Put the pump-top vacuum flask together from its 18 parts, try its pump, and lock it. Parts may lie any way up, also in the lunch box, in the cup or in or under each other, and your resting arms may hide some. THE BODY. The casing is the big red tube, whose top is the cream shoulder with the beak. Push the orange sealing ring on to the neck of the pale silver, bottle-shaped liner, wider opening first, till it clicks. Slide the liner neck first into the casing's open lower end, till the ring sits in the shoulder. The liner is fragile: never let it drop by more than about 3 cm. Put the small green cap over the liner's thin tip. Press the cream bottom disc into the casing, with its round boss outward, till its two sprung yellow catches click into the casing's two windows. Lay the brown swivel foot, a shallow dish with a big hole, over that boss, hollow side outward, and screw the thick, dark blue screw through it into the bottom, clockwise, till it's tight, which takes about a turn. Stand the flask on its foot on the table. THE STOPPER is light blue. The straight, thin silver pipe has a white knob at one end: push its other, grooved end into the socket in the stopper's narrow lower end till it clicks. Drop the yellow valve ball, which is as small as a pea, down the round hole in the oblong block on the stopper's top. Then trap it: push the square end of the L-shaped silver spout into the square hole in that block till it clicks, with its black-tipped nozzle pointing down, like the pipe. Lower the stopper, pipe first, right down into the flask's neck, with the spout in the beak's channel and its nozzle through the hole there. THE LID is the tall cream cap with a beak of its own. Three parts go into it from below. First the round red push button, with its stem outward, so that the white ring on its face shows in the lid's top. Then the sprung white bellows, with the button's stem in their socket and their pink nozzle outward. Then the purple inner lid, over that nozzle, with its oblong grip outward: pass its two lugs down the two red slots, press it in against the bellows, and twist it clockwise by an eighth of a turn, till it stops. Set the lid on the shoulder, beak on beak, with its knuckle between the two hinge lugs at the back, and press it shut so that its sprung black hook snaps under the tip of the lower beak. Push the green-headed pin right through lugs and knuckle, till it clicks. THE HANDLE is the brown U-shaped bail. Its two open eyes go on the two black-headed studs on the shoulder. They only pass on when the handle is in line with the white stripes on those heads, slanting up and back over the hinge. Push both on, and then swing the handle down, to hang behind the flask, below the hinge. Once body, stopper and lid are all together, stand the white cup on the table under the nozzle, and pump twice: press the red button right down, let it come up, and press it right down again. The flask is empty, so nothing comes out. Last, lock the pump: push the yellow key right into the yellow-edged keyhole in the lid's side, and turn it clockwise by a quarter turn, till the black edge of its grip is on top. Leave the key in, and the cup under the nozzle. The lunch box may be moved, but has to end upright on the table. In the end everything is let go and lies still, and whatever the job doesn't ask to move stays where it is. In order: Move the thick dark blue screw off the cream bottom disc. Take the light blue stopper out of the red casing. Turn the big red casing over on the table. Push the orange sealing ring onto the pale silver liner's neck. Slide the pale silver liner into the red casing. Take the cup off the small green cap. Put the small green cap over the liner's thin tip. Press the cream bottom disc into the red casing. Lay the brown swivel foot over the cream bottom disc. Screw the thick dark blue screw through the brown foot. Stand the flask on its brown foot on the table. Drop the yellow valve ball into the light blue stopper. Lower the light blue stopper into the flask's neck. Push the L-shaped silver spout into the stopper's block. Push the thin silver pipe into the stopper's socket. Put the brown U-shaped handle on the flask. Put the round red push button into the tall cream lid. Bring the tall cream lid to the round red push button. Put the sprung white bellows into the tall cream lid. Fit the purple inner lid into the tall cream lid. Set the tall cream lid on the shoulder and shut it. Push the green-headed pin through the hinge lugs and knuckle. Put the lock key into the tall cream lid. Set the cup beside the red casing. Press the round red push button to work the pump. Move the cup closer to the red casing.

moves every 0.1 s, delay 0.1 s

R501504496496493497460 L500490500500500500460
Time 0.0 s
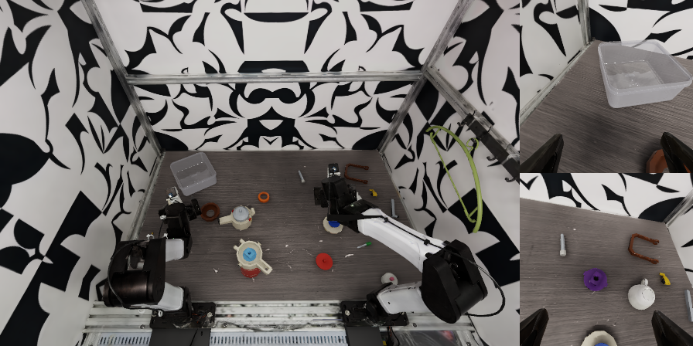C551 R572683380519557580597478492091 L423702376468533589594496535091

R503509493492487495460 L500480500500500500460
R506514487485477491460 L501465500499505502470
R506515483481470488475 L502454502499509504491
R503513480479464486485 L510462496495521510495
R500514478477460485500 L518478489489531515500
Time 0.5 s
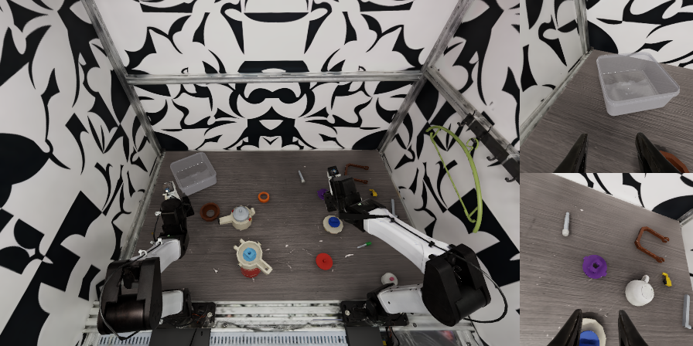C551 R575688377510568573595471513029 L423691376471531591595497531044

R498512479476458486500 L530493480484539518500
R497507481477457487500 L541496477483544520500
R497510481476456487500 L549493472484547520500
R498516477474456486500 L553493468485548520500
R499518475473456486500 L555495463485547520500
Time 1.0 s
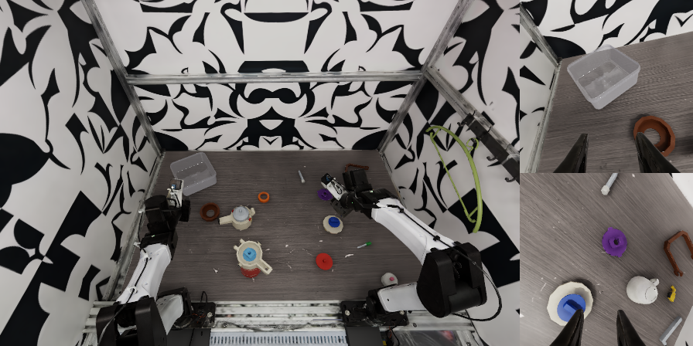C551 R577693372495586551572467561028 L431683370503542591597520488043

R501517475473457486500 L556497459485547519500
R502516476473457486500 L557499456485547519500
R503516476473458487500 L558498453485547518500
R503516478475462488500 L557499451485547518500
R503515479477466490500 L555499450485546518500
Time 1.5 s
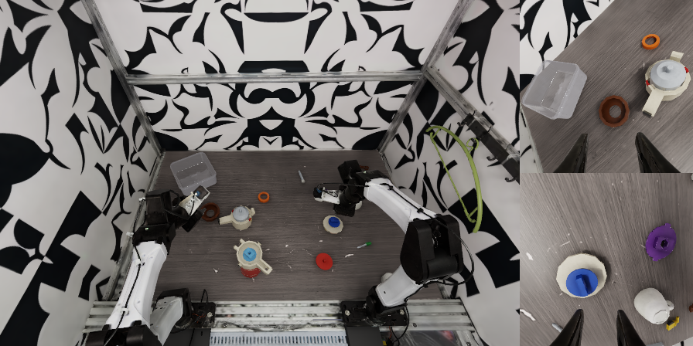C551 R578701368495598519528483594028 L450679359536560571569535436043

R503513482483476493500 L552502449485545519500
R503511486489484495500 L549503449485544519500
R502505489493490497500 L543504450485542520500
R501502491495494498500 L539503452486540520500
R501501491495496498500 L534504454486540521500
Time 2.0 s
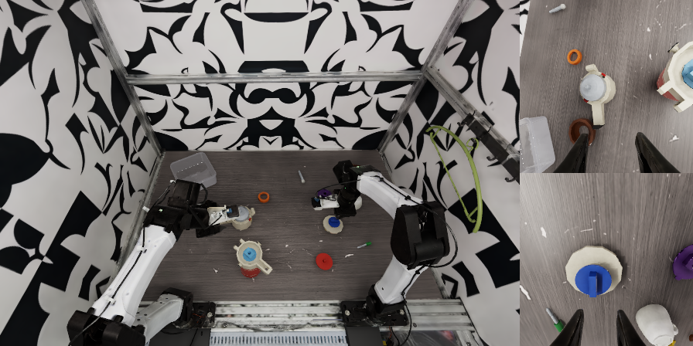C551 R579706366498600505505495600028 L474677344551579534512532406043

R500501491495497498500 L530505456486539521500
R500501491495497498500 L524507460486539521500
R500501491495497498500 L520508462487539521500
R500501493496498499500 L510509469488535519500
R500499496 L503509474489532517500
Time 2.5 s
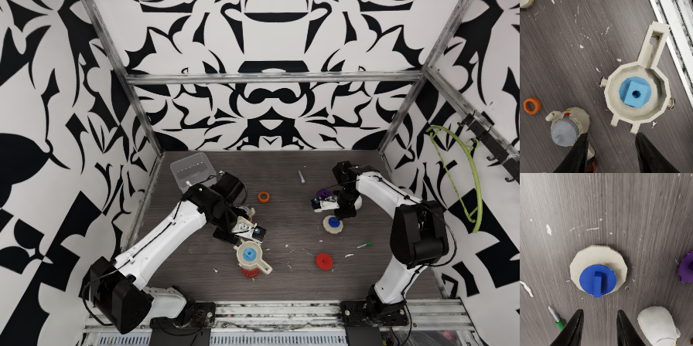C551 R579706364500600502503498600028 L490680333538592497457515411043

R500498499 L496509481491522512500
R500498501 L494510484493515508500
L493505486495508505500
L494502488496505504500
L494502488496503503500
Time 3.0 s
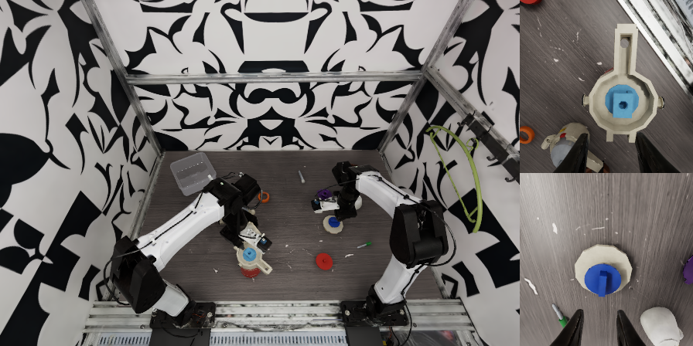C551 R579706364500600500502500600028 L493683330526595485437505422043

L494502489495502503500
L494502489495502503500
L494502489495502503500
L495502490496502503500
L496502492497501502500
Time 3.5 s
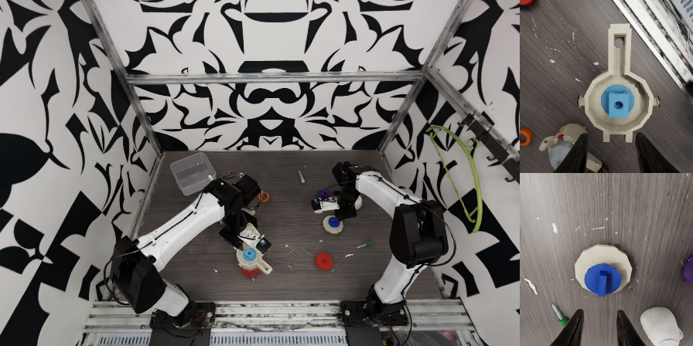C551 R579706364500600500502500600028 L492683329524596484436503423043

L498501495
L499501498
hold
hold
hold
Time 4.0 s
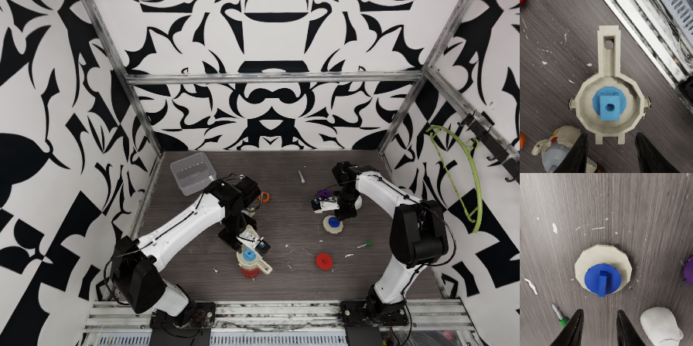C551 R579706364500600500502500600028 L491683327522596481435500424043

R499508501501503501500 L503507499499499500500
R498515501502506501500 L504513498
R498517500501507502500 L505514499
R499520497500506501500 L507513501
R499518498499504501500 L508511503501498498500
R499518497499503501500 L508511503501498498500
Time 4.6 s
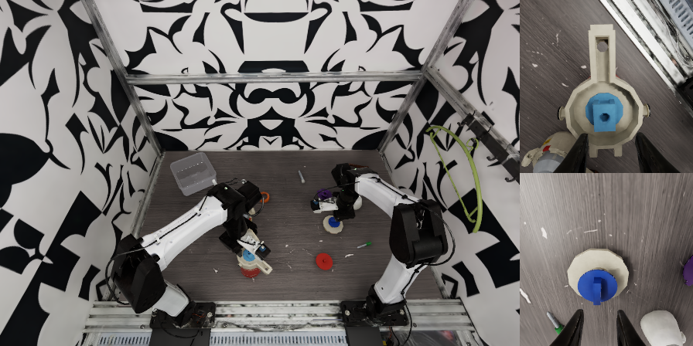C551 R579709365499600503506497600028 L491688325521596479434498425043

R499514496 L507507503501498498500
R499514495 L507506503501498497500
R499514495 L507507503501498497500
R499516495 L507508502
R499516494 L507508501501499498500
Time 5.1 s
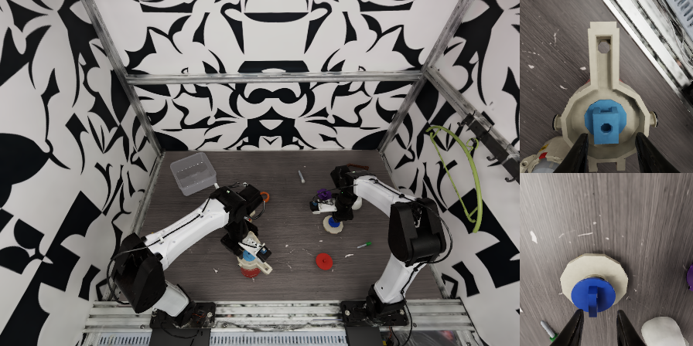C551 R579713366499600504506496600028 L492691325521596479435497424043

R499513494 L507505502501499497500
R499510494 L506503502
R499508494 L505501503
R500507493 L504500502
R500507493498502501500 L504500502
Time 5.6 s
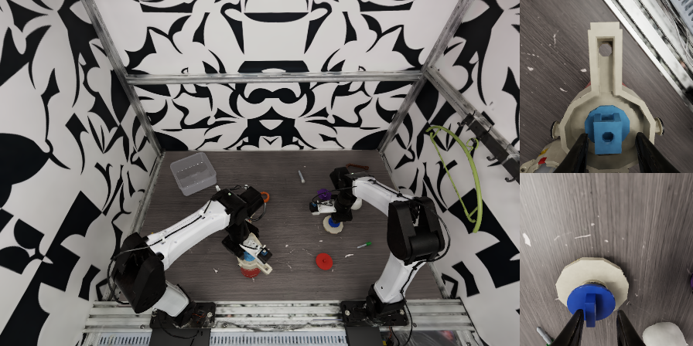C551 R579714366499600504507496600028 L492693325521596479434498425043

R500507492497502501500 L504500502
R500505494 L503500501
R499502497
R499501498
R500501498
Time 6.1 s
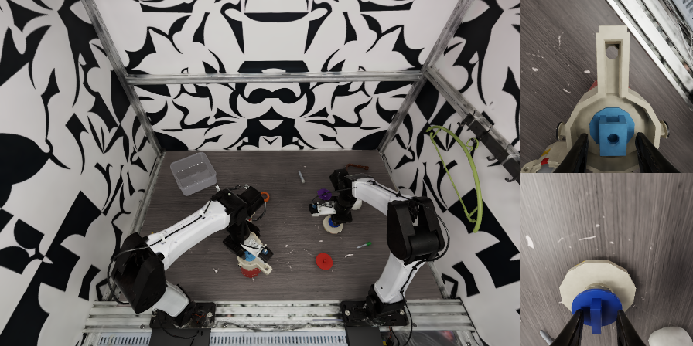C551 R579716365499600503508498600028 L494693325523595480435500424043

hold
hold
R500500499500499499472 L499500500500500501460
R500500500500499499472 L499500500500500501460
R500500500500500499490 L499500500500500501477
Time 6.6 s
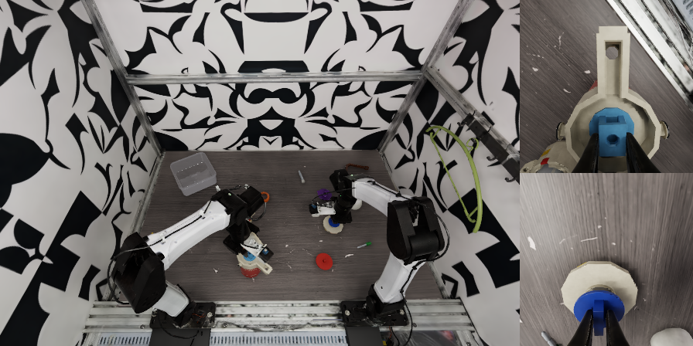C551 R578716364498600502508498600009 L494693325523595480436500424023

R501500500500500499493 L500500500501500500478
R501500500500500499493 L500500500501500500478
R501500500500500499493 L500500500
R501485500 L499485500
R501470500 L499471501
R501470500 L499465501
R500475502 L499468500
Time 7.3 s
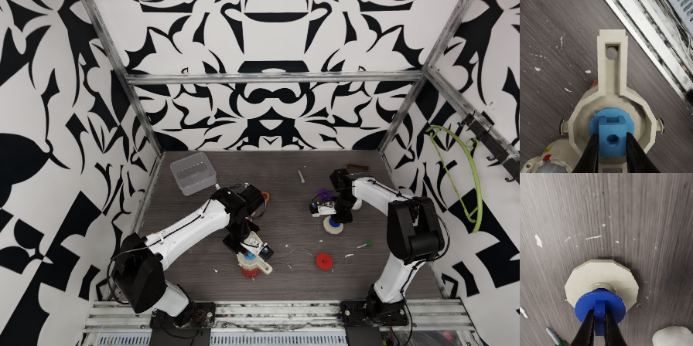C551 R578714364499600500508500600007 L494690326524595480436500423023

R501483501 L497478497
R500485501 L496484496
R500486504504500500493 L497485498
R500486505505500500493 L498485500
R499487506505500501493 L498484500
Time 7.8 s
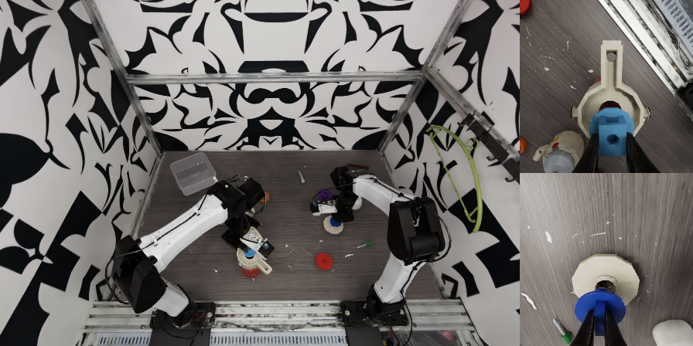C551 R579712363499600498508502600007 L494683325524595480435500424023

R499490505504500500493 L498485500
R499495503 L498489500
L499493500
L499495501
L499495501
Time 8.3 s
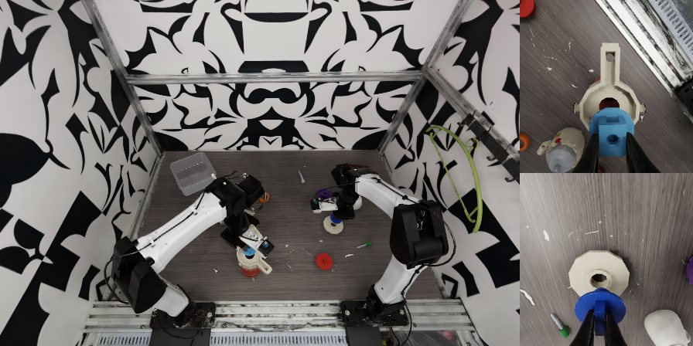C551 R579709364499600503509498600007 L494680325524595480435500424023

L500495502
L500495502
L500496502
L499498501
hold
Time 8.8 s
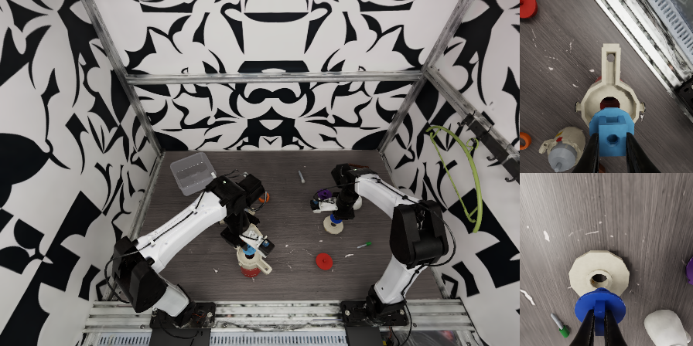C551 R578709364499600503509498600007 L494679325524595480435500424023

hold
hold
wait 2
R477500502499493501493 L490498507500492500490
R453498504499486501493 L480496513500484500490
R434498507498479501493 L466494521500471500490
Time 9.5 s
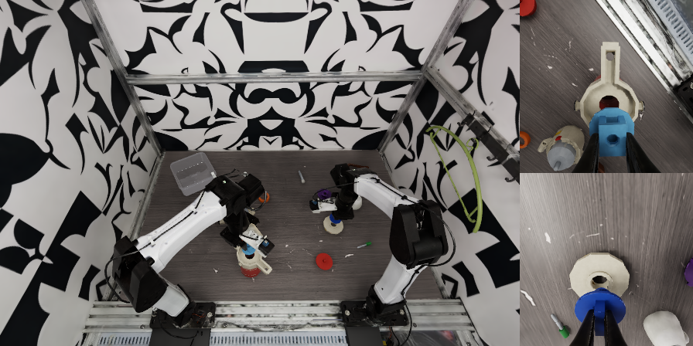C551 R575708364499600503505497600007 L493679326523595481438500422023

R431502507497477501493 L456492525500463500490
R452520503496481500493 L451494524500458500490
R471536499495484499493 L451498523499457500490
R489533498496490499493 L454503522499457500490
R496524500497494500493 L456505524500457500490
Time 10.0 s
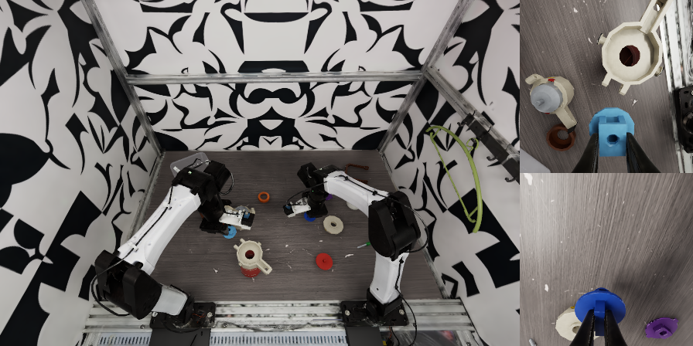C551 R553710367498600502479497598007 L474676337530595495483500401023

R500514500498497501493 L458508526501456500490
R500510500498497501493 L458509527502456500490
R501510499498498501493 L459512528502455500490
R501510498497498500493 L460513528503455500490
R501510497497499500493 L462516528504454500490
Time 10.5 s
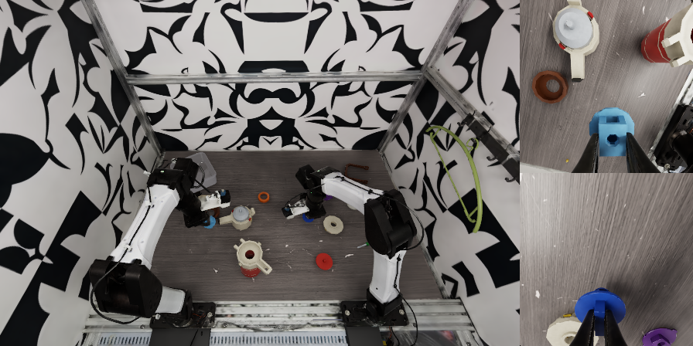C551 R552713368498600503476497597007 L456679345527596509539497408023

R501508497497499500493 L462518528504454500490
R501504498 L463521529504453500490
L463524530505453501490
L466531529505452501490
L467537528504452501490
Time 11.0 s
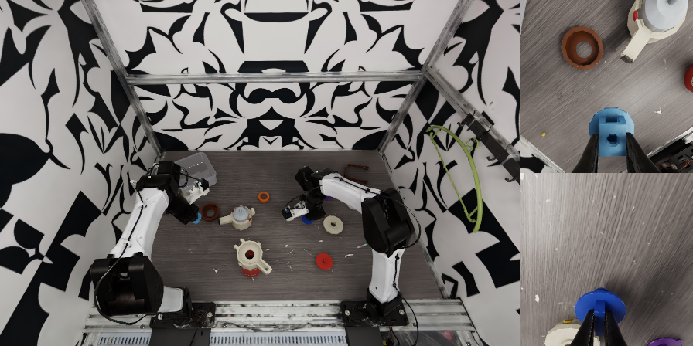C551 R552715367498600500474499597007 L442687352517596521583498444023

L470545526504451501490
L471549526505450502490
L478548521506457503490
L482544519507464503490
L488531517508476503490
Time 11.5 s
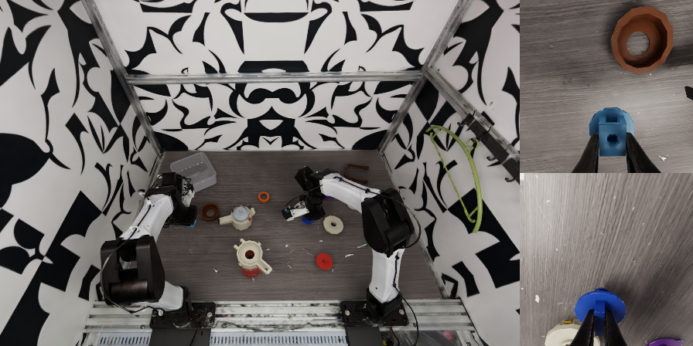C551 R552715367497600500474499597007 L434706354502597523600499495023

L491522516508485502490
L493511514507492502490
L495506511506496502490
L496504507505498502490
L496504505504498502490
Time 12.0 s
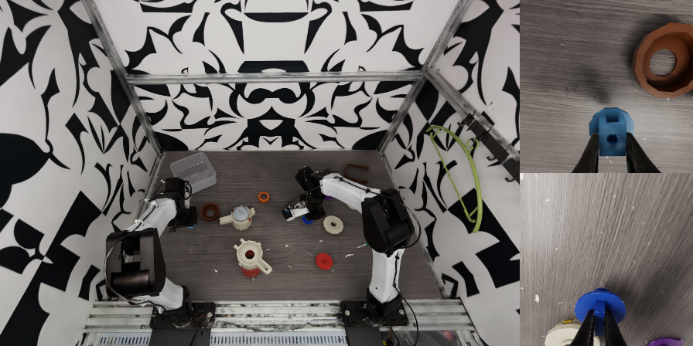C551 R552715367497600500474499597007 L432712357498596527599499511023

L496504503503499502490
L496503503502499502490
L497502502
L498501502
hold
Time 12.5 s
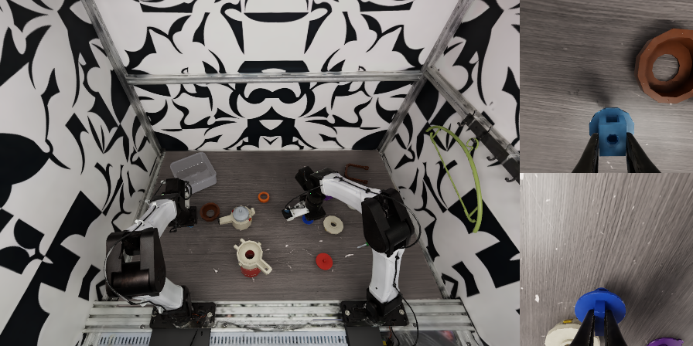C551 R552715367498600500474500597007 L432713358497596529599500512023

hold
hold
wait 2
R500503501 L500504499
R501505501501501501493 L500507499498500500490
R501508502 L500509499
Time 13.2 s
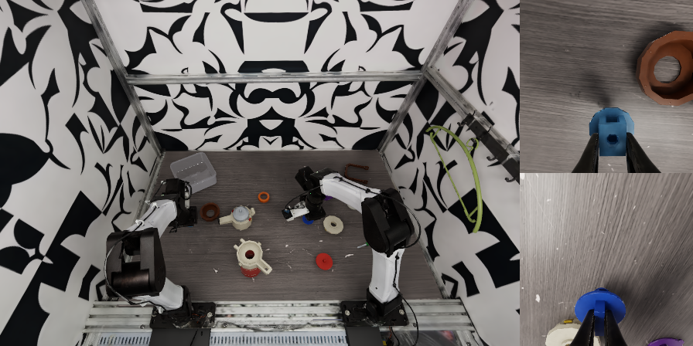C551 R552715367498600500474500597007 L432713358496595530599500512023

R501508502 L500508499498500501490
R500508502 L499507500
R499508501 L499506500
R499509501 L500506501
R499509500 L500506500
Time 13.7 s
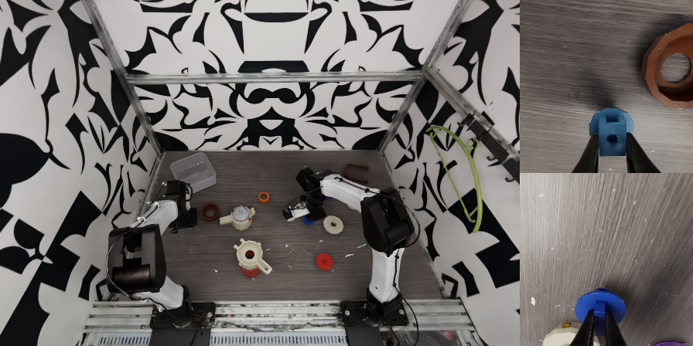C551 R553717367497600500475499597007 L431716358495596528599501513023

R498507500 L500504501
R498505500 L500503501
R498503501 L501502500
R499503500 L501502499
R499503500 L501502499
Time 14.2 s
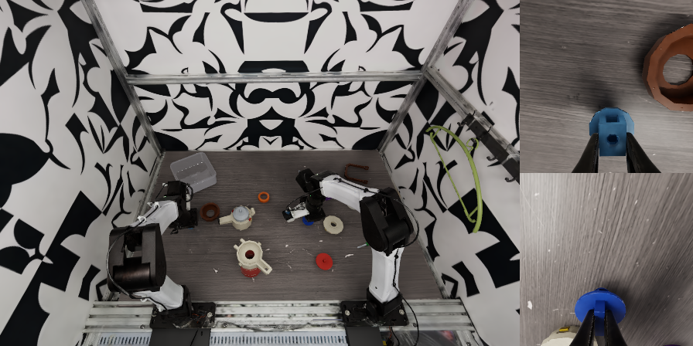C551 R553719367497600500475499597007 L431717358495596528599501513023

R499503500 L501502499
L501502499
L501502499
L500502499
L500502499
L501502499
L500502499
L500502499
L501502499
L500502499
L500502499
R500501499500500500518 L500502499499501500540
R500501499500500500518 L500502499500501500540
R500501499500500500515 L501501499499501500540
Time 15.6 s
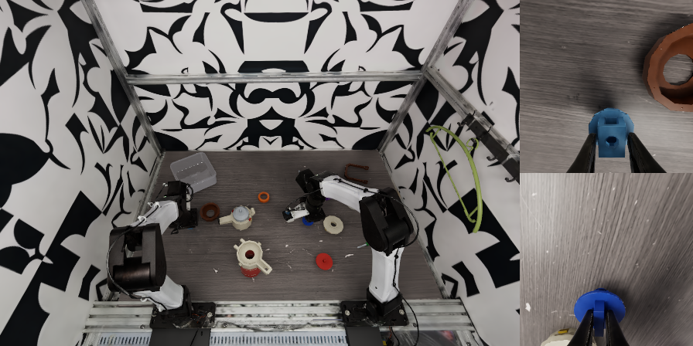C551 R552719367497600501475498597017 L431718358495596528599502513045

R501499498 L500496502501500500530
R501499498 L500494504502500500526
R501499498 L500494504502500500512
R501499498 L500494504
R501499498 L500494504
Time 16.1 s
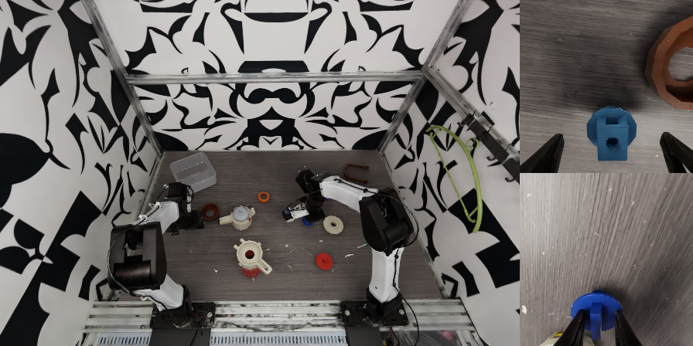C551 R552720368496600502475498597024 L431719357495596526599502513090

R501499498 L500494504
R501490498498502501500 L500483501
R501481498497505502500 L501474497
R498473496492517508500 L510456489499515501500
R495465498488528514500 L518446482496529503500
R490460500485536518500 L533447471493540505500
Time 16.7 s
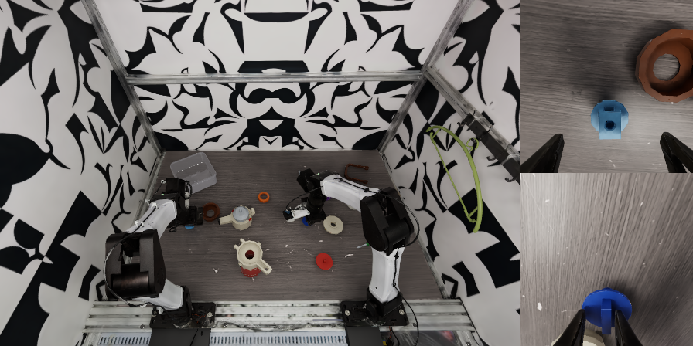C551 R553718365494600495482504598024 L432709358495595530600503507090

R487459497482540520500 L544455461490545505500
R483459492479541520500 L552468451487546506500
R480460489476541519500 L553475449487545506500
R478458489474541518500 L553479450488544506500
R477455490473540518500 L552481452489543507500
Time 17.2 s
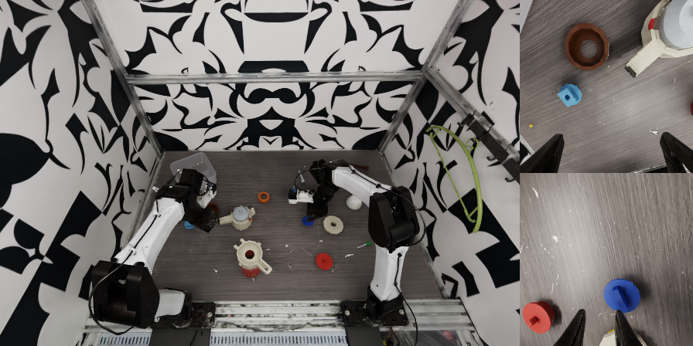C551 R550708363469593481526528592024 L451690349505596526587508452090

R476454490471539517500 L552483454490543508500
R476453490469539516500 L552486455491542508500
R476451491468537516500 L550492457491542509500
R476449492467536516500 L548498459491542509500
R476447492465534515500 L544505463491543510500
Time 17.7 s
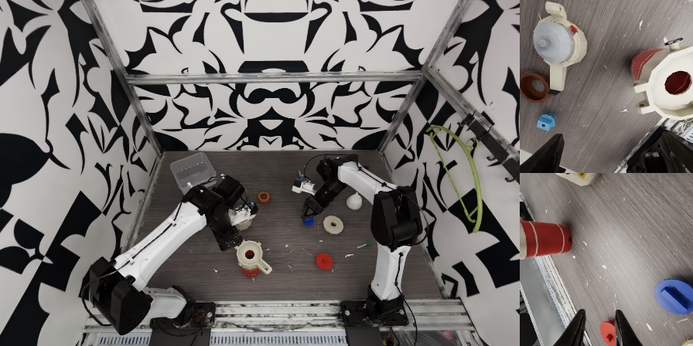C551 R543698357443576468555564553024 L477682334511598514543508410090

R476445491464533515500 L540509467492544510500
R476442489462531515500 L528514476493539509500
R477441488461529515500 L517518483494535508500
R480445489464525514500 L505520490495524506500
R482450491467521513500 L500520495497516504500
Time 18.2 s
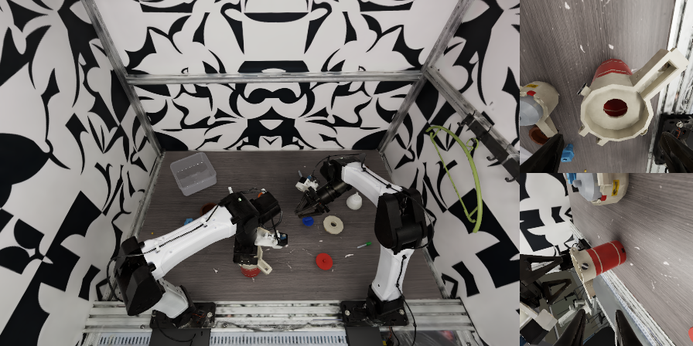C551 R535684352421551465555583496024 L493685325507600503493504400090

R484456493474516511500 L499517496497509503500
R486461497480513510500 L498515496497506503500
R491469500489508508500 L498511497497503503500
R493476500496504506500 L497510496497502503500
R495482501501502505500 L496510496497502503500
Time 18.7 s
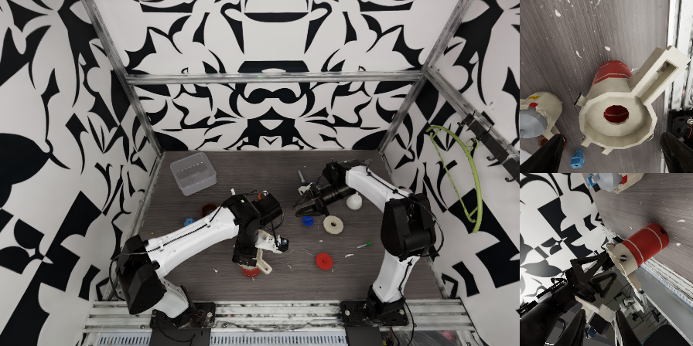C551 R531674349411533468545579459024 L494687326507600503483504402090

R495484500503501504500 L496510496497501503500
R496485500505500504500 L497509496497501503500
R496485499505500504500 L498506497498500502500
R497486499505499504500 L499503498
R498490500504500503500
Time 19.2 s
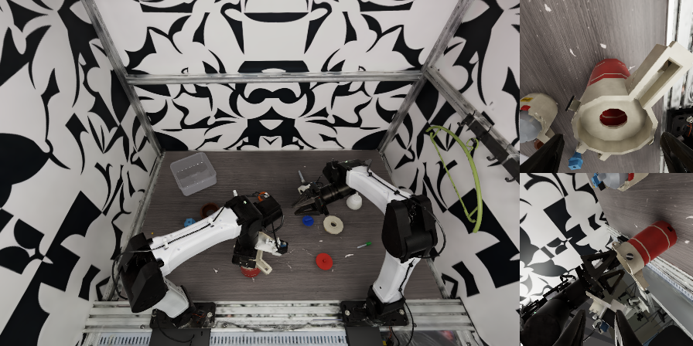C551 R530672349410531469542580457024 L493689325504600501482501402090

R499496501
R499498502
hold
hold
hold
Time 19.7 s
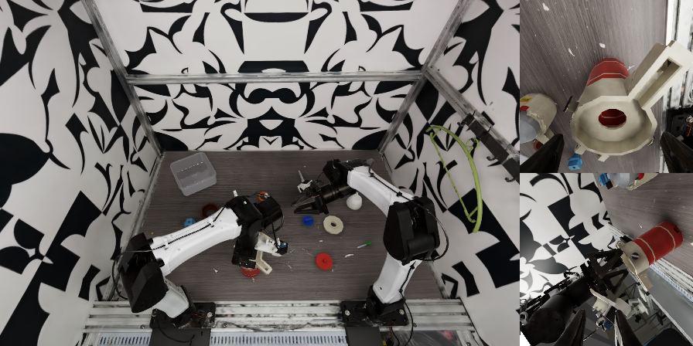C551 R530670350409530470540582459024 L493690325503600500482501402090

L500507500499501500500
L499513500
L499513500
L500512502
L502510503
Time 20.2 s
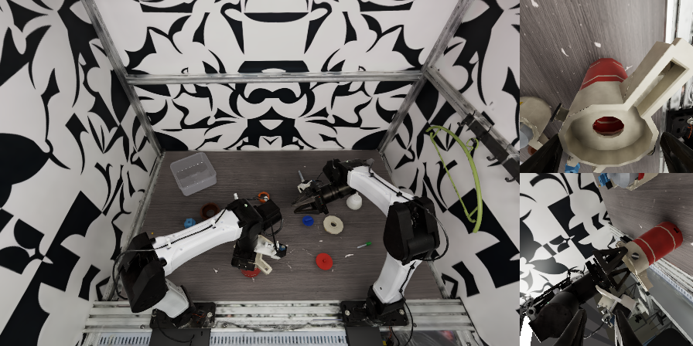C551 R530670350409530470540582459024 L492693324502600499481499402090

L502511503
L502507503
L502507504
L502507504
L501510502
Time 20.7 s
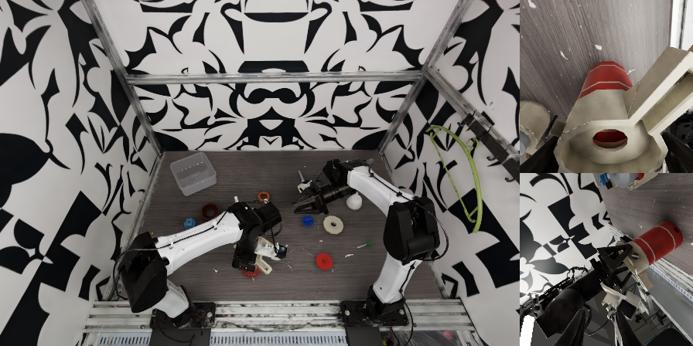C551 R530670350409530470540582459024 L493696324503600499481500402090

L500510502
L501507502
L501504503
L501502503
L500502502
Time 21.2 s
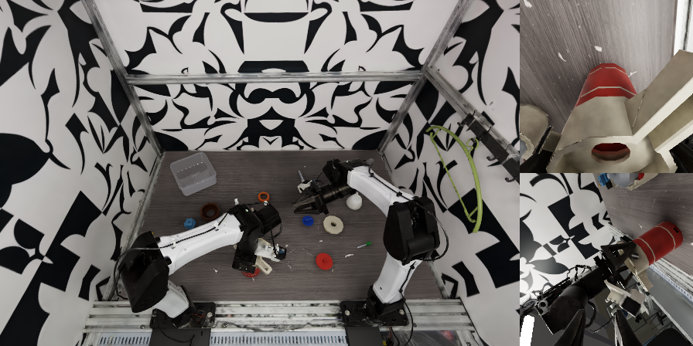C551 R530670350409530470540582459024 L493699324504600500481500402090

L500502501
L500502501
L499502501
hold
hold
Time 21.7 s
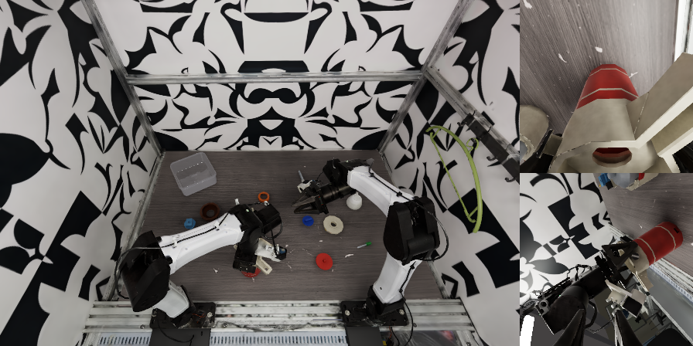C551 R530670350409530470540582459024 L493699324504600499480500402090

L500500501499500500460
L500500501499500500460
L499500501499500500460
L499500501500500500460
L499500501500500500460
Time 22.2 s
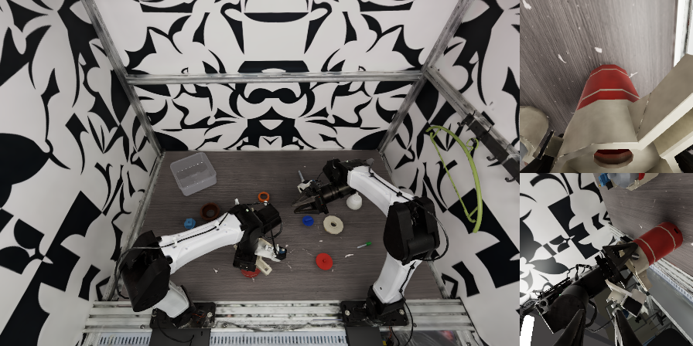C551 R530670350409530470540582459024 L493699324504600499480500402082

L500486500
L500472500
L500472500
L501477501
L499487499
L497490498
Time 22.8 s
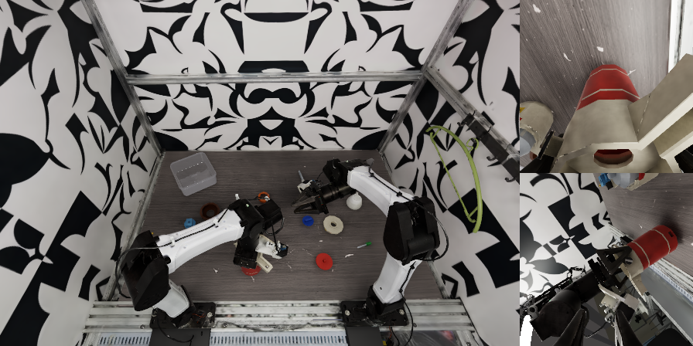C551 R530670350409530470540582459024 L493695325503600498480499402082

L499490500
L501490501
L502491501
L502492502
L501494501
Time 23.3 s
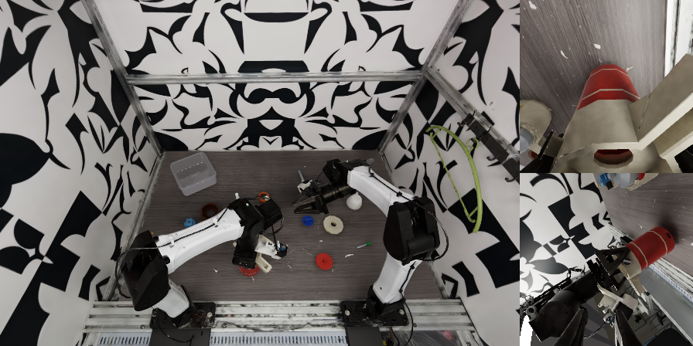C551 R530670350409530470540582459024 L493694324502600497480498402082

L500496500
L500497500
hold
hold
hold
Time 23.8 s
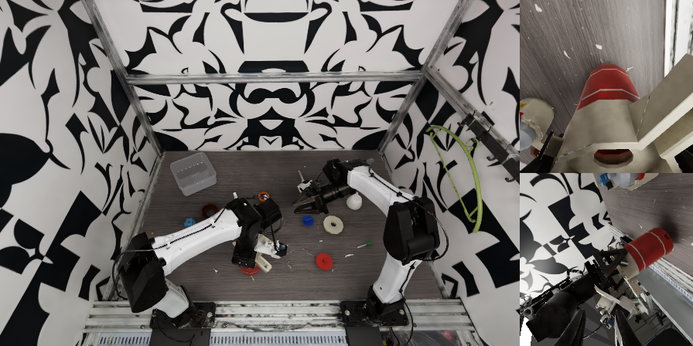C551 R530670350409530470540582459024 L493692324504600499480499402082

hold
R500500500500500499540 L499491493508500498490
R500501500500500499540 L498480486515501496490
R500501500500500499540 L497469481527502492490
R501501500500500499527 L495465480535501490490
R501501500500500500518 L494469491541499490490
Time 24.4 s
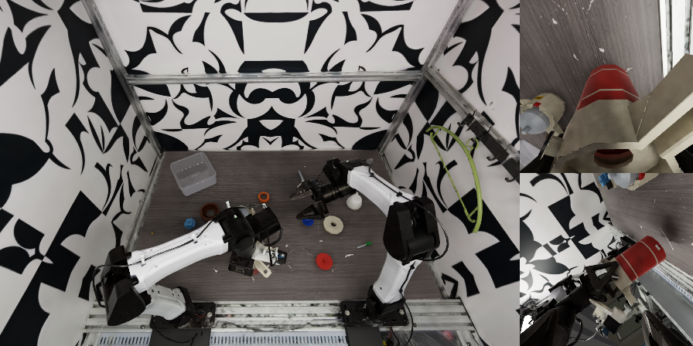C551 R530670350409530470540582459079 L493684318512598515475517405082

L497472503544497489490
L502476518546494488490
L507475526547493486490
L511476532544493485490
L514475534542494484490
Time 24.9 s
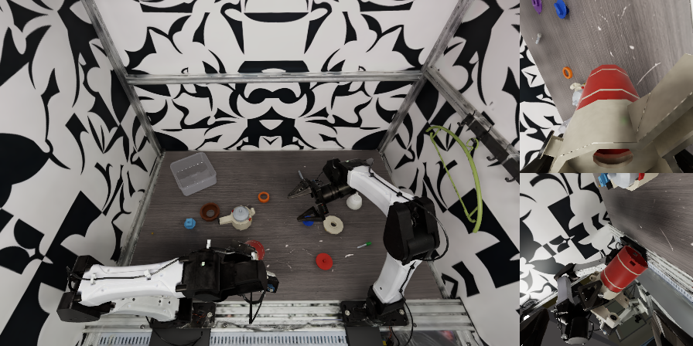C551 R530670350409530470541582459090 L491674314526579556472561426082

L516476534537494485490
L518476532534496486490
L520477530529497487490
L521478529526497487490
R504492512 L522479529523497488490
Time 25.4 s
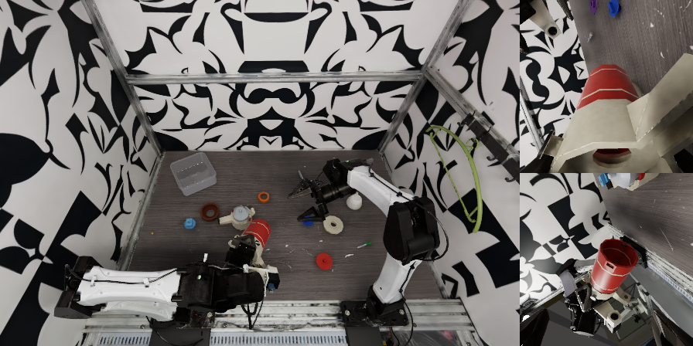C551 R530670350409530470541582460090 L494671322534552579479586452082

R507483525 L522479529521496488490
R493493531 L521480526518497489490
R481512529497500498500 L520481523516497489490
R473525507494499497500 L517484519513497490490
R467525495495499498500 L514486517511496491490
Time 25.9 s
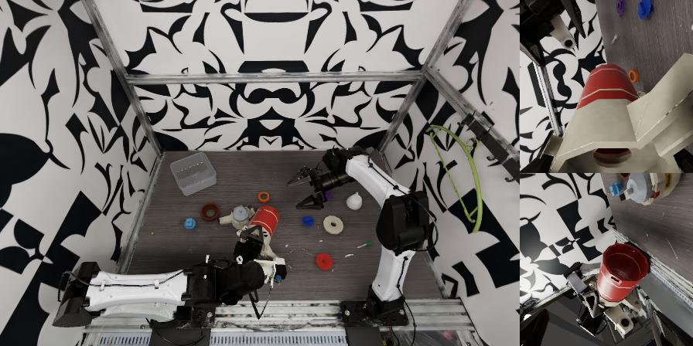C551 R528665358409530471540584463090 L500669330537536586483593468082

R467520486496500499500 L510487512508496491490
R469513482 L507488509506496491490
R478501491 L504490507505496492490
R486496501503503501500 L502492506504496493490
R494498508503503501500 L501494506503496493490
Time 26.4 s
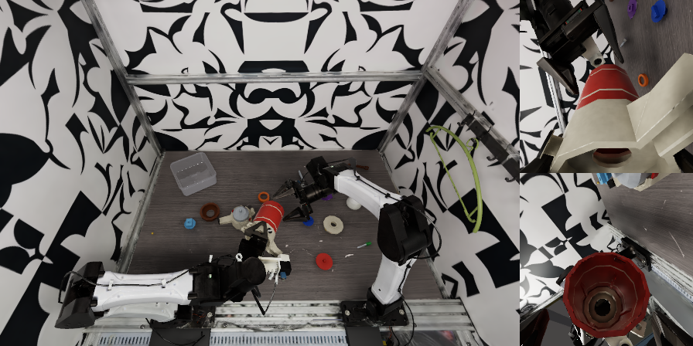C551 R517672350411530467543581459090 L503667332538530587485595473082

R497503506 L501495505503496493490
R499504504 L502495504503497494490
R499504503 L502494503502498494490
R500502502 L502493502502499494490
L502492502501499495490
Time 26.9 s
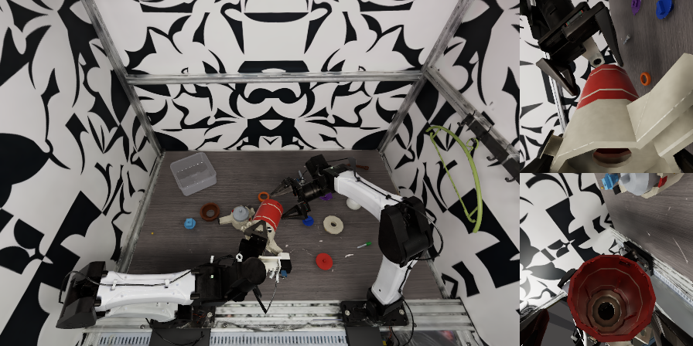C551 R516672352410531469541582460090 L503667333537528589488596475082

L501494501501499497490
L500497501
L500498500
hold
hold
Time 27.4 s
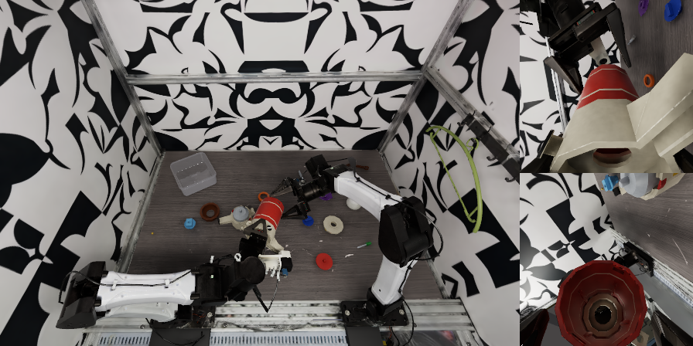C551 R516672352410531469541582460090 L503666333536525590491597476082

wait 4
R494502495
R489503492501500500500
R486503492502500501500
R487500496503500501500
R488500500503500501500
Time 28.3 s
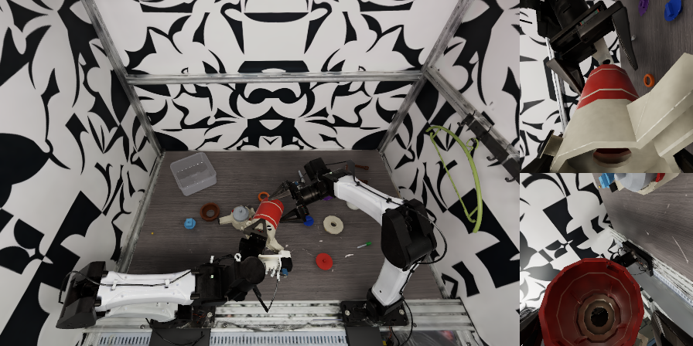C551 R514673349410531469542581460090 L503666333536525590491597476082

R489500502
R489501500
R488502499
R488501499
R488501499
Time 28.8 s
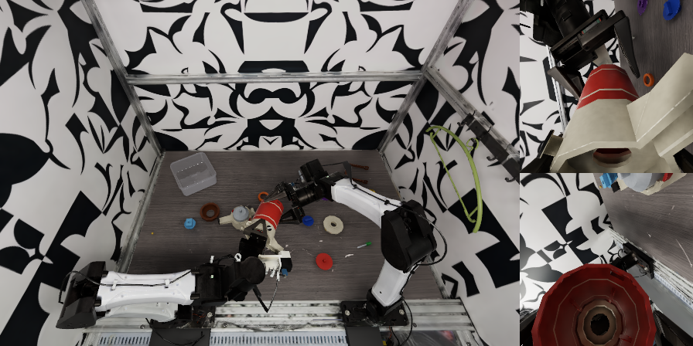C551 R511674349410531470542582460090 L503666333536526590491597476082

R491500500
R493499501
R496498502
R496498501
R496499501
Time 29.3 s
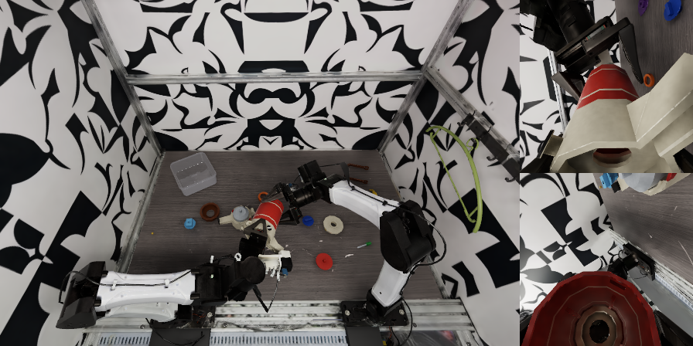C551 R509674349410532470542582460090 L503666333536526590491597476082

R497499500
R497499500
hold
hold
hold
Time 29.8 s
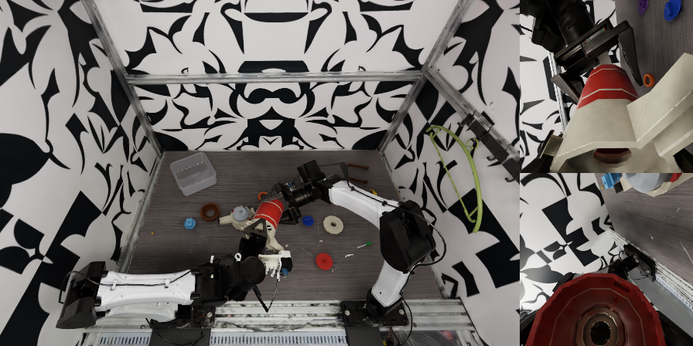C551 R509674349410531470541582461090 L503666333536526590491597476082

R500500500500500500460
R500500500500500500460
R500500500500500500460
R500500500500500500460
R500500500500500500460
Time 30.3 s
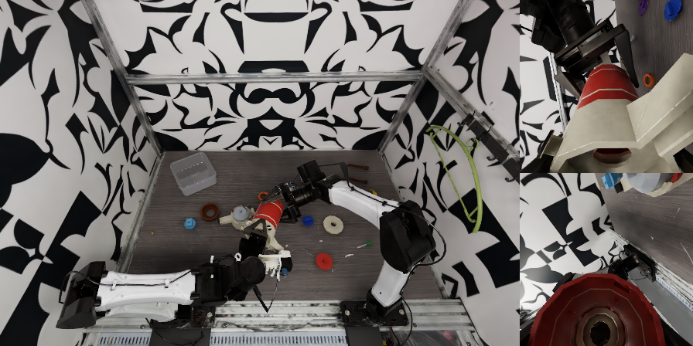C551 R508674349410531470541583461078 L503666333536526590491597476082

hold
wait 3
L500500500500500500514
L500500500500500500510
L500500500500500500509
hold
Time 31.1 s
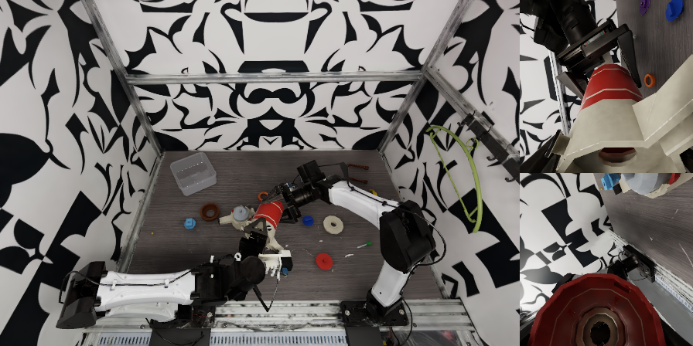C551 R509675349410532471542582461078 L503665333536525590492597476091

L500502500
L500502500
L496500491
L494498483
L491496479
L490498486
L488499490499498502500
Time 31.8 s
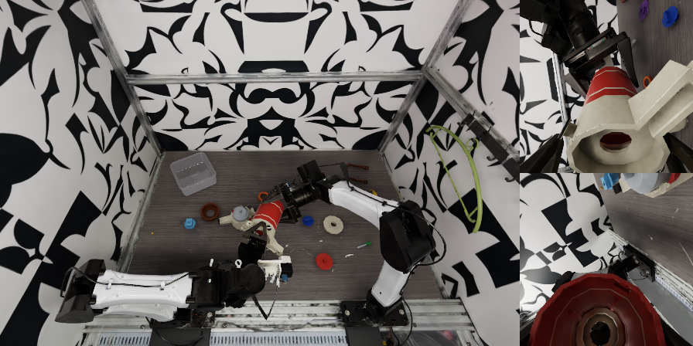C551 R508674349410532470542582461078 L503664328538525589493597476091

L488500492500498503500
L489500490500498503500
L489500491500498503500
L490501492500498503500
L489502493501498504500
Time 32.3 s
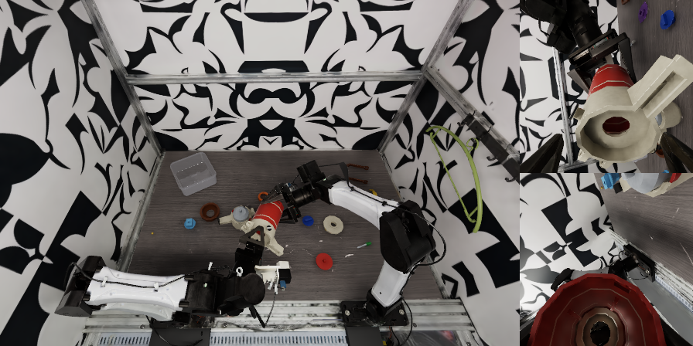C551 R508674349410532470542582461078 L502662324539524589495597475091

L489505493501498505500
L490506494501498506500
L491505497500499506500
L492506500500499506500
L493507501501499506500
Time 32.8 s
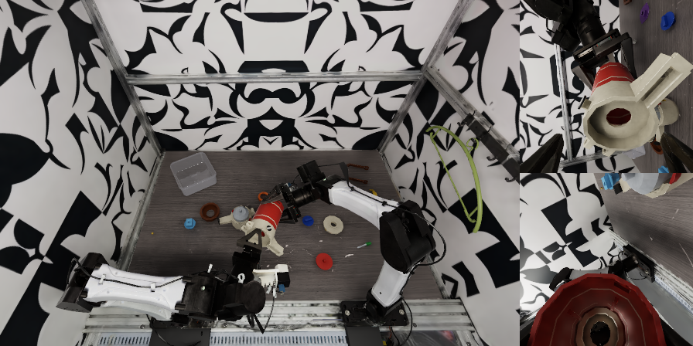C551 R508675349410532470542582462078 L501660322538524589497597475091

L493507500501499506500
L494507500501499506500
L495507500501500505500
L497505500500500504500
L498504500
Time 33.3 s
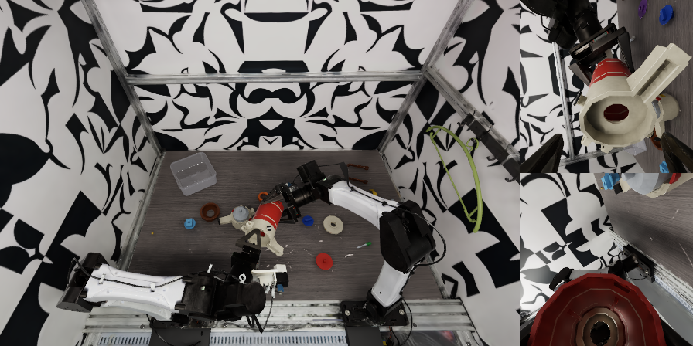C551 R508675349410532470542582462078 L499661322536525590494597476091

L498503500
L500502500
hold
hold
R492496504508499503490
R484494509516498506490
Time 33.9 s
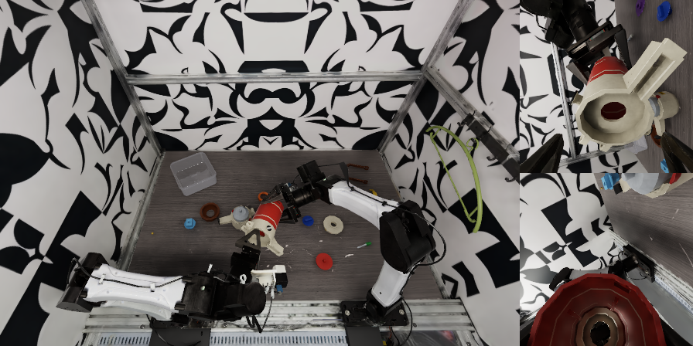C551 R508674349410532471542583462078 L499662322536526590491597476091

R476491513528497509490
R470491516537497511490
R471493517540497511490
R474495519540498511490
R478498518539499510490
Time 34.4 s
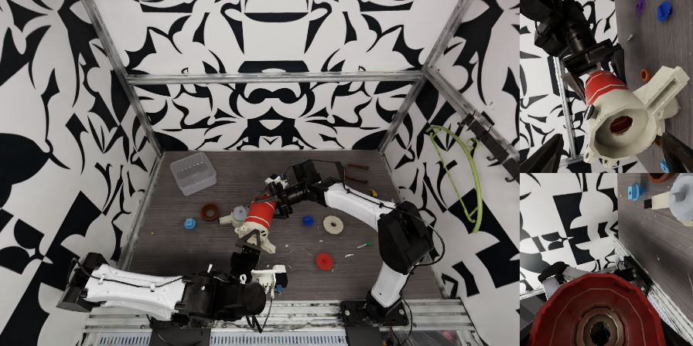C551 R501671351408529475532594491078 L499662322536526590491597476091

R480501518538500509490
R482503515538500508490
R484506513538501508490
R487510510537501507490
R488511509537501507490
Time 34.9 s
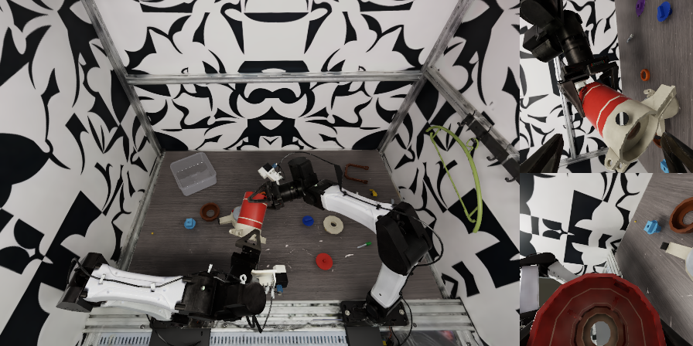C551 R495668354405526483520593532078 L499662322536526590492597476091

R490507508539502506490
R491504507540502507490
R495504504543502506490
R497502501546502506490
R505502495551500503490
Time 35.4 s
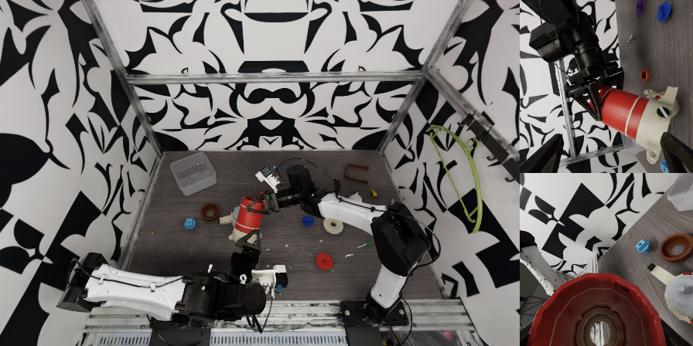C551 R494674354404526490514575565078 L499662322536526590492597476091

R510502490555499501490
R522510482554497495490
R531520476551495489490
R539531472543494485490
R544540471535493482490
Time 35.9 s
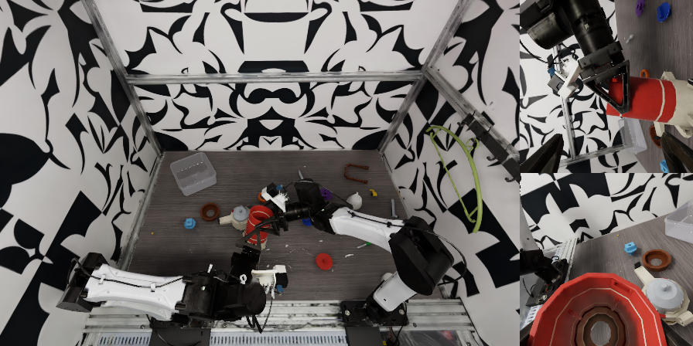C551 R501678344406533498509530595078 L499662322536526590492597476091

R540543476526494484490
R535542482519495486490
R521535493513497490490
R512528502510500494490
R505517508508502497490
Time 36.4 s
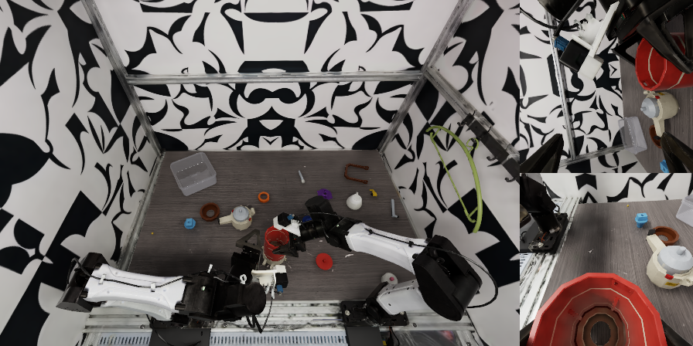C551 R514691333412547497500508600078 L499662322536526590492597476091

R503512510507502498490
R501508511506503498490
R501507511506503498490
R501507511505503498490
R501507510505503498490
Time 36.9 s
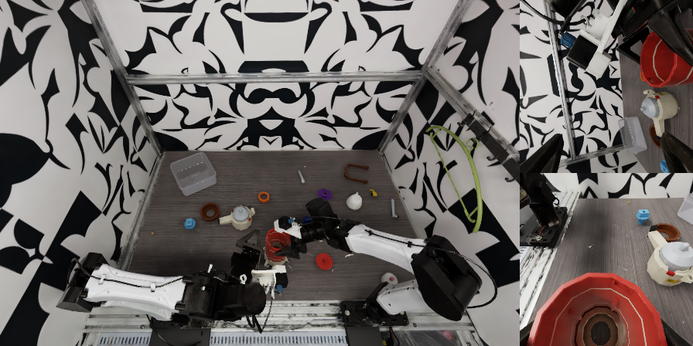C551 R515692333412548497500505600078 L499662322536526590492597476091

R501507509504503499490
R501505506503502499490
R501503503
hold
hold
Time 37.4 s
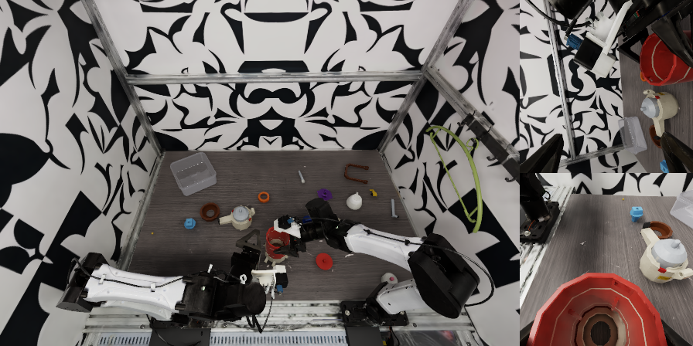C551 R515694335413549502502500600078 L499662322536526590492597476091

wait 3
R500503500
R501506500
R501509501
R501510500
R500506500
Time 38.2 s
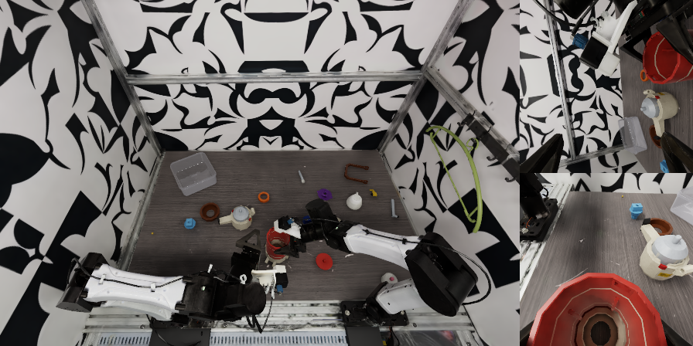C551 R515697335413550502503501600078 L499662322536526590492597476091

R499503500
R498501500
R498502500
R499504499
R499503499
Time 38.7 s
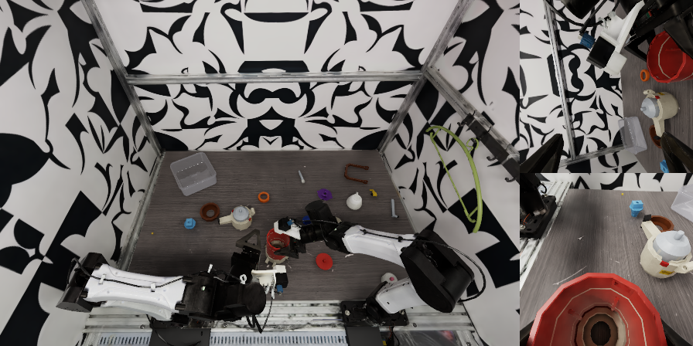C551 R516699336413550502503500600078 L499662322536526590492597476091

R499502499
R500502498
R500502498
R500502498
R500502498
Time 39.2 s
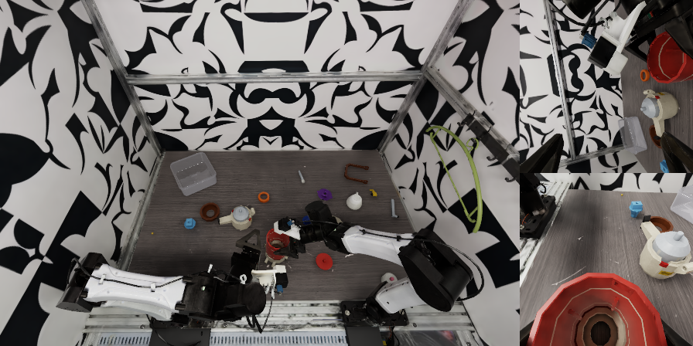C551 R515699336413549502503500600078 L499662322536526590492597476091

R500502498
R500502498
R500502498
R501502498
R501502498
R501502498
R501502498
R501501498499500500514 L500500500501500500460
R501502498499500500513 L500500500500500500460
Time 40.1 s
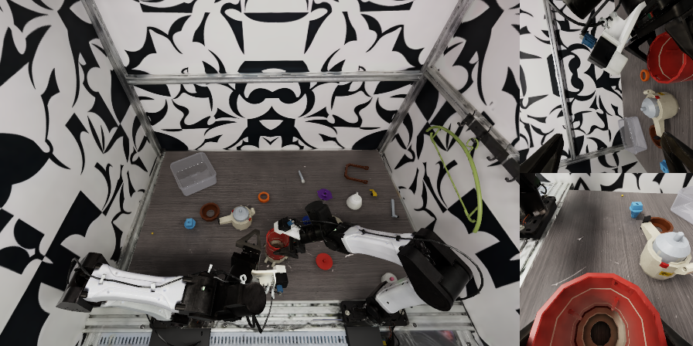C551 R515699336413549502502500600078 L499662322536526590492597476082

R501501498499500500513 L500500500500500500460
R500501499 L500499500500500500479
L500498500500500500488
hold
hold
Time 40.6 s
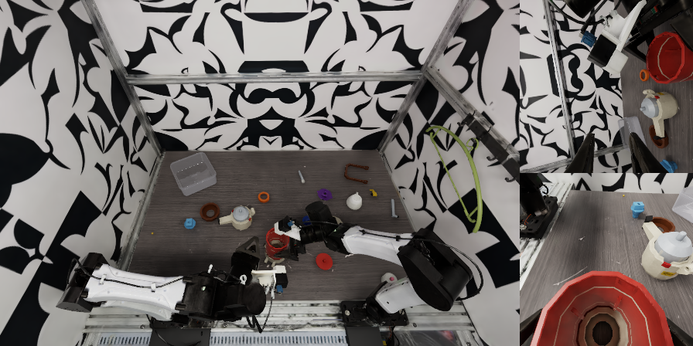C551 R515699335412548501502500600090 L499662322536526590491597476031

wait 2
R502497501 L492503504496494496500
R505493501 L484508508492488491500
R506490501 L475514515486480485500
R507486501 L469518522481473479500
R507483500 L467521527478469476500
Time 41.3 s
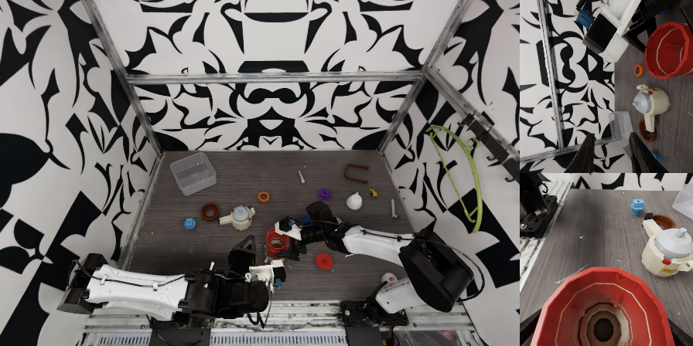C551 R516699335413549502503502600090 L495665325527530591503595468031

R506481500 L469522527476468474500
R506480501 L474523527475468474500
R505479502 L478523527475469473500
R505478502 L483523527474469473500
R505478501 L487523527474470473500
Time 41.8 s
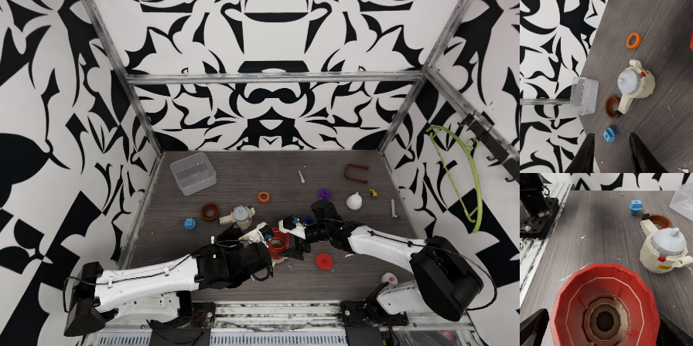C551 R519696335413550502504502600090 L482673338499551586547576455031

R506479501 L492522527474470473500
R506479501 L495523527475471473500
R507476501 L499524526475471472500
R509473500 L502524526475471472500
R512472503499500499500 L507524527474470472500
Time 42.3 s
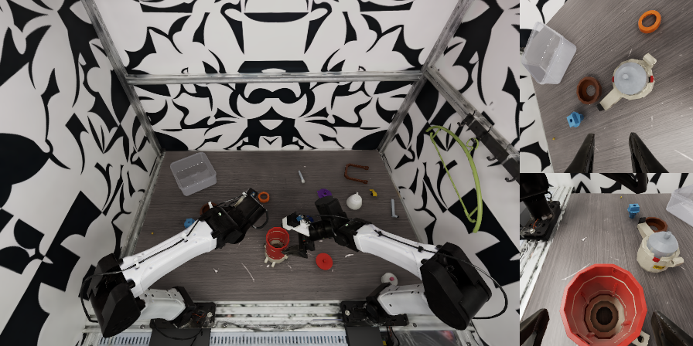C551 R522691335413550502504502600090 L477681351487576564585542467031

R516474505497503496500 L510524527474470472500
R516480513492507491500 L514523522476473475500
R517486519488510488500 L515522516478476478500
R512495528486513484500 L514519506484484484500
R510507534484516481500 L509517501489490490500
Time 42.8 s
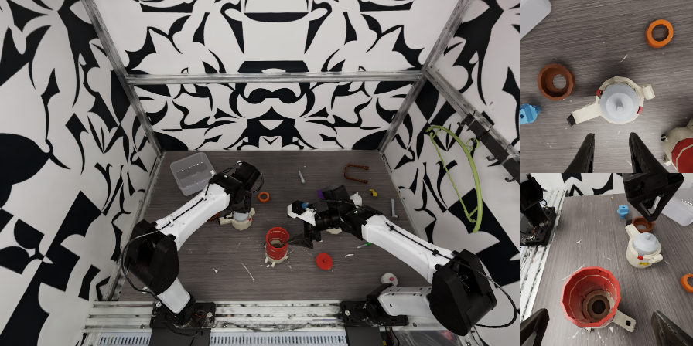C551 R526682341416554505511507599090 L480690364495592538600508495031

R505517536483517479500 L504512496493495495500
R502520539483519479500 L502507496495498497500
R498521542485520479500 L500505497496499499500
R495522545487521479500 L498504498497499499500
R491524545488521479500 L498504498
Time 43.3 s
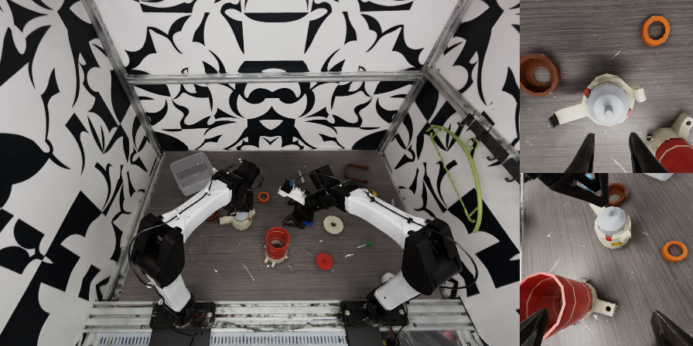C551 R525688358432572508533521592090 L483693363499595532600501501031

R489525545489521479500 L497504499
R488528545491522479500 L498504498
R488529545492523479500 L498503498
R487531544494524479500 L499501498
R486532544495524479500
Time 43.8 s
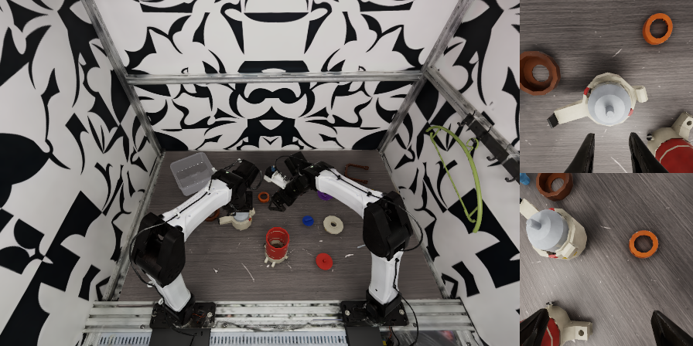C551 R518698377452587513558520579090 L482694363499595530600500501031

R488533540497525479500
R489534537498526478500
R494535527499525479500
R497535520500523481500
R506525507499516485500
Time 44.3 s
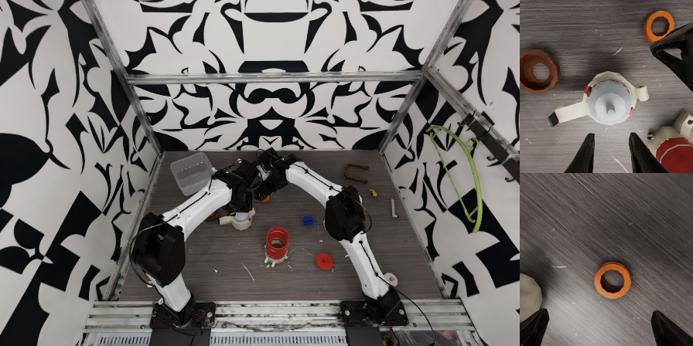C551 R508711394474594522580508560090 L482694363499595530600500501031

R510514501499511489500
R512503499499507492500
R509497501501504495500
R506497502501503496500
R506500500501502496500
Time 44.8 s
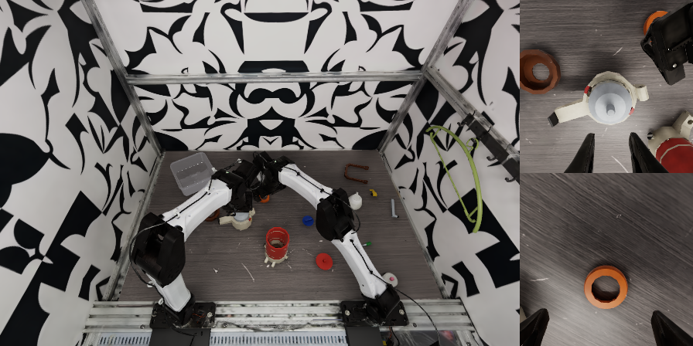C551 R509716395484596522586502551090 L482694363499595530600500501031

R504500500501501496500
R502501500
hold
R499502499
R499503498
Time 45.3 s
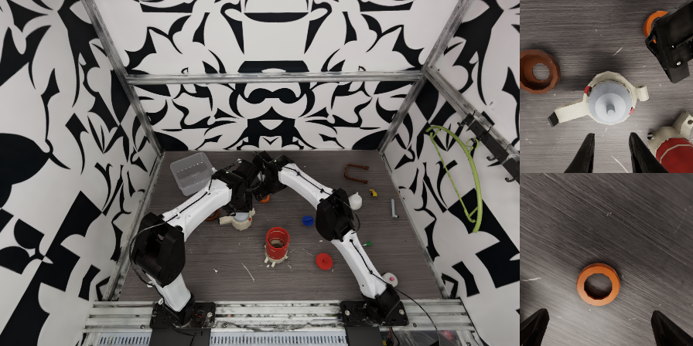C551 R511715395488596524587498550090 L482694363499595530600500501031

R499503499
R499502499
R500502499
hold
hold
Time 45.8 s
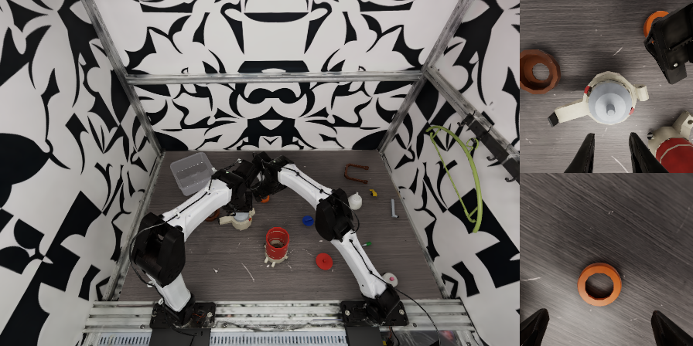C551 R510716395489597523587498550090 L482694363499595530600500501031

hold
R497508501499500501481 L500508503500499501500
R495514503499499502481 L500514505
R494515503499499502489 L500515505500498500500
R495515505 L499516505
R497512506 L499516503
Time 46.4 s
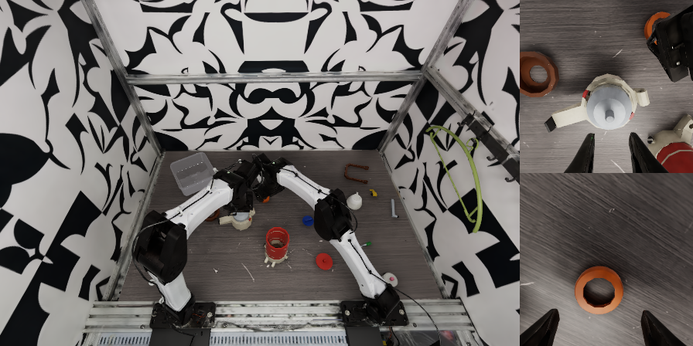C551 R510720395489597523587498550072 L483696364499595530600500502031

R497509507500501503500 L499517502
R498506506 L499515501
R499507506 L499515501
R498507506 L499514501
R498507506 L499516500
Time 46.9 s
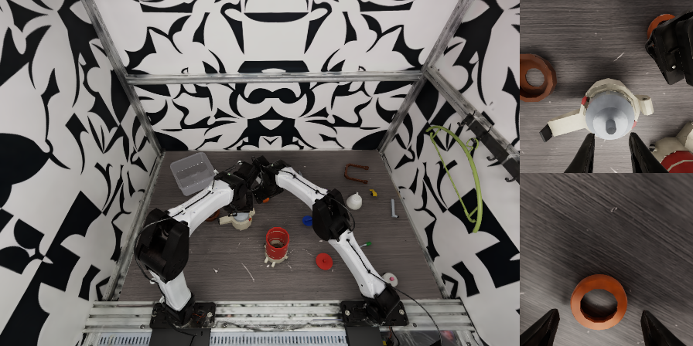C551 R509723396489597523587498550071 L483699366499595530600500503031

R498508506 L499517500
R498505506 L499514499
R498502505 L500511499
R498500505 L500508498
R498499504 L499508498
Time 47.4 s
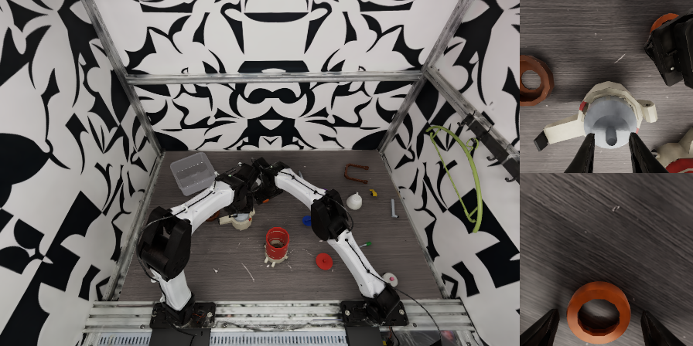C551 R509726396489597522587498550071 L483701366499595530600500503031

R499499504 L499508497
R498499504 L499508497
R499499503 L499507497
R500499503 L500504498
R501499502
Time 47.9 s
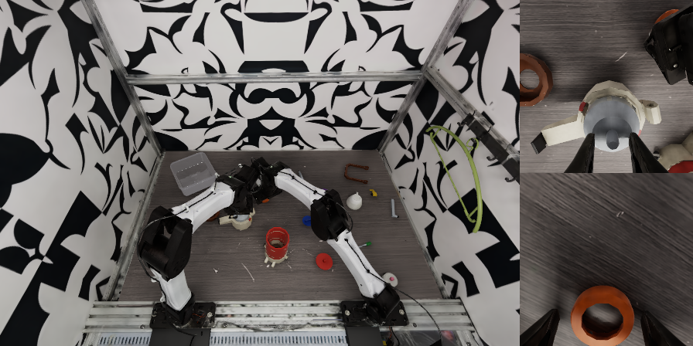C551 R508726397487597522586500550071 L482703366498595530600501503031

R501499502
R501499501
hold
hold
R501499500500500499460 L500500500500501501469
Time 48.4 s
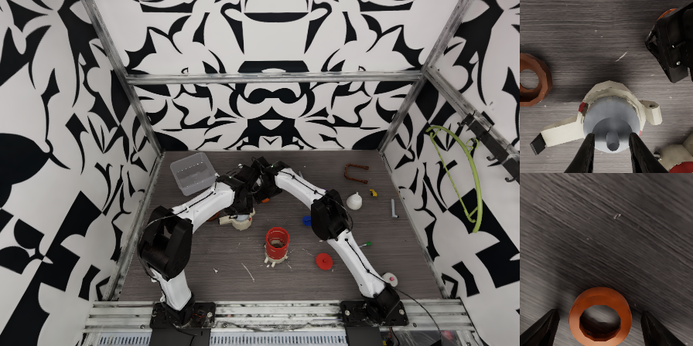C551 R508726397487597522587500550071 L482703366498595530600501503031

R501499500500500499460 L500500500500501501469
R501499500500500499460 L500500500500501501487
R501501498500500499460 L500500500500501501490
R502501498500500499460 L500500500500500501490
R501501498500499499460 L499500500500500501490
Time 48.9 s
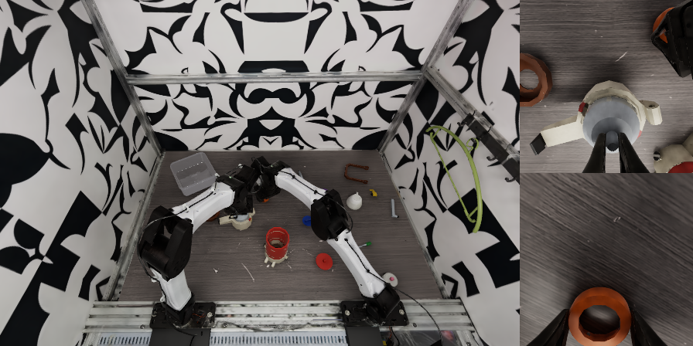C551 R508725398486596523587500550051 L482703366498595530600501503011

R501487498 L499485500
R501473498 L499470500
R501473499 L499459501
R499480500 L499455502
R502495496 L498460500
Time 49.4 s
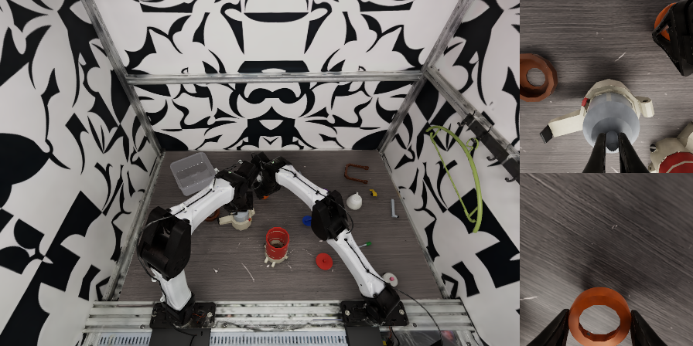C551 R507719398486596524587501550051 L482697366498596529600501503011

R503499495 L498471498
R501499497 L498475498
R500498499 L498476498
R500498499 L499474500
L500475502
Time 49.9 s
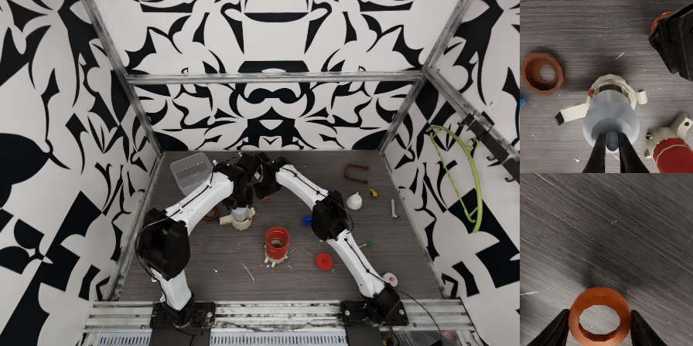C551 R508719397487597522587500550051 L482690366497596527600502503011

R500498500 L499478501
R500498501 L499479500
R500498501 L499479501
R500498501 L500478502
R500498501 L500482502
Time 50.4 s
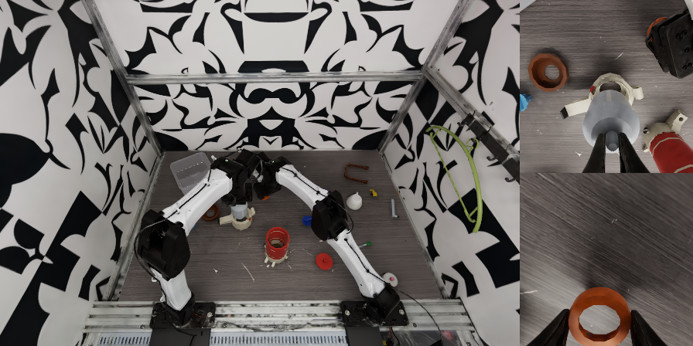C551 R508719397487597522586500550051 L482685366497596527600502503011

R500498501 L500486501
R500498501 L500490501
L500490502
L500490502
L501490503503500499490
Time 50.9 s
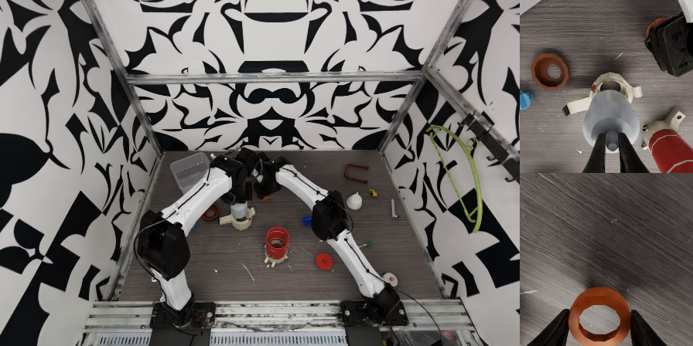C551 R508719397487597522586500550051 L482684365497596527600502503011

L501491503
L501492502
L500494501
R499498500 L500496499
L500497499
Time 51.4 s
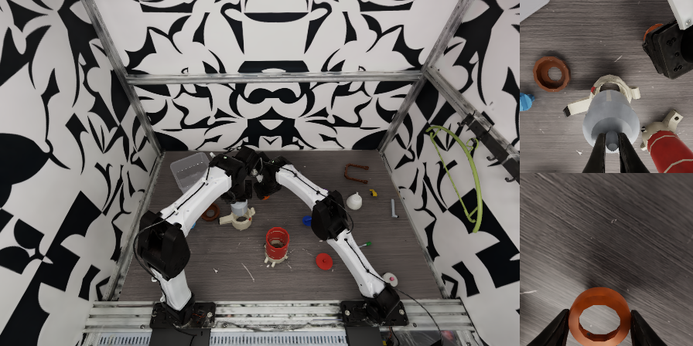C551 R508719397487597522586500550051 L482682366497596529600502504011

L500497499
L500497499
L500497499
L500497499
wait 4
R502487497496502507490 L497494494501499491490
R504476494491504513490 L494487488503498483490
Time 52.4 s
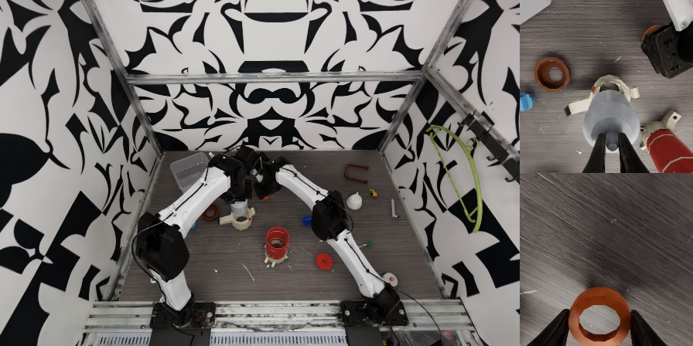C551 R508719397487597522586500550051 L482681366498595530600501504011

R507460488485507524490 L493481483505496470490
R510446485480509532490 L493477485508494460490
R510440482476510537490 L501480493509494454490
R504438483476510540490 L509483499510495451490
R500444478473508541490 L517485508510497450490
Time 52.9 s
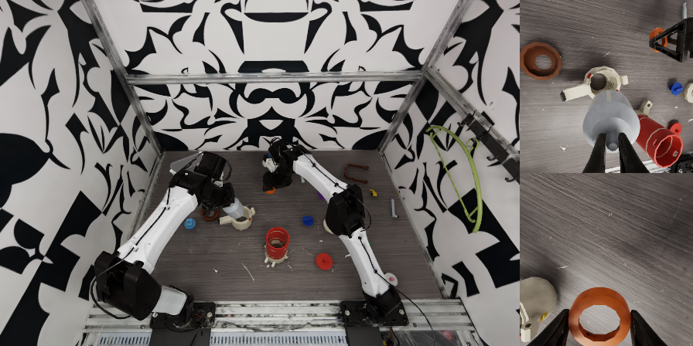C551 R514704395463592510587531538051 L475675357527588539593466512011

R498450473471507542490 L520484512511498449490
R495450475472507543490 L522482516512499452490
R495447477473507544490 L521479518513500455490
R493444481475507545490 L520476520514500458490
R491442483476507545490 L518475521515500459490
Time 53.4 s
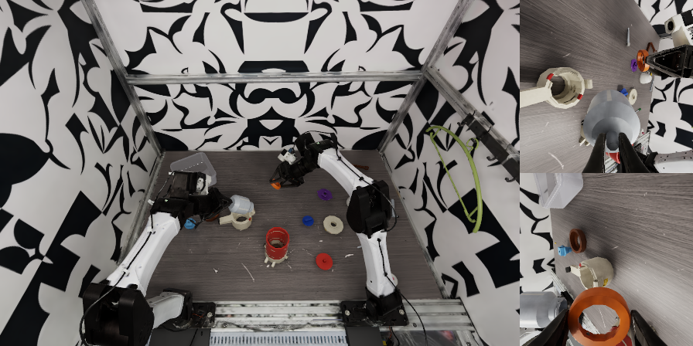C551 R518688388426567493566574508051 L478676359561561550563424516011

R489447486478506543490 L516475522514500462490
R488452489481505540490 L514474522515500464490
R487459493485504535490 L513472524515500467490
R488463496489502531490 L511476523514500470490
R488466498494501525490 L510477521513500474490
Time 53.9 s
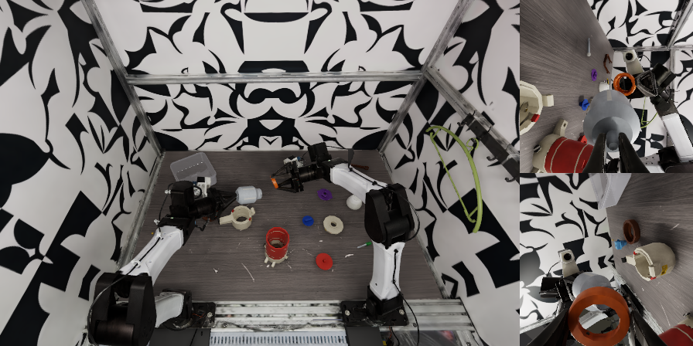C551 R515678383405529493530592476051 L483676366575529559527405513011

R488469496497500521490 L509476517514501478490
R487472493500498515490 L508476513513502482490
R485474490503497511490 L507479509512502486490
R487480489504496507490 L506483503510503490490
R492489489503496505490 L504487498508503494490
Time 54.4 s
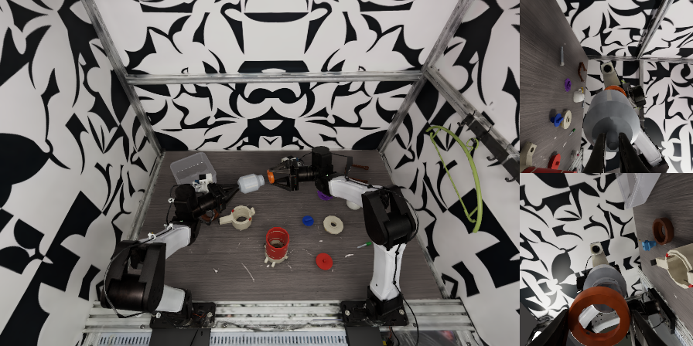C551 R511672384401511497512594469051 L485673374577508564505400507011

R497494492502497503490 L503491497507503496490
R499497493502497502490 L503495496505503498490
R499499492502497502490 L503498496504503498490
R499499492502497502490 L502501496503503499490
R499499493501497501490 L502501496503503499490
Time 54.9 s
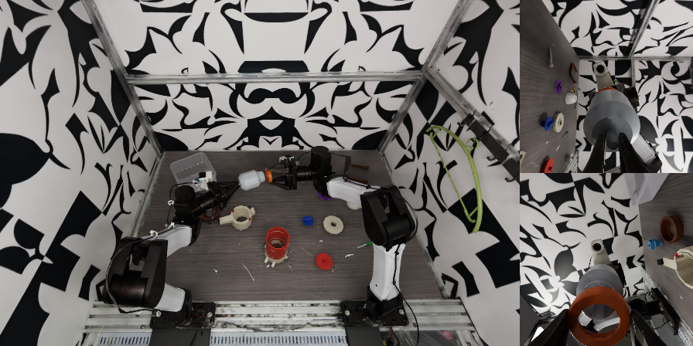C551 R510670384400509496510595470051 L485670374577503564501400503011

R499498494 L502499497503502500490
R499497496 L501497498
R499498497 L500497500
R500498498
hold
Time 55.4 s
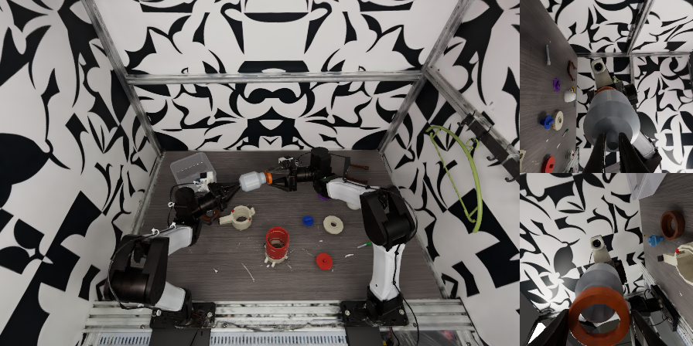C551 R510670382401508494510595471051 L486670373578500562500400500011

hold
hold
R500502501
R500502501
R500502501
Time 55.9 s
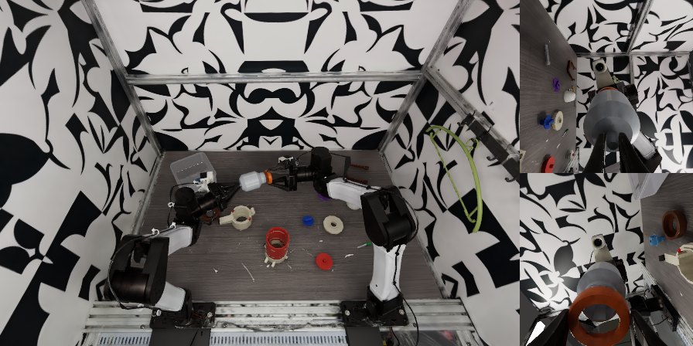C551 R510669382401508493509595472051 L486670373579500562500400500011

R500502501
R500502501
R500502501
R496501500500498500490
R492500499500496500490
R491499499501497500490
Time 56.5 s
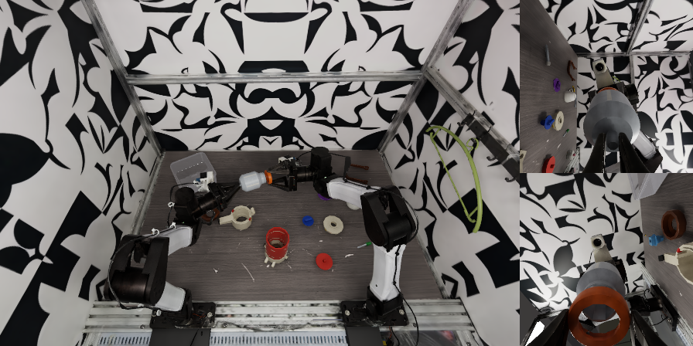C551 R509669382401508493510595472051 L486670373579501562501400500011

R491499500
R494501503
R496502506
R496503506
R496503505499500500490
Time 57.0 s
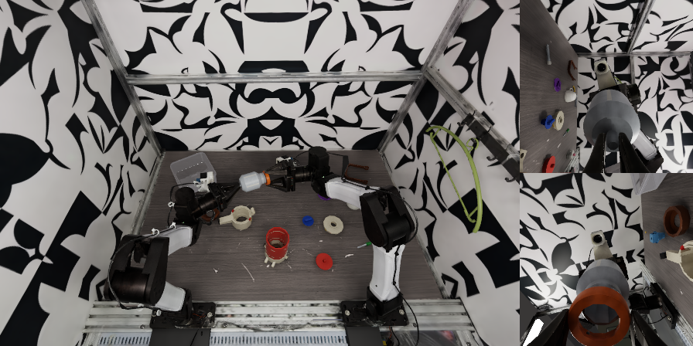C551 R508669380401508491510596473051 L486670373579501562501400500011

R497504504
R497504503
R497503502
R497502502
R497501502
R496500503
R496500504
R495500504
R495501505
R494502505
R494502504
R493502503
R491502502
R489502501
R488502500
R487502499
R486502498
R484501497
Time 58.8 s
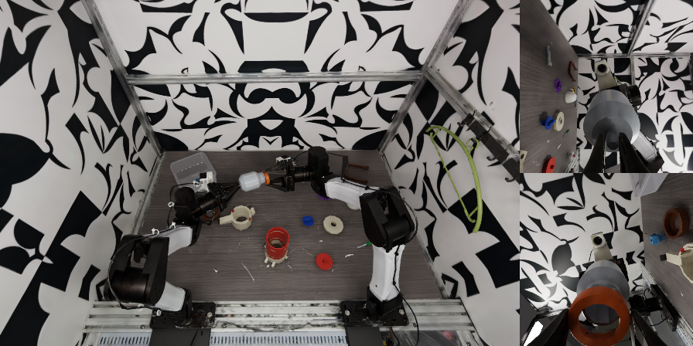C551 R507669381401509492510596472051 L485671373578501563501400501011

R485501497 L501499499
R486502496 L502499498
R486501496500497501490 L502499498
R486501496500497501490 L502499498
R487501495500496501490 L502499498
R487501495500496501490 L502499498
R487501495500496501490 L503499498
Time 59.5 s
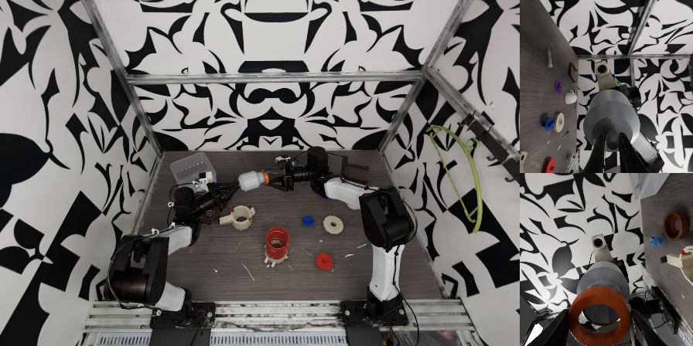C551 R506669381401509494510595472051 L485671374577501563501400501011

R489501495500497500490 L503499497
R491501493500497500490 L505499496
R491501492499497500490 L505499496
R492501492499497500490 L506499496500503500490
R492501492499497500490 L506499496500503500490
R492501492499496500490 L506499495500503500490
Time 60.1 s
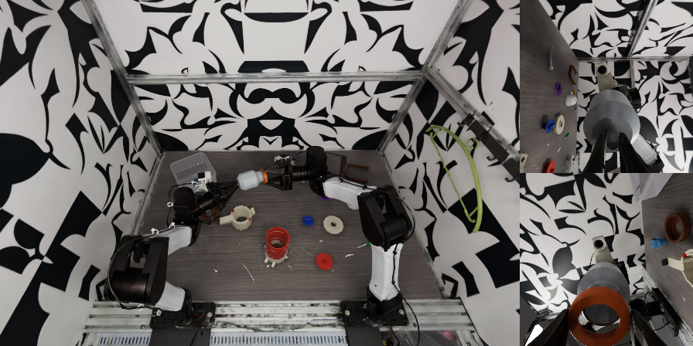C551 R506669382401508494510596472051 L484671374576501565501400501011

R492501492500496500490 L506499495500503500490
R492501492500496500490 L506499495500503500490
R492501492500496500490 L506499495500503500490
R492501491500496500490 L506499495500503500490
R496501493500496500490 L506499495500503500490
R499502494499496500490 L506499495500503500490
R502501495499496500490 L506499495500503500490
R504501496500496500490 L506499495500503500490
R507501497500496500490 L506499495500503500490
R509502498500496500490 L506499495500503500490
R510501498499496500490 L505499496500503500490
R508501499 L504499496
R507501500 L502499497
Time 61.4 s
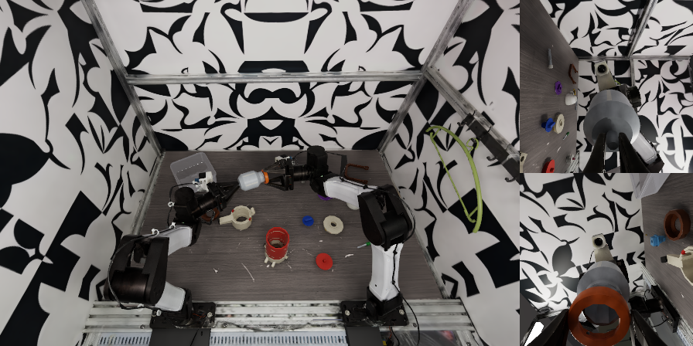C551 R507669382401508492510595472051 L485671374577501564501400501011

R506501501 L501499498
R506502501 L501499498
R505502501 L501499498
R505502502
R505501503
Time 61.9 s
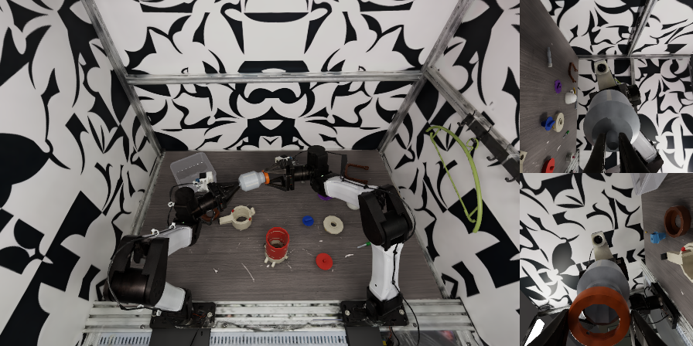C551 R507669381401508490510595472051 L485670373577501563501400501011

R504501503
R503502504
R503502504
R503502504
R502502504
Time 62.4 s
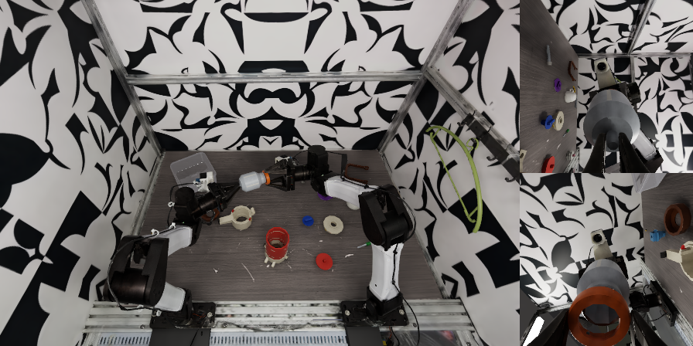C551 R507669381401508489511596472051 L486670373578501562501400501011

R502502503 L498500502
R501501503 L497500503
R501501503 L497500504
R501501503 L497500504
R501501503 L497500503
R501501502 L497500503
R501501502 L497500503
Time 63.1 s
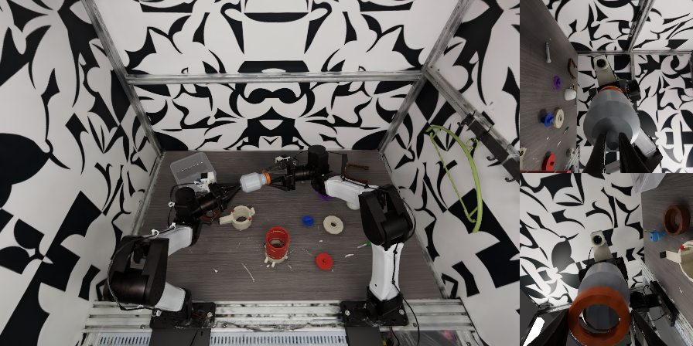C551 R508669381401508489511595472051 L486670372579501561501400501011

L497500503
L497500503
L497500503
R503501499 L497500503
R506502498499501500490 L497500503
R506502497 L497500503
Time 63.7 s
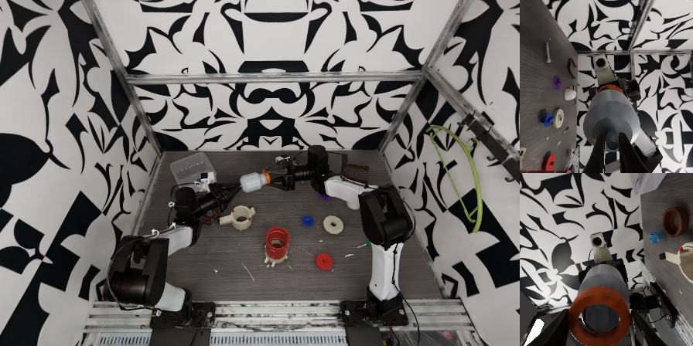C551 R508669382401508490511595472051 L487670372579501561501400501011

R505502496 L498500502
R505501497 L498500502
R505500497 L498500501
R505500497
R504499497
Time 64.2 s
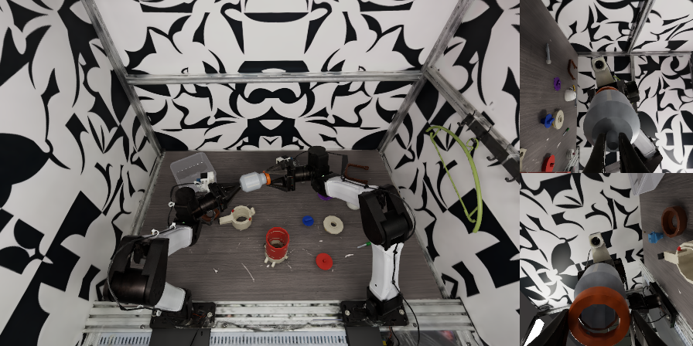C551 R508670381401508490511595471051 L486670373579501562501400501011

R502496497
R501493497
R501493497
R500493498
R500494498
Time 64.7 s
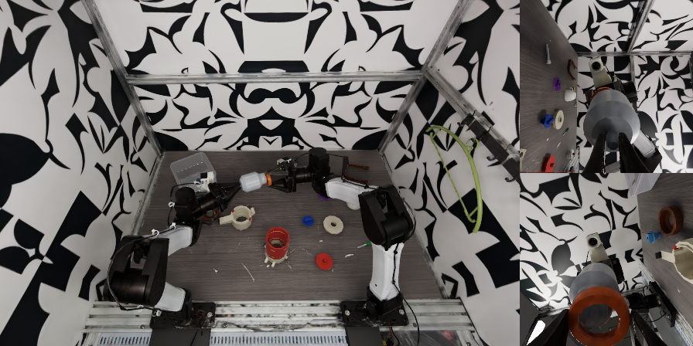C551 R509671381401509491511595470051 L486670373579501562501400501011

R500496499
R500498499
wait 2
R502499501
R505498502
R507498504
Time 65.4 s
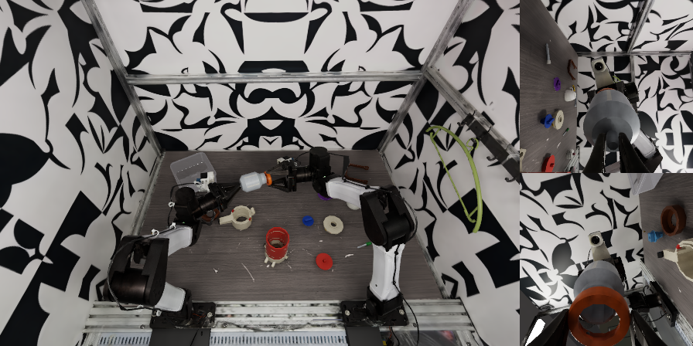C551 R509670381401508490511595471051 L486670373579501562501400501011

R507498505
R504498504
R501497502
R500497501
R500497502
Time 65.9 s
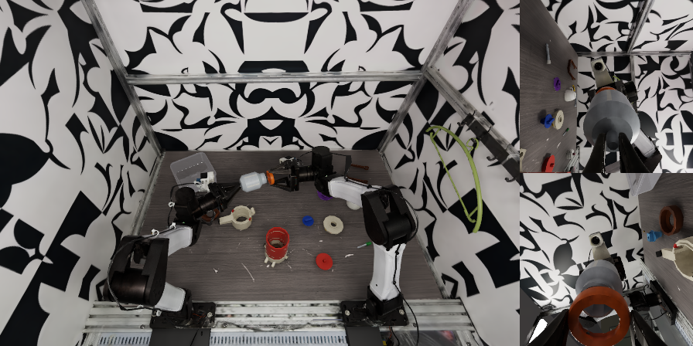C551 R511670382401508490511595470051 L486670373579501562501400501011

R499497502
R499497502
R499497502
R500498502
hold
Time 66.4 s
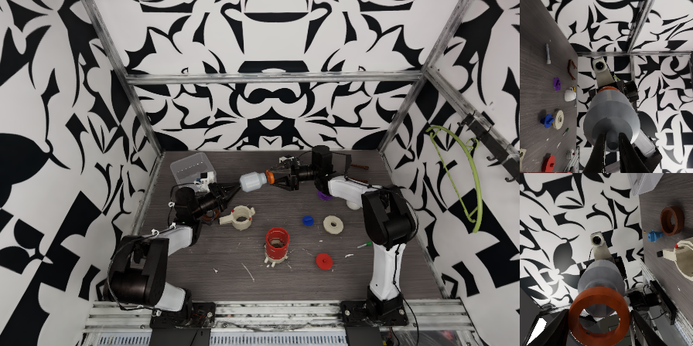C551 R511669382401508490511595471051 L486670373579501562501400501011

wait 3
R497501500
R494501499
R492501499
R491501498
R491501499
R491502499
R492502499
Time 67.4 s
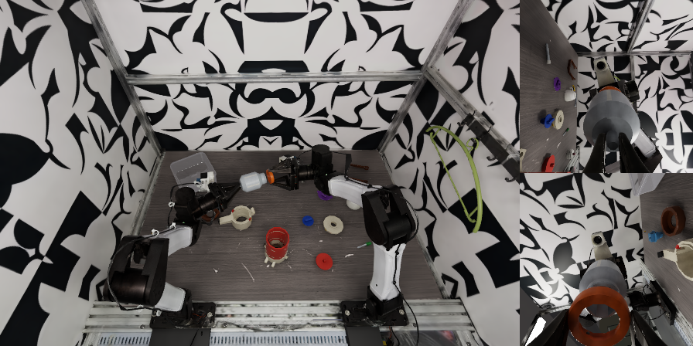C551 R511669382401508490511595472051 L486670373579501562501400501011

R493502500
R494502501
R494502501
R494503500
R496503500
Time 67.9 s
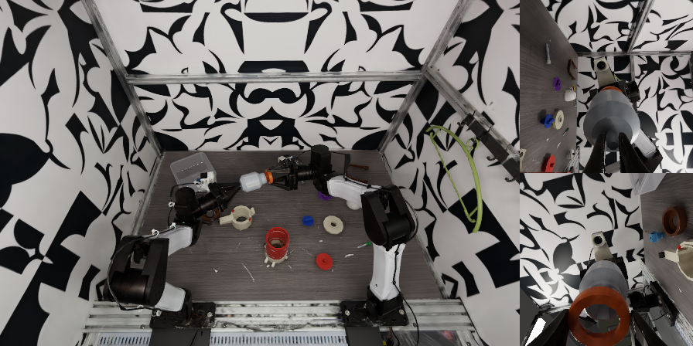C551 R510668382401508490510595472051 L486670373579501562501400501011

R498503501
R500504501
R500504501
R500504501
R501504500
R501504500
R500504500
R500504500
R500504500
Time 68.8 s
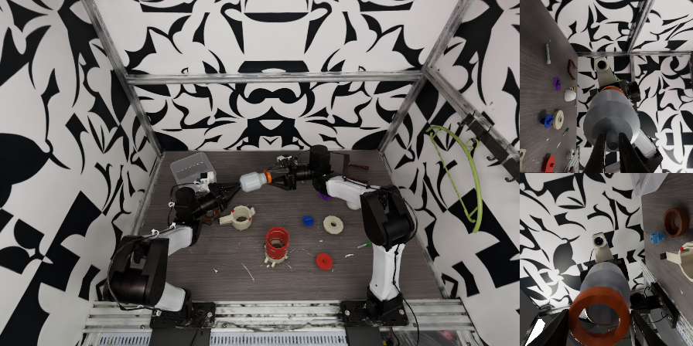C551 R509668382401508491510595472051 L486670373579501562501400501011

R500503500
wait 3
R499501498501500499490
R498501497
R496501496
R495500496
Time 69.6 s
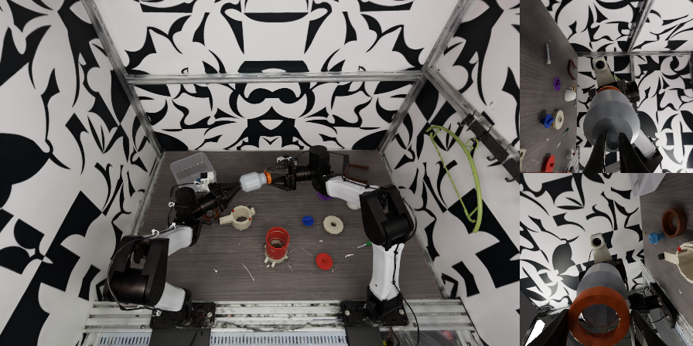C551 R509669382401508491511595472051 L486670373579501562501400501011

R496500497
R497500499
R498501499
R498502499500500500490
R499502498
R499501497
R499500496
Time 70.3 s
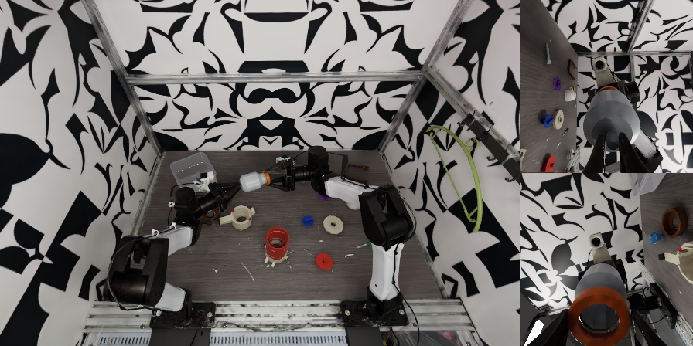C551 R508669381401509491511595472051 L486670373579501562501400501011

R499500495
R498499496
R498498496
R498497498
R497497499
R497498500
R497499500
R497499499
R496499497
R494499497
R493499496
R492499495
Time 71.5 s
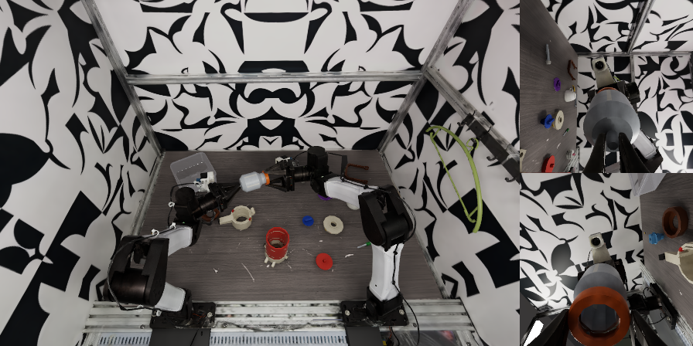C551 R507669381401509491511595472051 L486670373579501562501400501011

R491499495
R491500495
R489500494
R490500493
R491499493
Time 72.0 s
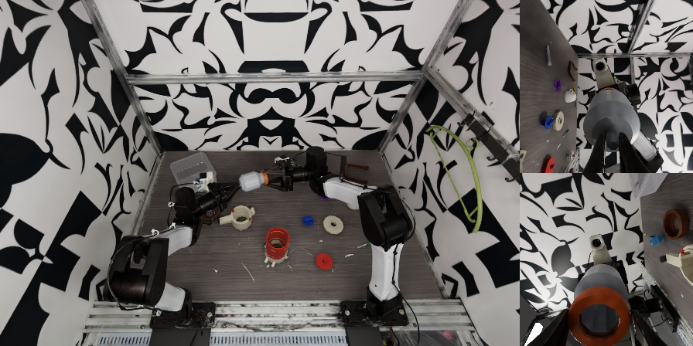C551 R506669381401509492511595472051 L486670373578501563501400501011

R492500492
R492500492
R492500492
R492500492
R493500492
R494500492500497500490
R496500493500497500490
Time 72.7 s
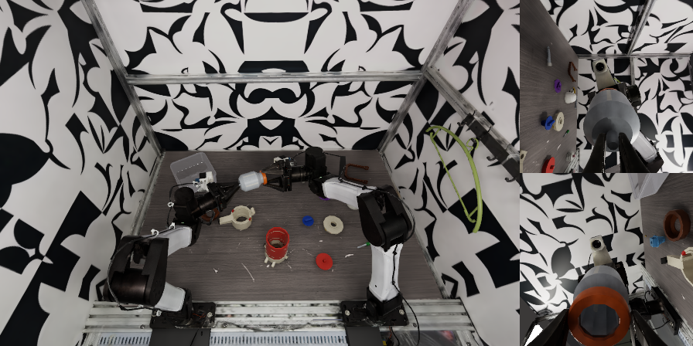C551 R505669381401509493511595472051 L485670373578501563501400501011

R497500494 L502500500
R497500494
R497500494
R497500494
R497500495
R497500495
R497500495
R498500495
R498500495
R497500495
R496500494
R495500494
R494500493
R493500493
R491500493
R490500492
R490500492
R490500492
R490500492
R490500492
R490500492
R490500492
R491500492
R490500492
R490500492
R491500492
R491500492
R490500492
R490500492
R493500494
R495500496
R497500498
R498501499
R498500499
R498500499
R498500499
R498500499
R498500499
R498500499
R498500499
R498500499
R498500499
R498500499
R498500499
R498500499
R498500499
R497500498499495501490
R496500498499493501490
R493500496499492502490 L503500500
R492500494499492501490 L504499500
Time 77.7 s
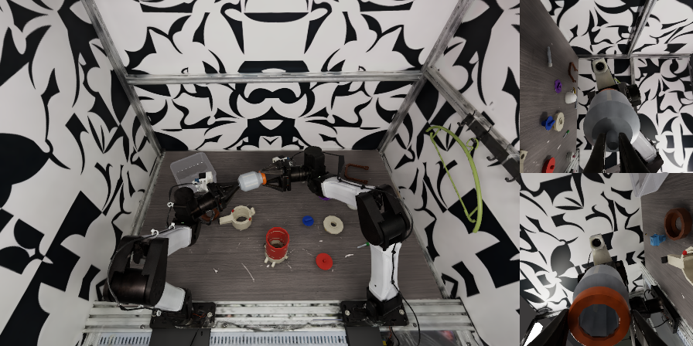C551 R504670381401508491511595472051 L485670373577501563501400501011

R492499492498492501490 L505499499
R490498491499493501490 L507498500
R488498489499494501490 L509498500
R489498489499496501490 L509498500
R489498489500498500490 L509498499
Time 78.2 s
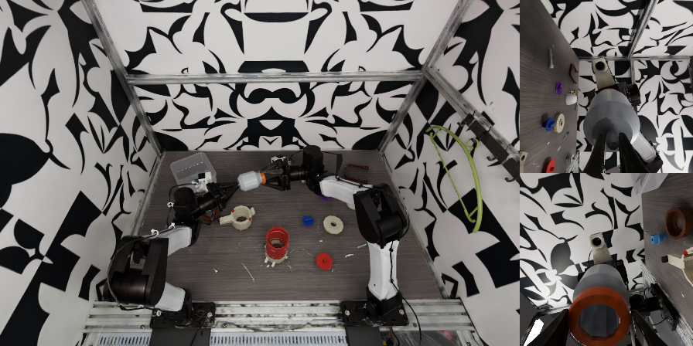C551 R504670382401508489511595472051 L484671374577502564501400501011

R489498489 L509498499
R489499489 L509498499
R489499489 L509498499
R489499489 L509498499
R489499489 L509498499
R490498489 L509498499
R490498489 L509498499
R489499489 L509498499
R489499489 L509498499501503499490
R489498489 L509498499501503499490
R489498489 L509498499
R490498489 L509498499501503500490
R490498488 L509498499501503500490
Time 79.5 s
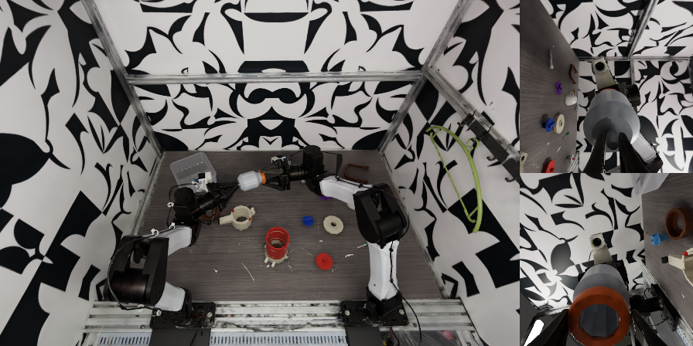C551 R504670382401508489511595472051 L484671374576501564501400501011

R492498490 L507498498501503500490
R495498491 L506498498501503500490
R498498492 L505498497501503500490
R500499493 L503498497501503500490
R500498493 L503498497501503500490
R503499493 L502498496501503500490
R506499495 L501498495501503500490
R505499495 L501498496
R505498496 L501497496
R505498496 L501497496
R505498496 L501497496
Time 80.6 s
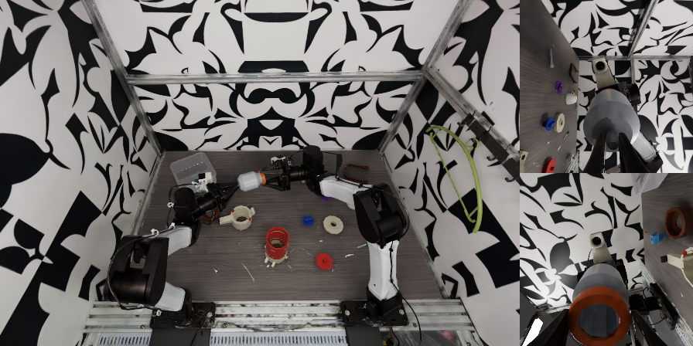C551 R504670382401508488511596473051 L485671374577502564501400502011

R505498496 L501497497
R505497497 L501497497
R505497497 L501497497
R504497498 L501497498
R504497498 L501496498
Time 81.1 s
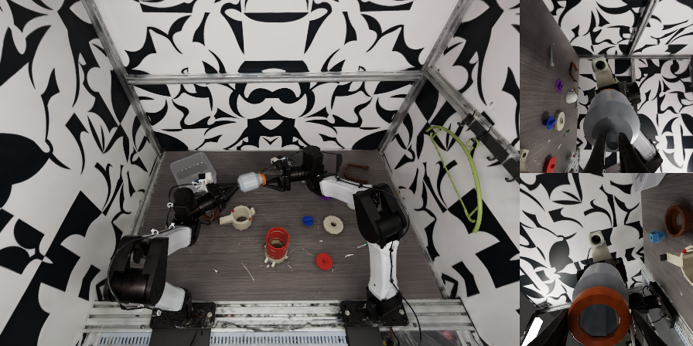C551 R504670381401508487511595473051 L484671373578502563501400502011

R503497499 L501496499
R503496500 L500496500
R502497501 L500497500
R502498502 L500497501
R501499502 L500498501
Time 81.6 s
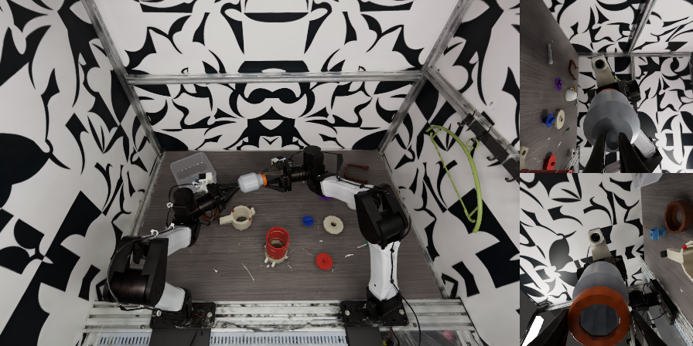C551 R504670380401508486512595472051 L485671372579501562501400501011

R501499502 L499498502
R501499503 L499498502
R501499502 L499498502
R501499502 L499498502
R501499502 L499498502
R501499502 L499498501
R501499502 L499499501
R501500502 L499499502
R501500502500501500531
R501500502500501500531
R500500502500501500527
R501500506 L498502502
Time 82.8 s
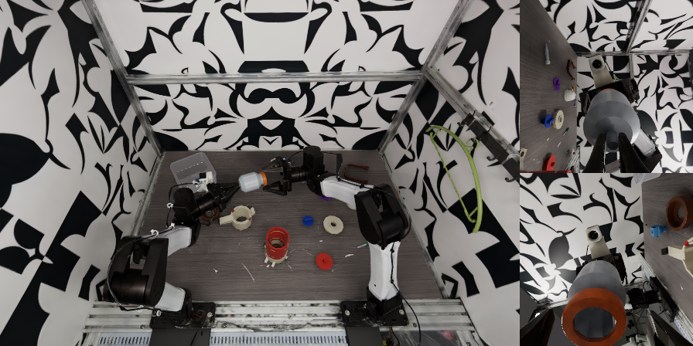C551 R504670379402507484512595472081 L485670372579500561501400499011

R502500507500503500500 L498504502
R502500507 L498504502
R502500507 L498504502
R512500508 L498504501
R522499508 L499504501
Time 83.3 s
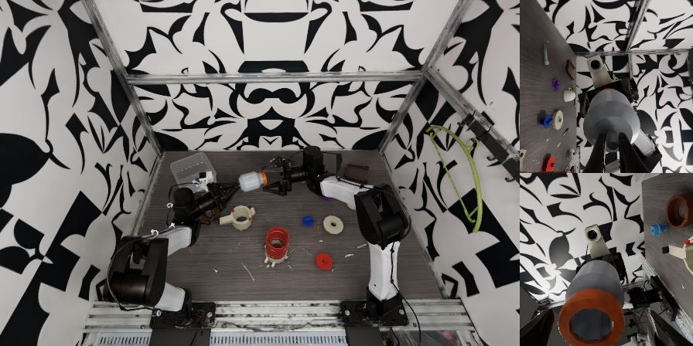C551 R504669379402507483512595471081 L485669372579500561501400499011

R537498508510512496500 L499503500
R550496507518522493500 L500503500
R560496504525527488500 L507500492501504506490
R565498506530529484500 L515497484504508513490
R569508509529527479500 L524492473508514523490
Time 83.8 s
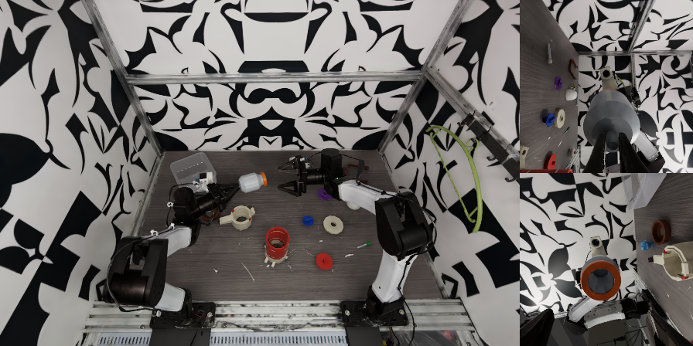C551 R520668380401514505513598482081 L486670372579503561503400500011

R572520509525526475500 L533491465510520530490
R572528508521522472500 L536498460509523536490
R572532505518520470500 L535509457507524539490
R572534503515516467500 L531520455504524541490
R572535500513514466500 L527524455503523543490
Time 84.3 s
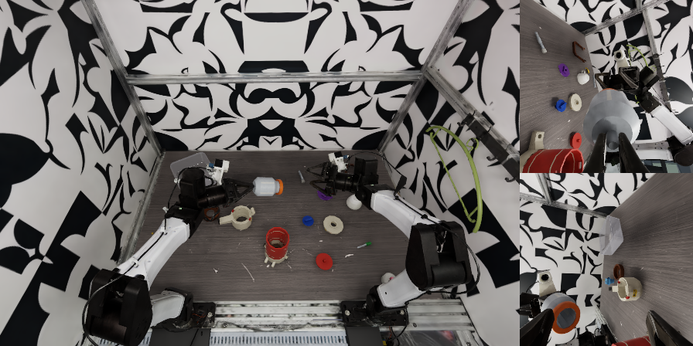C551 R549670383416533543538592505081 L499658361587521544534409476011

R572537499510511464500 L523523456504522544490
R572540497507509463500 L521523458505522544490
R570544496504506461500 L517526461505522545490
R569545495502504461500 L513526464506521545490
R563545495500501462500 L509525467507521545490
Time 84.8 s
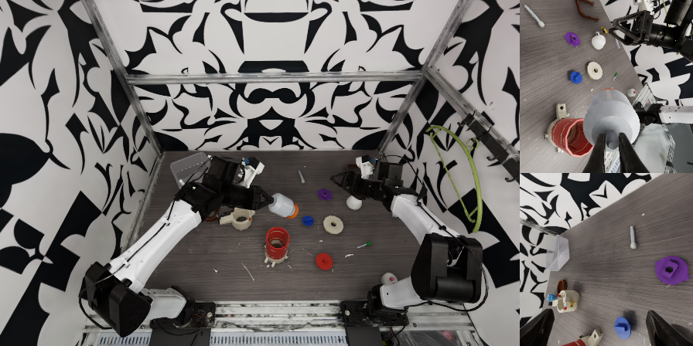C551 R577681384443555561573568506081 L512655347578557525561438450011

R558544496498500463500 L505524470508521545490
R549545498496498467500 L501526474508521546490
R543546498494498471500 L497528477509521546490
R536544499492497475500 L491532483507518543490
R532542498492497477500 L485533488506516540490
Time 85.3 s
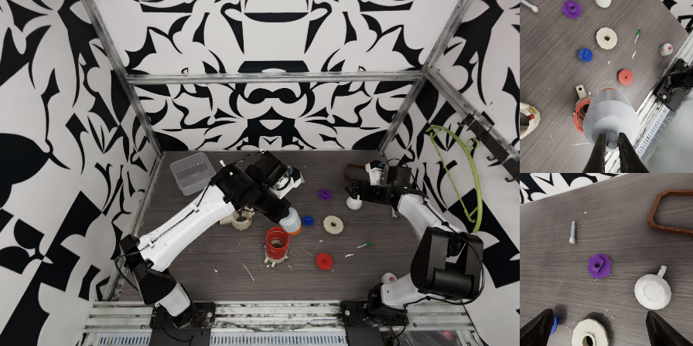C551 R597693384470572562594534506081 L520656338550584518563479425011

R527541499491497479500 L481533494503510529490
R525541499492497480500 L481531496501506520490
R521542501492497481500 L483524497499502513490
R517542502492497482500 L488518496498501509490
R512539501493497486500 L491511497498501506490
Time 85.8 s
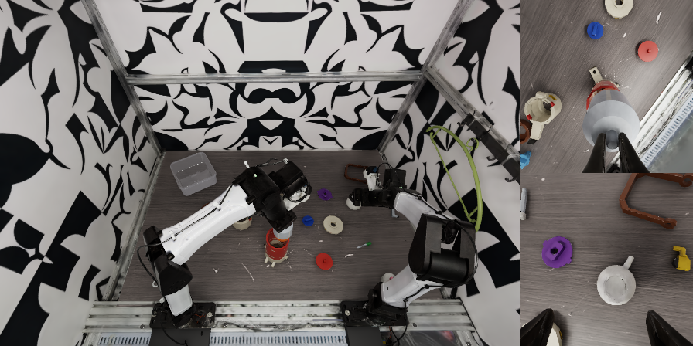C551 R606705384487582556599511507081 L518663336530594519557498418011

R506535501493497489500 L492510496498501505490
R502527501495497493500 L493510496497501505490
R501521503497498495500 L493510495497500505490
R500516501497498497500 L493509496497500505490
R500514500497499498500 L494508496498500504490
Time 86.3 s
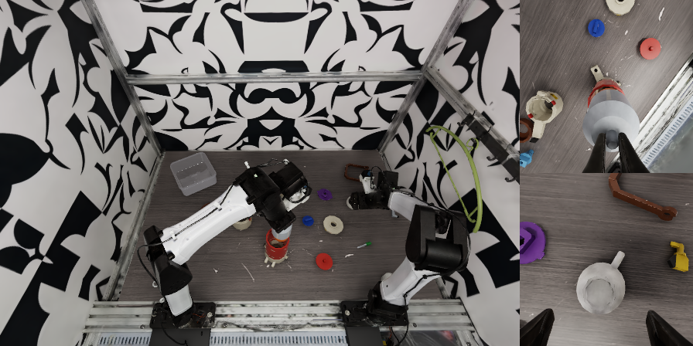C551 R608713386495585552600501508081 L517664336528594518556499417011

R498513498496499499500 L496505498499500503490
R498513497496499499500 L498504499
R498513497496499500500
R498513497496499500500
R498511497497499500500
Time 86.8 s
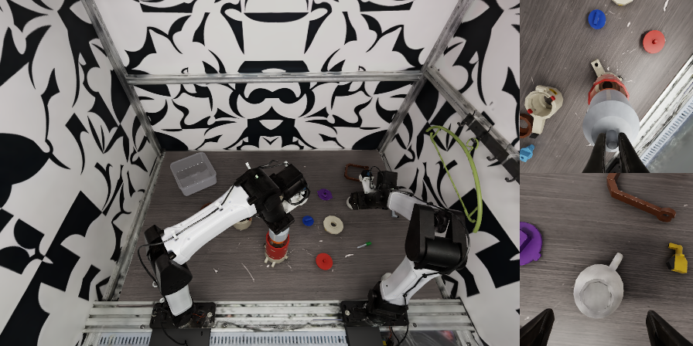C551 R609714386496585552600500508081 L516665336525595517556500417011

R499506498
R499502499
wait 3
L500504501499500500490
L500508503498499500490
L500509503
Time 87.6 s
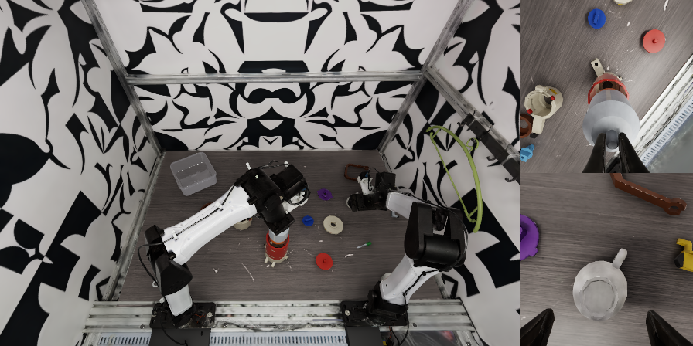C551 R608716385495586550600500509081 L515666335524595517556500417011

L502507504
L503506504
L503505504
L503513504
L503521504
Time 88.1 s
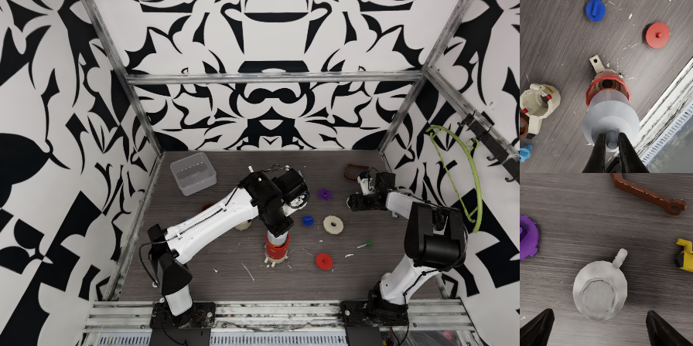C551 R608716385495586550600500509081 L515670335522596515556500417011

L503526504501499497490
L503524505502499495490
L502524504501499496490
L503523505502500495490
L504522505502499495490
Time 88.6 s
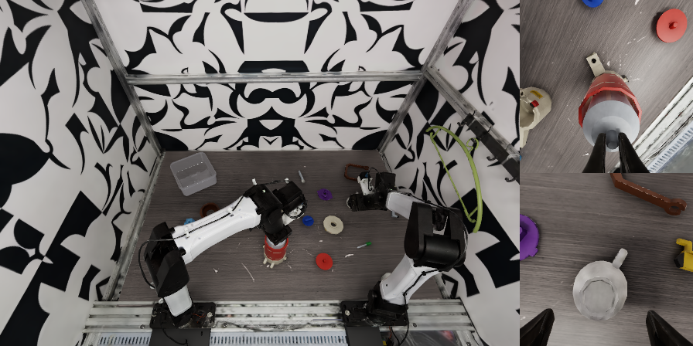C551 R608716385495586550600500509081 L515684335520597514556500417011

L504520505502499494490
L503513504502499495490
L504509505502499495490
L504508505501499496490
L504509505501499496490
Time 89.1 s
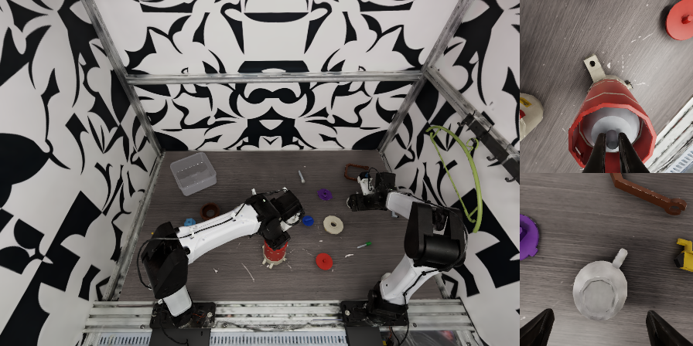C551 R608716385495586550600500509081 L515693335521597515556500417011

L504510505501499496490
L503510505500499497490
L503508505500499497490
L503507504
L503508504
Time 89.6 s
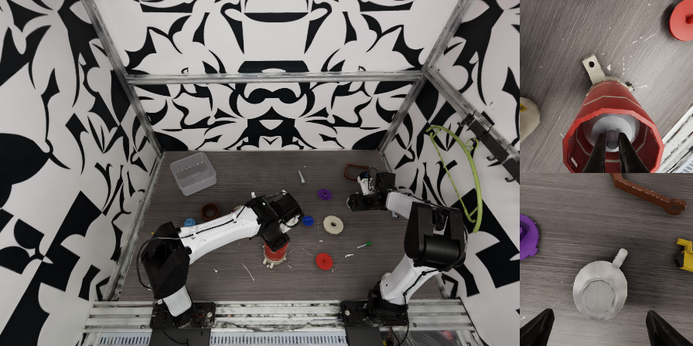C551 R608716385495586550600500509081 L515696335523596516556501417011

L503510504
L503511504
L502511504
L503507504
L502504504
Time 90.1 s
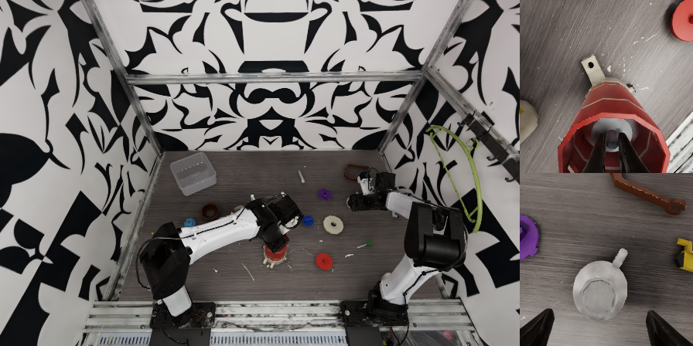C551 R608716385495586550600500509081 L515698335523596516556501417011

L502503504
L502503504
L502503504
L502503504
L502503503
L502503503
L502503502
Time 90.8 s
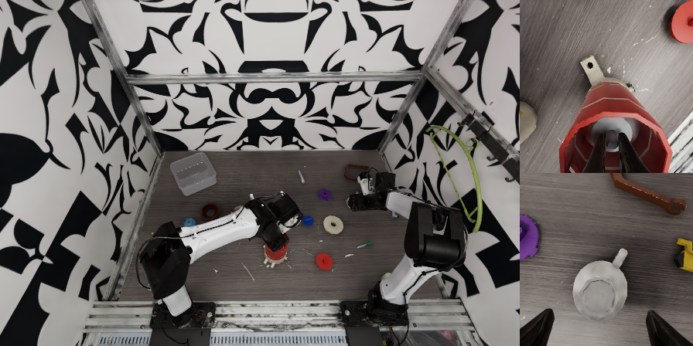C551 R608716385495586550600500509081 L515698335525596516556499417011

L502503502
L501503502
L502503502
L502503502
L501503502
L501503502
L502503502
L502503502
L501502501
L500501500
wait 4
R499507504499497500500
R499512508499496499500
R499512510500495499500
R499507514502496499500
R499499517504497499500
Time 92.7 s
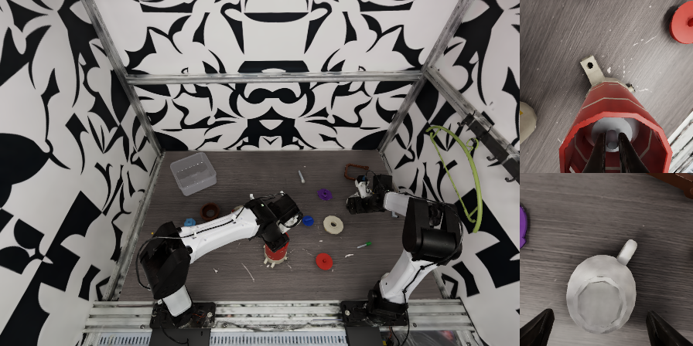C551 R608722384494589546599501511081 L515698335525596516556499417011

R499497518505498500500
R499495517505498500500
R500495516505499500500
R500496516504499500500
R500497516504499500500
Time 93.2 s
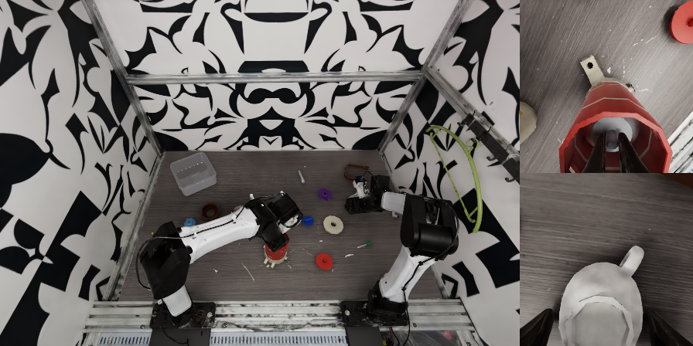C551 R607725386494589546599500512081 L515698335525596516556499417011

R499498516504499500500
R500497513503499500500
R500497510
R500497508
R500498507
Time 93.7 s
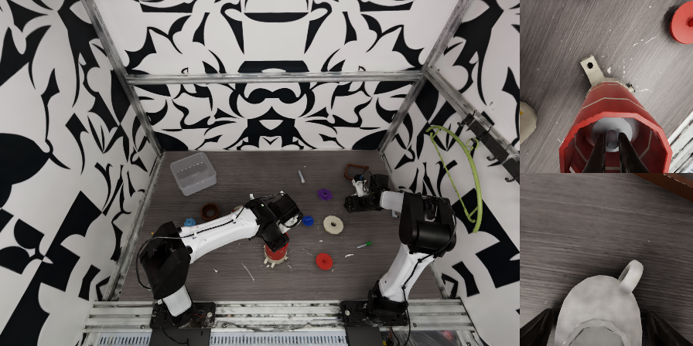C551 R607726389494587548599500513081 L515698335525596516556499417011

R500498506
R500497505
R500498503
R500498502
R500498502
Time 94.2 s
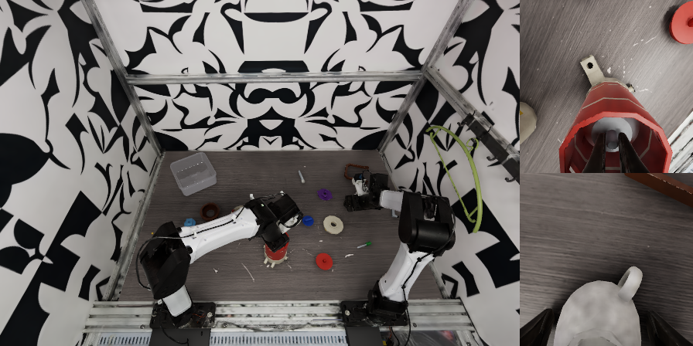C551 R607726390494587548599500513081 L515698335525596516556499417011

R500498501
R500498501
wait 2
R500499500501500500460
R500499500501500500460
R500499500500500500460
R500499500500500500460
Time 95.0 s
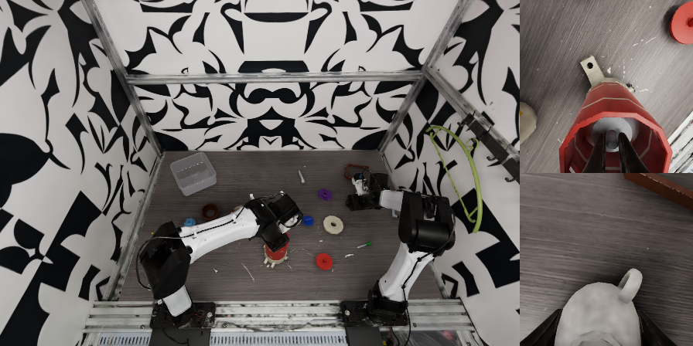C551 R607725391494587549599500513062 L515698335525596516556499417011

R500499500501500500460
R500499500501500500460
R500487500
R500475500
R500463500
R501452502
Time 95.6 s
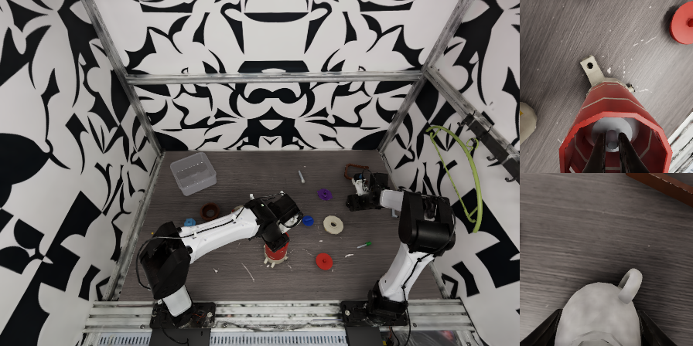C551 R607724390493588547599500513062 L515698335525596516556499417011

R501459503
R500474501
R500489497
R500495496
R500494499
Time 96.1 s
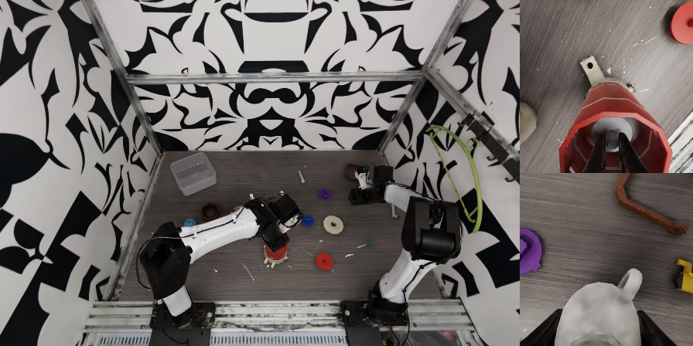C551 R607715391494587549599500513062 L515698335525596516556499417011

R500493500
R501492501
R501492502
R501493503
R501495503
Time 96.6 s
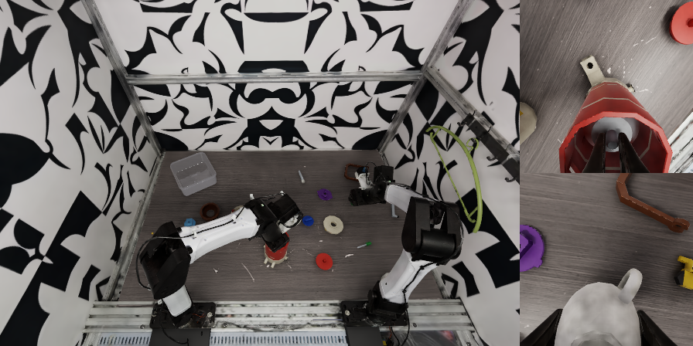C551 R607714390494587548599500513062 L515698335525596516556499417011

R501497502
R501498502
R501498501
hold
hold
hold
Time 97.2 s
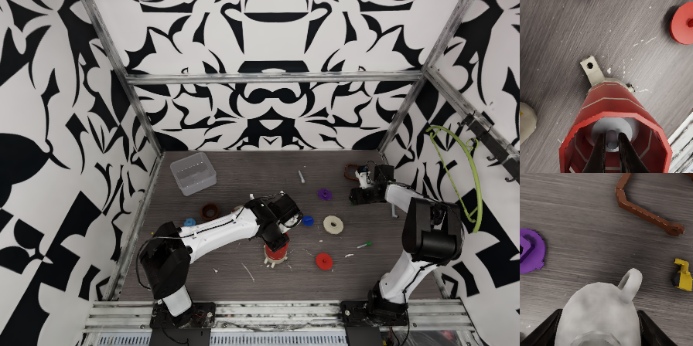C551 R607713390494587549599500514062 L515698335525596516556499417011

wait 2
L500501500500500500514
L500501500500500500513
L500500500500500500511
L496498497
L495498497
L496498497
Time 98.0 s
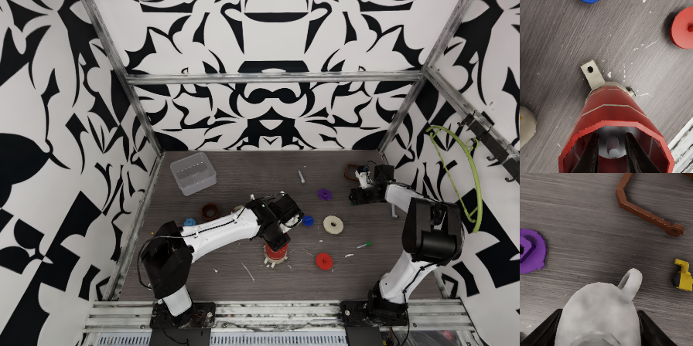C551 R607713390493587549599500514062 L516699336526595517556499417023

L493488495
L491479494
L490469493
L490460493
L492463495
L496469498
L498477499502500498500
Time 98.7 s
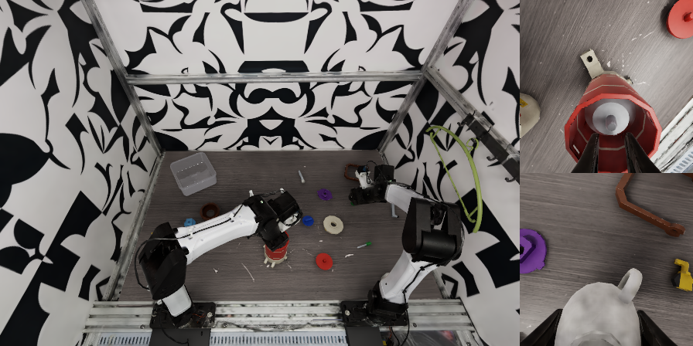C551 R607713390493587549599500514062 L513694334522596514556499417023

L499481500502500498500
L501481501503500497500
L502482502503500496500
L503483502503500496500
L502487501502500497500
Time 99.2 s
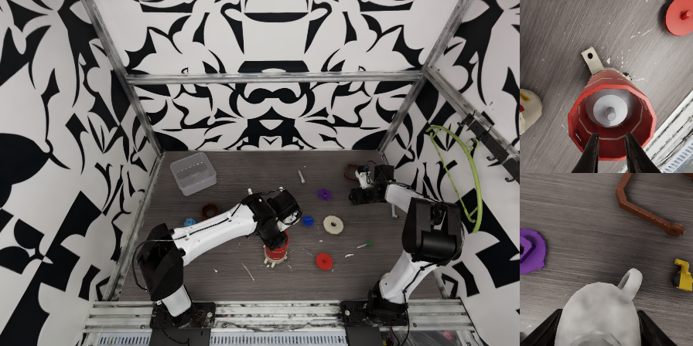C551 R607713390493587549599500514062 L513691334523596514556499417023

L501493501
hold
L500502499
hold
L500502500
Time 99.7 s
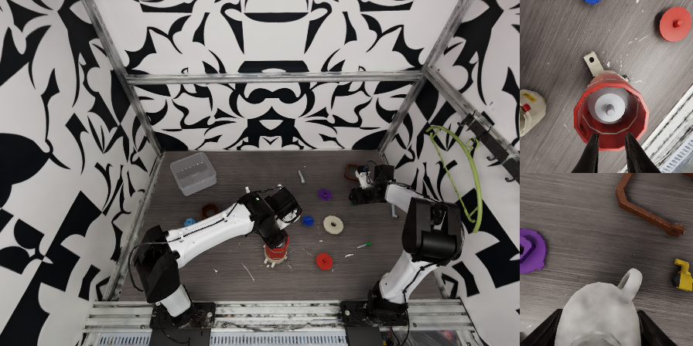C551 R607713391493587549599500514062 L513688334525596516556499417023

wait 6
R492494498494505505490 L509496512497497494540
R484487495489509510490 L518490525494494487540
R475479491480516518490 L526484536491492481534
R465479485473521525490 L531482539489492478512
R461485476466524529490 L533482535488494477507
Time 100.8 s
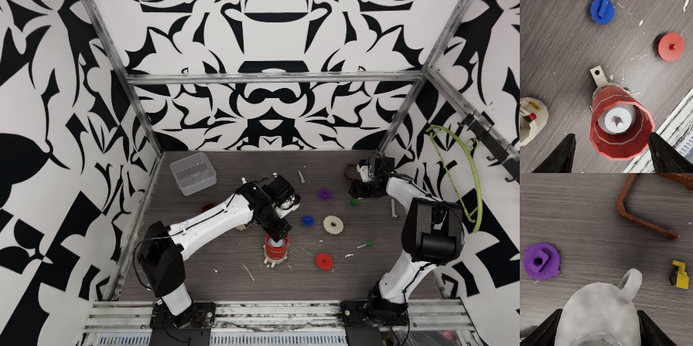C551 R604704393490588546599508506062 L516685342533593514562489422071

R460497468459526532490 L534482532487495476500
R461505462454527534490 L534481531487496475500
R461503461453527534490 L534480531487496474500
R461498463454527534490 L534479532487497474500
R460493465455527534490 L534479532487498473500
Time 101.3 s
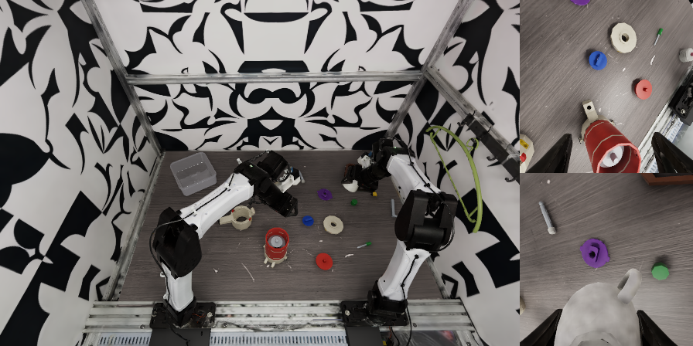C551 R592694390467592522587539470062 L526679357556582506563462433074

R460490467455527534490 L534479532487499473500
R461488468455527534490 L533479531487500472500
R462486470455527534490 L534479530487502472500
R462483473455526535490 L534478529487503472500
R462480477456526535490 L535479526488504471500
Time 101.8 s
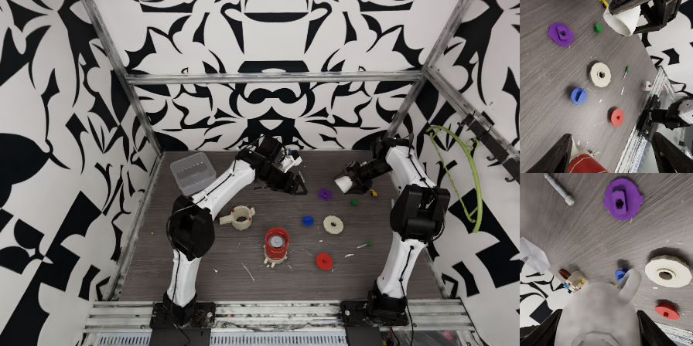C551 R579686384437578503555547431062 L536674371578563499552436443074

R462478480456527535490 L534481522488505471500
R461476481456527535490 L536487513490507474500
R460475480455527536490 L539490508492507476500
R463470483461524532490 L530492503496506482500
R465464488468521529490 L519491501498505487500
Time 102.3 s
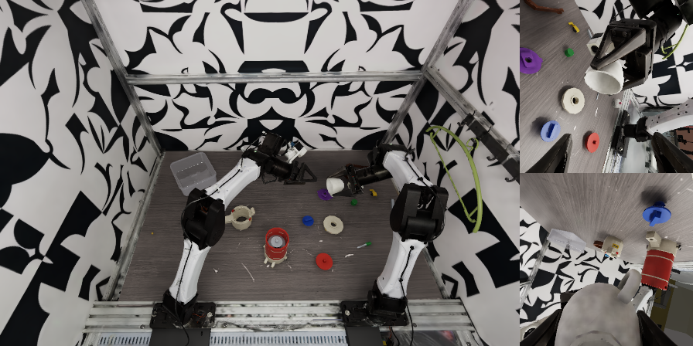C551 R566679379413549499514523404062 L548671379592539492531417453074

R471468492476516523490 L512494496500505492500
R478476495479513519490 L508500496500505495500
R486488498483508514490 L507503496500504496500
R492496500487504510490 L507504496500504497500
R494501499489502507490 L506505497500503498500
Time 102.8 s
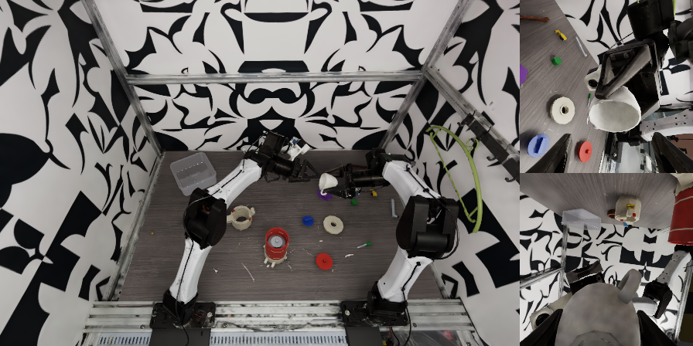C551 R558668377405531509493507400062 L551668379594532490524415453074

R495503496490500506490 L504506497
R495504495491500505490 L502505499
R495505493491500505490
R496506494492499504490
R497504496494499503490
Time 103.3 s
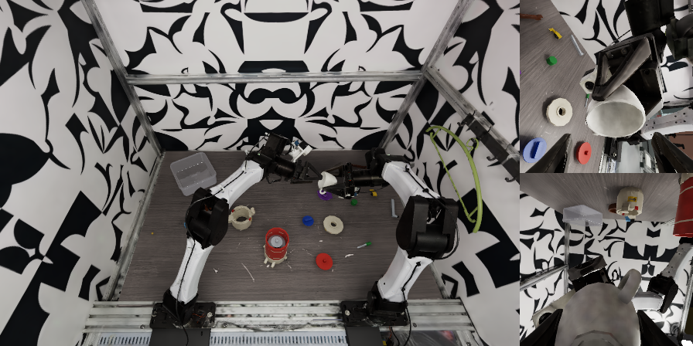C551 R557668377404528509491501400062 L552669378594530487521415453074

R499502498497500501490
R500503500
R500503501
R500503501
R500503501
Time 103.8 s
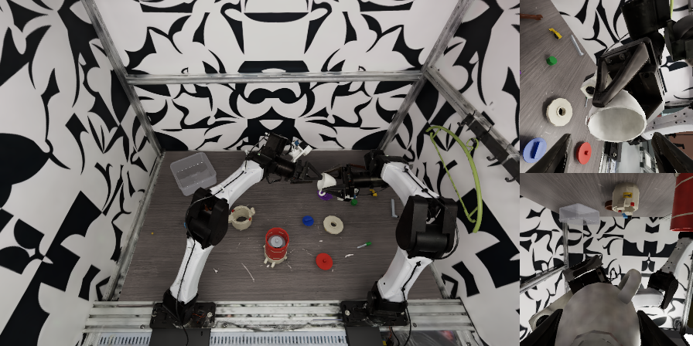C551 R557668376404526507492498400062 L552669378594530487521415453074

R500503501
R501503501
R501503500
R501502500
hold
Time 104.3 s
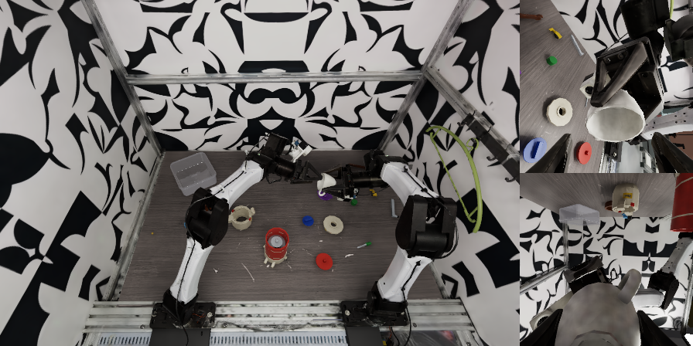C551 R557668376404526507492497400062 L552669378594530487521415452074

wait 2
L506501498499501500500
L512502496
L516503495499502499500
L514499496
L513494498
L513491499502501498500
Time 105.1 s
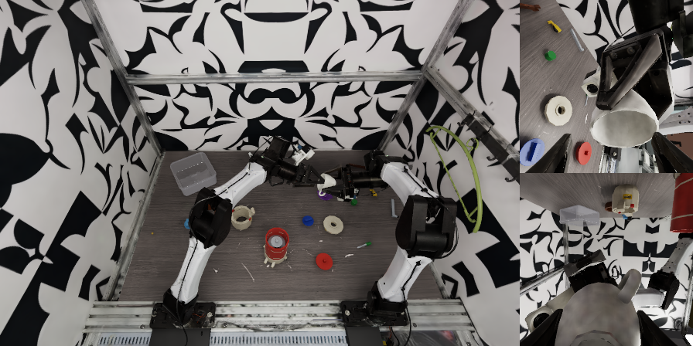C551 R557668376404527507491497400062 L554673377594531485521414454074

L515491499502501498500
L517493498502501498500
R498500499 L518495495
R497500499 L519496494
R497499499 L519495494
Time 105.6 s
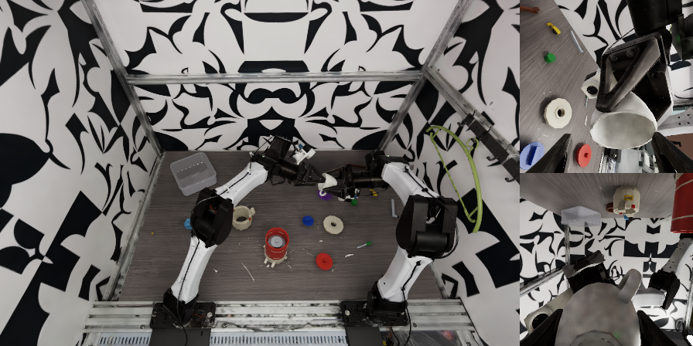C551 R558669377404527508490497401062 L555673378594531485521413454074

R496499499 L519495494
R496498499 L518494494503501498500
R496498498 L518494494503501498500
R496499498 L518494494503501498500
R496499498 L518494494503501498500
R496499498 L518494494503501499500
R496499498 L518494494503501499500
R496498498 L518494494503501499500
R495499498 L517495493
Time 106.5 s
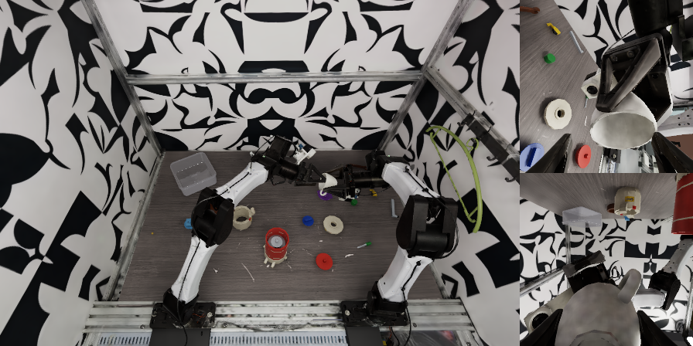C551 R558669377404528509490498401062 L556673378594530485521413455074

R495499497 L517495493
R495499497 L517495493
R495498497 L516495493
R495499497 L516495493
R495499497 L516495493
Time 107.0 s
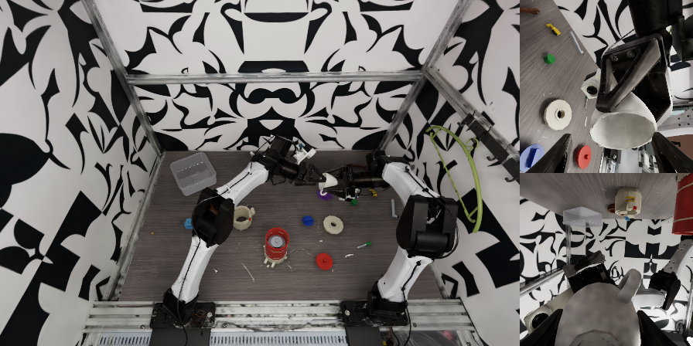C551 R558669377404528509490498401062 L556673378594530485521413454074

R495499497 L516495493
R494499497 L515495492
R494498497 L515495492
R494499497 L515495492
R494499497 L515495492
R495499497 L515495492
R494499497 L515495492
R494499497 L515495492502500499460
R494498497 L515495492502500499460
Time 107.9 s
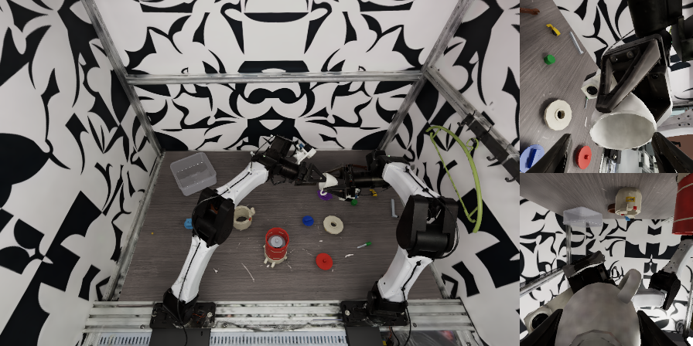C551 R558669377405528509490498401062 L557673378594530484520413454066

R494496497499498502490 L514497494502500500460
R497494498500499503490 L507498497501500500465
R501496500 L502495501502500499473
R504496502 L496494507501499498494
R506497503 L495495508
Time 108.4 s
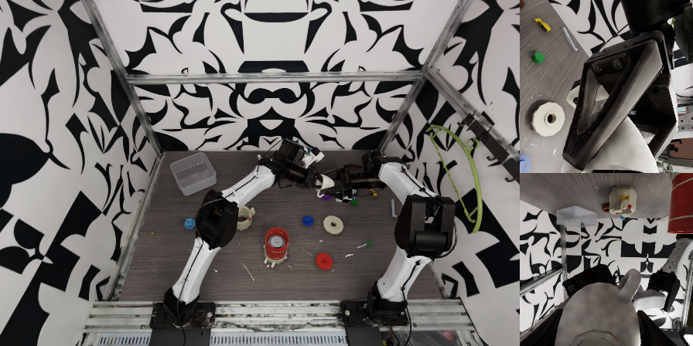C551 R555669375404527506493496400062 L562673374594531483520414453000

R505498503 L495495507
R504498502 L495495506
R503499503 L497496503
R503499503 L499498500
R502499502 L500500497
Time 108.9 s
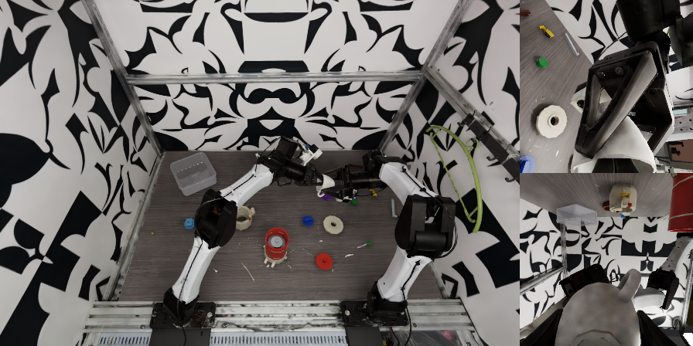C551 R556669375404526506493497400062 L561672376594530485519414452000

R501500502 L500501497
L500501497
L500501497
L500501498
L500501498
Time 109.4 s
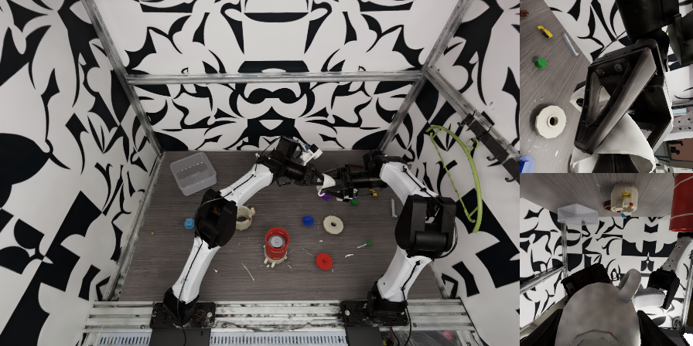C551 R556668376404526506493497400062 L561671376594529484519414452000

L500502498
L500502499
L500502499
L500502499
L500502499
L500502499
hold
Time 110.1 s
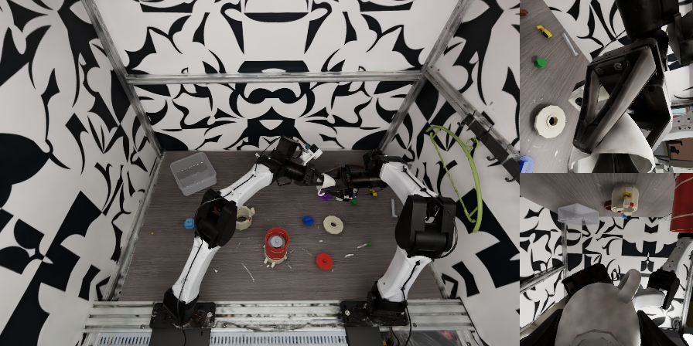C551 R556668376404526507493498400062 L561671376594529484518414452000

hold
L493500502500499501536
L488499503500499500536
L485498503501499500524
R497499497 L489494502
R497496497 L488491502503499500500
R498495497 L487489503503498500500
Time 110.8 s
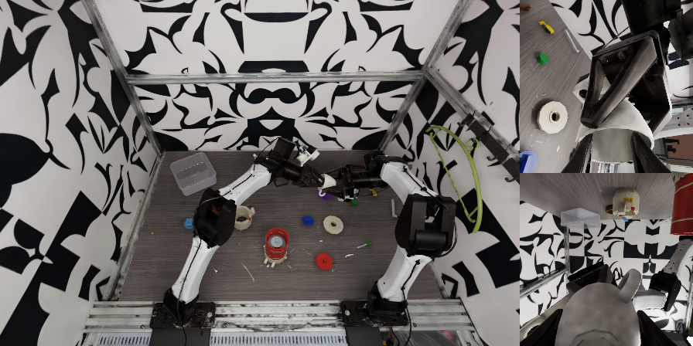C551 R557670377404528508491497400062 L559673376594529483518413454035

R498495497 L485489504503498500500
R498496498 L483489505503497500500
R499496498 L484488505503498500500
R499496498 L485488504503498500500
R500497498 L489489503504498500500
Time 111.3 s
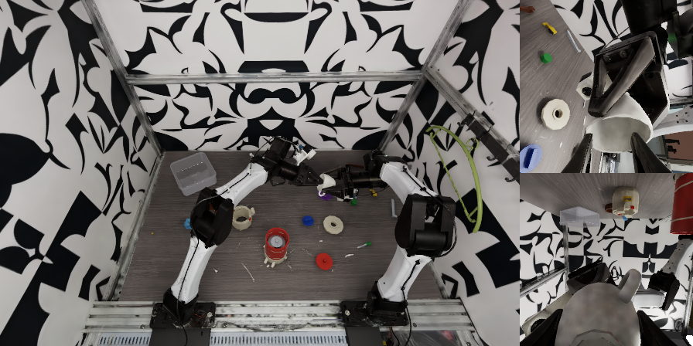C551 R557669377404527507492497400062 L555673377594529484519413454035

R500497498 L492488501504498500500
L494486499504499499500
L495483500505499499500
L496482500505499498500
L496482500505499498500
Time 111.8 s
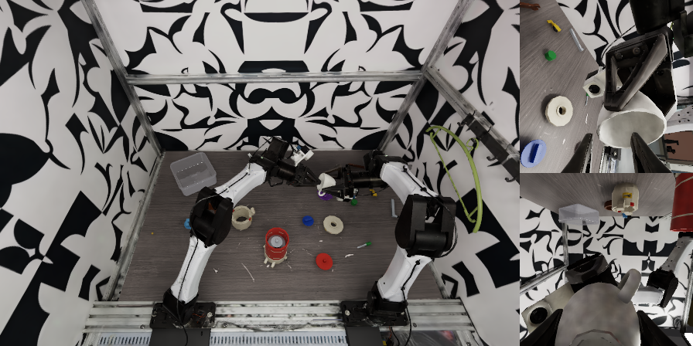C551 R557668376404526507492497400062 L554674378594530484520413455035

L496483501505499499500
R501502500 L497488502504499499500
R501503500 L498496502
R501503500 L500501502
R501502501 L501502501
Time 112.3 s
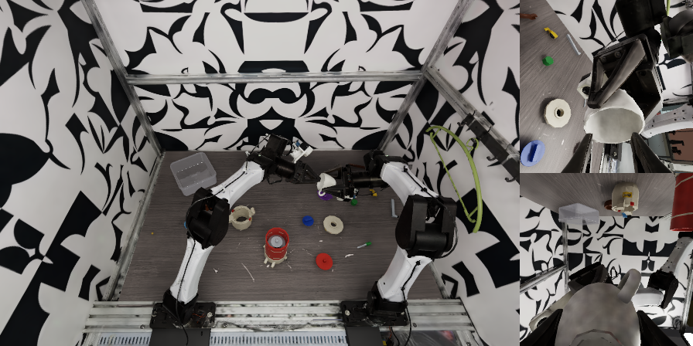C551 R557668376404526507492497400062 L553670378595529486519415451035

R501502501
R501502501
R501502501 L501501500499500500540
R501502501 L501501500499500500540
R501502501 L501501500499500500535
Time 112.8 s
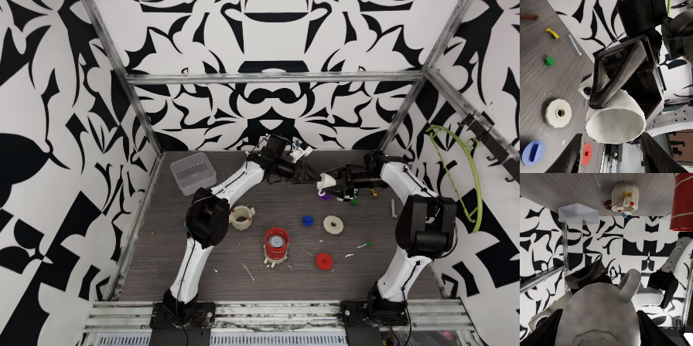C551 R557668376404526507492497400062 L553670378595529486519415451064

R500502501 L501501500500500500513
R500502501 L501501500500500500507
R500502501
R501502501
hold
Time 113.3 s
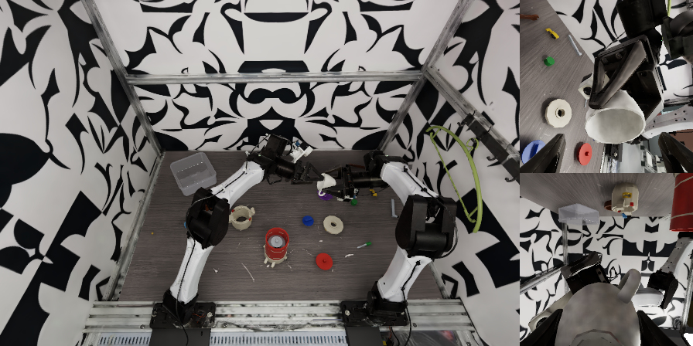C551 R557668376404526507492497400062 L553670378595529486519415451087

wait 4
L507501498499500501500
L512502496
L515502495499501501500
L514504495
L513507496
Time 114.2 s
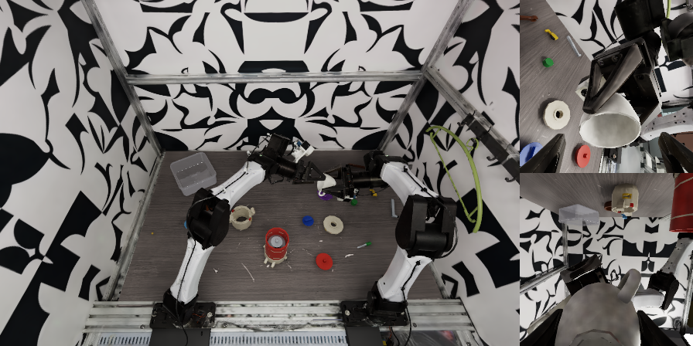C551 R557668376404527507492497400062 L555668377595529486519415451087

L511512499
L511515501498500502500
L512515501
L513513500
L513512499
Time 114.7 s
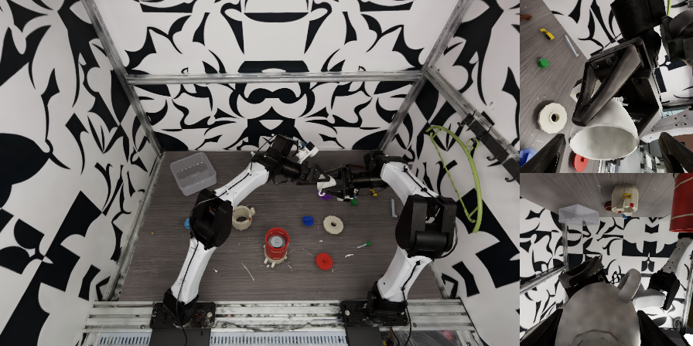C551 R557668376404527507492497400062 L558669376594529486519415451087

L510511500
L508510501
L505510502
L505510502
L504510502
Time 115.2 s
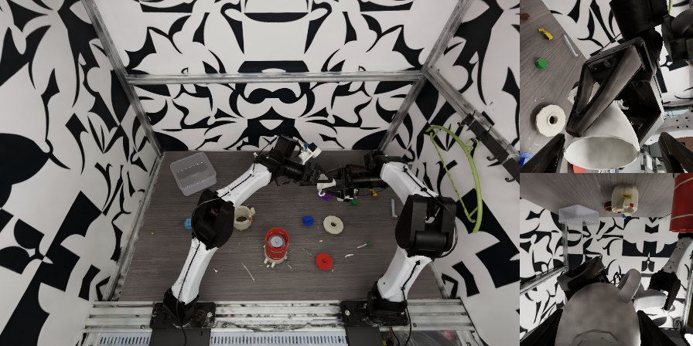C551 R557668376404527507492497400062 L560669376594530486519415451087

L504510502
L504509501
L503506500
L502501499
L500498499
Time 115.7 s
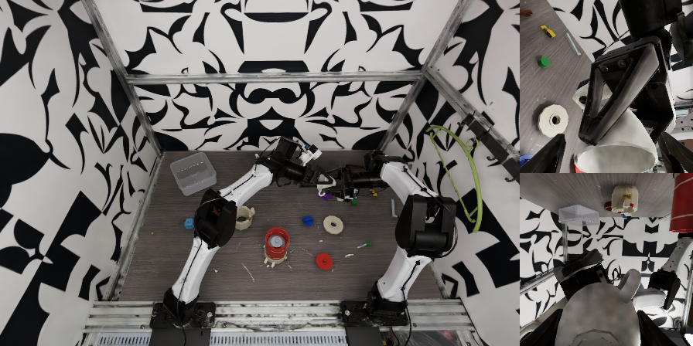C551 R557668376404527507492497400062 L561672376594530485520415452087

L500498500
hold
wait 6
L499498500500500500460
L499498500500500500460
L499499500500500500460
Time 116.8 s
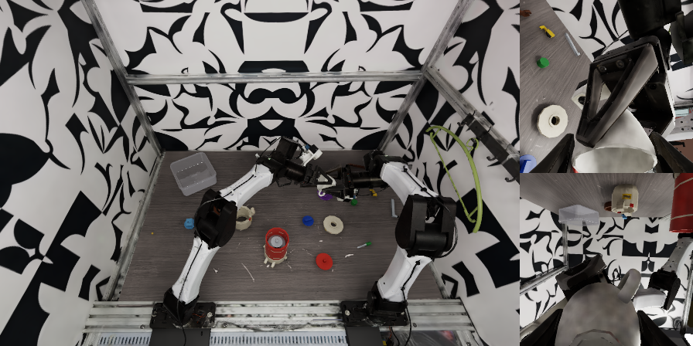C551 R557668376404527507492497400062 L561672376594530485520415452065

L499499499500500500460
L499499499500500500460
L499499499500500500460
hold
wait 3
R500500500500500500515
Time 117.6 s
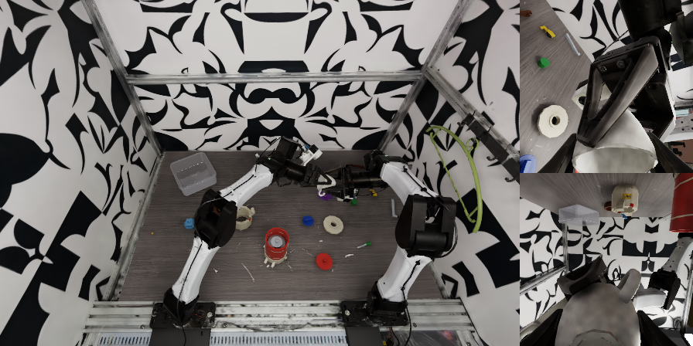C551 R557668376404526507492497400062 L561672376594530485520415452061

R500500500500500500515
R499500500500500500514
hold
hold
L500497500
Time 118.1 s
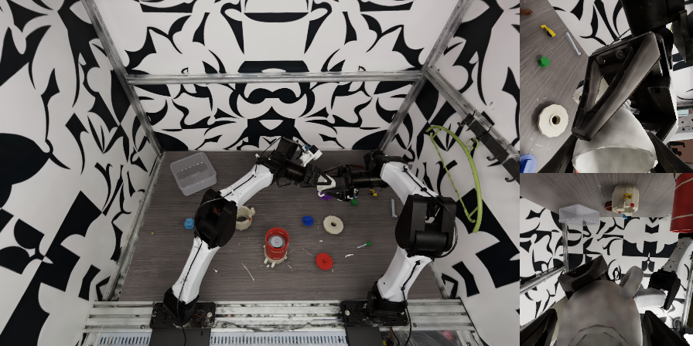C551 R557668376404526507492498400075 L561673376594531485520415452061

R508498499 L500497500
R514497498 L500496500
R517496497 L500497500
R514499496 L500497500
R511500493 L500497500
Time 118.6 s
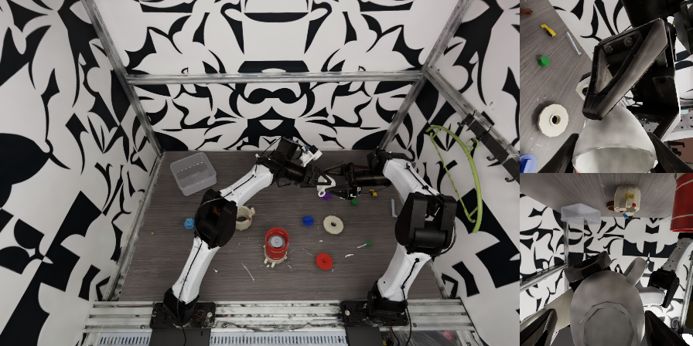C551 R560667377404527508492499400075 L561673376594531485520415452061

R508499493497499500500 L500497500
R510498494 L500497500
R511499495 L500497500
R511500495 L500497500
R510500495497500500500 L500497500
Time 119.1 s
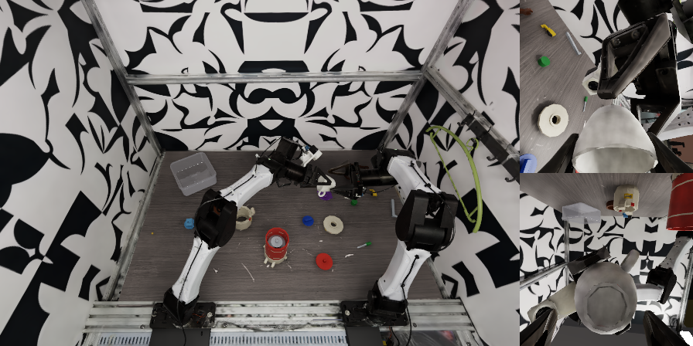C551 R563666376404526508492500400075 L561673376594531485520415452061

R508501495497499500500 L500497500
R505502495497499499500 L500497500
R503502495497499499500 L500497500
R502503495496500499500 L500497500
R502503496496500499500 L500497500
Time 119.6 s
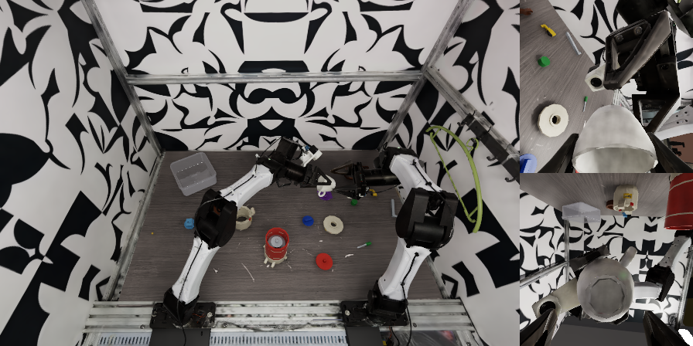C551 R565665376404526507492500400075 L561673376594531485520415452061

R502503496497500499500 L500497500
R502502496497500499500 L500498500
R501502497
R501502498
hold
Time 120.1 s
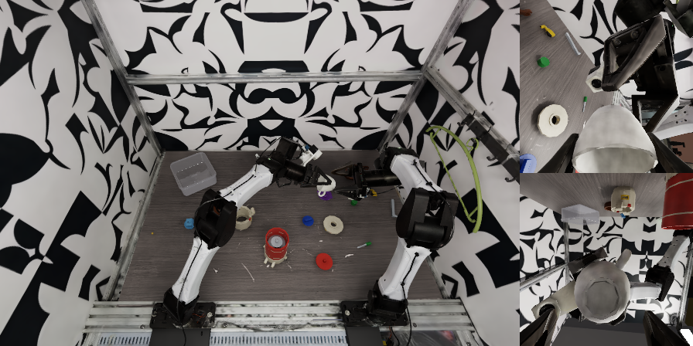C551 R566665375404527507492498400075 L561672376594531485520415452061

hold
hold
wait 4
R507501500504499495500 L489506504496495502490
R515502501508498489500 L477512508492490505490
R528511505515497479500 L459522513485481509490
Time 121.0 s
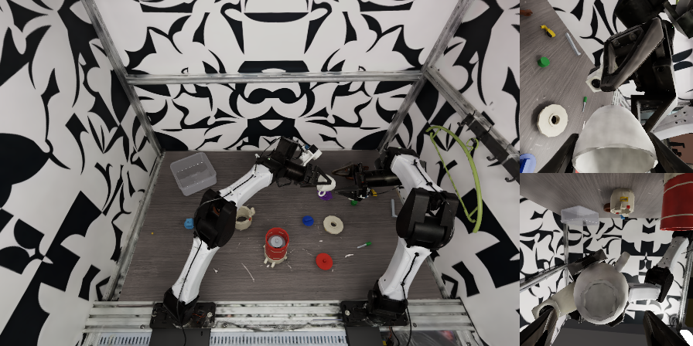C551 R567666375404529506493498400075 L560672375594531486522414453061

R537518509521496470500 L446529521481474512490
R544531514522496463500 L439534528478469514490
R549539518523498458500 L438536529477467515490
R551542523520500457500 L440537527476466515490
R552545525516502457500 L439540523474465516490
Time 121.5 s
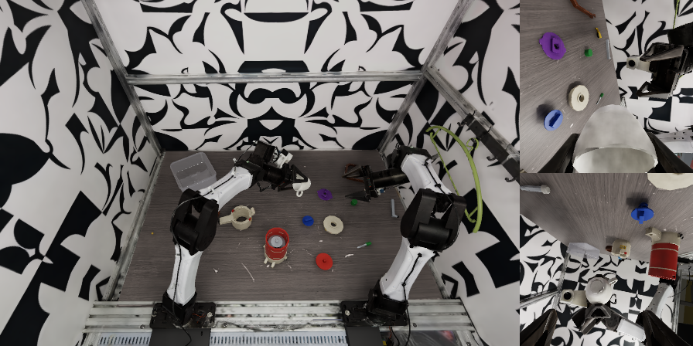C551 R581678377419558510499516401075 L539679381589545507545412485061

R552547528509503459500 L439541521472464517490
R553550529504505460500 L437543520471464518490
R551554529495507460500 L436546517469463519490
R549561528488508460500 L436548514468463519490
R540554525485507463500 L437548511467463519490
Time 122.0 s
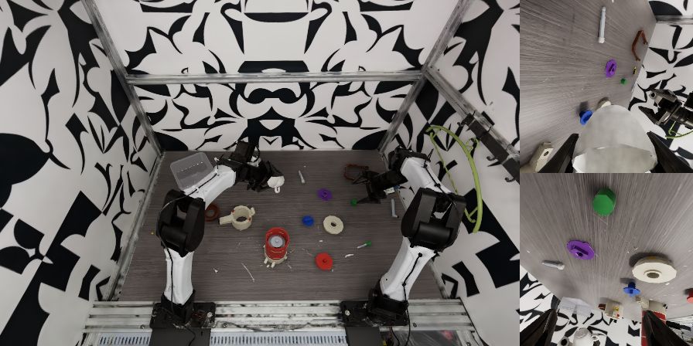C551 R598698383454588512505516401075 L517688390571565527557424532061

R529541522486505466500 L439545510468463519490
R519524516491504475500 L442545511468463519490
R513515510495504483500 L443553508466462519490
R509506505498504489500 L445562503463462520490
R507501506500503493500 L446564498461461520490
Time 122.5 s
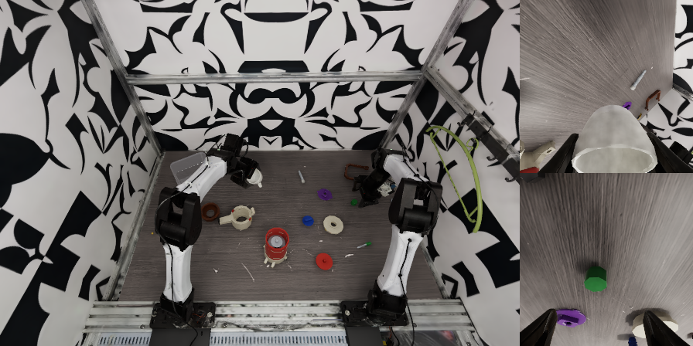C551 R605714387481598497505498400075 L497693398545584531544449574061

R504499507501502495500 L452560494461461521490
R502499507502501496500 L456557490461461521490
R501499507502501496500 L465554484464466519490
R501499508502501496500 L472553477467471517490
R501499508502501497500 L477551472473480513490
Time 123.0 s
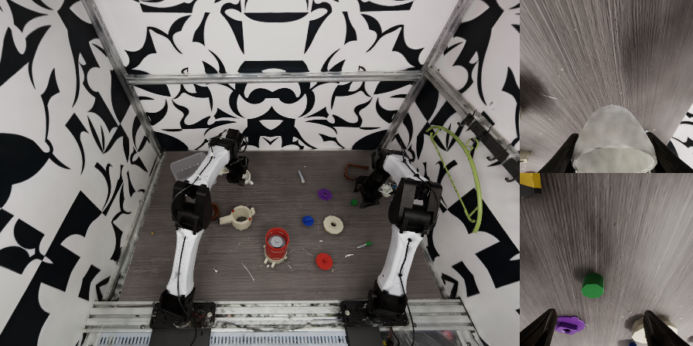C551 R607715387485599496503496400075 L487703405520596517512480597061

R500498508502501498500 L482548473479487510490
R501499506 L486540476483493508490
R501500503 L488536480486496506490
L489534481487497506490
L489534482487497506490
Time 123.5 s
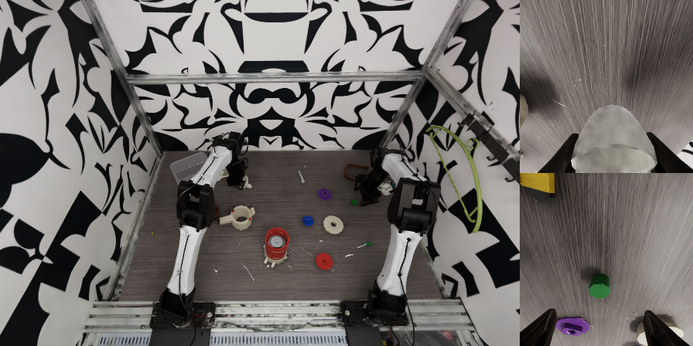C551 R607714389487599497502497400075 L484708403514599509501491600061

L489534482487498506490
L490534481487498505490
L491531483488498505490
L493521486491499503490
L495508493496499502490
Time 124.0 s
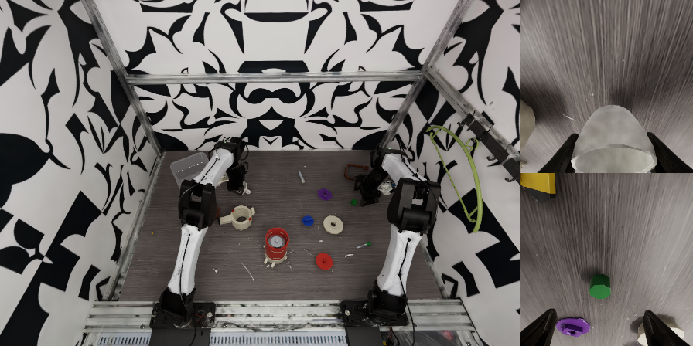C551 R607714389487599497502498400075 L483715400510599500500500600061

L498499498
L499496500
L501495501
L501495501
L501495501
L501495501
L501495501
L501496501
L501496501
L501496501
L500498501501501500490
L499502502501502501490
L498504502502502502490
L498505502
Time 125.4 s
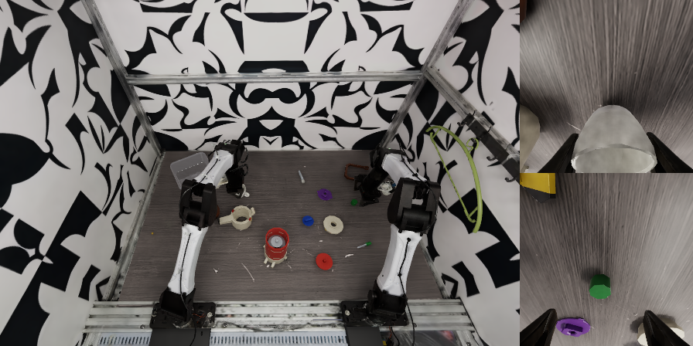C551 R607714389487599497502498400075 L481718398508600497499503600061

L499506502
L501503504502502500490
L501502505503502500490
L501502505502502500490
L501502504
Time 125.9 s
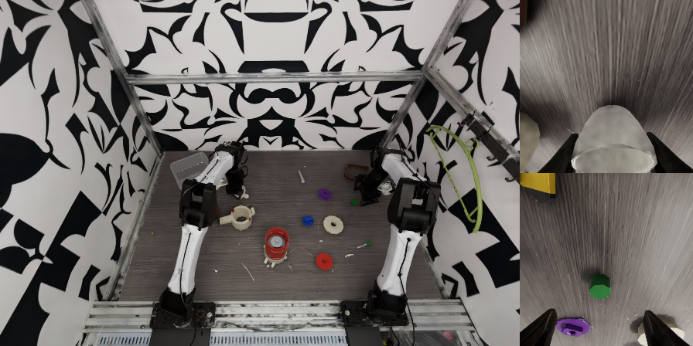C551 R607714389487599497502498400075 L481719398507600497499503600061

L501502504
L501502504
L501502504
L501502504
L501502504
L501502503
L501502502
L501502501
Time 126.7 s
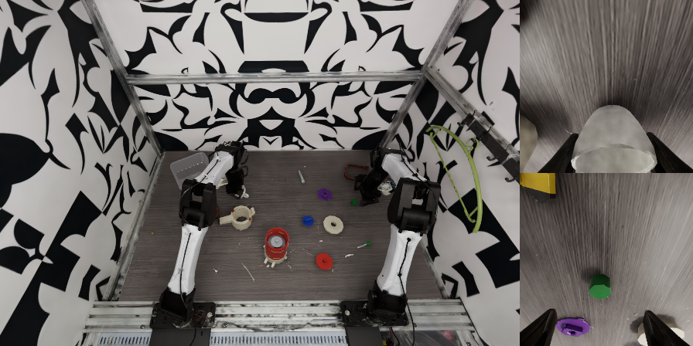C551 R607714389487599497502498400075 L481719399507600498500502600061

L501502501
L501502500
hold
L500502500
hold
L500502500
L500503499
L500503499
L500503499
R498508501500495500468 L500503499
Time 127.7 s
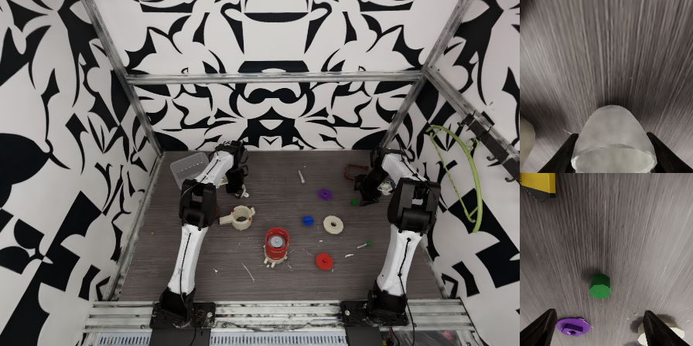C551 R607714389487599497502498400075 L481719399507600499501501600061

R497514502500491500468 L500503499
R497515502501490500482
R496516502501492500500
R496514501501494500500
R495515499500496500500
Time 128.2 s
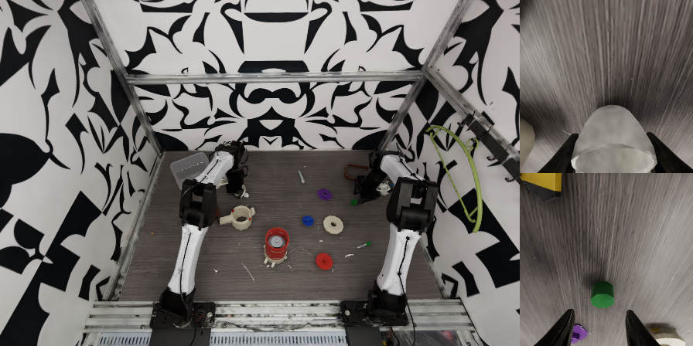C551 R607717390487599497508498400043 L481719399507600499501501600061

R495514497499497500500
R495514496
R496514496
R496515496
R496516497
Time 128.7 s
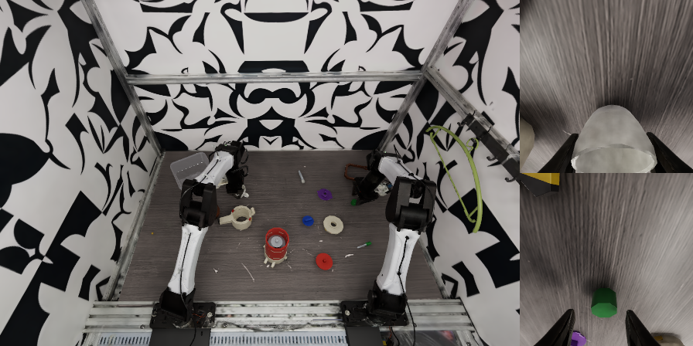C551 R606721390487599498510499400043 L481719399507600499501501600061

R496513497
R496510497
R497507496
R497506496
R497506495
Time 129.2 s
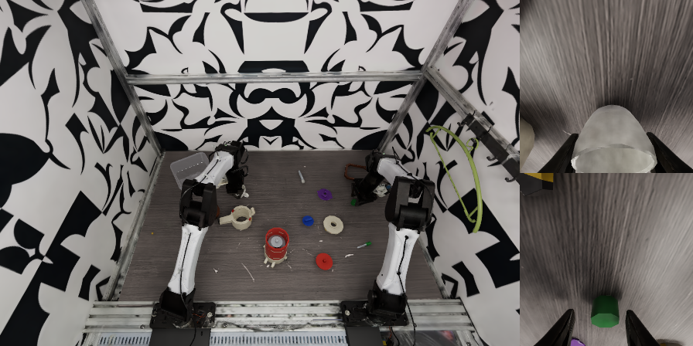C551 R606723390487599498510499400043 L481719399507600499501501600061

R497505496
R498503498
hold
hold
hold
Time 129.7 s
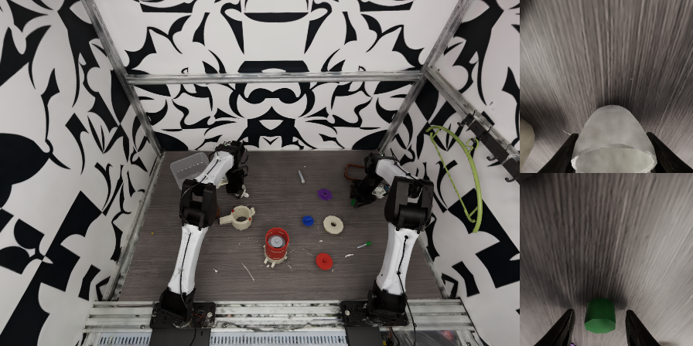C551 R605724389487599497511498401043 L481719399507600499501501600061

R501500499500501500460
R501500500500501500460
R501499500500501500477
R501499500500501500477
R501499500500501500477
R500485500
R501471500
R501472500
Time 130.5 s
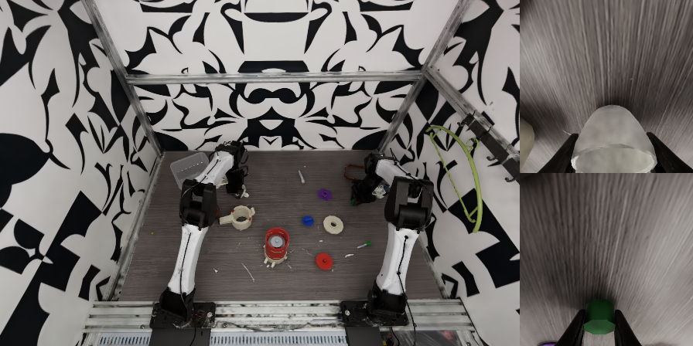C551 R605724389487599496511497401023 L481719399507600499501501600061

R501474502
R501481501
R501483501
R501483503
R501483504503501500490
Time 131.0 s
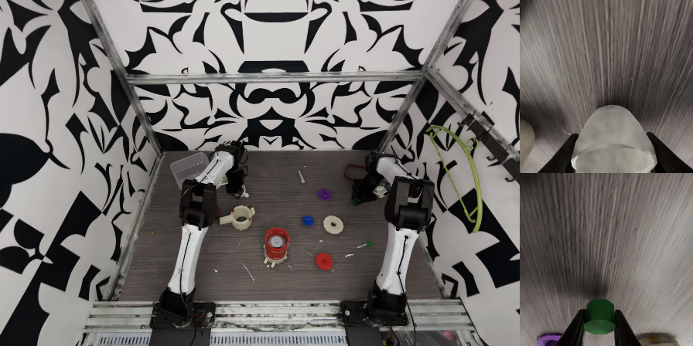C551 R605722388486599494511495401023 L481719399507600499501501600061

R501483505503501500490
R501485505504501499490
R501490503
R500497501
R500503499
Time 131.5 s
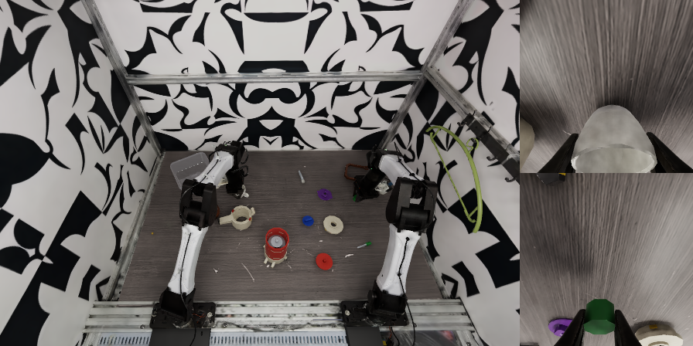C551 R605716389487599498511499401023 L481719399507600499501501600061

R500506499
R500506499
R500506499
R500506499
R500506499
R500505499
R500505499
R500505498
R500505498 L500500499500500500531
R500505498 L499500499500500500531
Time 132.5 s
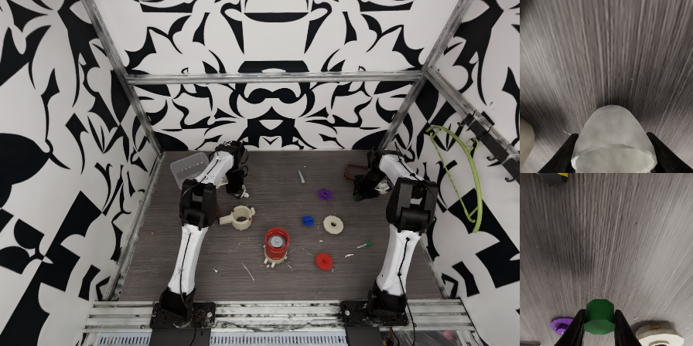C551 R605716390487599498510499401023 L481719399507600499501501600062

R500503499 L500500499500500500527
R501503500 L500494502
R500502499 L501488505504500499500
R500502500 L501487505504500499500
L501487505504500499500
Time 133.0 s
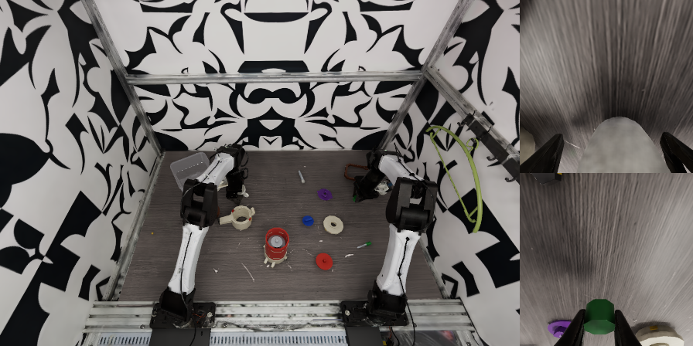C551 R605717389487599497510499401023 L481723398506600495501505600091

R483487489500496500490 L498469503504500499500
R466473478500492500490 L494451501504500499500
R457465473500490500490 L487443494503500500500
R457454477504490500490 L479442487503500500500
R463453480505492500490 L472450479
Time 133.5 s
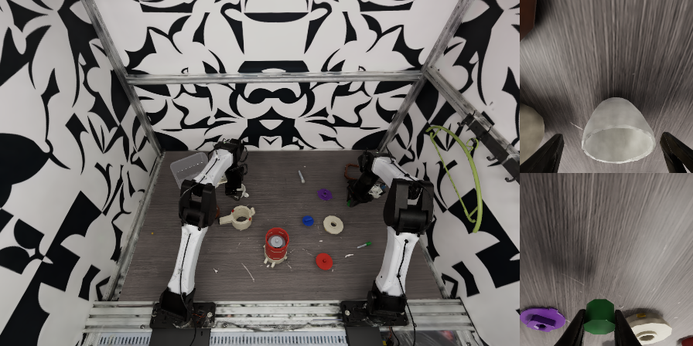C551 R596715383487599492519495402023 L480714398507600498500502600091

R476466482503495500490 L475466481
R476472480501495500490 L472481480499500503500
R472474478500495500490 L470491477499501504500
R467471474501493500490 L464493473499501505500
R472471479502494500490 L470488485503500504500
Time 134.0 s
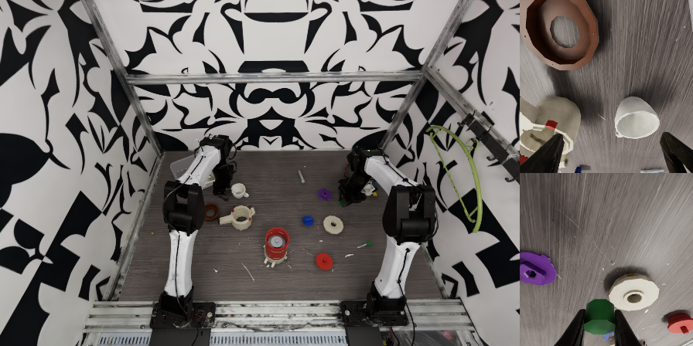C551 R584707377488599493528496404023 L470704388505600495499505600091

R473470478502494500490 L472494491505500504500
R473472477502495500490 L473506489505501505500
R468472473501493500490 L471517483503501505500
R473475477501494500490 L475514489503501504500
R473475478502494500490 L480515497506501504500
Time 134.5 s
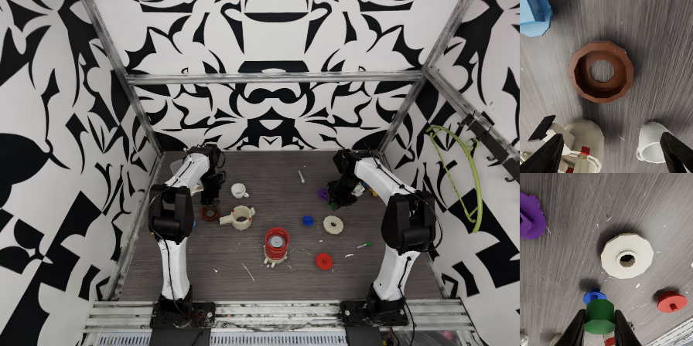C551 R571700369489599492538497408023 L459707379500600494498506600091

R473476476501494500490 L484518500507501503500
R469474473501493500490 L485525495506501504500
R474477476502494500490 L487519499505501503500
R475477476502494501490 L490508505506501502500
R474477476502494501490 L494498511506501501500
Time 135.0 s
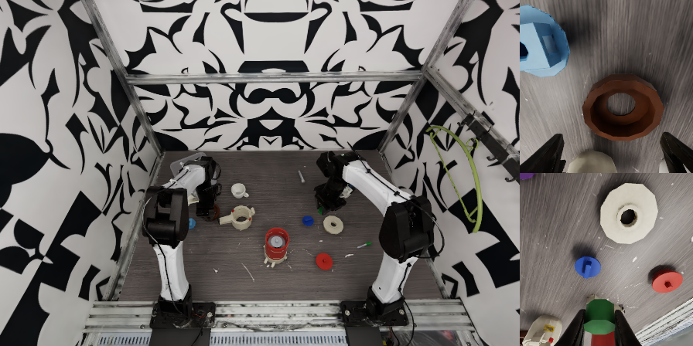C551 R559695361490599491548497412023 L454716373497600494498506600091

R469476473501493500490 L496495509505500501500
R474478477501494500490 L496495505504500501500
R474477478502494501490 L496495504503500501500
R473475480504493502490 L496495504
R474475482504494502490 L497496503
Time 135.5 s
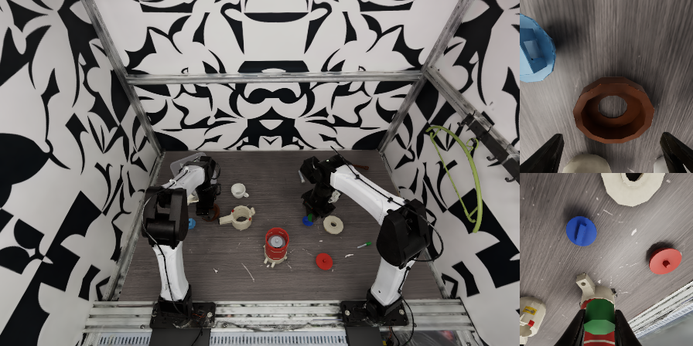C551 R548693353492599488557494418023 L453716375496600498498502600091

R469474480504492502490 L497497502
R468474479504491502490 L499498501
R476477483503493502490
R474481481503492501490
R473484480502491501490
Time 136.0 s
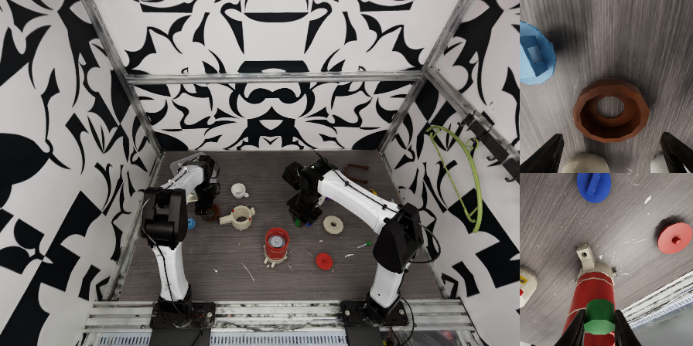C551 R535688345492599489567497426023 L452715376496600499498501600091

R477486484502493501490
R475490483501492500490
R477493484500492500490
R476495484500490500490
R476496484501489500490
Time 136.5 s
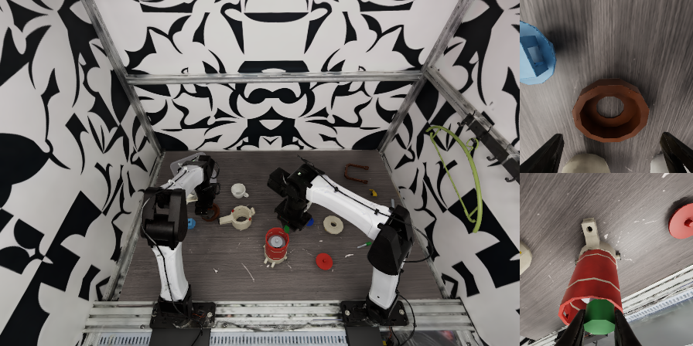C551 R525686338494599489576498435023 L452715376496600499498501600091

R484495489501492500490
R489498493501492501490
R492499495501492501490
R492500495502491501490
R492500496502493501490
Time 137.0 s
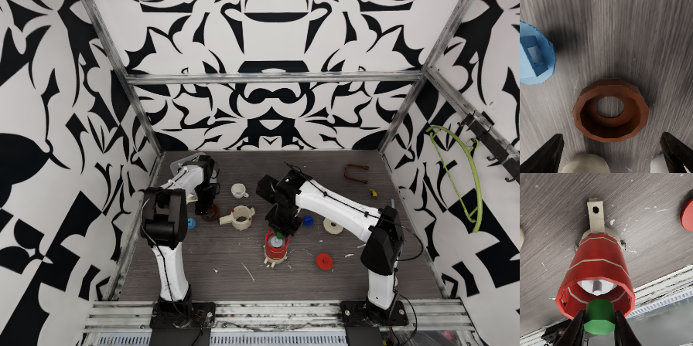C551 R520688334495599487582497442023 L452715376496600499498501600091

R494501498502494501490
R497503500502495501490
R498505501501496501490
R499507500501496500490
R498507500501496501490
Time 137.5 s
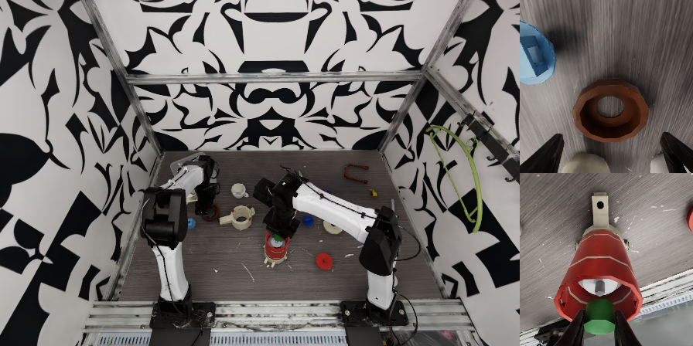C551 R518690333496599488584497446023 L452715376496600499498501600091

R498505500501496501490
R499502500501497501490
R498499500501497501490
hold
hold
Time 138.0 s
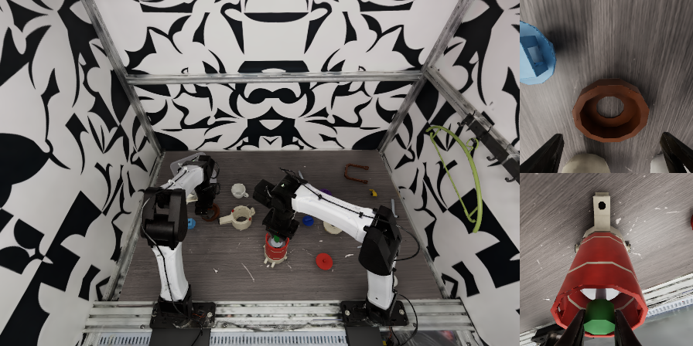C551 R518692333496599488585497447023 L452715376496600499498501600091

hold
hold
hold
hold
hold
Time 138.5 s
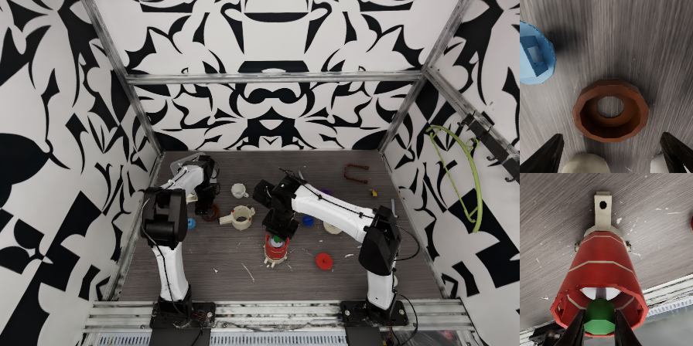C551 R518692333496599488586498449023 L452715376496600499498501600091

hold
hold
R501502501502501500490
R501505502
R501505501
R500503501
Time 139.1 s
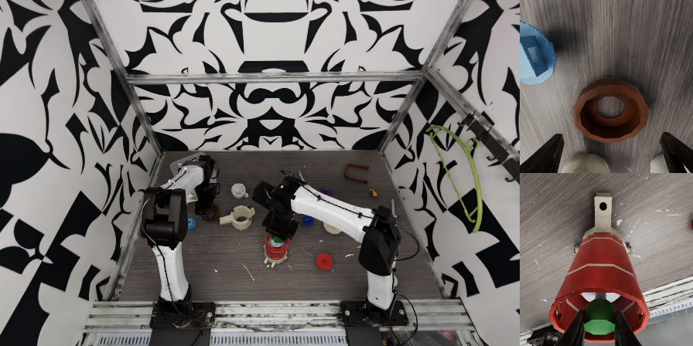C551 R518693333496599488586497449023 L452715376496600499498501600091

R501500502
R503500502
R503499500
R501498498
R500498499
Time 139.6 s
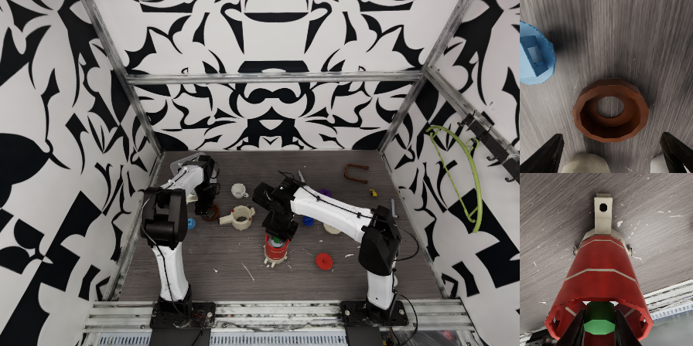C551 R518695333496599489586497449023 L452715376496600499498501600091

R499497499
R500497501
R501497503501503500490
R501497504
R502497505
R502497505
R503498504501502501490
R502498502
R502498500501501501490
R501499500
R501499501
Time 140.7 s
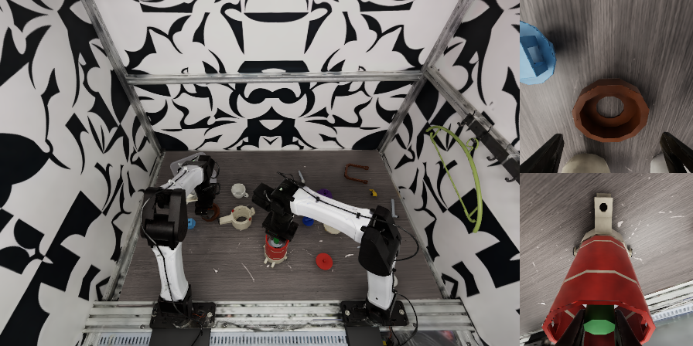C551 R518695333497599489586497450023 L452715376496600499498501600091

R500500501
R501501501
R501502501
R501502501
R501502501
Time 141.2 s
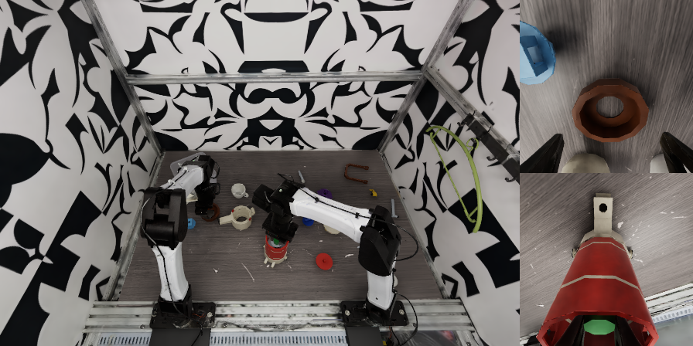C551 R518697333497599489586497450023 L452715376496600499498501600091

R501502501
hold
hold
hold
hold
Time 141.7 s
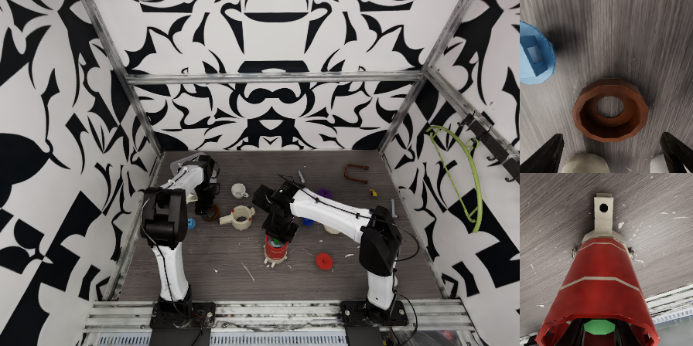C551 R518697333496599490586498450023 L452715376496600499498501600091

hold
hold
hold
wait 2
R500501501500501499514
R500501500500500499509
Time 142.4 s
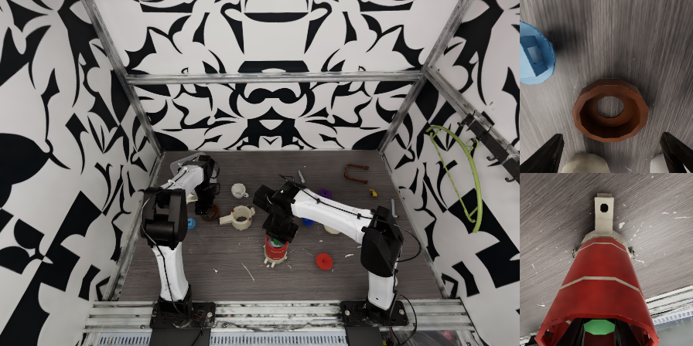C551 R518697333495599490586499449023 L452715376496600499498501600091

R500501501500500499508
hold
hold
hold
R500498499
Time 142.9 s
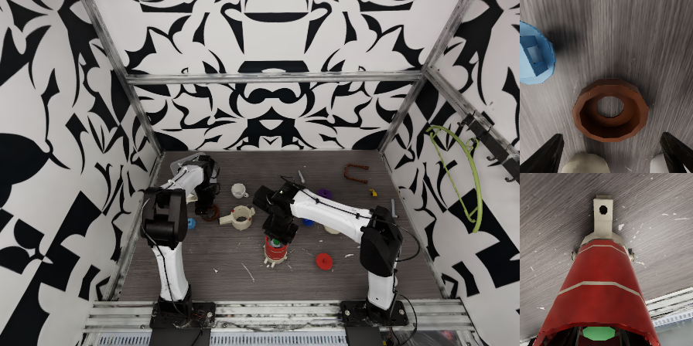C551 R518698333496599490586498449032 L452715376496600499498501600091

R500493500
R500488501
R500485501
R500484501
R502485500
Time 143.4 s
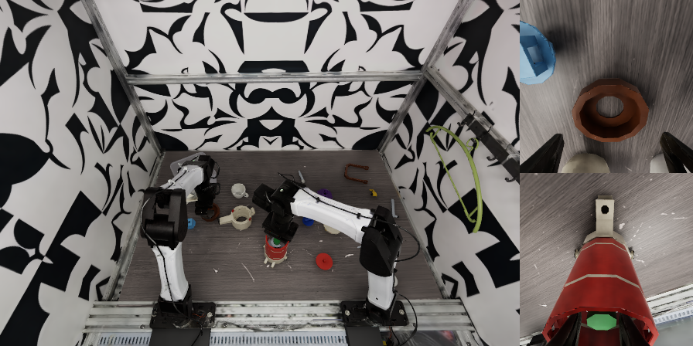C551 R518696334496599491586499449032 L452715376496600499498501600091

R503485500
R509476501500501499500
R515468503502504499500
R528470508504508497500
R540475511507511496500
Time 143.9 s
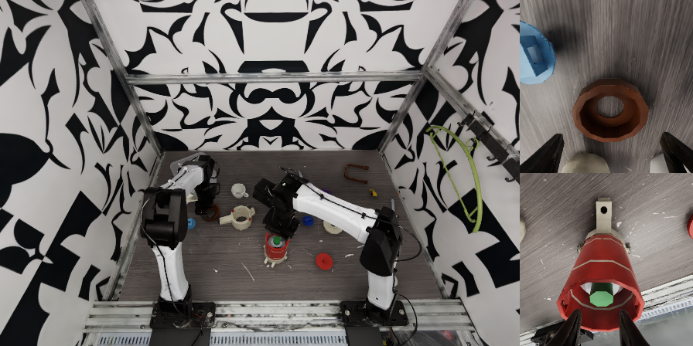C551 R519689335497600491585498448032 L452715376496600499498501600091

R548477513509514496500
R538482508508511497500
R537490510507510497500
R538499512507510496500
R543504515507512495500
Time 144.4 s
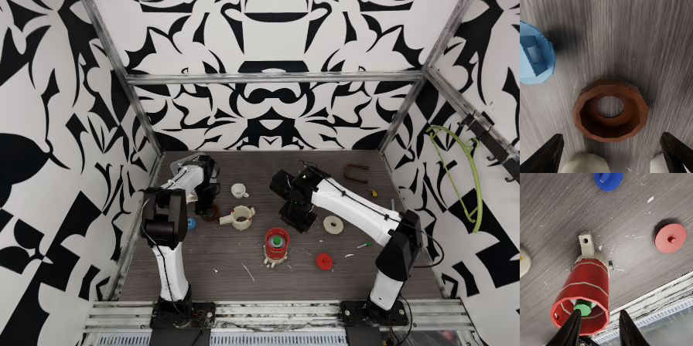C551 R533684339501600499577498436032 L452715376496600499498501600091

R534500515508510497500
R531501517509509498500
R532505518509509498500
R538509520508510497500
R531506518508508498500
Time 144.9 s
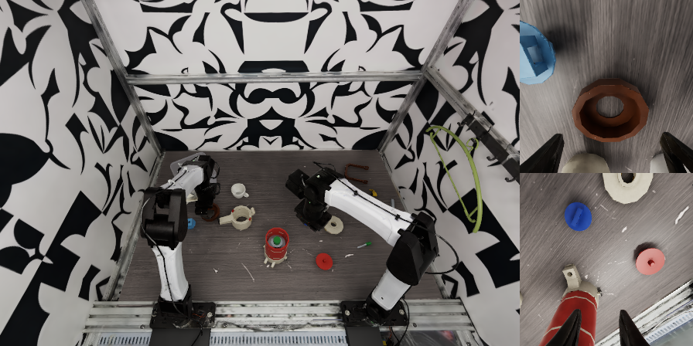C551 R547689344509600502567496426032 L452715376496600499498501600091

R528507518508507498500
R528510518508506498500
R533514520508507497500
R528510518508505497500
R526511519508504497500
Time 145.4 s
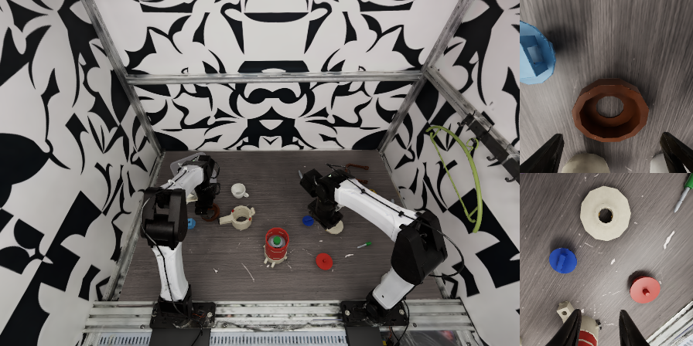C551 R560696350515599504556495418032 L452715376496600499498501600091

R525514520508504497500
R528518520508505497500
R525515518507505497500
R517516516506503497500
R510516514505501497500
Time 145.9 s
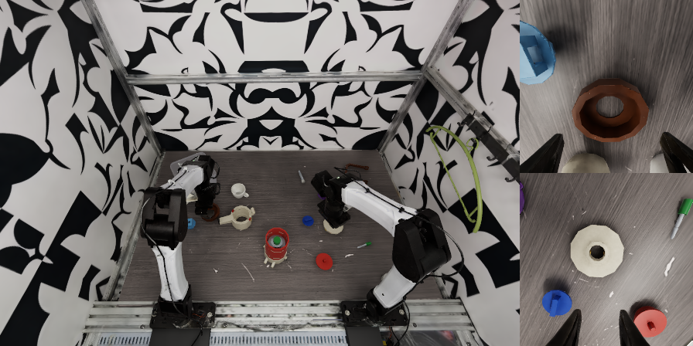C551 R570703355519598508549497413032 L452715376496600499498501600091

R509519511504501497500
R509518509503501497500
R509514508503501498500
R507510508503501498500
R507510506502501498500
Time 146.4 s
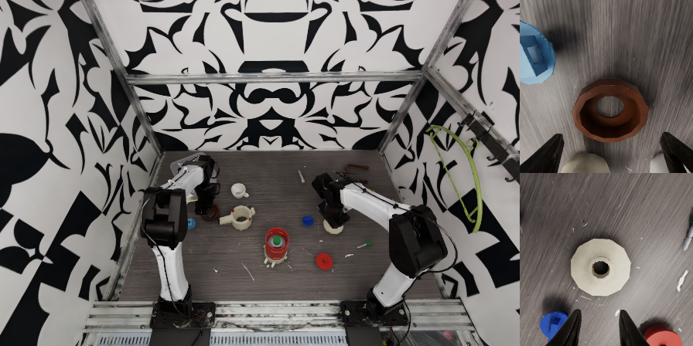C551 R573709358522597510546499411032 L452715376496600499498501600091

R507510505502501498500
R507511504502501498500
R507509503502501498500
R505506503
R505504502
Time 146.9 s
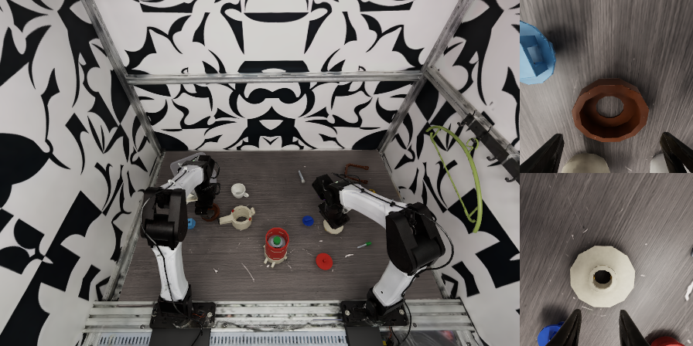C551 R574712360523597511545499411032 L452715376496600499498501600091

R504503501
R505503500
R505502500
R505502500
R504501500
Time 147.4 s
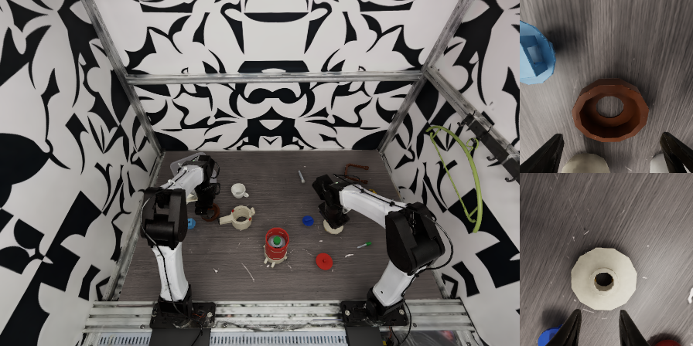C551 R574712360523597511545500411032 L452715376496600499498501600091

R502501500
hold
hold
hold
hold
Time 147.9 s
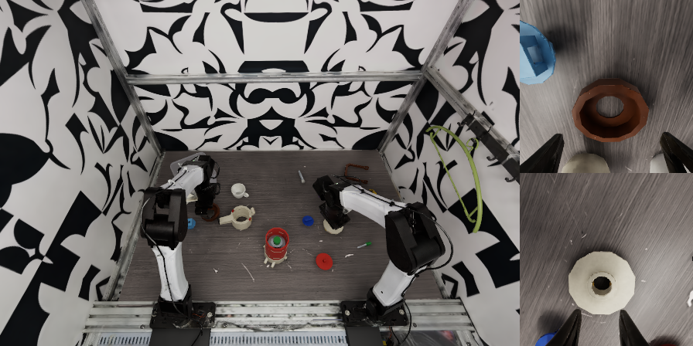C551 R575713360524596512544500410032 L452715376496600499498501600091

R500499500500500500540 L498507500500499500500
R500499500500500500540 L497514499500497500500
R500499500500500500540 L497520500
R500499500500500500520 L497525498
R500499500500500500510 L497528498
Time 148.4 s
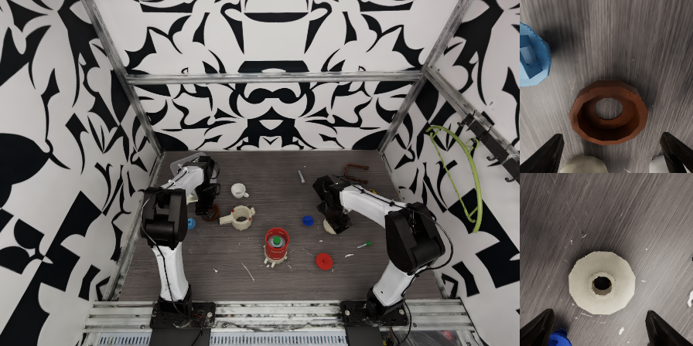C551 R575713360524596512545500410085 L452717376496600500498500600091

L497530498
R502507502499500500500 L497526498
R504513503 L497519498
R505515503 L497514498
R504518502 L497512497
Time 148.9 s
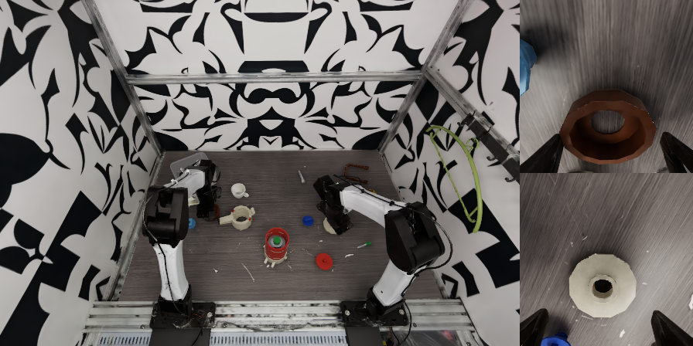C551 R576714360524596512544500410090 L452722377496600501497499600091

R502516502 L497512496
R501515503 L497512495
R500511503 L497511496
R500511503 L498508497
R501511502 L500503499
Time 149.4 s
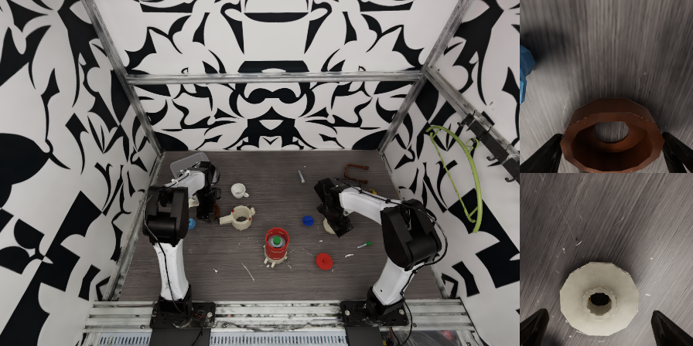C551 R577718361525596511545499410090 L452724376496600499496500600091

R502513501
R502514501
R501511501
R500508502
R499505501
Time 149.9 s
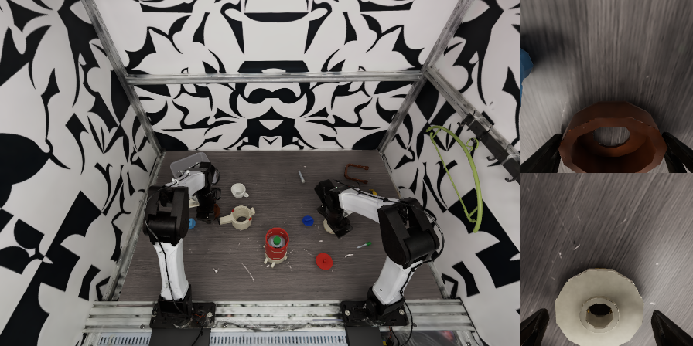C551 R578721361525596511545499411090 L451725376496600499496501600091

R499505500
R500505500
R500505499
R500504499
R500503499
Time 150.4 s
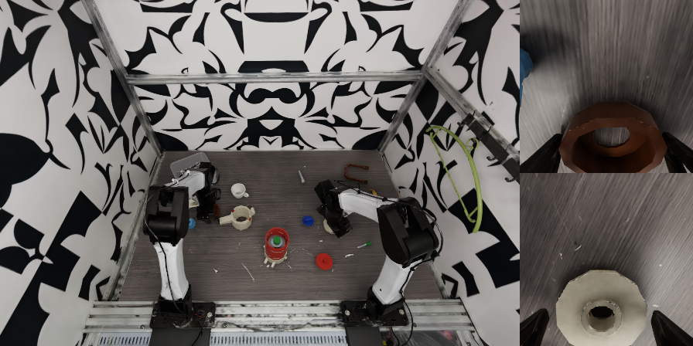C551 R578722362525596511545499411090 L451725376496600499496501600091

hold
R499500500499500500460 L500499499500501500460
R499500499499500500460 L500499499500501500460
R499500500499500500460 L500499500500500500460
R499500500499500500460 L500499500500500500460
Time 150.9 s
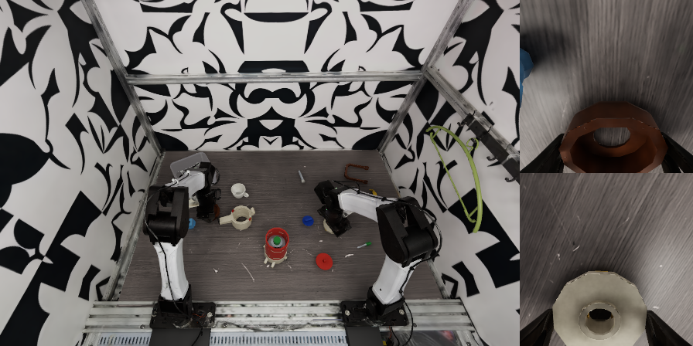C551 R578723362525596511545499411077 L451725376496600499496501600082

R499500500499500500460 L500499500500500500460
R499486500 L500485500
R499472499 L500471500
R499472500 L500472500
R498477502 L500474504
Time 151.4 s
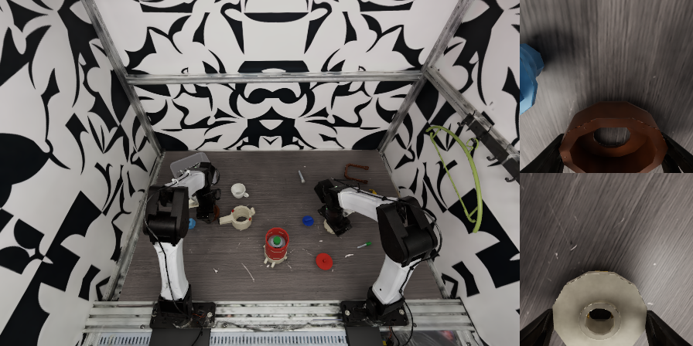C551 R578721361526596508545496411077 L451724374496600496496503600082

R499483501503500502490 L500480505504500500490
R498485502503500502490 L500486505503500500490
R498485504504500502490 L500487506503500500490
R497485504504500502490 L500487506504500500490
R497487505504500502490 L500488507504500500490
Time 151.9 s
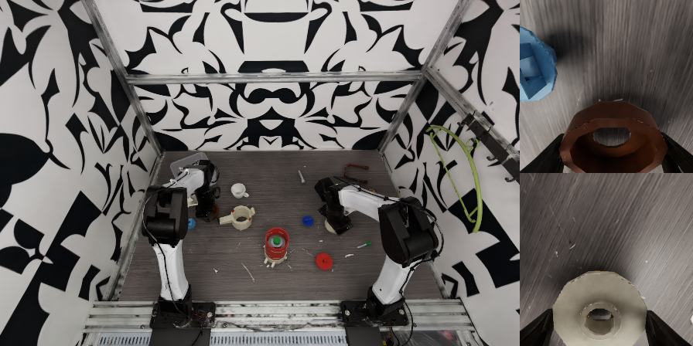C551 R578718360526596507545494411077 L451721374496600496496504600082

R497491504503500502490 L500491506503500500490
R498496503 L500495505
hold
L499502499
L499503498
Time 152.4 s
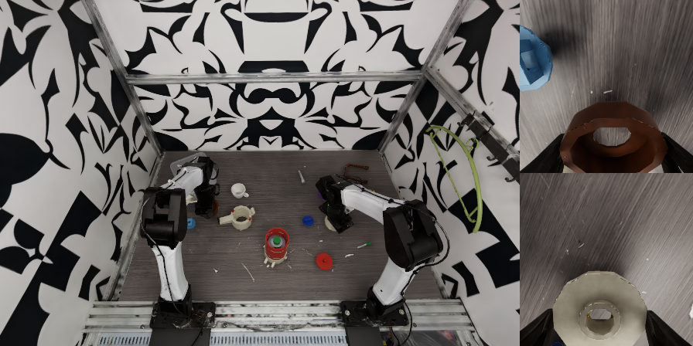C551 R578715361524596510545498411077 L451717376496600500496500600082

L500503499
L500503499
L500503499
L499503499
L499503499
L500503499
L500503499
R495490493500495500490 L500502499
R490480486500489500490 L499503499
R480464474501479500490 L499502499
R472454464501470500490 L500502499
R464454456499462499490 L500502499
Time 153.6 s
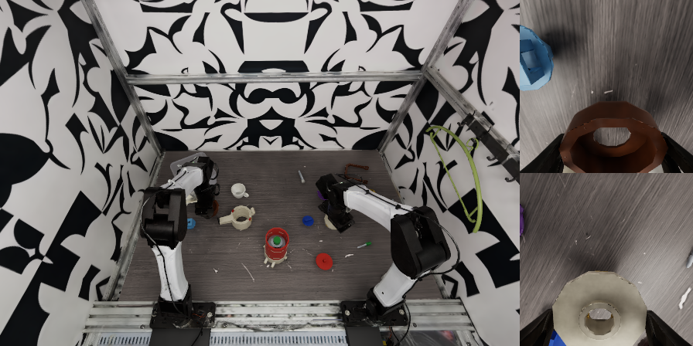C551 R574708359522596516554502416077 L451717376496600500496500600082

R464459453497459497490 L500502499
R463466454495456496490 L500502499
R460467459496454496490 L500502499
R457468465498453497490 L499502499
R456471468499453498490 L499502499
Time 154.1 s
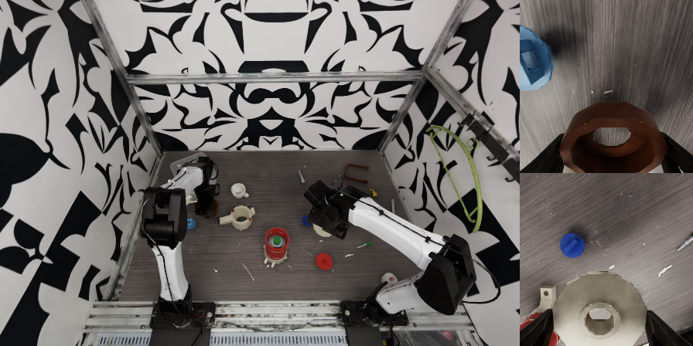C551 R558690344510596526590502456077 L451717376496600500496500600082

R456476471499452498490 L500502499
R455479474500452498490
R454483478500452499490
R453487481501451499490
R453495486500451498490
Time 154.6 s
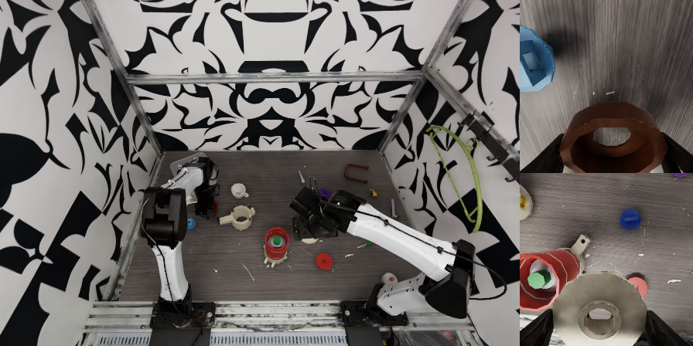C551 R541679335494596528599502514077 L451718376496600499496501600082

R452501489500450498490
R454506494500451499490
R455508498501452501490
R461509502501459502490
R466509503501466503490
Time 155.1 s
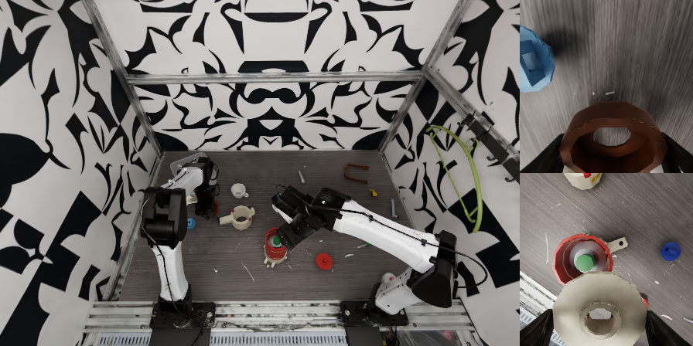C551 R528679333483596520576500565077 L451718376496600499496501600082

R472510506501473503490
R476511507501477503490
R480511506501484504490
R484512505501490504490
R487510503500494504490
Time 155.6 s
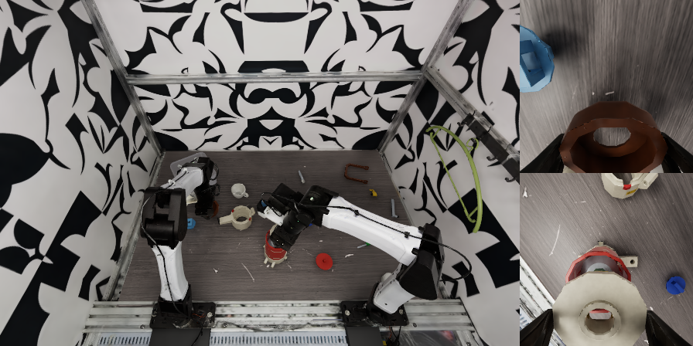C551 R521682335478596515554499584077 L451718376496600499496501600082

R490513501499496503490
R493514499498497501490
R494513499
R494511499
R494511499
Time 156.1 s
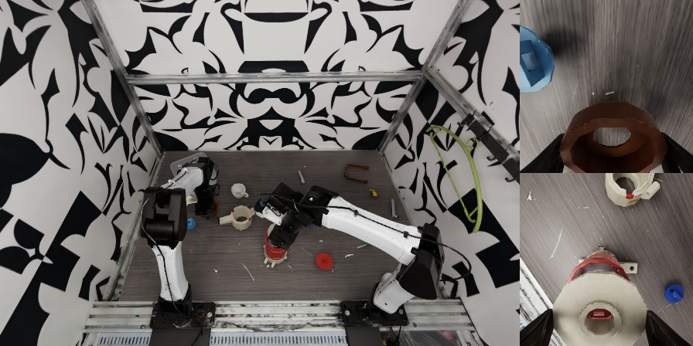C551 R520682335476596516551499586077 L451718376496600499496501600082

R494511499
R494511499
R495510499
R497507499
R498503499
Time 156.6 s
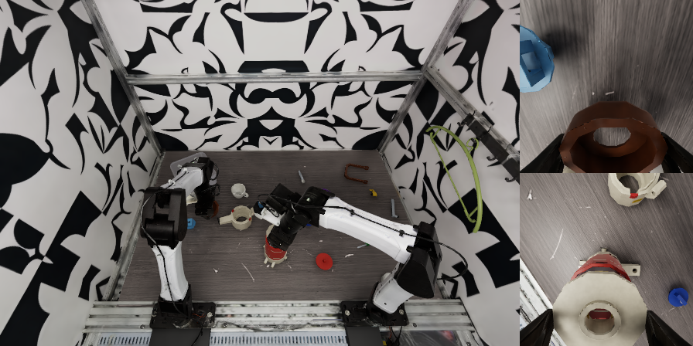C551 R519685335476596514551500586077 L451718376496600499496501600082

hold
hold
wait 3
R500504499501500498490
R500508498501499497490
R501508499501500497490
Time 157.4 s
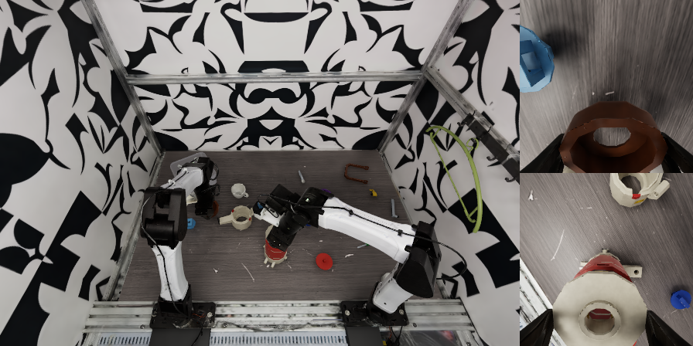C551 R519686335475596514551501586077 L451718376496600499496501600082

R500508500
R501505501
R502502503
R501501501
R499500499
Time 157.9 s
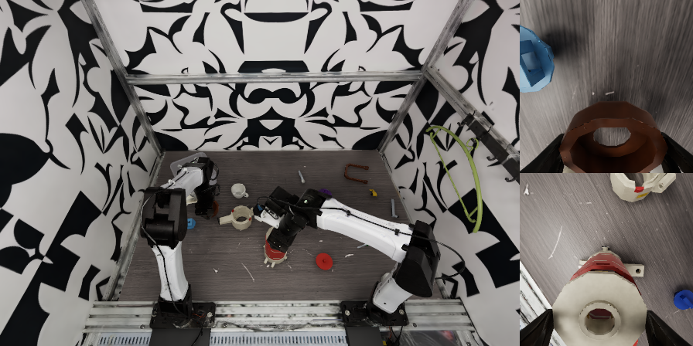C551 R519688335476596513551501586077 L451718376496600499496501600082

R499501499
R498500499
R499500501
R500501503501502499490
R500501504
R501501505501501499490
R502501504
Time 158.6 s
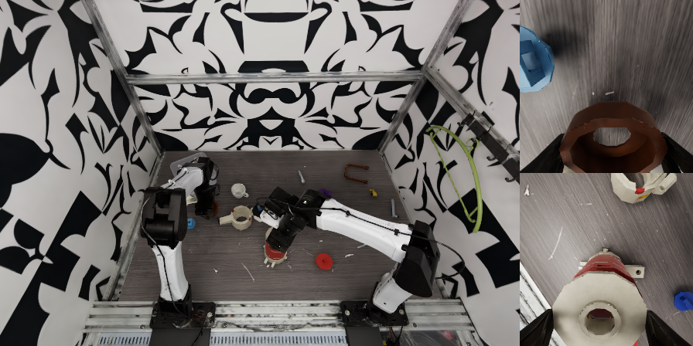C551 R519688335476596513550501586077 L451718376496600499496501600082

R502500503
R502500501
R501500499
R500502499
R500502500
R501503501
R501504500
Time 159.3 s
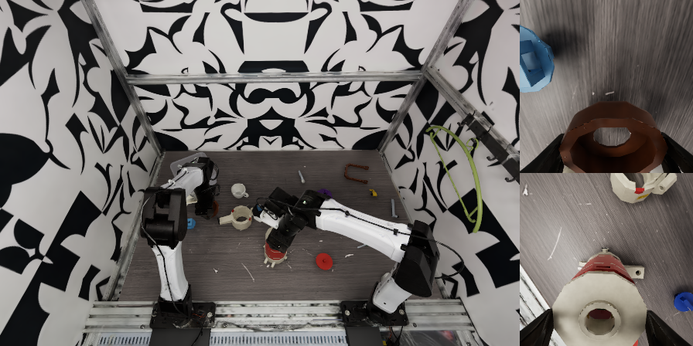C551 R518689335476596513550501586077 L451718376496600499496501600082

R501505500
R501507500
R501508500
R501510500
R501509500
R501508500
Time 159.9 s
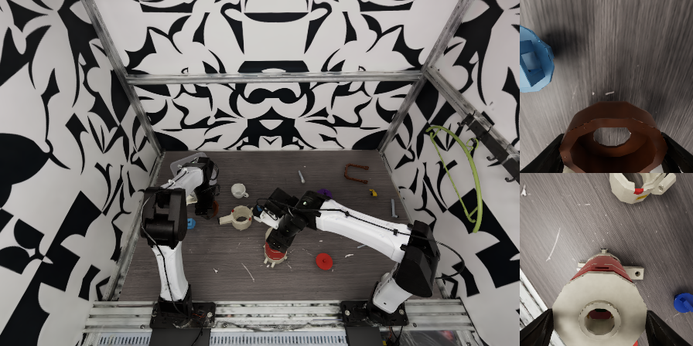C551 R518689335476596514550500586077 L451718376496600499496501600082

R502507499
R503507498
R503507498
R501503499
R501502500
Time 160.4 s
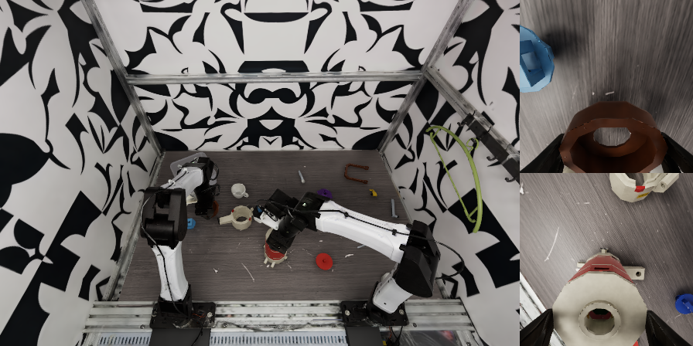C551 R519691335476596514550500586077 L451718376496600499496501600082

R500502499
R500502499
R500502499
R501502499
R500502499
R500502499
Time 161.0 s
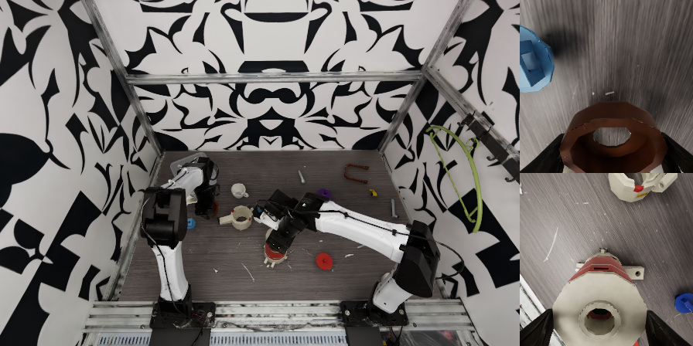C551 R519691335477596515551499586077 L451718376496600499496501600082

R500502499
R501502499
R501502500
R501502500500499499514
R501502500500499499511
R501502500500499499510
R500496500
R499489501502499503500
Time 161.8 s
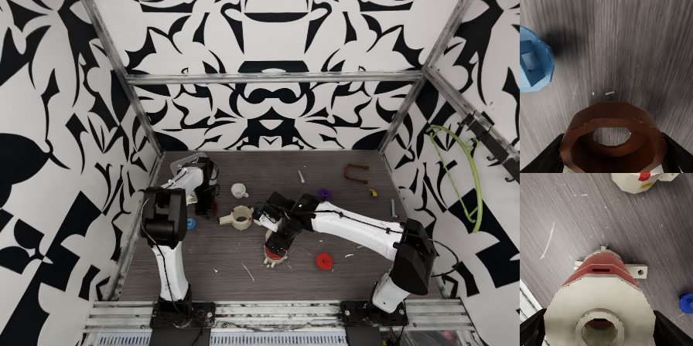C551 R519694335480597513551499586088 L451718376496600499496501600082

R499489501502500503500
R499483501502500503500
R499478501502500503500
R499480501502500502500
R497483502
R498488502
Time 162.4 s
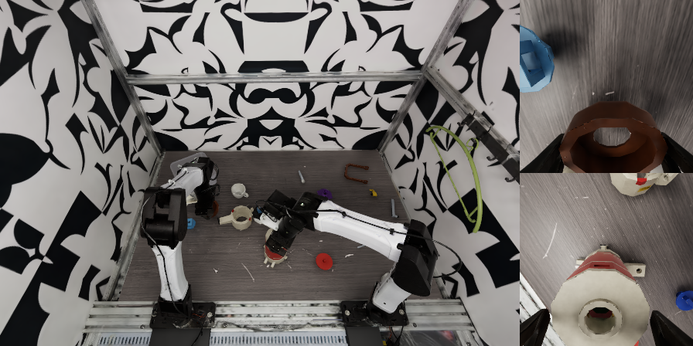C551 R519691335479597513551499586088 L451718376496600499496501600082

R498490501
R498491502
R497490502
R497492502
R498493501
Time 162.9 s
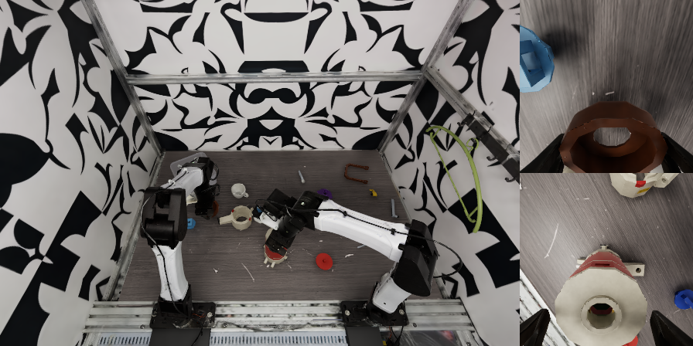C551 R519690335479597513551499586088 L451718376496600499496501600082

R500496501
R500499500
hold
R500501500500500500461
R500501500500500500461
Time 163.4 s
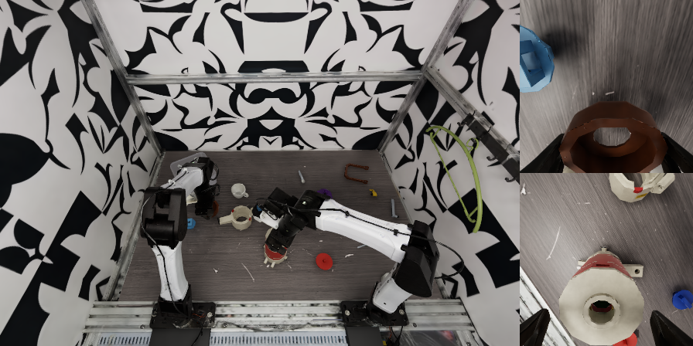C551 R519688335477596514551499586079 L451718376496600499496501600082

R500501500500500500480
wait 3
R500503500
R500506500
R500508500
R501511500
R501513499
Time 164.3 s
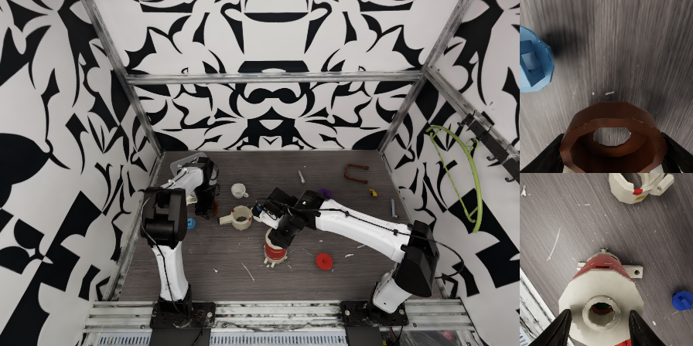C551 R518689335477596515551499586049 L451718376496600499496501600082

R501513500
R501512500
R502512499
R502512499
R502512499
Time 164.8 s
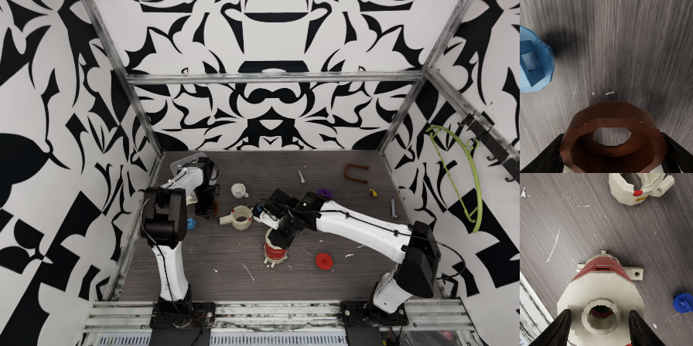C551 R518689335476596515551499586049 L451718376496600499496501600082

R502512499
R503512499
R503512499
R503511499498500497500
R503511499498500497500
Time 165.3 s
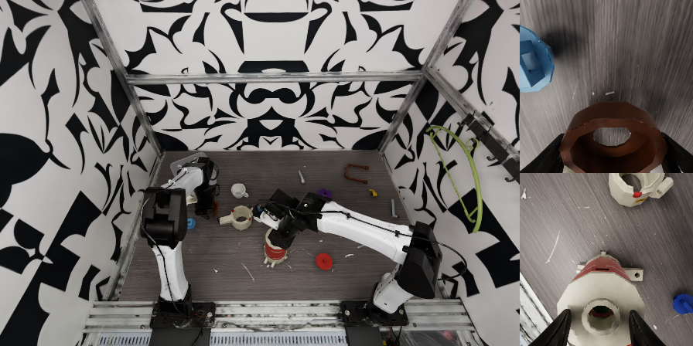C551 R518689335475595516551499586049 L451718376496600499496501600082

R503511499498500497500
R503511499498500497500
R503511499498500497500
R503511499498500497500
R503505499498500497500 L508487500502502500490
R503499499498500497500 L516475499504503500490
R503493499498500497500 L522463498506504500490
R504481500498497496500 L531445497509506499490
R505470502498494497500 L535432498513506498490
R511470510499489497500 L535432498514506498490
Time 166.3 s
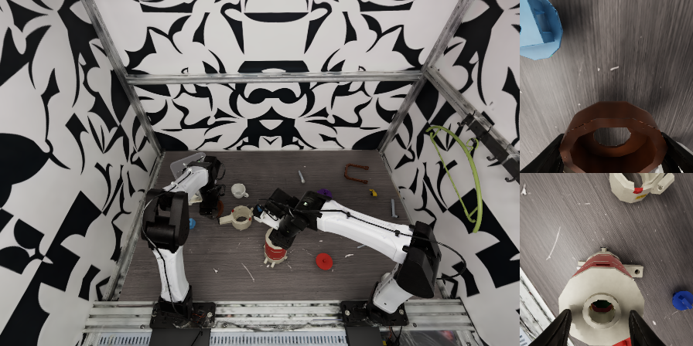C551 R519687335476596515550499587049 L459711374496600502502499600082

R521477514499485496500 L532440496512506498490
R529487517498483494500 L528449493510505498490
R533495520497481494500 L527455492509505498490
R532499521497479495500 L528455491509505497490
R532502523497478496500 L530452491511506497490
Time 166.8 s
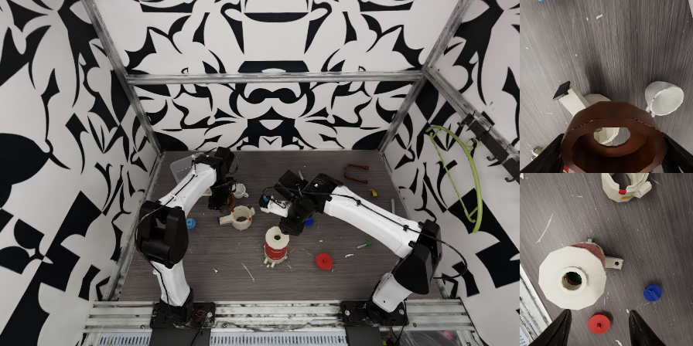C551 R527680343479597513536496593049 L472695371499599513512487599082

R531505523497478497500 L531452491511506496490
R530507523498478498500 L532453489511506496490
R530508523498478499500 L532455489510506496490
R519505515498482500500 L521464493509504496490
R518510514497483499500 L522466491508505496490
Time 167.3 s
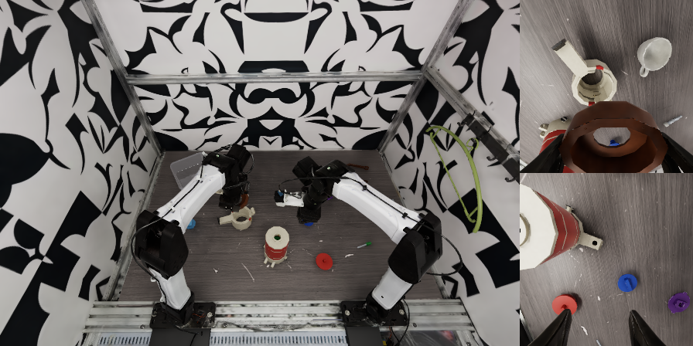C551 R541684354482598508517495598049 L485683366503598521522479595082

R519514516497482499500 L524466489508506496490
R524518521497481499500 L531461487508507496490
R520512517498486500500 L525465490508506495490
R517516516498485500500 L524467488506506496490
R515521515498484501500 L525471484504507497490
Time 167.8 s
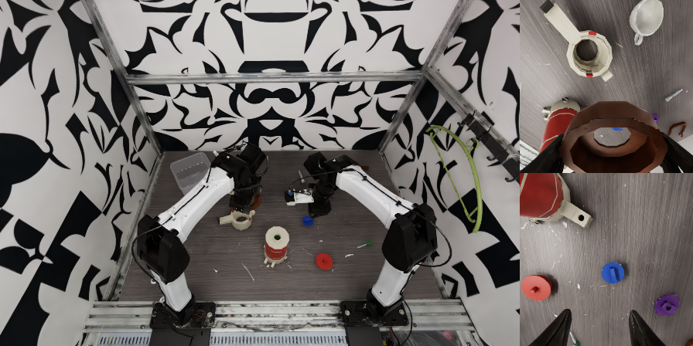C551 R550690362485599503501497600049 L495676361508597524531475592082

R518530517498482500500 L531469481504509497490
R515525512497487500500 L526476485503507497490
R510528507497487500500 L525485483500507499490
R504531505498487500500 L526491481497508502490
R504538503498487500500 L532492477496511502490
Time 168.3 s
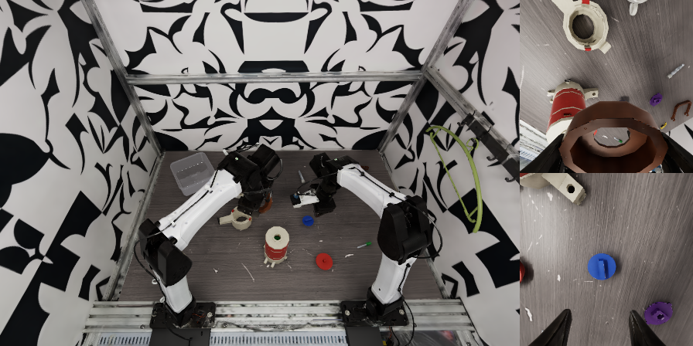C551 R555699367486599501485497599049 L505669354511596524540473588082

R503530502497491500500 L534497471494513504490
R502517502498494500500 L529502468492514506490
R501504503 L520504473492511506490
R502501501 L514513473491511507490
R503501499 L509517473491510507490
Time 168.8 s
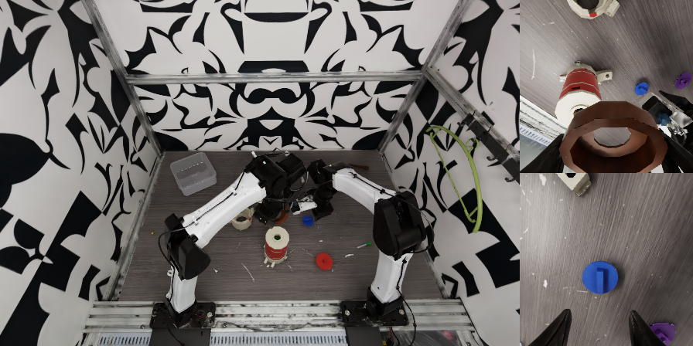C551 R555708368486599499475497597049 L517671344506599515556484582082

R503501498 L508518474491510507490
R503501498 L505520479493509505490
R502501498 L501521484494507504490
R501499498 L499518489496505503490
R499498499 L502511493498504500490
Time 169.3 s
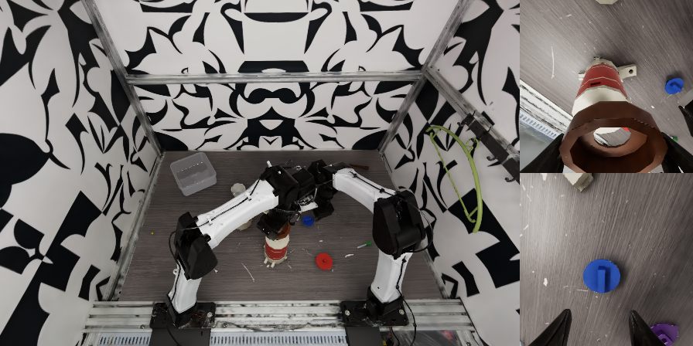C551 R556709367487599498474499597049 L517679336497600505564499577082

R498497500 L505507495499504498490
R498498501 L505506495499504498490
R498498500 L504504495499503498490
R499499501 L504504495499503498490
L504504494499503498490
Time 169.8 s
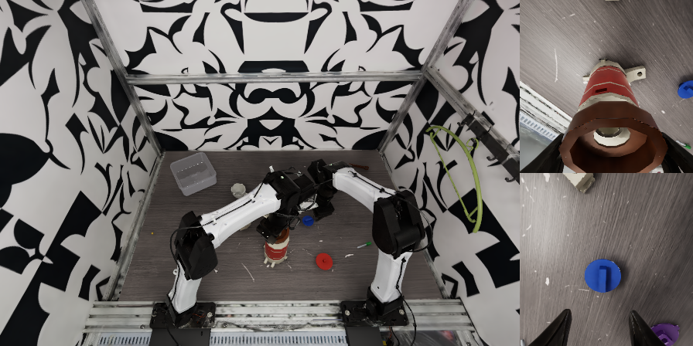C551 R556708367487599497474499597049 L517684335494600502566502575082

L504502495500503498490
L504499496500503497490
L505496497500502497490
L504495498500502497490
L504495498500502497490
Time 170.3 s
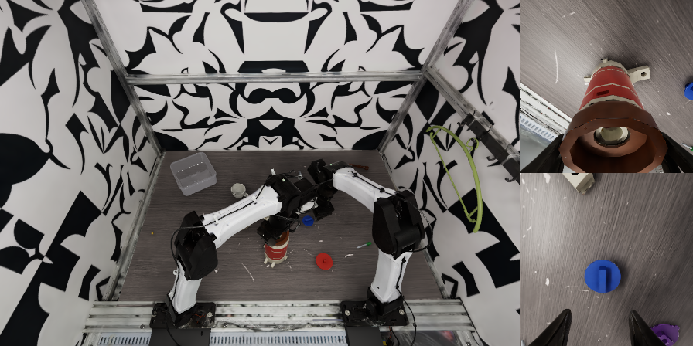C551 R556708367486599497474500597049 L517686334493600502567503574082

L504495498500502497490
L503495498500501497490
L502495498
L501495499
L501495500
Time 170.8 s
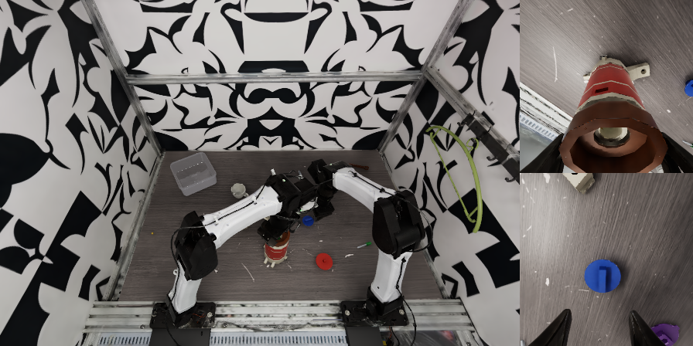C551 R556708367486599497474500597049 L518686333495600501568503573082

L500495500
L500496500
L500497500
hold
hold
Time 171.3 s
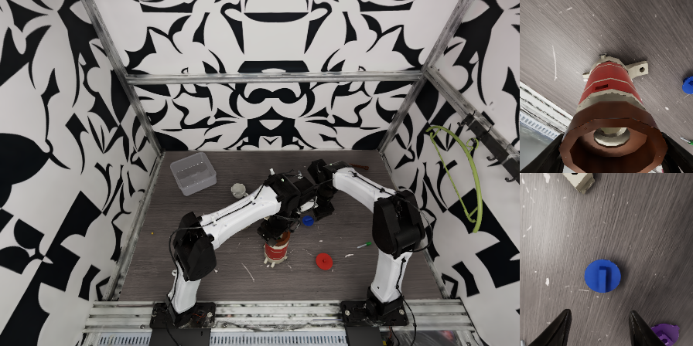C551 R556708367486599497474500597049 L518685333496600502568502573082

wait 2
L500502500502500498490
L499504499503500497490
L499506498504500495490
L499507498505499494490
L501507501504499496490
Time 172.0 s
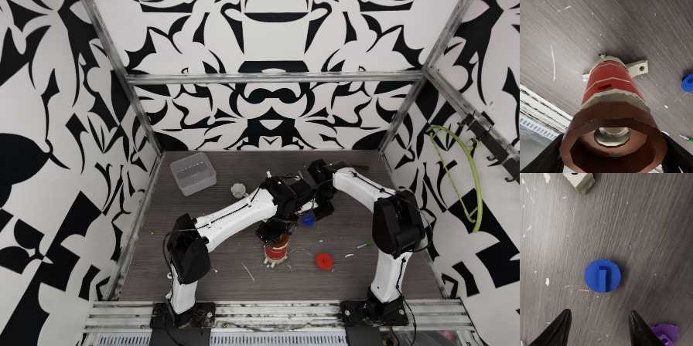C551 R556708367486599497474499597049 L517685332499600504568498573082

L503508503503499497490
L504507504
L502508503
L501506502
L501505503
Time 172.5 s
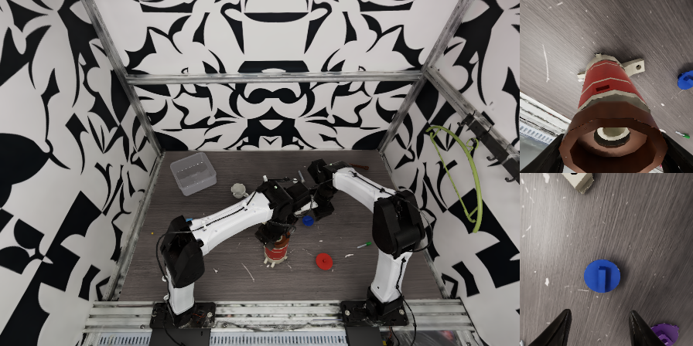C551 R556708368486599497474499597049 L517687332503600507568493573082

L501505503
L501505503
L501506503499499503490
L501506503498499504490
L500506502496499506490
L499509501495499509490
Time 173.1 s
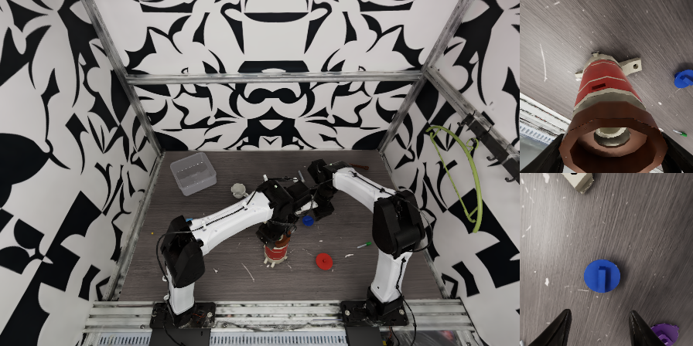C551 R556708368486599497474499597049 L518686333504600507568492573082

L497513500495499508490
L496515499496499507490
L495513498497499506490
L496512499497499505490
L496512499497499505490
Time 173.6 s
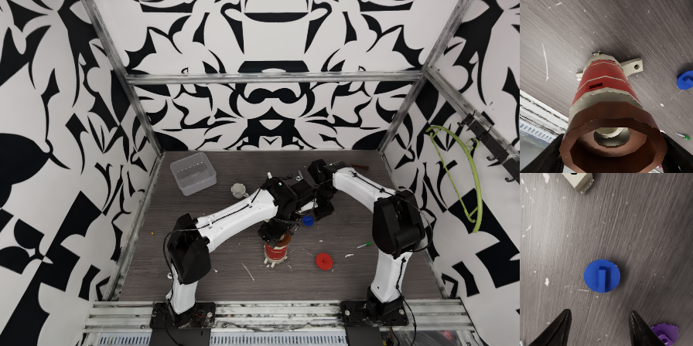C551 R556708368486599497474499597049 L519686333501600505569496573082

L496512499498499505490
L496512499498499505490
L497511500498499504490
L497508500498499503490
L497506500
L497506500
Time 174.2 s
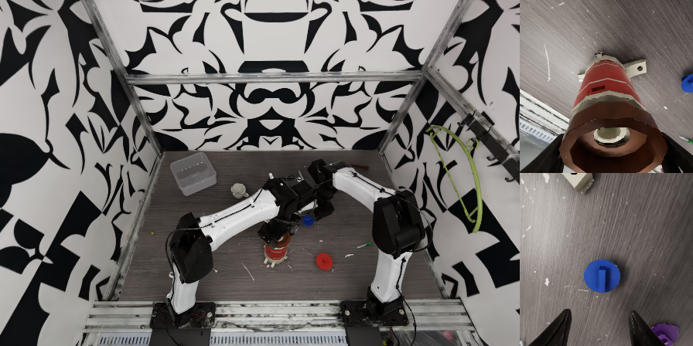C551 R556708368486599497474499597049 L519687333499600504568498573082

L497505500
L497505499
L498505499
L498505499
L498505499
L498505499
L498505499
L498505499
L498501499
L498496499
L498496499
L498496499
L498496499
L498496499
L498496499
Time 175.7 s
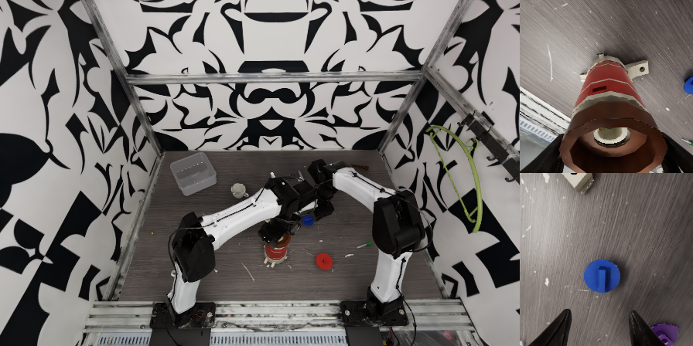C551 R556708368486599497474499597049 L518687333497600502568501573082

L500496500
L501496501
L501496500
L501496500
L502496500
L501497501
L502497501
L503497502
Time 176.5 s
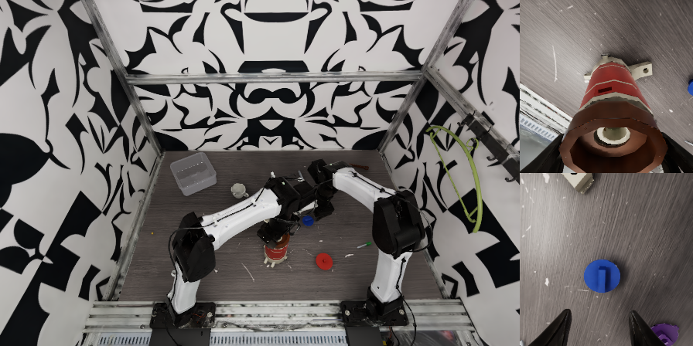C551 R556708368486599497474499597049 L517687332495600501568502573082

L503497501
L503498501
L502498501
L502498501
L501497502
L500496503
L500495503
L500496502
L499497502
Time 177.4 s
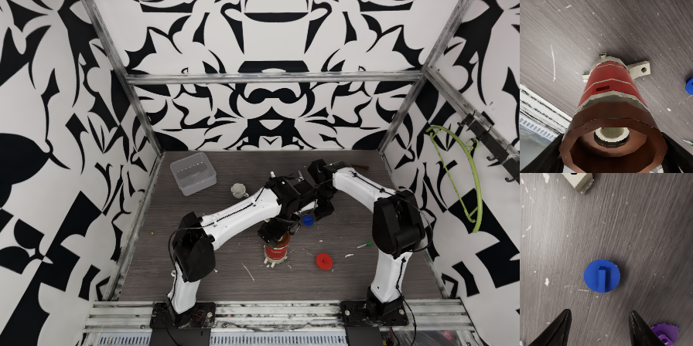C551 R556708368486599497474499597049 L518687332496600502568501573082

L498498501
L498498501
L498498501
L498498501
L499498501
L499498500
hold
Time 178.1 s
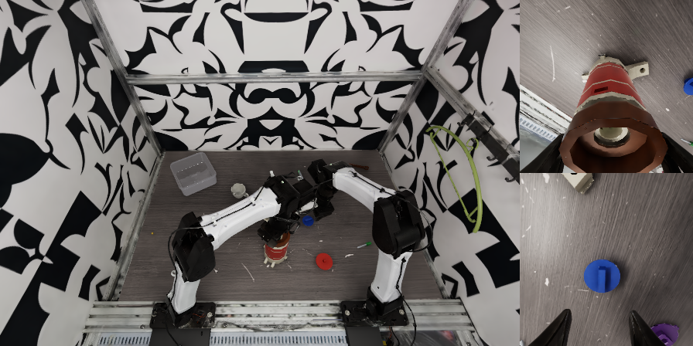C551 R556708368486599497474499597049 L518686333496600502568501573082

hold
hold
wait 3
L501502499499500502490
L502503498498500504490
L503503498497500506490
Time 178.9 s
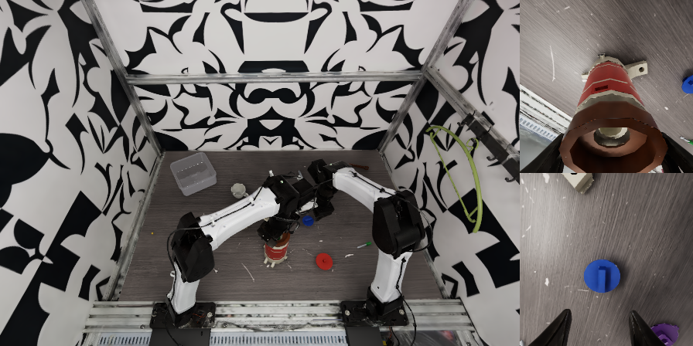C551 R556708368486599497474499597049 L518685333497600503568500573082

L504506498495500508490
L502513498495499508490
L499516497496499507490
L497514496497499506490
L498513496498499505490
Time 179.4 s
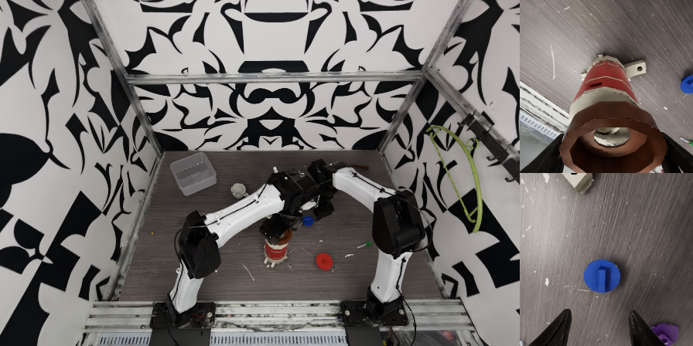C551 R556708368486599497474499597049 L519685334495600501568503573082

L497513496498499505490
L496513495497499505490
L496512495498500504490
L496511495498500504490
L497510496499500502490
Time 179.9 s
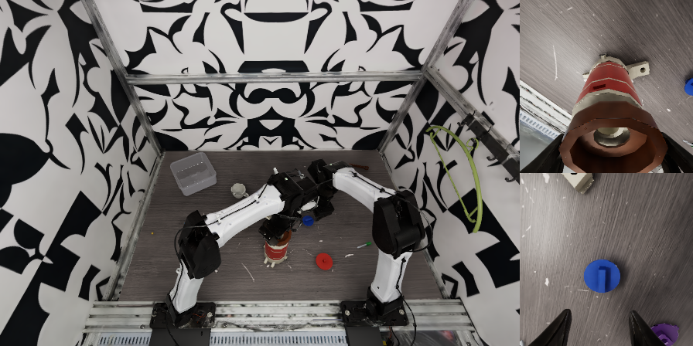C551 R556708368486599497474499597049 L518686333493600500568505573082

L498507497501499500490
L500506498503499497490
L501504498504499495490
L501505499503500497490
L502506500
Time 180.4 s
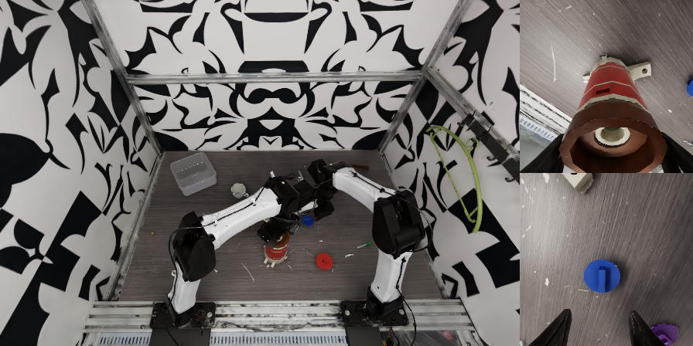C551 R556708368486599497474499597049 L517687333496600502568502573082

L503507501
L503507500
L501506499
L501506499
L501506499
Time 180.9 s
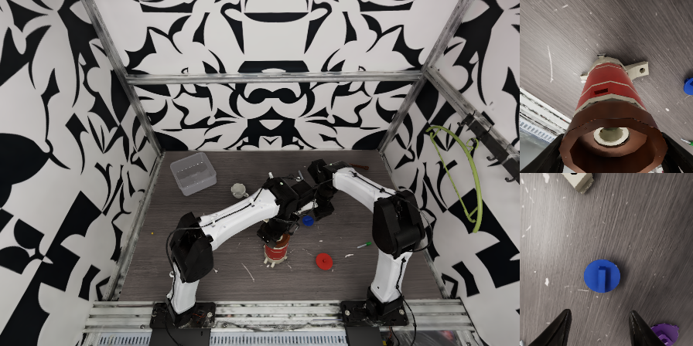C551 R556708368486599497474499597049 L518688333497600503568500573082

L501506499
L501506499
L501505499
L501503500
L501503500
L501503500
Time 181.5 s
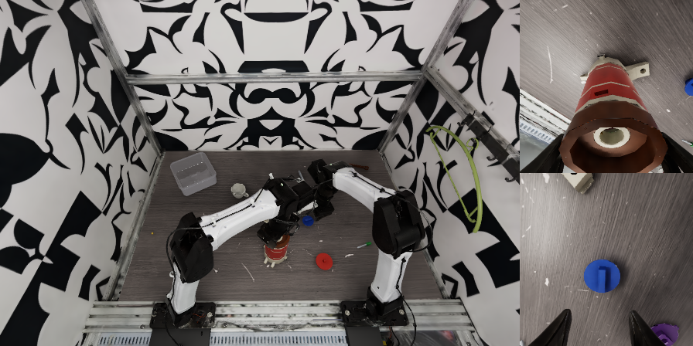C551 R556708368486599497474499597049 L518688333497600503568500573082

L500503500
L500503500
L500503500
L500503500
L500503500
L500503500
L500503500
R496504498501501496478 L500503500
R492509497502501493478 L500502500
R490514497503501489488 L500502500
R488518496503501487500 L500502500
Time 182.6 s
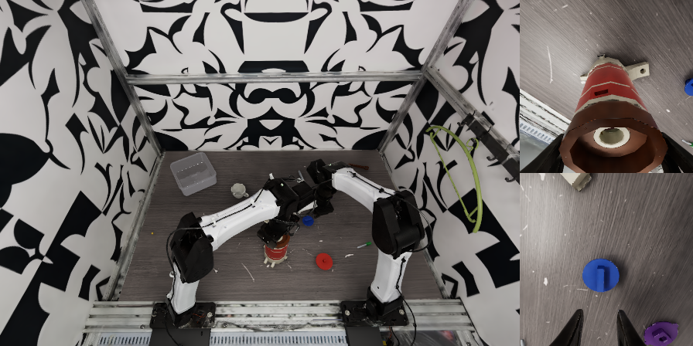C551 R555709368489599499475499597028 L518688333497600503568500573082

R493520496502502489500 L500502500
R499518499502502493500 L500502500
R503516500502502496500 L500502500
R503511500501501497500 L500502500
R502511500 L500502500
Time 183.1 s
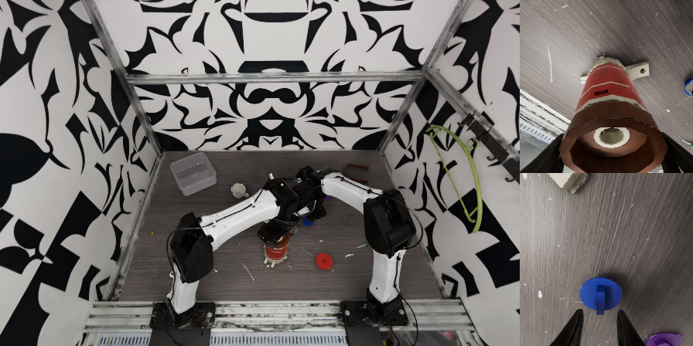C551 R552714367498600501475499597028 L518688333497600503568500573082

R501511500 L500502500
R501513499 L500502500
R501515498 L500502500
R501512498 L500502500
R501508499 L500502500
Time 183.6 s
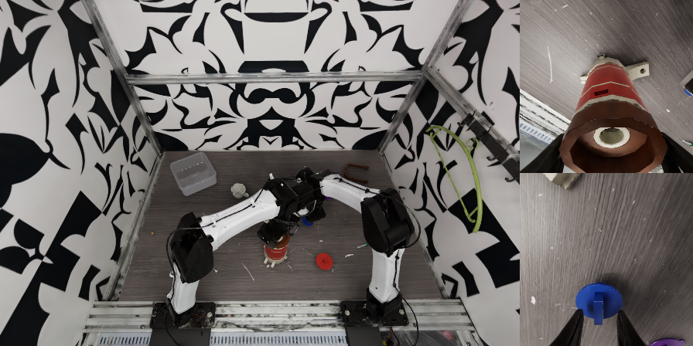C551 R553717367499600501475499597028 L518688333497600503568500573082

R501505499 L500502500
R501504498 L500502500
R501504498 L500502500
R501504498 L500502500
R501504498
R500503498 L500502500
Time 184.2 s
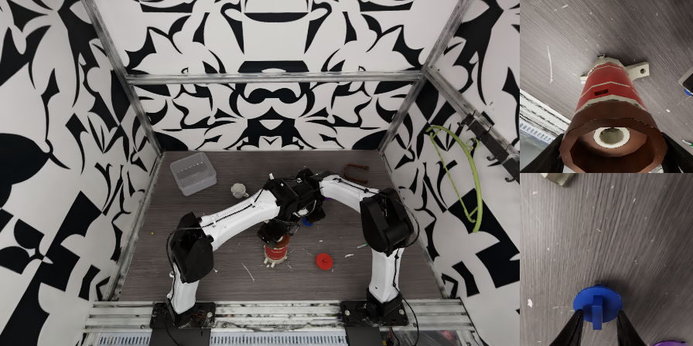C551 R553718367499600501476498597028 L518688333497600503568500573082

R500502498 L500502500
L500502500
L500502500
L500502500
L500502500
hold
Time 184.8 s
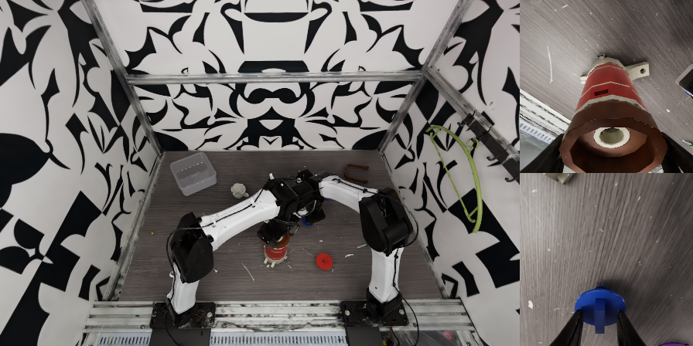C551 R553719367500600501476499597028 L518688333497600503568500573082

R500500500500500500472 L500502500
R500500500500500500472 L500502500
R500500500500500500490 L500502500
R500500500500500500493 L500502500
R500500500500500500493 L500502500
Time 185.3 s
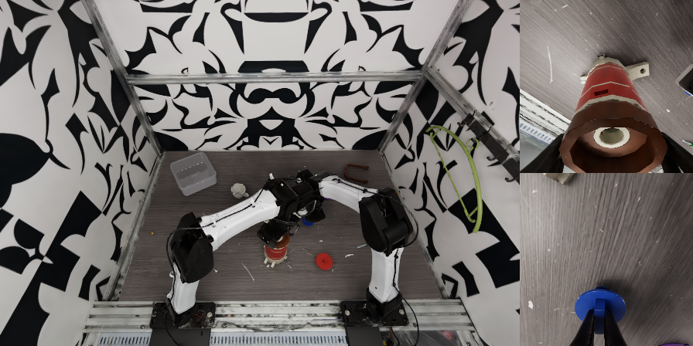C551 R553719367500600501476499597007 L518688333497600503568500573082

R500500500500500500493
R500486500 L500502500
R500472500 L500502500
R500472500 L500502500
R498475502 L500502500
R499481501 L500502500
R499483501 L500502500
R499483503503500502493 L500502500
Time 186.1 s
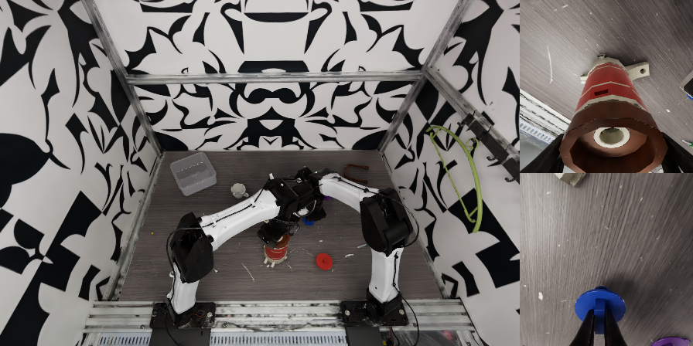C551 R553716366502600498476502597007 L518688333497600503568500573082

R498483504503500502493
R498485504504500502493 L500502500
R498489504503500502493 L500502500
R499495502 L500502500
L500502500
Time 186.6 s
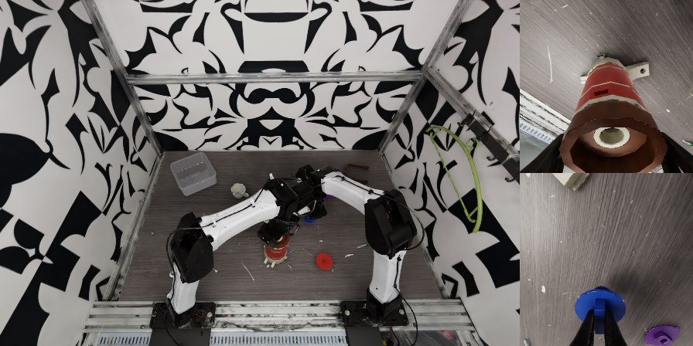C551 R553712367500600501476499597007 L518688333497600503568500573082

L500502500
R500502500 L500502500
R500502500 L500502500
R500502500 L500502500
R500502500 L500502500
R500502500 L500502500
R500502500 L500502500
R500502500 L500502500
R500502500 L500502500
R500502500 L500502500500499501514
R500502500 L500502500500500501510
L500502500500500501509
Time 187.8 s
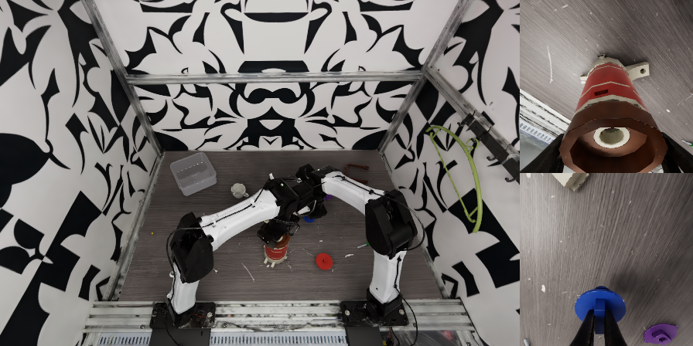C551 R553711367500600502476498597007 L518689333496600503568500573086

L500496500
L499489500
L499488500
L499481500
L499475500
L496466498503502495500
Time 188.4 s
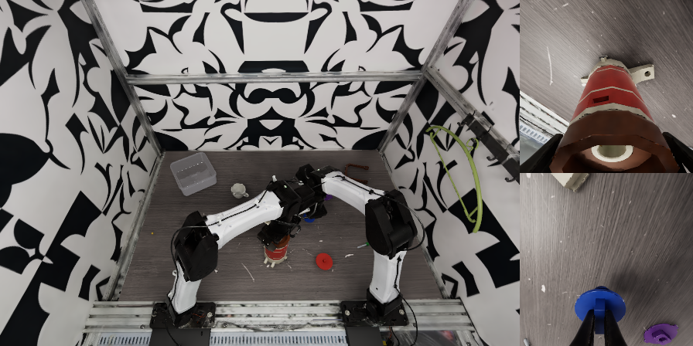C551 R553711367500600502476498597007 L518691333495600502568502573090

L492462494503504493500
R490481499503500502493 L482468488506510487500
R480460498506499503493 L476475484508516482500
R471440496509498506493 L470488483511523475500
R465427493512498508493 L474493489515527469500
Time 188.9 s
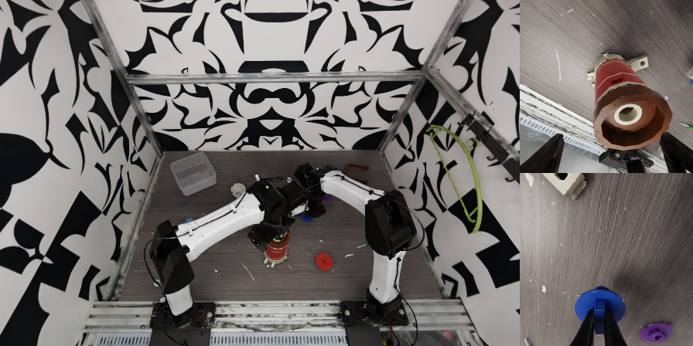C551 R550708367498600503475496597007 L511681328507599508574490567090

R467422487513498509493 L479499496518530464500
R468424483513499510493 L485501500520532462500
R467430478512499510493 L489502503522535460500
R466434475511499510493 L491502504523537460500
R465438471509498510493 L492502504524538459500
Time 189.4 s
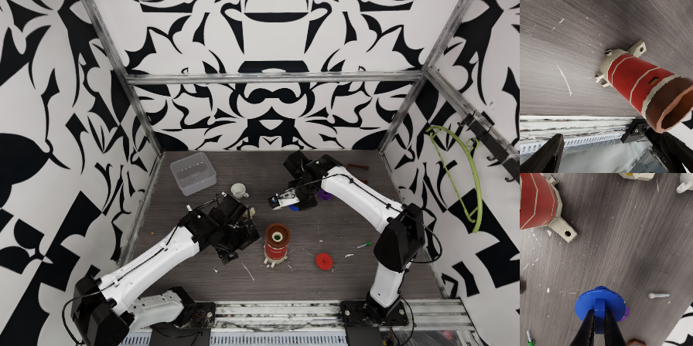C551 R533682364485597519471477593007 L493686323545588516578453542090

R465440468507498509493 L493500503526540458500
R468450461501497504493 L494499502526540459500
R472460456496497500493 L495497501528539459500
R483484457491498493493 L498495501527536461500
R494508460487499487493 L497495499526532463500
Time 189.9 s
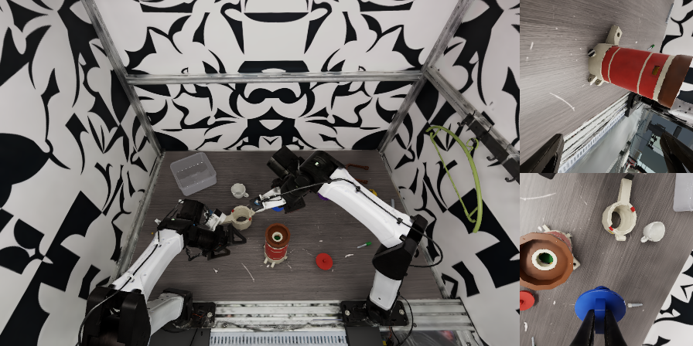C551 R516661351473594522465469589007 L483695326579561506560420508090

R507526464485500483493 L498491501524526467500
R512530467486499484493 L497487506523520470500
R514530473490499488493 L499485509521514474500
R514534478492499490493 L500485507517510478500
R510523485496500494493 L502484504513505484500
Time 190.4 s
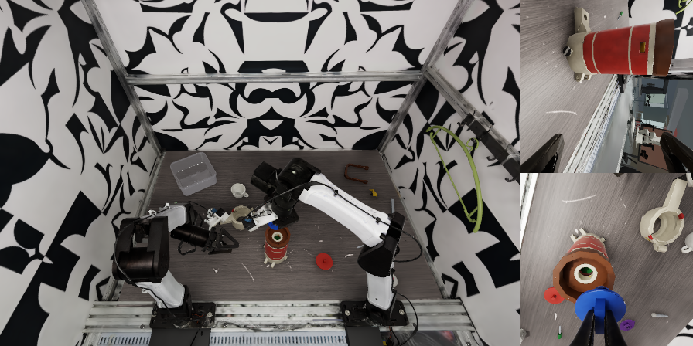C551 R517672339491599505459492591007 L481699327593536487533408480090

R503504493 L502484505509501488500
R498491498503501504493 L501486505505498491500
R499489498503500504493 L501488506503496493500
R500489497502500504493 L501490507501496494500
R501489496502500504493 L501491506500495494500
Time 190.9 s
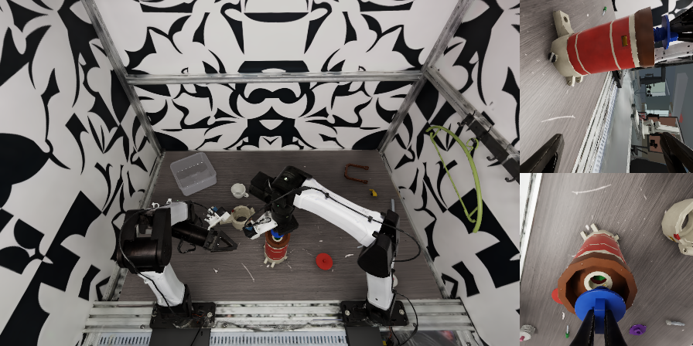C551 R518678337496600502459497591007 L481697327594530484524408470090

R501490496502500503493 L501492506500496495500
R501495497 L501494504499497496500
L501497502
R500503500
R500503500
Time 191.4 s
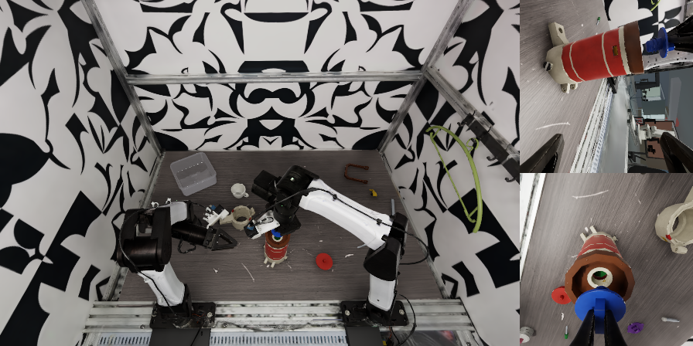C551 R518675336493600504459493591007 L482695328596524488520407471090

R500503501
R500502501
R500502501
R500502501
R500502501
R500502501
R500502500
R500506501499500498493
R499510501498499496493
R499510500498499496493
R500511500498499496493
R500508500498499496493
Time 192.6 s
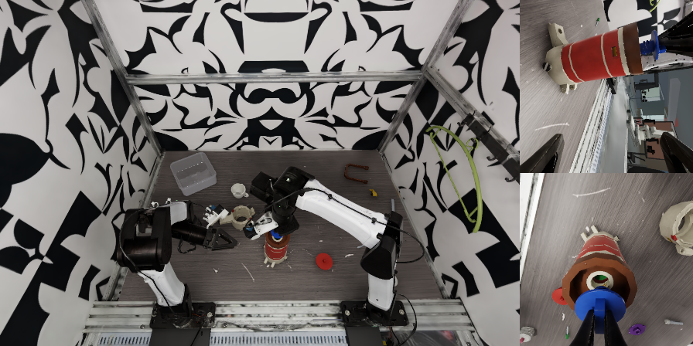C551 R518678336495600502459496591007 L482695328596524488520406471090

R501508500498498496493
R501507500498498496493
R501506500499498497493
R501504499
R501502499
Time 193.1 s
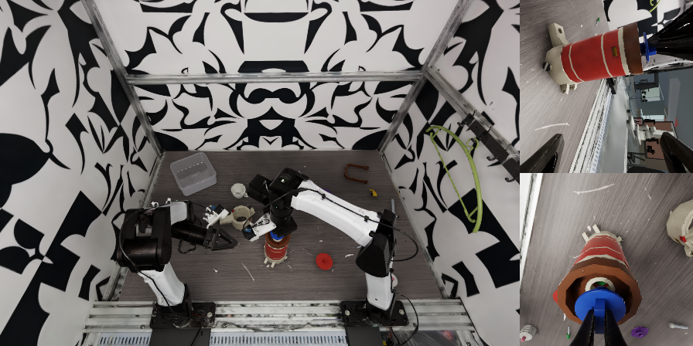C551 R518681336498600500459499591007 L482695328596524488520406471090

R501502499
R501502499
R501501499
R501502499
hold
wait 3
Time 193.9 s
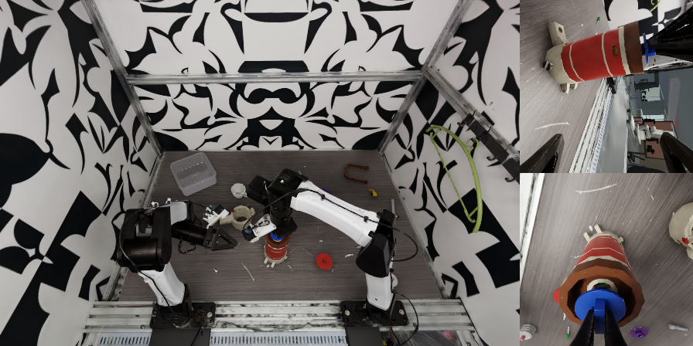C551 R518681336499600500458500591007 L482695328596524488520406471090

hold
R501499501
R502499501500502499493
hold
hold
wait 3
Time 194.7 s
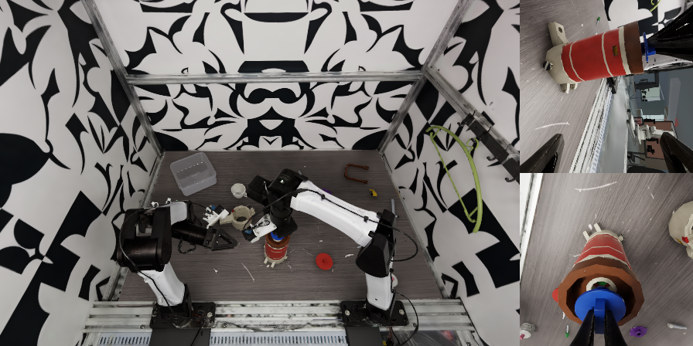C551 R518681336500600500457499590007 L482695328596524488520406471090

hold
R500498501
R499497501
R499498501
R499498501
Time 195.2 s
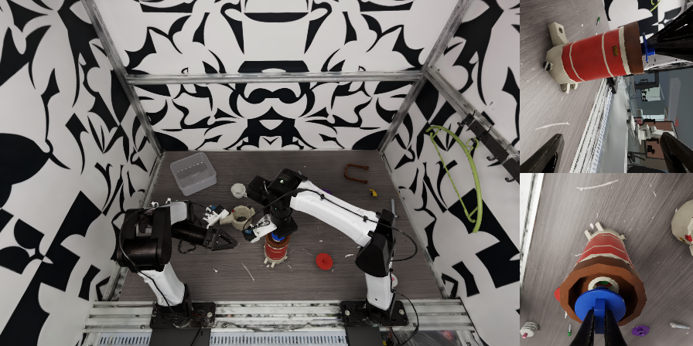C551 R519681336500600500458500591007 L482695328596525488520406471090

hold
hold
R499497502500500501493
R499495503500501502493
R499495502
R499498500
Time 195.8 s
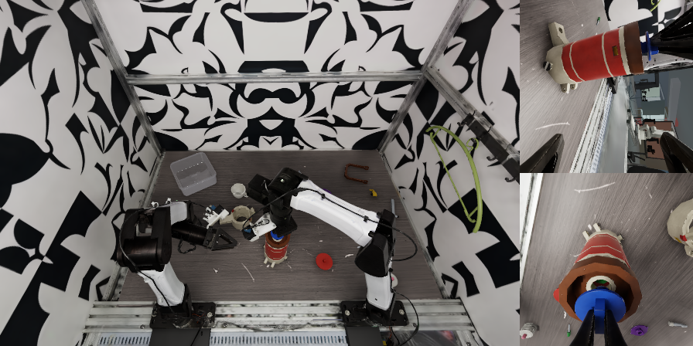C551 R518680336499600501459499591007 L482695328596525488520406471090

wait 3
R500503499
R500506499
R500507499
R501509499
R500509499
R500508500
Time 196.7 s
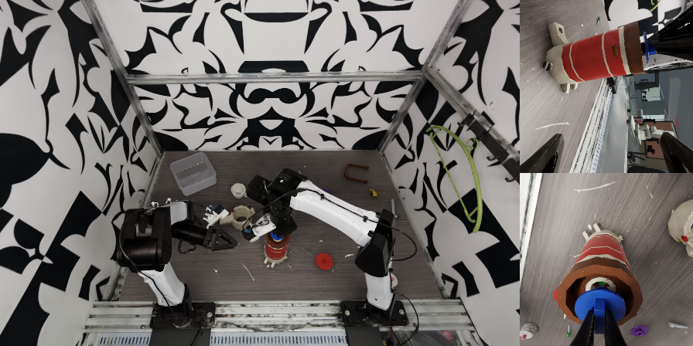C551 R518681336500600500459500591007 L482695328596525488520406471090

R499506500
R499505500
R500505500
R500505500
R500504500
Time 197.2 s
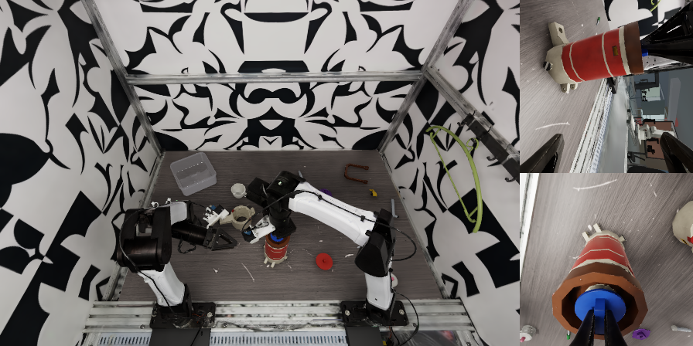C551 R518684336501600500459501591007 L482695328596525488520406471090

R500503500
R500502500
R500502500
R500502500
R500502500
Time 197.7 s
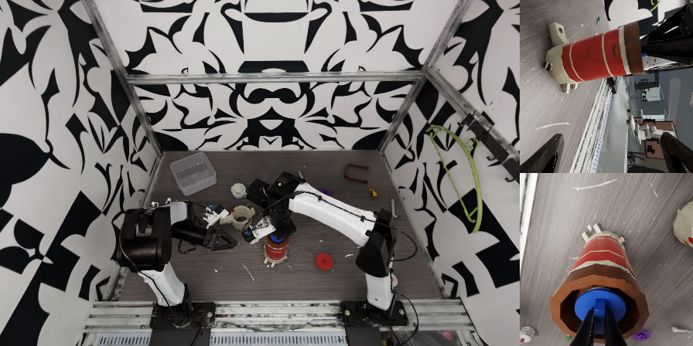C551 R518685336500600500459500591007 L482695328596525488520406471090

R500502500
R500502500
R500502500
R500502500
R499502500
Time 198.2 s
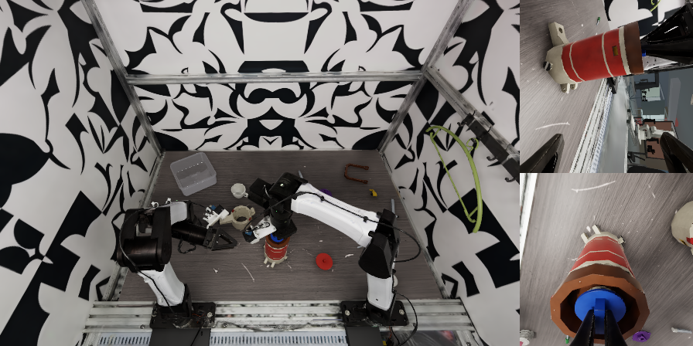C551 R518685336498600500459499591007 L482695328596525488520406471090

R500502500
R500502500
R500502500
hold
R500502499499508499493
R500503499499516499493
R500503500499523499493
R499503500499526499493
R500503500499540499493
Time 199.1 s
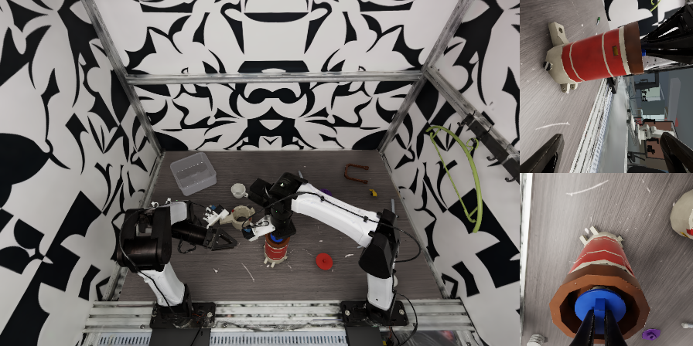C551 R518685336498600500471499596007 L482695328596525488520406471090

R500503500499553499493
R500504500499563499493
R500504500499569499493
R501504500499571499493
R501504500499573499493
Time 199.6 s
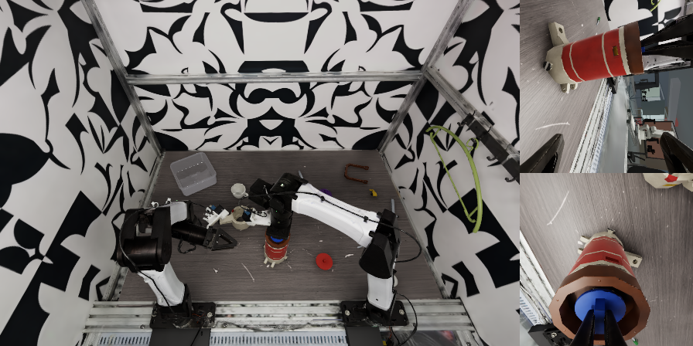C551 R519685335499600501534500594007 L482695328596525488520406471090

R501504500500573499493
R501504501500573499493
R501504501500573499493
R501504500500573498493
R501504500500573498493
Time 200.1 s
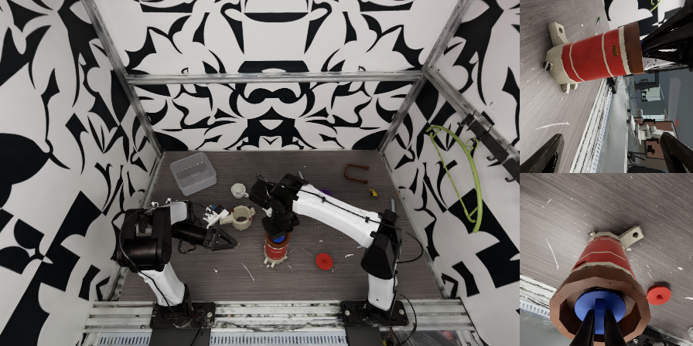C551 R519685334499600500593500536007 L482695328596525488520406471090

R502504501500573498493
R502504502500574498493
R502504502500574497493
R502504502501573497493
R502504502501573497493
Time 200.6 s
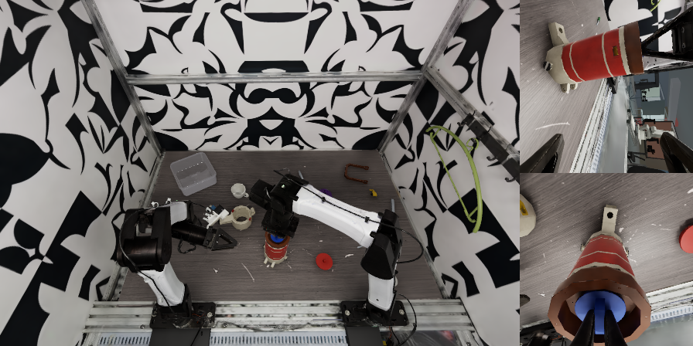C551 R518686334499600499588500452007 L482695328596525488520406471090

R502504502501553497493
R503503502502534496493
R503503502502517496493
R502503502502509496493
R502503502502504496493
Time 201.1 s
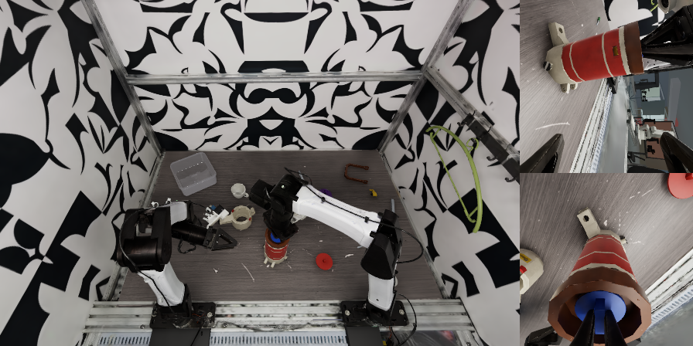C551 R517686334499600498552499414007 L482695328596525488520406471090

R503503502502502496493
R503503502502501496493
R503503502502500496493
R503503502501499497493
R503502502
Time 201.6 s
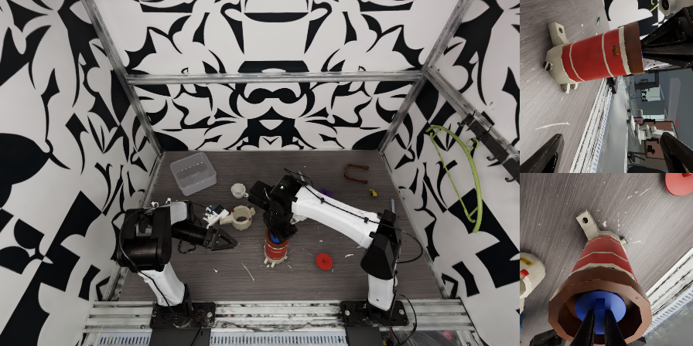C551 R517686334500600499549499413007 L482695328596525488520406471090

R503502502
R503502502
R503502502
R501501501501500499523
R500499500501500500523
R500491499500500500518
R500482497
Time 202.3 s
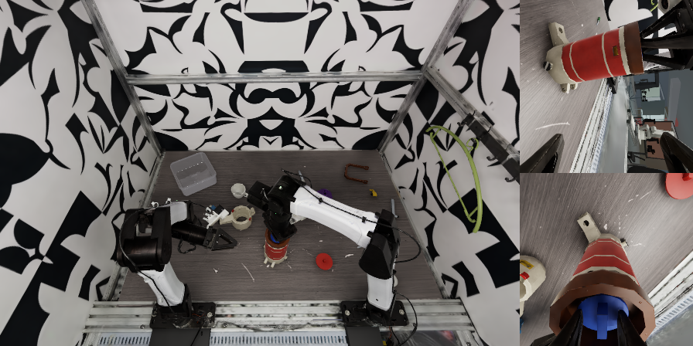C551 R517687334502600500549499413029 L482695328596525488520406471090

R500478497
R500475497
R501477496500500503500
R501482495500500503500
R501487495500491503500
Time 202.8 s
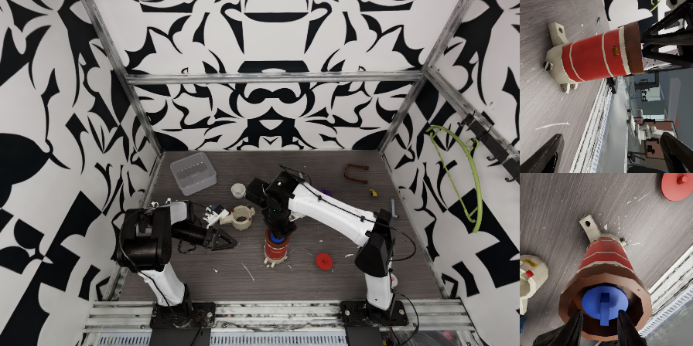C551 R517684335504600500548498413029 L482695328596525488520406471090

R500487496500482503500
R499488496500462503500
R499488496500444503500
R498488497500432503500
R498488497500425503500
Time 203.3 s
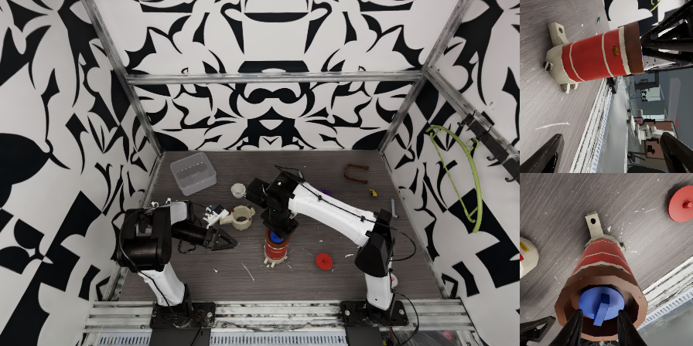C551 R518683334505600500574496433029 L482695328596525488520406471090

R498488497500422503500
R498488498500420503500
R498488498500419503500
R498488498500419504500
R497487499499419504500
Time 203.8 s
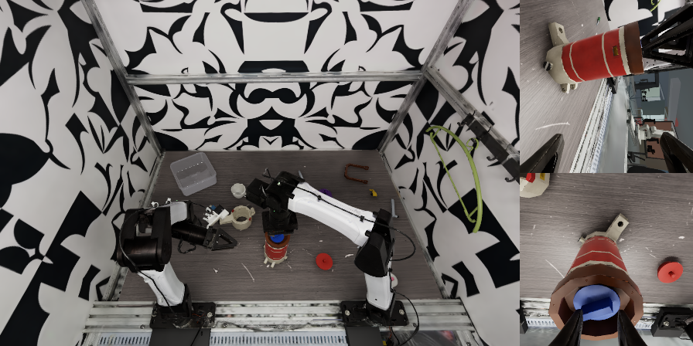C551 R519684335505600501599495516029 L482695328596525488520406471090

R497488499499419504500
R497488498499419504500
R497488498499419504500
R497488498499419504500
R497489498498419504500
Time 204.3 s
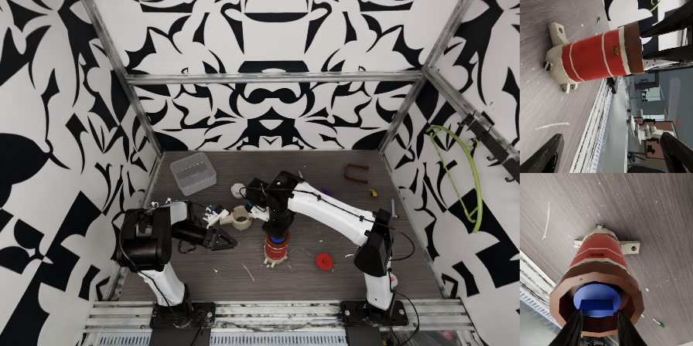C551 R519683336504600502545497589029 L482695328596525488520406471090

R497489498498419504500
R496489498498419504500
R496489497498440505500
R496489497498462505500
R495488497499480506500
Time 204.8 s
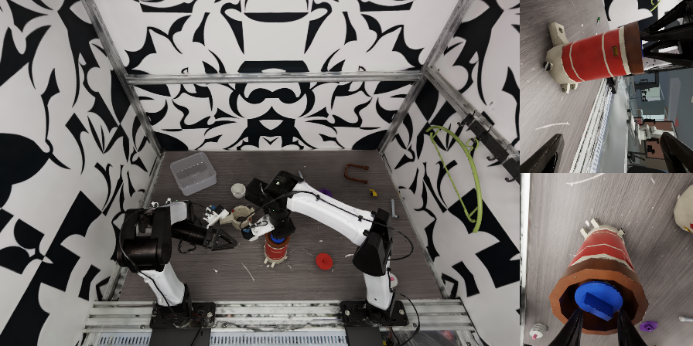C551 R519684337505600501463500593029 L482695328596525488520406471090

R495488497499489506500
R495487497499493506500
R495487497499496506500
R495488496499497506500
R496490496498499505500
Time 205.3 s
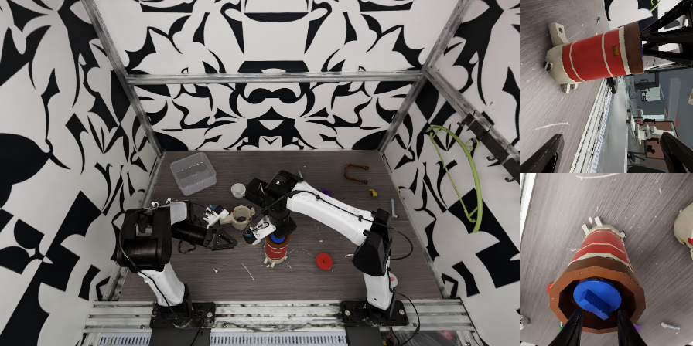C551 R519683337504600502451500587029 L482695328596525488520406471090

R498492496498500504500
R499492497499501504500
R500493497
R501494498
R501498499
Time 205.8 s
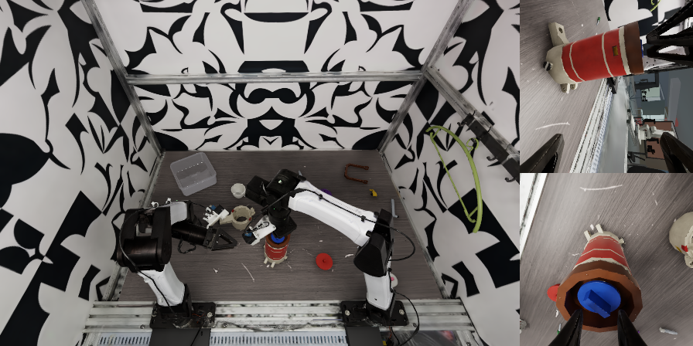C551 R517681336499600500450500586029 L482695328596525488520406471090

hold
R501503500
R501503500
R501503500
R501502500
R501502500
R501502500
R501502500
R500502500
hold
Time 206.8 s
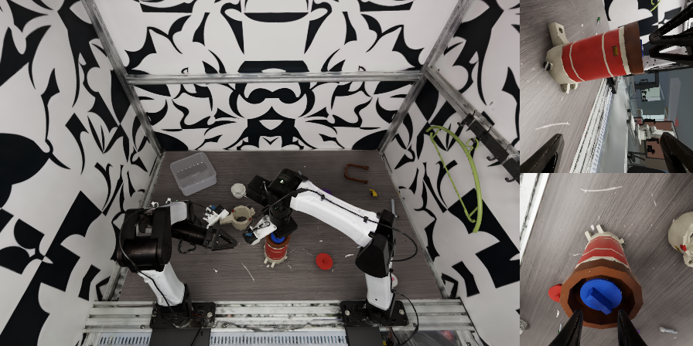C551 R518681336499600500450499587029 L482695328596525488520406471090

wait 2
R500499501501492500500
R500498501500484500500
R501498502501467499500
R501498502501452499500
R501499502501441499500
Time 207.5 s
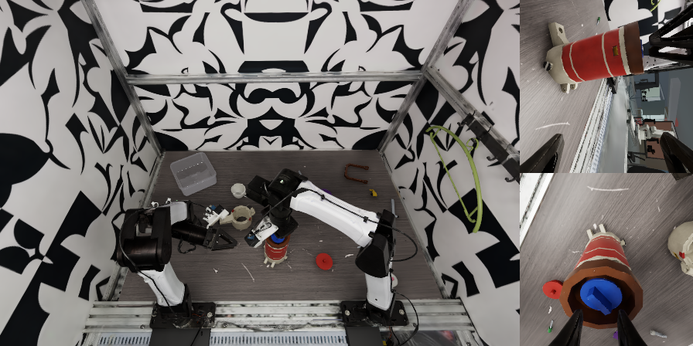C551 R518681336499600500437500578029 L482695328596525488520406471090

R501499503502435499500
R500499503502451499500
R500499502501468499500
R500499503501482499500
R501499503501490499500
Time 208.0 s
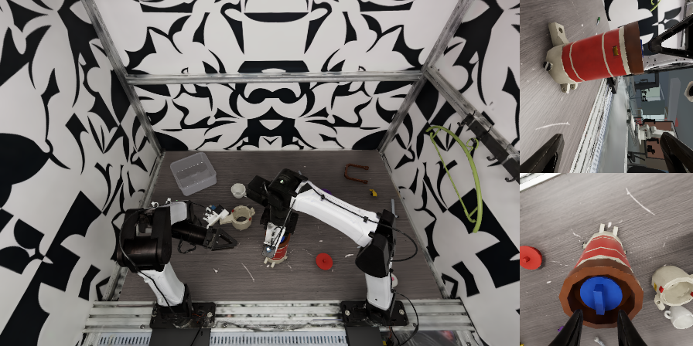C551 R517681335499600499406499533029 L482695328596525488520406471090

R500499502501494499500
R500499502501496499500
R500499502
R500500502
hold
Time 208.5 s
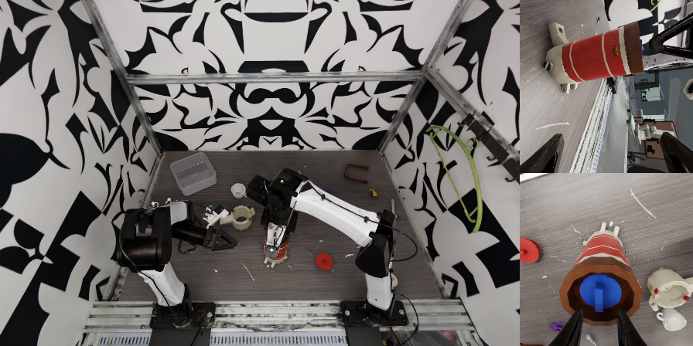C551 R517680336499600500404499527029 L482695328596525488520406471090

R501502501
R500503500
R500502500
hold
hold
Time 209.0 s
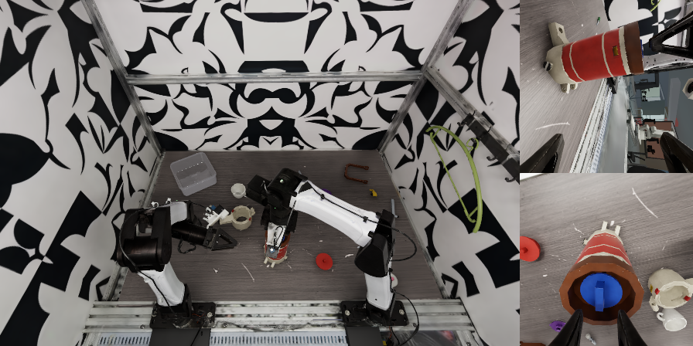C551 R517680336500600500403500526029 L482695328596525488520406471090

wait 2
R498502499500502501500
R497504497501503502500
R498507498500503502500
R498510498
R498508498
R498507499501501503500
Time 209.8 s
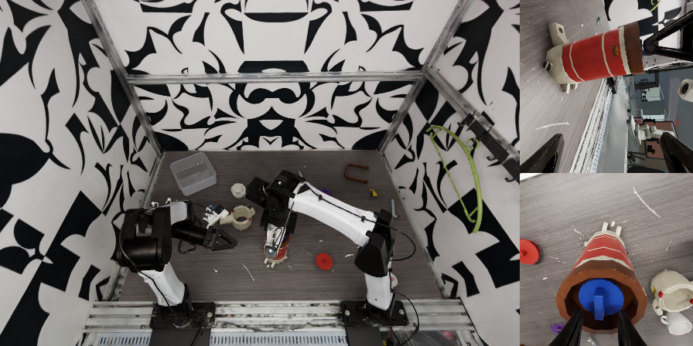C551 R517683336501600499404501528029 L482695328596525488520406471090

R498506499501501503500
R498505499501501503500
R498501499502501503500
R499498498502501503500
R499498498501501503500
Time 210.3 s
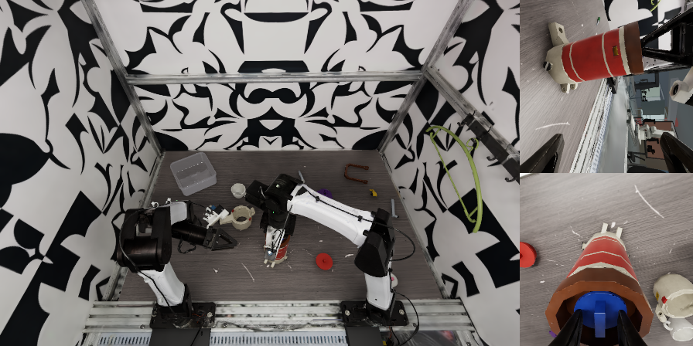C551 R517686336501600499404502528029 L482695328596525488520406471090

R499498498501501503500
R499497498501501503500
R499497498501501503500
R499498498
R499498499
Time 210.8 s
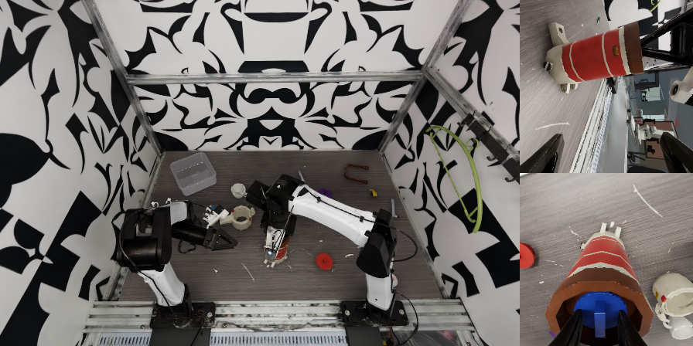C551 R517686336500600500404500529029 L482695328596525488520406471090

R499498499
R499498499
R500498498
R500498498
R500498498
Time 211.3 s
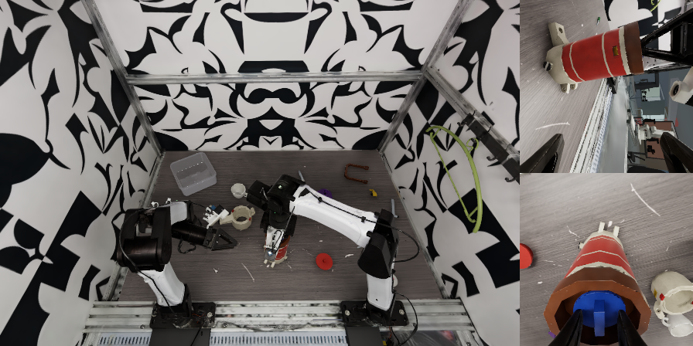C551 R517686336499600501404499529029 L482695328596525488520406471090

hold
hold
hold
R501500499500499499470
R502501498500499499470
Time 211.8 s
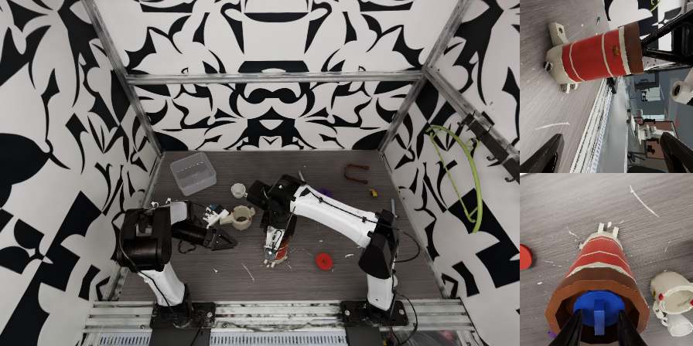C551 R517686336498600500404498529020 L482695328596525488520406471090

R502501499500499499489
R502501499500500499493
R502502499500508500493
R502503499500516500493
R502503499500522499493
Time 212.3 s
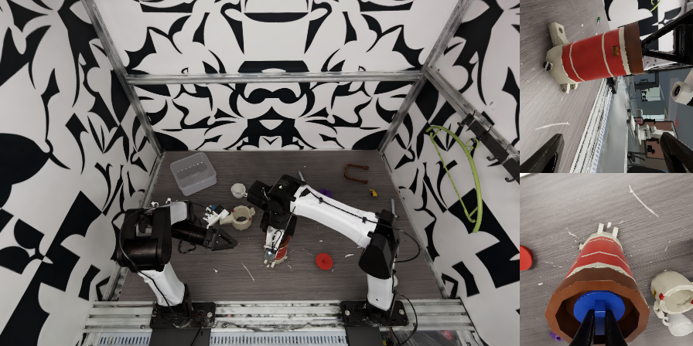C551 R517686336498600500405498532008 L482695328596525488520406471090

R501503499499526499493
R501504499499540499493
R501504499499554499493
R501504499498565499493
R501504499498570499493
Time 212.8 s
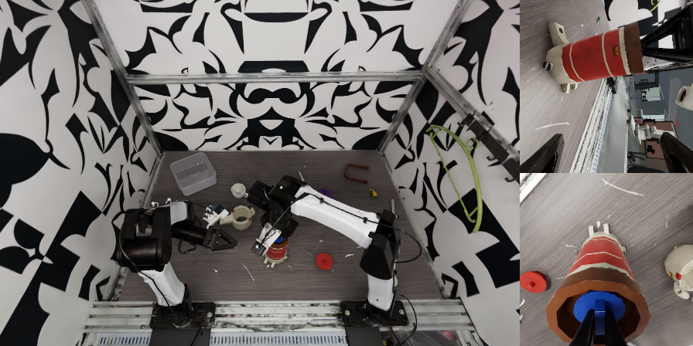C551 R517686336498600502428497569008 L482695328596525488520406471090

R501504499498573499493
R501505500498575499493
R500505500499576499493
R500505501499576500493
R500505501499576500493
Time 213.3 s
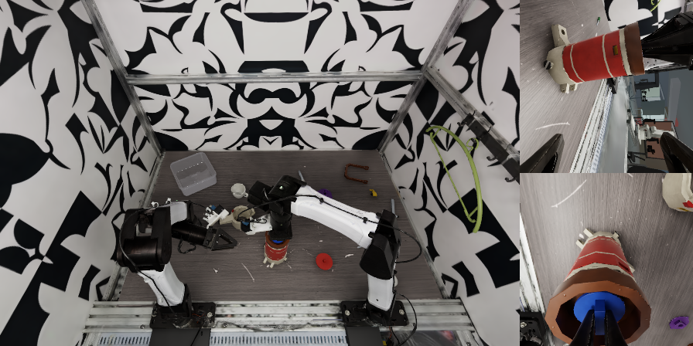C551 R519686335500600502505498600008 L482695328596525488520406471090

R499505501499576500493
R499505502499576500493
R499505502499576500493
R499505502499576500493
R500505502499577500493
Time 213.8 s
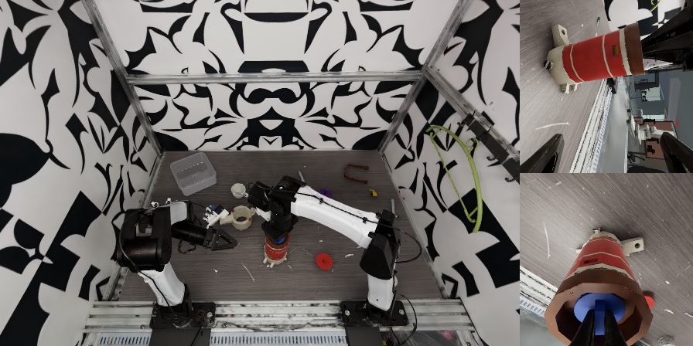C551 R519686334502600501581498558007 L482695328596525488520406471090

R500506502499577500493
R500507503499577500493
R500508503499577500493
R500509503499577499493
R500509503499577499493
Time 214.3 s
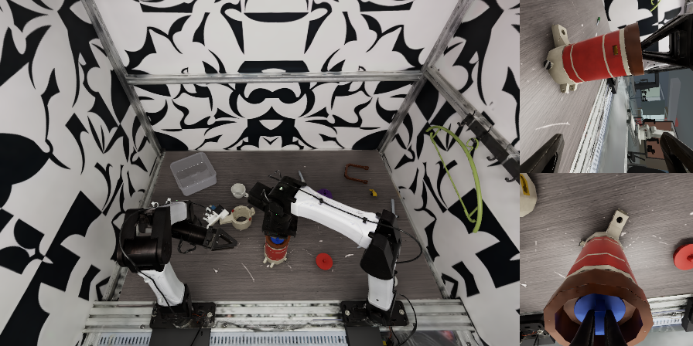C551 R518687333502600500596498472007 L482695328596525488520406471090

R500509503499577499493
R501509503499556499493
R501509503500535499493
R500509503500518499493
R500509504500510498493
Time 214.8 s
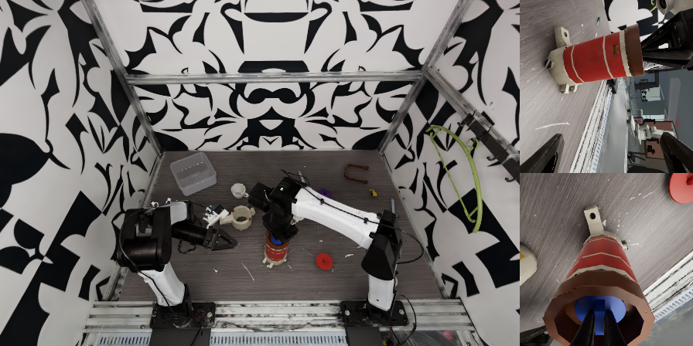C551 R517687332500600498557498418007 L482695328596525488520406471090

R501508504500506498493
R501509504500504498493
R501508504500503498493
R501508503
R501508503
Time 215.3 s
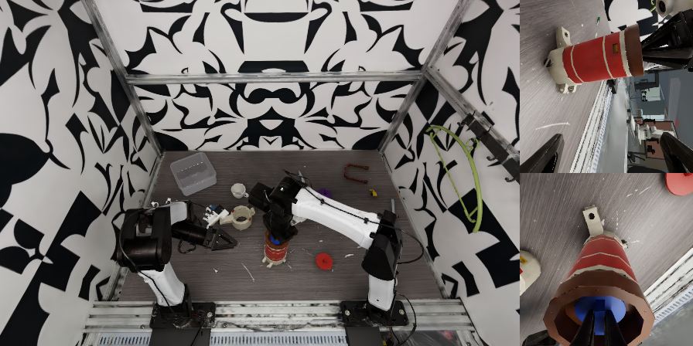C551 R517687332500600498551498414007 L482695328596525488520406471090

R501508503
R501508503
R501508502
R501508502
R501508502
R501508502
R501508502
R501508502
R501508502500499498517
R501508502500499498517
R501507502500499498514
R500505502
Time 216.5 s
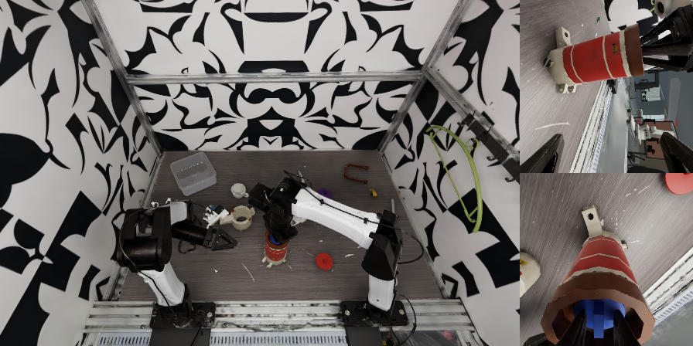C551 R517688332500600498550498413022 L482695328596525488520406471090

R500505502
R500505502
R500496502
R500487501
R500477501
R500469500
R502470500
R505474498
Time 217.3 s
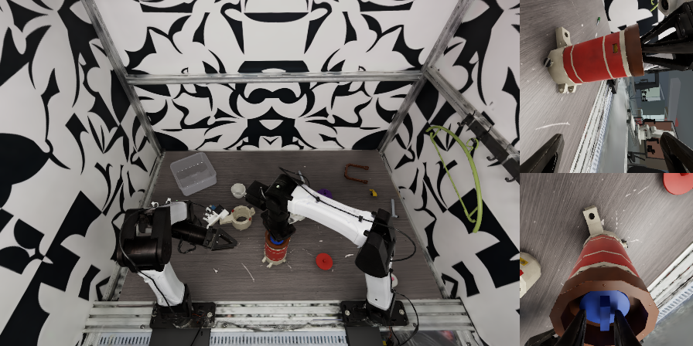C551 R516686333502600496550496413023 L482695328596525488520406471090

R506481497
R504483498
R503483500
R502485500503499501500
R502489500
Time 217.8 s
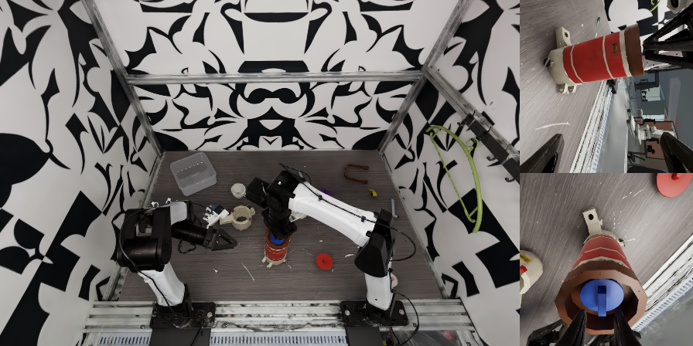C551 R517682333503600496550495413023 L482695328596525488520406471090

R501492499
R500493499
R499494499
R499495500
R499496500
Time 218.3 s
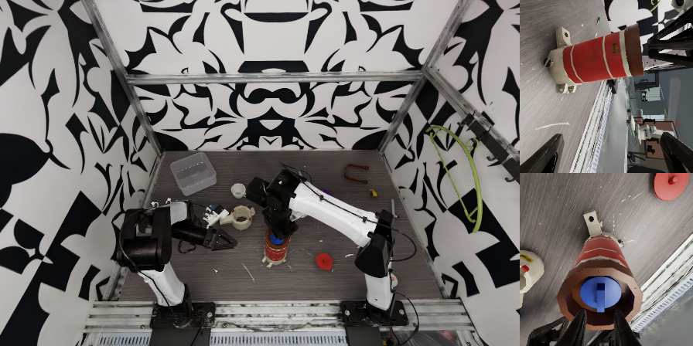C551 R518681333503600497550496414023 L482695328596525488520406471090

R499498500
hold
hold
hold
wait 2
R507499508501494505540 L500497493508502504500
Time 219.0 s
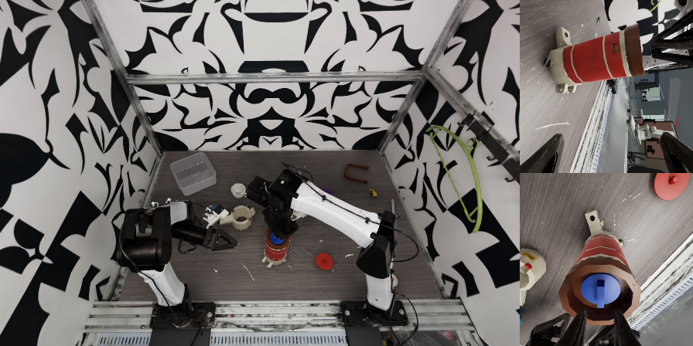C551 R518680333502600498550497414023 L482695328596525488520406471090

R515496514502488510540 L501494486515503508500
R521495518503482514540 L506489480527506513500
R521493521504480517528 L511487480534507517500
R514495520504477518519 L518489487537508520500
R509499517504475518505 L521493496537506521500
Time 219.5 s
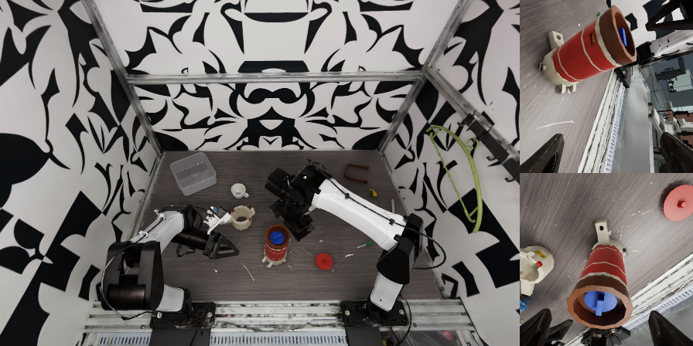C551 R526677337491600502561508421088 L484689322592538491527422444090

R507500516504474518500 L524496507535503521500
R508500516504473518500 L525498516534500520500
R508497516505473519500 L522500523529497516500
R507496515505473519500 L518501528526495512500
R508496514505472519500 L514499529522494509500
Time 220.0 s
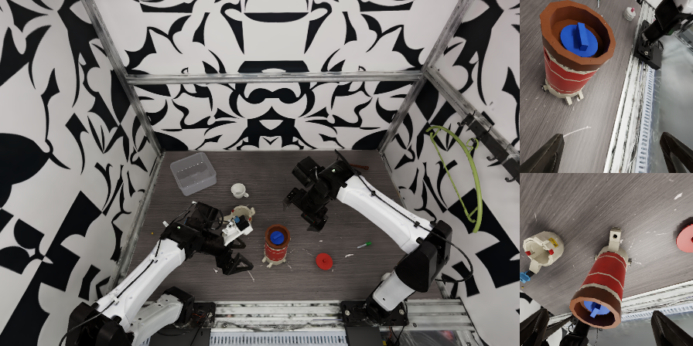C551 R534675344472596502576523439090 L493687318580560498530457415090

R509496514505472520500 L514496528520495506500
R512496515505472520500 L514494525519496504500
R514494515505472520500 L515491525518497503500
R506496509503478516500 L516490525518498502500
R498499503501484511500 L518489525518498501500
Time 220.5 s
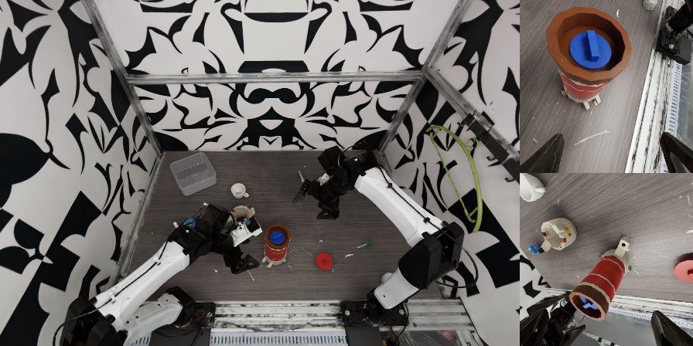C551 R542673351454589498583542462090 L497690322573568508534474410090

R492501500500489508500 L519487526519498500500
R491501499499493507500 L521485527519498499500
R492501501499495506500 L521484528518498499500
R493502502498497505500 L522484528518498499500
R494503502498498504500 L522484528517498498500
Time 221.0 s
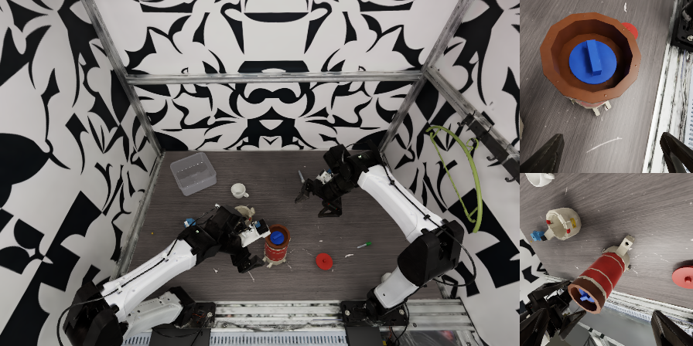C551 R542672351450586495584547471090 L501692325568572514533486407090

R496502503 L522484526516499497500
R498499502 L519484524514498496500
R499498502 L517484522513498494500
R500499502 L516483519511498494500
R500499502 L515484517510499494500
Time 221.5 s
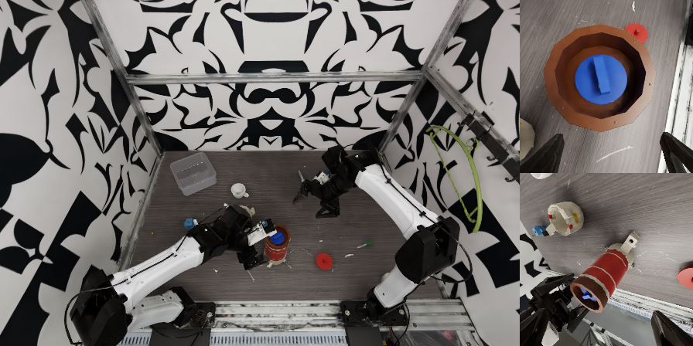C551 R541673351447584492583549472090 L504693329565573519533494406090

L513485515509499494500
L512483514509499494500
L512483514509499494500
L511483513508499494500
L511483513508499494500
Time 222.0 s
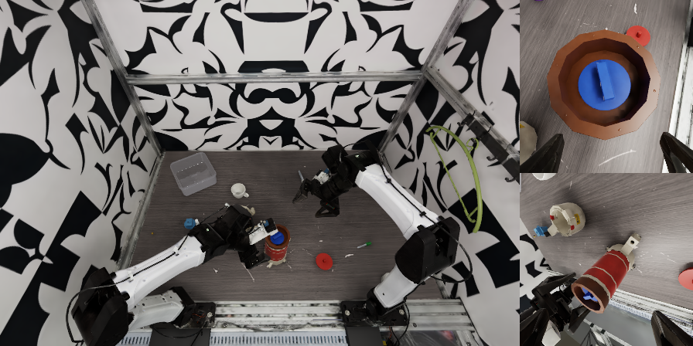C551 R541673351447584492582550473090 L505693330566573520533495406090

L510484512507499495500
L508487509506499495500
L506490507504499497500
L503495503
L501498501
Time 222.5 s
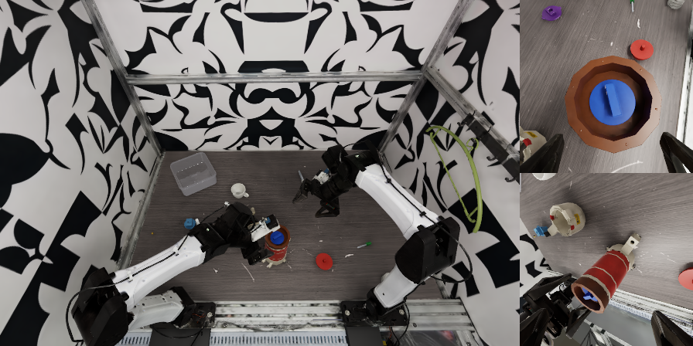C551 R541673351447584492582550473090 L508690333569568525534500406090

hold
hold
hold
L505507500
L510513501
L514517503
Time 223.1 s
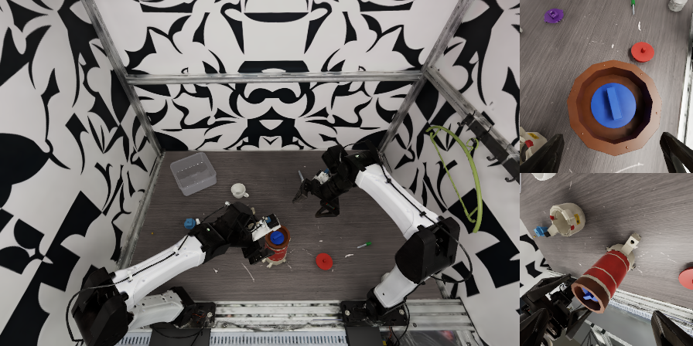C551 R541673351447584492582549472090 L509689333569568525534501406090

L513520504
L511519504
L509518503
L506517501
L502516500
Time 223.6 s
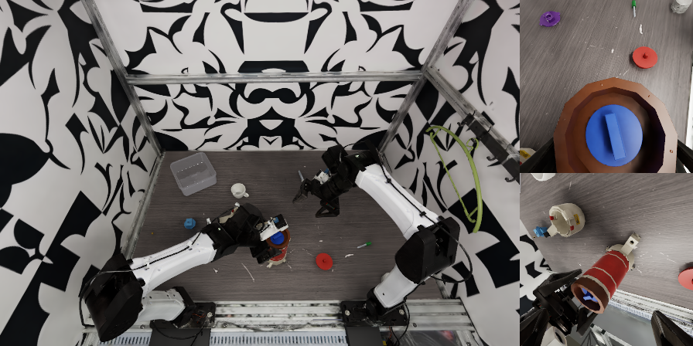C551 R541673352447584492582549472090 L515693335569567525534501406090

L501515499
L502516498
L502518498
L502519498498501502500
L500517498
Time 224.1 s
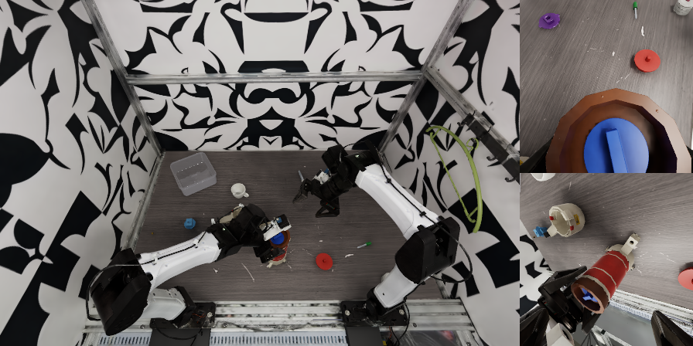C551 R541673352447585492583549472090 L517695336570567526534501406090

L499515497
L497513496
L496513495498500502500
L496513494497500502500
L496513494497500502500
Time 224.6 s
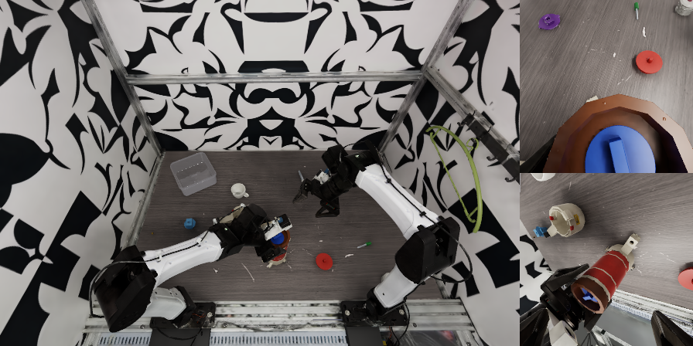C551 R541673352447585492583549472090 L518696337570566526534501406090

L496511495498500502500
L498507497
L499503499
hold
L500500500500500500460
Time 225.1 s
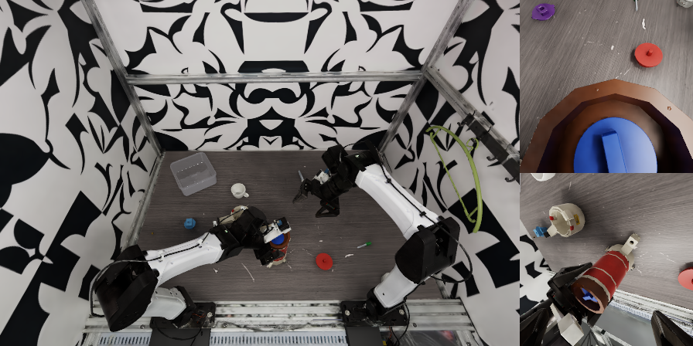C551 R541673352447585492583549472090 L517699336569568525534500406090

L500500500500500500460
L500500500500500500460
L500500500500500500460
L500500500500500500460
L500486500
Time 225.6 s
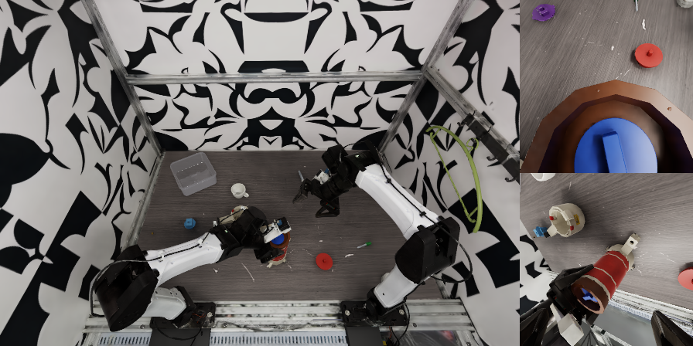C551 R541673352447585492583549472090 L517699336569568525534500406079

L500472500
L500473500
L501474500
L503475502502501497490
L504476503503501496490
L505476504503501496490
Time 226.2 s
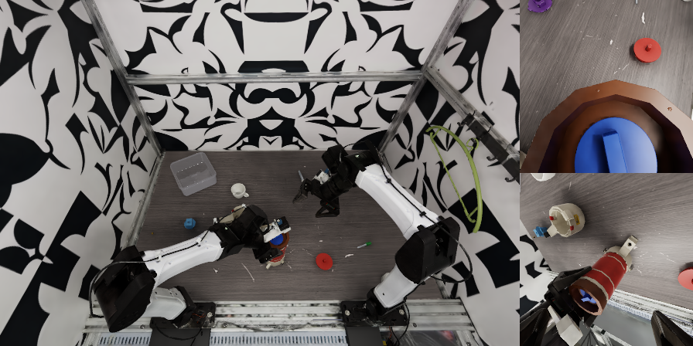C551 R541673352447585492583549472090 L516698335566572523534498406079

L505476504504501495490
L506477504504500495490
L507479505504500494490
L508481507505500494490
L509485507505501494490
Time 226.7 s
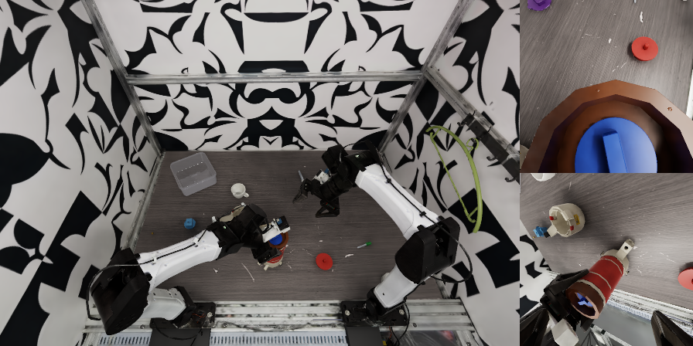C551 R541673352447585492583549472090 L515696334565572522534498406079

L507489505504501495490
L506493504503500497490
L505495503502501497490
L504496502
L503497501
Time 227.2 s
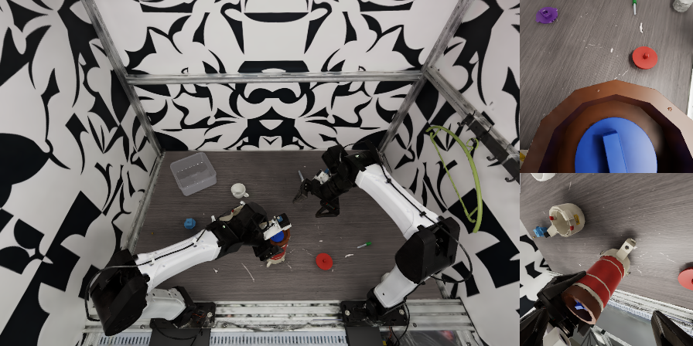C551 R541673352447585492583549472090 L516693335568569524534499406079

hold
hold
hold
hold
hold
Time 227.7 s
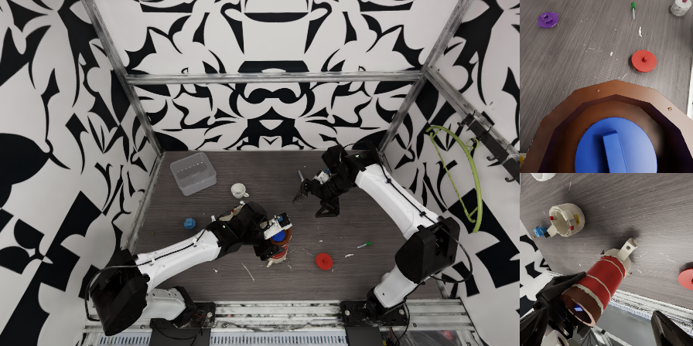C551 R541673352447585492583549472090 L517692335569568524534500406079

hold
R492494496 L499498499507504503490
R485488491 L499495499514508506490
R479485488 L498491498525515509490
R476485485 L497488498533519512490
R479489485 L495488500539522515490
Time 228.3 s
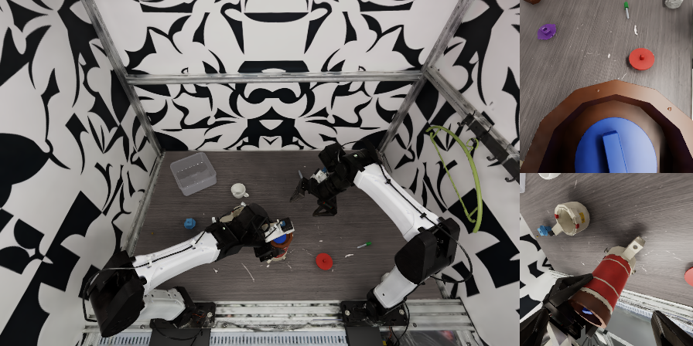C551 R537670350447584493582550472090 L518690334569567526523513404079

R482491487 L493491502541522516490
R485494489 L492495503543522518490
R485495491 L492498504544522518490
R485497493 L492500504544522518490
R485500494503501501500 L492500504544522518490
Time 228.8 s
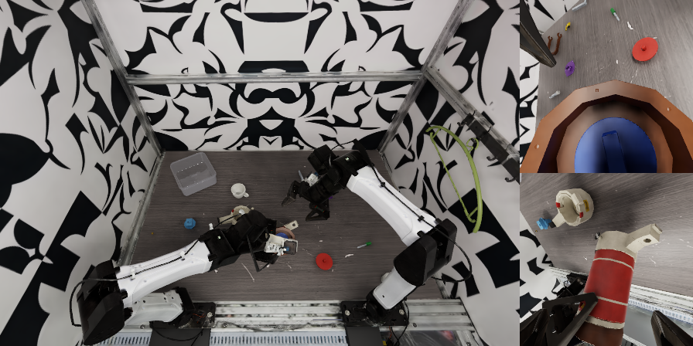C551 R531669346448585491583548471090 L519682333570562535489559420079

R486504495503501501500 L492498505545522518490
R488509495 L494494505546522517490
R490513496 L495493505542520515490
R491514497 L496492505538517513490
R491512498 L496494505531513510490
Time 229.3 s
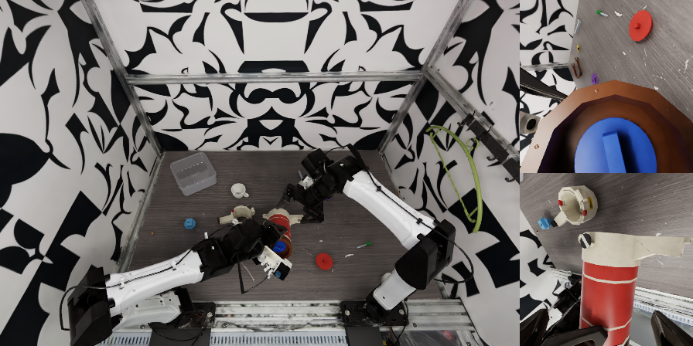C551 R527671344448585492583548471090 L519678332572555541457583464079

R491511498 L497496505526510508490
R493508498 L497500505518505506490
R495505498 L497502506512501504490
R497504498 L497504506507499502490
R497503497 L497505505505497501490
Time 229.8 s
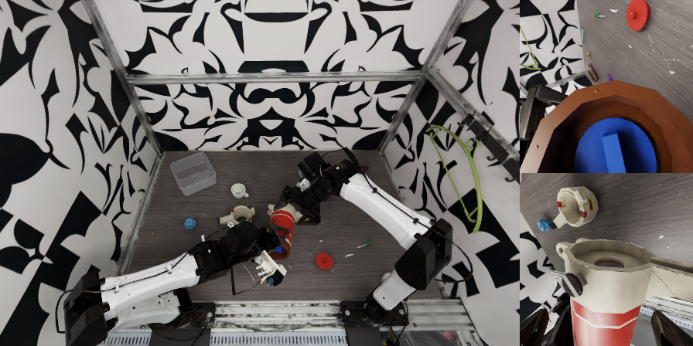C551 R525673345447585493582549471090 L519675331575551543447585490079

R498504497 L496505506504496501490
R498504496 L496505506504496500490
R498503496 L497504505503497500490
R499500498 L498501504502497500490
L500497503
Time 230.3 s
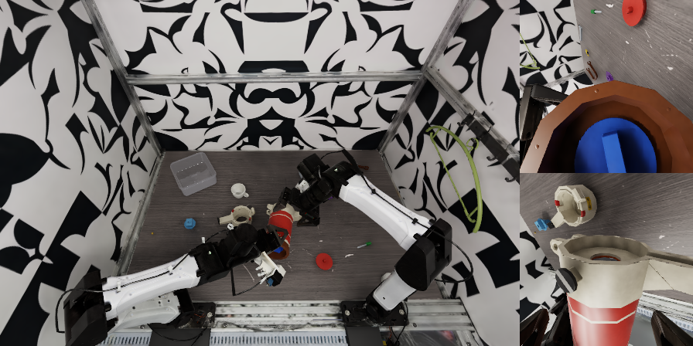C551 R524674344448585493583548471090 L518677332573551545446584492079

L501497502
L501498500
hold
hold
hold
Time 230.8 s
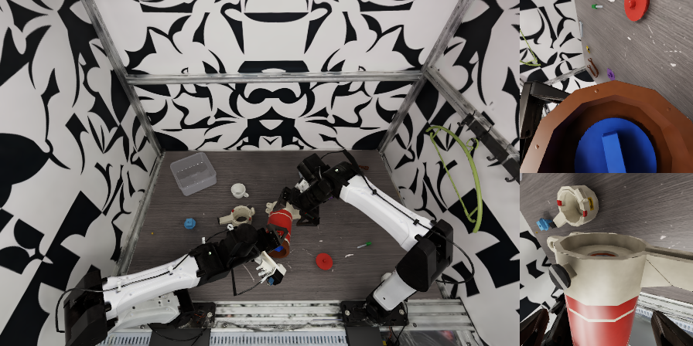C551 R524674344447585494582549472090 L518676333573550547447584493079

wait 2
R497506499
R494510499499500501500
R492514499
R490513499499500502500
R491508500
R490507501
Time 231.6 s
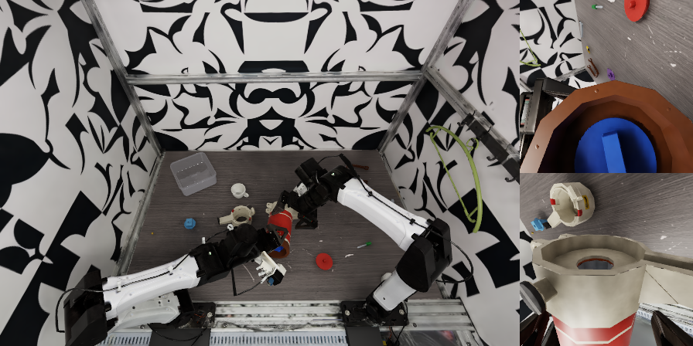C551 R523678343448585493582548471090 L518676333573550547447584493079

R490506501
R491508500
R491510500
R492511500
R491511500
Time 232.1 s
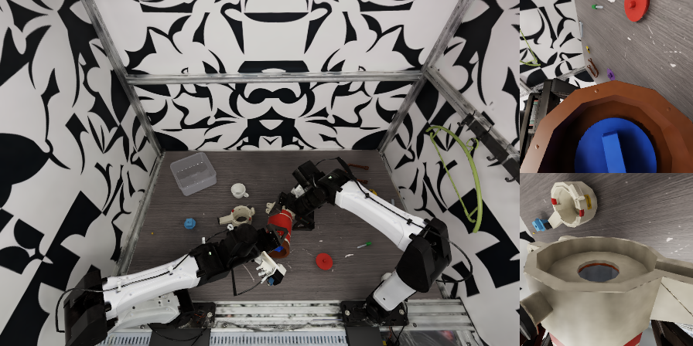C551 R521680343446584494582550471090 L518676333573550547447584493079

R493510500
R494508501
R496507502
R497507502
R497507501
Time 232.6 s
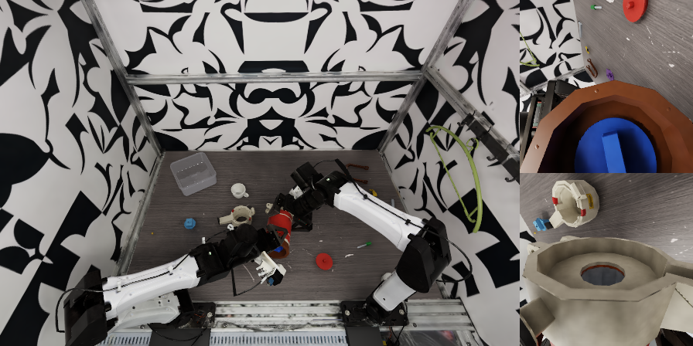C551 R520681343445584494581551472090 L518676332572551547446584492079

R497507501
R498506501
R498505500
R499502500
hold
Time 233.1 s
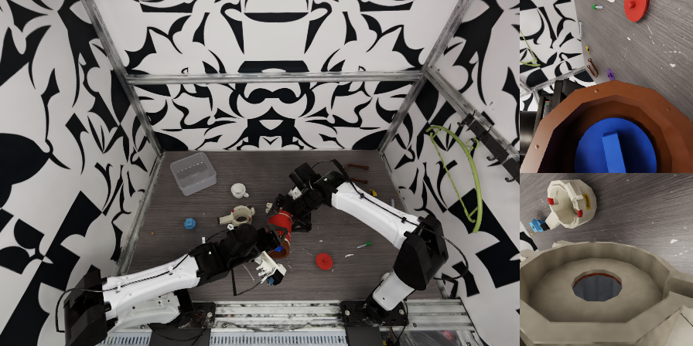C551 R519682343446584493582550471090 L518676333573550547447584492079

R499499500499500500460
R499499499499500500460
R500499500499500500460
R500499500500500500460
R500499500500500500460
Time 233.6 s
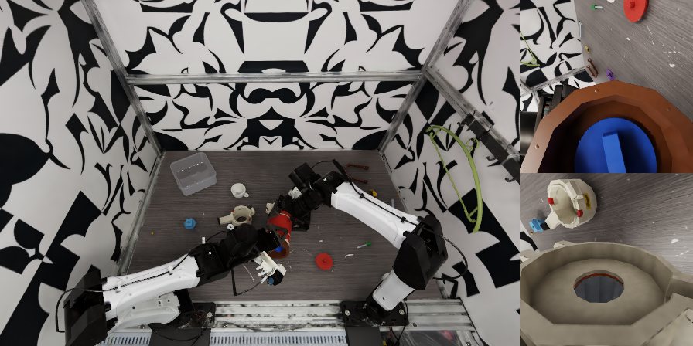C551 R519683343446584493582550471078 L518676332572550547447584492079

hold
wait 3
L500499500500501499514
L500499500500501499512
L500499501500500500511
R499497500 L499503499
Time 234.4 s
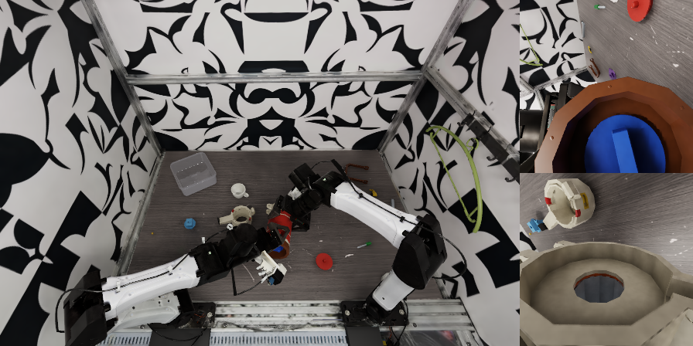C551 R519683343447584492582549470078 L519675333573549547448585493091

R499497500 L499503499
R499497500 L499503500
R500497500 L490497494
R500497500 L481491487
R500497500 L474487483
R501498502 L474488482
R503500504 L479494484
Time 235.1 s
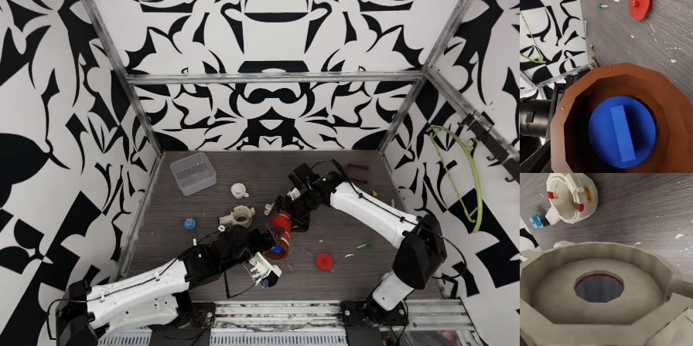C551 R518682342445583490581550470078 L514670330574547548449586494091

R503500504 L487503488498501504500
R499498503 L489514488496501507500
R497496501500500503490 L487530488493501512500
R496495500499500504490 L485538488491501514500
R495495499499500504490 L483539489491500515500
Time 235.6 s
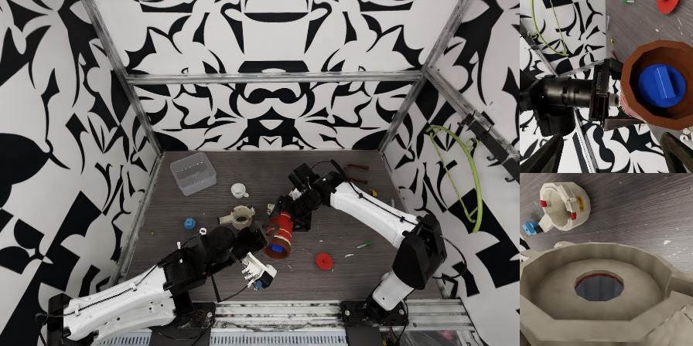C551 R520684343450586493583547470078 L510657327579536550459591500091

R495495498499499504490 L484540489491500515500
R495496498499499504490 L484541488491500516500
R497496498499500503490 L485542488491500516500
R498497498 L486543490490500516500
R499498498 L488544492490500516500
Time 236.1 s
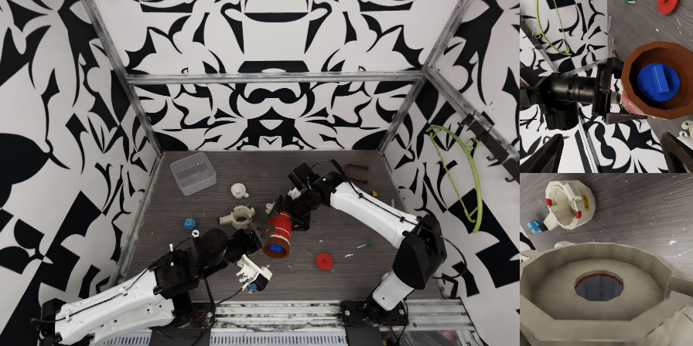C551 R519683343447585493582549471078 L508655325579535550459591500091

R500499498 L490545494490500516500
L491545494491500515500
L492544494491500515500
R501498500 L492544493491500515500
R501497500 L492543494491500514500
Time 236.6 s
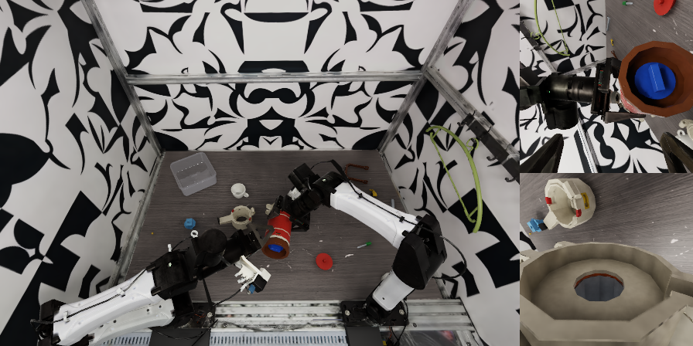C551 R519683343447584492582549470078 L507656324578537550458591500091

R501498500 L492537495492499512500
R500498500 L493531496494500510500
L495521497496500507500
L497511498498500504500
L499504499
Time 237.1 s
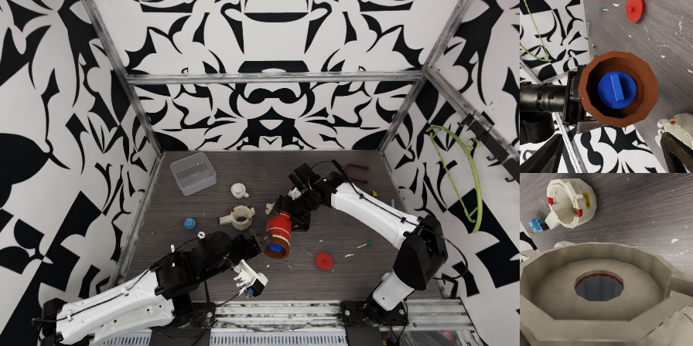C551 R519683343446584493582549470078 L505665323574548547449586494091

hold
hold
hold
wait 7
R500496501505496507490 L490499508497493496460
R500491502510493513490 L480499516493486492460
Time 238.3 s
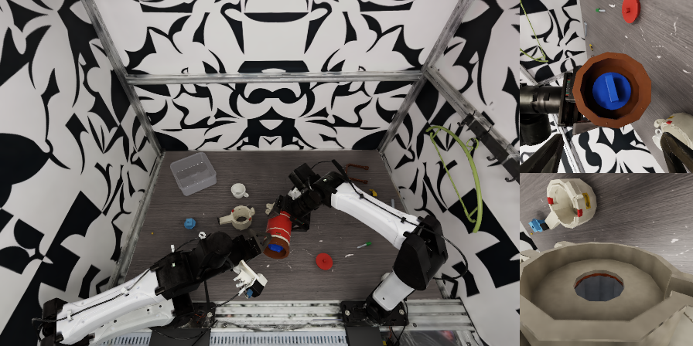C551 R519683343446584493582550471078 L505666323573549547448585493082

R499488502519488522490 L464500526488475486460
R497484506527484529490 L454499531485468480477
R493484510534481533490 L450502530483465477486
R489484513539479535490 L450506527481465475500
R486484517544478535490 L452508524481466473500
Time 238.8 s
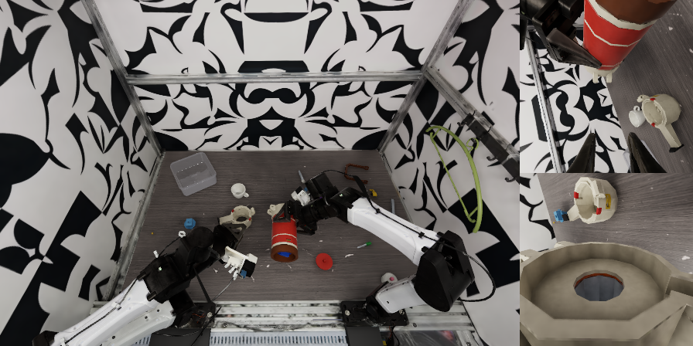C551 R522684342429570501570571491078 L488666335561542567474591467029

R486483519547477534490 L453509522482466472500
R487480521550478532490 L454509520484466470500
R487478521552478531490 L455509519485466469500
R488481521550480528490 L455509518487465469500
R490488519547482524490 L456508518489465468500
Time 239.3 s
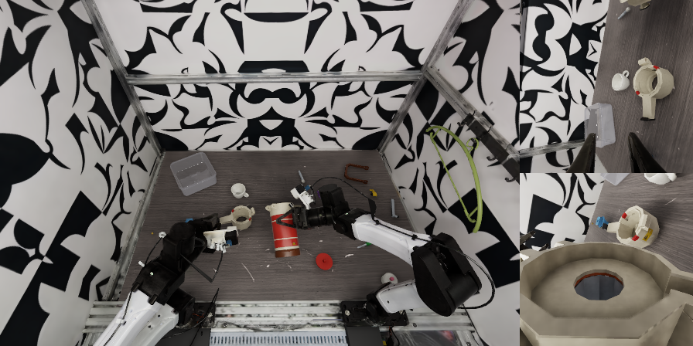C551 R521686347409540508540583539078 L465671345536540584525583449029

R493489517543485520490 L457507517492464468500
R495489515540487518490 L455508518493463468500
R496489514537489516490 L455509518495462469500
R497492513535490514490 L453510518496460470500
R499496513533492512490 L453511516497459471500
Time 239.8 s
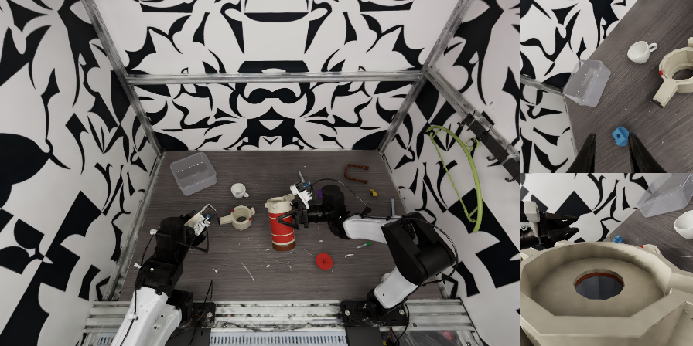C551 R519686353402518505516567573078 L447677350508544590573558465029

R499498514532493511490 L452511515499457472500
R499499517532493510490 L451512513500455474500
R499498520533494510490 L450512512501454475500
R499496522532495510490 L450513510503452477500
R499495522531496509490 L449511509505451479500
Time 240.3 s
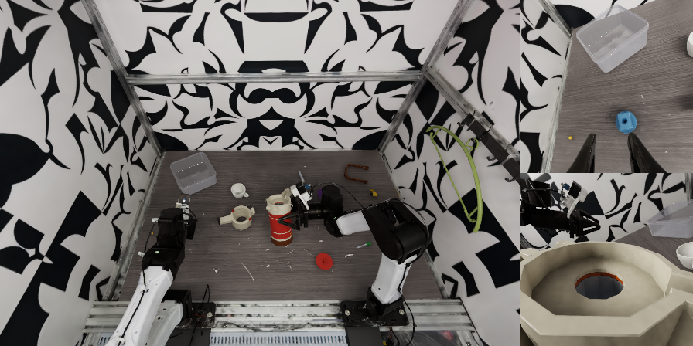C551 R518690358400508498502546589078 L430689353477555580595530507029

R499497521529497508490 L453507509507452483500
R499499521527497507490 L455503508509453486500
R499502523525498507490 L459504506509457489500
R500505524523499506490 L462506503509459491500
R500508524521500505490 L467507501508464493500
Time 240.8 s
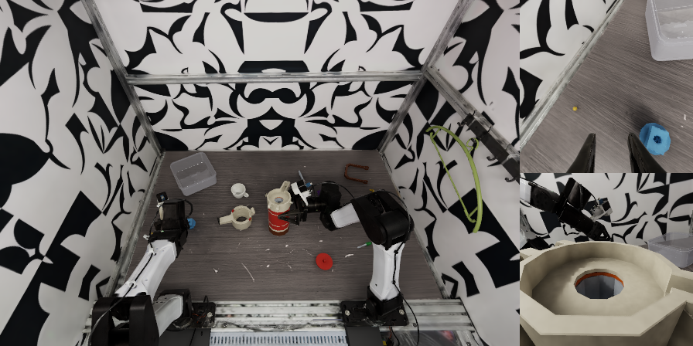C551 R518690364400501492492521597078 L417700354450565558582513556029

R500509522519501505490 L471507501507468495500
R500510518515502504490 L474507500506471496500
R500512513511503503490 L475508499506472497500
R500511510508504502490 L478508497505474499500
R500509510506504502490 L480508496504477500500
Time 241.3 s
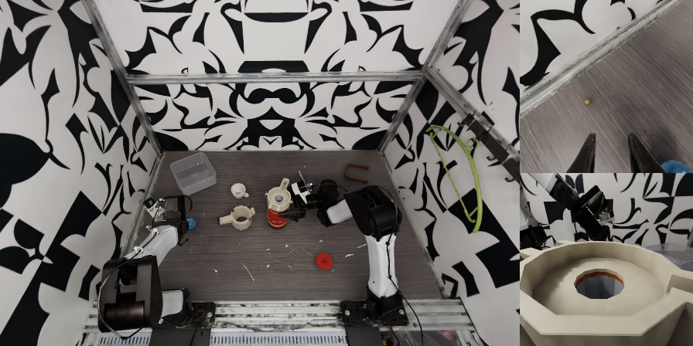C551 R518693368401498488487508599078 L409708353438568539558505582029

R500507511505505502490 L482508496504479500500
R500506512505505501490 L482509495503479501500
R500505512504506501490 L483511495503480501500
R499504513504506501490 L484513494502480502500
R499504513503506501490 L485509495502484502500
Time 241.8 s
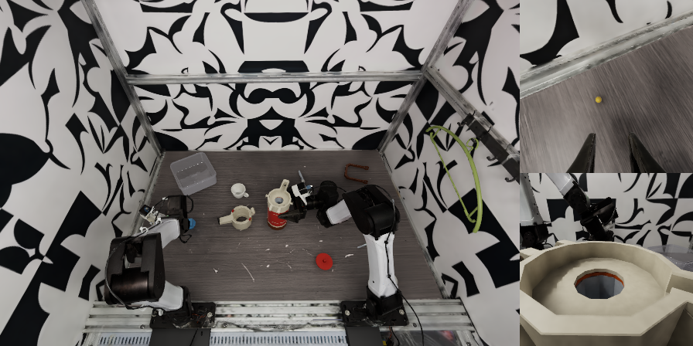C551 R518694367401498486486505599078 L406716351433569526537502593029

R499504513503506501490 L485505497502488503500
R500505512502506501490 L486500499502492503500
R500505510501505501490 L487498500501495503500
R500502506501504501490 L490497500499496503500
R500499504 L491497499498497503500
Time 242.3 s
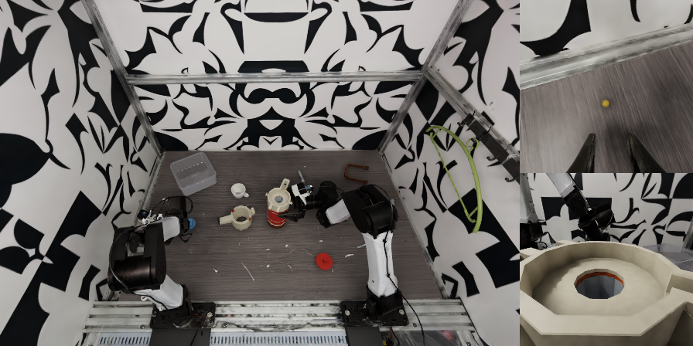C551 R518695370401498490490503599078 L404719351431569521527498596029

R500497501 L493497498497498503500
R500497500 L493496498497498503500
L493496498498498503500
L493496498498498503500
L494497497497498503500
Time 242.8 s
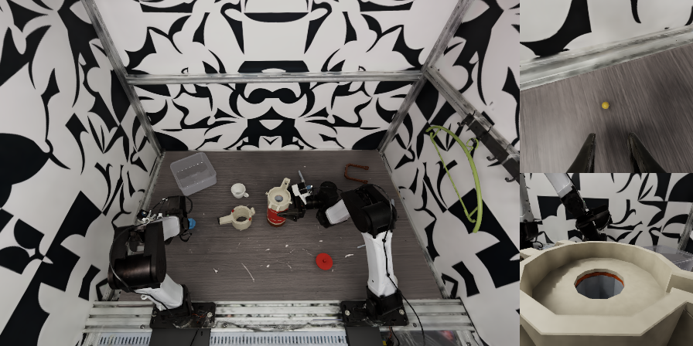C551 R518695370400497491491501600078 L403719351430569520527498596029

L495498497497499502500
L498499497
L499501497
L500501498
hold
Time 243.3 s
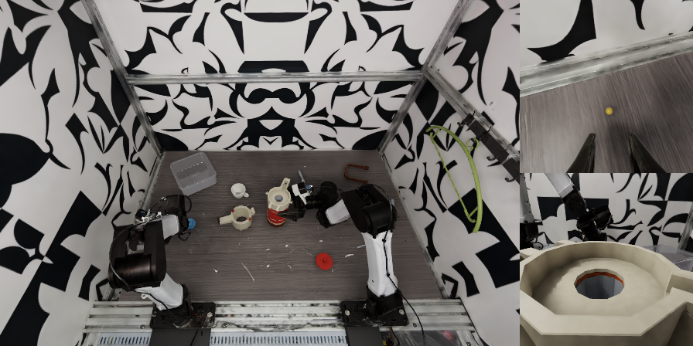C551 R518695370400497492491502600078 L402719350428567518525501597029

hold
hold
hold
R500503499
R500506499
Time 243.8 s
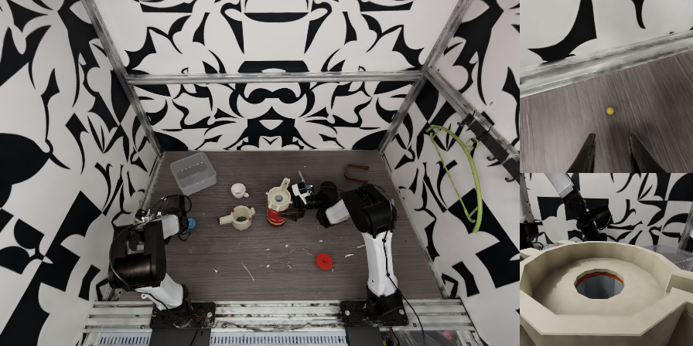C551 R518695370400497492491502600078 L402719350428567518525502597029

R501509499500500499490
R501509500
R501511500
R501513499
R500514499
R500515499
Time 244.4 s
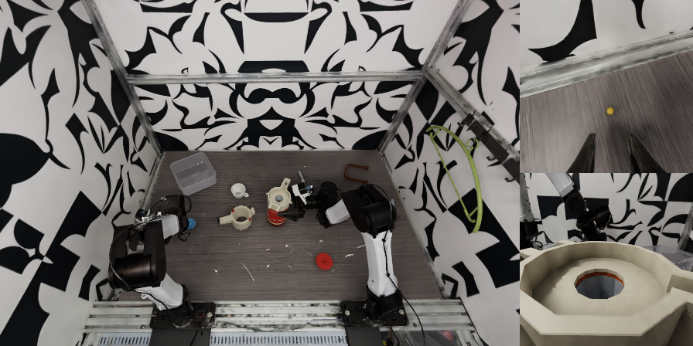C551 R518695370400497492492501600078 L402719350428567518525502597029

R500512499
R500510499
R500507499
R500506499
R500506499
R500507499
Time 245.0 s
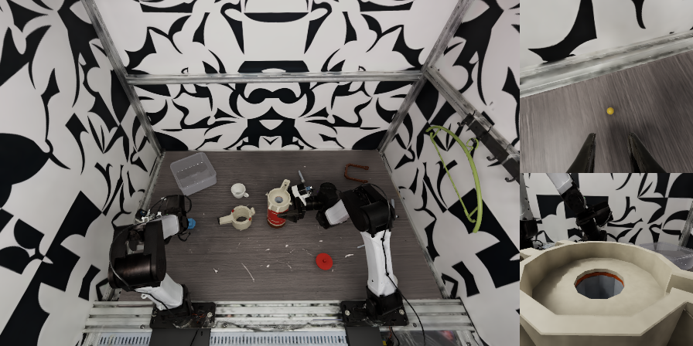C551 R518697370400498492492503600078 L402719350428567518525502597029

R500506499
R500504499
hold
hold
hold
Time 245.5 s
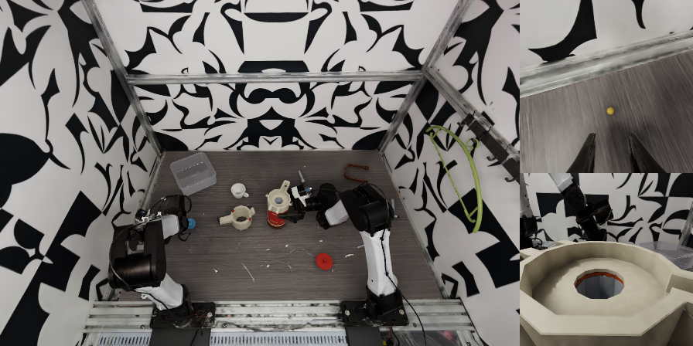C551 R518699370400498492492502600078 L402719350428567518525502597029

R500501500500500500514 L499499500496504495500
R500501500499500500513 L497498500490508490500
R500501500500500500513 L495497500485515484500
R500505498496500499500 L497497500482521479500
R506507498495500497500 L502500497483522479500
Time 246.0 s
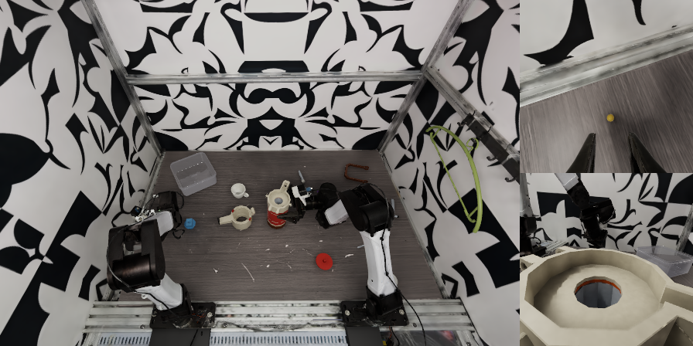C551 R518697371400497492492497600090 L398717351436575516531506595029

R512506499495500496500 L507501496486522481500
R521506499495500495500 L511503495489520483500
R527502499496500494500 L510503495491518485500
R532499497497499494500 L508500497493516486500
R534500497496498493500 L506499499495516487500
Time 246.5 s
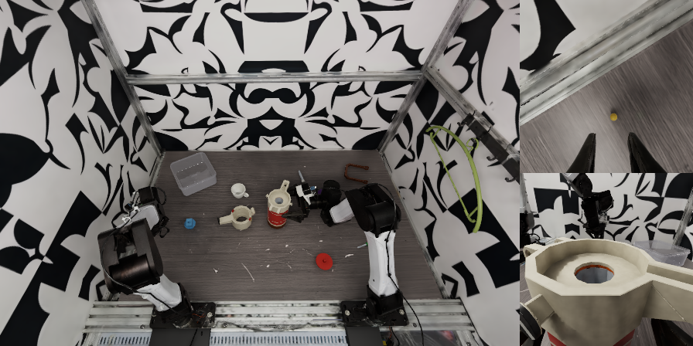C551 R523697373400500494494498600090 L397717350455588516550510586029

R536503495495498493500 L505500499496515487500
R536505492493497493500 L506502499496515487500
R525506487493496495500 L506502499497514488500
R519505483492496497500 L507501500498513489500
R514501481492496499500 L507500499499511491500
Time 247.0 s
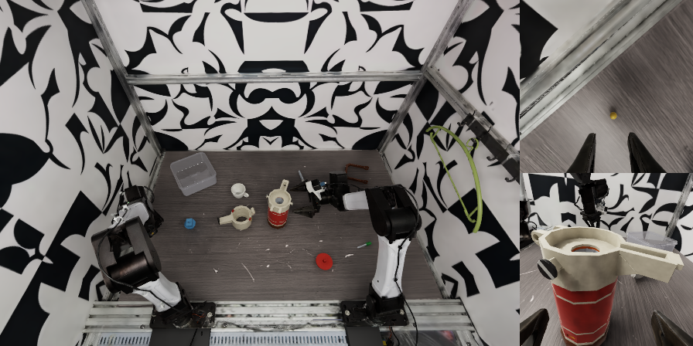C551 R534698377400509496495496600090 L395716350470593518563505577029

R508497480492496501500 L506500500500509492500
R503495481493497502500 L506500500500507494500
R501493485494497503500 L506500500500505496500
R500491488495497503500 L506500500500503497500
R500491488494497503500 L505500500499502498500
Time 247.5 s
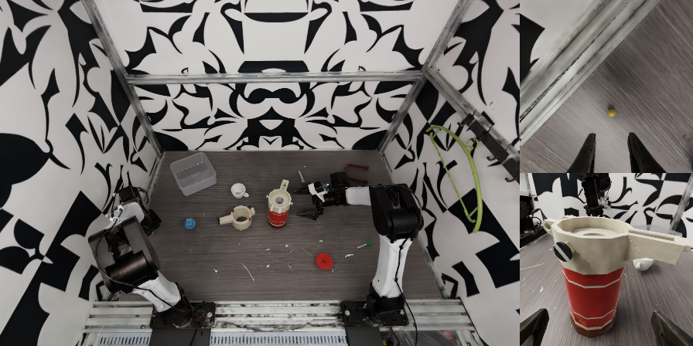C551 R537700375401512494494498600090 L396716350477595520569502572029

R500491491495498503500 L504500500
R500492495497499503500 L503500500
R500495497 L503500501
R500500498 L502500501
R500504498
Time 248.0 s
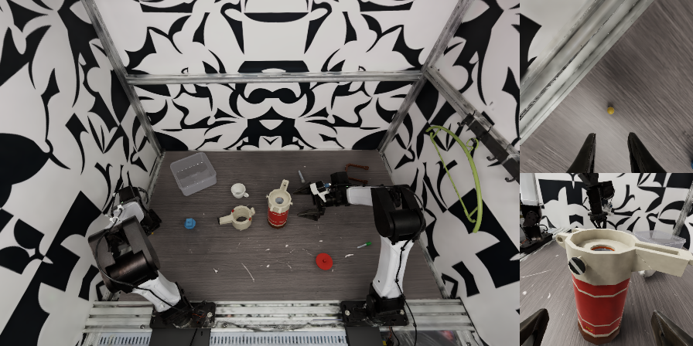C551 R537696372401508492492500600090 L396716349478596520570501572029

R500504499
R500504499
R500503500
R500503500
hold
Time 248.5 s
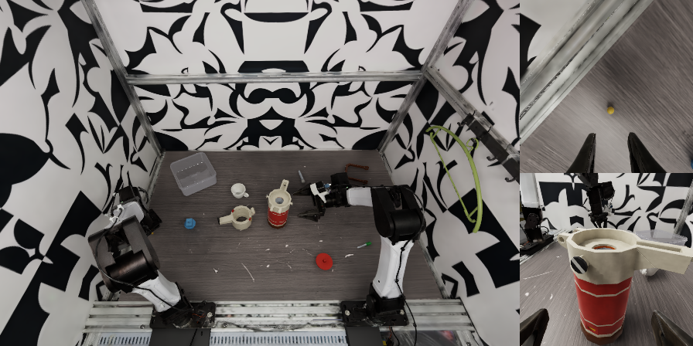C551 R537697372401508492492502600090 L396716349478596520570501572029

R500502500
R500502500
R500502500
L499508501501500500500
L497514503
L497516503
L498517502
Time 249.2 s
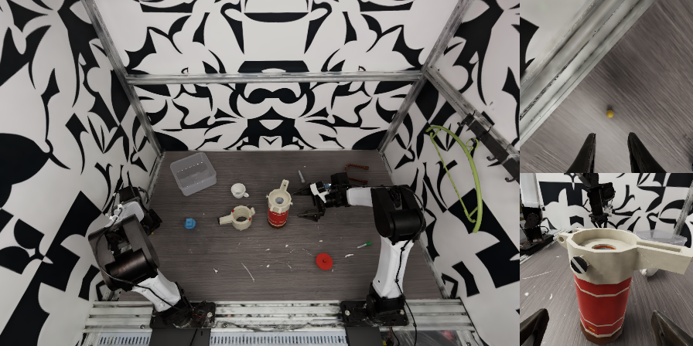C551 R537697372401508492492501600090 L396717350478596520570501571029

L499516501
L499516500
L500513498
L500512498
L500512498
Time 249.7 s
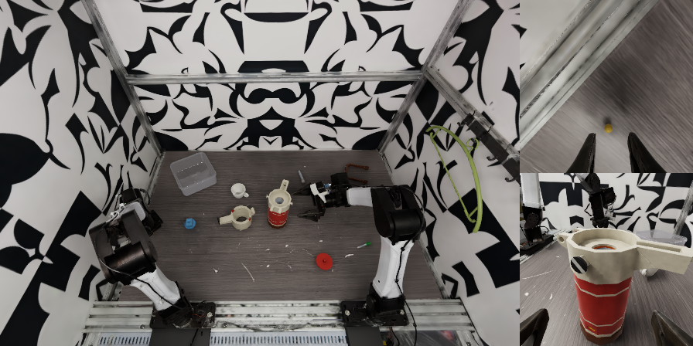C551 R537697372401508492492501600090 L395721352478595520570501571029

L499514498
L500515497
L500512496
L500508496
L501506496
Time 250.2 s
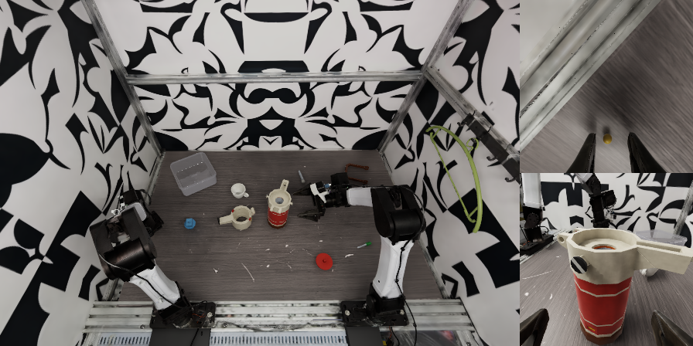C551 R537697372401508492492501600090 L394724353478595521570501571029

L501506495
L501506495
L501506494
L501505495
L500503497
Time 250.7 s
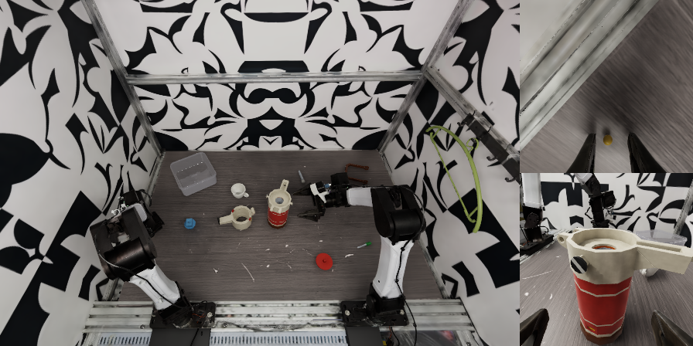C551 R537697372401508492492501600090 L395725352478595521570501571029

hold
hold
hold
L500500499500500500471
L500500499500500500471
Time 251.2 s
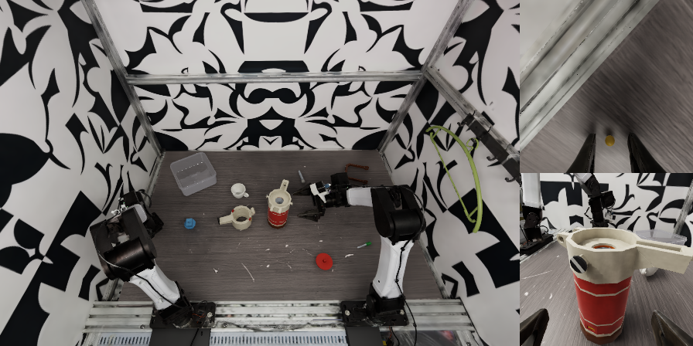C551 R537697372401508492492501600090 L394726352478595521570501571020

L500500499500500500489
L500500500500500500493
L500500500500500500493
L500500500500500500493
L500486500
L500472500
L500472500
L498474503
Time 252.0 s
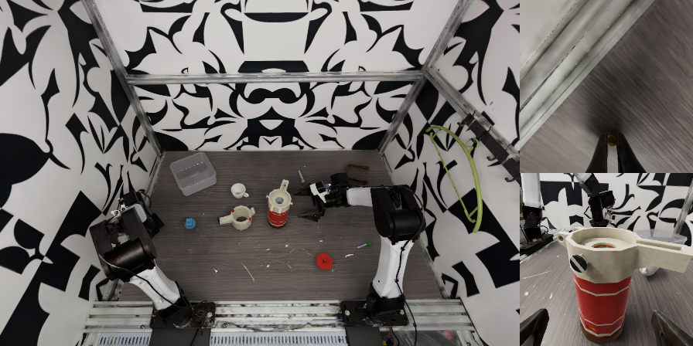C551 R537697372401508492492502600090 L395724351479596519570501571007

L498481504
L499488502
L498488503
L497488505
L497488505
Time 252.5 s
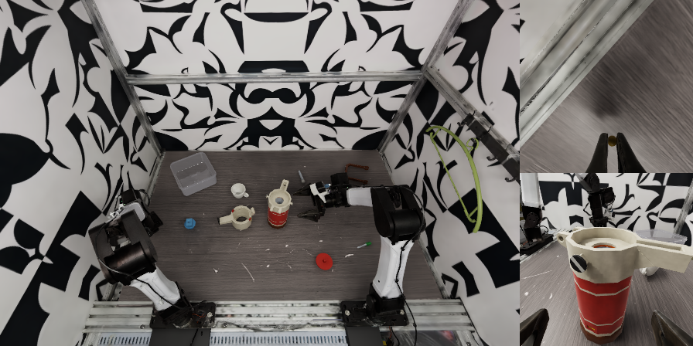C551 R537697372401508492492502600090 L395721350480596519570501571007

L497490505
L499495502
hold
hold
hold
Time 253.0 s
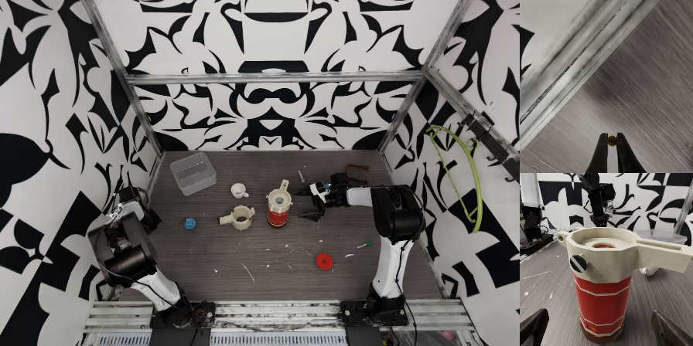C551 R537697372401508492492502600090 L395719352478595521570501571007

hold
R514502501497505498460 L519494504498507498493
R527504502495510496460 L537488507495514497493
R548506504491517492460 L550480510493519496493
R561501506490523490471 L556476510493522496493
R567495506491526488481 L553478505491521495493
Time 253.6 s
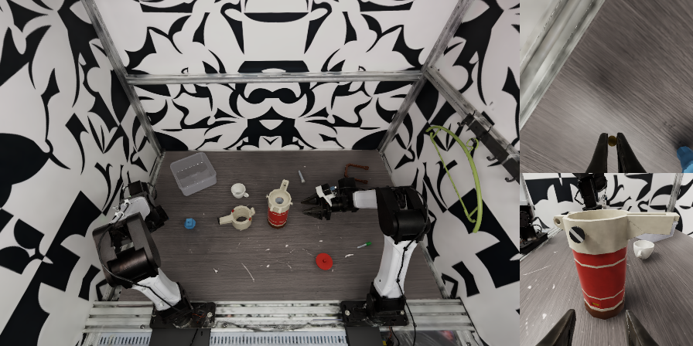C551 R546702372401512503504511599035 L404714355483596520579501561007

R567495504490526488495 L551481501489521495493
R566498504488527487500 L549485499488521495493
R567502504486528487500 L547488498488522495493
R568503502484529486500 L543496496487522495493
R569503503484530486500 L538503495486522495493
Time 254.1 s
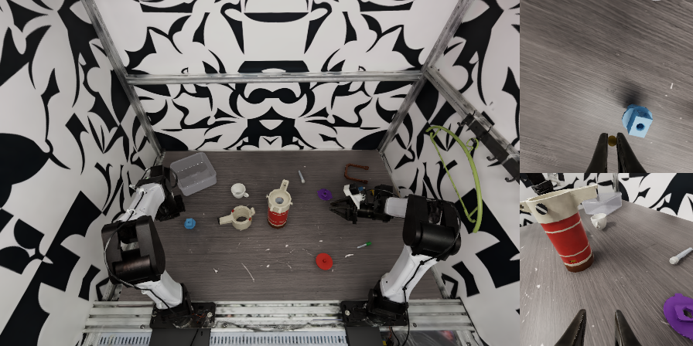C551 R575704374411530535542522588023 L422704360492598517593502536007

R569503503483531486500 L528518493486520496493
R570504502483532486500 L520529492487518496493
R571505502482533485500 L512526492490512497493
R572504503482535484500 L508519493493507498493
R573504504481537483500 L506512494495504499493
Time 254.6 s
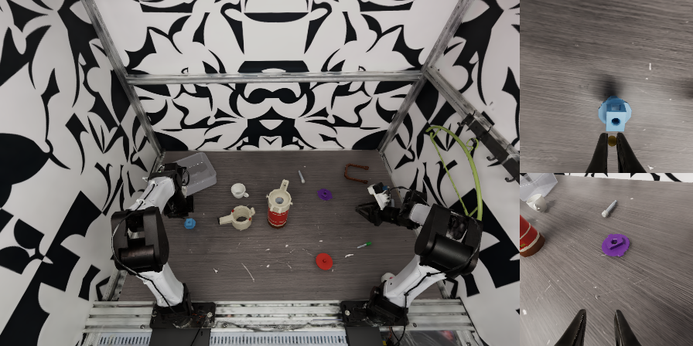C551 R603707374437554557577529557023 L429708361498600508599501516007

R576502506481538482500 L506510494496503499493
R577500509482540481500 L506510495496502499493
R578497511483541480500 L506510494496502499493
R572498510483542480500 L505510494496501499493
R568500510484543480500 L503508495497501499493
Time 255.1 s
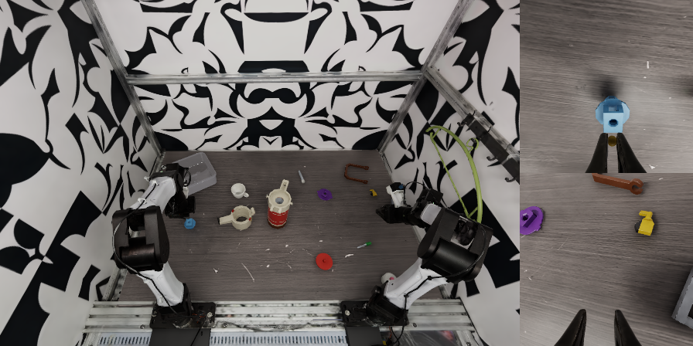C551 R627713373477579557597521510023 L430709360498600507599501513007

R555503510485540481500 L501505497
R542505510487536483500
R529503511492526487500
R524500512497518490500
R520495511501512492500
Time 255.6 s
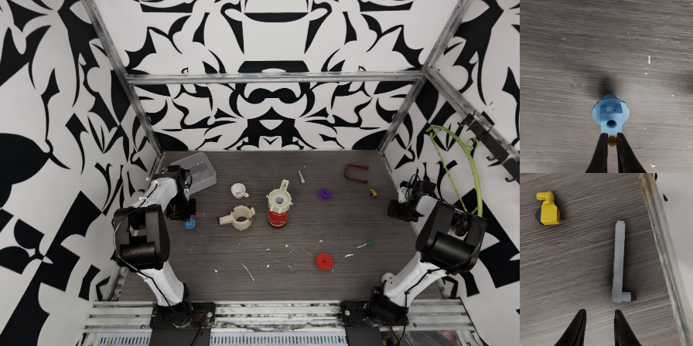C551 R641718373511591540595501470023 L431710359499600504599500512007

R516490512503507494500
R512485514505504494500
R510484516506502495500
R509485516506501495500
R508485516506501495500
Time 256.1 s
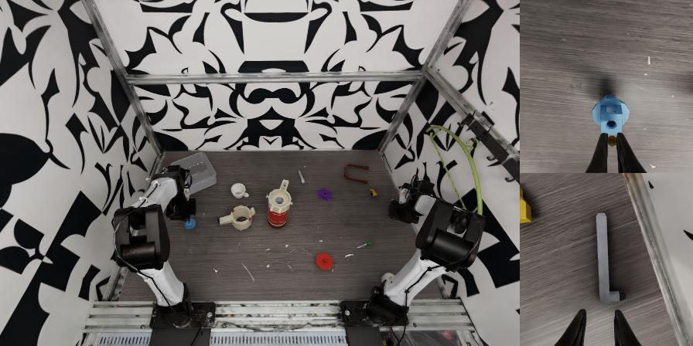C551 R643720372516592536593498463023 L431710359499600505599500512007

R507486514506501496500
R505490509504501497500
R503494504
R501496502
R501497501
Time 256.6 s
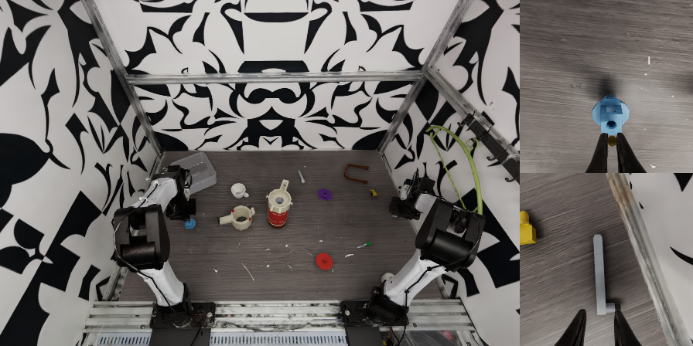C551 R645718376520590540592496462023 L431710359499600505599500512007

R500497501
R500497500
R500497500
R500498500
R500498500
R500498500
R500498500
R500498500
R500498500
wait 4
L500502499500499500493
L500505499500498500493
L500507499
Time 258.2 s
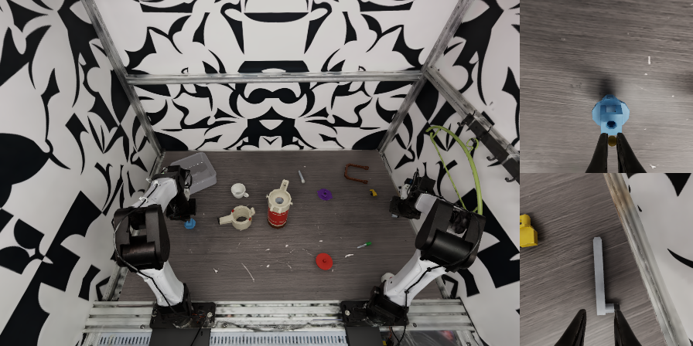C551 R645717376520589540592496462023 L431711359499600504599500512007

L500507501
L500505502
L500503502
L500502502
L500502501
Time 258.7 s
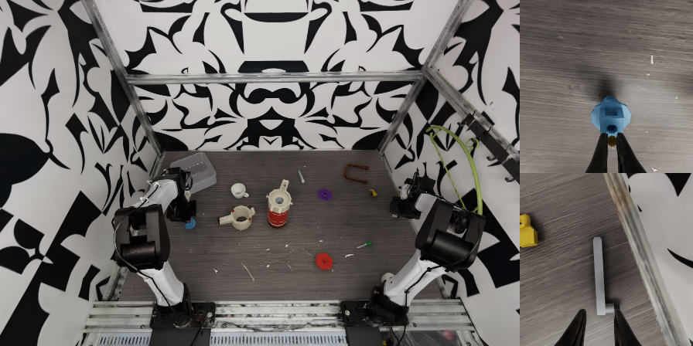C551 R645717376520589540592496462023 L431712359499600505599500512007

hold
hold
hold
hold
hold
hold
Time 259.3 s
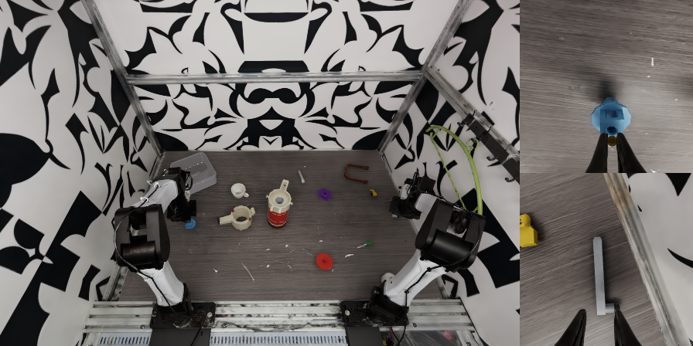C551 R645717376520589540592496462023 L431713359499600505599500514007

hold
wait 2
L500500500500500500514
L500500500500500500511
L500500500500500500509
hold
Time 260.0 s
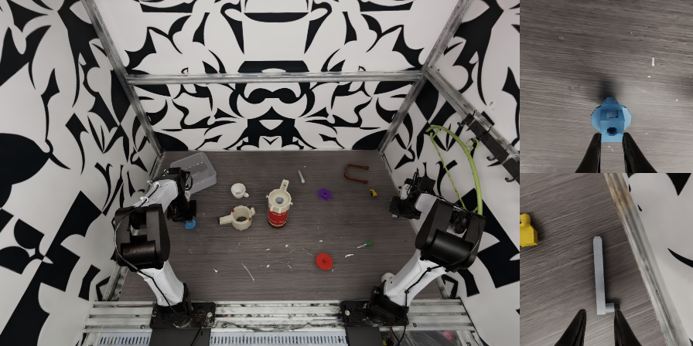C551 R645717376520589540592496462023 L431713359499600505599500514019

hold
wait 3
L500491500
L500482500
L500482500
L500483503
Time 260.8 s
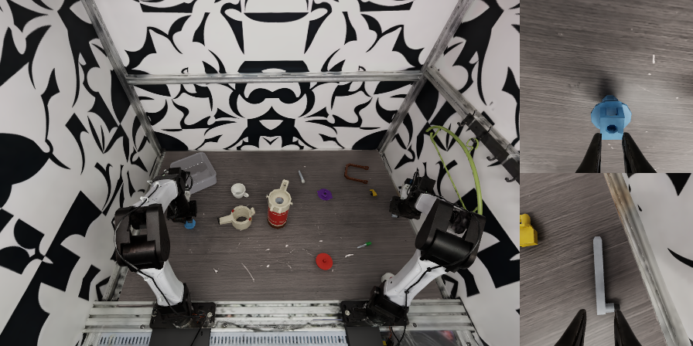C551 R645717376520589540592496462023 L431712358499600503599500514018

L500487502
L500488502
L500489503
L499489504
L499490504
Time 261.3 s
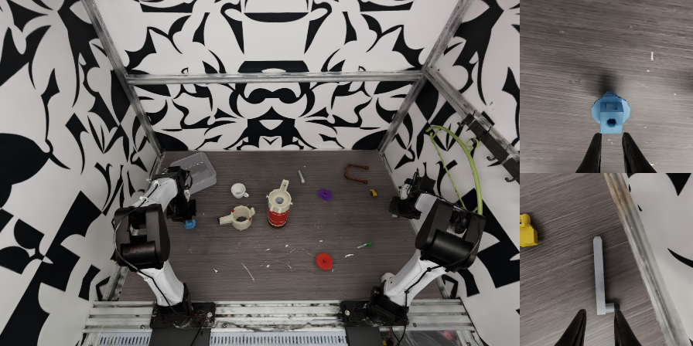C551 R645717376520589540592496462023 L431711358499600502599500514018

L500491503
L500494501
L500496501
hold
hold
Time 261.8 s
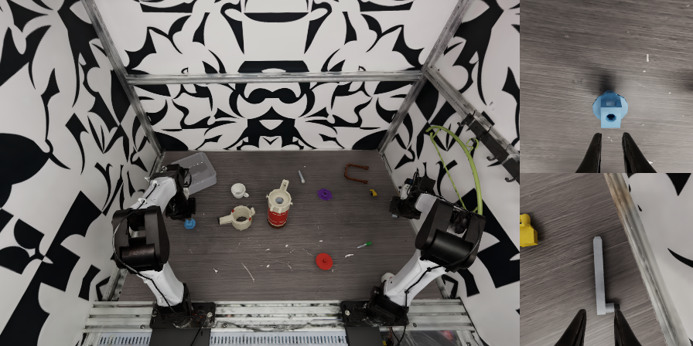C551 R645717376520589540592496462023 L431708359499600504599500514018

hold
hold
R499499500503495501507 L500501496508500501525
R498499500505491501507 L501500492515500502525
R497499500505491500500 L501499487522500503514
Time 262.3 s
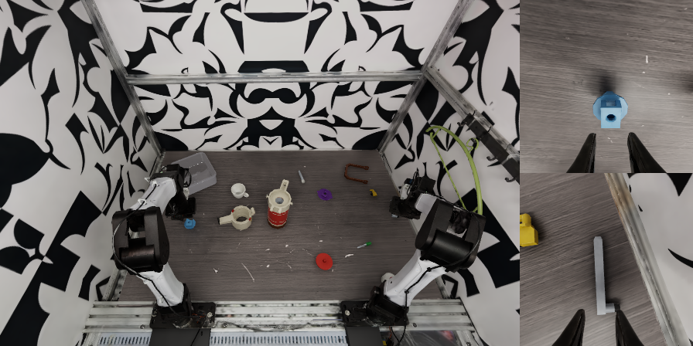C551 R645717376520589541593496464027 L431708358499600507599500514036

R498500499504494500500 L501498491526500504500
R497503498502496501500 L500499498528500504500
R497504498501497501500 L499500502529500505500
R497505497 L499500505529500505500
R497505496 L499498506530500505500
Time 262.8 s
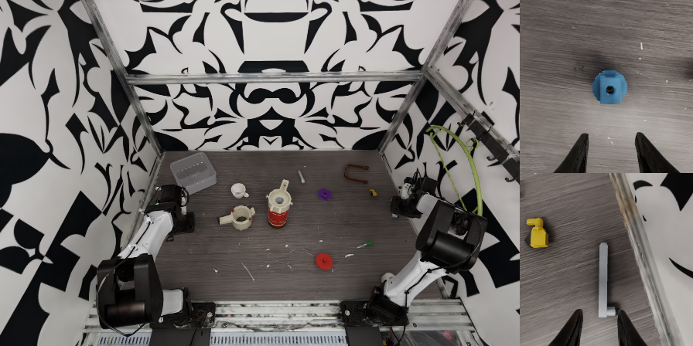C551 R645715377518587545595497469029 L432708349495593535599500514043

R498504496 L498497509530500505500
R499502498 L498497510531500505500
L497498514526500504500
L496499518522500504500
L496499521519500503500
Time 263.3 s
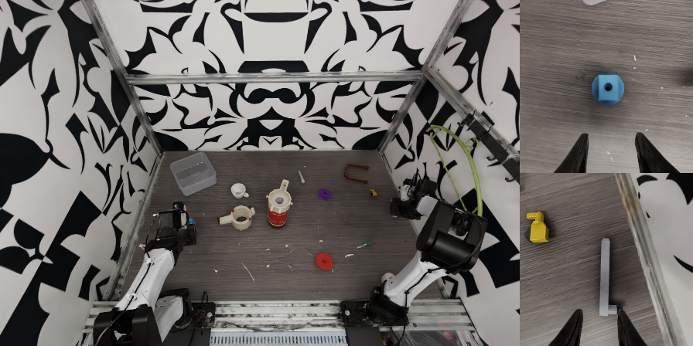C551 R645717376516587546595498470029 L433710348492578562599499513043

L496499519516500503500
L496498515512500503500
L497495512509499502500
L497496510507499502500
L497500506504499502500
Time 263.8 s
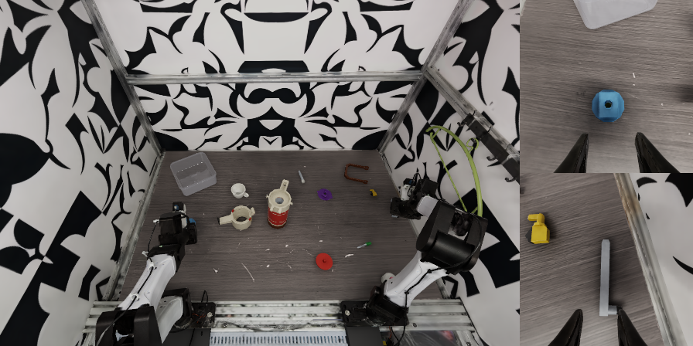C551 R645716377516587546595498470029 L432710352491570571599499513043

L498501504503500501500
L498502503
L499501502
L499500502
hold
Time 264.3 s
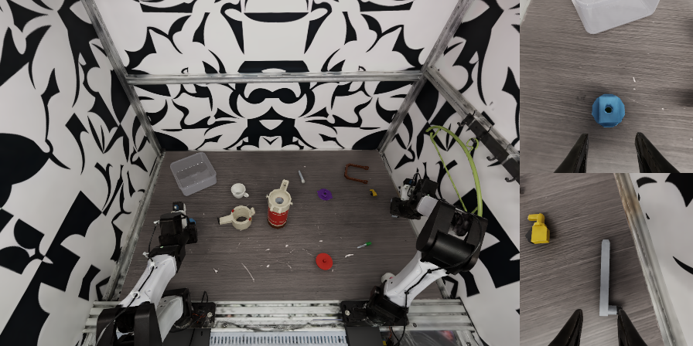C551 R645716377516587546595498470029 L432710353491568573599499513043

hold
hold
hold
hold
R502507503501501501500 L498507505499500501500
R505512506503501502500 L496512509
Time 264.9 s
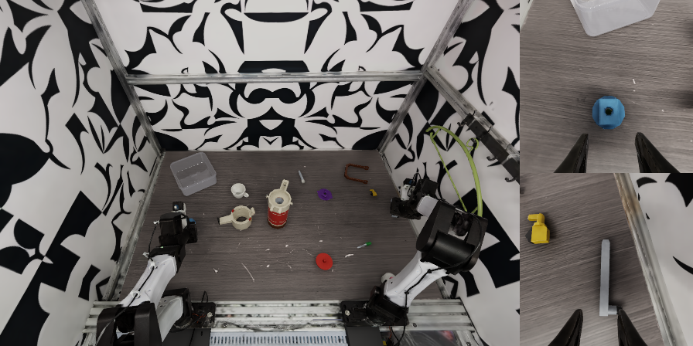C551 R645716377516587546595498470029 L432710353490567574599500513043

R505514507503501503500 L496512510500500502500
R504520507502501503500 L496507512
R500522507500500503500 L496502513504500502500
R498521508 L496501513504500501500
R498517506 L497500509503499501500
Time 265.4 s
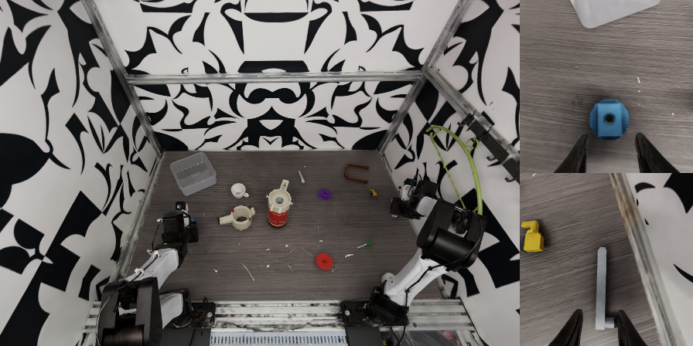C551 R646719379516586549595499470029 L432716356491569572599501512043

R499516506 L497499509503499500500
R500515507 L497500509
R500517507 L497503509
R500517508 L497503509
R500513507 L497499508
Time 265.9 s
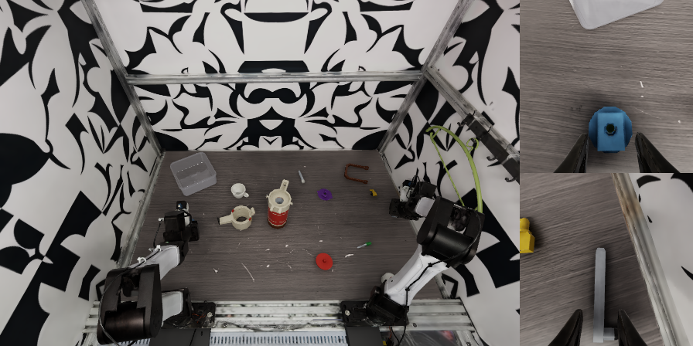C551 R647722379516586548595499469029 L431718358490569572599501512043

R499510507 L497496507
R499507507 L497495506
R499506507 L497496504
R499507506 L497496503
R499507506 L498497503
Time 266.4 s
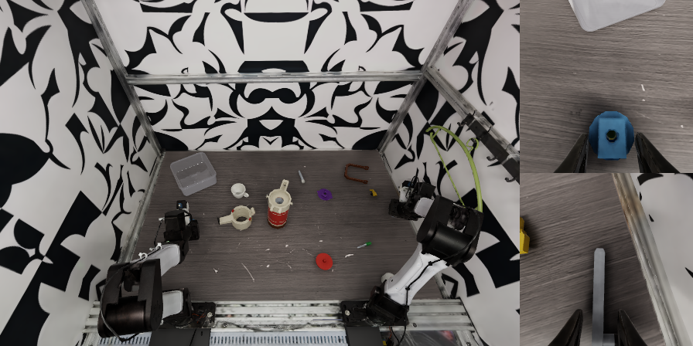C551 R647723380516586548595500469029 L431718359490568573599502512043

R499506505 L498497503
R499501505 L499497503
R499498504 L499497503
R499499502 L500497503
L500497503
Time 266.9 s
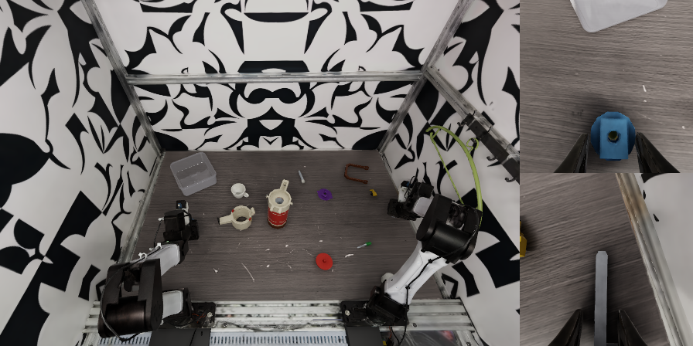C551 R647725381515586548595501469029 L431718359490568573599502513043

L500498502
hold
hold
R500500500500500500470 L500500500500500500460
R500500500500500500470 L500500500500500500460
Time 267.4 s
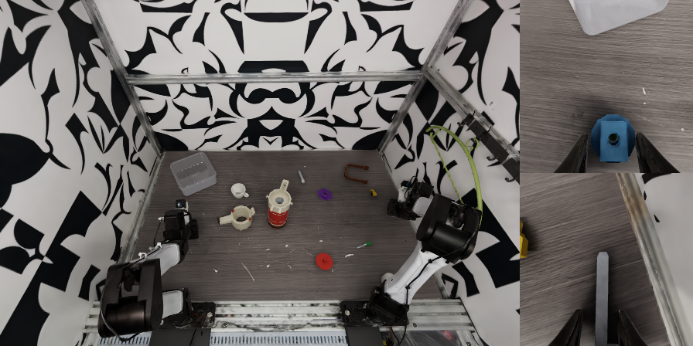C551 R647725381515586548595501469020 L430717360490567573599501513033

R501500500500500500488 L500500500500500500477
R501500500500500500491 L500500500500500500478
R501500500500500500491 L500500500500500500478
R500500500500500500491
R500486499 L500486500
R500472499 L500472500
R500473499 L500473500
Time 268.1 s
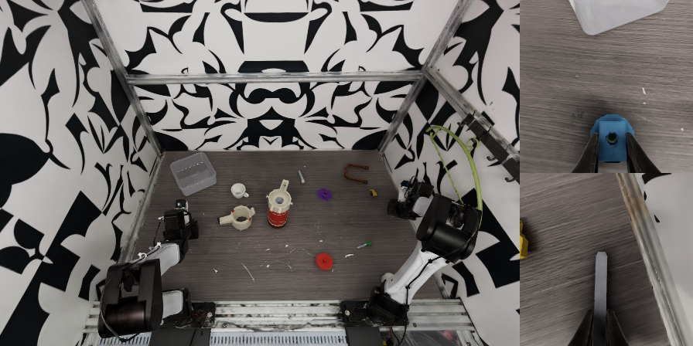C551 R647725381515587548595501469009 L430716360490567573599501513023

R500476499 L501483498
R499483498 L502503492496500500490
R499489496 L502510490494500500490
R499490497 L502507493496500500490
R500489498 L501505494
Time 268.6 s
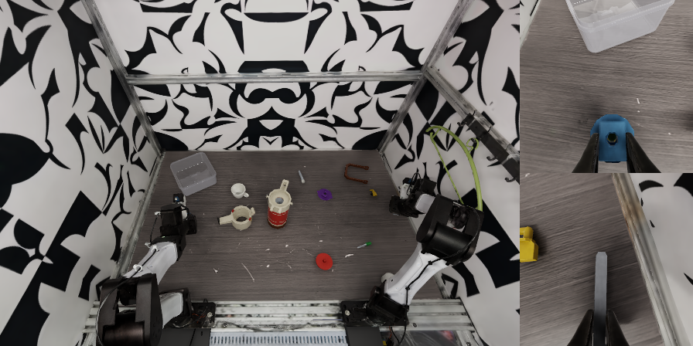C551 R647721381514587547595501469009 L430709362489566575599501513023

R500489499 L501504495
R500492499 L500502497
R500497499 L500501498
hold
R500503499
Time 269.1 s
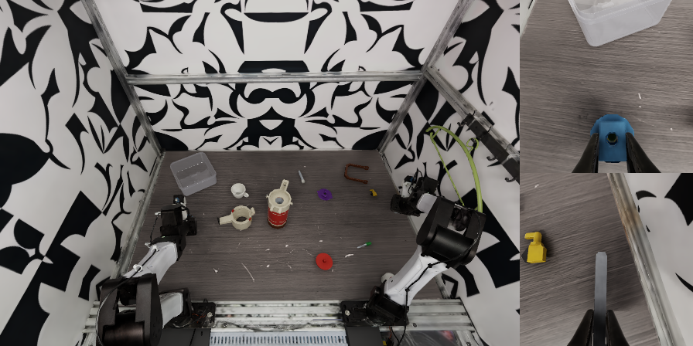C551 R647718382515586549595501469009 L430710360489567573599502513023

R500503499
R500503499
R499503499
R499502499
R499502499
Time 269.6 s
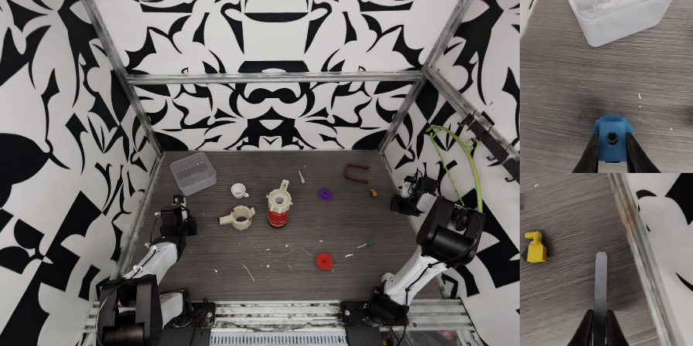C551 R647718382515586549595501469009 L430710360489567573599502513023

R500502499
R500502499
R481493487498495504491 L509489495502506501490
R462483475498490507491 L518479490504511501490
R446474463497486510491 L533465482507521503490
R438467461498482511491 L545459476508529504490
R435469461497480512491 L555462471508536505490
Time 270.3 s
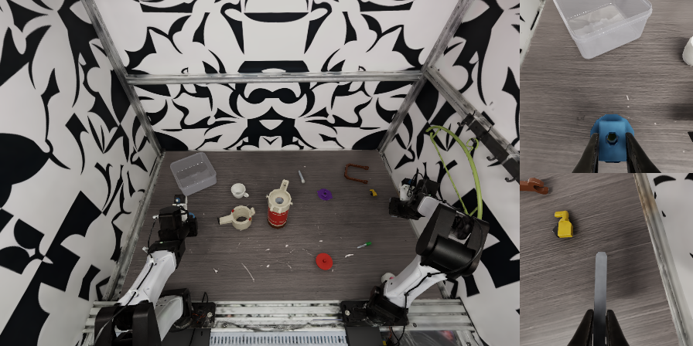C551 R638712374507587549597506476009 L435701358495560580600503504023

R433475457495480514491 L560467469507541506490
R432479453493480516491 L563472471507545508490
R432479450492480516491 L564471473509547508490
R431478450491479517491 L565468478512549508490
R431477449491479517491 L566466480515549508490
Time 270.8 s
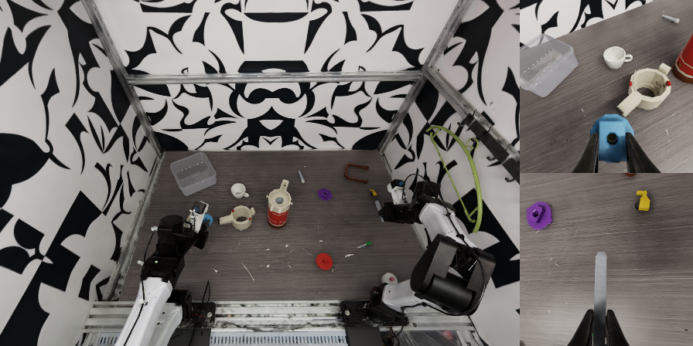C551 R616698361484587547598520497009 L456687349531549581589514457023

R431477448490479518491 L566468482517550507490
R432475448490479518491 L567469483518550507490
R433471448490479519491 L566470486519550506490
R434468450491480519491 L568468488521550505490
R434465452491480519491 L568467491523550503490
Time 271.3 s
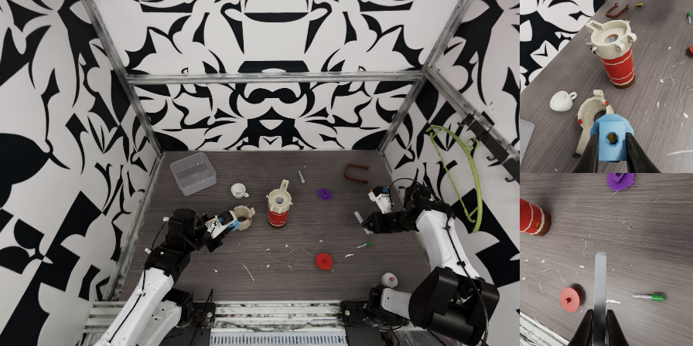C551 R592689345458585532591538519009 L480681344569545556548530417023

R434464452490480520491 L569468491524550502490
R436464454489481521491 L571471493524550501490
R439465456487482521491 L573472493525550500490
R443467462486483521491 L575476495523549500490
R447468468485484521491 L576480496522548500490
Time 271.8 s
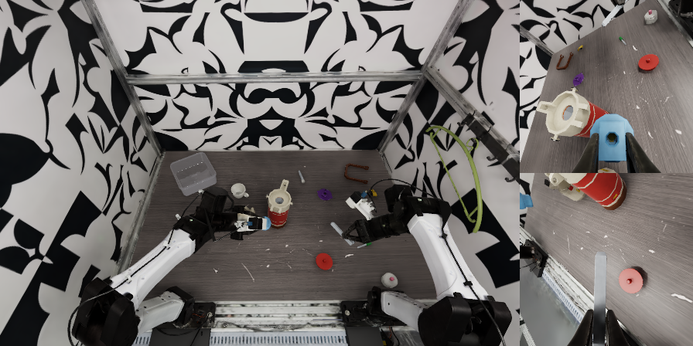C551 R568677330435576510573557538009 L509675343589544516491548413023

R454475485485487519491 L566486495517541500490
R460482499486489517491 L555491493513535500490
R473488504490494512491 L539496491508526500490
R484490502494498508491 L531498491505521500490
R492490500497500505491 L517500491501514500490
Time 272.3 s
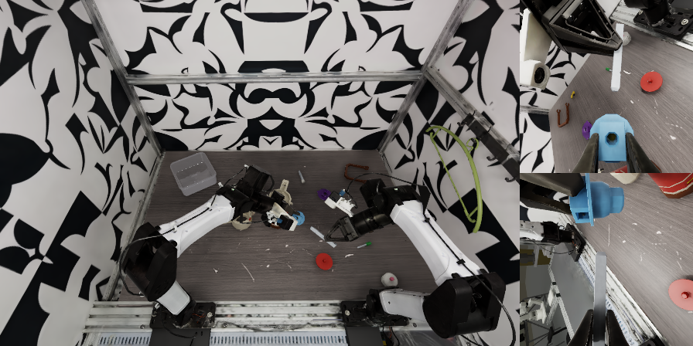C551 R553672326424563488555574539009 L534671345588546486456564437023

R495491499498500504491 L508499491499510500490
R496492499499500504491 L502499492497506500490
R496492499499499503491 L502497493497505499490
R497494498 L503497494496505498490
R498496498 L504497494497504498490
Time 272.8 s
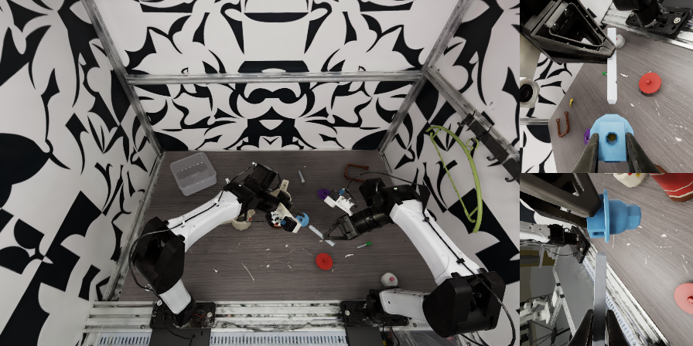C551 R552671326422561488553576539009 L537671344586548481451565442023

R499500498 L503498495497504498490
R500501498 L502499496498502499490
L501499498
hold
hold
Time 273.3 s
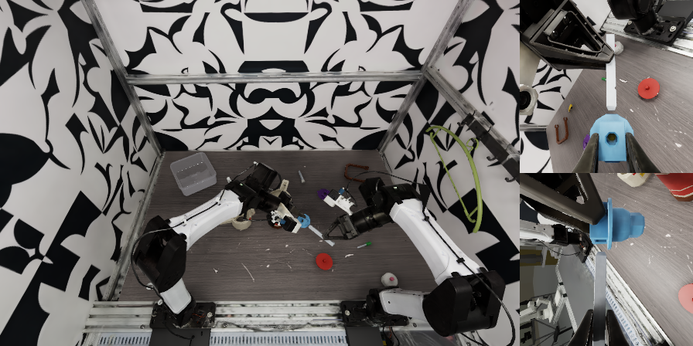C551 R551670326421560487552577537009 L537670343586546477450564442023

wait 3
R497501504502500501491
R494501507504499502491
R494501508504499502491
R495501508503500501491
R498501507
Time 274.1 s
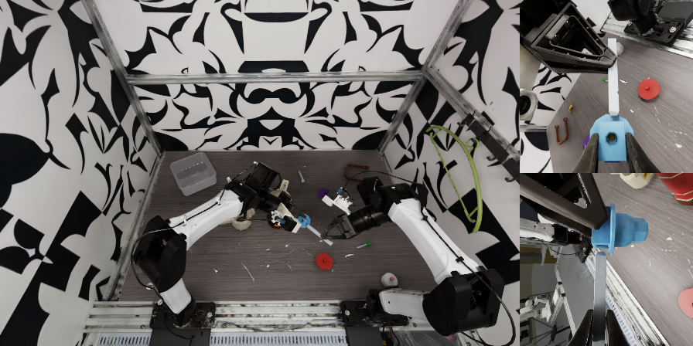C551 R550670327421560487551576540009 L538670343586546477450564442023

R500501507
R500501506
R499501504
R498500503
R497500502
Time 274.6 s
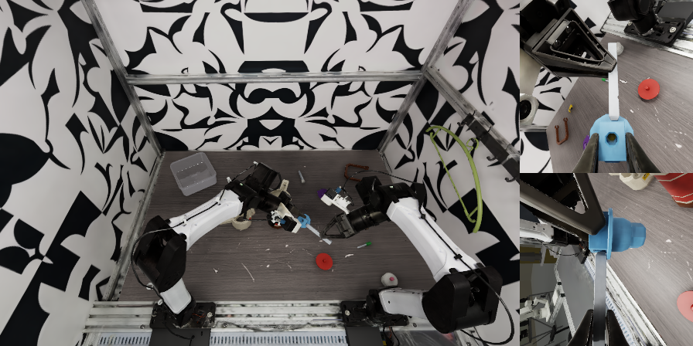C551 R550671327421559487550576540009 L538670343586546477450564442023

R497500502
R498499501
R499498502
R500497503501502500491
R501497504502501501491
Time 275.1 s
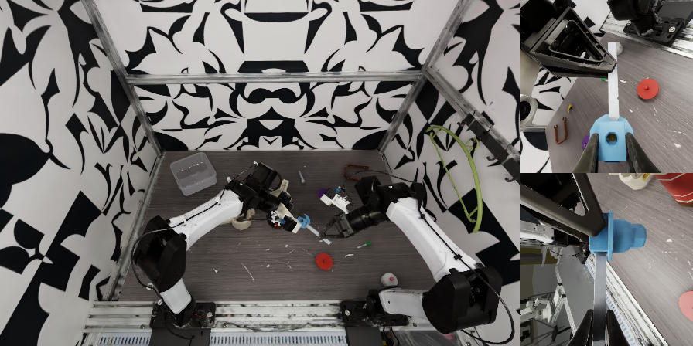C551 R549671327421559487551577539009 L537671343586546477450564442023

R501497505
R501498505503501501491
R501500506
R499500505
R497500504
R497500504
R497500504
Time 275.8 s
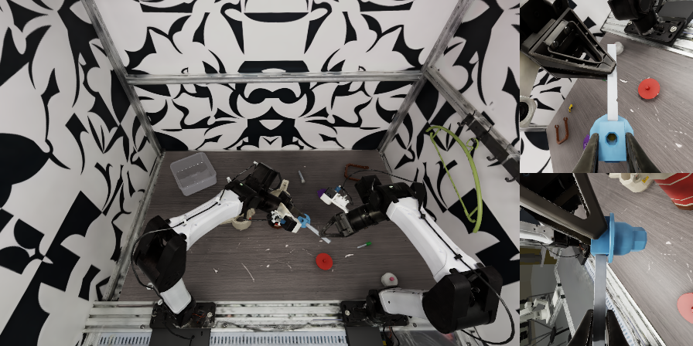C551 R549670328421559487551576540009 L538670343586546477450564442023

R498500503
R498500502
R498500502
R498500502
R498501502
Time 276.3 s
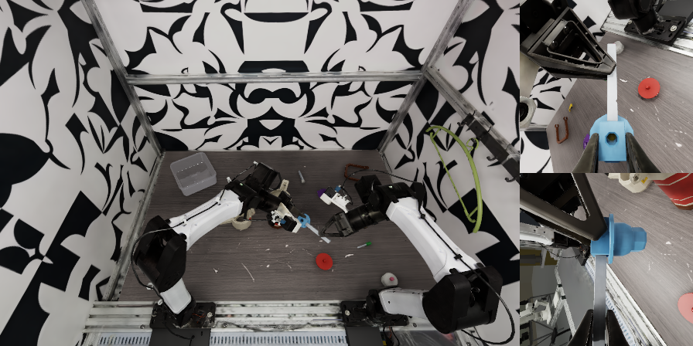C551 R549670328421559488551577539009 L537670343586546478450564442023

R498501502
R499500501
L501500498
L501500498
L501500498
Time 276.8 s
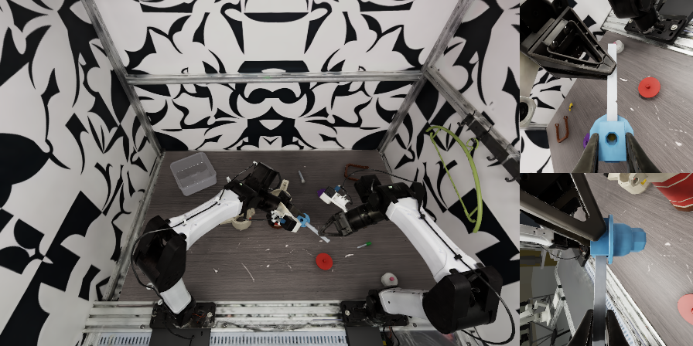C551 R549670329420559488551576539009 L537670344586546478450564442023

L501500498
L501500498
L501500498
R497500502499499500491 L501500498
R495500505 L501500498
R493500507 L501500498
R492500510499498500491
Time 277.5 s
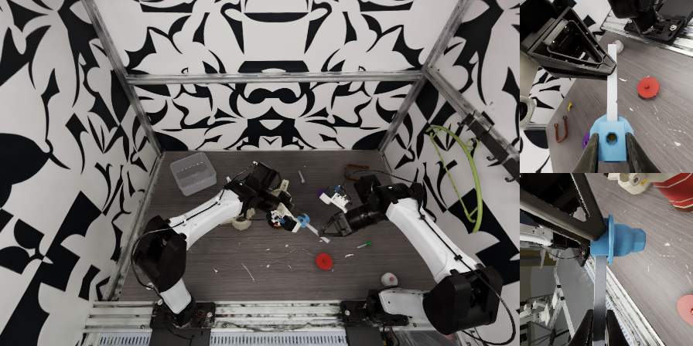C551 R548671329421560488551576540010 L537671344585547478450564441023

R490499513 L502498499
R489497515500498501491 L503496499
R491496513 L505494498501502497490
R491495513502498502491 L506493497501503496490
R491495512502499502491 L507492496501503496490
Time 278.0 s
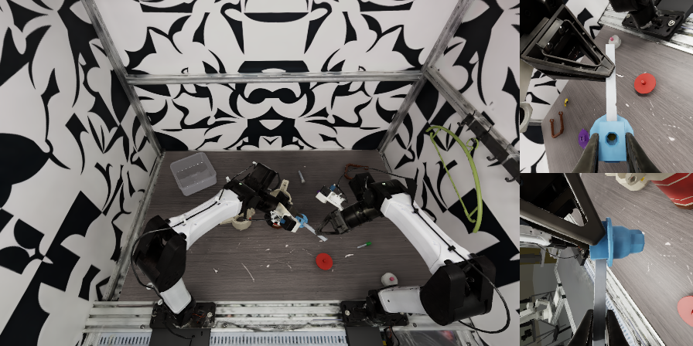C551 R547672330422561485552577538010 L536673344584550480449561440023

R489494513502499502491 L507492496501504495490
R488494514503499503491 L507492495501504495490
R488494515503499503491 L508491495501504495490
R487494516504499503491 L508491495501504495490
R488494516505499504491 L509490494501505494490
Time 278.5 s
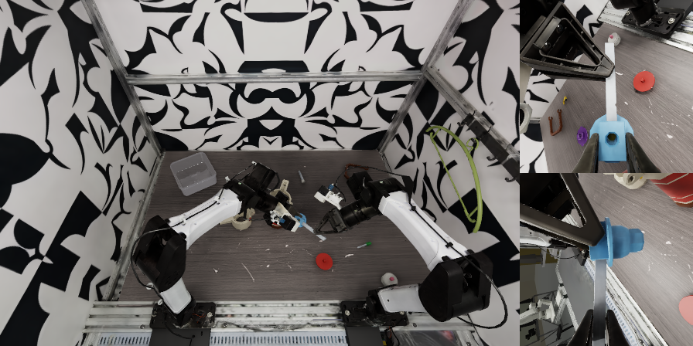C551 R546672331423561483553577535010 L535673345584551480449561439023

R489493515506498504491 L510489494501505494490
R489493514506498504491 L510489493501505494490
R490493514506498504491 L511489493501505493490
R490493514506498504491 L511488493502505493490
R490493514507498504491 L511488492502506493490
R490493514506498504491 L511488493502506493490
R490493514507498504491 L511488492502506493490
R490493514507498504491 L511488492502506493490
R490493514507498504491 L511488492502506493490
R490493514507498504491 L511488492501506493490
R490492514507498505491 L511488492501506493490
R490493514507498504491 L511488492502506493490
R489493515507498504491 L512488491502506493490
R488493515507498505491 L514488489501506493490
R487493516507498505491 L515487488501506493490
R487493517507498505491 L516487487501506493490
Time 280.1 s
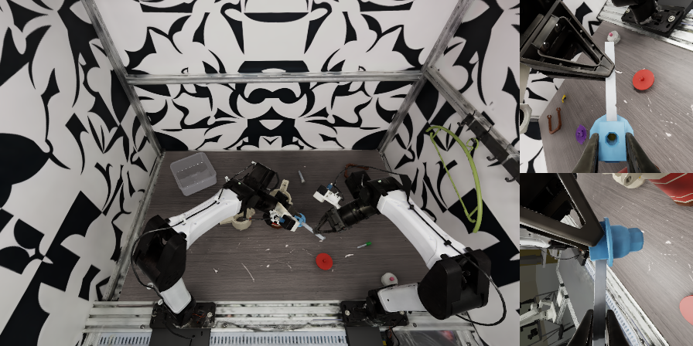C551 R546673331423562483554577534009 L534674345584551481449560438023

R487492517507498505491 L516487487501506493490
R487492516507498505491 L516487486501506493490
R487492516507498505491 L517486486501506492490
R488492516508497505491 L517486486501507492490
R488492516508497505491 L517486486502507492490
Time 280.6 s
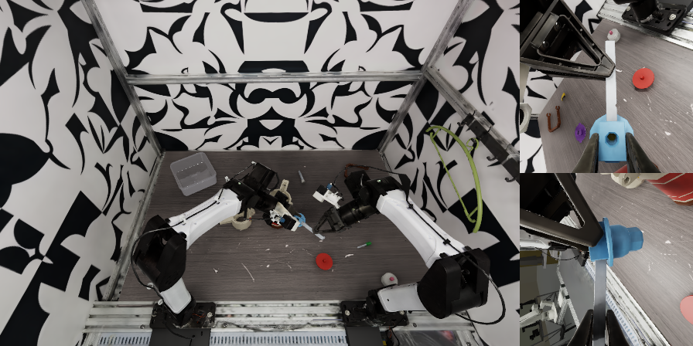C551 R545673332423562483555577533009 L534674346583552482449559437023

R488491515508497505491 L517486485502507492490
R488491515508497505491 L517485485502507492490
R488491515508497505491 L517485485502507492490
R488491514508497505491 L517485485501507492490
R488491514508497506491 L516485484501507492490
R488491514508497506491 L517485484501508492490
R488491514508497506491 L517485484501508492490
R488491514508497506491 L517485484501508492490
R500500500500500500491 L500500500500500500490
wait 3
R502500498
R504499496
R506499494
R508499492
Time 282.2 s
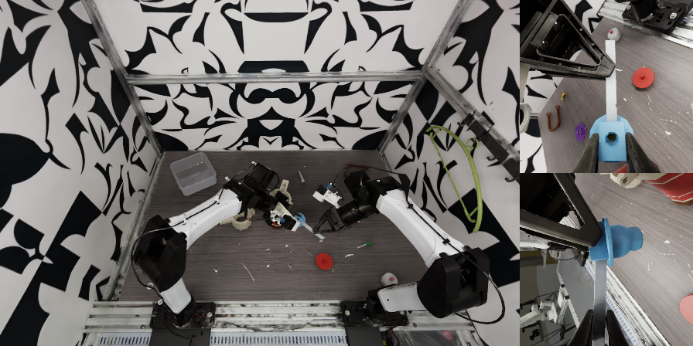C551 R546673332423562483555577533009 L534674346583552482449559438023

R509499492
R510499491 L499500502
R508499492 L497500503
R507500493 L497501503
R506500494 L496502503
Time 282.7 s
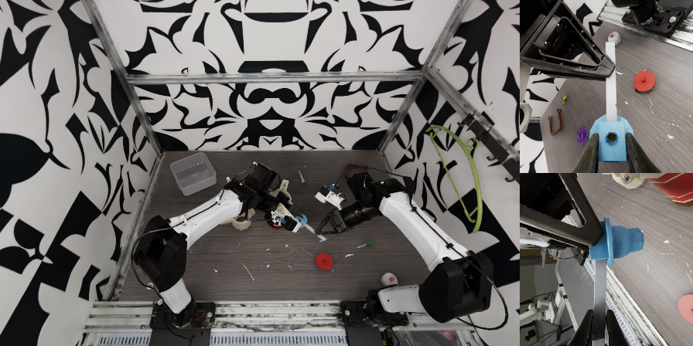C551 R547673331423562484554577535009 L536673345584551481449561439023

R506500494497501499491 L496503503
R506500494497501499491 L497503502
R506500494497501499491 L498503502
R505500494497500499491 L498503502
R504501494497500498491 L497503502
R504501495497501498491 L497503503
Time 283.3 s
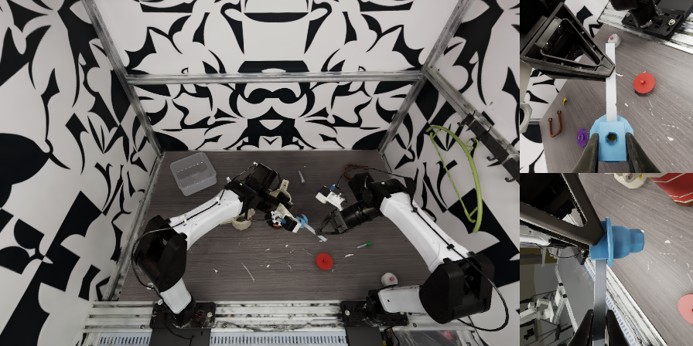C551 R547672330422561484553577536009 L536673344584550480449561439023

R503501496497501498491 L497504504500498502490
R503501496497501498491 L497503504500498502490
R503502497497501498491 L496504504501498502490
R502502497497501498491 L496504504501498502490
R502502499 L497503504
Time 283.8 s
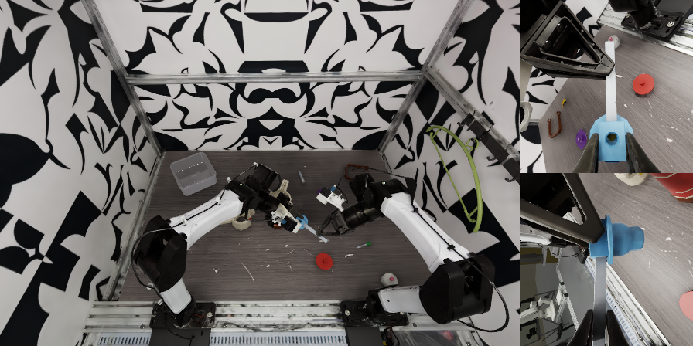C551 R548672329423561483553577534009 L535674345584551481449560438023

R500502504 L501499498
R499503507 L504497493499503498490
R499503507 L505496493499503498490
R499503507 L504497494499503498490
R499502506 L503497495499503498490
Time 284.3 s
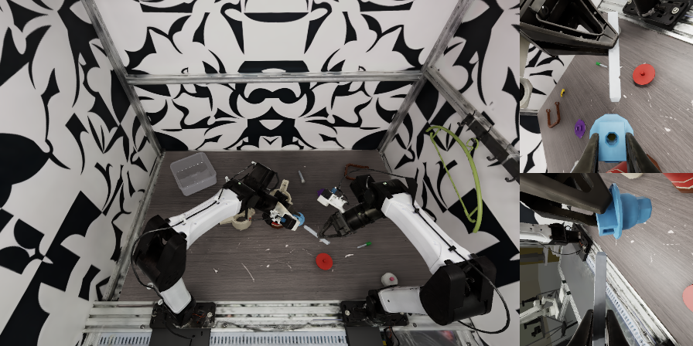C551 R548672328423561482554577533009 L534675347583554484450559437023

R499502504 L503497495499503498490
R499501503 L503497496499502498490
L502498497
L502498499
hold
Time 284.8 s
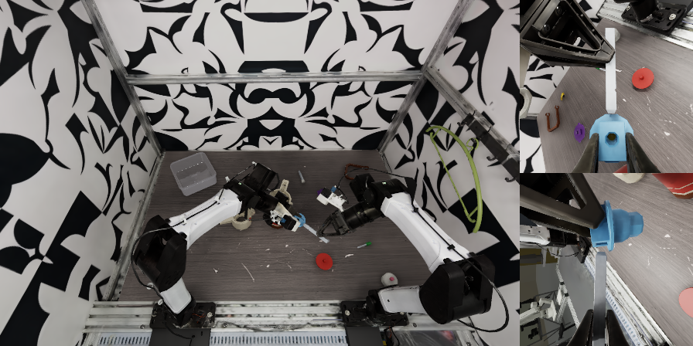C551 R548673329423562483554577534010 L534674346583552482449559437023

hold
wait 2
R501501498500497503491
R503502497499494507491
R503504499500491509491
R503503500501491511491
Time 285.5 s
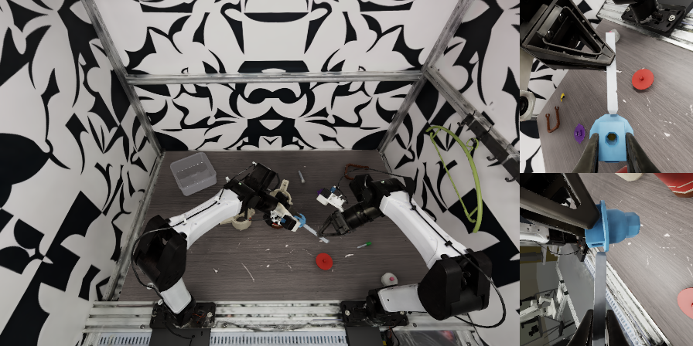C551 R549674329423561481553578534010 L535674345583552482449559437023

R500500499503491511491
R496495498503494509491
R493493498502496507491
R492492500501498506491
R492492502500499505491
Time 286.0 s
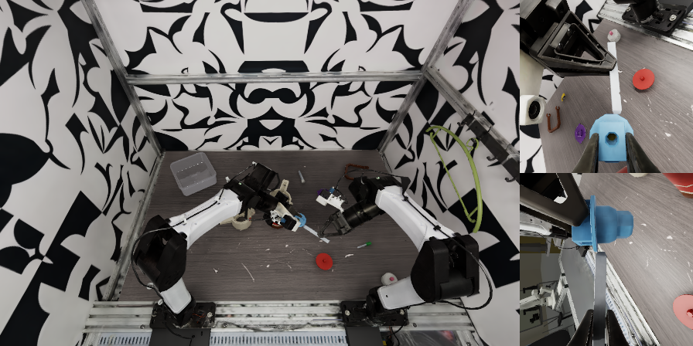C551 R550677330421557476546580538010 L535674346583552482449559437023

R492492502500499505491
R493492502501499505491
R493491501501499505491
R494491501501499505491
R494491501501499505491
R494491501501499505491
R494491501501499505491
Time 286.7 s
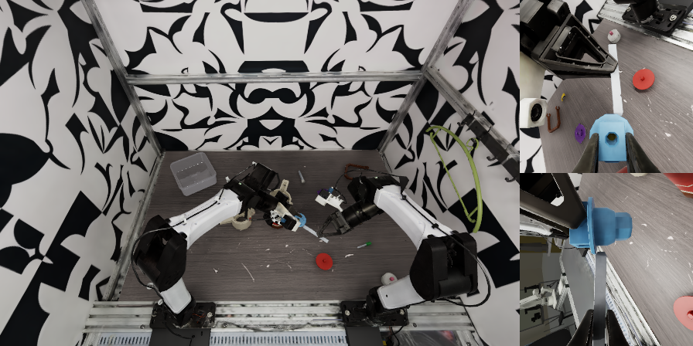C551 R549677331421556475546580538010 L535674346583552482449559437023

R494491500501499505491
R494492500501499505491
R495492500502499505491
R495492500502499505491
R495493499502500504491
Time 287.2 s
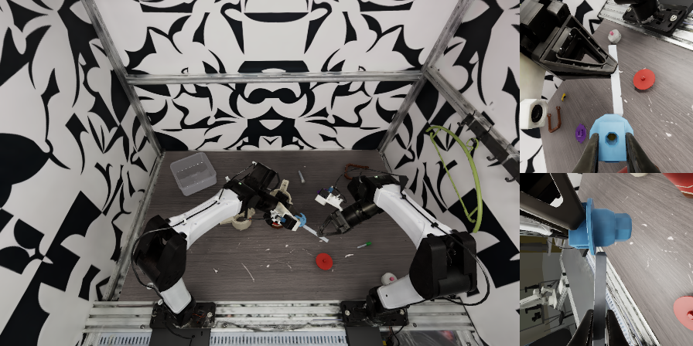C551 R549677331421556475546581538010 L535674346584552482450559437023

R495493500501500504491
R495493500501500504491
R496493500501500504491
R496493500501500504491
R496494500501500504491
R496493500501501504491 L500502501
R496494500501501504491
R496494500501501504491 L501502501
R496494500501501504491 L501502501
R497494500501501504491 L501502501
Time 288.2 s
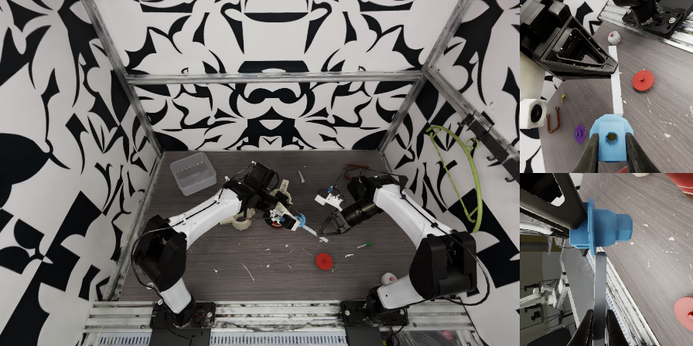C551 R549677331421556474545581539009 L534674345584551481450559437023

R497494500501500504491 L501502501
R497494500501501504491 L501502501
R497494500501501504491 L501502501
R497494500501501503491 L501502501
R499494499501501503491 L501502501
R502493497 L501502501
R503493497 L501502501
R504490494500501503491 L501502501
R504486493500502504491 L501503501
R504487493500502503491 L500504502
R503489494500502503491 L500505503503499502490
R503491496500502503491 L499507504503498503490
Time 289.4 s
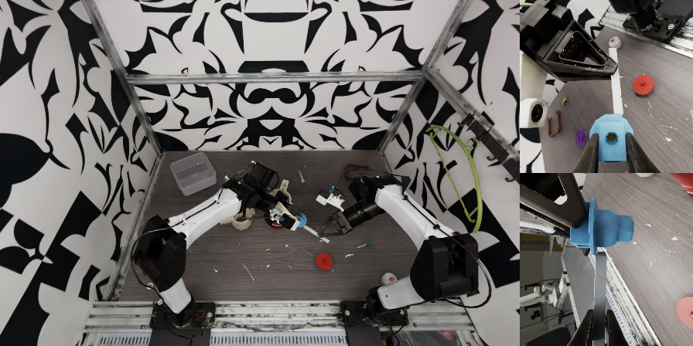C551 R549675330421555474543581539009 L535672344585549479450559437023

R502493497499502502491 L499508505503498504490
R502493497499502502491 L499509505503497504490
R502493497 L499509505503497504490
R502494497 L499510505503497504490
R501496498 L498512505503497505490
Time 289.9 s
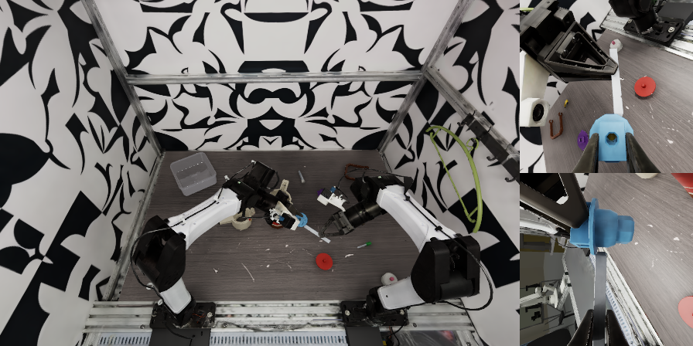C551 R550674329420554475543581539009 L535671344585547478450560438023

R501498498 L497513505503497506490
L497515506502496506490
L497515506502496506490
L496516506502496506490
L496516506502496507490
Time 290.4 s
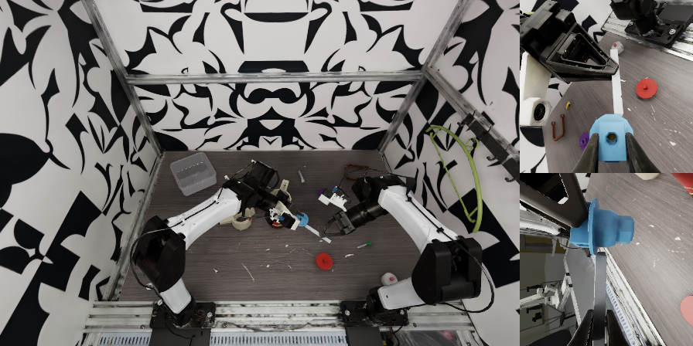C551 R550673329419554476543582539009 L536670344586546478451561438023

R500495497500502499491 L496516506502496507490
R499491494500503498491 L496516506503496507490
R500487492500505496491 L496517506502496507490
R500485491499506495491 L496520507502495508490
R500491494498504496491 L495525509502494509490
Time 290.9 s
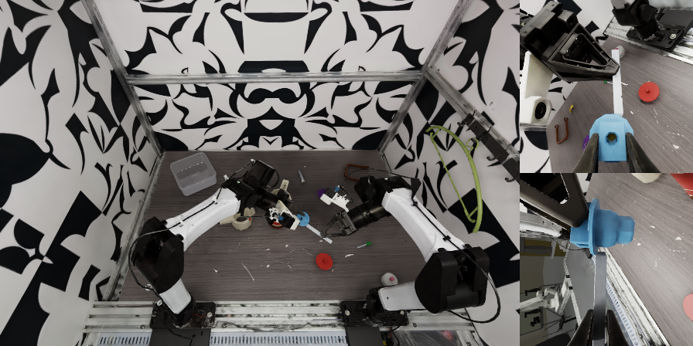C551 R550670327419554479544581538009 L536667343587543476452563440023

R500496496498502496491 L494530511501493511490
R499500499499500497491 L493533512501493512490
L493533513501492512490
L493533513501492512490
L493533512501493512490
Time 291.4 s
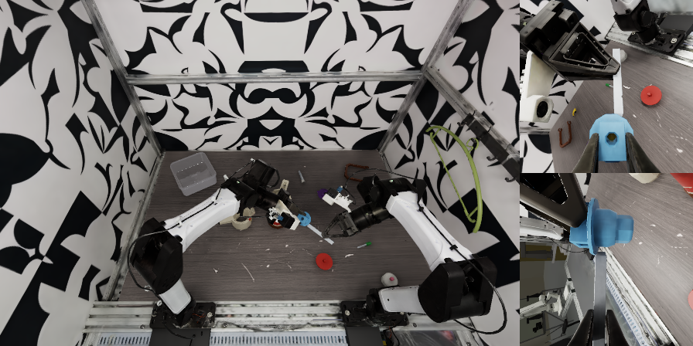C551 R550668326419555481547581535009 L537665342587542475452565440023

L493533512501493512490
L493533513501493512490
L493532513502493512490
L494532513502493512490
L494531513502493512490
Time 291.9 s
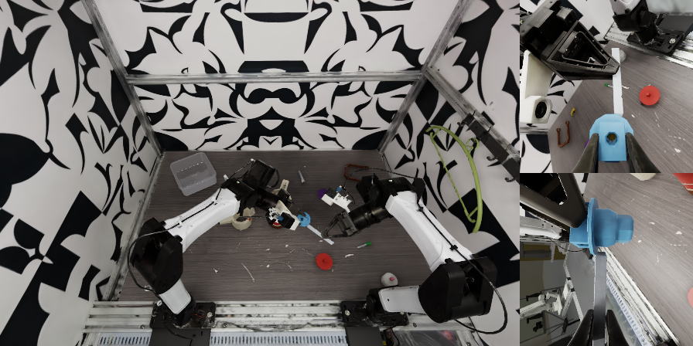C551 R550668326420557480548580535009 L537666342587542475452564440023

L494531514502492511490
L494531514502492511490
L494531514502493511490
L494531514502493511490
L494531514502493511490
L494531514502493511490
L494531514502493511490
R502502502 L494531514502493511490
R503504503 L494531514502493511490
R505506503 L494531514502493511490
R507509504 L494531514502493511490
R510510502 L494531514502493511490
R512511500 L493531513502493512490
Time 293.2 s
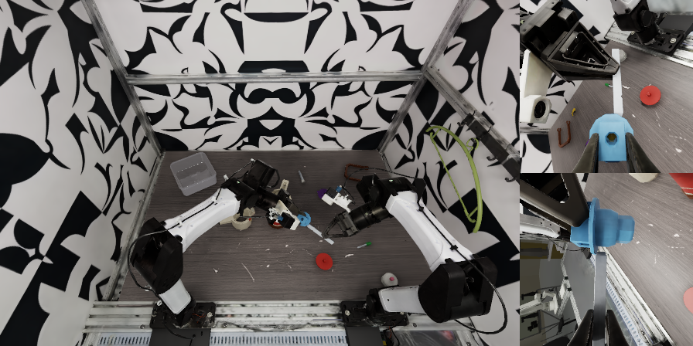C551 R551669326420557481547579539009 L537666342587542475452564440023

R510510498496502499491 L493531511501493512490
R511512496495502498491 L493529509500494511490
R518520494493502491491 L494509501500498504490
R521524492492502488491 L498490498
R524526491492503486491 L500485497502501496490
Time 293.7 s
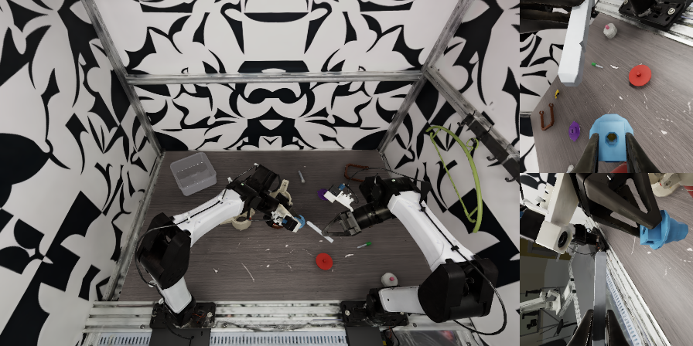C551 R550664326414548482537582543009 L535678346582555482448557436023

R522527492491503486491 L501485496501502496490
R520529493491502486491 L501485497501502496490
R518531494490502485491 L501488497501502496490
R518531495489502485491 L502490497500501496490
R518532495489502485491 L502492498500501497490
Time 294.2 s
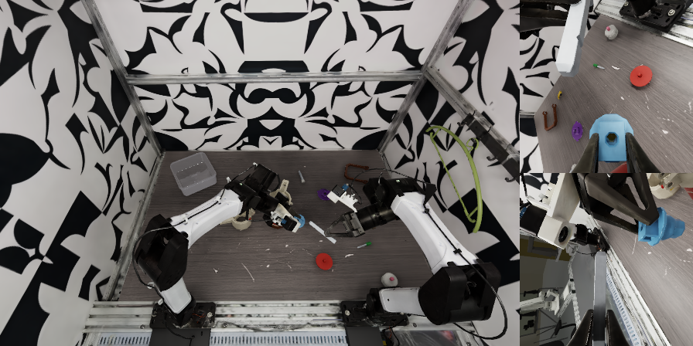C551 R551663325413547483536582545009 L534676346582554482448558437023

R518531495489502485491 L502495499
R517530496490502485491 L502499501
R515526496493500486491 L502500501
R512521496495499487491 L501500502
R510516496497498489491 L501501502
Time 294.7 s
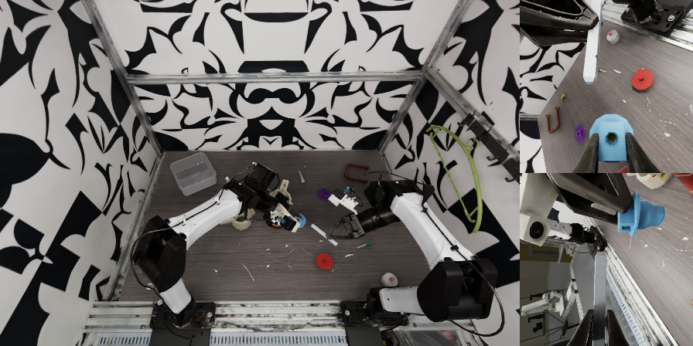C551 R553667325415549482541583537010 L535674345583552481449560438023

R508512497498498491491 L501501502
R506509497499499493491
R504506498500499495491
R503503498
hold
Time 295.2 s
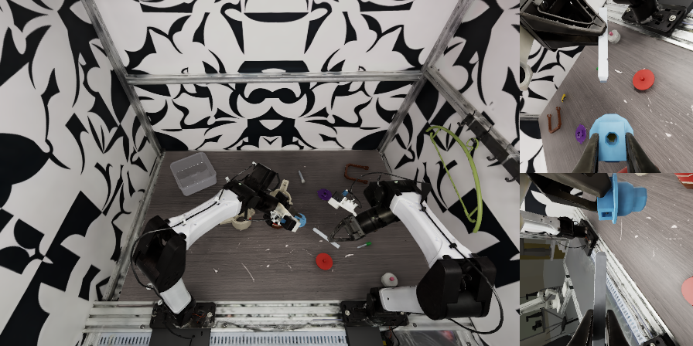C551 R555671324420556480547581536010 L535674345584552482449560438023

hold
hold
R499498499
R499498499 L500502500
R499498499 L500503500
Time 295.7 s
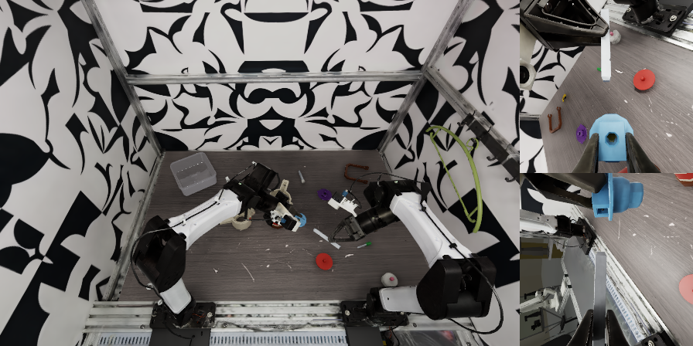C551 R556671324420557480548580536010 L535673345584552482449560438023

R499498500 L500503500
L500503500
L500502500
hold
hold
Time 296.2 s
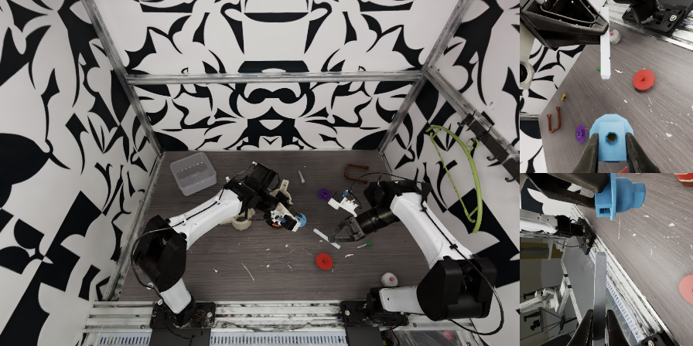C551 R556671324420557480548580536010 L535674345584552482449560438023

hold
R486495494498497503491 L488497493498497502490
R472491488496493506491 L476493485496494504490
R461488484494491508491 L466489477495492505490
R467490490496494507491 L468487479496493505490
R467489494497495508491 L466487480495491506490
R464488494496494509491 L464492479492489508490
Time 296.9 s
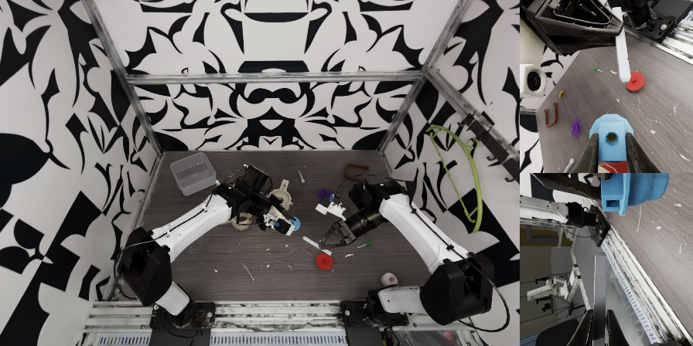C551 R546669317421552468541584535010 L528669340584553484452557434023

R457486490495491511491 L458496475490487510490
R465488495497494510491 L466497479491489509490
R465487498496494510491 L465496478491489509490
R462486498496493511491 L463498477490488510490
R455485494495490512491 L456498473488486511490
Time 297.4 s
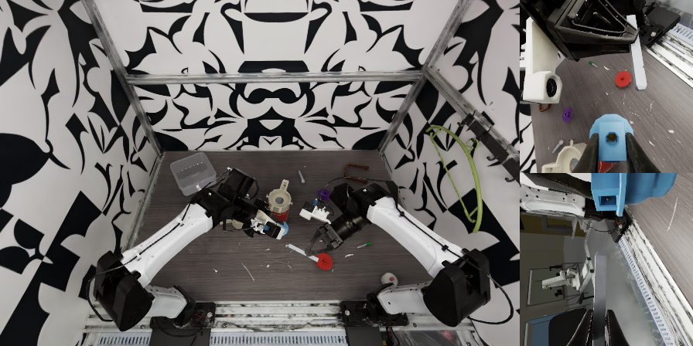C551 R535666311421543455530590532010 L517664333582557490457549424023

R453483496495489514491 L454494470488486511490
R454482499495490514491 L453495469488486511490
R456482501495490514491 L456498471488486512490
R466485502497493513491 L465501477490489510490
R471486505498495511491 L469500480491491509490
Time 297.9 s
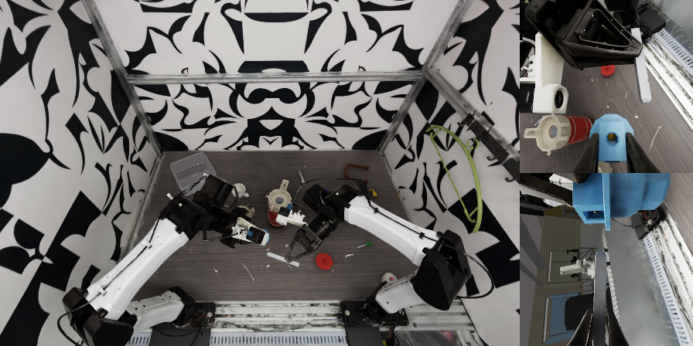C551 R520663306426530440517595526009 L503660324578563496466537414023

R475488507500496510491 L473499483493493508490
R475489508500496509491 L475496484495494506490
R478491507501496508491 L477495484496495505490
R481493506501497507491 L480495486497495504490
R483493506501497507491 L483496488498496504490
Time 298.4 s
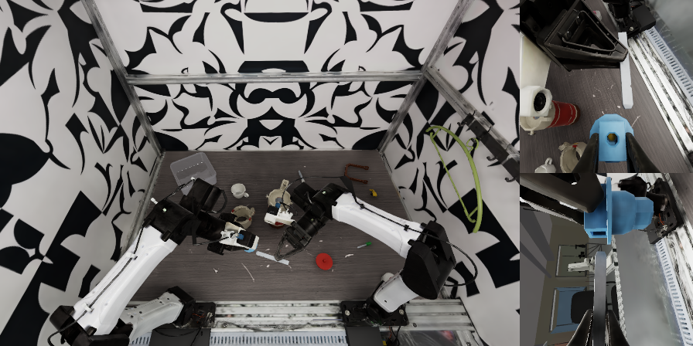C551 R514661306428523435511597523009 L495659319574567497471528409023

R484493505501498507491 L485498490498497504490
R484494505501498507491 L485498491498497504490
R485494504501498507491 L485497491499497503490
R485494505501497506491 L486497490499497503490
R486495505502498506491 L488497491
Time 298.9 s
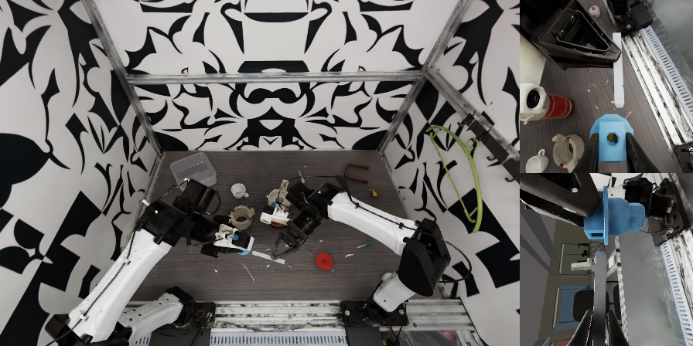C551 R511660306428521434508597521009 L491658317572569498473525407023

R488495505502498506491 L491498493
R491496503503499506491 L493499495
R492496503502499505491 L494500496
R492496503503499505491 L494500496
R492496502502499505491 L494499497
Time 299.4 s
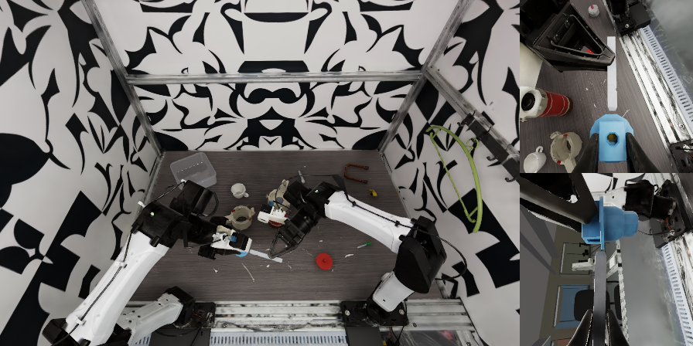C551 R510660307428520433508597521009 L490657315572570498474524406023

R493497503502499504491 L495499497
R495497503501499503491 L497499498
R497498503
hold
hold
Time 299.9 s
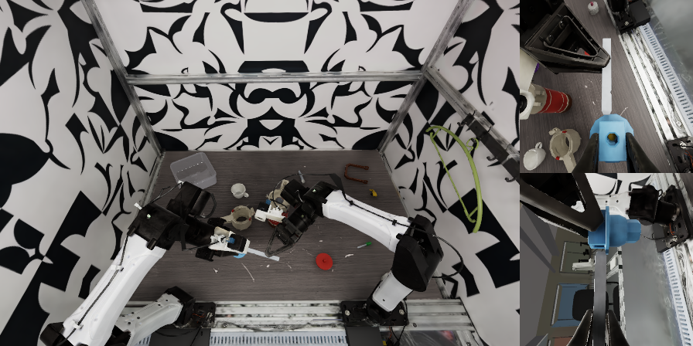C551 R508659308428518433504597522009 L488657315571570499475524406023

hold
hold
R500499497503500498491
R500498495506499497491
R498499496506499497491
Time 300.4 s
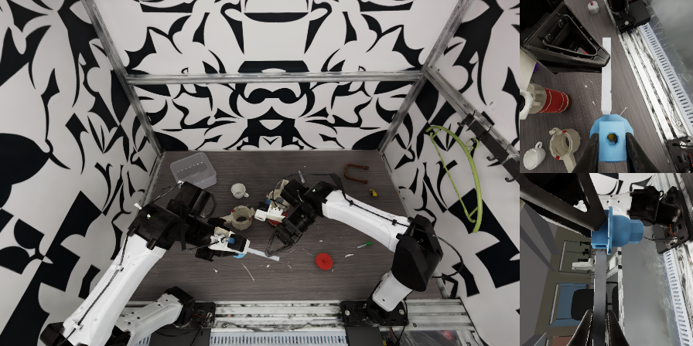C551 R508659308429518432503597523009 L488657315571571499475524406023

R496500498506500497491
R498503500504501497491
R499504501503501496491
R501504501503501496491
R501504501503501497491
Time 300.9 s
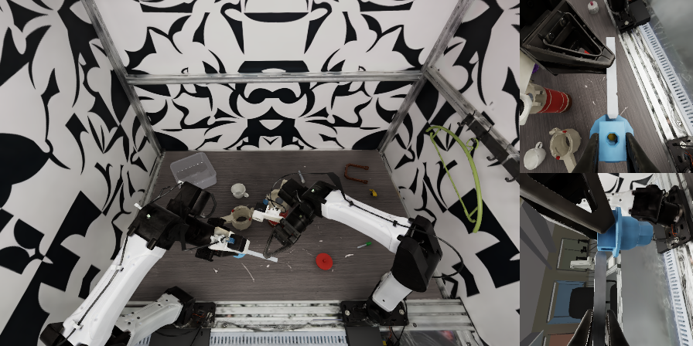C551 R506658307430520432502597526009 L488657315571571499475524406023

R501504501503501497491
R501504501503501497491
R501503500503501497491
hold
hold
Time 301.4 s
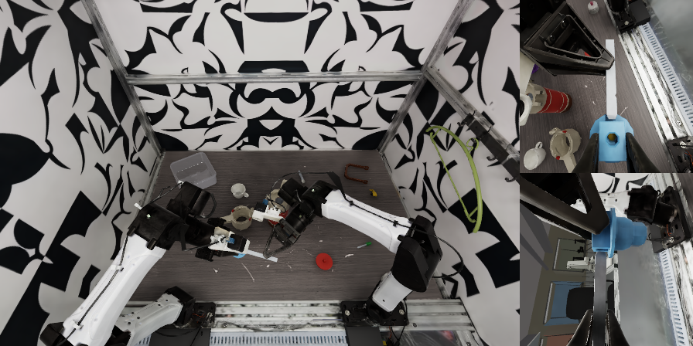C551 R506659307430523433505596528009 L488657315571571499475524406023

R501499499
hold
hold
hold
hold
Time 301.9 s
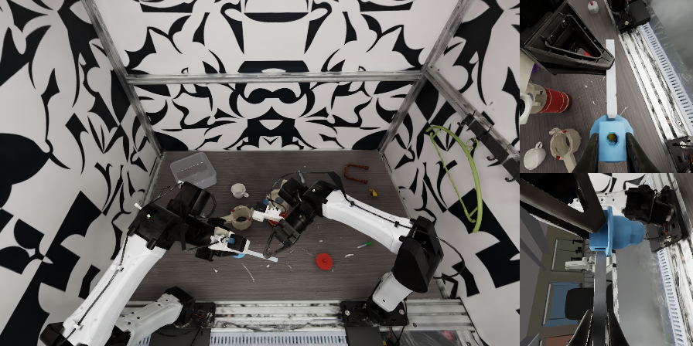C551 R507659307430525433506596529009 L488657315571571499475524406023

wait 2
R499499500499500501491
R499499500499501502491
R497499500
R497499500
R495500501
R495501502
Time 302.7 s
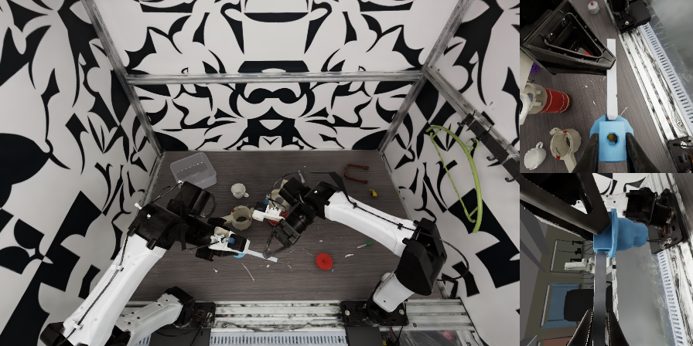C551 R506658307429524434505595529009 L488657315571571499475524406023

R495501502
R495501502
R494501502
R494501503
R494501503
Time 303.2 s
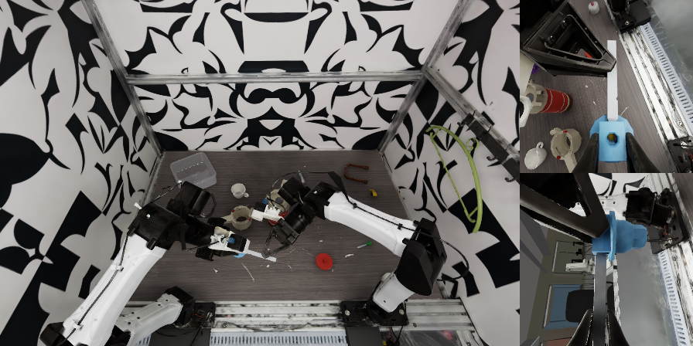C551 R506658307429524434507596528009 L488657315571570499475524406023

R495501503
R495501503
R495501503
R495501503
R495501503
R496501502
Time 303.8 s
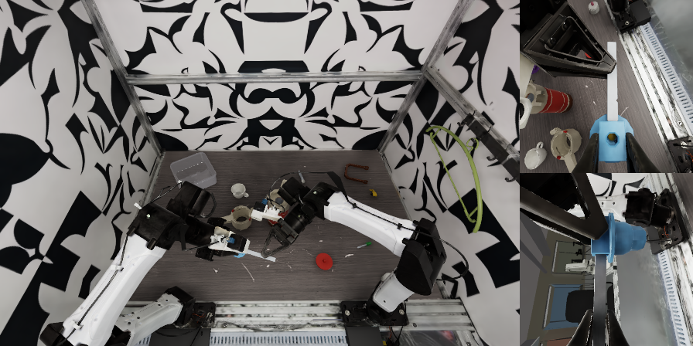C551 R505658307429524434507596528009 L488657315571570499475524406023

R497500501
hold
hold
hold
hold
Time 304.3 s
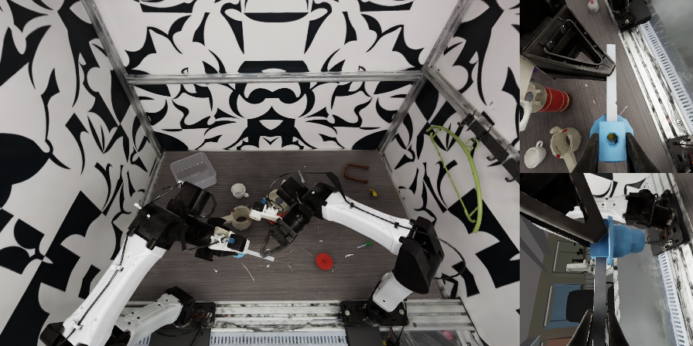C551 R504659308429523434506596527009 L488657315570571499475524406023

hold
hold
R499498501501499501491 L502499499500501498490
R499498501501500502491 L504498498500502497490
R498498502502500503491 L505496498499502496490
R498498502503500503491 L507496497499503495490
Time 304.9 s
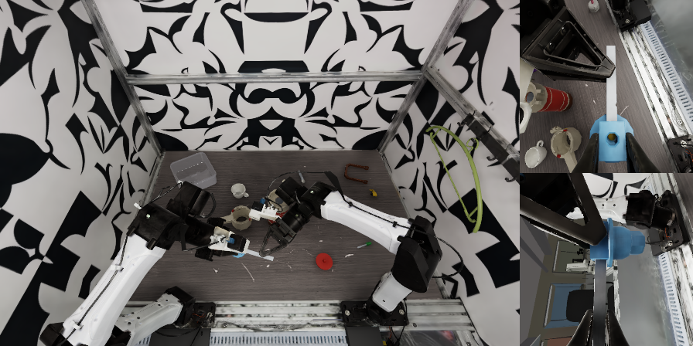C551 R504659308429523433505596528009 L488657315570571499475524406023

R498499502503500503491 L508495496498503495490
R497498503503500504491 L509494496498504494490
R496498503504500504491 L509494495498504493490
R495498504504500504491 L510493495498504493490
R495499504504500504491 L510493494498504493490
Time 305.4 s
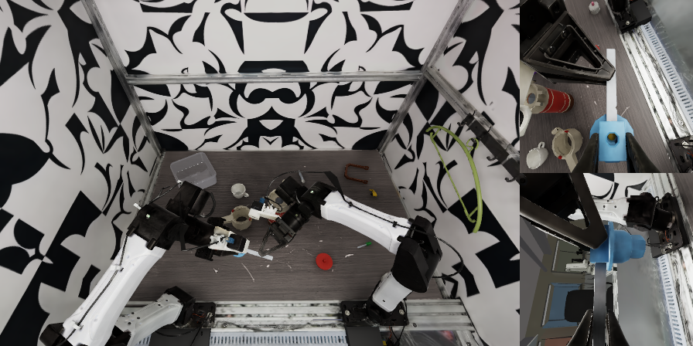C551 R503658308429523434504596529009 L488657315571570499474525407023

R495499504503500503491 L510494495498504494490
R495499504503500502491 L509494495497504494490
R495499504503500502491 L509494495497504494490
R496499504503500502491 L509494495498503494490
R497499504503500503491 L509493494498503494490
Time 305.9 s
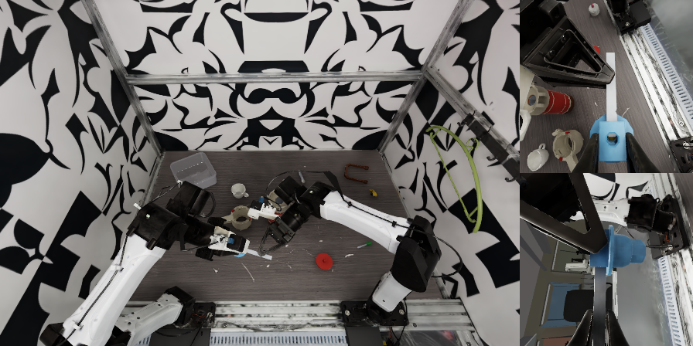C551 R503658308429523434503596529009 L488657315572570499474526407023

R497500503503500502491 L509494494497503494490
R497500503503500502491 L509494495497503494490
R497500503503500502491 L509494495497503494490
R498500503503500502491 L508494495497503494490
R498500503503500502491 L508494494497503494490
R498500503503500502491 L508494494498503494490
R498500503503500502491 L508494494498503494490
R498500503503500502491 L508495495497503494490
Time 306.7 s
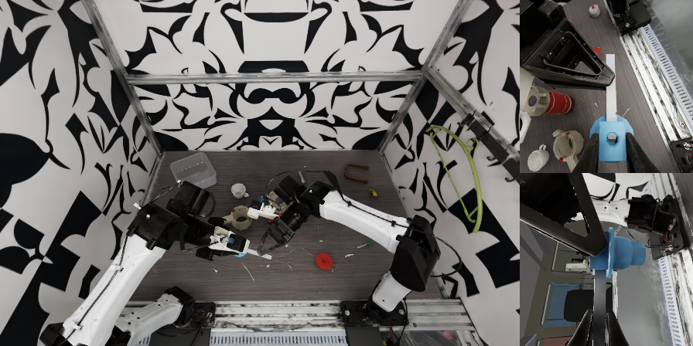C551 R503658309429523433503596529010 L489656315572569499474526407023

R498500503503500503491 L508495495497503495490
R498501503503500503491 L508495495497503495490
R498501503503500503491 L508495495498503495490
R498501503503501503491 L507495494498503495490
R495501503503501502491 L506495495498502495490
R493501504503501502491 L506496495498502496490
R491501504503500502491 L505497496497502496490
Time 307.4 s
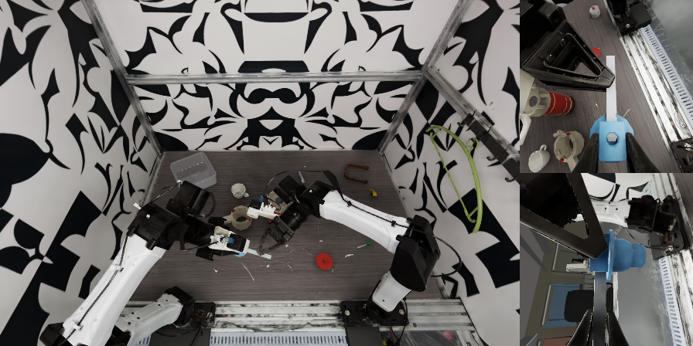C551 R502658309429522434503596529010 L489656315572569499474526407023

R490502504503500501491 L505498496497502497490
R489502504503500501491 L505498496497502497490
R488502505504501501491 L505497496498502497490
R487501507504501502491 L506496496499502496490
R488501507505501502491 L506495496499502495490
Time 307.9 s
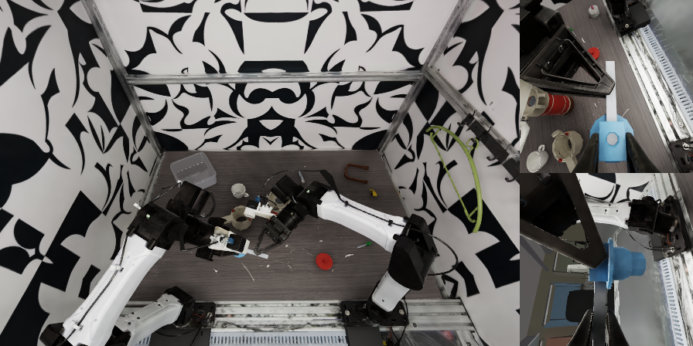C551 R500658309429522433504596528010 L489656315572569499474525407023

R490502506505501502491 L506496496498502496490
R491501506505501502491 L507496497498502496490
R491501506505501502491 L507496498499502496490
R492501507506501503491 L507495497499502495490
R492501507506501503491 L507495497499503495490
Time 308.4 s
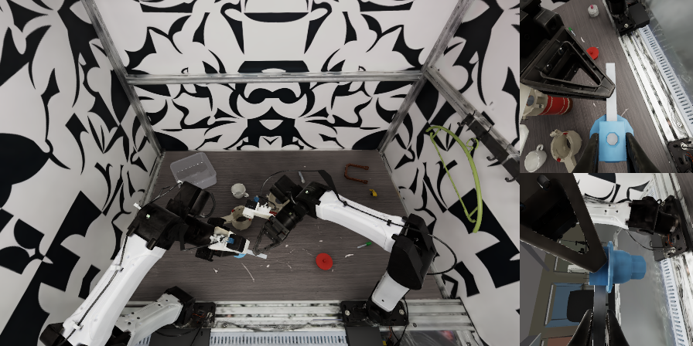C551 R499658309429522433504596527010 L489657314572570498474524406023

R492501507506501503491 L507495498499503495490
R492501507506501503491 L507495498499503495490
R492501507506501503491 L507495497500503495490
R492501507506501503491 L507494497500503495490
R492501507506501503491 L507495497500503495490
R492501507506501503491 L507495497500503495490
R492501507506501503491 L507495497500503495490
R492501507506501503491 L507495498499503495490
R493501505505501502491 L505497499500502497490
R495501504503501501491 L502499500500501499490
R497501503 L500500500501500500490
R497501502502501500491 L499501501
R498501501501501499491 L498502502501499502490
R498501501 L498503502
R498502501 L498503502
R498501501 L498502502
R498501501 L498502502
R498502501 L498503502
R498501501 L498502502
R498502501 L498503502
R498502501 L498503502
R498502501 L498502502
R498502501 L498503502
R498502501 L498503503
R498501501 L498503502
R498501501 L498503502
R498502501501501500522 L498502502
R498502501501501500522 L498503502
R499502501501501499518 L498503503
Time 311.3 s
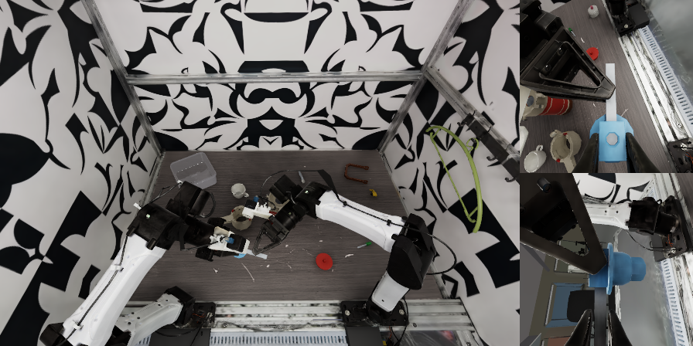C551 R499657309429521433502596528021 L489656314573569497474524407023

R503504500498501496500 L494505503501497504490
R505505499497501494500 L492506502500497505490
R505505499497501494500 L492506502500497505490
R511503506498501495500 L493505501500498504490
R516500513499501497500 L494504500500498504490
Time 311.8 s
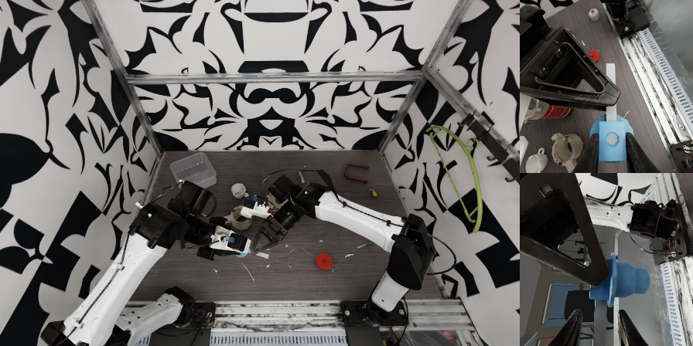C551 R498657309429522433502596528030 L490656315573568498474525407023

R522498516501503496500 L496503500
R527499516503504495500 L497502500
R533501514506507490500
R535501515510510487500
R538502522512512485500
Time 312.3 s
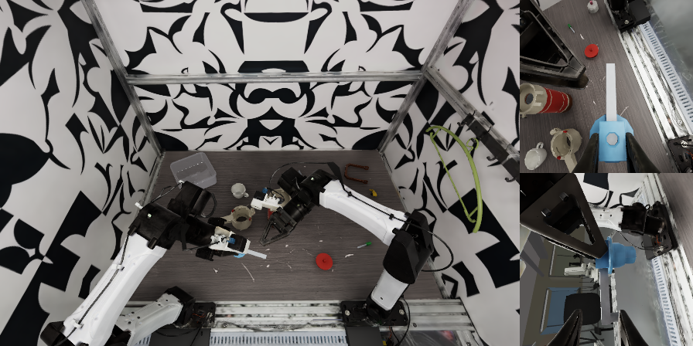C551 R506656316427528438510595530030 L488657315570571499474524407023

R539501526513513485500
R531502522511510487500
R528507525510509487500
R528509527510508487500
R527508529510508488500
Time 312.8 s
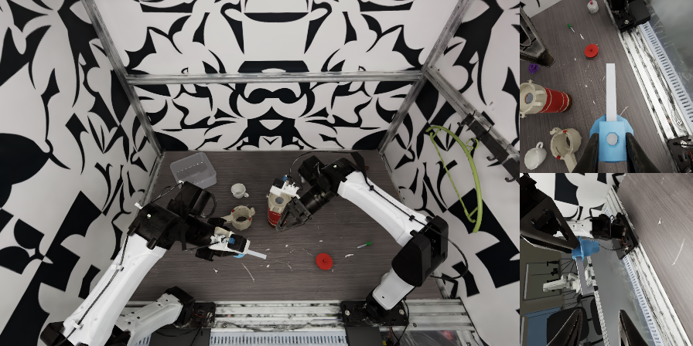C551 R517657326424547455530587539030 L488657315570571499474524406023

R528511534510509487500
R527515535509508487500
R527517538508508486500
R527520540508509486500
R526520540508509486500
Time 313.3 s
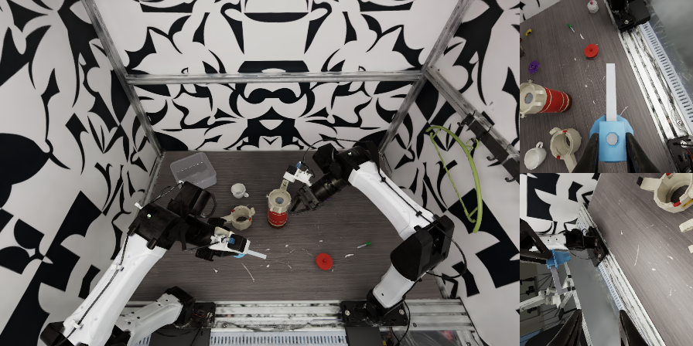C551 R526659341426561471547576544030 L488657315570571499474524406023

R526520540508508487500
R519515530506506490500
R519516531506506490500
R519517533506506490500
R521518541508508489500
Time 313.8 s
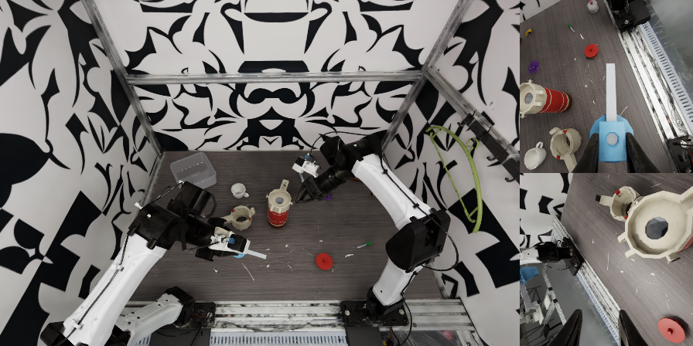C551 R534664353433572484561566544030 L488657315570571499474524406023

R518516533506506491500
R517518533506507491500
R517518536507507490500
R520520543508509489500
R517517536506508491500
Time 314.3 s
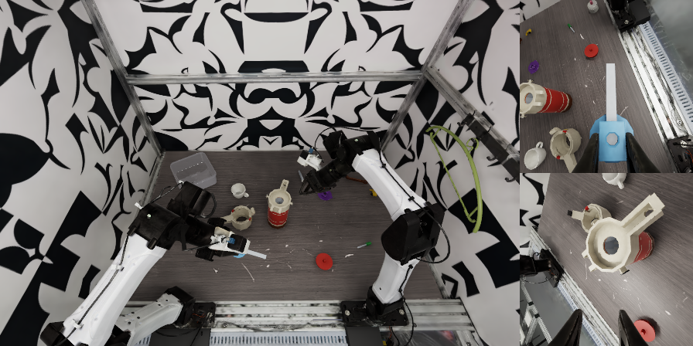C551 R539669365440580495570556544030 L488657315570571499474524406023

R517519536506508491500
R517520538507508491500
R519522544508509490500
R516518536506508492500
R517519537507509491500
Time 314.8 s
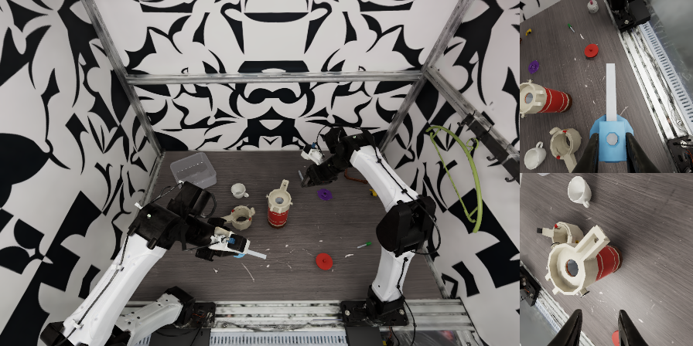C551 R545675378448585506579545541030 L488657315570571499474524406023

R516520539507509491500
R518524545509510490500
R515521537507508492500
R516523536507509491500
R515524538507509491500
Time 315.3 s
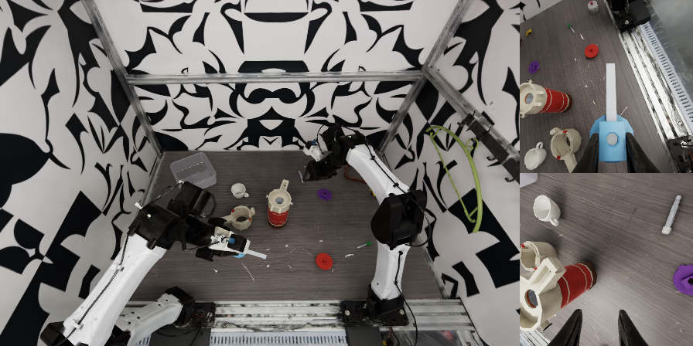C551 R549682390458589517586534537030 L488657315571571499474524406023

R516528544509510490500
R514524536507509492500
R514525536507509491500
R513526537508510491500
R513532542509511490500
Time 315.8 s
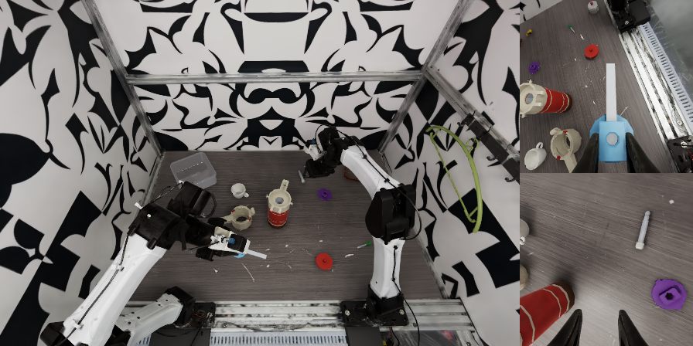C551 R552690400468591526592523532030 L488657315571571499474524406023

R511527534507509492500
R509529532508508492500
R507529532509509492500
R506532533509509491500
R505534526506508492500
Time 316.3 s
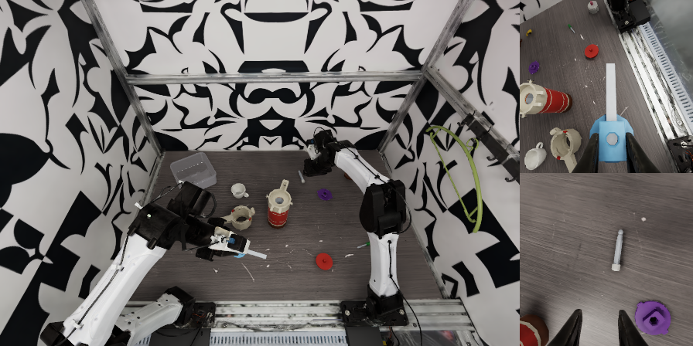C551 R555699412478591536596513525030 L488657315571571499474524406023

R502535520504506493500
R501529516504505494500
R501525514504505495500
R501524511503504495500
R501524509502504496500
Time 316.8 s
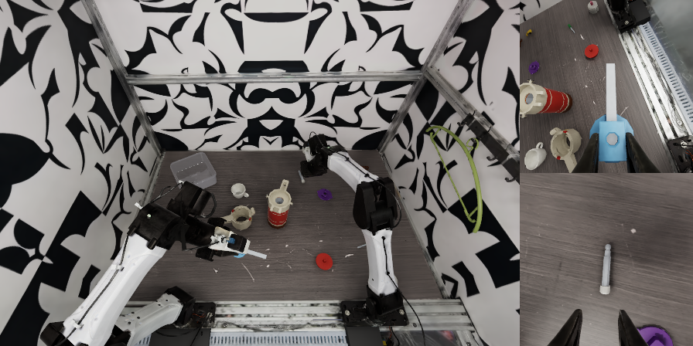C551 R555708418486590542598506520030 L488657315571571499474524406023

R502524507501503496500
R502523505501503496500
R502522505501503496500
R501521504501503496500
R501522503500503496500
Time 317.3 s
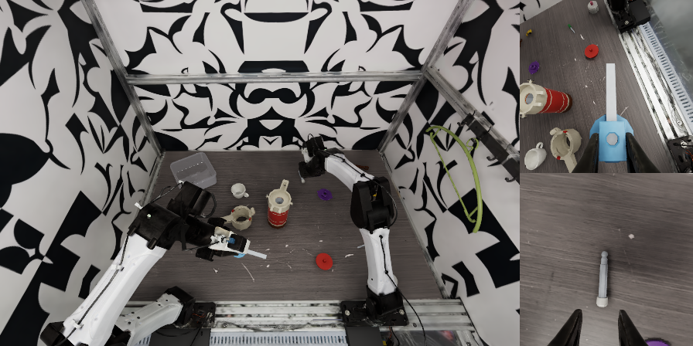C551 R554711421489589544598504518030 L488657315571571499474524406023

R502520502500502497500
R502517501500502497500
R503515500500502497500
R503514500499502497500
R503515499499502498500
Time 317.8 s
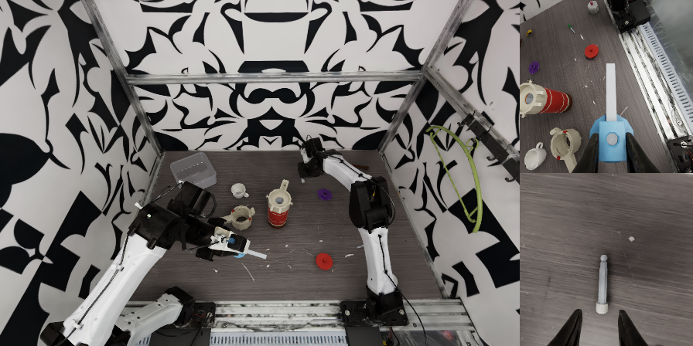C551 R554713422490588546599503517030 L488657315571571499474524406023

R502514498499501498500
R502513498
R501509499
R501504501
hold
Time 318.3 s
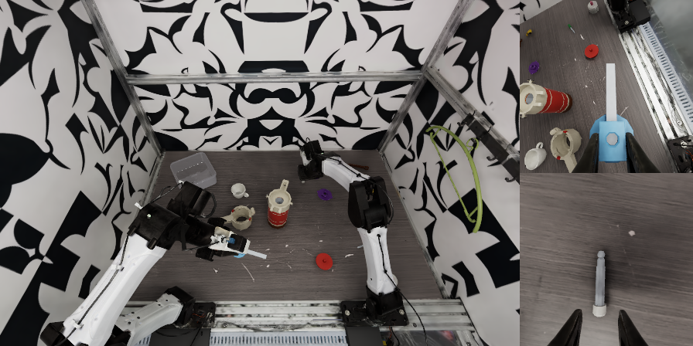C551 R555717421492589545599501516030 L488657315571571499474524406023

hold
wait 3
R498505504499500499500
R496510507499500498500
R496510508
R497509507
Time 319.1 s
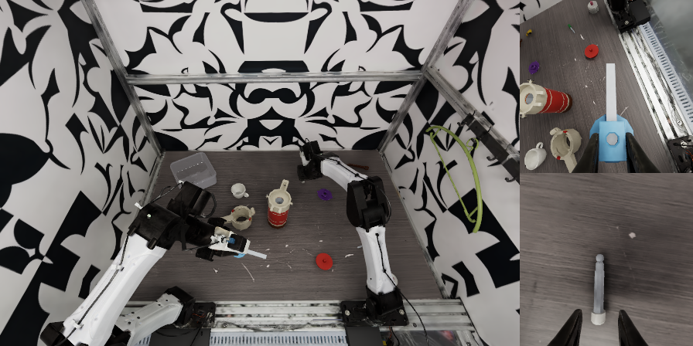C551 R554719422493589544599500516030 L488657315571571499474524406023

R499504507500501499500
R500500509
R501498509
R500499507
R500501507
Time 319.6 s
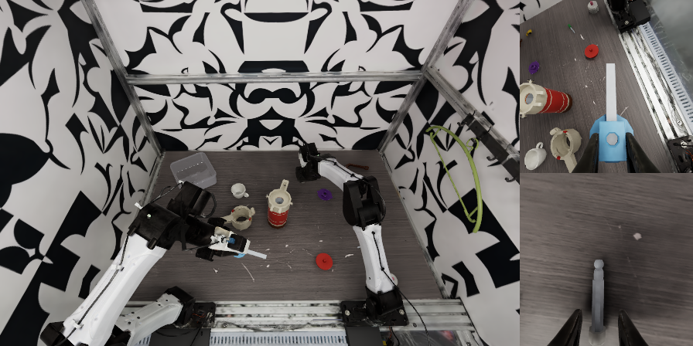C551 R554724424494590543599499515030 L488657315571571499474524406023

R500502508
R500503508
R500500507
R501497506
R501497506
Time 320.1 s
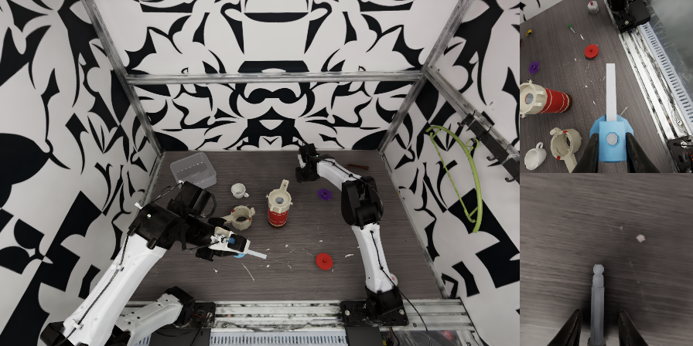C551 R554726425494590543599499515030 L488657315571571499474524406023

R501497506
R501497506
R501497505
R501497504
R501497502
R501498501
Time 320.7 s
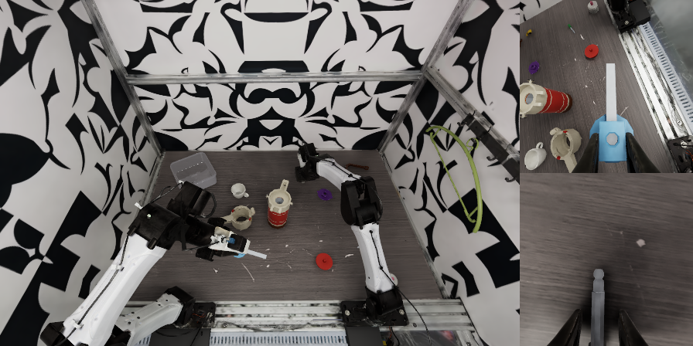C551 R554726426494590544599499515030 L488657315571571499474524406023

R500499500
hold
R500499500500500500469
R501499499500500500469
R500500499500500500488
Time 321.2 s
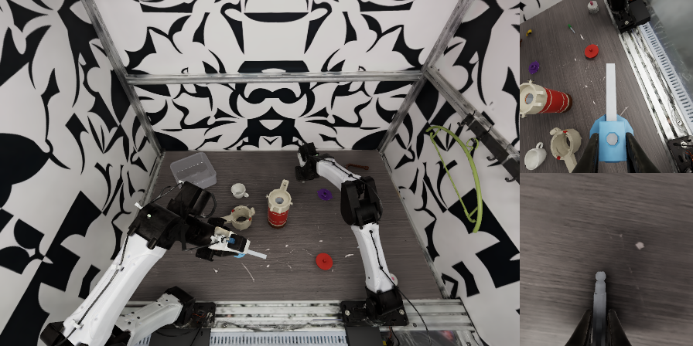C551 R554725426494589544599499515011 L488657315571571499474524406023

R500500499500500500491
R500500499500500500491
R500500499500500500491
R500486499
R501472499
R501472500
R500474501
R499481501
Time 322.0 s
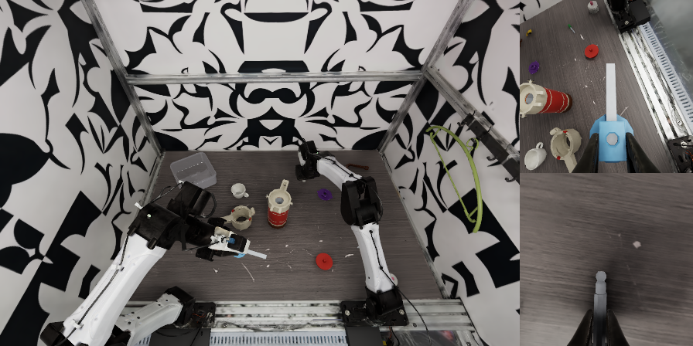C551 R554723426495590543599499515010 L488657315571571499474524406023

R499484500
R499483502
R499482503503500501491
R499482504503500501491
R499483504504500501491
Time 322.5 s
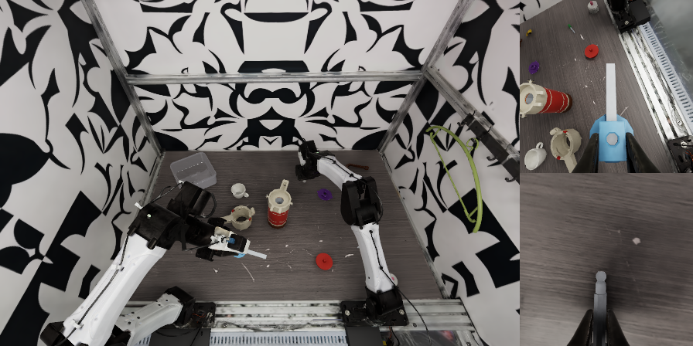C551 R554722425495591541599498515010 L488657315571571499474524406023

R499484504503500501491
R499489502
R500497501
R500503499
R500505499
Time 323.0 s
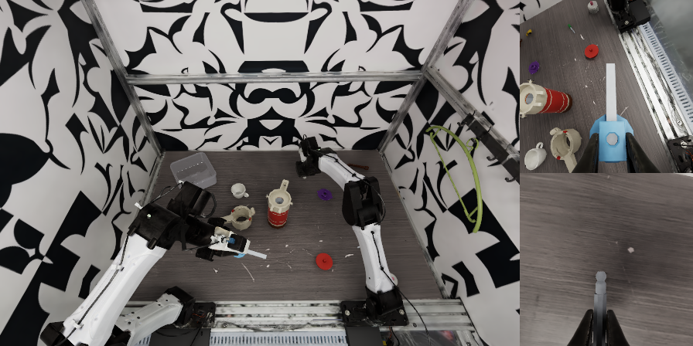C551 R554717426494589545599499515010 L488657315571571499474524406023

R500506499
R500505499
R501505499
R500505499
R500505499
R500505499
R501505499
R500505499 L498497500501496496490
R500505499 L496493500501491492490
R500505499 L492492502502486487490
R501505499 L490489505503483483490
R500504499 L490492508502484483490
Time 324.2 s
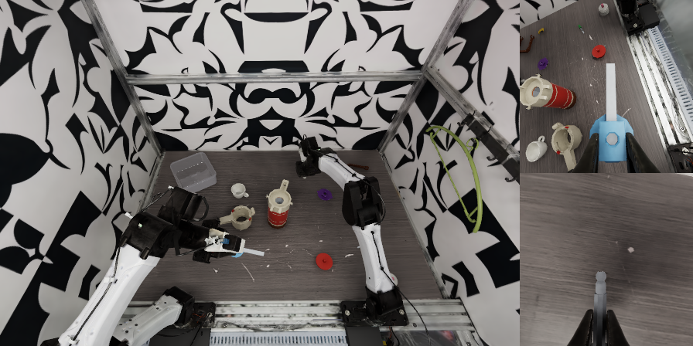C551 R554717426494589545599499515010 L485657315575566508486527405023

R500504499 L492493510501487483490
R500504499 L494493509500490484490
R500504499 L495495510500492485490
R500504499 L495495508500493486490
R500504499 L494496507501494486490
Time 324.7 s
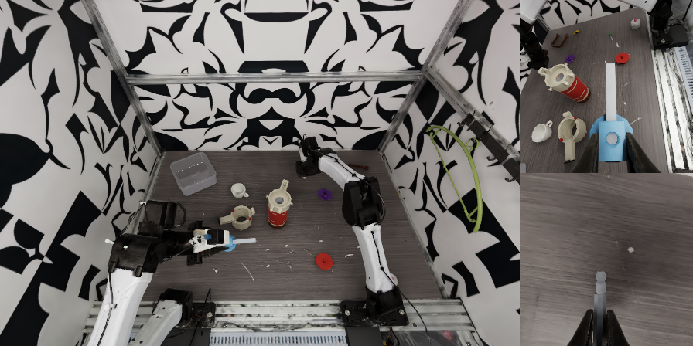C551 R554717426494589545599499515010 L480657319582551525512527405023

R501504499 L493497508500494486490
R500504499 L493498508500495486490
R500503499 L494498507499496487490
R500502499 L494499506497496487490
L494500506494496487490
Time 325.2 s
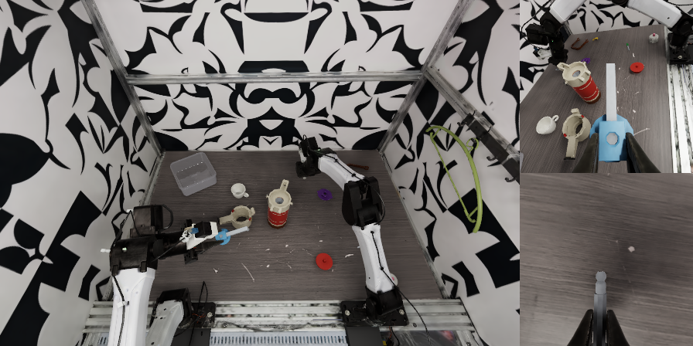C551 R554718426494589544599499515010 L475658324585539536529523407023

L494502506492496487490
L494502506491496487490
L495502505491496487490
L495502505488495487490
L495503506486495487490
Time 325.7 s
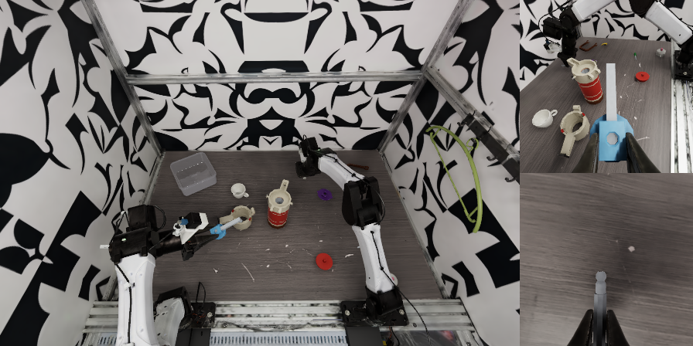C551 R554718426494590544599499515010 L471660328586532540540510409023

L493504508481493485490
L492506510476492483490
R499483484500498502491 L493506509472491482490
R499467467499496503491 L495506508470491482490
R497448453499494505491 L496505507468491482490
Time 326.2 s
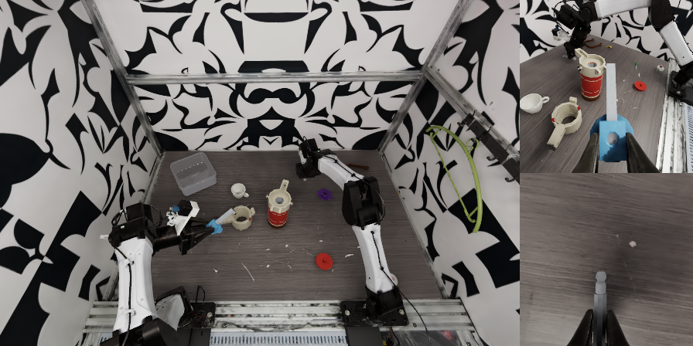C551 R555721422495591541599498515010 L467664333586529542548481415023

R492421456504492509491 L497504507467490483490
R486410457507491511491 L497505508462489481490
R484418451505489511491 L498505509458488480490
R482434443501487510491 L499505509456488479490
R481445438497486510491 L500504509455487479490
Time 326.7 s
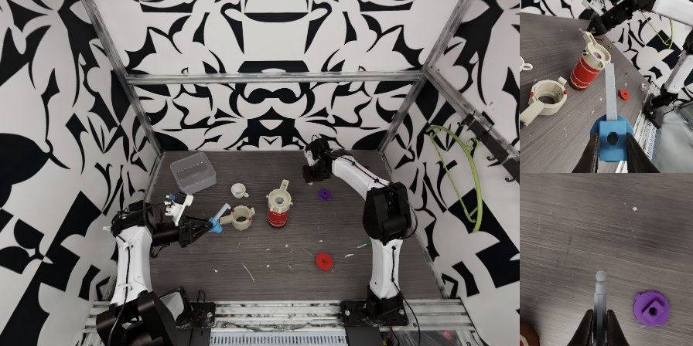C551 R555699404486590540598506521010 L465668336586529541550438440023

R481450435496486510491 L503502508456488479490
R480449434496485510491 L505501507456488479490
R479449431496485511491 L507500505462490482490
R477449430495484512491 L507499504468491484490
R476453427494483512491 L507499502475493486490
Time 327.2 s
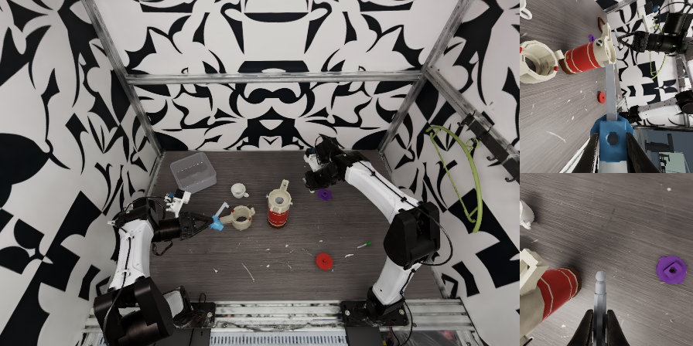C551 R549683382472590533593517533010 L466670338586531540539409486023

R475457426493483512491 L507499501479495488490
R473461424492482513491 L507498500483496490490
R471463423491482514491 L506497499486497491490
R469466423490481515491 L506498499488497492490
R466468424490481515491 L507498498489498492490
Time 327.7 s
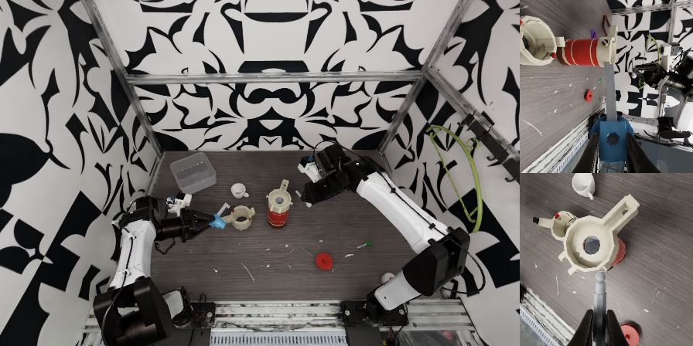C551 R539669358455587520582532548010 L467671339587531539529405510023

R463472426488481516491 L508498498489498492490
R460474428487480517491 L507497498489498493490
R457479435486480518491 L507497498489498493490
R455483441486480518491 L507496498490498493490
R450489454486480519491 L508497497491498493490
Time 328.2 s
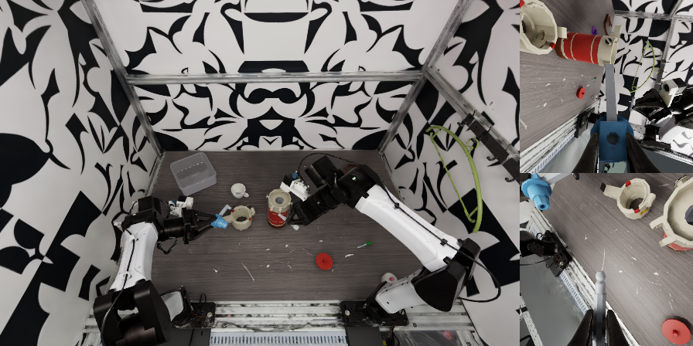C551 R523664334440580495563551559010 L469671338587530539522405523023

R446493466486480519491 L507497497492498494490
R440505486485481519491 L506496498493499494490
R438512500486481518491 L505496499494500495490
R439507513490484518491 L505497499496500496490
R442496520494486519491 L504498498497501497490
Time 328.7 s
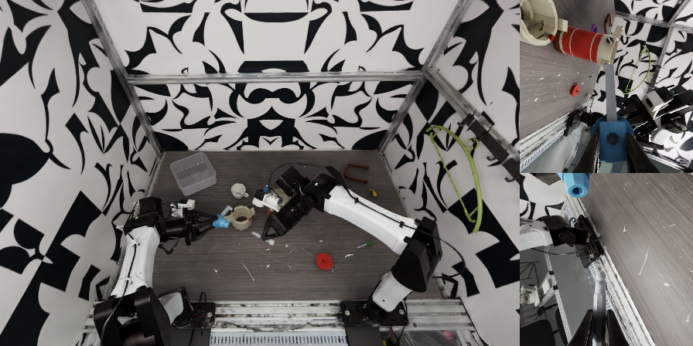C551 R504673327435568466544570556010 L470671338587529539517407532023

R460483512499489517491 L504498498
R478476502501491515491 L504497498
R491475493501493511491 L504497498
R494475492501494510491 L503498498
R495477492501495508491 L501498499
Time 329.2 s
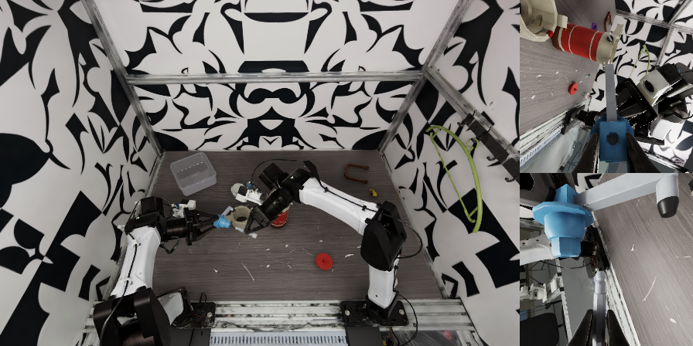C551 R492676333431560459534576556010 L471671338588528538515407534023

R496479493501496508490
R497483493501496506491
R499487495501498504491
R500490497501499503491
R501492498
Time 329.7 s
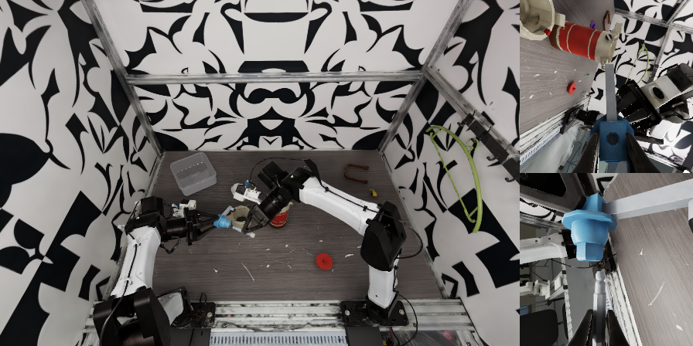C551 R491673331430556457527578557010 L471670338588527538515407533023

R501494499
R501496499
hold
hold
R500503501
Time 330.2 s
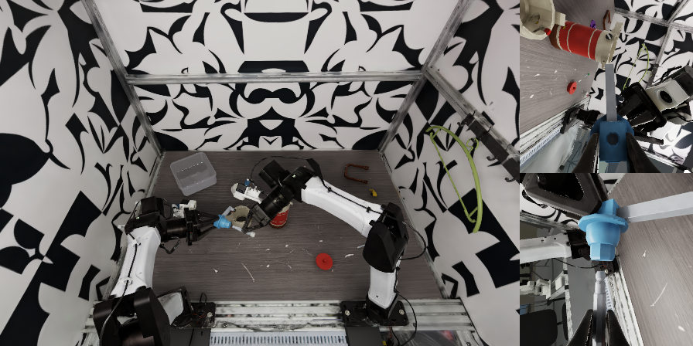C551 R491670331429555457525578558010 L471670338589527538515407533023

R500503501
R500503501
R500503501
R500503501
R500503501
R500503501
R500503500
R500503500
R499502500499501497491
R497501500498503495491
R495501501498503495491
R494500503499502496491
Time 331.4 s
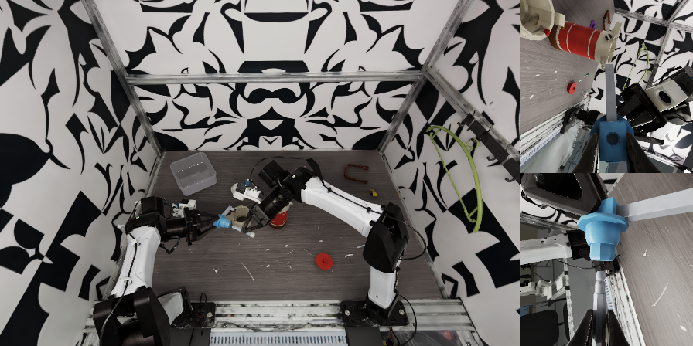C551 R491670330429556457527578556010 L471670338589527538515407533023

R493501505500501497491
R493504507
R493508506499501497491
R494509506499501496491
R494508505499501497491
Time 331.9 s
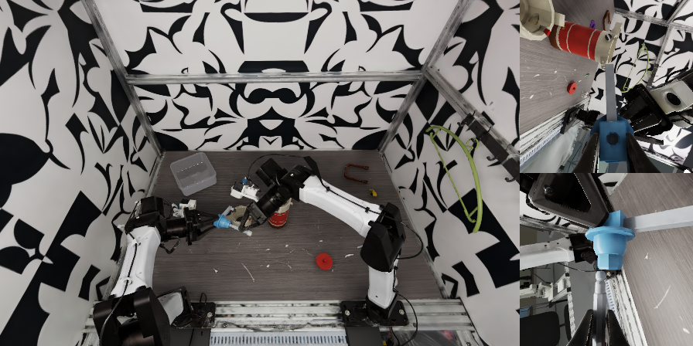C551 R489668331429556457527578556010 L471670338589527538515407533023

R493506506
R494506505
R494507505
R495507505
R495507505
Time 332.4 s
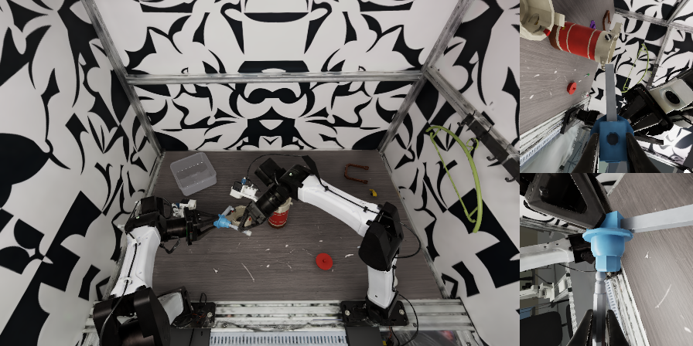C551 R488668331429556457529578555010 L471670338589527538515407533023

R494507505
R494507505
R495506505
R496505504 L501499499
R497503503 L502498498
R497502503 L502498498
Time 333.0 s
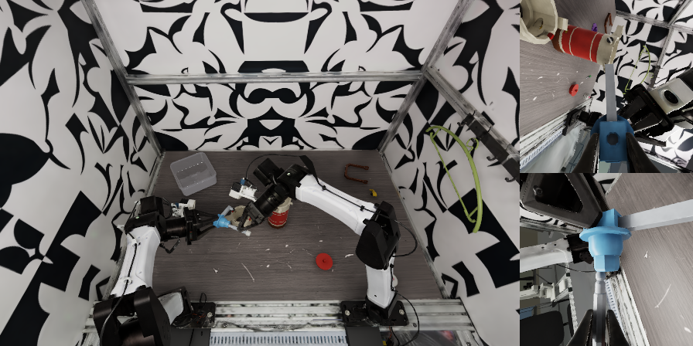C551 R488670331430557456530579554010 L470671338588529538516407533023

R497501504 L502498498
R497501503 L502498498
R498500503 L502498498
R498501503 L503498498
R498500503 L502498498
R498500503 L502498498
R498500503 L502498498
R498500503 L502498498
R498500503 L502498498
R498500503 L502498498
R501500503 L502498498
R504501502 L502498498
R506501502 L502498498
R506502503501500502491 L502498498
R506502503502500503491 L502498498
R506501504502500503491 L502498498
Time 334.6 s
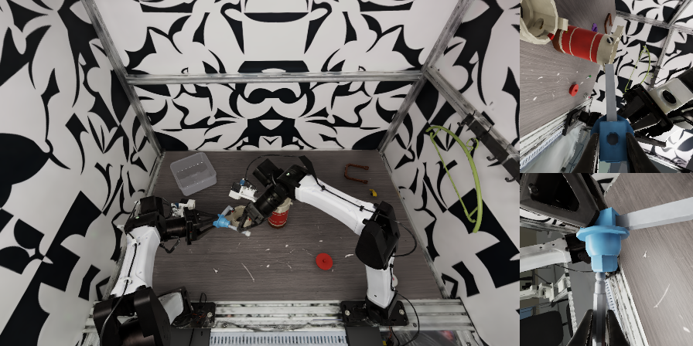C551 R488671331431557456530578554010 L470671338588529539516407533023

R505498503502500503491 L502498498
R505496502502500503491 L502498499
R505496502502500503491 L502498499
R505496502502500503491 L502498499
R505495502502500503491 L502498499
R505495502502500503491 L501498499
R505495502502500503491 L501498499
R505495502502500503491 L501498499
R505495502502500503491 L501498499
R505495502502500503491 L501498499
R505495502502500503491 L501498499
R505495502502500503491 L501498499
R505495502502500503491 L501499498
R505495502502500503491 L500500498
R505495502502500503491 L500501497
R505495503502500503491 L500502496
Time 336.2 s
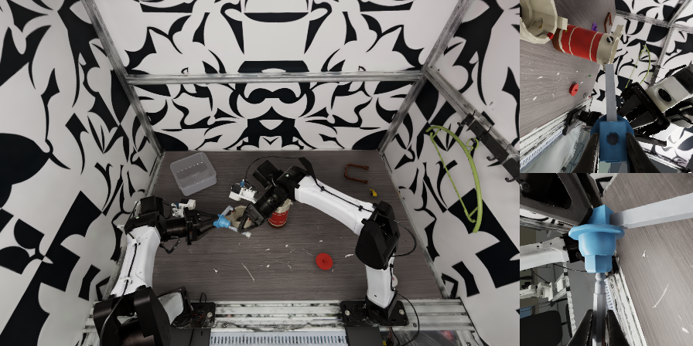C551 R488672331431557456530578555010 L471671338588529538516407532023

R505495503502500503491 L501503496
R504495503502500503491 L501504496
R504495502502500503491 L502504495
R504495503502500503491 L502504495
R504495503502500503491 L503504495
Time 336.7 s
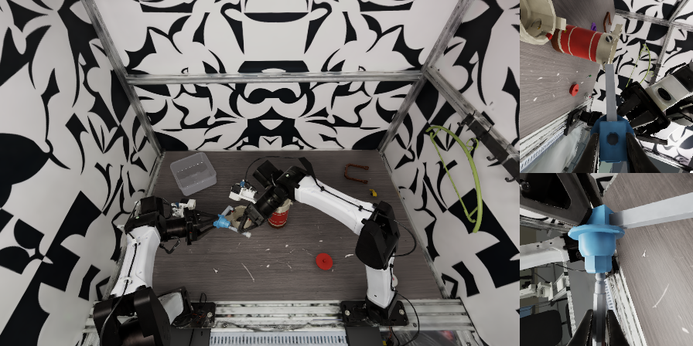C551 R488672331431557456530578555010 L471671338588528538517406531023

R504495503502501503491 L504504494
R504495503502501503491 L504504495
R504495503502501503491 L504504495
R504494504502501503491 L503503496
R504494504502501503491 L503503496
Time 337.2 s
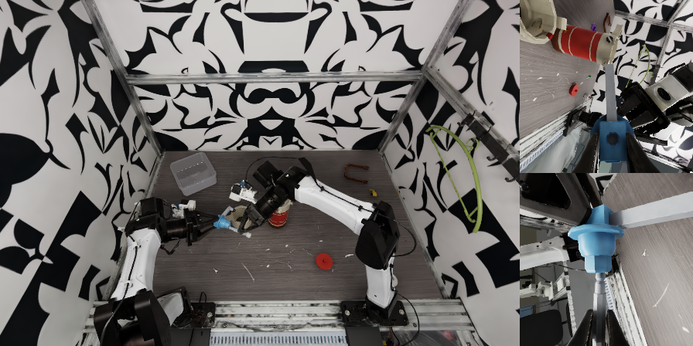C551 R488672331431557456530578555010 L471671338588528539516406531023

R504494504502501503491 L503503495
R504494504502501503491 L503503495
R504494504502501503491 L503503495
R504494504502501503491 L503503495
R503494503502501503491 L503503495
R503493503502501503491 L503503495
R504494504502501503491 L503503495
R504494504502501503491 L503503495
R504494504502501503491 L503503495
R507494502502501503491 L503503496
R511494501502501503491 L503503496
R512495498502501504491 L503503496
R513495496502501504491 L502503496
R512494495501501505491 L501503497
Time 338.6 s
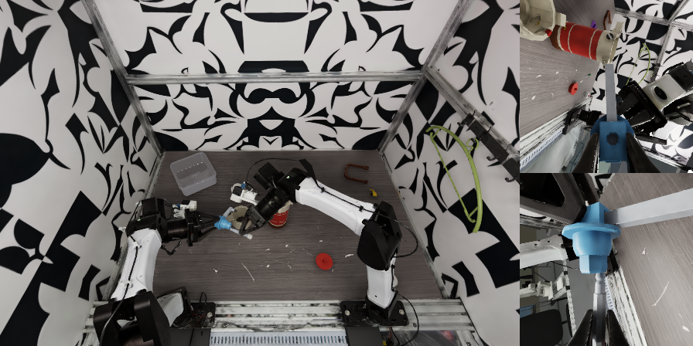C551 R489674330431557456530578555010 L472670337589526537514406532023

R512491495500500503491 L496506503500498503490
R512487494498500502491 L492509507502496506490
R511484494497500501491 L493509508502497507490
R510485494497500501491 L493509507502497506490
R509485494496500500491 L494507506502498506490
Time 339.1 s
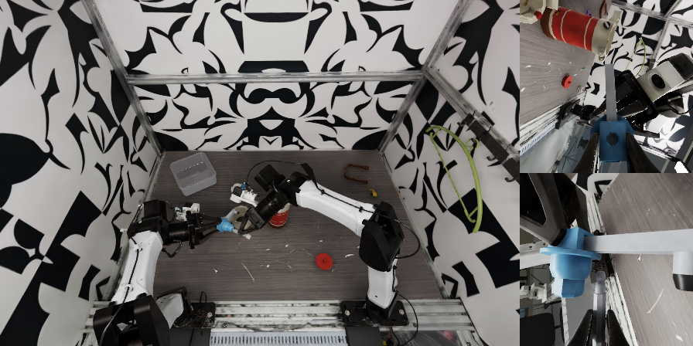C551 R488676332429557459527577558010 L474670335590524535511407534023

R509485494496500500491 L495506504501498504490
R509486494496500500491 L498504503500499503490
R511488494495500500491 L499503502
R511488494495500500491 L500502501
R511488493495500500491
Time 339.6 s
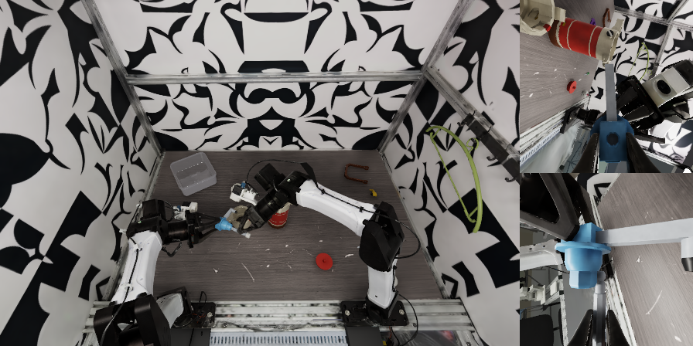C551 R487675332428557460528576558010 L472671336589527538514407533023

R510488492495499500491
R510488491495499500491
R509488492496499501491
R507487493497499502491
R504488494498499503491
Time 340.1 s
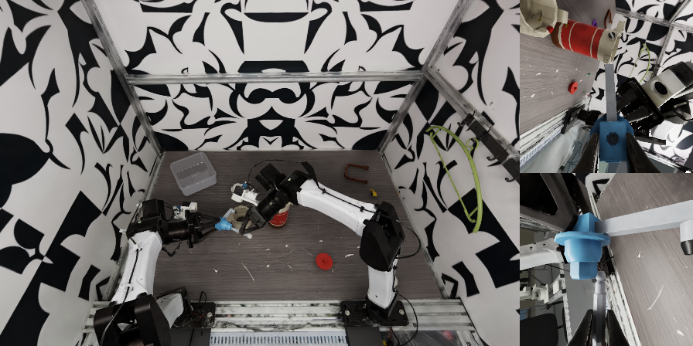C551 R489675332429557458530577556010 L472672337588528538515407533023

R501490495499498503491
R499496497
R499505501
R499509503 L500498499
R499509503 L500498499
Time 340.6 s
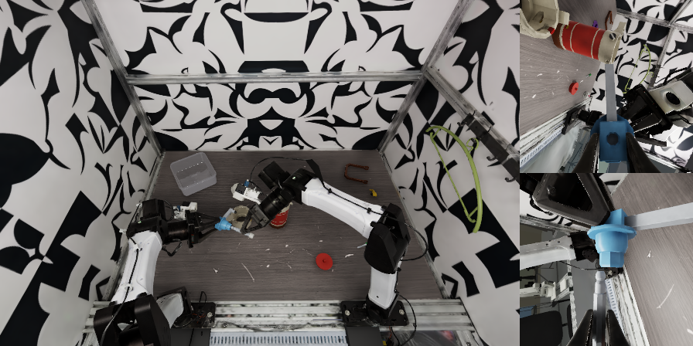C551 R490670330428553456526580555010 L472672337588528538515407534023

R499509503 L501499499
R499509503 L501498499
R499508503 L501498499
R499508503
R499507503
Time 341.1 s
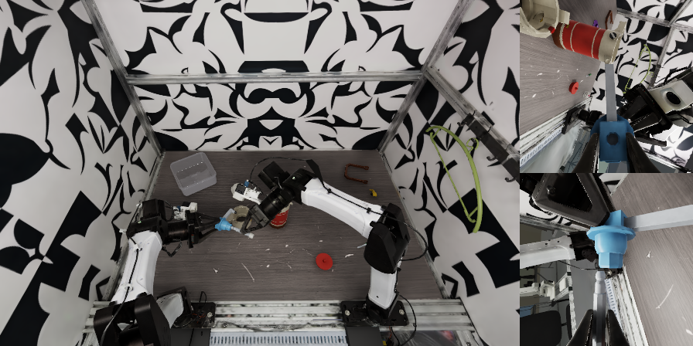C551 R490670330428554456525579555010 L472672336588528538515407534023

R500504502
hold
hold
hold
hold
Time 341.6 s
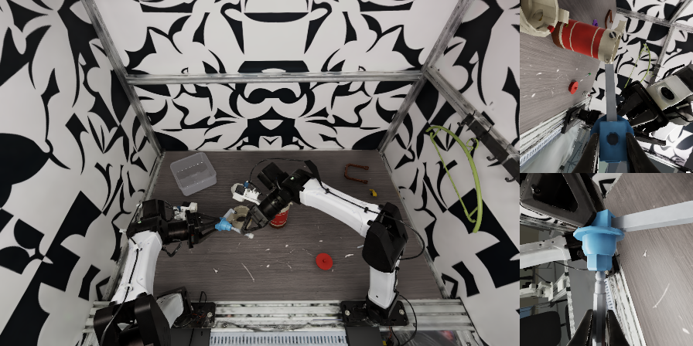C551 R490672330429555457527579555010 L472672336588528538515407534023

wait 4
R500498498
R499498499
R498498499
R497498501
R496499501
R495500501
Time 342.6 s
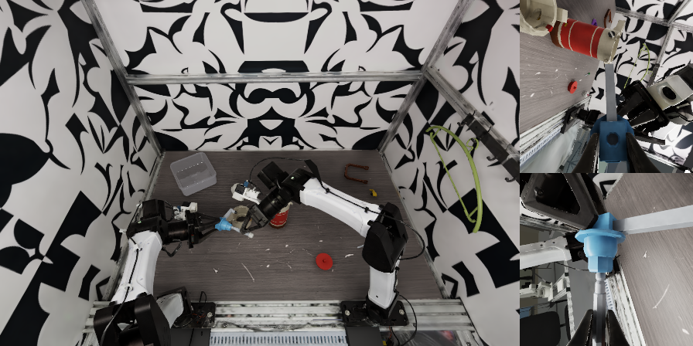C551 R490671331428555457527579555010 L472671336589527538514407534023

R493501502
R493501502
R494501502
R495501502
R496501502
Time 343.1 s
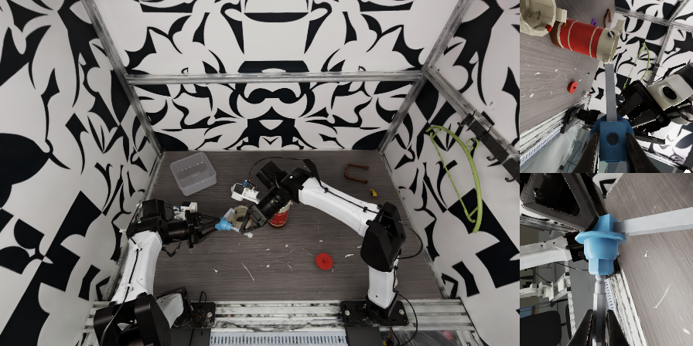C551 R489671331429555456527579555010 L472671336589527538514407533023

R496501502
R496501502
R496501502
R496500502
R497500502
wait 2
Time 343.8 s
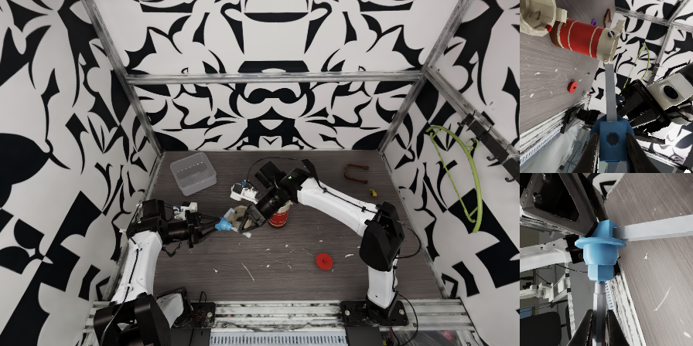C551 R488671331428555457527579555010 L472671336589527538514407533023

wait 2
R498499502501501501491 L500500499
R496499504502501501491 L501500499500501500490
R494498506503501502491 L502500498499501499490
R493498507503500503491 L502499497
R492497508504500503491 L503499497499501498490
R491497509504500504491 L503499496498501497490
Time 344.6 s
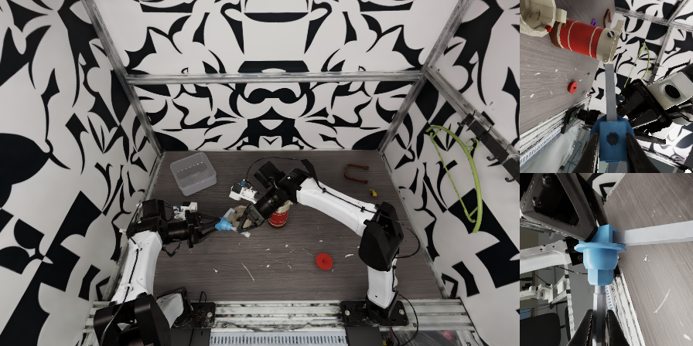C551 R487671331428555457527579555010 L472671336589527538515407533023

R491497509505500504491 L504498495498502497490
R491496508505501504491 L504498495498502497490
R492496507504501504491 L504498495498502497490
R493496508504501504491 L504498494497502497490
R493496509505501504491 L504498494497502497490
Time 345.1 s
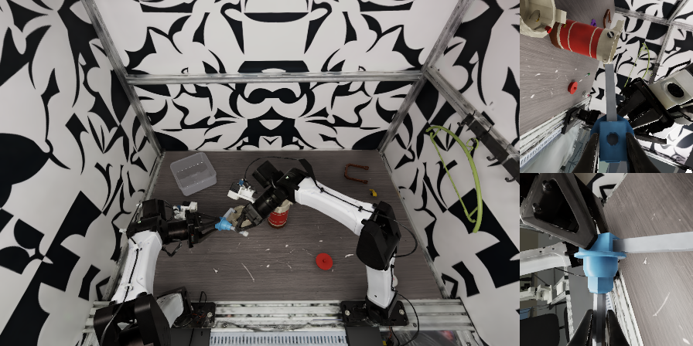C551 R486672332428555458527579556010 L472671337589527538515407532023

R493496509505501504491 L504498494497501497490
R493496509505500504491 L504498495497501497490
R493496509505501504491 L504498495498501497490
R493496509505500504491 L504498495498501497490
R493496508505500504491 L504498495498501497490
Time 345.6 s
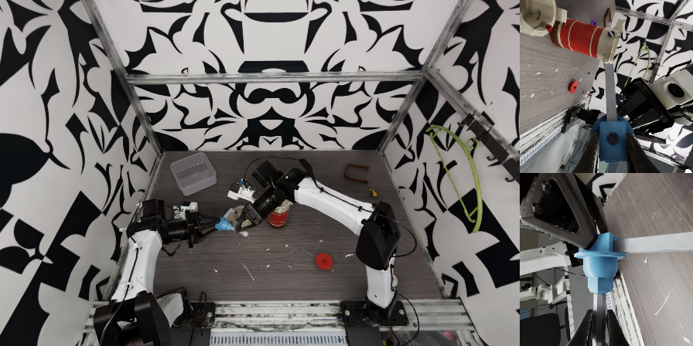C551 R486672332428555457527579555010 L472671336589527537515407533023

R493496508505500504491 L504498495498501497490
R492496508505500505491 L504498495498501497490
R492496508506500505491 L504498495498501497490
R492496508506500505491 L504498495498501497490
R492496508506500505491 L504498495498501497490
R495497506504500504491 L503499497499501498490
R497498504503500502491 L501499498500500499490
R498499503502500502491 L500500499
R500500500501500501491 L499500501501499500490
R502500499499500500491 L498501502501499501490
R503501497499500499491 L498501503
R503501497 L498501503
R502501497 L498501503
R503501498 L498501503
R503501498 L498501503
R503501498 L498501503
R503501497 L498501503
R503501497 L498501502
R503501498 L498501502
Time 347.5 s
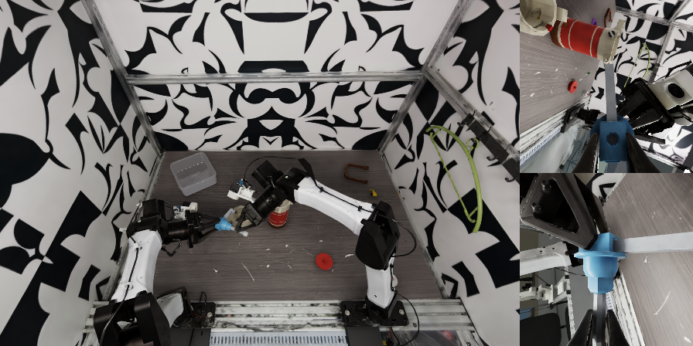C551 R486672332428555457528579555010 L472671336589527537515407534023

R503501498 L498501502
R503501497 L498501502
R502501497 L499501501
R502501497
R503500497
R503500497
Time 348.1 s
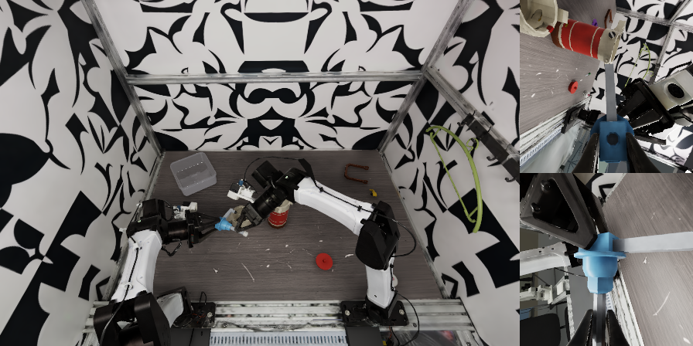C551 R486672332428555457527579555010 L472672337588528537515407534023

R503500497498500499521
R503500497498500499521
R503500497498500499517
R502498497
R502497498
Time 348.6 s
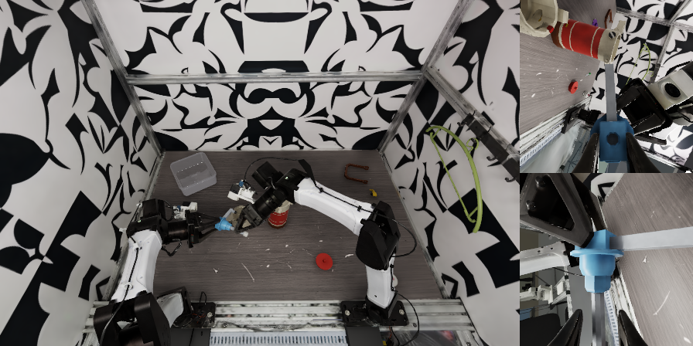C551 R486673332428555457528579555030 L472672337588528537515407534023

R501497498
R510486500502502499500 L501496501506501508490
R517475502504505498500 L503492502511502515490
R531479506509511496500 L513485506518504527490
R541488513512517493500 L521478513523505535490
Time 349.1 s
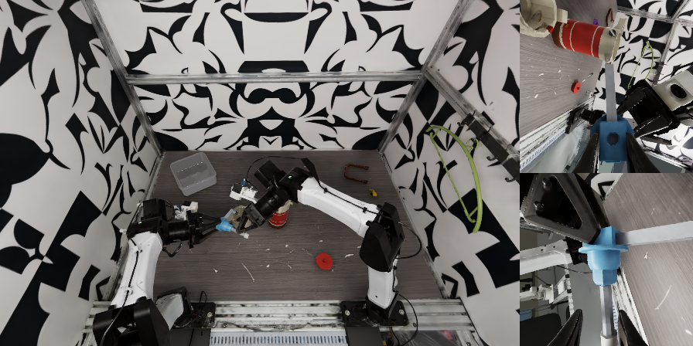C551 R489669331428557459530578555030 L473671335588531537521407529023

R551507523514521491500 L530473521526503540490
R552517535515523490500 L532473530527499542490
R554525546515523489500 L536474539528495542490
R555527551516523489500 L537474548530492542490
R555527553516521490500 L538476556532490541490
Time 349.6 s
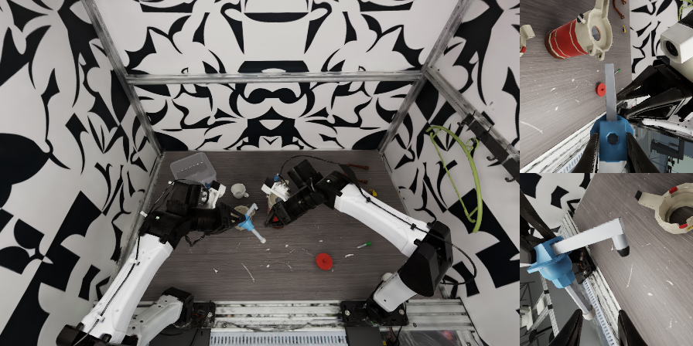C551 R511669338429569487553565555030 L492661336575557532563423491023

R556527552516519490500 L538476559534489539490
R555525553516518490500 L532480559532489536490
R555525554516517490500 L526482556530491532490
R555525554515516490500 L514486549525491526490
R555525555515515489500 L507488541522492521490
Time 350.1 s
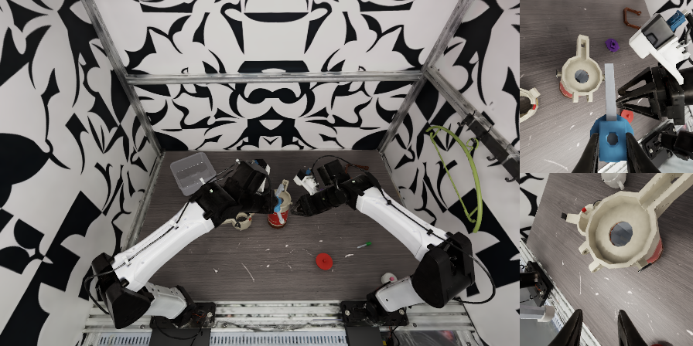C551 R535680355439578515574550544030 L513656350550571550586460469023

R555525555515515489500 L501489533518493517490
R555526556514515489500 L502489529516495514490
R555528557513516488500 L503490528514496511490
R555531559512516488500 L504491527513496510490
R555533559511516487500 L504493526512496509490
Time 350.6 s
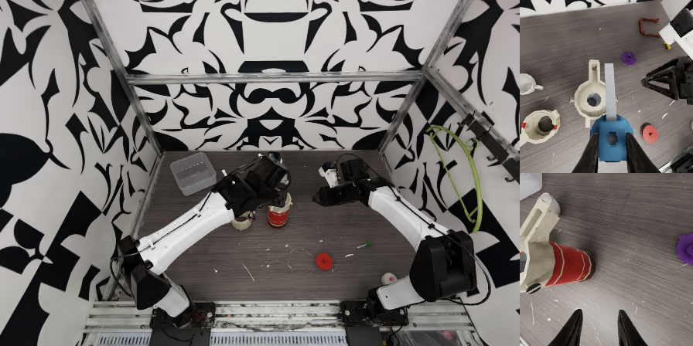C551 R558688373454580538588536531030 L516657358537572559592480466023

R556533560511517487500 L505492526512497509490
R556532561511518487500 L504493526512497508490
R556531561511518487500 L503493527513497508490
R556530563511519486500 L502494527513496507490
R556527565511520486500 L503494529513496506490
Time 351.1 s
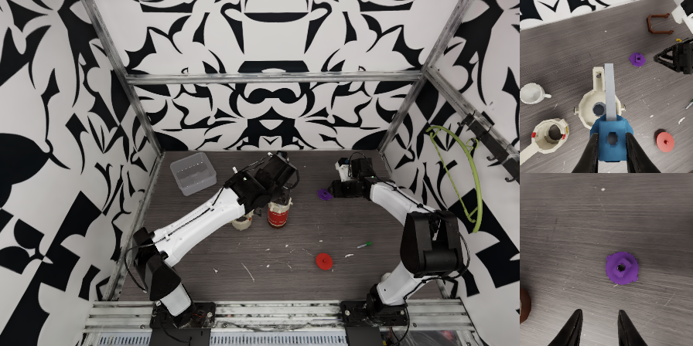C551 R579701391476582552597521512030 L518660363531572562593491463023

R555522570512522486500 L503492526512496504490
R555518573514524486500 L502491524512496503490
R552517572514526485500 L500489521511496501490
R548518569513527485500 L499489519510495500490
R538518562511526486500 L499491517509495500490
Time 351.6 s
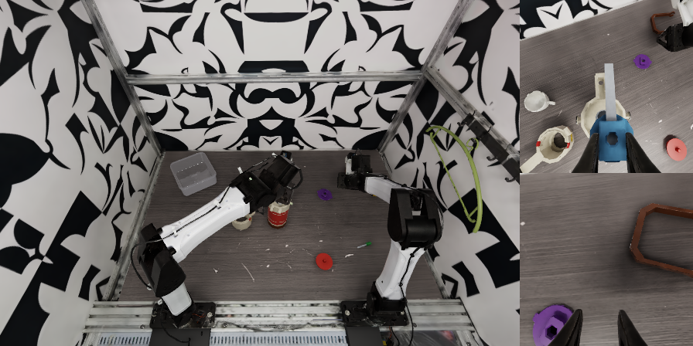C551 R596712412503579561599505489030 L519662366529571564592497461023

R530517557510525487500 L498492515508495501490
R521511538508519490500 L497493514508495501490
R512506523506512493500 L497493514507495502490
R506503511504507496500 L497493514507495502490
R505502510504505497500 L497494513506495501490
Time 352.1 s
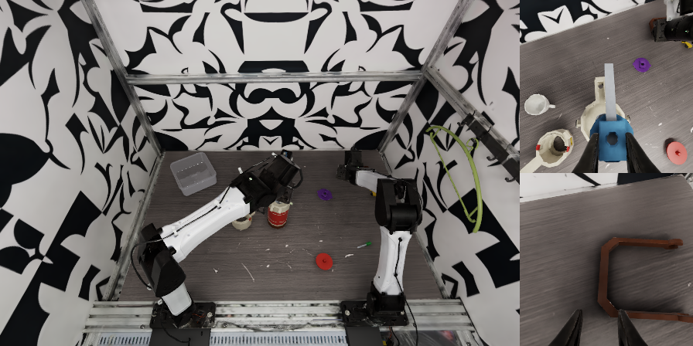C551 R605718425525573563595495468030 L520661367529569566592497462023

R504503511504504498500 L498494510505496501490
R503503511504503498500 L499494507504497500490
R501503509503502498500 L499495504502498500490
R500504505 L500496502
R499502502 L501497500
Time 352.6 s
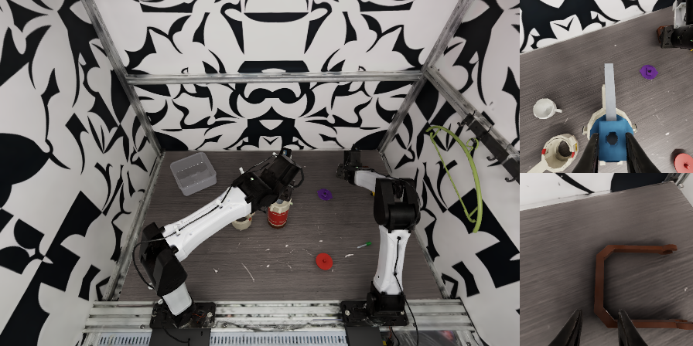C551 R606718428529571564593494465030 L519660370526566570594501465023

L501498499
hold
hold
L499502498
L499502498
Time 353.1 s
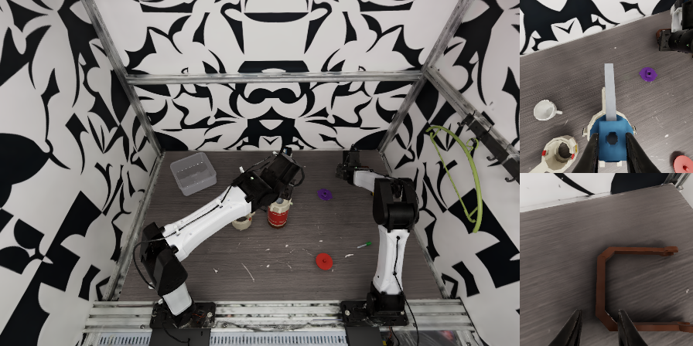C551 R606718428529570565593494464030 L519659371526566571594500466023

L499502498
L499502498
L500502498
L500501499
hold
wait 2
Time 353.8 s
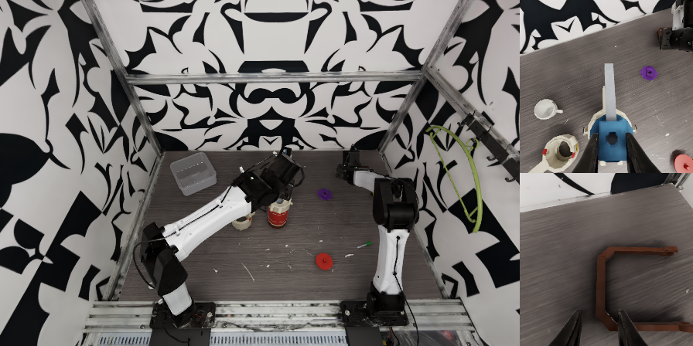C551 R606718428529570565593494464030 L519660370525566570594501465023

hold
L501506500498500500490
L500512500496499501490
L500522501496499502490
L499530501497499502490
L499533501
L499533501
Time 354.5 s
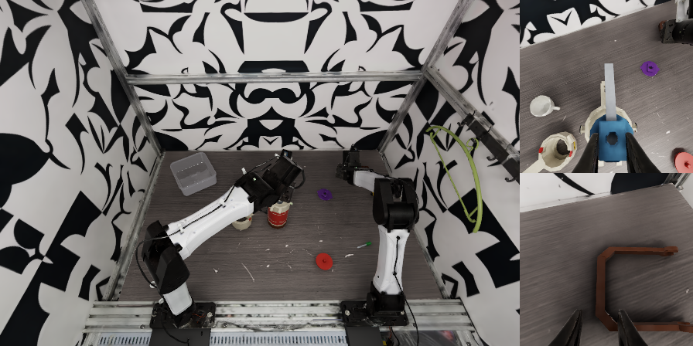C551 R606718428529570565593494464030 L519665370524569568594501466023

L500523503
L501511504502499497490
L501508504502499497490
L500507504502499497490
L499509503
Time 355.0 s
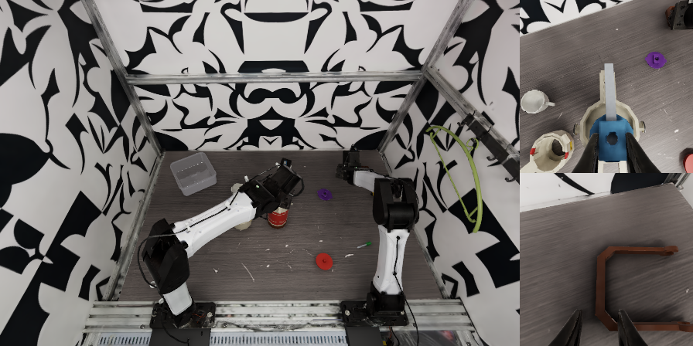C551 R606718428529570565593494464030 L519674369523571567594501466023

L499510503
L499509503
L499508503
L498508503
L498506502
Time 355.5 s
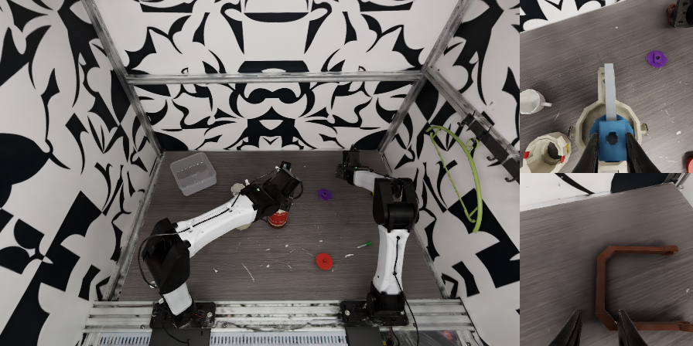C551 R606718428529570565593494464030 L520677370524570567594501466023

L498503502
L497502502
L497502502
L497502502
L497501501
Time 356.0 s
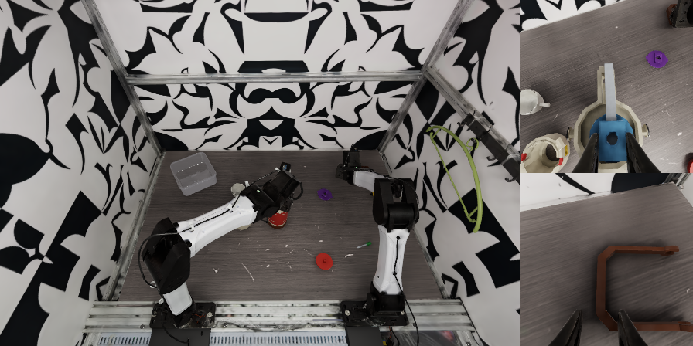C551 R606718428529570565593494464030 L520678370524570567594501466023

L498498501
L499497501
L499496500
L500496500
L499496499
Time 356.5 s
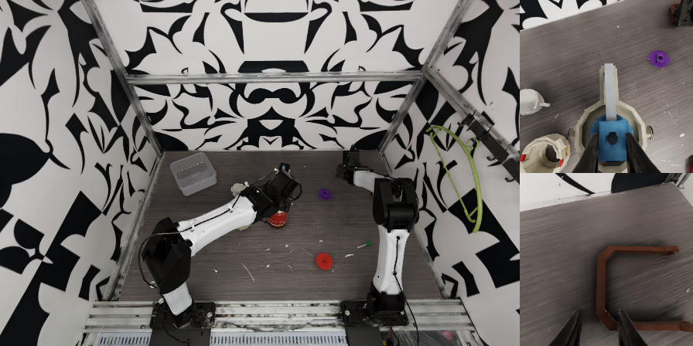C551 R606718428529570565593494464030 L519679370524570568594500466023

L499496499
L499497499
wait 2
L500502500
L500502500
L501505499500500502490
L502508497500501503490
L502510497500501503490
L502512498
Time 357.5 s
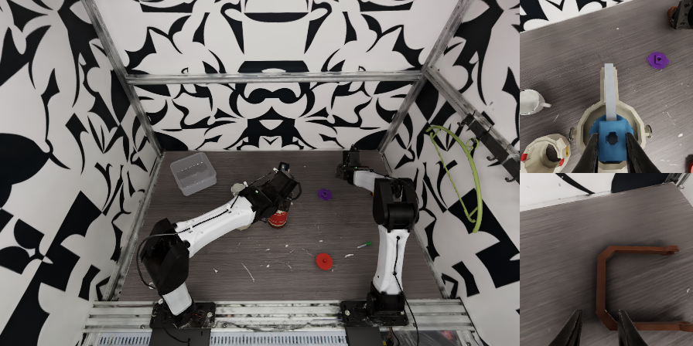C551 R606718428529570565593494464030 L519679370524569568594500466023

L502511500
L503511501
L503512501
L503513501
L503514501
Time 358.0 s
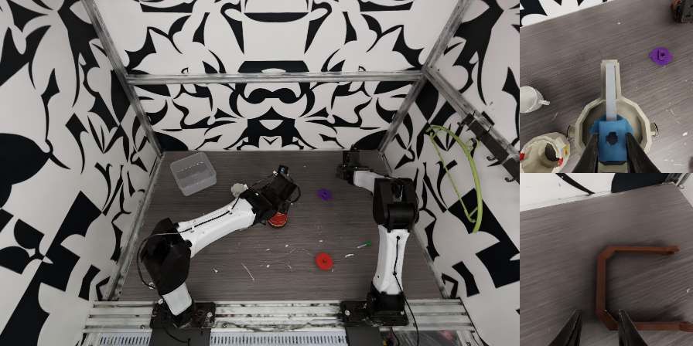C551 R606718428529570565593494464030 L518682369524570567594501466023

L503514502
L503512501
L502512500
L502514500
L502515500
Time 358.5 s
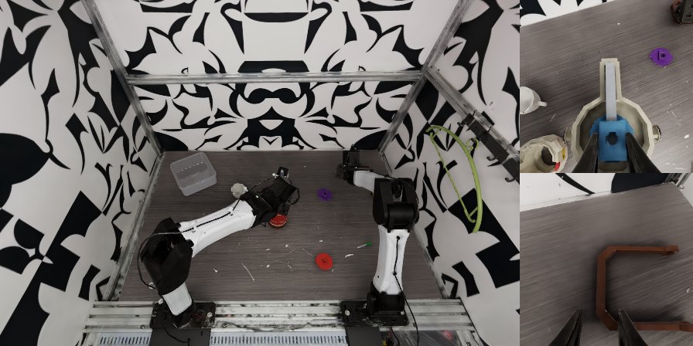C551 R606718428529570565593494464030 L519684370524569568594500467023

L502515500
L501514500500500503490
L501513500499500503490
L501511500499500503490
L501510499499500504490
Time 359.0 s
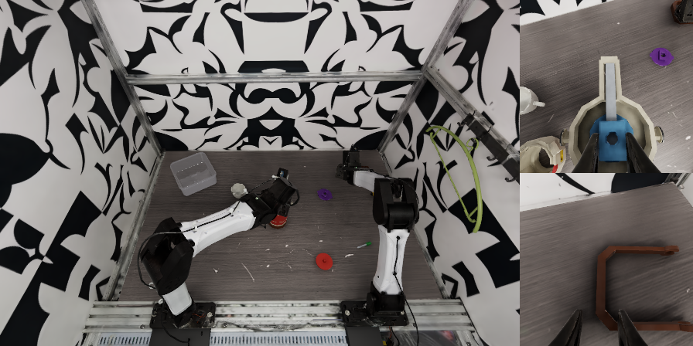C551 R606718428529570565593494464030 L519685370525568569594499467023

L502510499499500504490
L501510500499500504490
L501510500499500503490
L501507500
L501504499
L501504499
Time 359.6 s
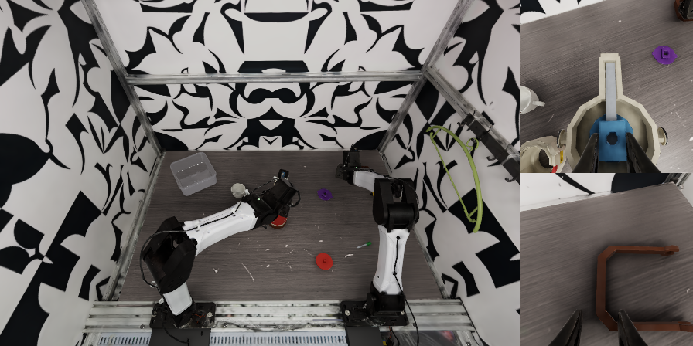C551 R606718428529570565593494464030 L519687370523569569594501467023

L500504499
L500504499
L500504499
L500503499
L500503499
L499504498
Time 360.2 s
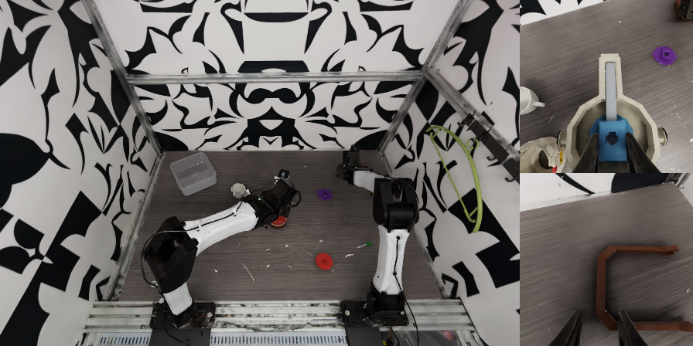C551 R606718428529570565593494464030 L519687370523568569594501467023

L499504498
L499503498
R504505506 L499503498
R508509511500499501500 L499503498
R507510513 L499503498
R507510514 L499503498
R507506514 L499503498
R506503515 L499503498
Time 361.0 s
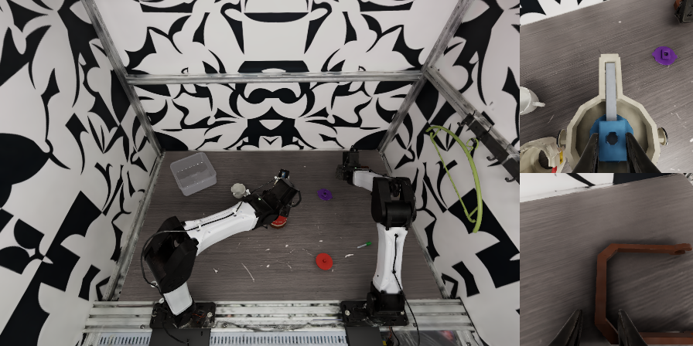C551 R607722430528572564594495465030 L519687370523568569594502467023

R504500513 L499503499
R504501511 L499503499
R505501511 L499503499
R505502513 L499503499
R506503514 L499503499
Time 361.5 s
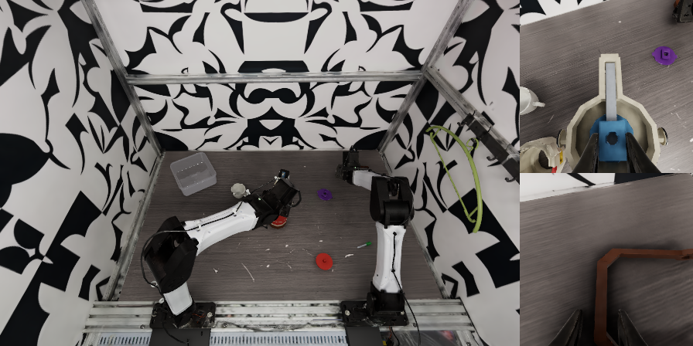C551 R607724432528572564594495465030 L519687370523568569594501467023

R505502511 L499503499
R504500509 L499503499
R503499506 L499503499
R503499506 L499502499
R503499506 L499503499
R503499506 L499502499
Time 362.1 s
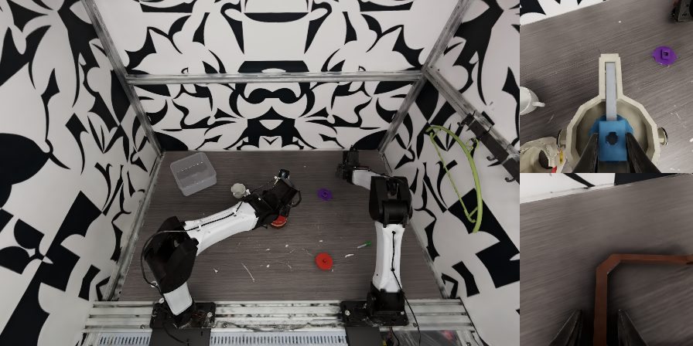C551 R608725434528572564594495465030 L519687370523568569594502467023

R503499506 L499502499
R503500504 L499502499
R501499502
R500499501
hold
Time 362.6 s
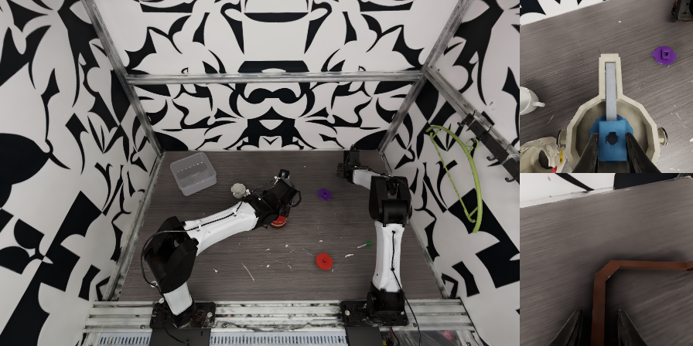C551 R609725435528571565594495466030 L519687370523568569594502467023

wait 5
R500500501501500500470
R500500501501500500470
R500500500500500500489
R500502498499500500491
R500501498499500500491
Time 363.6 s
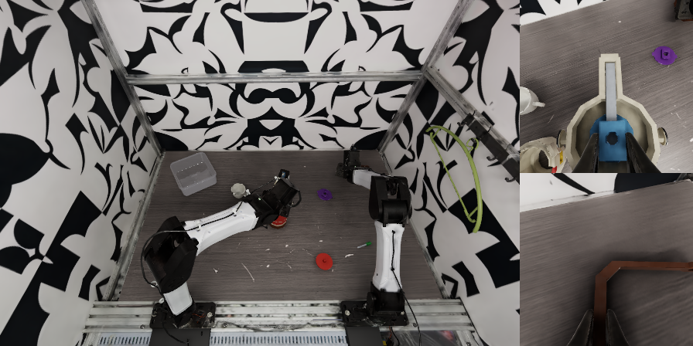C551 R609725435527570566594495466010 L519687370523568569594502467023

R500501498499500500491
R500487498
R500473498
R500474498
R500474499
R500473501
R500473502503500500491
R500473502504500500491
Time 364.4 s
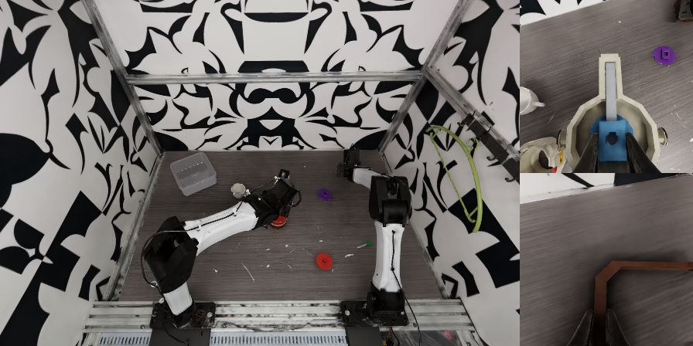C551 R609725434527573563594494466010 L519687370523568569594502467023

R500475503504500500491
R500480504504500500491
R500492502
hold
R500506499
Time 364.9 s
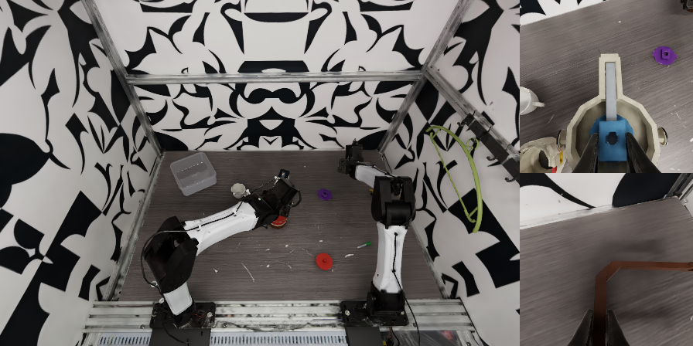C551 R609717435527570566594495466010 L519687370523568569594502467023

R500506499
R500506499
R500506499
R500505499
R500505499
R500505499
R500505499
R500505499
R500505499 L500501499500500501514
R500505499 L500501499500500501506
R500505499 L499501500500500501505
R500505499
R500505499
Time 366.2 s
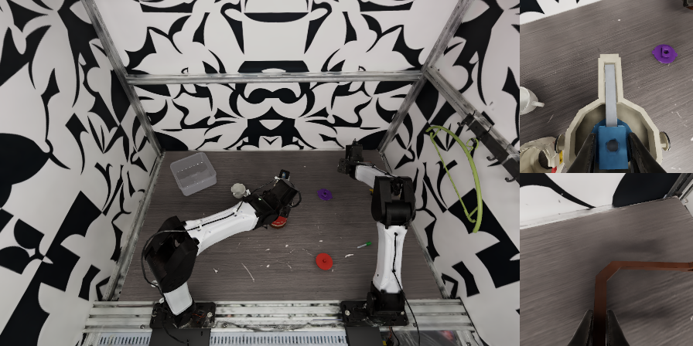C551 R609717435527570566594495466010 L519687370523569569594502466029

R500505499
R500504499
R500505499 L498489496
R500505499 L497479493
R500504499 L496470489
L495461486
L497462490502499497500
L500463496504499495500
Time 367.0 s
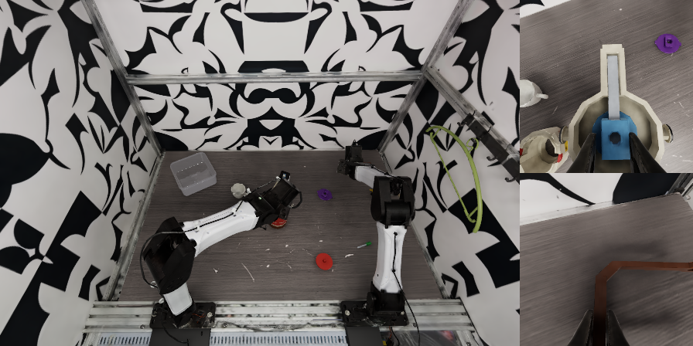C551 R609718435527571565594495466010 L517687366520573565594506465029

L503465502506498493500
L504465505507498492500
L505465506507498492500
L505465506507498492500
L506466506507498491500
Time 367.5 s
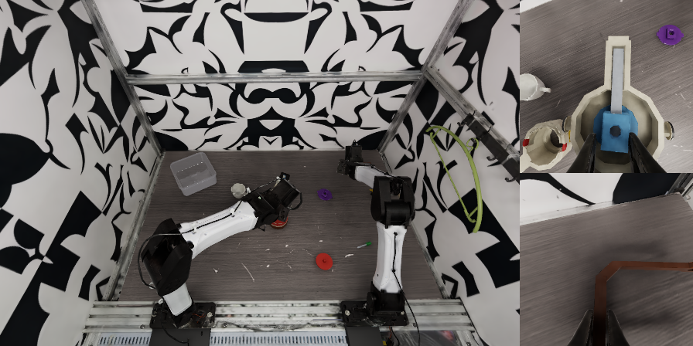C551 R609718435527571565594495466010 L516686364519575563593507464029

L506471507507498492500
L505480507506498494500
L505489507504499496500
L505494505503499497500
L504496504502500498500
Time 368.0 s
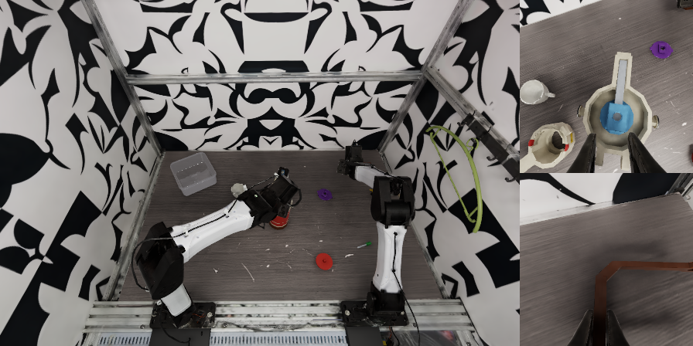C551 R609718435527571565594495466010 L517679365521571567594504466029

L503497503
L503499502
hold
hold
hold
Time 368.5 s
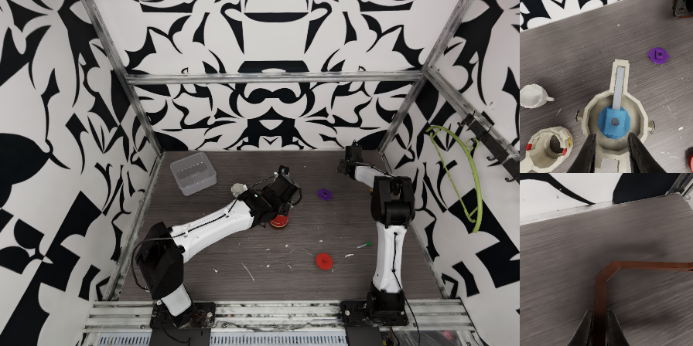C551 R609718435527571565594495466010 L518677366523569568594502466029

L500502500
L500502500
L500502500
L499503500
L499504499
L499504499
R493490498503494504491 L490503500495504495500
R486480496506487507491 L481502501491507489500
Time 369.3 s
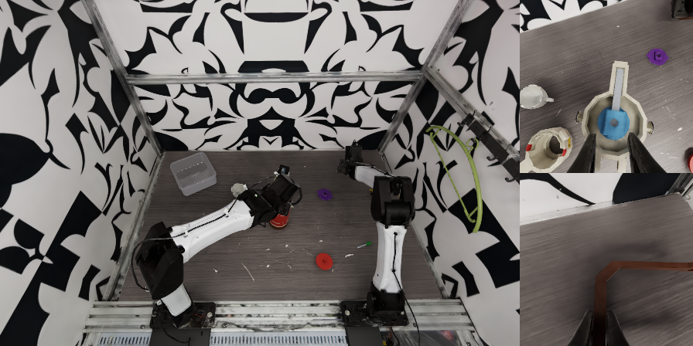C551 R608718435527571565594496466010 L518677366524569568594501466029

R477470489508481509491 L476502500489510484500
R472451488512479510491 L476498498489511482500
R474443496515482509491 L490496494491512484500
R470441495515482508491 L498499492492513484500
R468449490513482508491 L498503491491514484500
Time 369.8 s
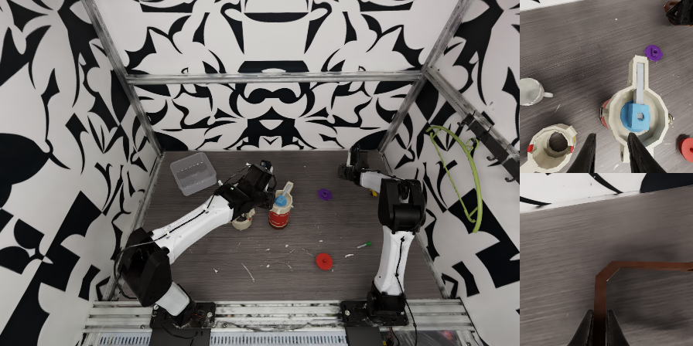C551 R602715428507571571598507483010 L509678369537572558591483462029

R467457481510482508491 L493505491491513485500
R465458479509482508491 L492503492491512484500
R464456479509482508491 L494501492492512484500
R462454477509482508491 L495502491492513483500
R469461483508485506491 L497500490495511486500
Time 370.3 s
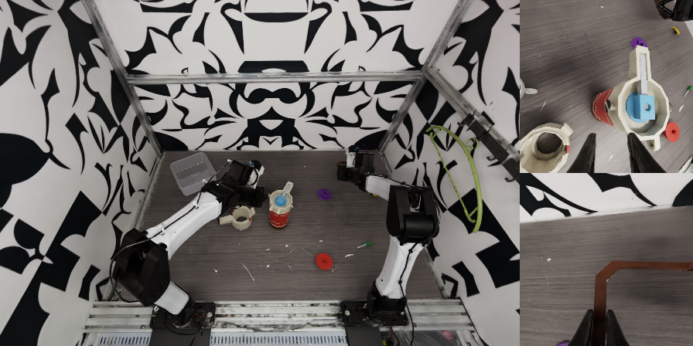C551 R592705420486565574598519502010 L504681369553571545583465458029

R468463481507486506491 L497503490495511486500
R464465478506485505491 L497505490494512486500
R460466471504483506491 L493507492493512485500
R465468476504485505491 L495507493494510487500
R466469474503486505491 L496514491493511487500
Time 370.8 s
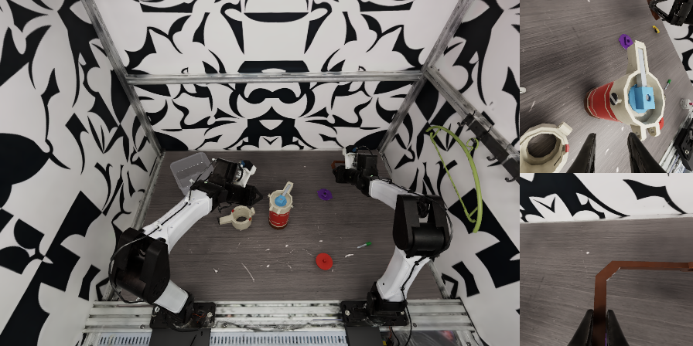C551 R582696413471560574595525517010 L500683369566565536574450455029

R465472471501486505491 L496519489491512487500
R461474465500484505491 L492522491491512485500
R467476470500486505491 L494518491492510487500
R467476469500486505491 L493521489492510486500
R467477467499486505491 L492523490493511485500
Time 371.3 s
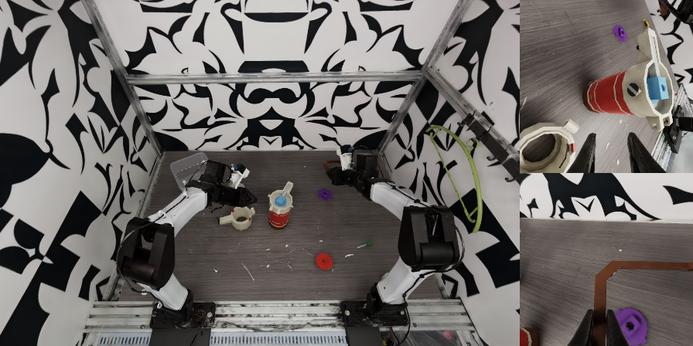C551 R572688404457557570590531530010 L496689369576560525564438455029

R463476462498485505491 L488529491492511484500
R468478467499487504491 L491525490493509486500
R468478467498487504491 L497513488495508489500
R468480465497487504491 L503501487498507491500
R464480460496485504491 L504496489499505493500
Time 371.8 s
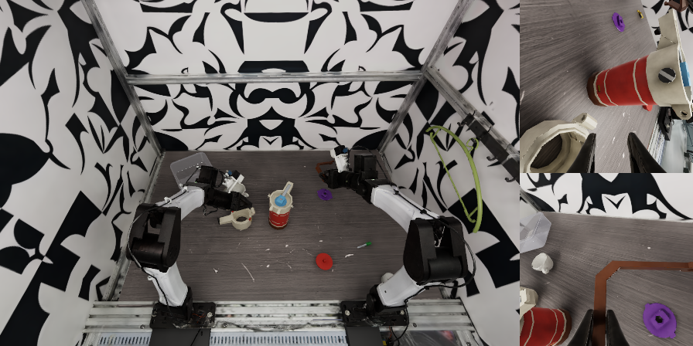C551 R562681395446556563584535541010 L492699369583553516554428455029

R470481466497487504491 L502498490498503494500
R470481465496487504491 L502499490497503495500
R470481464496487504491 L501499490497503495500
R465478460495486504491 L501500491497502496500
R470476466497488505491 L500502493497501498500
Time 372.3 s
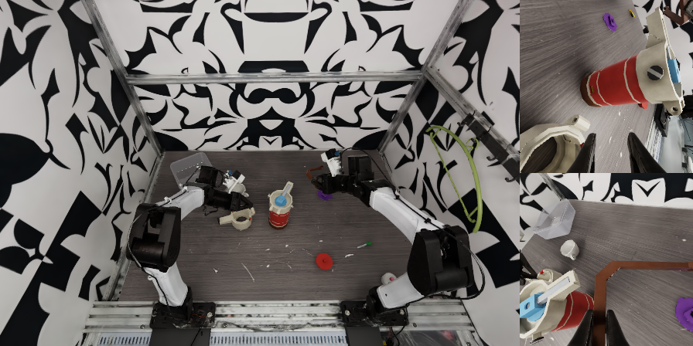C551 R551678384436557552577541549010 L493697368586549513549427453029

R471474466497488505491 L500502495497500499500
R470473467496489505491 L500501498
R465470463495487506491
R472471470497490505491
R474471470496490505491
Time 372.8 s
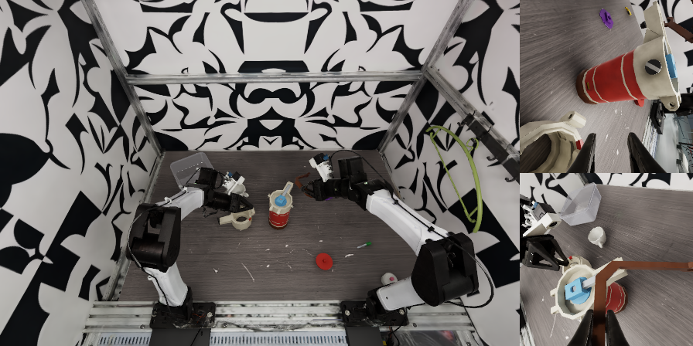C551 R540674373428558539568546557010 L493698367587548512548425454029

R473472467495490505491
R475474470496490505491
R472474466495489506491
R471474465494489506491
R474474469495490505491
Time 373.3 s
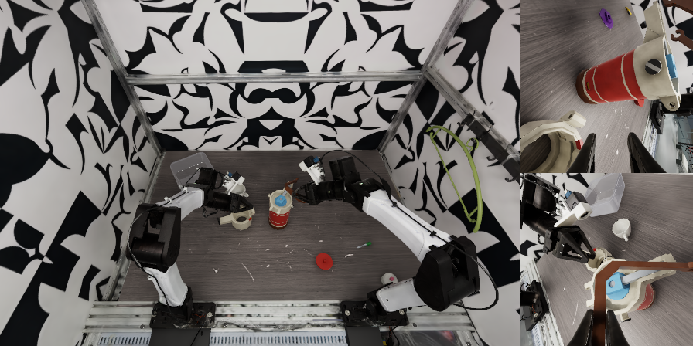C551 R531670364423558528561552560010 L493698367587548512548425454029

R473474468494489505491
R474476468493489505491
R472479467492489505491
R471484467491488505491
R473490470490488504491
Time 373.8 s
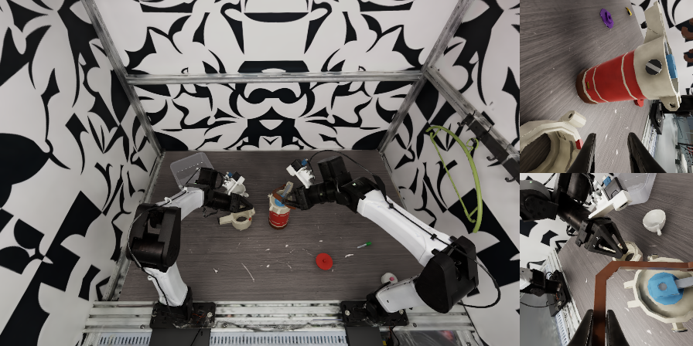C551 R520665354418556514551558563010 L493698367587548512548425455029

R476493474489489504491
R483493480491491503491
R485494483492492503491
R487494485493492504491
R486496486493492504491
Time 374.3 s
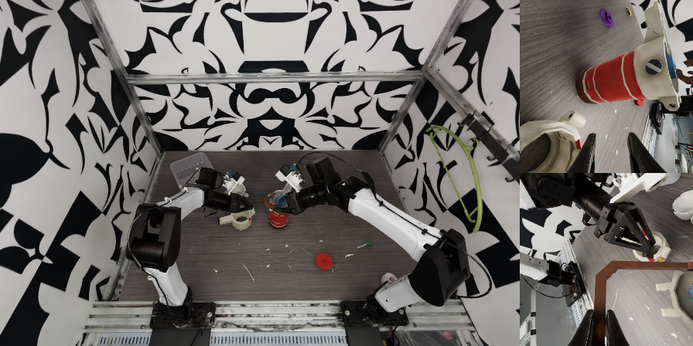C551 R514666348417555501544565561010 L493698367587548512548425455029

R489495487494493503491
R492496490495494503491
R494499492495494502491
R495501493496494502491
R496501495496494502491
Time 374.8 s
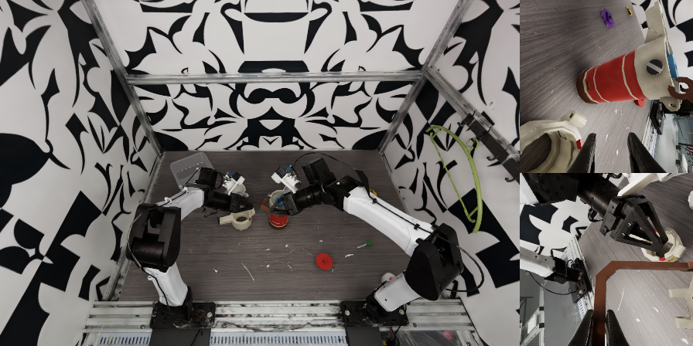C551 R511668347416553494540569560010 L493698367587548512548425455029

R497500495497495502491
R498499495497496502491
R498494494499496502491
R498492494500496502491
R498492494500497502491
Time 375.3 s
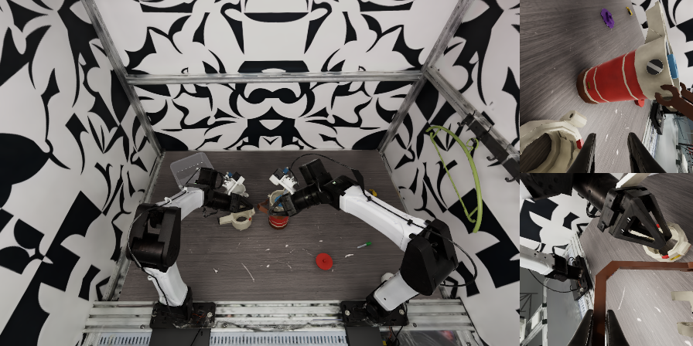C551 R510671347416553491539571559010 L493698367587548512548425455029

R498492494499497502491
R498492494499497502491
R499492495500497502491
R499493497
R500495498
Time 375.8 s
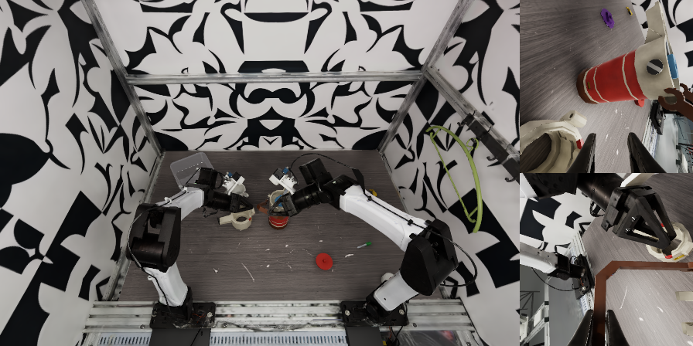C551 R510669346415552489537572559010 L493698367587548512548425455029

R500497499
hold
hold
hold
R501498504
R503497508
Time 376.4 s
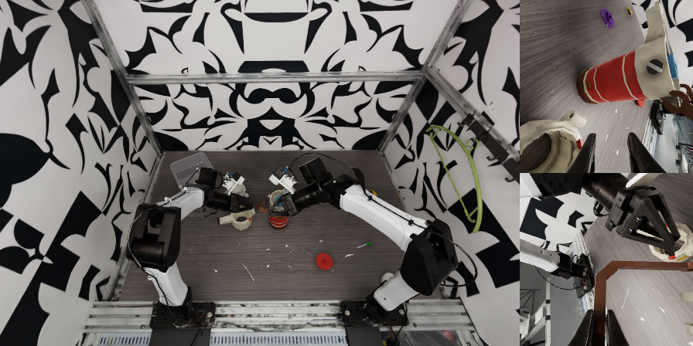C551 R510669346415552488535572560010 L493698367587548512548425455029

R504498509
R505502510
R506506509
R505507509
R504506506
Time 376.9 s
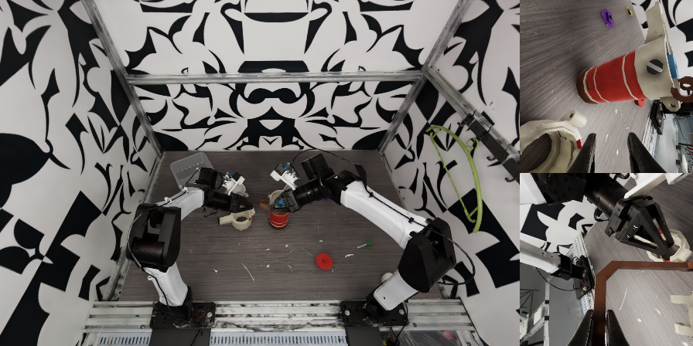C551 R511667349415551489535571561010 L493698367587548512548425455029

R504505507
R505504507
R504504506
R503505504
R501505502
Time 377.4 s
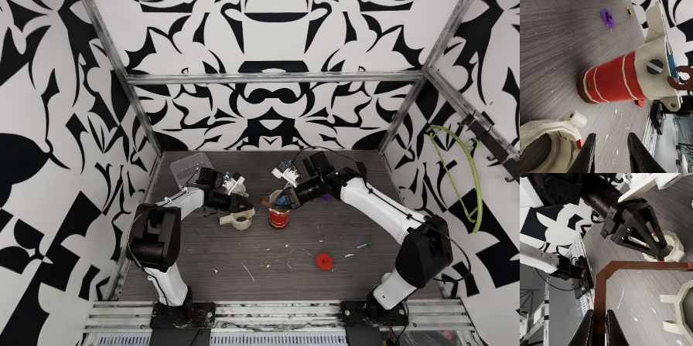C551 R512667351415551489535571561010 L493698367587548512548425455029

R501505502
R501505502
R501505502
R501504502
R501502501
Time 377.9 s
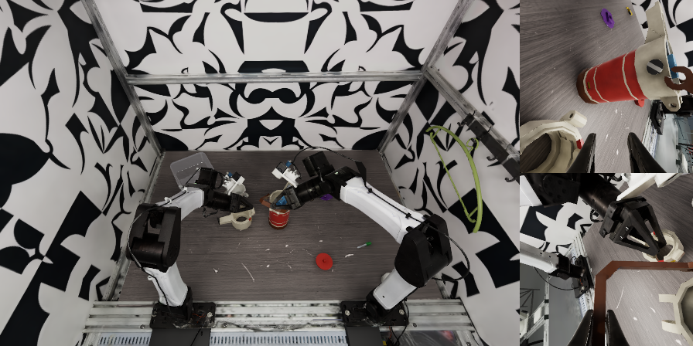C551 R513668351415551488535571561010 L493698367587548512548425455029

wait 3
R500501501500500499491
R501503502
R502504503
R502506504
R502506504
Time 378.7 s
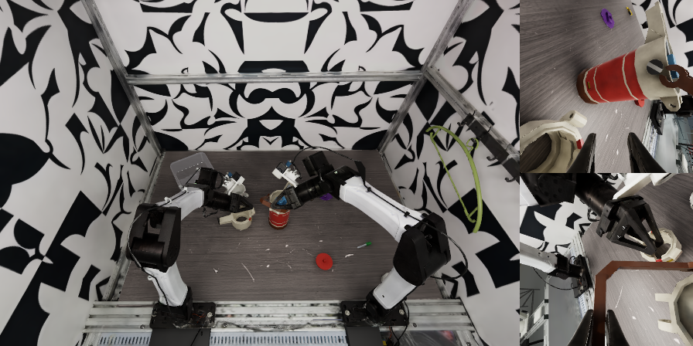C551 R513668352415552488536571560010 L493698367587548512548425455029

R502506504
R503506504
R503506504
R503507505
R503507505
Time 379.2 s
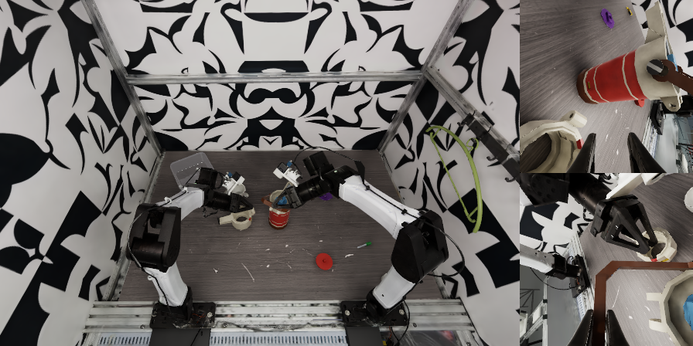C551 R514670353415552488536572560010 L493698367587548512548425455029

R502506504
R501503502
hold
hold
R498503498504500498491
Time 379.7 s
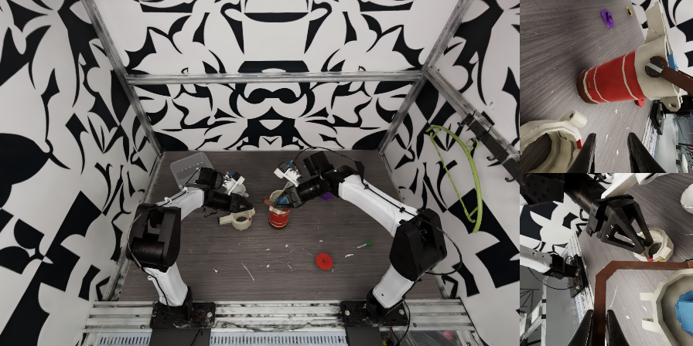C551 R515672354416552488536571560010 L493698367587548512548425455029

R497505496506500497491
R496508496511500495491
R497510497515501493491
R498513496519502490491
R497515497522503489491
R497516498523503489491
R498516499523503489491
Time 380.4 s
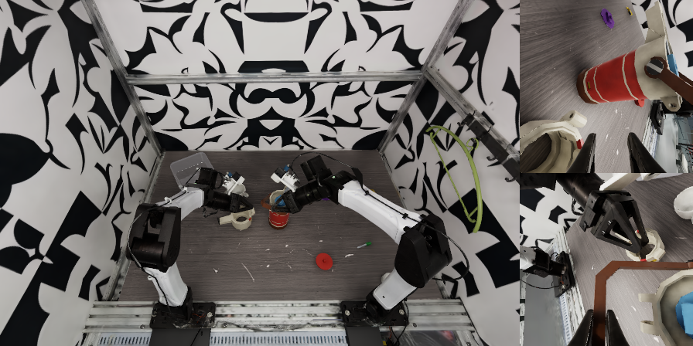C551 R513675352420560496540559570010 L493698367587548512548425455029

R498515500523503489491
R499515501523503489491
R499515502523503489491
R499515503523503489491
R500515504523503489491
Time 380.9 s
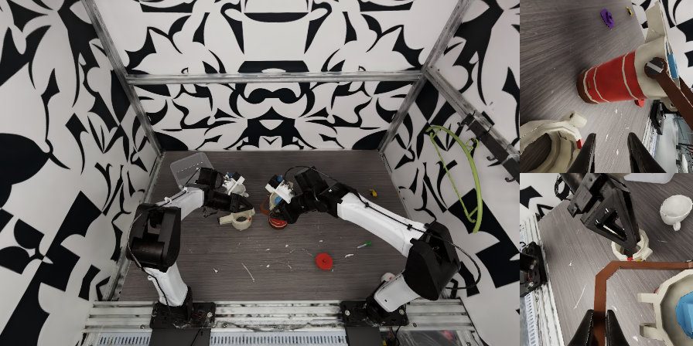C551 R512680350428569510546536581010 L493698367587548512548425455029

R500514504524503490491
R501514505524504490491
R501513505523504490491
R501512506523504491491
R502512507523504491491
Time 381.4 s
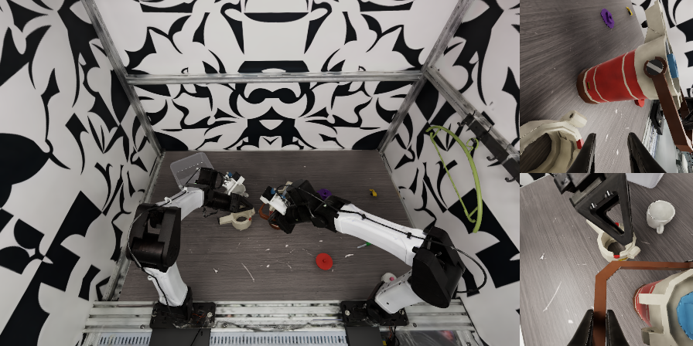C551 R512686350437573527549510587010 L493698367587548512548425455029

R502512507523503491491
R502511507523503491491
R502510508523503492491
R503509508523504492491
R503508509522504492491
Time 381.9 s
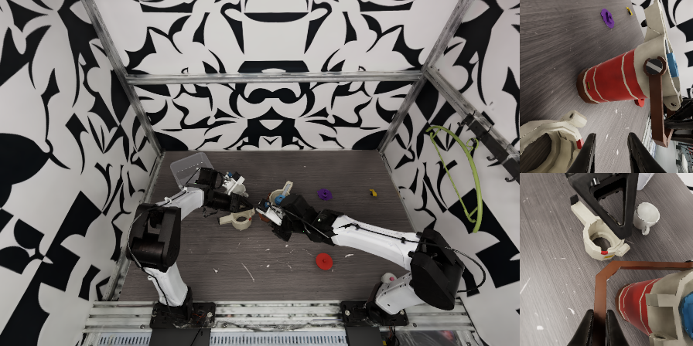C551 R512691350446572544548483586010 L493698367587548512548425455029

R503507509522504492491
R503507510523504492491
R502507512524504492491
R503507511523503492491
R503506511521503493491
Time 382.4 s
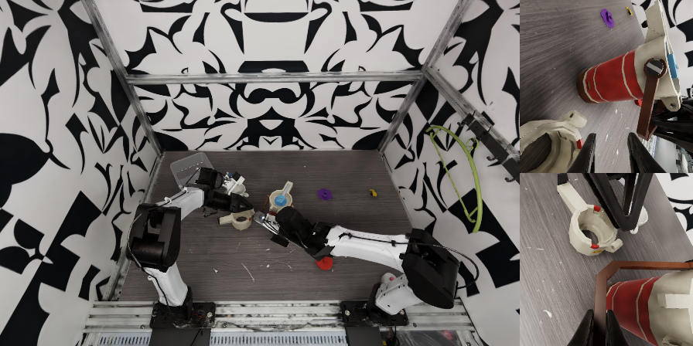C551 R513697351454567558544460580010 L493698367587548512548425455029

R503503509517503496491
R502502507515503497491
R502502505513502497491
R502502504512502497491
R502503503511502497491
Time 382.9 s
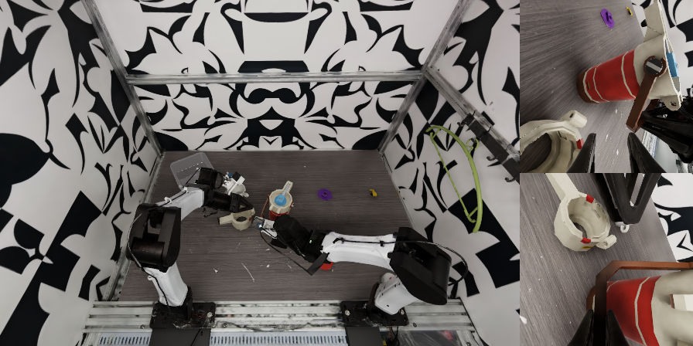C551 R514700354460561568540445573010 L493698367587548512548425455029

R502504502510502498491
R502503501508502499491
R502501500506502500491
R502500499504502500491
R501500498503502501491
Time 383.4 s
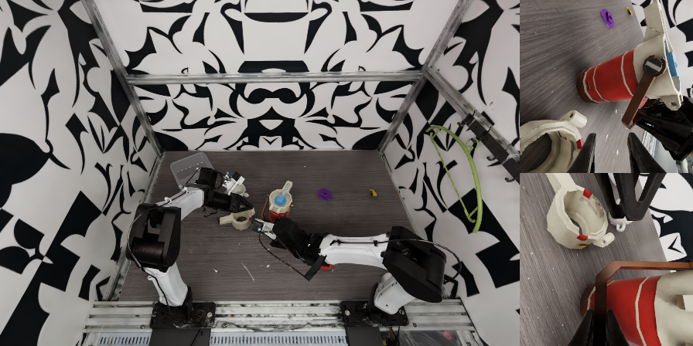C551 R514701355461558572538439569010 L493698367587548512548425455029

R501500498503502501491
R501500498503502501491
R501500499503502501491
hold
R501498501
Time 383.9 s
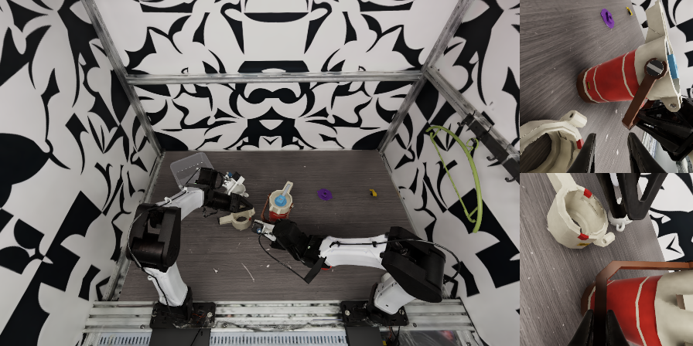C551 R515701354462556573538437568010 L493698367587548512548425455029

R501498500
hold
hold
R500498501
hold
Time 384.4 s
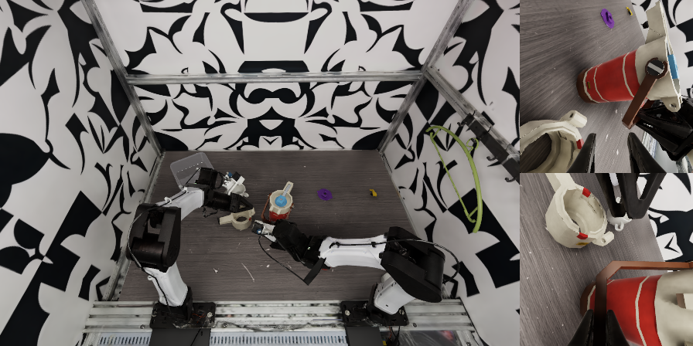C551 R515702354462556574538437567010 L493698367587548512548425455029

R500498501500500500522 L500500500500500500540
R500498500500500500522 L500500500500500500540
R500498500500500500518 L499500500500500500540
L500500500500500500523
L500500500500500500515
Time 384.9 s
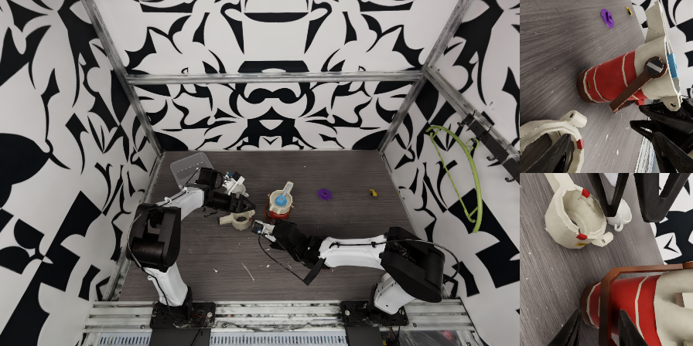C551 R515701354462555574539436567030 L493698367587548512548425455082

hold
hold
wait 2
R507490488 L493503499505504505500
R514480476 L487505497510509509500
R519476467496501499500 L478507496517515517500
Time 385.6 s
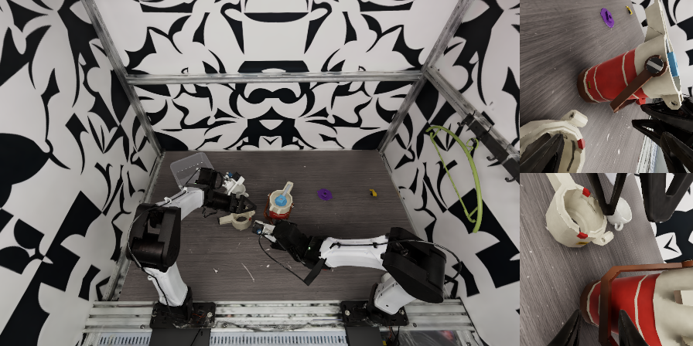C551 R515699353462555574538436567030 L492698366586549511548427452090

R525482466491503497500 L473508496523520523500
R535500471483506491500 L470511493526523527500
R541511475477508488500 L469514490526525529500
R545515477474508487500 L471514490527526530500
R549518475472508488500 L473509493529527531500
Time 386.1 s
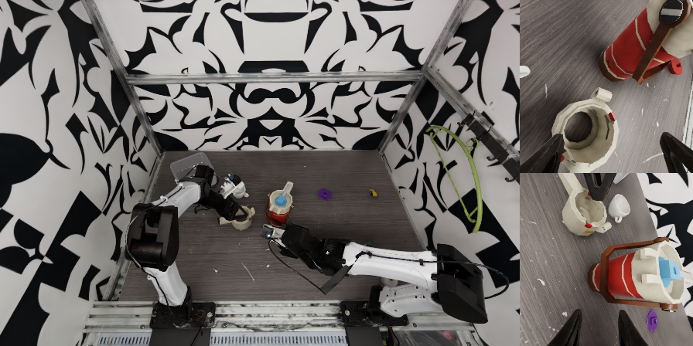C551 R523690342465563569539443572030 L483703366573568509549457424090

R554522475471508488500 L480505497529524528500
R555523474470508488500 L486506498525522525500
R554524473470507488500 L495511498517516518500
R552523473470506489500 L499513501511510512500
R549524473470506490500 L499508502507505507500
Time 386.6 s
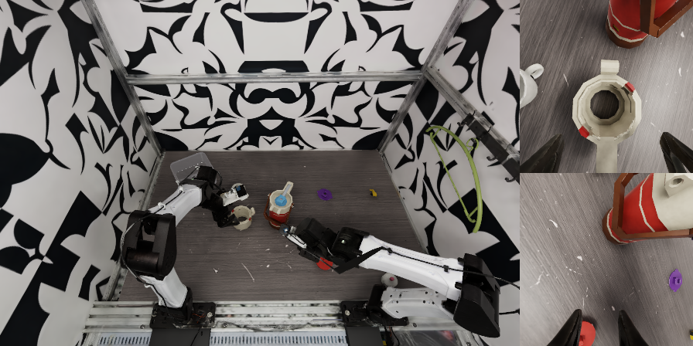C551 R542695336481585549542462582030 L477706366555583514534494406090

R547523473470505490500 L500503502504502504500
R542524473470504491500 L501500501502501503500
R538525474469503491500
R528531477471502492500 L502500498
R520534479472502492500 L502499498
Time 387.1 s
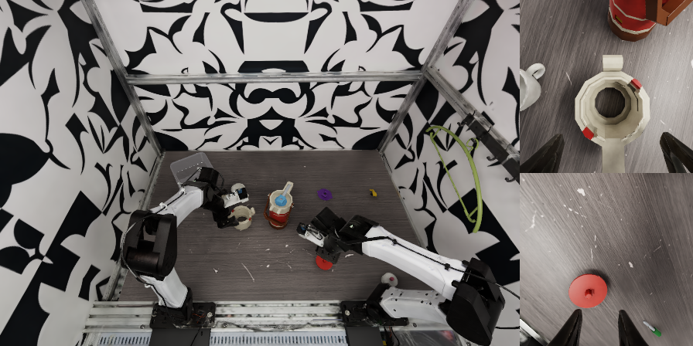C551 R560703330496597522550483585030 L476707367551584516531499405090

R510524483480500496500 L501499499
R505514486487499498500
R502506488492498500500
R502504489493498500500
R503504489493499499500
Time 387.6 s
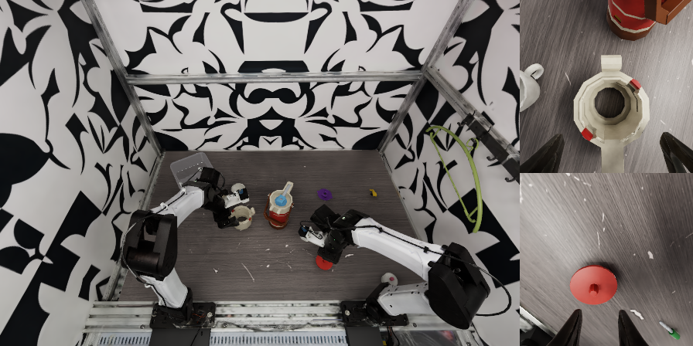C551 R563710328500600508551493586030 L476708367551585516531500405090

R503504490494499499500
R504504491494499499500
R503504493495499499500
R503503495497500499500
R502502497
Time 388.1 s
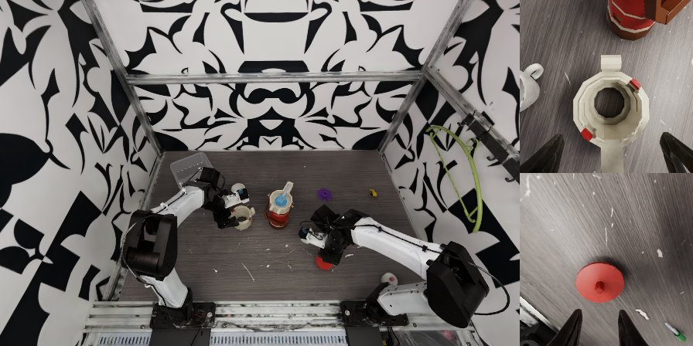C551 R563710326500600503550498587030 L476708367550585516531499405090

R501501498
hold
hold
hold
hold
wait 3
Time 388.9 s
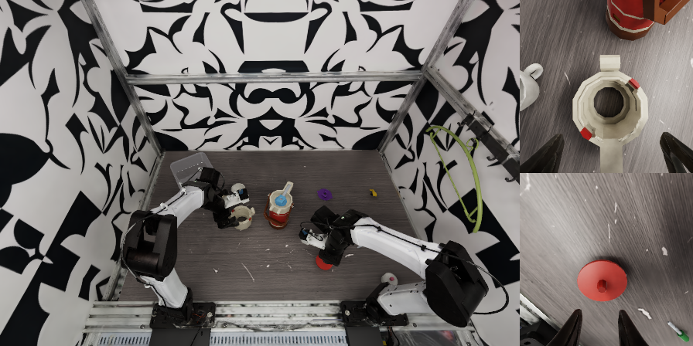C551 R564711325501600501550498587030 L476707367550585516531499405090

hold
R500507502500501500500 L505506502
R499514503499503500500 L510513504501500499500
R499519503 L512519505
R498521504 L511525505
R497514505 L506525502
R496512506 L504525501
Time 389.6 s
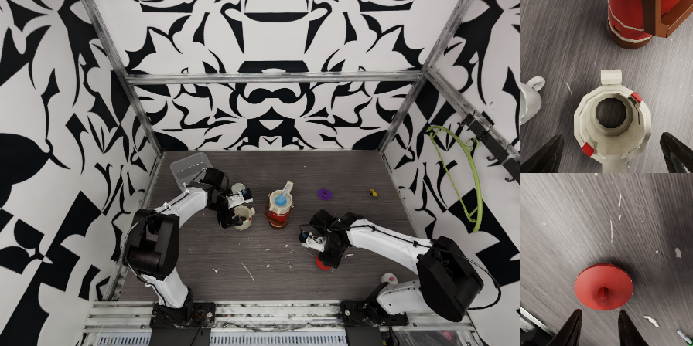C551 R565716324502600499551499586030 L480709368552584518530502404090

R496511506 L504523501
R497512505 L504524501
R497509504 L503523499498499501500
R497505504 L502522498498499501500
R497503504 L501521499498498501500
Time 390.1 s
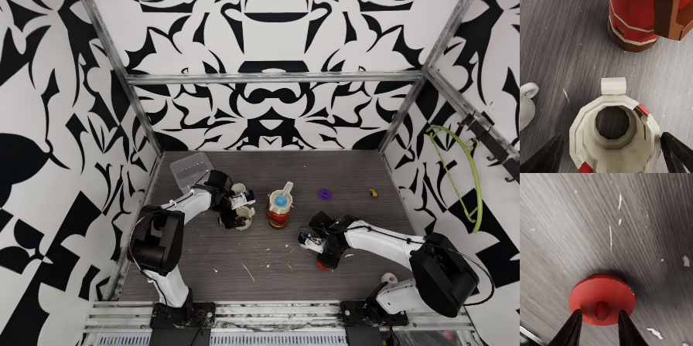C551 R564720325502600500551499586030 L482712369552583518530502405090

R498503503 L502522499497499501500
R499503502 L502524499497499502500
R499502502 L501522498497499502500
R499502501 L500519498497499502500
L499516498497499501500
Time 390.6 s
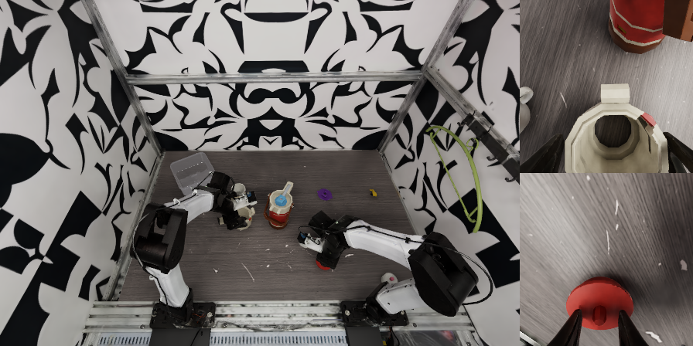C551 R564720326501600501551499586030 L484715370552583519530502405090

L498516497497499501500
L498515497497499501500
L498515497497499501500
L498514496497499501500
L498509497
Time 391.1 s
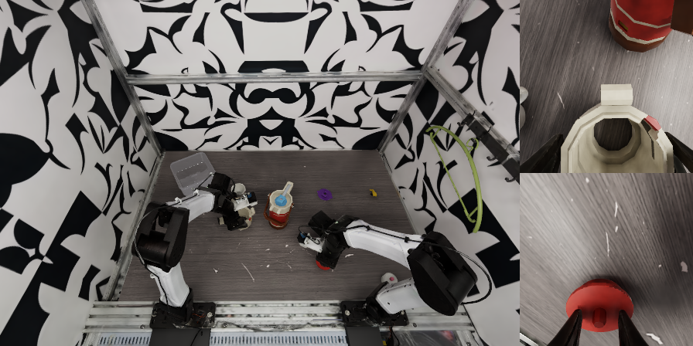C551 R563720326501600501552499586030 L484717370552584518531501405090

L499503499
hold
hold
R501500500500500500469 L500500500500500500460
R501500500500500500469 L499500500500500500460
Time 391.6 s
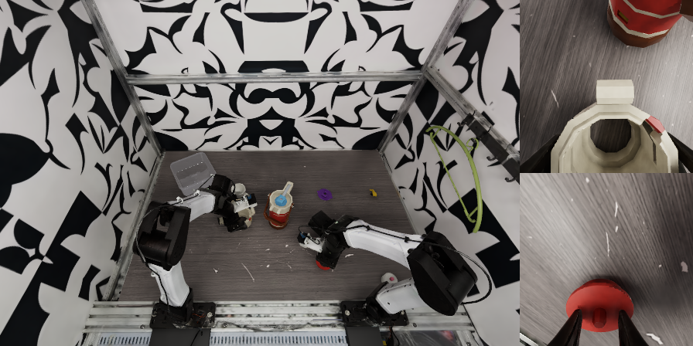C551 R563720326501600501552499586021 L483719369551584517531500405086

R500500500500500500488 L499500500500500500460
R500500500500499500489 L499500500500500500460
R500500500500499500489 L500500500500500500460
R500500500500499500489
R500486499 L500486500
R500472499 L500472500
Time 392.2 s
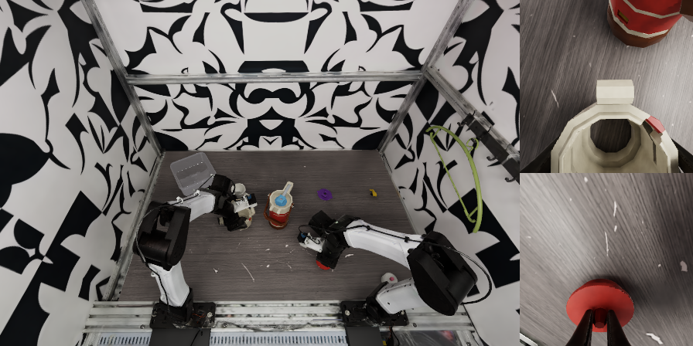C551 R564720326501600500552499585011 L483719369551584517531500405082

R500472500 L500472500
R497476503 L501473502
R499486501 L502476505504500499490
R500492500 L503479506504500498490
R499492502 L503480507505501498490
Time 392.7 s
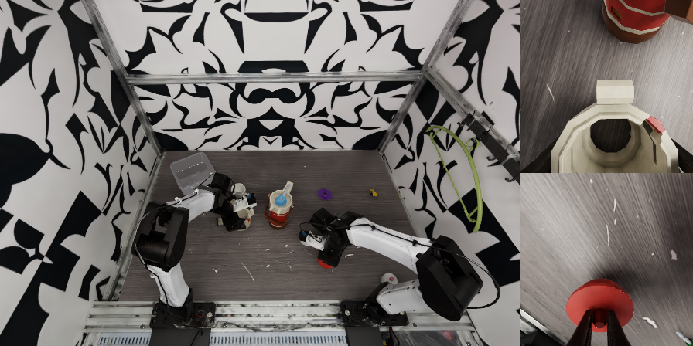C551 R564715325502600500552500585011 L482717367549586513532497405082

R497492503 L504479508505501498490
R497493503 L504481509505501498490
R497494503 L503487506504500498490
R498497502 L502495502
L501501498
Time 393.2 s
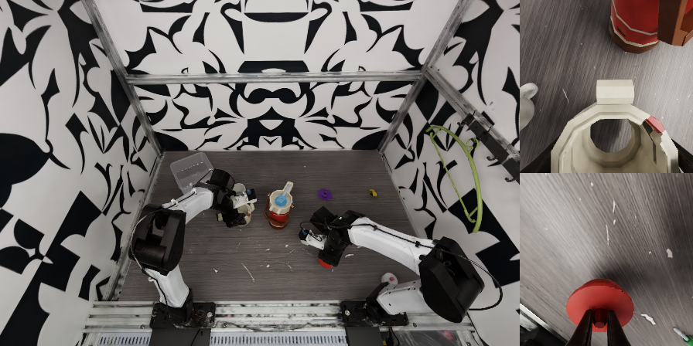C551 R564714326501600500552499585011 L483712369550585518532501405082

L501503498
L501503498
L501503498
L501503498
L501503498
L501503498
L501502499
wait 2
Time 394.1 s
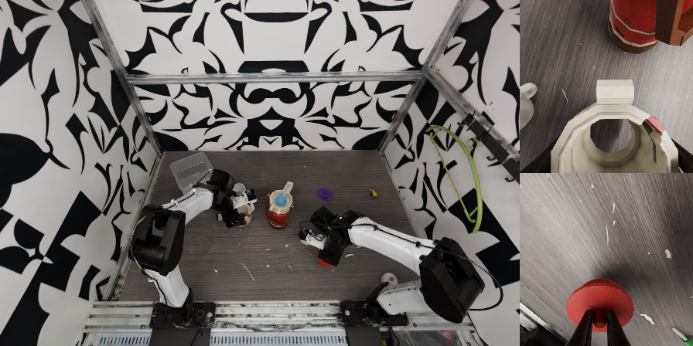C551 R564713326501600500552499586011 L483712369551584517531501405082

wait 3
R509496500 L503500485504504499490
R519493500 L506500471508508498490
R524490500 L508497463511510497490
R529489497 L513488465515513495490
R532491493498498498490 L516484472519514494490
R530493491497498498490 L516486478518513495490
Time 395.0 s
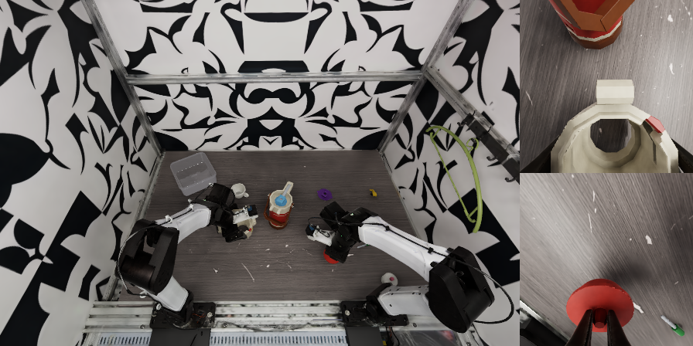C551 R570710328499600503553498585011 L486713355554582517522506403082

R521497490497497498490 L518488477516514495490
R511501489496497498490 L521488476516515495490
R506504490496497498490 L520489477514514496490
R504504491497499498490 L523488475512515497490
R504504492497499498490 L525488477510516498490
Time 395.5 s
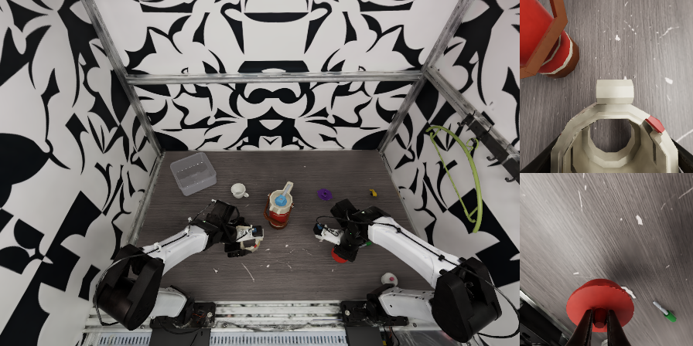C551 R575707328499600503552498585011 L493711342562576518504520402082

R504504492497500498490 L525489478508516498490
R504504493 L526492477504517501490
R504504494 L528494476500518504490
R503503496 L522495483499514504490
R502501498 L523496489496514506490
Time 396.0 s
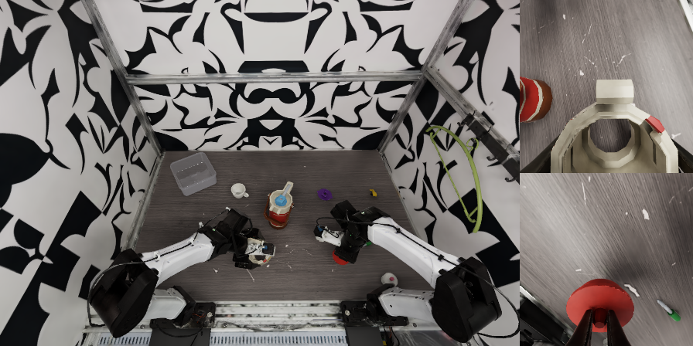C551 R576708326501600501552499586011 L505708330565576505480523405082

L523498491494514508490
L518499495495512507490
L518501496493513508490
L514504497491512509490
L514505499491511510490
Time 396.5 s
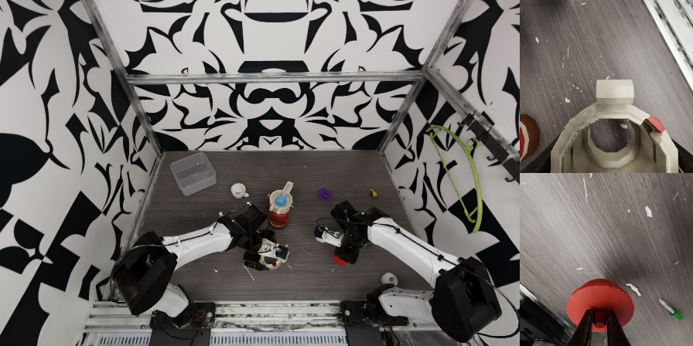C551 R576708326501600500552500586011 L514709327558581489464514408082

L510507498493510507490
L503508497495508506490
L500509498495506505490
L501508499496505504490
L503506501497504503490
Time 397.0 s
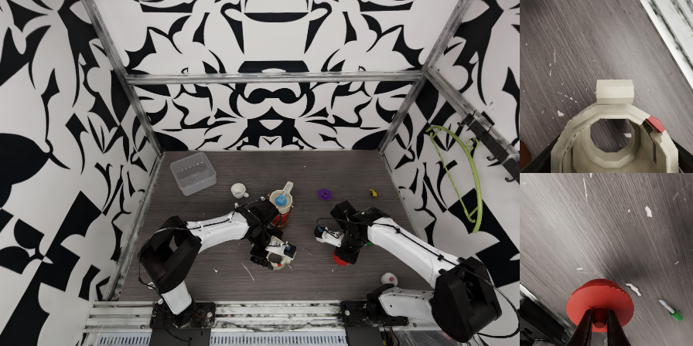C551 R576708326501600500552500586011 L518712328550584478455504411082

L503506501497504502490
L504506502497504502490
L502504501497503502490
L501502500498503502490
hold
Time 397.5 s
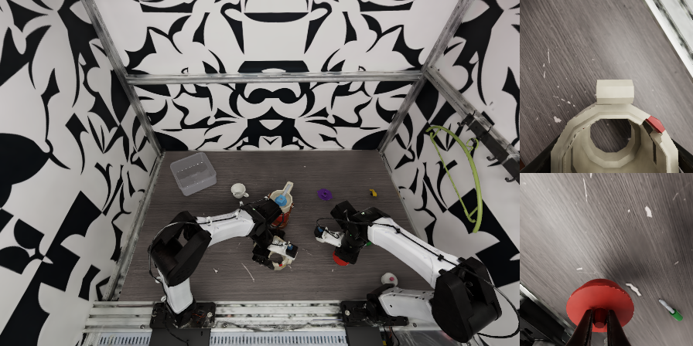C551 R576708326501600500552500586011 L519715329548584475453501412082

hold
hold
hold
hold
hold
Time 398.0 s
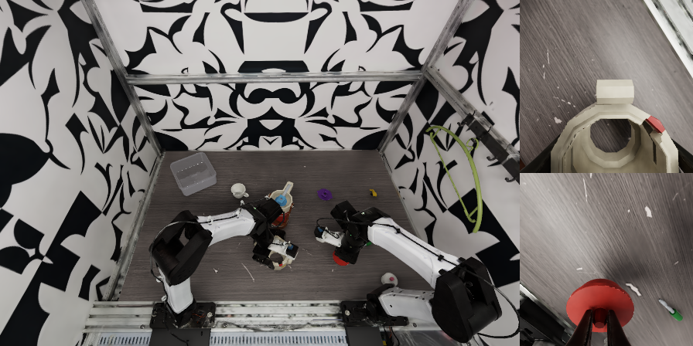C551 R576708326501600500552499586011 L519715329547584474451500413082

hold
hold
hold
hold
hold
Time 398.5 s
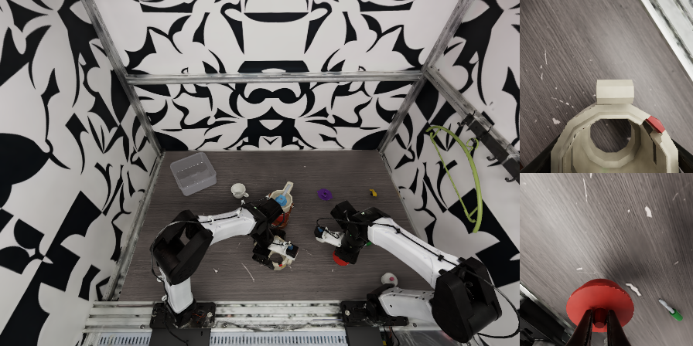C551 R576708326501600500552499586011 L519715328546584473451499413082

L501503501
L501506500
L501509500500501499490
L501508500
L500508499
L499507499
L499508499
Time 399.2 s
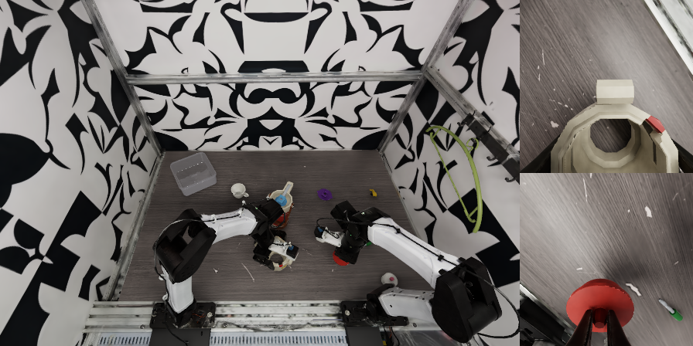C551 R576708326501600500552499586011 L519717329546584472450499413082

L498510498
L497510497
L496508497
L496507497
L496506497
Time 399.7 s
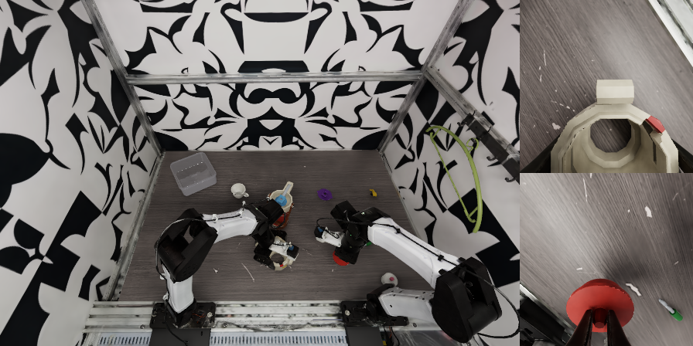C551 R576708326501600500552499586011 L520718329547584473450500413082

L496506497
L496505497
L498503499
hold
hold
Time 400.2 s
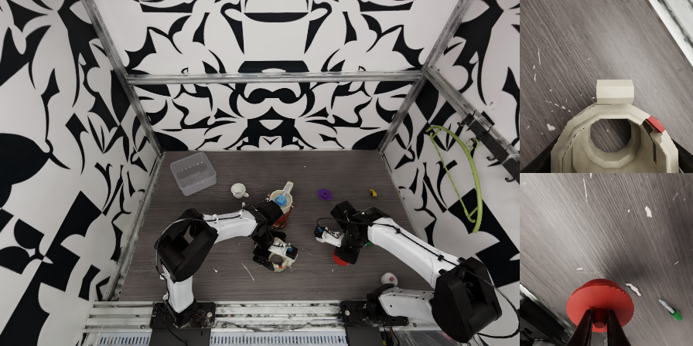C551 R576708326501600500552499586011 L519719328547584472450499414082

hold
L499501499
L499501499
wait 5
L499501500499500501514
L499501500499500501510
L499501499499500501509
hold
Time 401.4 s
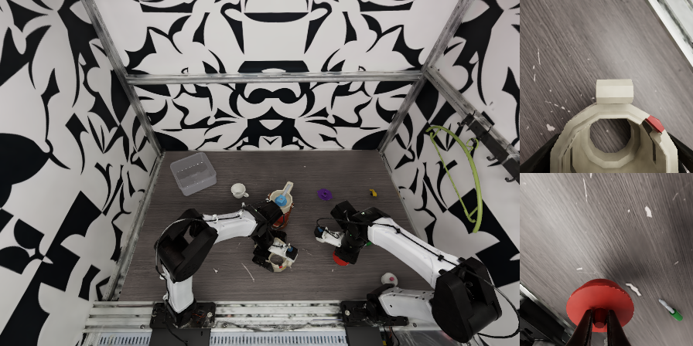C551 R576708326501600500552499586011 L519719328547584472450499414090

hold
hold
L500496501
L500491501
L501487501
L502483502
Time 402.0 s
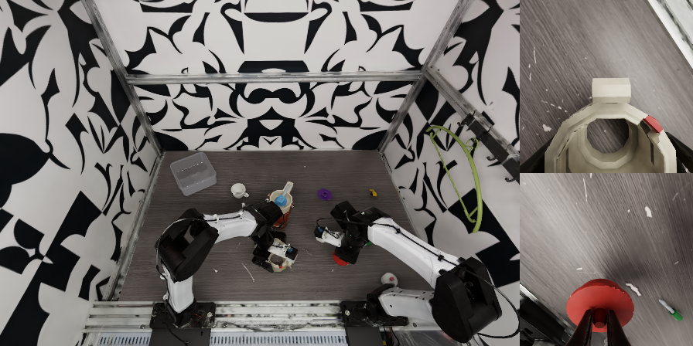C551 R576708326501600500552499586011 L519720328546584471450498414090

L503480503
L503478504
L503476504502500498500
L503474504503500498500
L503472504503500497500
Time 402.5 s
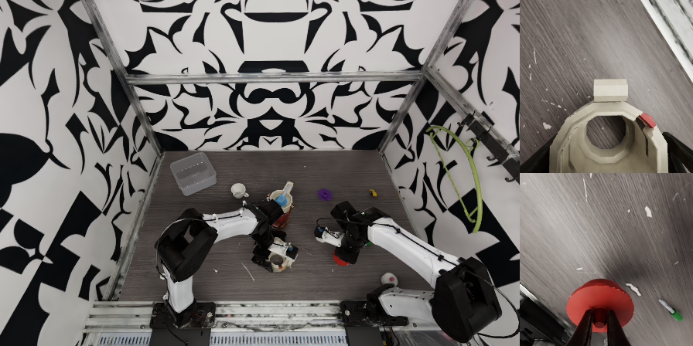C551 R576708326501600500552499586011 L519717327545584470450496414090

L503472504503500497500
L503472504503500497500
L503473503503500498500
L499469500501498497500
L495466498500496497500
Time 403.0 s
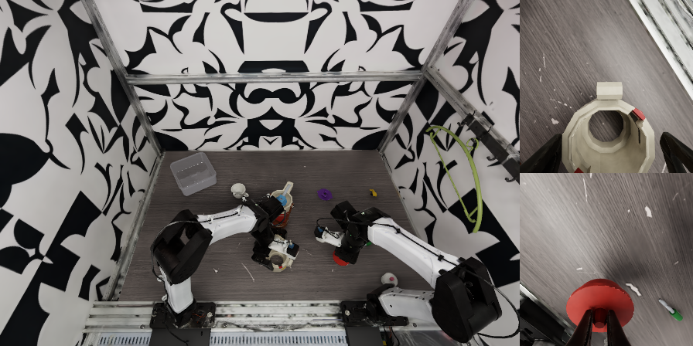C551 R576708326501600500552499586011 L519712327545584470450496414090

L485461493496492496500
L476459488492489495500
L466465487488484495500
L460474483484482495500
L460484484483481494500
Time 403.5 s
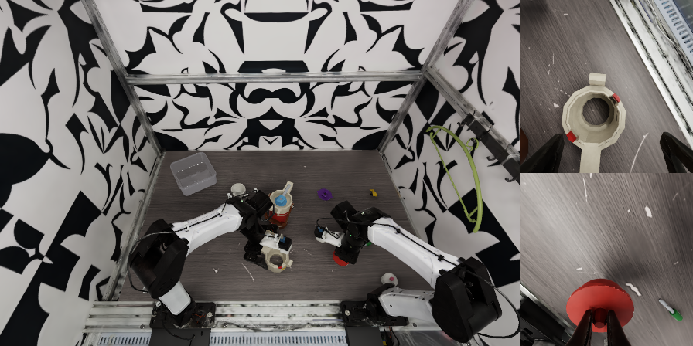C551 R576708326501600500552499586011 L511701325553580470459493409090

L462490486483481493500
L466495489484481491500
L469499492485481489500
R486493501501492501490 L473503495486481488500
R473486501502485501490 L476506498488482487500
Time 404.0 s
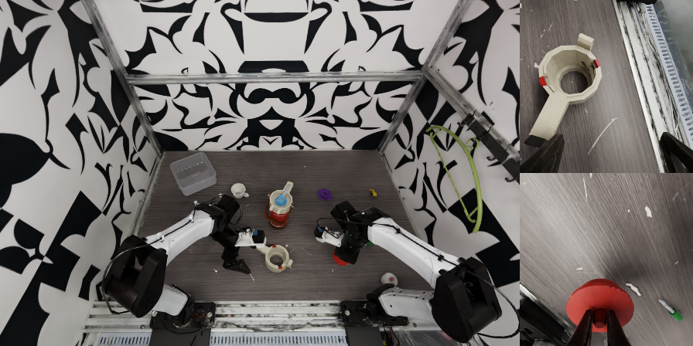C551 R576708326501600500552499586011 L494702321566569470485474405090

R473485502502485501490 L486502500493488489500
R468481506502486502490 L490503504497490489500
R467482505501486501490 L492506506498491490500
R460480504501484501490 L488511507497489490500
R456479504502482501490 L489519510496488490500
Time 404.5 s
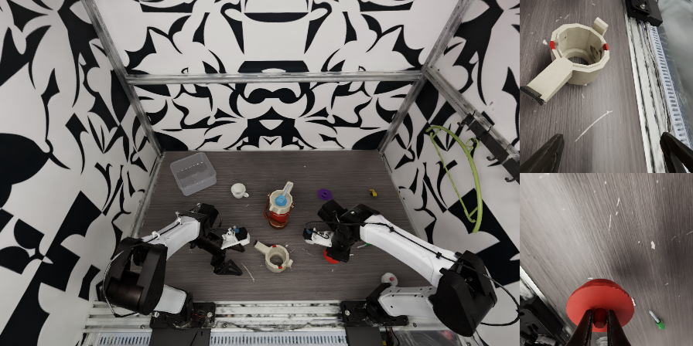C551 R565703326500600503534498594011 L487707320578558477500462407090

R457480504501483501490 L492522513496487489500
R461483503501484501490 L494523514498488489500
R460485503501483500490 L498513512501492492500
R459486502500481500490 L501502511504496494500
R464489502500482500490 L502496509505499496500
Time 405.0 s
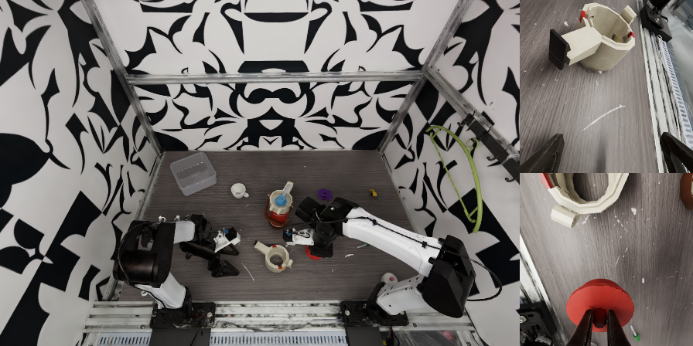C551 R548696327497600504512496599011 L483717322586548484510453412090

R462491503500480500490 L501495505503499497500
R461493501500478499490 L501496503502499498500
R468495501500482499490 L500496503
R467499501500480499490 L500497502
R467502501500478499490 L500498501
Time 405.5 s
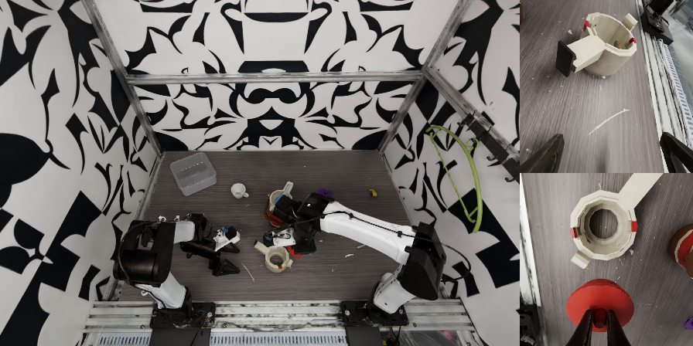C551 R534693328497600503489496599011 L484716324587547486510455411090

R465505501500477499490 L500498501
R467509500499478499490
R476510500499482499490
R479510501500484500490
R483509501500487501490
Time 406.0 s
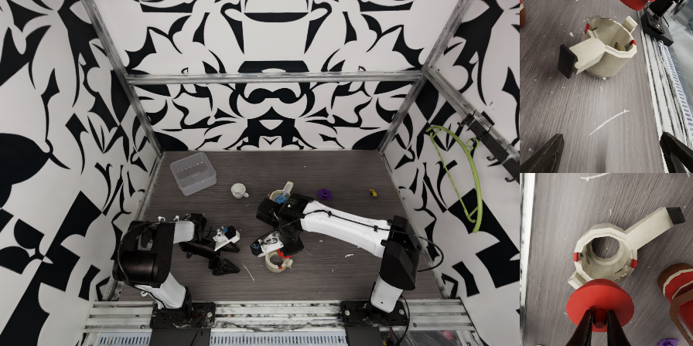C551 R524696328499600501466499594011 L484716324588546487510456411090

R483509501500489501490
R483509502500490502490
R483510502500491502490
R485507501501493502490
R487507501500494502490
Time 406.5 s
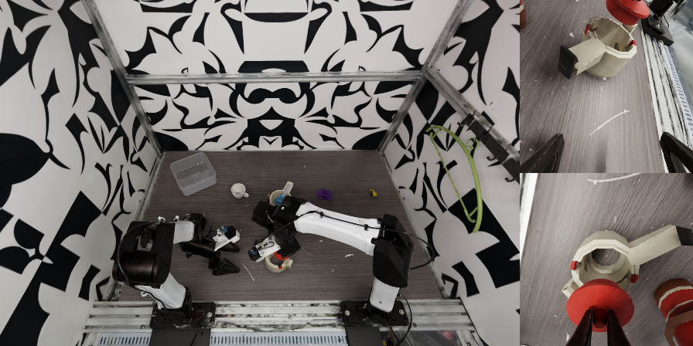C551 R522699328500600501457500590011 L484716324588546487510456411090

R488509501500495502490
R489510501500495501490
R490512500500496501490
R492514499500497500490
R494513499
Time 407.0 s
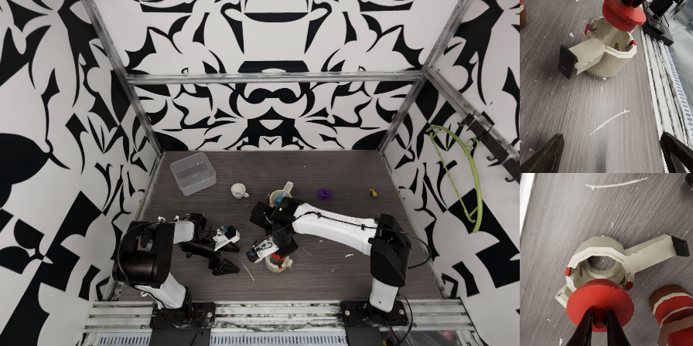C551 R520700328498600501454498589011 L484716324588546487510456411090

R495512499
R496510499
R496509499
R496509499
R497509498
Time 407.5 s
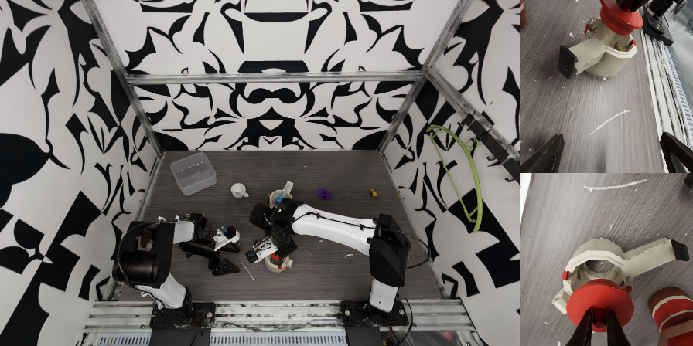C551 R519701328498600502453497588011 L484716324588546487510456411090

R497508498
R498505499
hold
hold
hold
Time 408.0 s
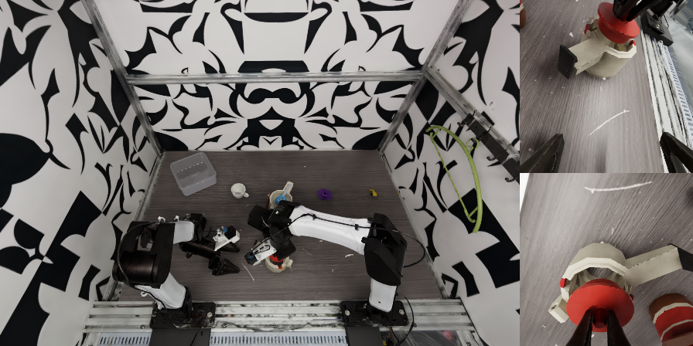C551 R518703328499600501452498588011 L484716324588546487510456411090

hold
R501501498
R501503496
R501505496
R500505497
R499505499
R499506500
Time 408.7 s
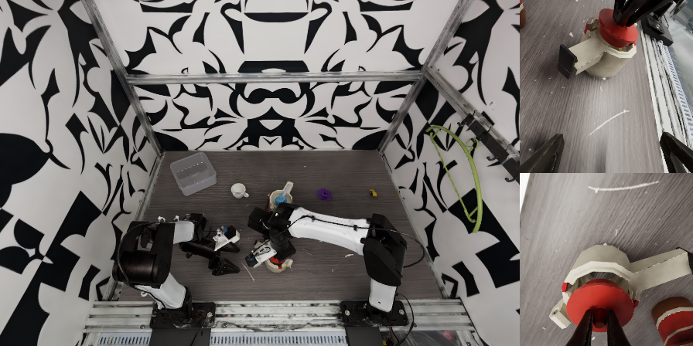C551 R519705327499600501451499587011 L484716324588546487510456411090

R500507500
R500508500
R500506500
R499504500
hold
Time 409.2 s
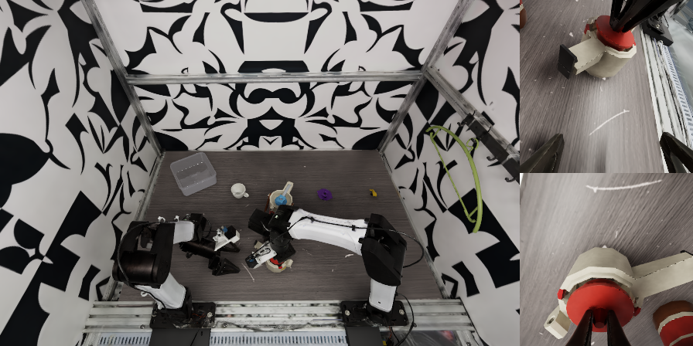C551 R519707327499600501451498587011 L484716324588546487510456411090

hold
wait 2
R501501499
R501502499
R501504499
R500504499
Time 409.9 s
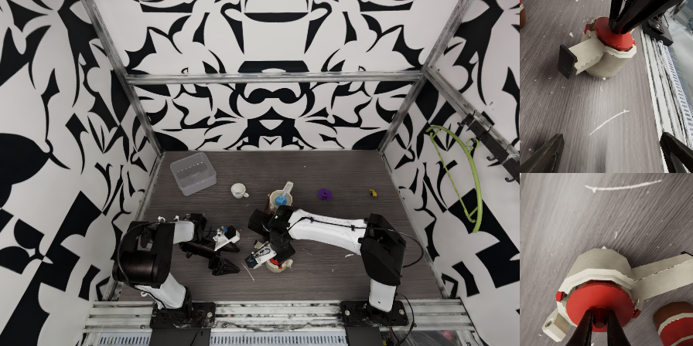C551 R519708327499600501451498587011 L484716324588546487510456411090

R500505499
R499506500
R499511500
R499515500
R499518500
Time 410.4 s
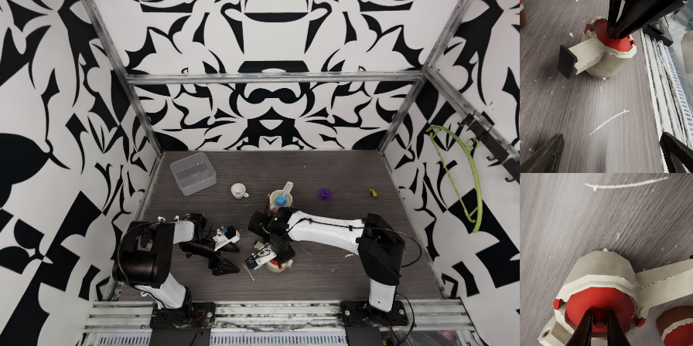C551 R519711327499600501451499587011 L484715324588546487510456411090

R499517501
R498512501
R498510501
R498508501
R498509501
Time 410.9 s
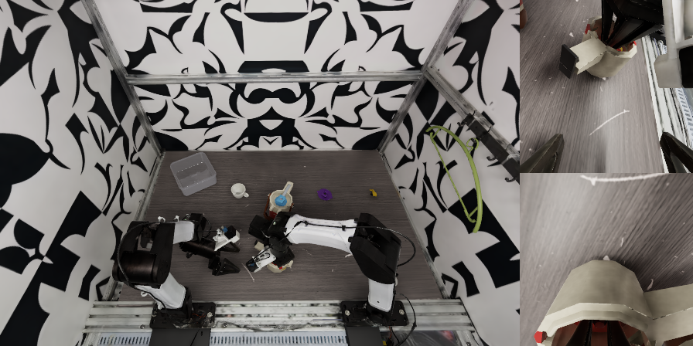C551 R519717327499600501451499587011 L484715324588546487510456411090

R498509501
R499507501
R499506501
R499505501
R499503501
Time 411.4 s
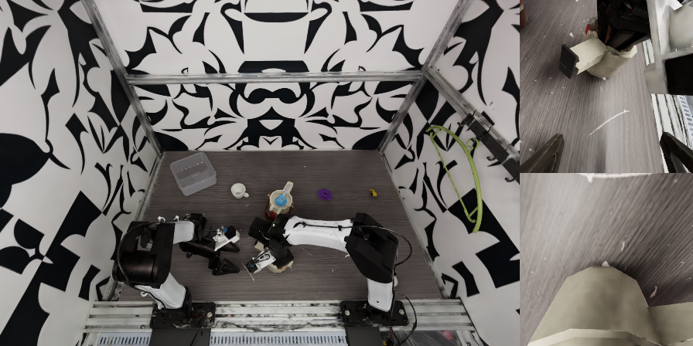C551 R519720327499600501451499587011 L484715324588546487510456411090

R499502500
hold
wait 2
R499500500499500500514
R499500500499500500506
hold
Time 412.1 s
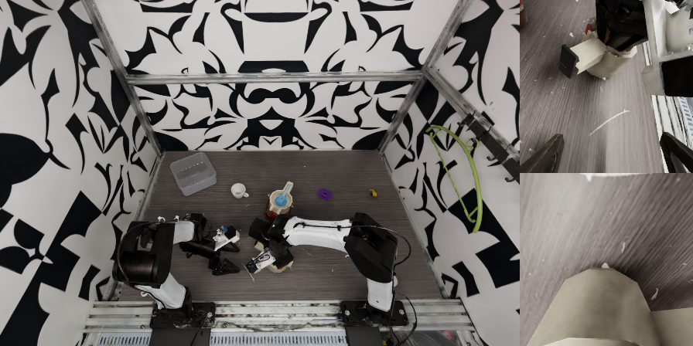C551 R519720327499600501451499587015 L484715324588546487510456411090

hold
hold
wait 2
R499489500
R499477500
R499465500
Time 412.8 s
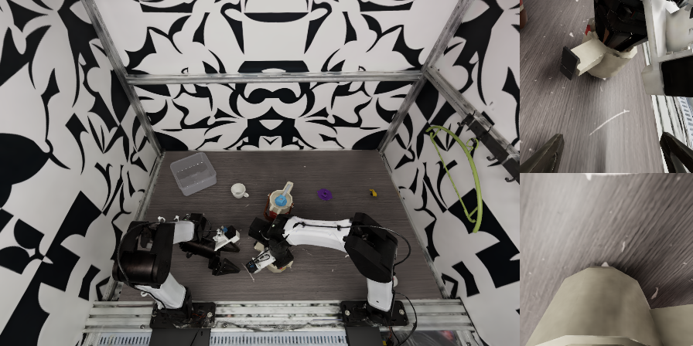C551 R519720327500600501451499587017 L484715324588546487510456411090

R501457500
R507458499500504499500
R513459498500509497500
R525462497500515494500
R536465497500520492500
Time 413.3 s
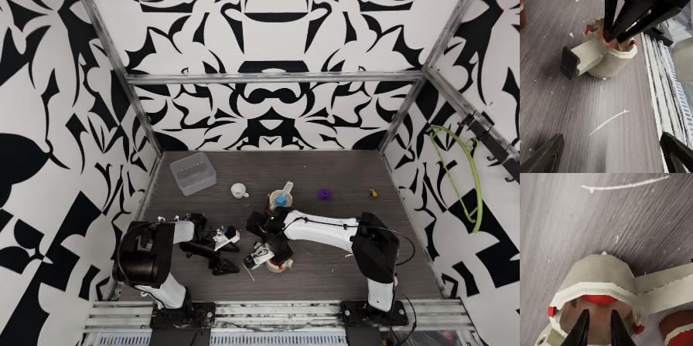C551 R518711327502600499454502589017 L484715324588546487510456411090

R546469496501521491500
R553472497502522491500
R551478497502519491500
R553483496501518491500
R553485496501517491500
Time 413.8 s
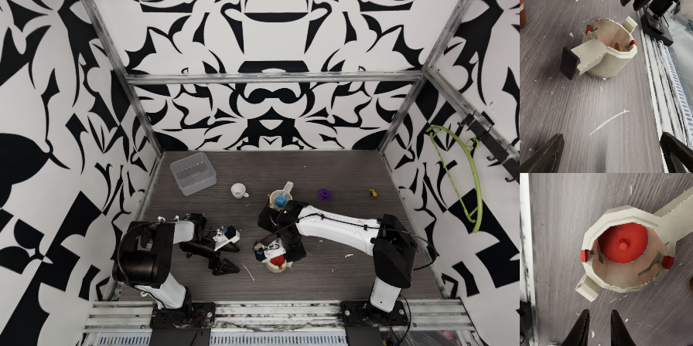C551 R532703325510599496476507597017 L484715324588546487510456411090

R556486496502517491500
R557486496502517491500
R557487495502517491500
R557489495502516490500
R543490496502511492500
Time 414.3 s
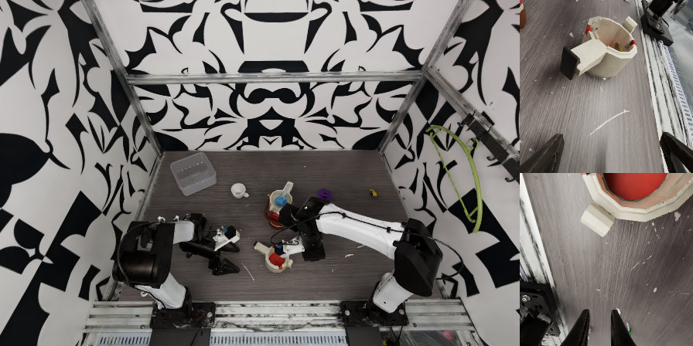C551 R550701323517598491498509600017 L484715324588546487510456411090

R543491495502511492500
R546492494502512492500
R556493493501514491500
R545492494501510492500
R544493494501510492500
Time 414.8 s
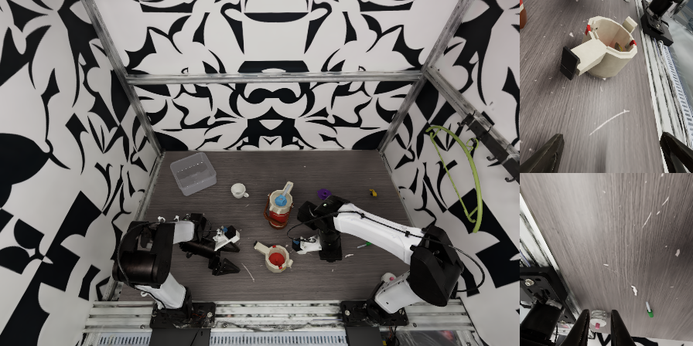C551 R565700322522597487516510598017 L484715324588546487510456411090

R546494493501510491500
R554495490501512490500
R544494492501509491500
R543494491501508491500
R546496491500509491500
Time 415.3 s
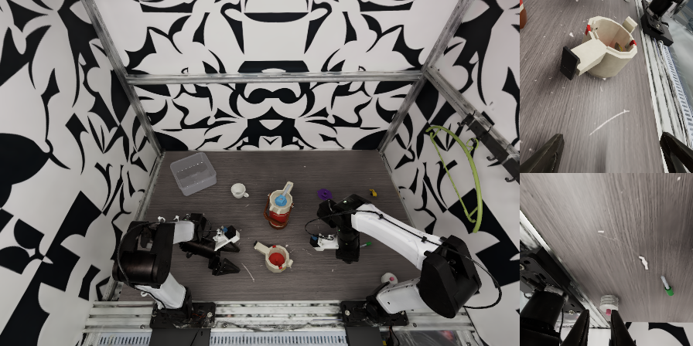C551 R579700320525595483532508594017 L484715324588546487510456411090

R554498489499511490500
R542496490500507491500
R540497490499506491500
R543498489499507490500
R548500488498510490500
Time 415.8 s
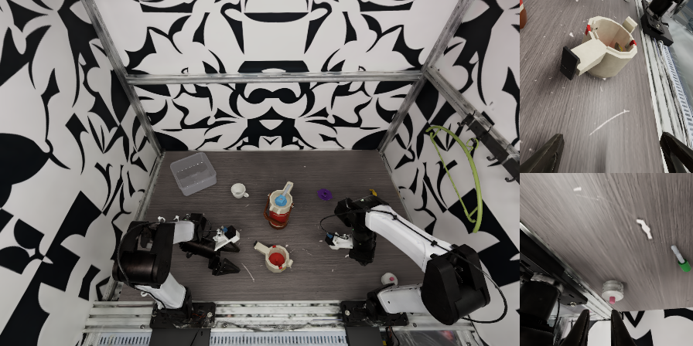C551 R592701319529593478548506588017 L484715324588546487510456411090

R547502489499511489500
R541503491500509490500
R536503492500507490500
R530502493500505491500
R524503494500503492500
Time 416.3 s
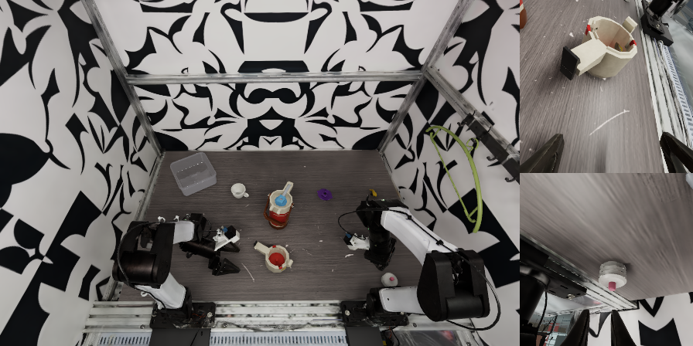C551 R607704315531590470564503577017 L484715324588546487510456411090

R519504493499503493500
R516505493499502494500
R515505493499502494500
R514504493499502494500
R514503493499502494500
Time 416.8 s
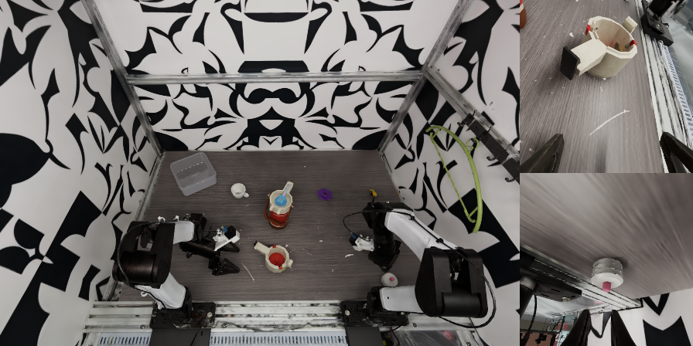C551 R611706314532589468569501572017 L484715324588546487510456411090

R513503492499503494500
R512502493499502494500
R510500493499501495500
R508498494499500495500
R508496494499500495500
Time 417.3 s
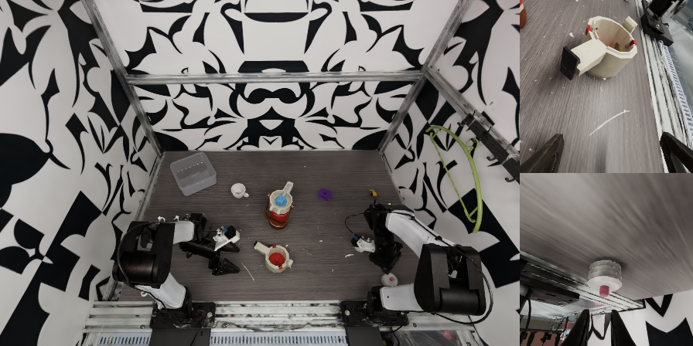C551 R613709314533589467571500570017 L484715324588546487510456411090

R508496493498500496500
R507496493498500496500
R506496494498500496500
R504497495
R502497496
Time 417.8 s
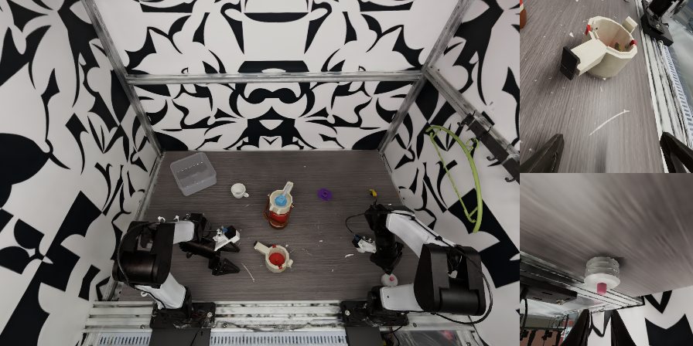C551 R614708313535587467571498570017 L484715324588546487510456411090

R501498496
R500498498
hold
hold
hold
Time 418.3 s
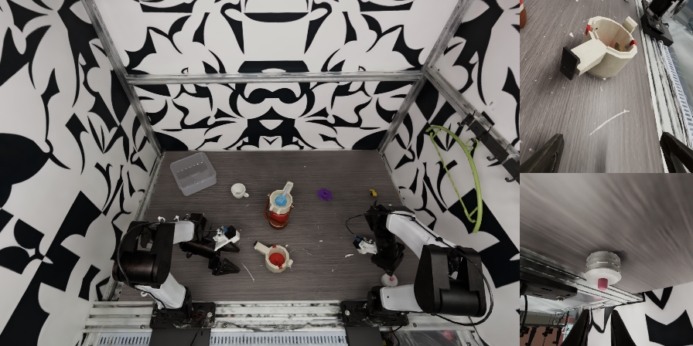C551 R615708312537586465571498570017 L484715324588546487510456411090

hold
hold
R499499502501500501514
R498499504501501501514
R498499504501501501508
R498499504
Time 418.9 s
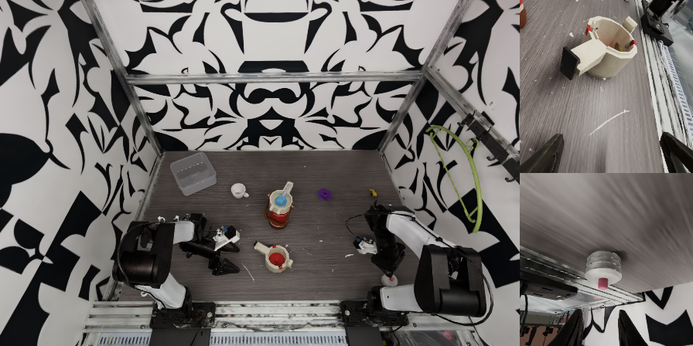C551 R615708312537586465571498570030 L484715324588546487510456411090

R498499504
R498499504
R498499504
R498500503
R499501501
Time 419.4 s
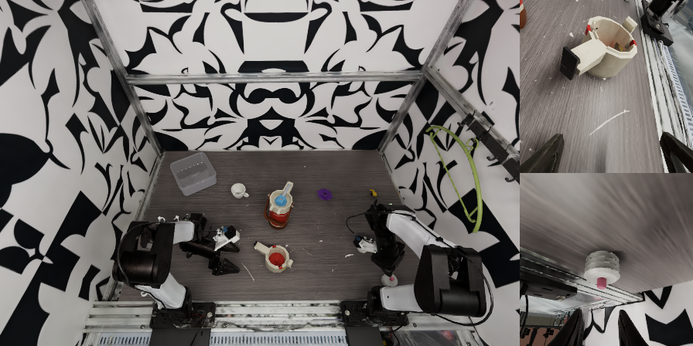C551 R615707313536587466572497570030 L484715324588546487510456411090

hold
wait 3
R504507497
R507512494499501500500
R508514493
R508515493
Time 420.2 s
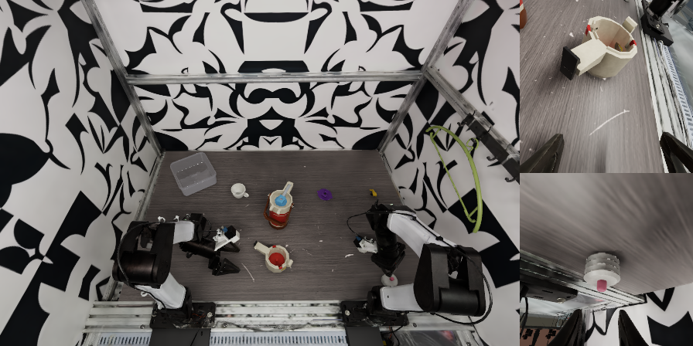C551 R615708312535587465573498568030 L484715324588546487510456411090

R507514495
R507514496
R506511497500497499500
R506510498500497498500
R507510497500498498500
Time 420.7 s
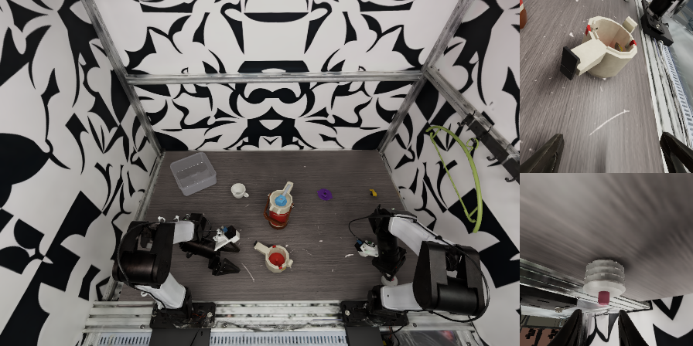C551 R616712310533587464574499568030 L484715324588546487510456411090

R507511495
R508511494
R507508496499497498500
R506506498499497498500
R505504499500497498500
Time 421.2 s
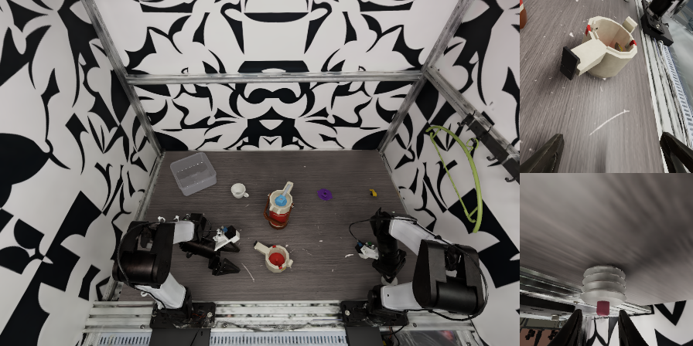C551 R617715310533587464574499567030 L484715324588546487510456411090

R504503498
R504503497
R504503496
R504502497
R503500500
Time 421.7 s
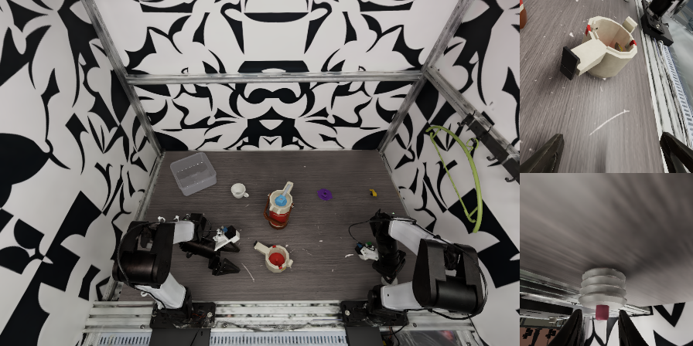C551 R618716309534587464573500569030 L484715324588546487510456411090

R502499501
hold
hold
hold
hold
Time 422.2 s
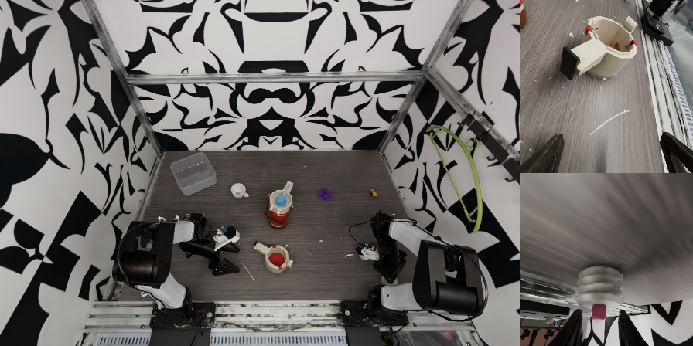C551 R618716309536587465572498569030 L484715324588546487510456411090

R500500499499501500469
R500500499499501500469
R500500500499501500488
R499500500499500500489
R499500500499500500489
R499500500500500500489
R499486500
R499472500
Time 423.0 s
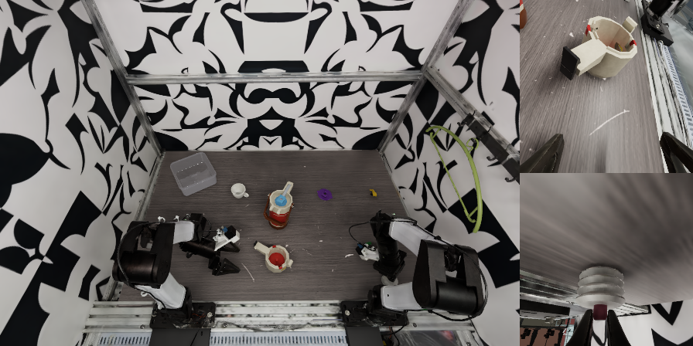C551 R619716309536587465572498569011 L484715324588546487510456411090

R500473500
R500480500
R499491496
R499495496
R499496499
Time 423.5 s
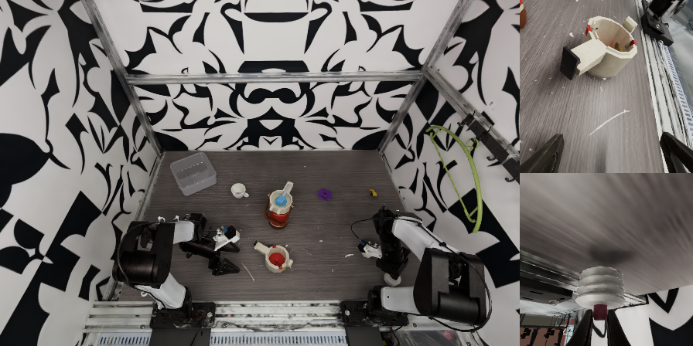C551 R619710309536587465572498569011 L484715324588546487510456411090

R499496500
R500496501
R500497502
R500498503
R500499502
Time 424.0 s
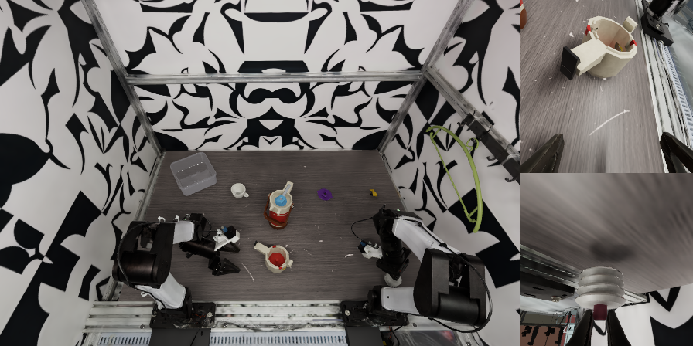C551 R618709309536586465572499569011 L484715324588546487510456411090

hold
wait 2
R495496502500509500490
R491492503500518500490
R474484505500532501490
R457481503499542502490
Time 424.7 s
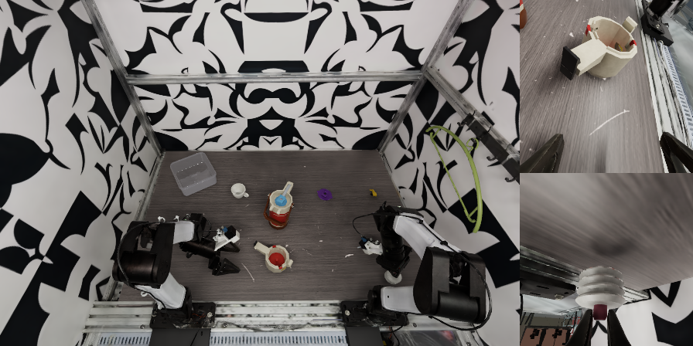C551 R618707311533587463578496562011 L484715324588546487510456411090

R438477501498548502490
R427476498497551502490
R421477496495551502490
R419478496494551502490
R418479497494549502490
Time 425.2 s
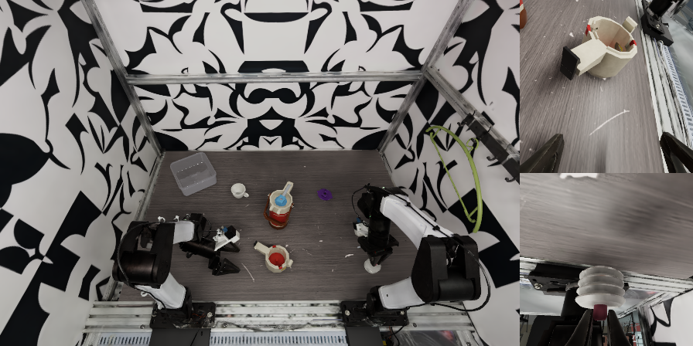C551 R596698316512589457598496519011 L484715324588546487510456411090

R417480498493548502490
R418481498492547502490
R418483500491546502490
R423487502492543502490
R426490506493540502490
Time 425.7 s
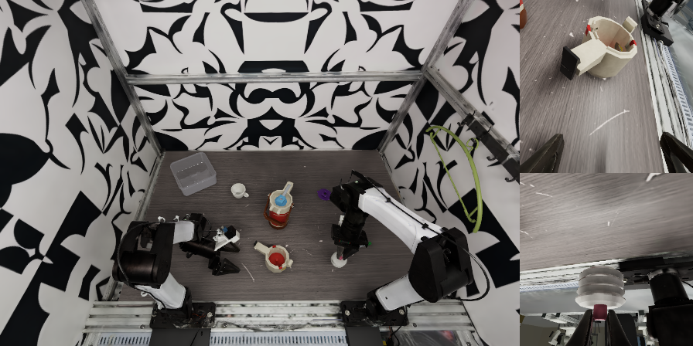C551 R566691317489589457596498471011 L484715324588546487510456411090

R431495510495536502490
R434497513496533502490
R439500514497530502490
R444502514498527503490
R451504514499524503490
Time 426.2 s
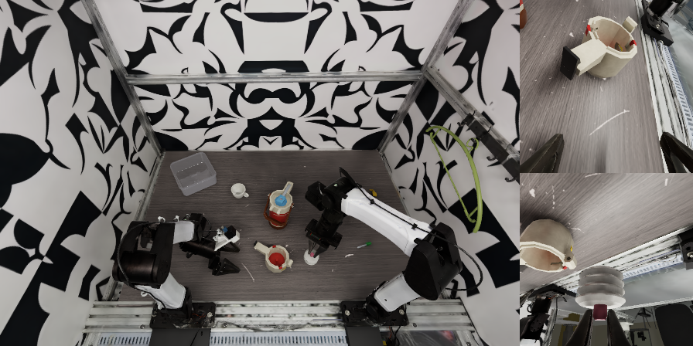C551 R543688319474589461579496439011 L484715324588546487510456411090

R456505513499521503490
R461506513499517504490
R464506513499515504490
R467507512500513504490
R469507511500511504490
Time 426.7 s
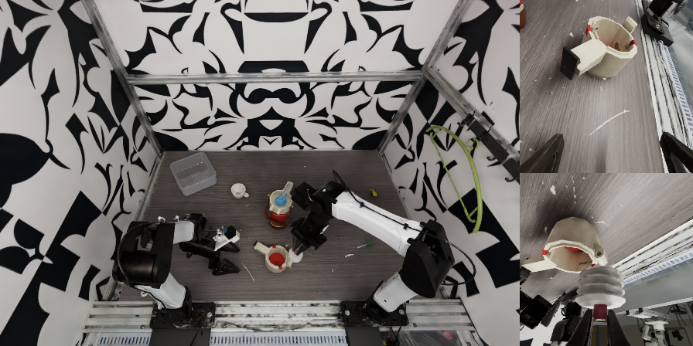C551 R531689321468589467564495424011 L484715324588546487510456411090

R470507510500510504490
R472509509500510504490
R473511509501510504490
R474513509501510504490
R479517508500509503490
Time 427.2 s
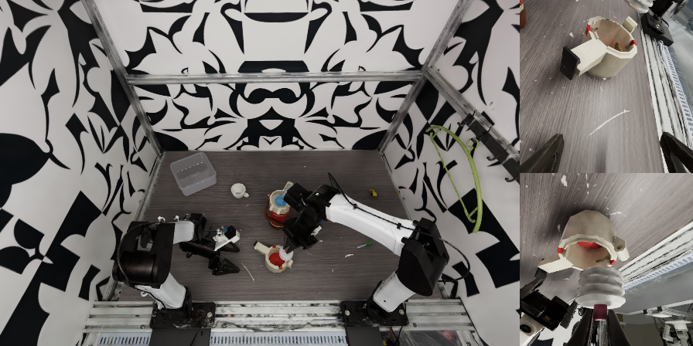C551 R524691323462588472555497417011 L484715324588546487510456411090

R484521506500507502490
R488521504500505501490
R490519503
R492516503
R493515503
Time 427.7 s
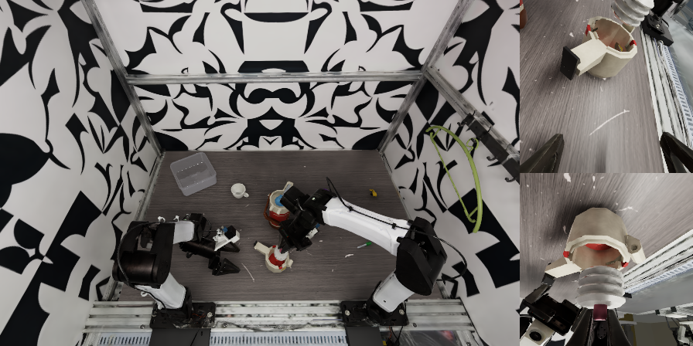C551 R520694324460588475549497413011 L484715324588546487510456411090

R494514502
R494513502
R495512501
R495511501
R496511501
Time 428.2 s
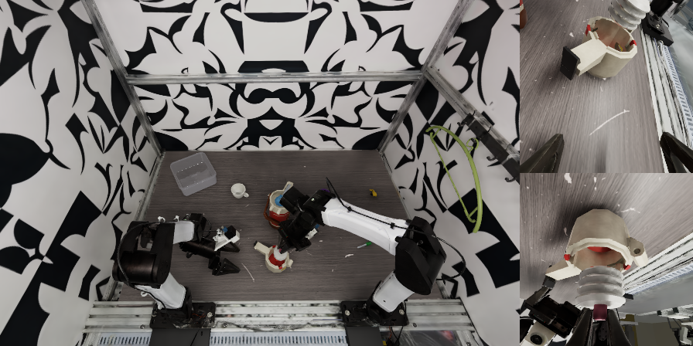C551 R520695325459588475548497413011 L484715324588546487510456411090

R496511501
R496510500
R497505500
R497501501
hold
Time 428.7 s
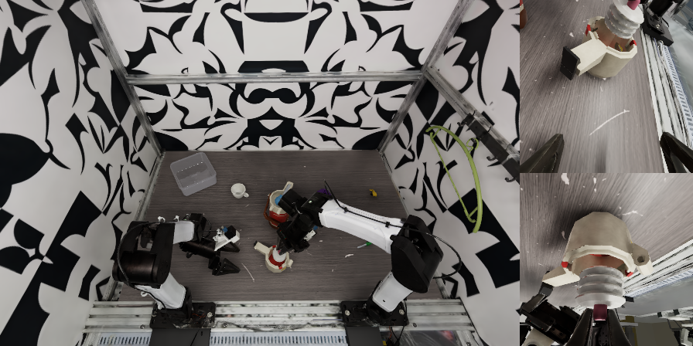C551 R519698325459588475549497413011 L484715324588546487510456411090

hold
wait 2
R499506499499500501490
R497511498
R497512498
R497512498
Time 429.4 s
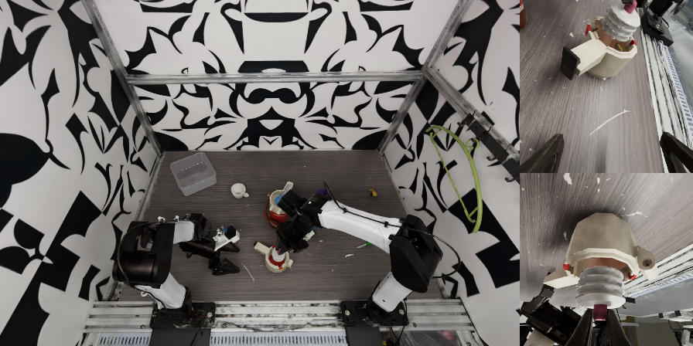C551 R519700325459588475548498413011 L484715324588546487510456411090

R497510500
R497509500
R498507499
R498506499
R499507499
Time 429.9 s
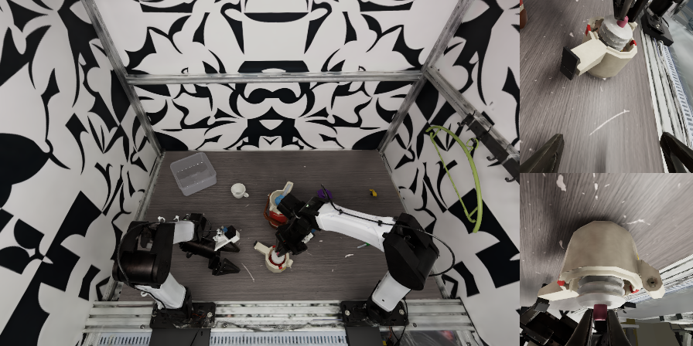C551 R518704325459588475548497412011 L484715324588546487510456411090

R499508499
R499509499
R499506499
R498502499
hold
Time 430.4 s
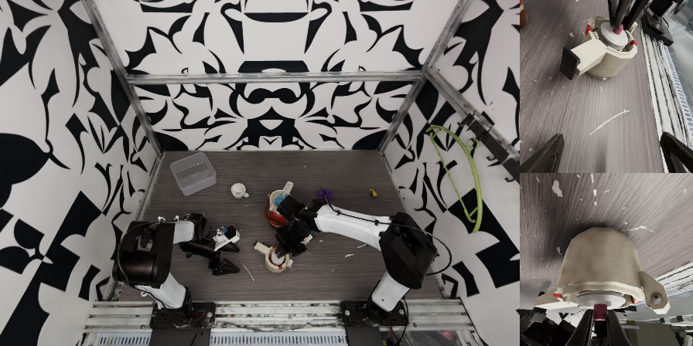C551 R518707325459588475548497412011 L484715324588546487510456411090

hold
hold
hold
hold
hold
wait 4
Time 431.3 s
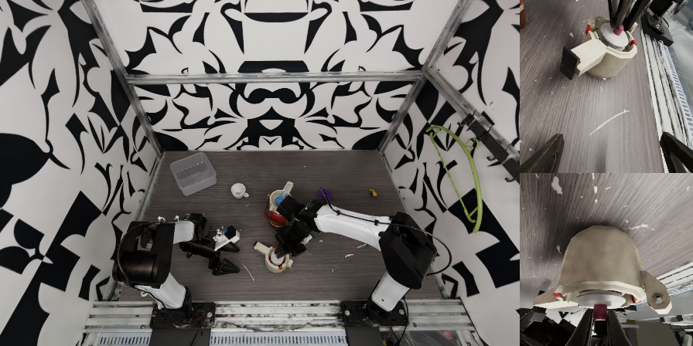C551 R518707324458587475548498413011 L484715324588546487510456411090

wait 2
R501502500
R501505501
R501506501
R500506501
R499507502
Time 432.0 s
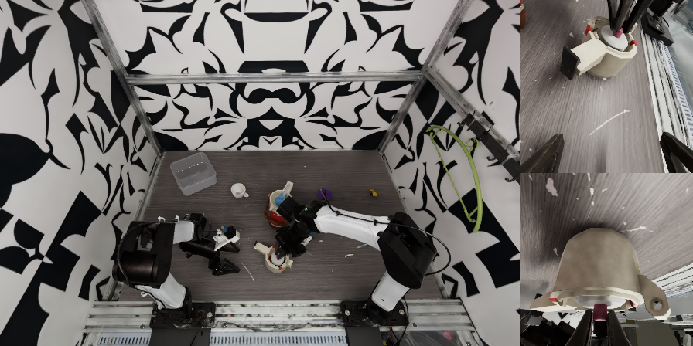C551 R518708324459587474548497413011 L484715324588546487510456411090

R499507502
R499509502
R500510501
R500507502
R500504502
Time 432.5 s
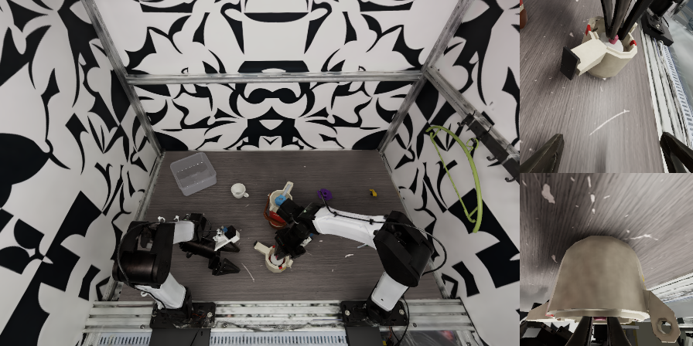C551 R518711324458587474548497413011 L484715324588546487510456411090

R500502502
R501502501
R501502501
R501502501
R501502501
R501502501
R501502501
R501502501
R501502501
R501502501
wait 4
R500500500501500500514
R500500500501500500513
R500500500501500500511
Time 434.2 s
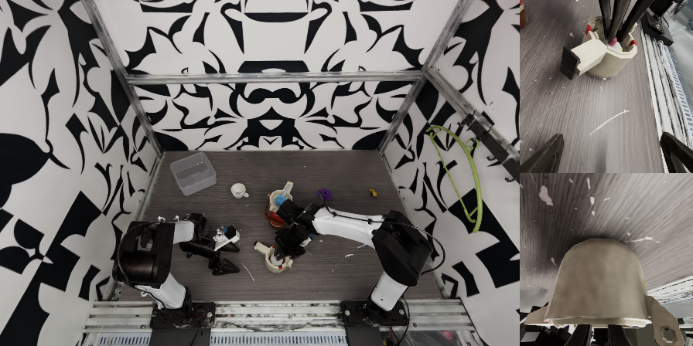C551 R518712324458587474549497413018 L484715324588546487510456411090

R500498502
R500497502
R500498501
R503481503
R506464505
R518457504507498499500
R528454504515495499500
R538466511518493496500
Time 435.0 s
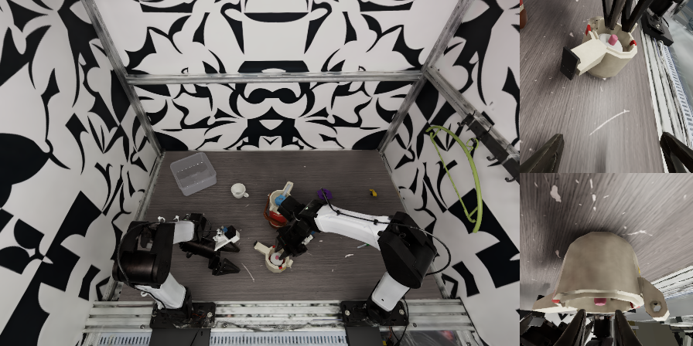C551 R520706325459588476549499413024 L484715324588546487510456411090

R543481518518492494500
R545496523516492491500
R543501527514492491500
R539499529514491491500
R537497532514490492500
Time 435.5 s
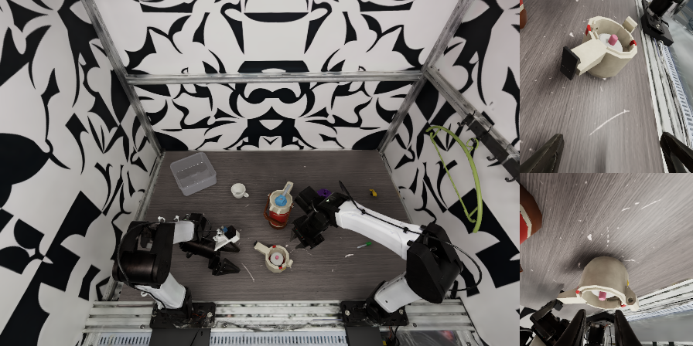C551 R534700333465593491555512417024 L484715324588546487510456411090

R527495524512491494500
R524495527511491494500
R524495531511491494500
R527495538512491493500
R522496532510493494500
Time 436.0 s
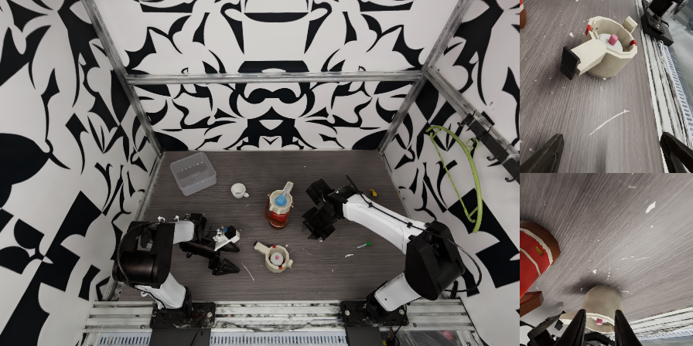C551 R546702343473596500562517423024 L484715324588546487510456411090

R521497531510492494500
R522497534510492493500
R526498542510492492500
R520496535509493493500
R520497535509493493500
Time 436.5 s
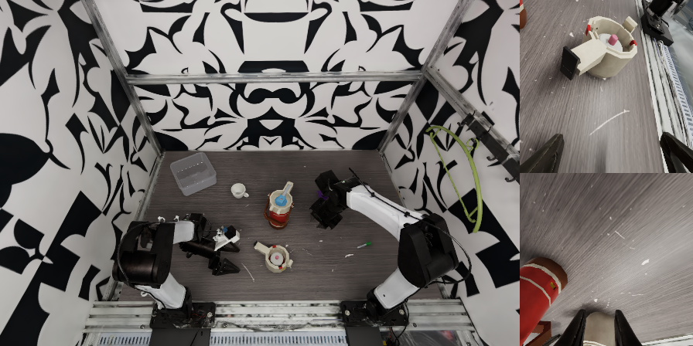C551 R556704355481598506568517428024 L484715324588546487510456411090

R520498536509492492500
R523499544509492491500
R520498538509494493500
R519498538509493492500
R519498540508492491500
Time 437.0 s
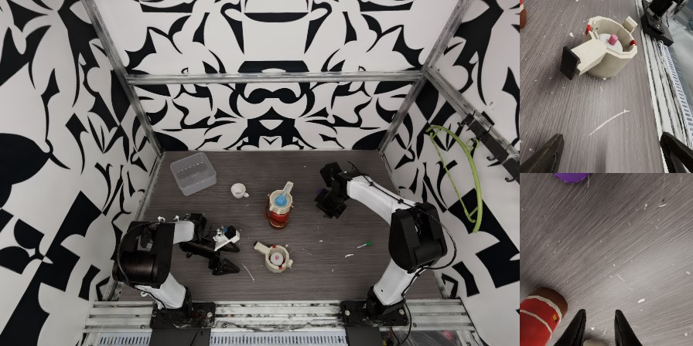C551 R563706366489599510574515434024 L484715324588546487510456411090

R521499548509492490500
R518499539507494492500
R518500537507494490500
R516500539507493489500
R517501544507493489500
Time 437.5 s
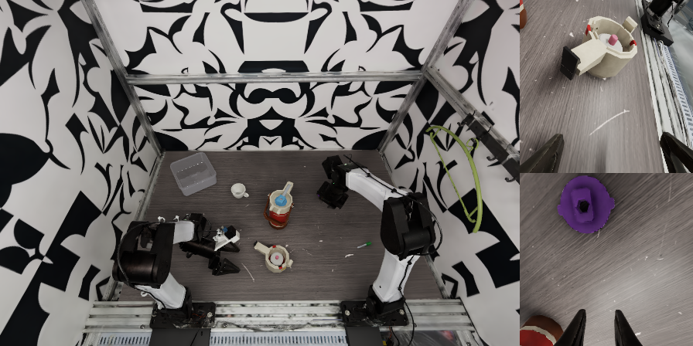C551 R570709379498599515580511440024 L484715324588546487510456411090

R517501539506494490500
R514502533505495491500
R509502528505495492500
R505502525504496492500
R504502522504497493500
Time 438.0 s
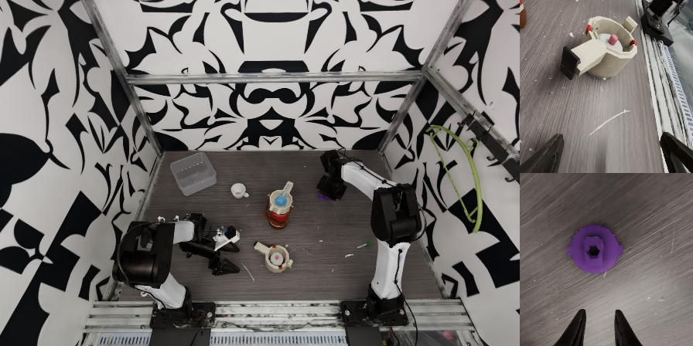C551 R574712390507598518584504446024 L484715324588546487510456411090

R503500520504497494500
R503498518504497495500
R503498518504498496500
R502498518504498496500
R502499517504498496500
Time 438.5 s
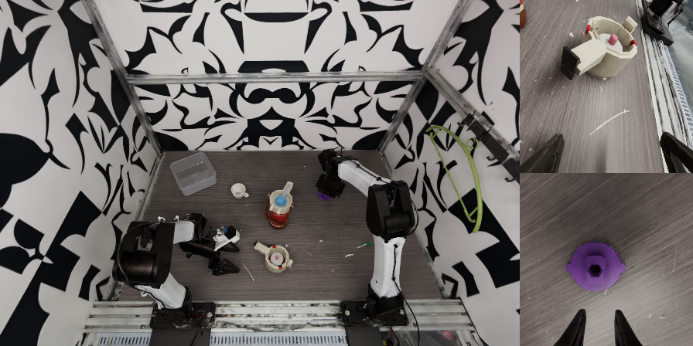C551 R575715394512598519585500448024 L484715324588546487510456411090

R502498515503498496500
R501496513503499497500
R500494511503499498500
R500494508503499499500
R500495507503499499500
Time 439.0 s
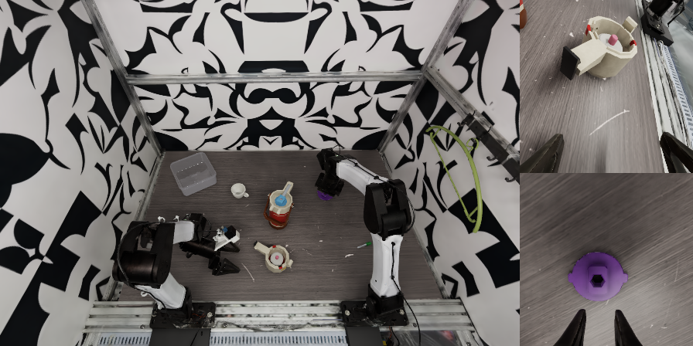C551 R576716396514597520586498449024 L484715324588546487510456411090

R500495507503499499500
R500495507
R500495506
R499497505
R499499502
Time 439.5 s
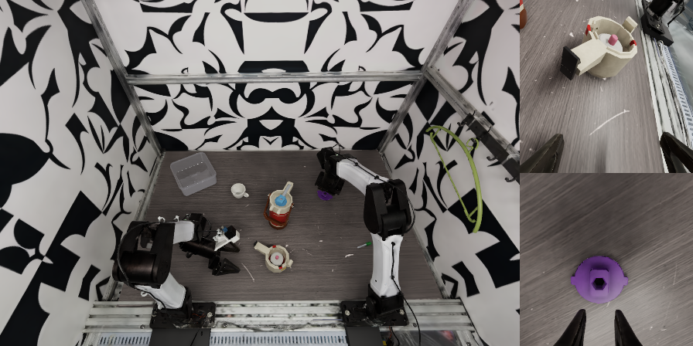C551 R576715397514597521586498449024 L484715324588546487510456411090

hold
hold
hold
hold
R500500499499500500518
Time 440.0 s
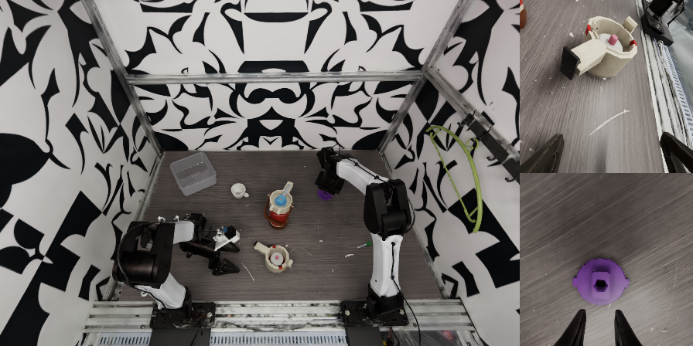C551 R576715398514596522586499449024 L484715324588546487510456411090

R500500498499499500518
R500500498499499500510
R500500498
R500500498
hold
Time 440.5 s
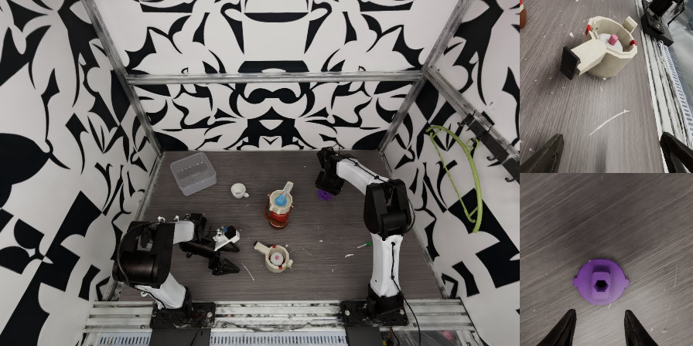C551 R576714398514596522587499450041 L484715324588546487510456411090

hold
hold
hold
hold
hold
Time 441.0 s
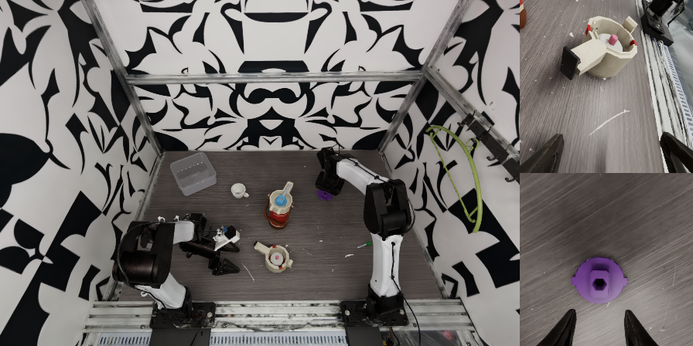C551 R576715398515597522587498450041 L484715324588546487510456411090

R501507504
R503514507
R503516508
R503518508
R503516508
R503513508
R503510506
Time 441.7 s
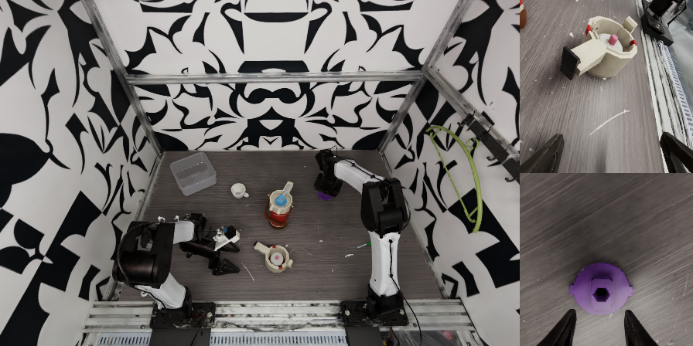C551 R576719399515597521587497451041 L484715324588546487510456411090

R504510505
R504512504
R505514504
R506516503
R506513502
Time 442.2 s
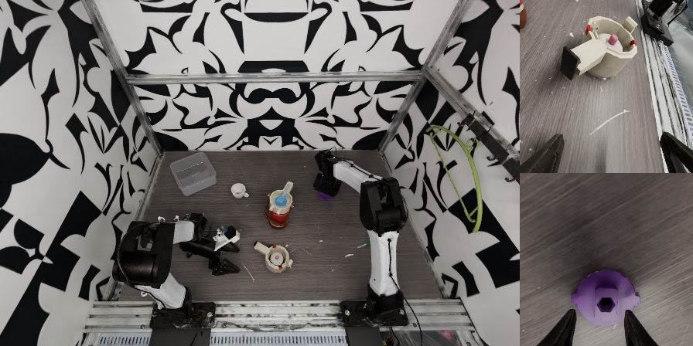C551 R575721401514596522588498452041 L484715324588546487510456411090

R505510501
R504508500
R504508499
R504508499
R504508499
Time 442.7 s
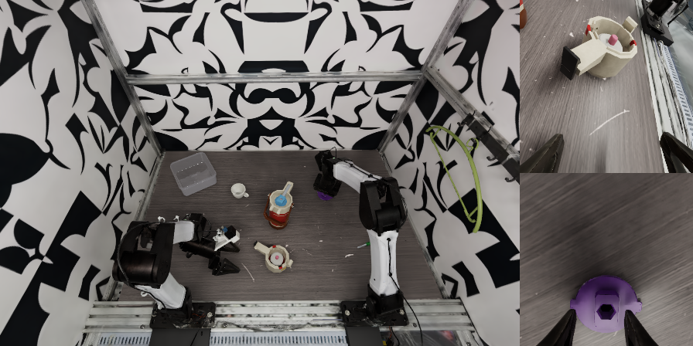C551 R576722401514596523587498452041 L484715324588546487510456411090

R504508498
R503507497
R501505497
R500503498
hold
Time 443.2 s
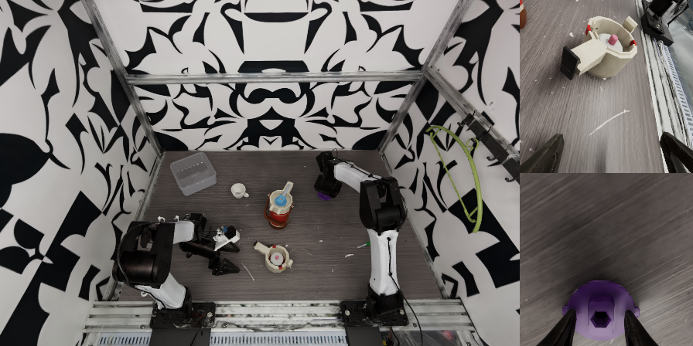C551 R577724401514597522587498451041 L484715324588546487510456411090

hold
hold
R500499499500500500460
R500499500500500500460
R500499500500500500479
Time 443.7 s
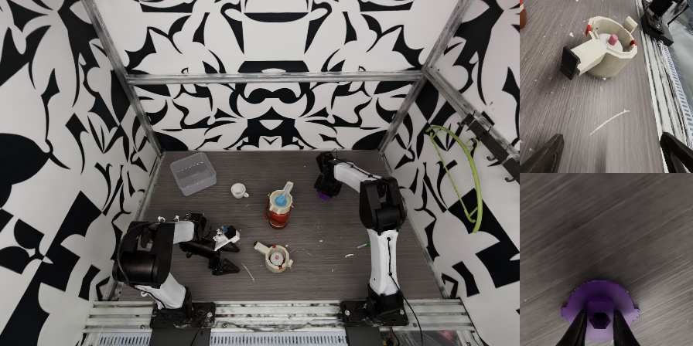C551 R577725401514597522587499451021 L484715324588546487510456411090

R500499500500500500479
R500499500500500500479
R500485500
R500471500
R500471500
R499473503
R499478503
R499479504503500501490
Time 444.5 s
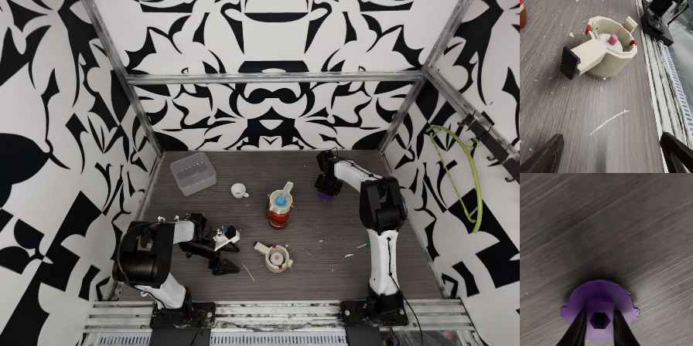C551 R577723400515597519587496451021 L484715324588546487510456411090

R499479506504500501490
R498479507504500501490
R499480507505500501490
R499483505504500501490
R499490503
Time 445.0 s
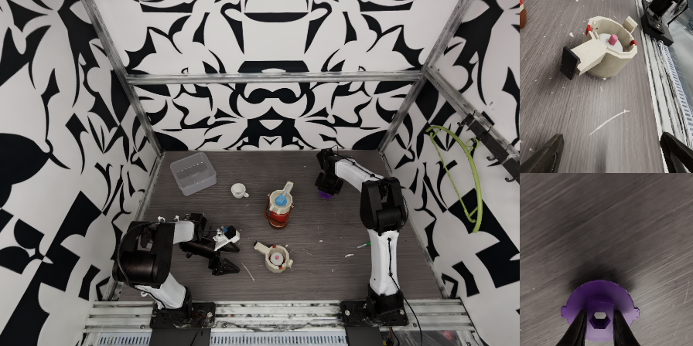C551 R577719400514597520587497451021 L484715324588546487510456411090

R500497501
R500503500
R500505499
R500504499
R500504499
R501504499
R500504499
R500504499
R501504499
R501504499
R496498487501495500490
R491492475502490500490
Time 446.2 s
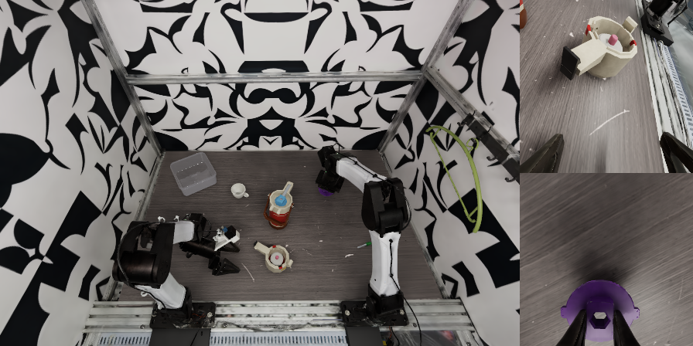C551 R577717401513597522587499451021 L484715324588546487510456411090

R482481456506480501490
R474465451511473503490
R463457450516466504490
R457458453517463504490
R456467452516460503490
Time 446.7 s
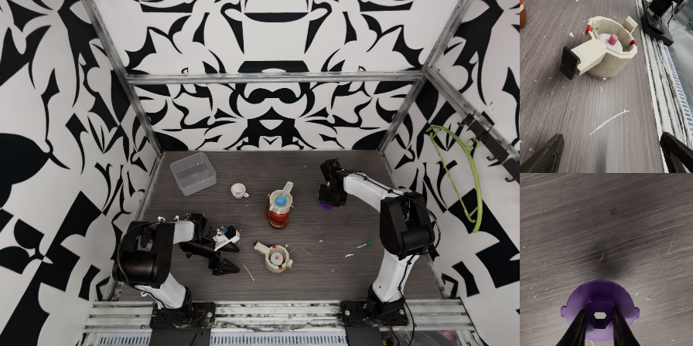C551 R572710380506596528597501475021 L484715324588546487510456411090

R457474449515459502490
R456478447514457500490
R455478446513456500490
R452479447512454499490
R452482445511453498490
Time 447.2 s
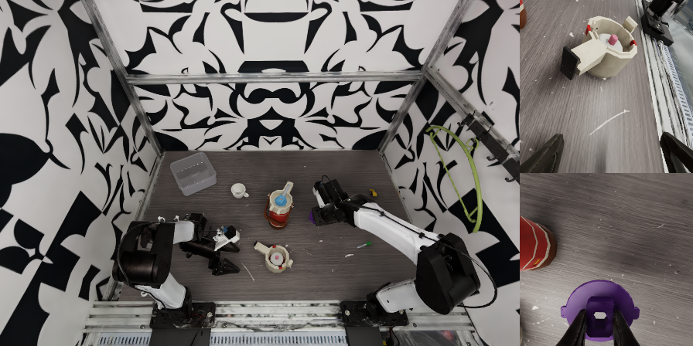C551 R557700358486590541596502527021 L484715324588546487510456411090

R453487445508452495490
R455492444506452493490
R458498447503452491490
R460500450501451490490
R461501457499451490490
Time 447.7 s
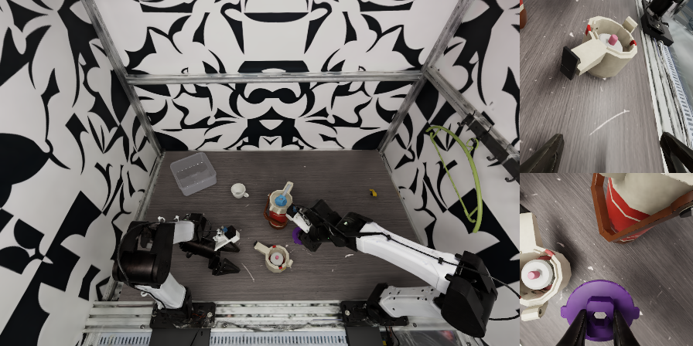C551 R539696338468589533562493578021 L484715324588546487510456411090

R460502464498451491490
R462509471495451490490
R465515475494450490490
R471519484493454491490
R478521490493458493490
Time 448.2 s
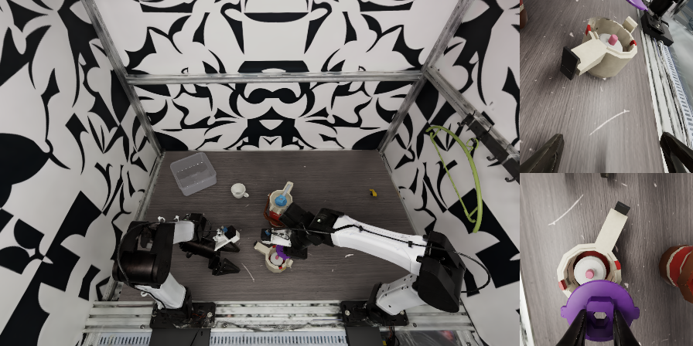C551 R524699329469595509508493599021 L484715324588546487510456411090

R487519492494470496490
R493517493496481499490
R497510492497489500490
R498505493498494501490
R498504494497496501490
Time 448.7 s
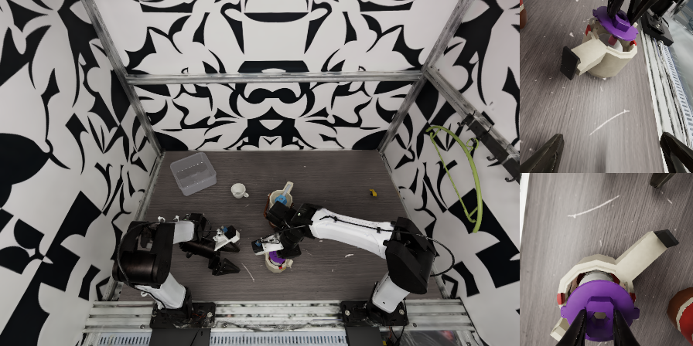C551 R519705328474596497478497597021 L484715324588546487510456411090

R498504494497497501490
R498504494497498501490
R499504494497499501490
R499504495
R500504496
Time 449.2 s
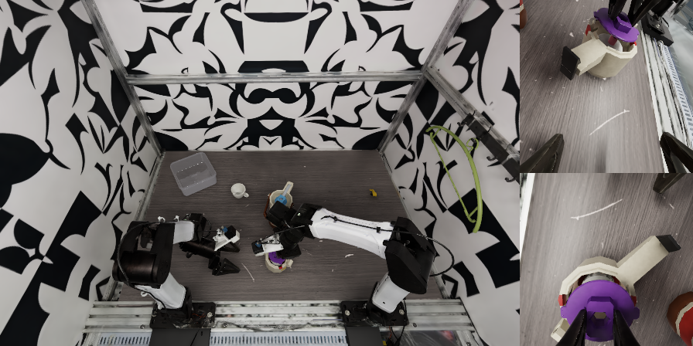C551 R519705327472596495476498597021 L484715324588546487510456411090

R501504496
R501503498
R501502499
hold
hold
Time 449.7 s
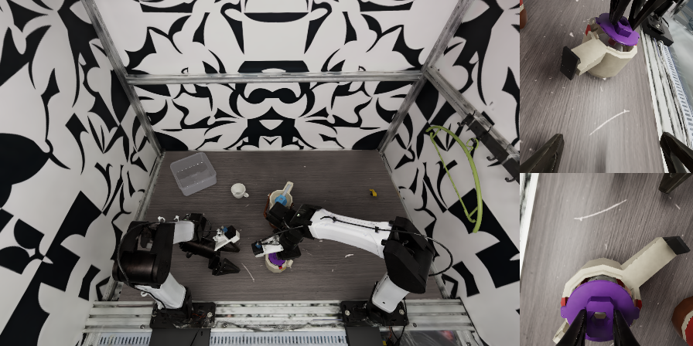C551 R519706326472596494475499597021 L484715324588546487510456411090

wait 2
R500501499501500497490
R500503498501501494490
R501504500502501492490
R501502502504502491490
R500499504504502493490
R501502504504502495490
R500503503503502496490
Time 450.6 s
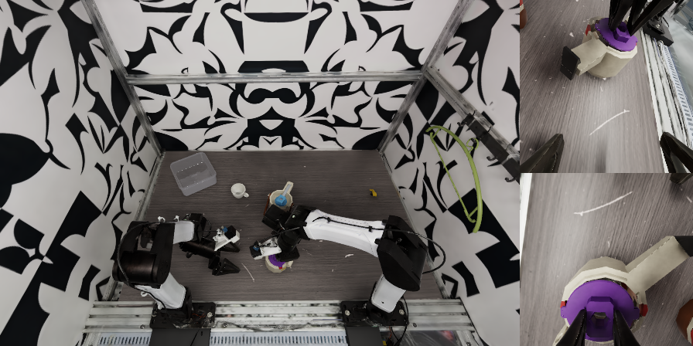C551 R519708326478597494475501597021 L484715324588546487510456411090

R500503503503501497490
R500504502502501497490
R499504502502501497490
R498504502503501497490
R497504502503501497490
R498504503502501498490
R498504504502501500490
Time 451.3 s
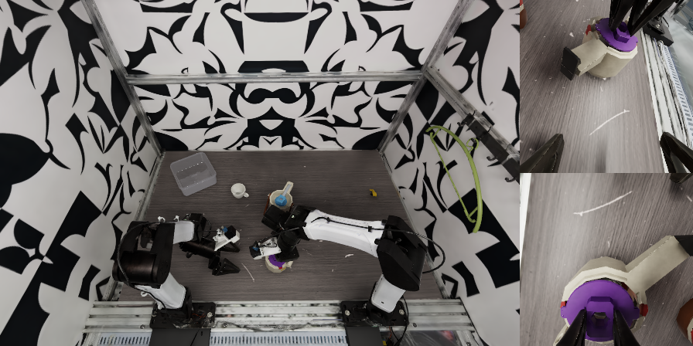C551 R519708326479598494476501597021 L484715324588546487510456411090

R499505505501501502490
R500505505500501504490
R501506503500501504490
R500504501500500503490
R500501502
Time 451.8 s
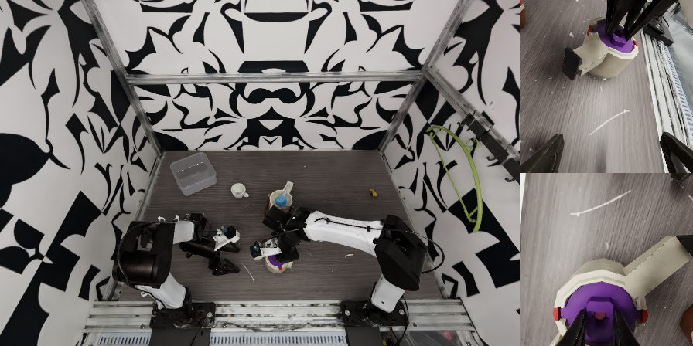C551 R519711326477597494477500597021 L484715324588546487510456411090

R500501502
R500503502
R500504502
R500504502
R500505502
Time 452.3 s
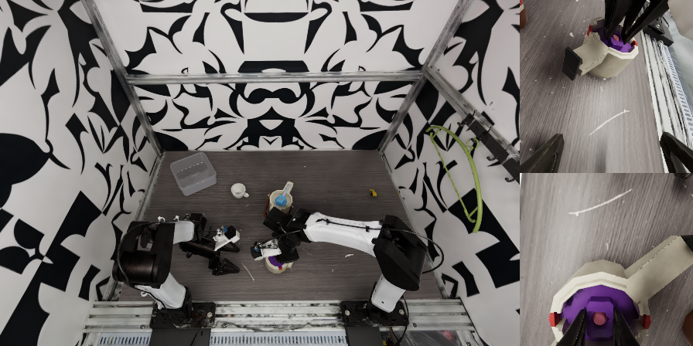C551 R519712326476597494476500597021 L484715324588546487510456411090

R500507502
R500508502
R500508502
R500507502
R500506502
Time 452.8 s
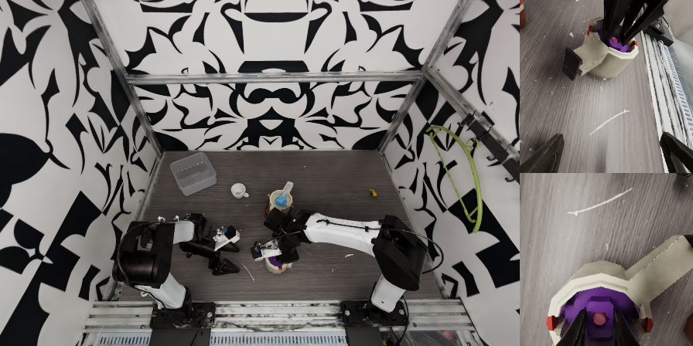C551 R519713326475597495476499597021 L484715324588546487510456411090

R500505502
R500505502
R500504502
R500504502
R500504502
R500504502
R500504502
R500504502
R500504501
R500504501
R500504502
R500503502500508500490
R500502502500516500490
R500502502500524500490
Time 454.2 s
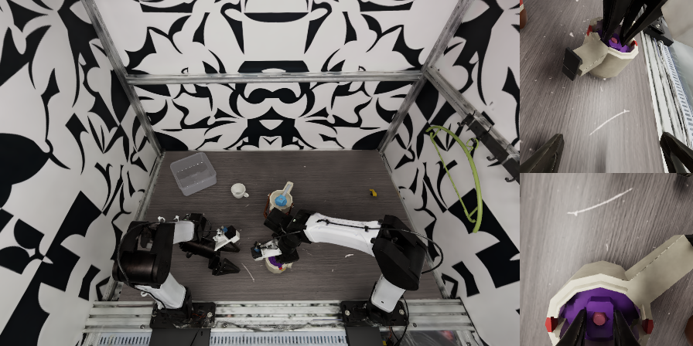C551 R518713326474596494478500598022 L484715324588546487510456411090

R501502502500528499490
R504502503501531498490
R506503501501532497490
R508503501500533496490
R509503501499533496490
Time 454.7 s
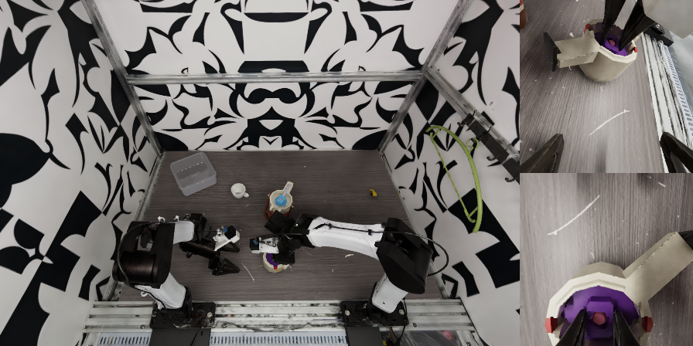C551 R517713327470595502507500600022 L484715324588546487510456411090

R511503500499533495490
R512503499499534495490
R514503498499534494490
R515503497498534494490
R515503497498534494490
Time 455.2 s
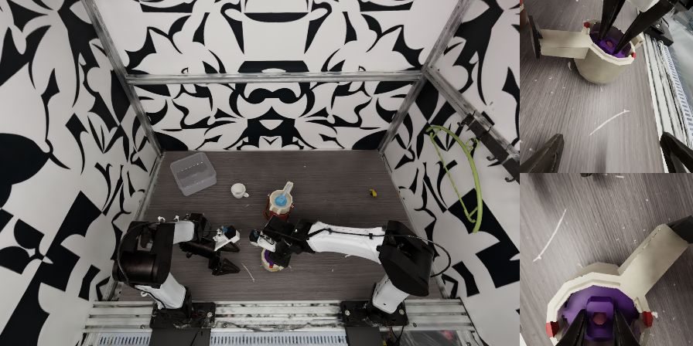C551 R516713328472595512540500592022 L484715324588546487510456411090

R516503497498534495490
R516503497498534495490
R516503497498534495490
R516503496498526494490
R515503496498518494490
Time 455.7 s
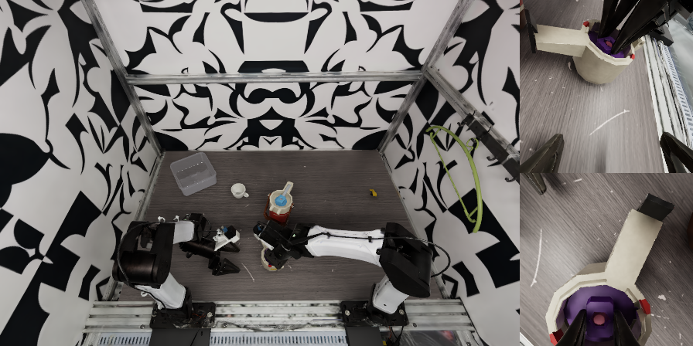C551 R516713328476595520569502572022 L484715324588546487510456411090

R515503495498510494490
R515503494498507494490
R514503494498505493490
R514504493498504493490
R514503493498502493490
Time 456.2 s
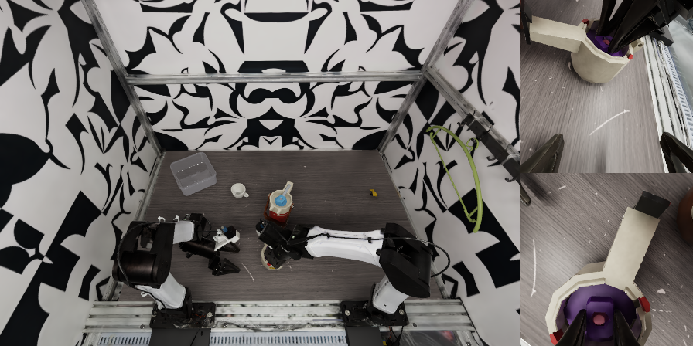C551 R516713328478595523576502565022 L484715324588546487510456411090

R514503493498501493490
R513503494498500494490
R512503495498500495490
R510503496498499496490
R508503496498499496490
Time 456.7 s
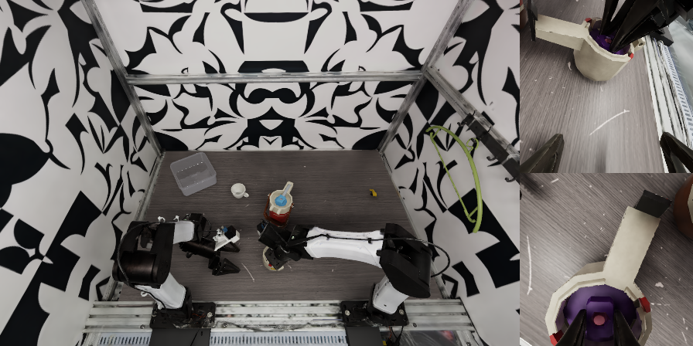C551 R517713328481595523578501563022 L484715324588546487510456411090

R507503497498499497490
R506502497499499497490
R505502498
R504502498
R503502498
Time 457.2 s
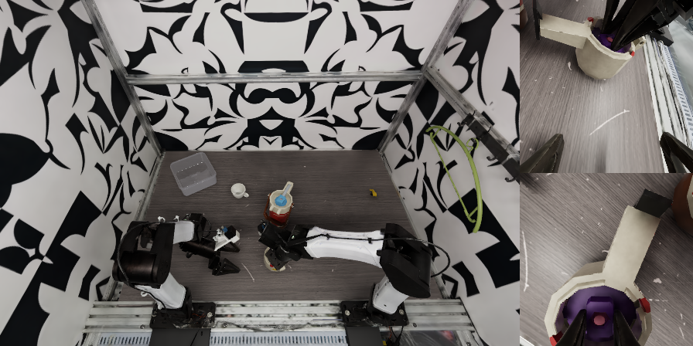C551 R518713327483596522578500563022 L484715324588546487510456411090

R503502498
R503502498
R503502498
R503502499
R503502499
R503502498
R503502498
R503502498
R503502499
R503492498 L500487500497496501500
R503483498 L500474500493491503500
R510471495500505510490 L502453504488484503500
R513459493502510523490 L503441506482478504500
R513449497504516536490 L506436510476474501500
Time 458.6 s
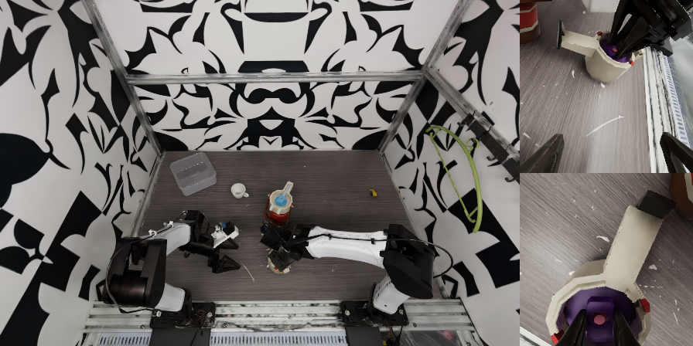C551 R524712324487597519578498562022 L484706325588547494519454413090

R500438507507520547490 L508435513473472499500
R482428523510523556490 L512437515469472495500
R473422531513523560490 L514437518468471492500
R470417536514523561490 L518437523467472487500
R470411538515522561490 L521435528468473483500
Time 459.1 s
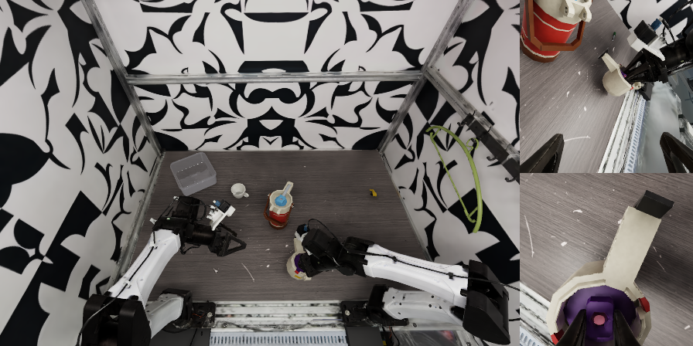C551 R540704318464590524589526539022 L487682329589544510541432439090

R470404542516522562490 L526435535468475479500
R471397544517522563490 L530433538469477475500
R473390547519522563490 L536434541470481471500
R475383548521522564490 L540436544470484468500
R476375551523522564490 L540447544474488469500
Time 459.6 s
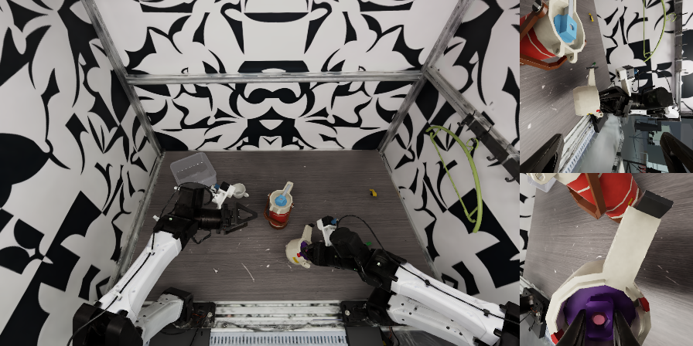C551 R541694326440567543577563510022 L498664338593530520533407486090

R478367552524523565490 L539456540478491471500
R480364551526521561490 L531466530488494479500
R484364550527521558490 L523472520496495486500
R488371543527518552490 L513475512503495491500
R491375537527515547490 L507477509506496493500
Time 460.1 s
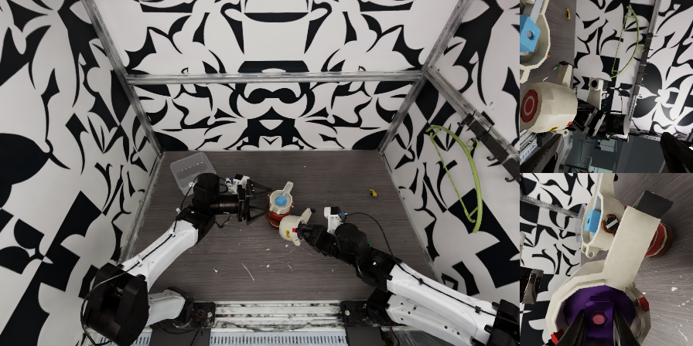C551 R535682339434541562549587494022 L512656347597514521511402517090

R494381526528510540490 L503480508507496495500
R497386518528507535490 L502484507507497496500
R498389513528505532490 L502486506507497497500
R498393511528504530490 L502486506507497497500
R498395510527503529490 L502488505506498497500
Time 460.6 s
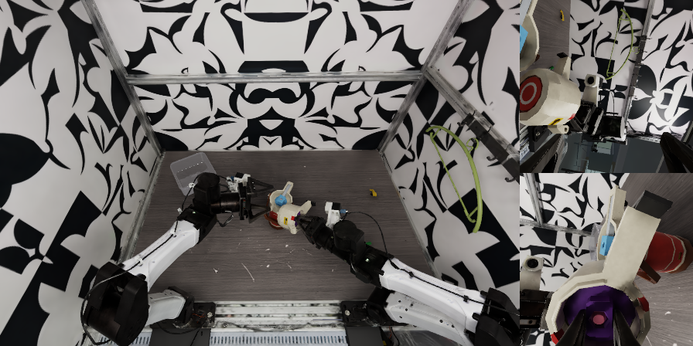C551 R533677345436533570537592490022 L513654348597511523508402516090

R498396509527503528490 L501489504505499498500
R498401507526502527490 L501492502504499498500
R498411505524501524490 L501495501
R499430503520501520490 L501497501
R499450502516500516490
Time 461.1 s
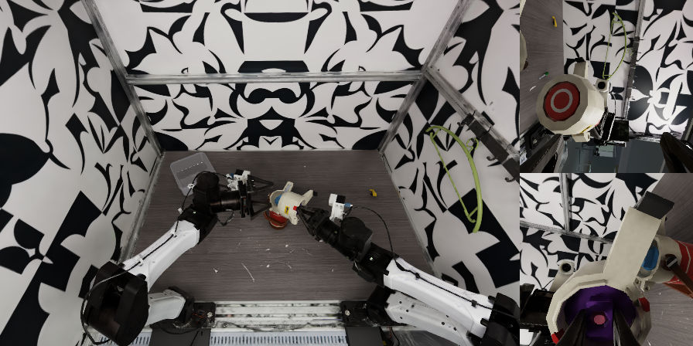C551 R532662347435516574525597501022 L513651350597508525505401511090

R499463501512500512490
R499469500510499510490
R499474500509499509490
R499478500508499508490
R499481500507499506490
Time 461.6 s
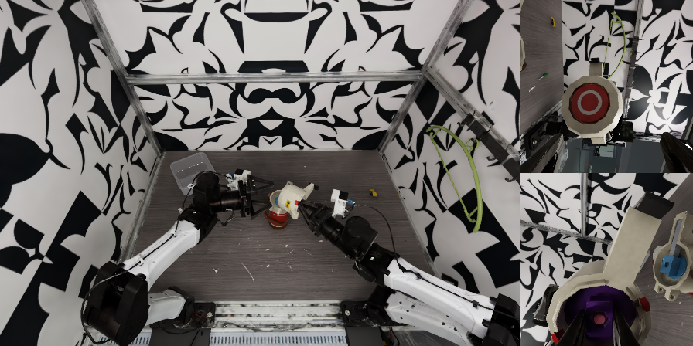C551 R532655348434506575518598508022 L513651350597507525505401511090

R499487499505499504490
R499493499503499503490
R499497499
hold
R499504499
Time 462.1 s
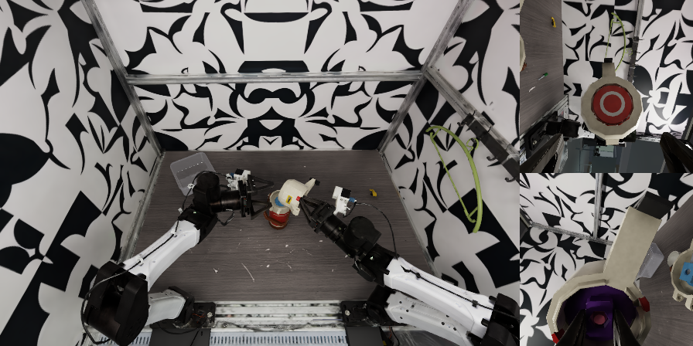C551 R532650348434498575512598513022 L513651350597507525505401511090

R500505499
R500506500
R500506500
R500506500
R500505500
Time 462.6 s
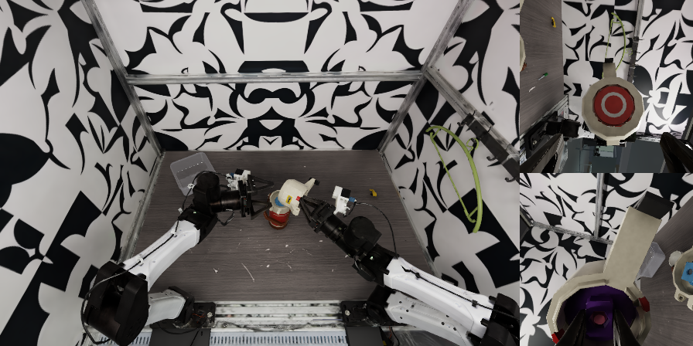C551 R532650348434498575512598514022 L513651350597507525505401511090

R500503500
hold
hold
L507500500499501501500
L514500501
L520501502499502502500
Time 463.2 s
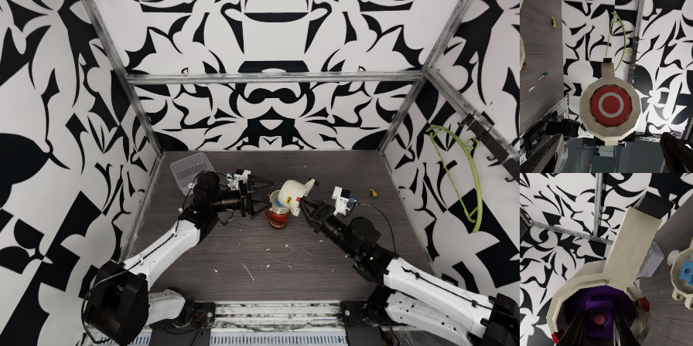C551 R532651348434498575512598513022 L514651350597508524505401511090

L521502503
L519502505
L517502505
L515502506
L513501506
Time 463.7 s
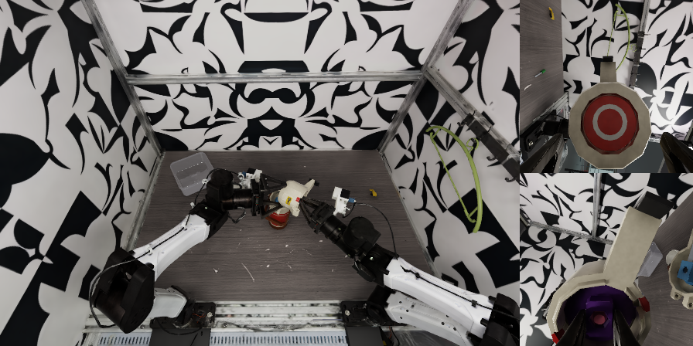C551 R532651348434499575513598513022 L522652350597510521507401513090

L511499506
L506497504
L506495504
L507495504
L509496504
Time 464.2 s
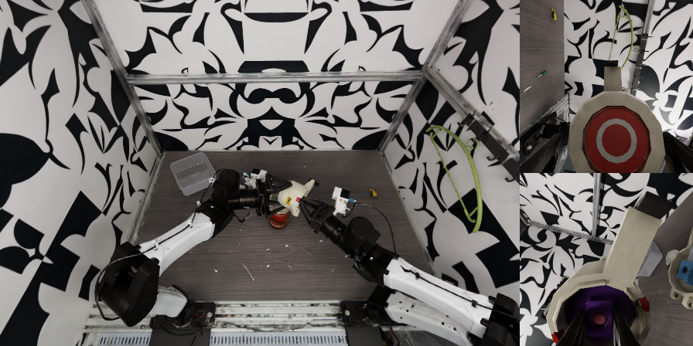C551 R532651348434499575513598513022 L526653351597511522508401514090

L509497504
L506497504
L503495503
L501494503
L501494502
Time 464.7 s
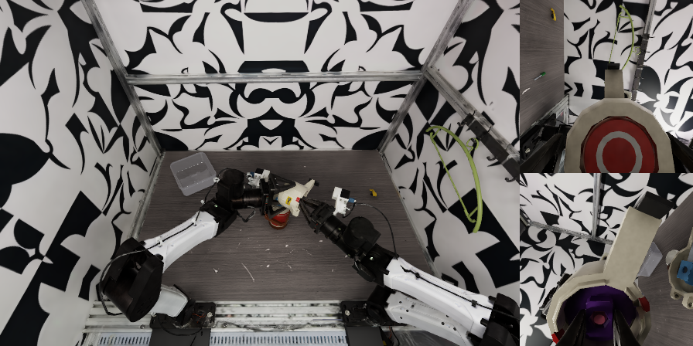C551 R532651348434499575513598513022 L528653352597512522509401514090

L501495502
L501495501
L501496501
L500497501
hold
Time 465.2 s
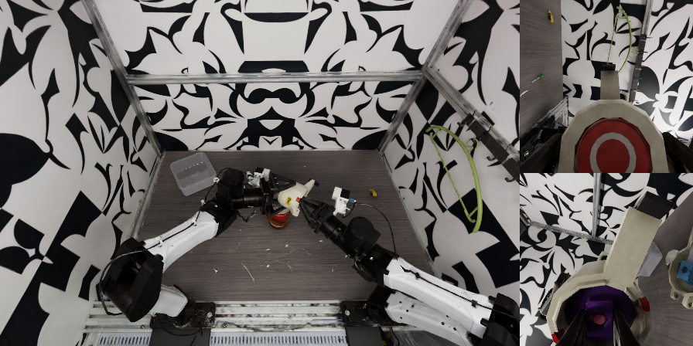C551 R532651348434499575513598513022 L529652352597510523508401512090

hold
L500500500500500500460
L500500500499500500460
L500499500500500500460
L500499500500500500460
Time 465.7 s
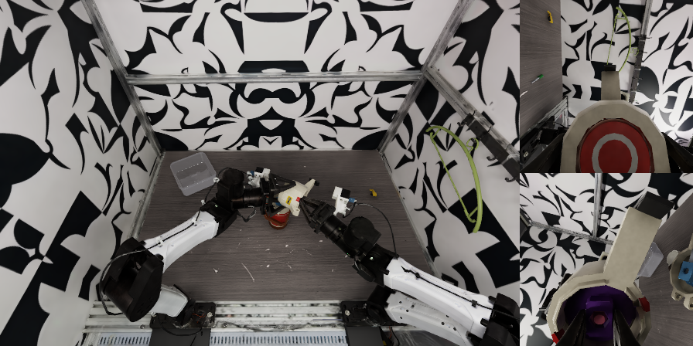C551 R532651348434498575513598513022 L529652352597510523507401512082

L500499500500500500460
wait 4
R499501500494500503490
R499501500489500507490
R499501501484500510490
R500500502481501512490 L500498500
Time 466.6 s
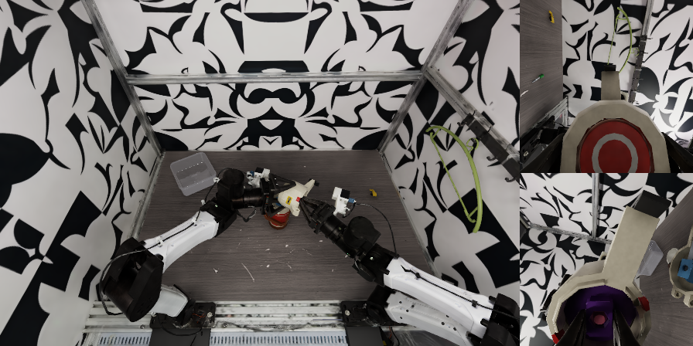C551 R532651348434500575510599509022 L529653352597511523508401513082

R500500501480501513490 L500498499
R499501501479501513490
R499501501478501514490
R499501500478501514490
R499501500483500510490 L500499498
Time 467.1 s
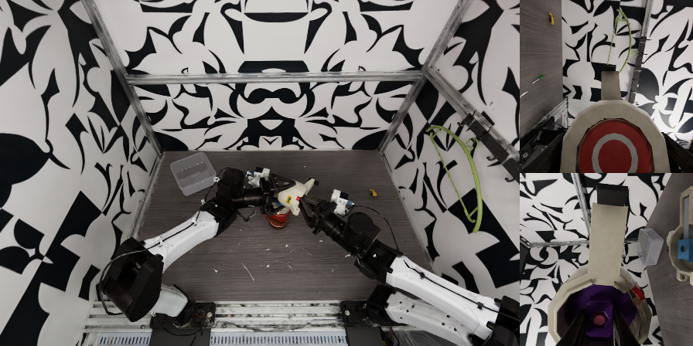C551 R532651349434507575496599487022 L528652353597511524508401513082

R499501500489500507490 L500499498
R500501500493500505490 L500499498
R499500499494500505490 L500497498503502499490
R499499499494500505490 L500497498503502499490
R499499499494500505490 L500497498503502499490
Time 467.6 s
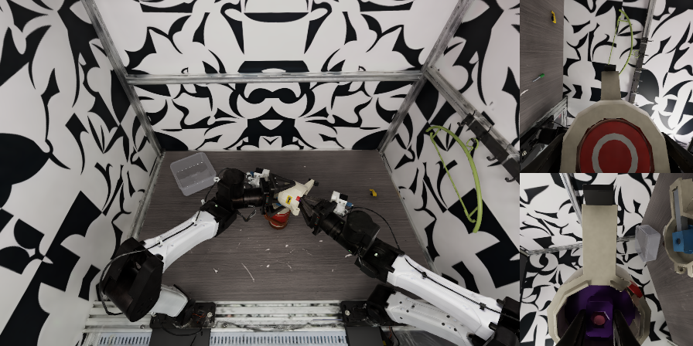C551 R532651349434510575493598481022 L528653352596512524508402516082

R500499500495501505490 L500497499504501499490
R500499501495501505490 L500497499504501499490
R500499501496501504490 L500497499504501499490
R500499500496501504490 L500497499504501499490
R500499500497501503490 L500497499504501499490
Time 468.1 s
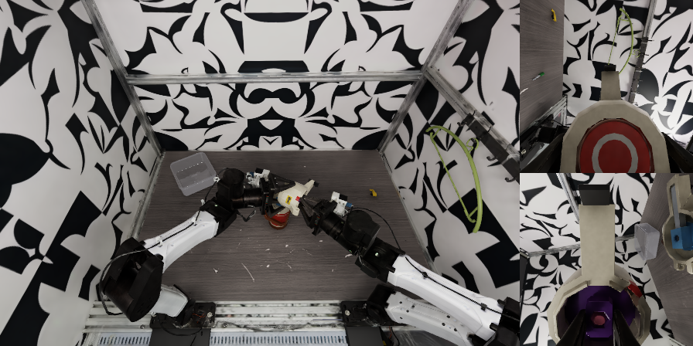C551 R532651348434511574491597478022 L528653352597512523508402517082

R500499500498501503490 L500497499504501499490
R500499501498501503490 L501497499505501500490
R500499501499501502514 L501497500505500500490
R500499501499500502512 L501496500505500499490
R500499501500500501510 L501497500504500499490
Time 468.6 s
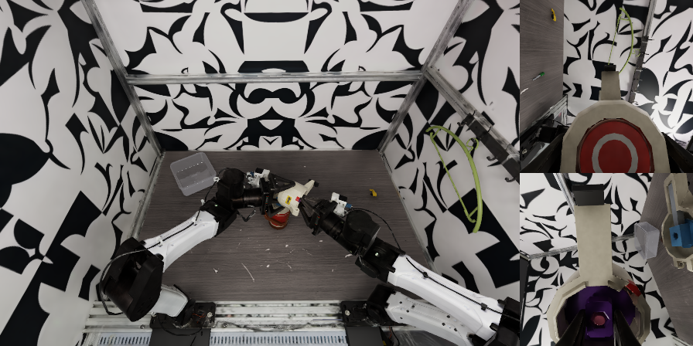C551 R532650348434510574486596474028 L528652352597510523508401512082

R500506500504500493500 L500503500494499501490
R500510500505499490500 L500509500489499502490
R500511500506499489500 L500510500488499502490
R506510492506499489500 L500510500488499502490
R512509486505499489500 L500510499489499502490
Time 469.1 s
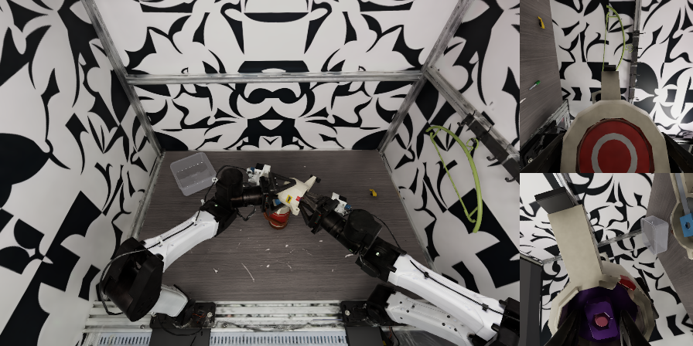C551 R532648348434508575479594472033 L529650352597507523506400504082

R516508482504499491500 L499508500492499502490
R512507486504499492500 L498506503495498502490
R509508489504500492500 L497504504497498501490
R507514491502500491500 L497500505
R507519491501500490500 L498497505502498499490
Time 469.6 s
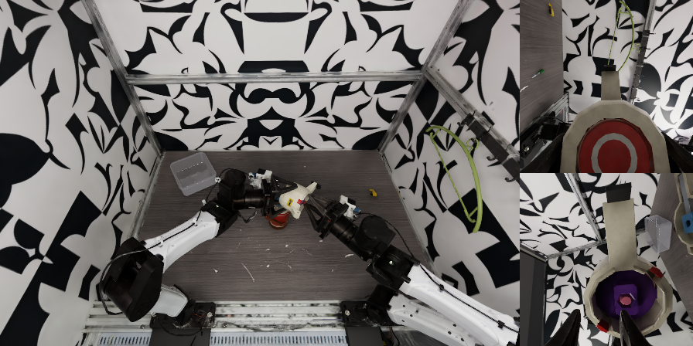C551 R536645343434504575479595475033 L529653350597511520509401514082

R507521492501500489500 L498496505503498499490
R507522493500500489500 L499496503503498499490
R506523493500500489500 L499496502503499499490
R506523493500500489500 L500496501
R504524495500500489500 L500496500
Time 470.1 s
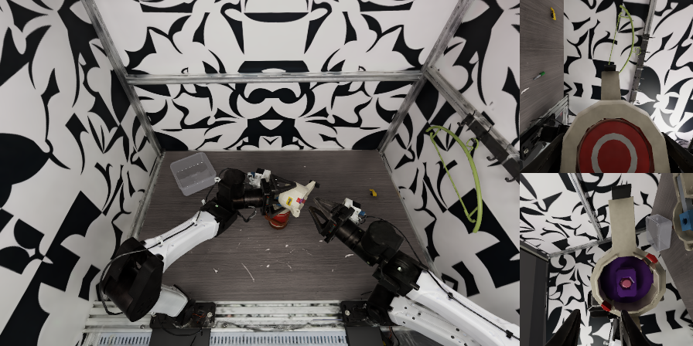C551 R539644340434503575478595476033 L529653352597512522509401514082

R502522497500500489500 L500496500
R500521499500500489500 L500497500
R499522500500500489500 L500498499
R499521500500500489500
R500520501500500489500
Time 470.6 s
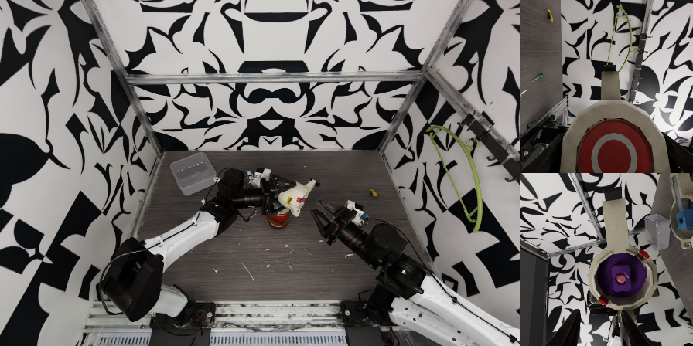C551 R540644339434504575479595476033 L529652352597510522508401512082

R500518501500500491500
R500513501501500493500
R500508500501500496500
R500502500
hold
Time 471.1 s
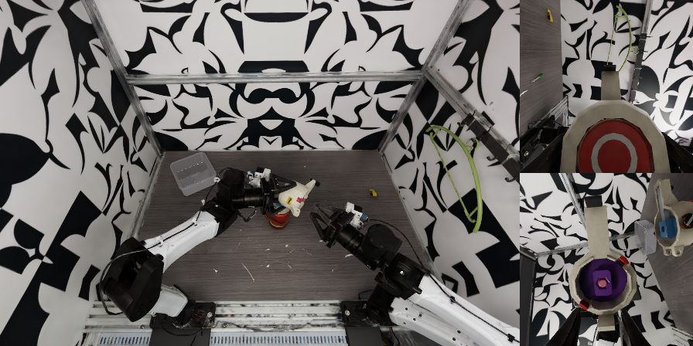C551 R540650339434510575487596476033 L529652352597510522508401512082

R500498500
R500498500
R500498500
R500498500
R500498500
R500498500
R500498500
R500498500
R511508502496499499500
R522518503492499497500
R531528503488498495500
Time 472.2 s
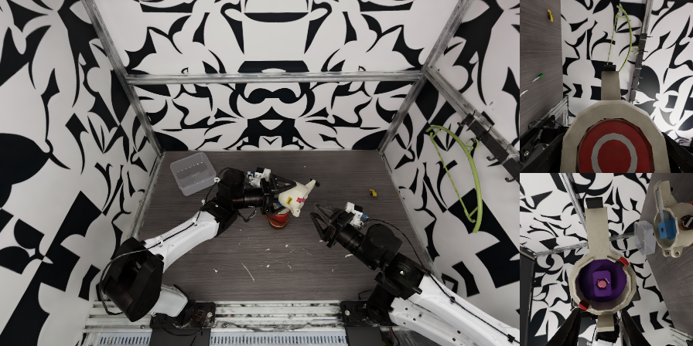C551 R542650340435511575488596476033 L529652352597510522508401512082

R531536499484495493500
R527540495482491492500
R519539493482489492500
R517536489483488493500
R517532488484487494500
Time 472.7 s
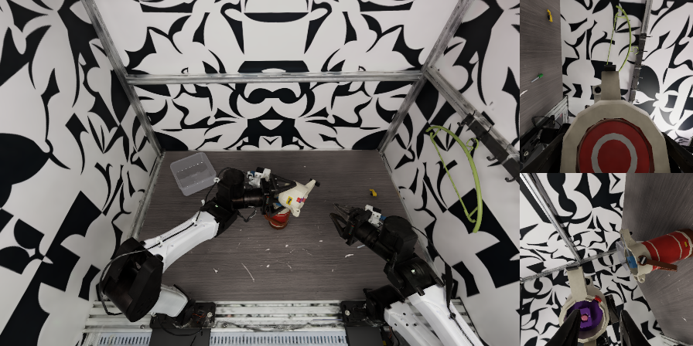C551 R559661344441527576492592461033 L529652352597510522508401512082

R518528489485487494500
R521524491485488494500
R519521490486487495500
R518518490488487496500
R520520490487488496500
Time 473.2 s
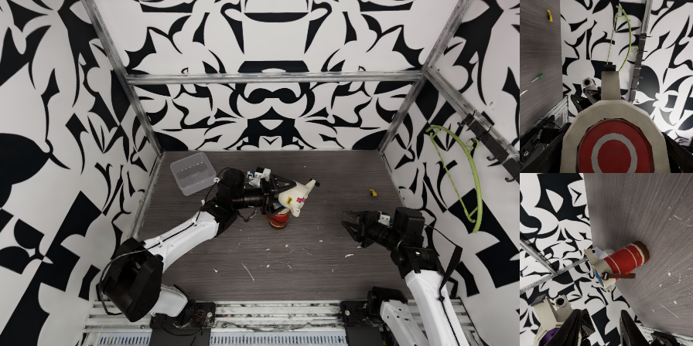C551 R571674345442549565501581441033 L529652352597510522508401512082

R521519491487488496500
R520516492488490496500
R522517492488490496500
R524518492487491495500
R525517493487492495500
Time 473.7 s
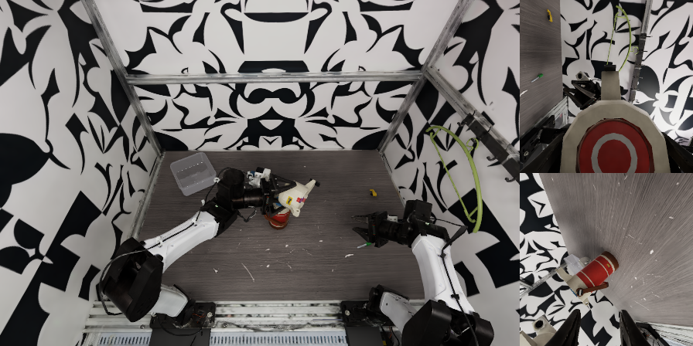C551 R583685345442565549510566425033 L529652352597510522508401512082

R527520494486493494500
R529522493484494493500
R528519494484495494500
R529520494483495493500
R530522494481495493500
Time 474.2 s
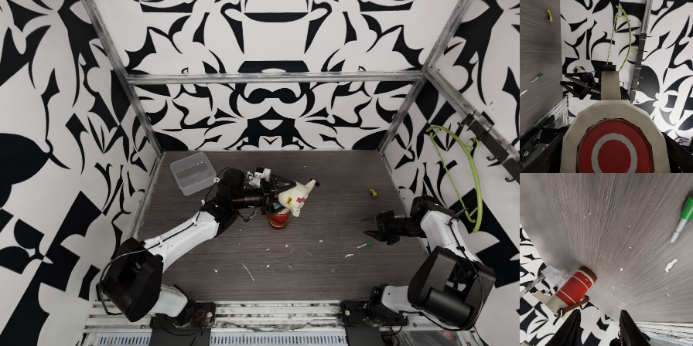C551 R595695346445577533519550416033 L529652352597510522508401512082

R525518493482496494500
R526520492480497494500
R525519490479497493500
R521516490481498495500
R517515489481499495500
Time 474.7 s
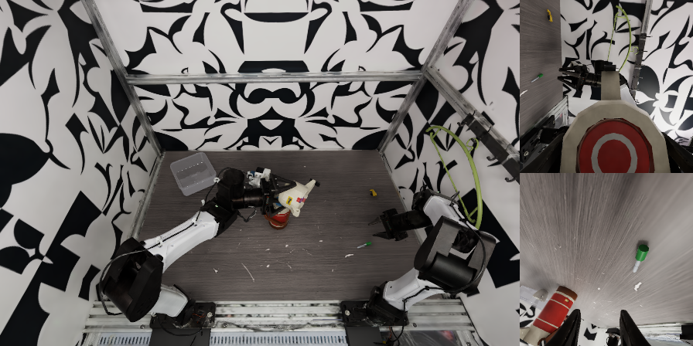C551 R606705348453587514528530409033 L529652352597510522508401512082

R513513487481499496500
R511511488481499496500
R508508489483500498500
R502506488485500499500
R497505487486501500500
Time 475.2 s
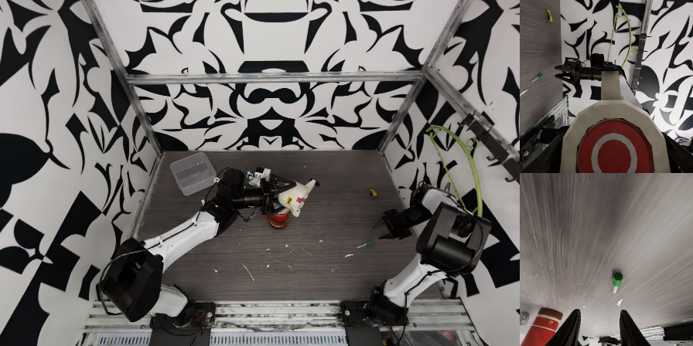C551 R613711347461592499532513406033 L529652352597510522508401512082

R495505487487501500500
R494505488487501501500
R495505489487501501500
R495505490488501501500
R496502490490502501500
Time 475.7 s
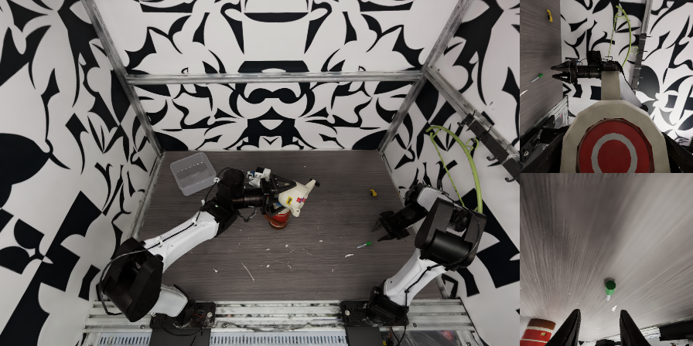C551 R613715346464593491533504406033 L529652352597510522508401512082

R495498490491502501500
R496496491493502502500
R495496492493502503500
R495496492494501503500
R495496492494501503500
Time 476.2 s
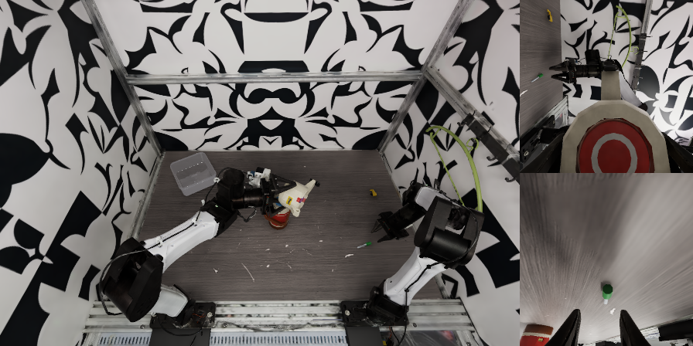C551 R613716346465593488533500405033 L529652352597510522508401512082

R495496492494501503500
R495496492495501503500
R496497494496501502500
R497498496
R499499498
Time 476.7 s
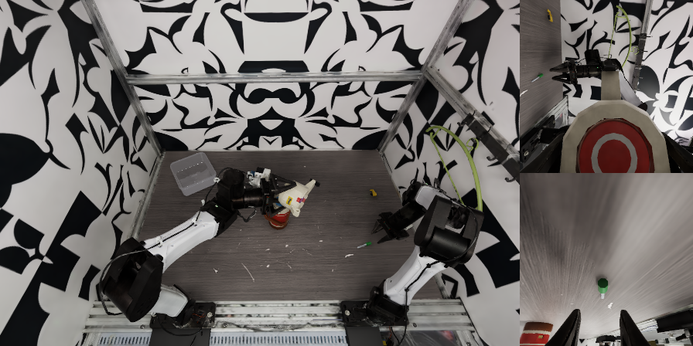C551 R612715344463592484531496405033 L529652352597510522508401512082

hold
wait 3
R498508500501501501500
R496515500501502502500
R496516500
R494518498
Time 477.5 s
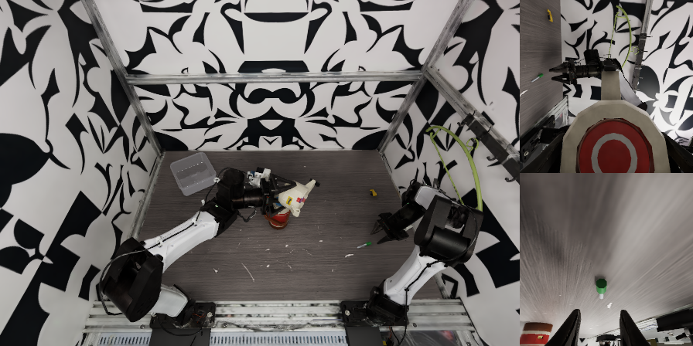C551 R612716344463591484531496405033 L529652352597510522508401512082

R493516499
R493514499
R493511500
R493511500
R493511499
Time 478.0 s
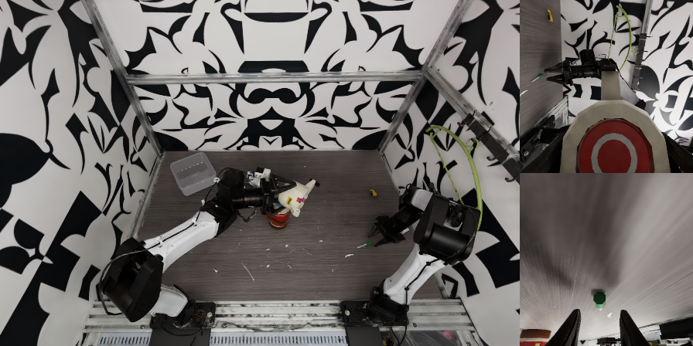C551 R611720343462591484530496405033 L529652352597510522508401512082

R492513498
R492513498
R493510499
R495507499
R496505499
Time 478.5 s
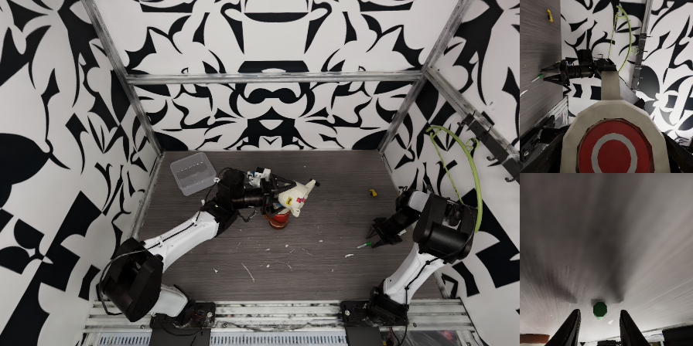C551 R610723343462591484530496405033 L529652352597510522508401512082

R495505498
R495504498
R495504498
R496503499
R498502500
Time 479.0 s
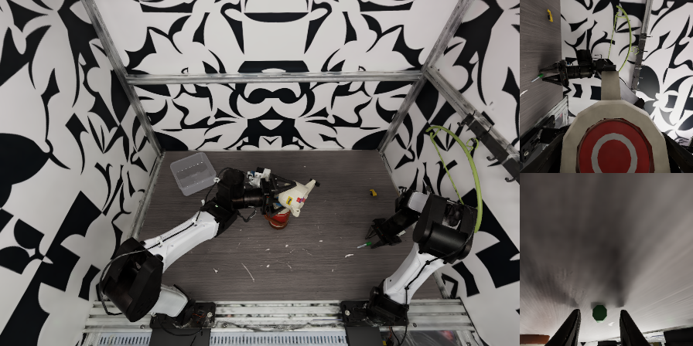C551 R609724343462591484530496405033 L529652352597510522508401512082

hold
hold
hold
R500500499500500500467
R500500499500500500467
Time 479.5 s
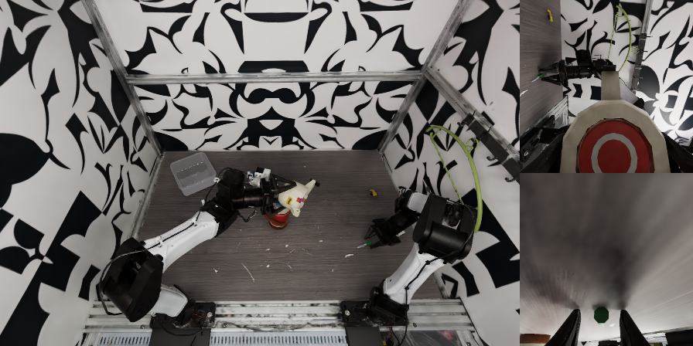C551 R609724343461591485530497405023 L529652352597510522508401512082

R500500499500500500487
R500499500500500500489
R500499500500500500489
R500500500500500500489
R500485500
R500471499
R500472500
R502475503
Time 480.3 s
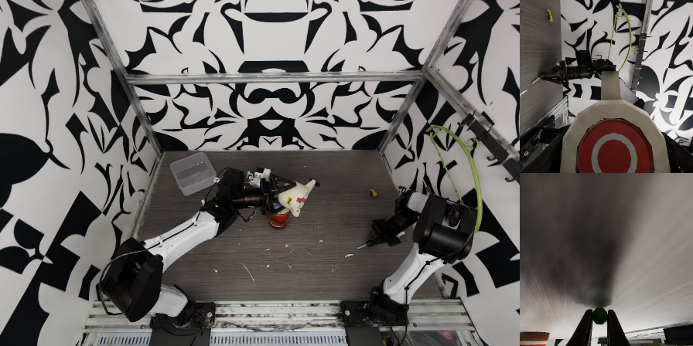C551 R608722342460590484530496405011 L529652352597510522508401512082

R502484502
R501489501
R501490502
R502490503
R502491503
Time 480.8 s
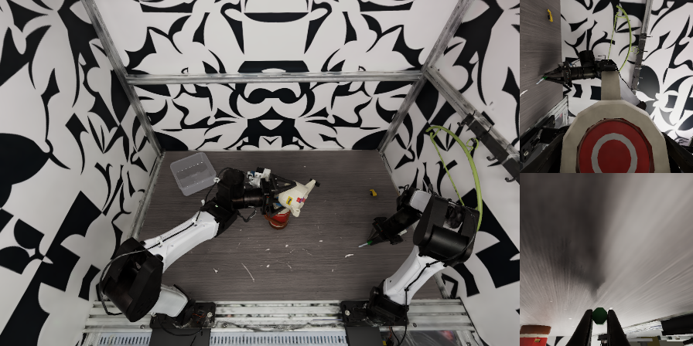C551 R608719342460590483530495405011 L529652352597510522508401512082

R502493503
R501497502
hold
hold
hold
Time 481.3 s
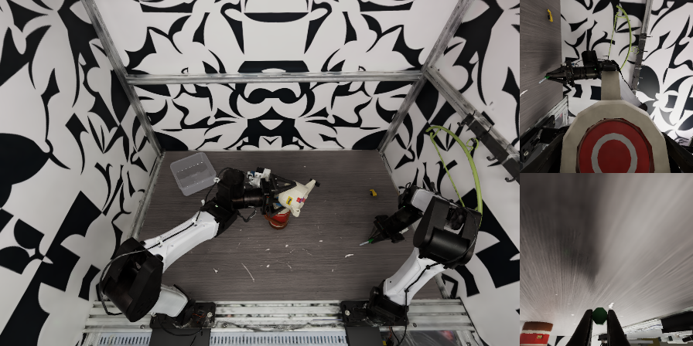C551 R609717342461591485530497405011 L529652352597510522508401512082

R495493491503493496490 L499501504505496504490
R489485483506486492490 L498503508510492509490
R479477471510475487490 L497503514518488517490
R474473464513466482490 L497500517525485522490
R472477463514462480490 L497496519530486528490
R475481466514461479490 L495495520532486531490
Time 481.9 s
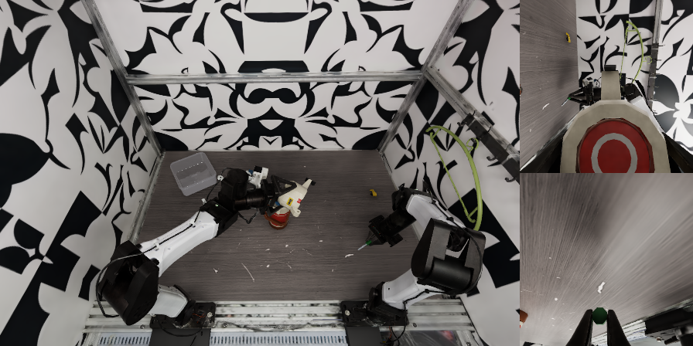C551 R601708336475597491552506415011 L528656355591522534523403501082

R476486472515462478490 L493498521532488535490
R477489477515463478490 L491501521531489538490
R477491482517464478490 L490504520529491540490
R477492487519466478490 L490506520527493542490
R476493492521469478490 L491512520525495544490
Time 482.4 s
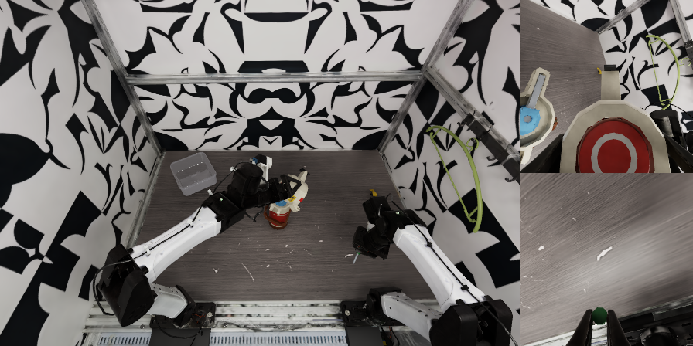C551 R586699325499599511590506456011 L527654360574539555559424473082

R474493497524471478490 L490515520523496546490
R472494504527474479490 L490515518522498547490
R470494509530476481490 L489513516522499547490
R465493517534478484490 L489511515521501547490
R458491522537478487490 L488511513520502547490
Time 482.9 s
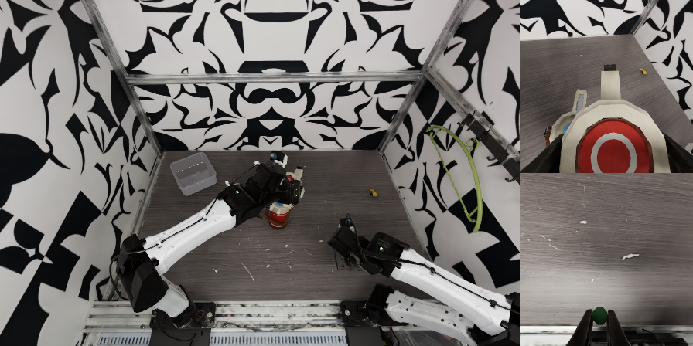C551 R572695320507592539599489508011 L525657365550554568586471459082

R449491528540478491490 L489513512517502543490
R441490531542477494490 L489515511515501538490
R433489535542478497490 L489517509511500527490
R427486537542478500490 L491516508507499518490
R423487539539481503490 L493514507505498511490
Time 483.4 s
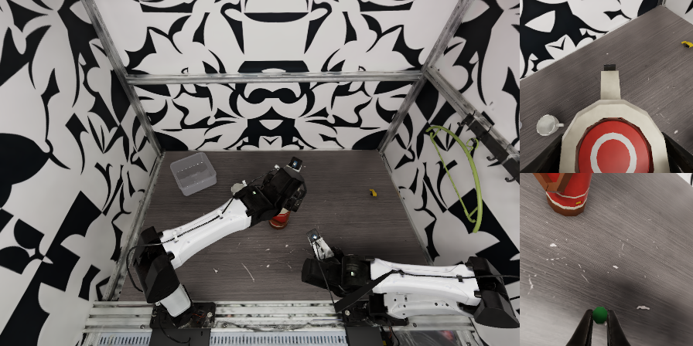C551 R552696326498570572587466535011 L523661367531559575587515453082

R421486539536482506490 L495516506504497507490
R419484539533484509490 L497516505503498505490
R419482540531486511490 L499514505503498504490
R426482539527489512490 L500510505503498503490
R434482539524492512490 L500508506503498502490
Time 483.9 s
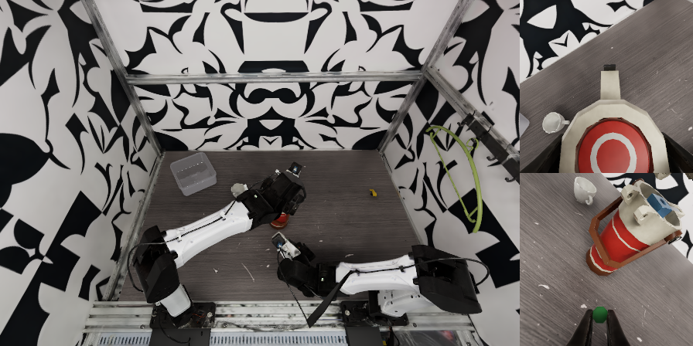C551 R526699337478546586576453544011 L521666367528559576586520453082

R445479533520494513490 L500507505503498502490
R453472526516495515490 L499508505503498503490
R468469516512497515490 L499506505503498503490
R481475511508499513490 L499504505503498503490
R491483507506500509490 L498503505502498503490
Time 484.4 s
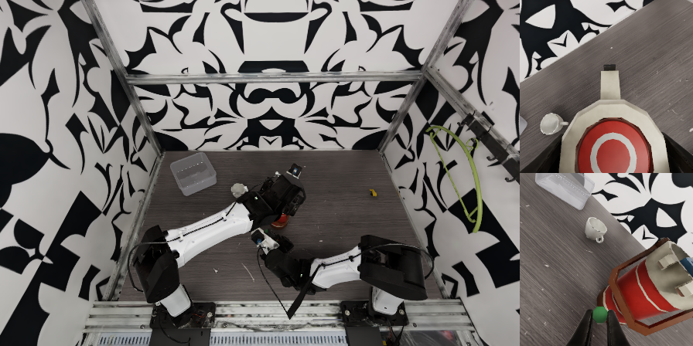C551 R510698345469531590574449543011 L522668368528559576586520453082

R495489506504501507490 L498503504502497503490
R496491505503501506490 L498503504502497503490
R497493505503502506490 L499504504502498503490
R497493505503502506490 L500504503
R497493504502501506490 L500503502
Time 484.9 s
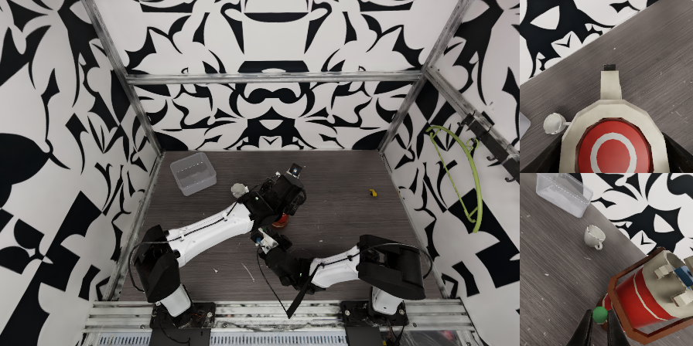C551 R509697346468528590575450543011 L521668368526558577586522455082

R498492503502501505490
R499493502501501504490
R500495500
R500498500
hold
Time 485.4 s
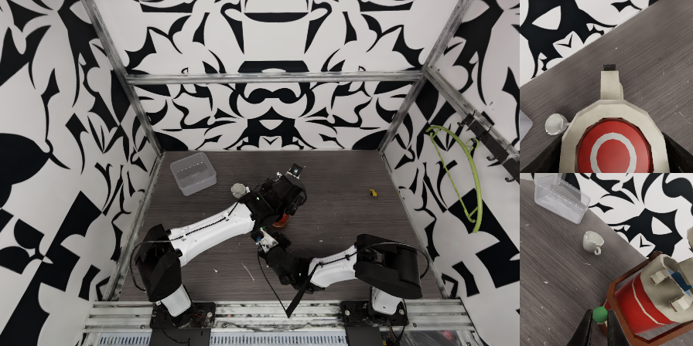C551 R508695347467525591578452541011 L521668369525558578586524455082

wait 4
L501502499500499499490
L502504499
L502506500499498499490
L501507501
L500507501
L499506501
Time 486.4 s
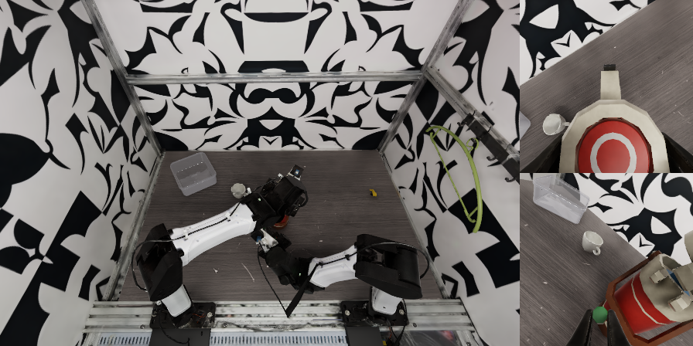C551 R508695347467525591578453541011 L522670369525558578586524455082

L499506501
L499506501
L500504500501498498490
L502502499501498498490
L502501499501499497490
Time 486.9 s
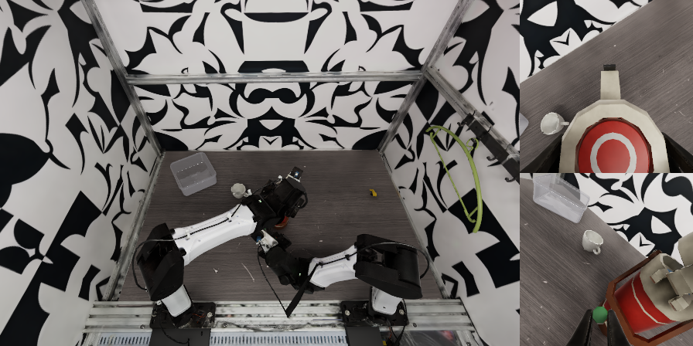C551 R508695347468525591578453541011 L522672368524558578586524455082

L502499499501499496490
L498499502498499491490
L495498504496499488490
L496498502496500488490
L496499502494501486490
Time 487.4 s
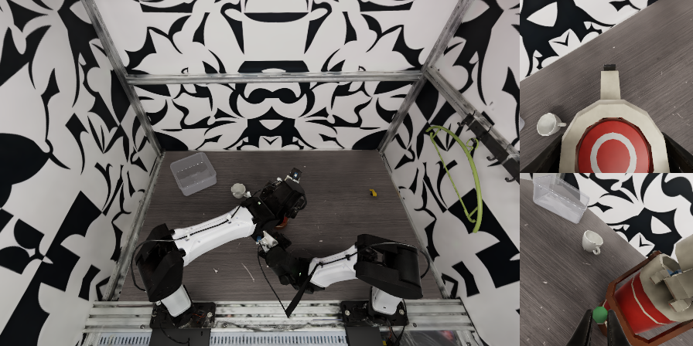C551 R508695347467525591578453541011 L522673369527557578587520456082

L496499502494502484490
L496501502494502485490
L496502502494502487490
L498501502496502492490
L498500502498502495490
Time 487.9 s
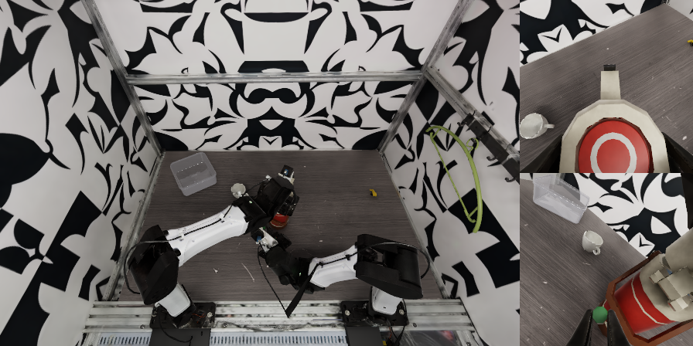C551 R508695347467525591578453541011 L521675370534557575589506454082

L499497501499501496490
L499496501500501496490
L499496501499500496490
L499496501499500496490
L498496501499500497490
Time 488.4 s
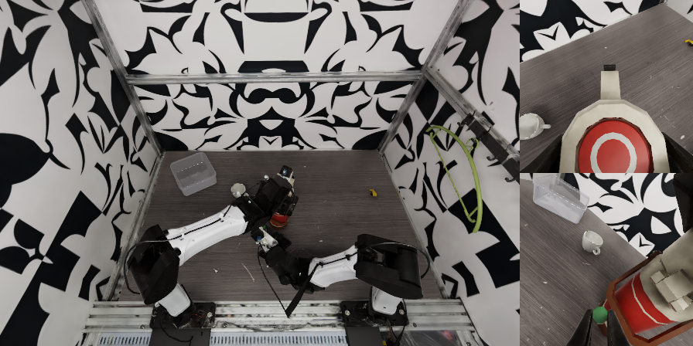C551 R508695347467525591578453541011 L521675370536557574588505454082

L498496501499500497490
L498496501
L499496500
L499496500
L499496500
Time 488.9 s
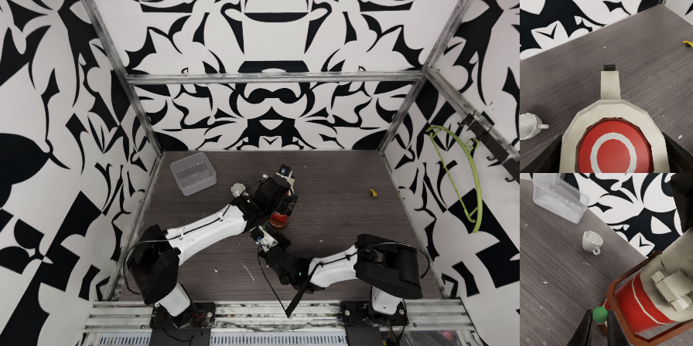C551 R508695347467525591578453541011 L521675370537558573588502453082

L499496500
L499496500
L499496500
L501497501
L502499502499500501490
L502502502497500502490
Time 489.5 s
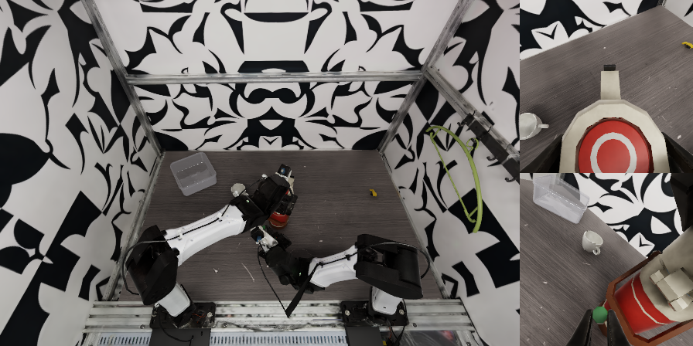C551 R508695347467525591578453541011 L520675370537557573588502453082

L503503503495500502490
L503505504493500503490
L504508505493500504490
L504513504492500506490
L504517502491501506490
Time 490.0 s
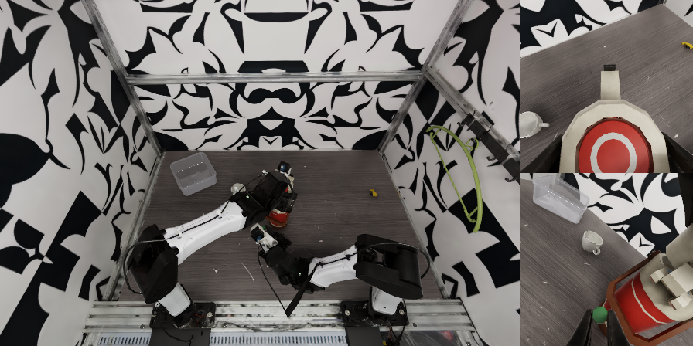C551 R508695347467525591578453541011 L520674371537560571589500454082

L504516502491501506490
L503516503491500506490
L503514502492500506490
L503515501492500506490
L502515500493501505490
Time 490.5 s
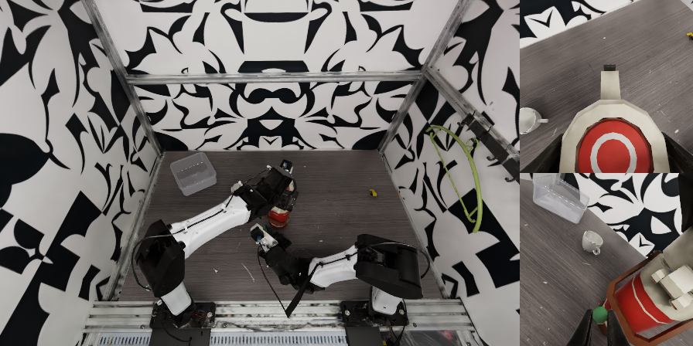C551 R508695347467525591578453541011 L521675372535566567589500454082

L502515499493501505490
L502514497496501504490
L503512494498501503490
L503512495498501503490
L503513495498501503490
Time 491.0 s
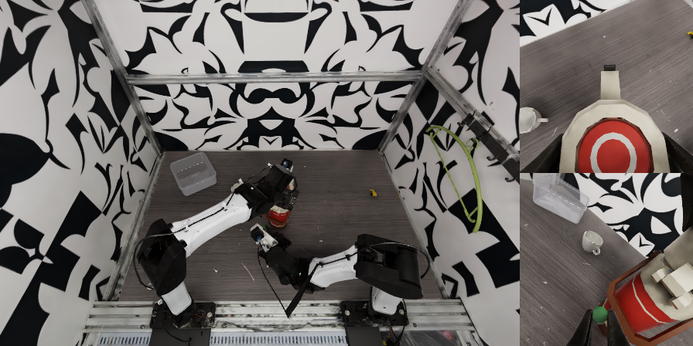C551 R508695347467525591578453541011 L521675372534567566589500454082

L501513496498501503490
L501513496498501503490
L501512496498501503490
L501512496498501503490
L501512496498501503490
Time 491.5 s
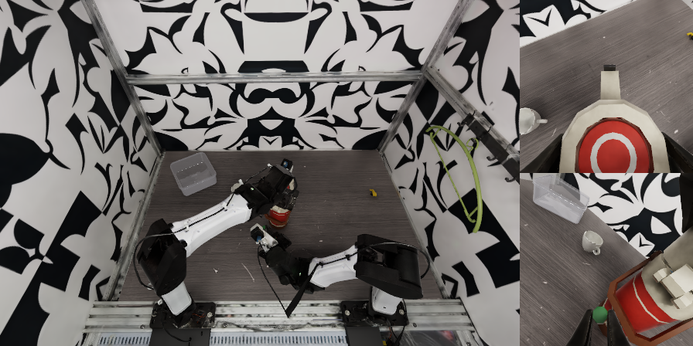C551 R508695347467525591578453541011 L521675372535566566589500454082

L500511496498501503490
L500510496498501503490
L499510496497500503490
L499510497497500503490
L499509497497500503490
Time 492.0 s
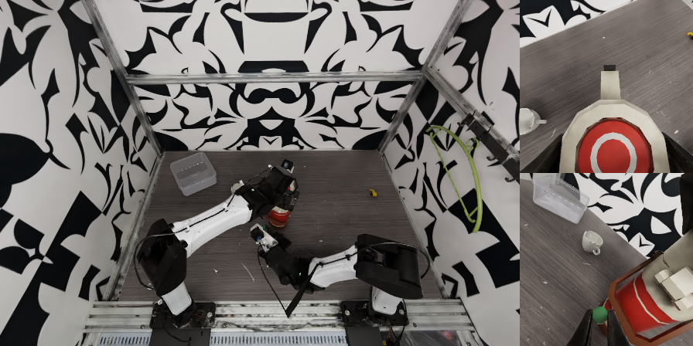C551 R508695347467525591578453541011 L522676372535566567589500454082

L499509497497501503490
L499509497497501502490
L499509498497500502490
L499508498497500502490
L499508498498500502490
L500504499
L499504499
L499504499
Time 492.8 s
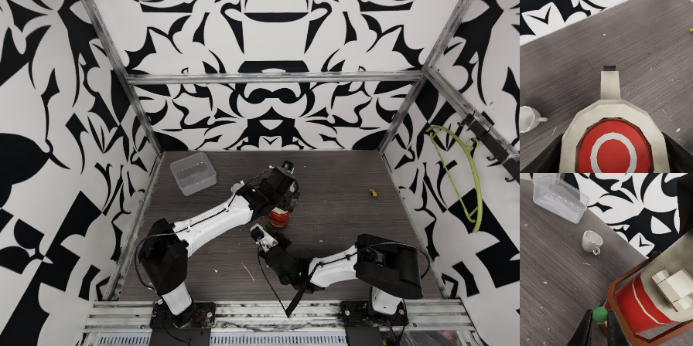C551 R508695347467525591578453541011 L521677371533567566589501454082

L499504499
L499504499
L499504499
L499504500
L499504499
L499504499
L499504499
L500505500497500502490
L500506500495500503490
L500507501494500504490
L499509500493500504490
L498510498493501503490
L498511496493501503490
L497511495494501502490
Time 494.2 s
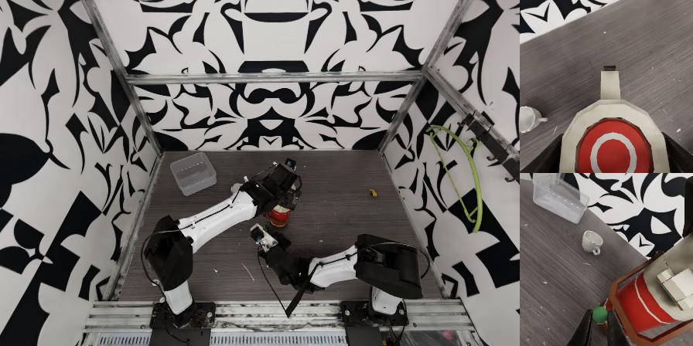C551 R508695347467525591578453541011 L523676373531570565589503454082

L497511494494501502490
L497508494497502500490
L497505494500502499490
L496505493501502498490
L497504493502502498490
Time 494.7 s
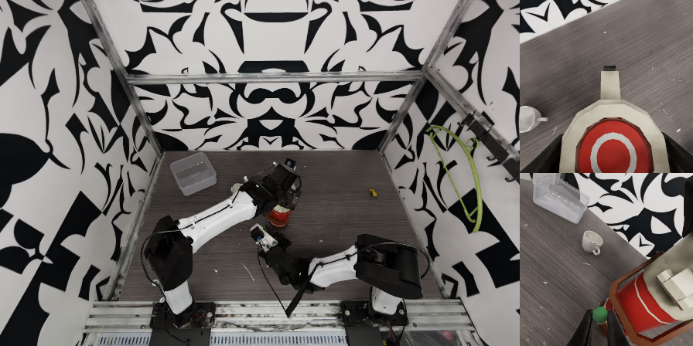C551 R508695347467525591578453541011 L522676372532569565589502454082

L498504495
L498504497
L498504498
L499504498
L499504498
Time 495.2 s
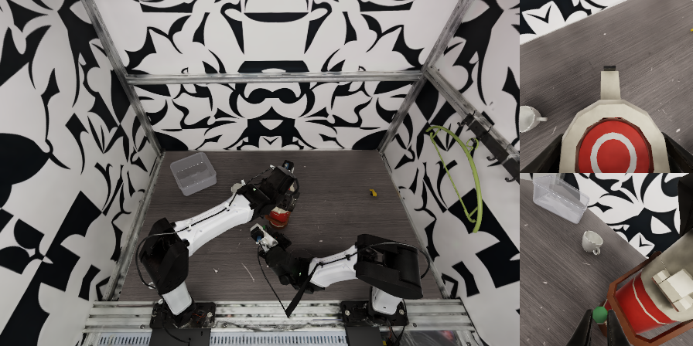C551 R508695347467525591578453541011 L522677372533568566589501454082

L498504499
L498504499
L499504499
L499504498
L499504498
L499504498
L499504498
L498504499
L498506497499501501490
L497508494499501502490
L497511493498501503490
L495514493497501504490
L495515493496501504490
L495516492496501504490
L495516492496501504490
L494516492496501504490
L495512494497501503490
L497508496498501502490
L497508496498501502490
L497508496
L497507496
L497508496
L497508496
L497508496
L497507496
L497507496
L497508496
L497508496
L497508496
L497508496
L497507496
L497507496
L497507496
R506495499499502508490 L497507496
R512490498498503516490 L498506497
R521485496496506528490 L498505497499501501490
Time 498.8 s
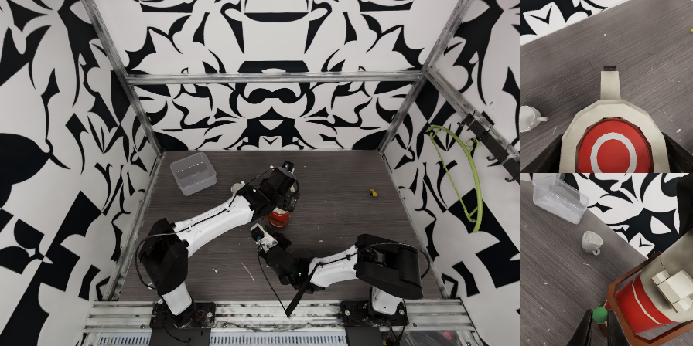C551 R508694347467524591579455541011 L522677371533567567589502455082

R528483495495508537490 L498504498
R531485495493509543490 L499504498
R532486495493511546490 L499503499
R532488495493511548490 L499503499
R532489495493512549490 L499503499
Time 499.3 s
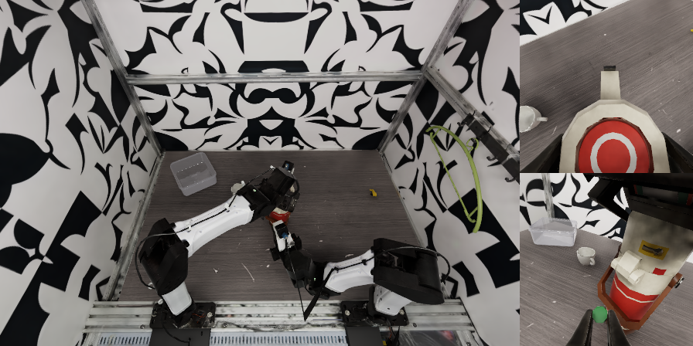C551 R517689345466515593594495535011 L522677371533567567589502455082

R532491495492511550490 L499503499
R531491495492511550490 L499503498
R529492494493511550490 L499503498
R528494494493511550490 L499503498
R527498494493511549490 L499503498
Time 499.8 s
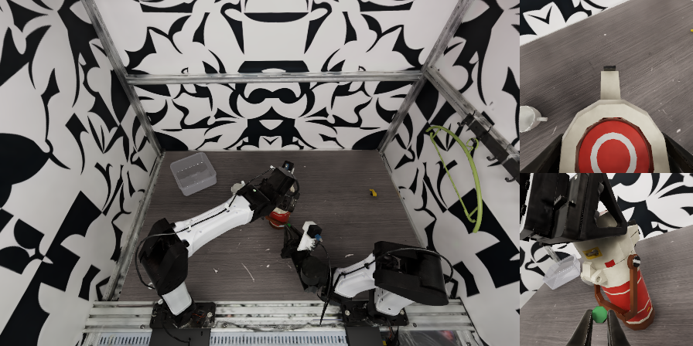C551 R528685344474505596584551520011 L522677371533567567589502455082

R526503496492510548490 L499503498
R524507498492510546490 L499503498
R522508499492510546490 L500503498
R518511502492510546490 L500503498
R515514504492509545490 L500503498
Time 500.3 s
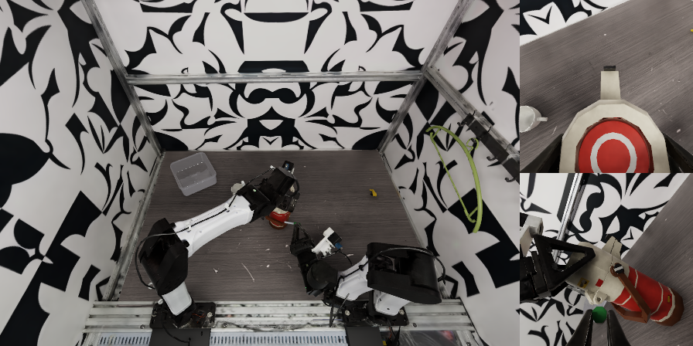C551 R535682343486499599540592506011 L522677371533567567589502455082

R508516508493508537490 L499503498
R503515513494506530490 L500503498
R498512515496504518490 L500503498
R496512516497502508490 L500503498
R496514510 L499503498
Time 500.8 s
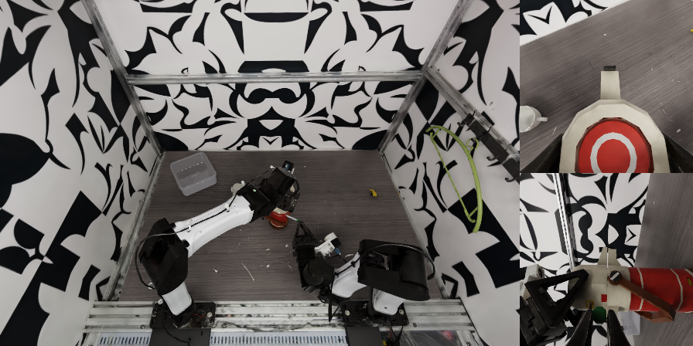C551 R536683347495500600496600500011 L522677371533567567589502455082

R496514505497499496490 L499503498
R496514502497498494490 L500503498
R496513501497498494490 L500503498
R497512501498498494490 L500503498
R497512501498498494490 L500503498
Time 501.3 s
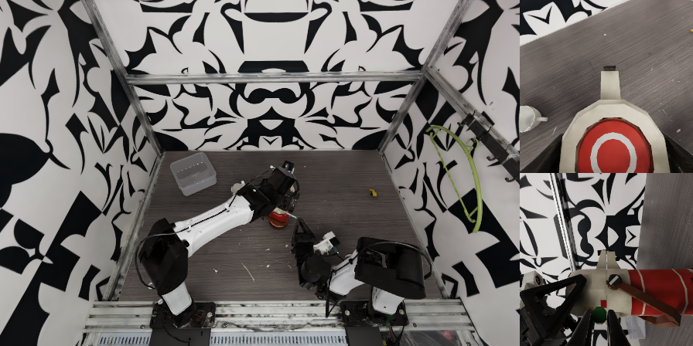C551 R536683349496501600492600499011 L522677371533567567589502455082

R498511501498498494490 L499503498
R499508500499499495490 L499503498
R500505500499499497490 L499503498
R501503500 L500503498
L500503498
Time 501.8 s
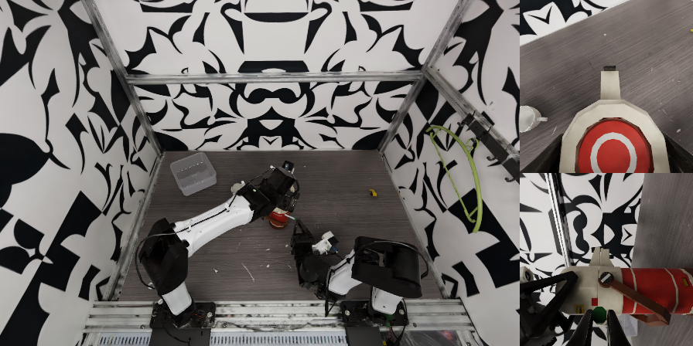C551 R535686349494502600497600497011 L522677371533567567589502455082

L500503498
R502500499 L499503498
R502500499 L499503498
L500503498
L500503498
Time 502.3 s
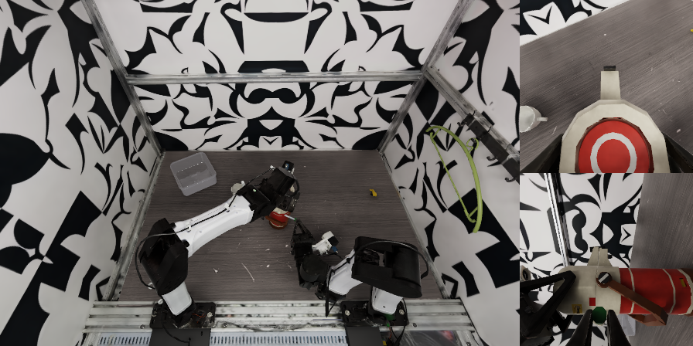C551 R535687349494503600498600497011 L522677371533567567589502455082

L500503498
L499503498
L500503498
L500503498
R498498501501500502490 L500503498
R496498503502500503490 L499503498
R494498504 L499503498
R493500505 L499503498
R491498505 L500503498
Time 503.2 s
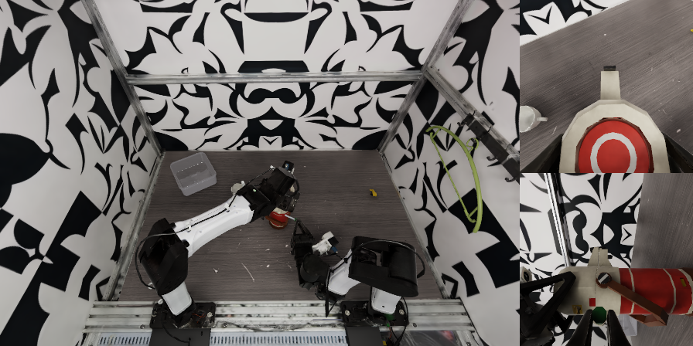C551 R535687349494502600496600498011 L522677371533567567589502455082

R490497505 L500503498
R492498504 L500503498
R494499503 L499503498
R495500503 L499503498
R495500503 L500503498
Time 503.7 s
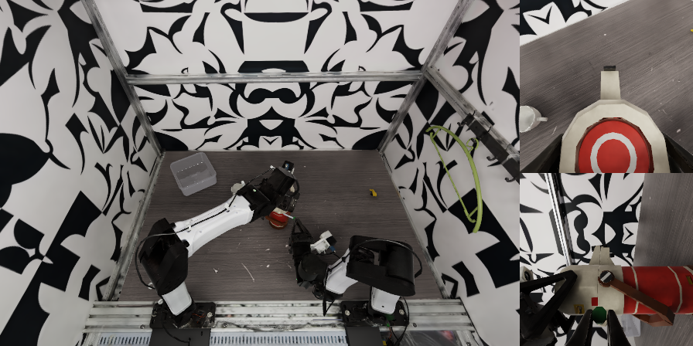C551 R534686350494501600495600498011 L522677371533567567589502455082

R495500503 L500503498
R496500502 L500503498
R497501501 L499503498
L499503498
L499503498
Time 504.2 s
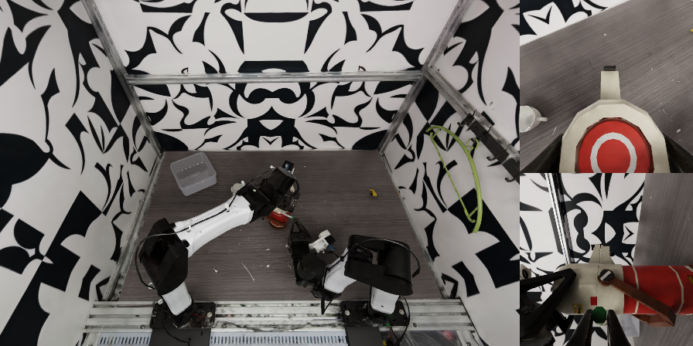C551 R533686350494501600496600498011 L522677371533567567589502455082

L500503498
L500503498
L500503498
L499503498
R499500501500499500490 L500503498
R498500501500498500490 L500503498
R497500502 L500503498
R496500502 L499503498
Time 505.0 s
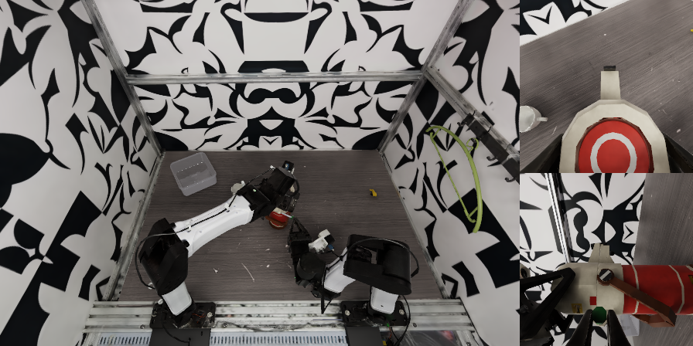C551 R532686351493501600496600499011 L522677371533567567589502455082

R495500502 L499503498
R494501502 L499503498
R494502502 L500503498
R492502503 L500503498
R493501502 L500503498
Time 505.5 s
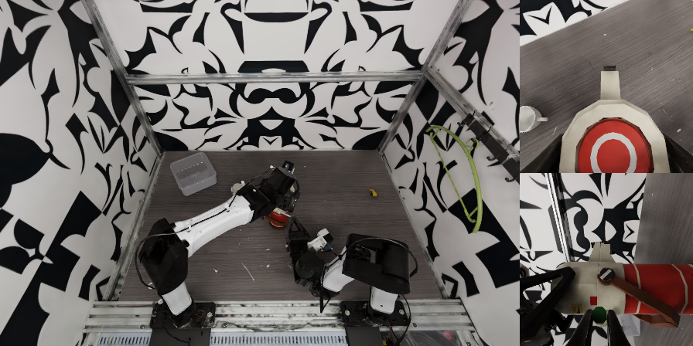C551 R531686351493501600496600499011 L522677371533567567589502454082

R495500501 L499503498
R497499500 L499503498
R497499500 L499503498
R497499500 L500503498
R498500500 L500503498
L500503498
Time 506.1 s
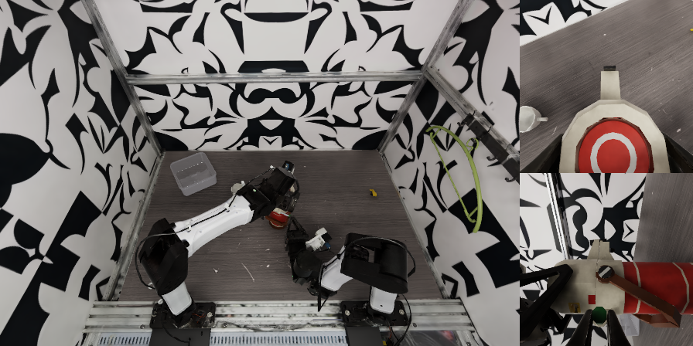C551 R530686352493501600497600498011 L522677371533567566589502454082

L499503498
L499503498
L499503499
L499503498
L499503498
L500503498
R497500500 L500503498
R495499501500501501490 L499503498
R493499502 L499503498
R492499503 L499503498
R492499503500500501490 L501503498
R491499502 L502502497499500499490
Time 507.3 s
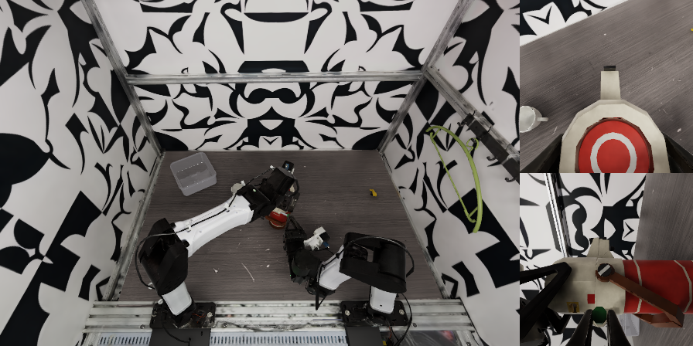C551 R529686353493502600497600498011 L521677371533567566589502454082

R489498502500498501490 L503501497
R487497502501497502490 L505501496499501498490
R485497502501496502490 L506501496
R484497502501495502490 L507501495499502498490
R485497501501495501490 L507501495499502498490
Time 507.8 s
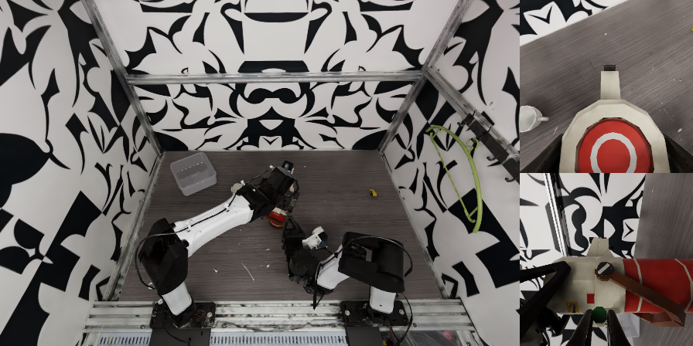C551 R528687353494502600496600498011 L521677372532567566589502454082

R487497501501495501490 L507501495499502498490
R488497500501495501490 L507501495499501498490
R489497500501495502490 L506501496499501498490
R490497499501496502490 L506501496499501498490
R490497499501496501490 L507501495499501498490
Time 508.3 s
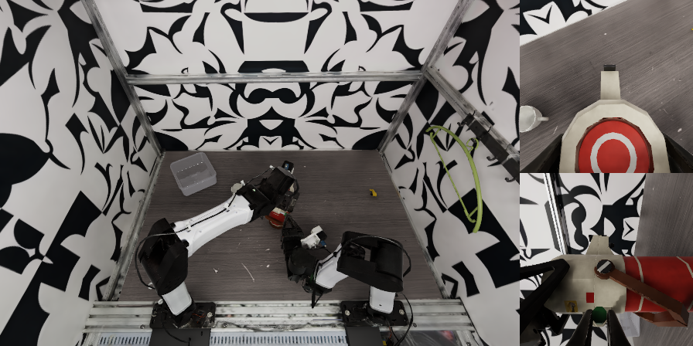C551 R527687354494502600497600498011 L521677372533567566589502454082

R491497499501496501490 L506501496499501498490
R491497499501496501490 L506501495499501498490
R491497499501496501490 L506501496499501498490
R491497499501496501490 L507501495499501498490
R491497499501496501490 L507501495499501498490
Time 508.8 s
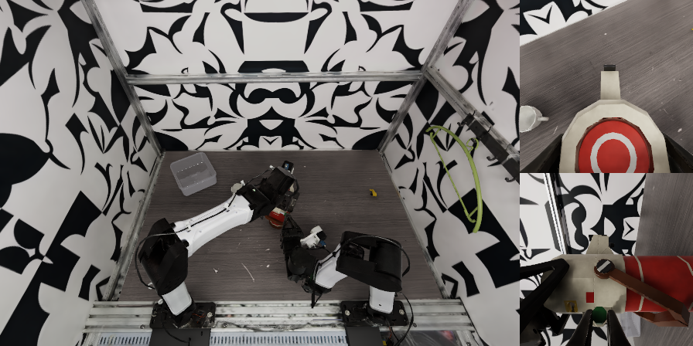C551 R527687354494501600496600498011 L521677372532567566589502454082

R491497499500496501490 L506501495499501498490
R491497499500496501490 L507501495499501498490
R491497499500496501490 L506501495499501498490
R492497499500496501490 L507501495499501498490
R492497499500496501490 L507501495499502498490
R490497500500497500490 L507501495499502498490
R489496501499497499490 L507501495499501498490
R487496502499497499490 L507501495499501498490
R487497503499497499490 L507501495499501497490
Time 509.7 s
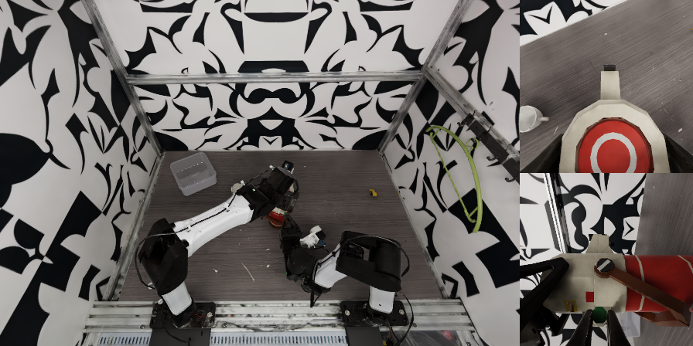C551 R525687354494502600497600498011 L521677372532567566589502454082

R489497501 L507501495499501497490
R489497501 L507501495499501497490
R488497501500497501490 L507501495499502497490
R488497501500496501490 L507501495499502497490
R488497501501496501490 L508501495498502497490
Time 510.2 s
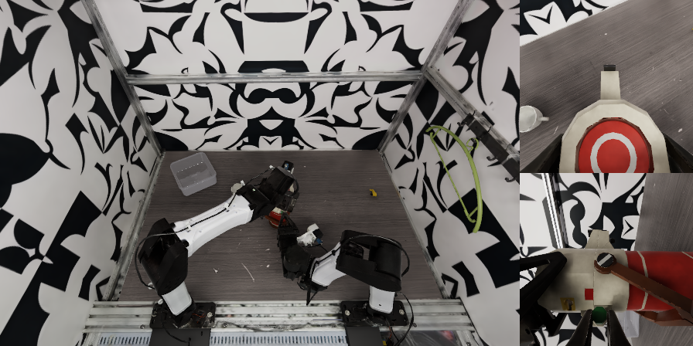C551 R524686355494503600498600497011 L521677372532567567589502454082

R489497500501496501490 L508501495498502497490
R489497500501496501490 L508501494498502497490
R490497500500496501490 L509501494498502497490
R493497498500496501490 L509501494499502498490
R493497498500496501490 L509501494499502498490
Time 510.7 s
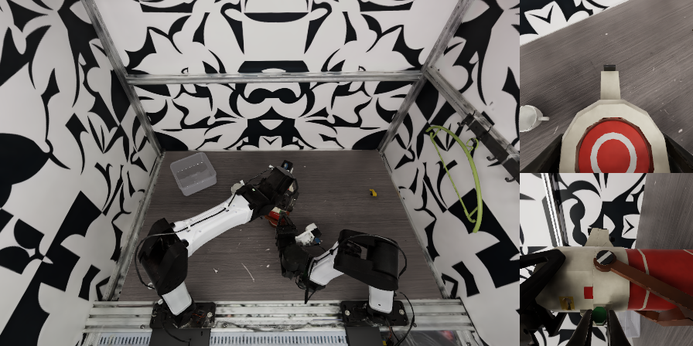C551 R522686356494502600498600497011 L521677372532567567589502455082

R493497498500496501490 L509501494499502498490
R493497498500496500490 L509501494499502498490
R493497498500496500490 L509501494499502498490
R493497498500496500490 L509501494499502498490
R493497498500496500490 L509501494499502498490
R493497498500496500490 L509501494499502498490
R494497498500496500490 L509501494499502498490
R493497498500496500490 L509501494499502498490
R491497498500495501490 L510500493499503497490
R489496498500494501490 L512500492498503496490
R488496498501494501490 L512500492498503496490
R487496499501494501490 L513500492498503496490
R490496499500495501490 L511500493498503497490
R494497499500497500490 L509501494499502498490
R495497499 L508501494499502498490
R498498499500499500490 L506502495
R501499499500500500490 L504502496499501500490
R503499500500501499490 L503502497
R503499500 L503502497
R503499500 L503502497
R503499500 L503502497
R503499500 L503502497
R503499500 L503502497
R503499499 L503502497
R503499499 L503502497
R503499500 L503502497
R503499500 L503502497
R502499499 L503502497
R502499499 L503502497
R502499500 L503502497
R502500500 L502502497
R502500500500501501518 L502502497
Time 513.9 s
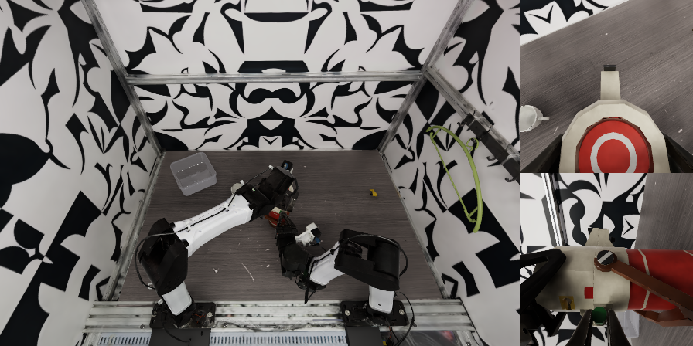C551 R522686356494503600499600497011 L521677372532567567589502455082

R502500500500501501518 L502502497
R502500500500501501515 L502502497
R508502500500505500500 L502502497
R510504501499506499500 L502502497
R510505501499506499500 L502502497
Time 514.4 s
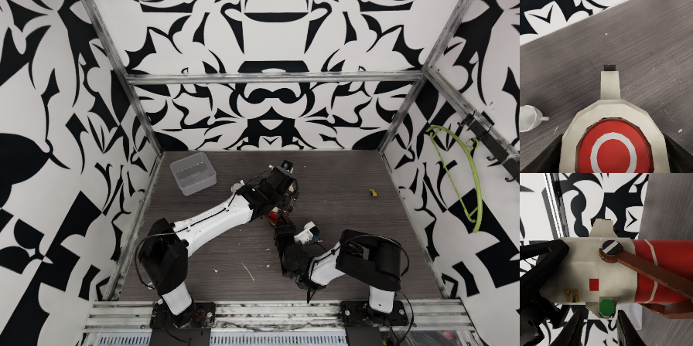C551 R520685356489502599497600498028 L521677372532567566589502455082

R511506488498505495500 L502502497
R512506476497503493500 L502502497
R520508478494500485500 L502502497
R530509489492499480500 L502502497
R541513503491499477500 L501502498
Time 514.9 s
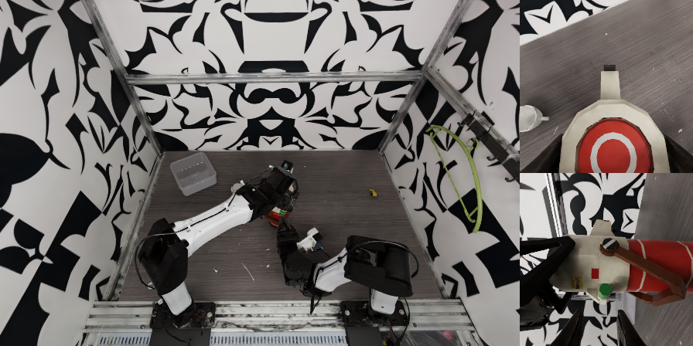C551 R523685349489504599503600496028 L521677372532567566589502455082

R545521510490497475500 L501502498500500500490
R536526510490496477500 L500502498
R533527510490494477500 L500502499
R532525511490493478500 L499502499
R537525512490494478500 L498502499
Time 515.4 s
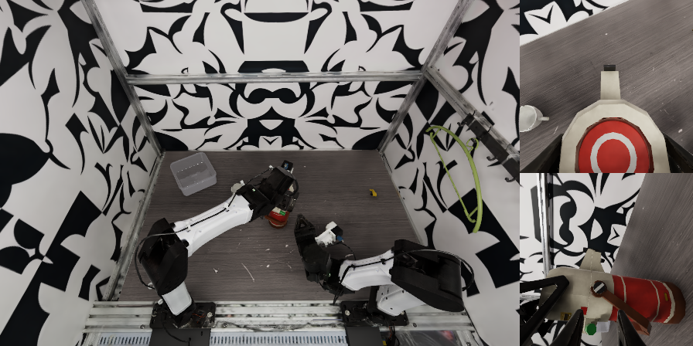C551 R539687352490515598523596488028 L521677372532567567589502455082

R538523513490493478500 L498502500500499500490
R536524512490492478500 L498502500500497500490
R537525513490491478500 L498502500500496500490
R523523507491492483500 L498502500500496500490
R522522507491491483500 L498502500500494499490
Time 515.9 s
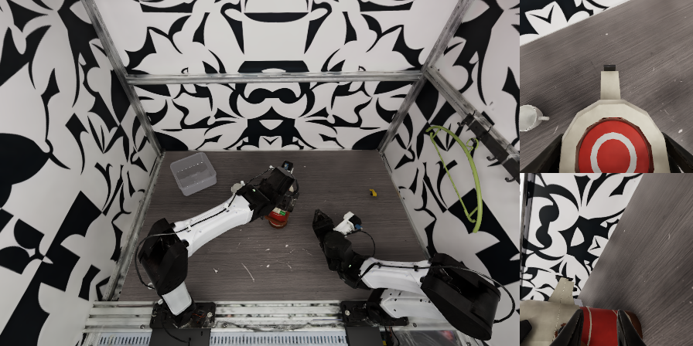C551 R557691359493525597543588480028 L521677372532567567589502455082

R524522508491491484500 L498502500500493499490
R536522512491492483500 L498502501500491500490
R526519508493493486500 L498502501500492499490
R521518507492491486500 L498502502500491499490
R522518508492490486500 L498502503499489499490
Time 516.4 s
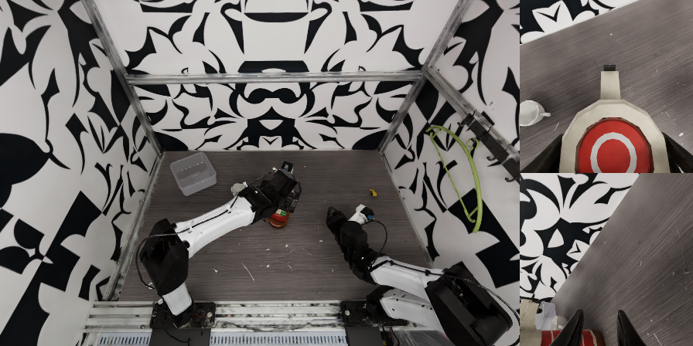C551 R570695364494534594557578475028 L521677371528567569592503460082

R533519512492491485500 L498502503499488499490
R524513510494493488500 L498502503499490499490
R519513511494491488500 L497502503500489499490
R520510515494490488500 L497502503500489499490
R531509520494492486500 L497501504500488499490
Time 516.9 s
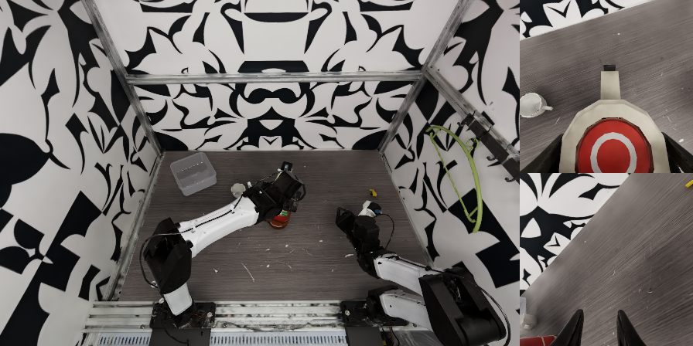C551 R583702367496543590570566472028 L521677370521567571595503469082

R523505517496493489500 L497502504500490499490
R520506516496491489500 L497502505500489499490
R524508517495491488500 L497502505500489499490
R534510520495493487500 L497502505500488499490
R526507516496494489500 L497502505501490499490
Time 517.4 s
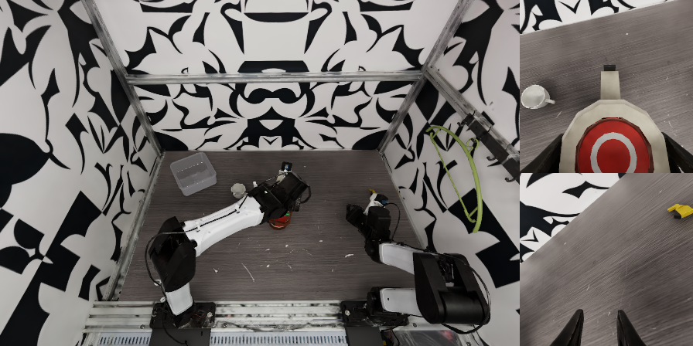C551 R596705374499550586580553471028 L521677370515567572598502478082

R524507516496493489500 L496502505501490499490
R526508517495492488500 L496502506501490500490
R534510521494493486500 L497501506501489500490
R528509515495495489500 L496501506501490500490
R526510515495494488500 L495502506501491500490
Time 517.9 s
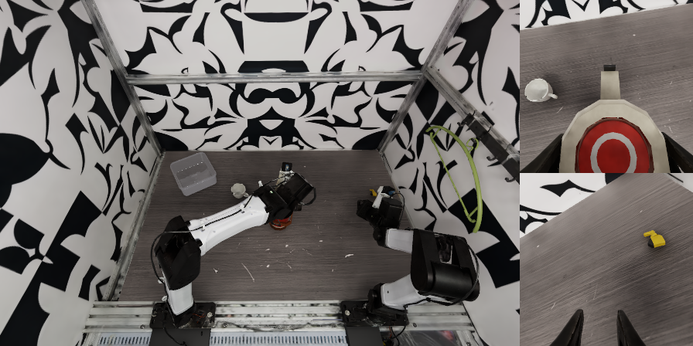C551 R609708380503555583588538471028 L521677370508567573599502486082

R528513516494493487500 L495502507501492499490
R535514520493494486500 L496501508501492499490
R535514519493494485500 L496501508501492499490
R529513516493494485500 L496501508501493500490
R523513513493495487500 L496501508501494500490
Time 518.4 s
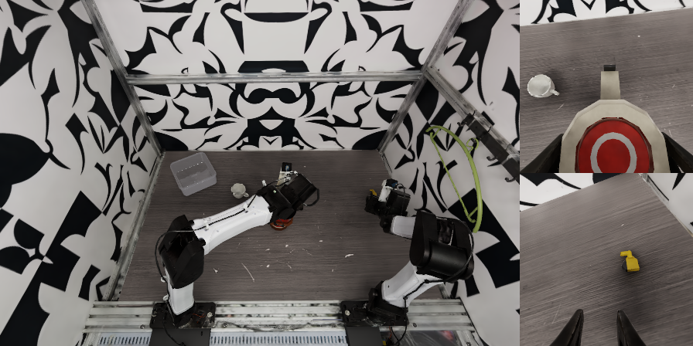C551 R621712387508560580595520475028 L521677369505567574600502492082

R521513510493496489500 L495501508501495500490
R516510506495498492500 L495501508501495499490
R515510505495499493500 L495501508501496499490
R513511505496500494500 L495501508501496500490
R512511507496500495500 L495501508501496500490
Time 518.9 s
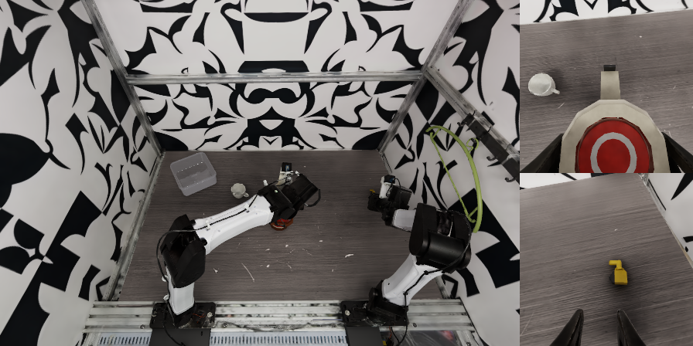C551 R625714391511563577598507480028 L521677369504567574600502494082

R512511507496500495500 L496501508501496500490
R511510507497500495500 L495501508501496500490
R511510507497501495500 L495501508501496500490
R510510506497501495500 L495501508501496500490
R509507505498501497500 L495501508501496500490
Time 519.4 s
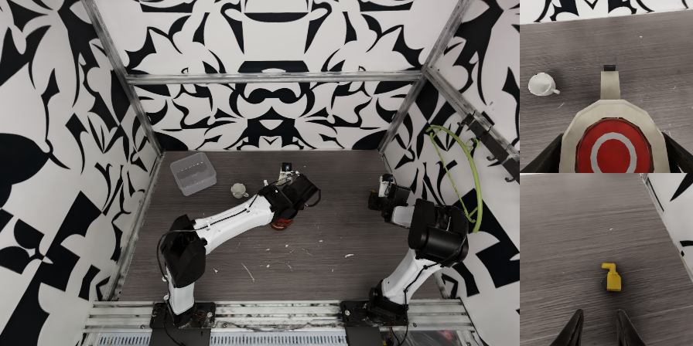C551 R628717393514565575598500482028 L521677369503567574600502494082

R508504504 L495501508501497500490
R506503503 L495501508501497500490
R505504502 L495501508501497500490
R505505502 L495501508501497500490
R504504502 L495501508501497500490
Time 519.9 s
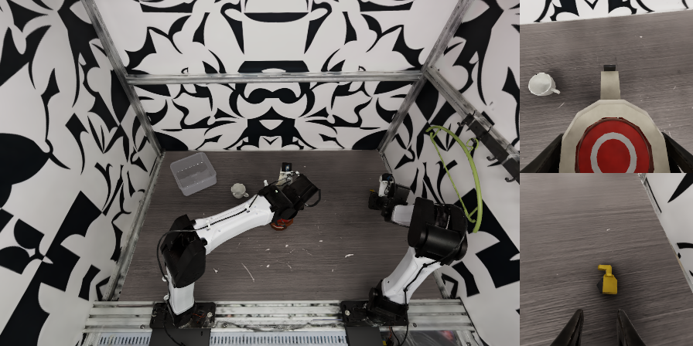C551 R629717394515565574598498482028 L521677369503567574600502494082

R502503501 L495501508501497500490
L495501508501497500490
L495501508501497500490
L495501508501497500490
L495501508501497500490
L495501508501497500490
L495501508501497500490
L497501505
L498501503500499500490
L499501502
L499501502
L499501502
L498501502
L498501502
L498501502
L498501502
L498501502
L498501502
L499501502
L498501502
L498501502
L499501502
L498501502
L499501502500500500514
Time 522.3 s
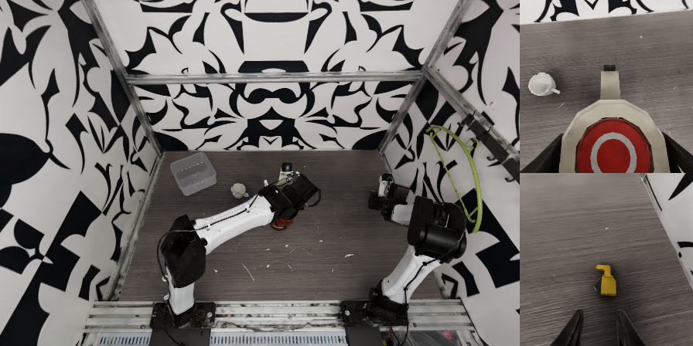C551 R629718394515566574598498481028 L521677369503567574600502494082

L499501501500500500510
L499500501500500500509
L500487506504498497500
L501465510509497493500
L500458510510496493500
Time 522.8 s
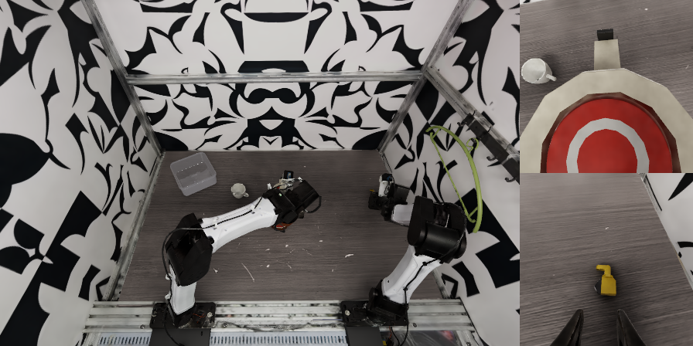C551 R629718394515566574598498481028 L521685365501574567599508490090

L500451508510496493500
L501443507511496491500
L502436507512496490500
L500434505512496491500
L498431504512495491500
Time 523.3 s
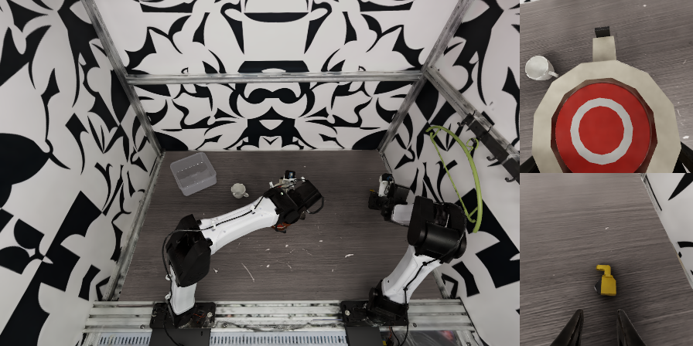C551 R629718394515566574598498481028 L521682362500576565599509489090

L496430504512495491500
L494439507512494491500
L493448511512494492500
L492455513513494492500
L494455514513495492500
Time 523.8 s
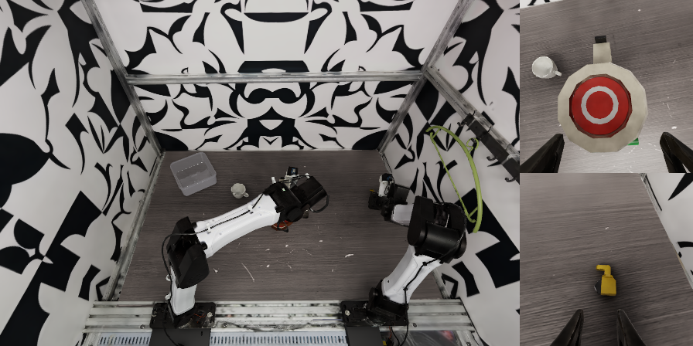C551 R629718394515566574598498481028 L522674359501577564599509488090

L496455515514495491500
L496455516514495491500
L496457515513495491500
L498465512511496492500
L499479508507497495500
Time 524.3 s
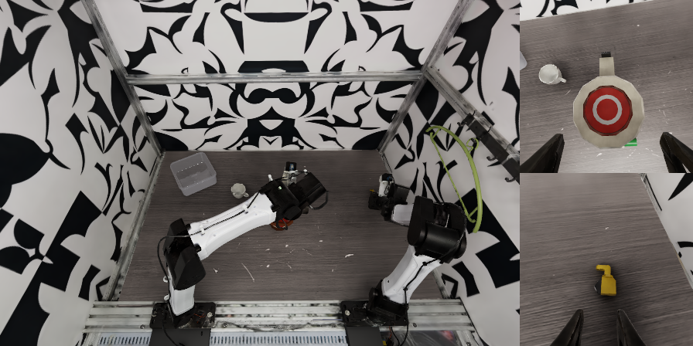C551 R629718394515566574598498481028 L521666361503571570600505491090

L500496505502499499500
L501505502
L501507501
L501507501
L501507501
L501507501
L502507500
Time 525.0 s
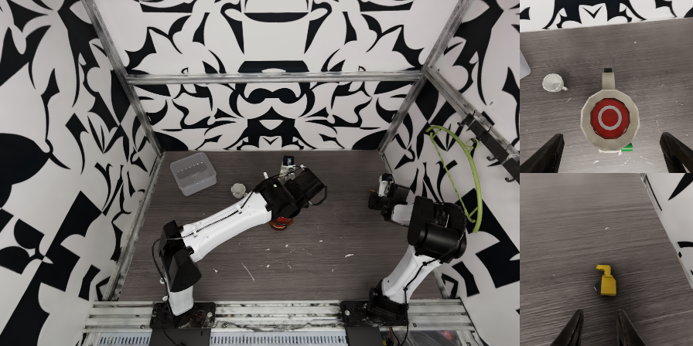C551 R629718394515566574598498481028 L521662363504567574600501494090

L502505499
L501503499
hold
hold
hold
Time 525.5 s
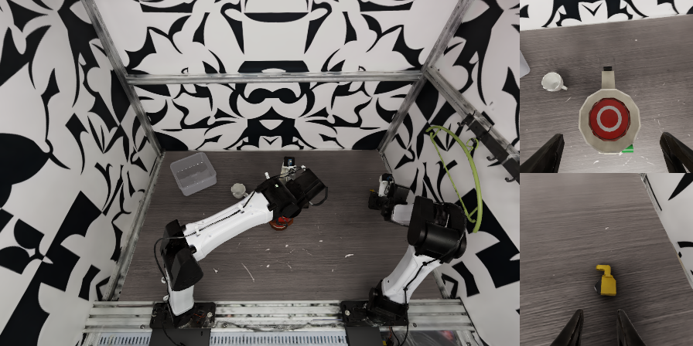C551 R629718394515566574598498481028 L521663363503568573600502493090

hold
hold
L486499500496503500500
L472498500492506500500
L451498502488513498500
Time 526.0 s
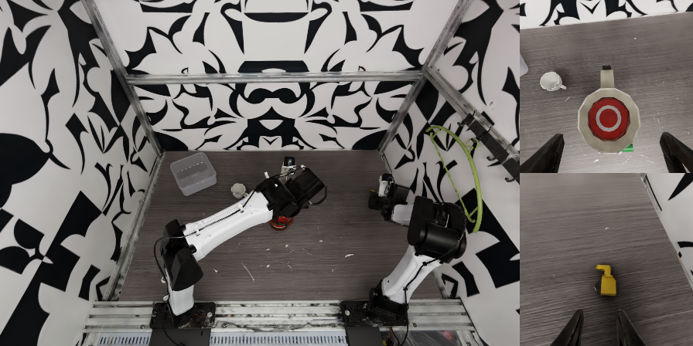C551 R629718394515566574598498481028 L520664363504570571600502492090

L437497500485519496500
L435499501485525492500
L443503504487530488500
L452514506491536486500
L459521508495540483500
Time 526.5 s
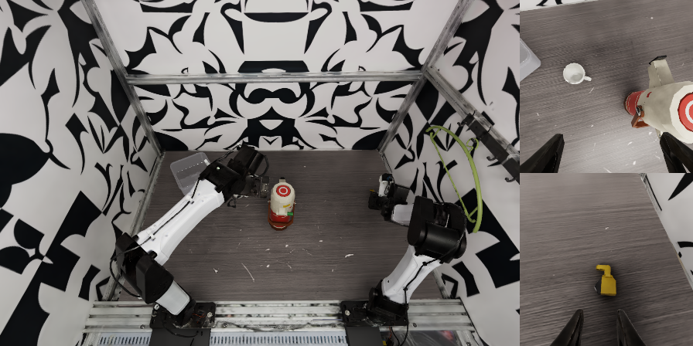C551 R629718394515566574598498481028 L490664369518581556597493479090

L466524511503542480500
L471522514510543477500
L478525518519543475500
L483529523525541474500
L490539526529538475500
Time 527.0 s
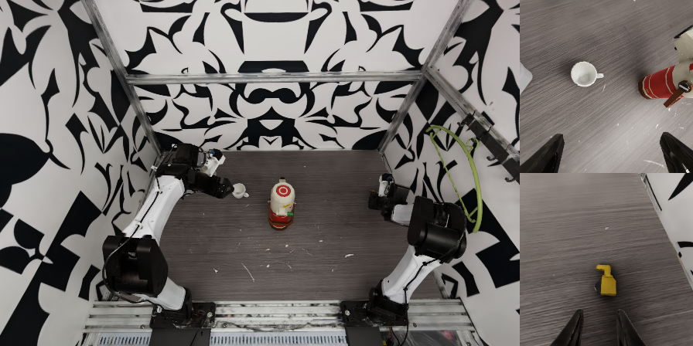C551 R629718394515566574598498481028 L466678377552574543581474447090

L495542527533535475500
L502535525534529478500
L506529522534524481500
L510524519532519484500
L511523517530516486500
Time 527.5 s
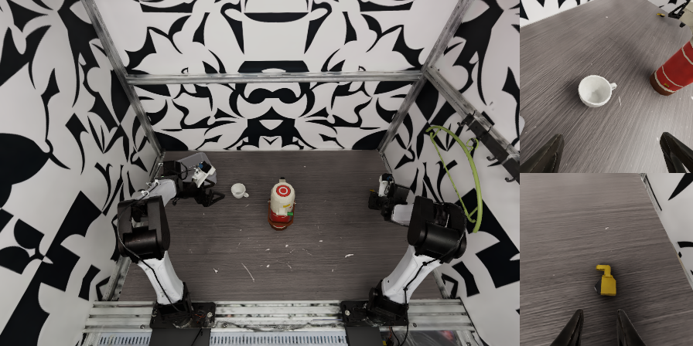C551 R629718394515566574598498481028 L461699389579547538554476419090

L511521513525512488500
L511519509520510490500
L510514506517508491500
L510512505515507492500
L512514502512506493500
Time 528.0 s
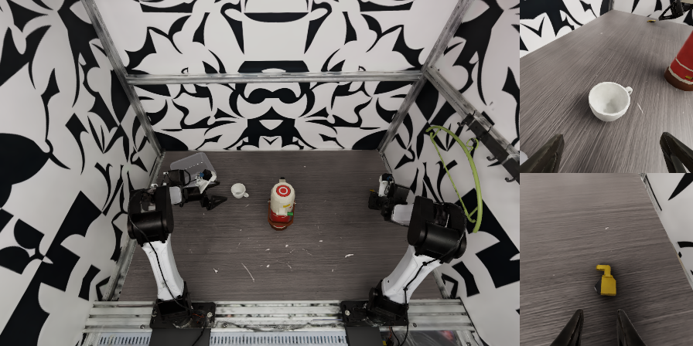C551 R629718394515566574598498481028 L463710396587530539543492410090

L513516501509506493500
L514512499506505494500
L515508498504504494500
L516502495502504495500
L516500494501504495500
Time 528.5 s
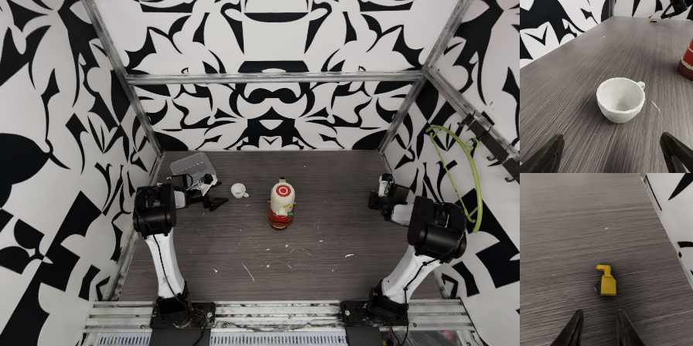C551 R629718394515566574598498481028 L464716400588524541542501409090

L513501492500504496500
L510503490498504496500
L509505489497504496500
L509505489497504496500
L509505489497504496500
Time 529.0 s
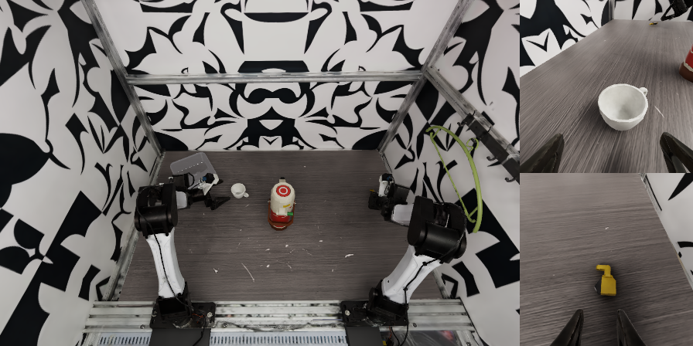C551 R629718394515566574598498481028 L465715401588522541541503409090

L508504490497503497500
L506502493498503498500
L503499497
hold
hold
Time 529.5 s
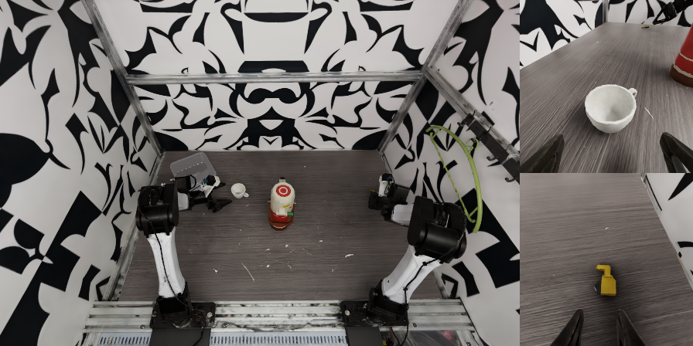C551 R629718394515566574598498481028 L468716398590520537538499408090

hold
hold
hold
L499499502
L499499502
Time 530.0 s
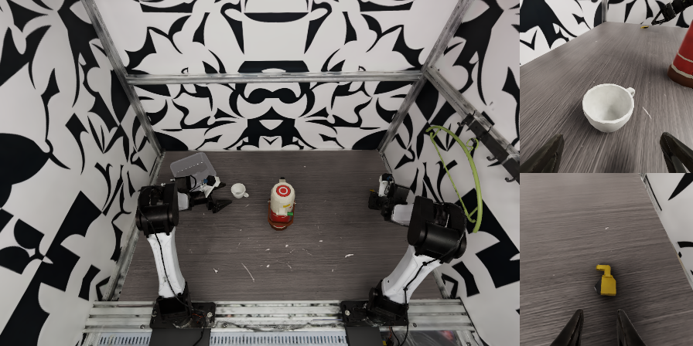C551 R629718394515566574598498481028 L468716397591521537538498408090

L499499502
R503504506500502499516 L505500505501500500493
R505509512500503499516 L510502508501500500493
R505512516501503499509 L515503510
R504511517 L517504511501501501500
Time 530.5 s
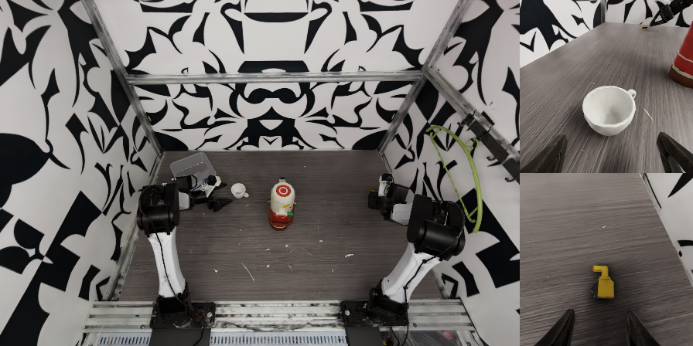C551 R631721396517566573598497480044 L469716398591520536537499407084

R504507516 L515504512
R502503516 L513504513
R501501515 L510504511501497501500
R499499511 L506504509500497501500
R497499507 L505503509501496501500
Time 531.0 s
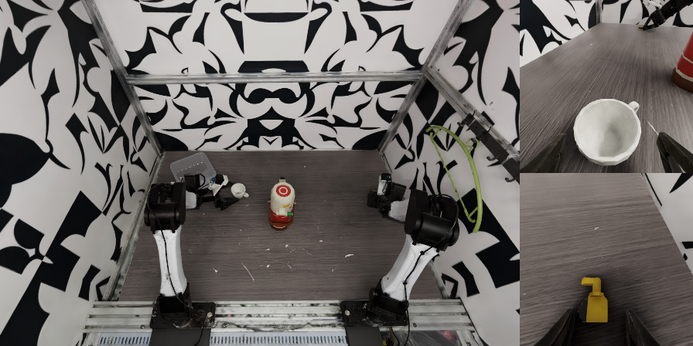C551 R633725400519566573597497478044 L476718401592520533534499406084

R496499504 L504502509501496501500
R496499504 L506502509501497501500
R496499504 L507503508500497501500
R496499504 L507503509500497501500
R496499503 L504502508501497501500
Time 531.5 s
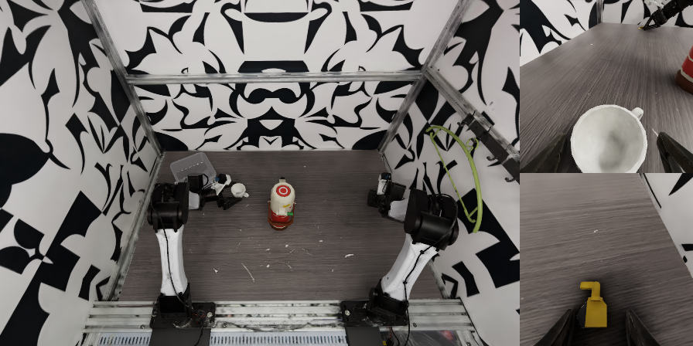C551 R633725401519566573597497478044 L479719402592520534535499406084

R497499502 L502501508501497501500
L499500507501497501500
L499500506501497502500
L499500505501497502500
L499501505501497501500
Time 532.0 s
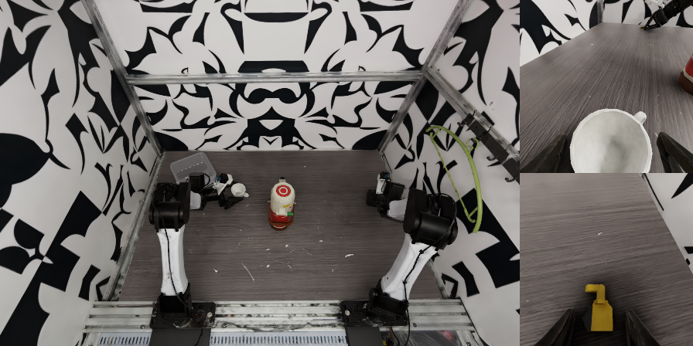C551 R632725401519565574598497478044 L480719403592520534535499406084

L499500504
L500500503
hold
hold
L500502499
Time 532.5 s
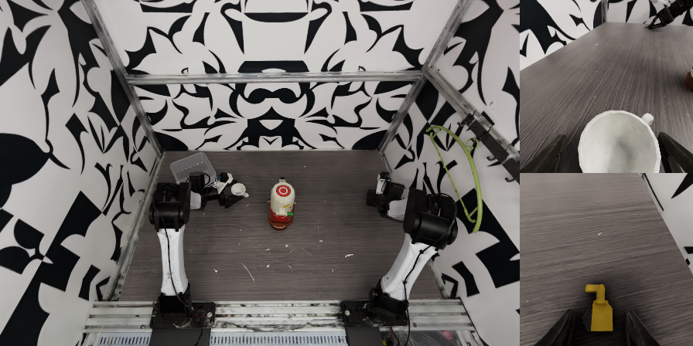C551 R632725401519565574598497478044 L479719404591520537537501407084

L500502498
L500502498
L500501498
L500501498
L500501498
L500501498
R499500500499500500460 L501501496499501500460
R498500500499500500460 L501501495500501500460
R499500500499500500476 L501500496500501500460
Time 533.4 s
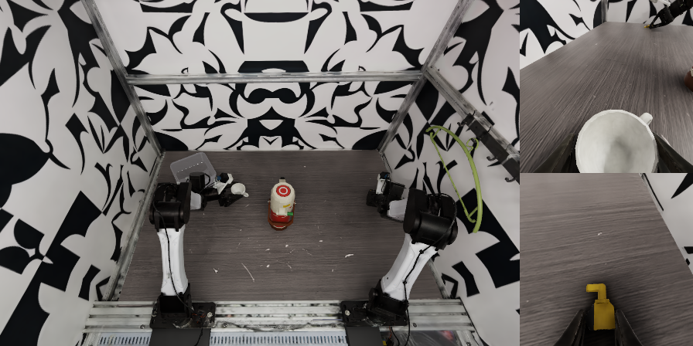C551 R632725401519565574597497478024 L480719404591520537537500407063

R498500500500500500476 L501500496499500500460
R498500500500500500476 L501500496499500500460
L501500496499500500460
L501500497
L501501497
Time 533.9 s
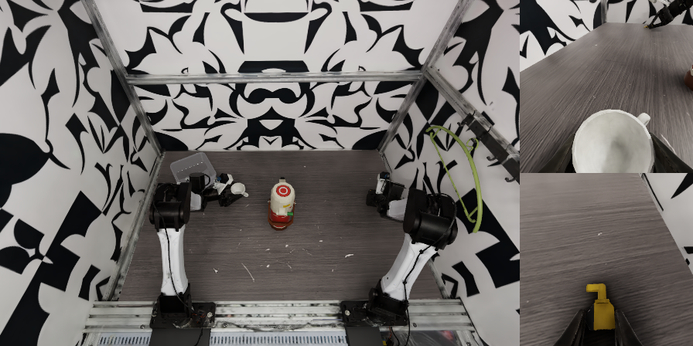C551 R632725401519565574597497478024 L480719404591519537537502407061

R500494500 L501497497
R500488500 L501493497
R500479499 L501488498
R500471499 L500483500
R500471500 L500483502
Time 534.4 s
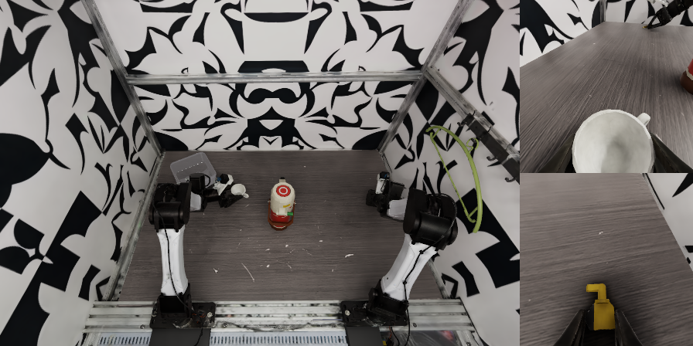C551 R632724401519566573597497478024 L480719402591521536537499407061

R501476502 L499483504
R501486501 L499483505504500500490
R500492499 L499483506505500500490
R500491500 L499483506505500500490
R501490501 L499483506505500500490
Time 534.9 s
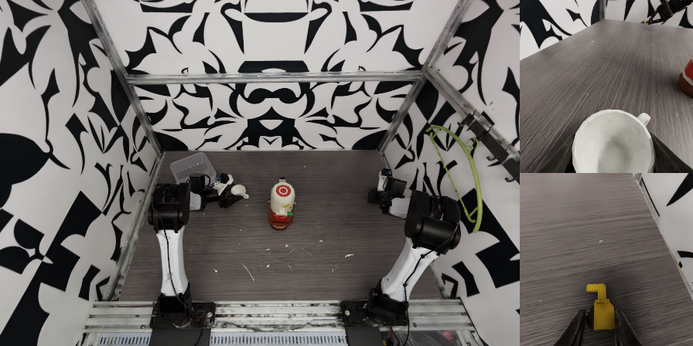C551 R632720401519566573597497478024 L480719401591522535537495407061

R501490501 L500484506506500500490
R501490502 L500486506506501500490
R501493502 L499490505505501500490
R501497501 L500494504504501500490
L500495504503500500490
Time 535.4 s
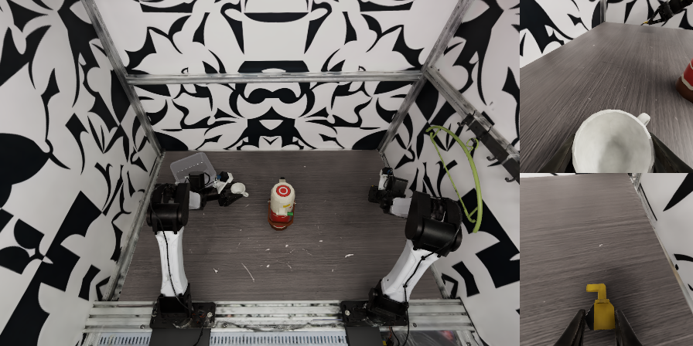C551 R632717401519565574597497478024 L480716402591521536537497407061

L500496503
L500497502
L500497502
L500498501
hold
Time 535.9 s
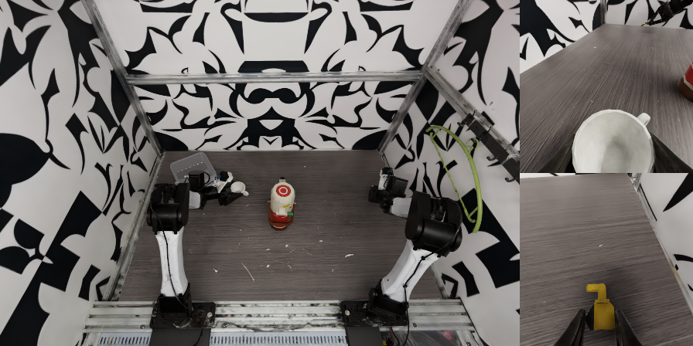C551 R632717401519565574597497478024 L480715403591521536537500407061

hold
hold
R489496492500498500490 L506499498499503501490
R477491483501497500490 L513497497499506501490
R467487475501495501490 L519496496499508501490
R469493477500495501490 L518498493499508501490
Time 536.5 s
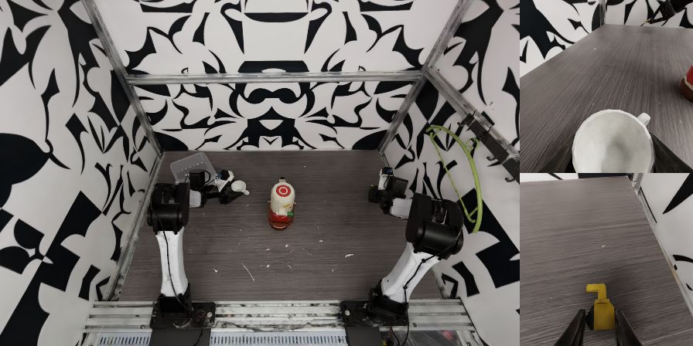C551 R629714399518564575598497479024 L481714404591521535536501407061

R470495477500495501490 L517501490497509501490
R469499474499495502490 L516502489497509501490
R463499468499494502490 L518501490497510501490
R470499476499495502490 L516503489496509500490
R471498476500495502490 L516505488496509500490
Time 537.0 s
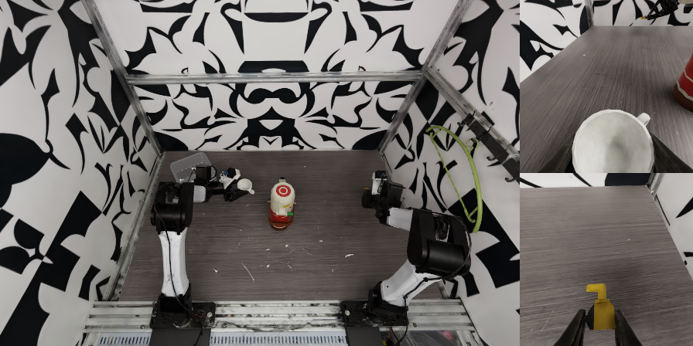C551 R617708391512561578599497487024 L488711404594522527526504404061

R470500473499495502490 L515508488495509500490
R464500467498494502490 L516509488495510500490
R471501474498495502490 L514511489494509500490
R473501475498495502490 L514516487493509500490
R472504472497495502490 L514521485491510500490
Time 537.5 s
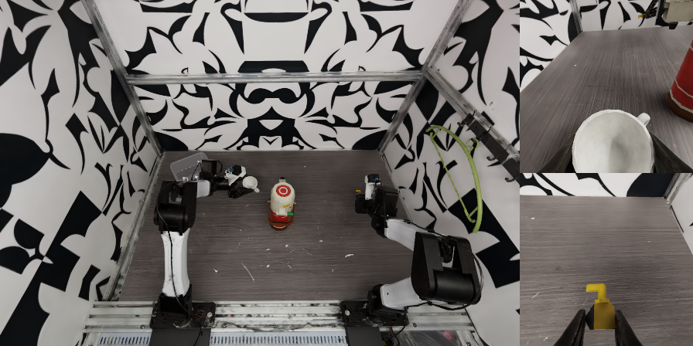C551 R605701384505558581600499494024 L494707404596523519517508402061

R466505466497494502490 L516524484491510500490
R472505472497495501490 L513525485491509500490
R475504472497496501490 L514525483490509499490
R474506471496496501490 L514524484490509499490
R468505466496494501490 L515523485491510499490
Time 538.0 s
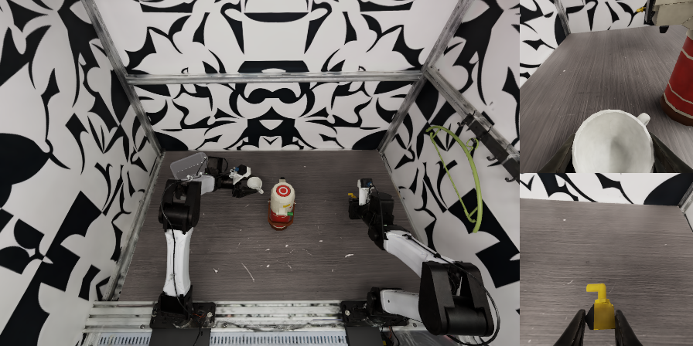C551 R593696376497555584600500503024 L499707403597524510508509401061

R476508472496496501490 L513522485491509499490
R478508473496497501490 L513522484491509499490
R477510471495497500490 L513524483490509498490
R471508467496495500490 L515524483490510498490
R479508473496497500490 L513524483489509498490
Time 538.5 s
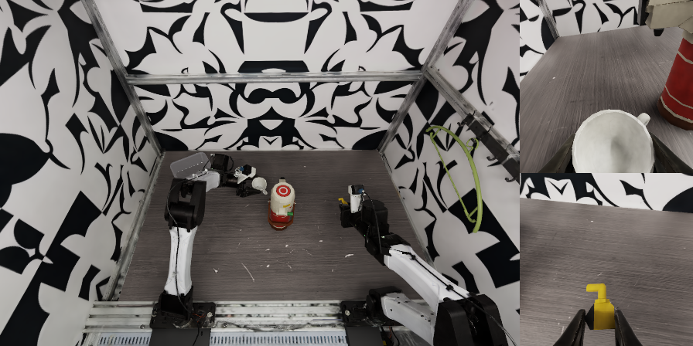C551 R580691367488552585599502513024 L504708402597524502499510401061

R482509474495498500490 L514524482489509498490
R480511473495498499490 L515524482489509498490
R474508470495496499490 L518525483489510498490
R481508476496498499490 L515524483489508498490
R484509477496499498490 L516525481489508498490
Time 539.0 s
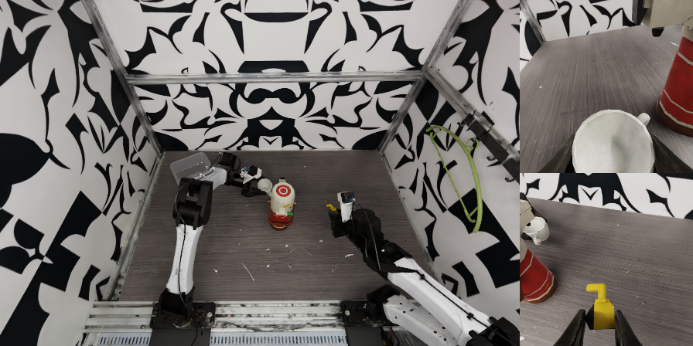C551 R567686357478550584597503524024 L511709401597523492489511401061

R482506477497500498490 L516525480488508498490
R475500474498498498490 L519525483489509497490
R483499481 L516524483489508497490
R485494484499501499490 L509523482488506498490
R483492483500501499490 L502521483487503499490
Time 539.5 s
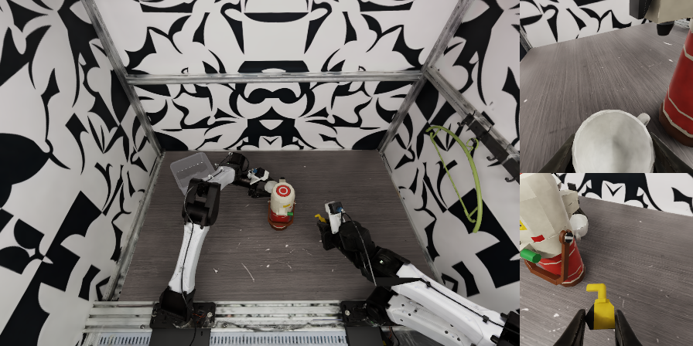C551 R556685347471551581595503532024 L518712400596522484481512403061

R476490479501499500490 L498519487488502499490
R482492484 L498518488489502499490
R488495488501503499490 L498518489489501499490
R491496491501504498490 L498519488489501499490
R489497491501503498490 L498518489489501500490
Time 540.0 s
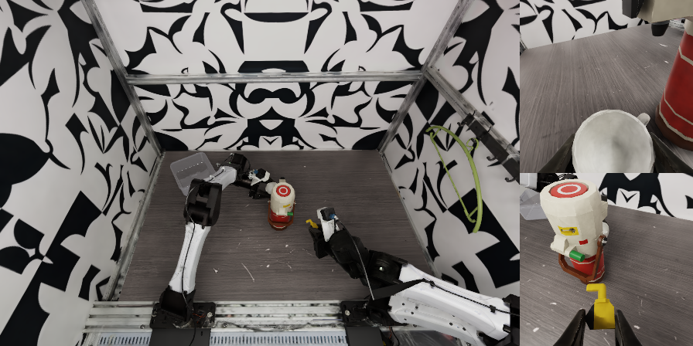C551 R547680339465549580593505537024 L518712399596521482479510403061

R491497493500503498490 L498514491491501500490
R495498496501503498490 L499508494494500500490
R496499497501503498490
R497499497501503498490 L500494501
R496499497501502498490 L500493502
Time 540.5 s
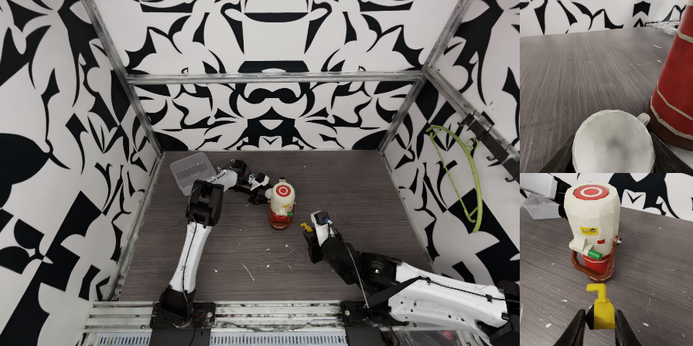C551 R542678336465549580592504538024 L518718395596519479478500402061

R496499497 L500493502
R496499497 L501494502
R497501499500502498490 L500493502
R499502500500502498490 L500493502
R501503502501502498490 L500493501
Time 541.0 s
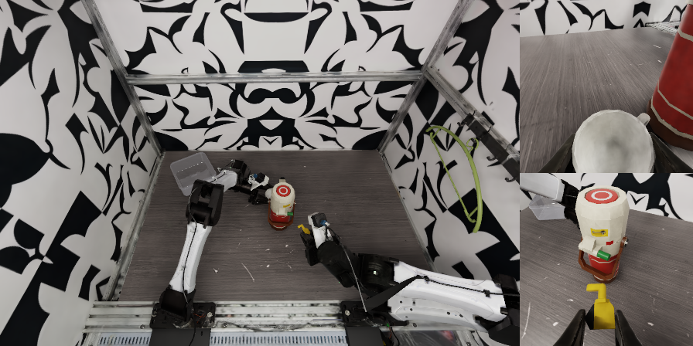C551 R540677334464548580592505539024 L518719395596519479479500402061

R501503502501502497490 L501493501
R501503502501502497490 L501494501
R501503501501502497490 L500497501
R501502501
L500502500
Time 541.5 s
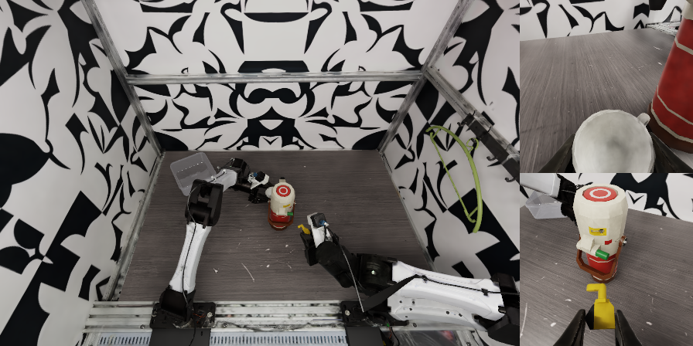C551 R540678334466549580593503538024 L518716396596519479479502402061

L500502500
L500502500
L500502500
L500502500
L500502500
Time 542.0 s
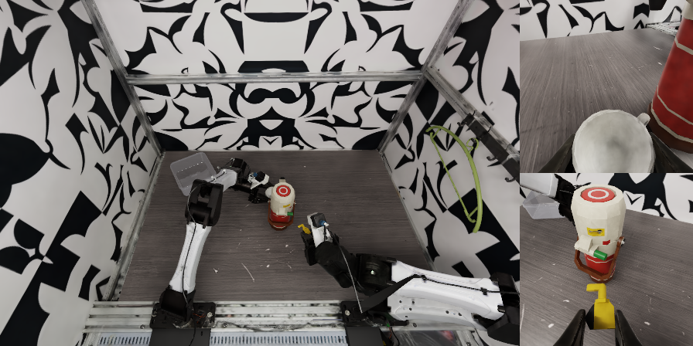C551 R540678334467548581593502537024 L518716396596519479479502402061

L500502500
hold
L500502500
L506503497501500500490
L513503494
L513502493
L516497494503501499490
L515495497504501500490
L512496497503500500490
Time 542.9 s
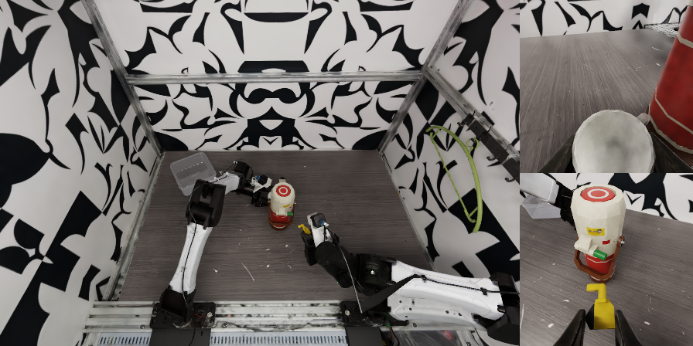C551 R540678334467548581593502537024 L521719392596518478478500402061

L509496500503500500490
L507498499503499500490
L507498500504499500490
L506499499503499501490
L506500500503500501490
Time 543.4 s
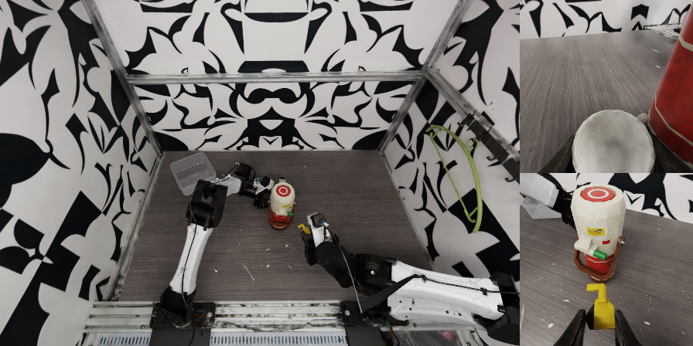C551 R540678334467548581593502537024 L524719391596517479478500402061

L506501500503500501490
L504503500503500501490
L503505501503499501490
L502504501
L502504500
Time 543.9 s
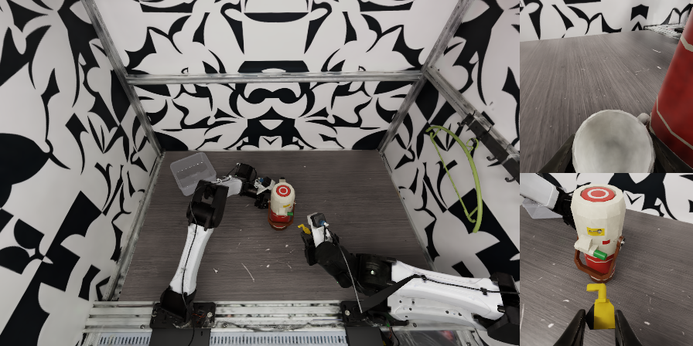C551 R540678334467548581593502537024 L525719391596517479478502402061

L502504500
L502504500
L502504500
L502504500
L502504500
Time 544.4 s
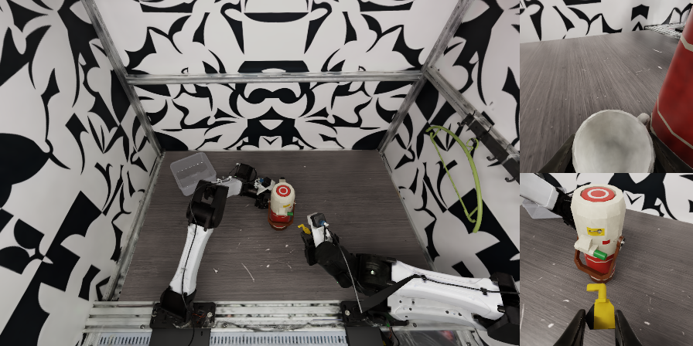C551 R540678334467548581593502537024 L525719391596516479478503402061

L501504500
L500504500
L500504500
L499504500
L499504500
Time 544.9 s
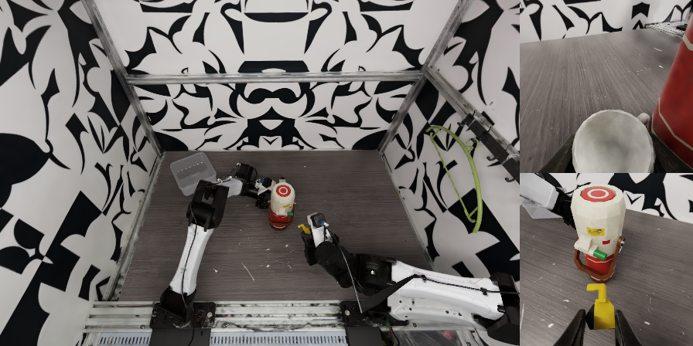C551 R540678334467548581593502537024 L526719391596517479478504402061

L499504500
L499504500
L499504500
L499503500
L499503500499500501514
L499501500499500501509
L497501501499500501508
L497496500
L492492502500501497500
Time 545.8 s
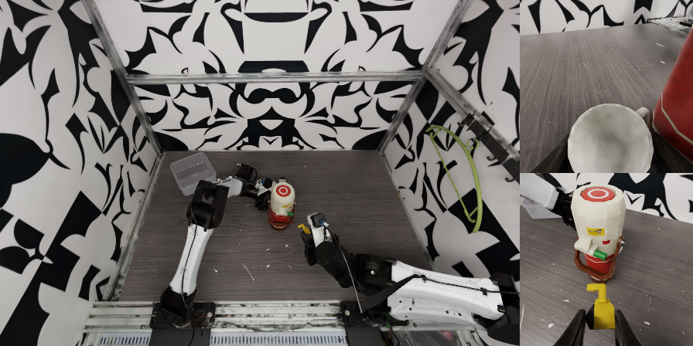C551 R540678334467548581593502537024 L525721390596521480480502402070

L487489504501502496500
L482486506501502496500
L478485509501501495500
L478490506499501495500
L481496501497501496500
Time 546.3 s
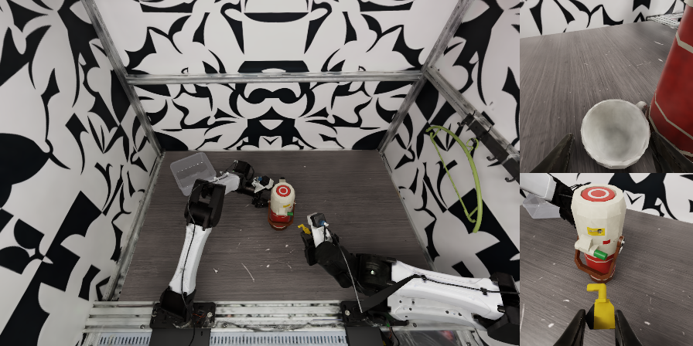C551 R540678334467548581593502537024 L521717393595523480479505402070

L486498499496502495500
L489498498496501495500
L489498500497501495500
L488497501497500495500
L488496503497500494500
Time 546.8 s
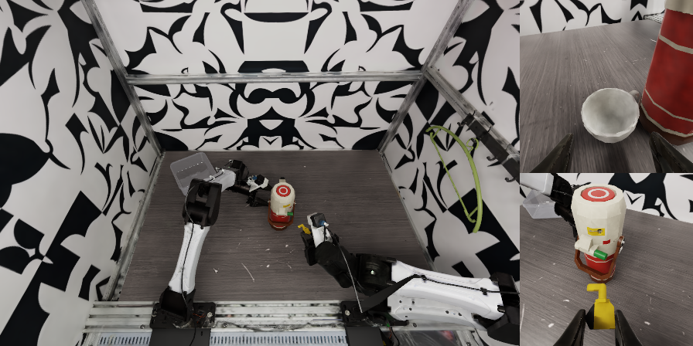C551 R540678334467548581593502537024 L516717392595524479478504403070

L490496503497500494500
L493498502497500494500
L496498501496500494500
L498498501496500494500
L498498502497499494500
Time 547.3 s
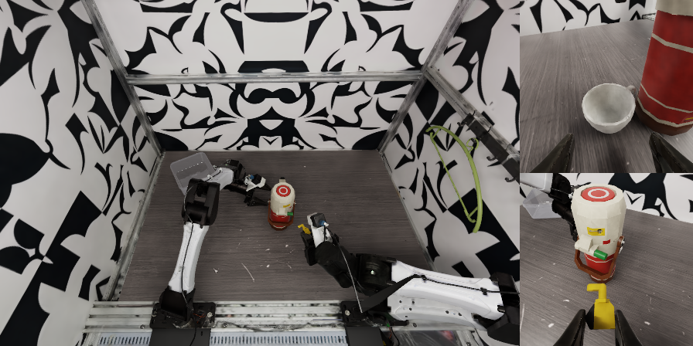C551 R540678334467548581593502537024 L513717393595524479477505403070

L498497502497499494500
L499497502497499494500
L499497501497499495500
L500498501498500497500
L501496501
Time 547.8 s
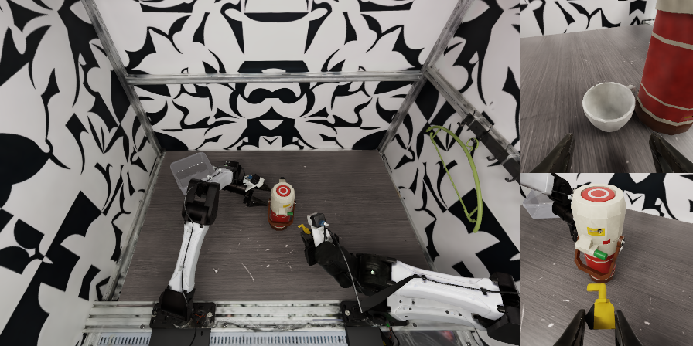C551 R540678334467548581593502537024 L513717393596520479478503403070

L501495501
L500498500
L500499499
hold
hold
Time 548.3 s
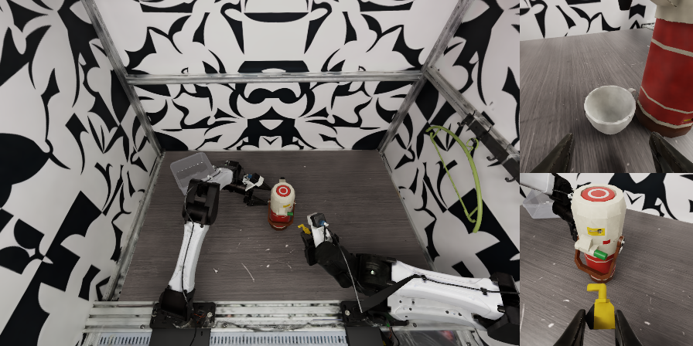C551 R540678334467548581593502537024 L513716393596518479478502403070

hold
L491482502505500504460
L482463503509500507460
L478442499514499511460
L478424493518499513469
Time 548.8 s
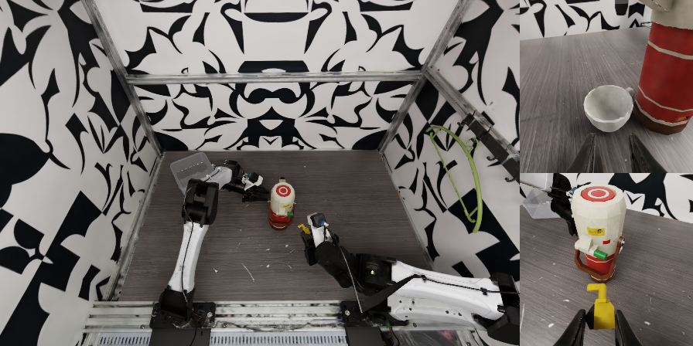C551 R540678334467548581593502537024 L511714393596521479478503403026

L484413485520497514478
L490417479519496514500
L494430475514493515500
L497439478512490516500
L504443476507486517500
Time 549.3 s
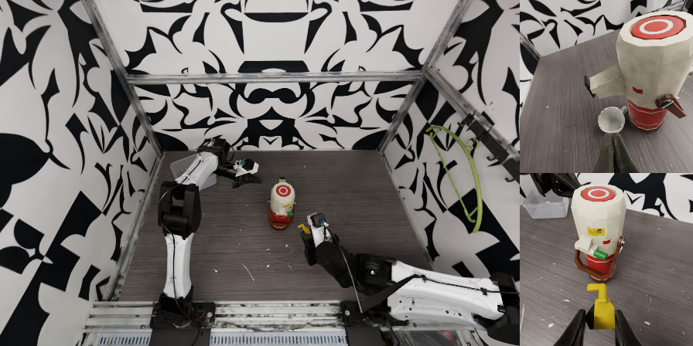C551 R540678334467548581593502537024 L504680388593536490481523405000

L509442475504482517500
L513447477499479518500
L514454480495477518500
L514469487490475519500
L513478490488475520500
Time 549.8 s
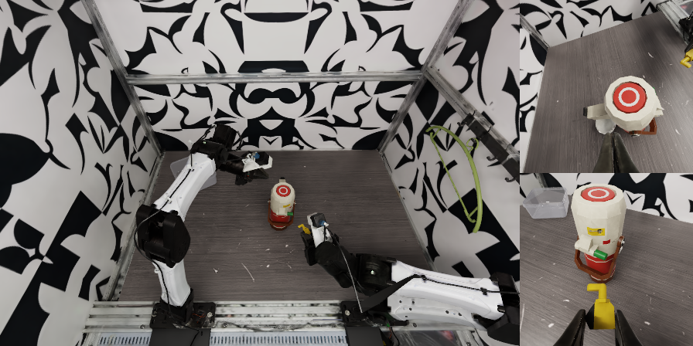C551 R540678334467548581593502537024 L510658376585553504491522403000

L512488492487475521500
L512495493486476521500
L515512497484476522500
L517524498483476523500
L513531500486479521500
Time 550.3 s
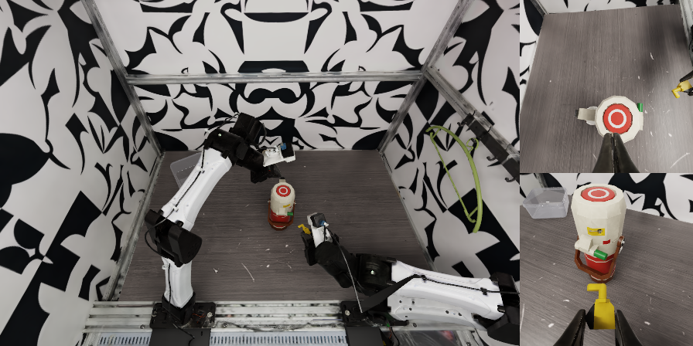C551 R540678334467548581593502537024 L518651371569571512509508401000

L507529501491482517500
L501524503495485513500
L501517506499488510500
L502511509501491506500
L502510508502494504500
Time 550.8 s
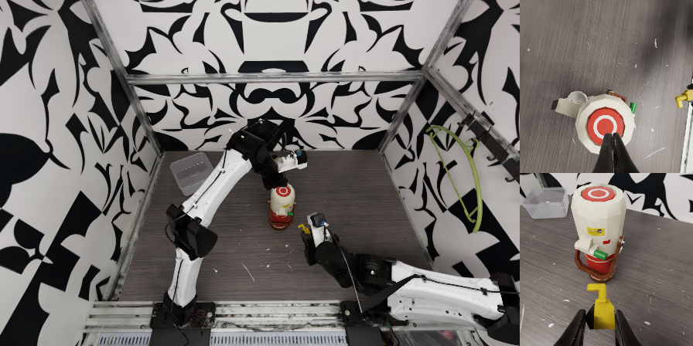C551 R540678334467548581593502537024 L522661368554584510522497403000

L502508508503496502500
L502508508504496502500
L502506508505497501500
L502502508506497500500
L503500508507497499500
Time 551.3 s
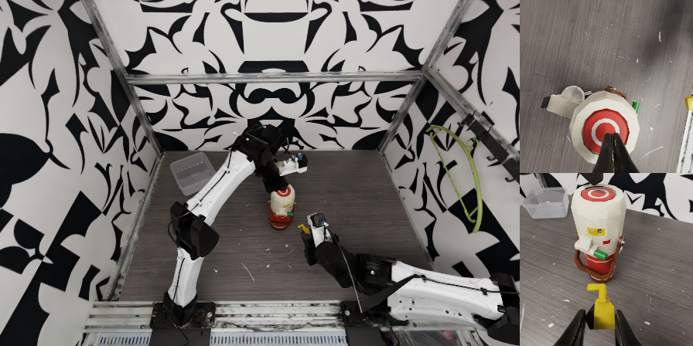C551 R540678334467548581593502537024 L522666368550586507525494403000

L503497508508497499500
L502492507508498498500
L502489507508498498500
L502490506507498499500
L501490506507498499500
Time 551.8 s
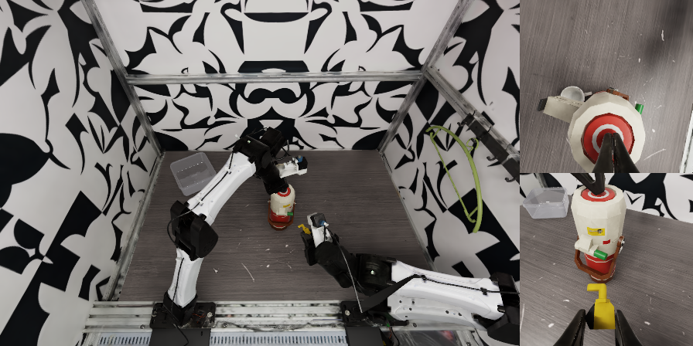C551 R540678334467548581593502537024 L522669369550586508525494403000

L501490506507498499500
L501490506507498499500
L501490504506498499500
L501491503505498499500
L501494502503499499500
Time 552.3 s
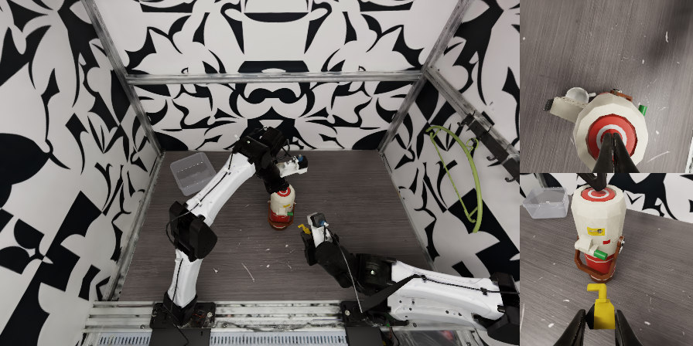C551 R540678334467548581593502537024 L522667370550586512526498403000

L500498501
L500502501
L500503500
L500503500
L500503500
L500503500
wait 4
L500505499
L501508499499499499500
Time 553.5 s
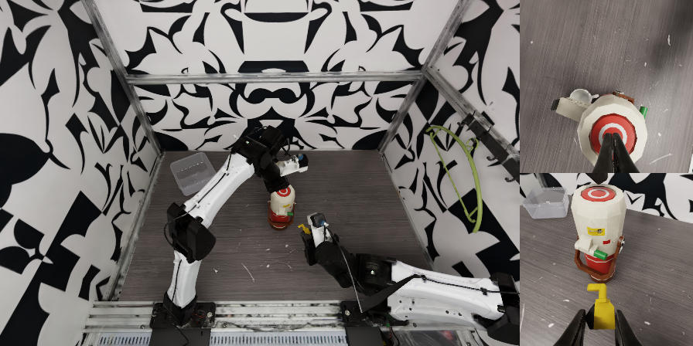C551 R540678334467548581593502537024 L522666370551585514526500404000

L501510499
L501505500
L500505499
L500509499499500500500
L500510499
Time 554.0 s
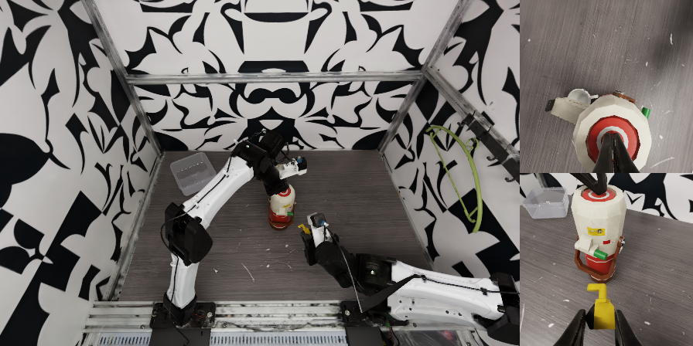C551 R540678334467548581593502537024 L522669370552584515527500404000

L500512498497500502500
L499515498497500502500
L498517497497500503500
L497517497496500503500
L496517496496500504500
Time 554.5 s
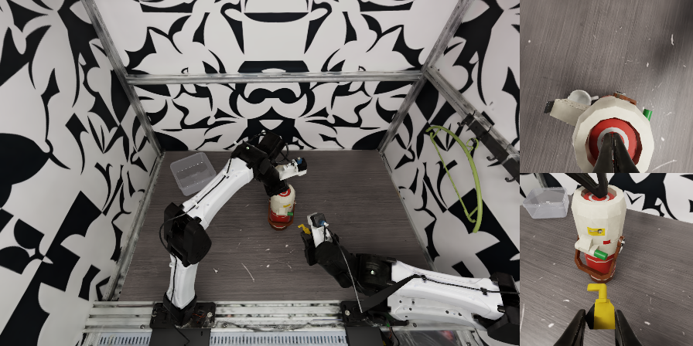C551 R540678334467548581593502537024 L523670370552584515527501404000

L496516496495500504500
L496516496495500504500
L496515496496500504500
L497515496496500504500
L496515496496500504500
L496514496496500504500
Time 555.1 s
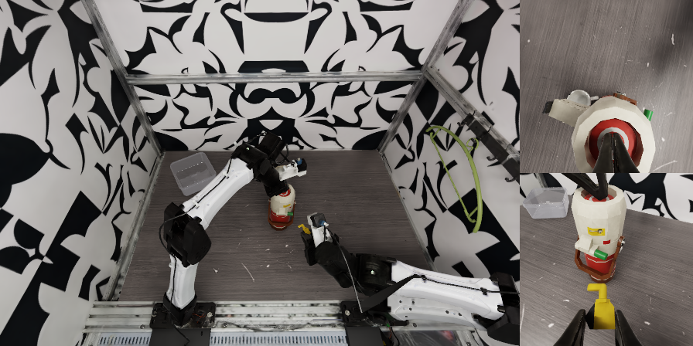C551 R540678334467548581593502537024 L523671370552584515527501404000

L496514496496500504500
L496512497496500504500
L497511497496500504500
L497510497496499503500
L497510498497499503500
L498509498497500503500
L498509498497500503500
L497509498497500503500
L497509498497500503500
L497509498497500503500
L498509498497500503500
L498509498497499503500
L498509498497499503500
L497509498497500503500
L497512498497500503500
L496514497497500503500
L497514497497500503500
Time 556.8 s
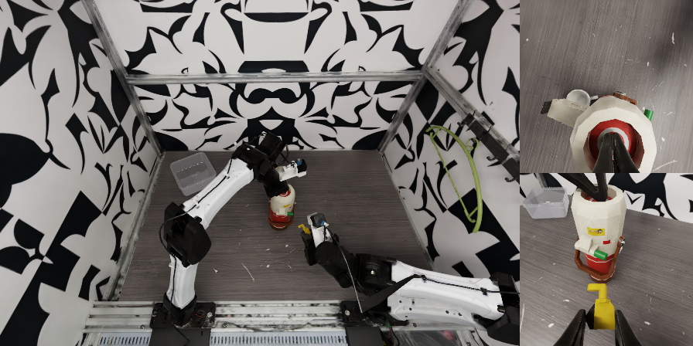C551 R540678334467548581593502537024 L523671370552584515527500404000

L497514497497500503500
L497514497496500503500
L496514497496499503500
L496514497496499504500
L497514496496500504500
L497514496496500504500
L496514497496500504500
L496514497496500504500
L496514497496500504500
L496514497496499504500
L496514497496499504500
L496514497496500504500
L498506498497500503500
L500497499498500501500
L500490500
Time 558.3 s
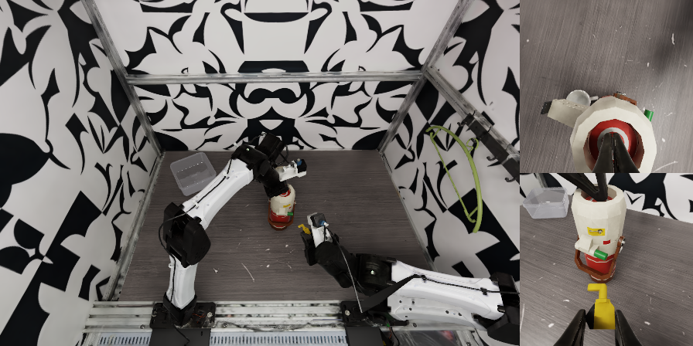C551 R540678334467548581593502537024 L523671370552584515527500404000

L501482500500500500500
L501483500
L501485500
L501488500
L501489501502500498500
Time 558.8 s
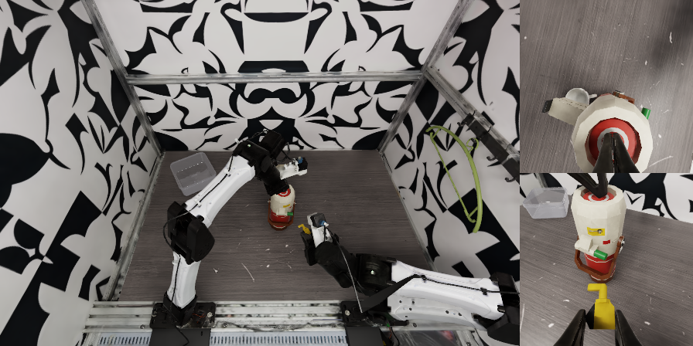C551 R540678334467548581593502537024 L522670370551585513527499404000

L501489501
L501489500
L501490501
L502492501
L502493501
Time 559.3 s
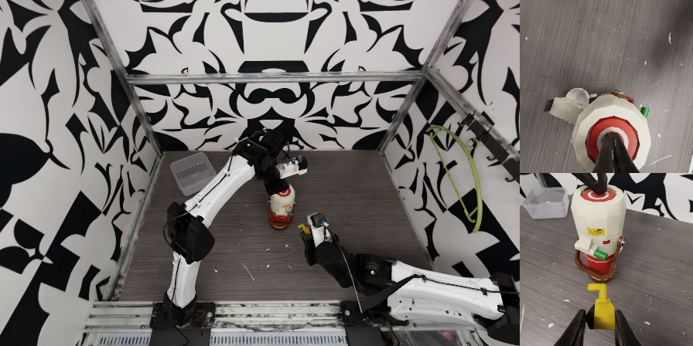C551 R540678334467548581593502537024 L522669370551585513527499404000

L502494501
L502495501
L502495501
L502495502
L502495502
L502495502
L502495502
L502495502
L502495501
L502496501
L502497501
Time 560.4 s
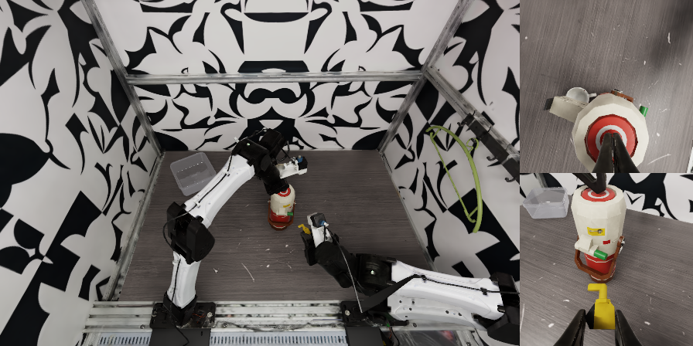C551 R540678334467548581593502537024 L522668370550585513527498404000

L502497501
L501497501
L501497501
L501498500
L500498500
L500498499
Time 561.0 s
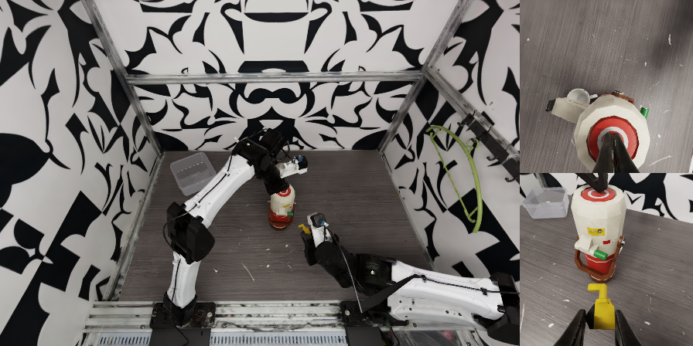C551 R540678334467548581593502537024 L523668370551585514527499404000

L500498499
L500498499
L500498499
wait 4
L499502499
L499506499
L499511498
L498515498499500501500
L499513499
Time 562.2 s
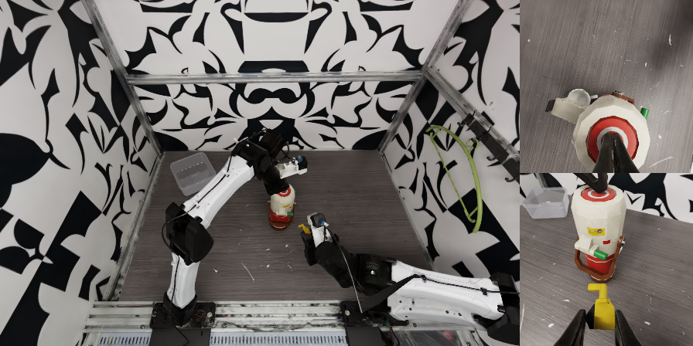C551 R540678334467548581593502537024 L522668370552584514527500404000

L499515499
L498517499497500503500
L498519498497500503500
L497522498496500504500
L496525497495500505500
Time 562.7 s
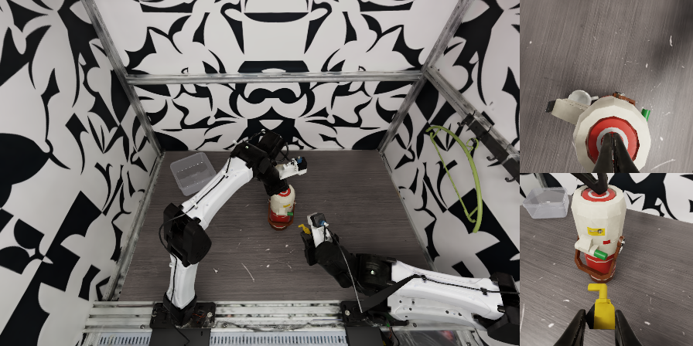C551 R540678334467548581593502537024 L523669370553584516527501404000

L495526497495500505500
L495525496495500505500
L495524496495500505500
L495523497495499505500
L495523497495499505500
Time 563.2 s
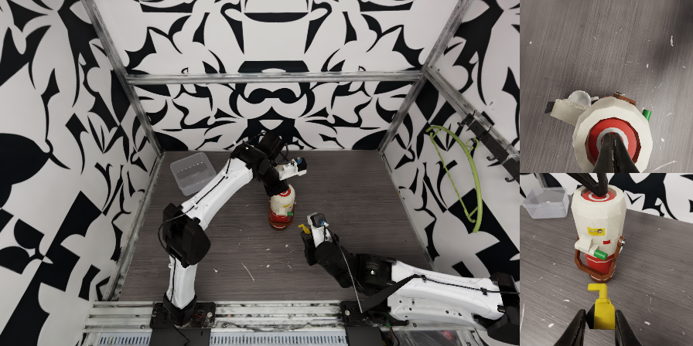C551 R540678334467548581593502537024 L523669370553583516527501404000

L495523497495500505500
L495523497495500505500
L495521497495500505500
L495519497495499505500
L496516497495500505500
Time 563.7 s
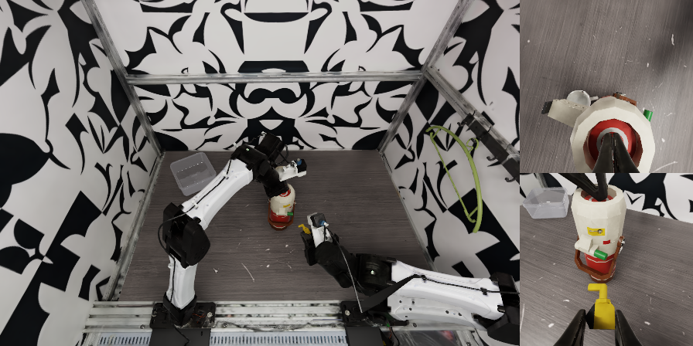C551 R540678334467548581593502537024 L523671370553584516527501404000

L496514497496500504500
L496513498496500504500
L496513498496500504500
L496513498496499504500
L497513498496500504500
L497513498496500504500
L496513498496500504500
L496513498496500504500
L496513498496500504500
L497513498496500504500
L497513498496500504500
L497503498496500504500
L498493499496500504500
L498484499497500504500
L498476499498500502500
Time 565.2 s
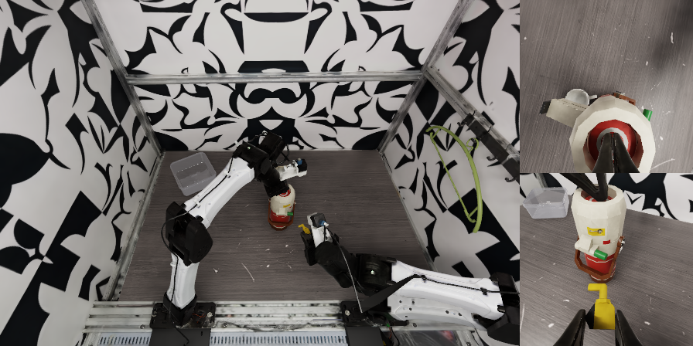C551 R540678334467548581593502537024 L523671370551585513527499404000

R496500507 L496466502500498500500
R493500514 L495456506502496498500
R490499517 L487459517503492495500
R489495518 L478465526504489492500
R487490516501498504490 L469476533503486492500
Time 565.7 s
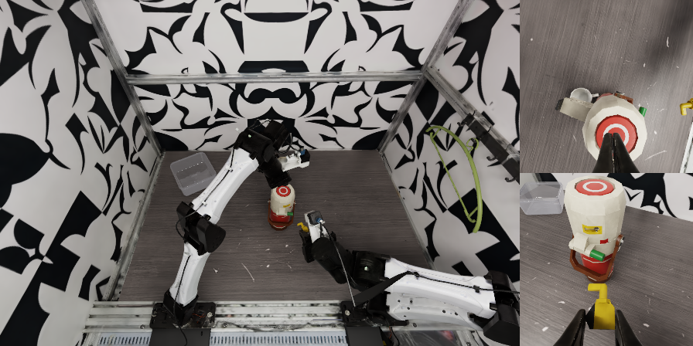C551 R540680337469551581593500536024 L522663372549586513530497405000

R486489516501497504490 L475492534501485492500
R487490516501497504490 L486504529500487492500
R487491515502497503490 L495512525500488492500
R489492511502498503490 L501495521505491490500
R488491513502498503490 L509483517509493489500
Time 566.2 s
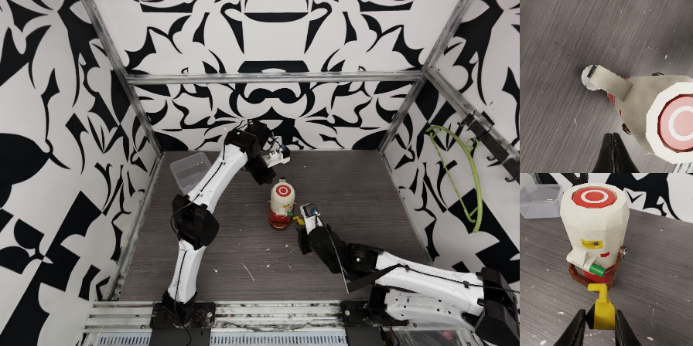C551 R537680343468551580593501536024 L510675380543590510547487413000

R489490515502498503490 L511476514511495489500
R489490516502499503490 L512477510510495490500
R491491512502498503490 L512472510511497490500
R492491508501498503490 L511471511511497490500
R493491507501499503490 L512470510511498490500
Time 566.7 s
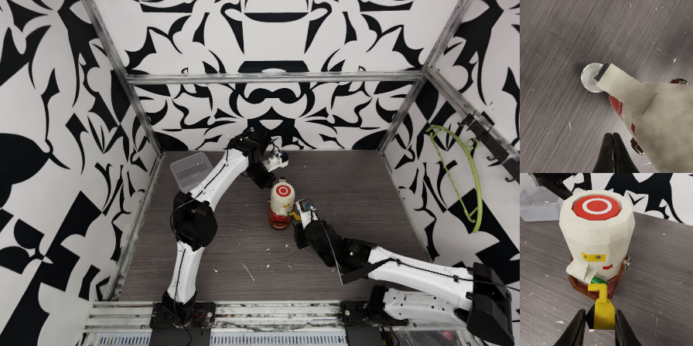C551 R534680347468550580593501537024 L510682382543590511553485417000

R493492507501499503490 L512471508510498491500
R494493506 L512470507510498491500
R496493506 L512470507510498491500
R495493506 L512471507510498492500
R495493507 L512471508510499492500
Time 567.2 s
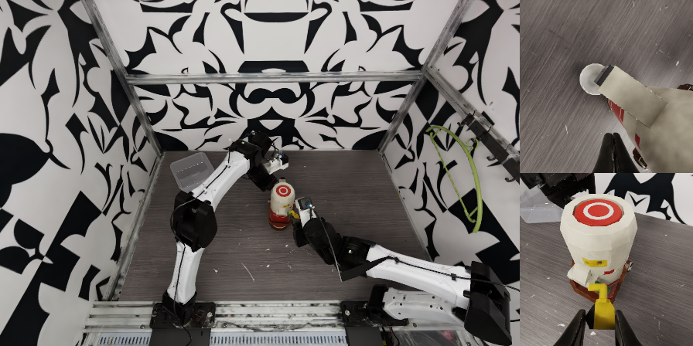C551 R533680348467550580593502537024 L511686381543590511555483418000

R495493506 L511468509511499492500
R496492505 L510466509511499492500
R496492504 L508466509511499492500
R496492504 L508464509511500492500
R497494503 L508464508511500492500
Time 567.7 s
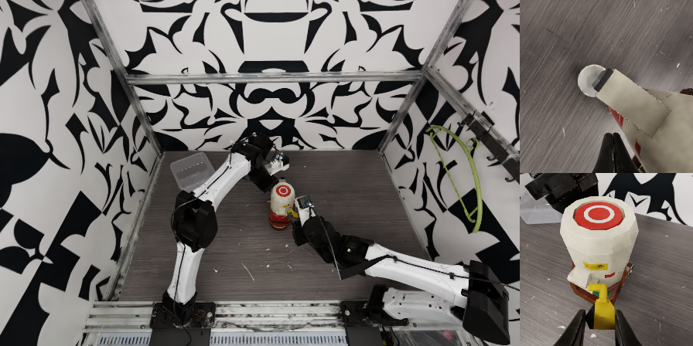C551 R533679349466550580593502537024 L512687381543590511556483419000

R498496502 L508463508511500492500
L507466508510500493500
L506475506507500494500
L505487504504500497500
L504497503
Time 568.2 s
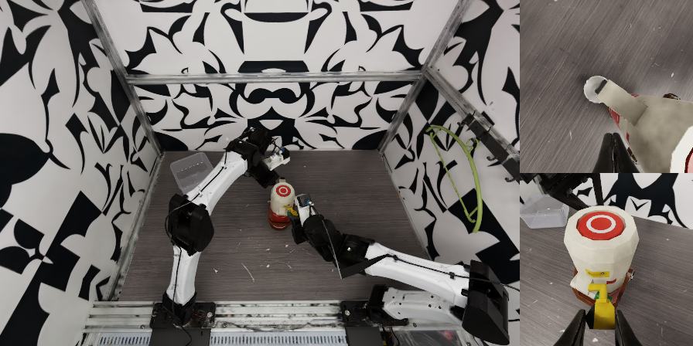C551 R532678350465549580592503538024 L514679383548586519555487418000

L502501501
L501502501
L500504500
L499505500
L499505500
L499505500
L499505500
L499505500
L499505500
R500501502500497498490 L501505497499501500500
R499502504501494496490 L502505495
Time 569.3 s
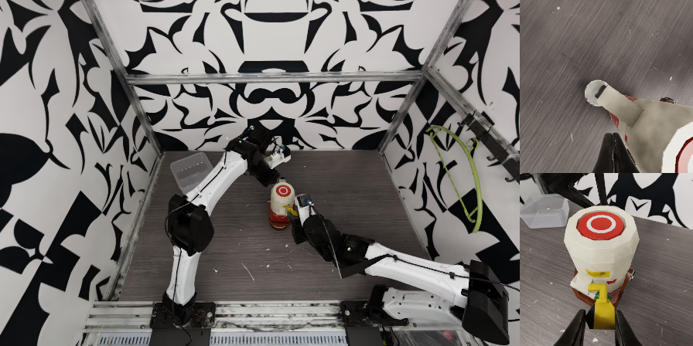C551 R532678350465549580592503538024 L514677384549585520555488418000

R498501505501494497490 L503506493
R495500504501495498490 L504504492
R494500501500497499490 L504501491
R495499500 L504497492
R497498499 L502495494
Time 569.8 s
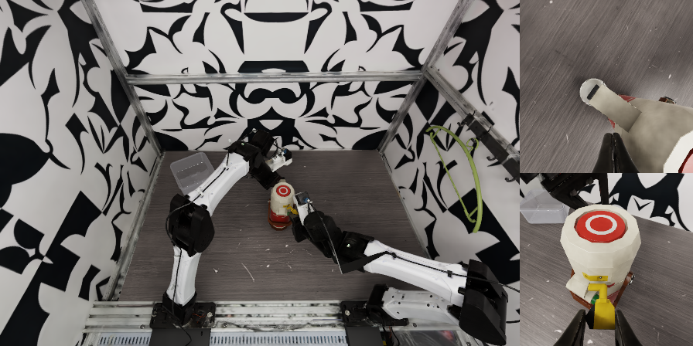C551 R532679352464550579591500541024 L516680382549586518555486417000

R498499499 L500492496
R498500498 L499490498
L499490497
L499491497
L498491497
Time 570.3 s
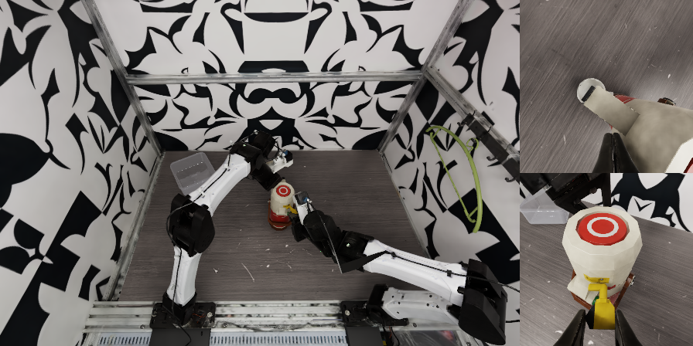C551 R532678352464550579591500542024 L516681381549586517555486417000

L499491497
L499492499
L500496500
hold
L500503501
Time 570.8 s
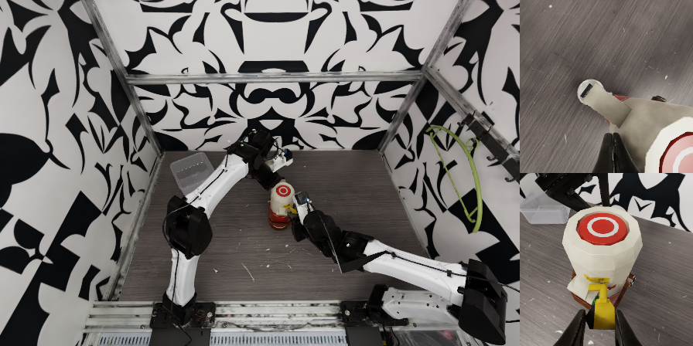C551 R532678352464550579591500542024 L516678380550585519554487417000

L499503501
L499503501
L499503501
L500503500
L500502500
L500502500
hold
hold
R500500501500500501490
R500499502
R500500502
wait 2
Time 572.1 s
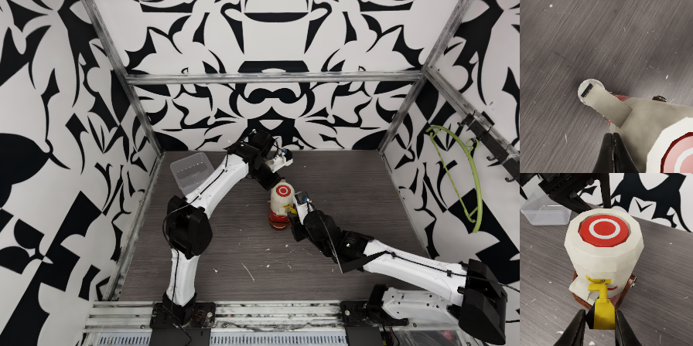C551 R531678352463549579591501542024 L516678380549585520555487417000

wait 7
R500502500
R499502500499499499490
R499502501
R499501502
R498500503
R497499504
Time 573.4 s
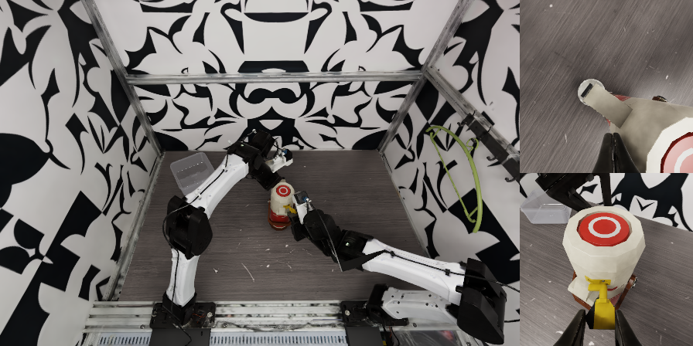C551 R531679352463550578590501543024 L516678380549585520555487417000

R496497504
R496494505
R496492505
R496492504
R497492504
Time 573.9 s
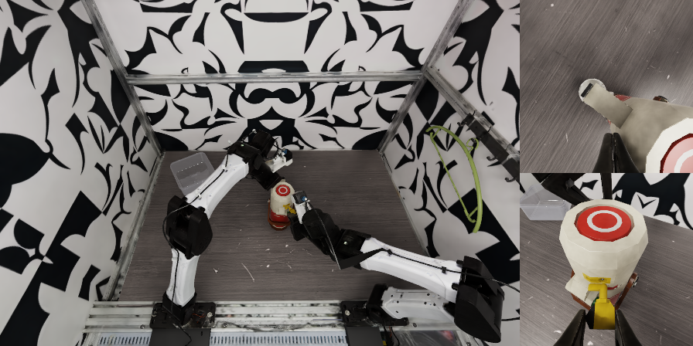C551 R531680353463552577590500543024 L516678381549585520555488417000

R497492504
R497492504
R497492504
R497493503
R497493503 L501500498
R498493502 L502500498
R498494502 L502500498
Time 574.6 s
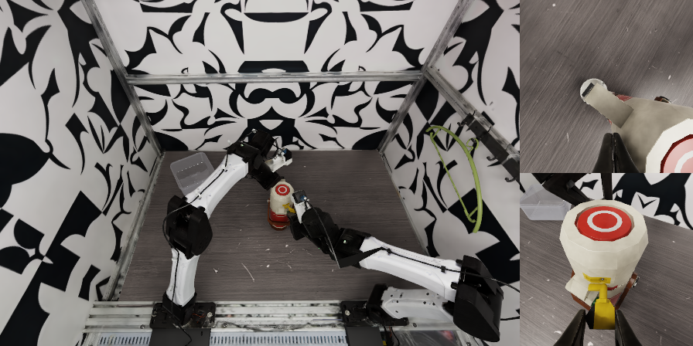C551 R531680353463552577590500543024 L515678381549585520555488418000

R498494502 L502500497
R498494502 L502500497
R498494502 L502500497
R498494502 L501500497
R498494502 L502500497
R498494502 L501500497
R498494502 L501500497
R498494502 L501500497
R498495502 L501500497
R498495502 L501500497
R499495501 L501500497
R499495500 L501500497
R500495499 L501500497
R501495497 L501500498
R501495496 L501500498
R502495495 L501500498
R503495493 L501500498
R504496492 L501500498
R506499491
R506502491
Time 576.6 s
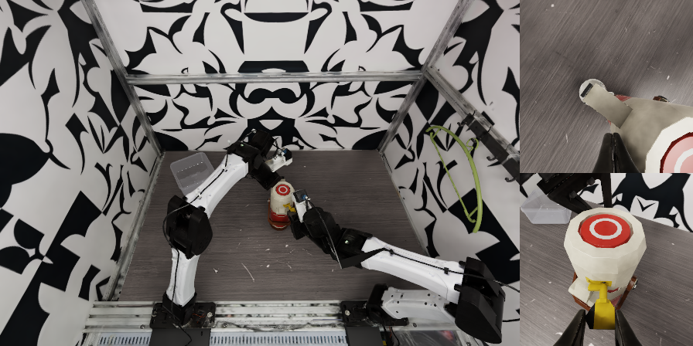C551 R531678353462551577590501544024 L516678381550585519555487417000

R506504492 L498501502
R506503492 L497501503
R506503492 L497501503
R506503492 L497501503
R506503492 L497500503
R506504493 L497499504
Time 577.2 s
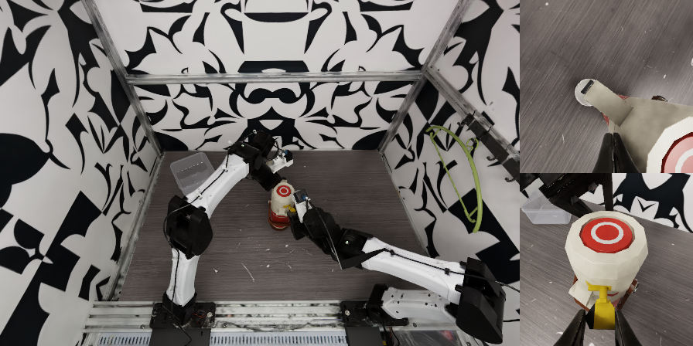C551 R531678353462550577590501544024 L517679379550585517554485417000

R505503495 L497498506
R504503498 L496498508502498500500
R503504499 L496498509503498500500
R502504499 L496498508503498500500
R502504499 L497498507
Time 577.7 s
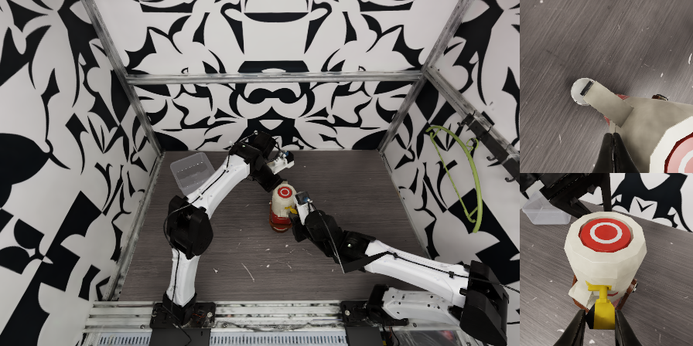C551 R532678351462550578590501543024 L517679378550585516553485417000

R501504500 L498498506
R501504500 L497498506
R501503500 L497499504
R501503500 L497499503
R501503500 L498499502
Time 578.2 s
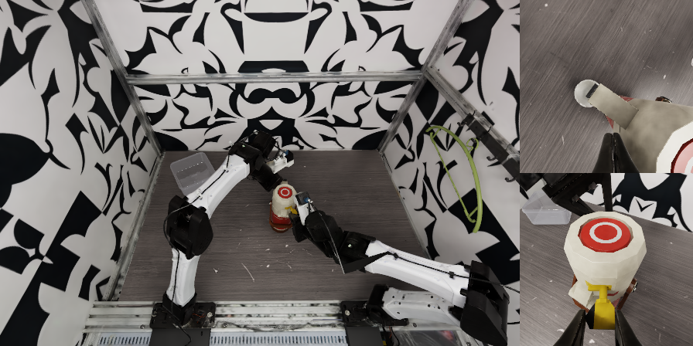C551 R532678351462550578590501543024 L517679380550585518554486417000

R501503500 L499498500
R501503500 L500497500
R501503500 L500497499
R501503500 L500497499
R501503500 L500498499
R501503500 L500498499
R501503500 L500498499
R501503500 L500498500
R500503500 L500498499
R500502500 L501498498
R500501500 L502498496
R499501501 L503498494
R499501502 L504499494
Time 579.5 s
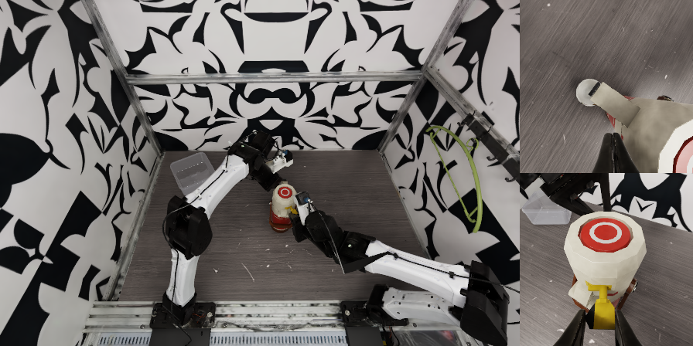C551 R532678351462550578590501543024 L516679380550585519554487417000

R498500503 L504500496
R497500503 L504501497
R496500505 L504501497
R495500506 L504501497
R495499507 L504501497
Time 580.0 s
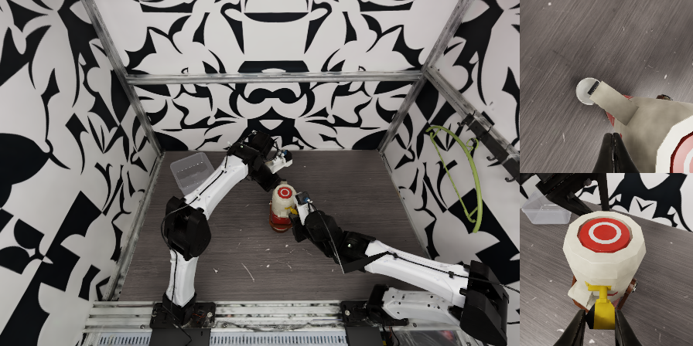C551 R532678351462550578590501543024 L516678379550585519555487418000

R495499507 L504500497
R496499507 L504500498
R495499506 L502500499
R495500505
R495500504
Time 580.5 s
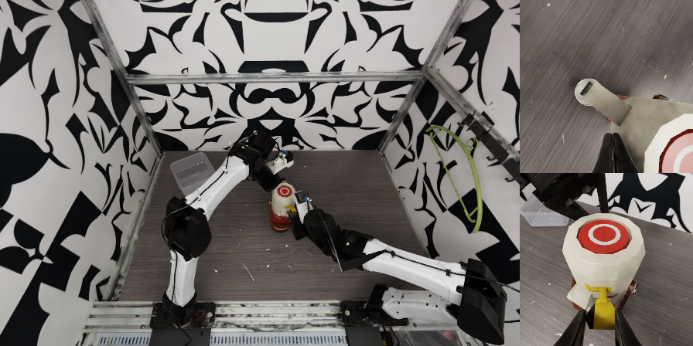C551 R531678353463549579591501542024 L517678379549585520555487417000

R496500503
R496500503
R496500503
R496500502
R497500500
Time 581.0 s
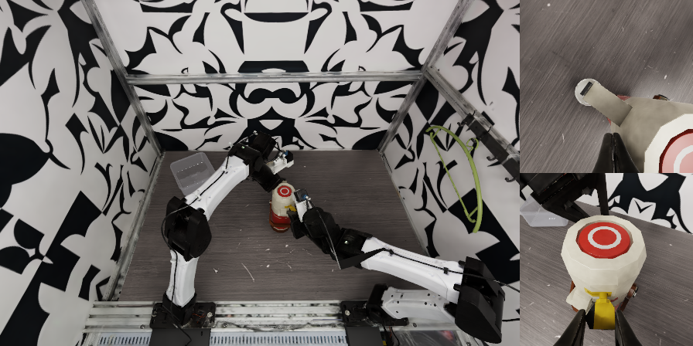C551 R531678354463550579591501542024 L517678379549585520555487417000

R498500499
hold
hold
hold
hold
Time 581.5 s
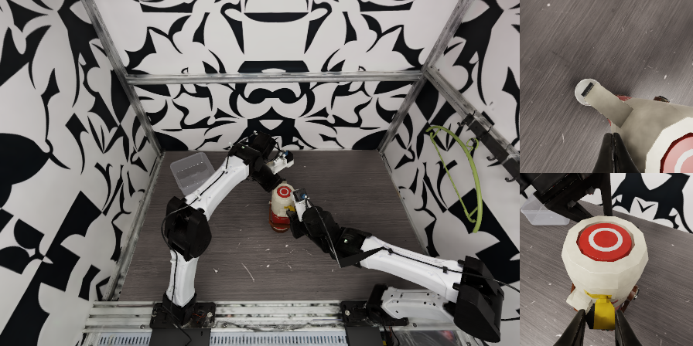C551 R530678354462550578590501543024 L517678379549585520555487417000

hold
L501500498
R500499501 L502500496
R500498501 L502500495
R499498502 L502500495
R499497502 L502501495
R499496502 L502501495
R499496502 L503501495
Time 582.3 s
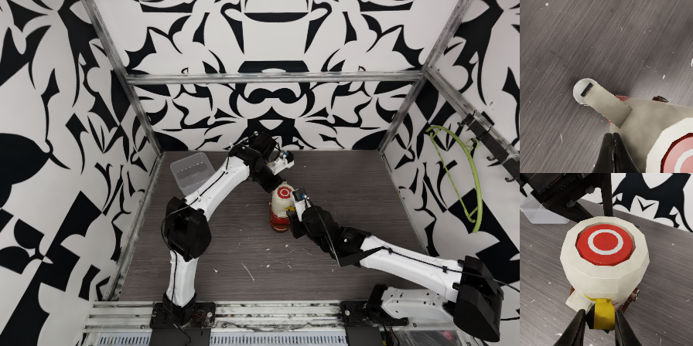C551 R530678354463551577590500543024 L517678378550585519555487417000

R499496502 L503501495
R499496502 L503501495
R499496502 L503501495
R499496502 L503501495
R499496502 L503501495
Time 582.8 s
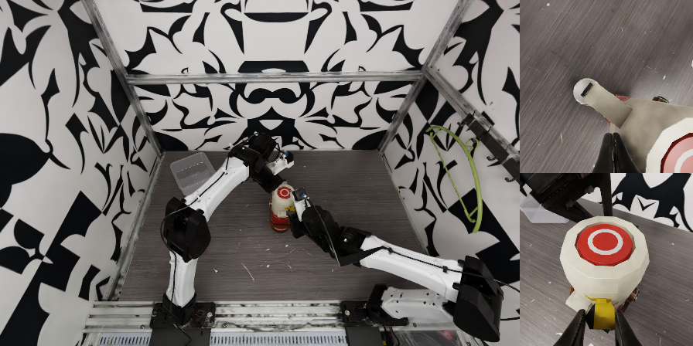C551 R530678354463552577590500543024 L517678378549585520555487418000

R499496502 L503501495
R499496502 L503501495
R499496501 L502501495
R498497501 L502501495
R498497501 L502501495
R498497501 L502501495
R498497501 L502501495
R499497501498500508490 L502501495
R500498501495501515490 L502501496
R500498501492501521490 L502501496
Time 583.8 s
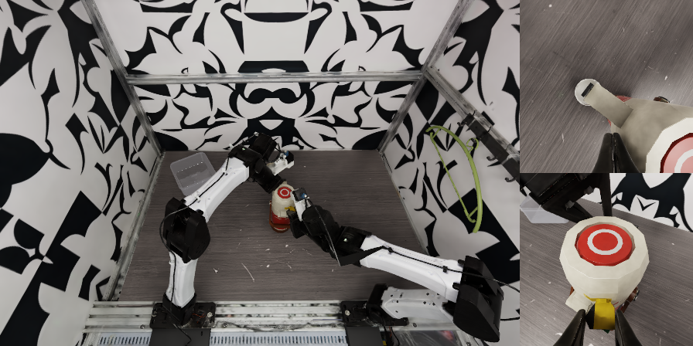C551 R530678354462552577590502543024 L517678378549584522556489418000

R499498499491501525490 L502501495
R499499498491501527490 L502500495
R498499498491501528490 L502501495497502500500
R499499498490501528490 L502501495
R499499498490501528490 L502500495
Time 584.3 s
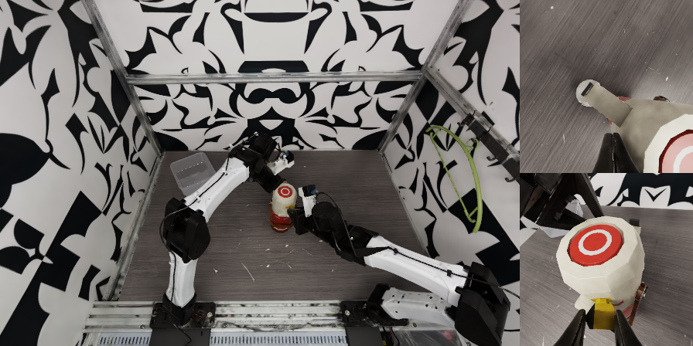C551 R530678354450549571587529540024 L517678379549584522556489418000

R499499498490501528490 L502500496
R499499498490501528490 L502500497
R499499499489501528490 L502500497
R500499499489501528490 L502500498
R500499499489501527490 L502501498
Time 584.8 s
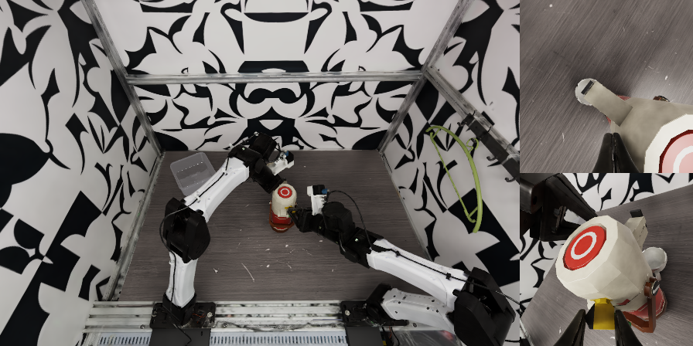C551 R530678354437542566573559533024 L517678378549585522556489418000

R501499499489501527490 L503501498
R501500499489501526490 L503500498
R501500499489501525490 L503501499
R501500499489501524490 L503502500
R501499499490501523490 L503502500
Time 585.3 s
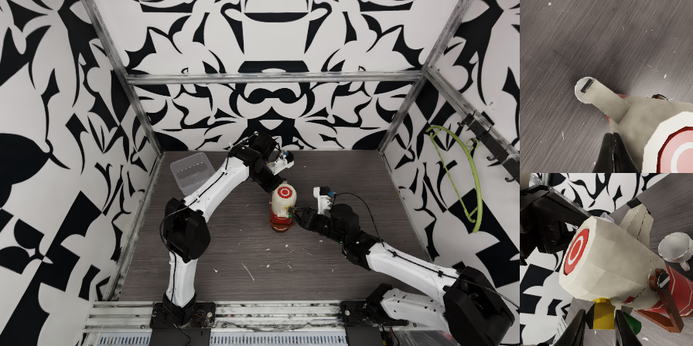C551 R529678354426530561552582523024 L516678378548585521556488418000

R502500499490501522490 L503502500
R502500499491501521490 L504502500
R503500499491501519490 L504502500
R503500499491501518490 L504502500
R503500499491501517490 L504502500
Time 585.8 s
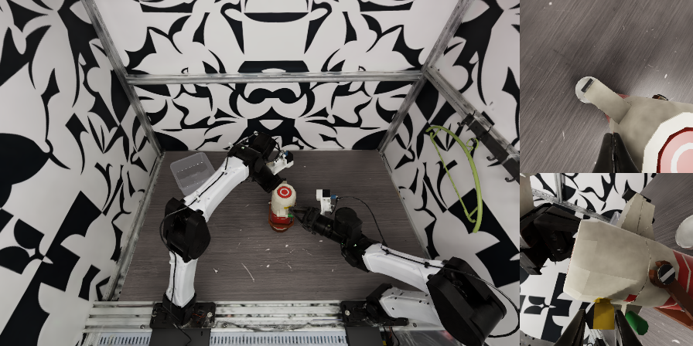C551 R529678354421519558531594513024 L516678378548585521556488418000

R503500499492502517490 L504502500
R503500499492502517490 L505502499
R504500498492502516490 L505502499
R505500499492502516490 L505502499
R505500498492501515490 L505502499
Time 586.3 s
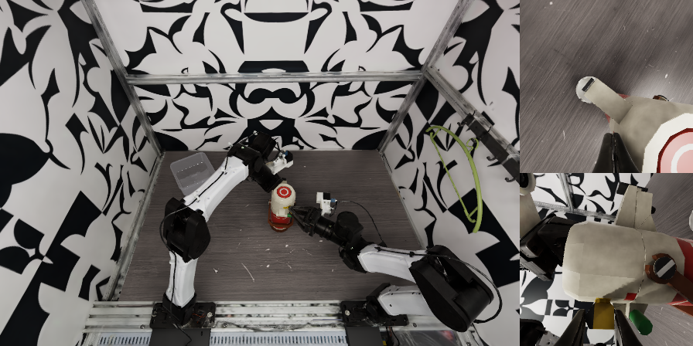C551 R528677354418509557513599504024 L516678378548585521556489418000

R505500498492501515490 L505502499
R505500498492502514490 L505502499
R505500498494502511490 L505502499
R504500499496502507490 L505502499
R504501499497502504490 L505502499
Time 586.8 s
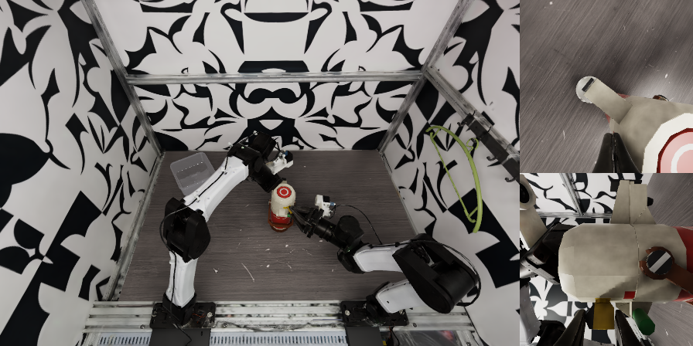C551 R528677354417501556498600496024 L516678378548585521556488418000

R504501499498502502490 L505502499
R504501498 L505502499
R504501499 L505502499
R504501499 L505502499
R504501499 L505502499
R504501498 L505502499
R504501498 L505502499
R504501499 L505502499
R504501499 L505502499
R504501499 L505502499
R503501499 L504502499
R502501499 L502502500
R502500499 L501502500
R501500500 L499502500
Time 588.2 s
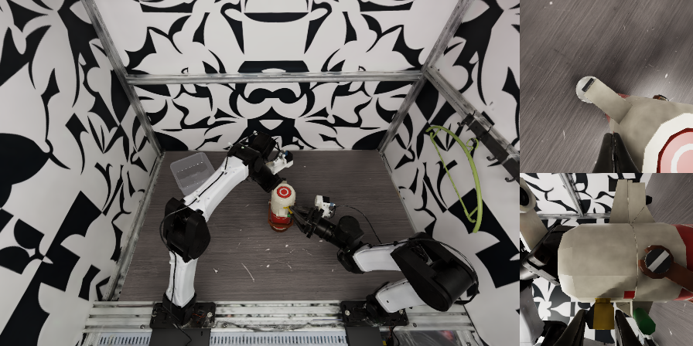C551 R528677354417500556496600494024 L516678378548585521556489418000

L497502503
L495502505
L494502508
L492501510
R502500501 L491502513
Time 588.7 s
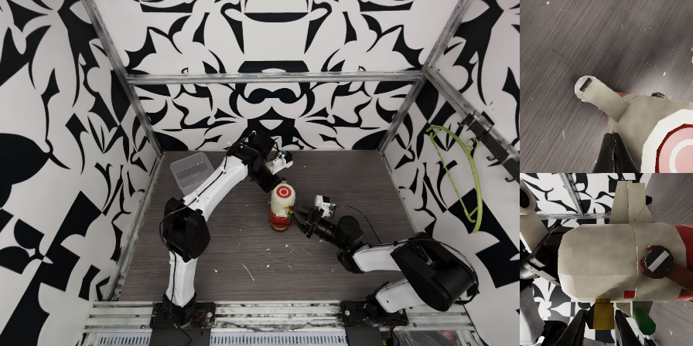C551 R528677354417500556496600494024 L515677378549585519554487417000

R502500501 L491503515
L491503515
R502501500 L491503515502497500500
R502501500 L491503515503497500500
R502501500 L491503515503497501500
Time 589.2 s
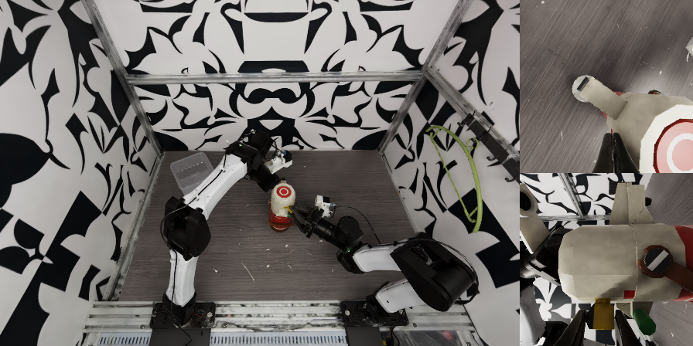C551 R528677354418500557495600494024 L515677378551585516552485416000

R502501500 L491504515503497501500
R502501499 L491504514503497501500
L491504514503497501500
R501501498 L491505513503497502500
R500501498 L492505512503497503500
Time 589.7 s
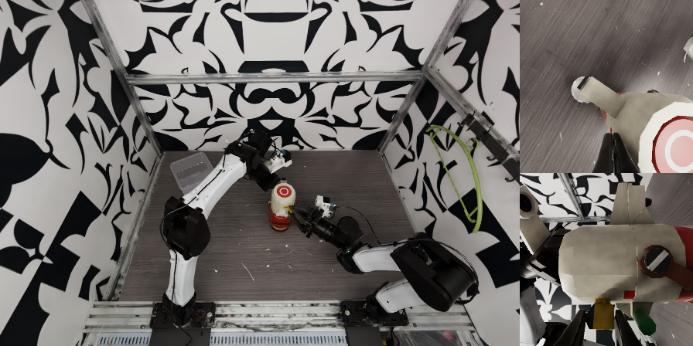C551 R528677354419499558495600494024 L515677378552584515552483416000

R499501497 L493505511503497503500
R499501496 L493505510503497503500
R499501496 L494505510503497503500
R499501496 L495504509502497502500
R498501497 L497501507502498502500
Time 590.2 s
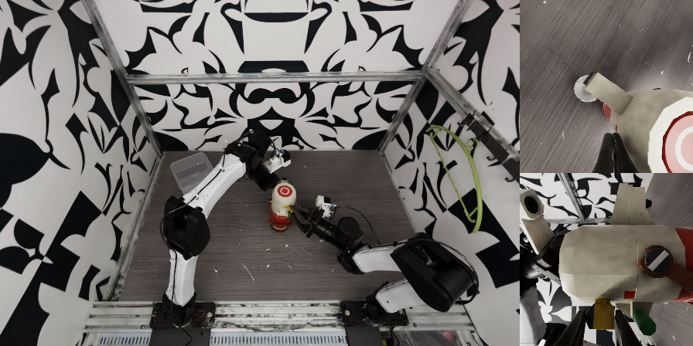C551 R528677354419499559495600494024 L514678379551584517553485416000

R498501497 L499500504
R498501498 L500499502
R498501498 L501497501
R498501498 L501496500
R499501498 L501496500
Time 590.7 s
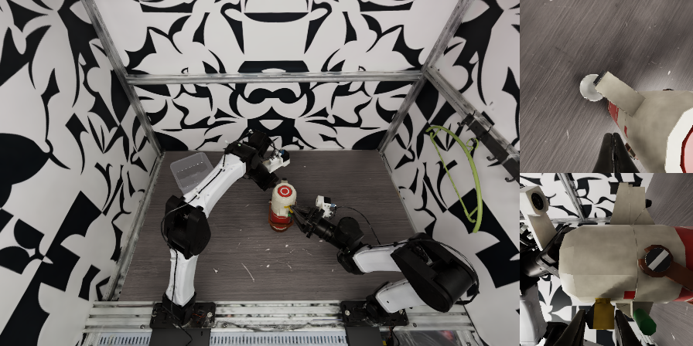C551 R528677354419499559495600494024 L513679380549585518554487417000

L501496500
L501497500
L501497500
L501497499
L501498499
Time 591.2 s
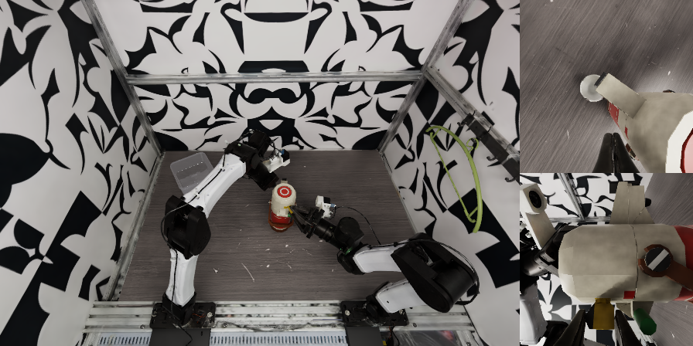C551 R528677354419500558495600494024 L513679381549585519554487417000

L501498499
hold
hold
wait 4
R500501500500500500514 L499506513502501494500
R500501500500500500509 L499511527505503488500
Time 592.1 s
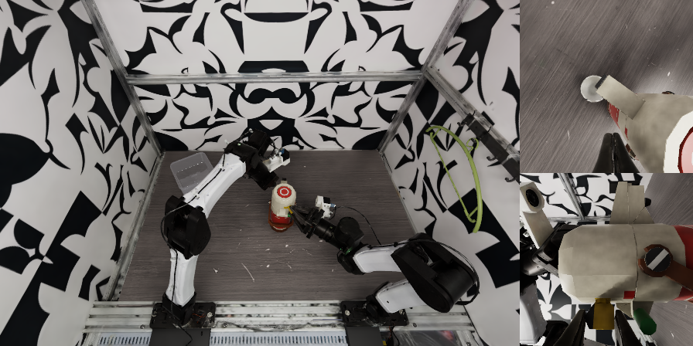C551 R528677354418500558495600494024 L514678381550585519554487417000

R500501500500500500507 L499513530506503487500
R502505499 L499523532506504487500
R505505498 L504530531506505488500
R507505497 L507537531505506488500
R506505497 L506530525505505491500
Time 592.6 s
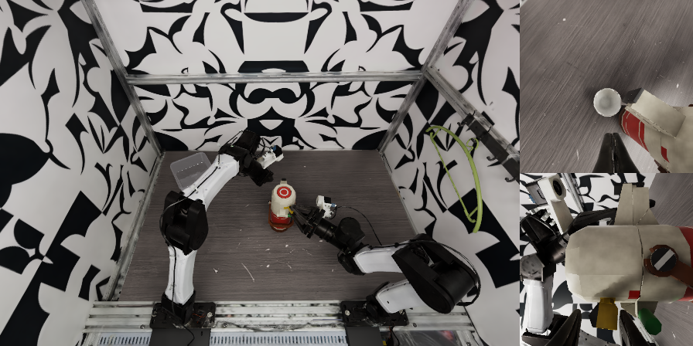C551 R529676353419498558494600495032 L512685391560577522552483416000

R509504496 L506531524504505491500
R512503495 L507531522504506491500
R514503494 L508534523504506491500
R520500493 L508542521502505492500
R525496493 L509543519502505492500
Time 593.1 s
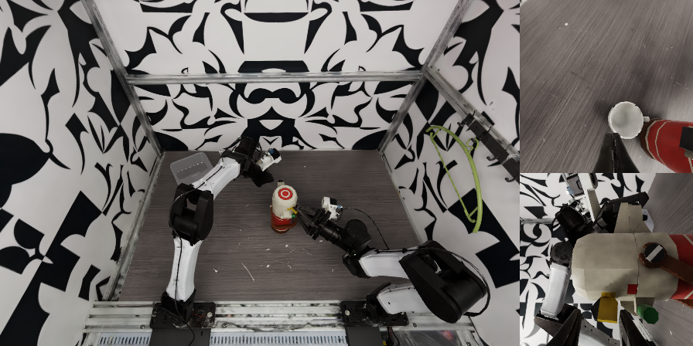C551 R534676352419498559495600496032 L514698400568571521547480414000

R521495494 L508531513502505493500
R522488495 L510528509502504493500
R521484496499497500500 L510524507502504493500
R524479497 L510524507502504494500
R518479497501497502500 L508525504501503495500
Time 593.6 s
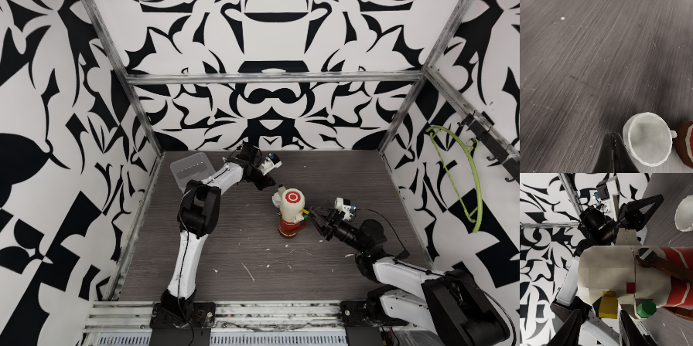C551 R545674351420501560497600493032 L517710404573566518543477413000

R506483497501496502500 L508524501500502496500
R499488498501495502500 L509518499501502496500
R496498500497496501500 L509517497500502496500
R497504502494498500500 L506516497499502497500
R497505503494499500500 L506518495498502498500
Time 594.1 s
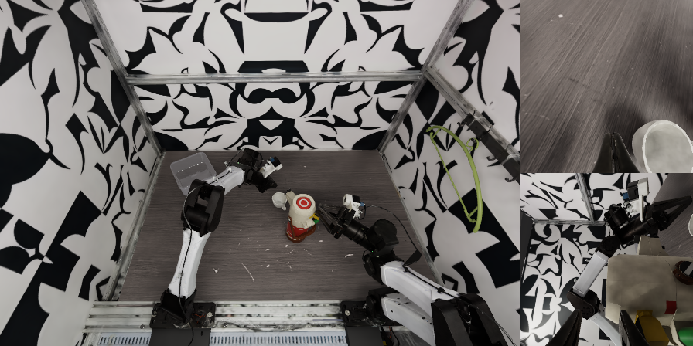C551 R549668350419496559495600500032 L519716406575564518541476412000

R498506504493499500500 L506518494498502498500
R499507504494500500500 L507517494499502498500
R499508504494500500500 L508517494499502498500
R499507502496500500500 L508518493498502498500
R500504501 L507517492498502498500
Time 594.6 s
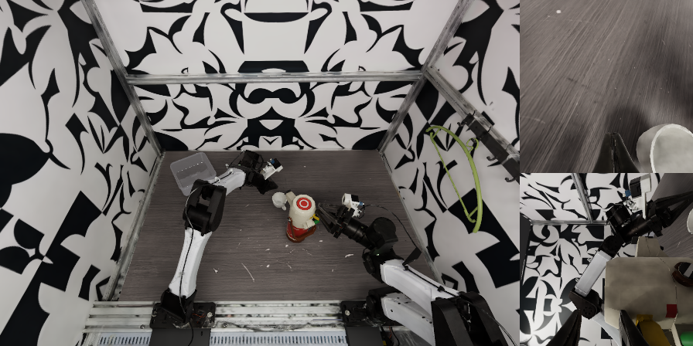C551 R549668350419498558495600496032 L520719406576563518541475412000

L505515493498502498500
L504512493
L504510494
L504510494
L503511493
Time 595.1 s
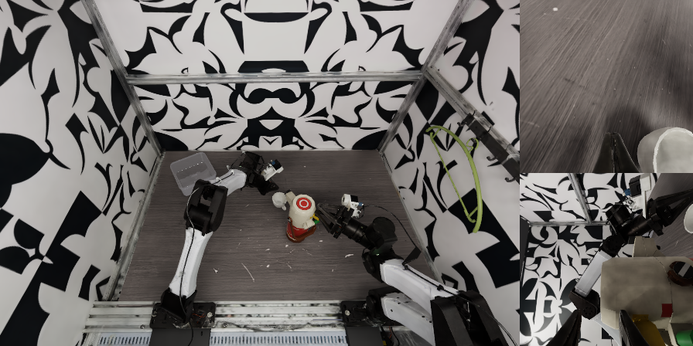C551 R548669351419499558495600495032 L521720406576562517541475412000

L503510494
L502507495
L501502499
hold
L500498501
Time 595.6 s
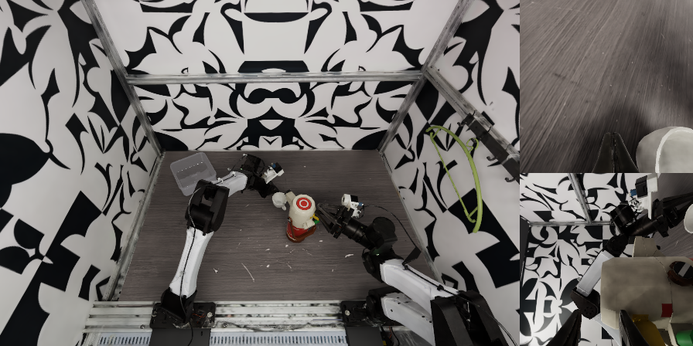C551 R548669351419499558495600495032 L522723404577562515539473412000

hold
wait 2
R502499500 L490496502503505496500
R503497501 L481493503506510491500
R505494501 L473490500509514487500
R507492501 L464490499510516484500
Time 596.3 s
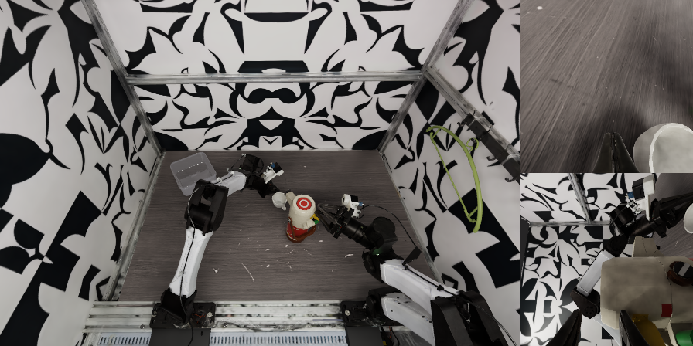C551 R549669351419499558495600494032 L521721404581557512533474409000

R509487501 L467492491511518483500
R510484501 L476490483512520482500
R513480501 L487492473512522481500
R515479501 L493495469511522481500
R515478500 L500497470509521482500
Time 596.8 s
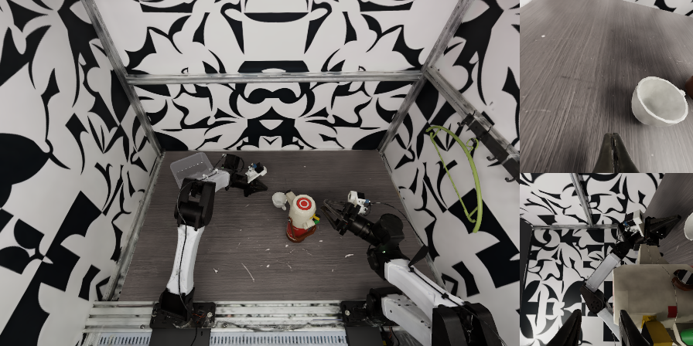C551 R554665352420499560495600495032 L510718403592539503510484402000

R513480499499497500500 L502498473507518484500
R511484498499496500500 L502496479506514486500
R506489497498496500500 L501491487505510489500
R505491497498497500500 L501489491505508491500
R504491497 L501490494503506492500
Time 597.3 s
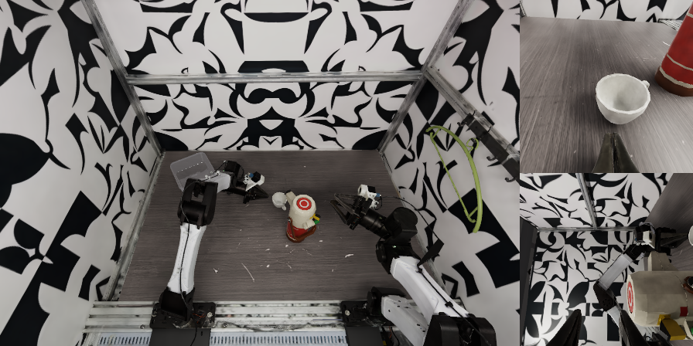C551 R559658353420499560495600495032 L512719395596524487489493401000

R505489498 L501493493502505493500
R505489498 L501496493500505494500
R505489499 L501496494500505494500
R506488499 L501495495500505494500
R505489499 L500495493499504495500
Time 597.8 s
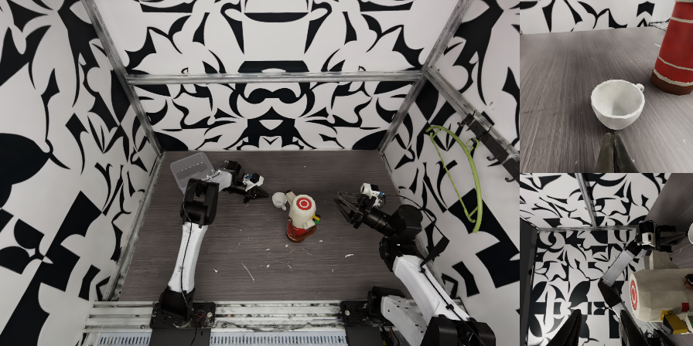C551 R562656354419500559495600493032 L513718395597519483482500402000

R502491498 L499495493497502497500
R501494498 L499495494497501498500
R500495498 L499495496497500498500
R500494499 L499495496496500499500
R500494499 L499496496496500499500
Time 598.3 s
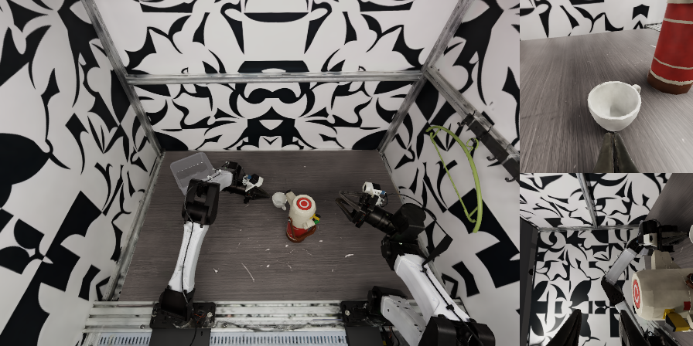C551 R562655353419500559495600493032 L513718394597516481480502402000

R501495499 L499496497497500499500
R501496499 L499496498
R500498499 L499497499
L499498499
L500498500
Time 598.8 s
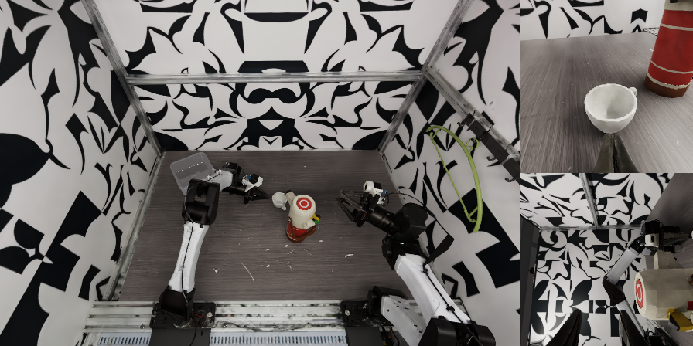C551 R563654353419499558495600494032 L513717393597515480480499402000

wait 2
L500498501
L500498501
L500498501
L500498501
L500498501
L500498501
L500498501500500500540
L500498501500500500540
L500498501500500500540
L500498501500500500540
L500498501501500500536
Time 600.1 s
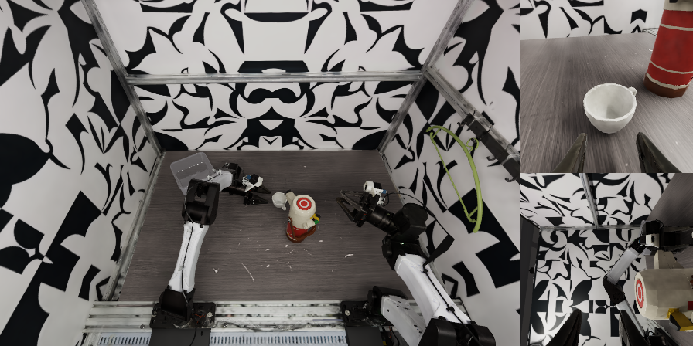C551 R563654353419499558495600494032 L513718393597515480480499402055

L500498501501500500517
L501498501
L500498501
L500498501
L500498501
L510500498
L518501497
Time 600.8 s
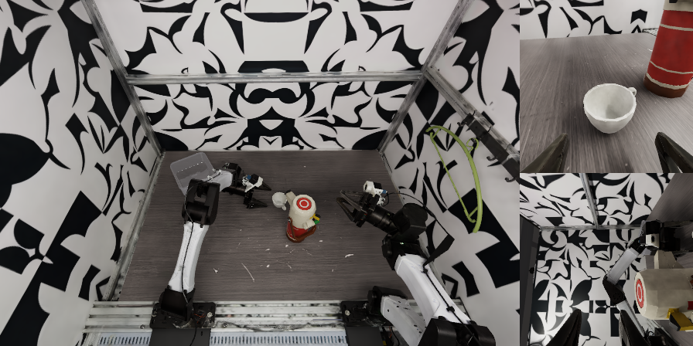C551 R563654353419499558495600494032 L513718393597515480480499402081

L518502496
L521502498
L519504500
L516505500
L515504500501500501500
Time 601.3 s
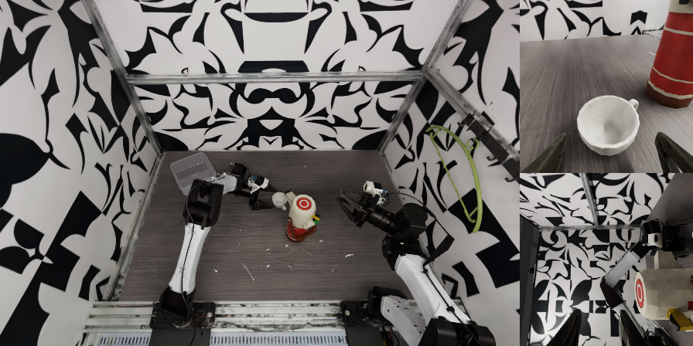C551 R563654353419499558495600494032 L519718391597514479479498402081

L513503501
L512503501
L509504501
L508506500
L509507499
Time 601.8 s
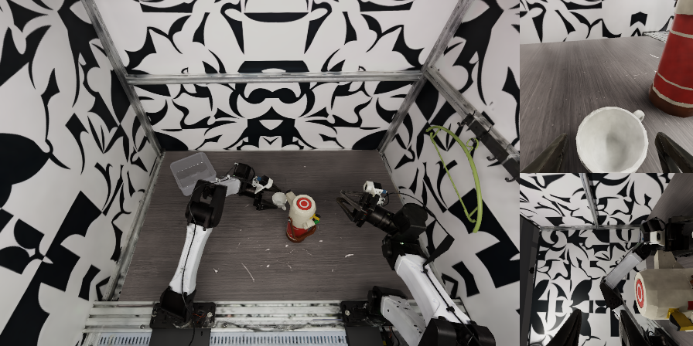C551 R563654353419499558495600494032 L523717391597513478478499402081

L508507499
L506505500502499502500
L504504501502499502500
L502504501502498502500
L501504501502498502500
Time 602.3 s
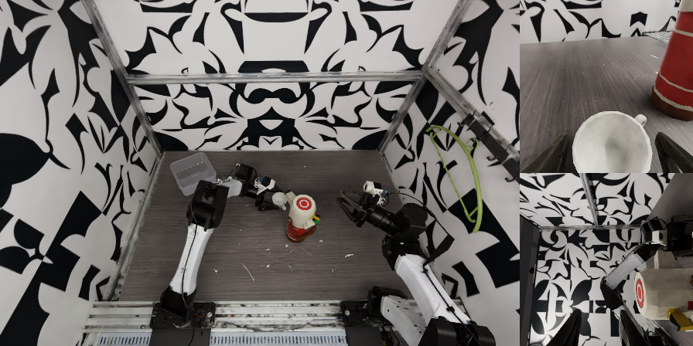C551 R563654353419499558495600494032 L525718390597513478478499402081

L501504501502498502500
L502503502
L502503501
L501502499
hold
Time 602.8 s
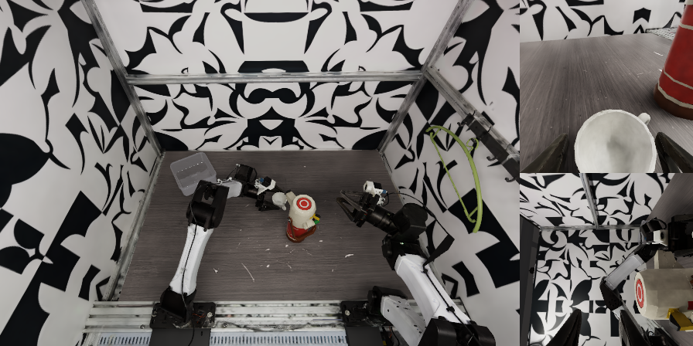C551 R563654353419499558495600494032 L526719391597515480480500402081

hold
hold
hold
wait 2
L500500500499500500467
L500500500499500500467
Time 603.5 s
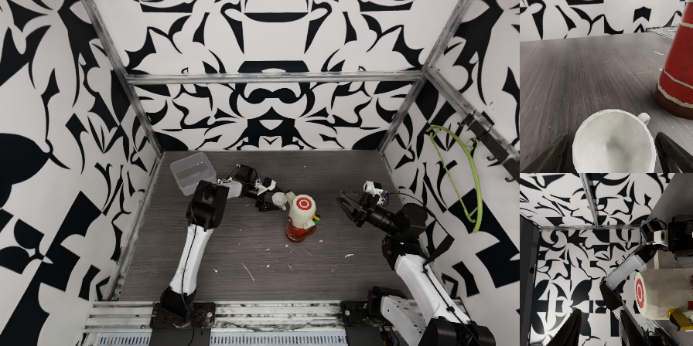C551 R563654353419499558495600494032 L526719390597515480480500402074

L500500500499500500481
L500500500500501500487
L500500500500501500487
L500500500499500500487
L500489501
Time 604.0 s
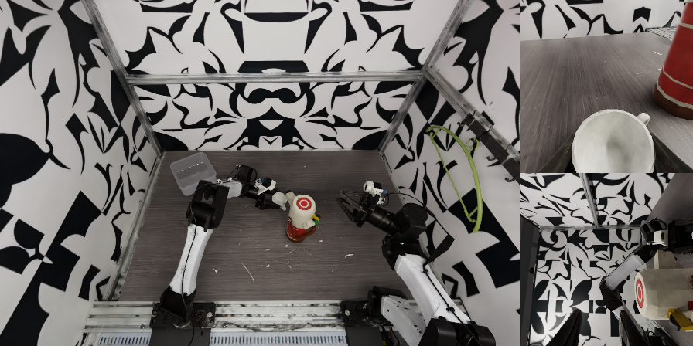C551 R563654353419499558495600494032 L526719390597515480480499402061

L500479501
L500475501501496500490
L500472500502493500490
L500477499502491499490
L501483502503491499490
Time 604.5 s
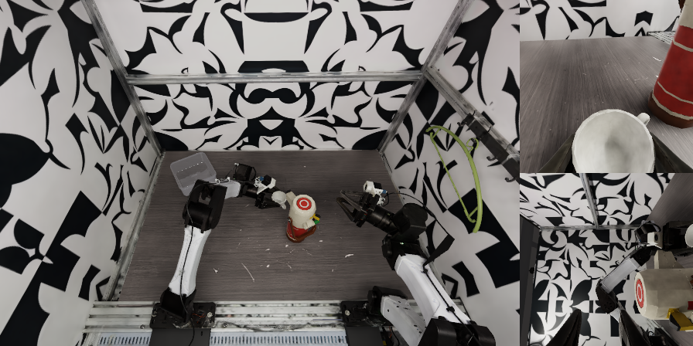C551 R563654353419499558495600494032 L525714389597516483483497401061

L502488503503490499490
L502490503504490499490
L501489502504489498490
L501487502506488498490
L501487502506488498490
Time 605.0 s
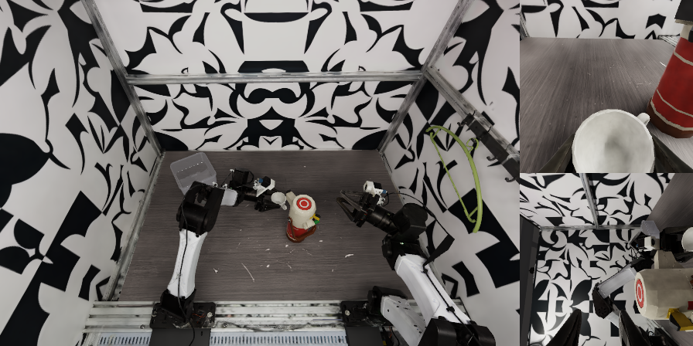C551 R563654353419499558495600494032 L524713386598517494495494400061

L501487502507488498490
L501488503507488498490
L500490501507487498490
L499491501507487498490
L499491501507487498490
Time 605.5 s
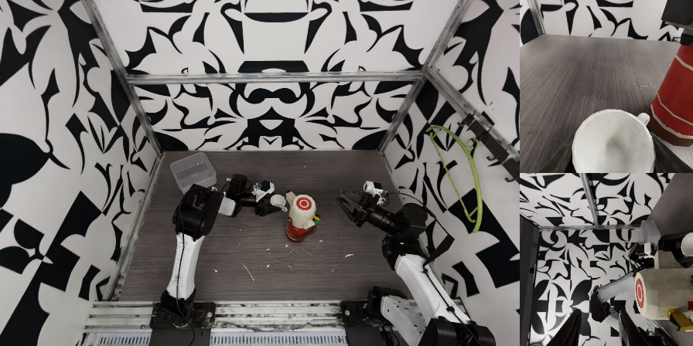C551 R563654353419499558495600494032 L523713383598518507508494401061

L499490501507487498490
L498490501507486498490
L498491500507486498490
L497492501508486497490
L497492501508487497490
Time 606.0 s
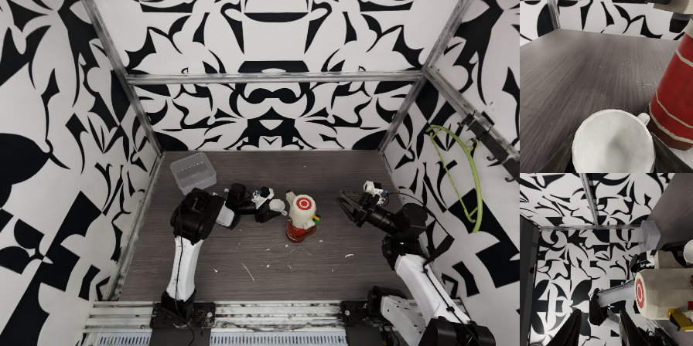C551 R563654353419499558495600494032 L521715379596520520522494403061

L497491502508488497490
L498489504508489497490
L499487504508490497490
L498488503508490497490
L498488504508492497490
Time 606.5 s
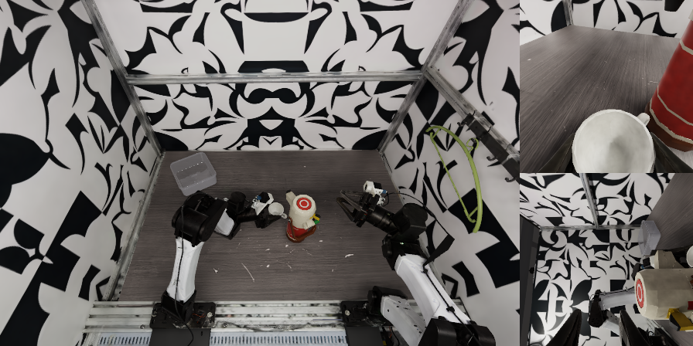C551 R563654353419499558495600494032 L520717376593521531533495406061

L498488504507493497490
L499488505507493497490
L499488504507495497490
L500488504507496497490
L500487506507497497490
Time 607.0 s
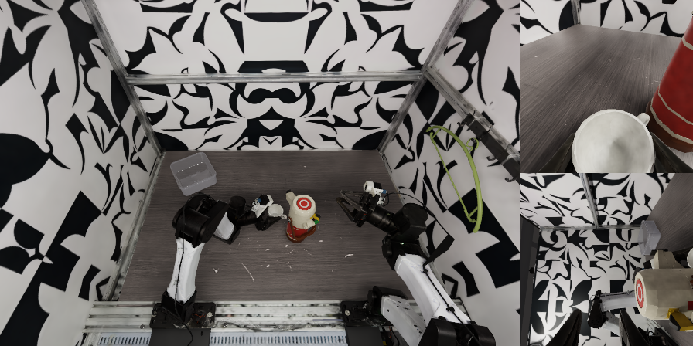C551 R563654353419499558495600494032 L520717376591521536538495408061

L500488505507497497490
L500488504506498497490
L500489504506498497490
L500490503505499498490
L500492503504499498490
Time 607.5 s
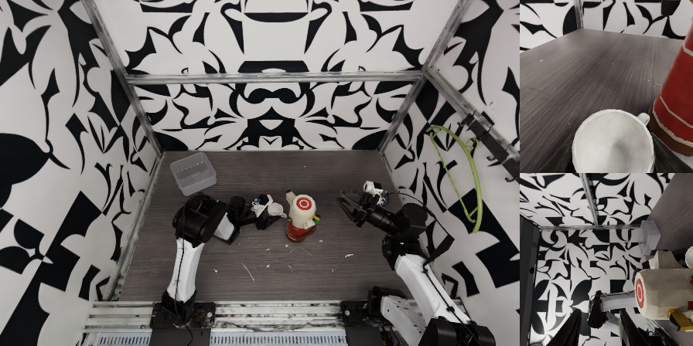C551 R563654353419499558495600494032 L519716376590519538539498408061

L500495502503499499490
L500497501
hold
hold
hold
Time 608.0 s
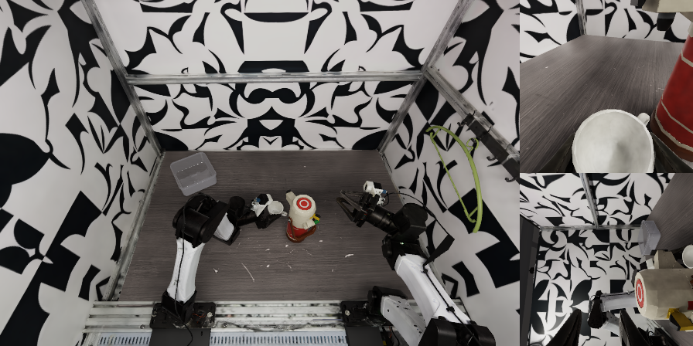C551 R563654353419499558495600494032 L519714377590516540540500409061

hold
L507503500
L514505501502499500490
L519507502
L521509504
L517513506
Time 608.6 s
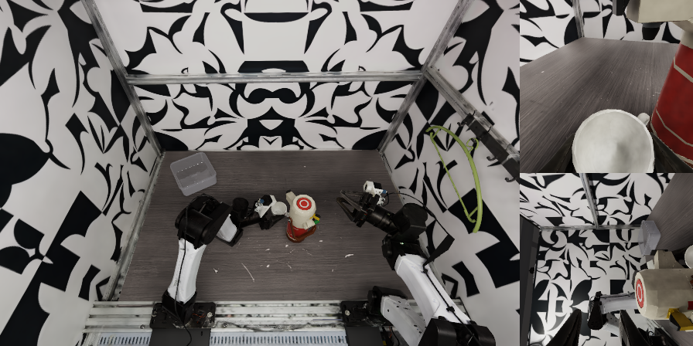C551 R563654353419499558495600494032 L524713376591514540540503408061

L513516506
L508515505
L507514504
L507514502
L506514502
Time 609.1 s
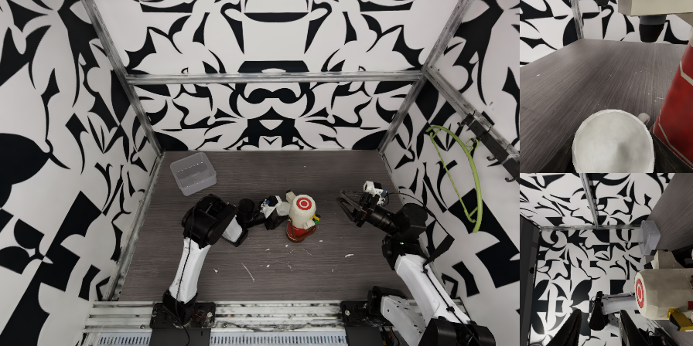C551 R563654353419499558495600494032 L528714376590514541541503409061

L506514501
L505514502
L504513502
L504514502
L503515502
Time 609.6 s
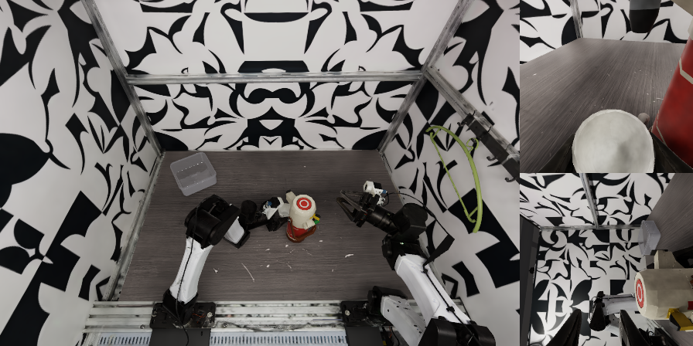C551 R563654353419499558495600494032 L530715376590514541541503409061

L502516502
L502514502
L502512502
L502510503
L501510503
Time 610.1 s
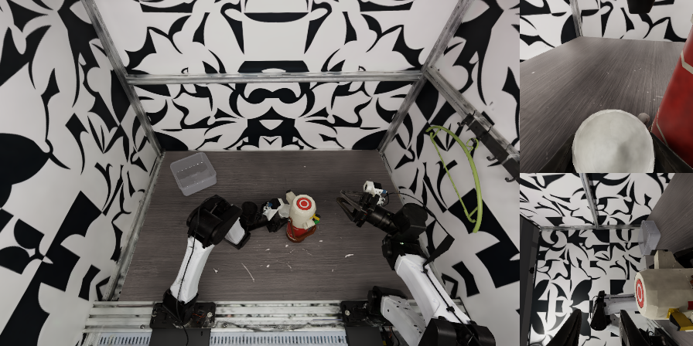C551 R563654353419499558495600494032 L530717375590514541541503409061

L501511503
L501510502
L500507501
L500502501
hold
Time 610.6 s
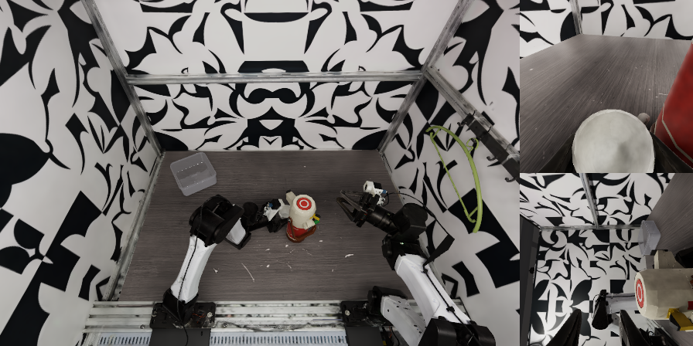C551 R563654353419499558495600494032 L531719376590515541541502409061

hold
L500501500499500500514
L499501500499500500506
hold
L499503499
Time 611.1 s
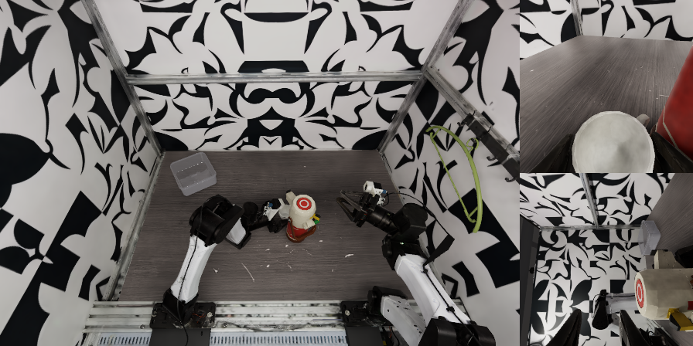C551 R563654353419499558495600494032 L531719376590514541541502409069

L499503499
L499503499
L499503499
L499503499
L499503499
L500503498
L500503498
L500503498
L499503499
L499502499
L499502499
hold
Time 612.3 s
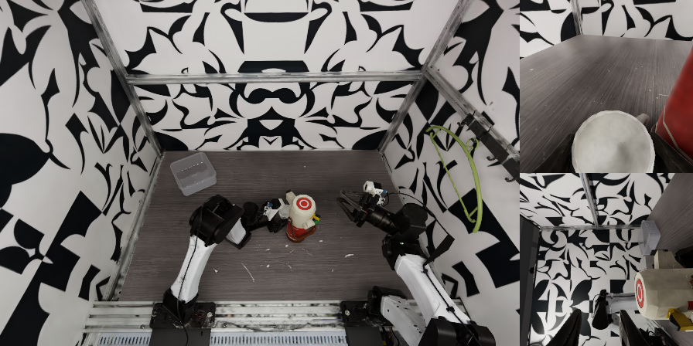C551 R563654353419499558495600494032 L531719376590515541541502409067

hold
L496500499
L493500499
L490499497
L488496497
L485492497
L484487497504500499500
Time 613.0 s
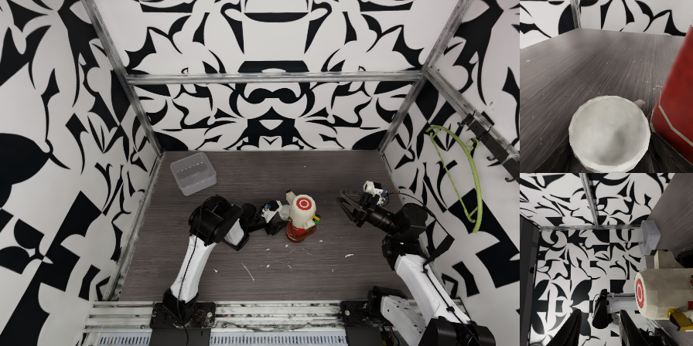C551 R563654353419499558495600494032 L528722374590518540541499409067

L481479496505500498500
L477473495506500498500
L474467494507500497500
L475463495508501497500
L480464497509502497500
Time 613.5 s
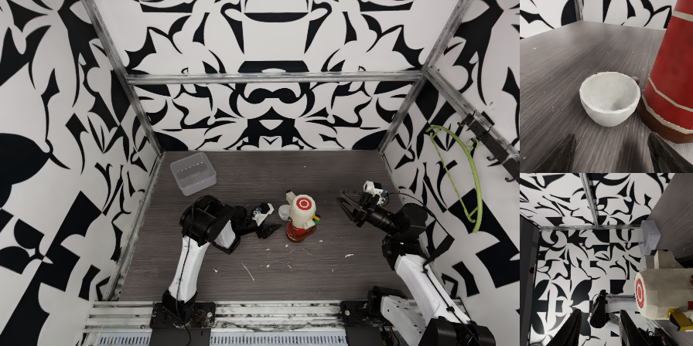C551 R563654353419499558495600494032 L519721370589521541542497409067

L477460495508502497500
L473459492507502498500
L479467492506502499500
L490476496505502499500
L499489498504503500500
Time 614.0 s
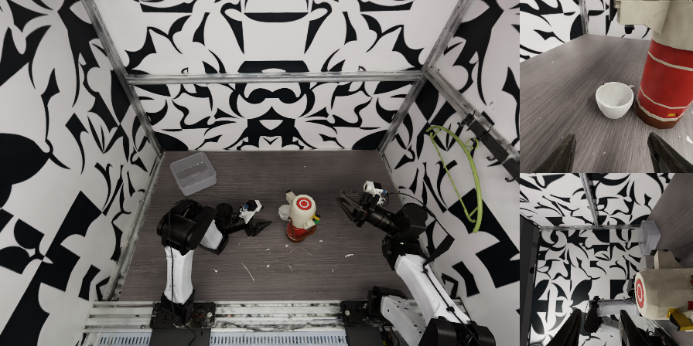C551 R563654353419499558495600494032 L509710368589516542543500410067

L500495497
L500494499503501500500
L500493500503501500500
L500493500
L500493500
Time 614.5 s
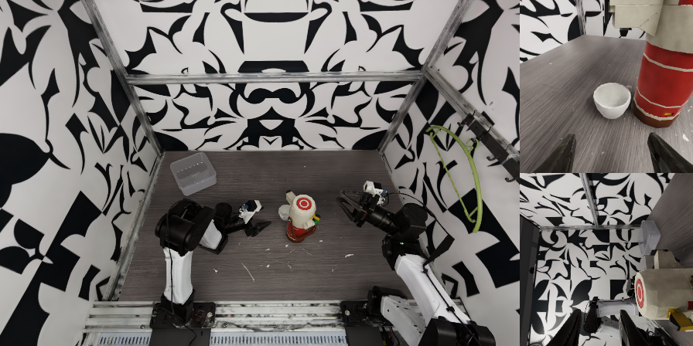C551 R563654353419499558495600494032 L509710368590517540541501409067

L499494501
L499497501
hold
hold
hold
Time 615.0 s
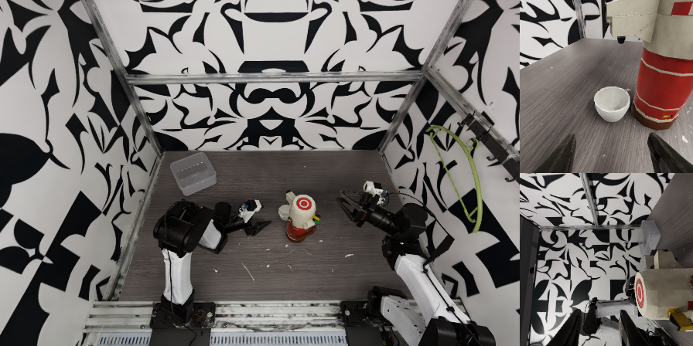C551 R563654353419499558495600494032 L509708368590515540540503409067

hold
hold
hold
hold
hold
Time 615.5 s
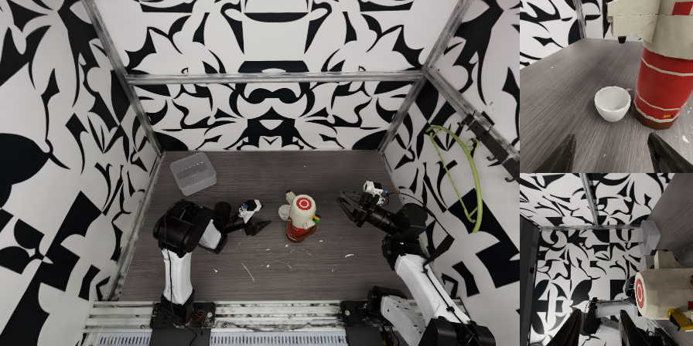C551 R563654353419499558495600494032 L509708368590515540541503409067

hold
hold
hold
hold
hold
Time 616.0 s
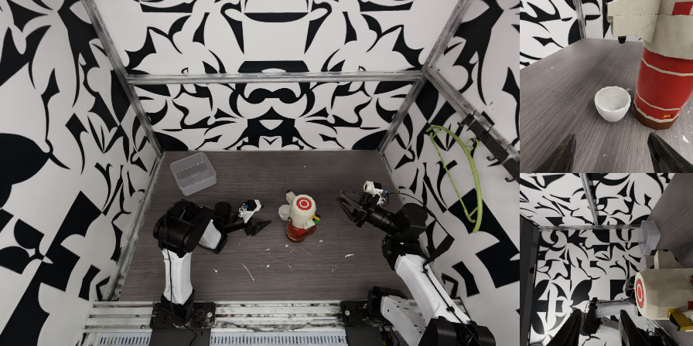C551 R563654353419499558495600494032 L509708368590515540541503409067

done
